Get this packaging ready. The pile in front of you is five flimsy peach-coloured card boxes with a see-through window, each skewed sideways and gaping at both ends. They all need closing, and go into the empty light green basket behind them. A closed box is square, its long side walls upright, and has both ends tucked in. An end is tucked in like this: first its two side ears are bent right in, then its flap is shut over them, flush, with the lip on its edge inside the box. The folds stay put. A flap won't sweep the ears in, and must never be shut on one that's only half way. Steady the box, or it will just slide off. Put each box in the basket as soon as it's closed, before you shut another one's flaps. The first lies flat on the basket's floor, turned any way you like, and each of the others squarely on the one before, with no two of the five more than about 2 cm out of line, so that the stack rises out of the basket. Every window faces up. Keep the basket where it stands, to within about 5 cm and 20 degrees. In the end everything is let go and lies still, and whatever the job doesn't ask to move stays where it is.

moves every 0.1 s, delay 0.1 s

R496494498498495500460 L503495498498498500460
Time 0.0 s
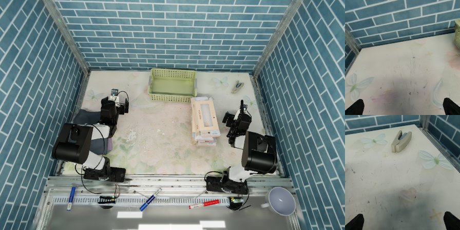C560 R595731383524545586596501473095 L429720400494534594598518500095

R492488496495491500460 L507489495495497499460
R487471494496485500460 L514476494495496498460
R484455496499482499479 L519461496497496498460
R482443492499478499487 L528454494496496497460
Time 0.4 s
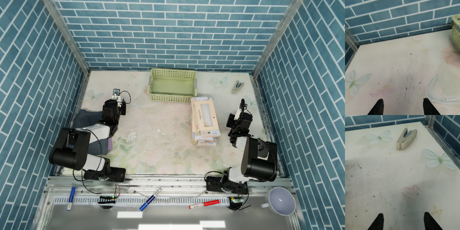C560 R593727381518548586598500480042 L433717398494538592598517499039

R478442487496476498500 L533455490492497498472
R477453483494475499500 L536471489488497499488
R476466481493475499500 L534486489486497501500
R476483480492477500500 L529502488484496502500
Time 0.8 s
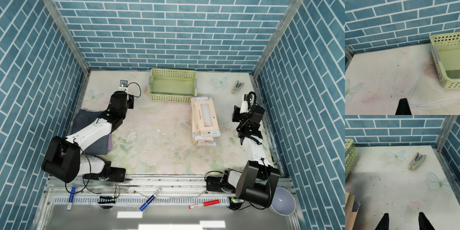C560 R590705380503544590600497498035 L447702397498541591599514496000

R477491481492477500500 L530508488485497502500
R477488483495478500500 L531505489488497501500
R479483485497478500500 L534498490490497500500
R482485488499483500500 L522496493494497500500
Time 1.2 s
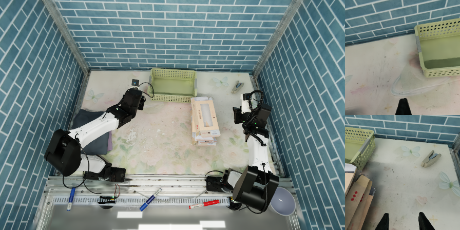C560 R586702376487551585598497517035 L460703393500553585599514491000

R484490489499483500500 L522496494494497500500
R484496489498482501500 L524499492494497501500
R485496489497480501500 L534498493493498500500
R487496492498484501500 L526498494495498500500
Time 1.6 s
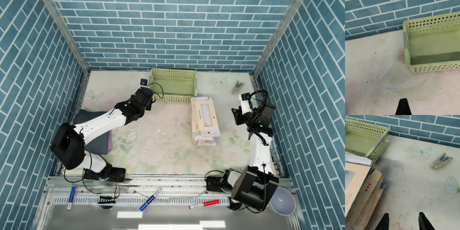C560 R583700373475553581595497531035 L471703391501559581599513489000

R485496490498483501500 L523498494495497500500
R483495488499483501500 L525498493494497501500
R484493487499481501500 L534497493493498501500
R486493489500485502500 L525498493495499501500
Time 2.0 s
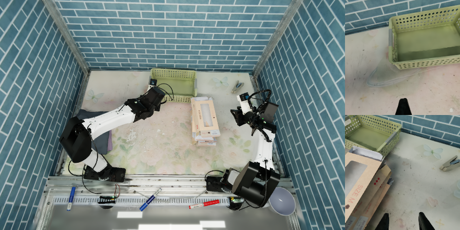C560 R581700372466556575590497544035 L482702389503564577598511487000

R485495489499484502500 L522501492494498501500
R484496487499484502500 L524502490493499501500
R484495487499482502500 L535501491492500500500
R486495488499485503500 L529502490493500500500
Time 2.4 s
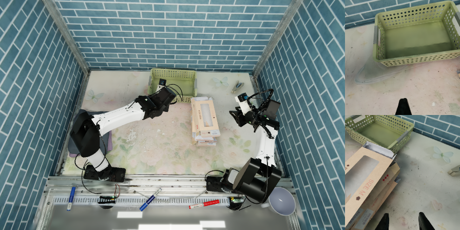C560 R579699370457557570584496555035 L492702387505568573598509484000

R485495487499484503500 L528504489492500500500
R483496485498483503500 L529506489491500501500
R482496484498481503500 L536505489491500501500
R479496483498480503500 L541507487491501501500
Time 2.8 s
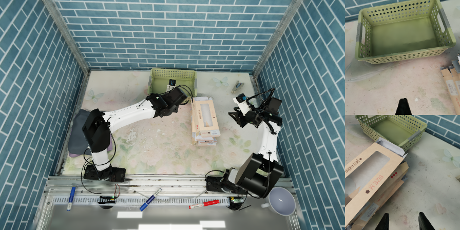C560 R577699368449559563575495566035 L504703385508572569598507482000

R477497482497479504500 L539508487491501501500
R476496481497480504500 L536508489492501501500
R479496483497484505500 L523506492493500501500
R477496481497482505500 L518500495496500500500
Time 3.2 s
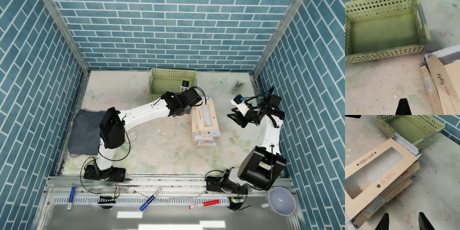C560 R574699366442562553563494577035 L519704382511576564598504479000

R478496481496481505500 L514495498498499499500
R479496482496481505500 L515492500
R479498479495480504500 L510496499
R479499477494479504500 L503501497
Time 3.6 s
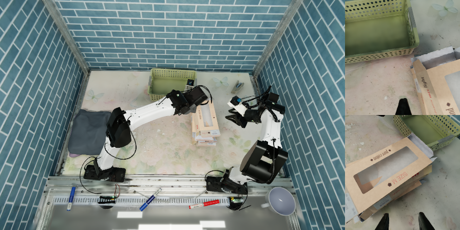C560 R572700364436564543552494585035 L524702382513576563598500479000

R480500478494480504500 L497504496498500503500
R482501479494482503500 L497503497
R483501480493483503500 L498503498
R484500482493483502500 L498502498
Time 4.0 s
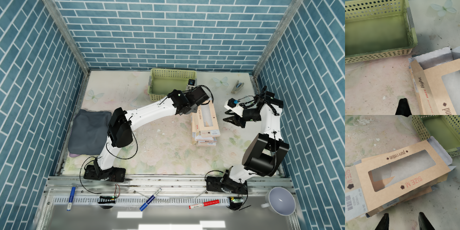C560 R568701361429565529533495594035 L526702382513576563598500479000

R487500484493486503500 L498502498
R487500483493489503500 L499502499
R488499483493491504500
R489497484493494504500
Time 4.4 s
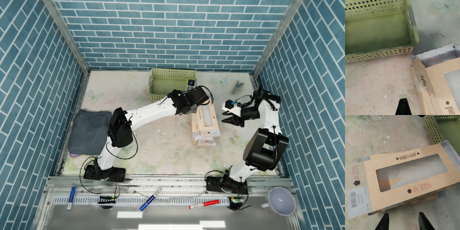C560 R566702360427566519521494598035 L525702382512577562598502479000

R491497486493496504500
R493497487493498504500
R493497487493498504500
R493496487492498504500
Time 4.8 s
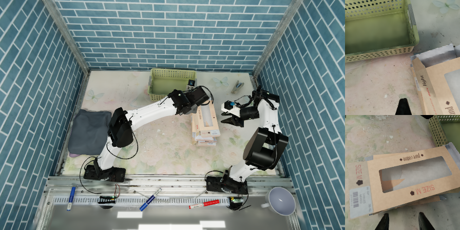C560 R565703360427566517517494598035 L525703382512577562598502479000

R493497487492499504500
R494497489493499504500
R495497491494500503500
R496497493495500503500
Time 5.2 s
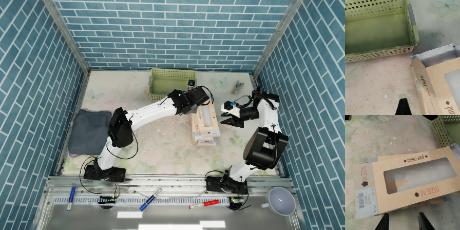C560 R564702358426565514516497599035 L525703382512577562598502479000

R497498496497500502500
R498498498
hold
hold
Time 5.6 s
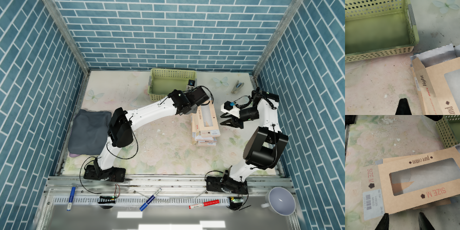C560 R563702356425565511516501599035 L525703382512577562598502479000

R500499502
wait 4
R506513502502501500500 L508512499501500499500
R513527502 L515525498501499499500
R518539502503501499500 L520537498501499499500
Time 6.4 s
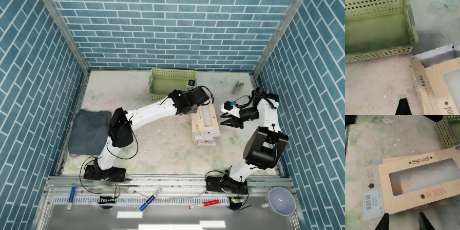C560 R563703356424564511516501599035 L526703381513577563598501479000

R515541501502501499500 L510546497500498502500
R509536500502500499500 L498545498500498504500
R500527499501500498500 L491532500500498504500
R495521499499500499500 L492521502501498504500
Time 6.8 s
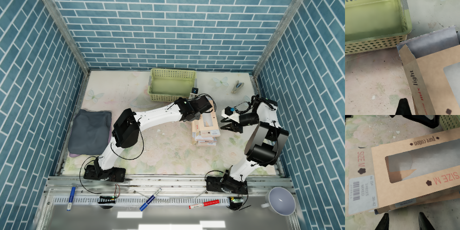C560 R566713356423563511516503599035 L530716379512579561598502478000

R490509500501501499500 L504505504502499501500
R486499500503502499500 L513498504502501500500
R483495497503502500500 L523493511503507498500
R483492494503502500500 L528489517503512496500
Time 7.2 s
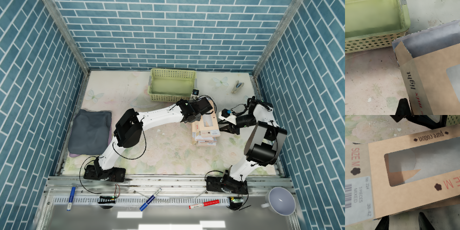C560 R564717355423563510515503599035 L531718380512578561598502478000

R485494491 L519480516504519496500
R487498488 L513474513505524496500
R488499488501503500500 L508477513506527497500
R487498489501503500500 L508476511507528496500
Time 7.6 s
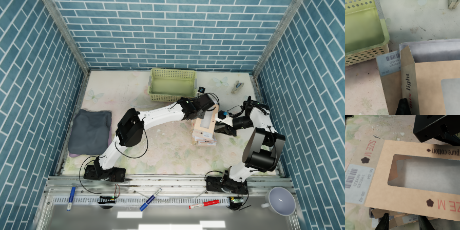C560 R559715353424564511515501599035 L539716382523576560594499465000

R486498490502503500500 L513474509508530494500
R485498491502503500500 L516474507509530494500
R484499492501503500500 L517476505509531494500
R483499495501503500500 L517477503509531493500
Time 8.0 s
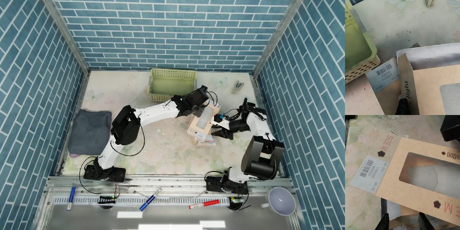C560 R553715348424564511515501599035 L541716385540575553580499440000

R484500497501503501500 L517493501506530495500
R485500499502504501500 L517507499503529497500
R489499500502504501500 L515512497502524498500
R487498502502504500500 L518507498503525497500
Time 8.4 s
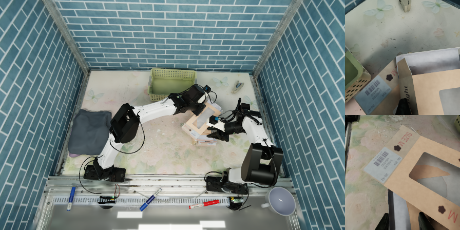C560 R549715346424564511515502599035 L545715386553572545565499424000

R485497503503503500500 L520499498504526495500
R482499504503503499500 L521497495503529494500
R483501506503504499500 L521496491503531493500
R484501509503504499500 L519497488501532493500
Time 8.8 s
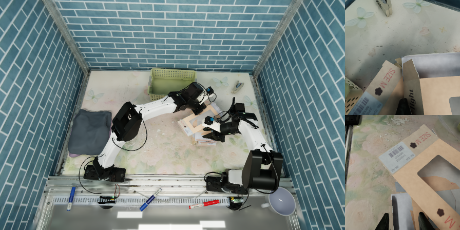C560 R542714344424564510515502599035 L549717386564570531545499411000

R485500511503504498500 L516499486500532494500
R485504513502504498500 L514500483500532494500
R485507515500504497500 L511501480499532495500
R486503519502504497500 L510501483499529495500
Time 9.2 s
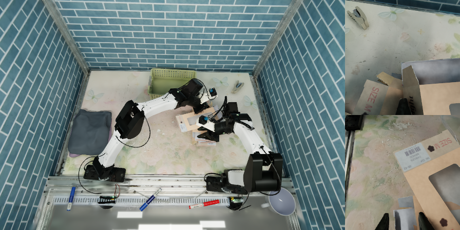C560 R536714345423563508514504599035 L554717384574566513519498402000

R487498522503504497500 L509501486499527495500
R492495517502504497500 L504502487498521497500
R497493512501504497500 L499502488497516499500
R501484506505503498500 L500487492498509499500
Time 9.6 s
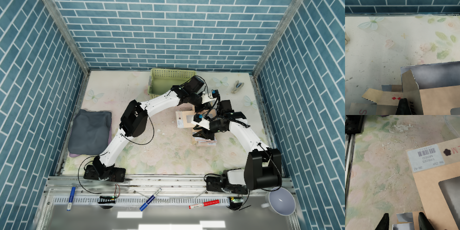C560 R531714346423564506514508599035 L558717382578563497498498400000

R502474502508501498500 L503474497499504497500
R509474502510501499500 L489471497496498499500
R515477504510501500500 L473473495494494501500
R521486504509502500500 L458477492490491504500
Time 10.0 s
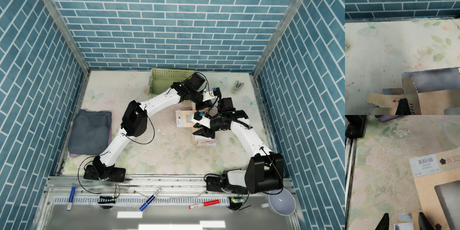C560 R531708346423563508514505599035 L558713381577563495496496400000

R518491504507501501500 L461469495493491502500
R522489506509502501500 L459461500495490500500
R528486508511504502500 L457465500495489501500
R535485511513506502500 L450474498492487504500
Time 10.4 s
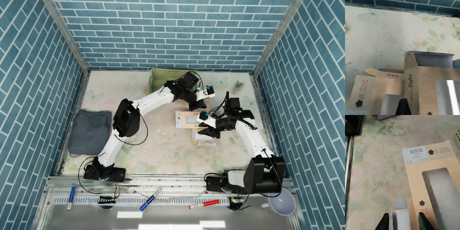C560 R538707347424563512517502598035 L547709379574567495505487401000

R527487508512504501500 L459478499494489503500
R527491508511503501500 L458481498494489503500
R530494509510503501500 L455484496493490504500
R537497511509505501500 L448486494492489505500
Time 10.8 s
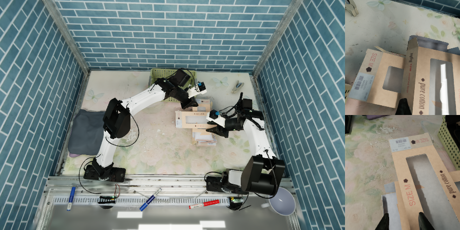C560 R548705349424561522525496597035 L535706378571571498517481403000

R530499510507503501500 L456485497494490504500
R530498508508503501500 L455487495494490504500
R534496509510504501500 L454490492492489504500
R541496510511506500500 L449495490490488506500
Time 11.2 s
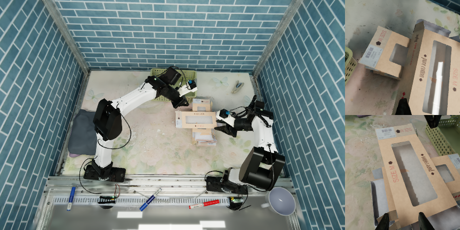C560 R559705352425559530531492595035 L523704378567574500527475407000

R543498510510506500500 L447494491490487506500
R542500508509506499500 L448493491491487506500
R542501508508506499500 L448494489490488507500
R529500505506504499500 L460495490493491505500
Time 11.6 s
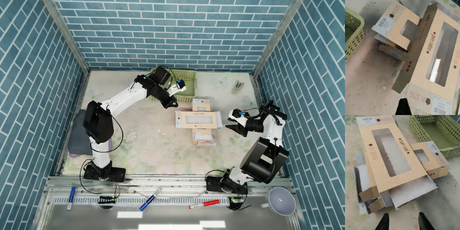C560 R574706355428557541540485591035 L509703377561579501541469414000

R519503503504501498500 L459496489492491505500
R511506502501498498500 L455498487491490506500
R510509502499498498500 L450498486490488507500
R503508501498496498500 L446496487489487507500
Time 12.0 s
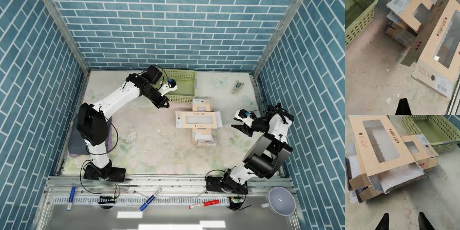C560 R580707357429556543541482589035 L498703376557582501551466421000

R496506498498496497500 L446497485489487507500
R491504497498495497500 L448498484489488507500
R493504497498496497500 L447500483488488508500
R497504496498498497500 L447499484488488508500
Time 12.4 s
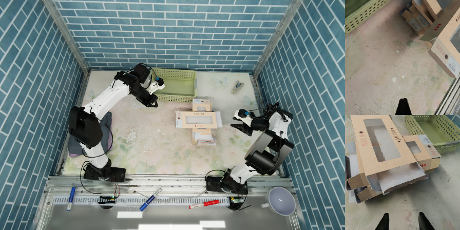C560 R579708358427556540538483591035 L484702375551586501563463432000

R501504496498499497500 L450499484489488507500
R502504496498500497500 L449501484490489507500
R502504496498500497500 L449503483491490507500
R502504496498500497500 L451505483491491507500
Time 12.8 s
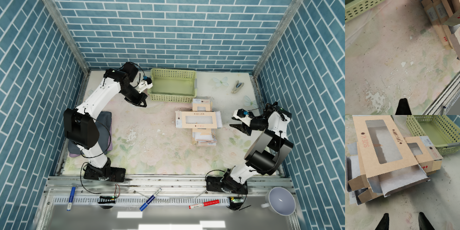C560 R578708358427556540537483591035 L470702375545589500574462445000

R501503496 L452509483490491507500
R501502497 L453512482490491507500
R500501498 L453513481489491507500
L456514482489491506500
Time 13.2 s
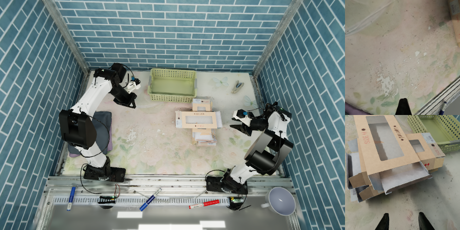C560 R578709357428558538536484592035 L456705375539592497583464458000

L463514483490493505500
L470515483490494504500
L475514484490496503500
L479513485490497502500
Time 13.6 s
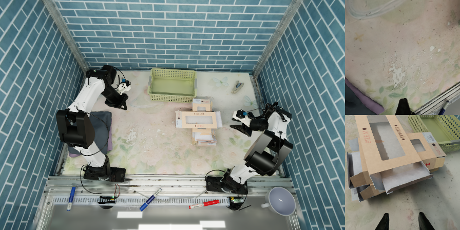C560 R578709357428558538536483592035 L445708374535594496588466468000

L483513485490497502500
L487512485491498501500
L489509486492498501500
L489506487493498500500
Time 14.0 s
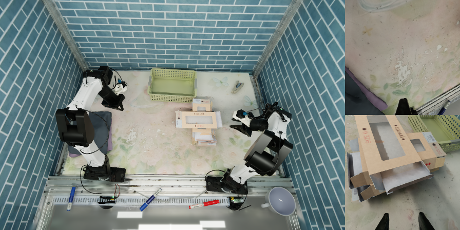C560 R578709357428558538536484592035 L441710374533594494590467473000

L488505488493497500500
L488504490493497500500
L489503490494497500500
L492502490494498500500
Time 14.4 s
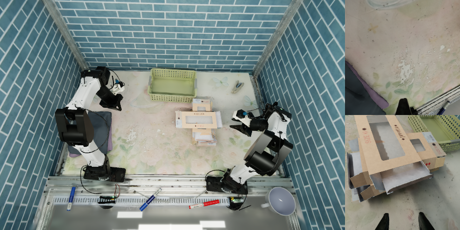C560 R578709357428558538536484592035 L438711375533594494591467476000

L495501490495499500500
L496500490496500500500
L497500490496500499500
L497500490496500499500
L497500490496500499500
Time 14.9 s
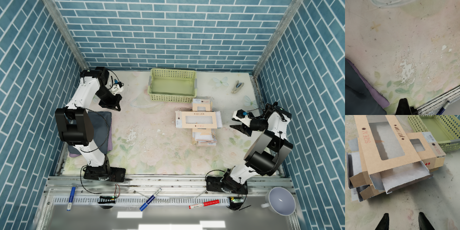C560 R578709357429558539536484592035 L437711375532594493592467478000

L498500491496500499500
L499500493
L500501495
L501501497
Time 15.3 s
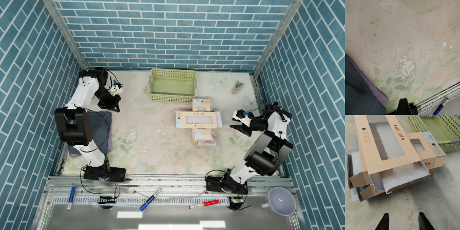C560 R578709357429558539536484592035 L437711373532594491592466479000

L501501498
hold
hold
hold
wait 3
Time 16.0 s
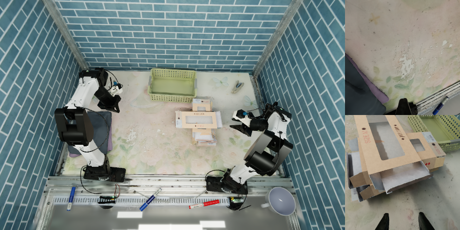C560 R578709357429558539536484592035 L437712372533594490592466479000

hold
hold
R491501492499497499500
R482502484498493499500
R477502480497492498500
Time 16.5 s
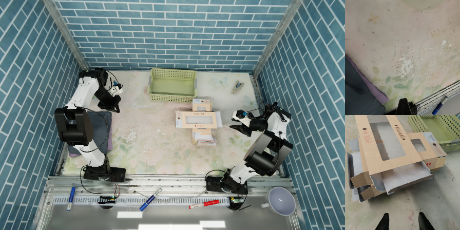C560 R577709356428558538535484592035 L437712372533594489591465479000

R478503479497491497500
R482505487495490497500
R485508496493488497500
R487510500492489497500
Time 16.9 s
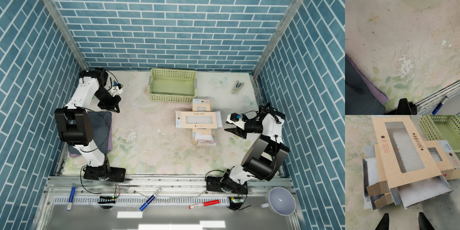C560 R570709352425559531527485595035 L437712372533594489591465479000

R490510500493491498500
R496508498494495498500
R500505498496497498500
R502504499496498498500
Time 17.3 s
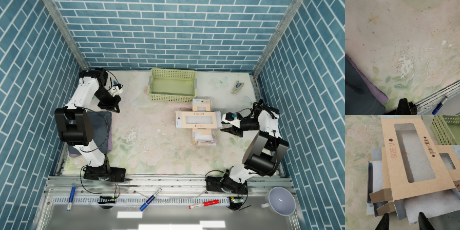C560 R566711353423560522519488597035 L437712372533594489591465479000

R502503499497498498500
R502503499497498498500
R503503499497499498500
R498510499497499499500
R494514499497499499500
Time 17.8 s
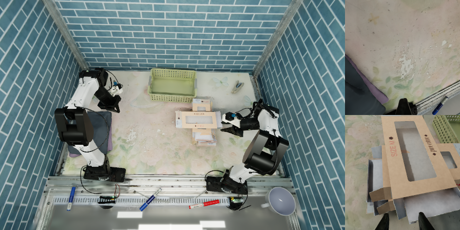C560 R566712353424561521518489598035 L437712372533594490591465479000

R492517499
R494517500
R495512501
R494506502501502500500
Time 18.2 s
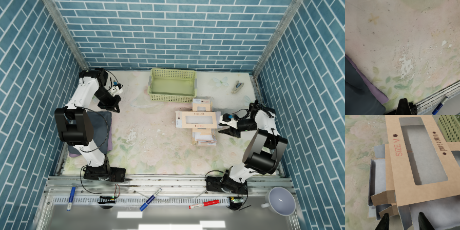C560 R564715352424562517516492598035 L437712372533594490591465479000

R493502502
R492499501503502501500
R494497501504502500500
R494497502503501500500
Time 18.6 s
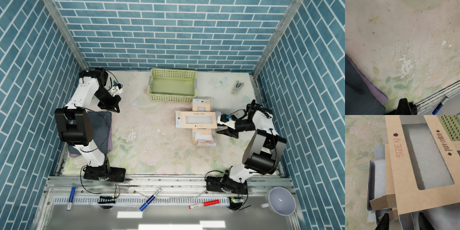C560 R562717352424563517516493598035 L437712372533594490591465479000

R494498503501500500500
R496499503
R498499503
R500499504
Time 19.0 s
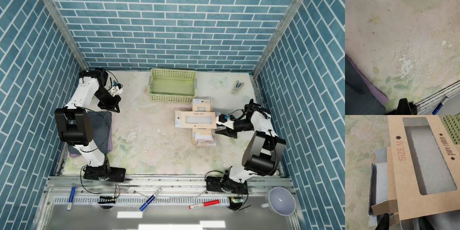C560 R560716351424563516515493599035 L437712372533594490591465479000

R500499504
R500499504
R500499504
R500499503
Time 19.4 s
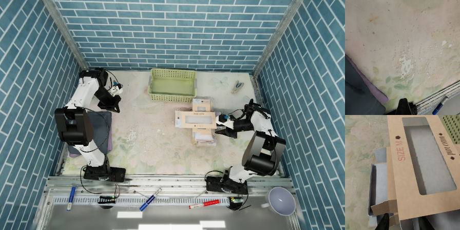C560 R560716352424563516515493599035 L437712372533594490591465479000

R500499502
hold
hold
hold
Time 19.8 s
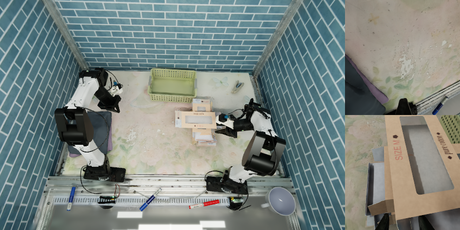C560 R560716352424563517516492598035 L437712372533594490591465479000

hold
hold
hold
hold
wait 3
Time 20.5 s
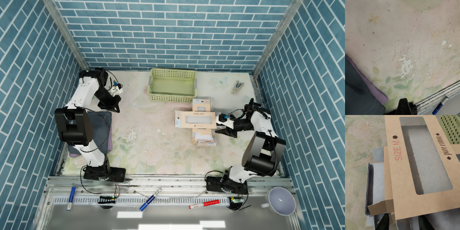C560 R560716352424563518516491598035 L437712372533594490591465479000

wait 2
R497500499500499500491
R495500498499499500491
R494499496498499500482
R495498495497500501483
R499495500499500500486
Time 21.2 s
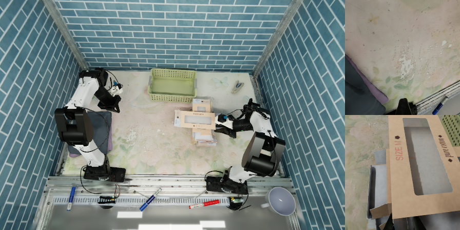C560 R559716352424563517515492599017 L437712372533594490591465479000

R501491504500500500490
R501491503500500499491
R501493499498500499495
R500493494495501499500
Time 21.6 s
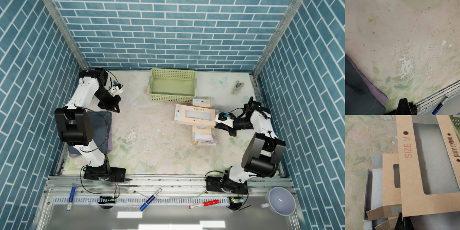C560 R558713353423561519515489598002 L437712372533594490591465479000

R499489495495501499500
R498485498497500498500
R496482501500499497499
R497487501
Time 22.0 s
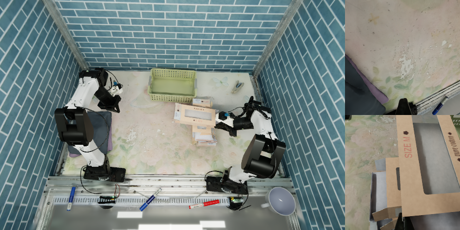C560 R558711352423561518516492598002 L437712372533594490591465479000

R499493500
R501497500
R502499500
R502499500
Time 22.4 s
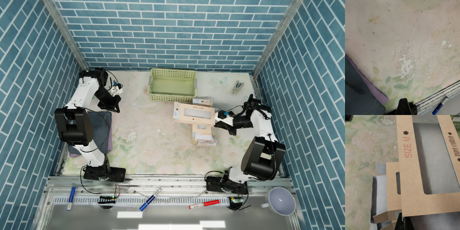C560 R557708353423561518515491598002 L437712372533594490591465479000

R502499500
R502499500
hold
R502502500
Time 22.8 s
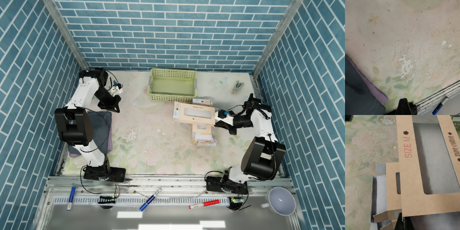C560 R557708353423562518515491598002 L437712372533594490591465479000

R501502500
hold
hold
hold
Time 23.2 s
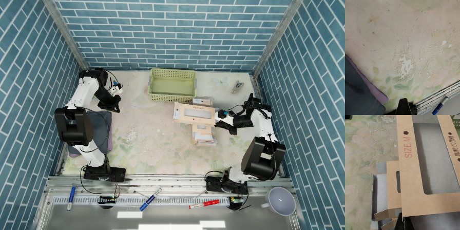C560 R557708352424563517515491598002 L437712372533594490591465479000

hold
R493502504500503500499
R487503508500505500499
R475502506501506499499
R468501504501506499499
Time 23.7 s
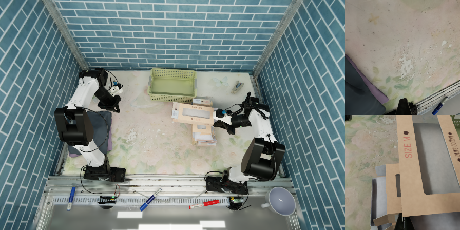C560 R554708353425563517516493598002 L437712372533594490591465479000

R462498504501507499499
R461498508501508499499
R466499510501510499499
R466499512502510500499
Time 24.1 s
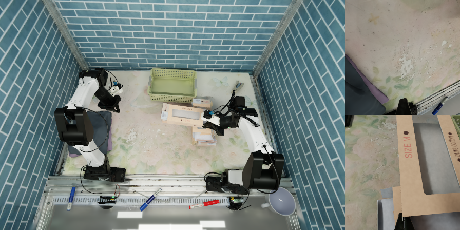C560 R540708351426565516517494598002 L437712372533594490591465479000

R464497514503511501499
R462495514504510502499
R461497515503510502499
R460499516502510502499
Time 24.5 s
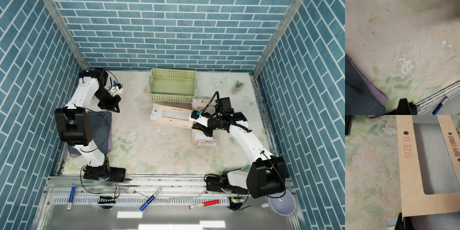C560 R528709350427567517520497598002 L437712372533594490591465479000

R459501516502510502499
R458497518503509503499
R458492519506508505499
R457484521508507506499
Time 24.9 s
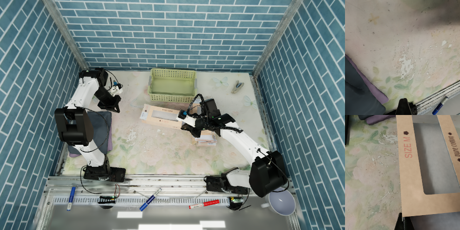C560 R516710349429568517523500597002 L437712372533594490591465479000

R464479522510506507499
R466489520509506506499
R467501515508505506499
R464513510506504505499
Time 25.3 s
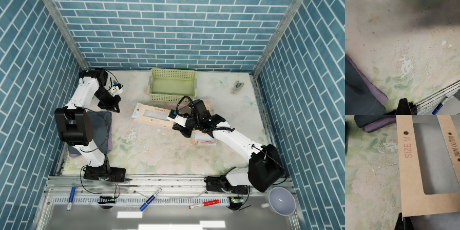C560 R504711350429568519526501597002 L437712372533594490591465479000

R472511510506504505499
R473514512506505505499
R471514514508505506499
R468517513508504507499
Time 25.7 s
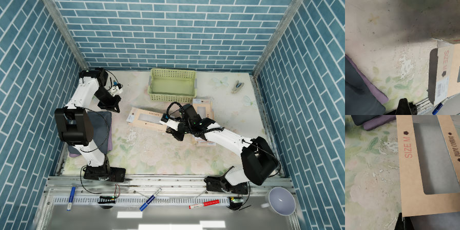C560 R496718348430569518527503596002 L437712372533594490591465479000

R466521511507504507499
R465519513508504508499
R465515513509504509499
R466517512509503509499 L503501503503499500500
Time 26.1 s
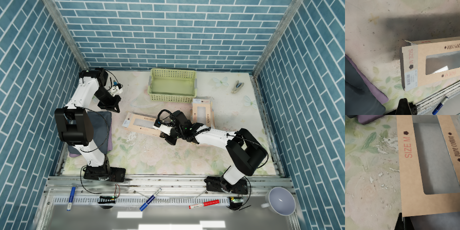C560 R488730347432571517528504596002 L437712372533594490591465479000

R468519511508502509499 L505503505505499500500
R469519510508502508499 L507504506507499500500
R478520509507502507499 L509511507506499500500
R487521508506502506499 L511519506505500500500
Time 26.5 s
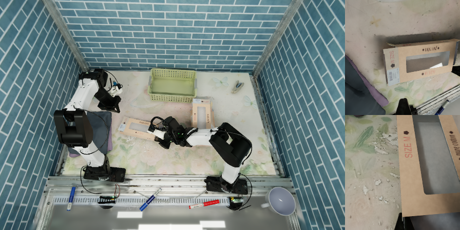C560 R481741346431571517528504596002 L437712372533594494592466479000

R493511510505502506499 L515527503504500499500
R495502510505502506499 L517528502503500499500
R497499508504501504499 L515523503504500498500
R498499507504501503499 L512518504503500499500
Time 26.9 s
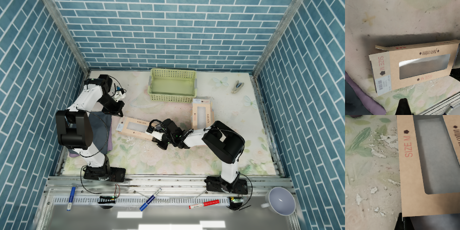C560 R478744347429568519528503596002 L440721371533594494592467479000

R498499507504501503499 L509515503501500499500
R498499507504501503499 L508513501499501499500
R499499507504501503499 L507512499
R498499507504501503499 L506513498497501500500
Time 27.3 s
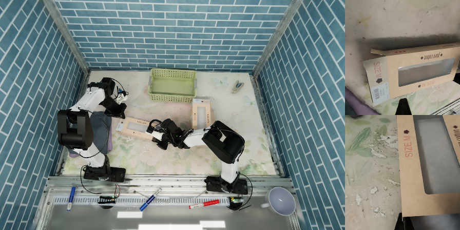C560 R478744347429568519528502596002 L442725370533594495592467479000

R498499506503501503499 L506514497497501500500
R499499505503501502499 L506513497496501500500
R500499503 L505515496496501500500
R500499503 L505514497496501500500
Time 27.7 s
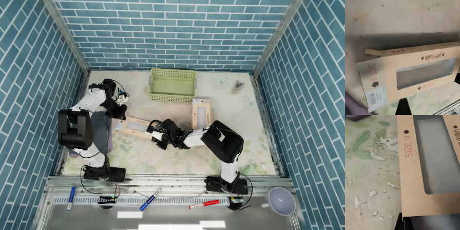C560 R477744348427566520528501596002 L442727369533594494592467479000

R500499502 L505513497496501500500
R500499502 L505511499497501500500
L504509499497501500500
L504509499497501500500
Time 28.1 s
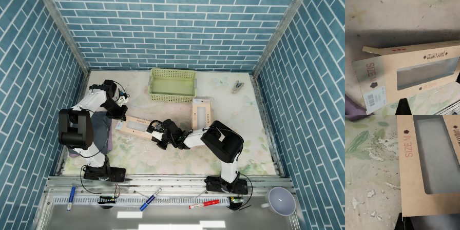C560 R477744348427565521528500596002 L442728369533594493592467479000

L504508499497501500500
L504508499497501500500
L503507499
L502504500
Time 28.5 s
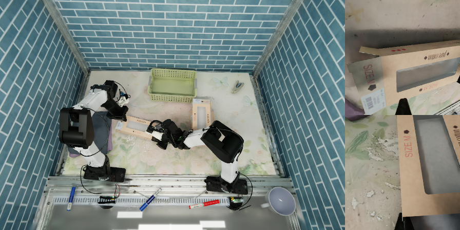C560 R477744348427565521528500596002 L443729369533594491592466479000

hold
hold
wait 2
L502507499499501500500
L505514499499502500500
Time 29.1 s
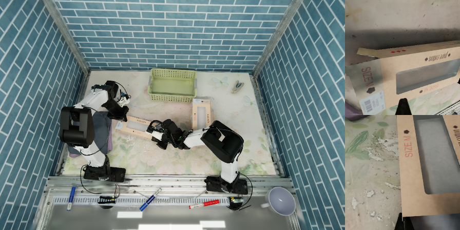C560 R477744348427565521528500596002 L443730369533594491592466479000

L506517499500503500500
L506515501501503500500
L503513503
L501513503
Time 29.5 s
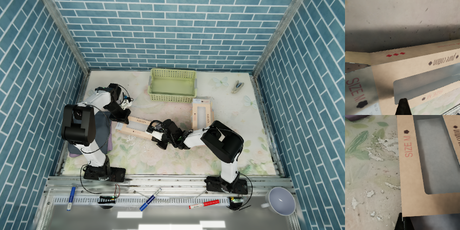C560 R477744348427565521528500596002 L445735368532594488591466478000

L500510501501500500500
L499509501
L499509500
L499508499
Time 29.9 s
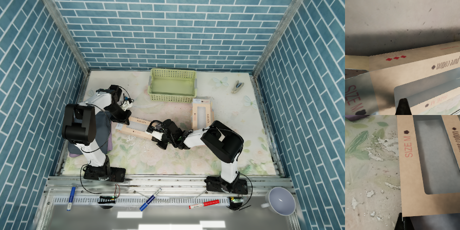C560 R477744348428565521528500596002 L445738368532594489591466477000

L499510498499500500500
L499510497
L498510496
L498510495
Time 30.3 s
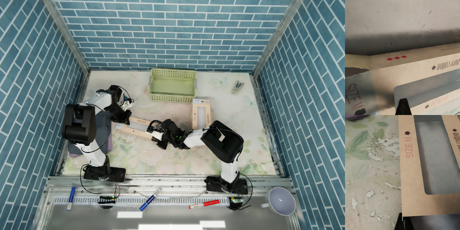C560 R477744348428566521529500596002 L445738368533594490591466477000

L497506496
L496503496
L496503496
L496503496
L497503496
L497503496
L497503496
L497503496
L497503496
L497503496
R506507498499500496523 L498503498
R512514495498501492523 L498503500
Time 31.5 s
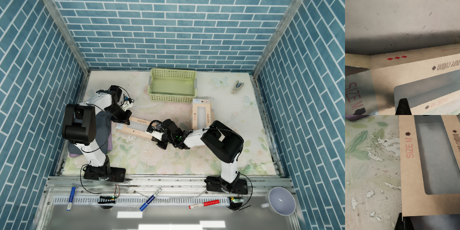C560 R477744348428566521529500596004 L446739368533594490591466477000

R514499494498499487517 L498501501
R514485494499498484500 L498501501
R512477493499497484500 L498501501
R515474494497497484500 L498501501
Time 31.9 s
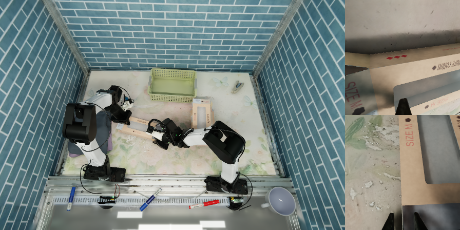C560 R480745348434572520529500596023 L446739368533594489591465477000

R519480493494498483500 L498501500
R519490491493499484500 L498501500
R516496490484515491500 L498501501
R512498491476531498500 L498501501
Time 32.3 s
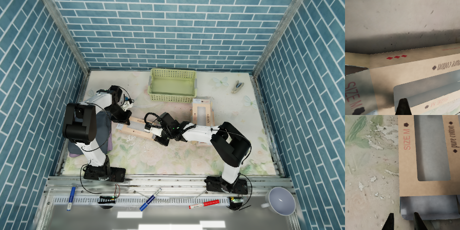C560 R483738348444582516528501596023 L446739368533594489591465477000

R507496494469545504500 L498501500
R503492498466553508500 L498501500
R500490499465557509500 L498501500
R499490499464558510500 L498501500
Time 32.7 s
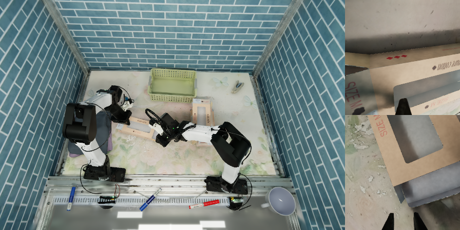C560 R485740346449585513562525575023 L446739368533594489591465477000

R499490499464560510500 L498501500
R498489500464560511500 L498501501
R501492499475552509500 L498501501
R504495499486542506500 L498501500
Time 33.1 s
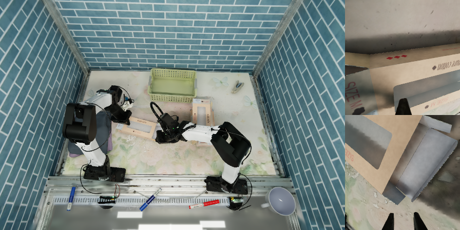C560 R486740346450586513585545526023 L446739368533594489591465477000

R505496499495530504500 L498501501
R500492498500522503500 L498501500
R495488500502517503500 L498501500
R493484501503515503500 L498501501
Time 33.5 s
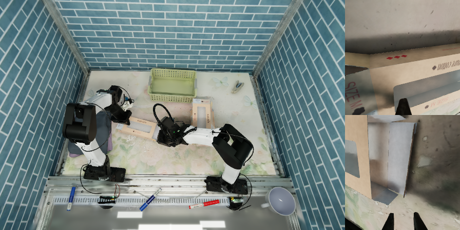C560 R488741345454587520587548488023 L446739368533594489591465477000

R493484500504514503500 L498501501
R494484501504512502500 L498501500
R495485502504509502500 L498501501
R497487504504506502500 L498501500
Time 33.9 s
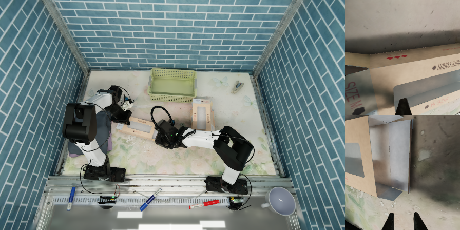C560 R486740344456587525585549480023 L446739368533594489591465477000

R497487504504504502500 L498501501
R497487503503502502500 L498501500
R496487502503501502500 L498501501
R496488502503501502500 L498501501
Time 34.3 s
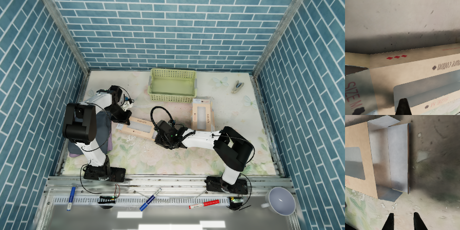C560 R486739344457586528584549476023 L446739368533594489591465477000

R497492501 L498501500
R499497500 L498501500
L498501501
L498501501
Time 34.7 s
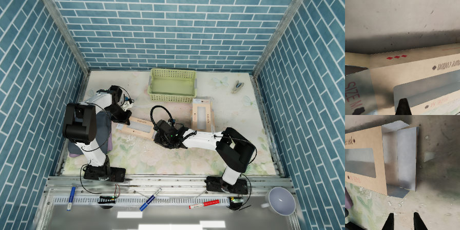C560 R485736345456585530583551477023 L446739368533594489591465477000

L498501500
R497514494499500499491 L498501501
R494527488499501499491 L498501501
R492532485499501498486 L498501501
R493538485498500496488 L498501501
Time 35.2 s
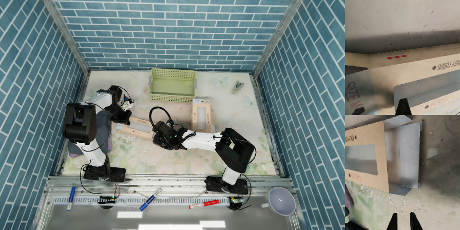C560 R483737343456584531583552478012 L446739368533594489591465477000

R492527499498500498491 L498501501
R487514513500499501500 L498501500
R491508521500499501500 L498501500
R495507524499499500500 L498501501
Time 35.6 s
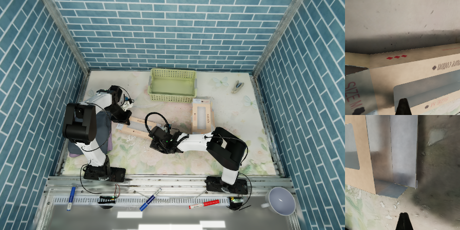C560 R481743340458586529584549477000 L446739368533594489591465477000

R500511525 L498501500
R501514523497498497500 L498501501
R498516518497498497500 L498501500
R497516514497498497500 L498501500
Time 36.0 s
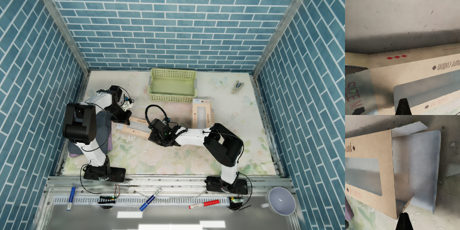C560 R479741350456584531582552476000 L446739368533594489591465477000

R495516507498497498500 L498501500
R493513503498496499500 L498501500
R506505498498495500500
R521499497498496500500
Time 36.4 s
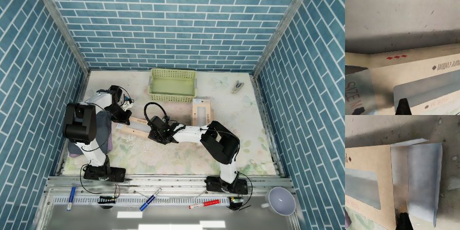C560 R479743353459586530584549475000 L445739368533594489591465477000

R527494498498494500500
R529487500499493501500
R521491514499494501500
R518501524498495500500
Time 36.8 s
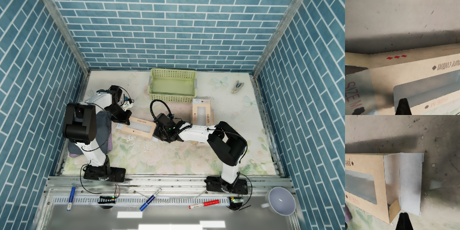C560 R485738354457585530583550477000 L445739368533594489591465477000

R516511532497496498500
R510512528497496499500
R508517528497497499500
R509520528497497499500
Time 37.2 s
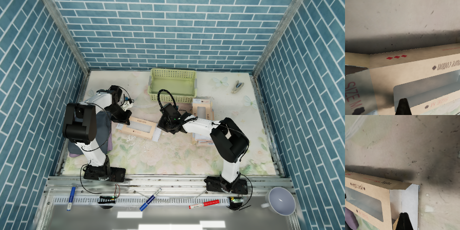C560 R490736366456584532582552477000 L445739368533594489591465477000

R508519531498498499500
R503521526
R496523517499498500500
R487523504
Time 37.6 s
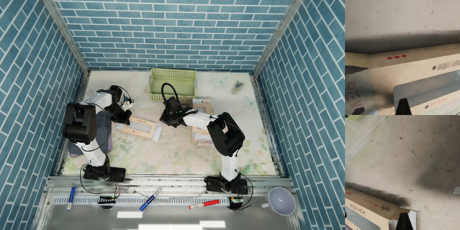C560 R492739376458584533582551475000 L445739368533594489591465477000

R482521495498498500500
R482511485499499501500
R485502478
R488503477
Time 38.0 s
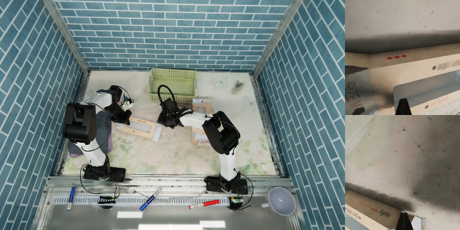C560 R489742375457585531583550476000 L445739368533594489591465477000

R490504476499500501500
R488508483499500500500
R485512489498499499500
R488511496
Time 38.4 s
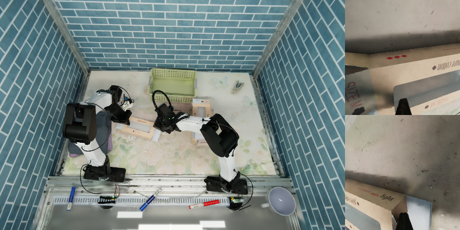C560 R483743368457585530583550476000 L445739368533594489591465477000

R490511501
R505504498500501501500
R517494494501502503500
R529494485500502501500
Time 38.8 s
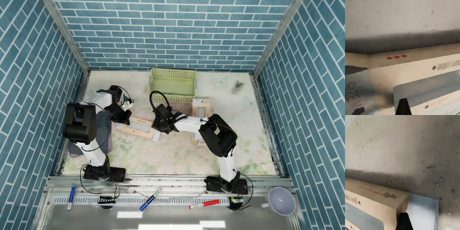C560 R483743367459586530584549476000 L445739368533594489591465477000

R536493479499502498500
R529495483499502497500
R515497484499500495500
R501498483499498494500
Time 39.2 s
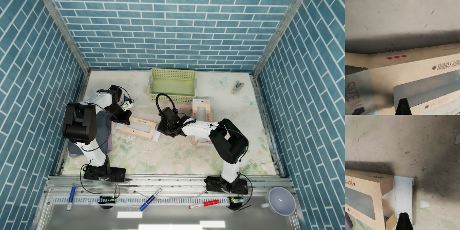C560 R490739361459586531584549476000 L445739368533594489591465477000

R502510484498498493500
R503517486497499494500
R509523492496500495500
R512528494496501495500
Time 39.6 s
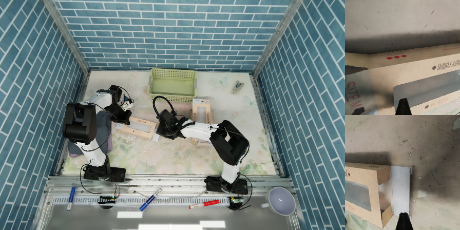C560 R489739357462587530586545477000 L445739368533594489591465477000

R513532493495501494500
R512530493495501495500
R507524497497501496500
R503518501
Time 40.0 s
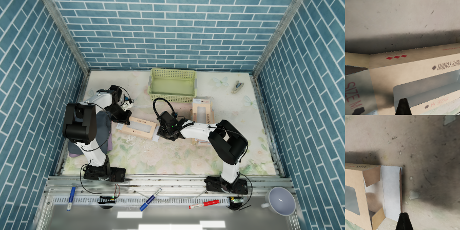C560 R491742356464589529587543476000 L445739368533594489591465477000

R499515503499500499500
R498514504
R496510506
R496508504
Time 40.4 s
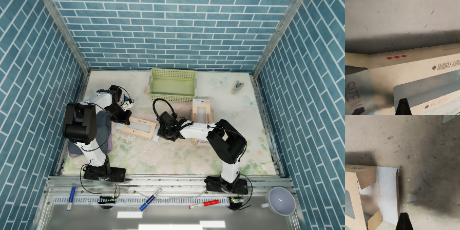C560 R491743357465589529588542476000 L445739368533594489591465477000

R498509501
R501512499
R501512498
R501512499
R501512499
R501512499
R501512499
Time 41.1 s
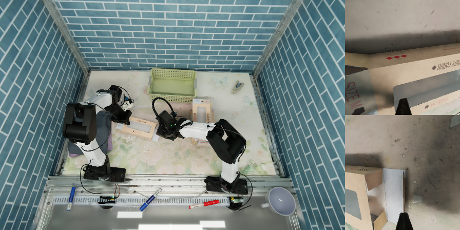C560 R490743358464589529587543476000 L445739368533594489591465477000

R501511499
R501507499
R500503499
hold
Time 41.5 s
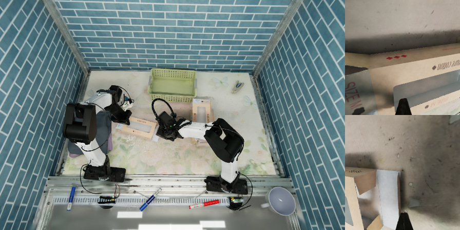C560 R490745357466590528588541476000 L445739368533594489591465477000

R501502499
R501502498
R502503498
R502503498
R502503498
R502502498
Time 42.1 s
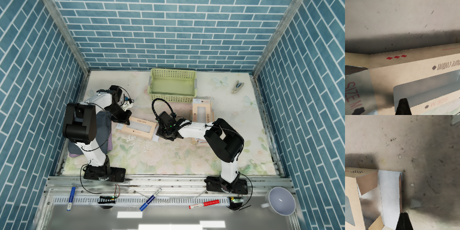C560 R490745358465589529587542476000 L445739368533594489591465477000

R501501499
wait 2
R494503501
R488507502
R485506502499500500500
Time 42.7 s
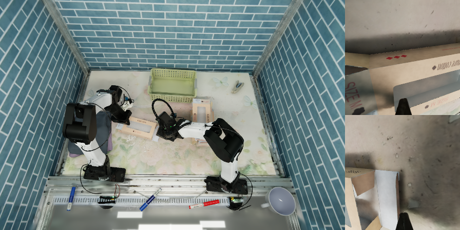C560 R490747357466590528588541475000 L445739368533594489591465477000

R482500503
R500500500500500500500 L500500500
R500500500
R505499498
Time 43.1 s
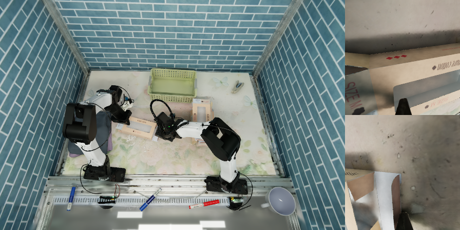C560 R488747358466590527588541475000 L445739368533594489591465477000

R504499497
R504500498
R512500492497500491500
R521501487495500483500
R518500488493500475500
R511499491493499470500
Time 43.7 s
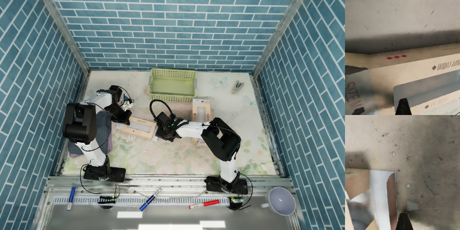C560 R490747356472592525590535474000 L445739368533594489591465477000

R499498499495499474500
R499498501496500478500
R501498503499501487500
R496497507503501495500
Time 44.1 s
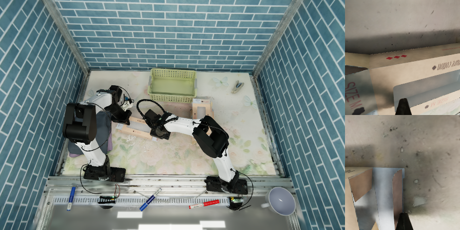C560 R487747356491598520596514475000 L445739368533594489591465477000

R493496509505501500500
R491496510505501502500
R493496509504501501500
R495497508504501501500
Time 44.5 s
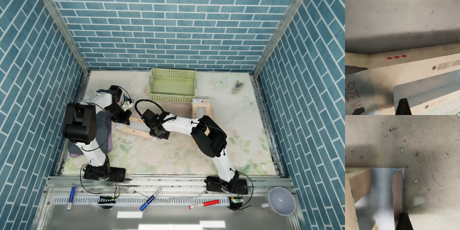C560 R487747356493598519596512474000 L445739368533594489591465477000

R500498504502501498500
R505499501501501496500
R508499499500501494500
R511500498499501493500
R513500496499501492500
R512500497499500492500
R509499500499500491500
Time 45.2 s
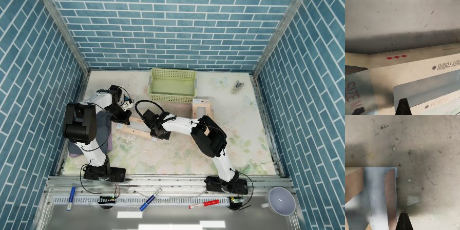C560 R489747356496598518596509474000 L445739368533594489591465477000

R506499503499500490500
R504498505500500492500
R504497504500500494500
R507496502500500495500
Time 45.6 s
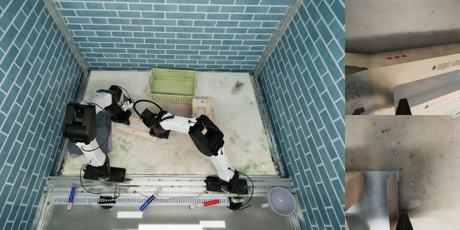C560 R489748357500599517596505474000 L445739368533594489591465477000

R506496502500500496500
R505497502500500496500
R505497502501500496500
R504497502501500496500
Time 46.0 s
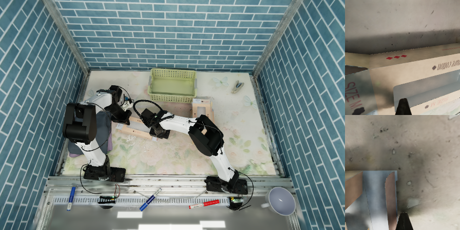C560 R489747356501599517596504474000 L445739368533594489591465477000

R505497502501500497500
R504498502501500497500
R504499501
R502499500
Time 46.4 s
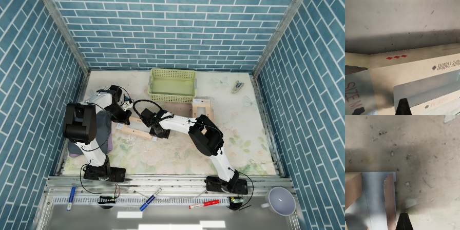C560 R490747357503599517596502474000 L445739368533594489591465477000

hold
hold
hold
hold
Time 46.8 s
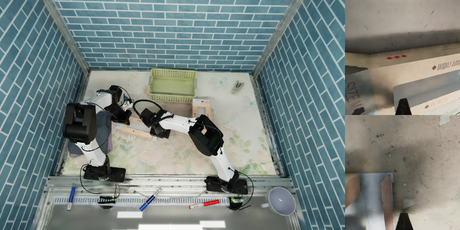C560 R490747357504598517596501473000 L445739368533594489591465477000

hold
R498504501
R497508502
R497508501
R497506502
R494504501
R490503501
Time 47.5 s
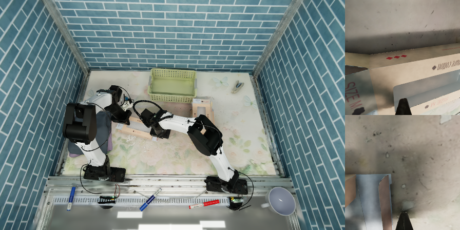C560 R491748357505598517596500473000 L445739368533594489591465477000

R490504500499500500500
R490504498
R490504498
R488504498
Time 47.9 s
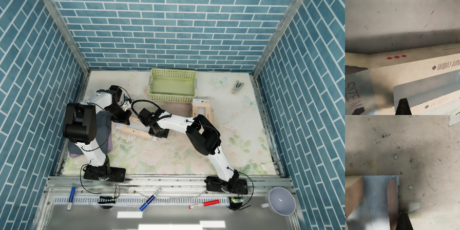C560 R489748358506598517597499474000 L445739368533594489591465477000

R487504499
R486504501
R485502500500500503500
R484501499500500504500
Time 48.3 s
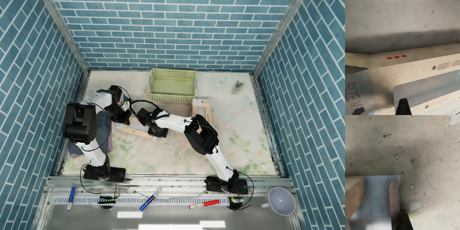C560 R488748358509598515596495474000 L445739368533594489591465477000

R483490500502500506500
R483478501503500509500
R482475501503500509500
R483472501503500509500
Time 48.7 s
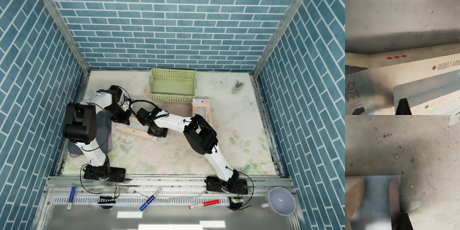C560 R488748358511598515596494474000 L445739368533594489591465477000

R482469502504500510500
R481469502504500510500
R480473501504500512500
R478478501503499514500
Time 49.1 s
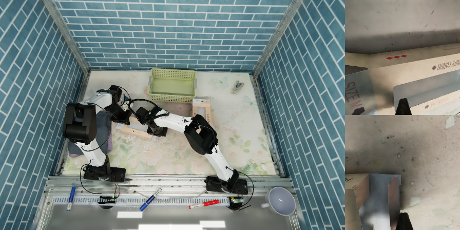C560 R488745358510598515596494474000 L445739368533594489591465477000

R486482503505499522500
R494485505507499529500
R497488504508499534500
R493486509511499537500
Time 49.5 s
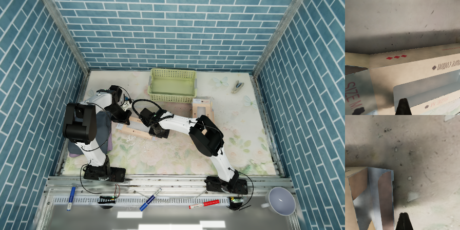C560 R489745356502599517597503474000 L445739368533594489591465477000

R482486512512498538500
R476486511513497537500
R476488510511498533500
R480489507509500529500
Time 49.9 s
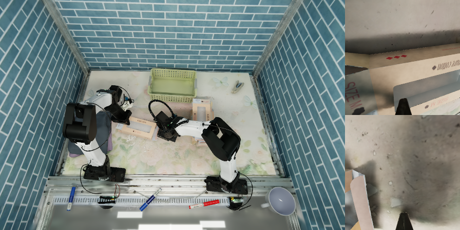C560 R494748355478595522592527472000 L445739368533594489591465477000

R476493506506499520500
R471496504503498512500
R471493504502498508500
R474491503501498507500
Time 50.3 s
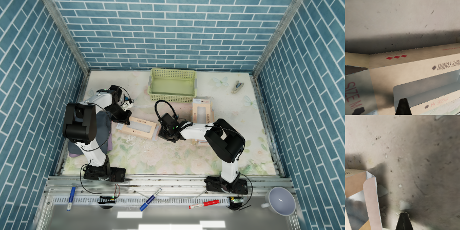C560 R491747357464589528586544474000 L445739368533594489591465477000

R478489502501499506500
R480488503501499506500
R479488503501499505500
R479490503501499505500
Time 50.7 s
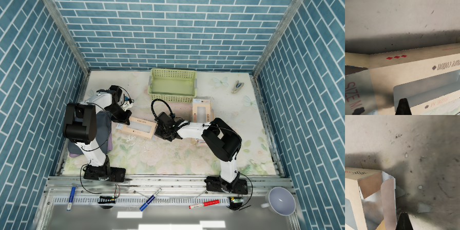C560 R487746358462588529585545475000 L445739368533594489591465477000

R478491502501499505500
R479492502501499504500
R482491503501499504500
R483490504502498505500
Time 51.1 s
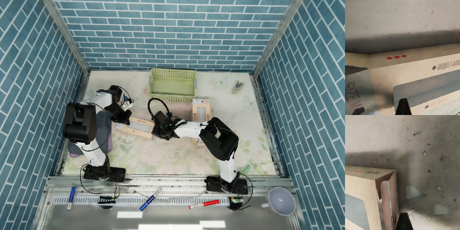C560 R482745359461588529585546475000 L445739368533594489591465477000

R502489499501498504500
R518487494500498504500
R520487493500498503500
R512468493500497505500
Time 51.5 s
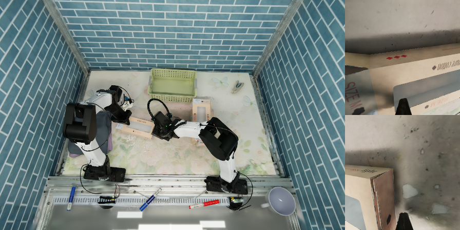C560 R485746358463589527586544474000 L445739368533594489591465477000

R499450496500495507500
R489456498494493502500
R481465502488493497500
R470481505487492496500
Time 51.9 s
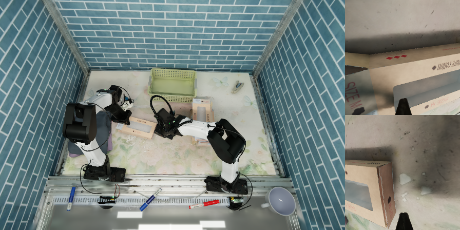C560 R486737358462589524586543474000 L445739368533594489591465477000

R469502500485491493500
R473513494485491492500
R475512495490494497500
R474507496495497502500
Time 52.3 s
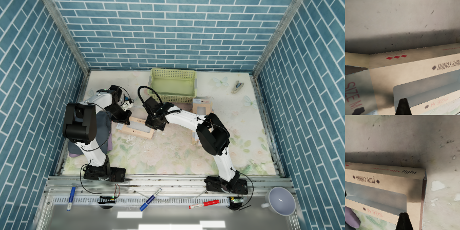C560 R475736364467594513590535474000 L445739368533594489591465477000

R486511490496497502500
R494517488496498501500
R497515491496499502500
R495514493497499503500
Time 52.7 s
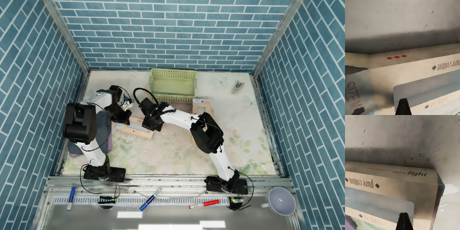C560 R473739363469595510591532475000 L445739368533594489591465477000

R497519493498500502500
R500525492498500501500
R498518491 L501489502502502498500
R496511490498499502500 L502479504503503495500
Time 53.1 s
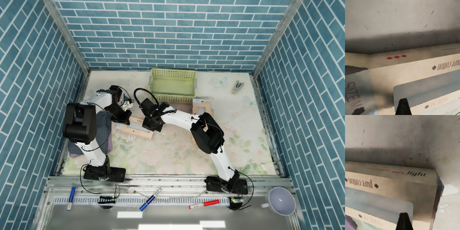C560 R473739363468594511591534475000 L445739368533594489591465477000

R496512490 L500469500505502487500
R497512490 L499461498508500479500
R497512490497499501500 L486463502509498478500
R498512490497499501500 L476468506510497479500
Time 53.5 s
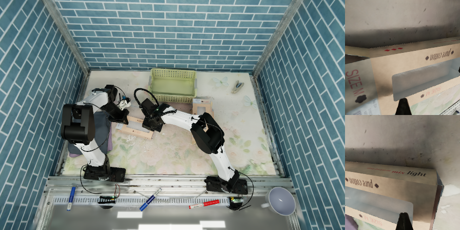C560 R472739363467594511590535475000 L444736368539591488588459477000

R498512490497498501500 L477478507508498483500
R498512489497498500500 L475485513508499487500
R498512489497498500500 L474491519508501491500
R498512489497499500500 L469495523507501493500
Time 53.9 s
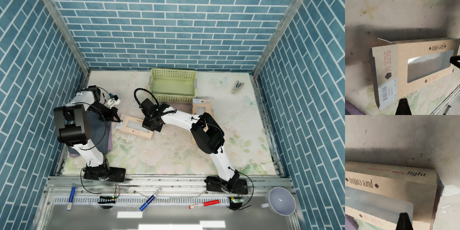C560 R472739363467594512590535474000 L433731369555584495582446481000

R498512489497498500500 L467501523508500496500
R498512489497498500500 L470505521509500498500
R498512489497498500500 L476507518509501500500
R498512489497498500500 L483502517509501501500
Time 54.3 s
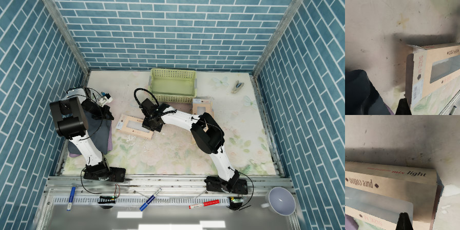C560 R472739363467594512590535474000 L423735374557582498580443482000

R498512489497498500500 L490504513507501500500
R498512490497499500500 L495505507505500500500
R498512489497499500500 L498507504504500500500
R498512489497498500500 L499508502503499500500
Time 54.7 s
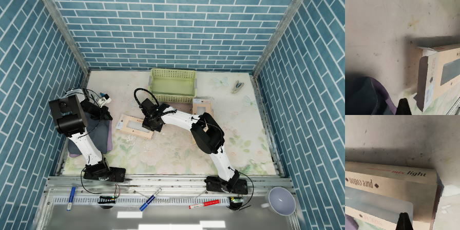C560 R472739363467594512590535474000 L421738375558582498580443480000

R498512489497498500500 L500509501
R498512489497498500500 L499508500
R498512489497498500500 L502506500501500500500
R498512489497498500500 L504504499
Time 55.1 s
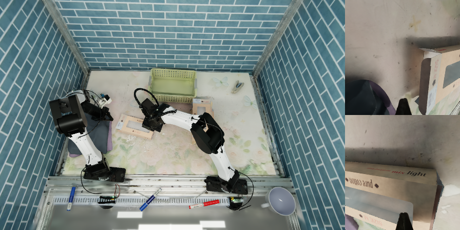C560 R472739363467594512590535474000 L421739376559581500579443480000

R498512489497498500500 L506504498
R498512489497498500500 L507504498501500500500
R498512489497498500500 L506503498
R498512489497498500500 L504502498
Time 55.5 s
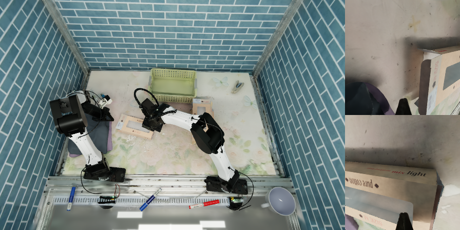C560 R472739363467594512590535474000 L422740375559581500579442480000

R498512489497499500500 L503501498
R498512489497499500500 L503500498
R498512489497498500500 L503500498
R498512489497498500500 L503500498
R498512489497498500500 L503500498
R498512489497498500500 L503500498
R501498495497498501500 L505493502502500501500
R504485500497498501500 L506486506504501501500
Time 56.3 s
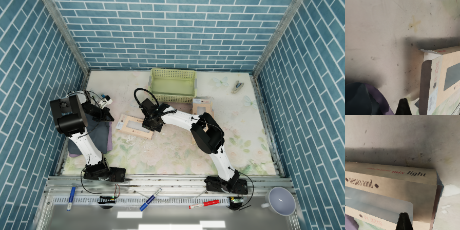C560 R472739363467594512590535474000 L422740375559581500579442480000

R501478501498498502500 L512490502504500501500
R495472503500497504500 L517493499503500500500
R499481500501497505500 L519495497503499500500
R506492496500497504500 L519497497
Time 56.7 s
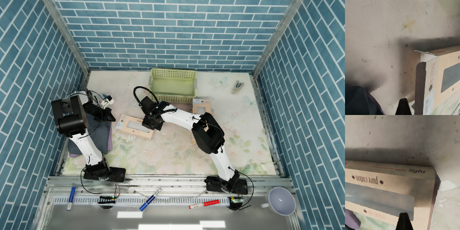C560 R473736363468594511591533474000 L425740375559581500579443479000

R511496493499497504500 L519496499503498499500
R511490495500498505500 L521495499503498499500
R507481498502498507500 L524495498502498499500
R507481498503498507500 L527494497502498498500
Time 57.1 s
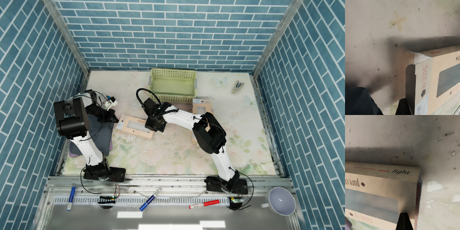C560 R477739361471595508592530474000 L430741373558582500580444478000

R506481498503498508500 L526494497502498498500
R505481498503497508500 L524494497502498498500
R505482499503498508500 L521493497502499497500
R505482499503498508500 L519492497502499497500
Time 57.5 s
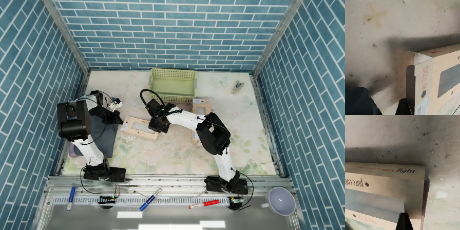C560 R482739360472596508592529473000 L436741371557582499580444479000

R501483500503498508500 L514492499503499497500
R496484502503498508500 L510492501503499497500
R493497501501498506500 L499493505502499496500
R495507499500498505500 L491495507501499496500
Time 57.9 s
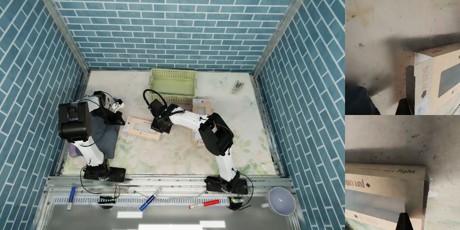C560 R484739360472595508592530473000 L439742370557582498580444479000

R496510498499498504500 L490495508501500496500
R496511498499498504500 L490497507502500498500
R496513498499498504500 L490499506504500500500
R496518493498498503500 L492500506504500501500
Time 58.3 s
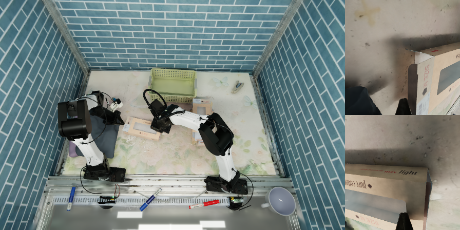C560 R483739360469595510591532474000 L437741370559580497578441481000

R496521489497498501500 L493500506504500501500
R498524485496498500500 L494500505504500501500
R500525485495499499500 L495500505504500501500
R500522484496499499500 L495500505504500501500
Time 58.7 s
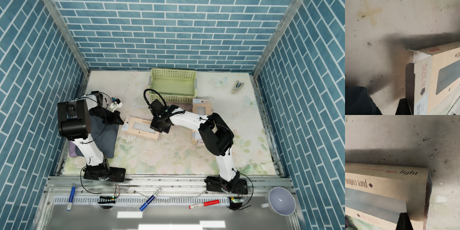C560 R482739361467594511590535474000 L437741370560580497578441480000

R501519485496499499500 L495500505504500501500
R501516485497498499500 L495500505503500501500
R501513485497498499500 L496500504503500501500
R501511485497498499500 L497500504503500501500
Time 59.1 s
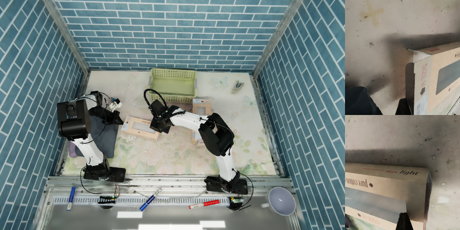C560 R482739361466593512590536474000 L436741370560580498578441480000

R501511485497498499500 L497500505503500501500
R501512485497498499500 L497500504503500501500
R501512485497498499500 L497500504503500501500
R501512485496498499500 L498500504
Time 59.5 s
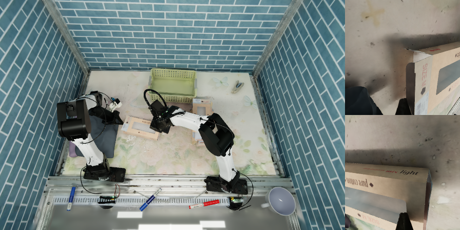C560 R482739361466593512590536474000 L436741371560580498578441480000

R501512485496498499500 L498500503
R501512485496498499500 L498500503
R501512485496498499500 L499500503
R501512485496498499500 L499500502
R501512485496498499500 L499500502
R502512488496498499500 L496500502501501501500
R503512491496498499500 L492501502500502501500
R503512491496498499500 L487501504
R502512491496498499500 L483502505
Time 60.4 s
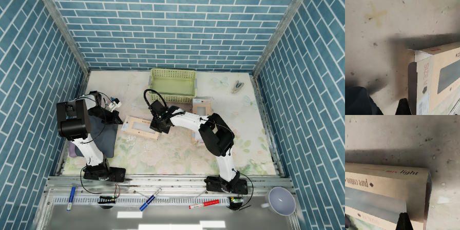C560 R482739361466593513590536475000 L435741371560580499578441479000

R502512491496498499500 L482502506
R502512491496498499500 L481502506
R502512491496498499500 L481502507
R502512491496498499500 L481503507
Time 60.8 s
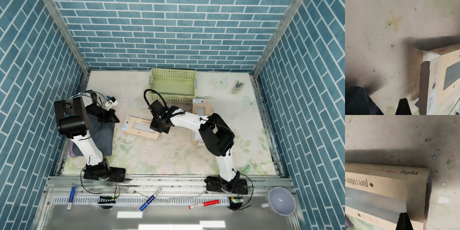C560 R482739361466593513590536475000 L429741374561580499578441480000

R502512491496498499500 L484503507500501502500
R502512491496498499500 L486503506
R502512491496498499500 L490503504
R502512491496498499500 L494504503
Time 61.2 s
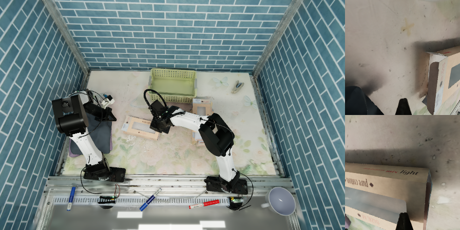C560 R482739361466593513590536475000 L425741376561579500578441480000

R502512491496498499500 L496496501500502503500
R502512491496498499500 L497490500501501503500
R502512491496498499500 L497485499501501503500
R502512491496498499500 L498484499501501503500
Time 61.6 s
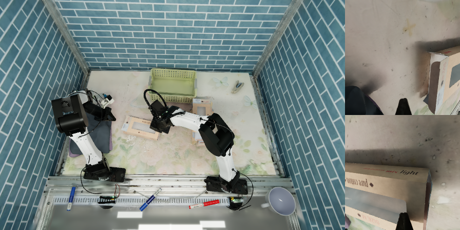C560 R482739361466593513590536475000 L425741376561580500578441479000

R502512491496498499500 L498481499
R502512491496498499500 L499479499
R502511491496498499500 L500477499
R502512491496498499500 L501476499
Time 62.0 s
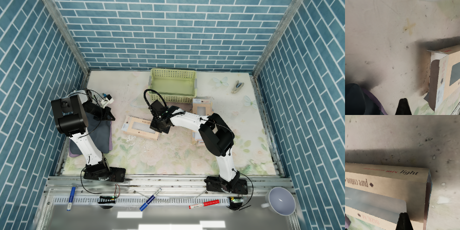C560 R482739361466593513590536475000 L424739376559581500579443478000

R502512491496498499500 L502477499
R502512491496498499500 L503477500
R502512491496498499500 L505478501499500499500
R502512491496498499500 L505480500
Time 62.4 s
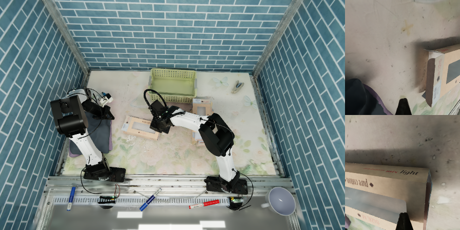C560 R482739361466593513590536475000 L423737377558581500579443478000

R502512491496498499500 L505482499
R502512491496498499500 L506484497
R502512491496498499500 L506485498
R502512491496498499500 L505485498
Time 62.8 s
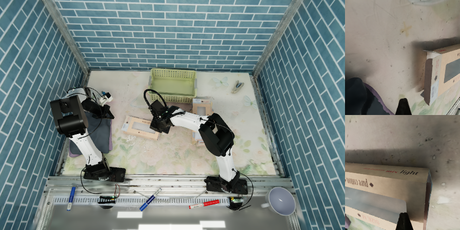C560 R482739361466593513590536475000 L423736377558581499579443478000

R502512491496498499500 L505486499
R502512491496498499500 L504490499
R502512491496498499500 L503494499
R502512491496498499500 L503499500
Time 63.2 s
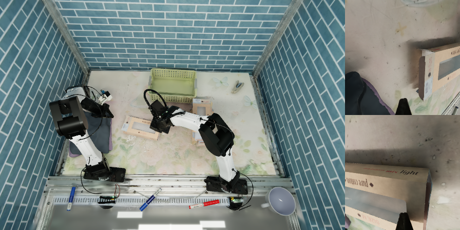C560 R482739361466593513590536475000 L423732376558581500579443478000

R502511491496498499500 L502500501
R502512491496498499500 L502500502
R502512491496498499500
R502512491496498499500
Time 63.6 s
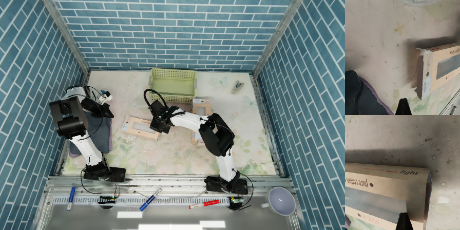C560 R482739361466593513590536475000 L424732376558581499579443479000

R502512491496498499500
R502512491496498499500
R502512491496498499500 L506500498503498507500
R502512491496498499500 L511500496505496515500
R502512491496498499500 L520504492508496520500
R502512491496498499500 L523510492509495522500
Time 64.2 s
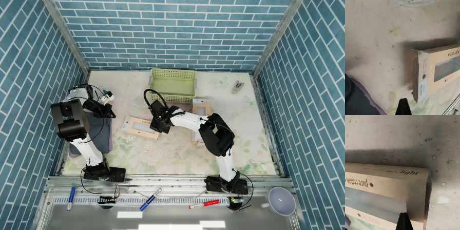C560 R482739361466593513590536475000 L428731375554584502582448477000

R503498493496496499500 L515527493503495517500
R505484496497495500500 L507540494497494511500
R502477498498495501500 L500540497495494507500
R496472501500496504500 L498535497496494506500
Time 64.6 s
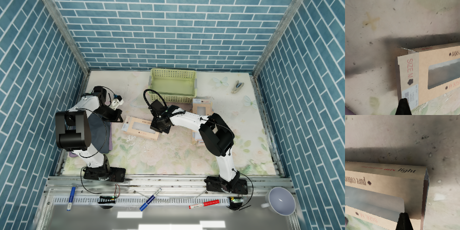C560 R483739360468594511591534475000 L437736370544590504588458476000

R498480499500497505500 L502519499500496505500
R502490496500497504500 L506507501504497505500
R504493495500497504500 L510504500504498505500
R505492495500497504500 L512503498503498505500
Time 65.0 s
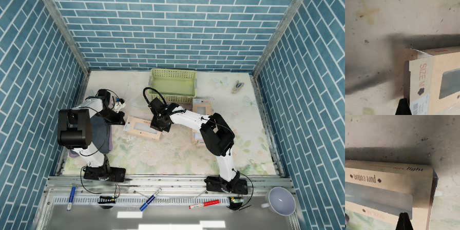C560 R484737360469595510592532476000 L440740369542591504589459479000

R503487497501498506500 L512504496502499504500
R501483498502498507500 L510507495501499504500
R498483499502498508500 L503507496501498504500
R494484501503498509500 L498506499501498504500
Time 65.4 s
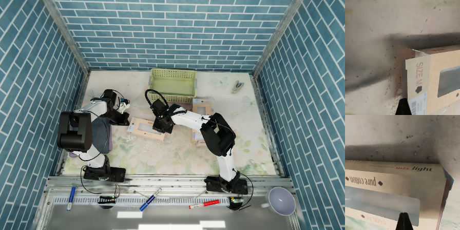C560 R487739359471595508592530476000 L446739368542591504589460478000

R494497501501498507500 L486507504500498503500
R495507499500498505500 L479507507500500502500
R495508499499498504500 L479507507
R495509500500498504500 L481507507500500502500
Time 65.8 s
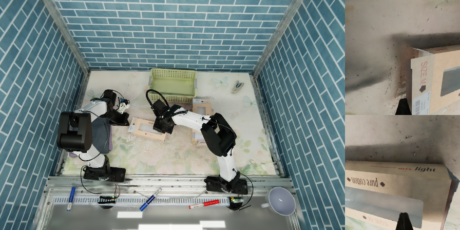C560 R487739359470595508592531476000 L444740368542591504589460479000

R495512500500498504500 L485506504502501503500
R495515495499498503500 L489505503501501503500
R495519491498498502500 L491505503
R497521487497498501500 L492505502
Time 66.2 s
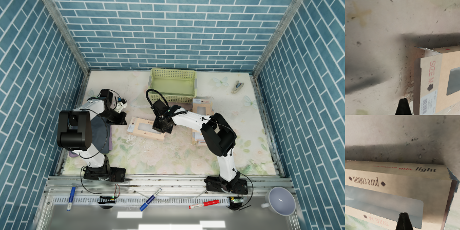C560 R485739360468594510591534476000 L441740369541591505589460479000

R499523486496499500500 L493505503
R500523485495499499500 L493505503
R501520486496499499500 L492505503
R501517486496498499500 L493505503
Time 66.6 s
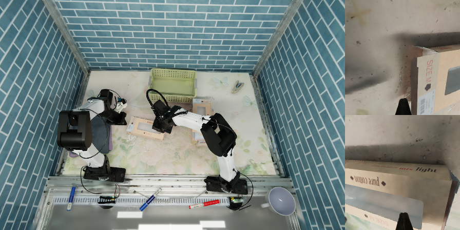C560 R485739360466593511590536477000 L441740369541591504589460479000

R501514487497498499500 L494504503
R501512487497498499500 L497503503
R501512487497498499500 L498501502
R502513488497498499500
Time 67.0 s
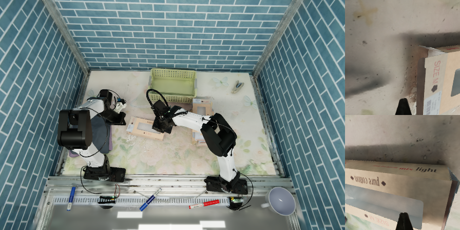C560 R485739360465593511590536476000 L439741369540592504590462478000

R502513487497498499500
R501513488497498499500
R501513488497498499500
R501513487497498499500
R501513487497498499500
R502513487497498499500
R502513490497498499500 L502504503500498493500
R502513492497498499500 L503507507499496487500
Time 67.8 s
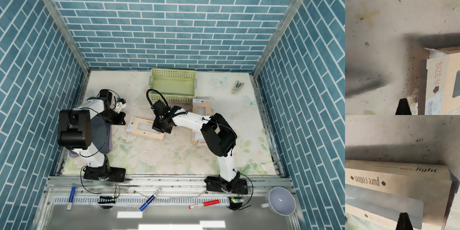C560 R485739360465593511590536477000 L439741370539592505590463478000

R502513491497498499500 L510510501497497486500
R502512491497498499500 L519510492495500487500
R502513491497498499500 L521505491497500487500
R502513491497498499500 L517505491497498487500
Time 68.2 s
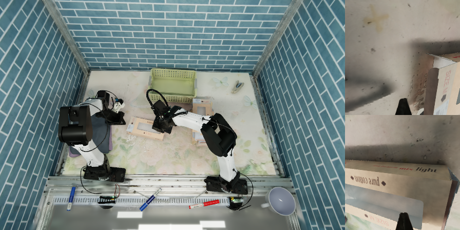C560 R485739360465593511590536477000 L439744372547588505587455483000

R502513491497498499500 L520507488494499487500
R502513491497498499500 L524507486493501487500
R502513491497498499500 L524497484494501489500
R502513491497498499500 L523487483495501491500
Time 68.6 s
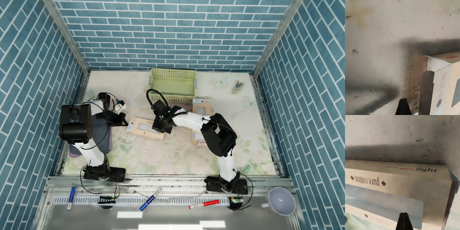C560 R485739360465593511590536477000 L442745370554584503583447484000

R502513491497498499500 L519478491498501493500
R502513491497498499500 L515471501502500495500
R502513491497498499500 L513472502502499495500
R502513491497498499500 L514473502502499495500
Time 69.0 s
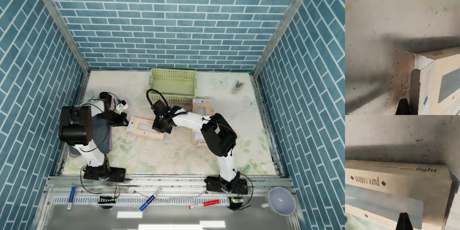C560 R485739360465593511590536477000 L445743369556583503582445484000

R502513491497498499500 L516478496500501496500
R502513491497498499500 L518481492499502496500
R502513491497498499500 L508490503500501499500
R502513491497498499500 L494498514500499501500
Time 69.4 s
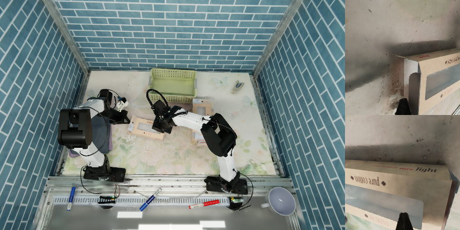C560 R485739360465593511590536477000 L447737370556583505582445482000

R502513491497498499500 L490501516
R502513491497498499500 L491505525502497501500
R502513491497498499500 L494506530504496502500
R502513491497498499500 L497504534505496502500
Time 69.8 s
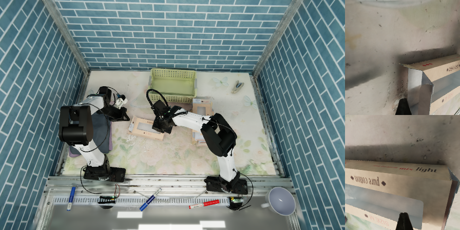C560 R485739360465593511590536477000 L445738376555583506583446484000

R502513491497498499500 L506507536505497501500
R502513491497498499500 L516511534504499500500
R502513491497498499500 L520519518500499499500
R502513491497498499500 L521524502497500499500
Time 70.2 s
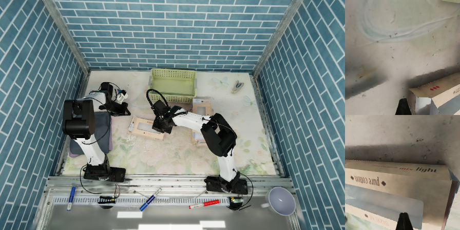C560 R485739360465593511590536477000 L445740385554584511584448484000

R502513491497498499500 L517511493498500499500
R502513491497498499500 L515501489500500500500
R502512491497498499500 L511498480499500500500
R502513491497498499500 L509496474498500500500
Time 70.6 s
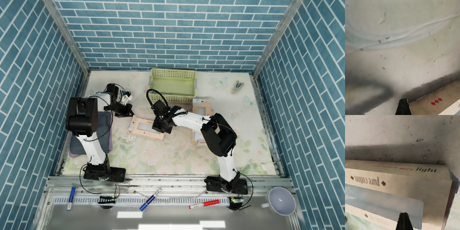C560 R485739360465593511590536477000 L450745386554584510584448483000

R502513491497498499500 L508495470497500499500
R502513491497498499500 L512496468496501498500
R502513491497498499500 L516496474498502498500
R502513491497498499500 L517495481
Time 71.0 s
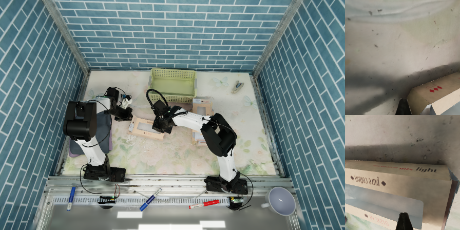C560 R485739360465593511590536477000 L451745379552585509585449484000

R502513491497498499500 L515495485499503498500
R502513491497498499500 L513497484498504498500
R502513491497498499500 L498490487498503497500
R502513491497498499500 L486483488498503497500
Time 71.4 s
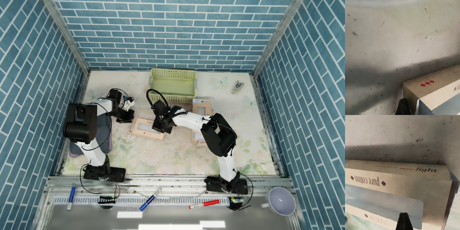C560 R485739360465593511590536477000 L453744376553585507584449482000

R502513491497498499500 L480478487498503497500
R502513491497498499500 L478474488500504497500
R502513491497498499500 L484481475498505498500
R502513491497498499500 L489490462496505499500
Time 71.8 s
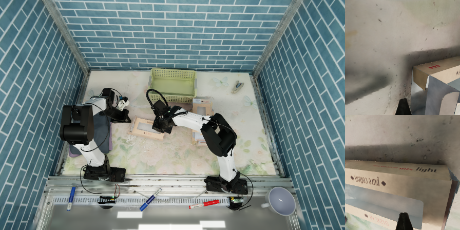C560 R485739360465593511590536477000 L445741374552585505585449483000

R502513491497498499500 L491498451494505500500
R502513491497498499500 L494502455493504500500
R502513491497498499500 L493506456495502501500
R502513491497498499500 L492508457497501503500
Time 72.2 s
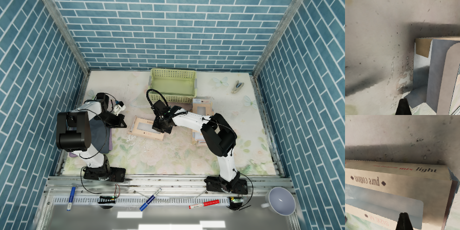C560 R485739360465593511590536477000 L442739364552585501584449482000

R502513491497498499500 L502510462499502503500
R502513491497498499500 L512509473500503502500
R502513491497498499500 L518511486498502497500
R502513491497498499500 L518513493495500494500
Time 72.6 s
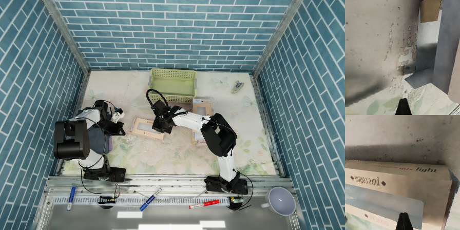C560 R485739360465593511590536477000 L441742354550587499585451482000

R502513491497498499500 L516508509497497494500
R502513491497498499500 L517501520500497495500
R502513491497498499500 L520495524503497495500
R502513491497498499500 L522493526503498495500
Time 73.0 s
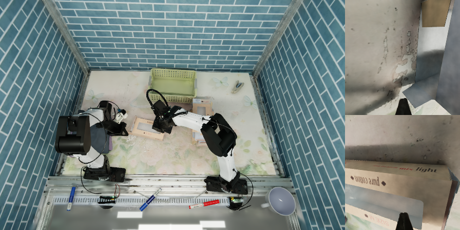C560 R485739360465593511590536477000 L444745355551586498585450484000

R502513491497498499500 L523495516501499495500
R502513491497498499500 L523498508499499495500
R502513491497498499500 L519498498498501496500
R502513491497498499500 L516498492496502496500
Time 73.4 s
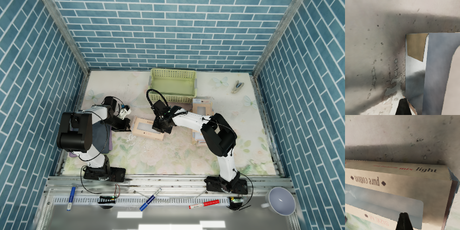C560 R485739360465593511590536477000 L449744361552586501584449482000

R502513491497498499500 L501495492495501496500
R502513491497498499500 L489492494493500496500
R502513491497498499500 L490493495494501497500
R502513491497498499500 L490489499496501497500
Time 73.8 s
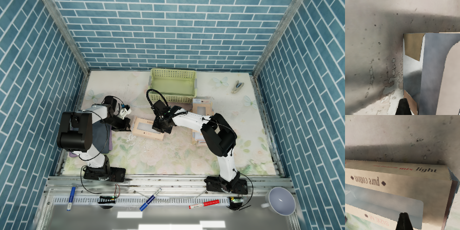C560 R485739360465593511590536477000 L448743362552585500584449483000

R502513491497498499500 L495488498497502496500
R502513491497498499500 L494486500498501496500
R502513491497498499500 L495488500498500496500
R502513491497498499500 L499490498498501496500
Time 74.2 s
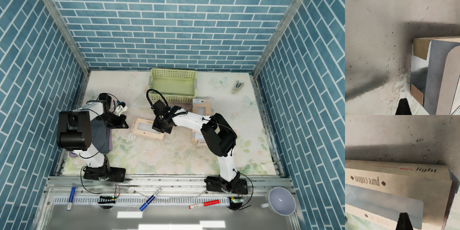C560 R485739360465593511590536477000 L444740364552585501584449483000

R502513491497498499500 L501490497498501496500
R502512491497498499500 L502490498499501497500
R502513491497498499500 L503490499500501497500
R502513491497498499500 L503489500501500497500
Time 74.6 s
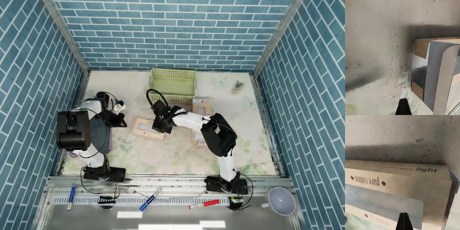C560 R485739360465593511590536477000 L442738365552585501584449483000

R502513491497498499500 L502488501502500497500
R502513491497498499500 L502489500
R502513491497498499500 L503490500
R502513491497498499500 L504491499
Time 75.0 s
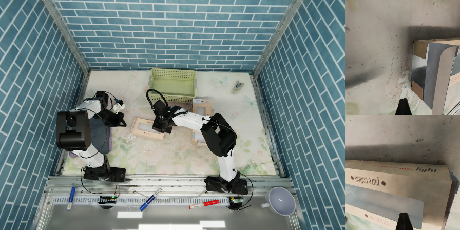C560 R485739360465593511590536477000 L442737366552585501584449483000

R502513491497498499500 L504491499
R502513491497498499500 L504491499
R502513491497498499500 L504491499
R502513491497498499500 L504492499
R502513491497498499500 L504495499
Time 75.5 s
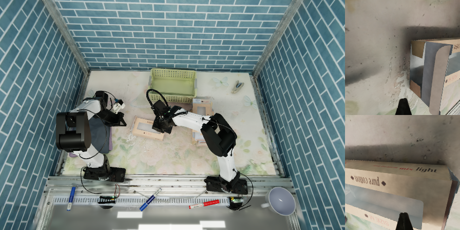C560 R485739360465593511590536477000 L442736366553585502584448483000

R502513491497498499500 L502498499
R502513491497498499500
R502513491497498499500
R502513491497498499500
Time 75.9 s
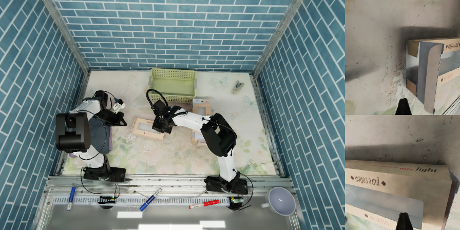C560 R485739360465593511590536477000 L442735365554584502583447482000

R502513491497498499500
R502513491497498499500 L507490509497498494500
R502513491497498499500 L514479517495495487500
R502513491497498499500 L515479518495495487500
R502513491497498499500 L523484507497496490500
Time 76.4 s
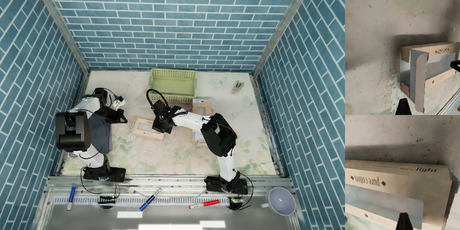C560 R485739360465593511590536477000 L444730370559581504580442482000

R502513491497498499500 L530488496499497493500
R502513491497498499500 L534498490500499499500
R502513491497498499500 L536506487501501503500
R502513491497498499500 L524523488497500506500
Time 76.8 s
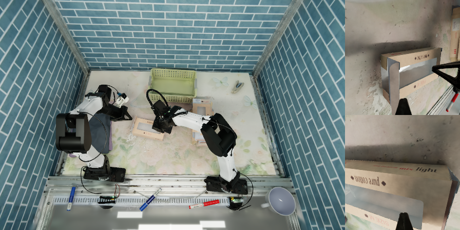C560 R485739360465593511590536477000 L453726369564577504576438482000

R502513491497498499500 L511536490494499509500
R502513491497498499500 L500537492494498510500
R502513491497498499500 L494534492495499510500
R502513491497498499500 L485523500498499509500
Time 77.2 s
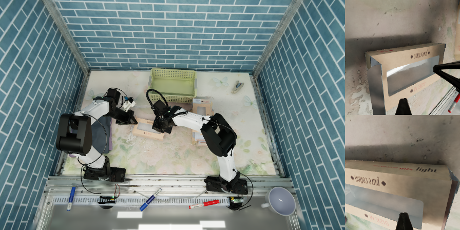C560 R485739360465593511590536477000 L458731366561580500578440483000

R502513491497498499500 L478513507501500507500
R502513491497498499500 L474512511502500507500
R502513491497498499500 L472511513503500506500
R502513491497498499500 L475520509502500506500
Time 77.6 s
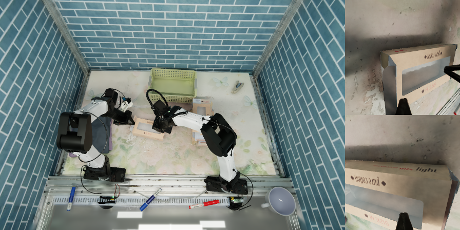C560 R485739360465593511590536477000 L453733367558582502581443483000

R502513491497498499500 L477528504501501506500
R502513491497498499500 L482534501500500505500
R502513491497498499500 L487537497499500505500
R502513491497498499500 L496536493497500504500
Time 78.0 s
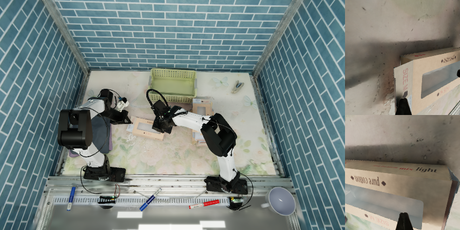C560 R485739360465593511590536477000 L447738370557582504582445483000

R502513491497498499500 L503532492496500504500
R502513491497498499500 L507526492496500504500
R502513491497498499500 L510521491496499504500
R502512491497498499500 L512512492498499504500
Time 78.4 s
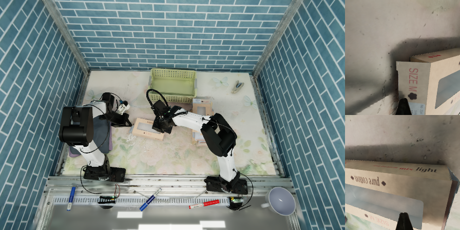C560 R485739360465593511590536477000 L448744369556583503582445483000

R502513491497498499500 L512505493500499503500
R502513491497498499500 L510502495501499503500
R502513491497498499500 L508501496501499503500
R502513491497498499500 L505503494500500503500
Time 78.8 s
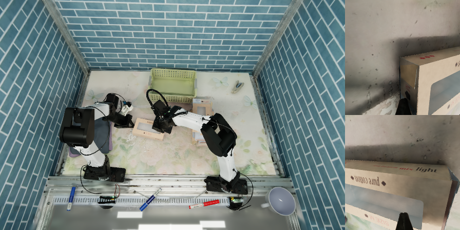C560 R485739360465593511590536477000 L452744367556583503582446482000

R502513491497498499500 L506504490498502502500
R506499495497497499500 L495506500500501503500
R510485499497495500500 L484508510501499505500
R512479500497494501500 L480509513502498505500
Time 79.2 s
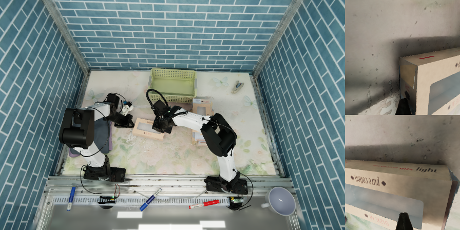C560 R485739360466593511591536477000 L452744368554584504583448481000

R518477504502496501500 L480507511508498510500
R521477508507498501500 L484506502513499515500
R527479502515499499500 L487503499518500519500
R532483497522499496500 L487499500522499521500
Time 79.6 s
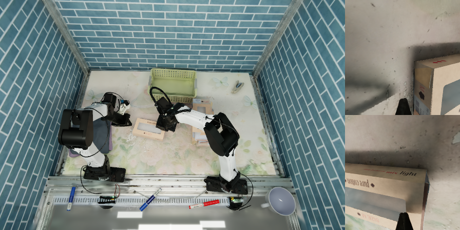C560 R492737361470595510592532478000 L447744370548587511587455479000

R531495494526501493500 L492500502520499519500
R524502498529503492500 L494504500516498516500
R507513497524501491500 L496512500508497512500
R497520496519500490500 L495518501502496508500
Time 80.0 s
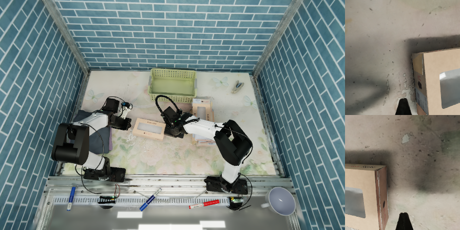C560 R504740356483595527596522483000 L447743367537590525591472469000

R491512502514500495500 L495517503500495506500
R485505508510501499500 L498517501500496505500
R481496512507503501500 L502516499500496504500
R476491512505503503500 L506515497500497504500
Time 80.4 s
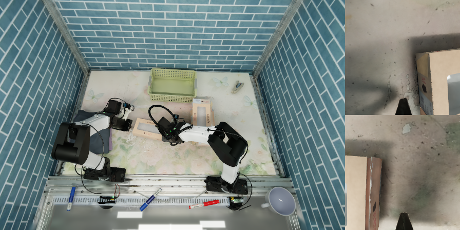C560 R502745354491593537598514488000 L447745367533590527592475470000

R473490511504502504500 L508514496500497504500
R476493504503501503500 L507512497500498504500
R478496501502500502500 L506511498500497504500
R484497500 L502510500500497503500
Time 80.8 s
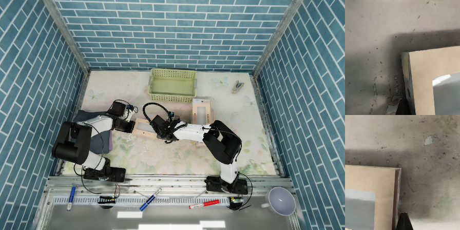C560 R496743357490591540598517487000 L451747366533591526592475469000

R488497501501500503500 L502509499500497503500
R499494503502500507500 L504508499
R508492505503499510500 L506508498
R508491505503499510500 L505507498
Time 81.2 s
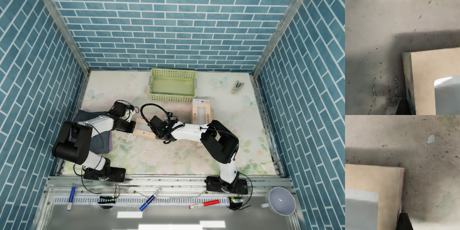C560 R495745357492591540598514487000 L451747366531591526593477470000

R505490505503499509500 L502507500
R498490505504498509500 L499508501
R494497501502498506500 L494508500500499501500
R493500499501498504500 L490509499499500501500
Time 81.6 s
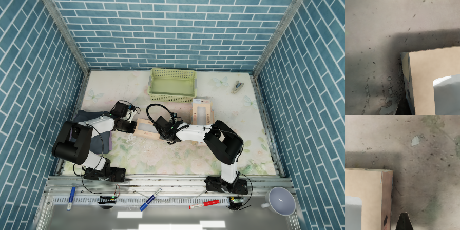C560 R500746357491591541598516486000 L453747365532591526592476470000

R490497502501498505500 L490509498
R490497502501499505500 L492507500
R491497502501499505500 L495505500500500502500
R491497502501499504500 L496503503502500502500
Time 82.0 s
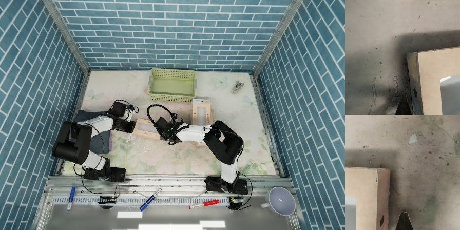C560 R500747357491591541598516486000 L451747366532591526592476470000

R491497502501499504500 L496500506503499501500
R492497502501499504500 L496498508504498501500
R492497502501499504500 L497497509504498501500
R494497502501499503500 L498497508504499501500
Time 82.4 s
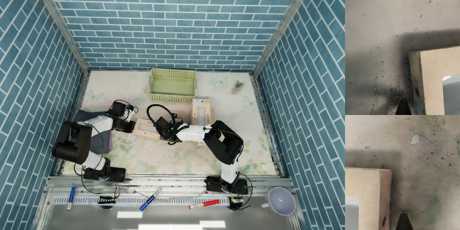C560 R500746357490591541598517487000 L450747366532591526592476470000

R496498501 L498497508504499501500
R498499500 L498497508504499501500
L498497508504499501500
L498498508504499501500
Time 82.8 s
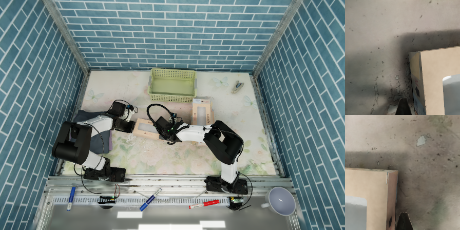C560 R498746358488590542597519487000 L450747366532591526592476470000

L499498507504499501500
L499498507503499501500
L498499505
L498500503
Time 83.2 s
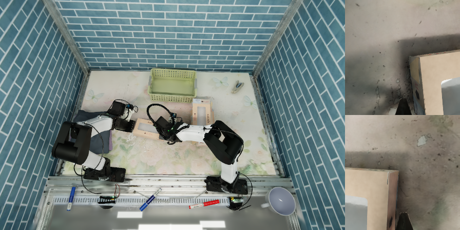C560 R498746358487590542597519487000 L450746367532590528592476470000

L498500502
hold
hold
hold
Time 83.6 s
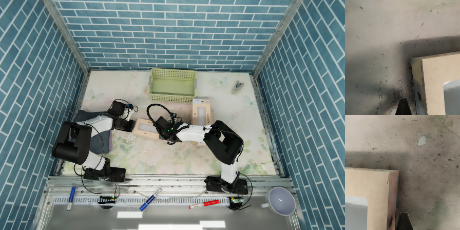C560 R498746358487590542597519487000 L450746368532590529593477470000

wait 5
R499500499500499500500 L506503498499499501500
R498500500499497501500 L511506498
R497502500498499500500 L512506498499498501500
R495503500498501500500 L512505499
R492502500499501499500 L509506495498497501500
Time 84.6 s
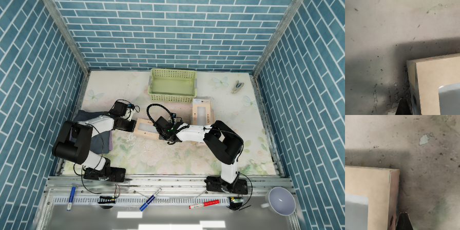C560 R498746357487590541597519489000 L452747368530591530593478470000

R489503499 L508508490498497501500
R486504498 L512503490500499500500
R482503499500501500500 L517497490501500498500
R482503500500501501500 L517499486499502497500
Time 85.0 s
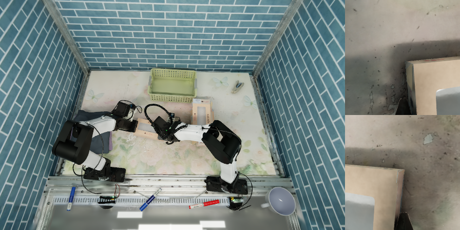C560 R497746357490591540598516489000 L453747368526591532595482473000

R482503500 L517501482497503495500
R481490501501501506500 L517496482494503494500
R480477501501500508500 L517490483493504494500
R480469501501500508500 L516481485494503494500
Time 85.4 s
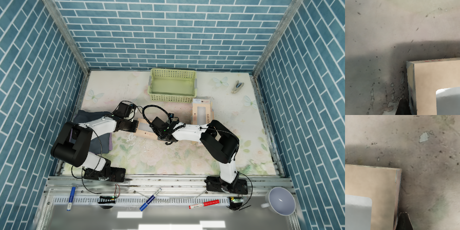C560 R498746356495592540599510489000 L453746367524591533595485474000

R480461504502499509500 L516473489496503494500
R484452512503498510500 L518466495497502494500
R487445520503497511500 L520463501498502494500
R490443528504496511500 L523468508497502495500
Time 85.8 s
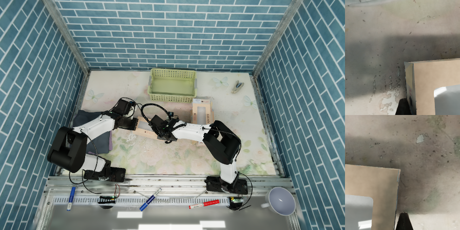C560 R498741356496592538599508489000 L454737368524591533595484474000

R491444532505495510500 L524474511496501496500
R490452527505495510500 L522486506493502497500
R491451530506495510500 L524485509493501497500
R492447534506494510500 L526479513495501496500
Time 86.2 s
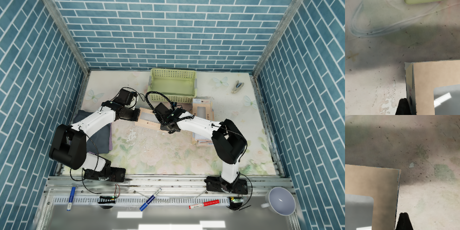C560 R502730364496592539599509490000 L457727375524590535596484475000

R492452539506494510500 L529473520499501495500
R491459541506494510500 L530473523500501495500
R488472534505493509500 L529482517499501495500
R489478536505493508500 L531489518498502495500
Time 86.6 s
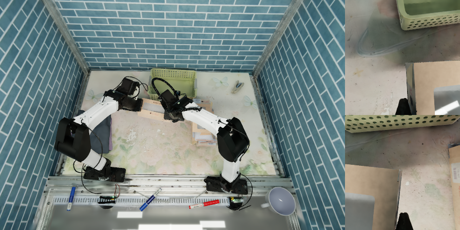C560 R506719375494590542599510492000 L462717386524589539596485477000

R489482539504492508500 L533493521499501495500
R488485538504493509500 L533495520499502495500
R489488540505493510500 L536497523500502494500
R489489542506492510500 L537499525501502494500
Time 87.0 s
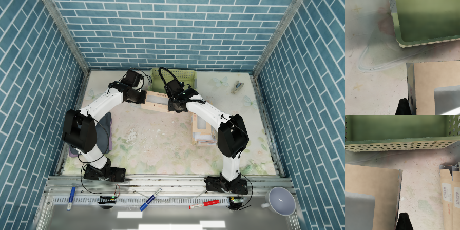C560 R511715386493590544599510495000 L466714395523588541597485479000

R488490542507492510500 L536501525501502494500
R489491545507492510500 L537502527501501495500
R491491547507492510500 L537502529501501495500
R489491542506492509500 L536502525501501495500
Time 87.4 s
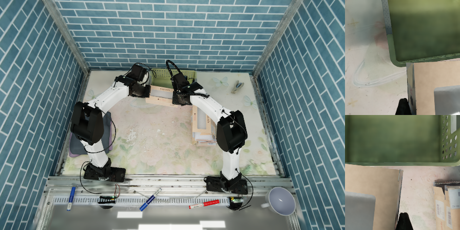C560 R516715396492589545599511496000 L471714405522587543597485480000

R491493541505492509500 L535505523500501496500
R494496541504491508500 L535508522498501497500
R493496534503492508500 L533508517498502497500
R495498535502492507500 L535510517497502497500
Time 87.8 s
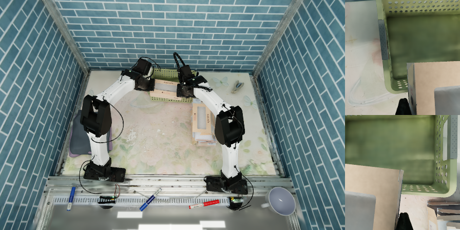C560 R521715408490588547599512499000 L476714416521586546597485483000

R496499535502492507500 L535511517497502497500
R494498532502493507500 L533508517498502497500
R496501534502493507500 L536511518498502496500
R496503535502494507500 L536513520498502496500
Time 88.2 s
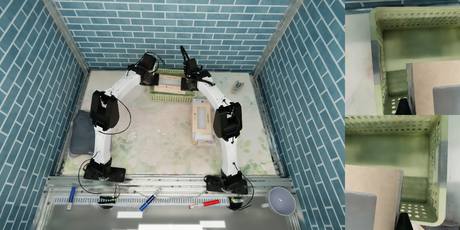C560 R526715419488587548599512502000 L480715425521586547598485484000

R495504534502494507500 L536513521499502495500
R492513526500495508500 L535522512496503495500
R488519516498495507500 L532528501493504495500
R486521510497495507500 L531529497492504495500
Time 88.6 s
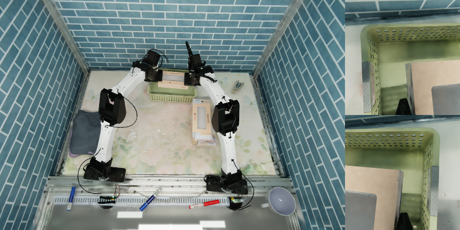C560 R530718429487586550599513502000 L485718434521585548598484485000

R485515507498495507500 L529522493493504494500
R483511504498495507500 L525518491494504494500
R482507503499495507500 L522515491495504494500
R481507503499496507500 L520515492495504494500
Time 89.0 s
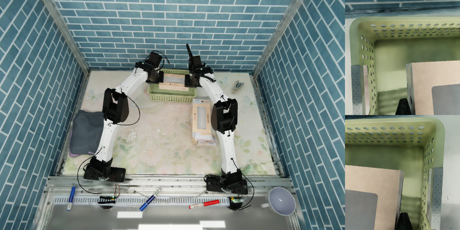C560 R531724430487588546599513502000 L486723435520587545598484487000

R481508503499496507500 L519517492495503494500
R481509502498496507500 L518520493494503494500
R481509502498496507500 L517520493494503495500
R481507502499497507500 L518518492495504495500
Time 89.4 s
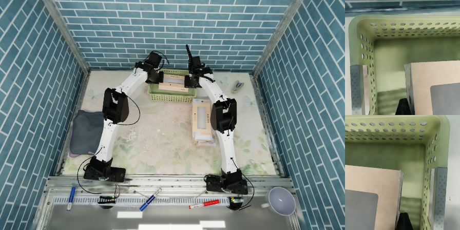C560 R531726430487589545599513503000 L485725436520587544598484487000

R481507501500498507500 L520512491497505496500
R481504501500498507500 L520508491497505495500
R481504501500498507500 L520508491497505495500
R481502502501498507500 L520508491497504496500
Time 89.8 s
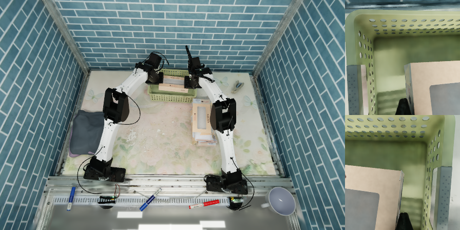C560 R530728430487589544599514503000 L485726435521588543598483487000

R481502502500498507500 L520508491497504496500
R482503502500498507500 L520508491497504496500
R482502502501498507500 L519508492498504496500
R482502502501498507500 L519508492498504496500
R482500502501498507500 L518508492498504496500
R482499502501497507500 L518505493498504496500
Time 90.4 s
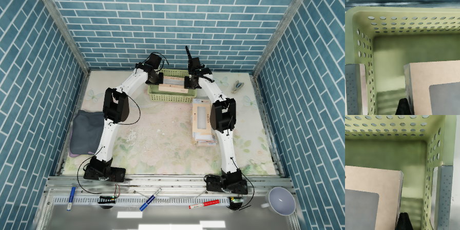C560 R530728430487589543599514502000 L485727435521588542598483487000

R483499502501497506500 L518503494499504496500
R483498503502497506500 L518502495499504496500
R483497503502497506500 L518501495499504496500
R483497503502497506500 L518501495499504496500
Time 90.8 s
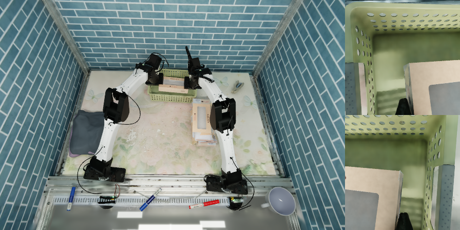C560 R530729430487589543599514502000 L485728435520589541598483487000

R483497503502497506500 L518501495499504496500
R483497503502497506500 L518500495500504495500
R483497503502497506500 L518499495500504495500
R483496503502497506500 L518499495500504495500
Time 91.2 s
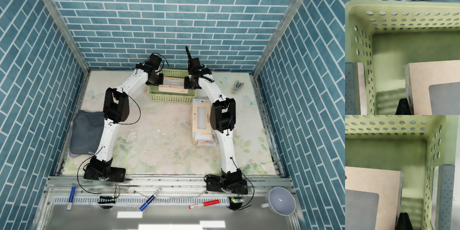C560 R530729430487590543599514502000 L485729435520589541598483487000

R483496503502497506500 L518497496500504495500
R483496503502497506500 L518497496500504496500
R483497503502497506500 L518497496500504495500
R481491508507495507500 L518488501506502494500
R479485513512494507500 L518480506511500493500
R479491511511493507500 L519485502511500493500
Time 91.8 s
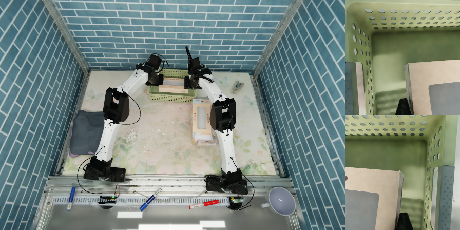C560 R530729430487589543599514502000 L485730435520589541598483487000

R480492508510493506500 L521481500511501493500
R480488506510493506500 L521473501512501494500
R481486504509493506500 L520469504512501494500
R481481504508493506500 L520467506512501494500
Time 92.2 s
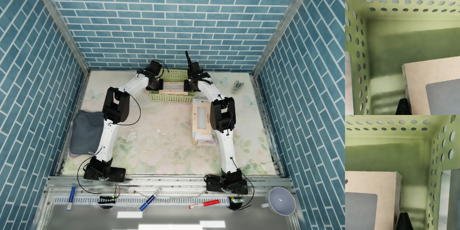C560 R530736431486588545599514503000 L485738432520590540598484488000

R481476504508494506500 L520467507511501493500
R481474504508494506500 L518482505508501495500
R481476502507494506500 L517498502505502497500
R481476501506494506500 L517506501503502497500
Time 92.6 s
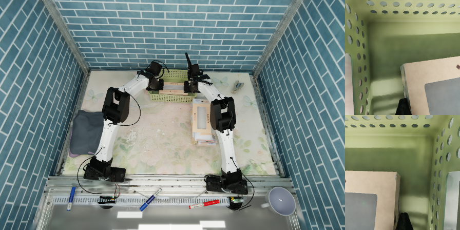C560 R530739431486588546599514504000 L485738433520589542598484489000

R481475500506494506500 L517505499502502497500
R481474500506494506500 L517505498502502497500
R486473501506494506500 L511492501504503496500
R491471502506494506500 L505478504506504494500
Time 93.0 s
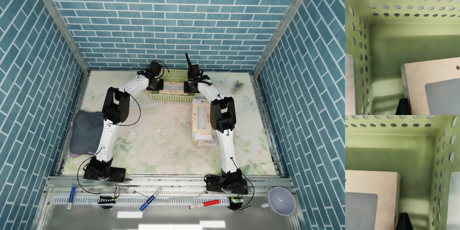C560 R530740431486588546599514504000 L485738433519588543598484489000

R493470502506494506500 L502471505507504493500
R498471502505494506500 L497473505506504494500
R504471502505495505500 L492474505505503495500
R509472500504497503500 L488476503504502497500
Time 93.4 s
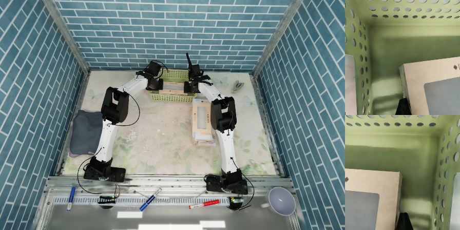C560 R530740431482587546598517507000 L485737433523587544597481487000

R514473498504498502500 L484477501503501498500
R515465497503499500500 L483469499502500500500
R515458496501500498500 L482460499502499501500
R515446498502501497500 L482447501503498502500
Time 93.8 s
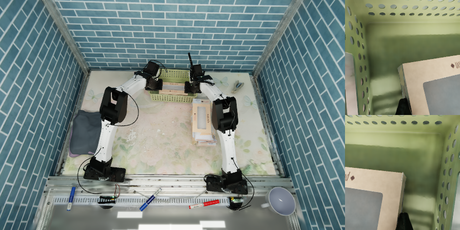C560 R530738430477587544597521509000 L485737432527587541596478484000

R515437499503501497500 L482434505505497502500
R514446500503501497500 L484438509506497502500
R514458500503501497500 L485451508506497502500
R512469500502502497500 L486466506504497503500
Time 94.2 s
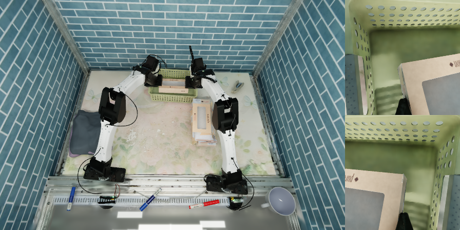C560 R530727431477586545597522509000 L485727432528586542596477484000

R511476501502502497500 L486476506503497503500
R511479501502502497500 L486478506503497503500
R511485500501501497500 L486482506503497503500
R511490499501501497500 L486487505503497504500
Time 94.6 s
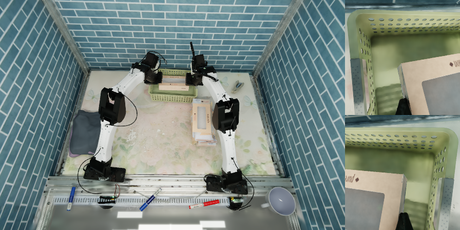C560 R530722432477585547597522510000 L486722433528586542596476484000

R511491499500501497500 L486488505503497504500
R511492499500501497500 L486488505503497504500
R511492499500501497500 L486488505503497504500
R510495499500501497500 L486488506503497503500
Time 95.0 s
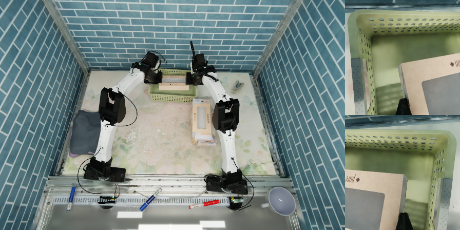C560 R530721432476585547597522510000 L486722433528586542596476484000

R510497499500501497500 L487490505503497503500
R509497500501501497500 L489492504502498503500
R508496500 L491493502502498502500
R506496500 L493493502
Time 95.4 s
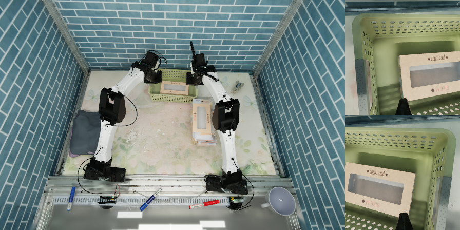C560 R530721432477586546597521510000 L485721433527586543596478484000

R505496500 L495494502
R504496500 L495496501
R503496500 L497498501
R502496500
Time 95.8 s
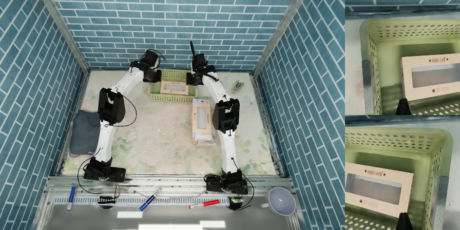C560 R531721431478586547598519510000 L484719434526585545597479485000

R501497500 L500503499
R500498501 L501504499
L501504499
L501503499
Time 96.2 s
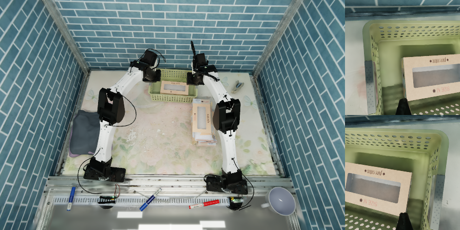C560 R531720431479586547598519510000 L483719434526585545597479485000

L501502500
L501502500
hold
hold
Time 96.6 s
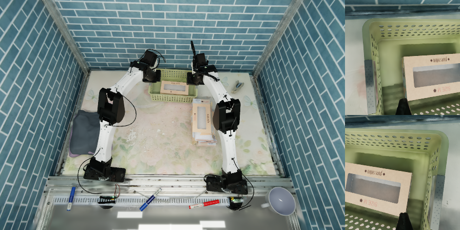C560 R531720431479586547598519510000 L483719434525586545597479485000

hold
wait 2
R498490497504502500535 L495496488496501500500
R496479494508504500535 L489491477493501499500
R497474482509505500524 L484487464490503499500
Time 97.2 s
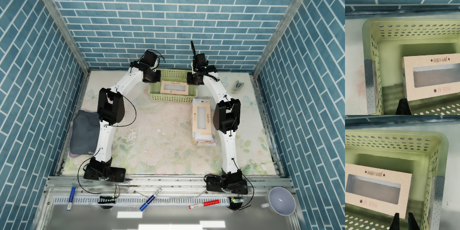C560 R532720431479585548598519509022 L483719433525586544597479485000

R498468475510505500500 L481485457489504498500
R494474482509504501500 L487490467491504499500
R494480479508504500500 L487497465490504499500
R495488475506504500500 L487503462488504499500
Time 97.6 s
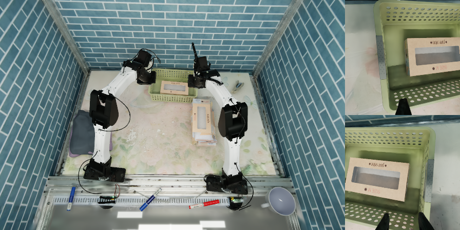C560 R533712423482582555598517507034 L477713424528588539596477485000

R498495463503504498500 L482506452486504499500
R497492462504505498500 L480501451486504498500
R497489463506505499500 L481499451487504498500
R498491463506505499500 L482500452486504498500
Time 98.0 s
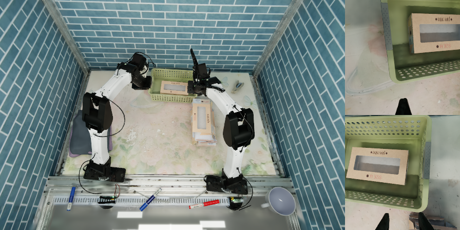C560 R533710411486581557599514505034 L471713411529591529596475485000

R499495476505505499500 L488505463488504499500
R499499476504505499500 L488507462487504499500
R500502472504505499500 L486508458486504499500
R501506461503506498500 L482508450484504499500
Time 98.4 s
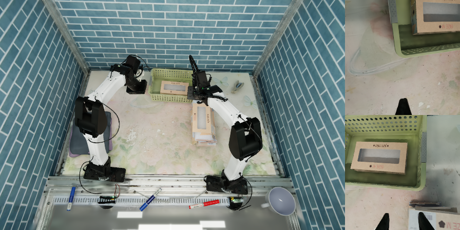C560 R533708400489578561599512503034 L466712401530593521595472485000

R500502472503505498500 L487504461488503499500
R500498475504505499500 L487502460488503498500
R502501473504506498500 L487504457486504498500
R503507461503506497500 L483506450483504498500
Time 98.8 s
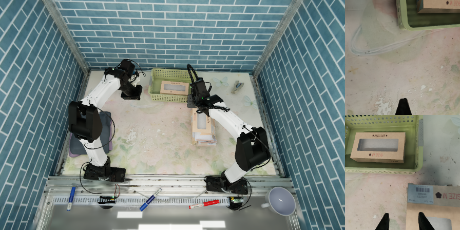C560 R533708391491577563599510501034 L462711392531594515595471485000

R502505471502505498500 L487505460486503498500
R504504472502506497500 L488503461487503498500
R507506470502507496500 L488502460487503498500
R508511459501507494500 L485502456486502498500
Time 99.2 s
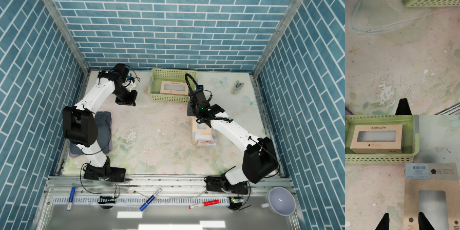C560 R533708379495575566600508499034 L456711382532595506594469486000

R507509467500506495500 L489502463487502498500
R509508467500508495500 L492502471489502498500
R511511464501509495500 L495503477490502499500
R511514457500508494500 L495504479490501499500
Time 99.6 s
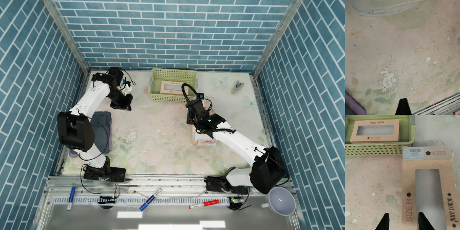C560 R533708368498573569600506496034 L452710374533594501594468487000

R513512454502508493500 L497504482491500499500
R514510456503508492500 L499504485491500499500
R515511459503508491500 L500504487492501499500
R514512459504508493500 L501504487492501499500
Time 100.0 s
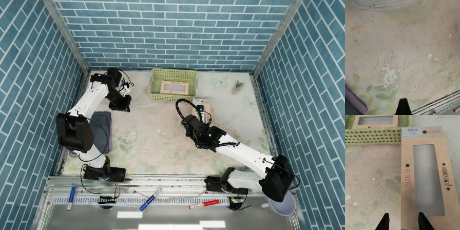C560 R532709354500570571600504496034 L450710373532595500594468487000

R512513460504508494500 L501504488492501499500
R511513462504508494500 L501504488492500499500
R508514471504506494500 L501504490493500499500
R507515480504505493500 L501504493495500499500
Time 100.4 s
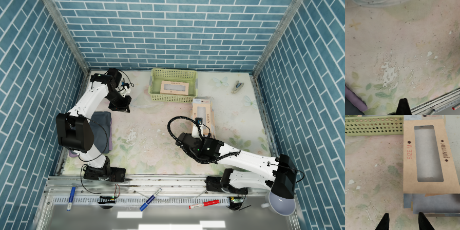C560 R530711341500568574600505496034 L450710371533594498594467488000

R506517486503504492500 L501504497496500499500
R505516490502503491500 L500504499
R505514492502502492500 L500504500
R507511495503502492500 L500502501
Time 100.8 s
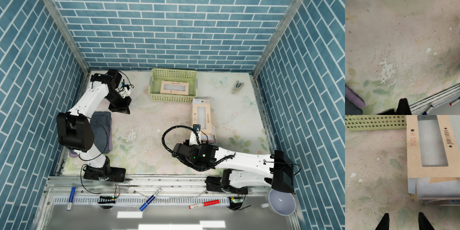C560 R528714335500567574600505496034 L451710370534594494593466489000

R510509501503502492500
R513507506502503492500
R513507509502504492500
R513506510502503492500
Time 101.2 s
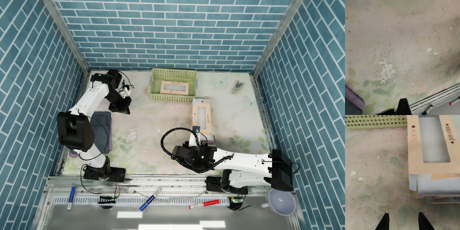C560 R528715335500567575600505495034 L451711370534594493593466489000

R511506509502502492500
R510506506501501492500
R508505503501501493500
R508506502501500493500
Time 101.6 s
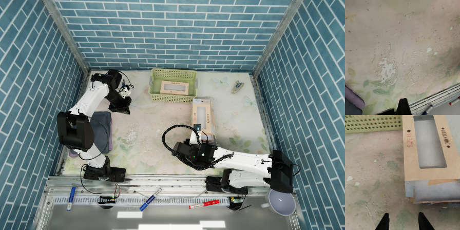C560 R529715337502566575600505493034 L451711370534594493593466489000

R508506501501500493500
R508506501501500493500
R508506500501501493500
R507505501501501493500
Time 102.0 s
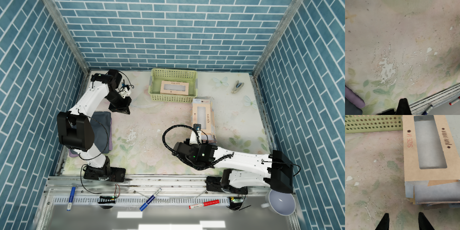C560 R529715338502566575600504493034 L451711370534594493593466489000

R506504501500501494500
R506503500500501495500
R504501500
R503500500
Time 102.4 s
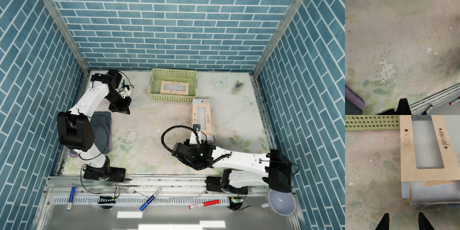C560 R530716338505566575600500493034 L451711370534594493593466489000

hold
hold
hold
hold
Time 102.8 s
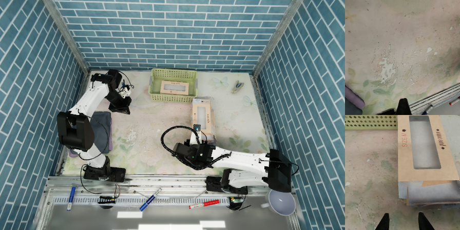C560 R531716338507565575600497493034 L451711370534594493593466489000

hold
R499502507501498504500
R499504515503497506500
R501506517502498505500
R497505515501498503500
R491502509500497503500
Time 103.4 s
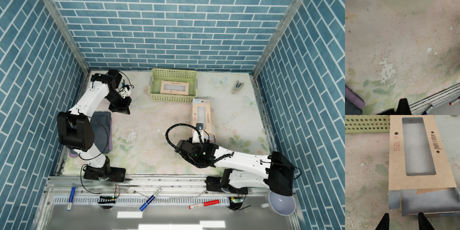C560 R534718342509564577600498490035 L451711370534594493593466489000

R490502504499496503500
R491503500498496503500
R493503499498497503500
R494504499498497503500
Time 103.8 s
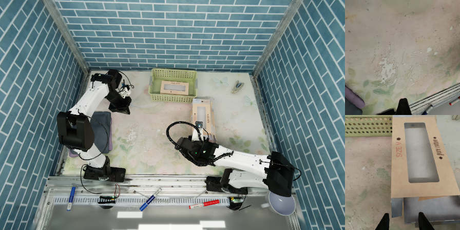C560 R534718343508563578600498491035 L451711370534594493593466489000

R494504499498498503500
R492507504498497504500
R491508508499497504500
R492510511500497503500
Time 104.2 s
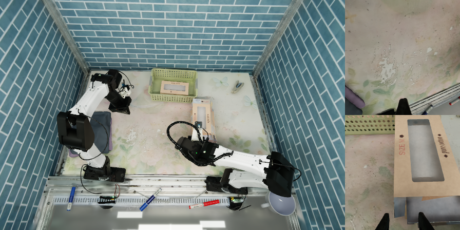C560 R533719343506564577600499493035 L451711370534594493593466489000

R492507508500497502500
R493505507
R496503507500499501500
R499504508
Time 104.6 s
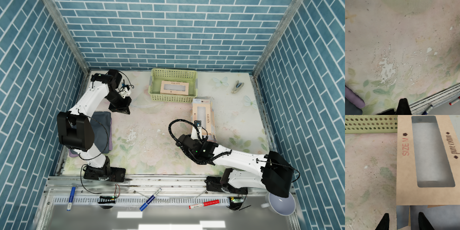C560 R532722346504564577600501494035 L451711370534594493593466489000

R499504506
R500502506
R500501506500500500500
R500500506
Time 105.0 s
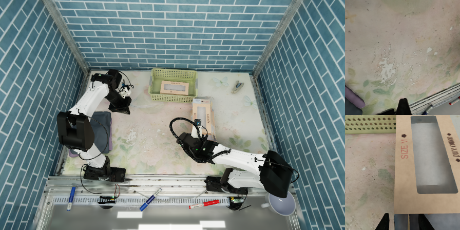C560 R533723348505565576600500494035 L451711370534594493593466489000

R499500504
R497499502
R497498502
R497498501
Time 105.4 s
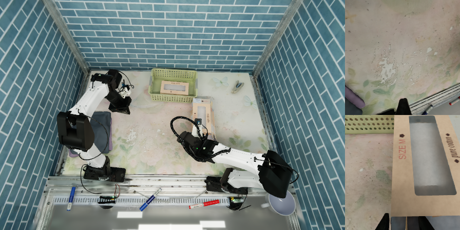C560 R533723349506565576600499493035 L451711370534594493593466489000

R497499501
R497499501
R497499501
R498499501
R499498501
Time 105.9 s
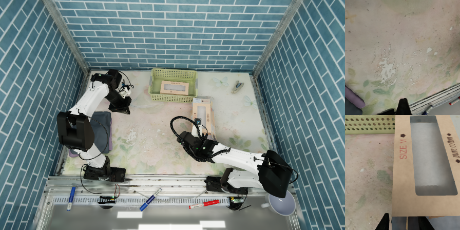C560 R533723349505565576600500494035 L451711370534594493593466489000

R499498500
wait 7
R500500503500500500491
R501502505499500499491
R501501504499500499482
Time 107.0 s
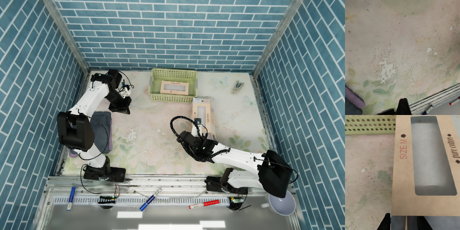C560 R533723350505565576600500494031 L451711370534594493593466489000

R500498503499500499483
R499493502500500501486
R500489502501500502490
R503493500501500500491
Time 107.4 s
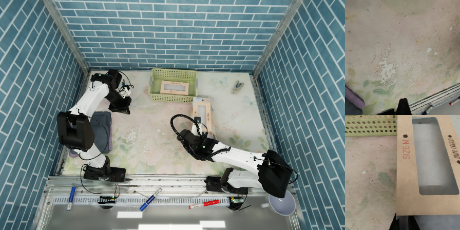C560 R532722351505565576600500493011 L451711370534594493593466489000

R503497498499500500493
R503497496
R505493496498500498500
R498486498499500499500
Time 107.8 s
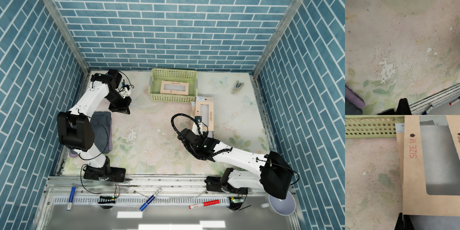C560 R533720351505565576600500494002 L451711370534594493593466489000

R490482501501500501499
R492487501
R497497499
R503504497499502497499
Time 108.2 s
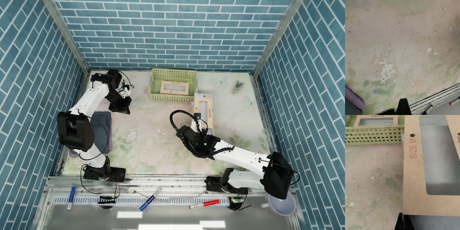C560 R530714352502564577600503495002 L451711370534594493593466489000

R503504498499502497499
R503503498
R503501500
R502500500
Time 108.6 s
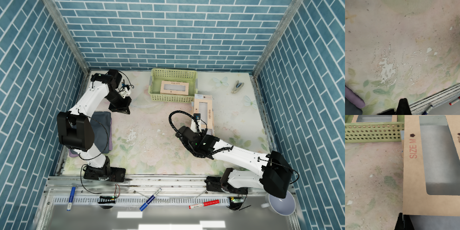C560 R530715351504565576600501494002 L451711370534594493593466489000

R502500500
hold
hold
hold
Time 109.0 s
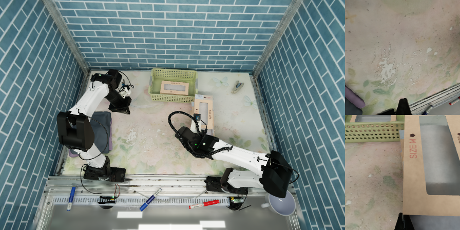C560 R531715351505565576600500493002 L451711370534594493593466489000

hold
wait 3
R494500497499494501499
R489500494499488501499
R483499491499482501499
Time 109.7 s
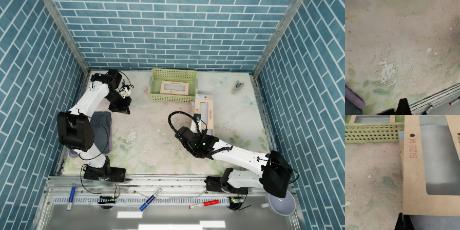C560 R531715351505564576600500494002 L451711370534594493593466489000

R479498488499478502499
R475499485499474502499
R472499484499471502499
R472499486499470502499
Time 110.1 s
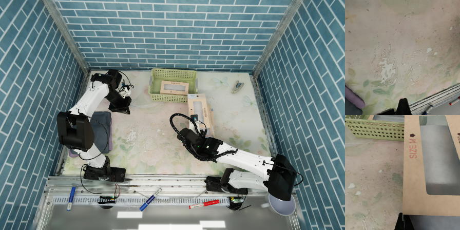C560 R527713348492564576599500511002 L451711370534594493593466489000

R473498488500470502499
R471498489500469502499
R470498488500468502499
R470498489501467503499
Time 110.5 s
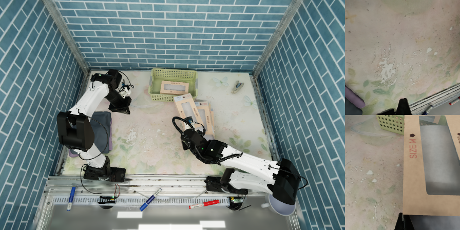C560 R521713345473565571594499535002 L451711370534594493593466489000

R469498488501466503499
R466495491502466504499
R462492494502466504499
R461490496503466505499
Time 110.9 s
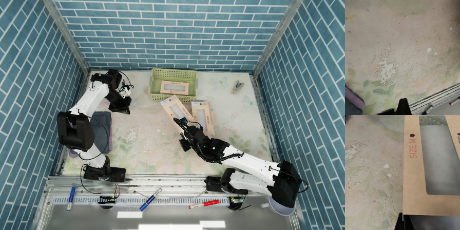C560 R515714343457567561581499558002 L451711370534594493593466489000

R461487497504465507499
R460484500507465510499
R459485501508465511499
R463500498507466509499
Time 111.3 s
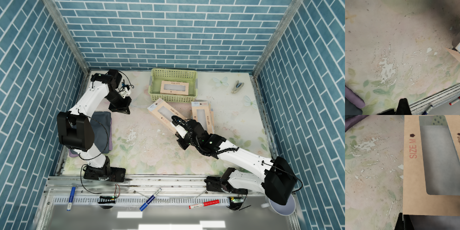C560 R508716344444568547564499577002 L451711370534594493593466489000

R468512495505468508499
R474514494504472507499
R471514499505472508499
R467512504507470510499
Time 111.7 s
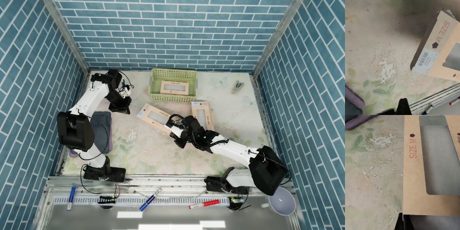C560 R502723345434568533545499590002 L451711370534594493593466489000

R467517509506473510499 L503503502502501500500
R467516511507476510499 L507506504505502500500
R470509510507479511499 L508507504505502499500
R481512501504484509499 L509513501504502500500
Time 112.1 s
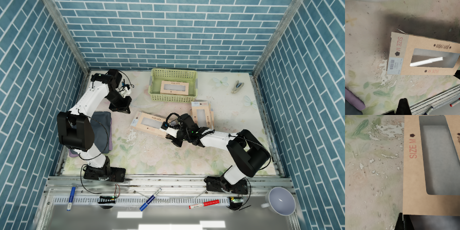C560 R497734348431569521529500596002 L451711371534594495593466489000

R491516493501488507499 L510517498503502500500
R497518488499490506499 L510518496
R497514487499492505499 L512524494502502500500
R495508489498493505499 L515530492503502499500
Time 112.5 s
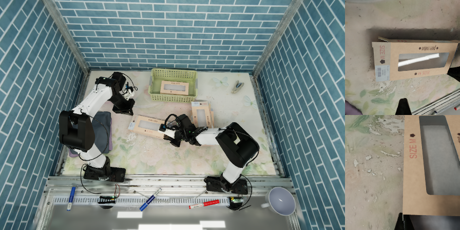C560 R494742349428568516521499598002 L454716371534594496593465484000

R496506488497494503499 L515538490500502500500
R499505489497495503499 L513539491498501501500
R500504488497495502499 L511534496498500501500
R500504488497495502499 L506534497
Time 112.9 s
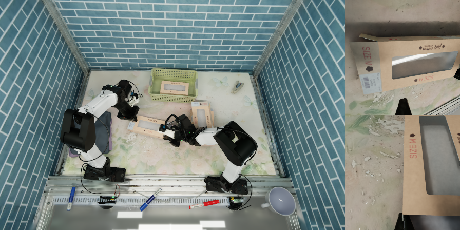C560 R493742350427567516520498598002 L458727367534594493592465482000

R500504488497495502499 L502532495497499501500
R500504488497495502499 L499523495
R500504488497495502499 L499520495
R500503490497496502499 L499519494
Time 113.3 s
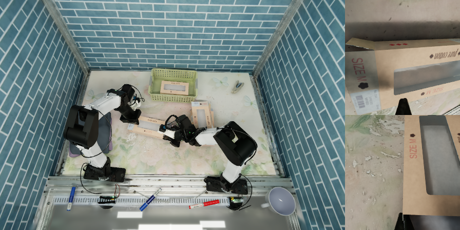C560 R493743349427566516520498598002 L459734367533594491592466482000

R500503492497497501499 L499517493498499501500
R500502495 L499516493497499501500
R501501497 L499515493497499501500
L498514492497499501500
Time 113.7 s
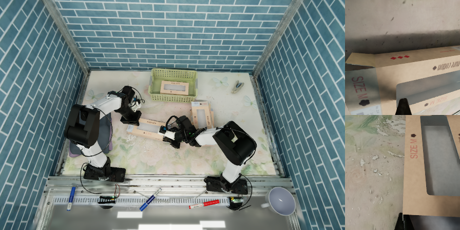C560 R493743347425565512516501599002 L459738367533594491592466482000

L498514491497499502500
L497508493498499501500
L496505495
L495502496500500501500
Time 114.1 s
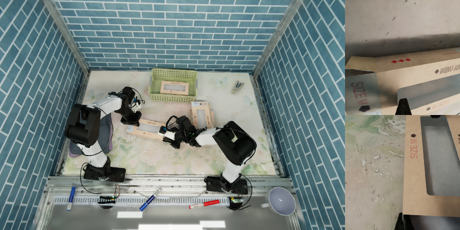C560 R493743347425565511516501599002 L459739366533594491592466483000

L497502495
L497502495
L497503495
L497503495
L497502495
L497502495
L497502495
L497502495
L497502495
L498502497
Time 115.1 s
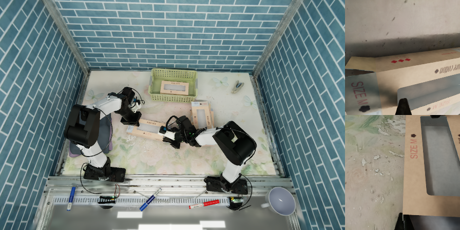C560 R493743347425565511516501599002 L459739366534594493592465482000

L498502497
L498502497
L498502497
L498502497
L498502497
R509504498498502496523 L499502499
R518508497497503492523 L500503502
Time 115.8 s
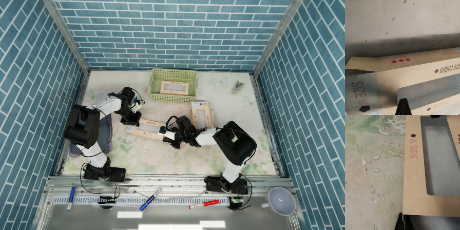C560 R493744346425566511516502599004 L459739366534594493592465482000

R518496497499503486517 L500503502
R514481502504503482500 L500503502
R510469504504502482500 L500502502
R504462507506501486500 L500502502
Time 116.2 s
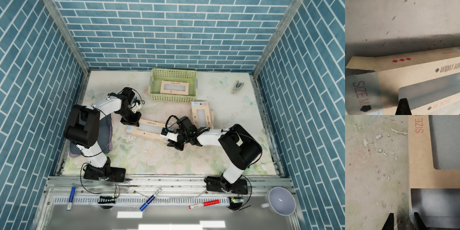C560 R499745343435576508519505598023 L459739366534594493592466482000

R504468506504501489500 L500502502
R505488503501502492500 L500502502
R504501503500502495500 L500502502
R499504505 L500502502
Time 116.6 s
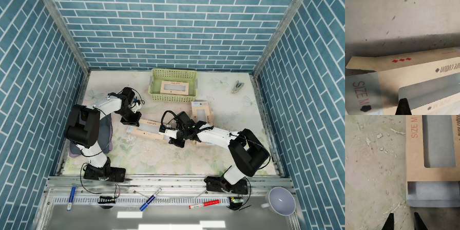C560 R502736343448585509521502598023 L459739366533594492592466481000

R494501508492517503500 L500502502
R492499510483533506500 L500502502
R491498510475548508500 L500502502
R490498511471555509500 L500502502
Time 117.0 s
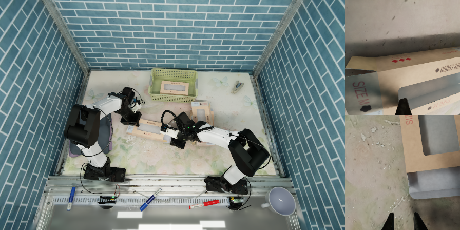C560 R504737342451587508536513592023 L459739366533594492592466481000

R490498511469559509500 L500502502
R490498511468560509500 L500502502
R490498511467561509500 L500502502
R490497511467562510500 L500502502
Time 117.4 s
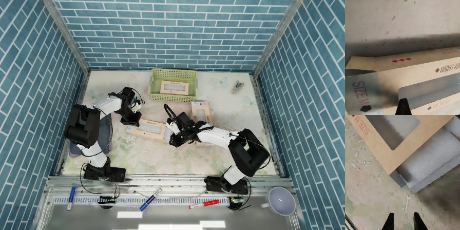C560 R504737342451587508576538552023 L459739366533594492592466481000

R490494513479553509500 L500502502
R491491515490545508500 L500502502
R490491515499530506500 L500502502
R487487514505523507500 L500502502
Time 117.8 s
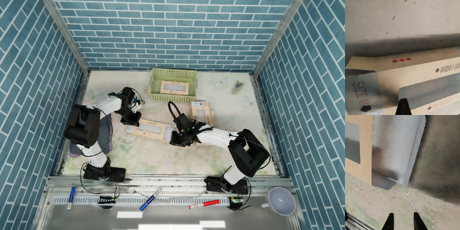C560 R505738341455589509589545503023 L459739366533594492592466481000

R485486514508518508500 L500502502
R484488511509517507500 L500502502
R484489511509515507500 L500502502
R484487515509512507500 L500502502
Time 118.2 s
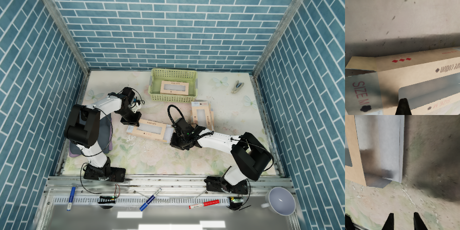C560 R505739339459590516589543485023 L459739366533594492592466481000

R485486517509509508500 L500502502
R485485518509506508500 L500502502
R484486517509503508500 L500502502
R484486516509502508500 L500502502
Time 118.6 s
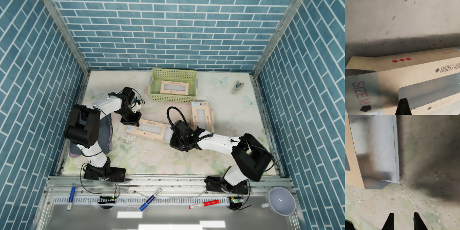C560 R506739339461590519588543479023 L459739366533594492592466481000

R484486515508502508500 L500502502
R485487513508501508500 L500502502
R487489511506501507500 L500502502
R490492508505500505500 L500502502
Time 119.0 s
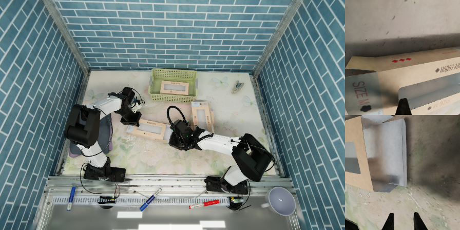C560 R504738341458588524586547480023 L459739366533594492592466481000

R494495506503500503500 L500502502
R497497503 L500502502
R499499501 L500502502
L500502502
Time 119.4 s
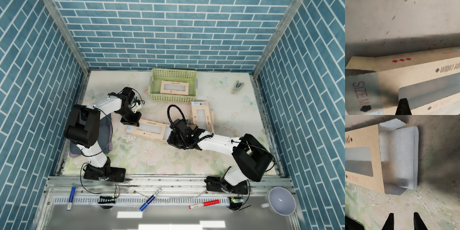C560 R502736343455585527584550481023 L459739366533594492592466481000

L500502502
L500502502
R497512495500501499491 L500502502
R495524490500502499491 L500502502
R493529486499501498486 L500502502
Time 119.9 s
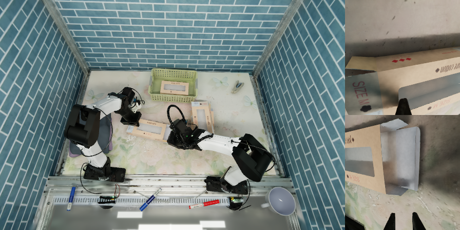C560 R501736342455585528584551482018 L459739366533594492592466481000

R493531487497501497488 L500502502
R489516504499500499491 L500502502
R485504517502500501500 L500502502
R488501522501499501500 L500502502
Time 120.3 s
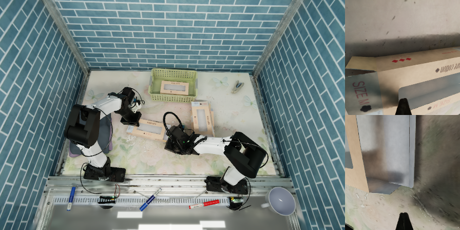C560 R499744338456586526585549481000 L459739366533594492592466481000

R491500524499499501500 L500502502
R495503525 L500502502
R495506524498499499500 L500502502
R493506519498498498500 L500502502
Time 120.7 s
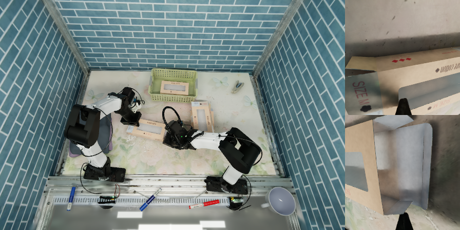C560 R496743346456585528584550480000 L459739366533594492592466481000

R491506515498498498500 L500502502
R490506504497496498500 L500502502
R489507494496495498500 L500502502
R507504493496495498500 L500502502
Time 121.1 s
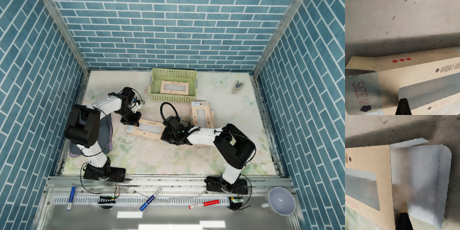C560 R494743351456585528584550480000 L459739366533594492592466481000

R523499496496496498500 L500502502
R525498496497496498500 L500502502
R526491499497495499500 L500502502
R520487501498493500500 L500502502
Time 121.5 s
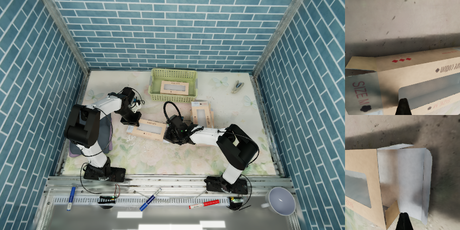C560 R498742351456586527585549480000 L459739366533594492592466481000

R518492513497494498500 L500502502
R518498525496497496500 L500502502
R516502534496498495500 L500502502
R511506527495497495500 L500502502
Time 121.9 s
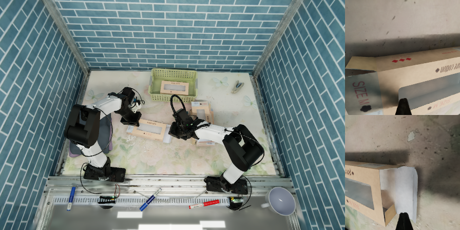C560 R504738356456586527585549481000 L459739366533594492592466481000

R510512524495497494500 L500502502
R508514526496498494500 L500502502
R507514534498499494500 L500502502
R507512525498499495500 L500502502
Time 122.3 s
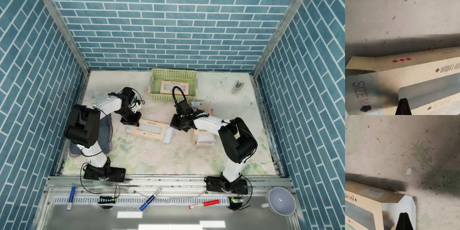C560 R506739368460587527586546480000 L459739366533594492592466481000

R492510517500497499500 L500502502
R477509512502494503500 L500502502
R481509501501496506500 L500502502
R487509490499499509500 L500502502
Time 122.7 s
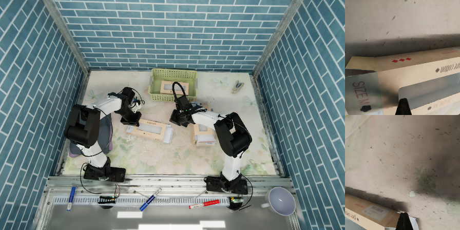C560 R505741376460587529586546480000 L459739366533594492592466481000

R493507481498500507500 L500502502
R493503478498501504500 L500502502
R484493480501500504500 L500502502
R480490481502500504500 L500502502
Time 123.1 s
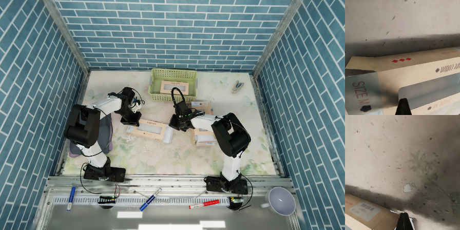C560 R504745370459587527586547479000 L459739366533594492592466481000

R475493488501499504500 L501502502
R475497497501499503500 L501502502
R482500502 L500502502
R485501505500500502500 L500502502
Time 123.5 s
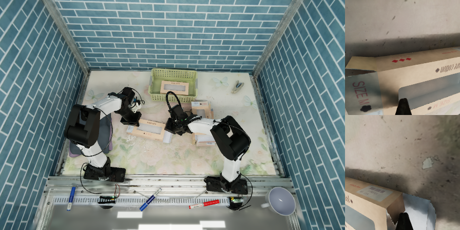C560 R498744365456586527585550481000 L459739366533594492592466481000

R504502496498500499500 L500502502
R520501488496500498500 L501502502
R527499484496500497500 L500502502
R535495479496501493500 L500502502
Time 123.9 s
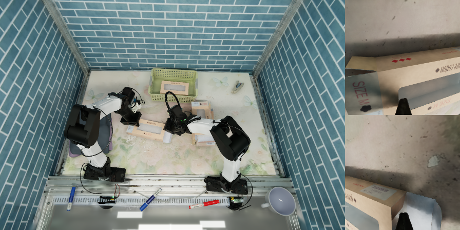C560 R498744364456586527585549481000 L459739366533594492592466481000

R539492480498502490500 L500502502
R535499473497501485500 L501502502
R531507469495500482500 L500502502
R524513472494499483500 L500502502
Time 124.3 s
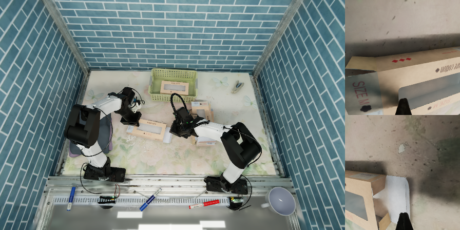C560 R507740358463589528587544478000 L459739366533594492592466481000

R515517480492499479500 L500502502
R510518490491500475500 L501502502
R507514497493501480500 L501502502
R505514498494501482500 L500502502
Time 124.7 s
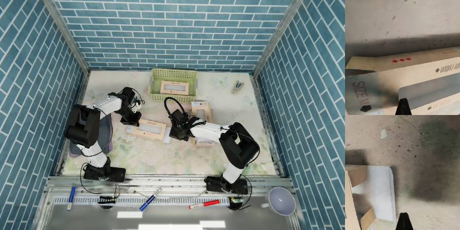C560 R508742355477594523594528479000 L459739366533594492592466481000

R509513494494501483500 L500502502
R504512495494500484500 L500502502
R503510495495500487500 L500502502
R506509495495501489500 L500502502
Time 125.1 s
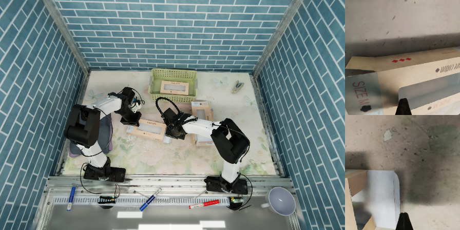C560 R506744356487597522596517479000 L459739366533594492592466481000

R506508496496501491500 L500502502
R503507498496500492500 L501502502
R502507497497500493500 L500502502
R504507496496500494500 L500502502
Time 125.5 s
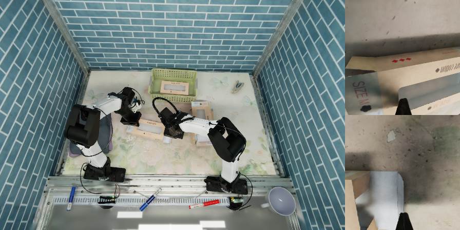C560 R505744356491597521597514479000 L459739366533594492592466481000

R507508495496500494500 L500502502
R508508495496501494500 L501502502
R507508496496501494500 L500502502
R507508496496501495500 L500502502
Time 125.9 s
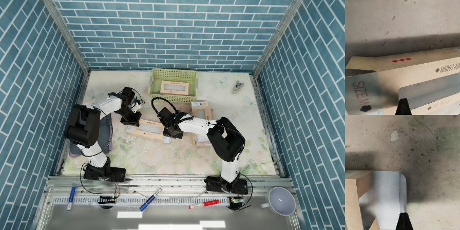C560 R504744356492597521597512480000 L459739366533594492592466481000

R506507496497501496500 L500502502
R505505496498500497500 L501502502
R503502498 L501502502
R502502499 L500502502
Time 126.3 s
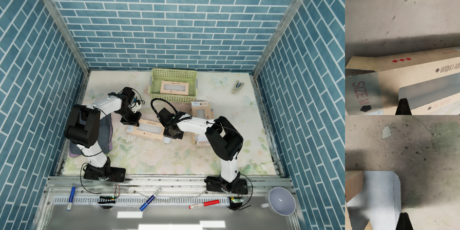C560 R506745355495598518597509479000 L459739366533594492592466481000

L500502502
L501502502
L500502502
R493498506503500503500 L500502502
R486496512506500506500 L501502502
R484496514506500507500 L500502502
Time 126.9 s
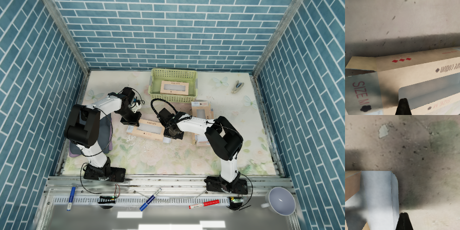C560 R506745355496598519597508479000 L459739366533594492592466481000

R484495514506500508500 L500502502
R486496512505500506500 L501502502
R488497510504500505500 L501502502
R494498506503500503500 L500502502
R499499502501501501500 L500502502
R502500500500501499500 L501502502
R505501498499501498500 L501502502
R507501496498501496500 L500502502
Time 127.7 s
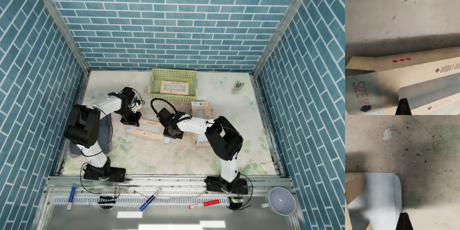C560 R506745356495598519597509479000 L459739366533594492592466481000

R507501496498501497500 L500502502
R503502498498501495500 L500502502
R498502500499501495500 L501502502
R495503502499501495500 L500502502
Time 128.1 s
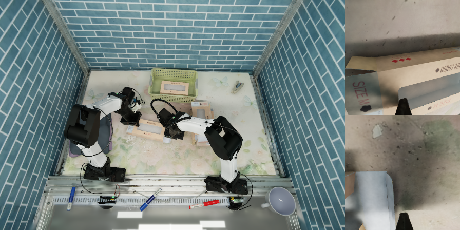C560 R507746355499598517597505478000 L459739366533594492592466481000

R497502501499501496500 L501502502
R499500502 L501502502
L500502502
L500502502
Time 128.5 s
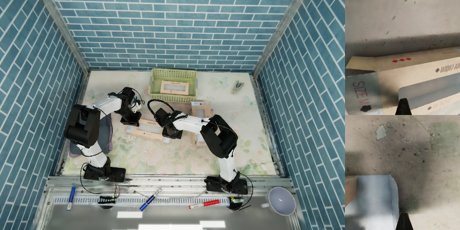C560 R506747356503599517597501478000 L459739366533594492592466481000

L500502502
L500502502
L500502502
L500502502
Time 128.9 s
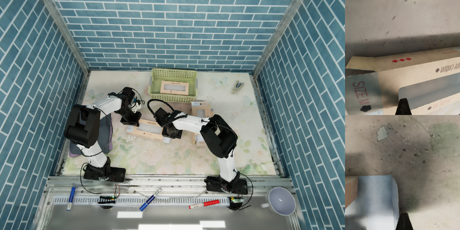C560 R506747356503599516597500477000 L459739366533594492592466481000

L500502502
L501502502
L500502502
L500502502
R494500505502500503500 L501502502
R489499509505500506500 L500502502
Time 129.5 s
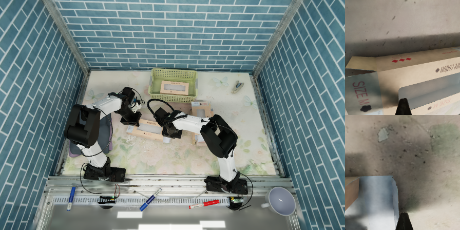C560 R505746356503599517597501477000 L459739366533594492592466481000

R490499508504500505500 L500502502
R489498509505500506500 L501502502
R490498508504500505500 L500502502
R494499505503500503500 L500502502
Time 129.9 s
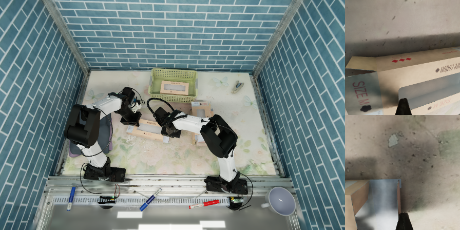C560 R503746358500598520597504477000 L459739366533594492592466481000

R497500502501500502500 L501502502
R501501499500500500500 L501502502
R503501497499500499500 L500502502
R505502495498500498500 L501502502
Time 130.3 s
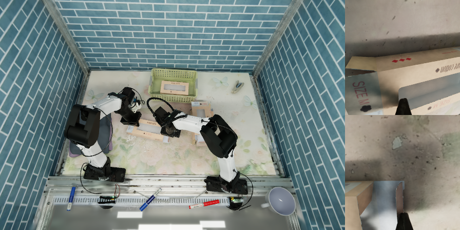C560 R503746359499598520597505477000 L459739366533594492592466481000

R508502493497500497500 L500502502
R509502491496500496500 L500502502
R509502492497500496500 L500502502
R508502493497500497500 L501502502
R505501495 L501502502
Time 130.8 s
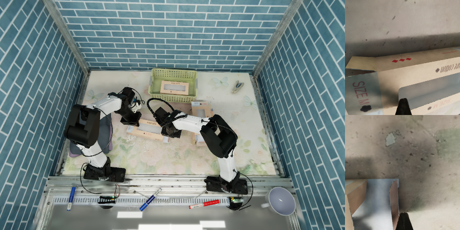C560 R504746357501598519597503477000 L459739366533594492592466481000

R504501496 L500502502
R503501496 L501502502
R503501497 L501502502
R503501497 L501502502
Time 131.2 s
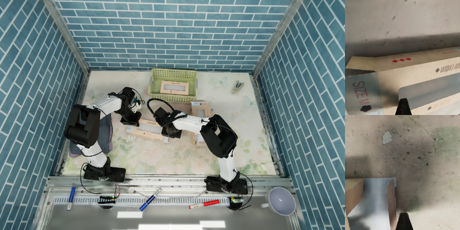C560 R505746357502598518597502477000 L459739366533594492592466481000

R502501497 L500502502
R502501498 L500502502
R502501498 L501502502
R501501498 L501502502
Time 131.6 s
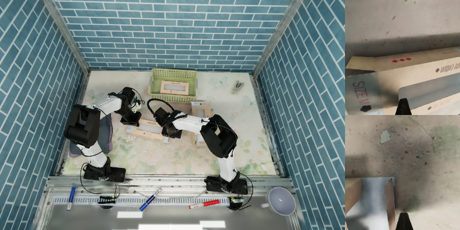C560 R505746357503598517597501477000 L459739366533594492592466481000

L500502502
L500502502
L501502502
L501502502
R500505499 L500502502
R499508501 L500502502
R498509501 L501502502
R497508501 L501502502
R493505501 L500502502
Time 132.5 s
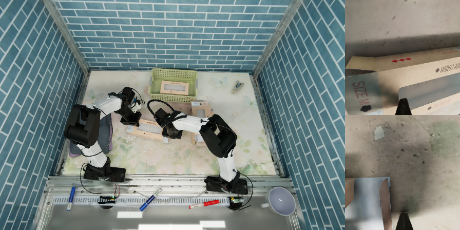C560 R506748356504599516597500477000 L459739366533594492592466481000

R488502502 L500502502
R487503501 L501502502
R486504500499500500500 L500502502
R484503501 L501502502
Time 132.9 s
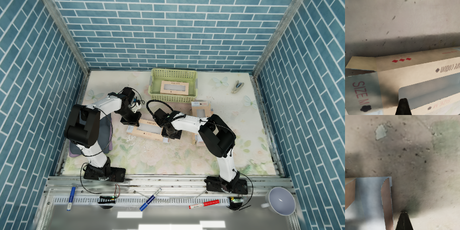C560 R505748356505599516597499476000 L459739366533594492592466481000

R482503502 L501502502
R481503503 L500502502
R481503503500499503500 L500502502
R483502503500499504500 L501502502
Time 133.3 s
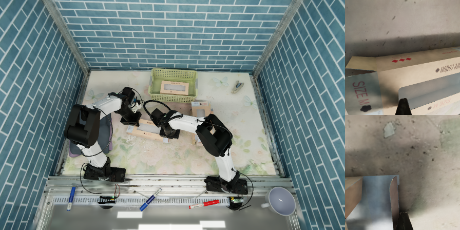C560 R503748356508598515597496476000 L459739366533594492592466481000

R483501503500499504500 L501502502
R483491504502499506500 L500502502
R482481505503500508500 L500502502
R482477505503499508500 L501502502
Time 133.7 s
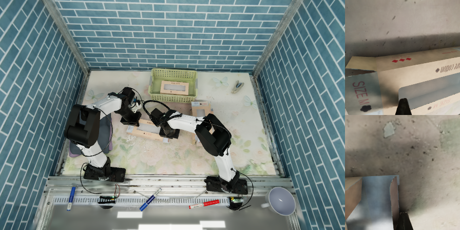C560 R503748356509598515597494476000 L459739366533594492592466481000

R482473505503499508500 L501502502
R481471505504499509500 L501502502
R481470506504499509500 L501502502
R479475505504498512500 L500502502
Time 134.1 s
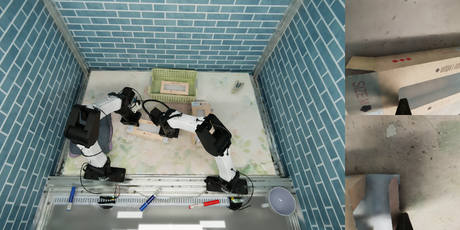C560 R503746356509598514597494477000 L459739366533594492592466481000

R477480504503498514500 L501502502
R486485506505498521500 L501502502
R494488509507498527500 L501502502
R497491509509498533500 L501502502
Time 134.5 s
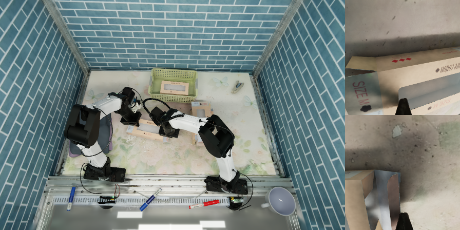C560 R503744355502599516597501477000 L459739366533594492592466481000

R495489515512498535500 L500502502
R485488517513498535500 L500502502
R476486517513497534500 L501502502
R475487517512498530500 L501502502
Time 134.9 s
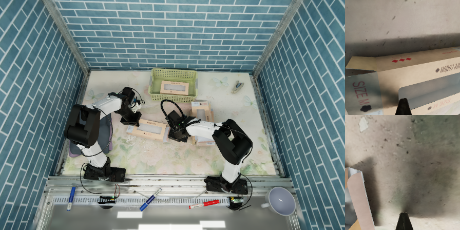C560 R509747353482597518594522474000 L459739366533594492592466481000

R479489515510500527500 L501502502
R475490513508499521500 L500502502
R472491512506498515500 L501502502
R471492511505497511500 L501502502
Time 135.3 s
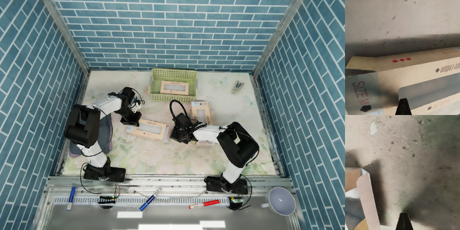C560 R507747354463589525587543475000 L459739366533594492592466481000

R475493509504497508500 L500502502
R480492508503498505500 L501502502
R484491508502499503500 L501502502
R485489508503499503500 L500502502
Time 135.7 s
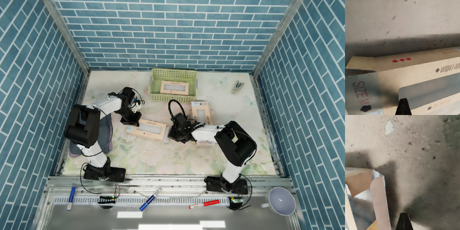C560 R503747355460588526586546476000 L459739366533594492592466481000

R486486508503499504500 L501502502
R486485509504499505500 L501502502
R486483510504499505500 L501502502
R486484510504499505500 L500502502
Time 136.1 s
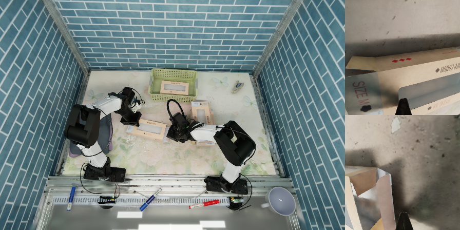C560 R502747355460588525586546477000 L459739366533594492592466481000

R487485509504499505500 L501502502
R488486509504499505500 L501502502
R488487508504499505500 L500502502
R488487508504499505500 L500502502
R488487508504499505500 L501502502
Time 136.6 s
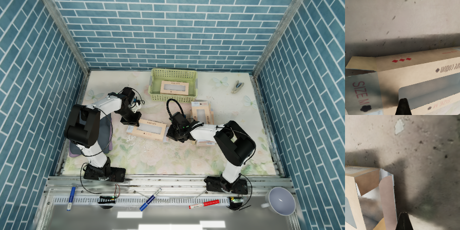C560 R502746355460588525586546477000 L459739366533594492592466481000

R489487508504499505500 L501502502
R491489507504499504500 L500502502
R493492506503499503500 L501502502
R495494504502499503500 L501502502
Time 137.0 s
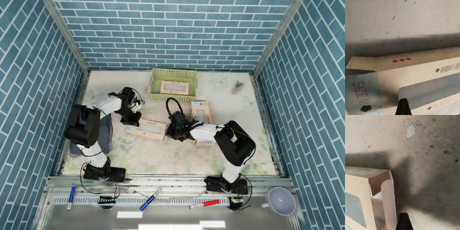C560 R500744357458587527585548478000 L459739366533594492592466481000

R497495502 L501502502
R499497501 L500502502
L500502502
L501502502
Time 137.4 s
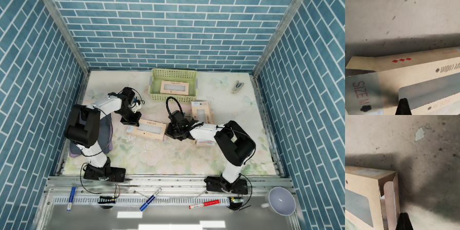C560 R499743358456585528584550479000 L459739366533594492592466481000

L501502502
R497500500499501499500 L501502502
R492501500499501498500 L500502502
R489500502 L501502502
R488502501498501497500 L501502502
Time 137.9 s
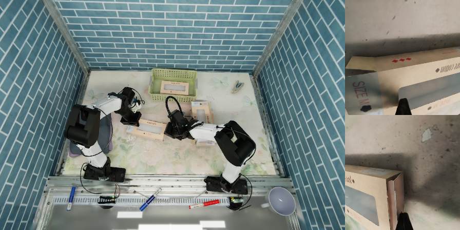C560 R498742358455585528583551480000 L459739366533594492592466481000

R492508499497501496500 L501502502
R490507501498501498500 L500502502
R490506500 L501502502
R490506500499499500500 L501502502
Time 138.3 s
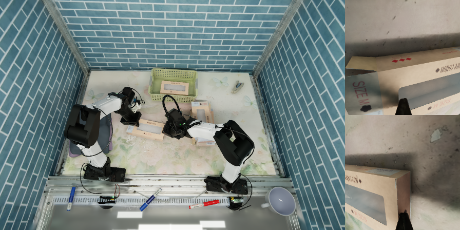C560 R496741359457586528585549479000 L459739366533594492592466481000

R504505495498499500500 L501502502
R518504490497499499500 L501502502
R523505487496499499500 L501502502
R522489489497498499500 L501502502
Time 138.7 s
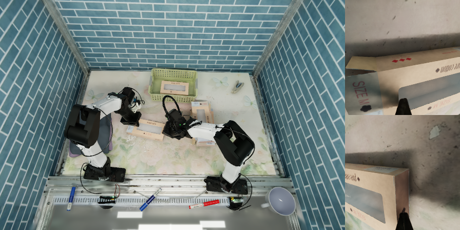C560 R497741357456586527584549479000 L459739366533594492592466481000

R516475495 L501502502
R511480495498498499500 L501502502
R499489494491496493500 L501502502
R490501491484495487500 L501502502
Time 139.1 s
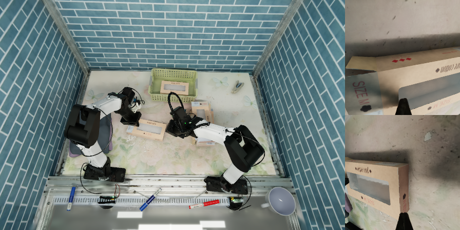C560 R500733357454584528583552481000 L459739366533594492592466481000

R478508497482494485500 L501502502
R475519499482493485500 L501502502
R481526496483494486500 L501502502
R488529496487497488500 L501502502
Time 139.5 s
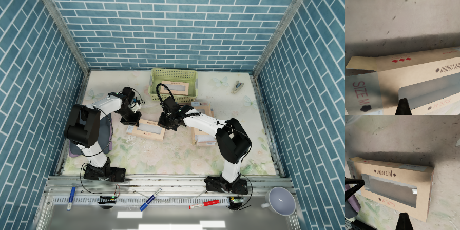C560 R489728362457589518587546481000 L459739366533594492592466481000

R491529496492500491500 L501502502
R501534490493500491500 L501502502
R510539485492501491500 L501502502
R512536489494502492500 L500502502
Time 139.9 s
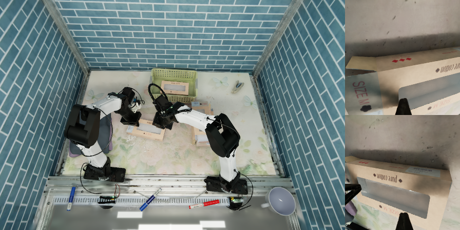C560 R484733363461591512589541481000 L459739366533594492592466481000

R511534492495502493500 L501502502
R509534492495502493500 L501502502
R510537490495502493500 L501502502
R509529488495502494500 L505490501501502497500
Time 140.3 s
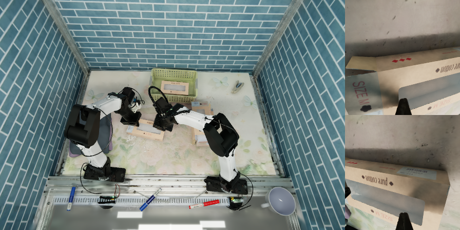C560 R485737362462592511590539480000 L459739366533594492592466481000

R507518488496501495500 L509477500502505493500
R505512492497501496500 L502470500506503489500
R505512493497501495500 L496463503511500483500
R506512494497502495500 L483462507515497482500
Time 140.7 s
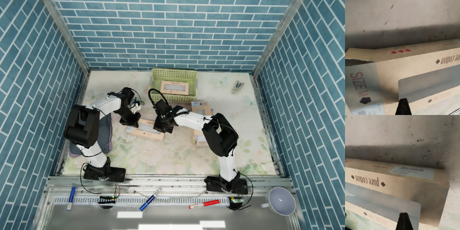C560 R485739360463592510590538480000 L457737364534593490591464480000

R507512494497502495500 L474468505516497485500
R507512494497502495500 L483477505512500489500
R507512494497502495500 L484486512509502491500
R507512494497501496500 L482491520507502492500
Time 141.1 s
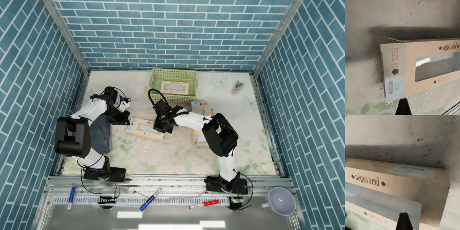C560 R485739360463592510590538480000 L447731364542591501589459482000

R507511494497501496500 L478494525507500493500
R507511495497501496500 L481501525507500494500
R506511495497500496500 L488505521509501494500
R506510496498500496500 L492507519509501495500
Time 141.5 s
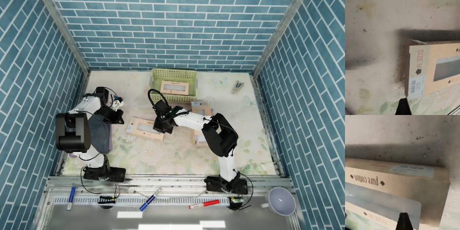C560 R485739360463592510590538479000 L438734367543590501589457484000

R506510496498500496500 L496504517509500495500
R506510496498500496500 L501505514507500495500
R506509496498500497500 L505506511506499495500
R506510496498500497500 L506506510505498494500
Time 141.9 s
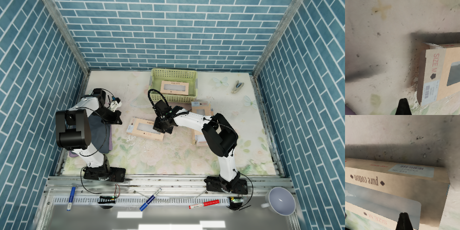C560 R485739360463592510590538479000 L435738369543590502589458484000

R506510496498500497500 L506505510505498494500
R506510496498500497500 L506502512505498494500
R506510496498500497500 L509499512505499495500
R506510496498500497500 L512498511506500495500
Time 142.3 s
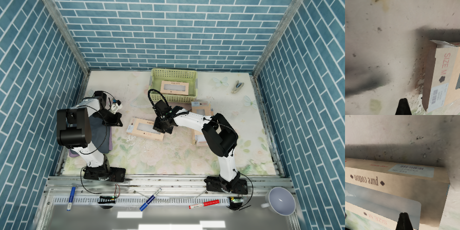C560 R485739360463592510590538479000 L435741368543590501589457484000

R506510496498500497500 L514497510506501495500
R506510496498500497500 L513496509505500495500
R506510496498500497500 L512494510505500495500
R506510496498500497500 L510494510505499495500
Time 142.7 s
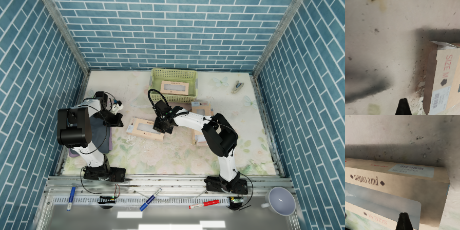C560 R485739360463592510590538479000 L436742367543590501589457483000

R506510496498500497500 L509493510505499495500
R506510496498500497500 L509493510505499495500
R506510496498500497500 L509493510505499495500
R506510496498500497500 L508493509504500496500
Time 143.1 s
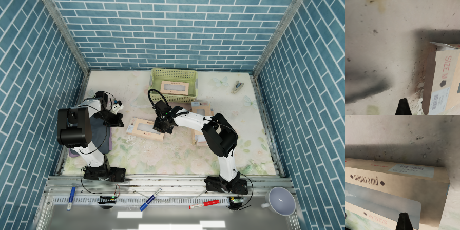C560 R485739360463592510590538479000 L437742368544590502589457483000

R506510496498500497500 L506494507503500497500
R506510496498500497500 L503495505503500498500
R506510496498500497500 L501496504
R506510496498500497500 L500496503
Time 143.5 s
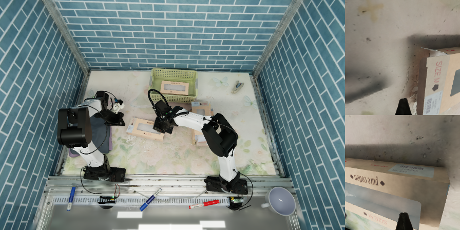C560 R485739360463592510590538479000 L439742369547588504587454483000

R506510496498500497500 L499497502
R506510496498500497500 L499498501
R506510496498500497500 L499499501
R506510496498500497500
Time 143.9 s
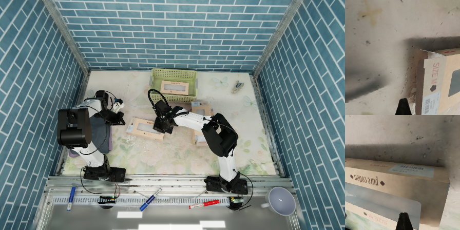C560 R485739360463592510590538479000 L439741370547588505587454482000

R506510496498500497500
R506510496498500497500
R506510496498500497500 L502504503500500498500
R506510496498500497500 L504508505500501496500
R506510496498500497500 L506506505502500498500
R506510496498500497500 L508505503502500500500
R506510496498500497500 L514510496499500496500
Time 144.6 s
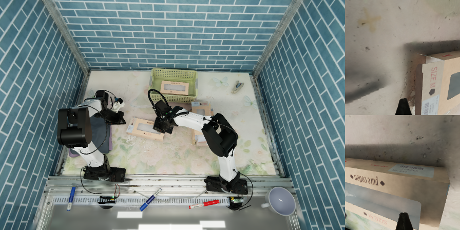C560 R485739360463592510590538479000 L439741371549587507586453481000

R506510496498500497500 L520516489494501492500
R506510496498500497500 L515517487493500490500
R506510496498500497500 L509517489492499489500
R506510496498500497500 L510506487492499491500
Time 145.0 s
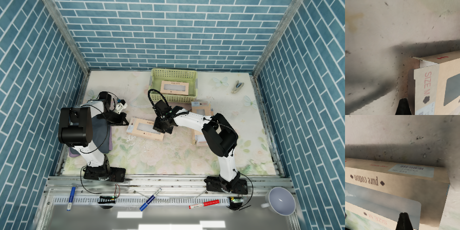C560 R485739360463592510590538479000 L443743370552585506584449481000

R506510496498500497500 L515494485493500493500
R506510496498500497500 L512484493497500495500
R506510496498500497500 L509477502500500496500
R506510496498500497500 L510475502500500496500
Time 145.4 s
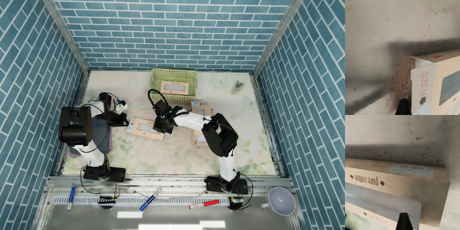C560 R485739360463592510590538479000 L445743369556582504582445483000

R506510496498500497500 L512476502500500496500
R506510495498500497500 L515480498500501497500
R506510496498500497500 L517483497500503497500
R506510496498500497500 L505494507500502500500
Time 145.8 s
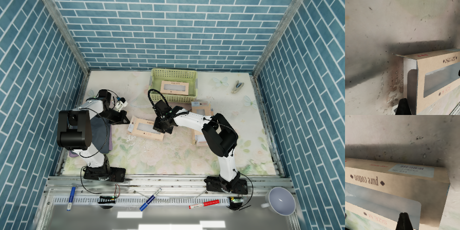C560 R485739360463592510590538479000 L447736370557582506581445482000

R506510495498500497500 L489505517499499502500
R506510496498500497500 L484509518499498503500
R506510496498500497500 L484512527501496503500
R506510496498500497500 L489511533503496504500
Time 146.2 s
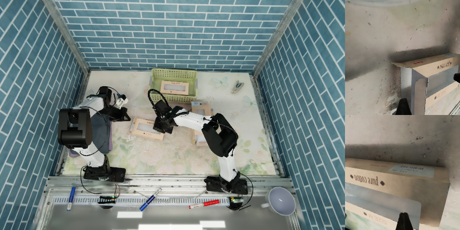C560 R485739360463592510590538479000 L447735374557582507581444483000

R506510496498500497500 L491509538505496504500
R506510496498500497500 L500514539505497504500
R506510495498500497500 L509519537504498503500
R506510495498500497500 L513527521499499502500
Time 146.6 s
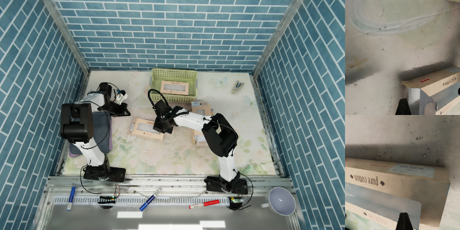C560 R485739360463592510590538479000 L446737383556582512582446482000

R506510496498500497500 L513532506496499502500
R506510496498500497500 L509519497498499502500
R506510495498500497500 L507508493501500503500
R506510495498500497500 L504505484499500503500
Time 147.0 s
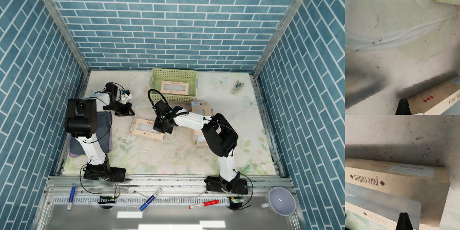C560 R485739360463592510590538479000 L451742386557582511582446483000

R506510496498500497500 L502502478498500503500
R506510496498500497500 L501502475497500503500
R506510496498500497500 L503504473496501503500
R506510495498500497500 L505505479498501503500
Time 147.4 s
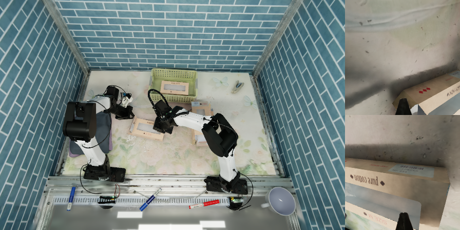C560 R485739360463592510590538479000 L452742381556582510582446483000

R506510495498500497500 L506506484
R506510496498500497500 L505506486498502502500
R506510496498500497500 L504506487497503502500
R506510496498500497500 L493498489497503501500
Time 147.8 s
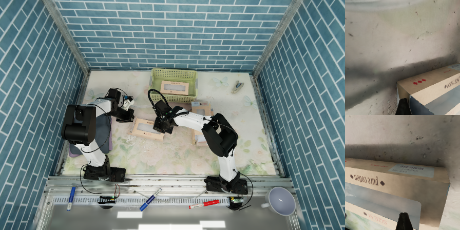C560 R485739360463592510590538479000 L454742376555583509583447482000

R506510495498500497500 L482491490497503500500
R506510496498500497500 L475487488498503500500
R506510496498500497500 L472483491499503500500
R506510495498500497500 L477489478498505501500
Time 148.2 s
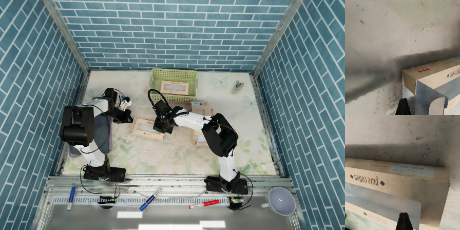C560 R485739360463592510590538479000 L449740373555584506583447483000

R506510495498500497500 L482496466496505502500
R506510496498500497500 L484503455494505503500
R506510496498500497500 L487507457493504503500
R506510496498500497500 L487511457494503504500
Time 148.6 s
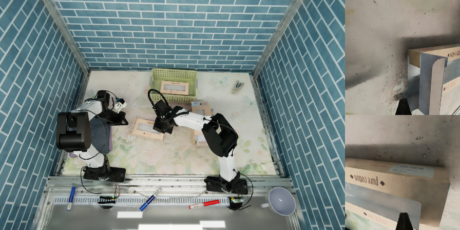C560 R485739360463592510590538479000 L444737366554584505583448481000

R506510496498500497500 L486514457496502505500
R506510495498500497500 L495516465497502504500
R506510496498500497500 L504516475498502503500
R506510496498500497500 L511518488496502500500
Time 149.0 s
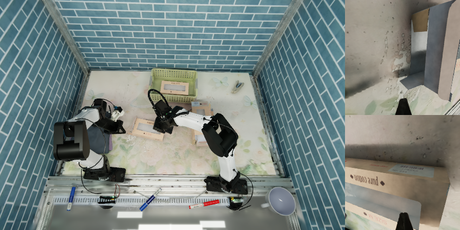C560 R485739360463592510590538479000 L442739355553585502584448482000

R506510495498500497500 L513519493494500498500
R506510495498500497500 L511512510497498498500
R506510496498500497500 L511506523500497498500
R506510496498500497500 L513501526501498498500
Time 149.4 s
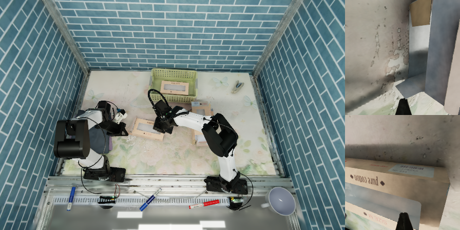C560 R485739360463592510590538479000 L444742354553585499583448482000

R506510496498500497500 L516499528502498498500
R506510495498500497500 L517501519
R506510496498500497500 L517503509
R506510496498500497500 L512504500497501499500
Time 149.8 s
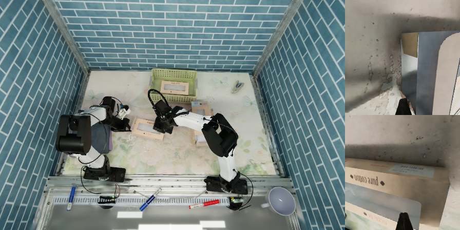C560 R485739360463592510590538479000 L449742361554584502583447481000

R506510496498500497500 L509504494496502499500
R506510496498500497500 L495501496494502499500
R506510496498500497500 L486498497493501499500
R506510496498500497500 L486497498494501499500
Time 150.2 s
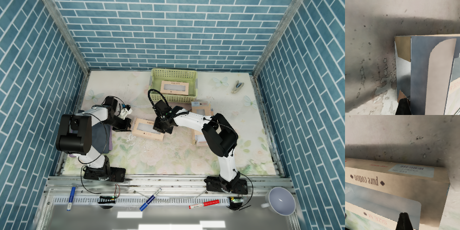C560 R485739360463592510590538479000 L450742361554584501583447481000

R506510495498500497500 L485495500496501499500
R506509496498500497500 L489494501497502499500
R506510495498500497500 L489493503497501499500
R506510495498500497500 L490493503
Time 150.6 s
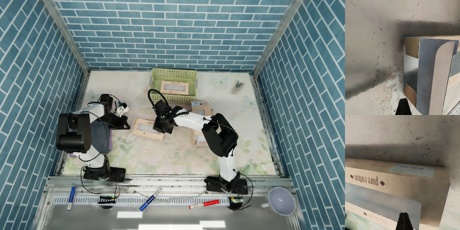C560 R485739360463592510590538479000 L447739362554584501583447483000

R506510496498500497500 L492496501497501499500
R506510496498500497500 L494498499497501499500
R506510496498500497500 L495498499498501499500
R506510496498500497500 L496497499
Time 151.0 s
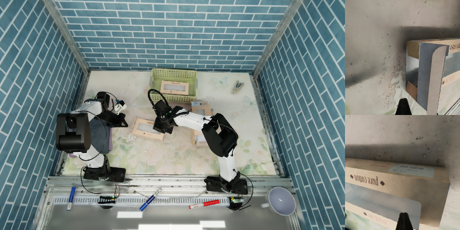C560 R485739360463592510590538479000 L444736364554584502583447482000

R506510496498500497500 L496495501500500500500
R506510496498500497500 L497495502
R506510495498500497500 L497496501
R506510496498500497500 L497496501
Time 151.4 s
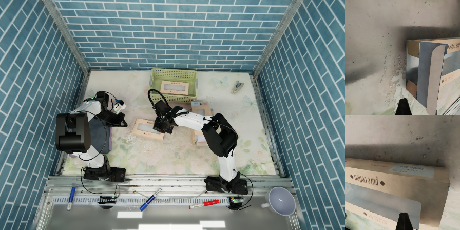C560 R485739360463592510590538479000 L443736365554584501583447483000

R506510495498500497500 L497497501
R506510496498500497500 L497497501
R506510496498500497500 L498498502
R506510496498500497500 L498498502
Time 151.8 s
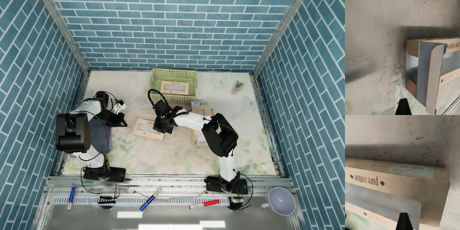C560 R485739360463592510590538479000 L443735365554584501583447483000

R506510496498500497500 L498498501
R506510496498500497500
R506509496498500497500
R506510496498500497500
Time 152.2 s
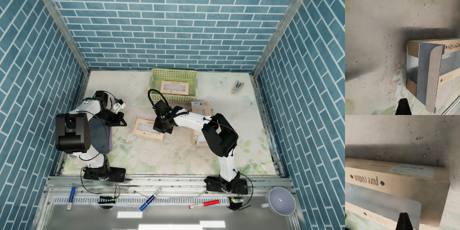C560 R485739360463592510590538479000 L443735365554584502583447483000

R506510496498500497500
R506510496498500497500
R506510496498500497500
R506510495498500497500 L508490509498498493500
R506510496498500497500 L515480517496495486500
R506510496498500497500 L516480517495494486500
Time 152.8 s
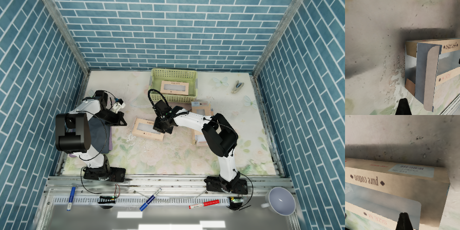C560 R485739360463592510590538479000 L443733366556583502582445482000

R506510495498500497500 L523484508498495489500
R506510496498500497500 L530487498500497493500
R506510496498500497500 L537496491501499498500
R506510495498500497500 L540505486502501502500
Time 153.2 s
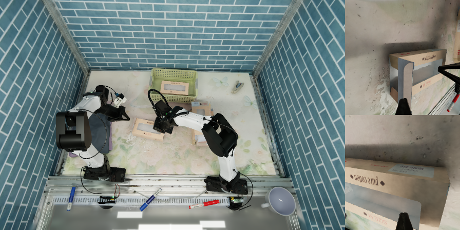C560 R485739360463592510590538479000 L449727370563578504577438485000

R506510496498500497500 L528521486498500506500
R506510496498500497500 L513534490495498509500
R506510496498500497500 L500534493495498509500
R506510496498500497500 L494532492495499509500
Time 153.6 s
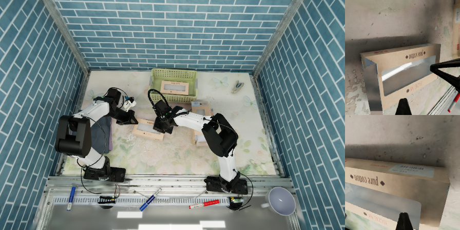C560 R485739360463592510590538479000 L459730365561579501578440481000

R506510495498500497500 L484522499498500507500
R506510496498500497500 L475512508501499506500
R506510496498500497500 L472510511502500505500
R506510496498500497500 L472510512503500505500
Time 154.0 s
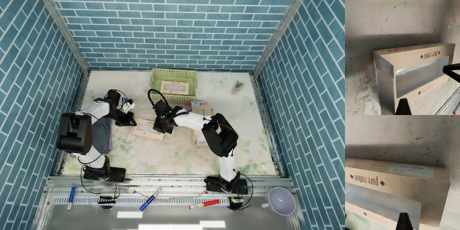C560 R485739360463592510590538479000 L455734366558582501581443483000

R506510495498500497500 L477518507502501505500
R506510495498500497500 L479526503502501505500
R506510496498500497500 L483532500500500505500
R506510496498500497500 L487536498499500504500
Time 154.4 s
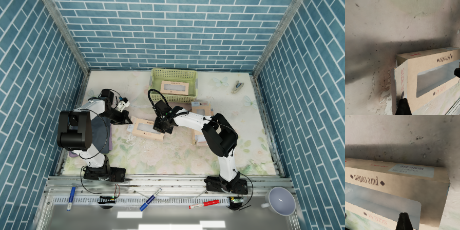C560 R485739360463592510590538479000 L449736369557582504582445483000

R506510495498500497500 L497534493497500504500
R506510495498500497500 L504531492496500503500
R506510496498500497500 L509524491497500503500
R506510495497500497500 L512519491497499503500
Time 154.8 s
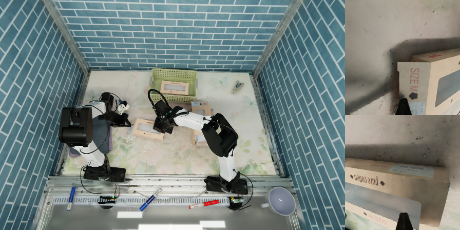C560 R485739360463592510590538479000 L447743368556583503582445484000

R506510496498500497500 L513511492499499503500
R506510496498500497500 L513503494501499503500
R506510495498500497500 L510500495501499502500
R506509496498500497500 L508499496
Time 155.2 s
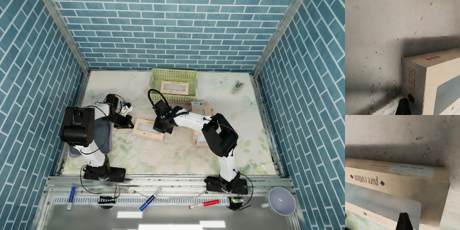C560 R485739360463592510590538479000 L452745367555583502582446483000

R506510496498500497500 L507501494500500501500
R506510496498500497500 L507502490499502501500
R506497500498499497500 L496504500501501502500
R507485504498498498500 L484506510502499504500
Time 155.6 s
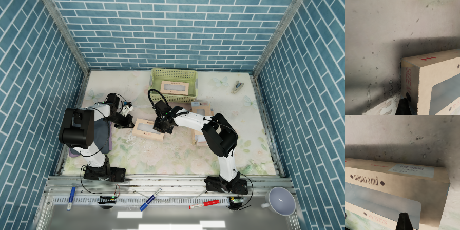C560 R485739360463592510590538479000 L452744367553584504584448482000

R506481505498498498500 L481507513503498504500
R513479509503498499500 L482505510509498509500
R519477516509500500500 L486504502514499514500
R527480513517500498500 L488501499519500517500
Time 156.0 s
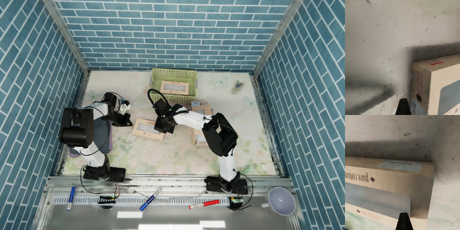C560 R488739358468595505592532478000 L448744370552585507585450482000

R532479508523500496500 L489497502522499519500
R530486506527501493500 L493499502520499517500
R522493509529503493500 L496503499517498515500
R506501509528501494500 L497510498510497511500
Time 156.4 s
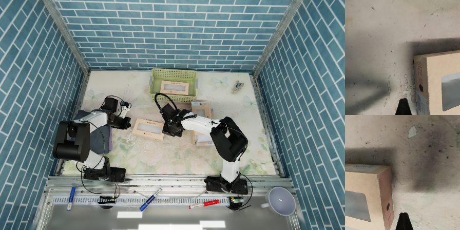C560 R502741356480596518595523480000 L447743368539589524590468471000

R495503509525500496500 L497513501505496508500
R489500512521500498500 L496513505502496506500
R487497514518501501500 L497513504501496504500
R483494517514502503500 L499514500500497504500
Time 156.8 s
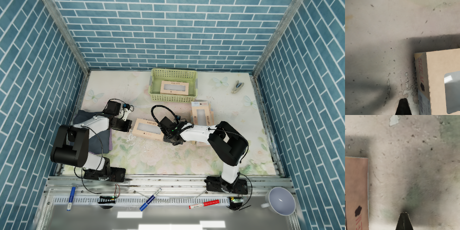C560 R504747352491594533598514487000 L447745367534590528592475470000

R481493519511503505500 L502513499500497503500
R478493520508503507500 L503512498500497503500
R477493520507502508500 L501511499500497503500
R479493517506501507500 L501508500501497502500
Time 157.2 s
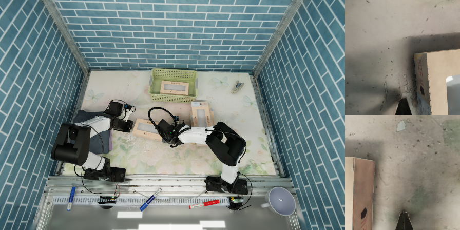C560 R503747353493592539598513488000 L448746366533590528592476470000

R482493515505501507500 L502505501502498502500
R483494513504501506500 L504503502503499502500
R483493512504501506500 L504501502503499502500
R483493512504500506500 L503501503503499502500
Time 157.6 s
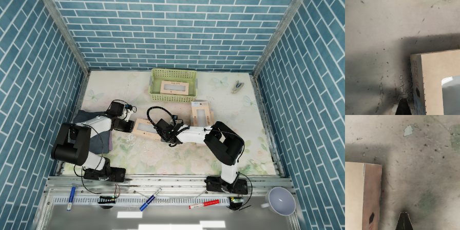C560 R501747355492591540598514487000 L449746366533590528592476470000

R485493511503500506500 L501501504503498501500
R485494511503500506500 L500501504503498501500
R486494510503500506500 L499501504503498501500
R486493510503500506500 L499501505503498502500
R486493510503500506500 L499501504503498502500
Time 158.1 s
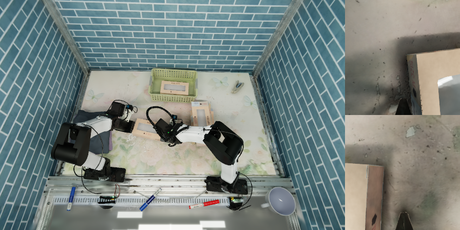C560 R501747355493591540598514487000 L450746366533590528592476469000

R486494510503500506500 L499501503503498501500
R486493510503500506500 L499501502
R486494510503500506500
R486494510503500506500
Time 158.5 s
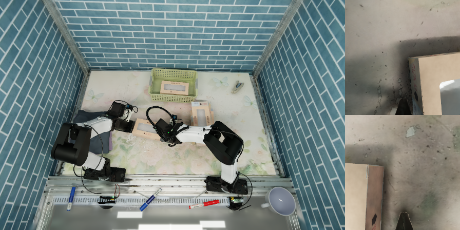C560 R501747355493591540598514487000 L450746367532590530593477470000

R486494510503500506500
R486493510503500506500
R486493510503500506500
R486493510503500506500
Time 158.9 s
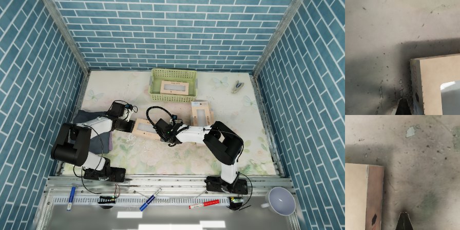C560 R501747355493591540598514487000 L450746368531590531593478471000

R486493510503500506500
R496490508502500506500
R506487506502499506500
R501479509503499507500
R495471512504499508500
R488476511503499507500
R482479509504499508500
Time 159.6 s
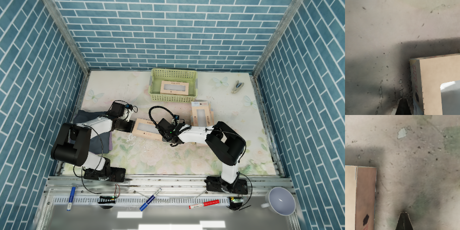C560 R503747355492591540598514487000 L450746367531590531593478471000

R480481509504499508500
R480485508503499507500
R479487508503499507500
R480490507502499506500
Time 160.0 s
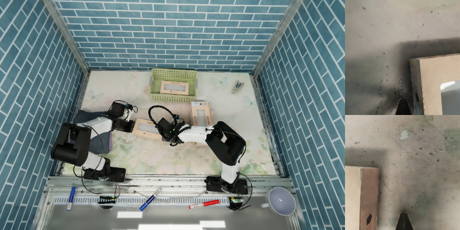C560 R502747355492591540598515487000 L450746367531590531593478471000

R482491508503500506500
R484490511504500506500
R485490510504500506500
R485490510504500506500
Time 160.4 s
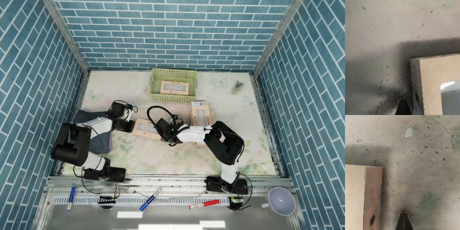C560 R501747355492591540598514487000 L450746367531590531593478471000

R485490510504500506500
R485490510504500506500
R485490510504500506500
R487490509503500506500
R490490507503500505500
R493492504502500503500
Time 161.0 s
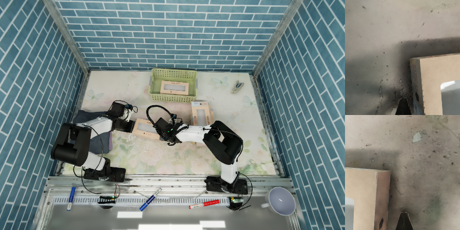C560 R499747357490590542598517488000 L450746367531590531593478471000

R496494502
R499496501
R500497500
R500498500
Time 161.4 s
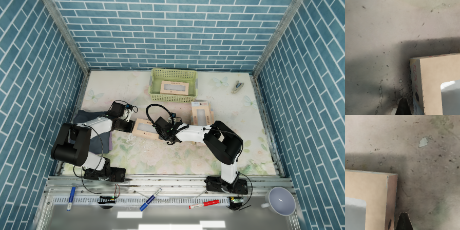C560 R498746358488589543597519488000 L450746367532590531593478471000

R500498499
R500498499
R500498499
R500498500
R500498500
R501498500
R500498500
R500498499
R500498500
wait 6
R496501500500498500500 L503503500
R491503499500497499500 L506505500499499501500
R491504499499498499500 L508504501
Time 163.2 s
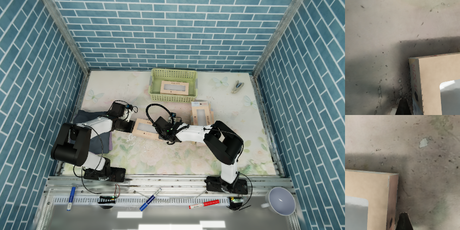C560 R497745358488589543597519488000 L450746367532590531593477470000

R493507497498500498500 L506504502
R496511497497501497500 L506498505502497501500
R492512498498501497500 L510492506505497500500
R485512499 L514494501504499499500
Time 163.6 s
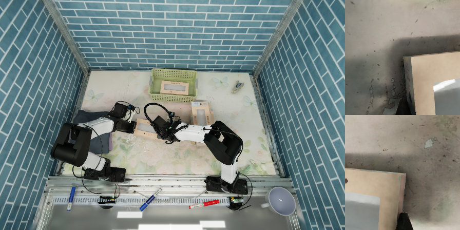C560 R496743358489590543598518488000 L452747366530590530593479471000

R478510499500499500500 L517496496503500498500
R478511499 L517499493500501497500
R479511499499498504500 L517500492498502495500
R479499499500498507500 L518492493496503494500
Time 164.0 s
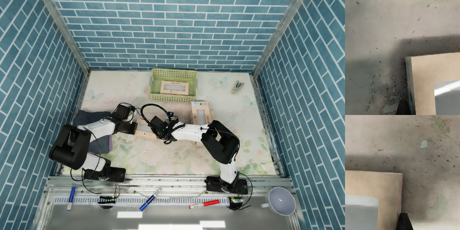C560 R496743358495590543599511487000 L452747365524591534595485473000

R479487499500498508500 L519485494496503493500
R479479500500497508500 L518475495496503493500
R478470501501497508500 L518466501498503493500
R481460509502495509500 L520457512501502492500
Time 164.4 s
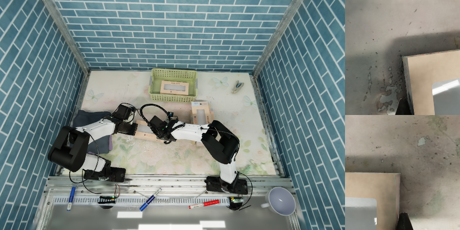C560 R497742357497591541599509487000 L452745363523592530595485473000

R485454517502494510500 L522454517502501492500
R488453527503494510500 L525458522501501493500
R490454532504494510500 L527464524500501494500
R489463527504494509500 L525475521498501495500
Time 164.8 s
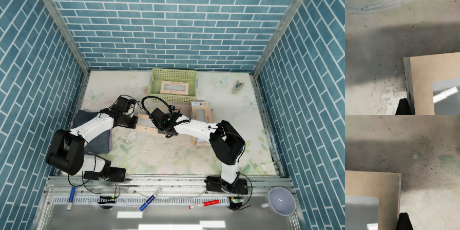C560 R499732360497591541599509488000 L454734367524591532595484473000

R489462529504493509500 L526474525498501496500
R489457533505492510500 L527468530500500496500
R489462538505492510500 L529462537504500495500
R487471538505492509500 L530462538506500494500
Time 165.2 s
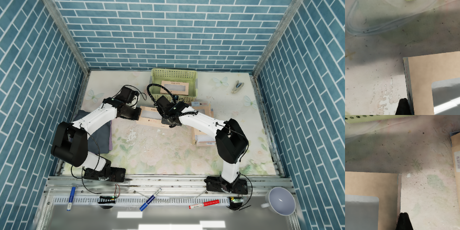C560 R503722369497591542599508489000 L458726375524592531595484474000

R484482532503491508500 L529469533505500494500
R484487534503491508500 L531476535505500494500
R485493539503491509500 L533480539505500494500
R484497538503491509500 L533483538505501494500
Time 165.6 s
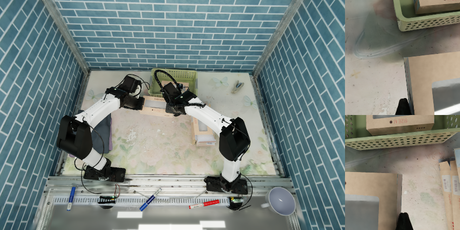C560 R509712381495588547599510490000 L464716387524590537596484476000

R485501540504490509500 L535485541506501494500
R485502543505490509500 L535487543507501494500
R484503542505490509500 L535489542508501494500
R485504545506490509500 L536491543507500494500
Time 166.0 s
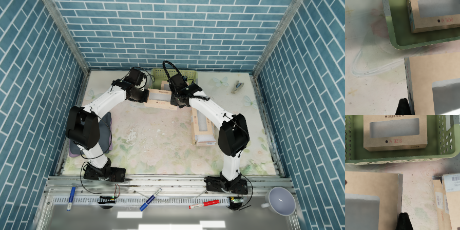C560 R514710392495587549599511492000 L469715397524589539596484476000

R487505546506490509500 L536491544507500494500
R486505542505490509500 L535491542507500494500
R487506543505489508500 L534494539506500495500
R488507544505489507500 L533496538505500496500
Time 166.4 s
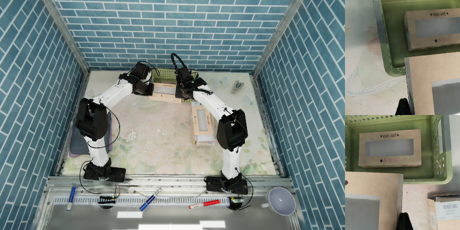C560 R520710403493586551599511494000 L475715408524588542596484478000

R487507540504489507500 L532496534504500496500
R490510540503490507500 L533498535504500497500
R493512539502489506500 L534499536504500497500
R491513532501490506500 L531498533504501497500
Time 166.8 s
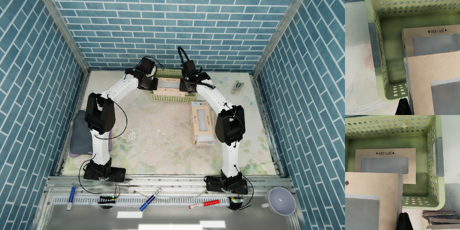C560 R525710415492584554599512496000 L480716418523587544597485479000

R492515533500490506500 L533500533504501496500
R492517534500490506500 L533501534504501496500
R492517534500491506500 L533500534505501495500
R490527527498492506500 L533508528503502495500
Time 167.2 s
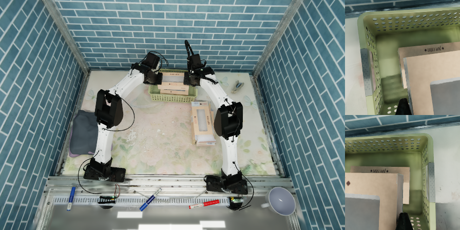C560 R530710426491582556599513498000 L486717429523585546597485480000

R487533519496492506500 L531514520500502495500
R485536514495492506500 L529515517500502494500
R481535508494492506500 L523514512499502494500
R478532503494493506500 L518511507499502494500
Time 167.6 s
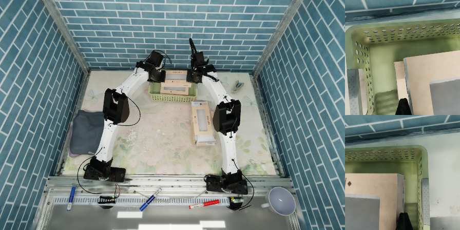C560 R534715433490583555599513497000 L489722435523586546597484481000

R477528500495493506500 L515507506500502494500
R477525499495494507500 L514504507501501494500
R477525499495494507500 L513505509501501494500
R477527499495494507500 L512507509500501494500
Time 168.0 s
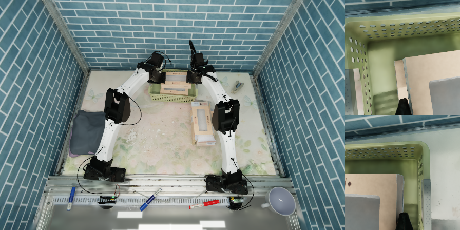C560 R534718434490584553599513497000 L489724435523587544597484481000

R477526499495494507500 L512506509501501494500
R477523499496494506500 L515502507502502495500
R476522499497494506500 L518498505503503495500
R476520500498494505500 L518498505503503495500
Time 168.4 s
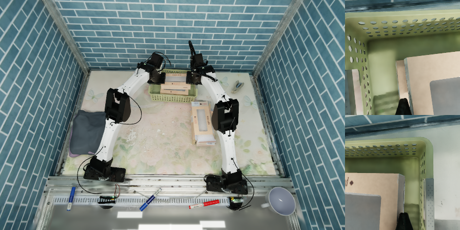C560 R533720433489585552599514498000 L489727436523588542597484482000

R476520500498494505500 L518498505503503495500
R476520500498494505500 L518498505503503495500
R476520500498494505500 L518498505503503495500
R476520500498494506500 L518497505503503495500
R477518500498494505500 L517496505504502495500
R477513499499494506500 L517493505504502495500
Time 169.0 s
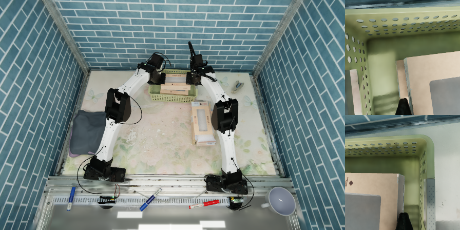C560 R533722434490585551599514498000 L489728436522588542597484482000

R477507499500494506500 L517489505505502495500
R477505499500494506500 L517490505504502495500
R477504499500494506500 L517490505504502495500
R477503499500494506500 L517490505504502495500
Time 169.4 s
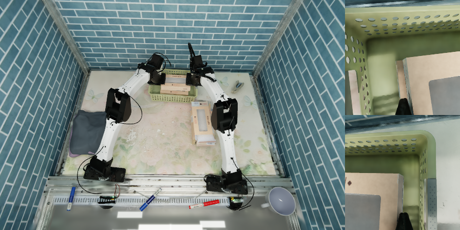C560 R534724434490586550599513497000 L489728436522588542597484482000

R476504499500494506500 L516491504504502495500
R476504499500494506500 L516492503504502495500
R476504499500494506500 L516492503504503495500
R476503499500494506500 L516492503504502495500
R476503499500494506500 L516492502503502496500
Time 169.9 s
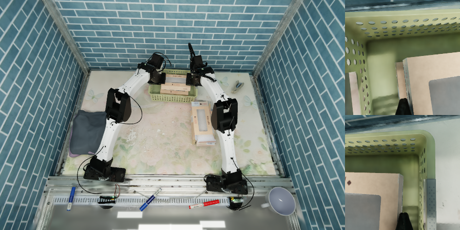C560 R534724434490586550599513497000 L489728436523588542597483482000

R476502499500494506500 L516493502503502496500
R476502499501494506500 L516493502503503496500
R476501499501494506500 L516493502503503496500
R476501499501494506500 L516492502503502496500
R476501499501494506500 L516493502503502496500
R472506499501495506500 L513496504503503496500
R469511499502496506500 L510499506504504495500
R468520498501496505500 L509489506506504495500
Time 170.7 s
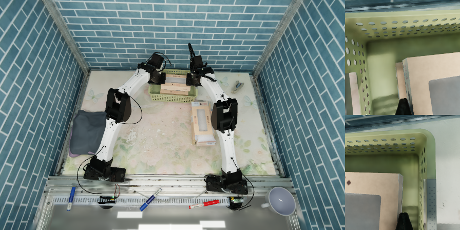C560 R534725434490586550599513497000 L489728437523587543597483482000

R467527496499496505500 L507479506507505494500
R469519499500496505500 L509479503506505494500
R472512501502497506500 L511478502506505494500
R475508501502496506500 L513481499505505495500
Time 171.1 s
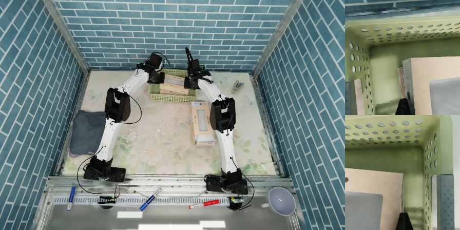C560 R532731433491587548599512496000 L488729439523586545597483481000

R475508499502495506500 L512483498505504495500
R476509496501495505500 L512484497504504495500
R476510495500495505500 L512485495503504495500
R476508494499495505500 L513483495503504496500
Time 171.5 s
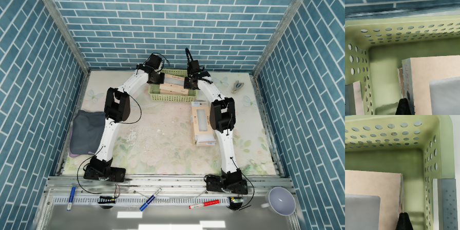C560 R532733434491586550599513495000 L487730439524586545597483481000

R475507494499494505500 L513482495503504496500
R483494496502493506500 L508480496503504496500
R490481498504492507500 L502479498504505495500
R490479498504492507500 L502480498504505495500
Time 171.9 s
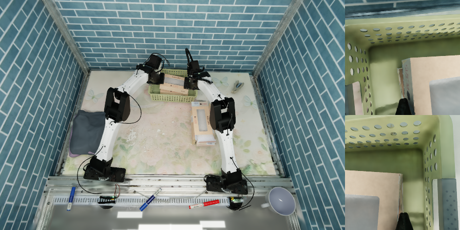C560 R532733434491586551599513495000 L487730439524586545597483480000

R495480498503493507500 L498479498503504495500
R500481498503494506500 L493479499503503497500
R506481496502496505500 L487479496502502498500
R512482494501497503500 L481479495501501499500
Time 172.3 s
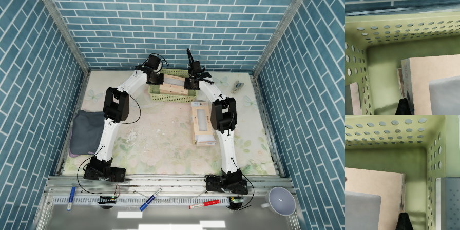C560 R531733433486586550599516499000 L487731439528585544596480478000

R513473495 L480470495500500500500
R513463496501499501500 L480463496
R511453500503500500500 L482469499500499503500
R510447504505500500500 L482474503500499504500
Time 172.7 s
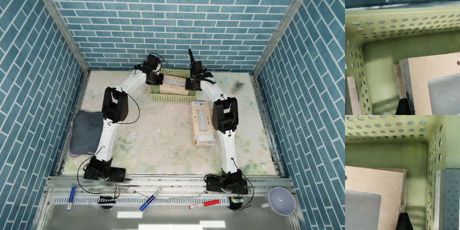C560 R532732431483586547598519501000 L488729437531586542594478476000

R511449505506500500500 L483480505500498504500
R511462502505500500500 L483492502498498504500
R511474499 L483501499497498505500
R511480499 L483503498497498505500
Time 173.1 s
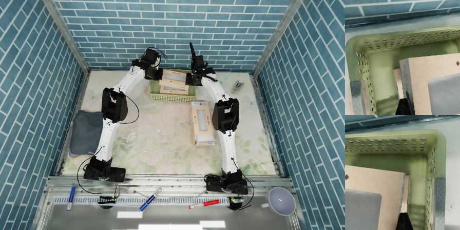C560 R531723433482585550598520502000 L487720439532583545594477476000

R511480500502501499500 L484500499498498504500
R511481501503501498500 L485497500499498504500
R511481501503501498500 L485494501500498504500
R511483502503501498500 L485492501501498504500
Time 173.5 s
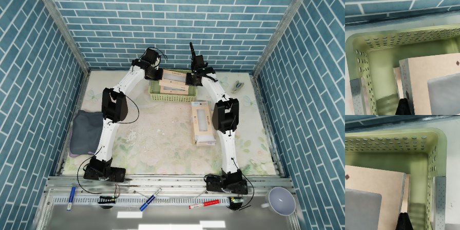C560 R531723433481585549598520502000 L487720438532584544594477476000

R510483503503502498500 L486490501501498504500
R510483503503502498500 L486489501501498503500
R510484503503502498500 L486490501501498503500
R510486502503501498500 L486492501501498504500
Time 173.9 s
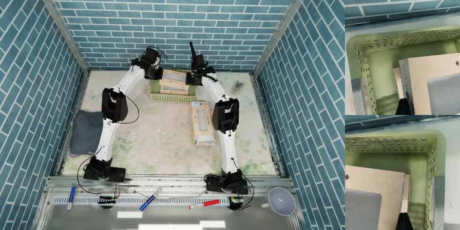C560 R531722433482585550598520502000 L487719439532584544594477476000

R510487502503501498500 L485493501501498504500
R510487502502501498500 L485493501501498504500
R509487502502501499500 L486493501501498504500
R508488502 L486493501501497504500
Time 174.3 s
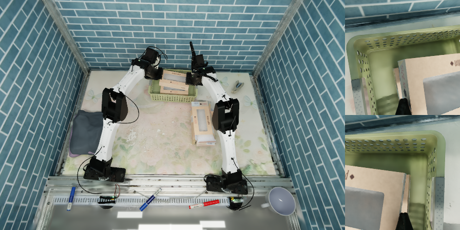C560 R531721433482585550598520503000 L487719439532584544594477475000

R506493500 L488492501501498503500
R506496500 L490493501501498503500
R505499500 L492492501
R504502500 L493493502
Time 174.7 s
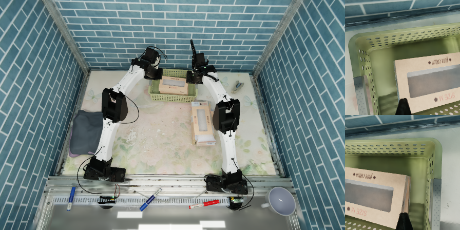C560 R532718433481584552598520503000 L486719438530585544595479475000

R503503499 L495494501
R501503499 L496495501
R500503499 L498496501
R500503499
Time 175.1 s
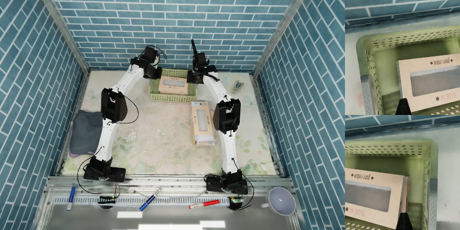C560 R533718433482584552598520503000 L485717438529584545595480476000

R500503499 L501503500
R500503499 L501503500
R500502499 L501503500
L501503500
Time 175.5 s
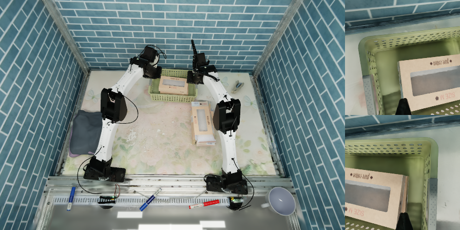C560 R533718433482584551598519503000 L485716438529584546595480476000

L501503500
L501503500
L501503500
L501503500
L501503500
L500503500
L500503500
L500503500
L500503500
L500503500
R497494499505501500535 L495501491497500499500
R495488496510501499535 L490498481494501498500
R497487484511502499523 L484496468491502499500
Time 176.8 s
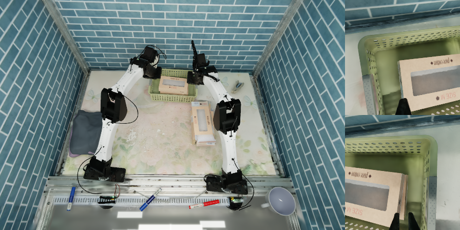C560 R533719433482584551598519502011 L485717438529584545595480476000

R496484478512503500500 L482486461491503498500
R495486472511503500500 L482483457491503498500
R495489471510503500500 L484485455491504497500
R497494470508503500500 L484491454490504498500
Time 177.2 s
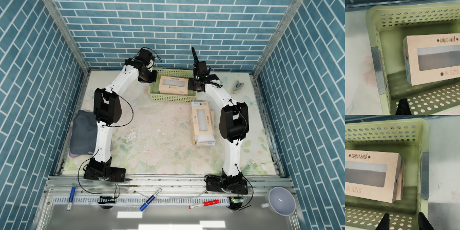C560 R534717420486581556599516502034 L478716427529588537595478478000

R497497483506503500500 L489498465491504498500
R498499482506502500500 L489499465491504499500
R498500478506502499500 L488500462490504499500
R500504465504502498500 L484500454488504499500
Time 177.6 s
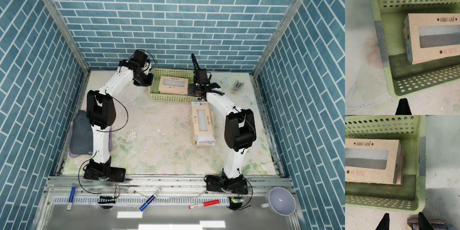C560 R534715412487579560599514502034 L474714419530590531595476478000

R497498478504502499500 L488496465491503498500
R497496480505503500500 L487495464491503498500
R499500477505503499500 L487498461489504498500
R501506464503503498500 L484501452486504499500
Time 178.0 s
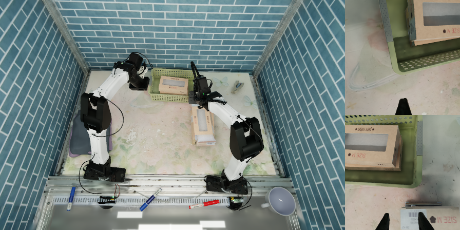C560 R535715399490577562599512502034 L469713409531592523594474479000

R501504461504503498500 L482499449486504499500
R501501463505504498500 L482498447486504499500
R503502464505504498500 L483498447486504498500
R504504465503505497500 L484499448486504498500
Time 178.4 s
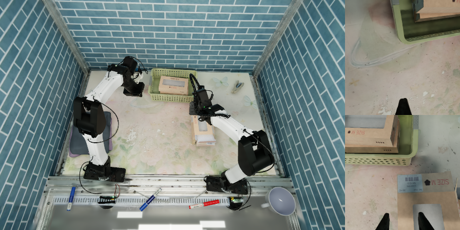C560 R536716386492576564600509502034 L464713398531594515594472480000

R506507464502505496500 L484500449485504498500
R507508463501505495500 L484500449485504498500
R508510472500505495500 L489500458487504498500
R509510470500506495500 L489500457487503498500
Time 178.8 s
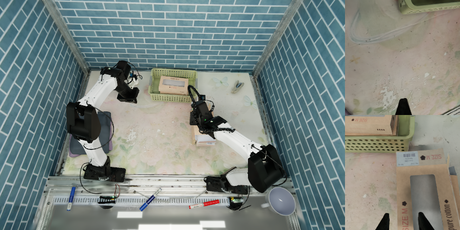C560 R536716371494573568600506502034 L457711386531595505593470481000

R510511467501506495500 L488500456487503498500
R510512460501506494500 L485500453487503498500
R511511459501506494500 L488498461489502498500
R512512459502507493500 L492498469491502498500
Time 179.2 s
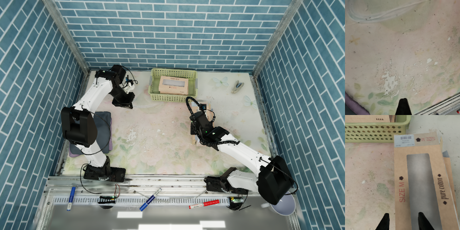C560 R537716360496571570600504501034 L452710377532595499593469482000

R514514461501507493500 L496500475492502498500
R512516460503506494500 L498502479492502498500
R510514461504506495500 L499502482492501498500
R508513466505505496500 L500502484493501498500
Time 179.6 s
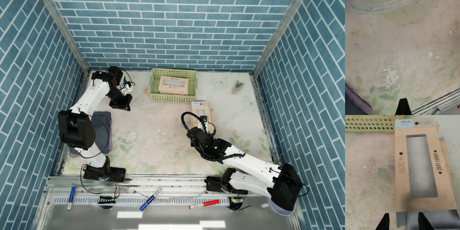C560 R537718346496568573600503502034 L451710374532595498593469481000

R505514475503504495500 L501501485493501498500
R504515483503503494500 L501502485493501498500
R501516488502502494500 L501501485493501498500
R501515490501501493500 L501501487494501498500
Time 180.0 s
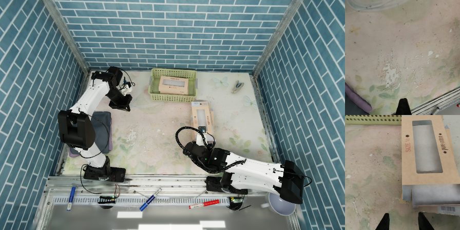C560 R535721337494566575600504505034 L450710373532595496593468482000

R501513493501501493500 L501501491496500499500
R503510496501501494500 L501501495
R506508502502503494500 L500500498
R508507507502504494500
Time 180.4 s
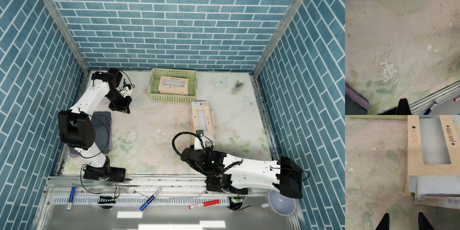C560 R533723334492566575600503508034 L451710370533594492592466483000

R508504510502504495500
R508504511502504495500
R507504511501503494500
R505504507501502494500
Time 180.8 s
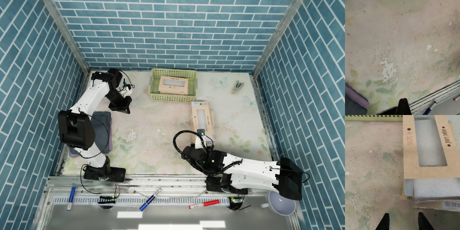C560 R534724336494565576600503505034 L451710370533594491592466483000

R503505504500501494500
R502506502500500495500
R502506502500500495500
R503506502500500494500
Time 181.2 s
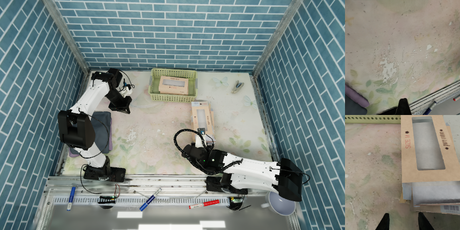C560 R535723337495565576600503504034 L451710370533594491592466483000

R503506501500501494500
R503505501500501495500
R503502501500501497500
R502499501
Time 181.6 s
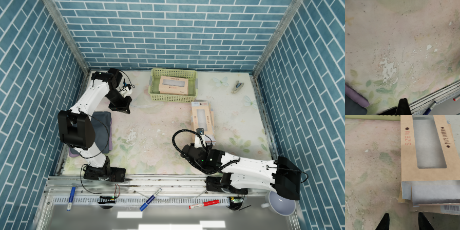C560 R535725337497566576600499504034 L451710370533594491592466483000

R502499501
R502499501
hold
hold
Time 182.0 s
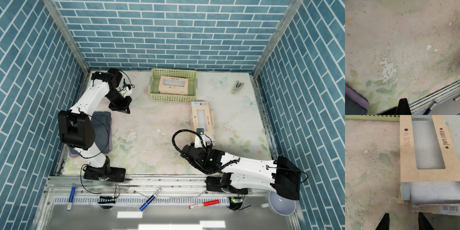C560 R535725337498565576600499504034 L451710370533594491592466483000

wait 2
R498499507501498502500
R496499514502497505500
R497503516502498504500
R495507513500497501500
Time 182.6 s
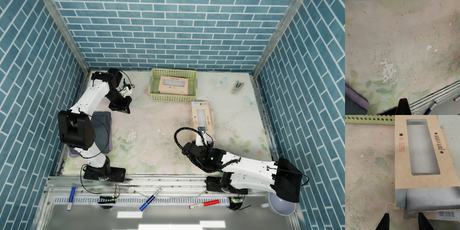C560 R537725340500563577600499501034 L451710370533594492592466483000

R491507507498496501500
R490506503498496502500
R490503499498496503500
R491503498498496503500
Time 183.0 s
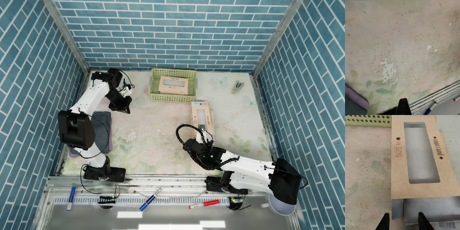C560 R538726343501563578600497501034 L451710370533594492592466483000

R492503498498497503500
R492503498498497503500
R490506503499496504500
R490509508500496504500
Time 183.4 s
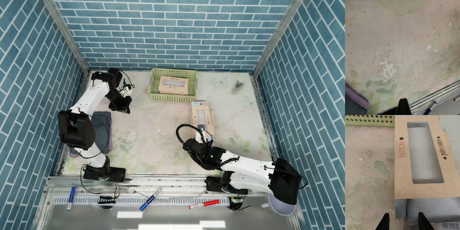C560 R536726343499563577600499503034 L451710370533594492592466483000

R491509511500497503500
R491504509501498503500
R492501508501498503500
R496502507
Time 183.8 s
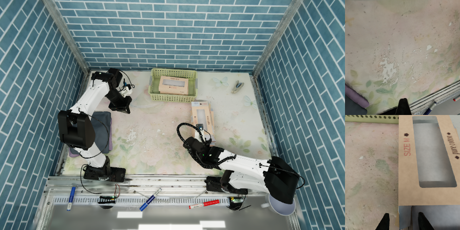C560 R535729346496564577600500505034 L451710370533594492592466483000

R500504508500500500500
R500504506
R500502507
R500500508500501500500
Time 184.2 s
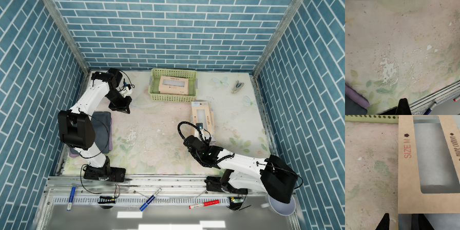C560 R535730347497564576600500505034 L451710370533594492592466483000

R500500507
R499500504
R497497503
R497496503
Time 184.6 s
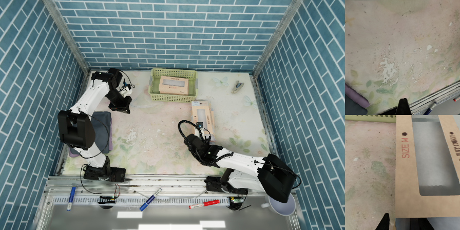C560 R536731349498565576600498504034 L451710370533594492592466483000

R497496502
R497496502
R497496502
R497496502
R497496502
R498497502
R498497502
R499499501
hold
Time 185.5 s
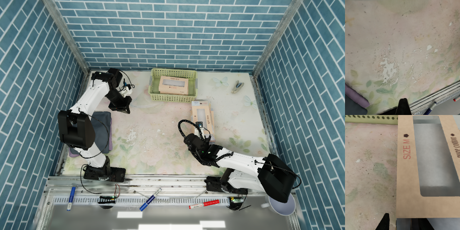C560 R536731349497565576600500504034 L451710370533594492592466483000

hold
hold
R501501502500500500491
R501503504499499499491
R501501503499499499482
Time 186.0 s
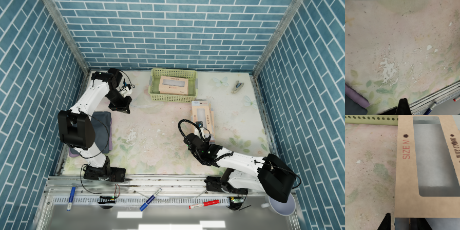C560 R536731350497564576600500503028 L451710370533594492592466483000

R500499501499499498483
R498493500500499500486
R498489500501499502490
R501493497500499501491
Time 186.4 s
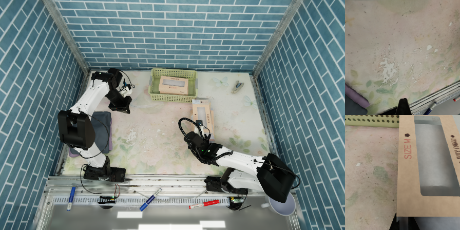C560 R535729351498564577600499503008 L451710370533594492592466483000

R503497495498499500495
R504498493497499498500
R506495493497500496500
R499487496498500498500
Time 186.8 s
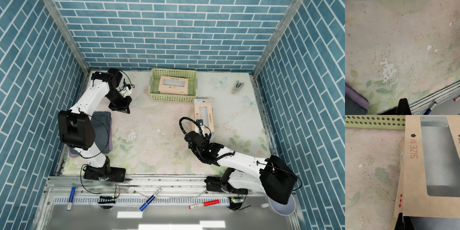C560 R535728351497564577600500504002 L451710370533594492592466483000

R491481499500500500499
R493486499
R498495497
R505504495499501497499
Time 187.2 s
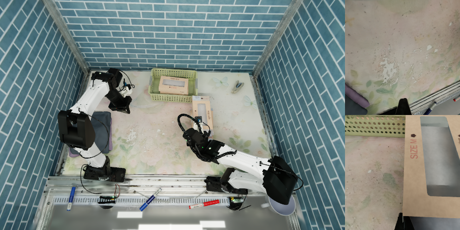C560 R532722352495563577600502505002 L451710370533594492592466483000

R506505495499501497499
R505504496499501497499
R505504496499501497499
R505503497
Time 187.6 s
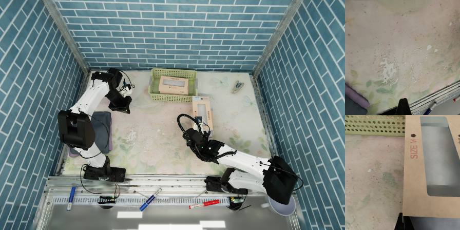C560 R533722351495564577600502505002 L451710370533594492592466483000

R504502498
R503501499
R502501500
hold
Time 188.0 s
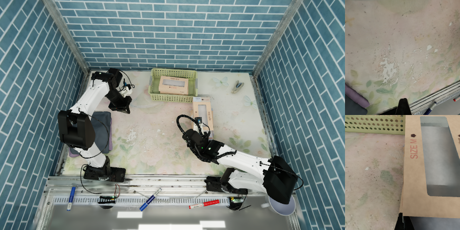C560 R533722351497564576600500504002 L451710370533594492592466483000

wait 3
R495502496499494500499
R489503493499488500499
R482501490499482501499
R474496489499478503499
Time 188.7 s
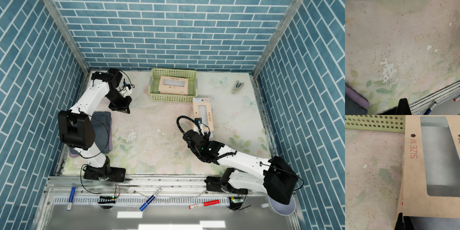C560 R534724349496565576600498507002 L451710370533594492592466483000

R467492488500473504499
R464490487500470504499
R464491488501469503499
R465490489501468503499
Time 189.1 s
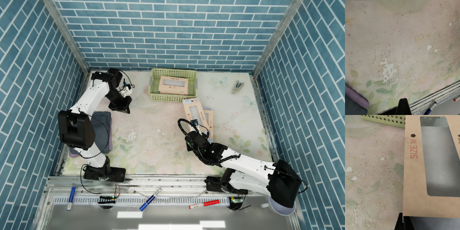C560 R528723347480566573596499528002 L451710370533594492592466483000

R465496490500468502499
R465501489499467502499
R461494493501466503499
R458486495503466505499
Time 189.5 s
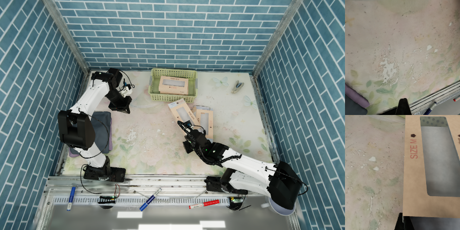C560 R521723344463568564586498552002 L451710370533594492592466483000

R457482497504465507499
R455477499505465509499
R454476502507465510499
R454478502507465510499
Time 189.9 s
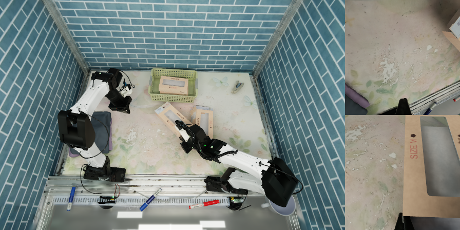C560 R514725344448569550569499572002 L451710370533594492592466483000

R455486502507465510499
R456493503507465509499
R457502503507465509499
R458506504506465509499
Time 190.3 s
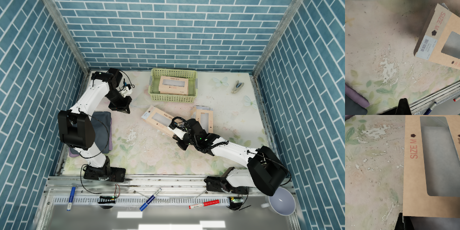C560 R505728345436569534548500588002 L451710370533594492592466483000

R458508509507469510499 L505503503502500499500
R459508514507472511499 L509507505505499499500
R465501513508478511499 L510508505505499499500
R477504504505484509499 L511515502504499499500
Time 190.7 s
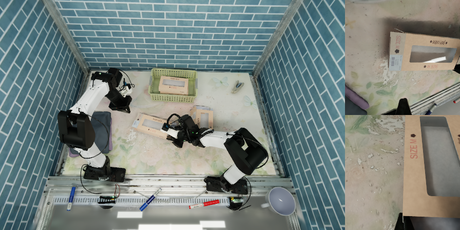C560 R497739348431570518526501597002 L451710371534594494592466483000

R488510494502488507499 L513520499
R494516489499490505499 L512523498501499499500
R494513489498492505499 L516530495
R493508490497494503499 L518536492
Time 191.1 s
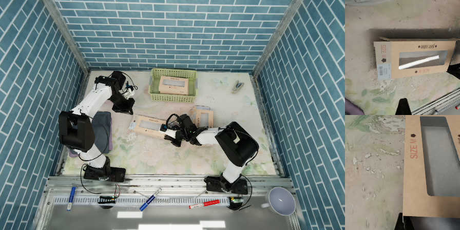C560 R495742350427567516520499598002 L454715371534594496592466483000

R494506490497495502499 L516530492
R495505489497495501499 L514532495499501500500
R495505489497495501499 L511534498498501501500
R495505489497495501499 L510539495495501501500
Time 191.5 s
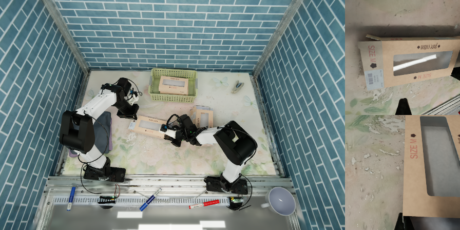C560 R494743350426566516519498598002 L458723368535594496592465482000

R495505489497495501499 L507543491494501502500
R496505489497495501499 L503541491494500502500
R496504489496495501499 L501530493496500501500
R497504489496495501499 L501526495497500501500
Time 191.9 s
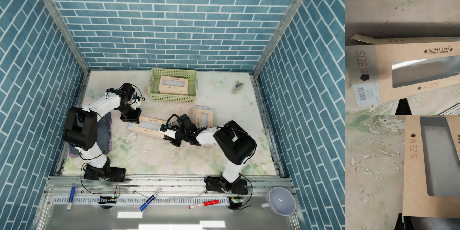C560 R494743350426565516519498598002 L460732367534594493592466483000

R497504489496495500499 L500525494497501501500
R498503489496496500499 L500523492496501502500
R498503489496496500499 L499523491495501502500
R498503490497496500499 L499521491496501502500
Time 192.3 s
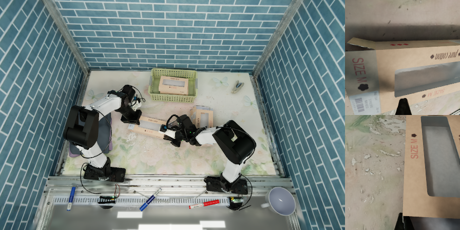C560 R494744350426565515518498598002 L460735367534594493592466483000

R499503490497496500499 L499521490495501502500
R499503491497497500499 L499521489495501502500
R499502492497497500499 L498516491496501501500
R500502493498497500499 L497511492497501501500
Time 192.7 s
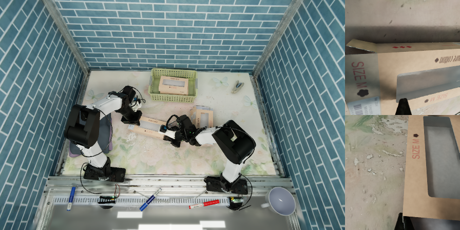C560 R493744349425565513517499599002 L460738367534594493592466483000

R500502495 L497507494498501501500
R501501496 L498507493
R501501497 L498507493
R502501498 L498507493
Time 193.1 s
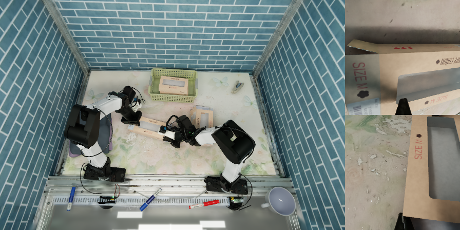C560 R493744348425565511515500599002 L460738367534594493592466483000

R502501499 L498507493
R502501500 L498507493
R502501501 L498507494
R502501501 L499506495
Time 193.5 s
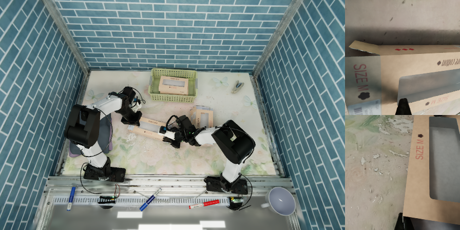C560 R493744347424565510514501599002 L460738366533594492592466483000

R502501502 L499504498
R502501502 L500503499
R502500502 L500502499
R502500502 L500502499
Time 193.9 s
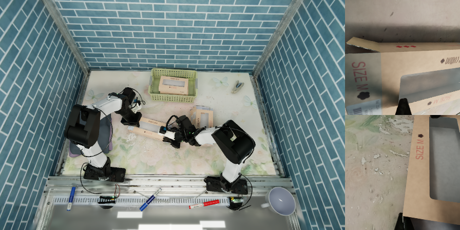C560 R493744347424565510514501599002 L459739365533594491592466482000

R502501501 L500502499
R502500502 L500502500
R502500501 L500502500
R502500501 L500502500
R501500501 L500502500
R501500502 L500502500
R501500502 L500502500
hold
R505504502499503496523
R508508503498504492523 L499502500
R513494502499508486517
R518480505502513481500
R521470504503515479500
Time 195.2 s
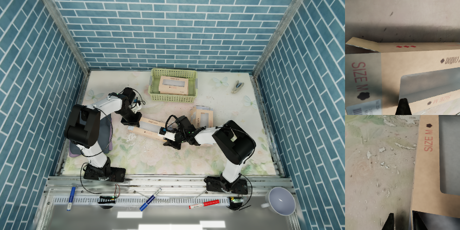C560 R495745344430571505514506599023 L459739365533594491592466482000

R516462507504513483500
R509465512505511489500
R505480513505509492500
R502494512504507494500
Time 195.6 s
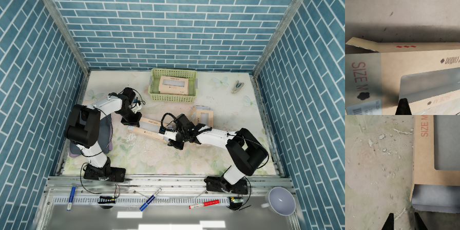C560 R500738341444583508522505597023 L459739365533594491592466482000

R496495514495521500500
R491490518487537506500
R488488521481550509500
R486486522478557510500
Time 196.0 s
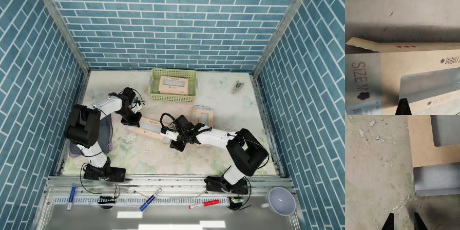C560 R504740339452588506542517589023 L459739365533594491592466482000

R486486522476561511500
R485485522474563512500
R485485522474563512500
R485485522474563512500
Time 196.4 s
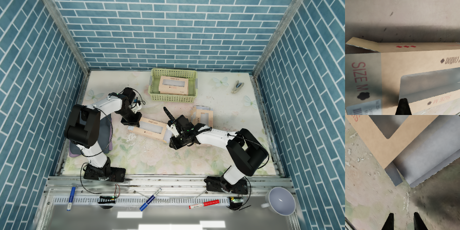C560 R504740339454588506580539546023 L459739365533594491592466482000

R488482523485555511500
R491479525496545509500
R491479525505532507500
R489479523510524507500
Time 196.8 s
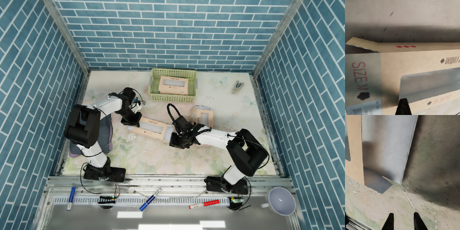C560 R505741339457590509590544493023 L459739365533594491592466482000

R486481521512519507500
R483482518513517507500
R482481518513516507500
R481480520514515508500
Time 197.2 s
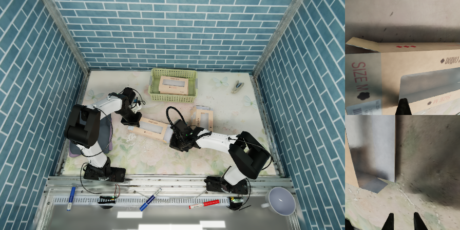C560 R505741338461591515589542480024 L459739365533594491592466482000

R483479523513512509500
R484479524513509509500
R485478524513507509500
R484477524513505509500
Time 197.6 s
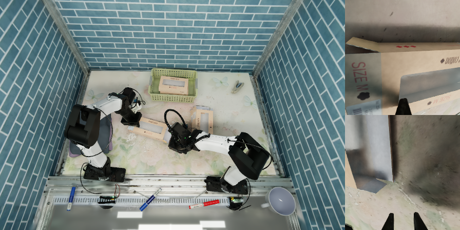C560 R504742337463591519587541474024 L459739365533594491592466482000

R484478523513504509500
R484478522512504509500
R485479520511503509500
R487484516509502507500
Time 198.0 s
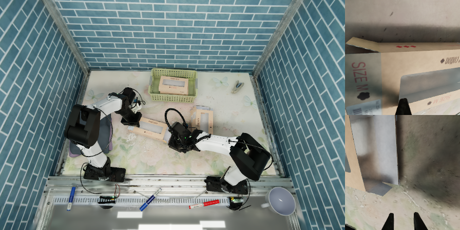C560 R504739339462589524586544473024 L459739365533594491592466482000

R489489512506501506500
R491493507504500504500
R494495504502500503500
R496497502
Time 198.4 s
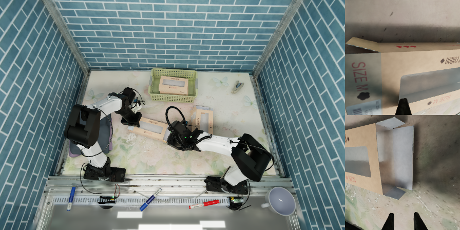C560 R501737343458586530583550475024 L459739365533594491592466482000

R498499501
hold
hold
hold
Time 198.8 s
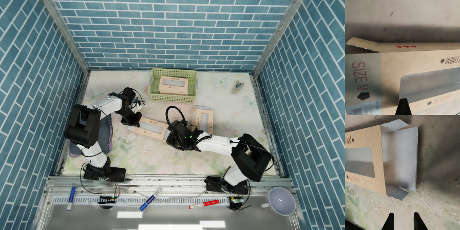C560 R501736343457585531583551475024 L459739365533594491592466482000

R496511495499501499491
R493523491500503499491
R491529488499502498486
R494533487498501497488
R493520500499500498491
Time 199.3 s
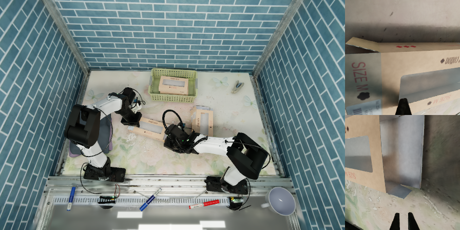C560 R497739341456585531582551476010 L459739365533594491592466482000

R489508511500499500500
R492504520
R494502525
R501506525499499499500
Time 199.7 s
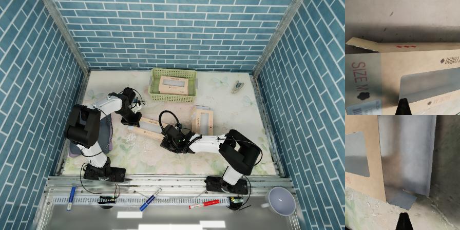C560 R494742343457585531582551475000 L459739365533594491592466482000

R504510522498499497500
R501510518498498496500
R498509514498498497500
R493509505498497498500
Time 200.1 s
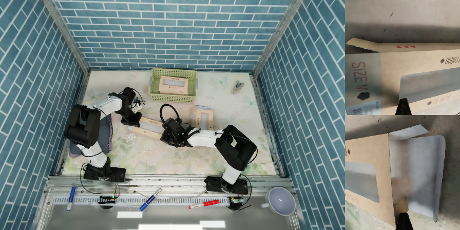C560 R494742349457585530582550474000 L460739366533594491592466482000

R489509500498497499500 L499502498
R503505501499497499500 L500502498
R519502503 L500502498
R522501503 L499502499
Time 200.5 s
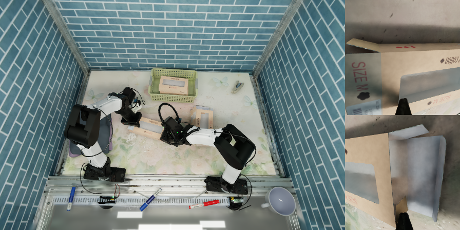C560 R494743350459587528584548473000 L460739366533594491592466482000

R525494503500496500500 L499502499
R520486503501493501500 L499502499
R518490513500494501500 L499502498
R520498523499495499500 L499502499
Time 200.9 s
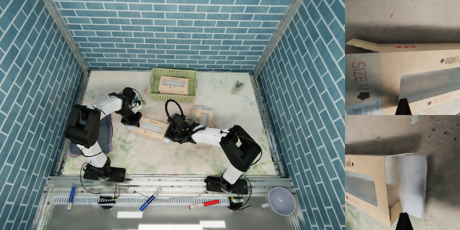C560 R500739354457585530583551475000 L460739366533594491592466482000

R519505531498497498500 L499502499
R512507526497496498500 L499502499
R511512525497497498500 L499502499
R512516525496498497500 L499502498
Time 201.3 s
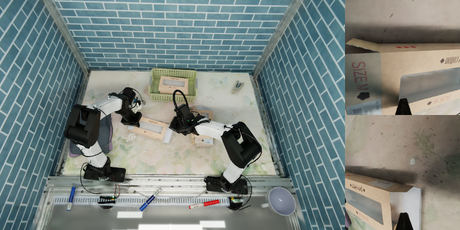C560 R505737365456584533582552475000 L460739366533594491592466482000

R513516528496499497500 L499502498
R503517523498498498500 L499502498
R491517515500496498500 L499502498
R490523497497497498500 L499502498
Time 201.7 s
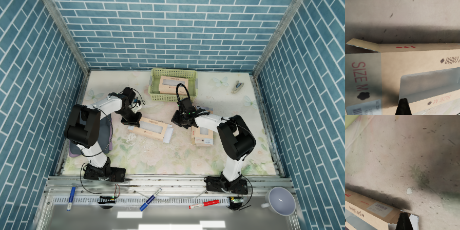C560 R508740375459585534582551473000 L460739366533594491592466482000

R492526487495499498500 L499502498
R492513481498500500500 L499502498
R492501480500501501500 L499502498
R490500477 L499502499
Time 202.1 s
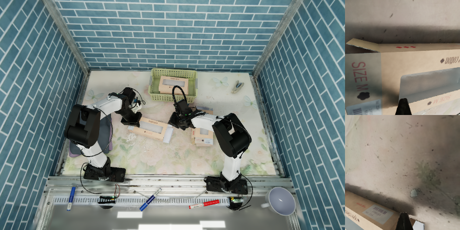C560 R504743373458585532582550474000 L460739366533594492592466482000

R487497476499500501500 L499502499
R484501483 L499502498
R484506491498500500500 L499502498
R488507496 L499502498
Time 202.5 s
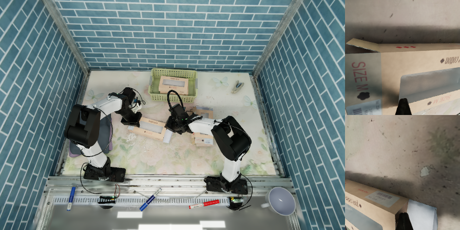C560 R499743368457585532582551475000 L460739366533594491592466482000

R488507498 L499502498
R501503491498498500500 L499502498
R515500485498498499500 L499502498
R518499483498497499500 L499502498
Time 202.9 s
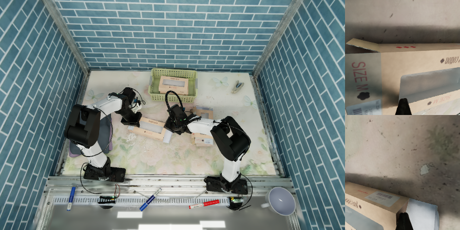C560 R499743367460586533583549473000 L460739366533594491592466482000

R528498475496498497500 L499502498
R531497472496499495500 L499502498
R532502472495500494500 L499502499
R525502472494500488500 L499502498
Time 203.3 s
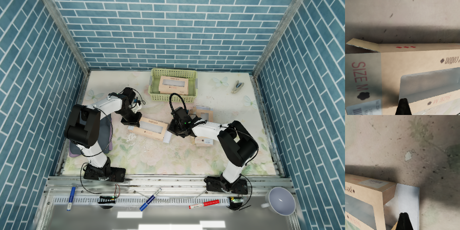C560 R504740361460586532583549473000 L460739366533594491592466482000

R518502473494499482500 L499502498
R517512477492499476500 L499502499
R515517482491499475500 L499502499
R518522488491501478500 L499502498
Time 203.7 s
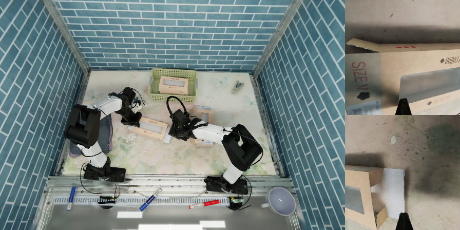C560 R506739356470591529589537473000 L460739366533594491592466482000

R519527488489502474500 L499502498
R516523488488501472500 L499502498
R508516492491500476500 L499502498
R509513492493501481500 L499502498
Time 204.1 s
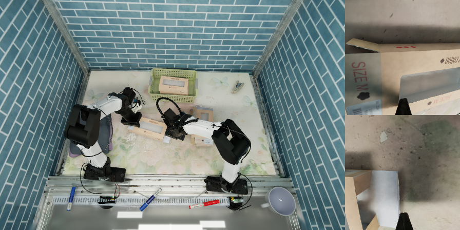C560 R505743356488597523594519472000 L460739366533594491592466482000

R514513490493501484500 L499502498
R513513492494501486500 L499502498
R510512494494501487500 L499502498
R510511493495501489500 L499502498
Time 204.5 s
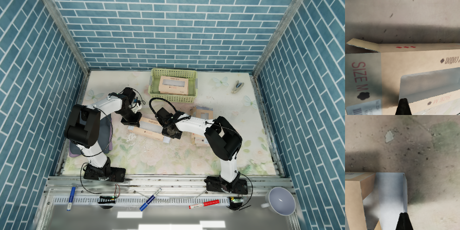C560 R504744356496598520595510472000 L460739366533594491592466482000

R510509493496500491500 L499502498
R513509492496500492500 L499502498
R513509492496501493500 L499502499
R513509492496501493500 L499502498
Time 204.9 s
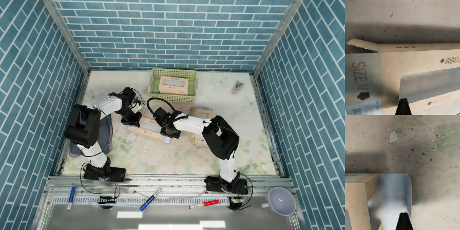C560 R503744357498598520596507472000 L460739366533594491592466482000

R512508493496501493500 L499502498
R512509493496500493500 L499502498
R512509493496500493500 L499502499
R511508493496500494500 L499502498
R509506495497500496500 L499502498
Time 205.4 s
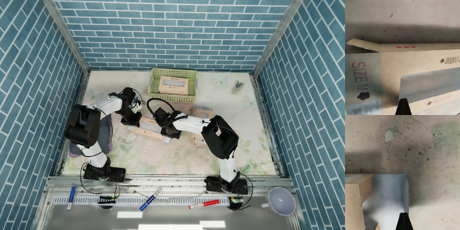C560 R504745356501598519596505472000 L460739366533594491592466482000

R506503496498500497500 L499502498
R504502497 L499502498
R502502498 L499502498
R501501499 L499502498
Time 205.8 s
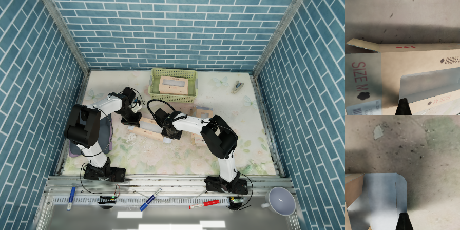C560 R505746355504598517596501471000 L460739366533594491592466482000

L499502498
L499502498
L499502498
L499502498
R503496499501501501500 L499502498
R506492496501503501500 L499502499
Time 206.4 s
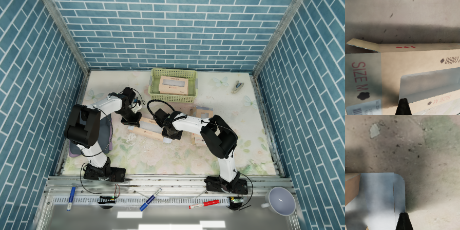C560 R506746355505599516596500471000 L460739366533594491592466482000

R509492499502502502500 L499502499
R511492502503501503500 L499502499
R511493502502501503500 L499502498
R508494503503501503500 L499502498
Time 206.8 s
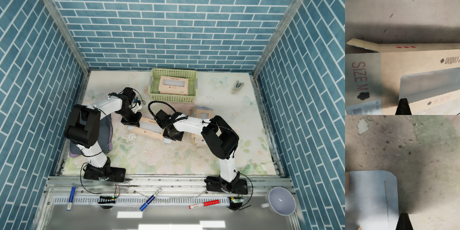C560 R508747353506599516595499470000 L460739366533594491592466482000

R505498504502500502500 L499502498
R503501502501499501500 L499502498
R502503502 L499502498
R502505502500499500500 L499502499
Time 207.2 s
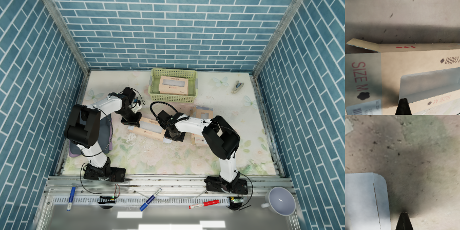C560 R510748353506599515595499469000 L460739366533594491592466482000

R500503502 L499502499
R498500502501499501500 L499502498
R495498502 L499502498
R494497503502500502500 L499502498
R495497504 L499502498
R495497504 L499502498
R495497504 L499502498
R495497504 L499502499
R496497504 L499502499
R497497503 L499502498
R498498502 L499502498
L499502498
L499502499
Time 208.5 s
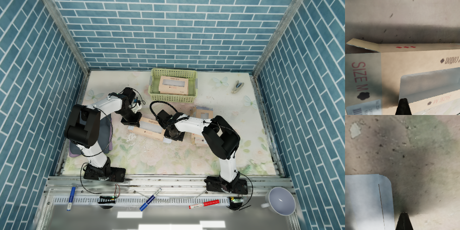C560 R509747354505599516595500469000 L460739366533594491592466482000

L499502499
R498500502 L499502498
R496501503499500499500 L499502498
R492501502 L499502499
R492504499 L499502498
R496504495497500497500 L499502498
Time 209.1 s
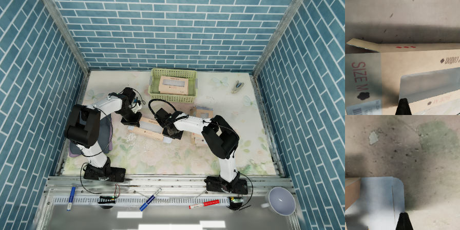C560 R506746356503598519595503469000 L460739366533594491592466482000

R501502495497500497500 L499502498
R501500497497500497500 L499502499
R499500497497500497500 L499502498
R497501497497500497500 L499502498
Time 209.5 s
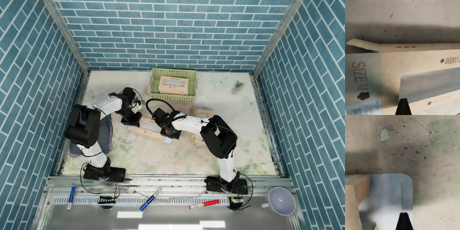C560 R503745356503598518595503470000 L460739366533594491592466482000

R497504497497500497500 L499502498
R496506498498500498500 L499502499
R494507499 L499502498
R503506500499500499500 L499502499
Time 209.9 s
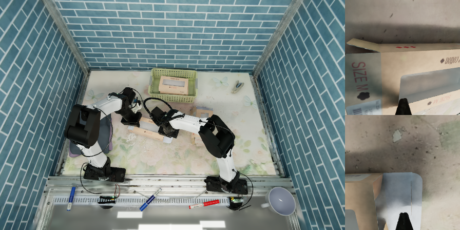C560 R501744357502598519595503470000 L460739366533594491592466482000

R510504499 L499502498
R517503498500500499500 L499502499
R517501498 L499502498
R514498499 L499502498
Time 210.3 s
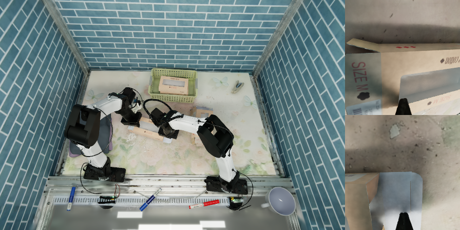C560 R502746356504598517595501470000 L460739366533594491592466482000

R511496500501499501500 L499502498
R510498498500499500500 L499502498
R511501496 L499502499
R510501496499499499500 L499502498
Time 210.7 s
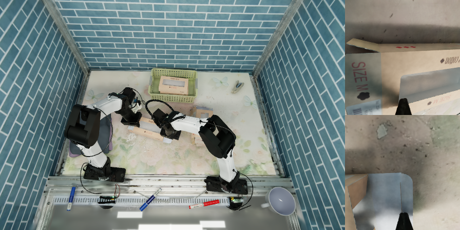C560 R504747356504598518595502469000 L460739366533594491592466482000

R509500497 L499502498
R508499498 L499502498
R508499498 L499502499
R509499498 L499502498
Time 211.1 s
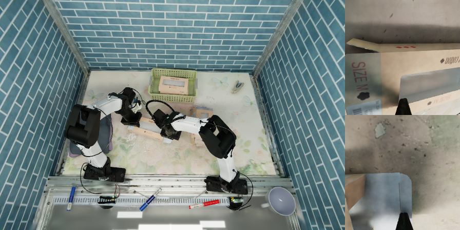C560 R504747355504598518595502469000 L460739366533594491592466482000

R508499498 L499502499
R506499499 L499502498
R504499498 L499502499
R502500498 L499502498
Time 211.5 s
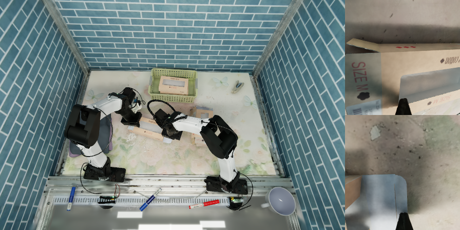C560 R505747355503598518595502470000 L460739366533594491592466482000

R502500498 L499502499
R502500499 L499502498
R501500499 L499502498
L499502499
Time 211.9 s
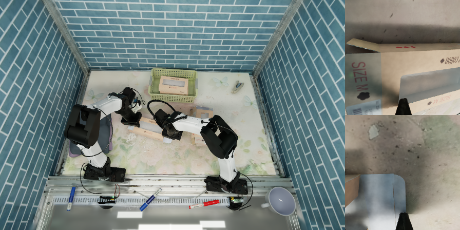C560 R506747355504598517595501470000 L460739366533594491592466482000

L499502499
L499502499
L499502498
R500496500 L499501498
R502492499 L499500498
R504493500
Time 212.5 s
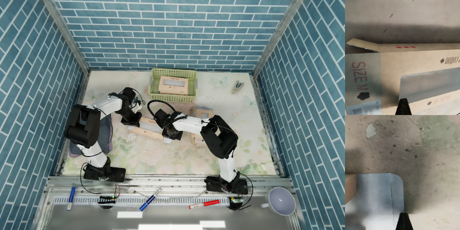C560 R506747355505598517595500470000 L460739366533594491592466482000

R506495502502500502500
R507501501
R506504501
R501508502500499501500
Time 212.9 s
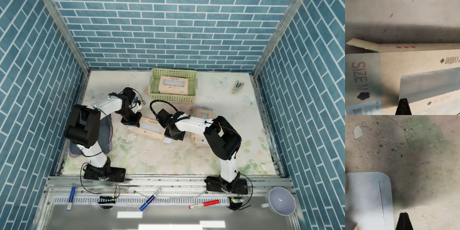C560 R510746353506599516595499469000 L460739366533594491592466482000

R497511503500499500500
R496512503
R496514502499500500500
R496514502
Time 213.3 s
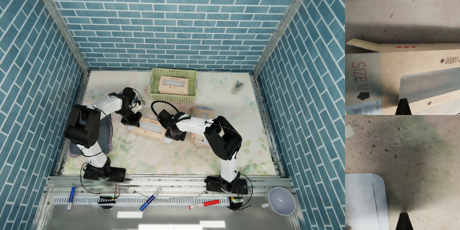C560 R511746353506599516595499470000 L460739366533594491592466482000

R496514501
R494511502
R492507503500500501500
R491504503501500502500
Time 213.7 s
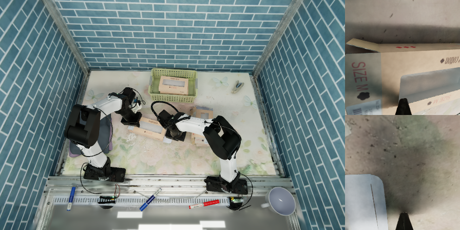C560 R511747353506599515595498470000 L460739366533594491592466482000

R489502504502500503500
R490502504
R491502504
R491502504
R492502504
R492502504
R493502503
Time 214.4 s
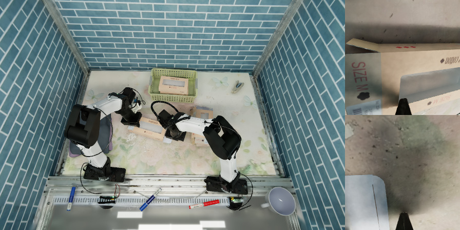C560 R511747353506599516595499470000 L460739366533594491592466482000

R494502502
R495502501
R496502500
R498503500
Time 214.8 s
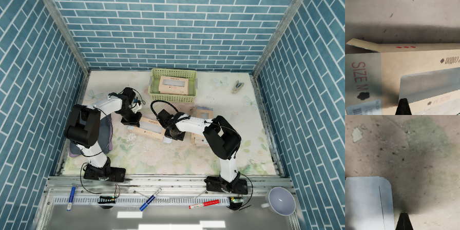C560 R509747355504598517595501469000 L460739366533594491592466482000

R500503499
R501502499
hold
hold
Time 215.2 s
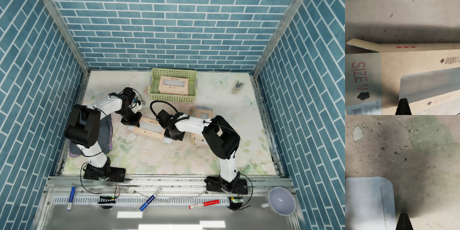C560 R509748355504598517595501469000 L460739366533594491592466482000

hold
R501504499499500499500
R501508498498500498500
R497506501499500499500
R493504504500500500500
R492505501
R491505498499500500500
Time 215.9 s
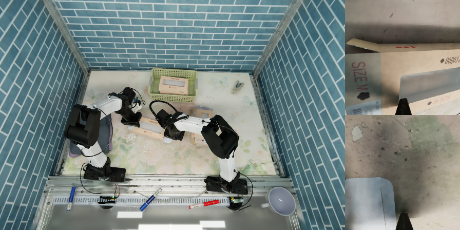C560 R508748355506599516595500469000 L460739366533594491592466482000

R490505498
R488505499
R490505500
R489504501
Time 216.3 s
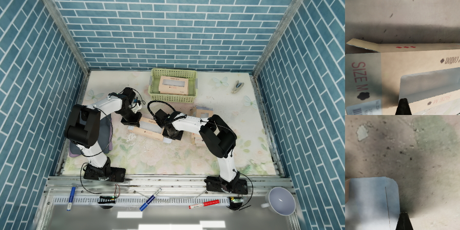C560 R507748355508598516595497469000 L460739366533594491592466482000

R488499501501499503500
R487495502502499504500
R486492503502499505500
R485489503502499506500
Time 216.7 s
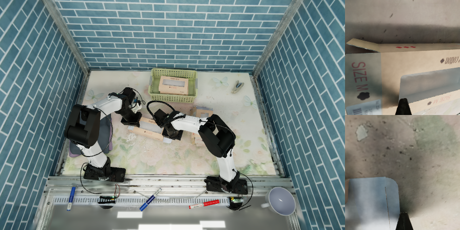C560 R507748355509598515595496469000 L460739366533594491592466482000

R485488504503499507500
R487492504502499506500
R488496504502499505500
R488498504502499505500
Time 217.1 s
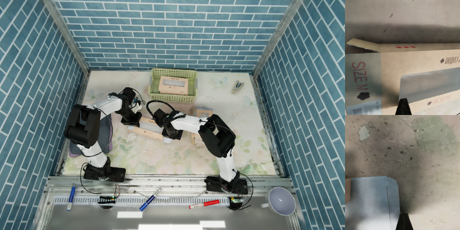C560 R507747355509598515595496469000 L460739366533594491592466482000

R488498504502499505500
R488497504502499505500
R488498504502499505500
R488498504502499505500
R488497504502499505500
R489498504502499505500
R489498504502499505500
R489498504502499505500
R494496501501499504500
R497494499501499503500
R498494498501499503500
R496492500501499504500
R494490502502499504500
R492488503502500505500
R490486505503500506500
R489485506503499506500
R488485506503499506500
R487485507503499506500
R488486507503499506500
R488488506503500506500
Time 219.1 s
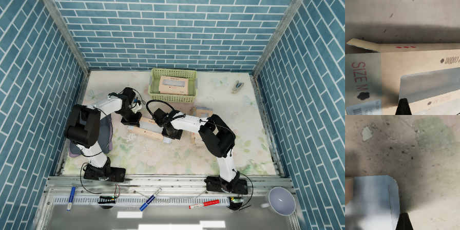C560 R507747355509598515595496469000 L460739366533594491592466482000

R490490506503500506500
R494492505503500504500
R507495500
R507495500
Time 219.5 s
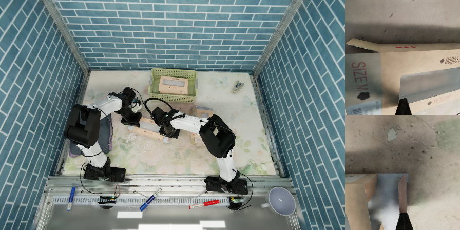C560 R502745357503598517595503470000 L460739366533594491592466482000

R506495500
R506496499
R508498499
R511501496498500496500
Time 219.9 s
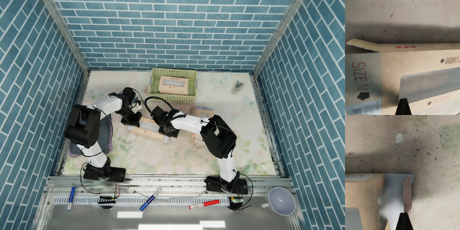C560 R501743358500598519595506470000 L460739366533594491592466482000

R511503495498500495500
R510504494498500495500
R509503495498500496500
R508503497499500497500
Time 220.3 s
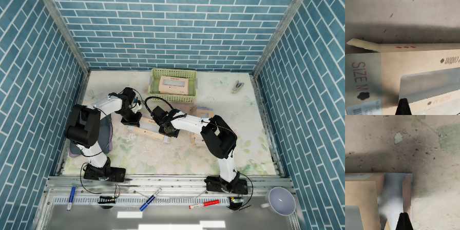C560 R501743357500598519595506470000 L460739366533594491592466482000

R505502499
R502501500
hold
hold
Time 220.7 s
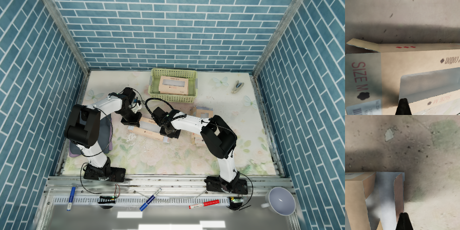C560 R503744356503598518595503470000 L460739366533594491592466482000

hold
R508501499499500499500 L499500497
R516503497 L498500496
R516504498499500498500 L498500495
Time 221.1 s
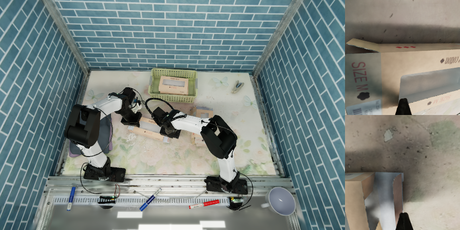C560 R503744356503598518595503470000 L460739366533594491592466482000

R510503501500500500500 L498500495
R502503504 L498500496
R501509501 L498500495
R501512501499500500500 L498500496
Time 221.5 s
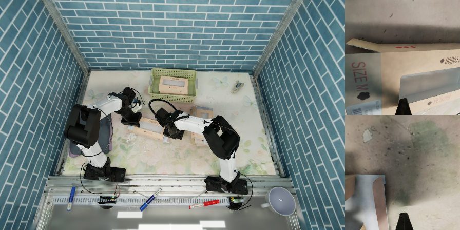C560 R508745355505598517595500470000 L460739366533594491592466482000

R500514501 L498500495
R499513502499500499500 L498500495
R497511501 L498500495
R496508500499500500500 L498500496
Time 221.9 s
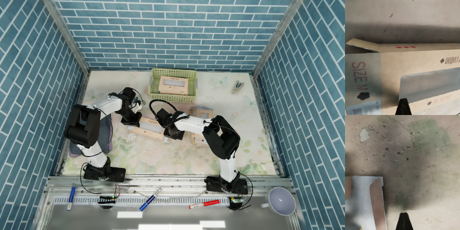C560 R508746355505598517595500470000 L460739366533594491592466482000

R494506500 L498500496
R492504501 L498500496
R493504502 L498500495
R493505502 L498500495
R495507500 L498500496
R496508499 L498500495
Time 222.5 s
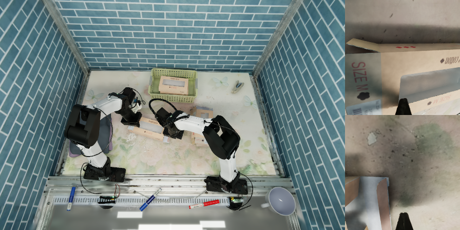C560 R507745356504598518595502470000 L460739366533594491592466482000

R496508499 L498500496
R496508499 L498500495
R497507499 L498500495
R498505499 L498500495
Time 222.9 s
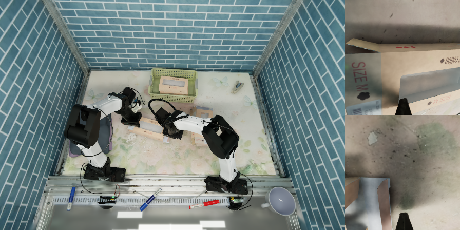C560 R507746356504598517595501470000 L460739366533594491592466482000

R498502499 L498500496
L498500495
L498500495
L498500495
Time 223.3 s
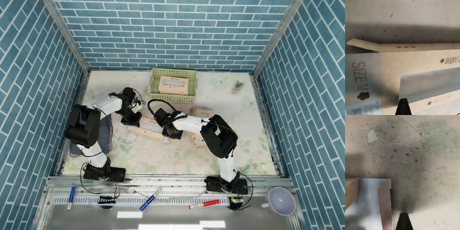C560 R506747356505598517595501470000 L460739366533594491592466482000

L498500496
L498500495
R497501502500499501500 L498500495
R495501504500497501500 L498500495
R495503503 L498500495
R496503502 L498500495
R495503500500499501500 L498500495
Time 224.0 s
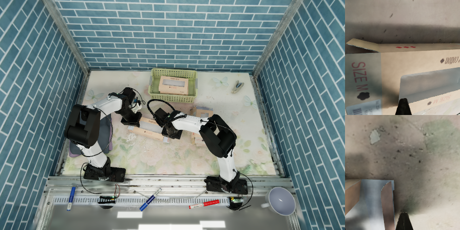C560 R506747356505598517595500470000 L460739366533594491592466482000

R492502499 L498500496
R490502499500500500500 L498500496
R490501499499500500500 L498500496
R490501501 L498500495
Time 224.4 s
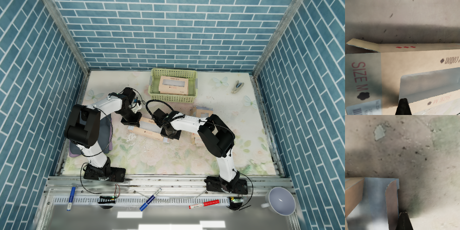C560 R504748356506598516596499470000 L460739366533594491592466482000

R488501501 L498500495
R486501502 L498500496
R483501503501499503500 L498500496
R483499503502499504500 L498500495
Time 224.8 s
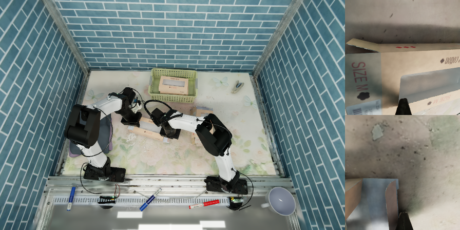C560 R504748356510599514595495470000 L460739366533594491592466482000

R483498503502499505500 L498500495
R483488504503499507500 L498500495
R482478504504499509500 L498500496
R482475504504499510500 L498500496
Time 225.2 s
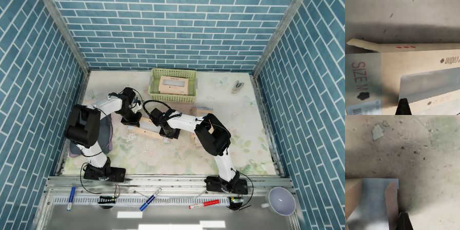C560 R504747356512598514595493470000 L460739366533594491592466482000

R482473504504499510500 L498500496
R482471505504499510500 L498500495
R482471505505499510500 L498500495
R482477504504498511500 L498500495
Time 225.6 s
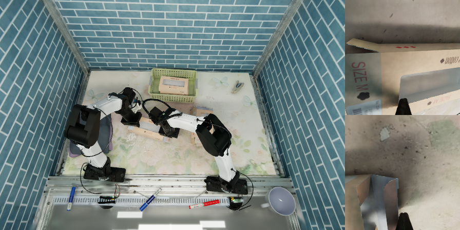C560 R503745356511598514595494470000 L460739366533594491592466482000

R483484502504498512500 L498500496
R492488504505498519500 L498500496
R501491505508498525500 L498500495
R505494505509498530500 L498500495
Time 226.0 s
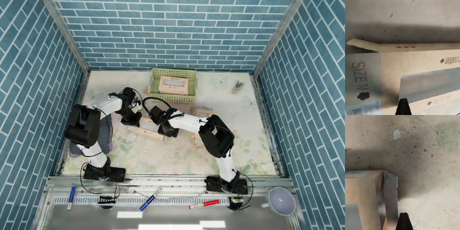C560 R501742357505598517596501470000 L460739366533594491592466482000

R502492510512498533500 L498500496
R491491515514498534500 L498500495
R483490515516497534500 L498500495
R481490515514499529500 L498500495
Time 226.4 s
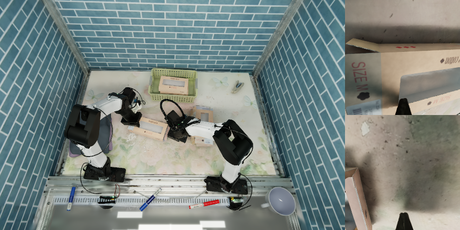C560 R508746353480596521591526469000 L460739366533594491592466482000

R483491513512500525500 L498500496
R477489513509499519500 L498500495
R473491511506498513500 L498500495
R476490509504498508500 L498500495
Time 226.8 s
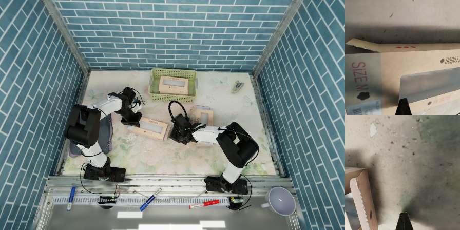C560 R506747354464589527585543470000 L460739366533594491592466482000

R481490507503498505500 L498500496
R484487507503499504500 L498500496
R486487509504500503500 L498500496
R485488509503500503500 L498500495
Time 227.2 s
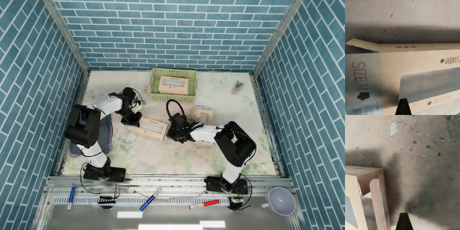C560 R502746356461588528584546472000 L460739366533594491592466482000

R483490508503500502500 L498500495
R484492508503500502500 L498500495
R484492508503500502500 L498500496
R486492508503500502500 L498500495
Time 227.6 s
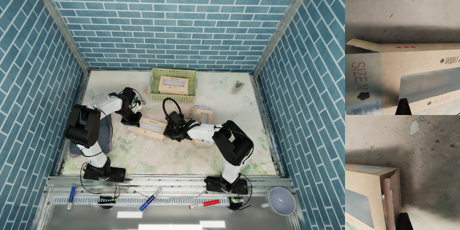C560 R497744357461588528584547472000 L460739366533594492592466482000

R486491508503500502500 L498500495
R489491507503499503500 L498500495
R489491507504498504500 L498500496
R503490501503498504500 L498500496
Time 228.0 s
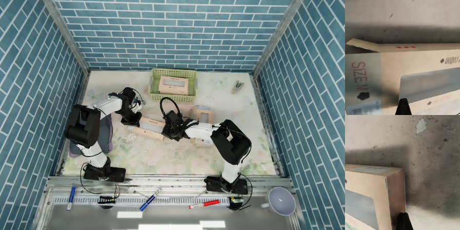C560 R496744357462589527585545471000 L460739366533594491592466482000

R517490496502498503500 L498500496
R522490494502498502500 L498500495
R517473496503497504500 L498500495
R508457502504496506500 L498500495
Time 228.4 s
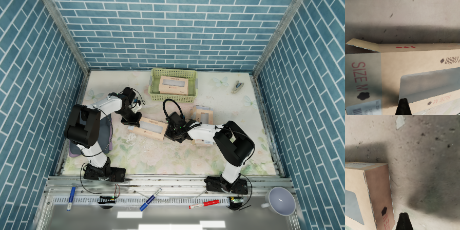C560 R501744354464590525585543470000 L460739366533594492592466482000

R496460504497494501500 L498500496
R487469507490493496500 L498500496
R473482511489492494500 L498500495
R470500507488492493500 L498500495
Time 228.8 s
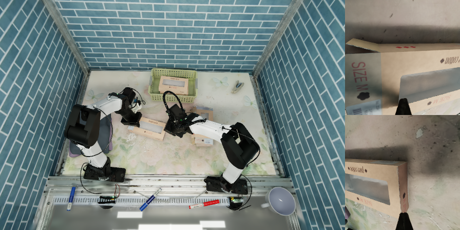C560 R498732358462590522585543471000 L460739366533594492592466482000

R473509502489492493500 L498500496
R476510502494494496500 L498500496
R478508505499497500500 L498500496
R491513500500498500500 L498500496
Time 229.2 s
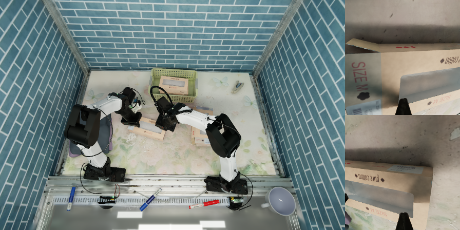C560 R489735362468594511589534471000 L460739366533594492592466482000

R500518496499499499500 L498500495
R501515498 L498500495
R499514500501500502500 L498500495
R498515499501500502500 L498500496
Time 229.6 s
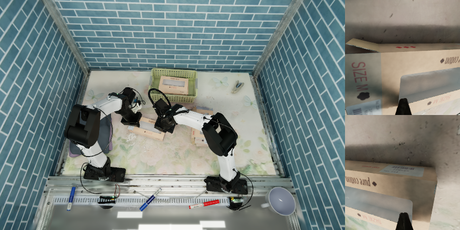C560 R488739361470595509590532471000 L460739366533594492592466482000

R500521496500500501500 L498500496
R498516496501499502500 L505496505499506499500
R497510496 L512492515499513497500
R497510496 L505480516505512491500
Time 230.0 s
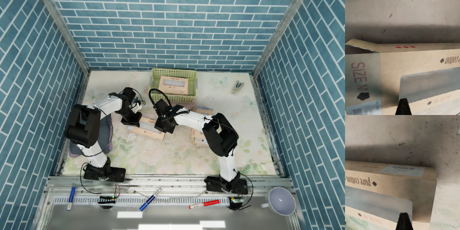C560 R488739361469594510590533471000 L460739366533594491592466482000

R497511497 L497468517514507484500
R497511497 L484468517518501482500
R497511497 L470470512516498485500
R497511497 L470477509512498488500
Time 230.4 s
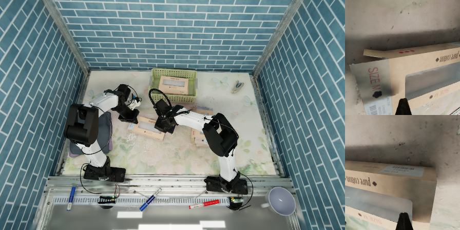C560 R488739361468594510590533471000 L457736369539592492588461474000

R497511497 L472488513508500491500
R497511497 L476493517506501493500
R497511496 L479496520505501494500
R497511497 L487495517504501495500
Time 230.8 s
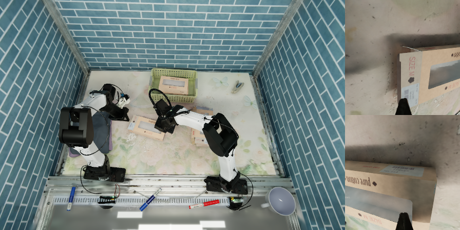C560 R488739361468594510590533471000 L444735373544590500587457476000

R497511497 L493497512505501496500
R497511497 L498499508505501496500
R497511497 L499503507504500496500
R497511497 L499506504502499496500
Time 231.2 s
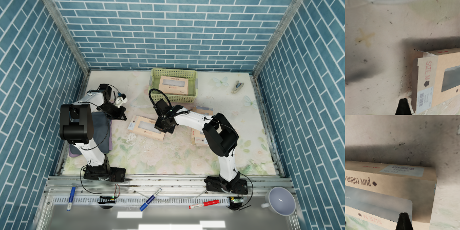C560 R488739361468594510590533471000 L440738375545589501587457475000

R497511497 L499506502501499496500
R497511497 L500502502502499496500
R497511497 L503499501502500496500
R497511497 L506498499502500496500
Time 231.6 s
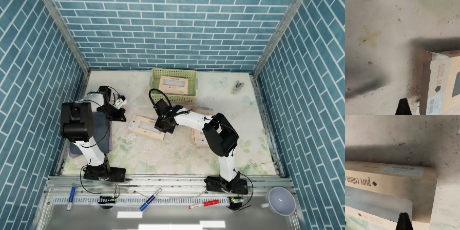C560 R488739361468594510590533471000 L439741375545589501587457476000

R497511497 L508498498501500496500
R497511496 L509497498501500497500
R497511497 L508495500501500497500
R497511497 L507493501501500497500
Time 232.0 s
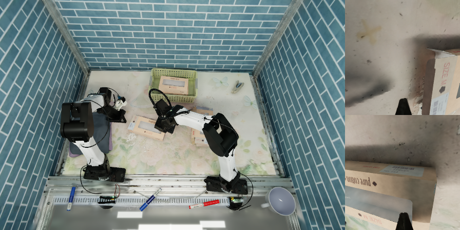C560 R488739361468594510590533471000 L439743374545589501587457476000

R497511497 L506492501501499497500
R497511497 L505493501501499497500
R497511497 L505493501501499497500
R497511497 L505492501501499496500
R497511497 L505493501501500497500
R497511496 L505493501501500497500
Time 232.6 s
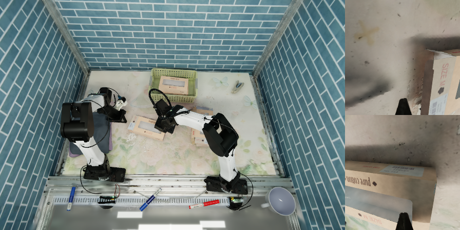C560 R488739361468594510590533471000 L440743374546589501587456476000

R497511497 L503494501
R497511497 L502494502
R497511497 L501495502
R497511497 L500496502
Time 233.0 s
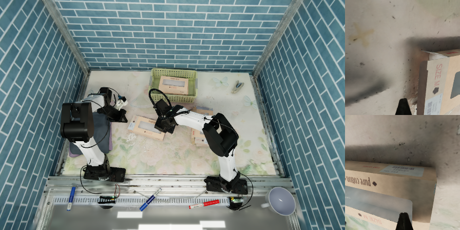C560 R488739361468594510590533471000 L441742374547588501586454476000

R497511497 L500498502
R497511497
R497511497
R497511497 L500501504499500493500
R497511497 L500502508498500486500
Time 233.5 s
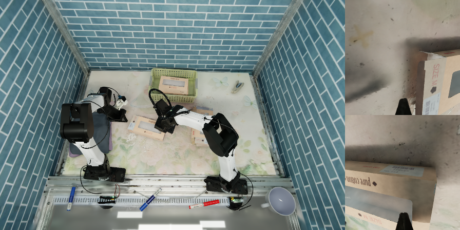C560 R488739361468594510590533471000 L441741374548588502585454476000

R497511497 L506508504497500486500
R497511496 L509515497496500490500
R497511497 L513516492497501494500
R497511497 L513518491497501496500
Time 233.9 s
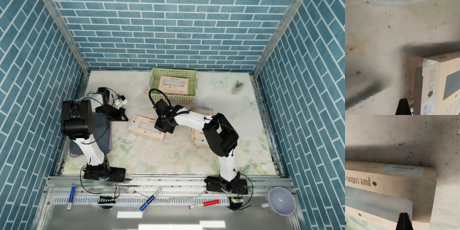C560 R488739361468594510590533471000 L443742376557582501580445477000

R497511496 L514512491497500497500
R497511497 L514505492499500498500
R497511497 L513500488497500498500
R497511497 L513494486496500499500
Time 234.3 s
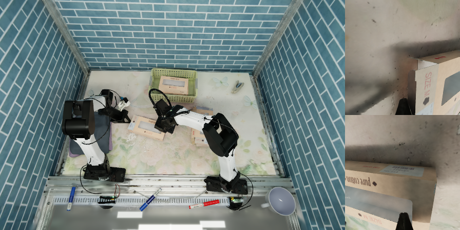C560 R488739361468594510590533471000 L447744374559581500579443477000

R497511497 L509485494498500499500
R497511497 L508480500500500498500
R497511497 L510479500
R497511497 L511480500
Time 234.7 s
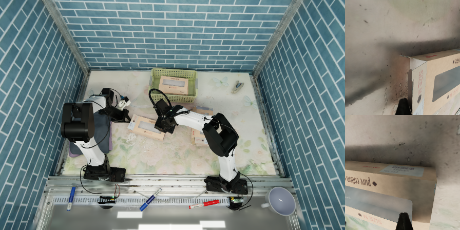C560 R488739361468594510590533471000 L447740374557582501580444477000

R497511497 L515482498500501498500
R497511497 L517484496501502498500
R497511497 L505495506501501500500
R497511497 L489506519501499502500
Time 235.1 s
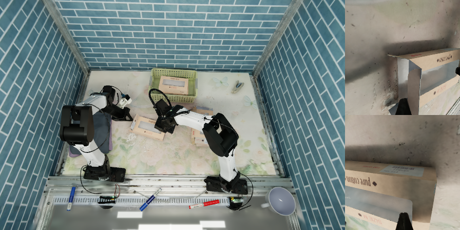C560 R488739361468594510590533471000 L451735373558582501579444476000

R497511497 L484510521500498503500
R497511497 L484513531502496503500
R497511497 L488513536504496504500
R497511496 L490512539506495504500
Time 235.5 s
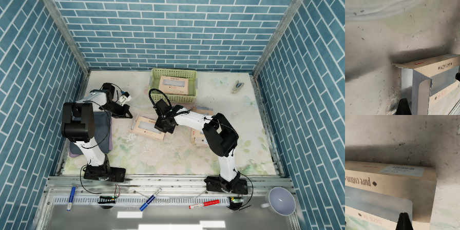C560 R488739361468594510590533471000 L449735379558582502580444477000

R497511497 L500516539506496504500
R497511496 L510520536504498503500
R497511496 L513528522500499503500
R497511497 L514533507497499503500
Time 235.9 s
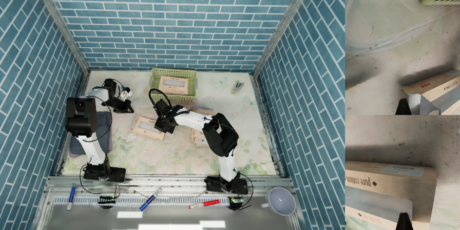C560 R488739361468594510590533471000 L451738389557582507581446476000

R497511497 L508521497499499503500
R497511497 L505509493501499503500
R497511497 L500506486501500503500
R497511497 L497503480500502504500
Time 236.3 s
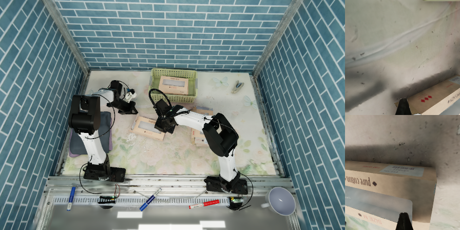C560 R488739361469594510590533471000 L455742388557582506581446476000

R497511496 L499504473497501503500
R497511497 L503504471496501502500
R497511497 L508504476497501501500
R497511497 L509503483499501501500
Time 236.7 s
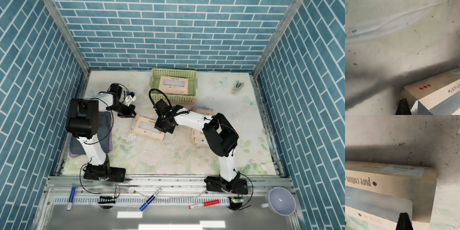C560 R488739361469594510590533471000 L455742381555583505582447476000

R497511497 L506504487499501501500
R497511496 L503506486498502502500
R497511496 L492498488497503500500
R497511497 L482490491497503499500
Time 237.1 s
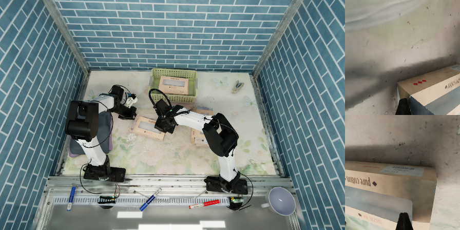C560 R488739361469594510590533471000 L456742379555584505582448475000

R497511497 L475488490497503499500
R497511497 L471488491498503500500
R497511497 L475492481499504501500
R497511497 L478496469497505502500
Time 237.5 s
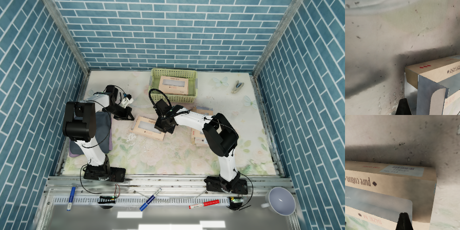C560 R488739361469594510590533471000 L450739376555584501581447477000

R497511497 L480500458496505503500
R497511496 L483504461495504503500
R497511496 L483509459495503503500
R497511497 L482513459496502503500
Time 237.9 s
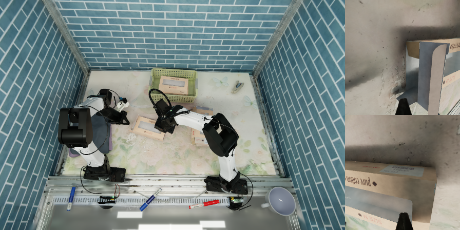C560 R488739361469594510590533471000 L445737367555584499581447475000

R497511497 L484512466497501503500
R497511497 L493514477498501503500
R497511497 L502517487499502503500
R497511497 L509517491499501502500
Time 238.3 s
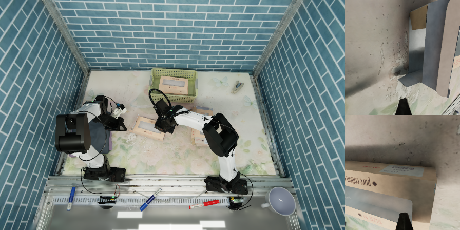C560 R488739361469594510590533471000 L443739359555584497581446476000

R497511497 L513514496499500501500
R497511497 L513509511
R497511497 L511507523501497500500
R497511497 L511506527501497500500
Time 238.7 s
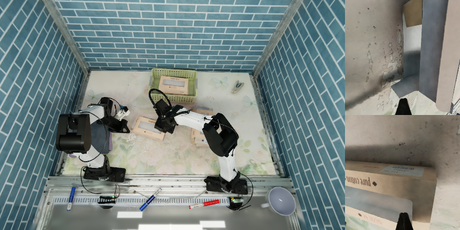C560 R488739361469594510590533471000 L447741358554584496581446475000

R497511497 L513506526501497500500
R497511497 L514505519
R497511497 L514504512
R497511497 L510505503499500500500
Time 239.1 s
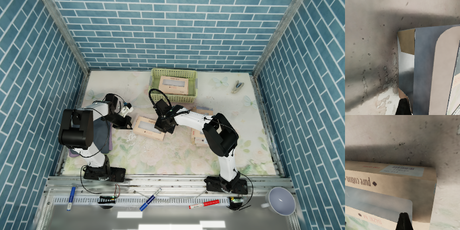C560 R488739361469594510590533471000 L451742363555584497581446476000

R497511497 L507505497497502500500
R497511497 L497502499496502499500
R497511497 L487498500495502499500
R497511496 L487498502495501499500
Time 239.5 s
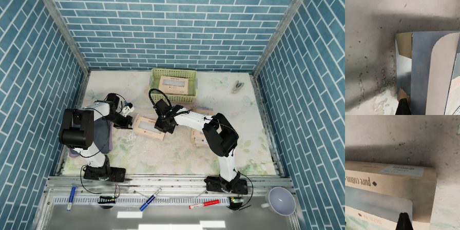C560 R488739361469594510590533471000 L452742364554584496581447476000

R497511497 L486495504497501499500
R497511497 L488495503498501499500
R497511496 L488495504
R497511496 L488496505
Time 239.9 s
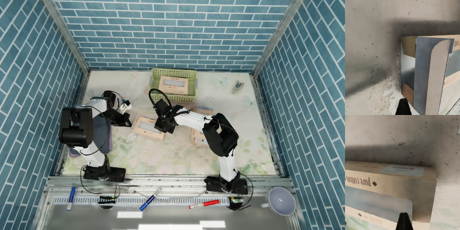C560 R488739361469594510590533471000 L448739366554584496581446476000

R497511497 L490497504498500499500
R497511497 L492500501
R497511497 L494499500499500500500
R497511497 L495498501
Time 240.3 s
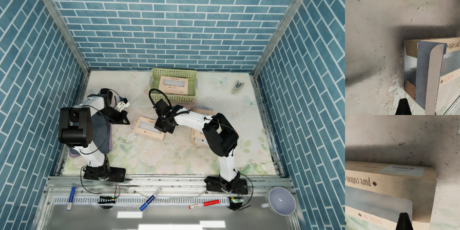C560 R488739361469594510590533471000 L446736368555584497581446477000

R497511496 L495496503501500501500
R497511497 L494495505
R497511497 L494497504
R497511497 L494497503
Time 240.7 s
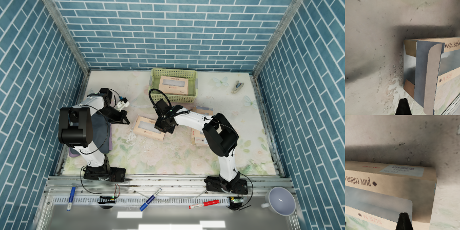C560 R488739361469594510590533471000 L446735368555584497581446477000

R497511497 L495499502
R497511497 L495499502
R497511497 L495499502
R497511497 L495499502
R497511497 L496499502
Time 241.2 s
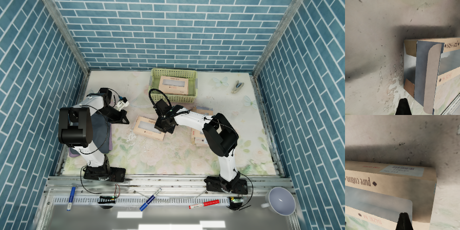C560 R488739361469594510590533471000 L446735368555584497581446477000

R497511496 L497499502
R497511496 L498500501
R497511497
R497511497
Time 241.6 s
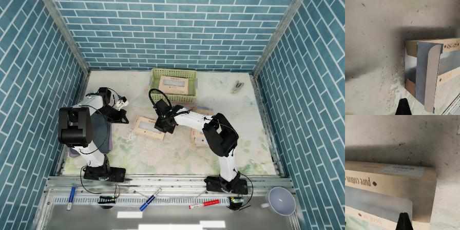C560 R488739361469594510590533471000 L445735369555584498581446476000

R497511497
R497511497 L507491508497497494500
R497511497 L515480517494495487500
R497511497 L516480517494494486500
R497511497 L526484507496495488500
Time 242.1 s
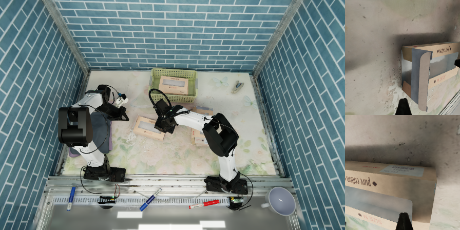C560 R488739361469594510590533471000 L446730373557582500579444476000

R497511497 L533488494499497491500
R497511496 L540497487500499496500
R497511496 L543504483501501500500
R497511497 L531515487499500502500
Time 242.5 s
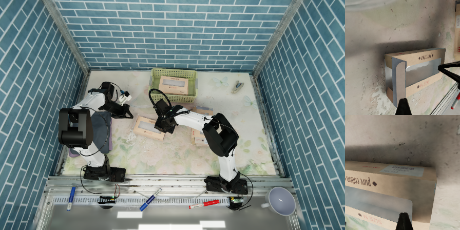C560 R488739361469594510590533471000 L454727372561579500577440477000

R497511497 L517523492499499505500
R497511497 L505530493496499506500
R497511497 L499535490494500507500
R497511497 L489526498495500505500
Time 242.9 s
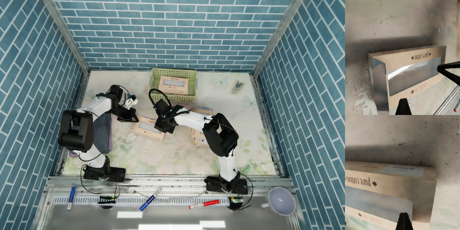C560 R488739361469594510590533471000 L459731369558581499579443476000

R497511497 L480518506497500504500
R497511497 L476512510500500503500
R497511497 L474513513502500504500
R497511497 L479521509502501503500
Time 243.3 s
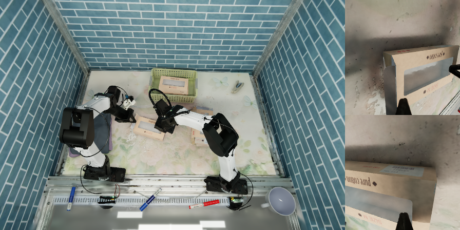C560 R488739361469594510590533471000 L455734370556583498580445478000

R497511497 L483527505
R497511497 L487532503500501502500
R497511497 L491535500499500501500
R497511497 L500534494497500501500
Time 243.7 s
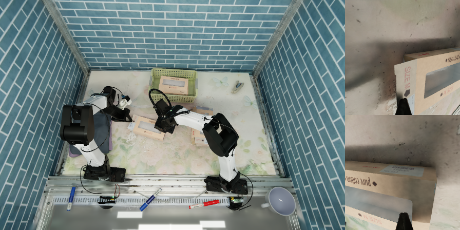C560 R488739361469594510590533471000 L449738373554584501582447477000

R497511496 L507531491495500501500
R497511497 L512520492498499501500
R497511497 L513511494500499501500
R497511497 L515508492
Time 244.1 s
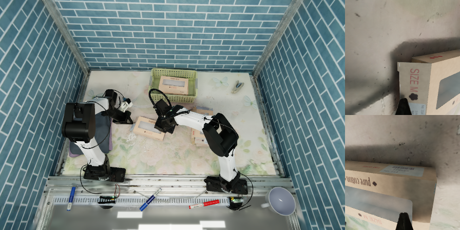C560 R488739361469594510590533471000 L450744372554584500582447477000

R497511497 L516505491
R497511496 L515503491499500500500
R497511497 L513503492
R497511497 L510503490497500499500
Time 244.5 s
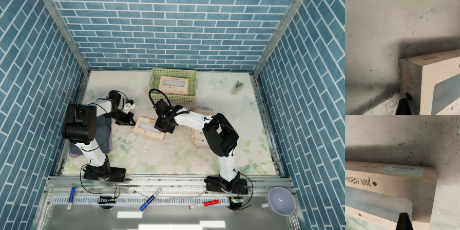C560 R488739361469594510590533471000 L453744371553585501582449476000

R497511496 L508503488497501499500
R498499501501498502500 L497505500499500500500
R499487506501498502500 L487506512502499502500
R499482507501497502500 L484507517503499502500
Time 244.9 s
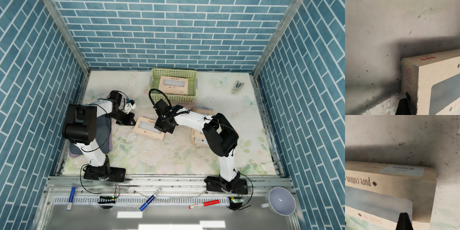C560 R488739361469594510590533471000 L453744371553585501582449475000

R509480510505499501500 L485505514510500505500
R518482510508499501500 L490504505515501507500
R531488503515500496500 L493501499520500510500
R537487498522500494500 L492497502524499512500
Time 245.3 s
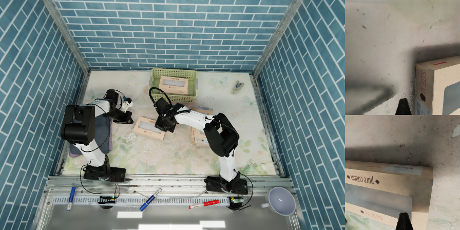C560 R491738361470595511590531471000 L449744374549587510585455472000

R530490499528501492500 L496497505526498512500
R520494503530502492500 L499500504526498511500
R508507507530502489500 L503505501520497508500
R504515509527503488500 L504505504514497505500
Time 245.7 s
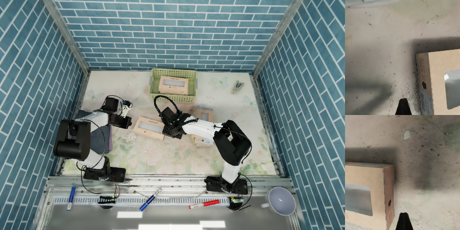C560 R502740355482595527594525477000 L447744370540587529588472463000

R501510512523503491500 L503503509510497503500
R497510512518503494500 L504509506505497502500
R496509510514502495500 L506514500501497501500
R494507508512502497500 L507517497499498501500
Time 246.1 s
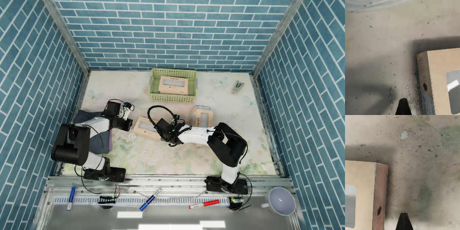C560 R501745354492590543597517481000 L448745371536586536590479462000

R492502508509501499500 L508512498
R492496511508502502500 L507507501501499500500
R491493513507502503500 L508502502
R489491514507502504500 L507500504503500499500
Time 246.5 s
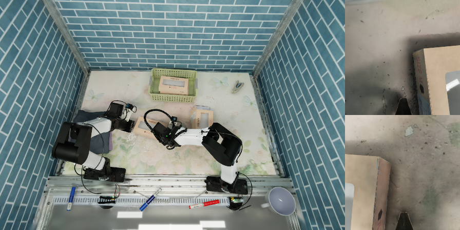C560 R500747354495588547597515483000 L450747370535587535590479462000

R488491514506502504500 L508499504503500499500
R493492511506501503500 L506499504503499499500
R499494508505501502500 L506499505503499499500
R501495507504501501500 L504499505503499499500
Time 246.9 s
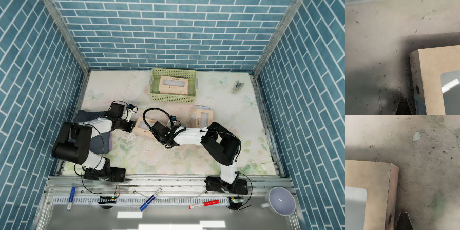C560 R498746356494588548597517482000 L451747370535587535590479461000

R501495506504501501500 L504499505503499499500
R501495506504501501500 L504499505503499499500
R501495506504501501500 L504499505503499499500
R501495506504501501500 L503500504503499499500
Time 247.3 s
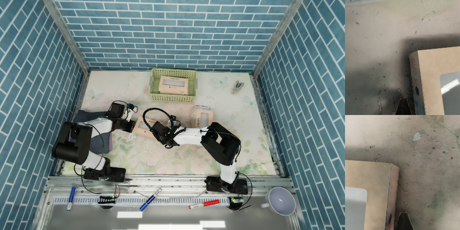C560 R498746356494587548597517482000 L451747370535587535590479462000

R501495506504501501500 L502501502
R501496506504501501500 L500502500
R501496505503500501500 L500503498
R501497503 L500502498
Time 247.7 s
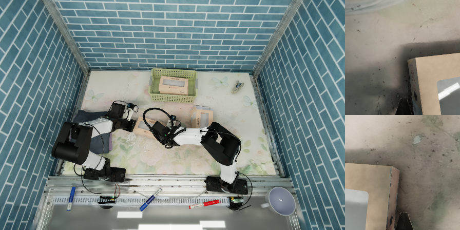C560 R498746357494587550597517482000 L452746371536585538590479462000

R500496502 L500502498
R499496501 L500502498
R499496501
R499496500
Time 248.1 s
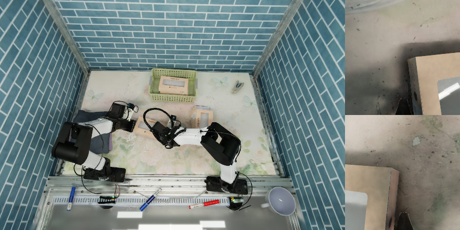C560 R498746357494586551597518482000 L452746371536585538590479462000

R499497500
hold
hold
hold
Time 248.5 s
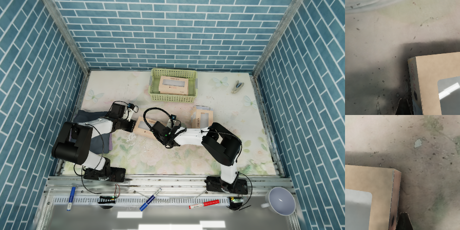C560 R497745357493586551597518483000 L452746371536585538590479462000

hold
R498501504 L503500503
R496502509 L506499507
R496503508 L508498507
R496505506498500499500 L508495510502498499500
R492507501498501498500 L508493504503498499500
R487507497 L508492499503498499500
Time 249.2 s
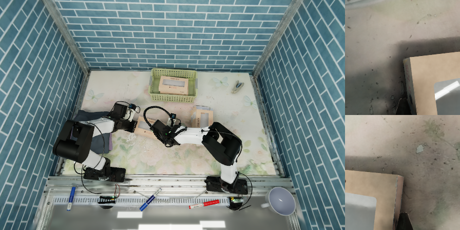C560 R497744359492585552597519483000 L453748371535586537590480462000

R484508497499501498500 L513492495503499498500
R479508499 L519493492502501497500
R480509499 L519495489499502496500
R480510498498500503500 L520497487496504494500
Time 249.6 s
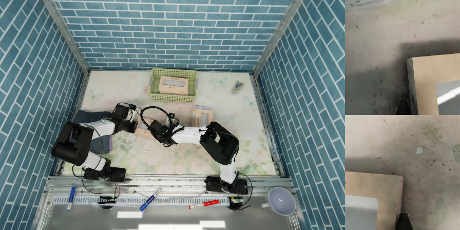C560 R497744359499585552598513482000 L453747370528587541593487465000

R480498498498500506500 L521490487495505492500
R479486498499499508500 L522483488494505491500
R479477499499499508500 L522474489494505491500
R477468500499498509500 L520464496497504491500
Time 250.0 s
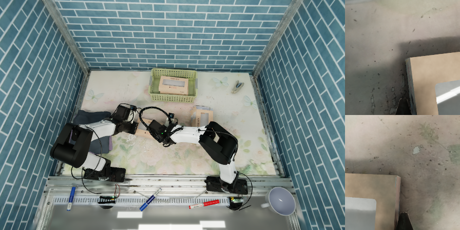C560 R498744358502586551598509482000 L453747368526588539593487465000

R479457509500496510500 L522454507500503491500
R482451517500495511500 L523449513502502491500
R485450526501494511500 L526455518500502492500
R486451529502494511500 L526463519498501493500
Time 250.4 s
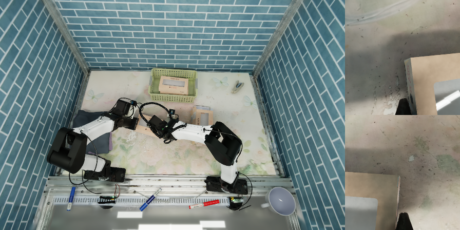C560 R500735361503586550598507483000 L455736371528587540593486465000

R484458525503494511500 L523473515497501494500
R484456526503493511500 L524472519497501495500
R484452531504492511500 L526465524499500495500
R485457536503491511500 L529458532502500494500
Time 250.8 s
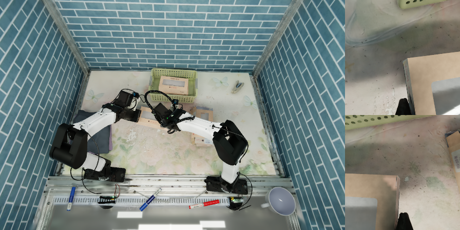C560 R504725369503586552598507484000 L459728378528588539593485467000

R483466537503491511500 L530458533504500493500
R480477531501490510500 L528466527503500493500
R480482532501490510500 L529474528502500493500
R481486536501490510500 L531478531502500494500
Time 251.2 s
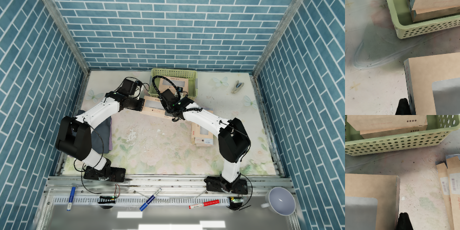C560 R509715381501584555599508486000 L464719389528586544594486469000

R481492534500490510500 L531481530502501494500
R481496536500490511500 L532484530502501494500
R481498538501489511500 L531487530502501494500
R480499538502489511500 L530488530502500494500
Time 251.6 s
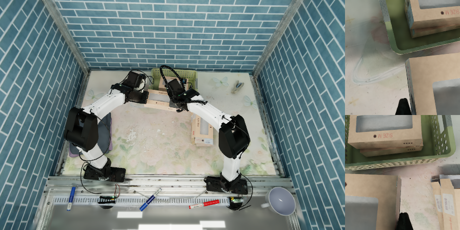C560 R514712391500583555599508488000 L469717399526585545595486471000

R482500541502489511500 L531490532502500494500
R483500543502489511500 L531490533502500495500
R482499540502489511500 L530490530502500495500
R485502539500489510500 L531491531502500495500
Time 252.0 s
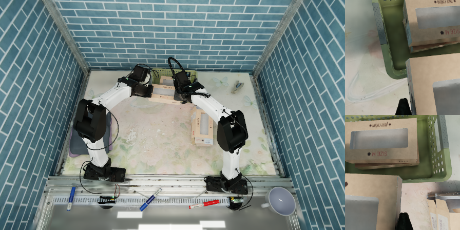C560 R519712403498583555599509491000 L474717409526585546595486474000

R488504538499489509500 L531492532501499496500
R486505532498489508500 L529491528501500496500
R488508530498489508500 L530492528501500495500
R488509530497489507500 L529492528501500496500
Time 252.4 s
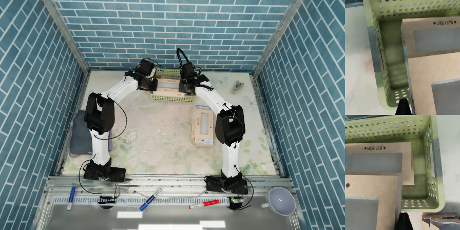C560 R525712415496583556599510493000 L479718419524585547596486476000

R487509529497490508500 L528491528501500496500
R487510529497491508500 L528492527502500496500
R486511523497491508500 L526493521501500496500
R484511521497491508500 L524492520501500496500
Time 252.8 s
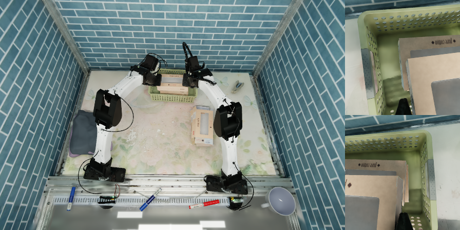C560 R529712425494582557599510495000 L484719429523585548597486478000

R482511514497491508500 L521492514501501495500
R480512511497491508500 L520493510501501495500
R479514508497492508500 L520494507501502495500
R479514509497493507500 L522493509502502495500
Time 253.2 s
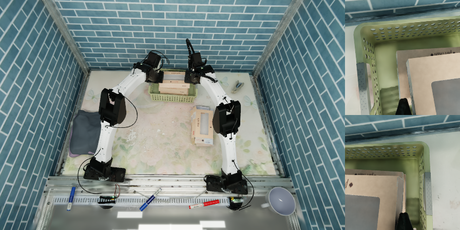C560 R532712431493582557599511497000 L486719434523585548597485480000

R479514509497493508500 L522493509502502495500
R479514508498493508500 L522493507502502495500
R478513506498493508500 L522492506502503495500
R474514503498494508500 L518490504503503495500
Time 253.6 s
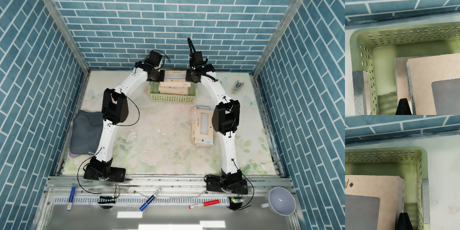C560 R533713433493582557599511497000 L488720437523584548597485480000

R471515502498494508500 L514488502503503495500
R471514501497494508500 L514488501503503495500
R471514501498494508500 L514488501503503495500
R471513501498494508500 L514488501503503495500
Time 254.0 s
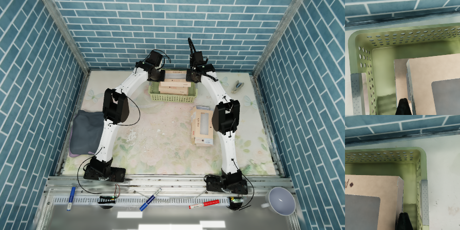C560 R534713434493582557599511497000 L488720437523584548597485480000

R471512500498494508500 L514488501503503494500
R471512500498494508500 L515488501503503494500
R471512500498494508500 L514488501503503494500
R472510500498494508500 L514488501503503494500
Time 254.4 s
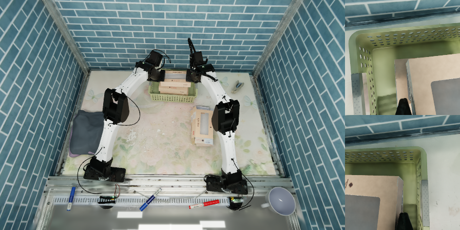C560 R534715434493583556599511497000 L488720437523584549597485480000

R472507500499494508500 L514488501503503495500
R472504500499494509500 L515488501503503495500
R472503500499494509500 L515488501503503494500
R473503499499494509500 L514488501503503495500
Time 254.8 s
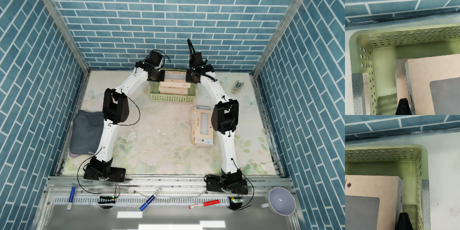C560 R533716434493583555599510496000 L488721437523584549597485480000

R473502498499494509500 L515488500503503495500
R473502498499494508500 L515488500503503495500
R473502498499494508500 L515488500503503495500
R473495500503494509500 L515478501506503493500
R473488502507495509500 L514468503509503492500
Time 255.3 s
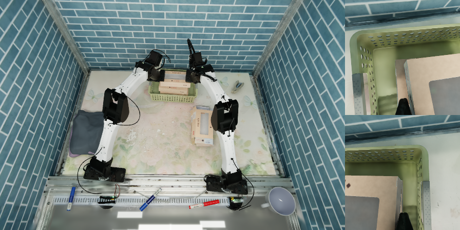C560 R533716435493583555599510496000 L488721437523584549597485480000

R470493500506494509500 L513469502510503493500
R467491497506493509500 L511468501510503494500
R467483498507493509500 L510471500509503495500
R468478498508494509500 L510476500507503495500
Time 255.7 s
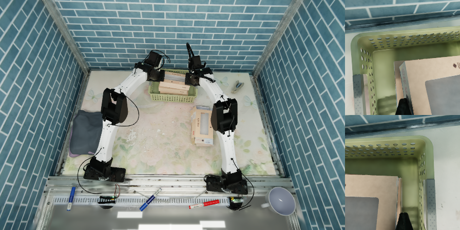C560 R533723434493584554599510497000 L488719438524582552597484480000

R471475501509494509500 L511484498505504496500
R473474504509495509500 L511488495503504496500
R474475504509495509500 L511491494502504497500
R474477503508495509500 L511492494501504497500
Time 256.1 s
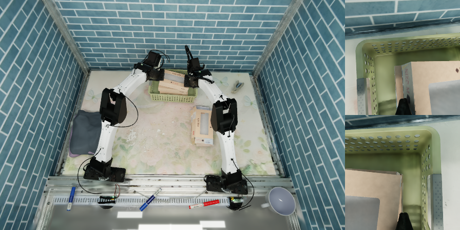C560 R532725433493584553599510498000 L487718439524580555597484480000

R474477503508495509500 L511492494501504497500
R474477502507495509500 L511491494501505497500
R483476504507494509500 L505490495501505496500
R492476505507494509500 L499489497501506496500
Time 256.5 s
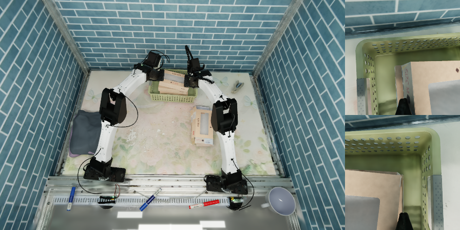C560 R532725433493584554599510498000 L487719439524580555597484480000

R496476504507494509500 L495489497500506496500
R501476504506494509500 L491488498501505496500
R509478501504496506500 L484487496500503498500
R516479498503498504500 L476487495499502500500
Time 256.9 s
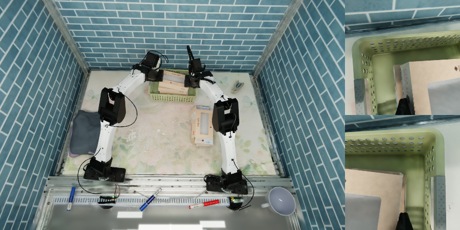C560 R531725433488583555599514500000 L487720439528579554596481478000

R516470497503499503500 L477476496
R513462496502499502500 L477468496500499502500
R512455499503500501500 L478477499498498504500
R513452500504501501500 L480485502496498505500
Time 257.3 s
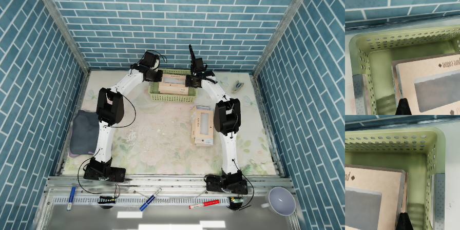C560 R531722432483583554598518504000 L487718436533580551594478474000

R513458500503501500500 L481493503496497506500
R513471499 L480500503496497506500
R513479499 L480510501495497506500
R512488499 L480511501495497506500
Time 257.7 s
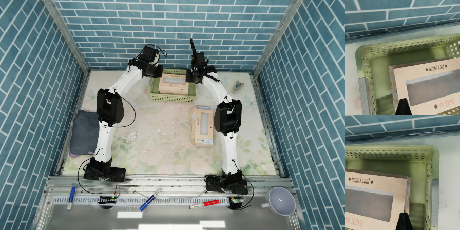C560 R531713433482581557598519505000 L487710437534578552594477473000

R512493499 L481505503497497506500
R511493501 L482500504499496505500
R510493502 L482499505499496505500
R510495503 L482500504499496505500
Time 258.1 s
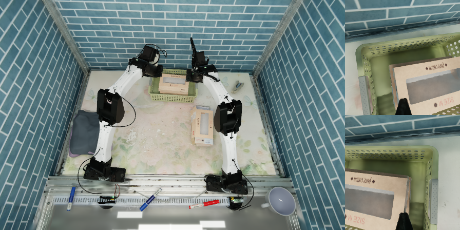C560 R531712433482581556598519504000 L487709437534579551594477473000

R510498502 L482500505499496505500
R511498502 L482503504499496505500
R511500502 L482505504498496505500
R511501501 L482506503498496505500
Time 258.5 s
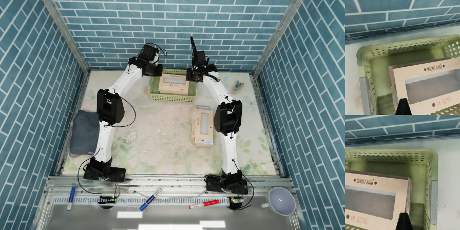C560 R531711433482580557598519505000 L487707437534578552594477473000

R511501501 L482506503498496505500
R510502501 L482506503498496505500
R509502501 L483505504498496505500
R506501501 L485505504499497504500
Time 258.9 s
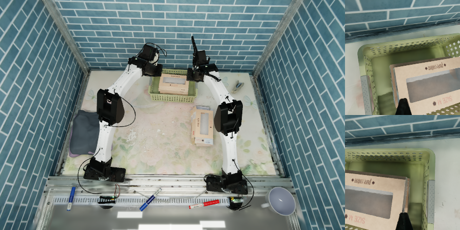C560 R532711433482580557598518504000 L487708437534579551594477474000

R502501500 L490506503499498503500
R499501500 L495506500
L500505499
L502504499
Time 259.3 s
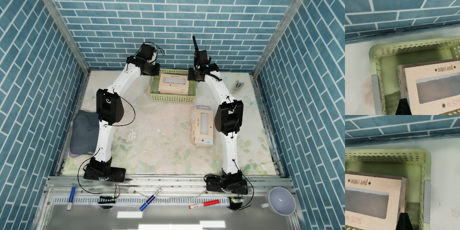C560 R534710433483581557598518503000 L483708438529580552595480477000

R499502500 L502503499
R499503500 L502502499
R500502500 L502501499
L502501499
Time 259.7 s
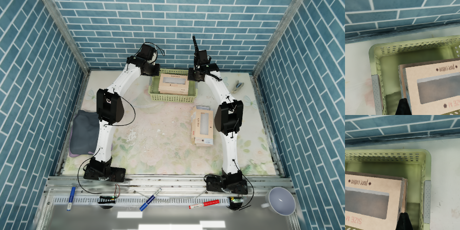C560 R534710433483581557598518503000 L483709438529580552595480477000

L502501499
L502501499
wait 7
R500492499505495502535 L506489497505499499500
R500483498510490503535 L512480494509498499500
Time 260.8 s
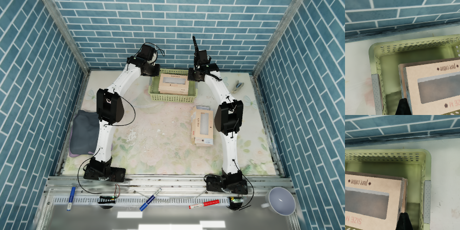C560 R533711433483581557598518504005 L483710438529581551595481477000

R502481487512485503524 L519481485509498499500
R505466481515481504500 L526470479511499499500
R506457476517480504500 L530465475512500498500
R506459475517479504500 L529467474511499498500
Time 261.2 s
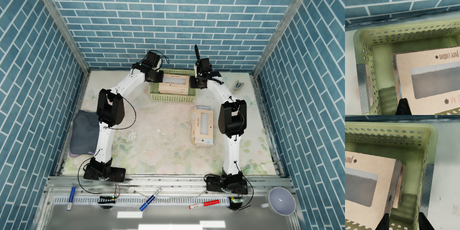C560 R536719426477582552597518515034 L488716431526582551596484475000

R505469473515479504500 L526473474509498499500
R505478470512479503500 L525476474508498499500
R506481468511479503500 L525477473508498500500
R505480469511480503500 L524476473508498499500
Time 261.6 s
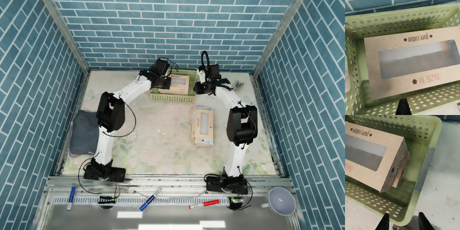C560 R540717415466578552593518533034 L498716421526581553595488472000

R505478468512479503500 L525473473508498499500
R505478467512479503500 L525472473508498499500
R504479467511479503500 L524472475508498498500
R504482465509480504500 L524478475508498498500
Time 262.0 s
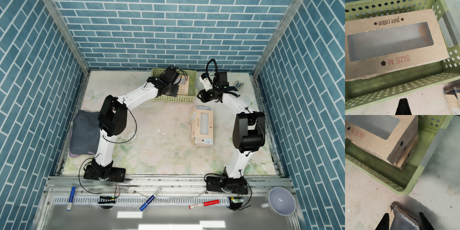C560 R544718404457576549586517549034 L508716410525580554595492469000

R504485463507480504500 L524484475508498498500
R505488459505480504500 L525488476508498498500
R504488458504480504500 L525493477507498499500
R504489458504480504500 L525497479506498499500
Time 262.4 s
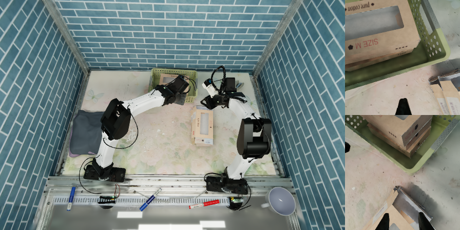C560 R548718395449573545577516562034 L517718400525579556594495465000

R503489458504481505500 L523504481504498501500
R500490464503484505500 L516507487503497502500
R500490464503484505500 L514517486502497503500
R500491463504483505500 L515522484502498503500
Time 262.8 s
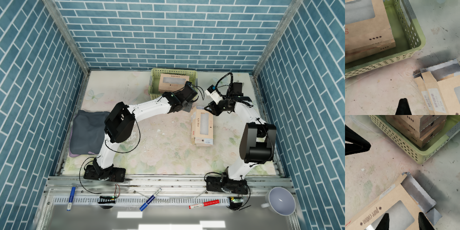C560 R552718386442572539567514573034 L525721392525578557593498463000

R503491460504483505500 L518524481502499502500
R501491466503486505500 L514519484
R502493461504483505500 L511510488502499501500
R504496455504481505500 L510501492502499500500
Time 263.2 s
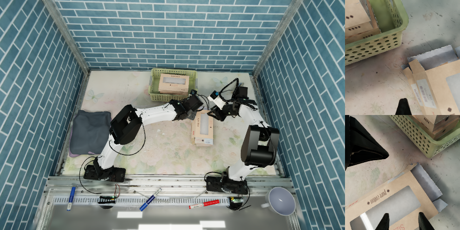C560 R555719378437570534557511581034 L530728385524579556592501460000

R503496458503483505500 L508496496503499499500
R502500456502482506500 L504496500502498499500
R500504456501481506500 L503495502502497499500
R501508454499482507500 L501496503502497499500
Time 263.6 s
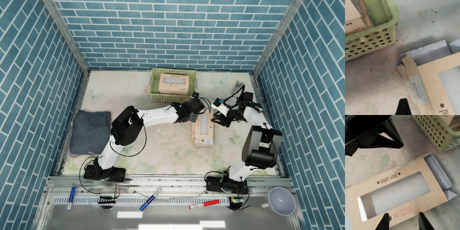C560 R559721371434569529546508588034 L532729383525579557591501459000

R498504464498487507500 L501496503502497499500
R497504468498487507500 L501495503502498499500
R496503470499488507500 L501495502
R498504470499489507500 L502496502
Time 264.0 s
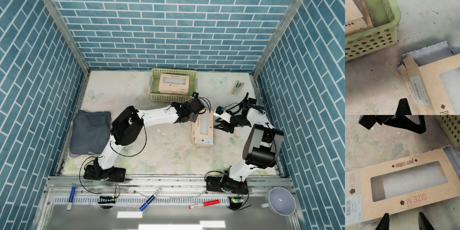C560 R562724362431569520532504595035 L532729384524578558592501460000

R497503471498491507500 L502496501
R496501474497492506500 L502497501
R495499477496493506500 L501498501
R495499478495494506500
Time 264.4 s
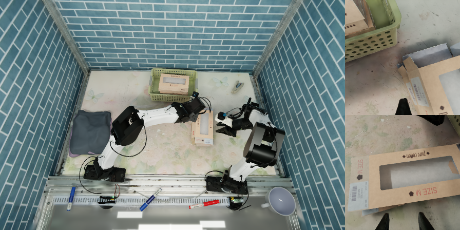C560 R564727358429569517523499597035 L532728384524578558592501461000

R494498479494496506500
R496498480495496506500
R498497480496496506500
R498497481496497506500
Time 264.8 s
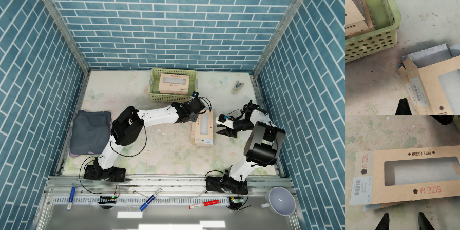C560 R565728356428568516518496598035 L532728384524577559592501461000

R496496482494498506500
R492496483493499506500
R491496484492500506500
R491496484492500506500
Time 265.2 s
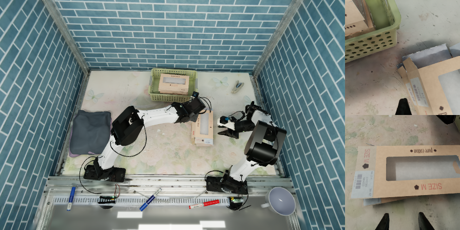C560 R567728355428568516515493599035 L532728384524577559592501461000

R492495485492500506500
R493495486492500506500
R494495489493501505500
R495496492495501504500
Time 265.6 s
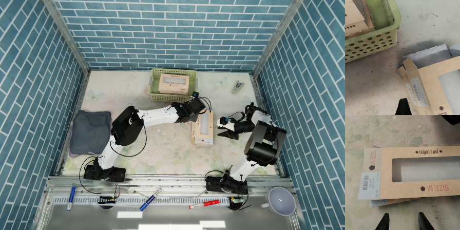C560 R566728353427567512515497599035 L532728384524577559592501461000

R496496496497501503500
R497497498
R499498500
hold
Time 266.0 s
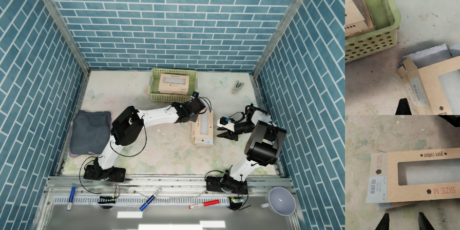C560 R564727351425565510515501599035 L532728384524577559592501461000

hold
hold
R505512503503500499500 L501511500500499500500
R510523506504500497500 L501522501501498499500
R509531504503500498500 L497533500500498501500
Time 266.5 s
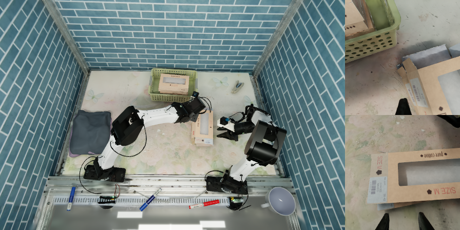C560 R565728351424564511516502599035 L533728384525577559592500461000

R506533503503500498500 L492544497498498503500
R500527503502499498500 L491542493497498505500
R495521504501499498500 L493534491498499505500
R491508509504500498500 L505517493499500503500
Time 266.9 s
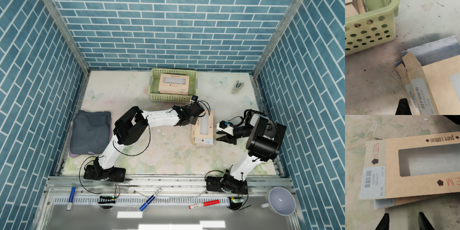C560 R565736350424564510517504598035 L532737384524578558592501462000

R487499511506500498500 L514505495500502501500
R484495508506500499500 L523500496500508500500
R484492506506500499500 L528497497500513500500
R486494502505500499500 L522497505501518500500
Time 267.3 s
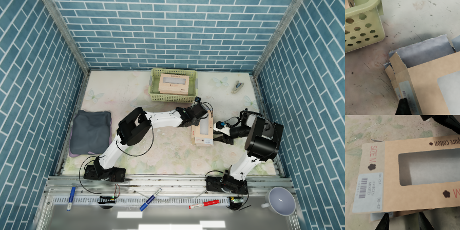C560 R561738350424564510516503599035 L538738383527577558591500458000

R488496500504501498500 L518498514502521499500
R489497500504501499500 L511509510501523500500
R489496501505501499500 L507517508500525501500
R488496502505501499500 L508518504500526501500
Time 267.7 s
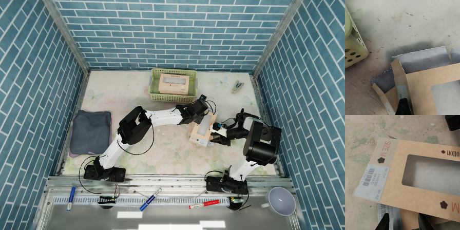C560 R557737348424564510516503599035 L543735386539575554582499443000

R487497502505501499500 L510519498500527501500
R486497503505501499500 L517510498502528499500
R486497505505501499500 L522502499503528497500
R486497507505501499500 L522503497503529496500
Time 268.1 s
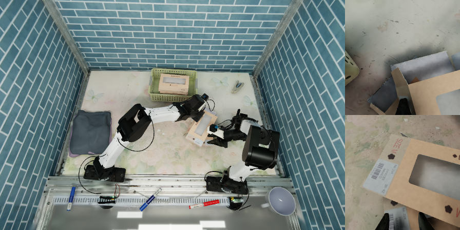C560 R553737346424564510516503599035 L546736388550573546567500426000

R486496508505501499500 L523503496502529496500
R485496509505502499500 L521504493502529496500
R484495510505502500500 L520505491501529496500
R484495512505502500500 L517507488499529496500
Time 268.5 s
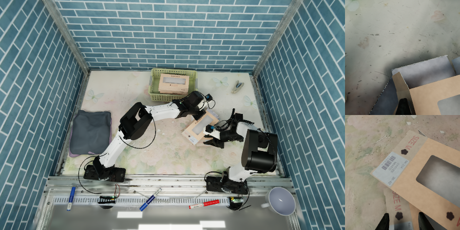C560 R548737345424565510516504599035 L552736389562570534548500412000

R484495514506502500500 L514509485498529497500
R485496516506501499500 L512510483497529498500
R486497517506501498500 L511511481497529498500
R486492524508502498500 L510510479496528498500
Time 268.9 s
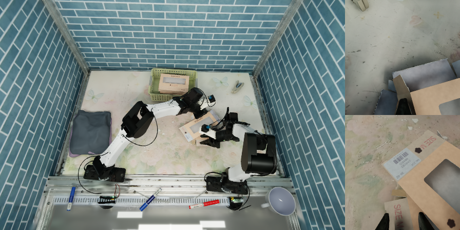C560 R543737345424564509516505599035 L556736388571567519526500403000

R486488530510502498500 L509511477495529498500
R486492528508501498500 L509510480496526497500
R487497526505501498500 L509509483496524497500
R491495518503501498500 L503510484495519499500
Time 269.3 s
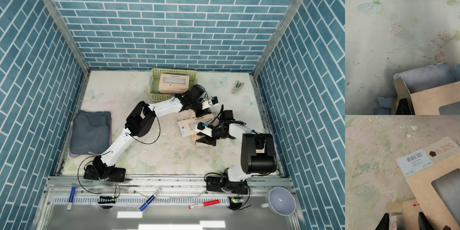C560 R538735348424564509515505599035 L561736386577564503503501400000

R495492511502501497500 L498509484494515501500
R498481510506500498500 L497497493495508500500
R499474508508499498500 L500485502497503498500
R505474509511499498500 L488480500495497499500
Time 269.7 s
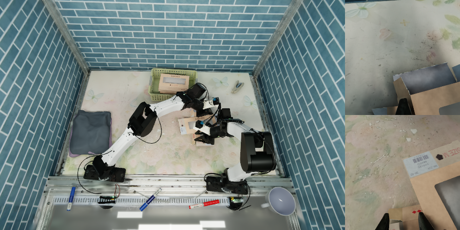C560 R536734348423564507515507599035 L563735385577563494492500400000

R511478509511500499500 L473478495492493501500
R516484509511500500500 L460477490489489503500
R515487509510500500500 L469464495494490500500
R519486512513500500500 L470456499496490498500
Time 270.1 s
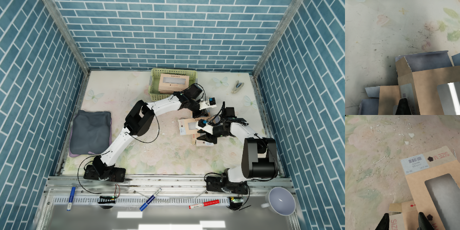C560 R539729348424564510517504598035 L555735382573568493499491400000

R524484514515502500500 L467461500495490499500
R531483516516503500500 L456472497491488503500
R524484514515502500500 L462479499492490503500
R526488513513502500500 L460483496490489505500
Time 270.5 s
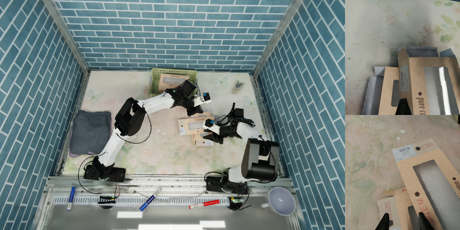C560 R548728350424563518523499597035 L546727382573568498509487401000

R530493512512503501500 L458486491489488505500
R535495513511504501500 L454489487488488506500
R538497513512504500500 L451487487488486506500
R538496512513503499500 L450486489488485506500
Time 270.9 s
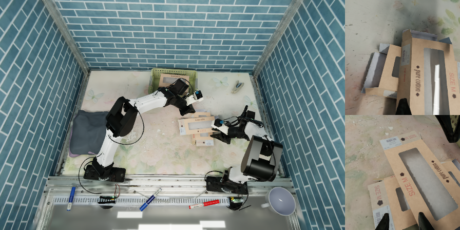C560 R558727352425560528531494595035 L534725380569573499521479404000

R537495512514503499500 L452488489489486506500
R539497512512504498500 L451490488488486507500
R540501510510505498500 L450493487487486507500
R540502509508505497500 L451495485487486507500
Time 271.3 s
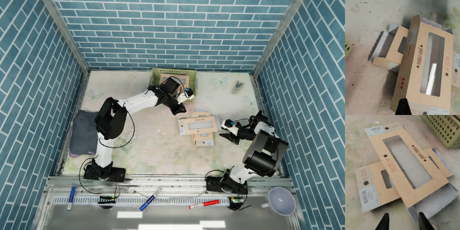C560 R571727354428557538539487591035 L521721379564577502535473410000

R523505508505499496500 L449495484487485508500
R506506507503493495500 L448494483486485508500
R495507505501489495500 L451494483487486507500
R493507503500491495500 L449495482486486507500
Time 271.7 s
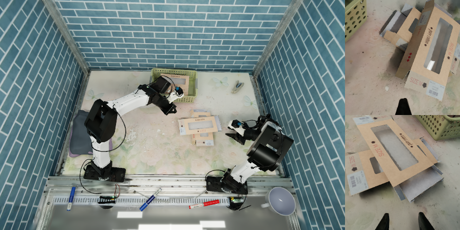C560 R578729355429556542541485590035 L508719377558581503550467420000

R494506501499493496500 L448496480486486508500
R496506499499495496500 L452497480486487508500
R499506499499496496500 L450497479485486508500
R501506500499497495500 L449497478484485509500
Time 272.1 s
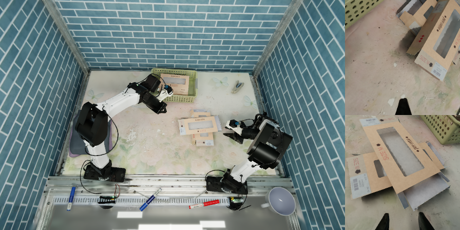C560 R575730355426556538536485592035 L495717376553585503562464430000

R501506500499497495500 L451499478484486509500
R501505500500497495500 L450498477484485509500
R502505500500498496500 L449497475483485510500
R502505500500498496500 L452497475484486509500
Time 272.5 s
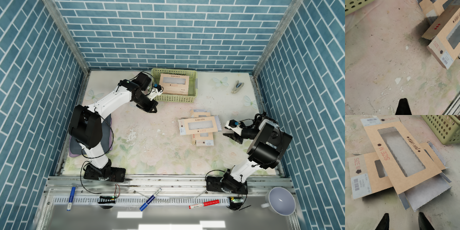C560 R575730355426557537535485592035 L482715374546589502574462444000

R502504500500498496500 L452493477485486508500
R502503501500498497500 L453488480486486507500
R502502502 L457486482488487506500
R502501502 L461485484489488506500
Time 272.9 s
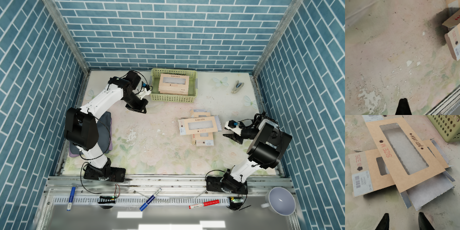C560 R575731355427559535533486593035 L469713373539592498584463460000

R501499502 L467487483490490505500
R501499502 L470489483491491504500
R501499502 L474491483492492503500
R501499502 L478491484493493502500
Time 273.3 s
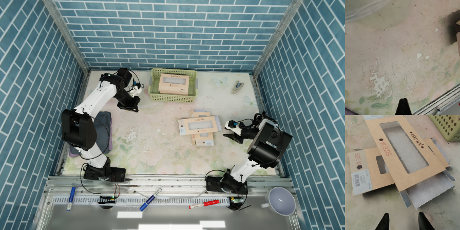C560 R575731355427559535533485593035 L460711373535593497589465471000

L484492486494494502500
L487494487494495501500
L488497488494496501500
L488499488493496501500
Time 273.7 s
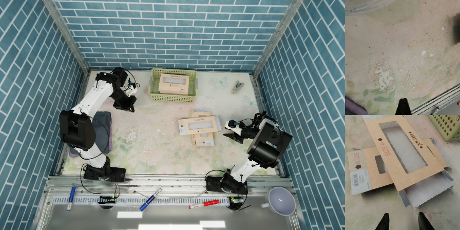C560 R575731355428560535533485593035 L456710372534594496591466476000

L488501489493496501500
L489502489492496501500
L492502489493497501500
L494502489493498500500
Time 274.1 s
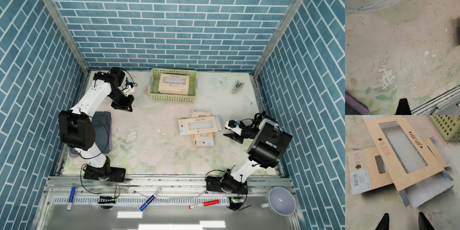C560 R575731355428559535533485593035 L453710373533594497592467479000

L496502489493499500500
L496502489493499500500
L497502489494499500500
L497502488494499500500
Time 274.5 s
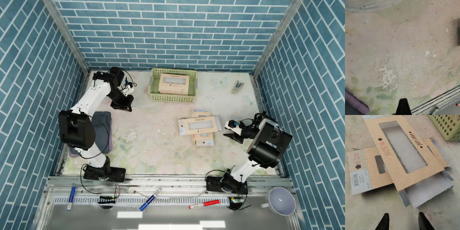C560 R575731355428559535533485593035 L453710373533594496592467480000

L498502489494499500500
L499502492496499500500
L500502494497500499500
L501502497
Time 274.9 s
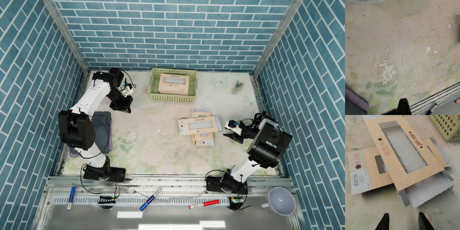C560 R575731355428559535533485593035 L452710371532594493593467482000

L501501497
L501501498
L501502498
L501502499
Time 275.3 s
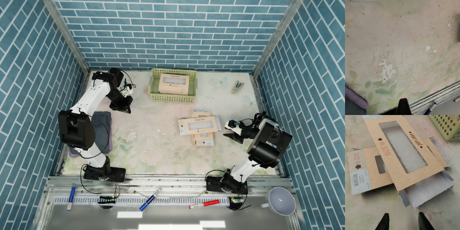C560 R575731355428559535533485593035 L452710370533594492592466482000

hold
hold
hold
R499502510503499501500
R498505521505498502500
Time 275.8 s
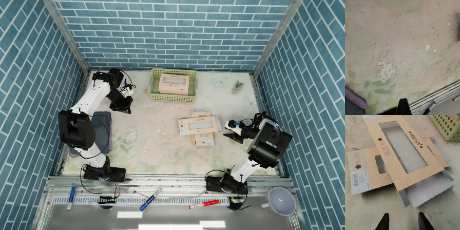C560 R575731355428559535532485593035 L452710370533594491592466483000

R493506517504495501500
R490505508502494500500
R491501501501496500500
R495499500
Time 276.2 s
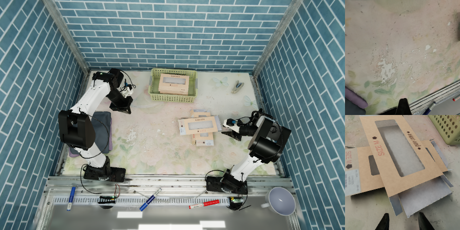C560 R574734359426559532528483595035 L452710370533594491592466482000

hold
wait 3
R495506499499500500500
R492511498
R490515497
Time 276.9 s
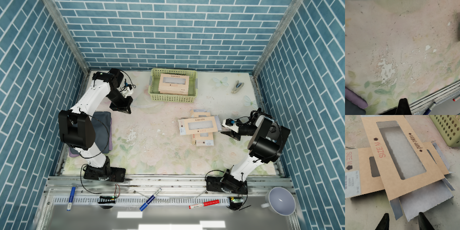C560 R573734360425559532526482595035 L452710370533594491592466482000

R492515496497501501500
R493509498
R493503499499502501500
R491500498
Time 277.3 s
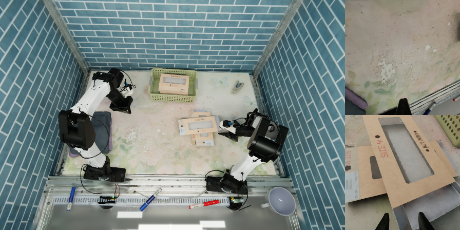C560 R570737359425559531525482595035 L452710370533594491592466482000

R491497498501502502500
R492497499501501501500
R493498499500500500500
R495499499
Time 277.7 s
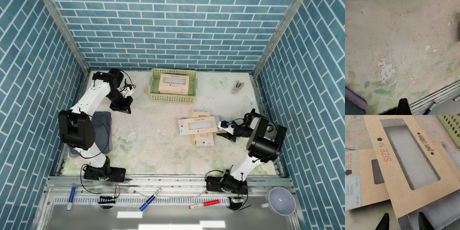C560 R568738359425559530525482595035 L452710370533594491592466482000

R497499499
hold
hold
R499499498
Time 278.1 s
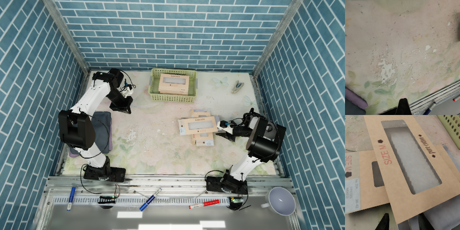C560 R567738359425559529523482596035 L452710370533594491592466482000

R499499498
R499499498
R500498499
hold
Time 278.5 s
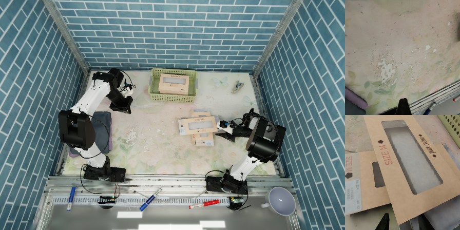C560 R566738359425559530524483595035 L452710370533594491592466482000

hold
hold
hold
R497501498500500500491
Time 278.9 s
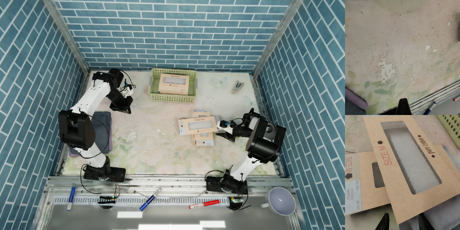C560 R566737359425559530525483595035 L452710370533594491592466482000

R494501497499499500491
R494500495498499500482
R495499496497500501483
R500495501499500500486
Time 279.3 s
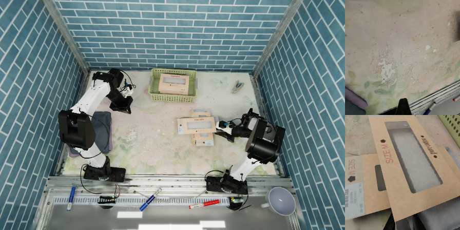C560 R565737358424559529524484596017 L452710370533594491592466482000

R503492506501500499490
R502492505500500499492
R501494500498500500495
R499493497496501501500
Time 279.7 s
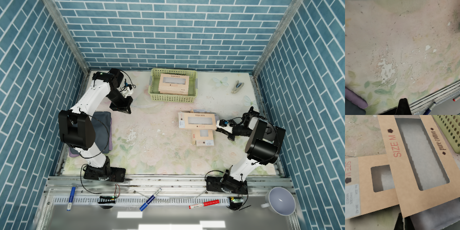C560 R565735360425559531524481595002 L452710370533594491592466482000

R500488498496501501500
R497483500498501500500
R495481500500500499499
R495486500
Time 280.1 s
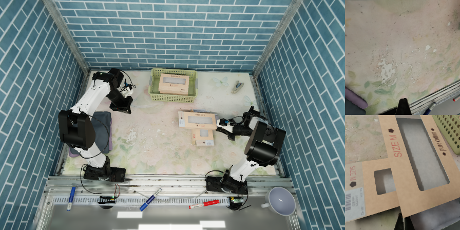C560 R565732359425559530525483595002 L452710370533594491592466482000

R498492500
hold
hold
hold
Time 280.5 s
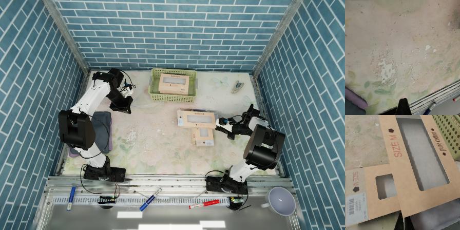C560 R563730359425559530525482595002 L452710370533594491592466482000

hold
hold
hold
hold
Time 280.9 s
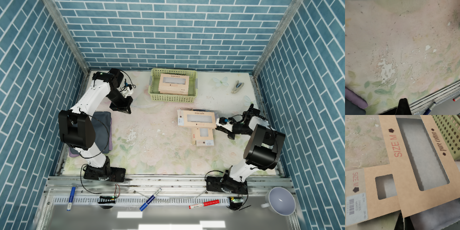C560 R564729359425559530525483595002 L452710370533594491592466482000

R500503499
R500503500
R500503500
R500502500
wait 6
R494502502501502499499
R488503504501505499499
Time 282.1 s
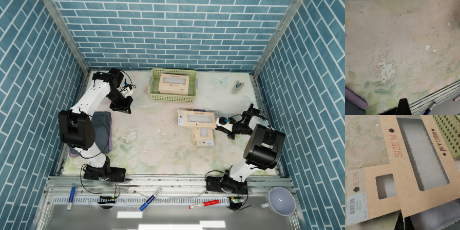C560 R564730359425559530525484595002 L452710370533594491592466482000

R477504501499506498499
R471502499499507496499
R466498501500509496499
R464496502501510497499
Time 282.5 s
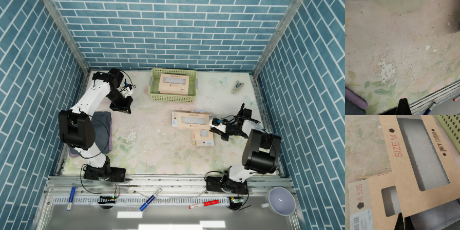C560 R554732357427562528526487596002 L452710370533594491592466482000

R468495505501512499499
R468493509501512500499
R467492510502513501499
R466490510503512502499
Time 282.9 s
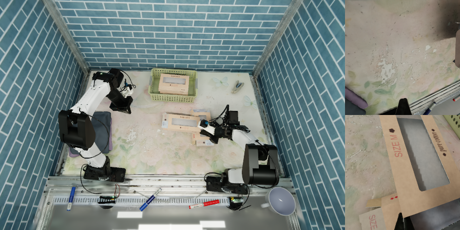C560 R541732354429565529530490595002 L452710370533594491592466482000

R465488509503513503499
R464486511503513503499
R463485510503512504499
R462485513504512504499
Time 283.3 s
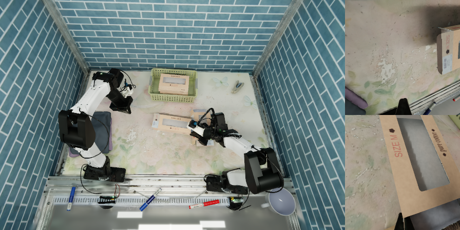C560 R528732351431566530535494594002 L452710370533594491592466482000

R461485515505512505499
R459486518505512505499
R470486520506510505499
R468485520507510506499
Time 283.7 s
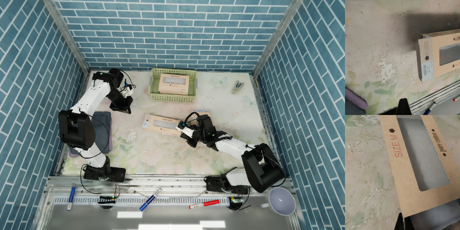C560 R515733349433568530539498592002 L452710370533594491592466482000

R463484518508509507499
R454486513507507508499
R465484515508506508499
R466484516508506509499 L503502501502499500500
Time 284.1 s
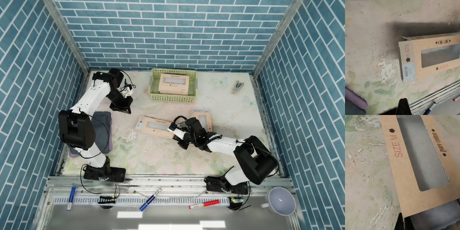C560 R505737347434570529542501591002 L452710370533594491592466482000

R463486514508504509499 L505505502503499500500
R454490509508502509499 L508507503505499499500
R461488509508501509499 L507503504505499499500
R480499507506502507499 L509505503506499499500
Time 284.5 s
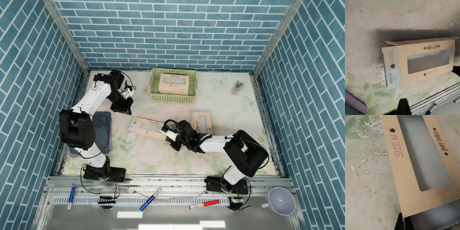C560 R496739346434569530542501591002 L452713370533594491592466483000

R495509506503503504499 L511507502506499499500
R502518503502503502499 L511509500506499499500
R502512504502503502499 L514516498505499499500
R499503507504502503499 L516523496506499499500
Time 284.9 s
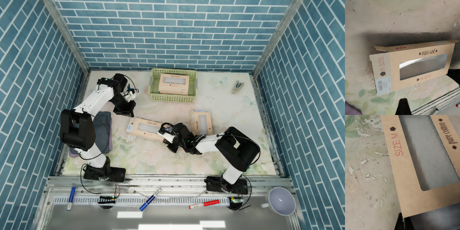C560 R493744345433568530542502591002 L455719369534594492592466483000

R500500507503502502499 L513517498505499499500
R500499506503501502499 L512519500503499500500
R501499505503501501499 L512521504502499500500
R501500505503501501499 L511527500500500501500
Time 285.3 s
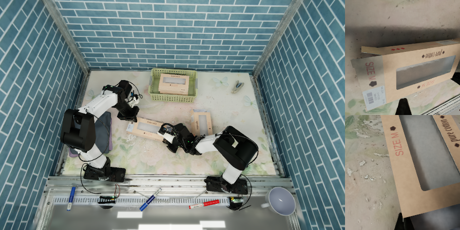C560 R493744346432567530542502591002 L458726366534594492592465483000

R501500505503501501499 L507530497498500501500
R501499505503501501499 L503527498
R502500504503501501499 L502516502
R502500503 L502513502501500500500
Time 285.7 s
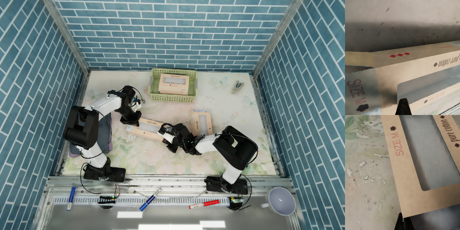C560 R493744346432567531542502591002 L459735364533594489592466483000

R502500503 L501514500
R501499502 L501514499
R501500502 L500515496498500502500
L499515495497499502500
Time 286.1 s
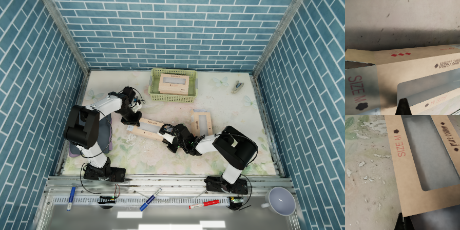C560 R493744346432566531542500591002 L460737365534594492592465482000

L499515494497500502500
L498515492496500502500
L498510495497500502500
L497506495498500502500
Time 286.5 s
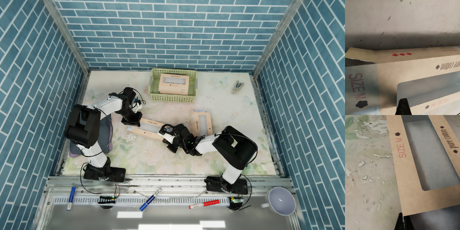C560 R493744346431565532542500591002 L460739366534594492592465482000

L496504496
L497503497499499502500
L497503497
L498503497
L497503496
L497503496
L497503496
L497503496
L497503497
L497503497
R504506495498498496523 L498503499
R509513489497495492523 L499503501
R512498491496491489517 L499503501
R514481494496488486500 L499503501
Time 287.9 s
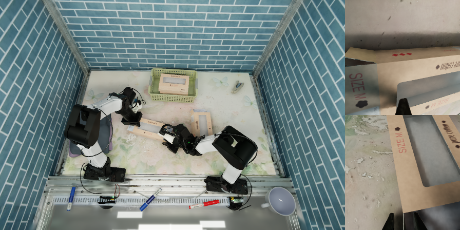C560 R493745346433567531542500591023 L460739366534594492592465482000

R515478495496489487500 L499503501
R515471493496489487500 L499503501
R515473488495488487500 L499503502
R514474488494488488500 L498502501
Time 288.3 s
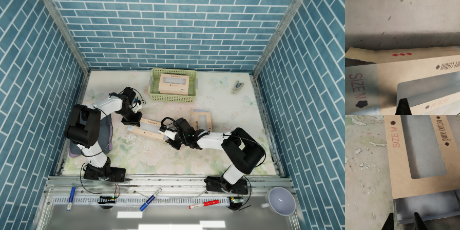C560 R498741347442577525537498593024 L460739366534594492592465483000

R508484489495489491500 L499502501
R502495487495490493500 L499502501
R499499487485508499500 L499502501
R496497490477526504500 L499502501
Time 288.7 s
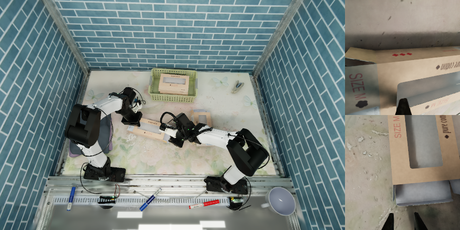C560 R502738346449584519533499594024 L460739366534594492592465483000

R494493494470541509500 L499502501
R492490496467549511500 L499502501
R491490497465553512500 L499502501
R491490498465555513500 L500502501
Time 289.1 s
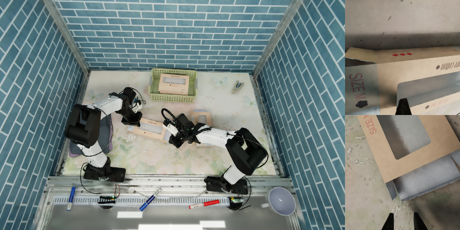C560 R503739345452586516566523572024 L460739366534594492592465483000

R491490497464556513500 L500502501
R491490497464557513500 L499502501
R494486499475549512500 L499502501
R496484499486539509500 L499502501
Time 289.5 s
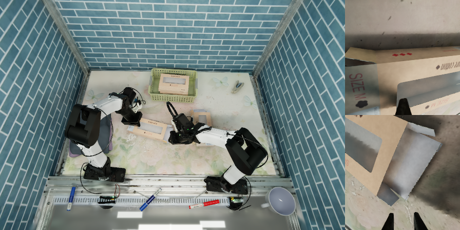C560 R503739346453587516588545515024 L460739366534594492592465483000

R497484499495526506500 L499502501
R494484498500518505500 L499502501
R492485498503514504500 L499502501
R490487497504512504500 L500502501
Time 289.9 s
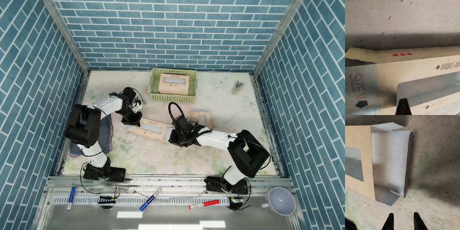C560 R504739344456587521587547484024 L460739366534594492592465483000

R490488495505512503500 L500502501
R491487499505509504500 L499502501
R492486502505505504500 L499502501
R494485504505502504500 L499502501
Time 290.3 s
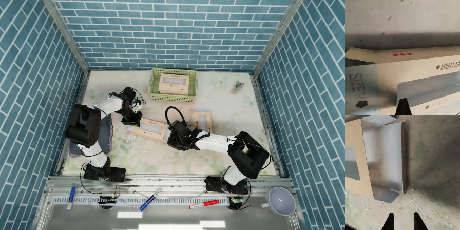C560 R502740342460588526585546475024 L460739366534594492592465483000

R494485503505500504500 L500502501
R494485502504499504500 L499502501
R493485501504498504500 L499502501
R494487501504498503500 L499502501
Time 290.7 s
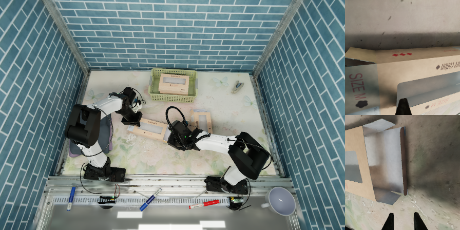C560 R502739343459587528584548474024 L460739366534594492592465483000

R495492501503498502500 L500502501
R497496501 L500502501
R498498501 L499502501
R499499500 L499502501
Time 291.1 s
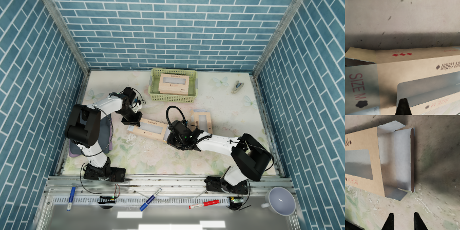C560 R501737343457585530583550475024 L460739366534594492592465483000

R499499500 L499502501
L500502501
L499502501
R496510495500500500491 L499502501
R493522490500501500491 L499502501
R492528486499500499486 L500502501
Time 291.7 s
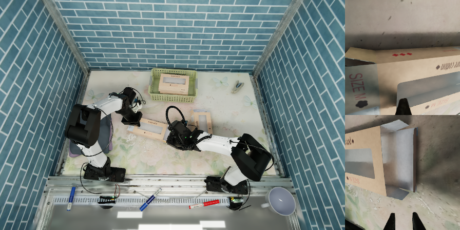C560 R500736343456584531583551478018 L460739366534594492592465483000

R495533486496501497488 L500502501
R491520500497501499491 L499502501
R486508512499500501500 L499502501
R491505519498501500500 L499502501
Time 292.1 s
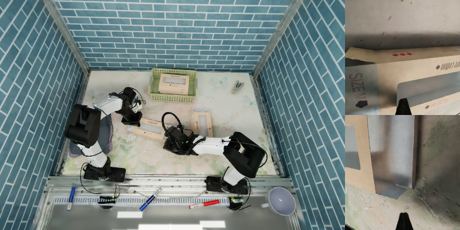C560 R497743339457585529584550480000 L460739366534594492592465483000

R495504522 L499502501
R499506525497501499500 L499502501
R500509524496501498500 L499502501
R496509520497500498500 L500502501
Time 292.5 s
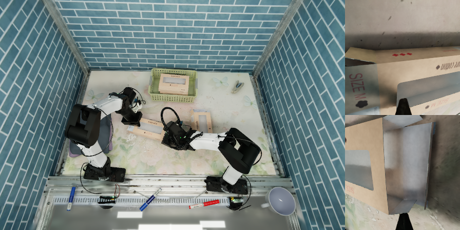C560 R495742345456585530583551479000 L460739366534594492592465483000

R495509515497500498500 L499502501
R493510502495498498500 L499502501
R490509494494497499500 L499502501
R505503494495498500500 L500502501
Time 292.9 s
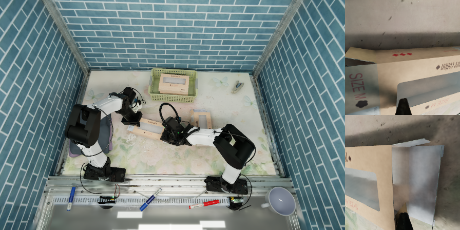C560 R494743351458585531584549478000 L460739366534594492592465483000

R521499496496498500500 L500502501
R523498495496498500500 L499502501
R525492499497497500500 L499502501
R520488502497495500500 L499502501
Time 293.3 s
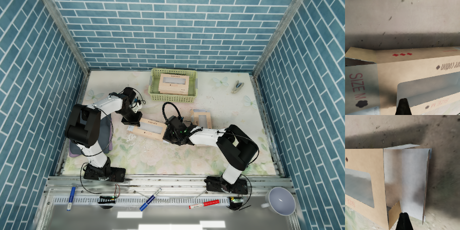C560 R497742351457585530584549479000 L460739366534594492592465483000

R520495513496496500500 L500502501
R519500524496497500500 L500502501
R515503534496499500500 L499502501
R509506527496498500500 L499502501
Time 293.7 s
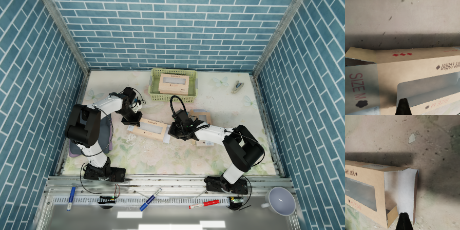C560 R504738358456584531584551479000 L460739366534594492592465483000

R508512525496498499500 L499502501
R509515526495499499500 L500502501
R508514531496501500500 L500502501
R503516527497501501500 L499502501
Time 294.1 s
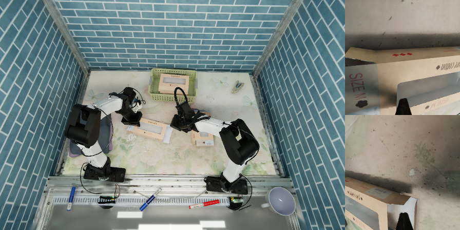C560 R506738370457584532583551479000 L460739366534594492592465483000

R497519517497500501500 L499502501
R488518505497500501500 L499502501
R482515498497501501500 L500502501
R483506486 L499502501
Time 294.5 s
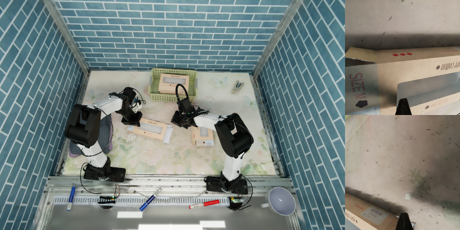C560 R507742375458585532583550477000 L460739366534594492592465483000

R486501479498502502500 L499502501
R489501477498502501500 L499502501
R491502475497503501500 L500502501
R486503484497502501500 L500502501
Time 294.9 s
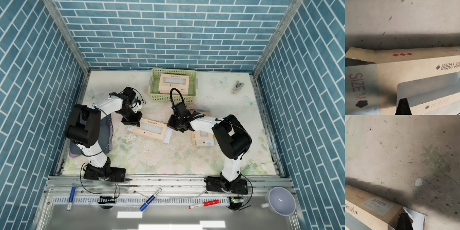C560 R502743370457585531584550479000 L460739366534594492592465483000

R483506492497502501500 L499502501
R486506498497502501500 L499502501
R489507501497502500500 L499502501
R506507495496502498500 L500502501
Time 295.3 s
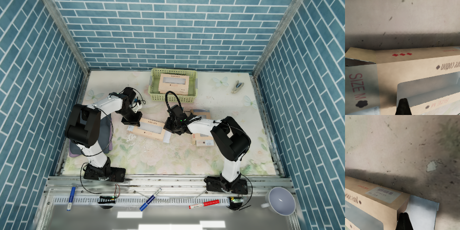C560 R497743366457585531584550479000 L460739366533594492592466483000

R520506488495503495500 L500503500
R534505481495503493500 L500503500
R532504482495503493500 L499502501
R525490481495501488500 L499502501
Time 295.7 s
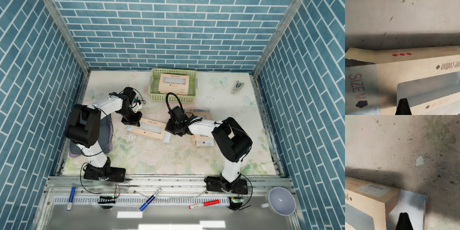C560 R501743363460587530585547477000 L460739366533594492592466483000

R518480481495500483500 L499503501
R521489473492500478500 L500502500
R525501466490501475500 L500502500
R529513470488502471500 L500503500
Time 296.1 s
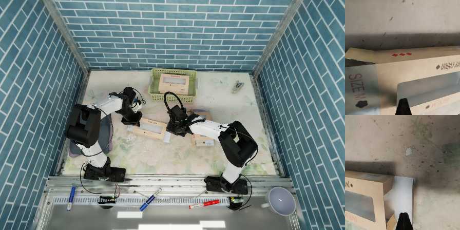C560 R504737359471591529590536478000 L460739366533594492592466483000

R530517477487504468500 L499502501
R516516492490504473500 L499502501
R508519497492504477500 L499502501
R512525493492503482500 L500503500
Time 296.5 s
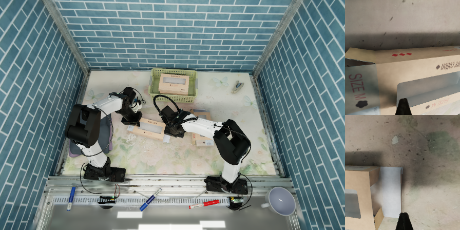C560 R505738356491597523596515477000 L460739366533594492592466483000

R517527489493504486500 L500503500
R521526487493504489500 L500503500
R519523488494504491500 L499503501
R516524488494503492500 L499503500
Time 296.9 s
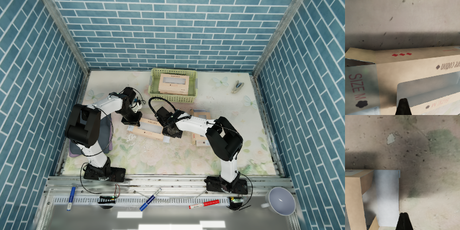C560 R505742356498598521597507477000 L460739366533594492592466483000

R513524489494503492500 L499502500
R511521491495503493500 L500503500
R509516492496503494500 L500502500
R508511494496503495500 L500503500
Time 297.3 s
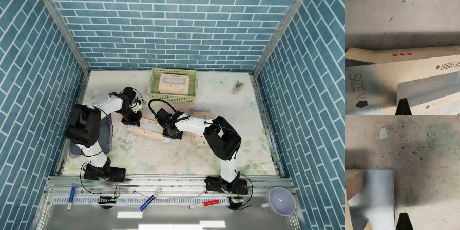C560 R506745355500598519597504477000 L460739366533594492592466483000

R507508496497503496500 L499502501
R506507497497503496500 L499502501
R506507496497503496500 L499503501
R507507496497503496500 L500502500
R507507496496503496500 L500502500
R507508496496503496500 L500503500
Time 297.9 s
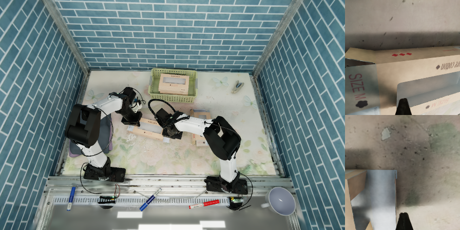C560 R505745356500598520597505477000 L460739366533594492592466483000

R507508496496503496500 L499503501
R508508495496503496500 L499503501
R508507495497502496500 L499502501
R506503497498502497500 L500502500
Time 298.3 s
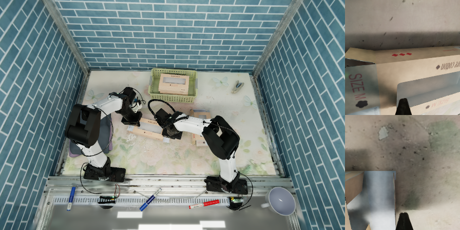C560 R505746355502598518597503475000 L460739366533594492592466483000

R504501499 L500502500
R502500500 L500503500
L499503501
L499503501
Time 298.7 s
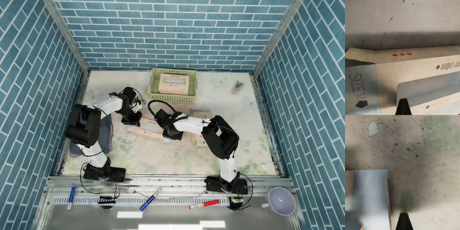C560 R507746354504599517597501474000 L460739366533594492592466483000

L499503500
R494499506503500503500 L500502500
R487498511505499506500 L500502500
R485498513506499507500 L500503500
R484497513506499508500 L499502500
R490498508504499505500 L499503500
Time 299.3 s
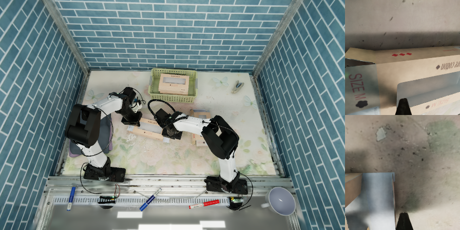C560 R505746356502598519596503474000 L460739366533594492592466483000

R494499504502499503500 L499502501
R500501499500499500500 L500502500
R503501496499499499500 L500503500
R505501494498499498500 L500502500
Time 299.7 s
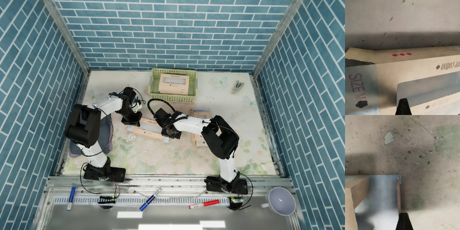C560 R504746357500598521596506474000 L460739366533594492592466483000

R507502493497499497500 L499503501
R509502492496499496500 L499502501
R507502494497499497500 L499502501
R504502498498499498500 L500502500
R501502503 L500502500
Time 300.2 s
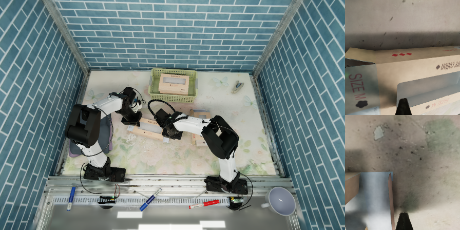C560 R506746355503598518596502474000 L460739366533594492592466483000

R500502503 L500503500
R500501502 L499502501
L499502501
L499502501
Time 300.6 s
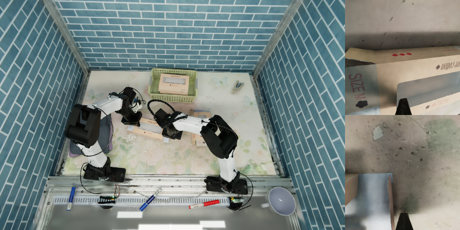C560 R506747356503598518596501474000 L460739366533594492592466483000

L500502500
L500502500
L500502500
L499502501
L499502501
L500503500
L500503500
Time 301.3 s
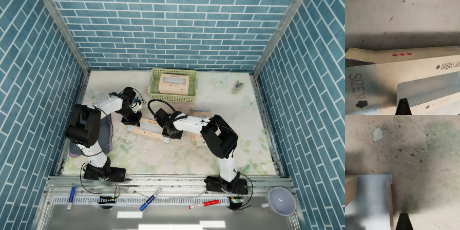C560 R506747356503598518597501475000 L460739366533594492592466483000

R493499505502500503500 L500503500
R488498510504500505500 L499502501
R488498509504500505500 L499502501
R488498510504500505500 L499502501
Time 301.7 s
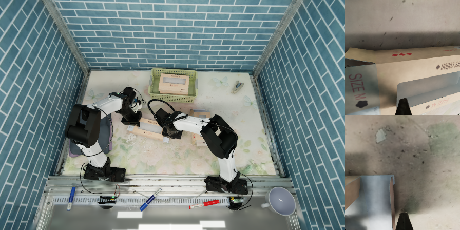C560 R505747357502598519597503475000 L460739366533594492592466483000

R488498510504500505500 L500502500
R492498507503500504500 L500503500
R495499504501500502500 L500503500
R498500501500500501500 L499502501
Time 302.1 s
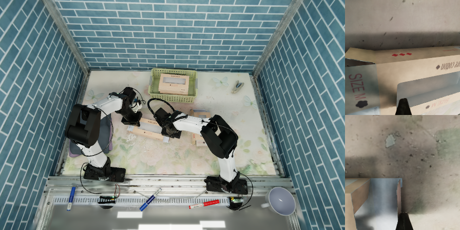C560 R504747358500598521597505475000 L460739366533594492592466483000

R500500499499500500500 L499503500
R502501497498500499500 L499503500
R504501495497500498500 L500502500
R506501493497500497500 L500502500
R506501493497500497500 L500503500
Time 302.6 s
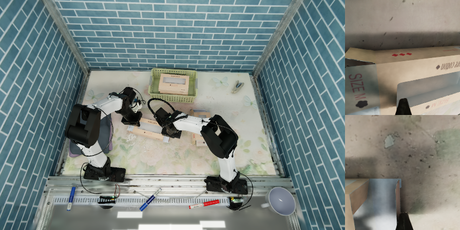C560 R504747358501598520597504475000 L460739366533594492592466483000

R505501494497500498500 L499502501
R503501496 L499503501
R502500497 L499503501
R501500497 L500502500
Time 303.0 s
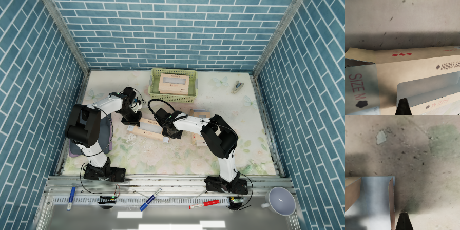C560 R506747357503598518597502475000 L460739366533594492592466483000

R500500497 L500502500
R500500498 L500503500
R500500498 L499503501
L499502500
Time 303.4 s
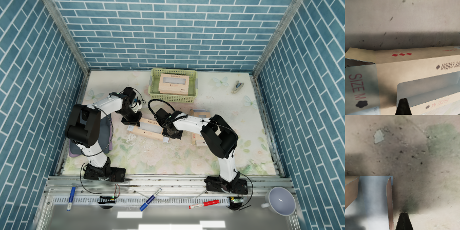C560 R506747356503598518597501475000 L460739366533594492592466483000

L499502500
L500502500
L500503500
L500503500
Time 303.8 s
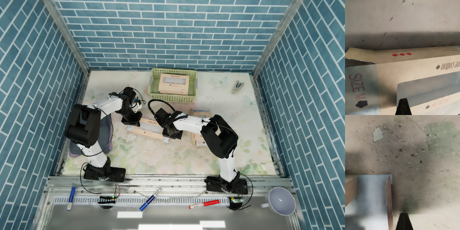C560 R506747356503598517597501475000 L460739366533594492592466483000

R492498506503500503500 L499502500
R486497512506500506500 L499503500
R484497514506500507500 L499502500
R483497514507500507500 L500502500
R488500510505500505500 L500502500
R493504506503500503500 L500502500
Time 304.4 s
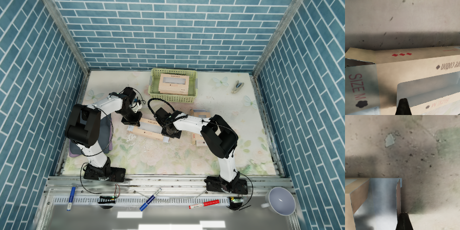C560 R504747358500598520597505475000 L460739366533594492592466483000

R498508502501500501500 L499502501
R503513498499500498500 L499503501
R502505498 L499502500
R502498498 L500502500
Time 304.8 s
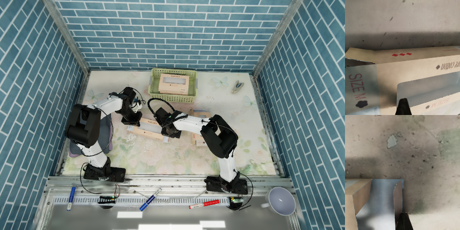C560 R504747358499598520597506475000 L460739366533594492592466483000

R501492498 L500503500
R500488499 L500503500
R499489500 L499502500
R501494499 L499502500
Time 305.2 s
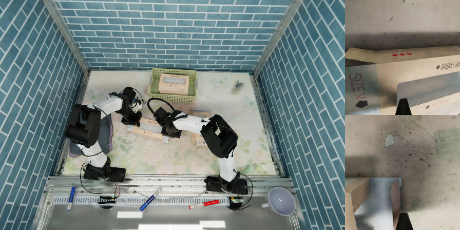C560 R504746358501598519597504475000 L460739366533594492592466483000

R502498498500500500500 L499502500
R503500497500500499500 L500502500
R505502495499500498500 L500502500
R506504494 L500502500
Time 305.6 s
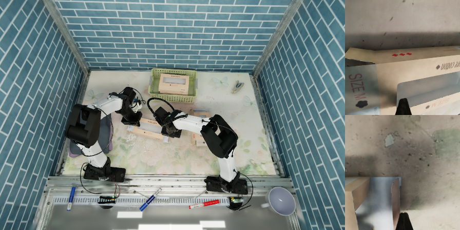C560 R504746357501598519597504475000 L460739366533594492592466483000

R506505494498500498500 L499503500
R505505495 L499502501
R504503497 L499502501
R503503497 L500502500
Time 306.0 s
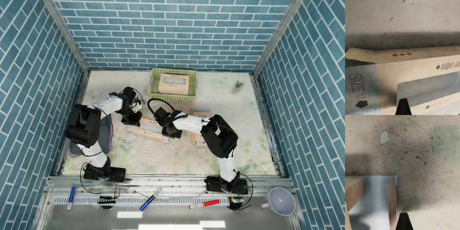C560 R505746357502598518597502475000 L460739366533594492592466483000

R503503497 L500502500
R503503497 L500503500
R503503497 L499502500
R503502498 L499502500
R501501499 L500502500
L500502500
L500503500
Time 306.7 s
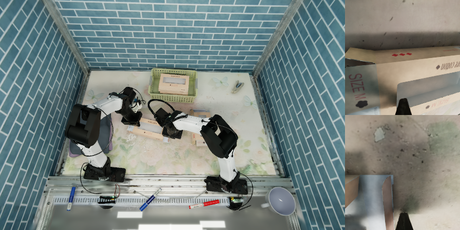C560 R506747356503599517597501475000 L460739366533594492592466483000

R499504500 L499502501
R498508501 L499502501
R498509501 L499502500
R498509500500500499500 L500503500
R493505501 L500503500
R489504502501501501500 L500503500
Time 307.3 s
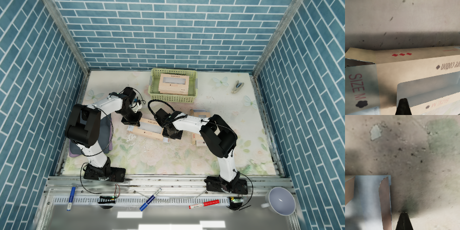C560 R506748356504599516597500475000 L460739366533594492592466483000

R489504502500501500500 L499502500
R488505501500501499500 L499502500
R484505502 L499502500
R481504504 L500503500
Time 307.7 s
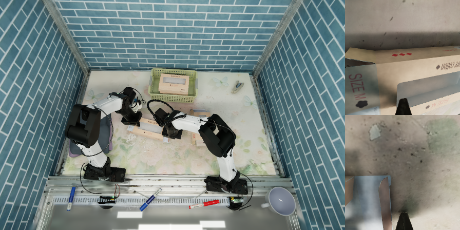C560 R506748356506599515597498475000 L460739366533594492592466483000

R479504504 L500503500
R479504504501501503500 L500503500
R482503504501501503500 L499503500
R484502503501501503500 L499503500
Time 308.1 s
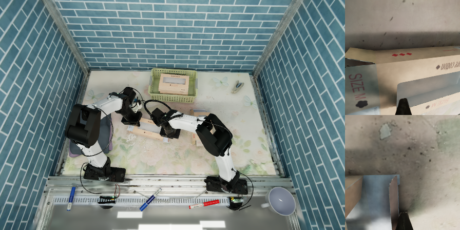C560 R504748356508599514597496475000 L460739366533594492592466483000

R484492504503500505500 L499502500
R484482505504500507500 L500502500
R484478505504500507500 L500503500
R484475505504500507500 L500503500
R482472506505500508500 L500502500
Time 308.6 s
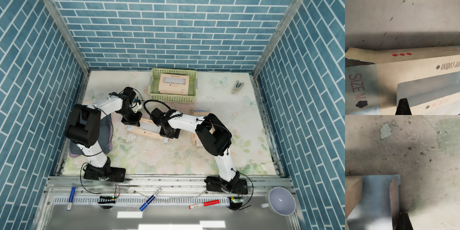C560 R504748356509599514597495475000 L460739366533594492592466483000

R481470507505500509500 L499502501
R480474506505499511500 L499503501
R481480504504499512500 L499503500
R491485505506499518500 L500502500
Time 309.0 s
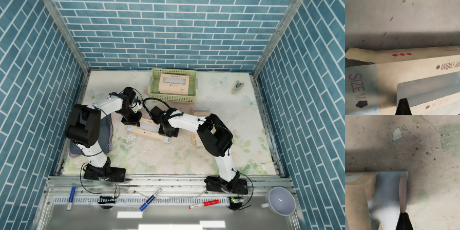C560 R502745357506599515597498475000 L460739366533594492592466483000

R501489507508499524500 L500502500
R504490506510499528500 L500503500
R499488513512499533500 L500503500
R485487516514499534500 L500502500
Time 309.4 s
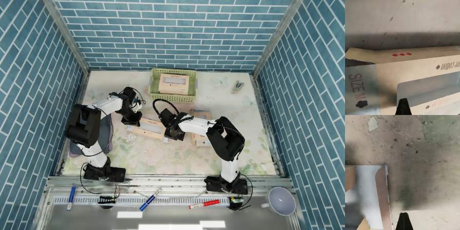C560 R508746353491598516595513474000 L460739366533594492592466483000

R477487517515498534500 L499503500
R477489516513500530500 L499503501
R481492514511501526500 L499502500
R476495513508500518500 L500502500
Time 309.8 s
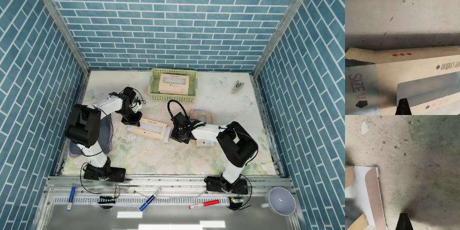C560 R509748353468592523589537473000 L460739366533594492592466483000

R471497512506499510500 L500503500
R472495512504499506500 L500503500
R475492510503499504500 L499502501
R478490509503500504500 L499502500
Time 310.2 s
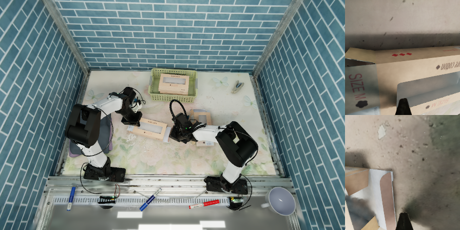C560 R505747355461588526586545475000 L460739366533594492592466483000

R479488509503501504500 L499503500
R478487509503501504500 L500503500
R474485511503500504500 L500503500
R470484512504500506500 L500502500
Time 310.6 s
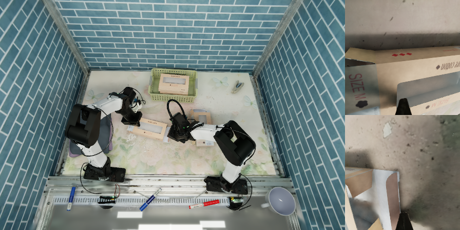C560 R504747355463589526586544474000 L460739366533594492592466483000

R466483513505499507500 L500502500
R463481514506499509500 L500503500
R461480514507498511500 L500503500
R461480514507497512500 L500502500
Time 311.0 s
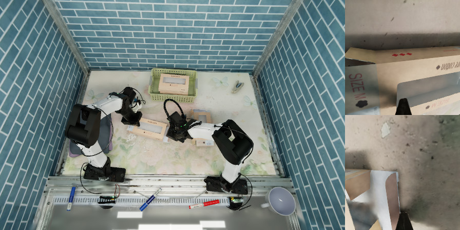C560 R503748356469592524588538472000 L460739367533594492593467483000

R461480514507496514500 L500502500
R475479508506496513500 L500502500
R489479503505496513500 L501502500
R495479501504496512500 L501502499
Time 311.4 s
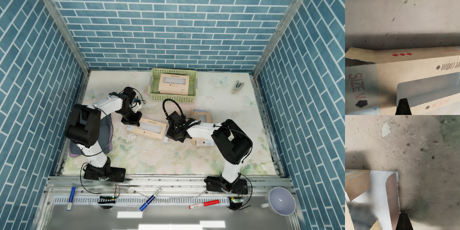C560 R503748355469592524588537471000 L460739367532594492593467483000

R495464502504495512500 L501502499
R494449508506496511500 L501502500
R493454508506497509500 L501502500
R482464506499495502500 L501502500
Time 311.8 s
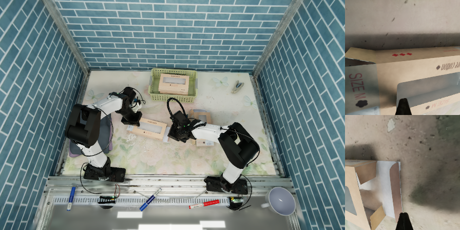C560 R504742354462590523586543474000 L460739367532594492593467483000

R473477503491493495500 L501502499
R463486509489492494500 L501502500
R461496510489492494500 L501502500
R467502507490493495500 L501502500
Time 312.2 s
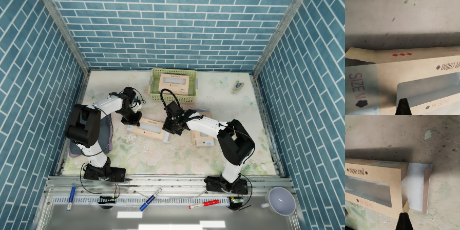C560 R498734358463591519588541475000 L460739367532594492593467483000

R472505507494496497500 L501502499
R475506508499499500500 L501502500
R486511500500499500500 L501503499
R495516496499500499500 L501502500
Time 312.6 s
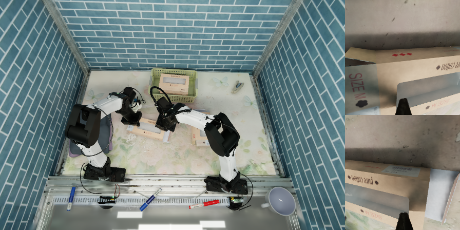C560 R489737362467594509591534475000 L460739367532594492593467483000

R496513499 L501503499
R495512502502501502500 L501503500
R496518499501501501500 L501502499
R497524496500501500500 L501502500
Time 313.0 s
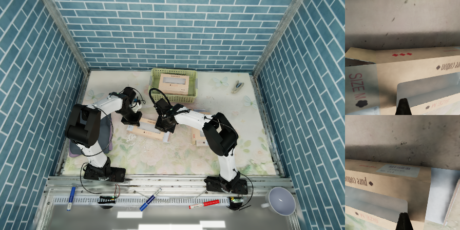C560 R489739360468594508591533476000 L460739367532594492593467483000

R496518496500500500500 L505497502499506497500
R495511495500500501500 L509491505499511496500
R495511495 L502479506505510490500
R495511495 L496467506513507483500
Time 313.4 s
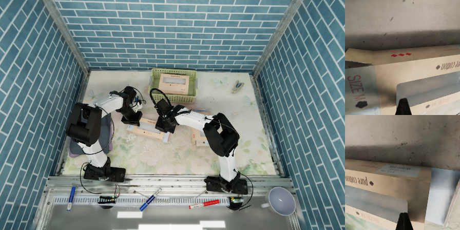C560 R489739360467594509591535475000 L460739367532594489592467480000

R496512495 L481467506515502482500
R496511495 L471470506515499484500
R496511495 L473478506512500488500
R496511496 L474490511509501491500
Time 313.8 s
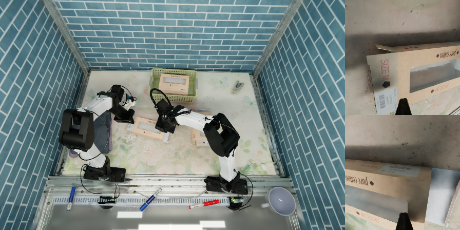C560 R489739361466594510590535475000 L451734368542591499589459479000

R496511496 L477495516507502493500
R496511495 L479497519506502494500
R496511495 L488496517505503495500
R496512495 L496498514506503495500
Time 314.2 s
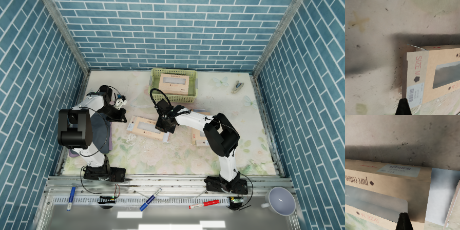C560 R489739361466594510590535475000 L441736371544590501588457481000

R496512496 L500499510506503495500
R496512496 L500503508505502495500
R496511495 L500505506504501495500
R496511495 L501505504504501495500
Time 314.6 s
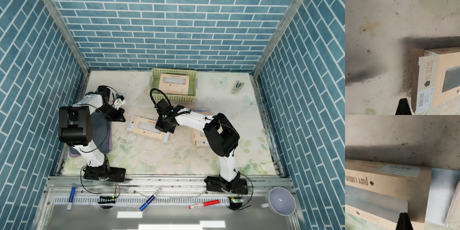C560 R489739361466594510590535475000 L439738373544590502588457480000

R497512495 L502503504504501495500
R497512495 L505501504504501495500
R496512495 L508500503503501495500
R496512495 L510500501503502495500
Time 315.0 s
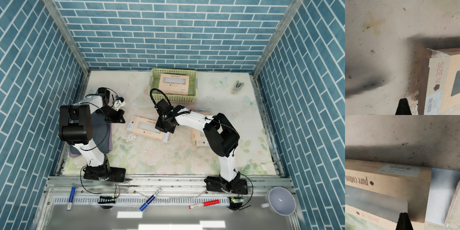C560 R489739361466594510590535475000 L438741372544590502588457480000

R496511495 L510498501502502496500
R497512495 L509497502502501496500
R497511495 L509495503503501496500
R497511495 L508495503503501495500
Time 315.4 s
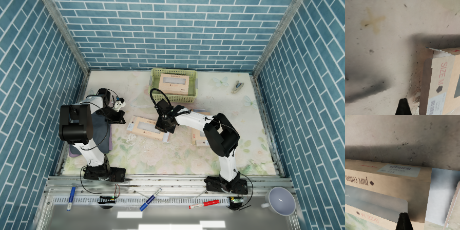C560 R489739361466594510590535475000 L438742372544590501588457480000

R497512495 L507494502503501496500
R497511495 L507494503502501495500
R497512495 L507494502502501496500
R497511495 L506495502502501497500
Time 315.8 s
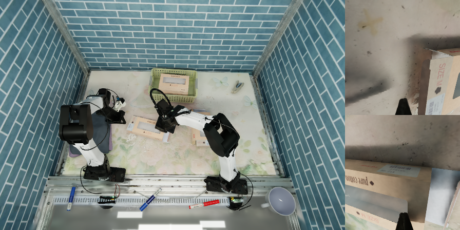C560 R489739361466594510590535475000 L439742372545589502588456480000

R497511496 L504495502
R497511495 L501496502
R497512495 L500497501
R497512495 L499497501
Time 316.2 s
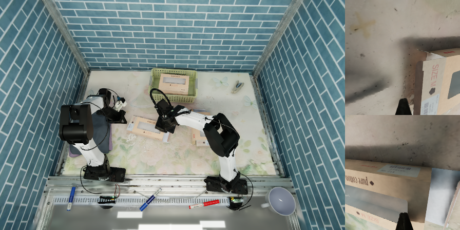C560 R489739361466594510590535475000 L440742372547588502586454479000

R497512495 L499497501
R497512495 L499498501
R497511495 L499498501
R497511495
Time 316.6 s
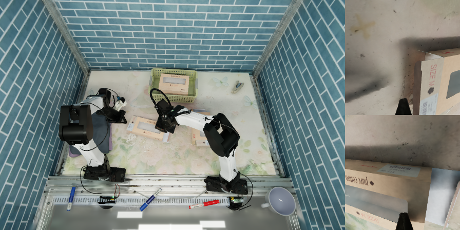C560 R489739361466594510590535475000 L441741373547588503586454479000

R497512495
R497512495
R497511495 L496485500
R497512495 L493471500500499500500
R497512495 L493465502
R497512495 L498463507502497501500
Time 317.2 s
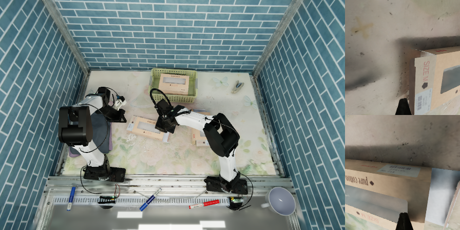C560 R489739361466594510590535475000 L440737373547588504586455477000

R497512495 L505467508502496502500
R497512495 L516484494498497504500
R497511495 L523498482495499507500
R497512495 L519507479493499507500
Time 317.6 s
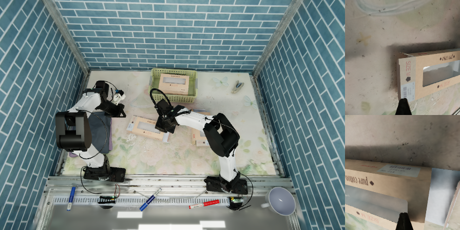C560 R489739361466594510590535475000 L443727374547588507587456476000

R497512495 L512514484488499510500
R497511495 L506516494484500513500
R497511495 L510515505486500513500
R497512495 L515514513489500512500
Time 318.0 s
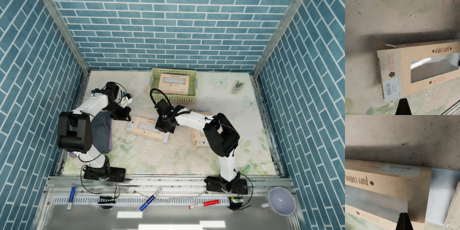C560 R489739361466594510590535475000 L450729370541591498588460476000

R497512495 L520517503493500509500
R497512495 L524522493495499507500
R497511495 L515520490496498506500
R497512495 L508523492496497505500
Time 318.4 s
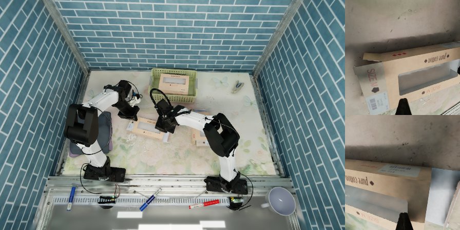C560 R489739361466594510590535475000 L458732370535593491589464473000

R497511495 L502522497497497504500
R497512495 L498523499497497504500
R497512495 L496524498496497504500
R497511495 L496523498497498504500
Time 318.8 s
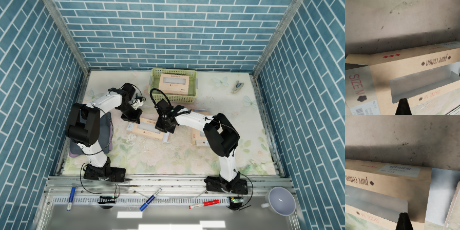C560 R489739361466594510590535475000 L460735368535593490590464474000

R497511495 L496522498497498504500
R497511495 L496521497497498504500
R497511495 L496520495497498504500
R497512495 L495514495497498504500
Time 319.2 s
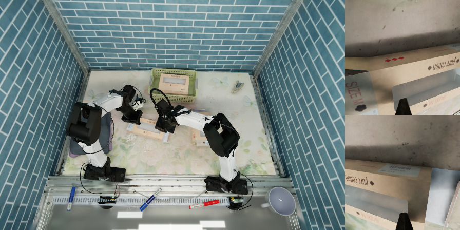C560 R489739361466594510590535475000 L460738368534593490590464475000

R497512495 L495508496498498503500
R497512495 L496506498498498503500
R497512495 L496507497498499503500
R495506498498499498500 L496507498498499503500
R493500500496499496500 L496507497498498503500
R505491502499500495500 L496506498498498503500
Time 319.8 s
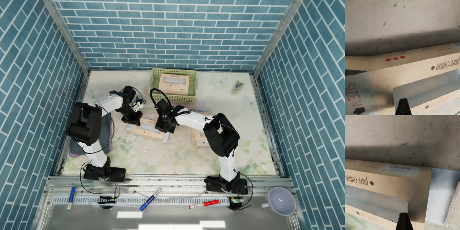C560 R489739361466594510590535475000 L460739367534593490590464475000

R517483503502501496500 L496506498498498503500
R523479503505502497500 L496506498498499503500
R531480495507502494500 L496506498499499503500
R536482492510503491500 L496506498
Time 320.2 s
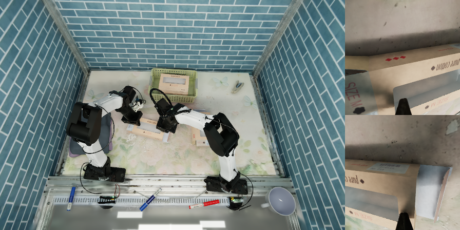C560 R492738359472596507592529474000 L460739367534593490590464476000

R539487487511502488500 L496506498
R528489493510502491500 L497506497
R524499496508501488500 L497506497
R524509496505501485500 L497506497
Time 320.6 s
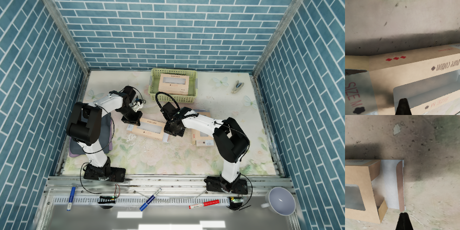C560 R504737355483598513594520473000 L460739367534593490590464476000

R522512496504501485500 L497505497
R507512503504500485500 L497506497
R491512511504500487500 L497505497
R485509513504500490500 L497505497
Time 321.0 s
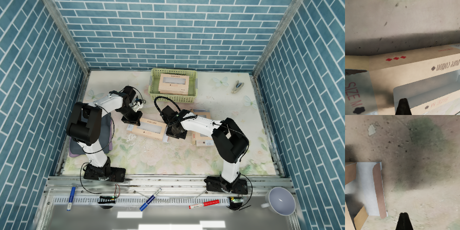C560 R509741353497599514596507474000 L460739367534593490590464476000

R492509510504501494500 L497505497
R501508504503502496500 L497506497
R504511502502502497500 L497506497
R504513500502502497500 L497506497
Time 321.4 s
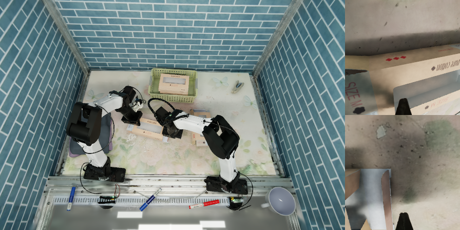C560 R506744355503599515597501475000 L460739367534593490590464476000

R500511503502501498500 L497506497
R494505507503501500500 L497505497
R490501509504501501500 L497505497
R487498510505501502500 L497506497
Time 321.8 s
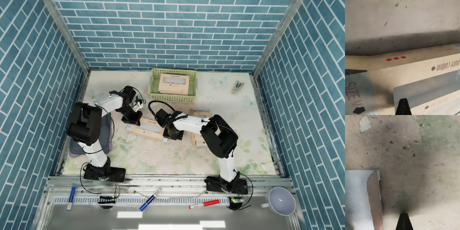C560 R507748354505599513597498475000 L460739367534593490590464476000

R487497510505501502500 L497506497
R490497508504501502500 L497506497
R494496506503501501500 L497505497
R495496506503501501500 L497505497
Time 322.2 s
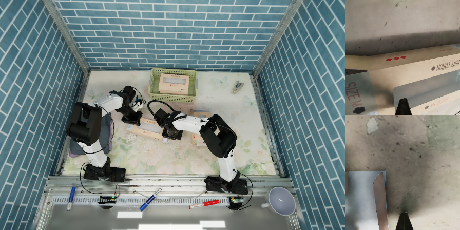C560 R506748354504599514597499475000 L460739367534593490590464476000

R495496506503501501500 L497506497
R495496506504501501500 L497505497
R495496506504501501500 L497505497
R495496506504501501500 L497505497
R495496506503501501500 L497506497
R495497505503501501500 L497506497
R495497505 L497506497
R496498504 L497506497
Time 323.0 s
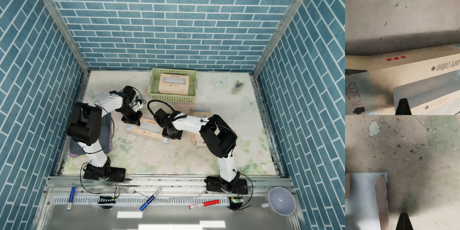C560 R506748355504599515597500474000 L460739367534593490590464476000

R498498502 L497506497
L497505497
L497506497
L497505497
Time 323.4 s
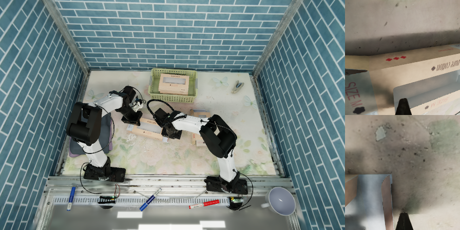C560 R505747356504598517597501474000 L460739367534593490590464476000

R497502503 L497506497
R495504506501500501500 L497506497
R495506505 L497506497
R499509501499500499500 L497505497
R499508500499501499500 L497506497
R498506500 L497506497
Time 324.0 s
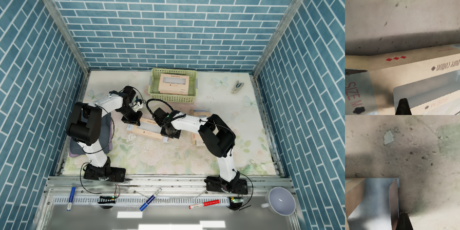C560 R504747357503598518597502474000 L460739367534593490590464476000

R496505498498501499500 L497506497
R495506495498500498500 L497505497
R494506495498500498500 L497506497
R493505497 L497506497
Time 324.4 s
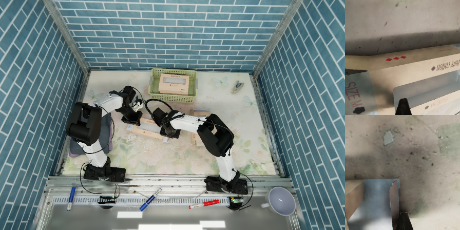C560 R503748357505598518596500473000 L460739367534593490590464476000

R491503499498499502500 L497506497
R490503500498499503500 L497506497
R490503500499499504500 L497505497
R490503500499499504500 L497505497
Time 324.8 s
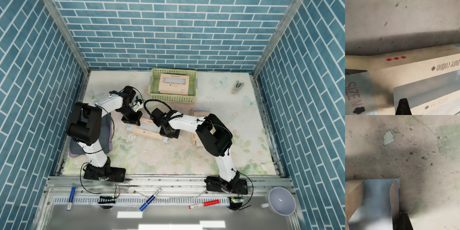C560 R503748357508598518596497473000 L460739367534593490590464477000

R490503500499499504500 L497506497
R490503500499499504500 L497506497
R490503500499499504500 L497505497
R490503500499499504500 L497506497
R491503501499499504500 L497505497
R491503501500499504500 L497506497
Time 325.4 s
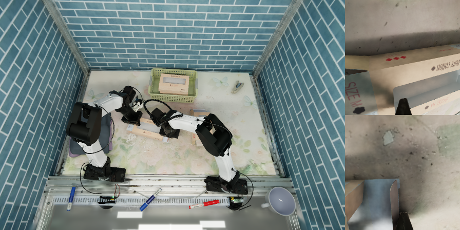C560 R503748357508598517596497473000 L460739367534593490590464477000

R488504500499499503500 L497505497
R486504499498499502500 L497506497
R486503499499499503500 L497506497
R485501500499499504500 L497506497
R484492501501499506500 L497506497
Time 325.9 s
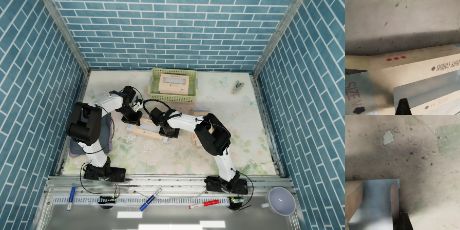C560 R503748357510598516596494473000 L460739367534593490590464477000

R484485502502499507500 L497505497
R483482502503499508500 L497506497
R484478502503499508500 L497506497
R485475503503500508500 L497506497
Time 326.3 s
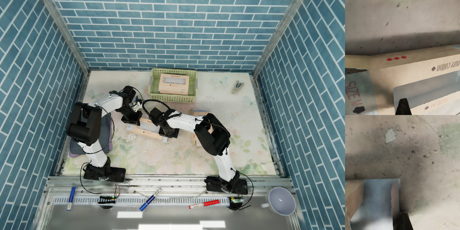C560 R503748357510598515596494473000 L460739368534594490591465476000

R485473504503500508500 L497506497
R484472504503500509500 L497506497
R484473504504500509500 L497506497
R485478504503500508500 L497506497
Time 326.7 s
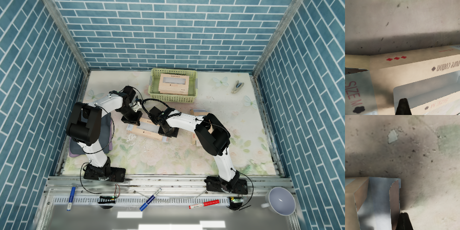C560 R502746357510598515596494474000 L460739368534594490591465476000

R486483504503500507500 L497506497
R487488504502500506500 L497506497
R488490504503500506500 L497506497
R488490504503500506500 L497506497
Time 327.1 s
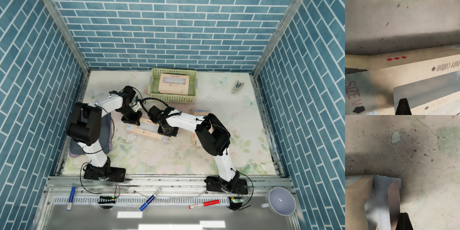C560 R502744357510598515596494474000 L460739368534594490591465476000

R489491504503500506500 L497506497
R489491504503500506500 L497506497
R489491504503500506500 L497506497
R489491504503500506500 L497506497
R489491504502500506500 L497506497
R489491504502500506500 L497506497
R489492503502500506500 L497506497
R490493503502500505500 L497506497
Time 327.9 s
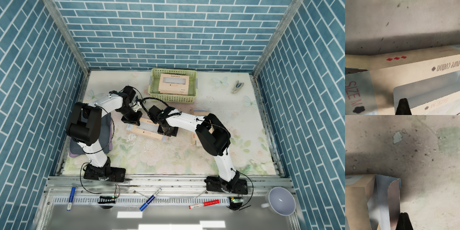C560 R501743358509598515596495474000 L460739368534594490591465476000

R492495503502500504500 L497506497
R494498503501500503500 L497506497
R495500502 L497506497
R496501502 L498506497
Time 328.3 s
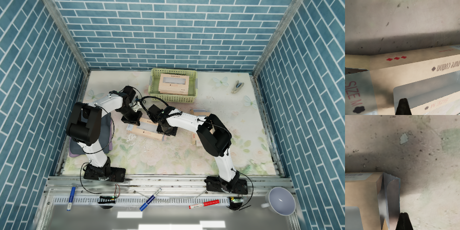C560 R500741358506598517596498474000 L460739368533594490591465476000

R498502501 L498506497
R499503501 L497506497
R502504500 L497506497
R511505497498500496500 L497506497
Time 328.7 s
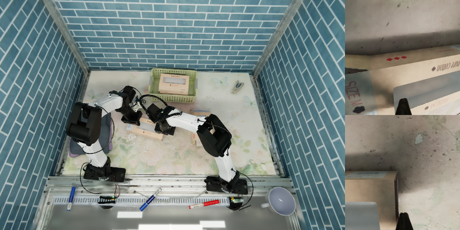C560 R496741359501598518596504474000 L460739368533594490591465476000

R514505496498501494500 L498506497
R514505496498501494500 L497506497
R514505496498500495500 L497506497
R513502496498500495500 L498506498
R510498497498500495500 L498506500
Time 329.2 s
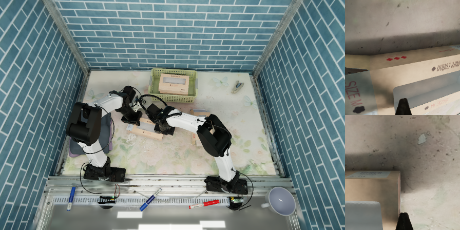C560 R495741359499598519596505474000 L460739368533594490591465476000

R505495499499500496500 L498506500
R502493501 L498506500
R503494501 L498506500
R508498498 L498506500
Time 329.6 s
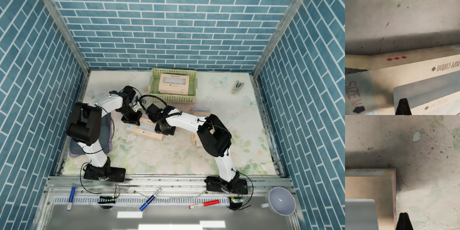C560 R496740358502599517597503474000 L460739368533594490591465476000

R507501502501499502500 L498506500
R504502506503498506500 L498506500
R506500505505498515500 L498506500
R506496505508498523500 L498506500
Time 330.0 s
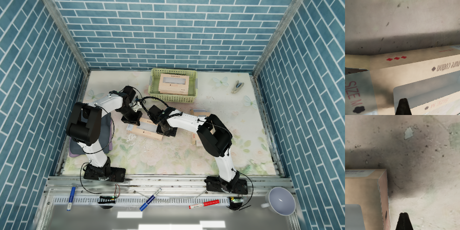C560 R499743357502599516597503474000 L460739368533594490591465476000

R505495503509498528500 L498506500
R498493507510498529500 L498506500
R488492511510497524500 L498506500
R485493511508497518500 L498506500
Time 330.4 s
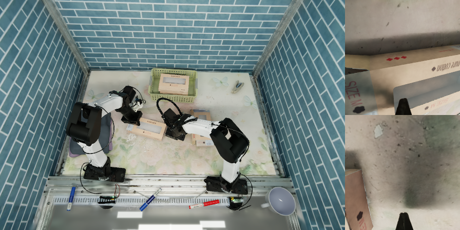C560 R506745355483597520594522472000 L460739368533594490591465476000

R485493509507497513500 L498506500
R490495506506498511500 L498506500
R495496505505498509500 L498506500
R497497505505499508500 L498506500
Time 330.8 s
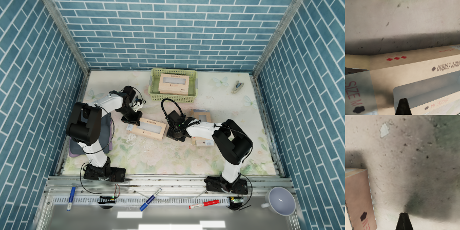C560 R505746355474594523591531474000 L460739368533594490591465476000

R496496505505499508500 L498506500
R495494505504499507500 L498506500
R495494505504499505500 L498506500
R495494505503499504500 L498506500
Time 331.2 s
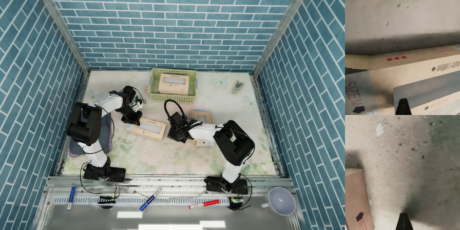C560 R506748355470592525590536474000 L460739368533594490591465476000

R496494505503499503500 L498506500
R496494505503499503500 L498506500
R496494504502499503500 L498506500
R496495504502499503500 L498506500
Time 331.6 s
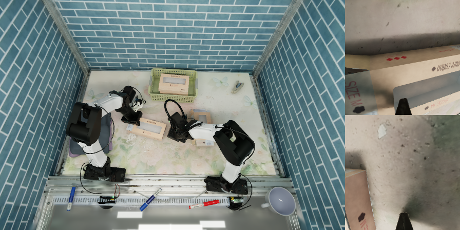C560 R505747355469592525589537474000 L460739368533594490591465476000

R498495503502499502500 L498506500
R498496502 L498506500
R499498501 L498506500
L498506500
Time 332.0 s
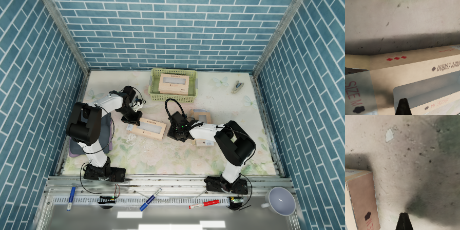C560 R504746356467591527589539475000 L460739368533594490591465476000

L498506500
L498506500
R492500497499500504500 L498506500
R484499495499500508500 L498506500
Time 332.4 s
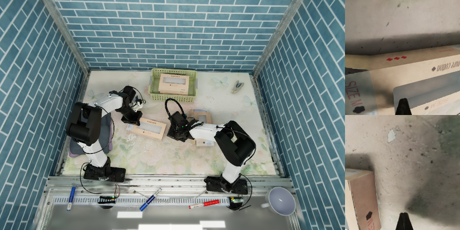C560 R504746356467590527588540476000 L460739368533594490591465476000

R476496501500501507500 L498506500
R470493508500502504500 L498506500
R469493510 L498506500
R473497509 L498506500
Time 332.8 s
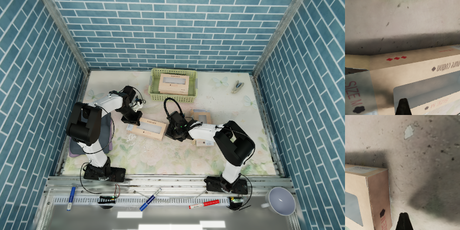C560 R500744357462588528586544476000 L460739368533594490591465476000

R485504501498502499500 L498506500
R489506499497501499500 L498506500
R488504500 L498506500
R488503501499500500500 L498506500
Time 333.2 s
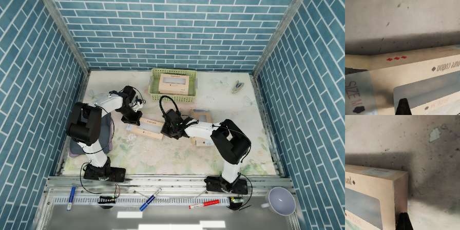C560 R495742359461588528586546476000 L460739368533594490591465476000

R502499498500499501500 L498506500
R515495495500499503500 L498506500
R523489488498499502500 L498506500
R527481483496498502500 L498506500
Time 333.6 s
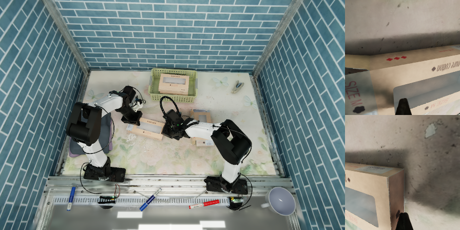C560 R497743357461588527586545476000 L460739368533594490591465476000

R506476494491497497500 L498506500
R489480500484494491500 L498506500
R471492506483493489500 L498506500
R466505504485493490500 L498506500
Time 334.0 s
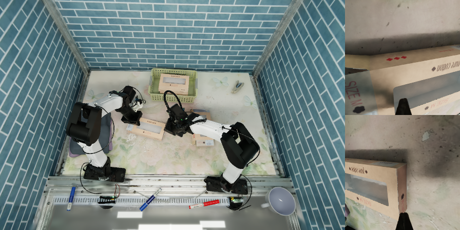C560 R497732360459588523586546476000 L460739368533594490591465476000

R473519495485494489500 L498506500
R479524492489496491500 L498506500
R481523496494499494500 L498506500
R494526493495501494500 L498506500
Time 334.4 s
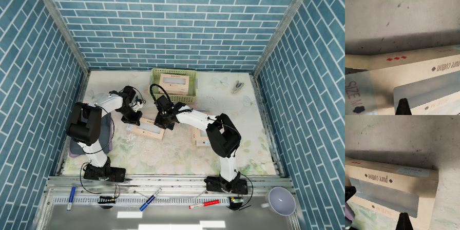C560 R486734363463592513589539477000 L460739368533594490591465476000

R503530490494502494500 L498506500
R504528492495502495500 L498506500
R503526494497502496500 L498506500
R502528493497502496500 L498506500
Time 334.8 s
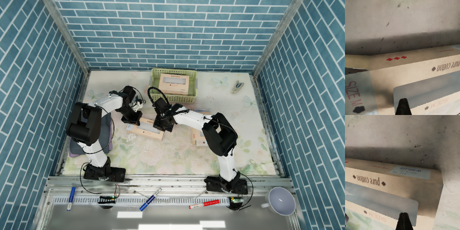C560 R486738362466593511590536477000 L460739368533594490591465476000

R503530492496502496500 L498506500
R502520491497501497500 L502492503500501499500
R501512492498501499500 L506478506502502496500
R501513492497501498500 L499473506506502491500
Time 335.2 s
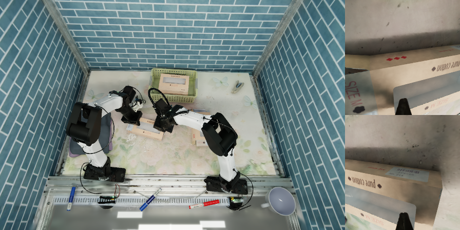C560 R486739362465593511590537477000 L460739368533594490591465476000

R501513492497501497500 L492468506511501485500
R502513492497501497500 L479472505512500485500
R502513492497501497500 L468478505512499486500
R502513492497501497500 L471485505510500489500
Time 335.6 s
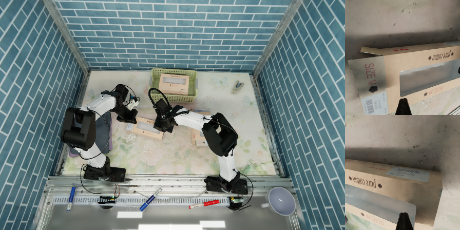C560 R486739362464593512590538477000 L454733368540591497589460477000

R502513492497501497500 L472493512507501492500
R502513492496501496500 L476496518506502493500
R503513492496501496500 L478498522505502494500
R503513492497501496500 L486497519505502495500
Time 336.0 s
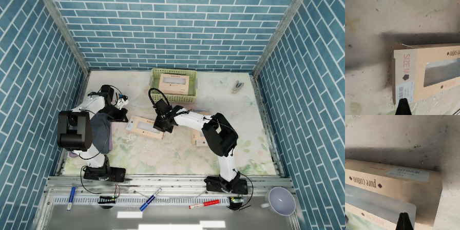C560 R486739362464592512589538477000 L443734371544590502588457480000

R503513492497500496500 L494501513505503495500
R503513492497500496500 L499503509505503495500
R503513492496500496500 L499507508504502495500
R504513492496500496500 L499509505502501495500
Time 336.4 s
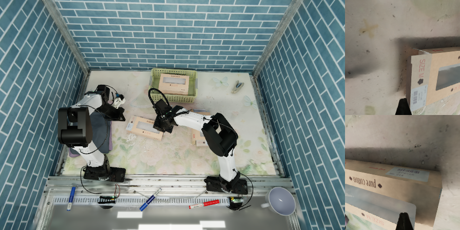C560 R485739362464592512589538476000 L439736373544590503588457479000

R504512492496500497500 L499508504502501495500
R504512492497500497500 L500506504502501496500
R504512493497500497500 L504504503502501496500
R504512493497499496500 L507503502502501496500
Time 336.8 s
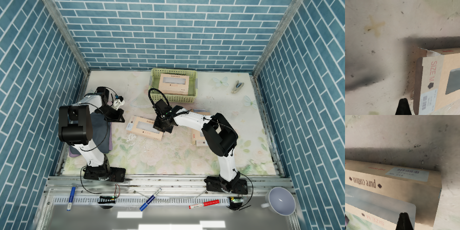C560 R485739362464592512589538476000 L438740373545590502588457480000

R504512492497499496500 L509503501501502496500
R504512492497499496500 L509502501501502496500
R504512492496499497500 L507500503501501496500
R504512492496499497500 L507499502501501496500
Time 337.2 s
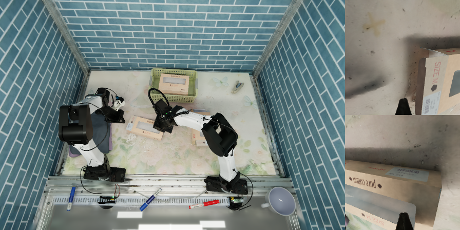C560 R485739362464592512589538476000 L438741373545590502588457479000

R504512492497499497500 L506498503501501496500
R504512492497499496500 L506498502501501496500
R504512492497499496500 L506498502501501496500
R504512492497499497500 L506498502501501497500
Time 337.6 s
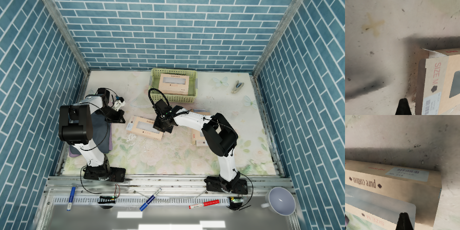C560 R485739362464592512589538476000 L438741373545589503588456479000

R504512492496499497500 L505498502
R504512492496499497500 L503499501
R504512492497499496500
R504512493497499497500
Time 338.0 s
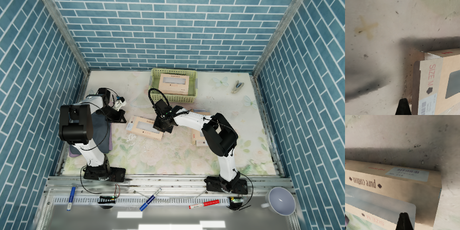C560 R485739362464592512589538476000 L440741373547588502586455478000

R504512493497499497500
R504512492497499497500
R504510492497499496500 L497502507502500499500
R504508492496499496500 L495504513503501497500
R504508492496499497500 L500509507501501497500
R504508492497499497500 L505510501500500498500
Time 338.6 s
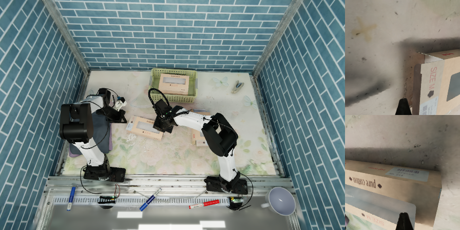C560 R485739362464592512589538476000 L440743373549587501585453478000

R504508492497499497500 L511506497500501497500
R504508492496499497500 L515506493499501496500
R504508492496499497500 L513505492498500493500
R504508492497499497500 L509506491496499491500
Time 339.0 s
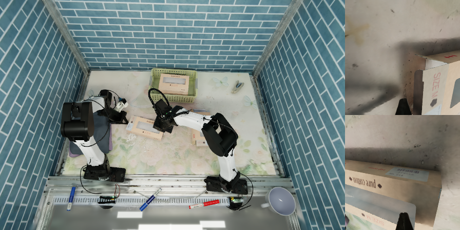C560 R485739362464592512589538476000 L443745373551586501584450477000

R504508492497499497500 L507498496496498491500
R504508492496499497500 L507490500496499492500
R504508493496499497500 L507477503500499494500
R504508492496499497500 L510468505502499495500
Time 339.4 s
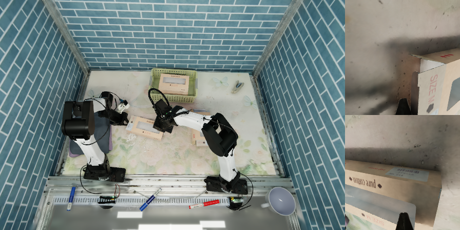C560 R485739362464592512589538476000 L445746371556583498581445479000

R504508492497499497500 L512466505503499495500
R504508492497499497500 L512464505504498496500
R504508492496499497500 L513469503504500497500
R504508492496499497500 L515473499503501498500
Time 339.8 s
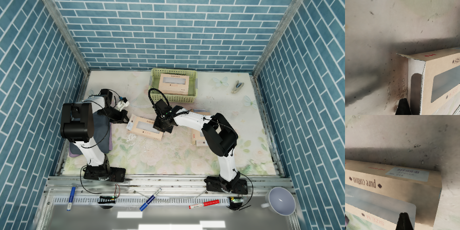C560 R485739362464592512589538476000 L446740372557582500580444479000

R504508492496499497500 L502485509502500500500
R504508492496499497500 L489495520502498502500
R504508493496499497500 L485498522502497502500
R504508493496500497500 L485503530504496503500
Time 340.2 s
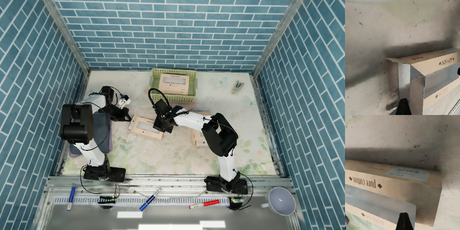C560 R485739362464592512589538476000 L448737375557582501580444478000

R504508492496499497500 L488503537507495504500
R504508492497499497500 L491501541508495504500
R504508492497499497500 L500505542508496503500
R504508492497499497500 L511508540507498503500
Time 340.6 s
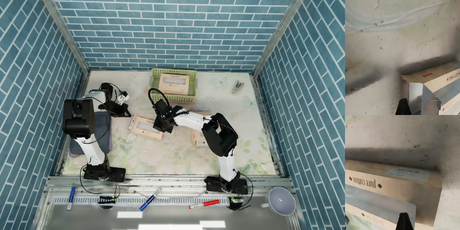C560 R485739362464592512589538476000 L446739383557582505581445479000

R504508493496499497500 L514516524502499503500
R504508492496499497500 L514521508499499503500
R504508492497499497500 L509509500501498503500
R504508492496499497500 L505497497504498503500
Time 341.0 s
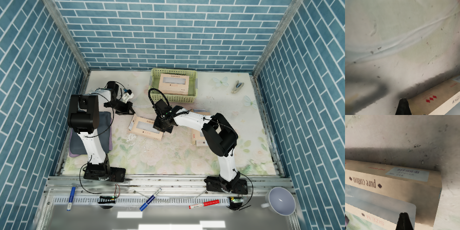C560 R485739362464592512589538476000 L451744388557582506581445478000

R504508492496499497500 L502494487502500503500
R504508493497499497500 L502491478501502503500
R504508493497499497500 L505491473498502502500
R504508493496499497500 L508492472497501501500
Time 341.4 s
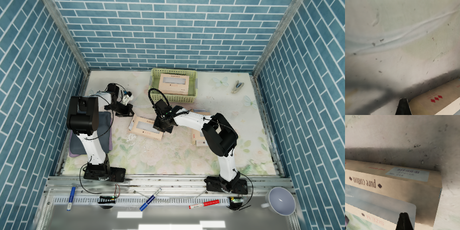C560 R485739362464592512589538476000 L450745386555583508583448479000

R504508493496499497500 L510492480500501500500
R504508492497499497500 L509491488
R504508493497500497500 L507492491502501500500
R504508493497499497500 L506494490500502501500
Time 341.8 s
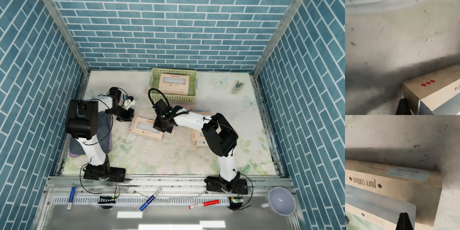C560 R485739362464592512589538476000 L453745377555584503582447479000

R504508493497499497500 L493487494501502500500
R504508493497499497500 L482479497501502499500
R504508493497499497500 L474475496502503499500
R504508493497499497500 L470473498503503500500
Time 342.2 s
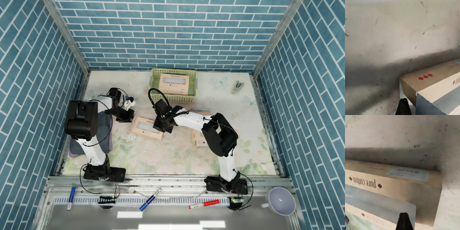C560 R485739362464592512589538476000 L452744375555584500582447479000

R504508493497499497500 L474480486502503502500
R504508493497500497500 L478487471499504504500
R504508493497499497500 L479494460497503506500
R504508493497499497500 L481499463496502506500
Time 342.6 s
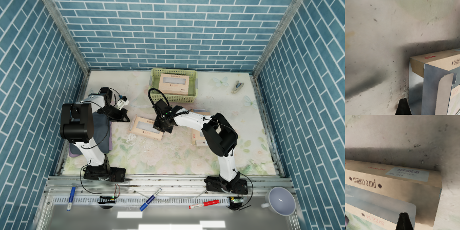C560 R485739362464592512589538476000 L444739372555584500582447477000

R504508493497499497500 L481503462498502509500
R504508493496499497500 L482504461501501511500
R504508493496499497500 L493506466502502510500
R504508493497499497500 L505506478504503507500
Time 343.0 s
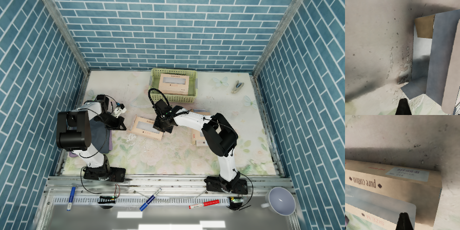C560 R485739362464592512589538476000 L441741359551586497584450478000

R504508493497499497500 L508510493501502500500
R504508493497499497500 L508513499498500495500
R504508493497500497500 L507506516499497494500
R504508493497499497500 L510500528501495494500
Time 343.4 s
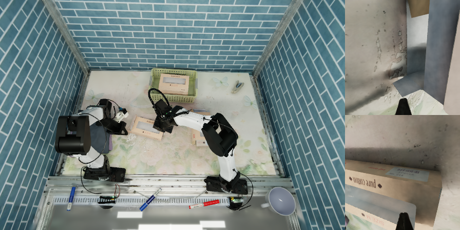C560 R485739362464592512589538476000 L444744355551586495583450476000

R504508493497499497500 L513494532504496496500
R504508493497499497500 L516492533506497497500
R504508493497499497500 L517494522504498498500
R504508493497499497500 L517496513
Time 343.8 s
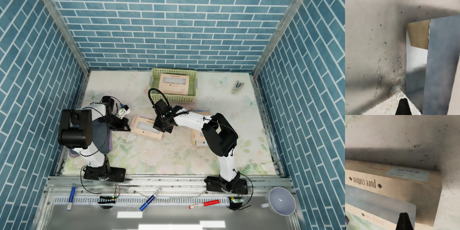C560 R485739362464592512589538476000 L446744362554584497582447477000

R504508493496499497500 L512495505500499499500
R504508493496500497500 L508495500499501499500
R504508493497499497500 L496492500497501499500
R504508493497499497500 L486489502496501499500
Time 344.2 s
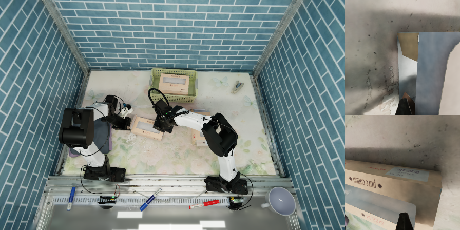C560 R485739362464593512589538476000 L450744363554584497582447477000

R504508493497499497500 L486490502496501499500
R504508493496499497500 L485488504498500499500
R504508493497499497500 L488487504500500499500
R504508493497499497500 L488485506
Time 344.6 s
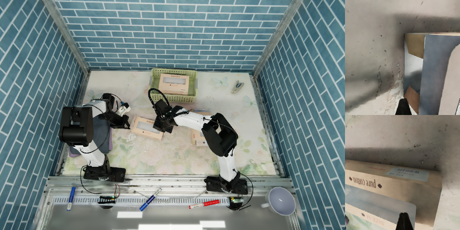C560 R485739362464593512589538476000 L447742364554584495581446479000

R504508493497499497500 L489486508
R504508493496499497500 L491487507
R504508493497499497500 L493489505501500500500
R504508493497499497500 L494490503
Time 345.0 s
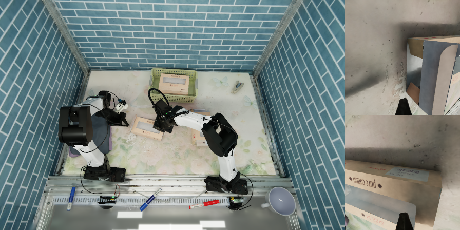C560 R485739362464593512589538476000 L444739367555584496581446479000

R504508493496500497500 L494489503502500500500
R504508493496499497500 L494487505503500501500
R504508493497499497500 L495487505504500501500
R504508493497499497500 L496488505503500501500
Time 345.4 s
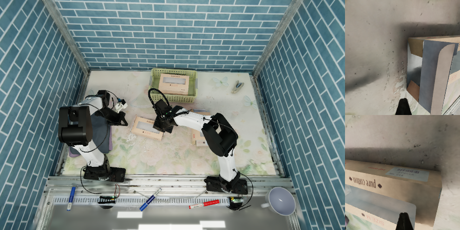C560 R485739362464593512589538476000 L443738367555584496581446479000

R504508493497499497500 L496489504503499501500
R504508493497499497500 L496489504503499501500
R504508493497499497500 L496490504503500501500
R504508493496499497500 L496490504503500501500
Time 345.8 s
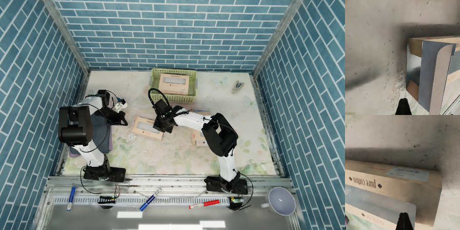C560 R485739362464593512589538476000 L443738367555584496581446479000

R504508493497499497500 L496491504503500501500
R504508493497499497500 L497495502
R504508493497499497500 L498498500
R504508493496499497500
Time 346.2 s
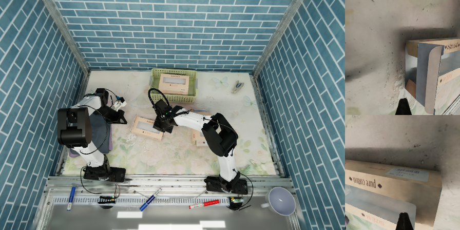C560 R485739362464593512589538476000 L442735368555584498581446478000

R504508493497500497500
R504508493497499497500
R504508493497499497500
R504508493497499497500
R504508493497499497500
R504508493496500497500 L507490508498497494500
R504508493496499497500 L515479516495494487500
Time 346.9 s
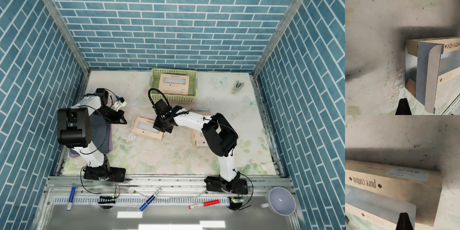C560 R485739362464593512589538476000 L442735368554584498582447477000

R504508493497499497500 L516480516494494486500
R504508493497499497500 L526483507496496487500
R504508493497499497500 L534487496499497490500
R504508493496499497500 L540496488500499495500
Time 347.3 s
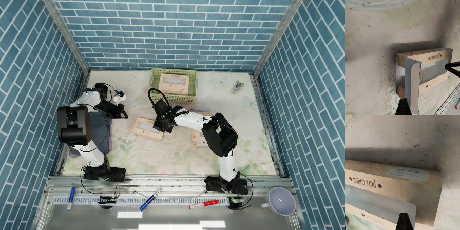C560 R485739362464593512589538476000 L445728374560580501578441480000

R504508493497499497500 L543503483501501500500
R504508493497499497500 L531513486500501502500
R504508493496499497500 L518521491499499505500
R504508493496499497500 L505528492496499506500
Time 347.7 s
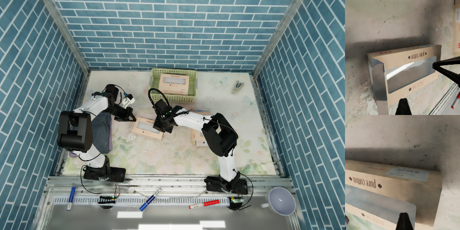C560 R485739362464593512589538476000 L457728368560580499577441476000

R504508493496499497500 L499533490494500507500
R504508493497499497500 L489524498496500505500
R504508493497499497500 L481516505497500503500
R504508493497499497500 L477511509500500502500
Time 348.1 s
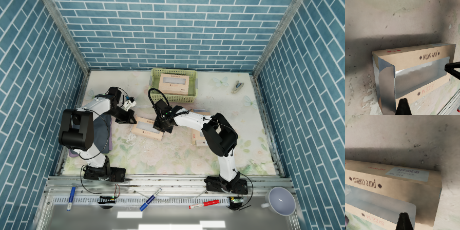C560 R485739362464593512589538476000 L455734368556583498580445478000

R504508493497499497500 L474511512502500503500
R504508493497500497500 L479519507502501503500
R504508493496499497500 L483526503501502503500
R504508493497499497500 L487531501
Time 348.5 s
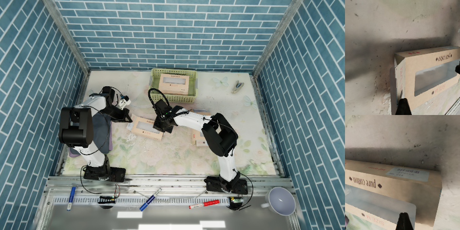C560 R485739362464592512589538476000 L448735371555583501582446479000

R504508493497499497500 L491535498499500502500
R504508493496500497500 L499534493497500501500
R504508493497500497500 L507531490496500501500
R504508493497500497500 L512519492498500501500
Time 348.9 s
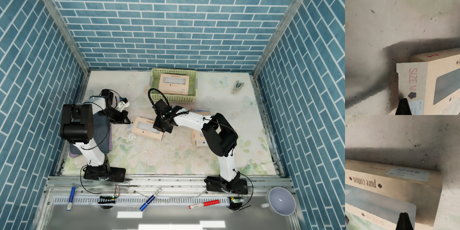C560 R485739362464592512589538476000 L446742372554584501582447478000

R504508494497499497500 L514510494500499501500
R505507495497500497500 L516506493
R504507495497500497500 L518504491
R504507495497500497500 L516502491499500499500
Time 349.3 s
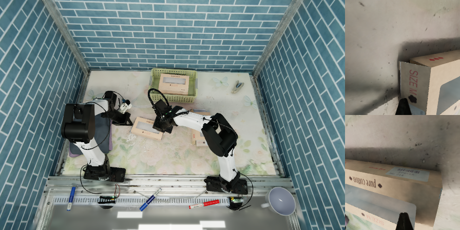C560 R485739361464592512589538476000 L449745371553585501583448478000

R504507495497500497500 L514502491
R504507495497499497500 L510502490497501499500
R504507495497500497500 L509502487497502499500
R502501496497500497500 L499503499500501500500
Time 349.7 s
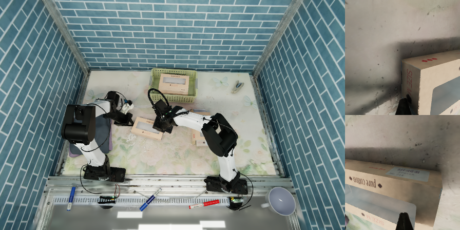C560 R485739361464592512589538476000 L451745370553585501583449477000

R501494498496501497500 L489505511502500501500
R500491499496501497500 L486505515503499501500
R511485505502502497500 L484503513510499503500
R523480513508503498500 L486502505516499506500
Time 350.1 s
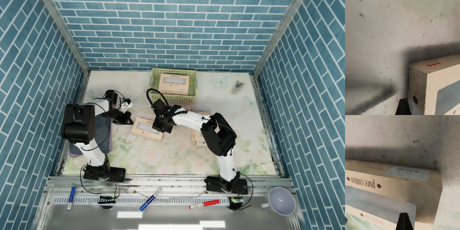C560 R485739361467594510590535475000 L448744373552585504584450476000

R533481508516503496500 L491500500522500508500
R540482502523502494500 L494495501526500510500
R536488504525503491500 L496495507529499511500
R527493509526503490500 L498496510529497511500
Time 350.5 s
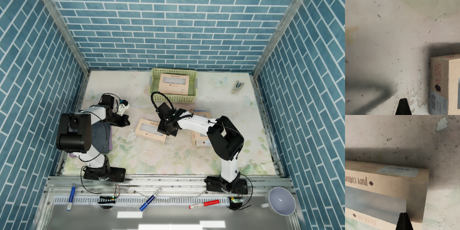C560 R495739357473595517592531476000 L445744371546587521587462469000

R514505513528503489500 L503502505525497508500
R512515512527504487500 L505504503520497506500
R512517512522505488500 L504503504515497504500
R510522509519505487500 L505506505508497502500
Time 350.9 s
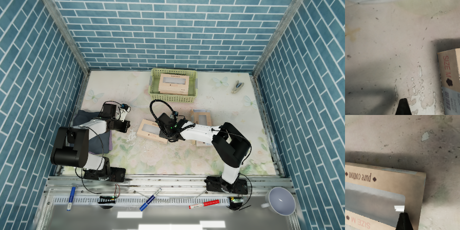C560 R497739356480590540595528485000 L445746369538584538590476462000

R507527504516505487500 L506509505504497501500
R500500500500500500505 L500500500500500500500
R500500500500500500505 L500500500500500500500
R502500497494499502505
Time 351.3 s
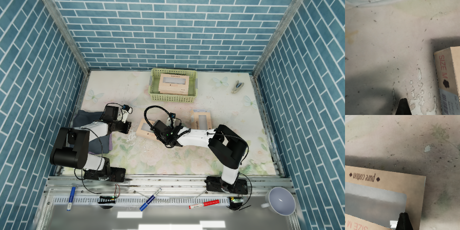C560 R495739357486583554596524488000 L446746369536584541590479462000

R502500497495499501505 L503497504
R502500497495499501505 L503496505503501499500
R502500497496499501505 L503496505503500499500
R501500497496499502505 L503496506503500499500
R501500497496499502505 L503496506503500499500
R502500497496499501505 L503496506503500499500
R503490497495499501505 L503485512507500498500
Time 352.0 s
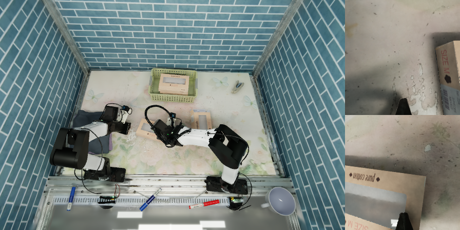C560 R495739357485584552596525488000 L445747368536585539590479463000

R504479497495499501505 L503474518510499498500
R506471502498501500505 L510480518509500498500
R508463508503504500505 L518493514505502498500
R507467505508504499505 L518510499499501499500
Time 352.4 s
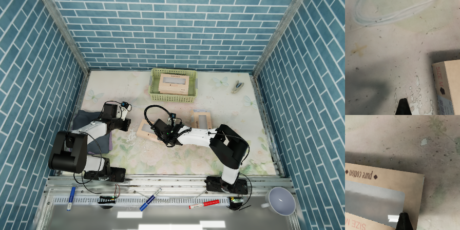C560 R497739354488587547597520487000 L447741373538580546590481460000

R504470501512504499505 L515519489496500501500
R511474506513504503505 L510512491498499501500
R519478510512504507505 L508509492499500500500
R517477516511505509505 L503507495
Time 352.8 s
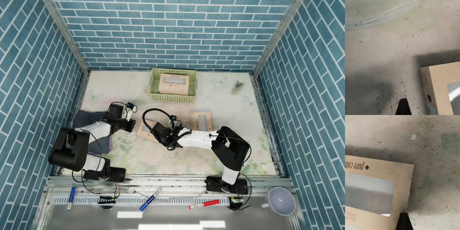C560 R501739350494587548598514488000 L453742372540580545588480457000

R508477521511504510505 L500507496
R499480520511503509505 L499508495
R500485517510502508505 L498508494
R500484516510502507505 L498509494
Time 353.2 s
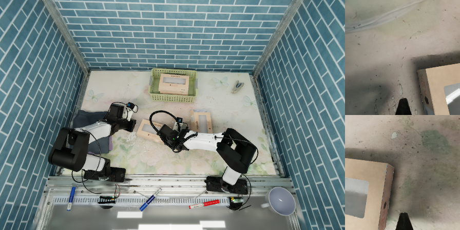C560 R507741349494587549598514486000 L454742372540579546588480457000

R496482518510502507505 L498508494
R492480519510502507505 L499507495
R491481519509503507505 L499505497
R492484517508503505505 L500503499
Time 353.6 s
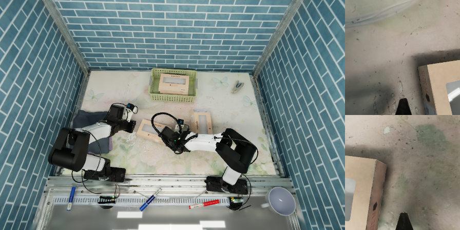C560 R508743349494587549598514486000 L453743371540580545588480458000

R493488516508503504505 L499503499
R494490516508503504505 L500502499
R494488516508503504505
R494485516508503505505
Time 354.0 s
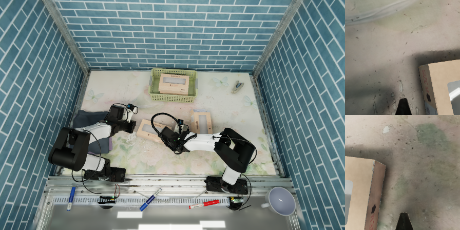C560 R509745349495587549598513486000 L453744371539580545589480458000

R493484517508503505505
R493484516508503505505
R493484516508503505505
R493483516508503505505
R494484514507502505505
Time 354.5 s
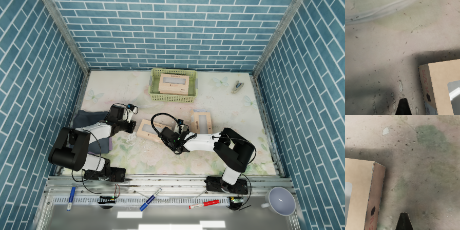C560 R509745349495586550598513486000 L453744371539580545589480458000

R494486511505502505505
R494488508503501504505
R496489506502501503505
R497491504502500503505
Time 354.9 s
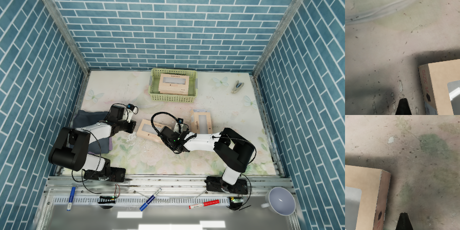C560 R507743352494584554598516486000 L453744370539580545589480458000

R498494502501500502505
R500499500500500500505
R501502499499500499505
R501503499499500499505
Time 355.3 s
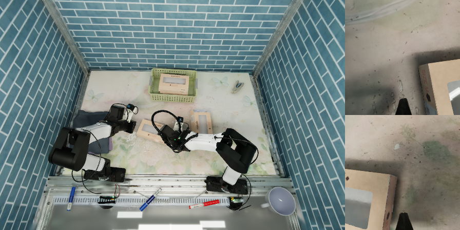C560 R506740353492582556597519485000 L453744370539580545589480458000

R501503499499500499505
R501503499499500499505
R501503499499500499505
R501502499499500499505
R501502499499500499505
R501503499499500499505
R501503499499500499505
R501503499499500499505
R501503499499500499505
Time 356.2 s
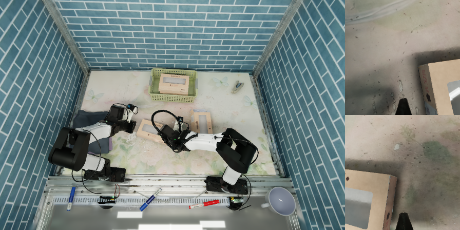C560 R506740353492583556597519485000 L453744370539580545589480458000

R501503499499500500505
R500502499500500500505
R500501499500499500505
R500501499500499500505
R496507498502501500505 L504501496500499501500
R492511497503502500505 L507501492
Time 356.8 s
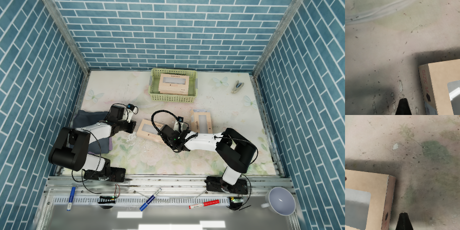C560 R507741353493583556597518485000 L453744370539580545589480458000

R492511497504502500505 L507501492
R490506500504502501505 L504502496500497500500
R490499504504502503505 L502502500500497500500
R491497506504502503505 L502504500500498500500
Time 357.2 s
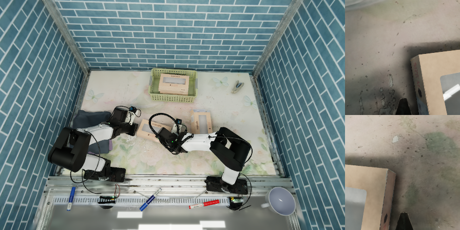C560 R505745352495583556597517484000 L456746367538582542589480458000

R489496507504501503505 L502505500499499501500
R493497505503501502505 L502503501
R497500502502500501505 L503498503501500500500
R501502500501500500505 L503494505
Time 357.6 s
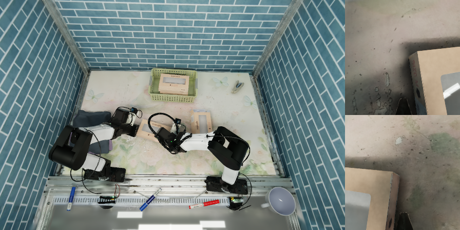C560 R504745353494582557597518484000 L456748366538583541589480459000

R501502500501500500505 L503494505503500499500
R501502499501500499505 L502494506503500499500
R501502499501500499505 L502494506503499499500
R501502499501500499505 L502494506
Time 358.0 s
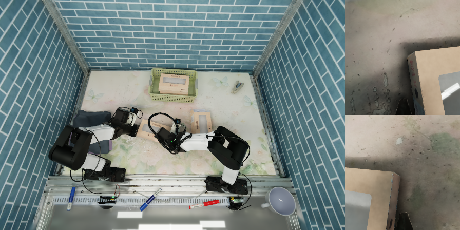C560 R504745353494582557597518484000 L457747366538583541589480459000

R501501499501500500505 L501494506
R501501499501500500505 L501494506
R501501500501500500505 L501495505
R502501499501500499505 L501495505
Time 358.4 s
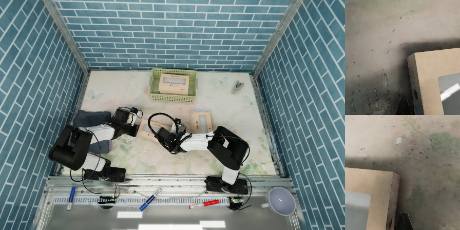C560 R504745353494582557597518484000 L457747366538583541589480459000

R501500499501500499505 L501495504
R501500499500500500505 L501496503
R500500499500500500505 L501496503
R500500500500500500505 L501497502
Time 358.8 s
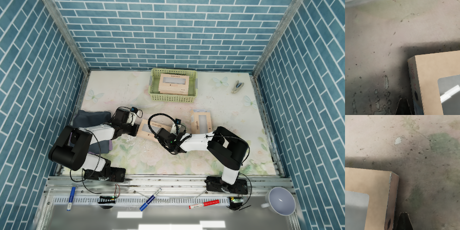C560 R504745353495582558597518484000 L457747367538582542589480459000

R500499500500500500505 L501498502
R500500500500500500505 L501498502
R499499500500500500505 L501498502
R499499500500500500505 L500499501
R500500500500500500505
R500500500500500500505
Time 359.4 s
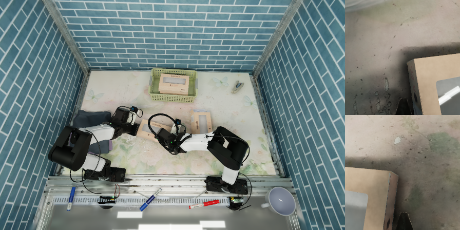C560 R504746353495582558597518484000 L457746367538582543589480459000

R500500500500500500505
R494501500 L502500499
R489501499 L504500499500499500500
R490502500 L506500499
R492501501499500499500 L507499500
R494499502 L507499500501498500500
R491498503500501499500 L508499499
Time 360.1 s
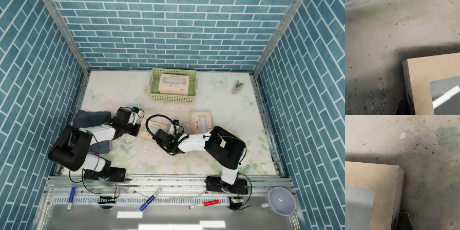C560 R502747352495582557597517484000 L459746367538582543589481459000

R486498502 L512499493
R479497503 L515498488500501498500
R478497502500500503500 L515501484498503497500
R477497502500499506500 L514505480495504496500
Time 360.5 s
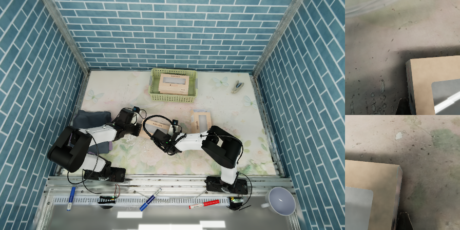C560 R503747352502582557598509483000 L459745368532581548591486462000

R476486503500499510500 L514502479492505496500
R476474503501498511500 L514496480491505496500
R476466503501498511500 L514486481491506495500
R474457504501497512500 L514477486493505495500
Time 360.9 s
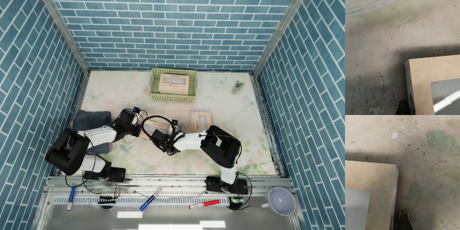C560 R504747352506583556598505483000 L460743366530582548592488463000

R476447512501496513500 L515469492495505494500
R479443518501494513500 L516467496495504495500
R482437528502494513500 L515470504493502496500
R484433536504494513500 L513474511491500497500
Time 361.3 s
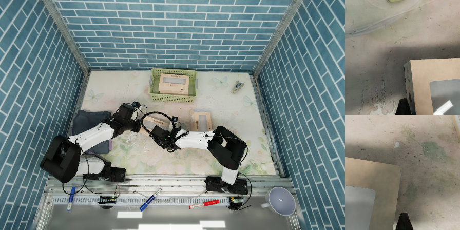C560 R505738353506584555599503484000 L461732369532581550592487462000

R485431539505494513500 L514474514491500498500
R486431539506493513500 L514475515491501498500
R486431537506491513500 L517471515493502497500
R485430538507490514500 L519468516495502496500
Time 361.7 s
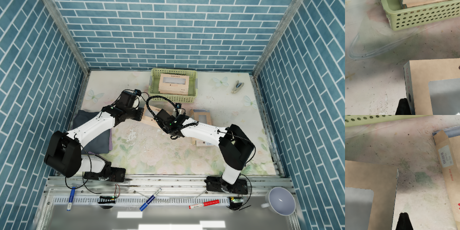C560 R509724364505583556599504485000 L464718379531580552593487465000

R483442538506490513500 L520473518496502496500
R481454539505490512500 L520479519496501496500
R478465535504490512500 L520487517495501496500
R478472539504489512500 L521495519495501496500
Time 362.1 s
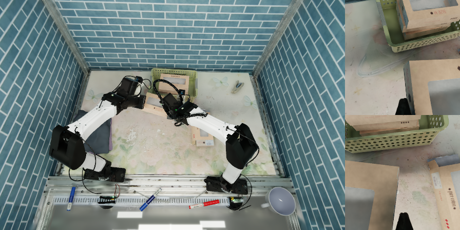C560 R512711375503581558599506487000 L467705389530578555594487467000

R479477543505489513500 L523500522495502496500
R479477544506489513500 L524503522495502496500
R480478547507489514500 L525506525495502496500
R481479549507489513500 L525508526495501496500
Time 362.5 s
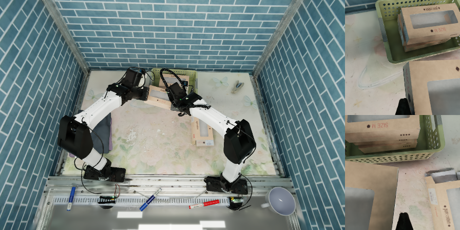C560 R516709386502582557599505489000 L471702398529577556594487470000

R480480545507489513500 L524510523495502497500
R482482546507489513500 L523512524494501497500
R482482547507488513500 L522512526494501497500
R481481544507489513500 L520511523495501497500
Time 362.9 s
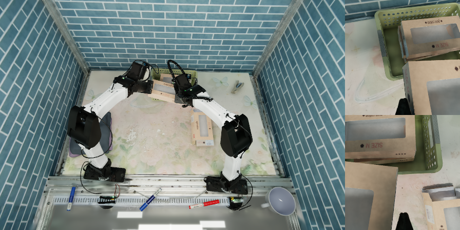C560 R520710397500582557599506491000 L475703408528578557595487472000

R484483545506488512500 L521513525495500497500
R487486544504488510500 L522515526494500498500
R486486538504488510500 L522514522494501498500
R488488537504489509500 L521516522494501498500
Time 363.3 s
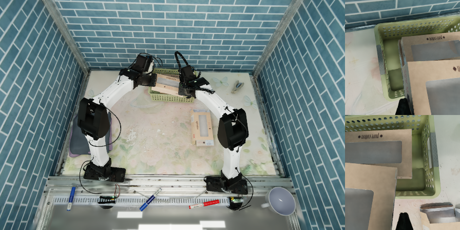C560 R525710410498582558599508493000 L479702419527577558596486475000

R488489536503488509500 L520517522494500499500
R488488536503489509500 L520514522495500498500
R488489535504490509500 L520516521495501498500
R486490529503490509500 L519517516494501498500
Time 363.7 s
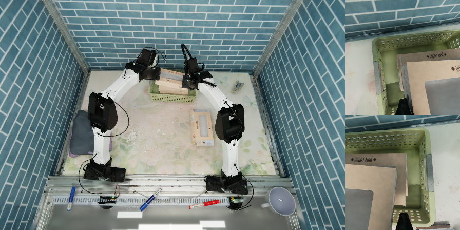C560 R528710420496581558599509495000 L483703428525577558596486477000

R485490525503490509500 L518516515495501498500
R483490519503490509500 L516517508495502498500
R481491515503490509500 L515519505495502498500
R481491513503491508500 L515519504495502498500
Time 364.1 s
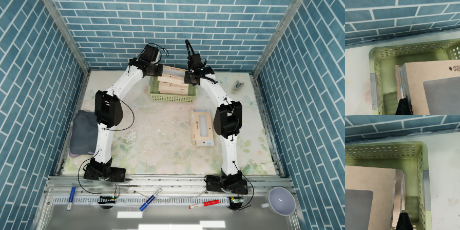C560 R531711428494581559599510496000 L486703435525577559596485478000

R481491514503492508500 L516518506495503498500
R481491513503492509500 L516518504495503498500
R480491512503492509500 L516518503495503498500
R479491509503491509500 L515518500495503498500
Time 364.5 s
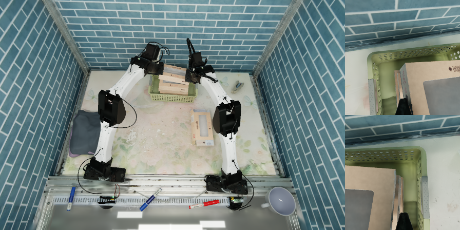C560 R533711432494581559599510496000 L487704439525577559597485479000

R476491506503492509500 L516518496495504498500
R473492502503492509500 L517519492495505498500
R472492502503493509500 L518518491495505498500
R472491502503492509500 L518518491495505498500
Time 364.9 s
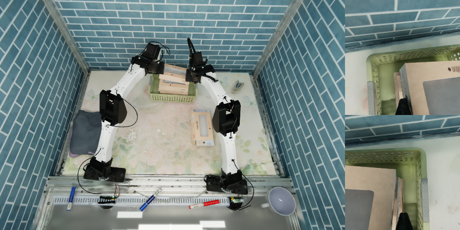C560 R533712433494581558599510497000 L488704440525577559597485479000

R473492502503492509500 L518518491495505498500
R473492502503492509500 L518518491495505498500
R473491502503492509500 L517518491495505498500
R472492502503492509500 L517518492495505498500
R473492502503492509500 L517517492496505498500
R473492502503492509500 L517515492496505497500
R473491502503492509500 L517515492496505497500
R473492502503492509500 L518510494497505497500
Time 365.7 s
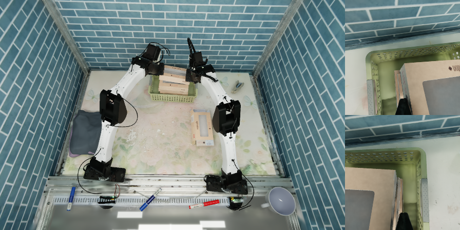C560 R533712433494581558599510497000 L487706439524578558597485479000

R473492502503493509500 L518507495498505497500
R473492502503493509500 L518506495498505496500
R473492502503493509500 L518504495499505496500
R473492502503493509500 L517502495499505496500
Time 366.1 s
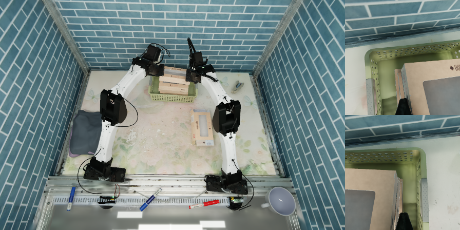C560 R533712433494581558599510497000 L487708439524579557597486479000

R473492502503492509500 L517502495499505496500
R474481506511492508500 L521491497507504495500
R474470510519491508500 L525479498514503493500
R472472505519490508500 L524482494515503493500
R470462501519489508500 L522473492517503493500
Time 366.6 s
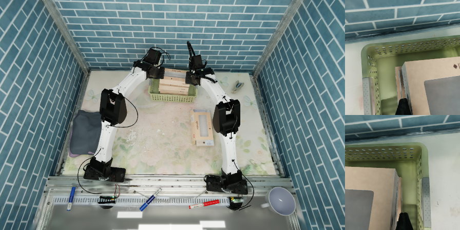C560 R533718432494581558600509498000 L488714438523580556597487479000

R469455503518490509500 L521464497516503492500
R469457505516491509500 L521463501514503492500
R470463505513492508500 L521466504512504492500
R470470502510492508500 L521471500509504492500
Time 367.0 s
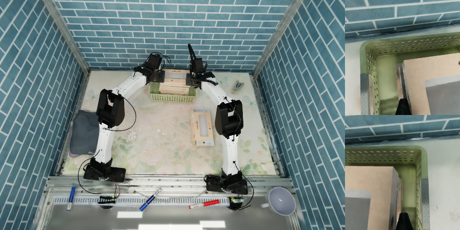C560 R534717432493576564600509500000 L488716436522576561597488479000

R470471500509491508500 L521471498508505493500
R469470499508491508500 L521469498508505493500
R478469500508491509500 L512468501508505492500
R488468502508491510500 L503468504508506492500
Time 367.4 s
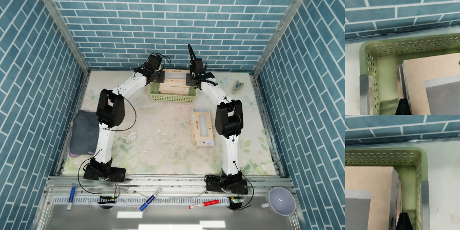C560 R534717433493576565600509500000 L488716437522575562597488479000

R492468501508491510500 L499468504508506492500
R496468501507492509500 L495468504507506493500
R504469498506494507500 L486470503506504495500
R512471496504496505500 L478472502505501498500
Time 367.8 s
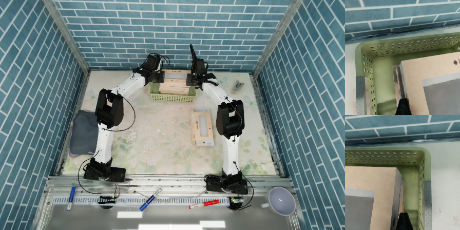C560 R533717433488575565599513504000 L488716436528574561596484476000

R514465496504497504500 L477464502504500499500
R515458498503499502500 L477455503505498500500
R513450499504499502500 L478447505505497500500
R512444500504500501500 L477439507507496501500
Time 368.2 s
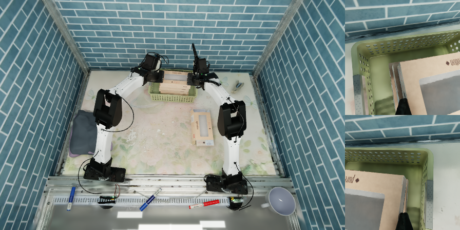C560 R533715432483574565598516507000 L489715435532574559594481472000

R511455500504500501500 L478448508507496501500
R509469498 L479464507505496502500
R508483496 L479478506503496503500
R508486497499500500500 L480485507502496503500
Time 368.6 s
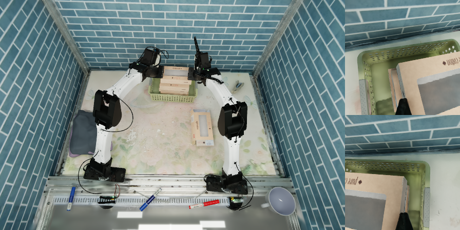C560 R533705433483572567598517507000 L489706436533572561594480472000

R508486499 L481488509502496503500
R508486500 L481490509502496504500
R509491499 L480492509502495504500
R509496498 L480495508502495504500
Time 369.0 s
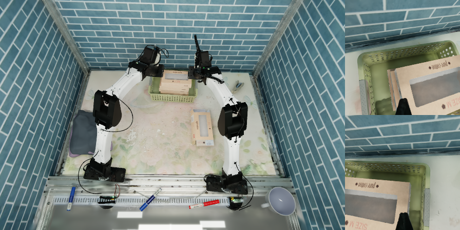C560 R533703434482571568598517508000 L489703436534572560594480471000

R509496498 L480497508502495504500
R509495499 L480497508502495504500
R508495499 L479497509502495504500
R506495500 L481497508501496504500
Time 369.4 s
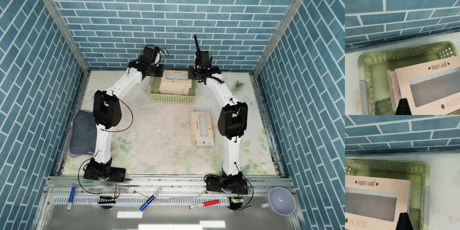C560 R533703433482572567598517508000 L489703436534572561594480471000

R505497500 L483497507501496503500
R505497500 L488496505501497502500
R503496501 L495498502
R501496500
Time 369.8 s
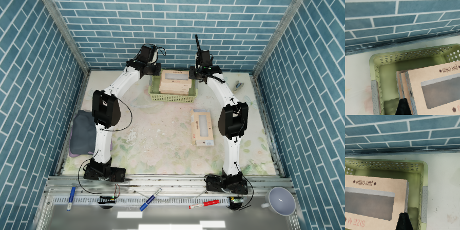C560 R534703433482573566598517507000 L484702438530572562595482475000

R500496500 L502498499
R499496500 L502498500
R499497500 L502498500
R499497500 L502498500
R499497500 L502500499
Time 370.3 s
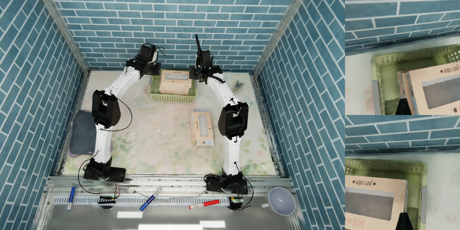C560 R534703433482573566598517508000 L484702438529572563595483475000

R500497500 L502500499
R500497500 L502500499
R500497500
R499497500
R499497500
R499497500
R500497500
R500497500
R500497500
R503510497495498500500 L503514494494499501500
R507524494488497500500 L505528488487499501500
R508531493485496500500 L506535485484498501500
R511537503486497500500 L510534493485498500500
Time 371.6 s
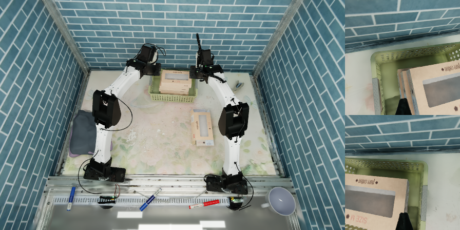C560 R535700432480573565598518509000 L484704437529575560596483476000

R510548512487498500500 L513528500488498499500
R506549507489498499500 L509512500494498497500
R504543498491499499500 L503501493498498497500
R496544491490499498500 L499512491496499499500
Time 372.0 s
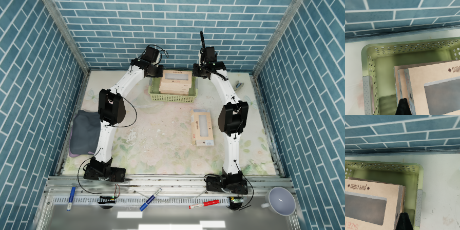C560 R538703436479576562598520509000 L487711438528579554596481480000

R491548492490499498500 L499521494495499501500
R491536496493499499500 L501511498
R493532497494499499500 L501508499
R495531498494500499500 L501508499
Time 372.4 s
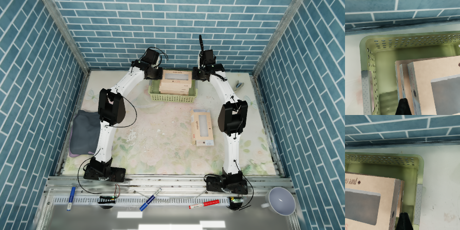C560 R538708434479578559598519508000 L486714436526581552596481481000

R497530498494500499500 L501508499
R497530498494500499500 L501508499
R497530498494500499500 L501508499
R494536499493501499500 L504515499498499501500
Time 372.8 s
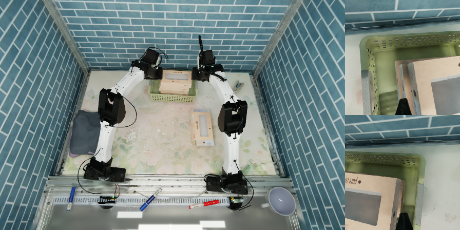C560 R537709434479579558598519509000 L486714436526581552596481481000

R492540499493501498500 L507522499497499501500
R490524502497502499500 L510518499
R489504505501502500500 L511510498498499501500
R489492506503502501500 L512501498
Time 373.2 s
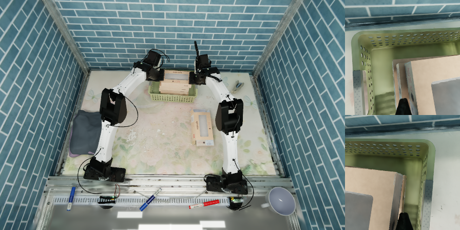C560 R534719433479582553598519508000 L489718436526583550596480482000

R489490505503502501500 L512493498
R485493503 L516493497
R480496500 L520496495501501499500
R479497499 L519498494
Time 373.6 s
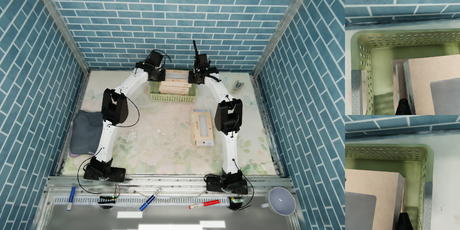C560 R534718434483581555598517505000 L489718436523583551597483485000

R479497499501498502500 L520498494500503498500
R480495494498497502500 L519494491499504498500
R482494489495497502500 L518491489497504498500
R481486492497496503500 L519483491499504497500
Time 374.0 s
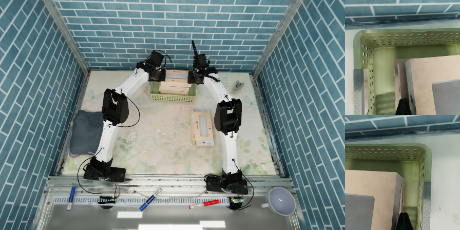C560 R534718434485582555599515504000 L488718436521583551598485486000

R481480495499496503500 L521477495501504496500
R481481496501496504500 L521479495502504496500
R480485495501496504500 L521483494502505496500
R480492493500496504500 L521490492501505496500
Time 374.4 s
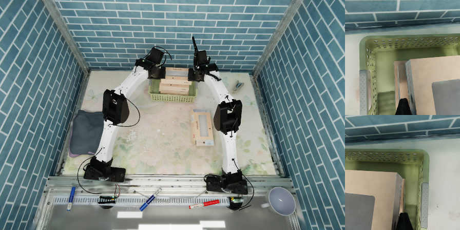C560 R534713434485582556599515504000 L488713437520583552598485486000

R480493493500496504500 L521492492500505496500
R480493494500496504500 L521492492500505496500
R480493494500496504500 L521492492501505496500
R480492494500496504500 L521492493501505496500
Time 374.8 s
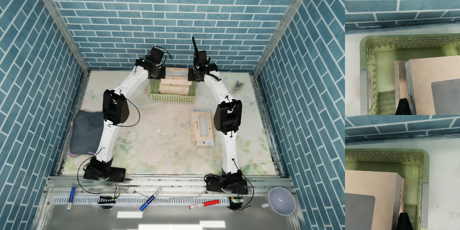C560 R534713434485582556599515504000 L488713436520583552598485486000

R480493494500496504500 L522492493501505495500
R481492494500496504500 L521492493501505496500
R481492496501496504500 L520492494501505496500
R481491496501496504500 L520491494501505495500
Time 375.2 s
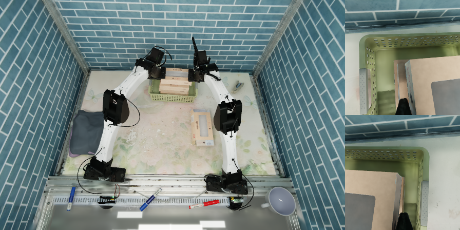C560 R535713434486582555599515504000 L489713436520583552598485486000

R481491497502496504500 L520491495502505495500
R481490497502496504500 L520491495502505495500
R477487500506498505500 L517484500506506494500
R473483502510499505500 L514477504510508493500
R472485501510499505500 L512478504510508493500
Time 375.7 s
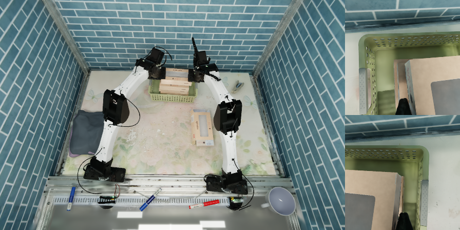C560 R535715433487583554599514503000 L489714436520583551598486485000

R470478502511498506500 L510474505511508493500
R472472504512498507500 L512471505510507492500
R475473505511497507500 L514475502508506492500
R478475504509497507500 L516480500506506492500
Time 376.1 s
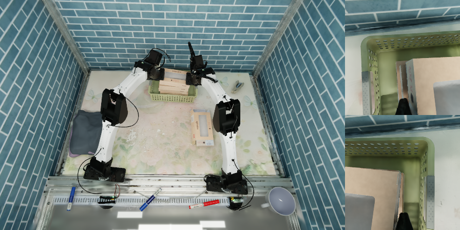C560 R533719432489583555599512501000 L487715437520582554598487483000

R479478504508497507500 L516484497504506493500
R479478503508497507500 L516483496504506493500
R479478503507497507500 L516482495504506493500
R488477505507495507500 L511480496504506493500
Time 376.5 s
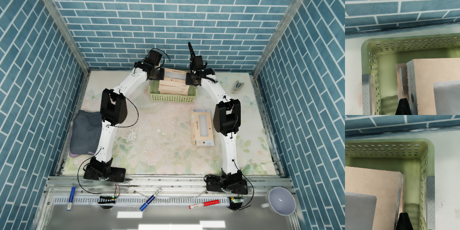C560 R532719432489582556599513501000 L487716438521581555598487483000

R497475506508494507500 L507477497504507493500
R501476505507494506500 L502476498504507493500
R506476505507495506500 L498477498504506493500
R513478502505496504500 L489479497503504495500
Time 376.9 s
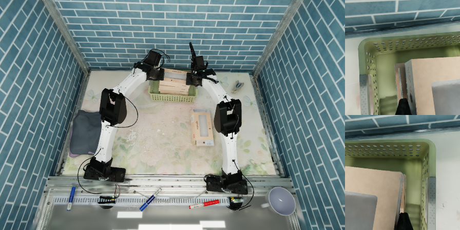C560 R532719432486581557599515503000 L487716438523581555597485481000

R519479498504498503500 L479482497501502497500
R520469497503499501500 L478473498
R519460498503500500500 L479464498
R517465502501501498500 L479473501499499502500
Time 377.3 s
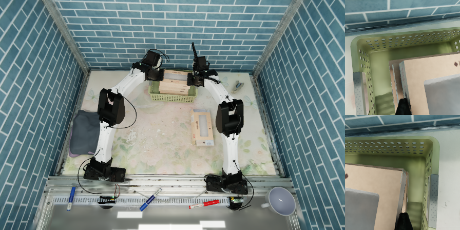C560 R532718431480581556598519507000 L488715435530580552595480476000

R517474505500502497500 L481482505498498503500
R516471506502502498500 L484473508501498502500
R515474505502502498500 L486474506502498502500
R516486503500503497500 L485488503500498503500
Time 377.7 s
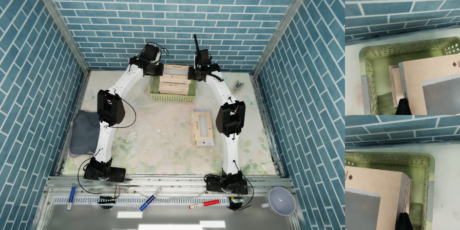C560 R532705433479578559598521508000 L488704437531578555595479475000

R516496503499503497500 L484497502499498503500
R516506502498503497500 L483505502498498504500
R516509502498502497500 L483505503498498504500
R516508503498502497500 L483504503498497504500
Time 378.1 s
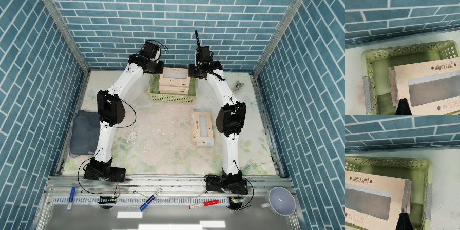C560 R532701433479576561597521508000 L488701437532577555595479475000

R516508503498503497500 L483504504499497503500
R514508502498502497500 L485505503499498503500
R512507502499502497500 L486505504499498503500
R510503502 L489505502499498502500
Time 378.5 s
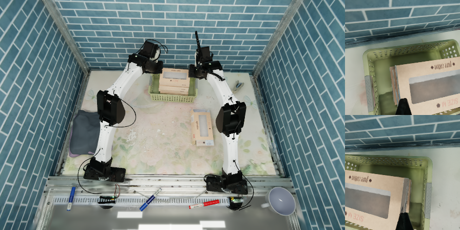C560 R533702433479578560598520508000 L487701437531578555595480476000

R506501501 L494504501
R502501500 L499503500
L500503500
L500503500
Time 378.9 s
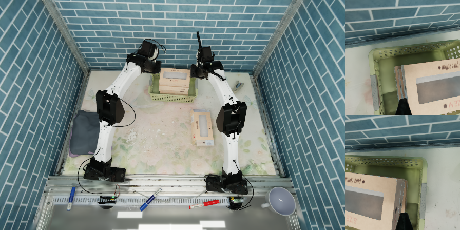C560 R535703433481578560598519507000 L485701437529579555595480477000

L501503499
L501502500
R499498500
R499497501 L501497501
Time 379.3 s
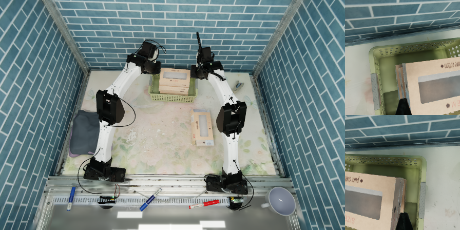C560 R536704433482578559598518506000 L484703437529579554596481477000

R499497501 L502497501
R499496501 L502497501
R500496501 L501497501
R500497501 L501497501
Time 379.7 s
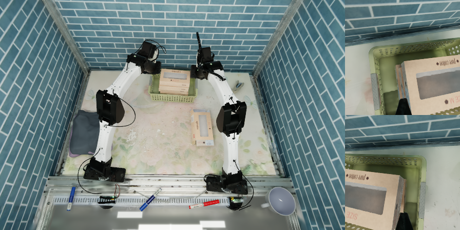C560 R536704433482578559598518506000 L484703437529579554595481477000

R500496501 L501497501
R499497501 L501498501
R499496501 L501498500
R500497501 L501498500
R500496501
R500497501
R500488499506494502535 L506489496504499500500
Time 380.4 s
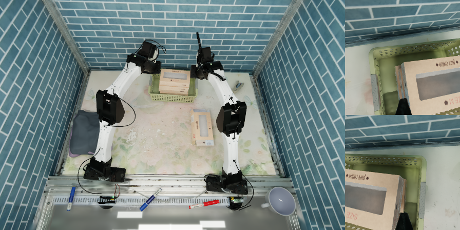C560 R536704433482578559598518506000 L484703437529579554595481477000

R500480497512489503535 L511480492508497499500
R503485484512483502520 L515483482507497500500
R505483475513479502500 L521481472507497500500
R506485469513477502500 L524476468508498500500
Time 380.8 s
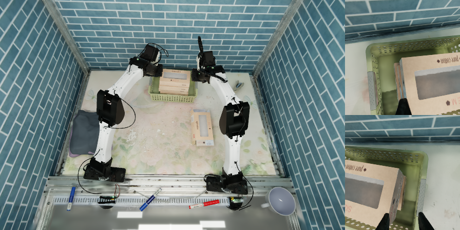C560 R537706429476577559597518515034 L487706434526579555596484478000

R506490467511477502500 L523478468507498500500
R505497465509477501500 L522482469506497501500
R505500463508477501500 L521485469505497501500
R506502460507477501500 L520488467504497502500
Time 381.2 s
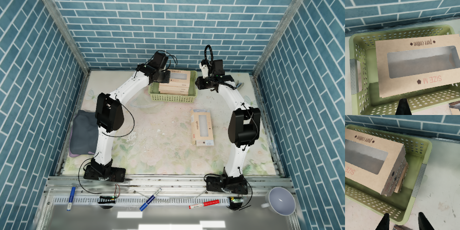C560 R541708418465573558592517534034 L497704423525578557596487476000

R506500460507477502500 L518487467504497502500
R506499460507477502500 L518485467504497502500
R505500458507477502500 L518485466504497502500
R504501458506478503500 L516486467503497502500
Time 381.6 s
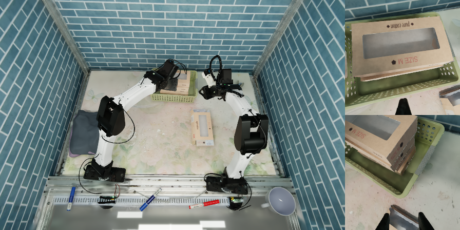C560 R546711406455572553585515551034 L505705413523578558596491475000

R504503456504478503500 L517493468504497501500
R504504454502478504500 L518499470505497500500
R504507450500478504500 L519503472506497498500
R503508448499478504500 L521507476505498499500
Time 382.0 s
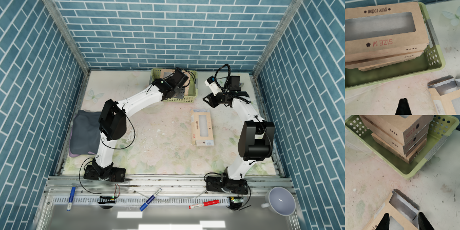C560 R550712396446569549575512565034 L514708402522577560596494473000

R502508449500479504500 L520509480504498500500
R502507450500479504500 L518513483503497501500
R499505458499483504500 L511517488502497502500
R500507458499482505500 L509531487500497504500
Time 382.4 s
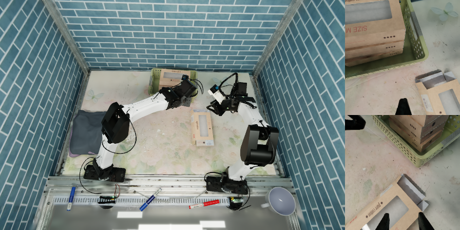C560 R554714385440568541563509577034 L522710395524575562596493471000

R501510455500481505500 L507541486500497505500
R504513450499481505500 L509545484500497505500
R504518448499480505500 L509547481500498505500
R502522449498479506500 L508544481500499505500
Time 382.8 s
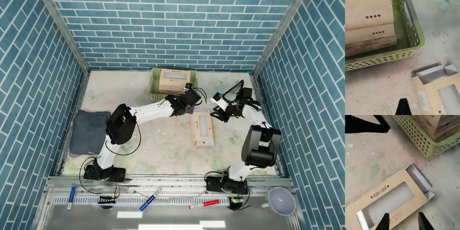C560 R559718376435568534551505586034 L526720390521576562596497471000

R501526449498479506500 L505542482500499505500
R497521458496483507500 L502531489500498504500
R496522460495485507500 L500521493500498503500
R495519463496486507500 L497512497501498502500
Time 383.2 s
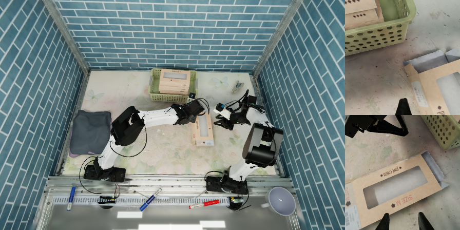C560 R563724368432569527538500593034 L530731384520577561595499470000

R496519463495488508500 L496509497501498502500
R496517464494489508500 L496510496500499503500
R494514467493491508500 L496509495500499504500
R493511470493492508500 L495510495500499504500
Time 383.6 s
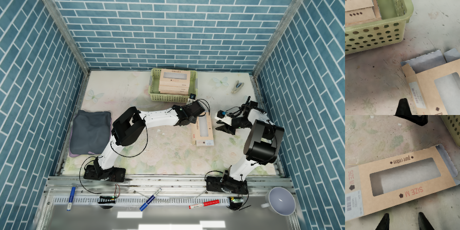C560 R565730362430569521525496597034 L531732384521576561595498470000

R492509471492494508500 L495510496500499504500
R491507473491496508500 L494510496499499504500
R491506474490497508500 L494511497499498504500
R492507474490497508500 L493511497499498504500
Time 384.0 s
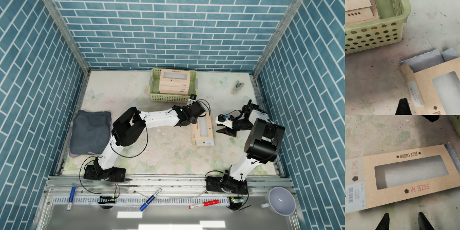C560 R566732360429568519519492598034 L531732383521576562595498470000

R494508474490497508500 L493511497499498504500
R493508474490497508500 L494509497499499504500
R491505475489498508500 L494509497499499504500
R489503476489499508500 L494507497499499504500
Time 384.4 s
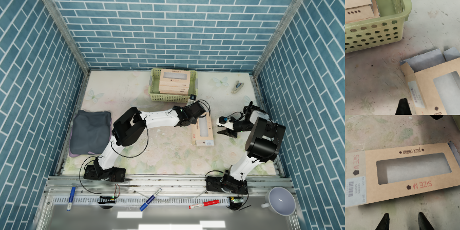C560 R568734359429568519516490598034 L531733383520576562595499470000

R489502477488500508500 L495505498500499503500
R489502477487500509500 L496503499
R490501478487500508500 L498502499
R490500480488501508500 L499501500
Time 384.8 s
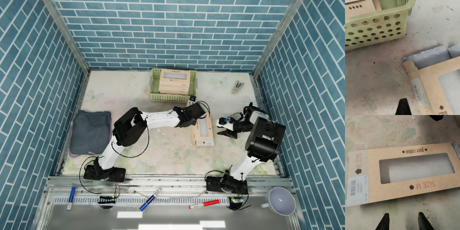C560 R567735358428567517514491599034 L530734382518577562596501471000

R491498484491501507500
R493496489494501505500
R495496494496501504500
R497497498
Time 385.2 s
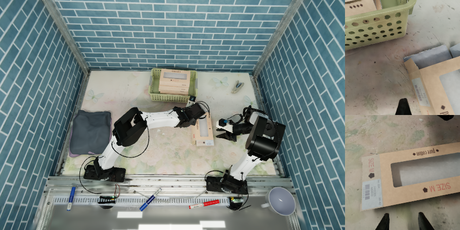C560 R565735354425565512515499599034 L530734382517577562596502471000

R499498499
R500500501
hold
hold
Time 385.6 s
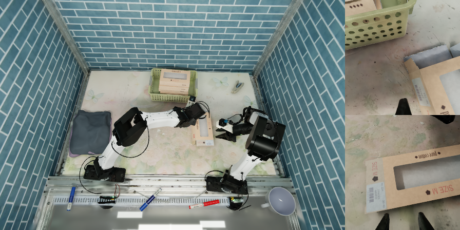C560 R565735353424564511516502599034 L529734382517577562596502471000

hold
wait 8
R508511506503500498500 L503512498500499499500
R515522511506500496500 L505524496500497499500
R512530507504500497500 L502534495500497500500
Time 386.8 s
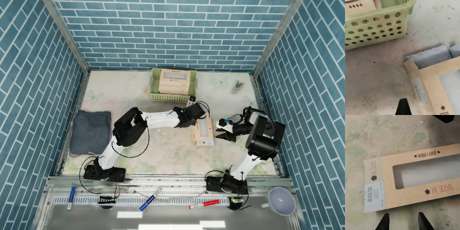C560 R565736354424564512516501599034 L530736382517577562596501471000

R506532500502499498500 L498537495499497502500
R496526496499498499500 L500522500500498500500
R491521494497499499500 L507506506501498498500
R487507499500499499500 L514497505502500497500
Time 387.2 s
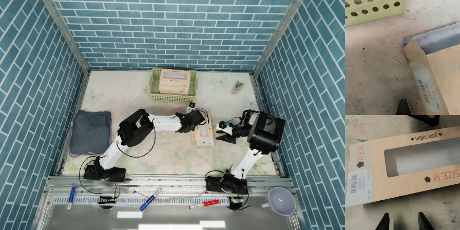C560 R567744355424563513517501599034 L529747380514578560596504472000

R484497502503500499500 L519495503501501498500
R482493499 L528490509501507496500
R481491497503500500500 L533486515502513494500
R482492494 L528476516503519493500
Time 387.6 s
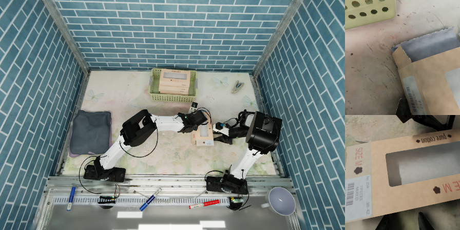C560 R563746354424564512516500599034 L534747381517577561595503470000

R484494492 L525466515504525492500
R484495491 L521468515505527493500
R484494492502502501500 L519469513506529493500
R483494494502502501500 L521483509504530495500
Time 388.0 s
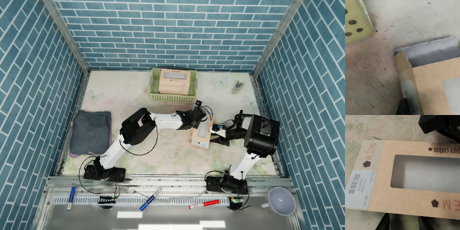C560 R558745351424564512516500599034 L538746384530576557588502452000

R483494495502502501500 L522498506503530496500
R487495498503501501500 L519502503501524496500
R486495499503501501500 L523497503503525495500
R484495499503501501500 L527491505503527493500
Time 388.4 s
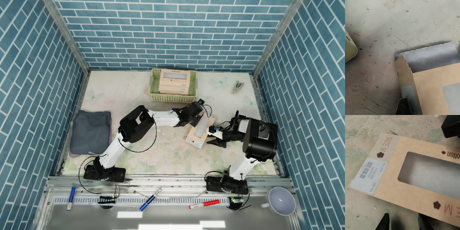C560 R554745349424564512516501599034 L542746387543574551575502434000

R480494498503501501500 L529491502503530492500
R478494500503501501500 L529491500502532492500
R478493502503502501500 L529492496502533492500
R479493505503502501500 L529492493502534492500
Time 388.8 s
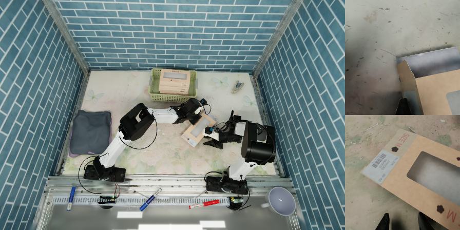C560 R548745347424564512516501599034 L545746389555572542558502419000

R480494507503502501500 L527494488500534492500
R481496509503502500500 L524497484499534493500
R481496510503502500500 L522498481498534493500
R481495511504502499500 L521499479497534494500
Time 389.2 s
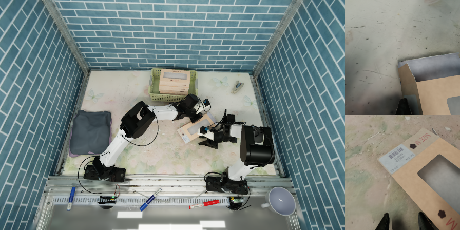C560 R542744347424564511516502599034 L551746389568569527535502407000

R481494518504502499500 L518499476496534494500
R481495523504502499500 L516500474495534494500
R483496524504502499500 L513499477495532494500
R484498523503502498500 L513498481496529494500
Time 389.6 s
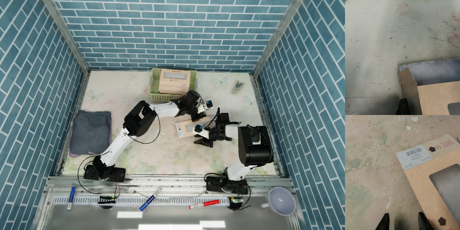C560 R536744348423563509515504599034 L555745387575566510513501401000

R490494515502502498500 L508498481495523496500
R494490508501502497500 L503497481494518498500
R498485505503501498500 L502482485495513497500
R499481504505500498500 L504468491496509496500
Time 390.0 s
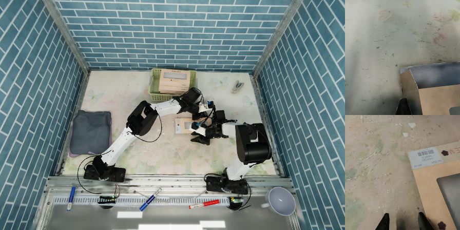C560 R532743351423563507515507599034 L558745385577564495493501400000

R499478503507499498500 L506455496498507494500
R499482503507499498500 L508454499500505493500
R506486502507499498500 L492459497497501496500
R513488502507499499500 L475464493493497499500
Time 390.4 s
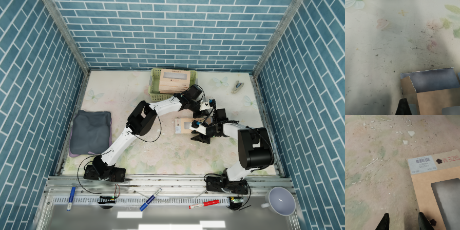C560 R531738351423563509515504599034 L559741385577564492490499400000

R518488503508499500500 L461461491491493500500
R515487504508499500500 L467454498494493498500
R520486505510500501500 L469449502495490497500
R527484506511501501500 L469451501494489498500
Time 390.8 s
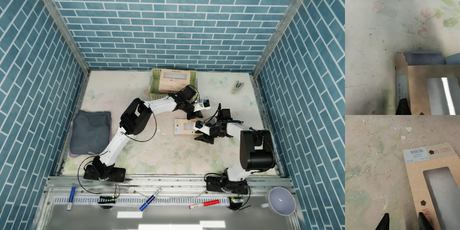C560 R537737351424564511516502599034 L548739381573568491497490401000

R534484508511503501500 L464457496492487500500
R536488506510502501500 L461457497492486501500
R536493504509501502500 L458459498491485502500
R533497501508501502500 L460463498491486502500
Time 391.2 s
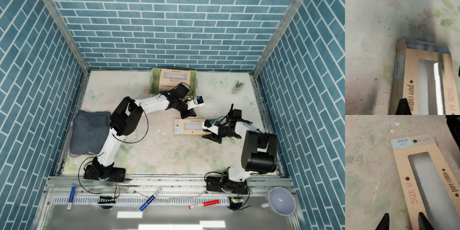C560 R548734353425562520523496597034 L537732379570571495510483402000

R534499500507501502500 L458469496490485502500
R534498500508501501500 L456474494489485503500
R533496503509501501500 L458478492490486503500
R534498503508501500500 L459476493490486503500
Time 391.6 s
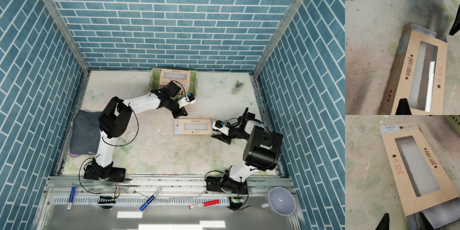C560 R562735355426561528530492595034 L524728378566575499526475407000

R535501503507502500500 L459476493490485503500
R536502503505503500500 L459477492490486503500
R519504501502497499500 L456478491489485504500
R501506500500491498500 L454479490489485504500
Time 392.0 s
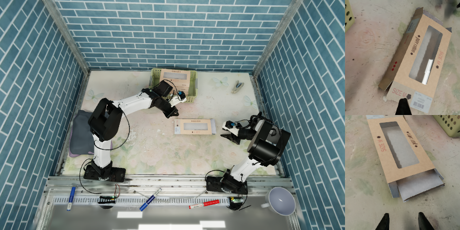C560 R575736357428559536535487593034 L512726376560580501541469414000

R489507497498488497500 L457481489489486504500
R487507494497490498500 L456482488489486504500
R489506492496493498500 L456482487488485505500
R492505492496495498500 L458483487489486504500
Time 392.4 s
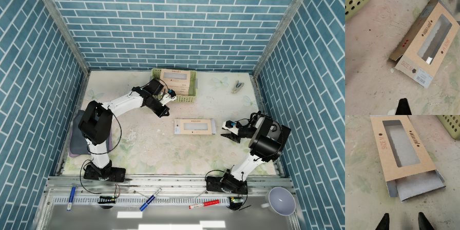C560 R573738358426559531528486595034 L499723374554584502556465425000

R494504492497496498500 L457483487488486505500
R497504493497497498500 L455483485487485505500
R498504493497498498500 L459485485488486505500
R498504493497498498500 L458480486488485505500
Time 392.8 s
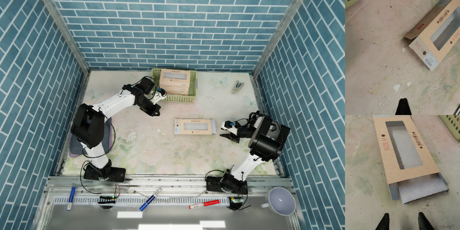C560 R572738357425559529527486595034 L486721373548588501569463437000

R498504493497498498500 L458476488488485506500
R498503494497498499500 L462474490489486505500
R498502495498498499500 L461472491490485505500
R498502496 L460472488490485504500
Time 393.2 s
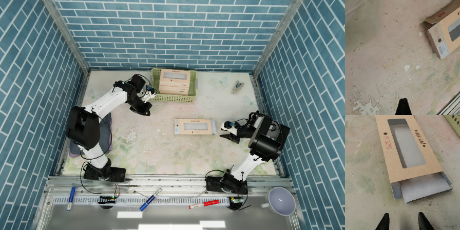C560 R572738356425561527525488596034 L474718372540591498580464452000

R499501498 L461474486490486504500
L464475487491487503500
L470476489493489502500
L475477490494491501500
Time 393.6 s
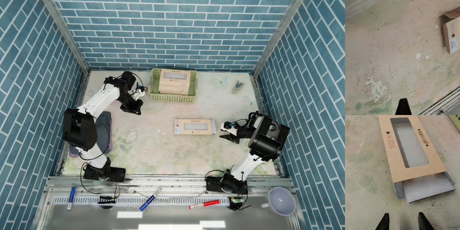C560 R572739356426561526524488596034 L462715371535594496588466467000

L479478491496492500500
L483479492497493500500
L487481492497494499500
L489483494497495499500
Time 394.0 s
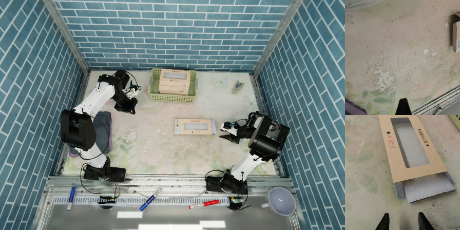C560 R572739356425561526524488596034 L457713371532594495591467474000

L491486495497496498500
L491488496497496498500
L491491496497496498500
L493492497497496498500
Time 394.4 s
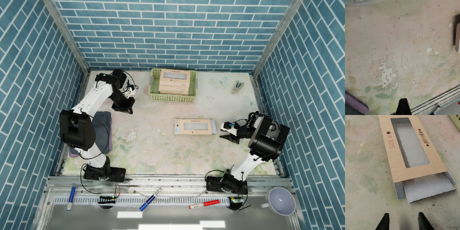C560 R572739356425561526524488596034 L453712371531595494592468479000

L496492496497497498500
L498491496497498498500
L499491495497499498500
L500491496498499498500
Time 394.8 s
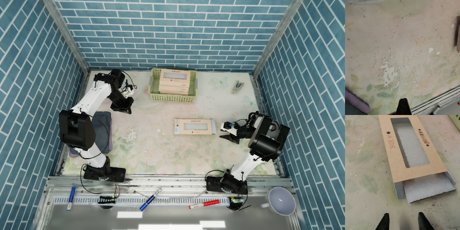C560 R572739356425561526524488596034 L452712371531595494593468480000

L500492496498499498500
L500493497498499498500
L501495497498499498500
L502497498
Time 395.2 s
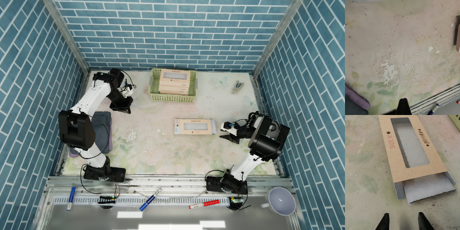C560 R572739356425561526524488596034 L451711370531595493593468482000

L503499498
L502499499
hold
hold
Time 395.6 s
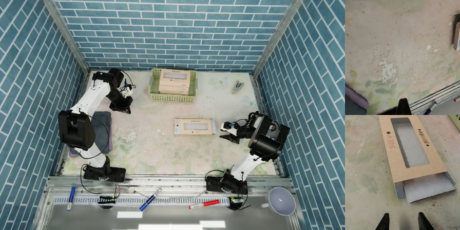C560 R572739356425561526524488596034 L452710370532594492593467482000

hold
hold
R492504503497494499500
R485509506494488499500
R483509506494488499500
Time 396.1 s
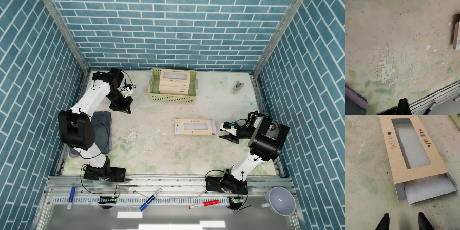C560 R571739356425561525523489597034 L452710370533594492592466482000

R488506503496492498500
R495502499498497498500
R500500499499499498500
hold
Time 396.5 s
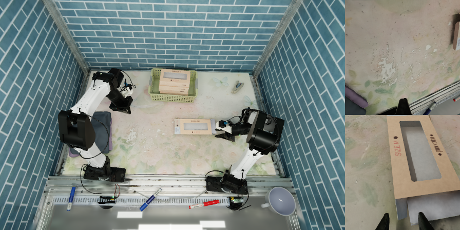C560 R566741357422561514513493599034 L452710370533594492592466482000

R502500500
R502500500
R502500500
R498506499498499498500
R494511499
R491514498
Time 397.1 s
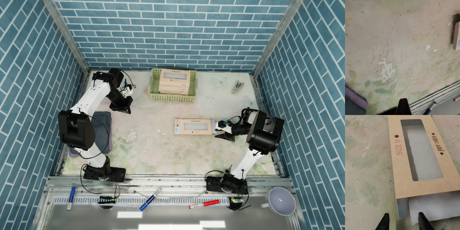C560 R565742357423562513512494599034 L452710370533594492592466482000

R493515499
R494512501
R494508504501501500500
R493506503501501501500
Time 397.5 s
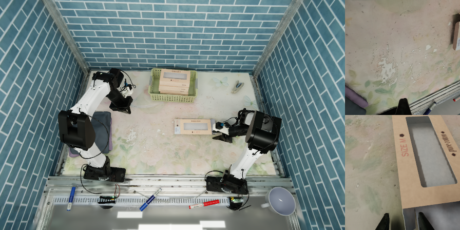C560 R563744356423563511511496599034 L452710370533594492592466482000

R493504503
R494502505501501501500
R494499508502500499500
R496498508
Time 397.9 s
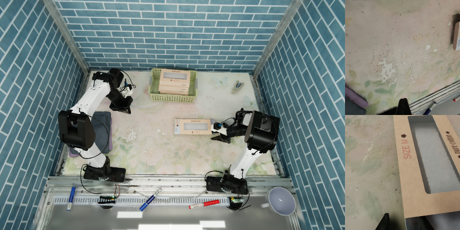C560 R560746355423563510510497599034 L452710370533594492592466482000

R499498508
R502498508503501500500
R502498507503501500500
R502498508503501500500
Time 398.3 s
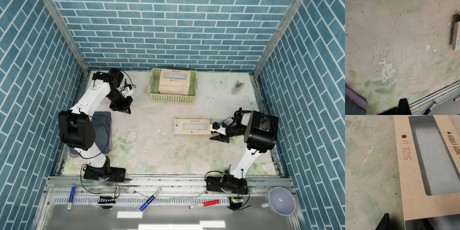C560 R559746355423563509509498600034 L452710370533594492592466482000

R502498507503501500500
R502498507503501500500
R501498506
R501499504
R500499503
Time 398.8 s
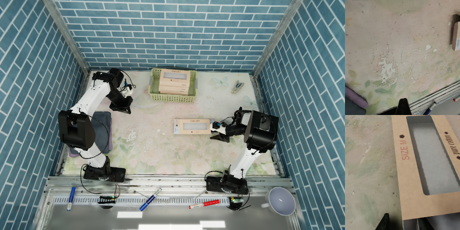C560 R559746356423563510510497599034 L452710370533594492592466482000

hold
hold
hold
hold
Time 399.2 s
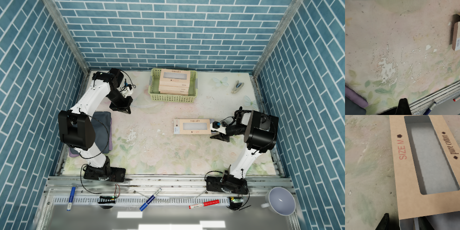C560 R560746357424564511510495599034 L452710370533594492592466482000

hold
R497498498500500500491
R494498497500500500491
R494498494498500500482
R494497492497499501483
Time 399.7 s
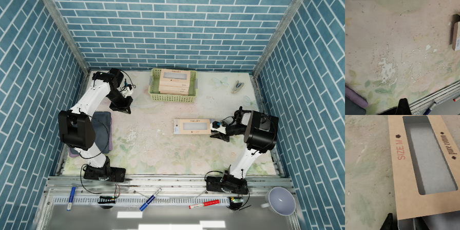C560 R559746357424564511510495599023 L452710370533594492592466482000

R496496493497499501486
R497496493497500501489
R498494497498499500491
R500492500498499499495
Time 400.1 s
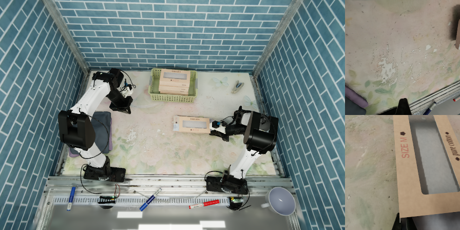C560 R558744358423562513511493599004 L452710370533594492592466482000

R500491498496500499500
R500487498495501499500
R496484494496500499500
R493482493498499498499
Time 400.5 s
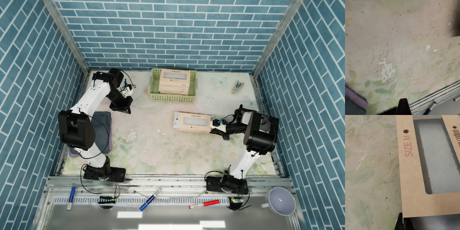C560 R559741359423562513512494599002 L452710370533594492592466482000

R494487494
R496493494
R498499494497499499499
R499501494497499499499
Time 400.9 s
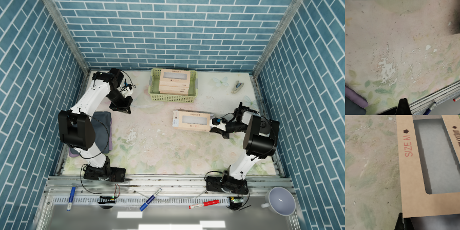C560 R557737359423562514511492599002 L452710370533594492592466482000

R499501495497499499499
R499501495497499499499
R499501495497499499499
R500501497
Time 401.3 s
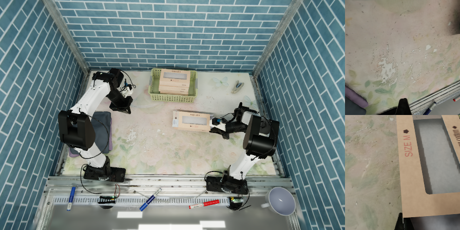C560 R557737358423562512511494599002 L452710370533594492592466482000

R501501498
hold
hold
hold
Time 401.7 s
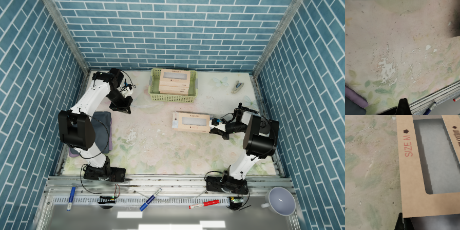C560 R557738357423563511511496599002 L452710370533594492592466482000

hold
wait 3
R492500503501502500499
R485499505502505500499
R472498502502506500499
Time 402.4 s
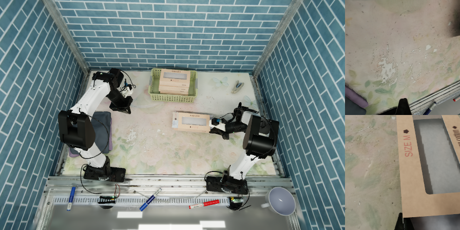C560 R556738357424564511511496599002 L452710370533594492592466482000

R465496499501506500499
R460496501501507499499
R459497503501509498499
R463499505501510498499
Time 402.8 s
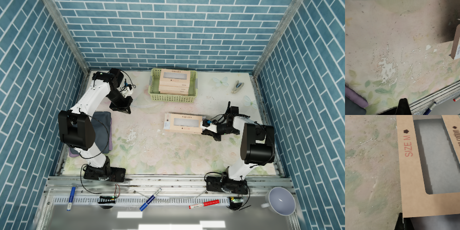C560 R544737354425565511512496599002 L452710370533594492592466482000

R464498508502511499499
R463497511503512501499
R461496511503512502499
R459493511504512503499
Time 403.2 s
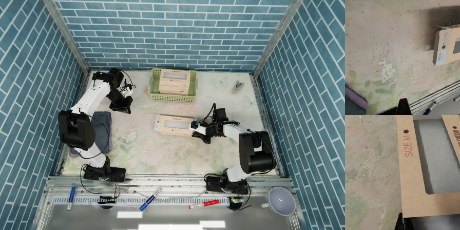C560 R531737351427567512515499599002 L452710370533594492592466482000

R458491512505512503499
R457489512505512504499
R456489514505511505499
R456489517506511505499
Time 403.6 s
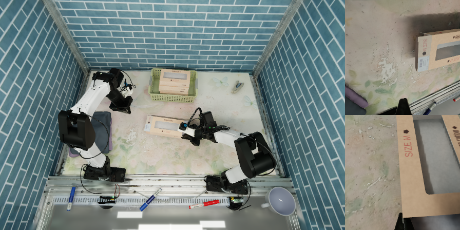C560 R517738349428568514520500598002 L452710370533594492592466482000

R454491518505510506499
R464491519505509505499
R461489517507507507499 L503503501502500499500
R458487513508505508499 L506505503504499499500
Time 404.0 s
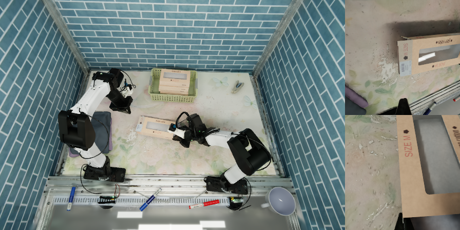C560 R505739348429569516524502597002 L452710370533594492592466482000

R450489507508502509499 L508508503505499499500
R458488509508502509499 L508508499504500499500
R476499510506503507499 L509510497503500499500
R491510509504504504499 L511513496504500499500
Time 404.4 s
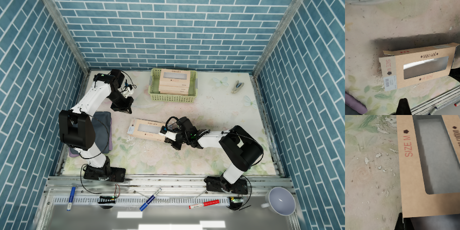C560 R495741345428568515522503597002 L452713371533594495593466483000

R497519506502503502499 L511515496503500499500
R498513507503503503499 L514524492
R495502509505502505499 L517530490503500499500
R497501508504502504499 L514524490
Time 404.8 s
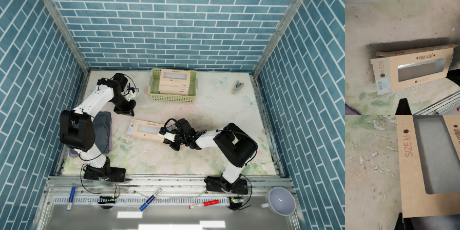C560 R494745345428568515523503597002 L455719370533594495593466483000

R498501508504502503499 L513526493501501499500
R498501507503502503499 L512528497500501500500
R498501507503502503499 L511532494497501500500
R498501507503502503499 L508534491496501501500
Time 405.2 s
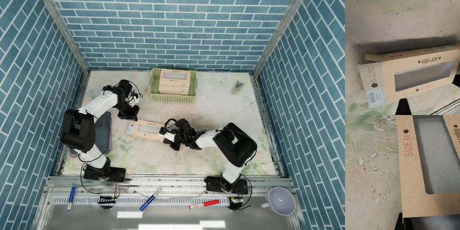C560 R493745345427567516523503597002 L459727368533594495592466482000

R498501506503502503499 L504532492496500501500
R499501505503501502499 L502523493
R499501505503501502499 L502520493
R499501505 L502519492
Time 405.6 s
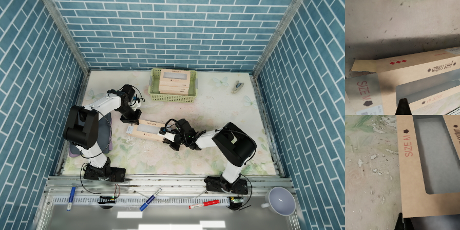C560 R493745346426566517523502597002 L459735367533594492593467483000

R500501503 L501517491
R501501502 L501516491497501501500
R501501502 L502515491497502501500
R501501502 L501516490496502501500
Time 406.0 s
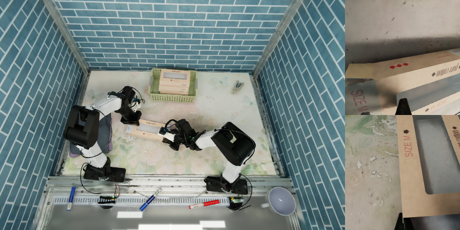C560 R492745346425564517524501597002 L459737366533594493593466483000

R501501502 L501518490496501501500
R501501502 L501515492497501501500
R501501502 L500513493
R501501502 L499510495498501500500
R501501501 L499508495
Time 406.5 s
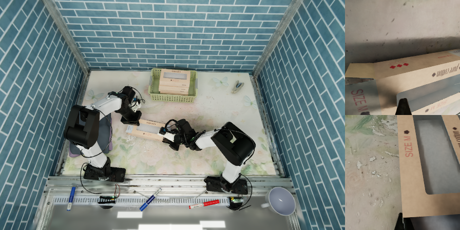C560 R492745346425564518524501597002 L459738367533594493593466483000

R502501502 L500508495
R502501502 L500509494
R502501501 L500509494
R501501501 L500509494
R501501501 L500509494
L500508494
L500508494
L500508494
R504505498499500497523 L500508494
R507510496499499494523 L500508494
R514496496499498488517 L500506494
R520481497499497481500 L501502496
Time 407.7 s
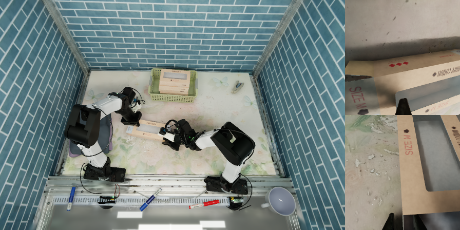C560 R493746346426565518523500597023 L459739366533594492593466483000

R520479497498498481500 L501502496
R518470497498497483500 L501502496
R516471494497496486500 L500502496
R515471493496496487500 L500502496
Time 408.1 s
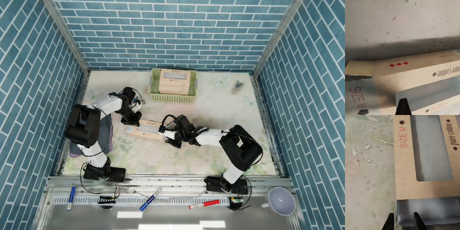C560 R497741347439577517523497597023 L459739366533594492593466483000

R511481492496497491500 L500502496
R507491490495497495500 L501502496
R504497490495498497500 L501502496
R500494493487514502500 L501502496
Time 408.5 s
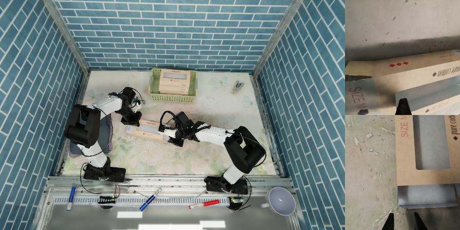C560 R501739346448584513521499598023 L459739366533594492593466483000

R498491496478531505500 L500502496
R496490497470545508500 L500502496
R495490498466552509500 L500502496
R495490498464556510500 L501502496
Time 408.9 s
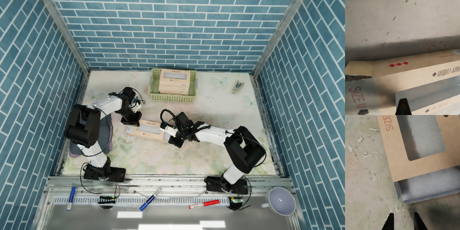C560 R502739345450586512547516587023 L459739366533594492593466483000

R495490498462558510500 L501502496
R495490498462559510500 L501502496
R495490498462559510500 L500502496
R496487499473551510500 L500502496
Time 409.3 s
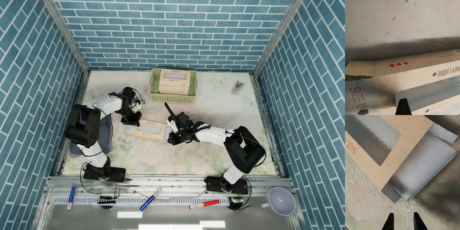C560 R502739345450586512582542539023 L459739366533594492593466483000

R498484499485542508500 L500502496
R498484500493528506500 L501502496
R494481498499520506500 L501502496
R490481499502517506500 L501502496
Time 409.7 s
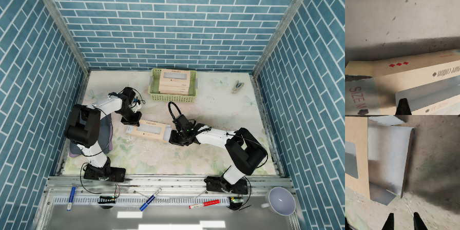C560 R504741345454588515589546498023 L459739366533594492593466483000

R490484496504516505500 L500502496
R490484497504513505500 L500502496
R492483501504509506500 L500502496
R492482504504506506500 L501502496
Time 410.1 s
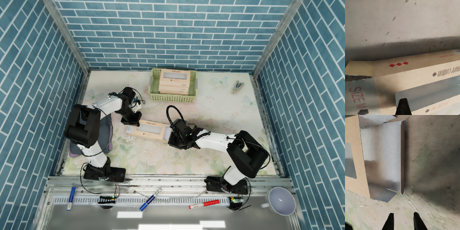C560 R503741342458588522587546484023 L459739366533594492593466483000

R492482504503503506500 L501502496
R492482503503501506500 L500502496
R491482502503500506500 L500502496
R491482501503499506500 L500502496
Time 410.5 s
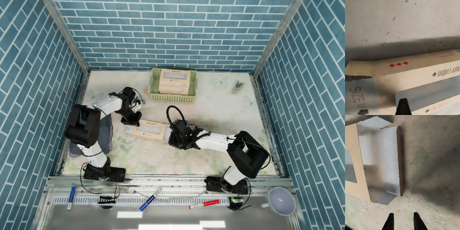C560 R503740343458588525586546481023 L459739366533594492593466483000

R492484501503499505500 L501502496
R494489501502499504500 L501502496
R496495500 L501502496
R497497500 L500502496
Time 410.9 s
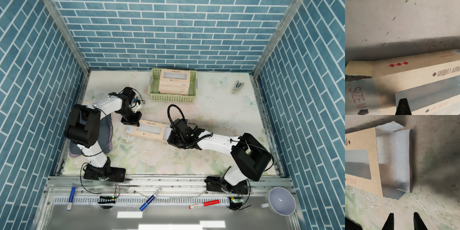C560 R502737344455585527585550482023 L459739366533594492593466483000

R498498500 L500502496
R498499500 L500502496
R498499500 L501502496
R498499500 L501502496
L501502496
L500502496
L500502496
L500502496
R495511495500500500491 L501501496
R491522489500501499491 L501499496
R491529486499500498486 L500500496
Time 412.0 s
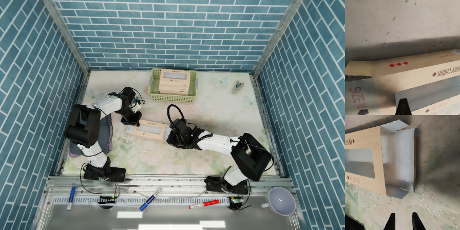C560 R500736343453584527583553484018 L459739366533594492593466483000

R497536485497501495488 L500500496
R498524501499502496491 L500500496
R494511515501503499500 L501500496
R496507521501502498500 L501500496
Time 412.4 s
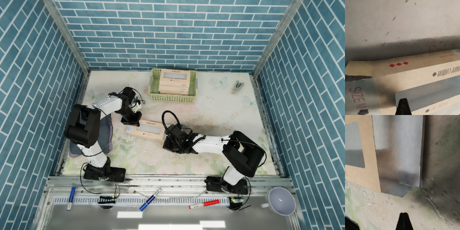C560 R496742339453585524584552484000 L459739366533594492593466483000

R498506523500500498500 L501500496
R502508525499500497500 L500500496
R503511524499499496500 L500500496
R501512520499499495500 L500500496
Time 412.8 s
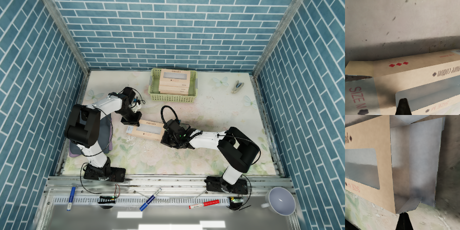C560 R493742346452584526583553483000 L459739366533594492593466483000

R498511517500500496500 L500500496
R493509507500497497500 L501500496
R488506499500495498500 L501500495
R505501500500496499500 L501500495
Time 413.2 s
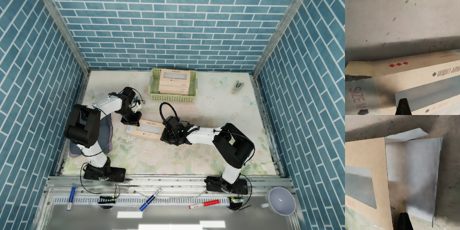C560 R493744350456586525585549481000 L459739367533594492593466483000

R519497501500497500500 L500500496
R522496501 L500500496
R524491503500496500500 L500500496
R522488506500495499500 L500500495
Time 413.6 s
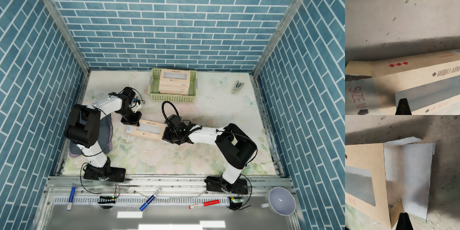C560 R495742350454586524585550483000 L459739367533594492593466483000

R522495516499495498500 L500500496
R521501527499497498500 L500500497
R517504537 L500500497
R513509528498498497500 L500500498
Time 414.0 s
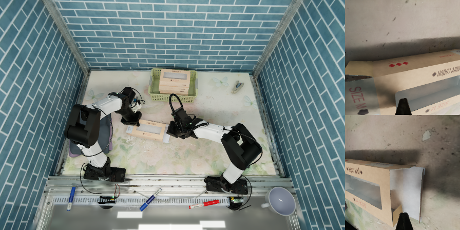C560 R501737359452583527583553484000 L459739367533594492593466483000

R512516525497498496500 L500500498
R511518526497499497500 L500500498
R511517532498500497500 L500500498
R507520527498500498500 L500500498
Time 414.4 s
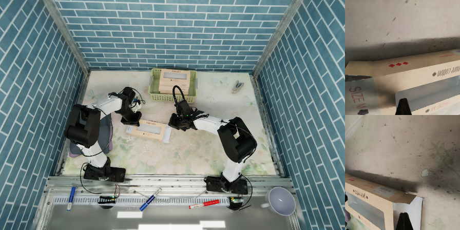C560 R503738370452583528583554484000 L459739367533594492593466483000

R501522518499499498500 L500500498
R492522503498499498500 L500500498
R487520495498500497500 L500500498
R488510484 L500500498
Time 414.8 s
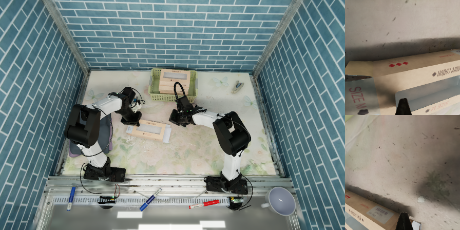C560 R503742377453583528583553482000 L459739367533594492593466483000

R492503478500501499500 L500500498
R496503476 L500500498
R498504474499502498500 L500500498
R492508480498501497500 L500500498
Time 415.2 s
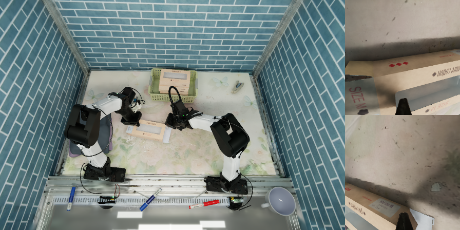C560 R498742371452583529583553484000 L459739366533594492593466483000

R487512486497500497500
R487510490497499499500
R485509491497497500500
R499508486496497499500
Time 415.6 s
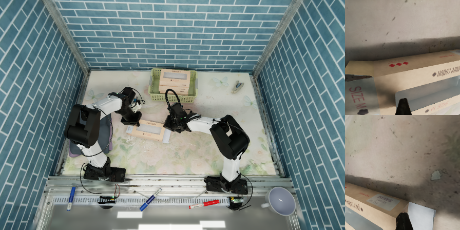C560 R497742369456585530584550481000 L459739366533594492593466483000

R513508480495497497500
R527507474494497494500
R531494471495498487500
R529479474497498480500
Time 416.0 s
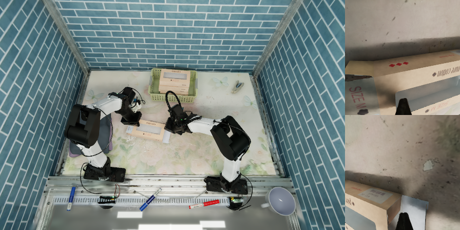C560 R499743365458587527586548481000 L459739366533594492593466483000

R528482473497499475500
R529491470495500471500
R535512472492501468500
R537525478490502465500
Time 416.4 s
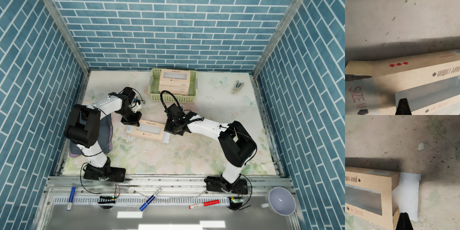C560 R501735359468591526591537483000 L459739366533594492593466483000

R526528491491502469500
R515530497493502473500
R516529494494501479500
R520527491496501484500
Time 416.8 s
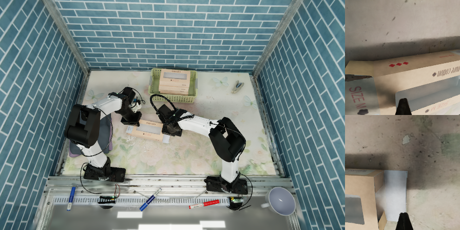C560 R502739357489597521597514482000 L459739366533594492593466483000

R525526490496502487500
R524524491496502489500
R520525490496502489500
R517525491496502490500
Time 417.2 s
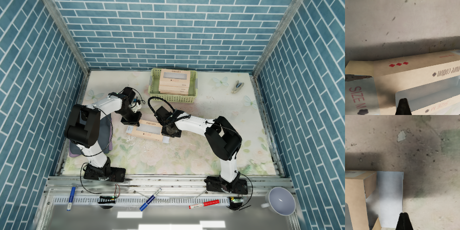C560 R503743356495598520598508482000 L459739366533594492593466483000

R516522492496501491500
R515517494497501492500
R514512495498501493500
R512510496498501493500
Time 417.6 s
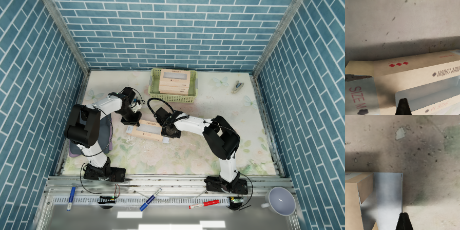C560 R503744356496598519598507482000 L459739366533594492593466483000

R512509496498501493500
R512509496498501493500
R512509496498501493500
R512509496498501493500
R512509496498501493500
R512509496498501494500
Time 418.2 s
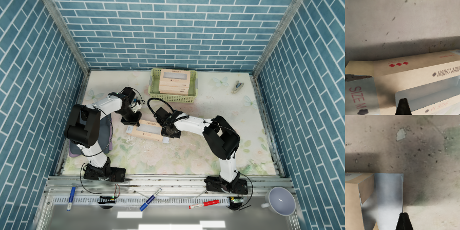C560 R503744356496598519598507482000 L459739366533594492593466483000

R511508496498500494500
R510508496498500495500
R510508497498500495500
R509508497498500496500
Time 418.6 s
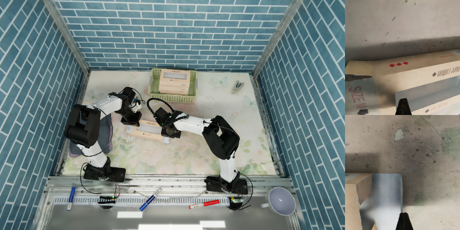C560 R503745356499598520598505481000 L459739366533594492593466483000

R505507497
R501502498
R498496500
R497495501
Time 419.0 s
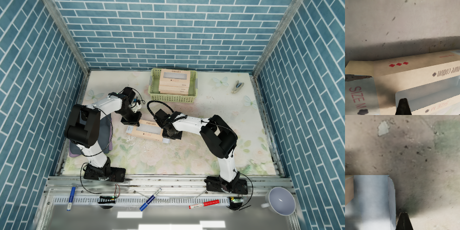C560 R506748355504598517598500481000 L459739366533594492593466483000

R497495501
R497495500
R497495500
R497495500
R497495500
R497496501
R498497501
R499499501
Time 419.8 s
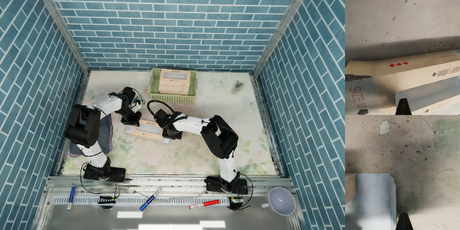C560 R506747355503598517598501481000 L459739366533594492593466483000

hold
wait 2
R496498503502500502500 L500500500
R492498507503500504500 L501499502
R489497509504500505500 L501500502
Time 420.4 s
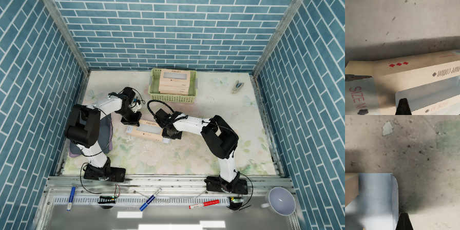C560 R505747355501598518598502482000 L459739366533594492593466483000

R488497510504500505500 L501500502
R490501508504500505500 L501500502
R493505506503500504500 L501499502
R495509504502500503500 L501500502
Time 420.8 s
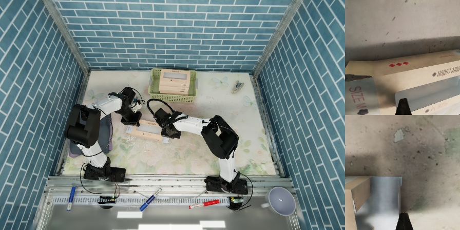C560 R503746357498598521598506482000 L459739366533594492592466483000

R496510503 L501499502
R499509500500500500500 L501499502
R503510498498500498500 L501499502
R503502498 L501499502
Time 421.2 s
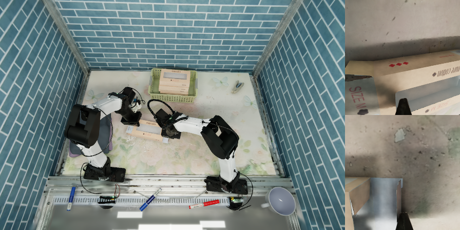C560 R503747357497598521598507482000 L459739366533594492592466483000

R504496497498501498500 L501499502
R504492497498501498500 L501499502
R503488498 L501499502
R501487500 L501499502
R500492501500502499500 L501500502
R501498500499503498500 L501500502
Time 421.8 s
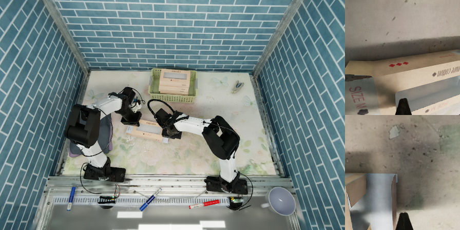C560 R504745356499598520598505482000 L459739366533594492592466483000

R502504500498503497500 L501499502
R503506500498504497500 L501499502
R503508501498504497500 L501500502
R503508500498503497500 L501499502
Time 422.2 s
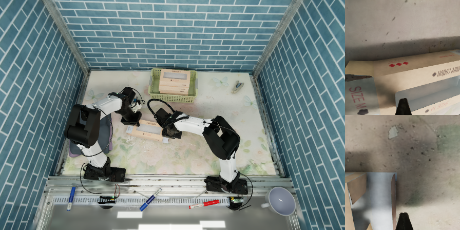C560 R504745356499598519598504481000 L459739366533594492592466483000

R502508500498503497500 L501499502
R502508500498503497500 L501500502
R502508501498503497500 L501499502
R502508501498503497500 L501499502
R501508501498502497500 L501499502
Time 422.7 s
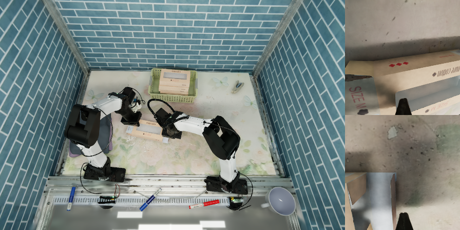C560 R504745356499598519598504480000 L459739366533594492592466483000

R502508500498502497500 L501499502
R502505500 L501500502
R502502500 L501499502
L501499502
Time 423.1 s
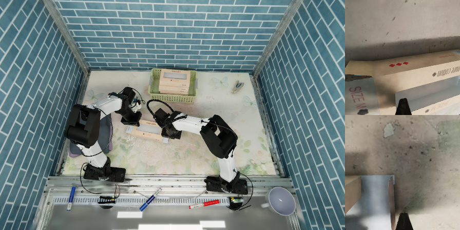C560 R504747356502599517598502479000 L459739366533594492592466483000

L501499502
L501500502
R494499507504500503500 L501499502
R487497513506500507500 L501500502
R485497514507500507500 L501500502
R485497514507500507500 L501500502
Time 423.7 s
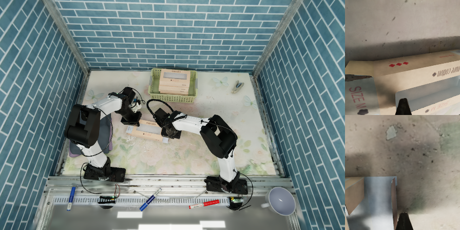C560 R503747357500598519598504478000 L459739366533594492592466483000

R492504508504500504500 L501500502
R496511504503500503500 L500500502
R500512501501500501500 L501499502
R503512498499500499500 L501499502
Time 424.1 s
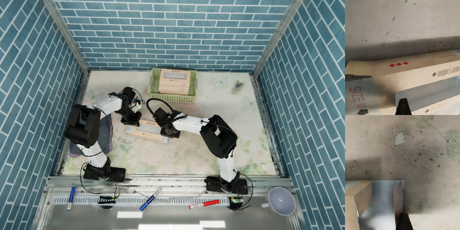C560 R502747358499598521597506478000 L459739366533594492592466483000

R501502498 L501500502
R501496498499499500500 L501500502
R501491498 L501500502
R500487498 L501499502
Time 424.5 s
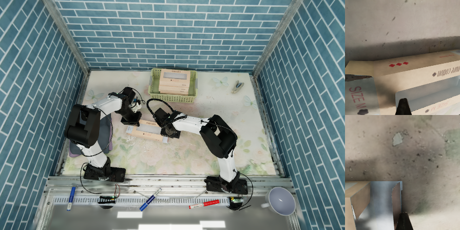C560 R503747358499598521597505478000 L459739366533594492592466483000

R499488499 L501499502
R500492499 L501499502
R502496497500499501500 L501500502
R503499496499499500500 L501500502
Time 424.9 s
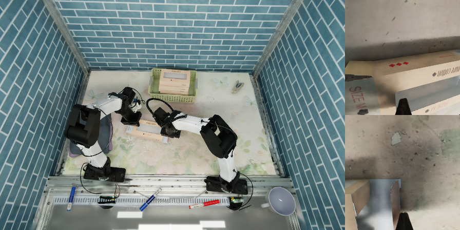C560 R503746357500598520597504478000 L459739366533594492592466483000

R504501495499499499500 L501499502
R506503494498499498500 L501499502
R505504494 L501500502
R505504495 L501499502
R504504495 L501499502
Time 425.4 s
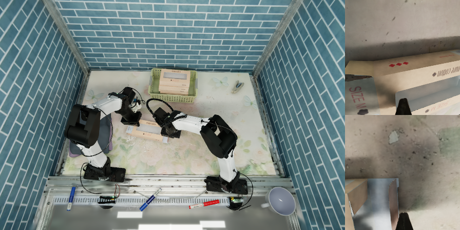C560 R504746357501598519598503478000 L459739366533594492592466483000

R504503496 L501499502
R504503495 L501499502
R504503495 L501500502
R504503496 L501499502
R503503496 L501499502
R501501498 L500500502
L501500502
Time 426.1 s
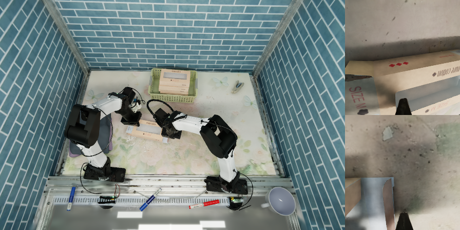C560 R505747356502598518598502478000 L459739366533594492592466483000

L501499502
L501499502
R498503501 L501499502
R497508501 L501500502
R498509500 L501500502
R497509500 L501499502
R493506501 L501499502
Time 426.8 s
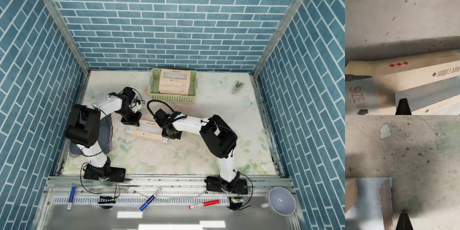C560 R505748356503598518598501478000 L459739366533594492592466483000

R489505502500501501500 L501500502
R489505501499501500500 L501500502
R488506500499501499500 L501500502
R485506501 L501499502
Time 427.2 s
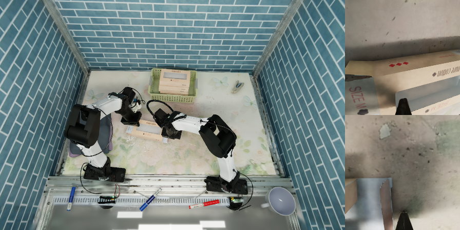C560 R505748356504598517598500478000 L459739366533594492592466483000

R482506502 L501499502
R483505503 L501499502
R485505503 L501499502
R486505502 L501500502
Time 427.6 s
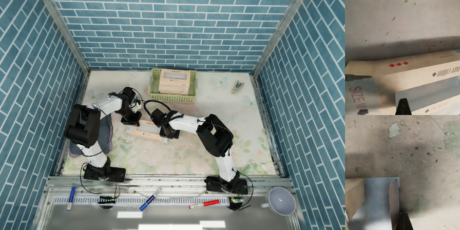C560 R503748356506598517598498478000 L459739366533594492592466483000

R485504501500500503500 L501500502
R485503501500500503500 L501499502
R485502501500500503500 L501499502
R484492502501500505500 L501499502
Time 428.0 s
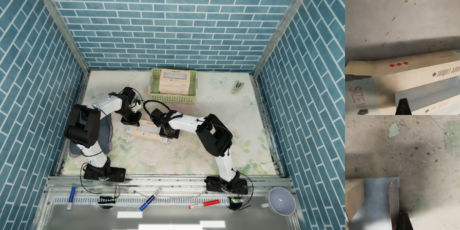C560 R503748356507598516598497478000 L459739366533594492592466483000

R482483503503500507500 L501500502
R482482503503500507500 L501499502
R483479503503500507500 L501499502
R483476503503500507500 L500500502
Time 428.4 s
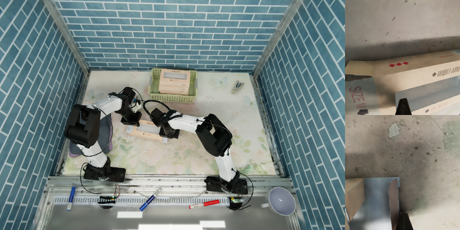C560 R503748356507599515598496478000 L459739366533594492592466483000

R482473504503500507500 L501500502
R481471504504500508500 L501500502
R481473504504501508500 L501499502
R481475503504501508500 L501499502
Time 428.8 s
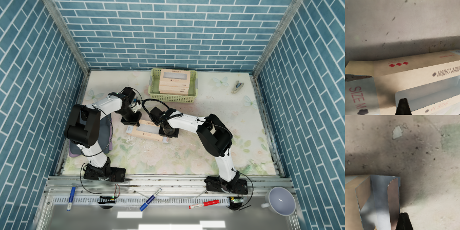C560 R502745356507599516598496479000 L459739366533594492592466483000

R484483503502501506500 L501499502
R486489503502501504500 L501499502
R488493503501501503500 L501500502
R490497503 L501499502
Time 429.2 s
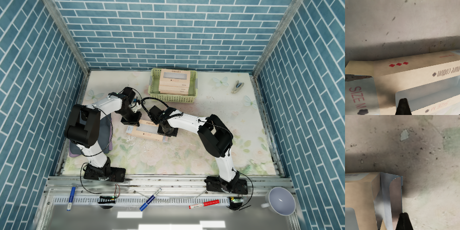C560 R500742357505598517598498478000 L459739366533594492592466483000

R491496503 L501500502
R493494502500501503500 L501499502
R493494502500501503500 L501499502
R494495501 L501499502
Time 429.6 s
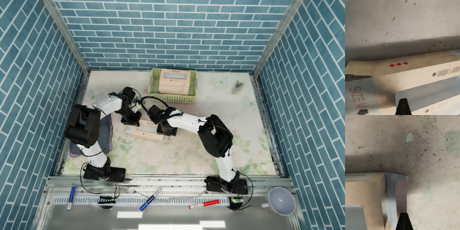C560 R499741358504598518598500479000 L459739366533594492592466483000

R494495502 L501499502
R494495502 L501499502
R495496502 L501499502
R498499500 L501500502
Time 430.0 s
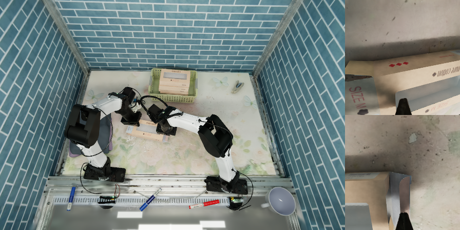C560 R498740358503598518598501478000 L459739366533594492592466483000

L501499502
L501499502
L501500502
L500500502
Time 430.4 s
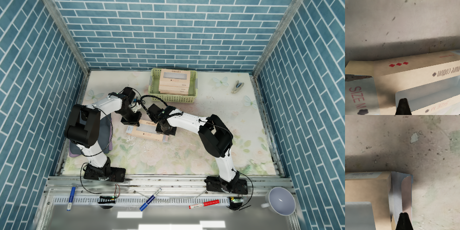C560 R498740358502598517597502478000 L459739366533594492592466483000

R500498502502498506500 L501499502
R501496504503497513500 L501499502
R507498501505497519500 L501499502
R509494503507498524500 L501499502
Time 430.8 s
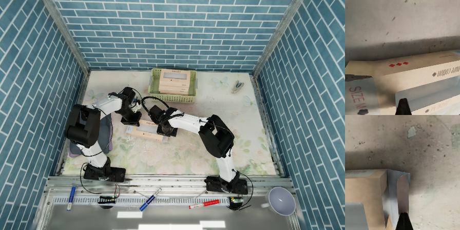C560 R500742356499599516597505478000 L459739366533594492592466483000

R502494507510498527500 L501499502
R493497509511497529500 L501499502
R484497511512496529500 L500500502
R479495512512496530500 L501499502
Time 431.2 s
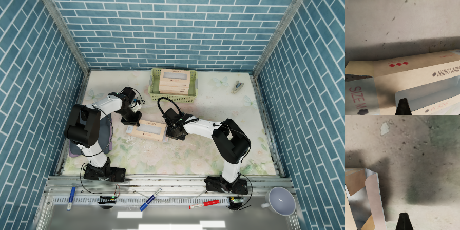C560 R506745354480596519594524476000 L459739366533594492592466483000

R481493512511499527500 L501499502
R485493510509501524500 L501500502
R482492509507500516500 L501499502
R477494508505499509500 L501499502
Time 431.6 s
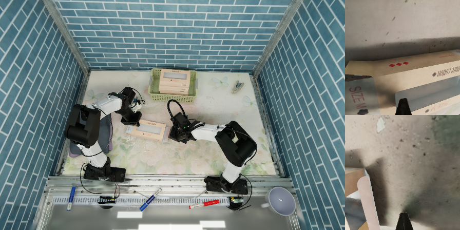C560 R505747354463590524587542476000 L459739366533594492592466483000

R475492509505498505500 L501500502
R476491509504498504500 L501499502
R478489509504499504500 L501499502
R480489509504500503500 L501499502
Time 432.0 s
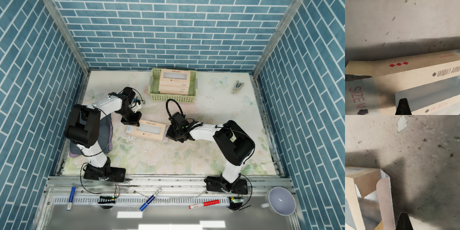C560 R500746356459588525585547477000 L459739366533594492592466483000

R481492507503499502500 L501499502
R482495506503499502500 L501500502
R485496506 L501500502
R486496505 L501500502
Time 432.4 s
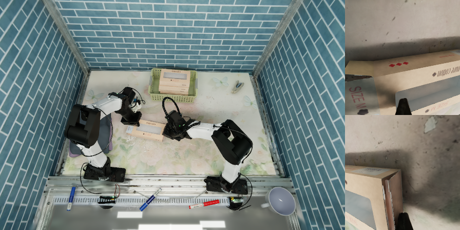C560 R496744357457587525585548478000 L459739366533594492592466483000

R488495505503499501500 L501499502
R490495504503498502500 L501499502
R504495499502498502500 L501500502
R518494494501498501500 L500500502
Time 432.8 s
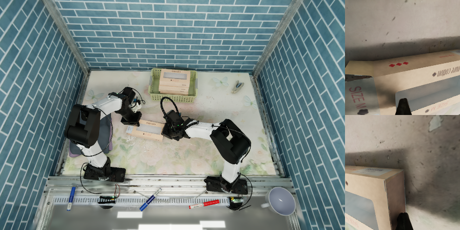C560 R495744357458587525585547477000 L459739366533594492592466483000

R525494492500498500500 L501499502
R520477496502497502500 L501500502
R509460502504496504500 L501499502
R502463502504495505500 L501499502
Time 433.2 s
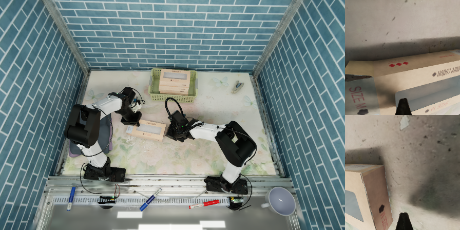C560 R501743355460589523586545475000 L459739366533594492592466483000

R489471500498493499500 L501499502
R479483498491491493500 L501499502
R468492504489491491500 L501499502
R465503506488491491500 L501499502
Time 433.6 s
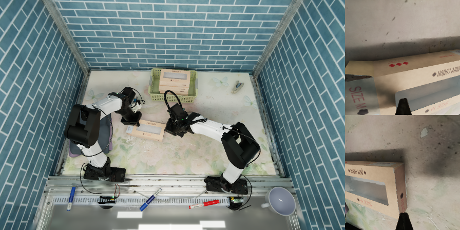C560 R497733358460589520587544477000 L459739366533594492592466483000

R471510503489492492500 L501500502
R478512503494495495500 L501500502
R481512503499497498500 L501499502
R492518496499498498500 L501499502
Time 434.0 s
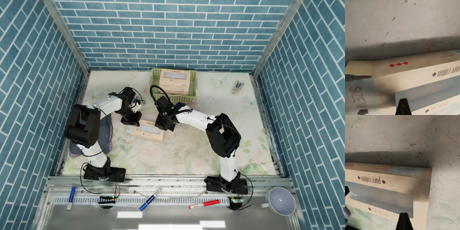C560 R488735361465593510590536477000 L459739366533594492592466483000

R499523494499498497500 L500500502
R500520497 L501499502
R499518499501499500500 L501499502
R498519498501499500500 L501500502
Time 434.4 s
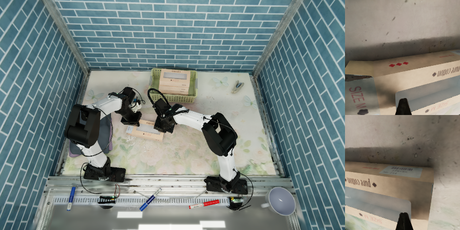C560 R487739360468594507592533477000 L459739366533594492592466483000

R500524496 L501500502
R498516496 L501488503502501498500
R496509496502498502500 L501477503504503496500
R497509496 L496472501508503490500
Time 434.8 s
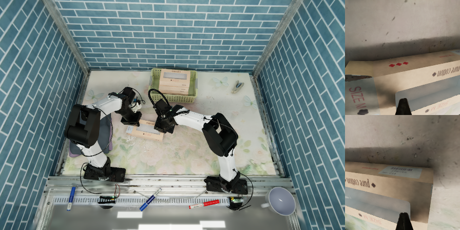C560 R487739360466594508591534477000 L459739366533594492592466482000

R497510496 L491466501513502486500
R497510496 L477469505515498486500
R497510496 L468477506514497488500
R497510496 L468485508512498491500
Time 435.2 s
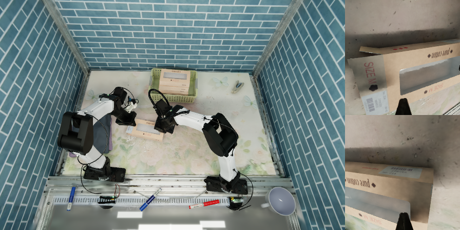C560 R487739360466594508591535477000 L454733364542591498589458481000

R497510496 L469492514510499494500
R497510496 L472495520509500496500
R497510496 L474497523507500498500
R497510496 L482497520506501498500
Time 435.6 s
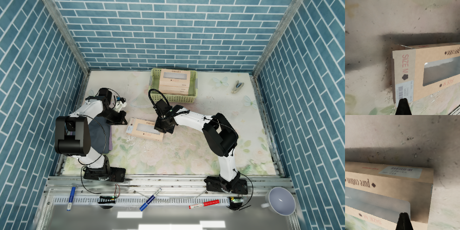C560 R487739360466594508591535477000 L443734366546589504588455484000

R497510496 L490499517506501499500
R497510496 L494501513506501499500
R497510496 L495505511505500499500
R497510496 L494507509504499499500
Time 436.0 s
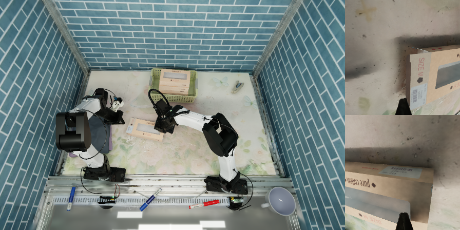C560 R487739360466594508591535477000 L439736368546589504588455483000

R497510496 L495507507504498499500
R497510496 L496504508504499499500
R497510496 L499502508504499499500
R497510496 L501502507503499499500
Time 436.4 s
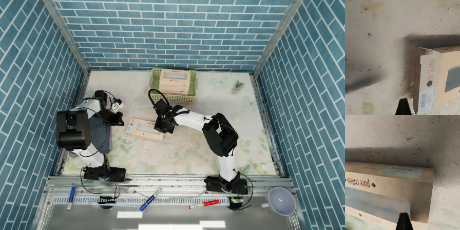C560 R487739360466594508591535477000 L438739368546589504588455484000

R497510496 L503502505
R497510496 L504501504
R497510496 L504499505
R497510496 L503497507
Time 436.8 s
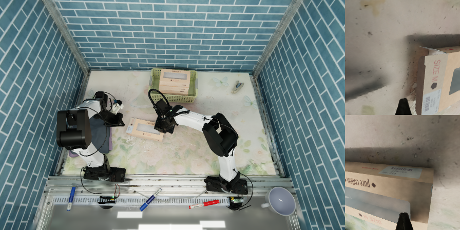C560 R487739360466594508591535477000 L438741368546589504588455484000

R497510496 L503496508
R497510496 L502496507
R497510496 L502496507
R497510496 L502496506
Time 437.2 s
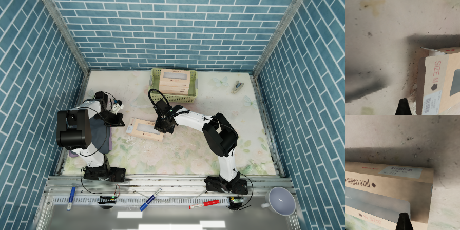C560 R487739360466594508591535477000 L438742368546589505588455484000

R497510496 L502496506
R497510496 L502496505
R497510496 L501496504
R497510496 L500496503
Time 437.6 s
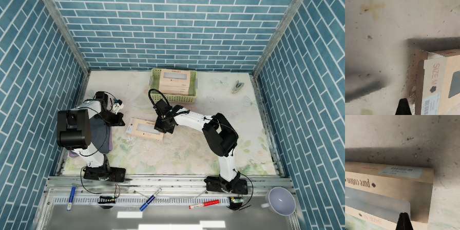C560 R487739360466594508591535477000 L438741369547588506588455484000

R497510496 L500497503
R497510496 L500497503
R497510496 L500497503
R497510496 L499497502
R497510496 L499497502
R497510496 L500497502
R497510496 L500498502
R497510496 L500498501
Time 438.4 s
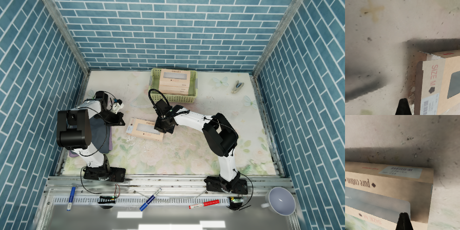C560 R487739360466594508591535477000 L439741369547588506587454484000

R497510496
R497510496
R497510496
R497510496
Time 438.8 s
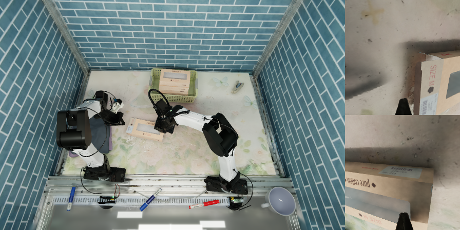C560 R487739360466594508591535477000 L439740369547588507588454484000

R497510496
R497510496 L502506499499501500500
R497510496 L505513497498501500500
R497510496 L506514499
R497510496 L506516499499500500500
R497510496 L510518494497500498500
R497510496 L514520489496501497500
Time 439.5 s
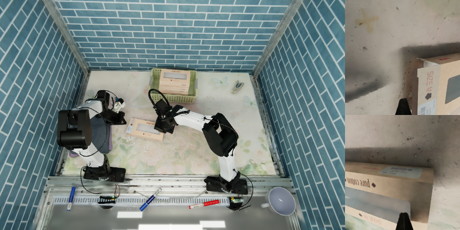C560 R487739360466594508591535477000 L440741371547588509587455481000

R497510496 L515519485493500492500
R497510496 L512517484491498489500
R497510496 L508508489492498488500
R497510496 L507499492493500489500
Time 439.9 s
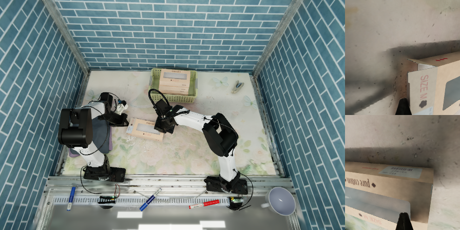C560 R487739360466594508591535477000 L444744369551586506585451481000

R497510496 L506487495496500491500
R497510496 L506478499500500493500
R497510496 L511476498500500494500
R497510496 L516475497500500494500
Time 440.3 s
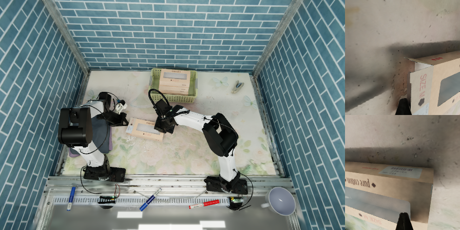C560 R487739360466594508591535477000 L444741369555583506583447484000

R497510496 L517479496500501495500
R497510496 L518484493499503496500
R497510496 L505496504499502498500
R497510496 L492506514499500501500
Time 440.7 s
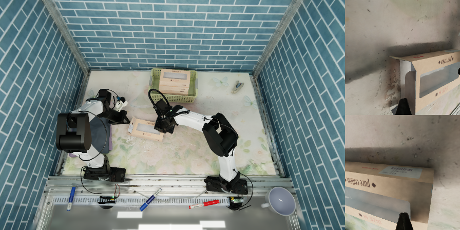C560 R487739360466594508591535477000 L446735369556583508582446482000

R497510496 L487511515498498502500
R497510496 L486514524500497502500
R497510496 L488512532503496503500
R497510496 L489511537505495503500
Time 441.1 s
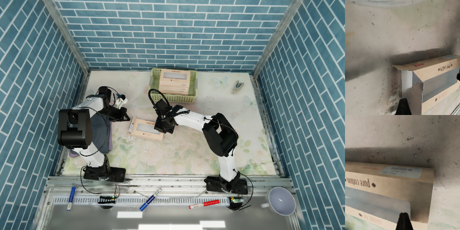C560 R487739360466594508591535477000 L446735375556582508582445483000

R497510496 L499515536505496503500
R497510496 L507520534503498502500
R497510496 L511529519499499503500
R497510496 L511534505496499503500
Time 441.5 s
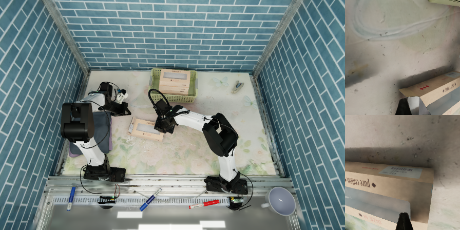C560 R487739360466594508591535477000 L447737385556582513582446482000

R497510496 L508522494497499503500
R497510496 L505512490499499503500
R497510496 L502509481497499503500
R497510496 L500507475496499503500
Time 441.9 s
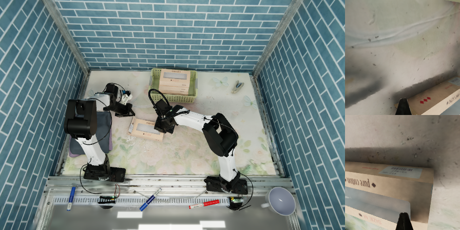C560 R487739360466594508591535477000 L451741384556582511582446482000

R497510496 L499506473497499503500
R497510496 L500507472497500503500
R497510496 L503508477498500503500
R497510496 L505508483499500503500
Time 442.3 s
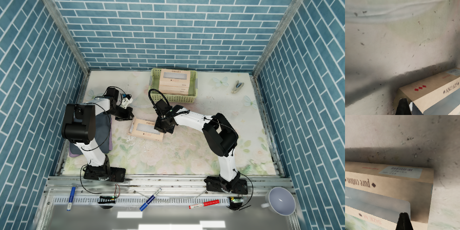C560 R487739360466594508591535477000 L453741378556582510582446483000

R497510496 L505509485498502503500
R497510496 L505508482496503502500
R497510496 L494501483495503501500
R497510496 L484493484495503499500
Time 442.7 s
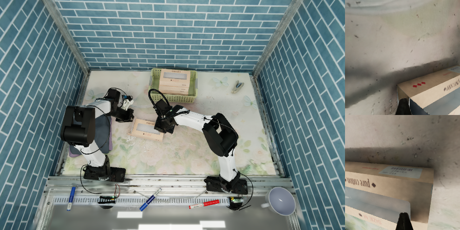C560 R487739360466594508591535477000 L453741376554583511584448482000

R497510496 L476489482495504499500
R497510496 L472486484497504499500
R497510496 L476492475497504501500
R497510496 L481500462495504502500
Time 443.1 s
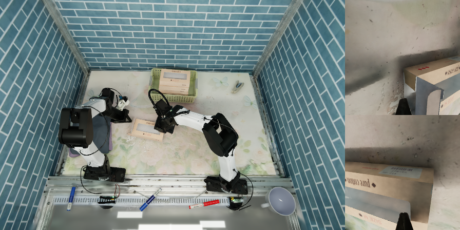C560 R487739360466594508591535478000 L447738373554584507583448482000

R497510496 L483507451493504503500
R497510496 L486511455492503504500
R497510496 L486514455493502505500
R497510496 L486515455496502507500
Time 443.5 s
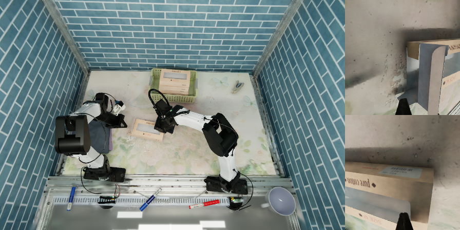C560 R487739360466594508591535478000 L443737363554584504583448482000

R497510496 L495517462497502506500
R497510496 L505518472498502504500
R497510496 L510521485495502499500
R497510496 L511522492493499496500
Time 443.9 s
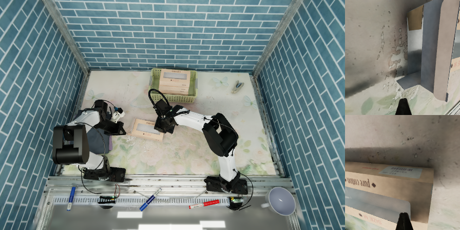C560 R487739360466594508591535478000 L443739353552586503584450480000

R497510496 L509515509496497497500
R497510496 L510508519499497497500
R497510496 L513503523501498498500
R497510496 L515501525502498498500
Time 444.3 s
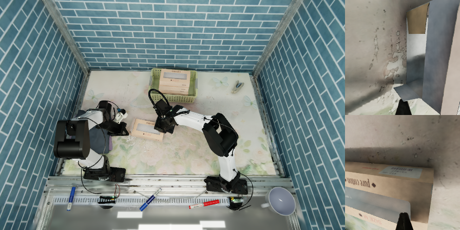C560 R487739360466594508591535478000 L446742356553585501583448482000

R497510496 L516503516
R497510496 L515506507498499499500
R497510496 L511506498496500499500
R497510496 L507506492495501499500
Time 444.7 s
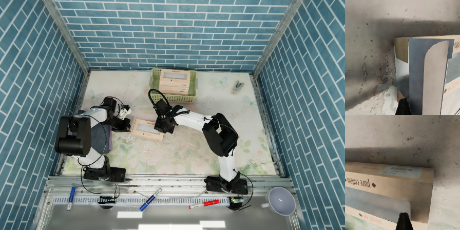C560 R487739360466594508591535478000 L450742360554584503583448481000

R497510496 L496502493494501499500
R497510496 L487499495493501498500
R497510496 L487498496493501498500
R497510496 L485496498495501499500
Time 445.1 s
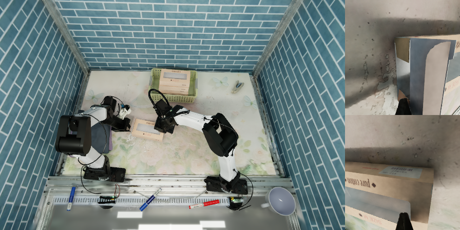C560 R487739360466594508591535478000 L450741360553584502583448482000

R497510496 L488496498496501499500
R497510496 L488495499497501499500
R497510496 L489496499497500499500
R497510496 L491498498497501499500
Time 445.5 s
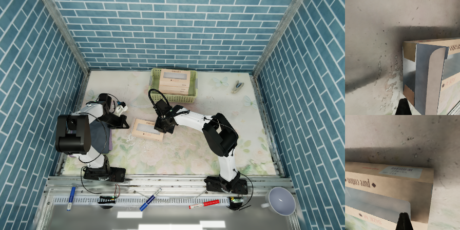C560 R487739360466594508591535478000 L445738363554584503583447483000

R497510496 L493500497497501499500
R497510496 L494499498
R497510496 L495498498498500500500
R497510496 L495497499499500500500
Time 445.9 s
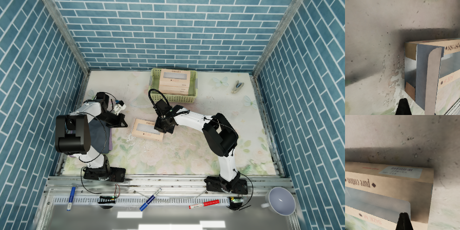C560 R487739360466594508591535478000 L443736364554584503583447482000

R497510496 L496498499
R497510496 L496499498
R497510496 L496499499
R497510496 L496500498
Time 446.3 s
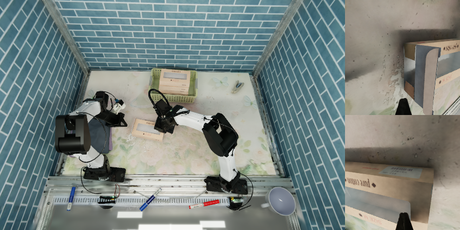C560 R487739360466594508591535478000 L443735364554584503583447482000

R497510496 L496501498
R497510496 L497501498
R497510496 L497501498
R497510496 L498501498
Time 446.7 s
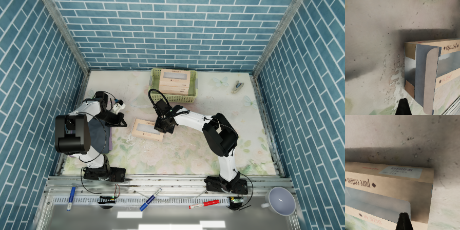C560 R487739360466594508591535478000 L443735364554584503583447483000

R497510496 L498501499
R497510496
R497510496
R497510496
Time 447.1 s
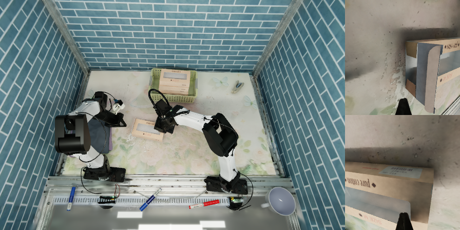C560 R487739360466594508591535478000 L442735364554584502583447482000

R497510496
R497510496 L506490509498496493500
R497510496 L512478518496493486500
R497510496 L512479518495493486500
R497510496 L522482509498495489500
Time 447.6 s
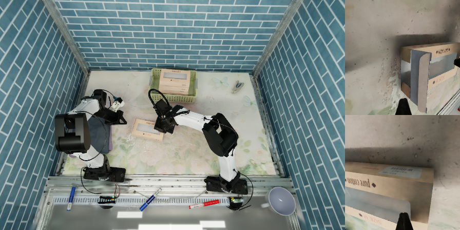C560 R487739360466594508591535478000 L443731368559581504580442484000

R497510496 L532486498501497493500
R497510496 L538495491502499499500
R497510496 L541503486502501503500
R497510496 L527519488499500506500
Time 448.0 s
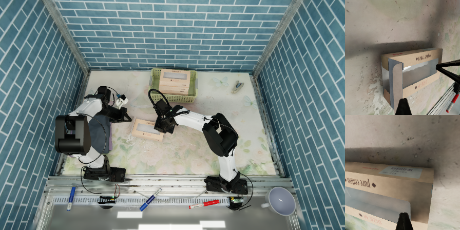C560 R487739360466594508591535478000 L452727367563577505577438484000

R497510496 L512533491495498509500
R497510496 L500533493495498509500
R497510496 L495531492496500509500
R497510496 L485519500499500508500
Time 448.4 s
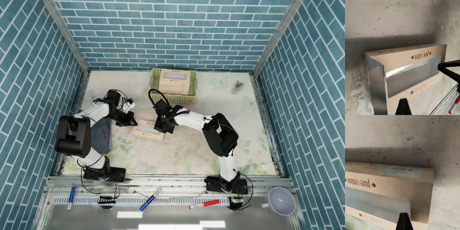C560 R487739360466594508591535478000 L457732364560580501579441484000

R497510496 L476510507502500506500
R497510496 L473508511503500505500
R497510496 L471508513504500505500
R497510496 L476517508503501505500
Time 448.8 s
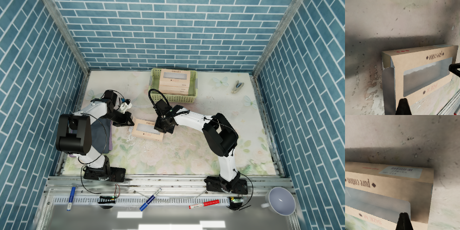C560 R487739360466594508591535478000 L452734366557582503581444485000

R497510496 L479524504503501505500
R497510496 L484530501501500505500
R497510496 L488533498500500504500
R497510496 L496532495498500504500
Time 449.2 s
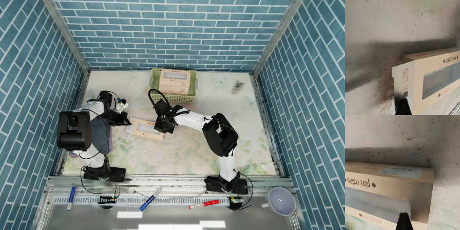C560 R487739360466594508591535478000 L447739368556583505582445484000

R497510496 L503529493497500504500
R497510496 L508522492498499503500
R497510496 L511518492498499503500
R497510496 L513509493499499503500
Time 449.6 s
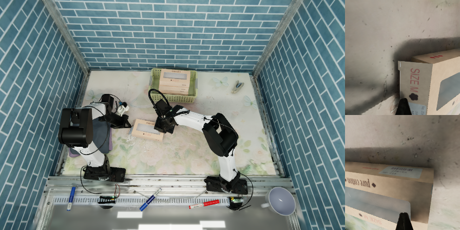C560 R487739360466594508591535478000 L448744367556583504582445485000

R497510496 L513502495502499503500
R497510496 L511499496502499503500
R497510496 L509498497502499502500
R497510496 L507499495500500501500
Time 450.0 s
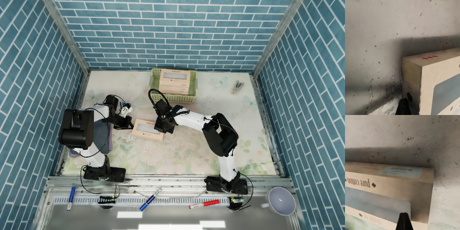C560 R487739360466594508591535478000 L451745366554584504583447483000

R497510496 L507500492499502500500
R497510496 L498500503502501500500
R497510496 L488501515505500501500
R497510496 L487501517505499501500
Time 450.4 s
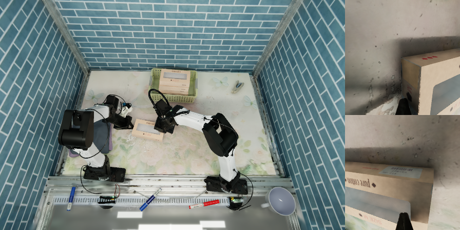C560 R487739360466594508591535478000 L451745366553585504584448484000

R497495499501497501500 L484500514511499504500
R497481502500496501500 L484500505517499507500
R504477508504497500500 L487499501523499510500
R510476514509498500500 L488496502527497513500
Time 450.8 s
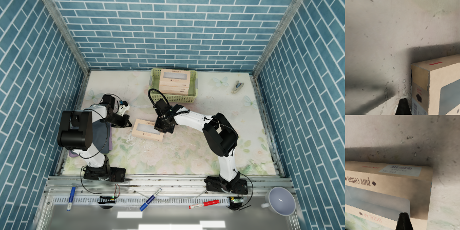C560 R487738360466594508591534478000 L447744368552585513585451479000

R525484506517499497500 L490495509529496514500
R534486501522499495500 L491495512528496513500
R528486501521499496500 L493497513522496510500
R518490508523500497500 L495498510520496509500
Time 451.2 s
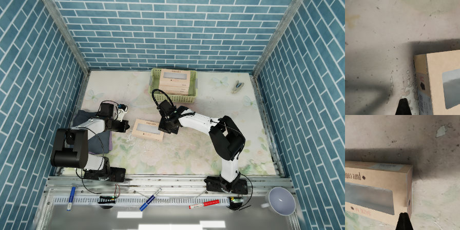C560 R495736358472595515593531480000 L445744366543584534589466470000

R509497508523499497500 L499500506519496508500
R510503504521499495500 L501500501518496507500
R505498507518499497500 L499498505515496505500
R500490512522501497500 L498497510511496503500
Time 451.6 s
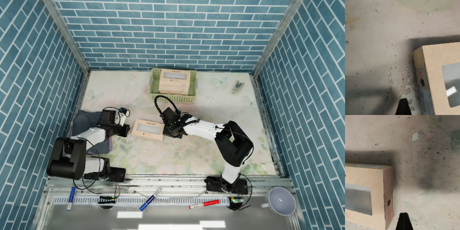C560 R501738356478594528595527485000 L445745364538581544591476466000

R496485512527503497500 L499498512508497502500
R496486507530502495500 L500499509506497502500
R497487506529503495500 L500501506504498502500
R499487510525504497500 L498501505504497502500
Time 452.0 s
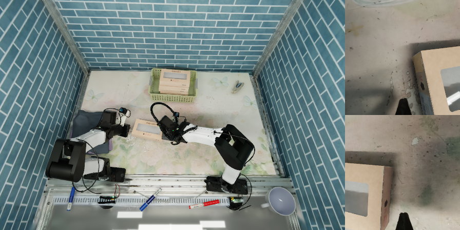C560 R501739354485589544597521491000 L446744366537579549591479465000

R500487512520504498500 L498501504504497501500
R499489511515503499500 L498501504504497501500
R499493507512502499500 L498501504503497501500
R499495505510501499500 L499500504503498501500
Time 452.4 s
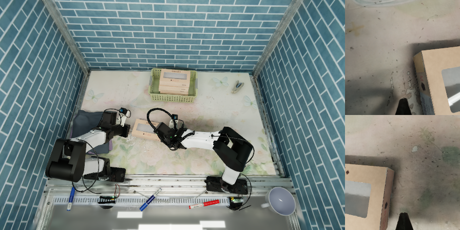C560 R500738355489582556598518493000 L445745366536579550592479466000

R500497505508501500500 L499499505503499501500
R500497506506501500500 L499500503
R501497506505501500500
R500497505505501500500
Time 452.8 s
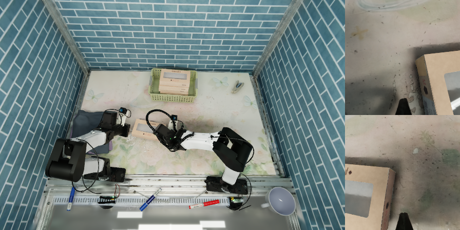C560 R500738355490581558598517494000 L445745367535578552592481466000

R500497505505501500500
R500498504504501500500
R500499503503500500500
hold
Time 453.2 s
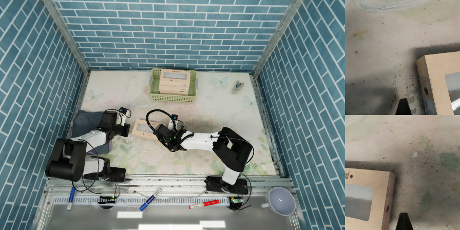C560 R500737356490579561598517493000 L445745367535578553592481466000

hold
hold
hold
hold
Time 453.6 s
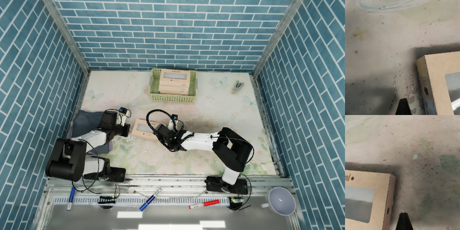C560 R500737356490578562598518493000 L445745367535578553592481466000

hold
R500510501501499499500 L504502501
R500519503502499498500 L507503502499499500500
R500518503 L506503503
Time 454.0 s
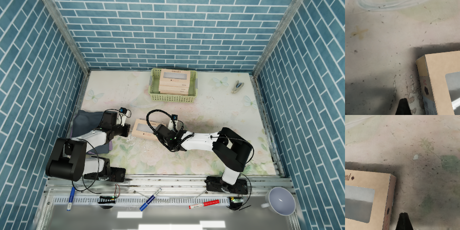C560 R500738356490577563598517494000 L445746367535578551592481466000

R492511504502500501500 L505501503
R484501505502500504500 L503500503
R481497506502500506500 L503501501501498500500
R483496506502501505500 L502501501
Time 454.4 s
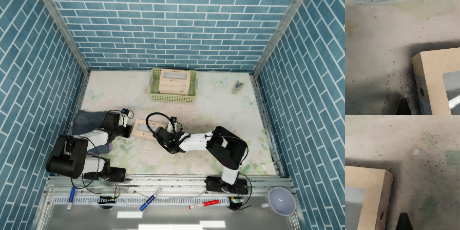C560 R500743356491577563599515496000 L447747366535579550592481466000

R485497506502501505500 L503500502
R486499505501501504500 L504499503
R489501505501502503500 L504499503
R493501504500502502500 L502498503502499500500
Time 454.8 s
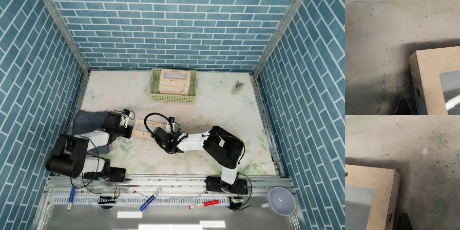C560 R497744357489577563599517497000 L449748366535579550592481466000

R497501503500502501500 L502496504
R499501502 L502495504502500499500
R499500502 L502495504
R499500502 L501495504
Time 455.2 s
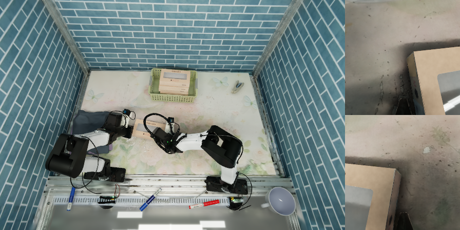C560 R497745357489577563599516497000 L449748366535579550592481466000

L501495504
L501495504
L502495504
L502495504
L502495504
L501495504
L501496503
R499499502 L502496503
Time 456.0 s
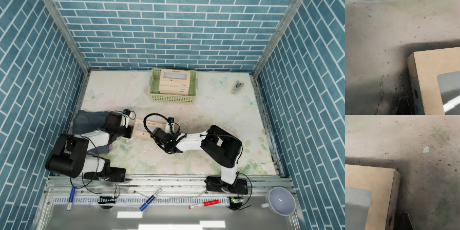C560 R497745357490577563598517495000 L449747366535579551592481466000

R499499502 L502497503
R499499501 L501498502
R499498501 L500498502
R499498501
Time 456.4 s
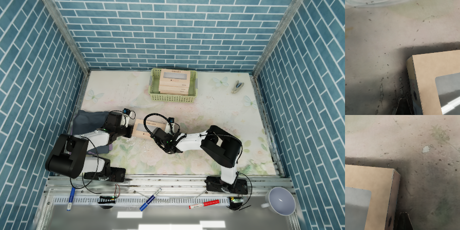C560 R497746357490577563598517495000 L449747367535578551592481466000

R499498501
R499498501
hold
hold
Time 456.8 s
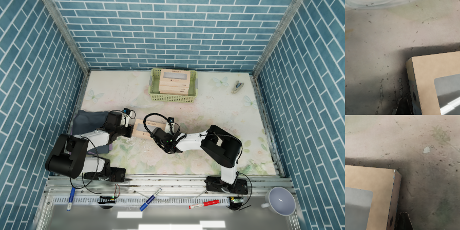C560 R496745357490576564598518495000 L449746367536578552592481466000

hold
R497501501 L502500500500499501500
R495503503499501500500 L503500500
R494504501499501499500 L504500500500497501500
R496506498499501497500 L503500501501496501500
R495505496499500497500 L505500500501496501500
R491504495 L508499499
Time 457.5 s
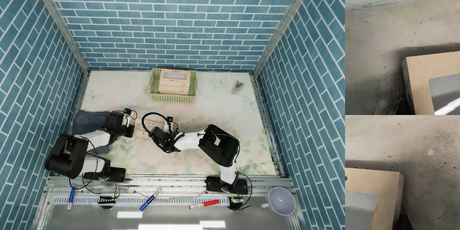C560 R495745358491576564598517494000 L451746367535578552592481467000

R484502495 L513498495501499499500
R478502495499499502500 L519497491501502497500
R478502495498498504500 L519500487499504496500
R478503494497497506500 L518505482495505495500
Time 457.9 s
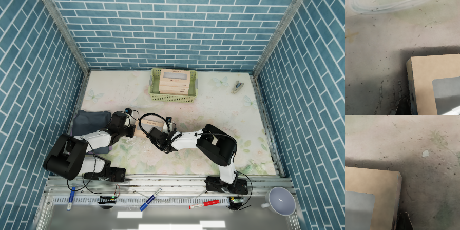C560 R496746358499576565599508492000 L450745368527578557595488471000

R476491494498497509500 L519501482493506494500
R475479494498497511500 L519494483492506494500
R475469495498496511500 L519484485493506494500
R474461496499495512500 L517474489494506493500
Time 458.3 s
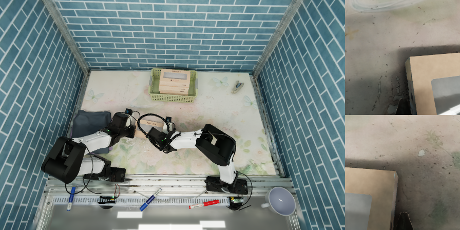C560 R497746358502577564600505492000 L451745366526579556595489471000

R476449503499495513500 L517467495496505494500
R479441510500494513500 L517465497495504494500
R483433519501494513500 L519468502493504496500
R486429524502494513500 L521471505491504497500
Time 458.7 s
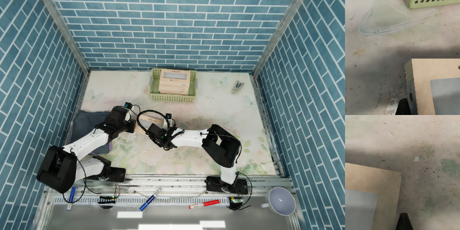C560 R499737359503579561600502493000 L453731369528576558595487471000

R488427526503493513500 L523469508491504498500
R488427526504493513500 L524469509491504498500
R488427526504492513500 L524466510493504498500
R487426526505492513500 L524465511494504498500
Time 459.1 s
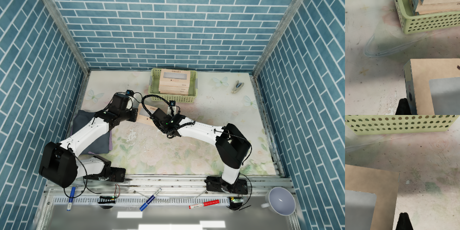C560 R503721368503578562600502493000 L457715378528576559595487471000

R483438524504491513500 L524470511495504497500
R479449523503490513500 L524475511496504497500
R476460522502489512500 L525479510496504497500
R473471514502490512500 L522490503496504497500
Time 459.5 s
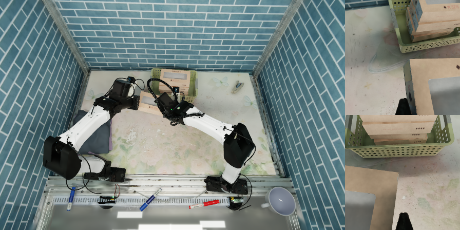C560 R507706377502577564600503493000 L461701386528574561595487472000

R475475519502490512500 L526493509496504497500
R477478525502490513500 L530497516496504497500
R479476532503490514500 L533494523497505496500
R481478537504490515500 L536496527498504495500
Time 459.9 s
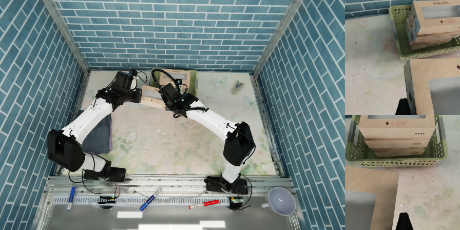C560 R510701384501576565600503494000 L464696392527574562596487473000

R480481538505488514500 L536500528499504495500
R479484539505488514500 L536503528498504496500
R480486541505488513500 L535508528497503497500
R482486542505488513500 L534509528497503497500
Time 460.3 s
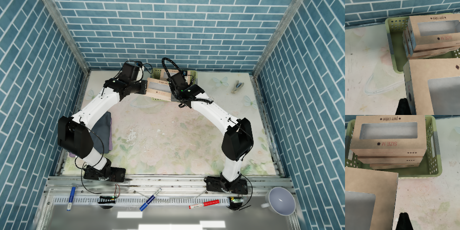C560 R516699395500576565600505495000 L469694403527573562596487474000

R481486538505488513500 L531510524496503498500
R483489537504488512500 L533512524495503498500
R486491537502488510500 L534513526495503499500
R485492532502488510500 L533513522496503499500
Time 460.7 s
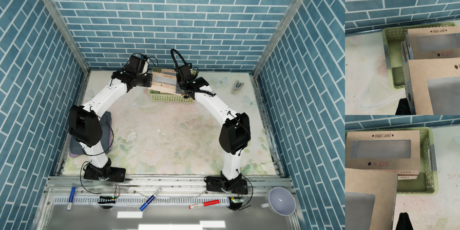C560 R521699407498576565600506495000 L475694414527574562596486475000

R487493532502488509500 L533514522496503499500
R487495531501488509500 L533514522495503499500
R486493531502488509500 L531512524496502499500
R486495530501488509500 L531513522496502499500
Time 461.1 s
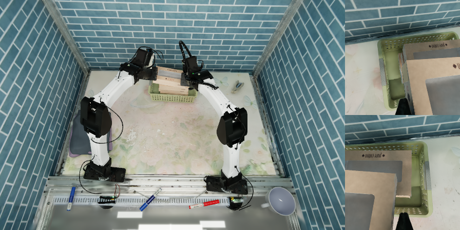C560 R527699419497576565600507496000 L481695425526574562596486476000

R484496524501488509500 L530515517496502499500
R482496522501489508500 L529515514496503499500
R479496513501489508500 L526516507496503499500
R477497510501489508500 L524516504496503499500
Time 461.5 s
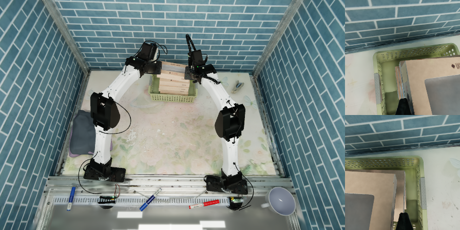C560 R531699429496575566600509496000 L485695434526573563596485477000

R476498507501489508500 L523516503497503499500
R476497508501490508500 L524515504498503498500
R476498508501490508500 L524516503498503498500
R476498507501490508500 L524515503498504498500
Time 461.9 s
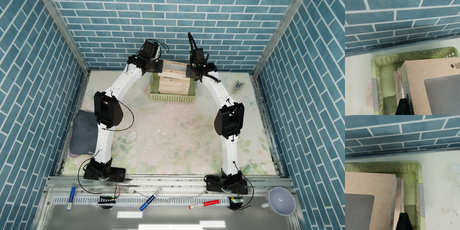C560 R533699432495574567600509497000 L487695436526573563596485477000

R475497505501490508500 L524514502498504498500
R472499500501491508500 L520515499497504499500
R469500497500491508500 L517518495496504499500
R469501495500491508500 L516518494496504499500
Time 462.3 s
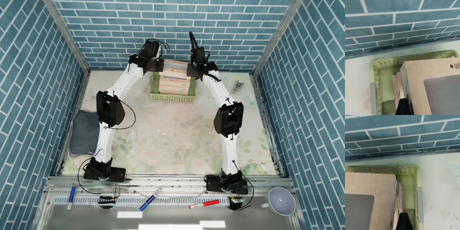C560 R534700434495574567600509497000 L488696439527572564596485477000

R469501495500491508500 L516518494496504499500
R469500495500491508500 L516518494496504499500
R469499496501491508500 L516518494496504499500
R469498496501491508500 L516518494496504499500
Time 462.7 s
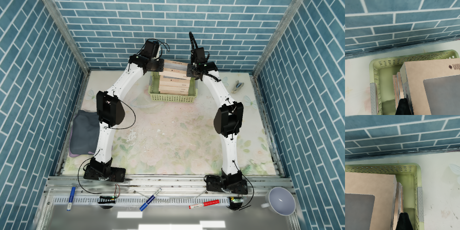C560 R534701434495575566600509497000 L488696439527572564596485477000

R470497497501491508500 L516518494496504499500
R471493498502492508500 L516517494496504499500
R472491498502492509500 L516518494496504499500
R472491498502492509500 L516517494496504499500
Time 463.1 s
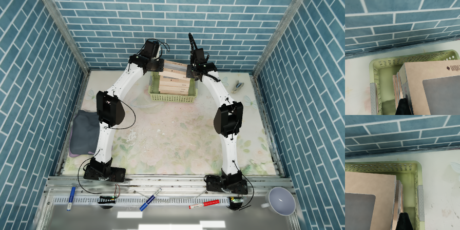C560 R534702434495576565600509497000 L488696439527572564596485477000

R469482501508492509500 L516507498503504498500
R466473504513492509500 L516497502509504497500
R465475502514492508500 L511502502510504497500
R465468500516491508500 L508496502512504495500
R466464498516491508500 L510490500512504494500
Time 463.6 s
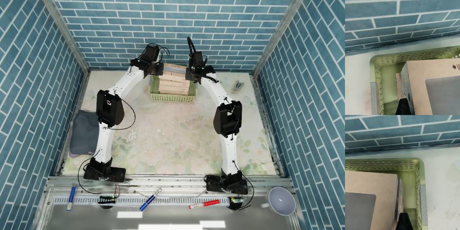C560 R533707434495576565600509497000 L487703439524574563597487478000

R469464498515492507500 L513488499512505494500
R474465500514493507500 L516487499511505495500
R477467501513493507500 L517487497509506495500
R477470501511493507500 L518485497508506495500
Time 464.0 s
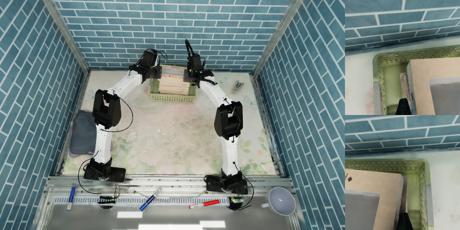C560 R530708433494572570600509500000 L484709439524570567597488478000

R478472500510493506500 L518485497507505495500
R478474499508493506500 L518487496505505496500
R478477498507493506500 L518490495504505496500
R478475498507493506500 L517490494503505497500
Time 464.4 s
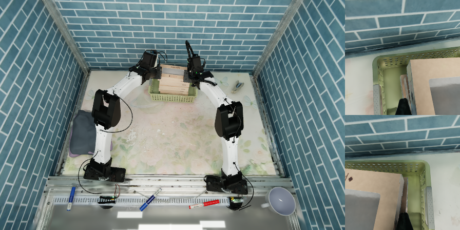C560 R530708433494570571600509500000 L484709440525568569597488477000

R478475498507493506500 L517490494503505497500
R486473499507493507500 L513490494503506496500
R494472500507492507500 L509490494503508495500
R498472500507492507500 L504490494502508495500
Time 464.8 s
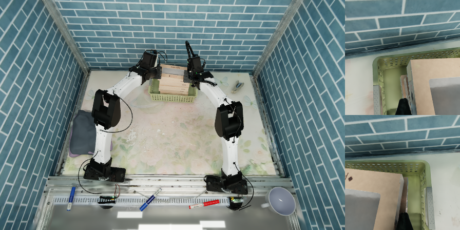C560 R530709433493570572600509500000 L484709440525568569597488477000

R502472500506493507500 L500491495502507496500
R511474497504495505500 L491492495500505498500
R519476495503497503500 L483493494499503500500
R519469494502498502500 L482483495
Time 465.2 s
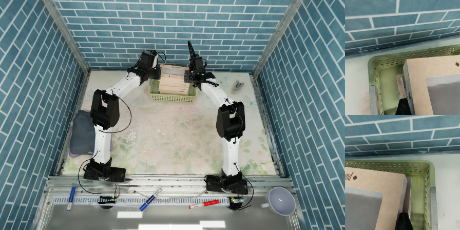C560 R530708433487569571599514505000 L485709439532567567595484472000

R515460494502499501500 L481473495500499502500
R514465499501500499500 L482464498502498502500
R513472501500500499500 L486457500504498501500
R513483501498500498500 L487457501505498501500
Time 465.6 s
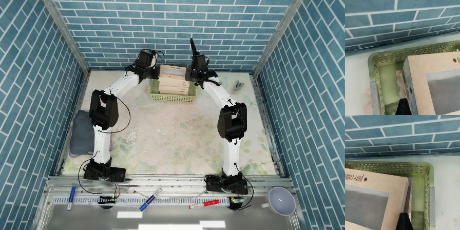C560 R530702432484568572598516507000 L484706438533569565594483471000

R513490499497500498500 L487469501503498501500
R514493499498501498500 L488480501502498502500
R513495500 L489488501501498502500
R513496500499501498500 L489491502501498502500
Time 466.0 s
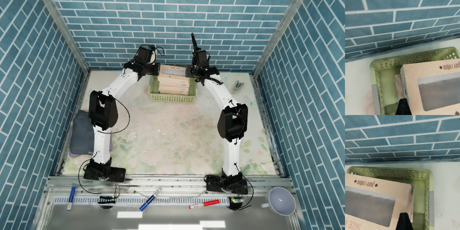C560 R529696433483567573598516508000 L484700438534567566594482470000

R512492501 L491491503501498502500
R512491501 L492492504502498502500
R512489501501501499500 L492494504501498502500
R512492502 L492497504501498502500
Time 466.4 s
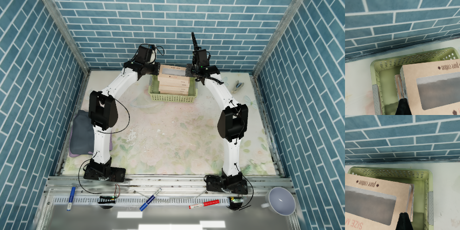C560 R529694433483566573598517508000 L484699438534567566594482470000

R513496501 L492497504501498502500
R512496501 L492498504501498502500
R513496501 L492498503501498502500
R512496501 L492498503501498502500
R513496501 L492499503501498502500
R513496501 L492498503501498502500
R511496501 L493499503
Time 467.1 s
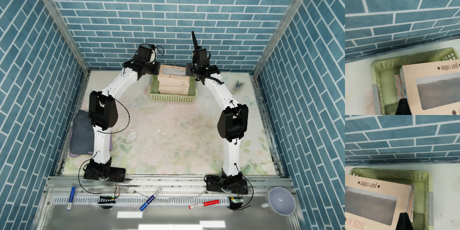C560 R530694433483566573598517508000 L484699438534567566594482470000

R509496500 L494499503
R505498499 L496499501
R501499499 L499501500
R499498499
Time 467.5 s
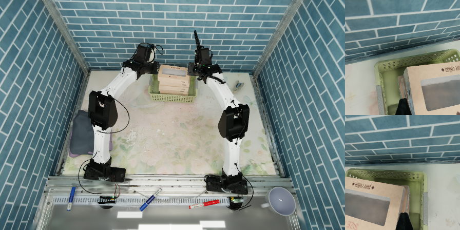C560 R532693433485566573599515507000 L482698439532567567594484471000

R499498499
R499498499
R499498500
R499498500
R499498500
R500498500
R500498500
R500498500
R500498500
R500498500
R500498500
R500498500
R500498500
R499498500
R506491493501499500530 L493493493500501500530
R513484486501498500530 L486486487500502500530
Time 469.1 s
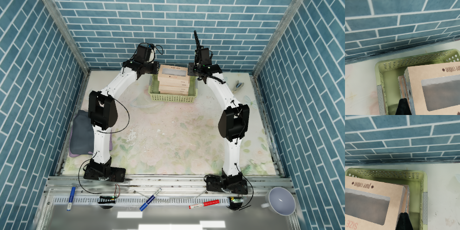C560 R532694433485567573599515507004 L482698439532567567594484471005

R521480478502498500521 L477480480501502500521
R527477475 L469470476
R529480472502499500500 L465466472503501498500
R527483472503499500500 L465469470503502498500
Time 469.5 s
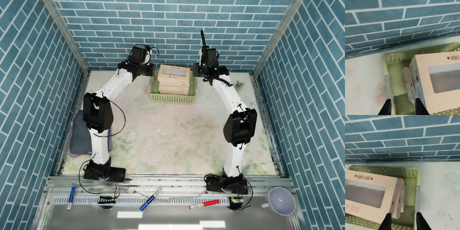C560 R539687426484566574598516508029 L475696433531568566595485472030

R523490474 L471478472502502499500
R520497471 L474486470502502499500
R519501468 L477492468502503499500
R518506466 L478493467502503499500
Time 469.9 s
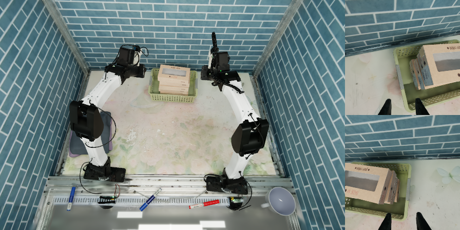C560 R547682416484564575598516508029 L465691424531567567595485472030

R517504469500499500500 L479489471503502498500
R515502475 L482487475504502498500
R512505479 L485491478503502498500
R510507483 L488493482503502498500
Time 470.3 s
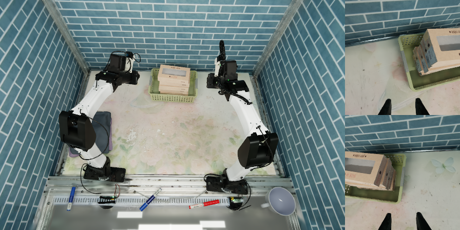C560 R552682405483564575598516508029 L458691415531568567595485472030

R508508486498499500500 L490495486502501498500
R506508490 L493495489
R505509492 L494495491
R504512491497500499500 L495496492
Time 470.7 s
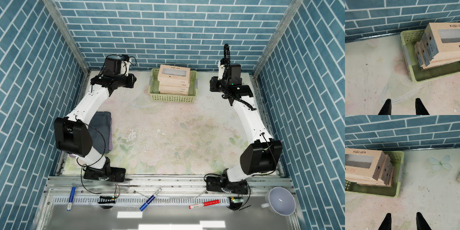C560 R555681400483563576598516508029 L454691410531568567595484472030

R505513491497501499500 L494496493501501499500
R505512492496501499500 L494496494
R506512492496501499500 L494497493501500499500
R506512493496501499500 L495498492
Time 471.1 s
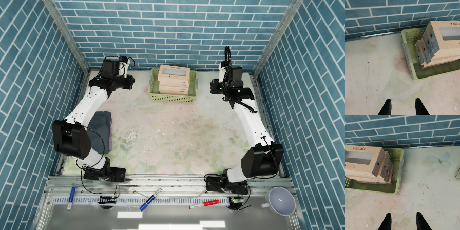C560 R555682397483564575598516508029 L453691408531568567595485472030

R505513494496501499500 L497497494
R503513495496501499500 L498496497
R503513497496501499500 L498497498
R503513498496501499500 L498497498
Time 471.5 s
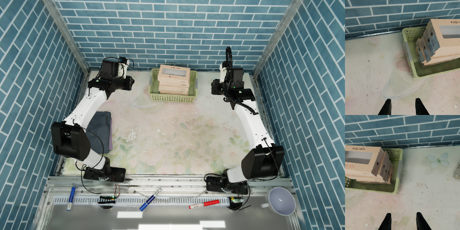C560 R556681396483563576598516508029 L452691407531568567595485472030

R503513498496501499500 L499497498
R503513498496501499500 L500498499
R503511498496501499500
R502508499497500499500
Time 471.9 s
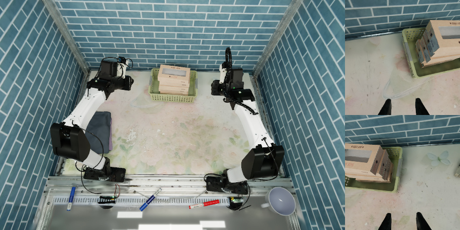C560 R556682396484564575598516508029 L452690406531567567595484472030

R502506500
R501505501
R500504501
R500504501
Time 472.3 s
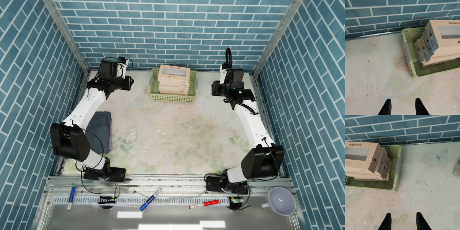C560 R557684396484565574598516507029 L452690406532567567595484472030

R500504501
R500503501
R500503501
R500502501
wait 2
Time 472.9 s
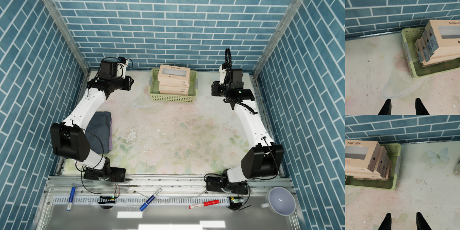C560 R557684396484566573599515507029 L452690406532567567595484472030

hold
hold
hold
hold
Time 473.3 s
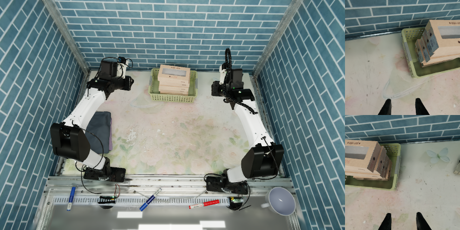C560 R557685396484566573599515507029 L452690406532567567595484472030

hold
hold
hold
hold
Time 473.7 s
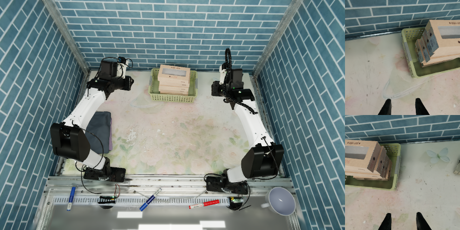C560 R557685396484566573599515507029 L452690406532567567595484472030

hold
hold
hold
hold
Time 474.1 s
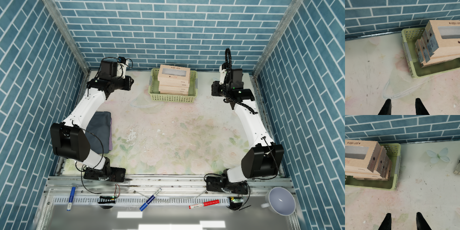C560 R557685396484566573599515507029 L452690406532567567595484472030

done
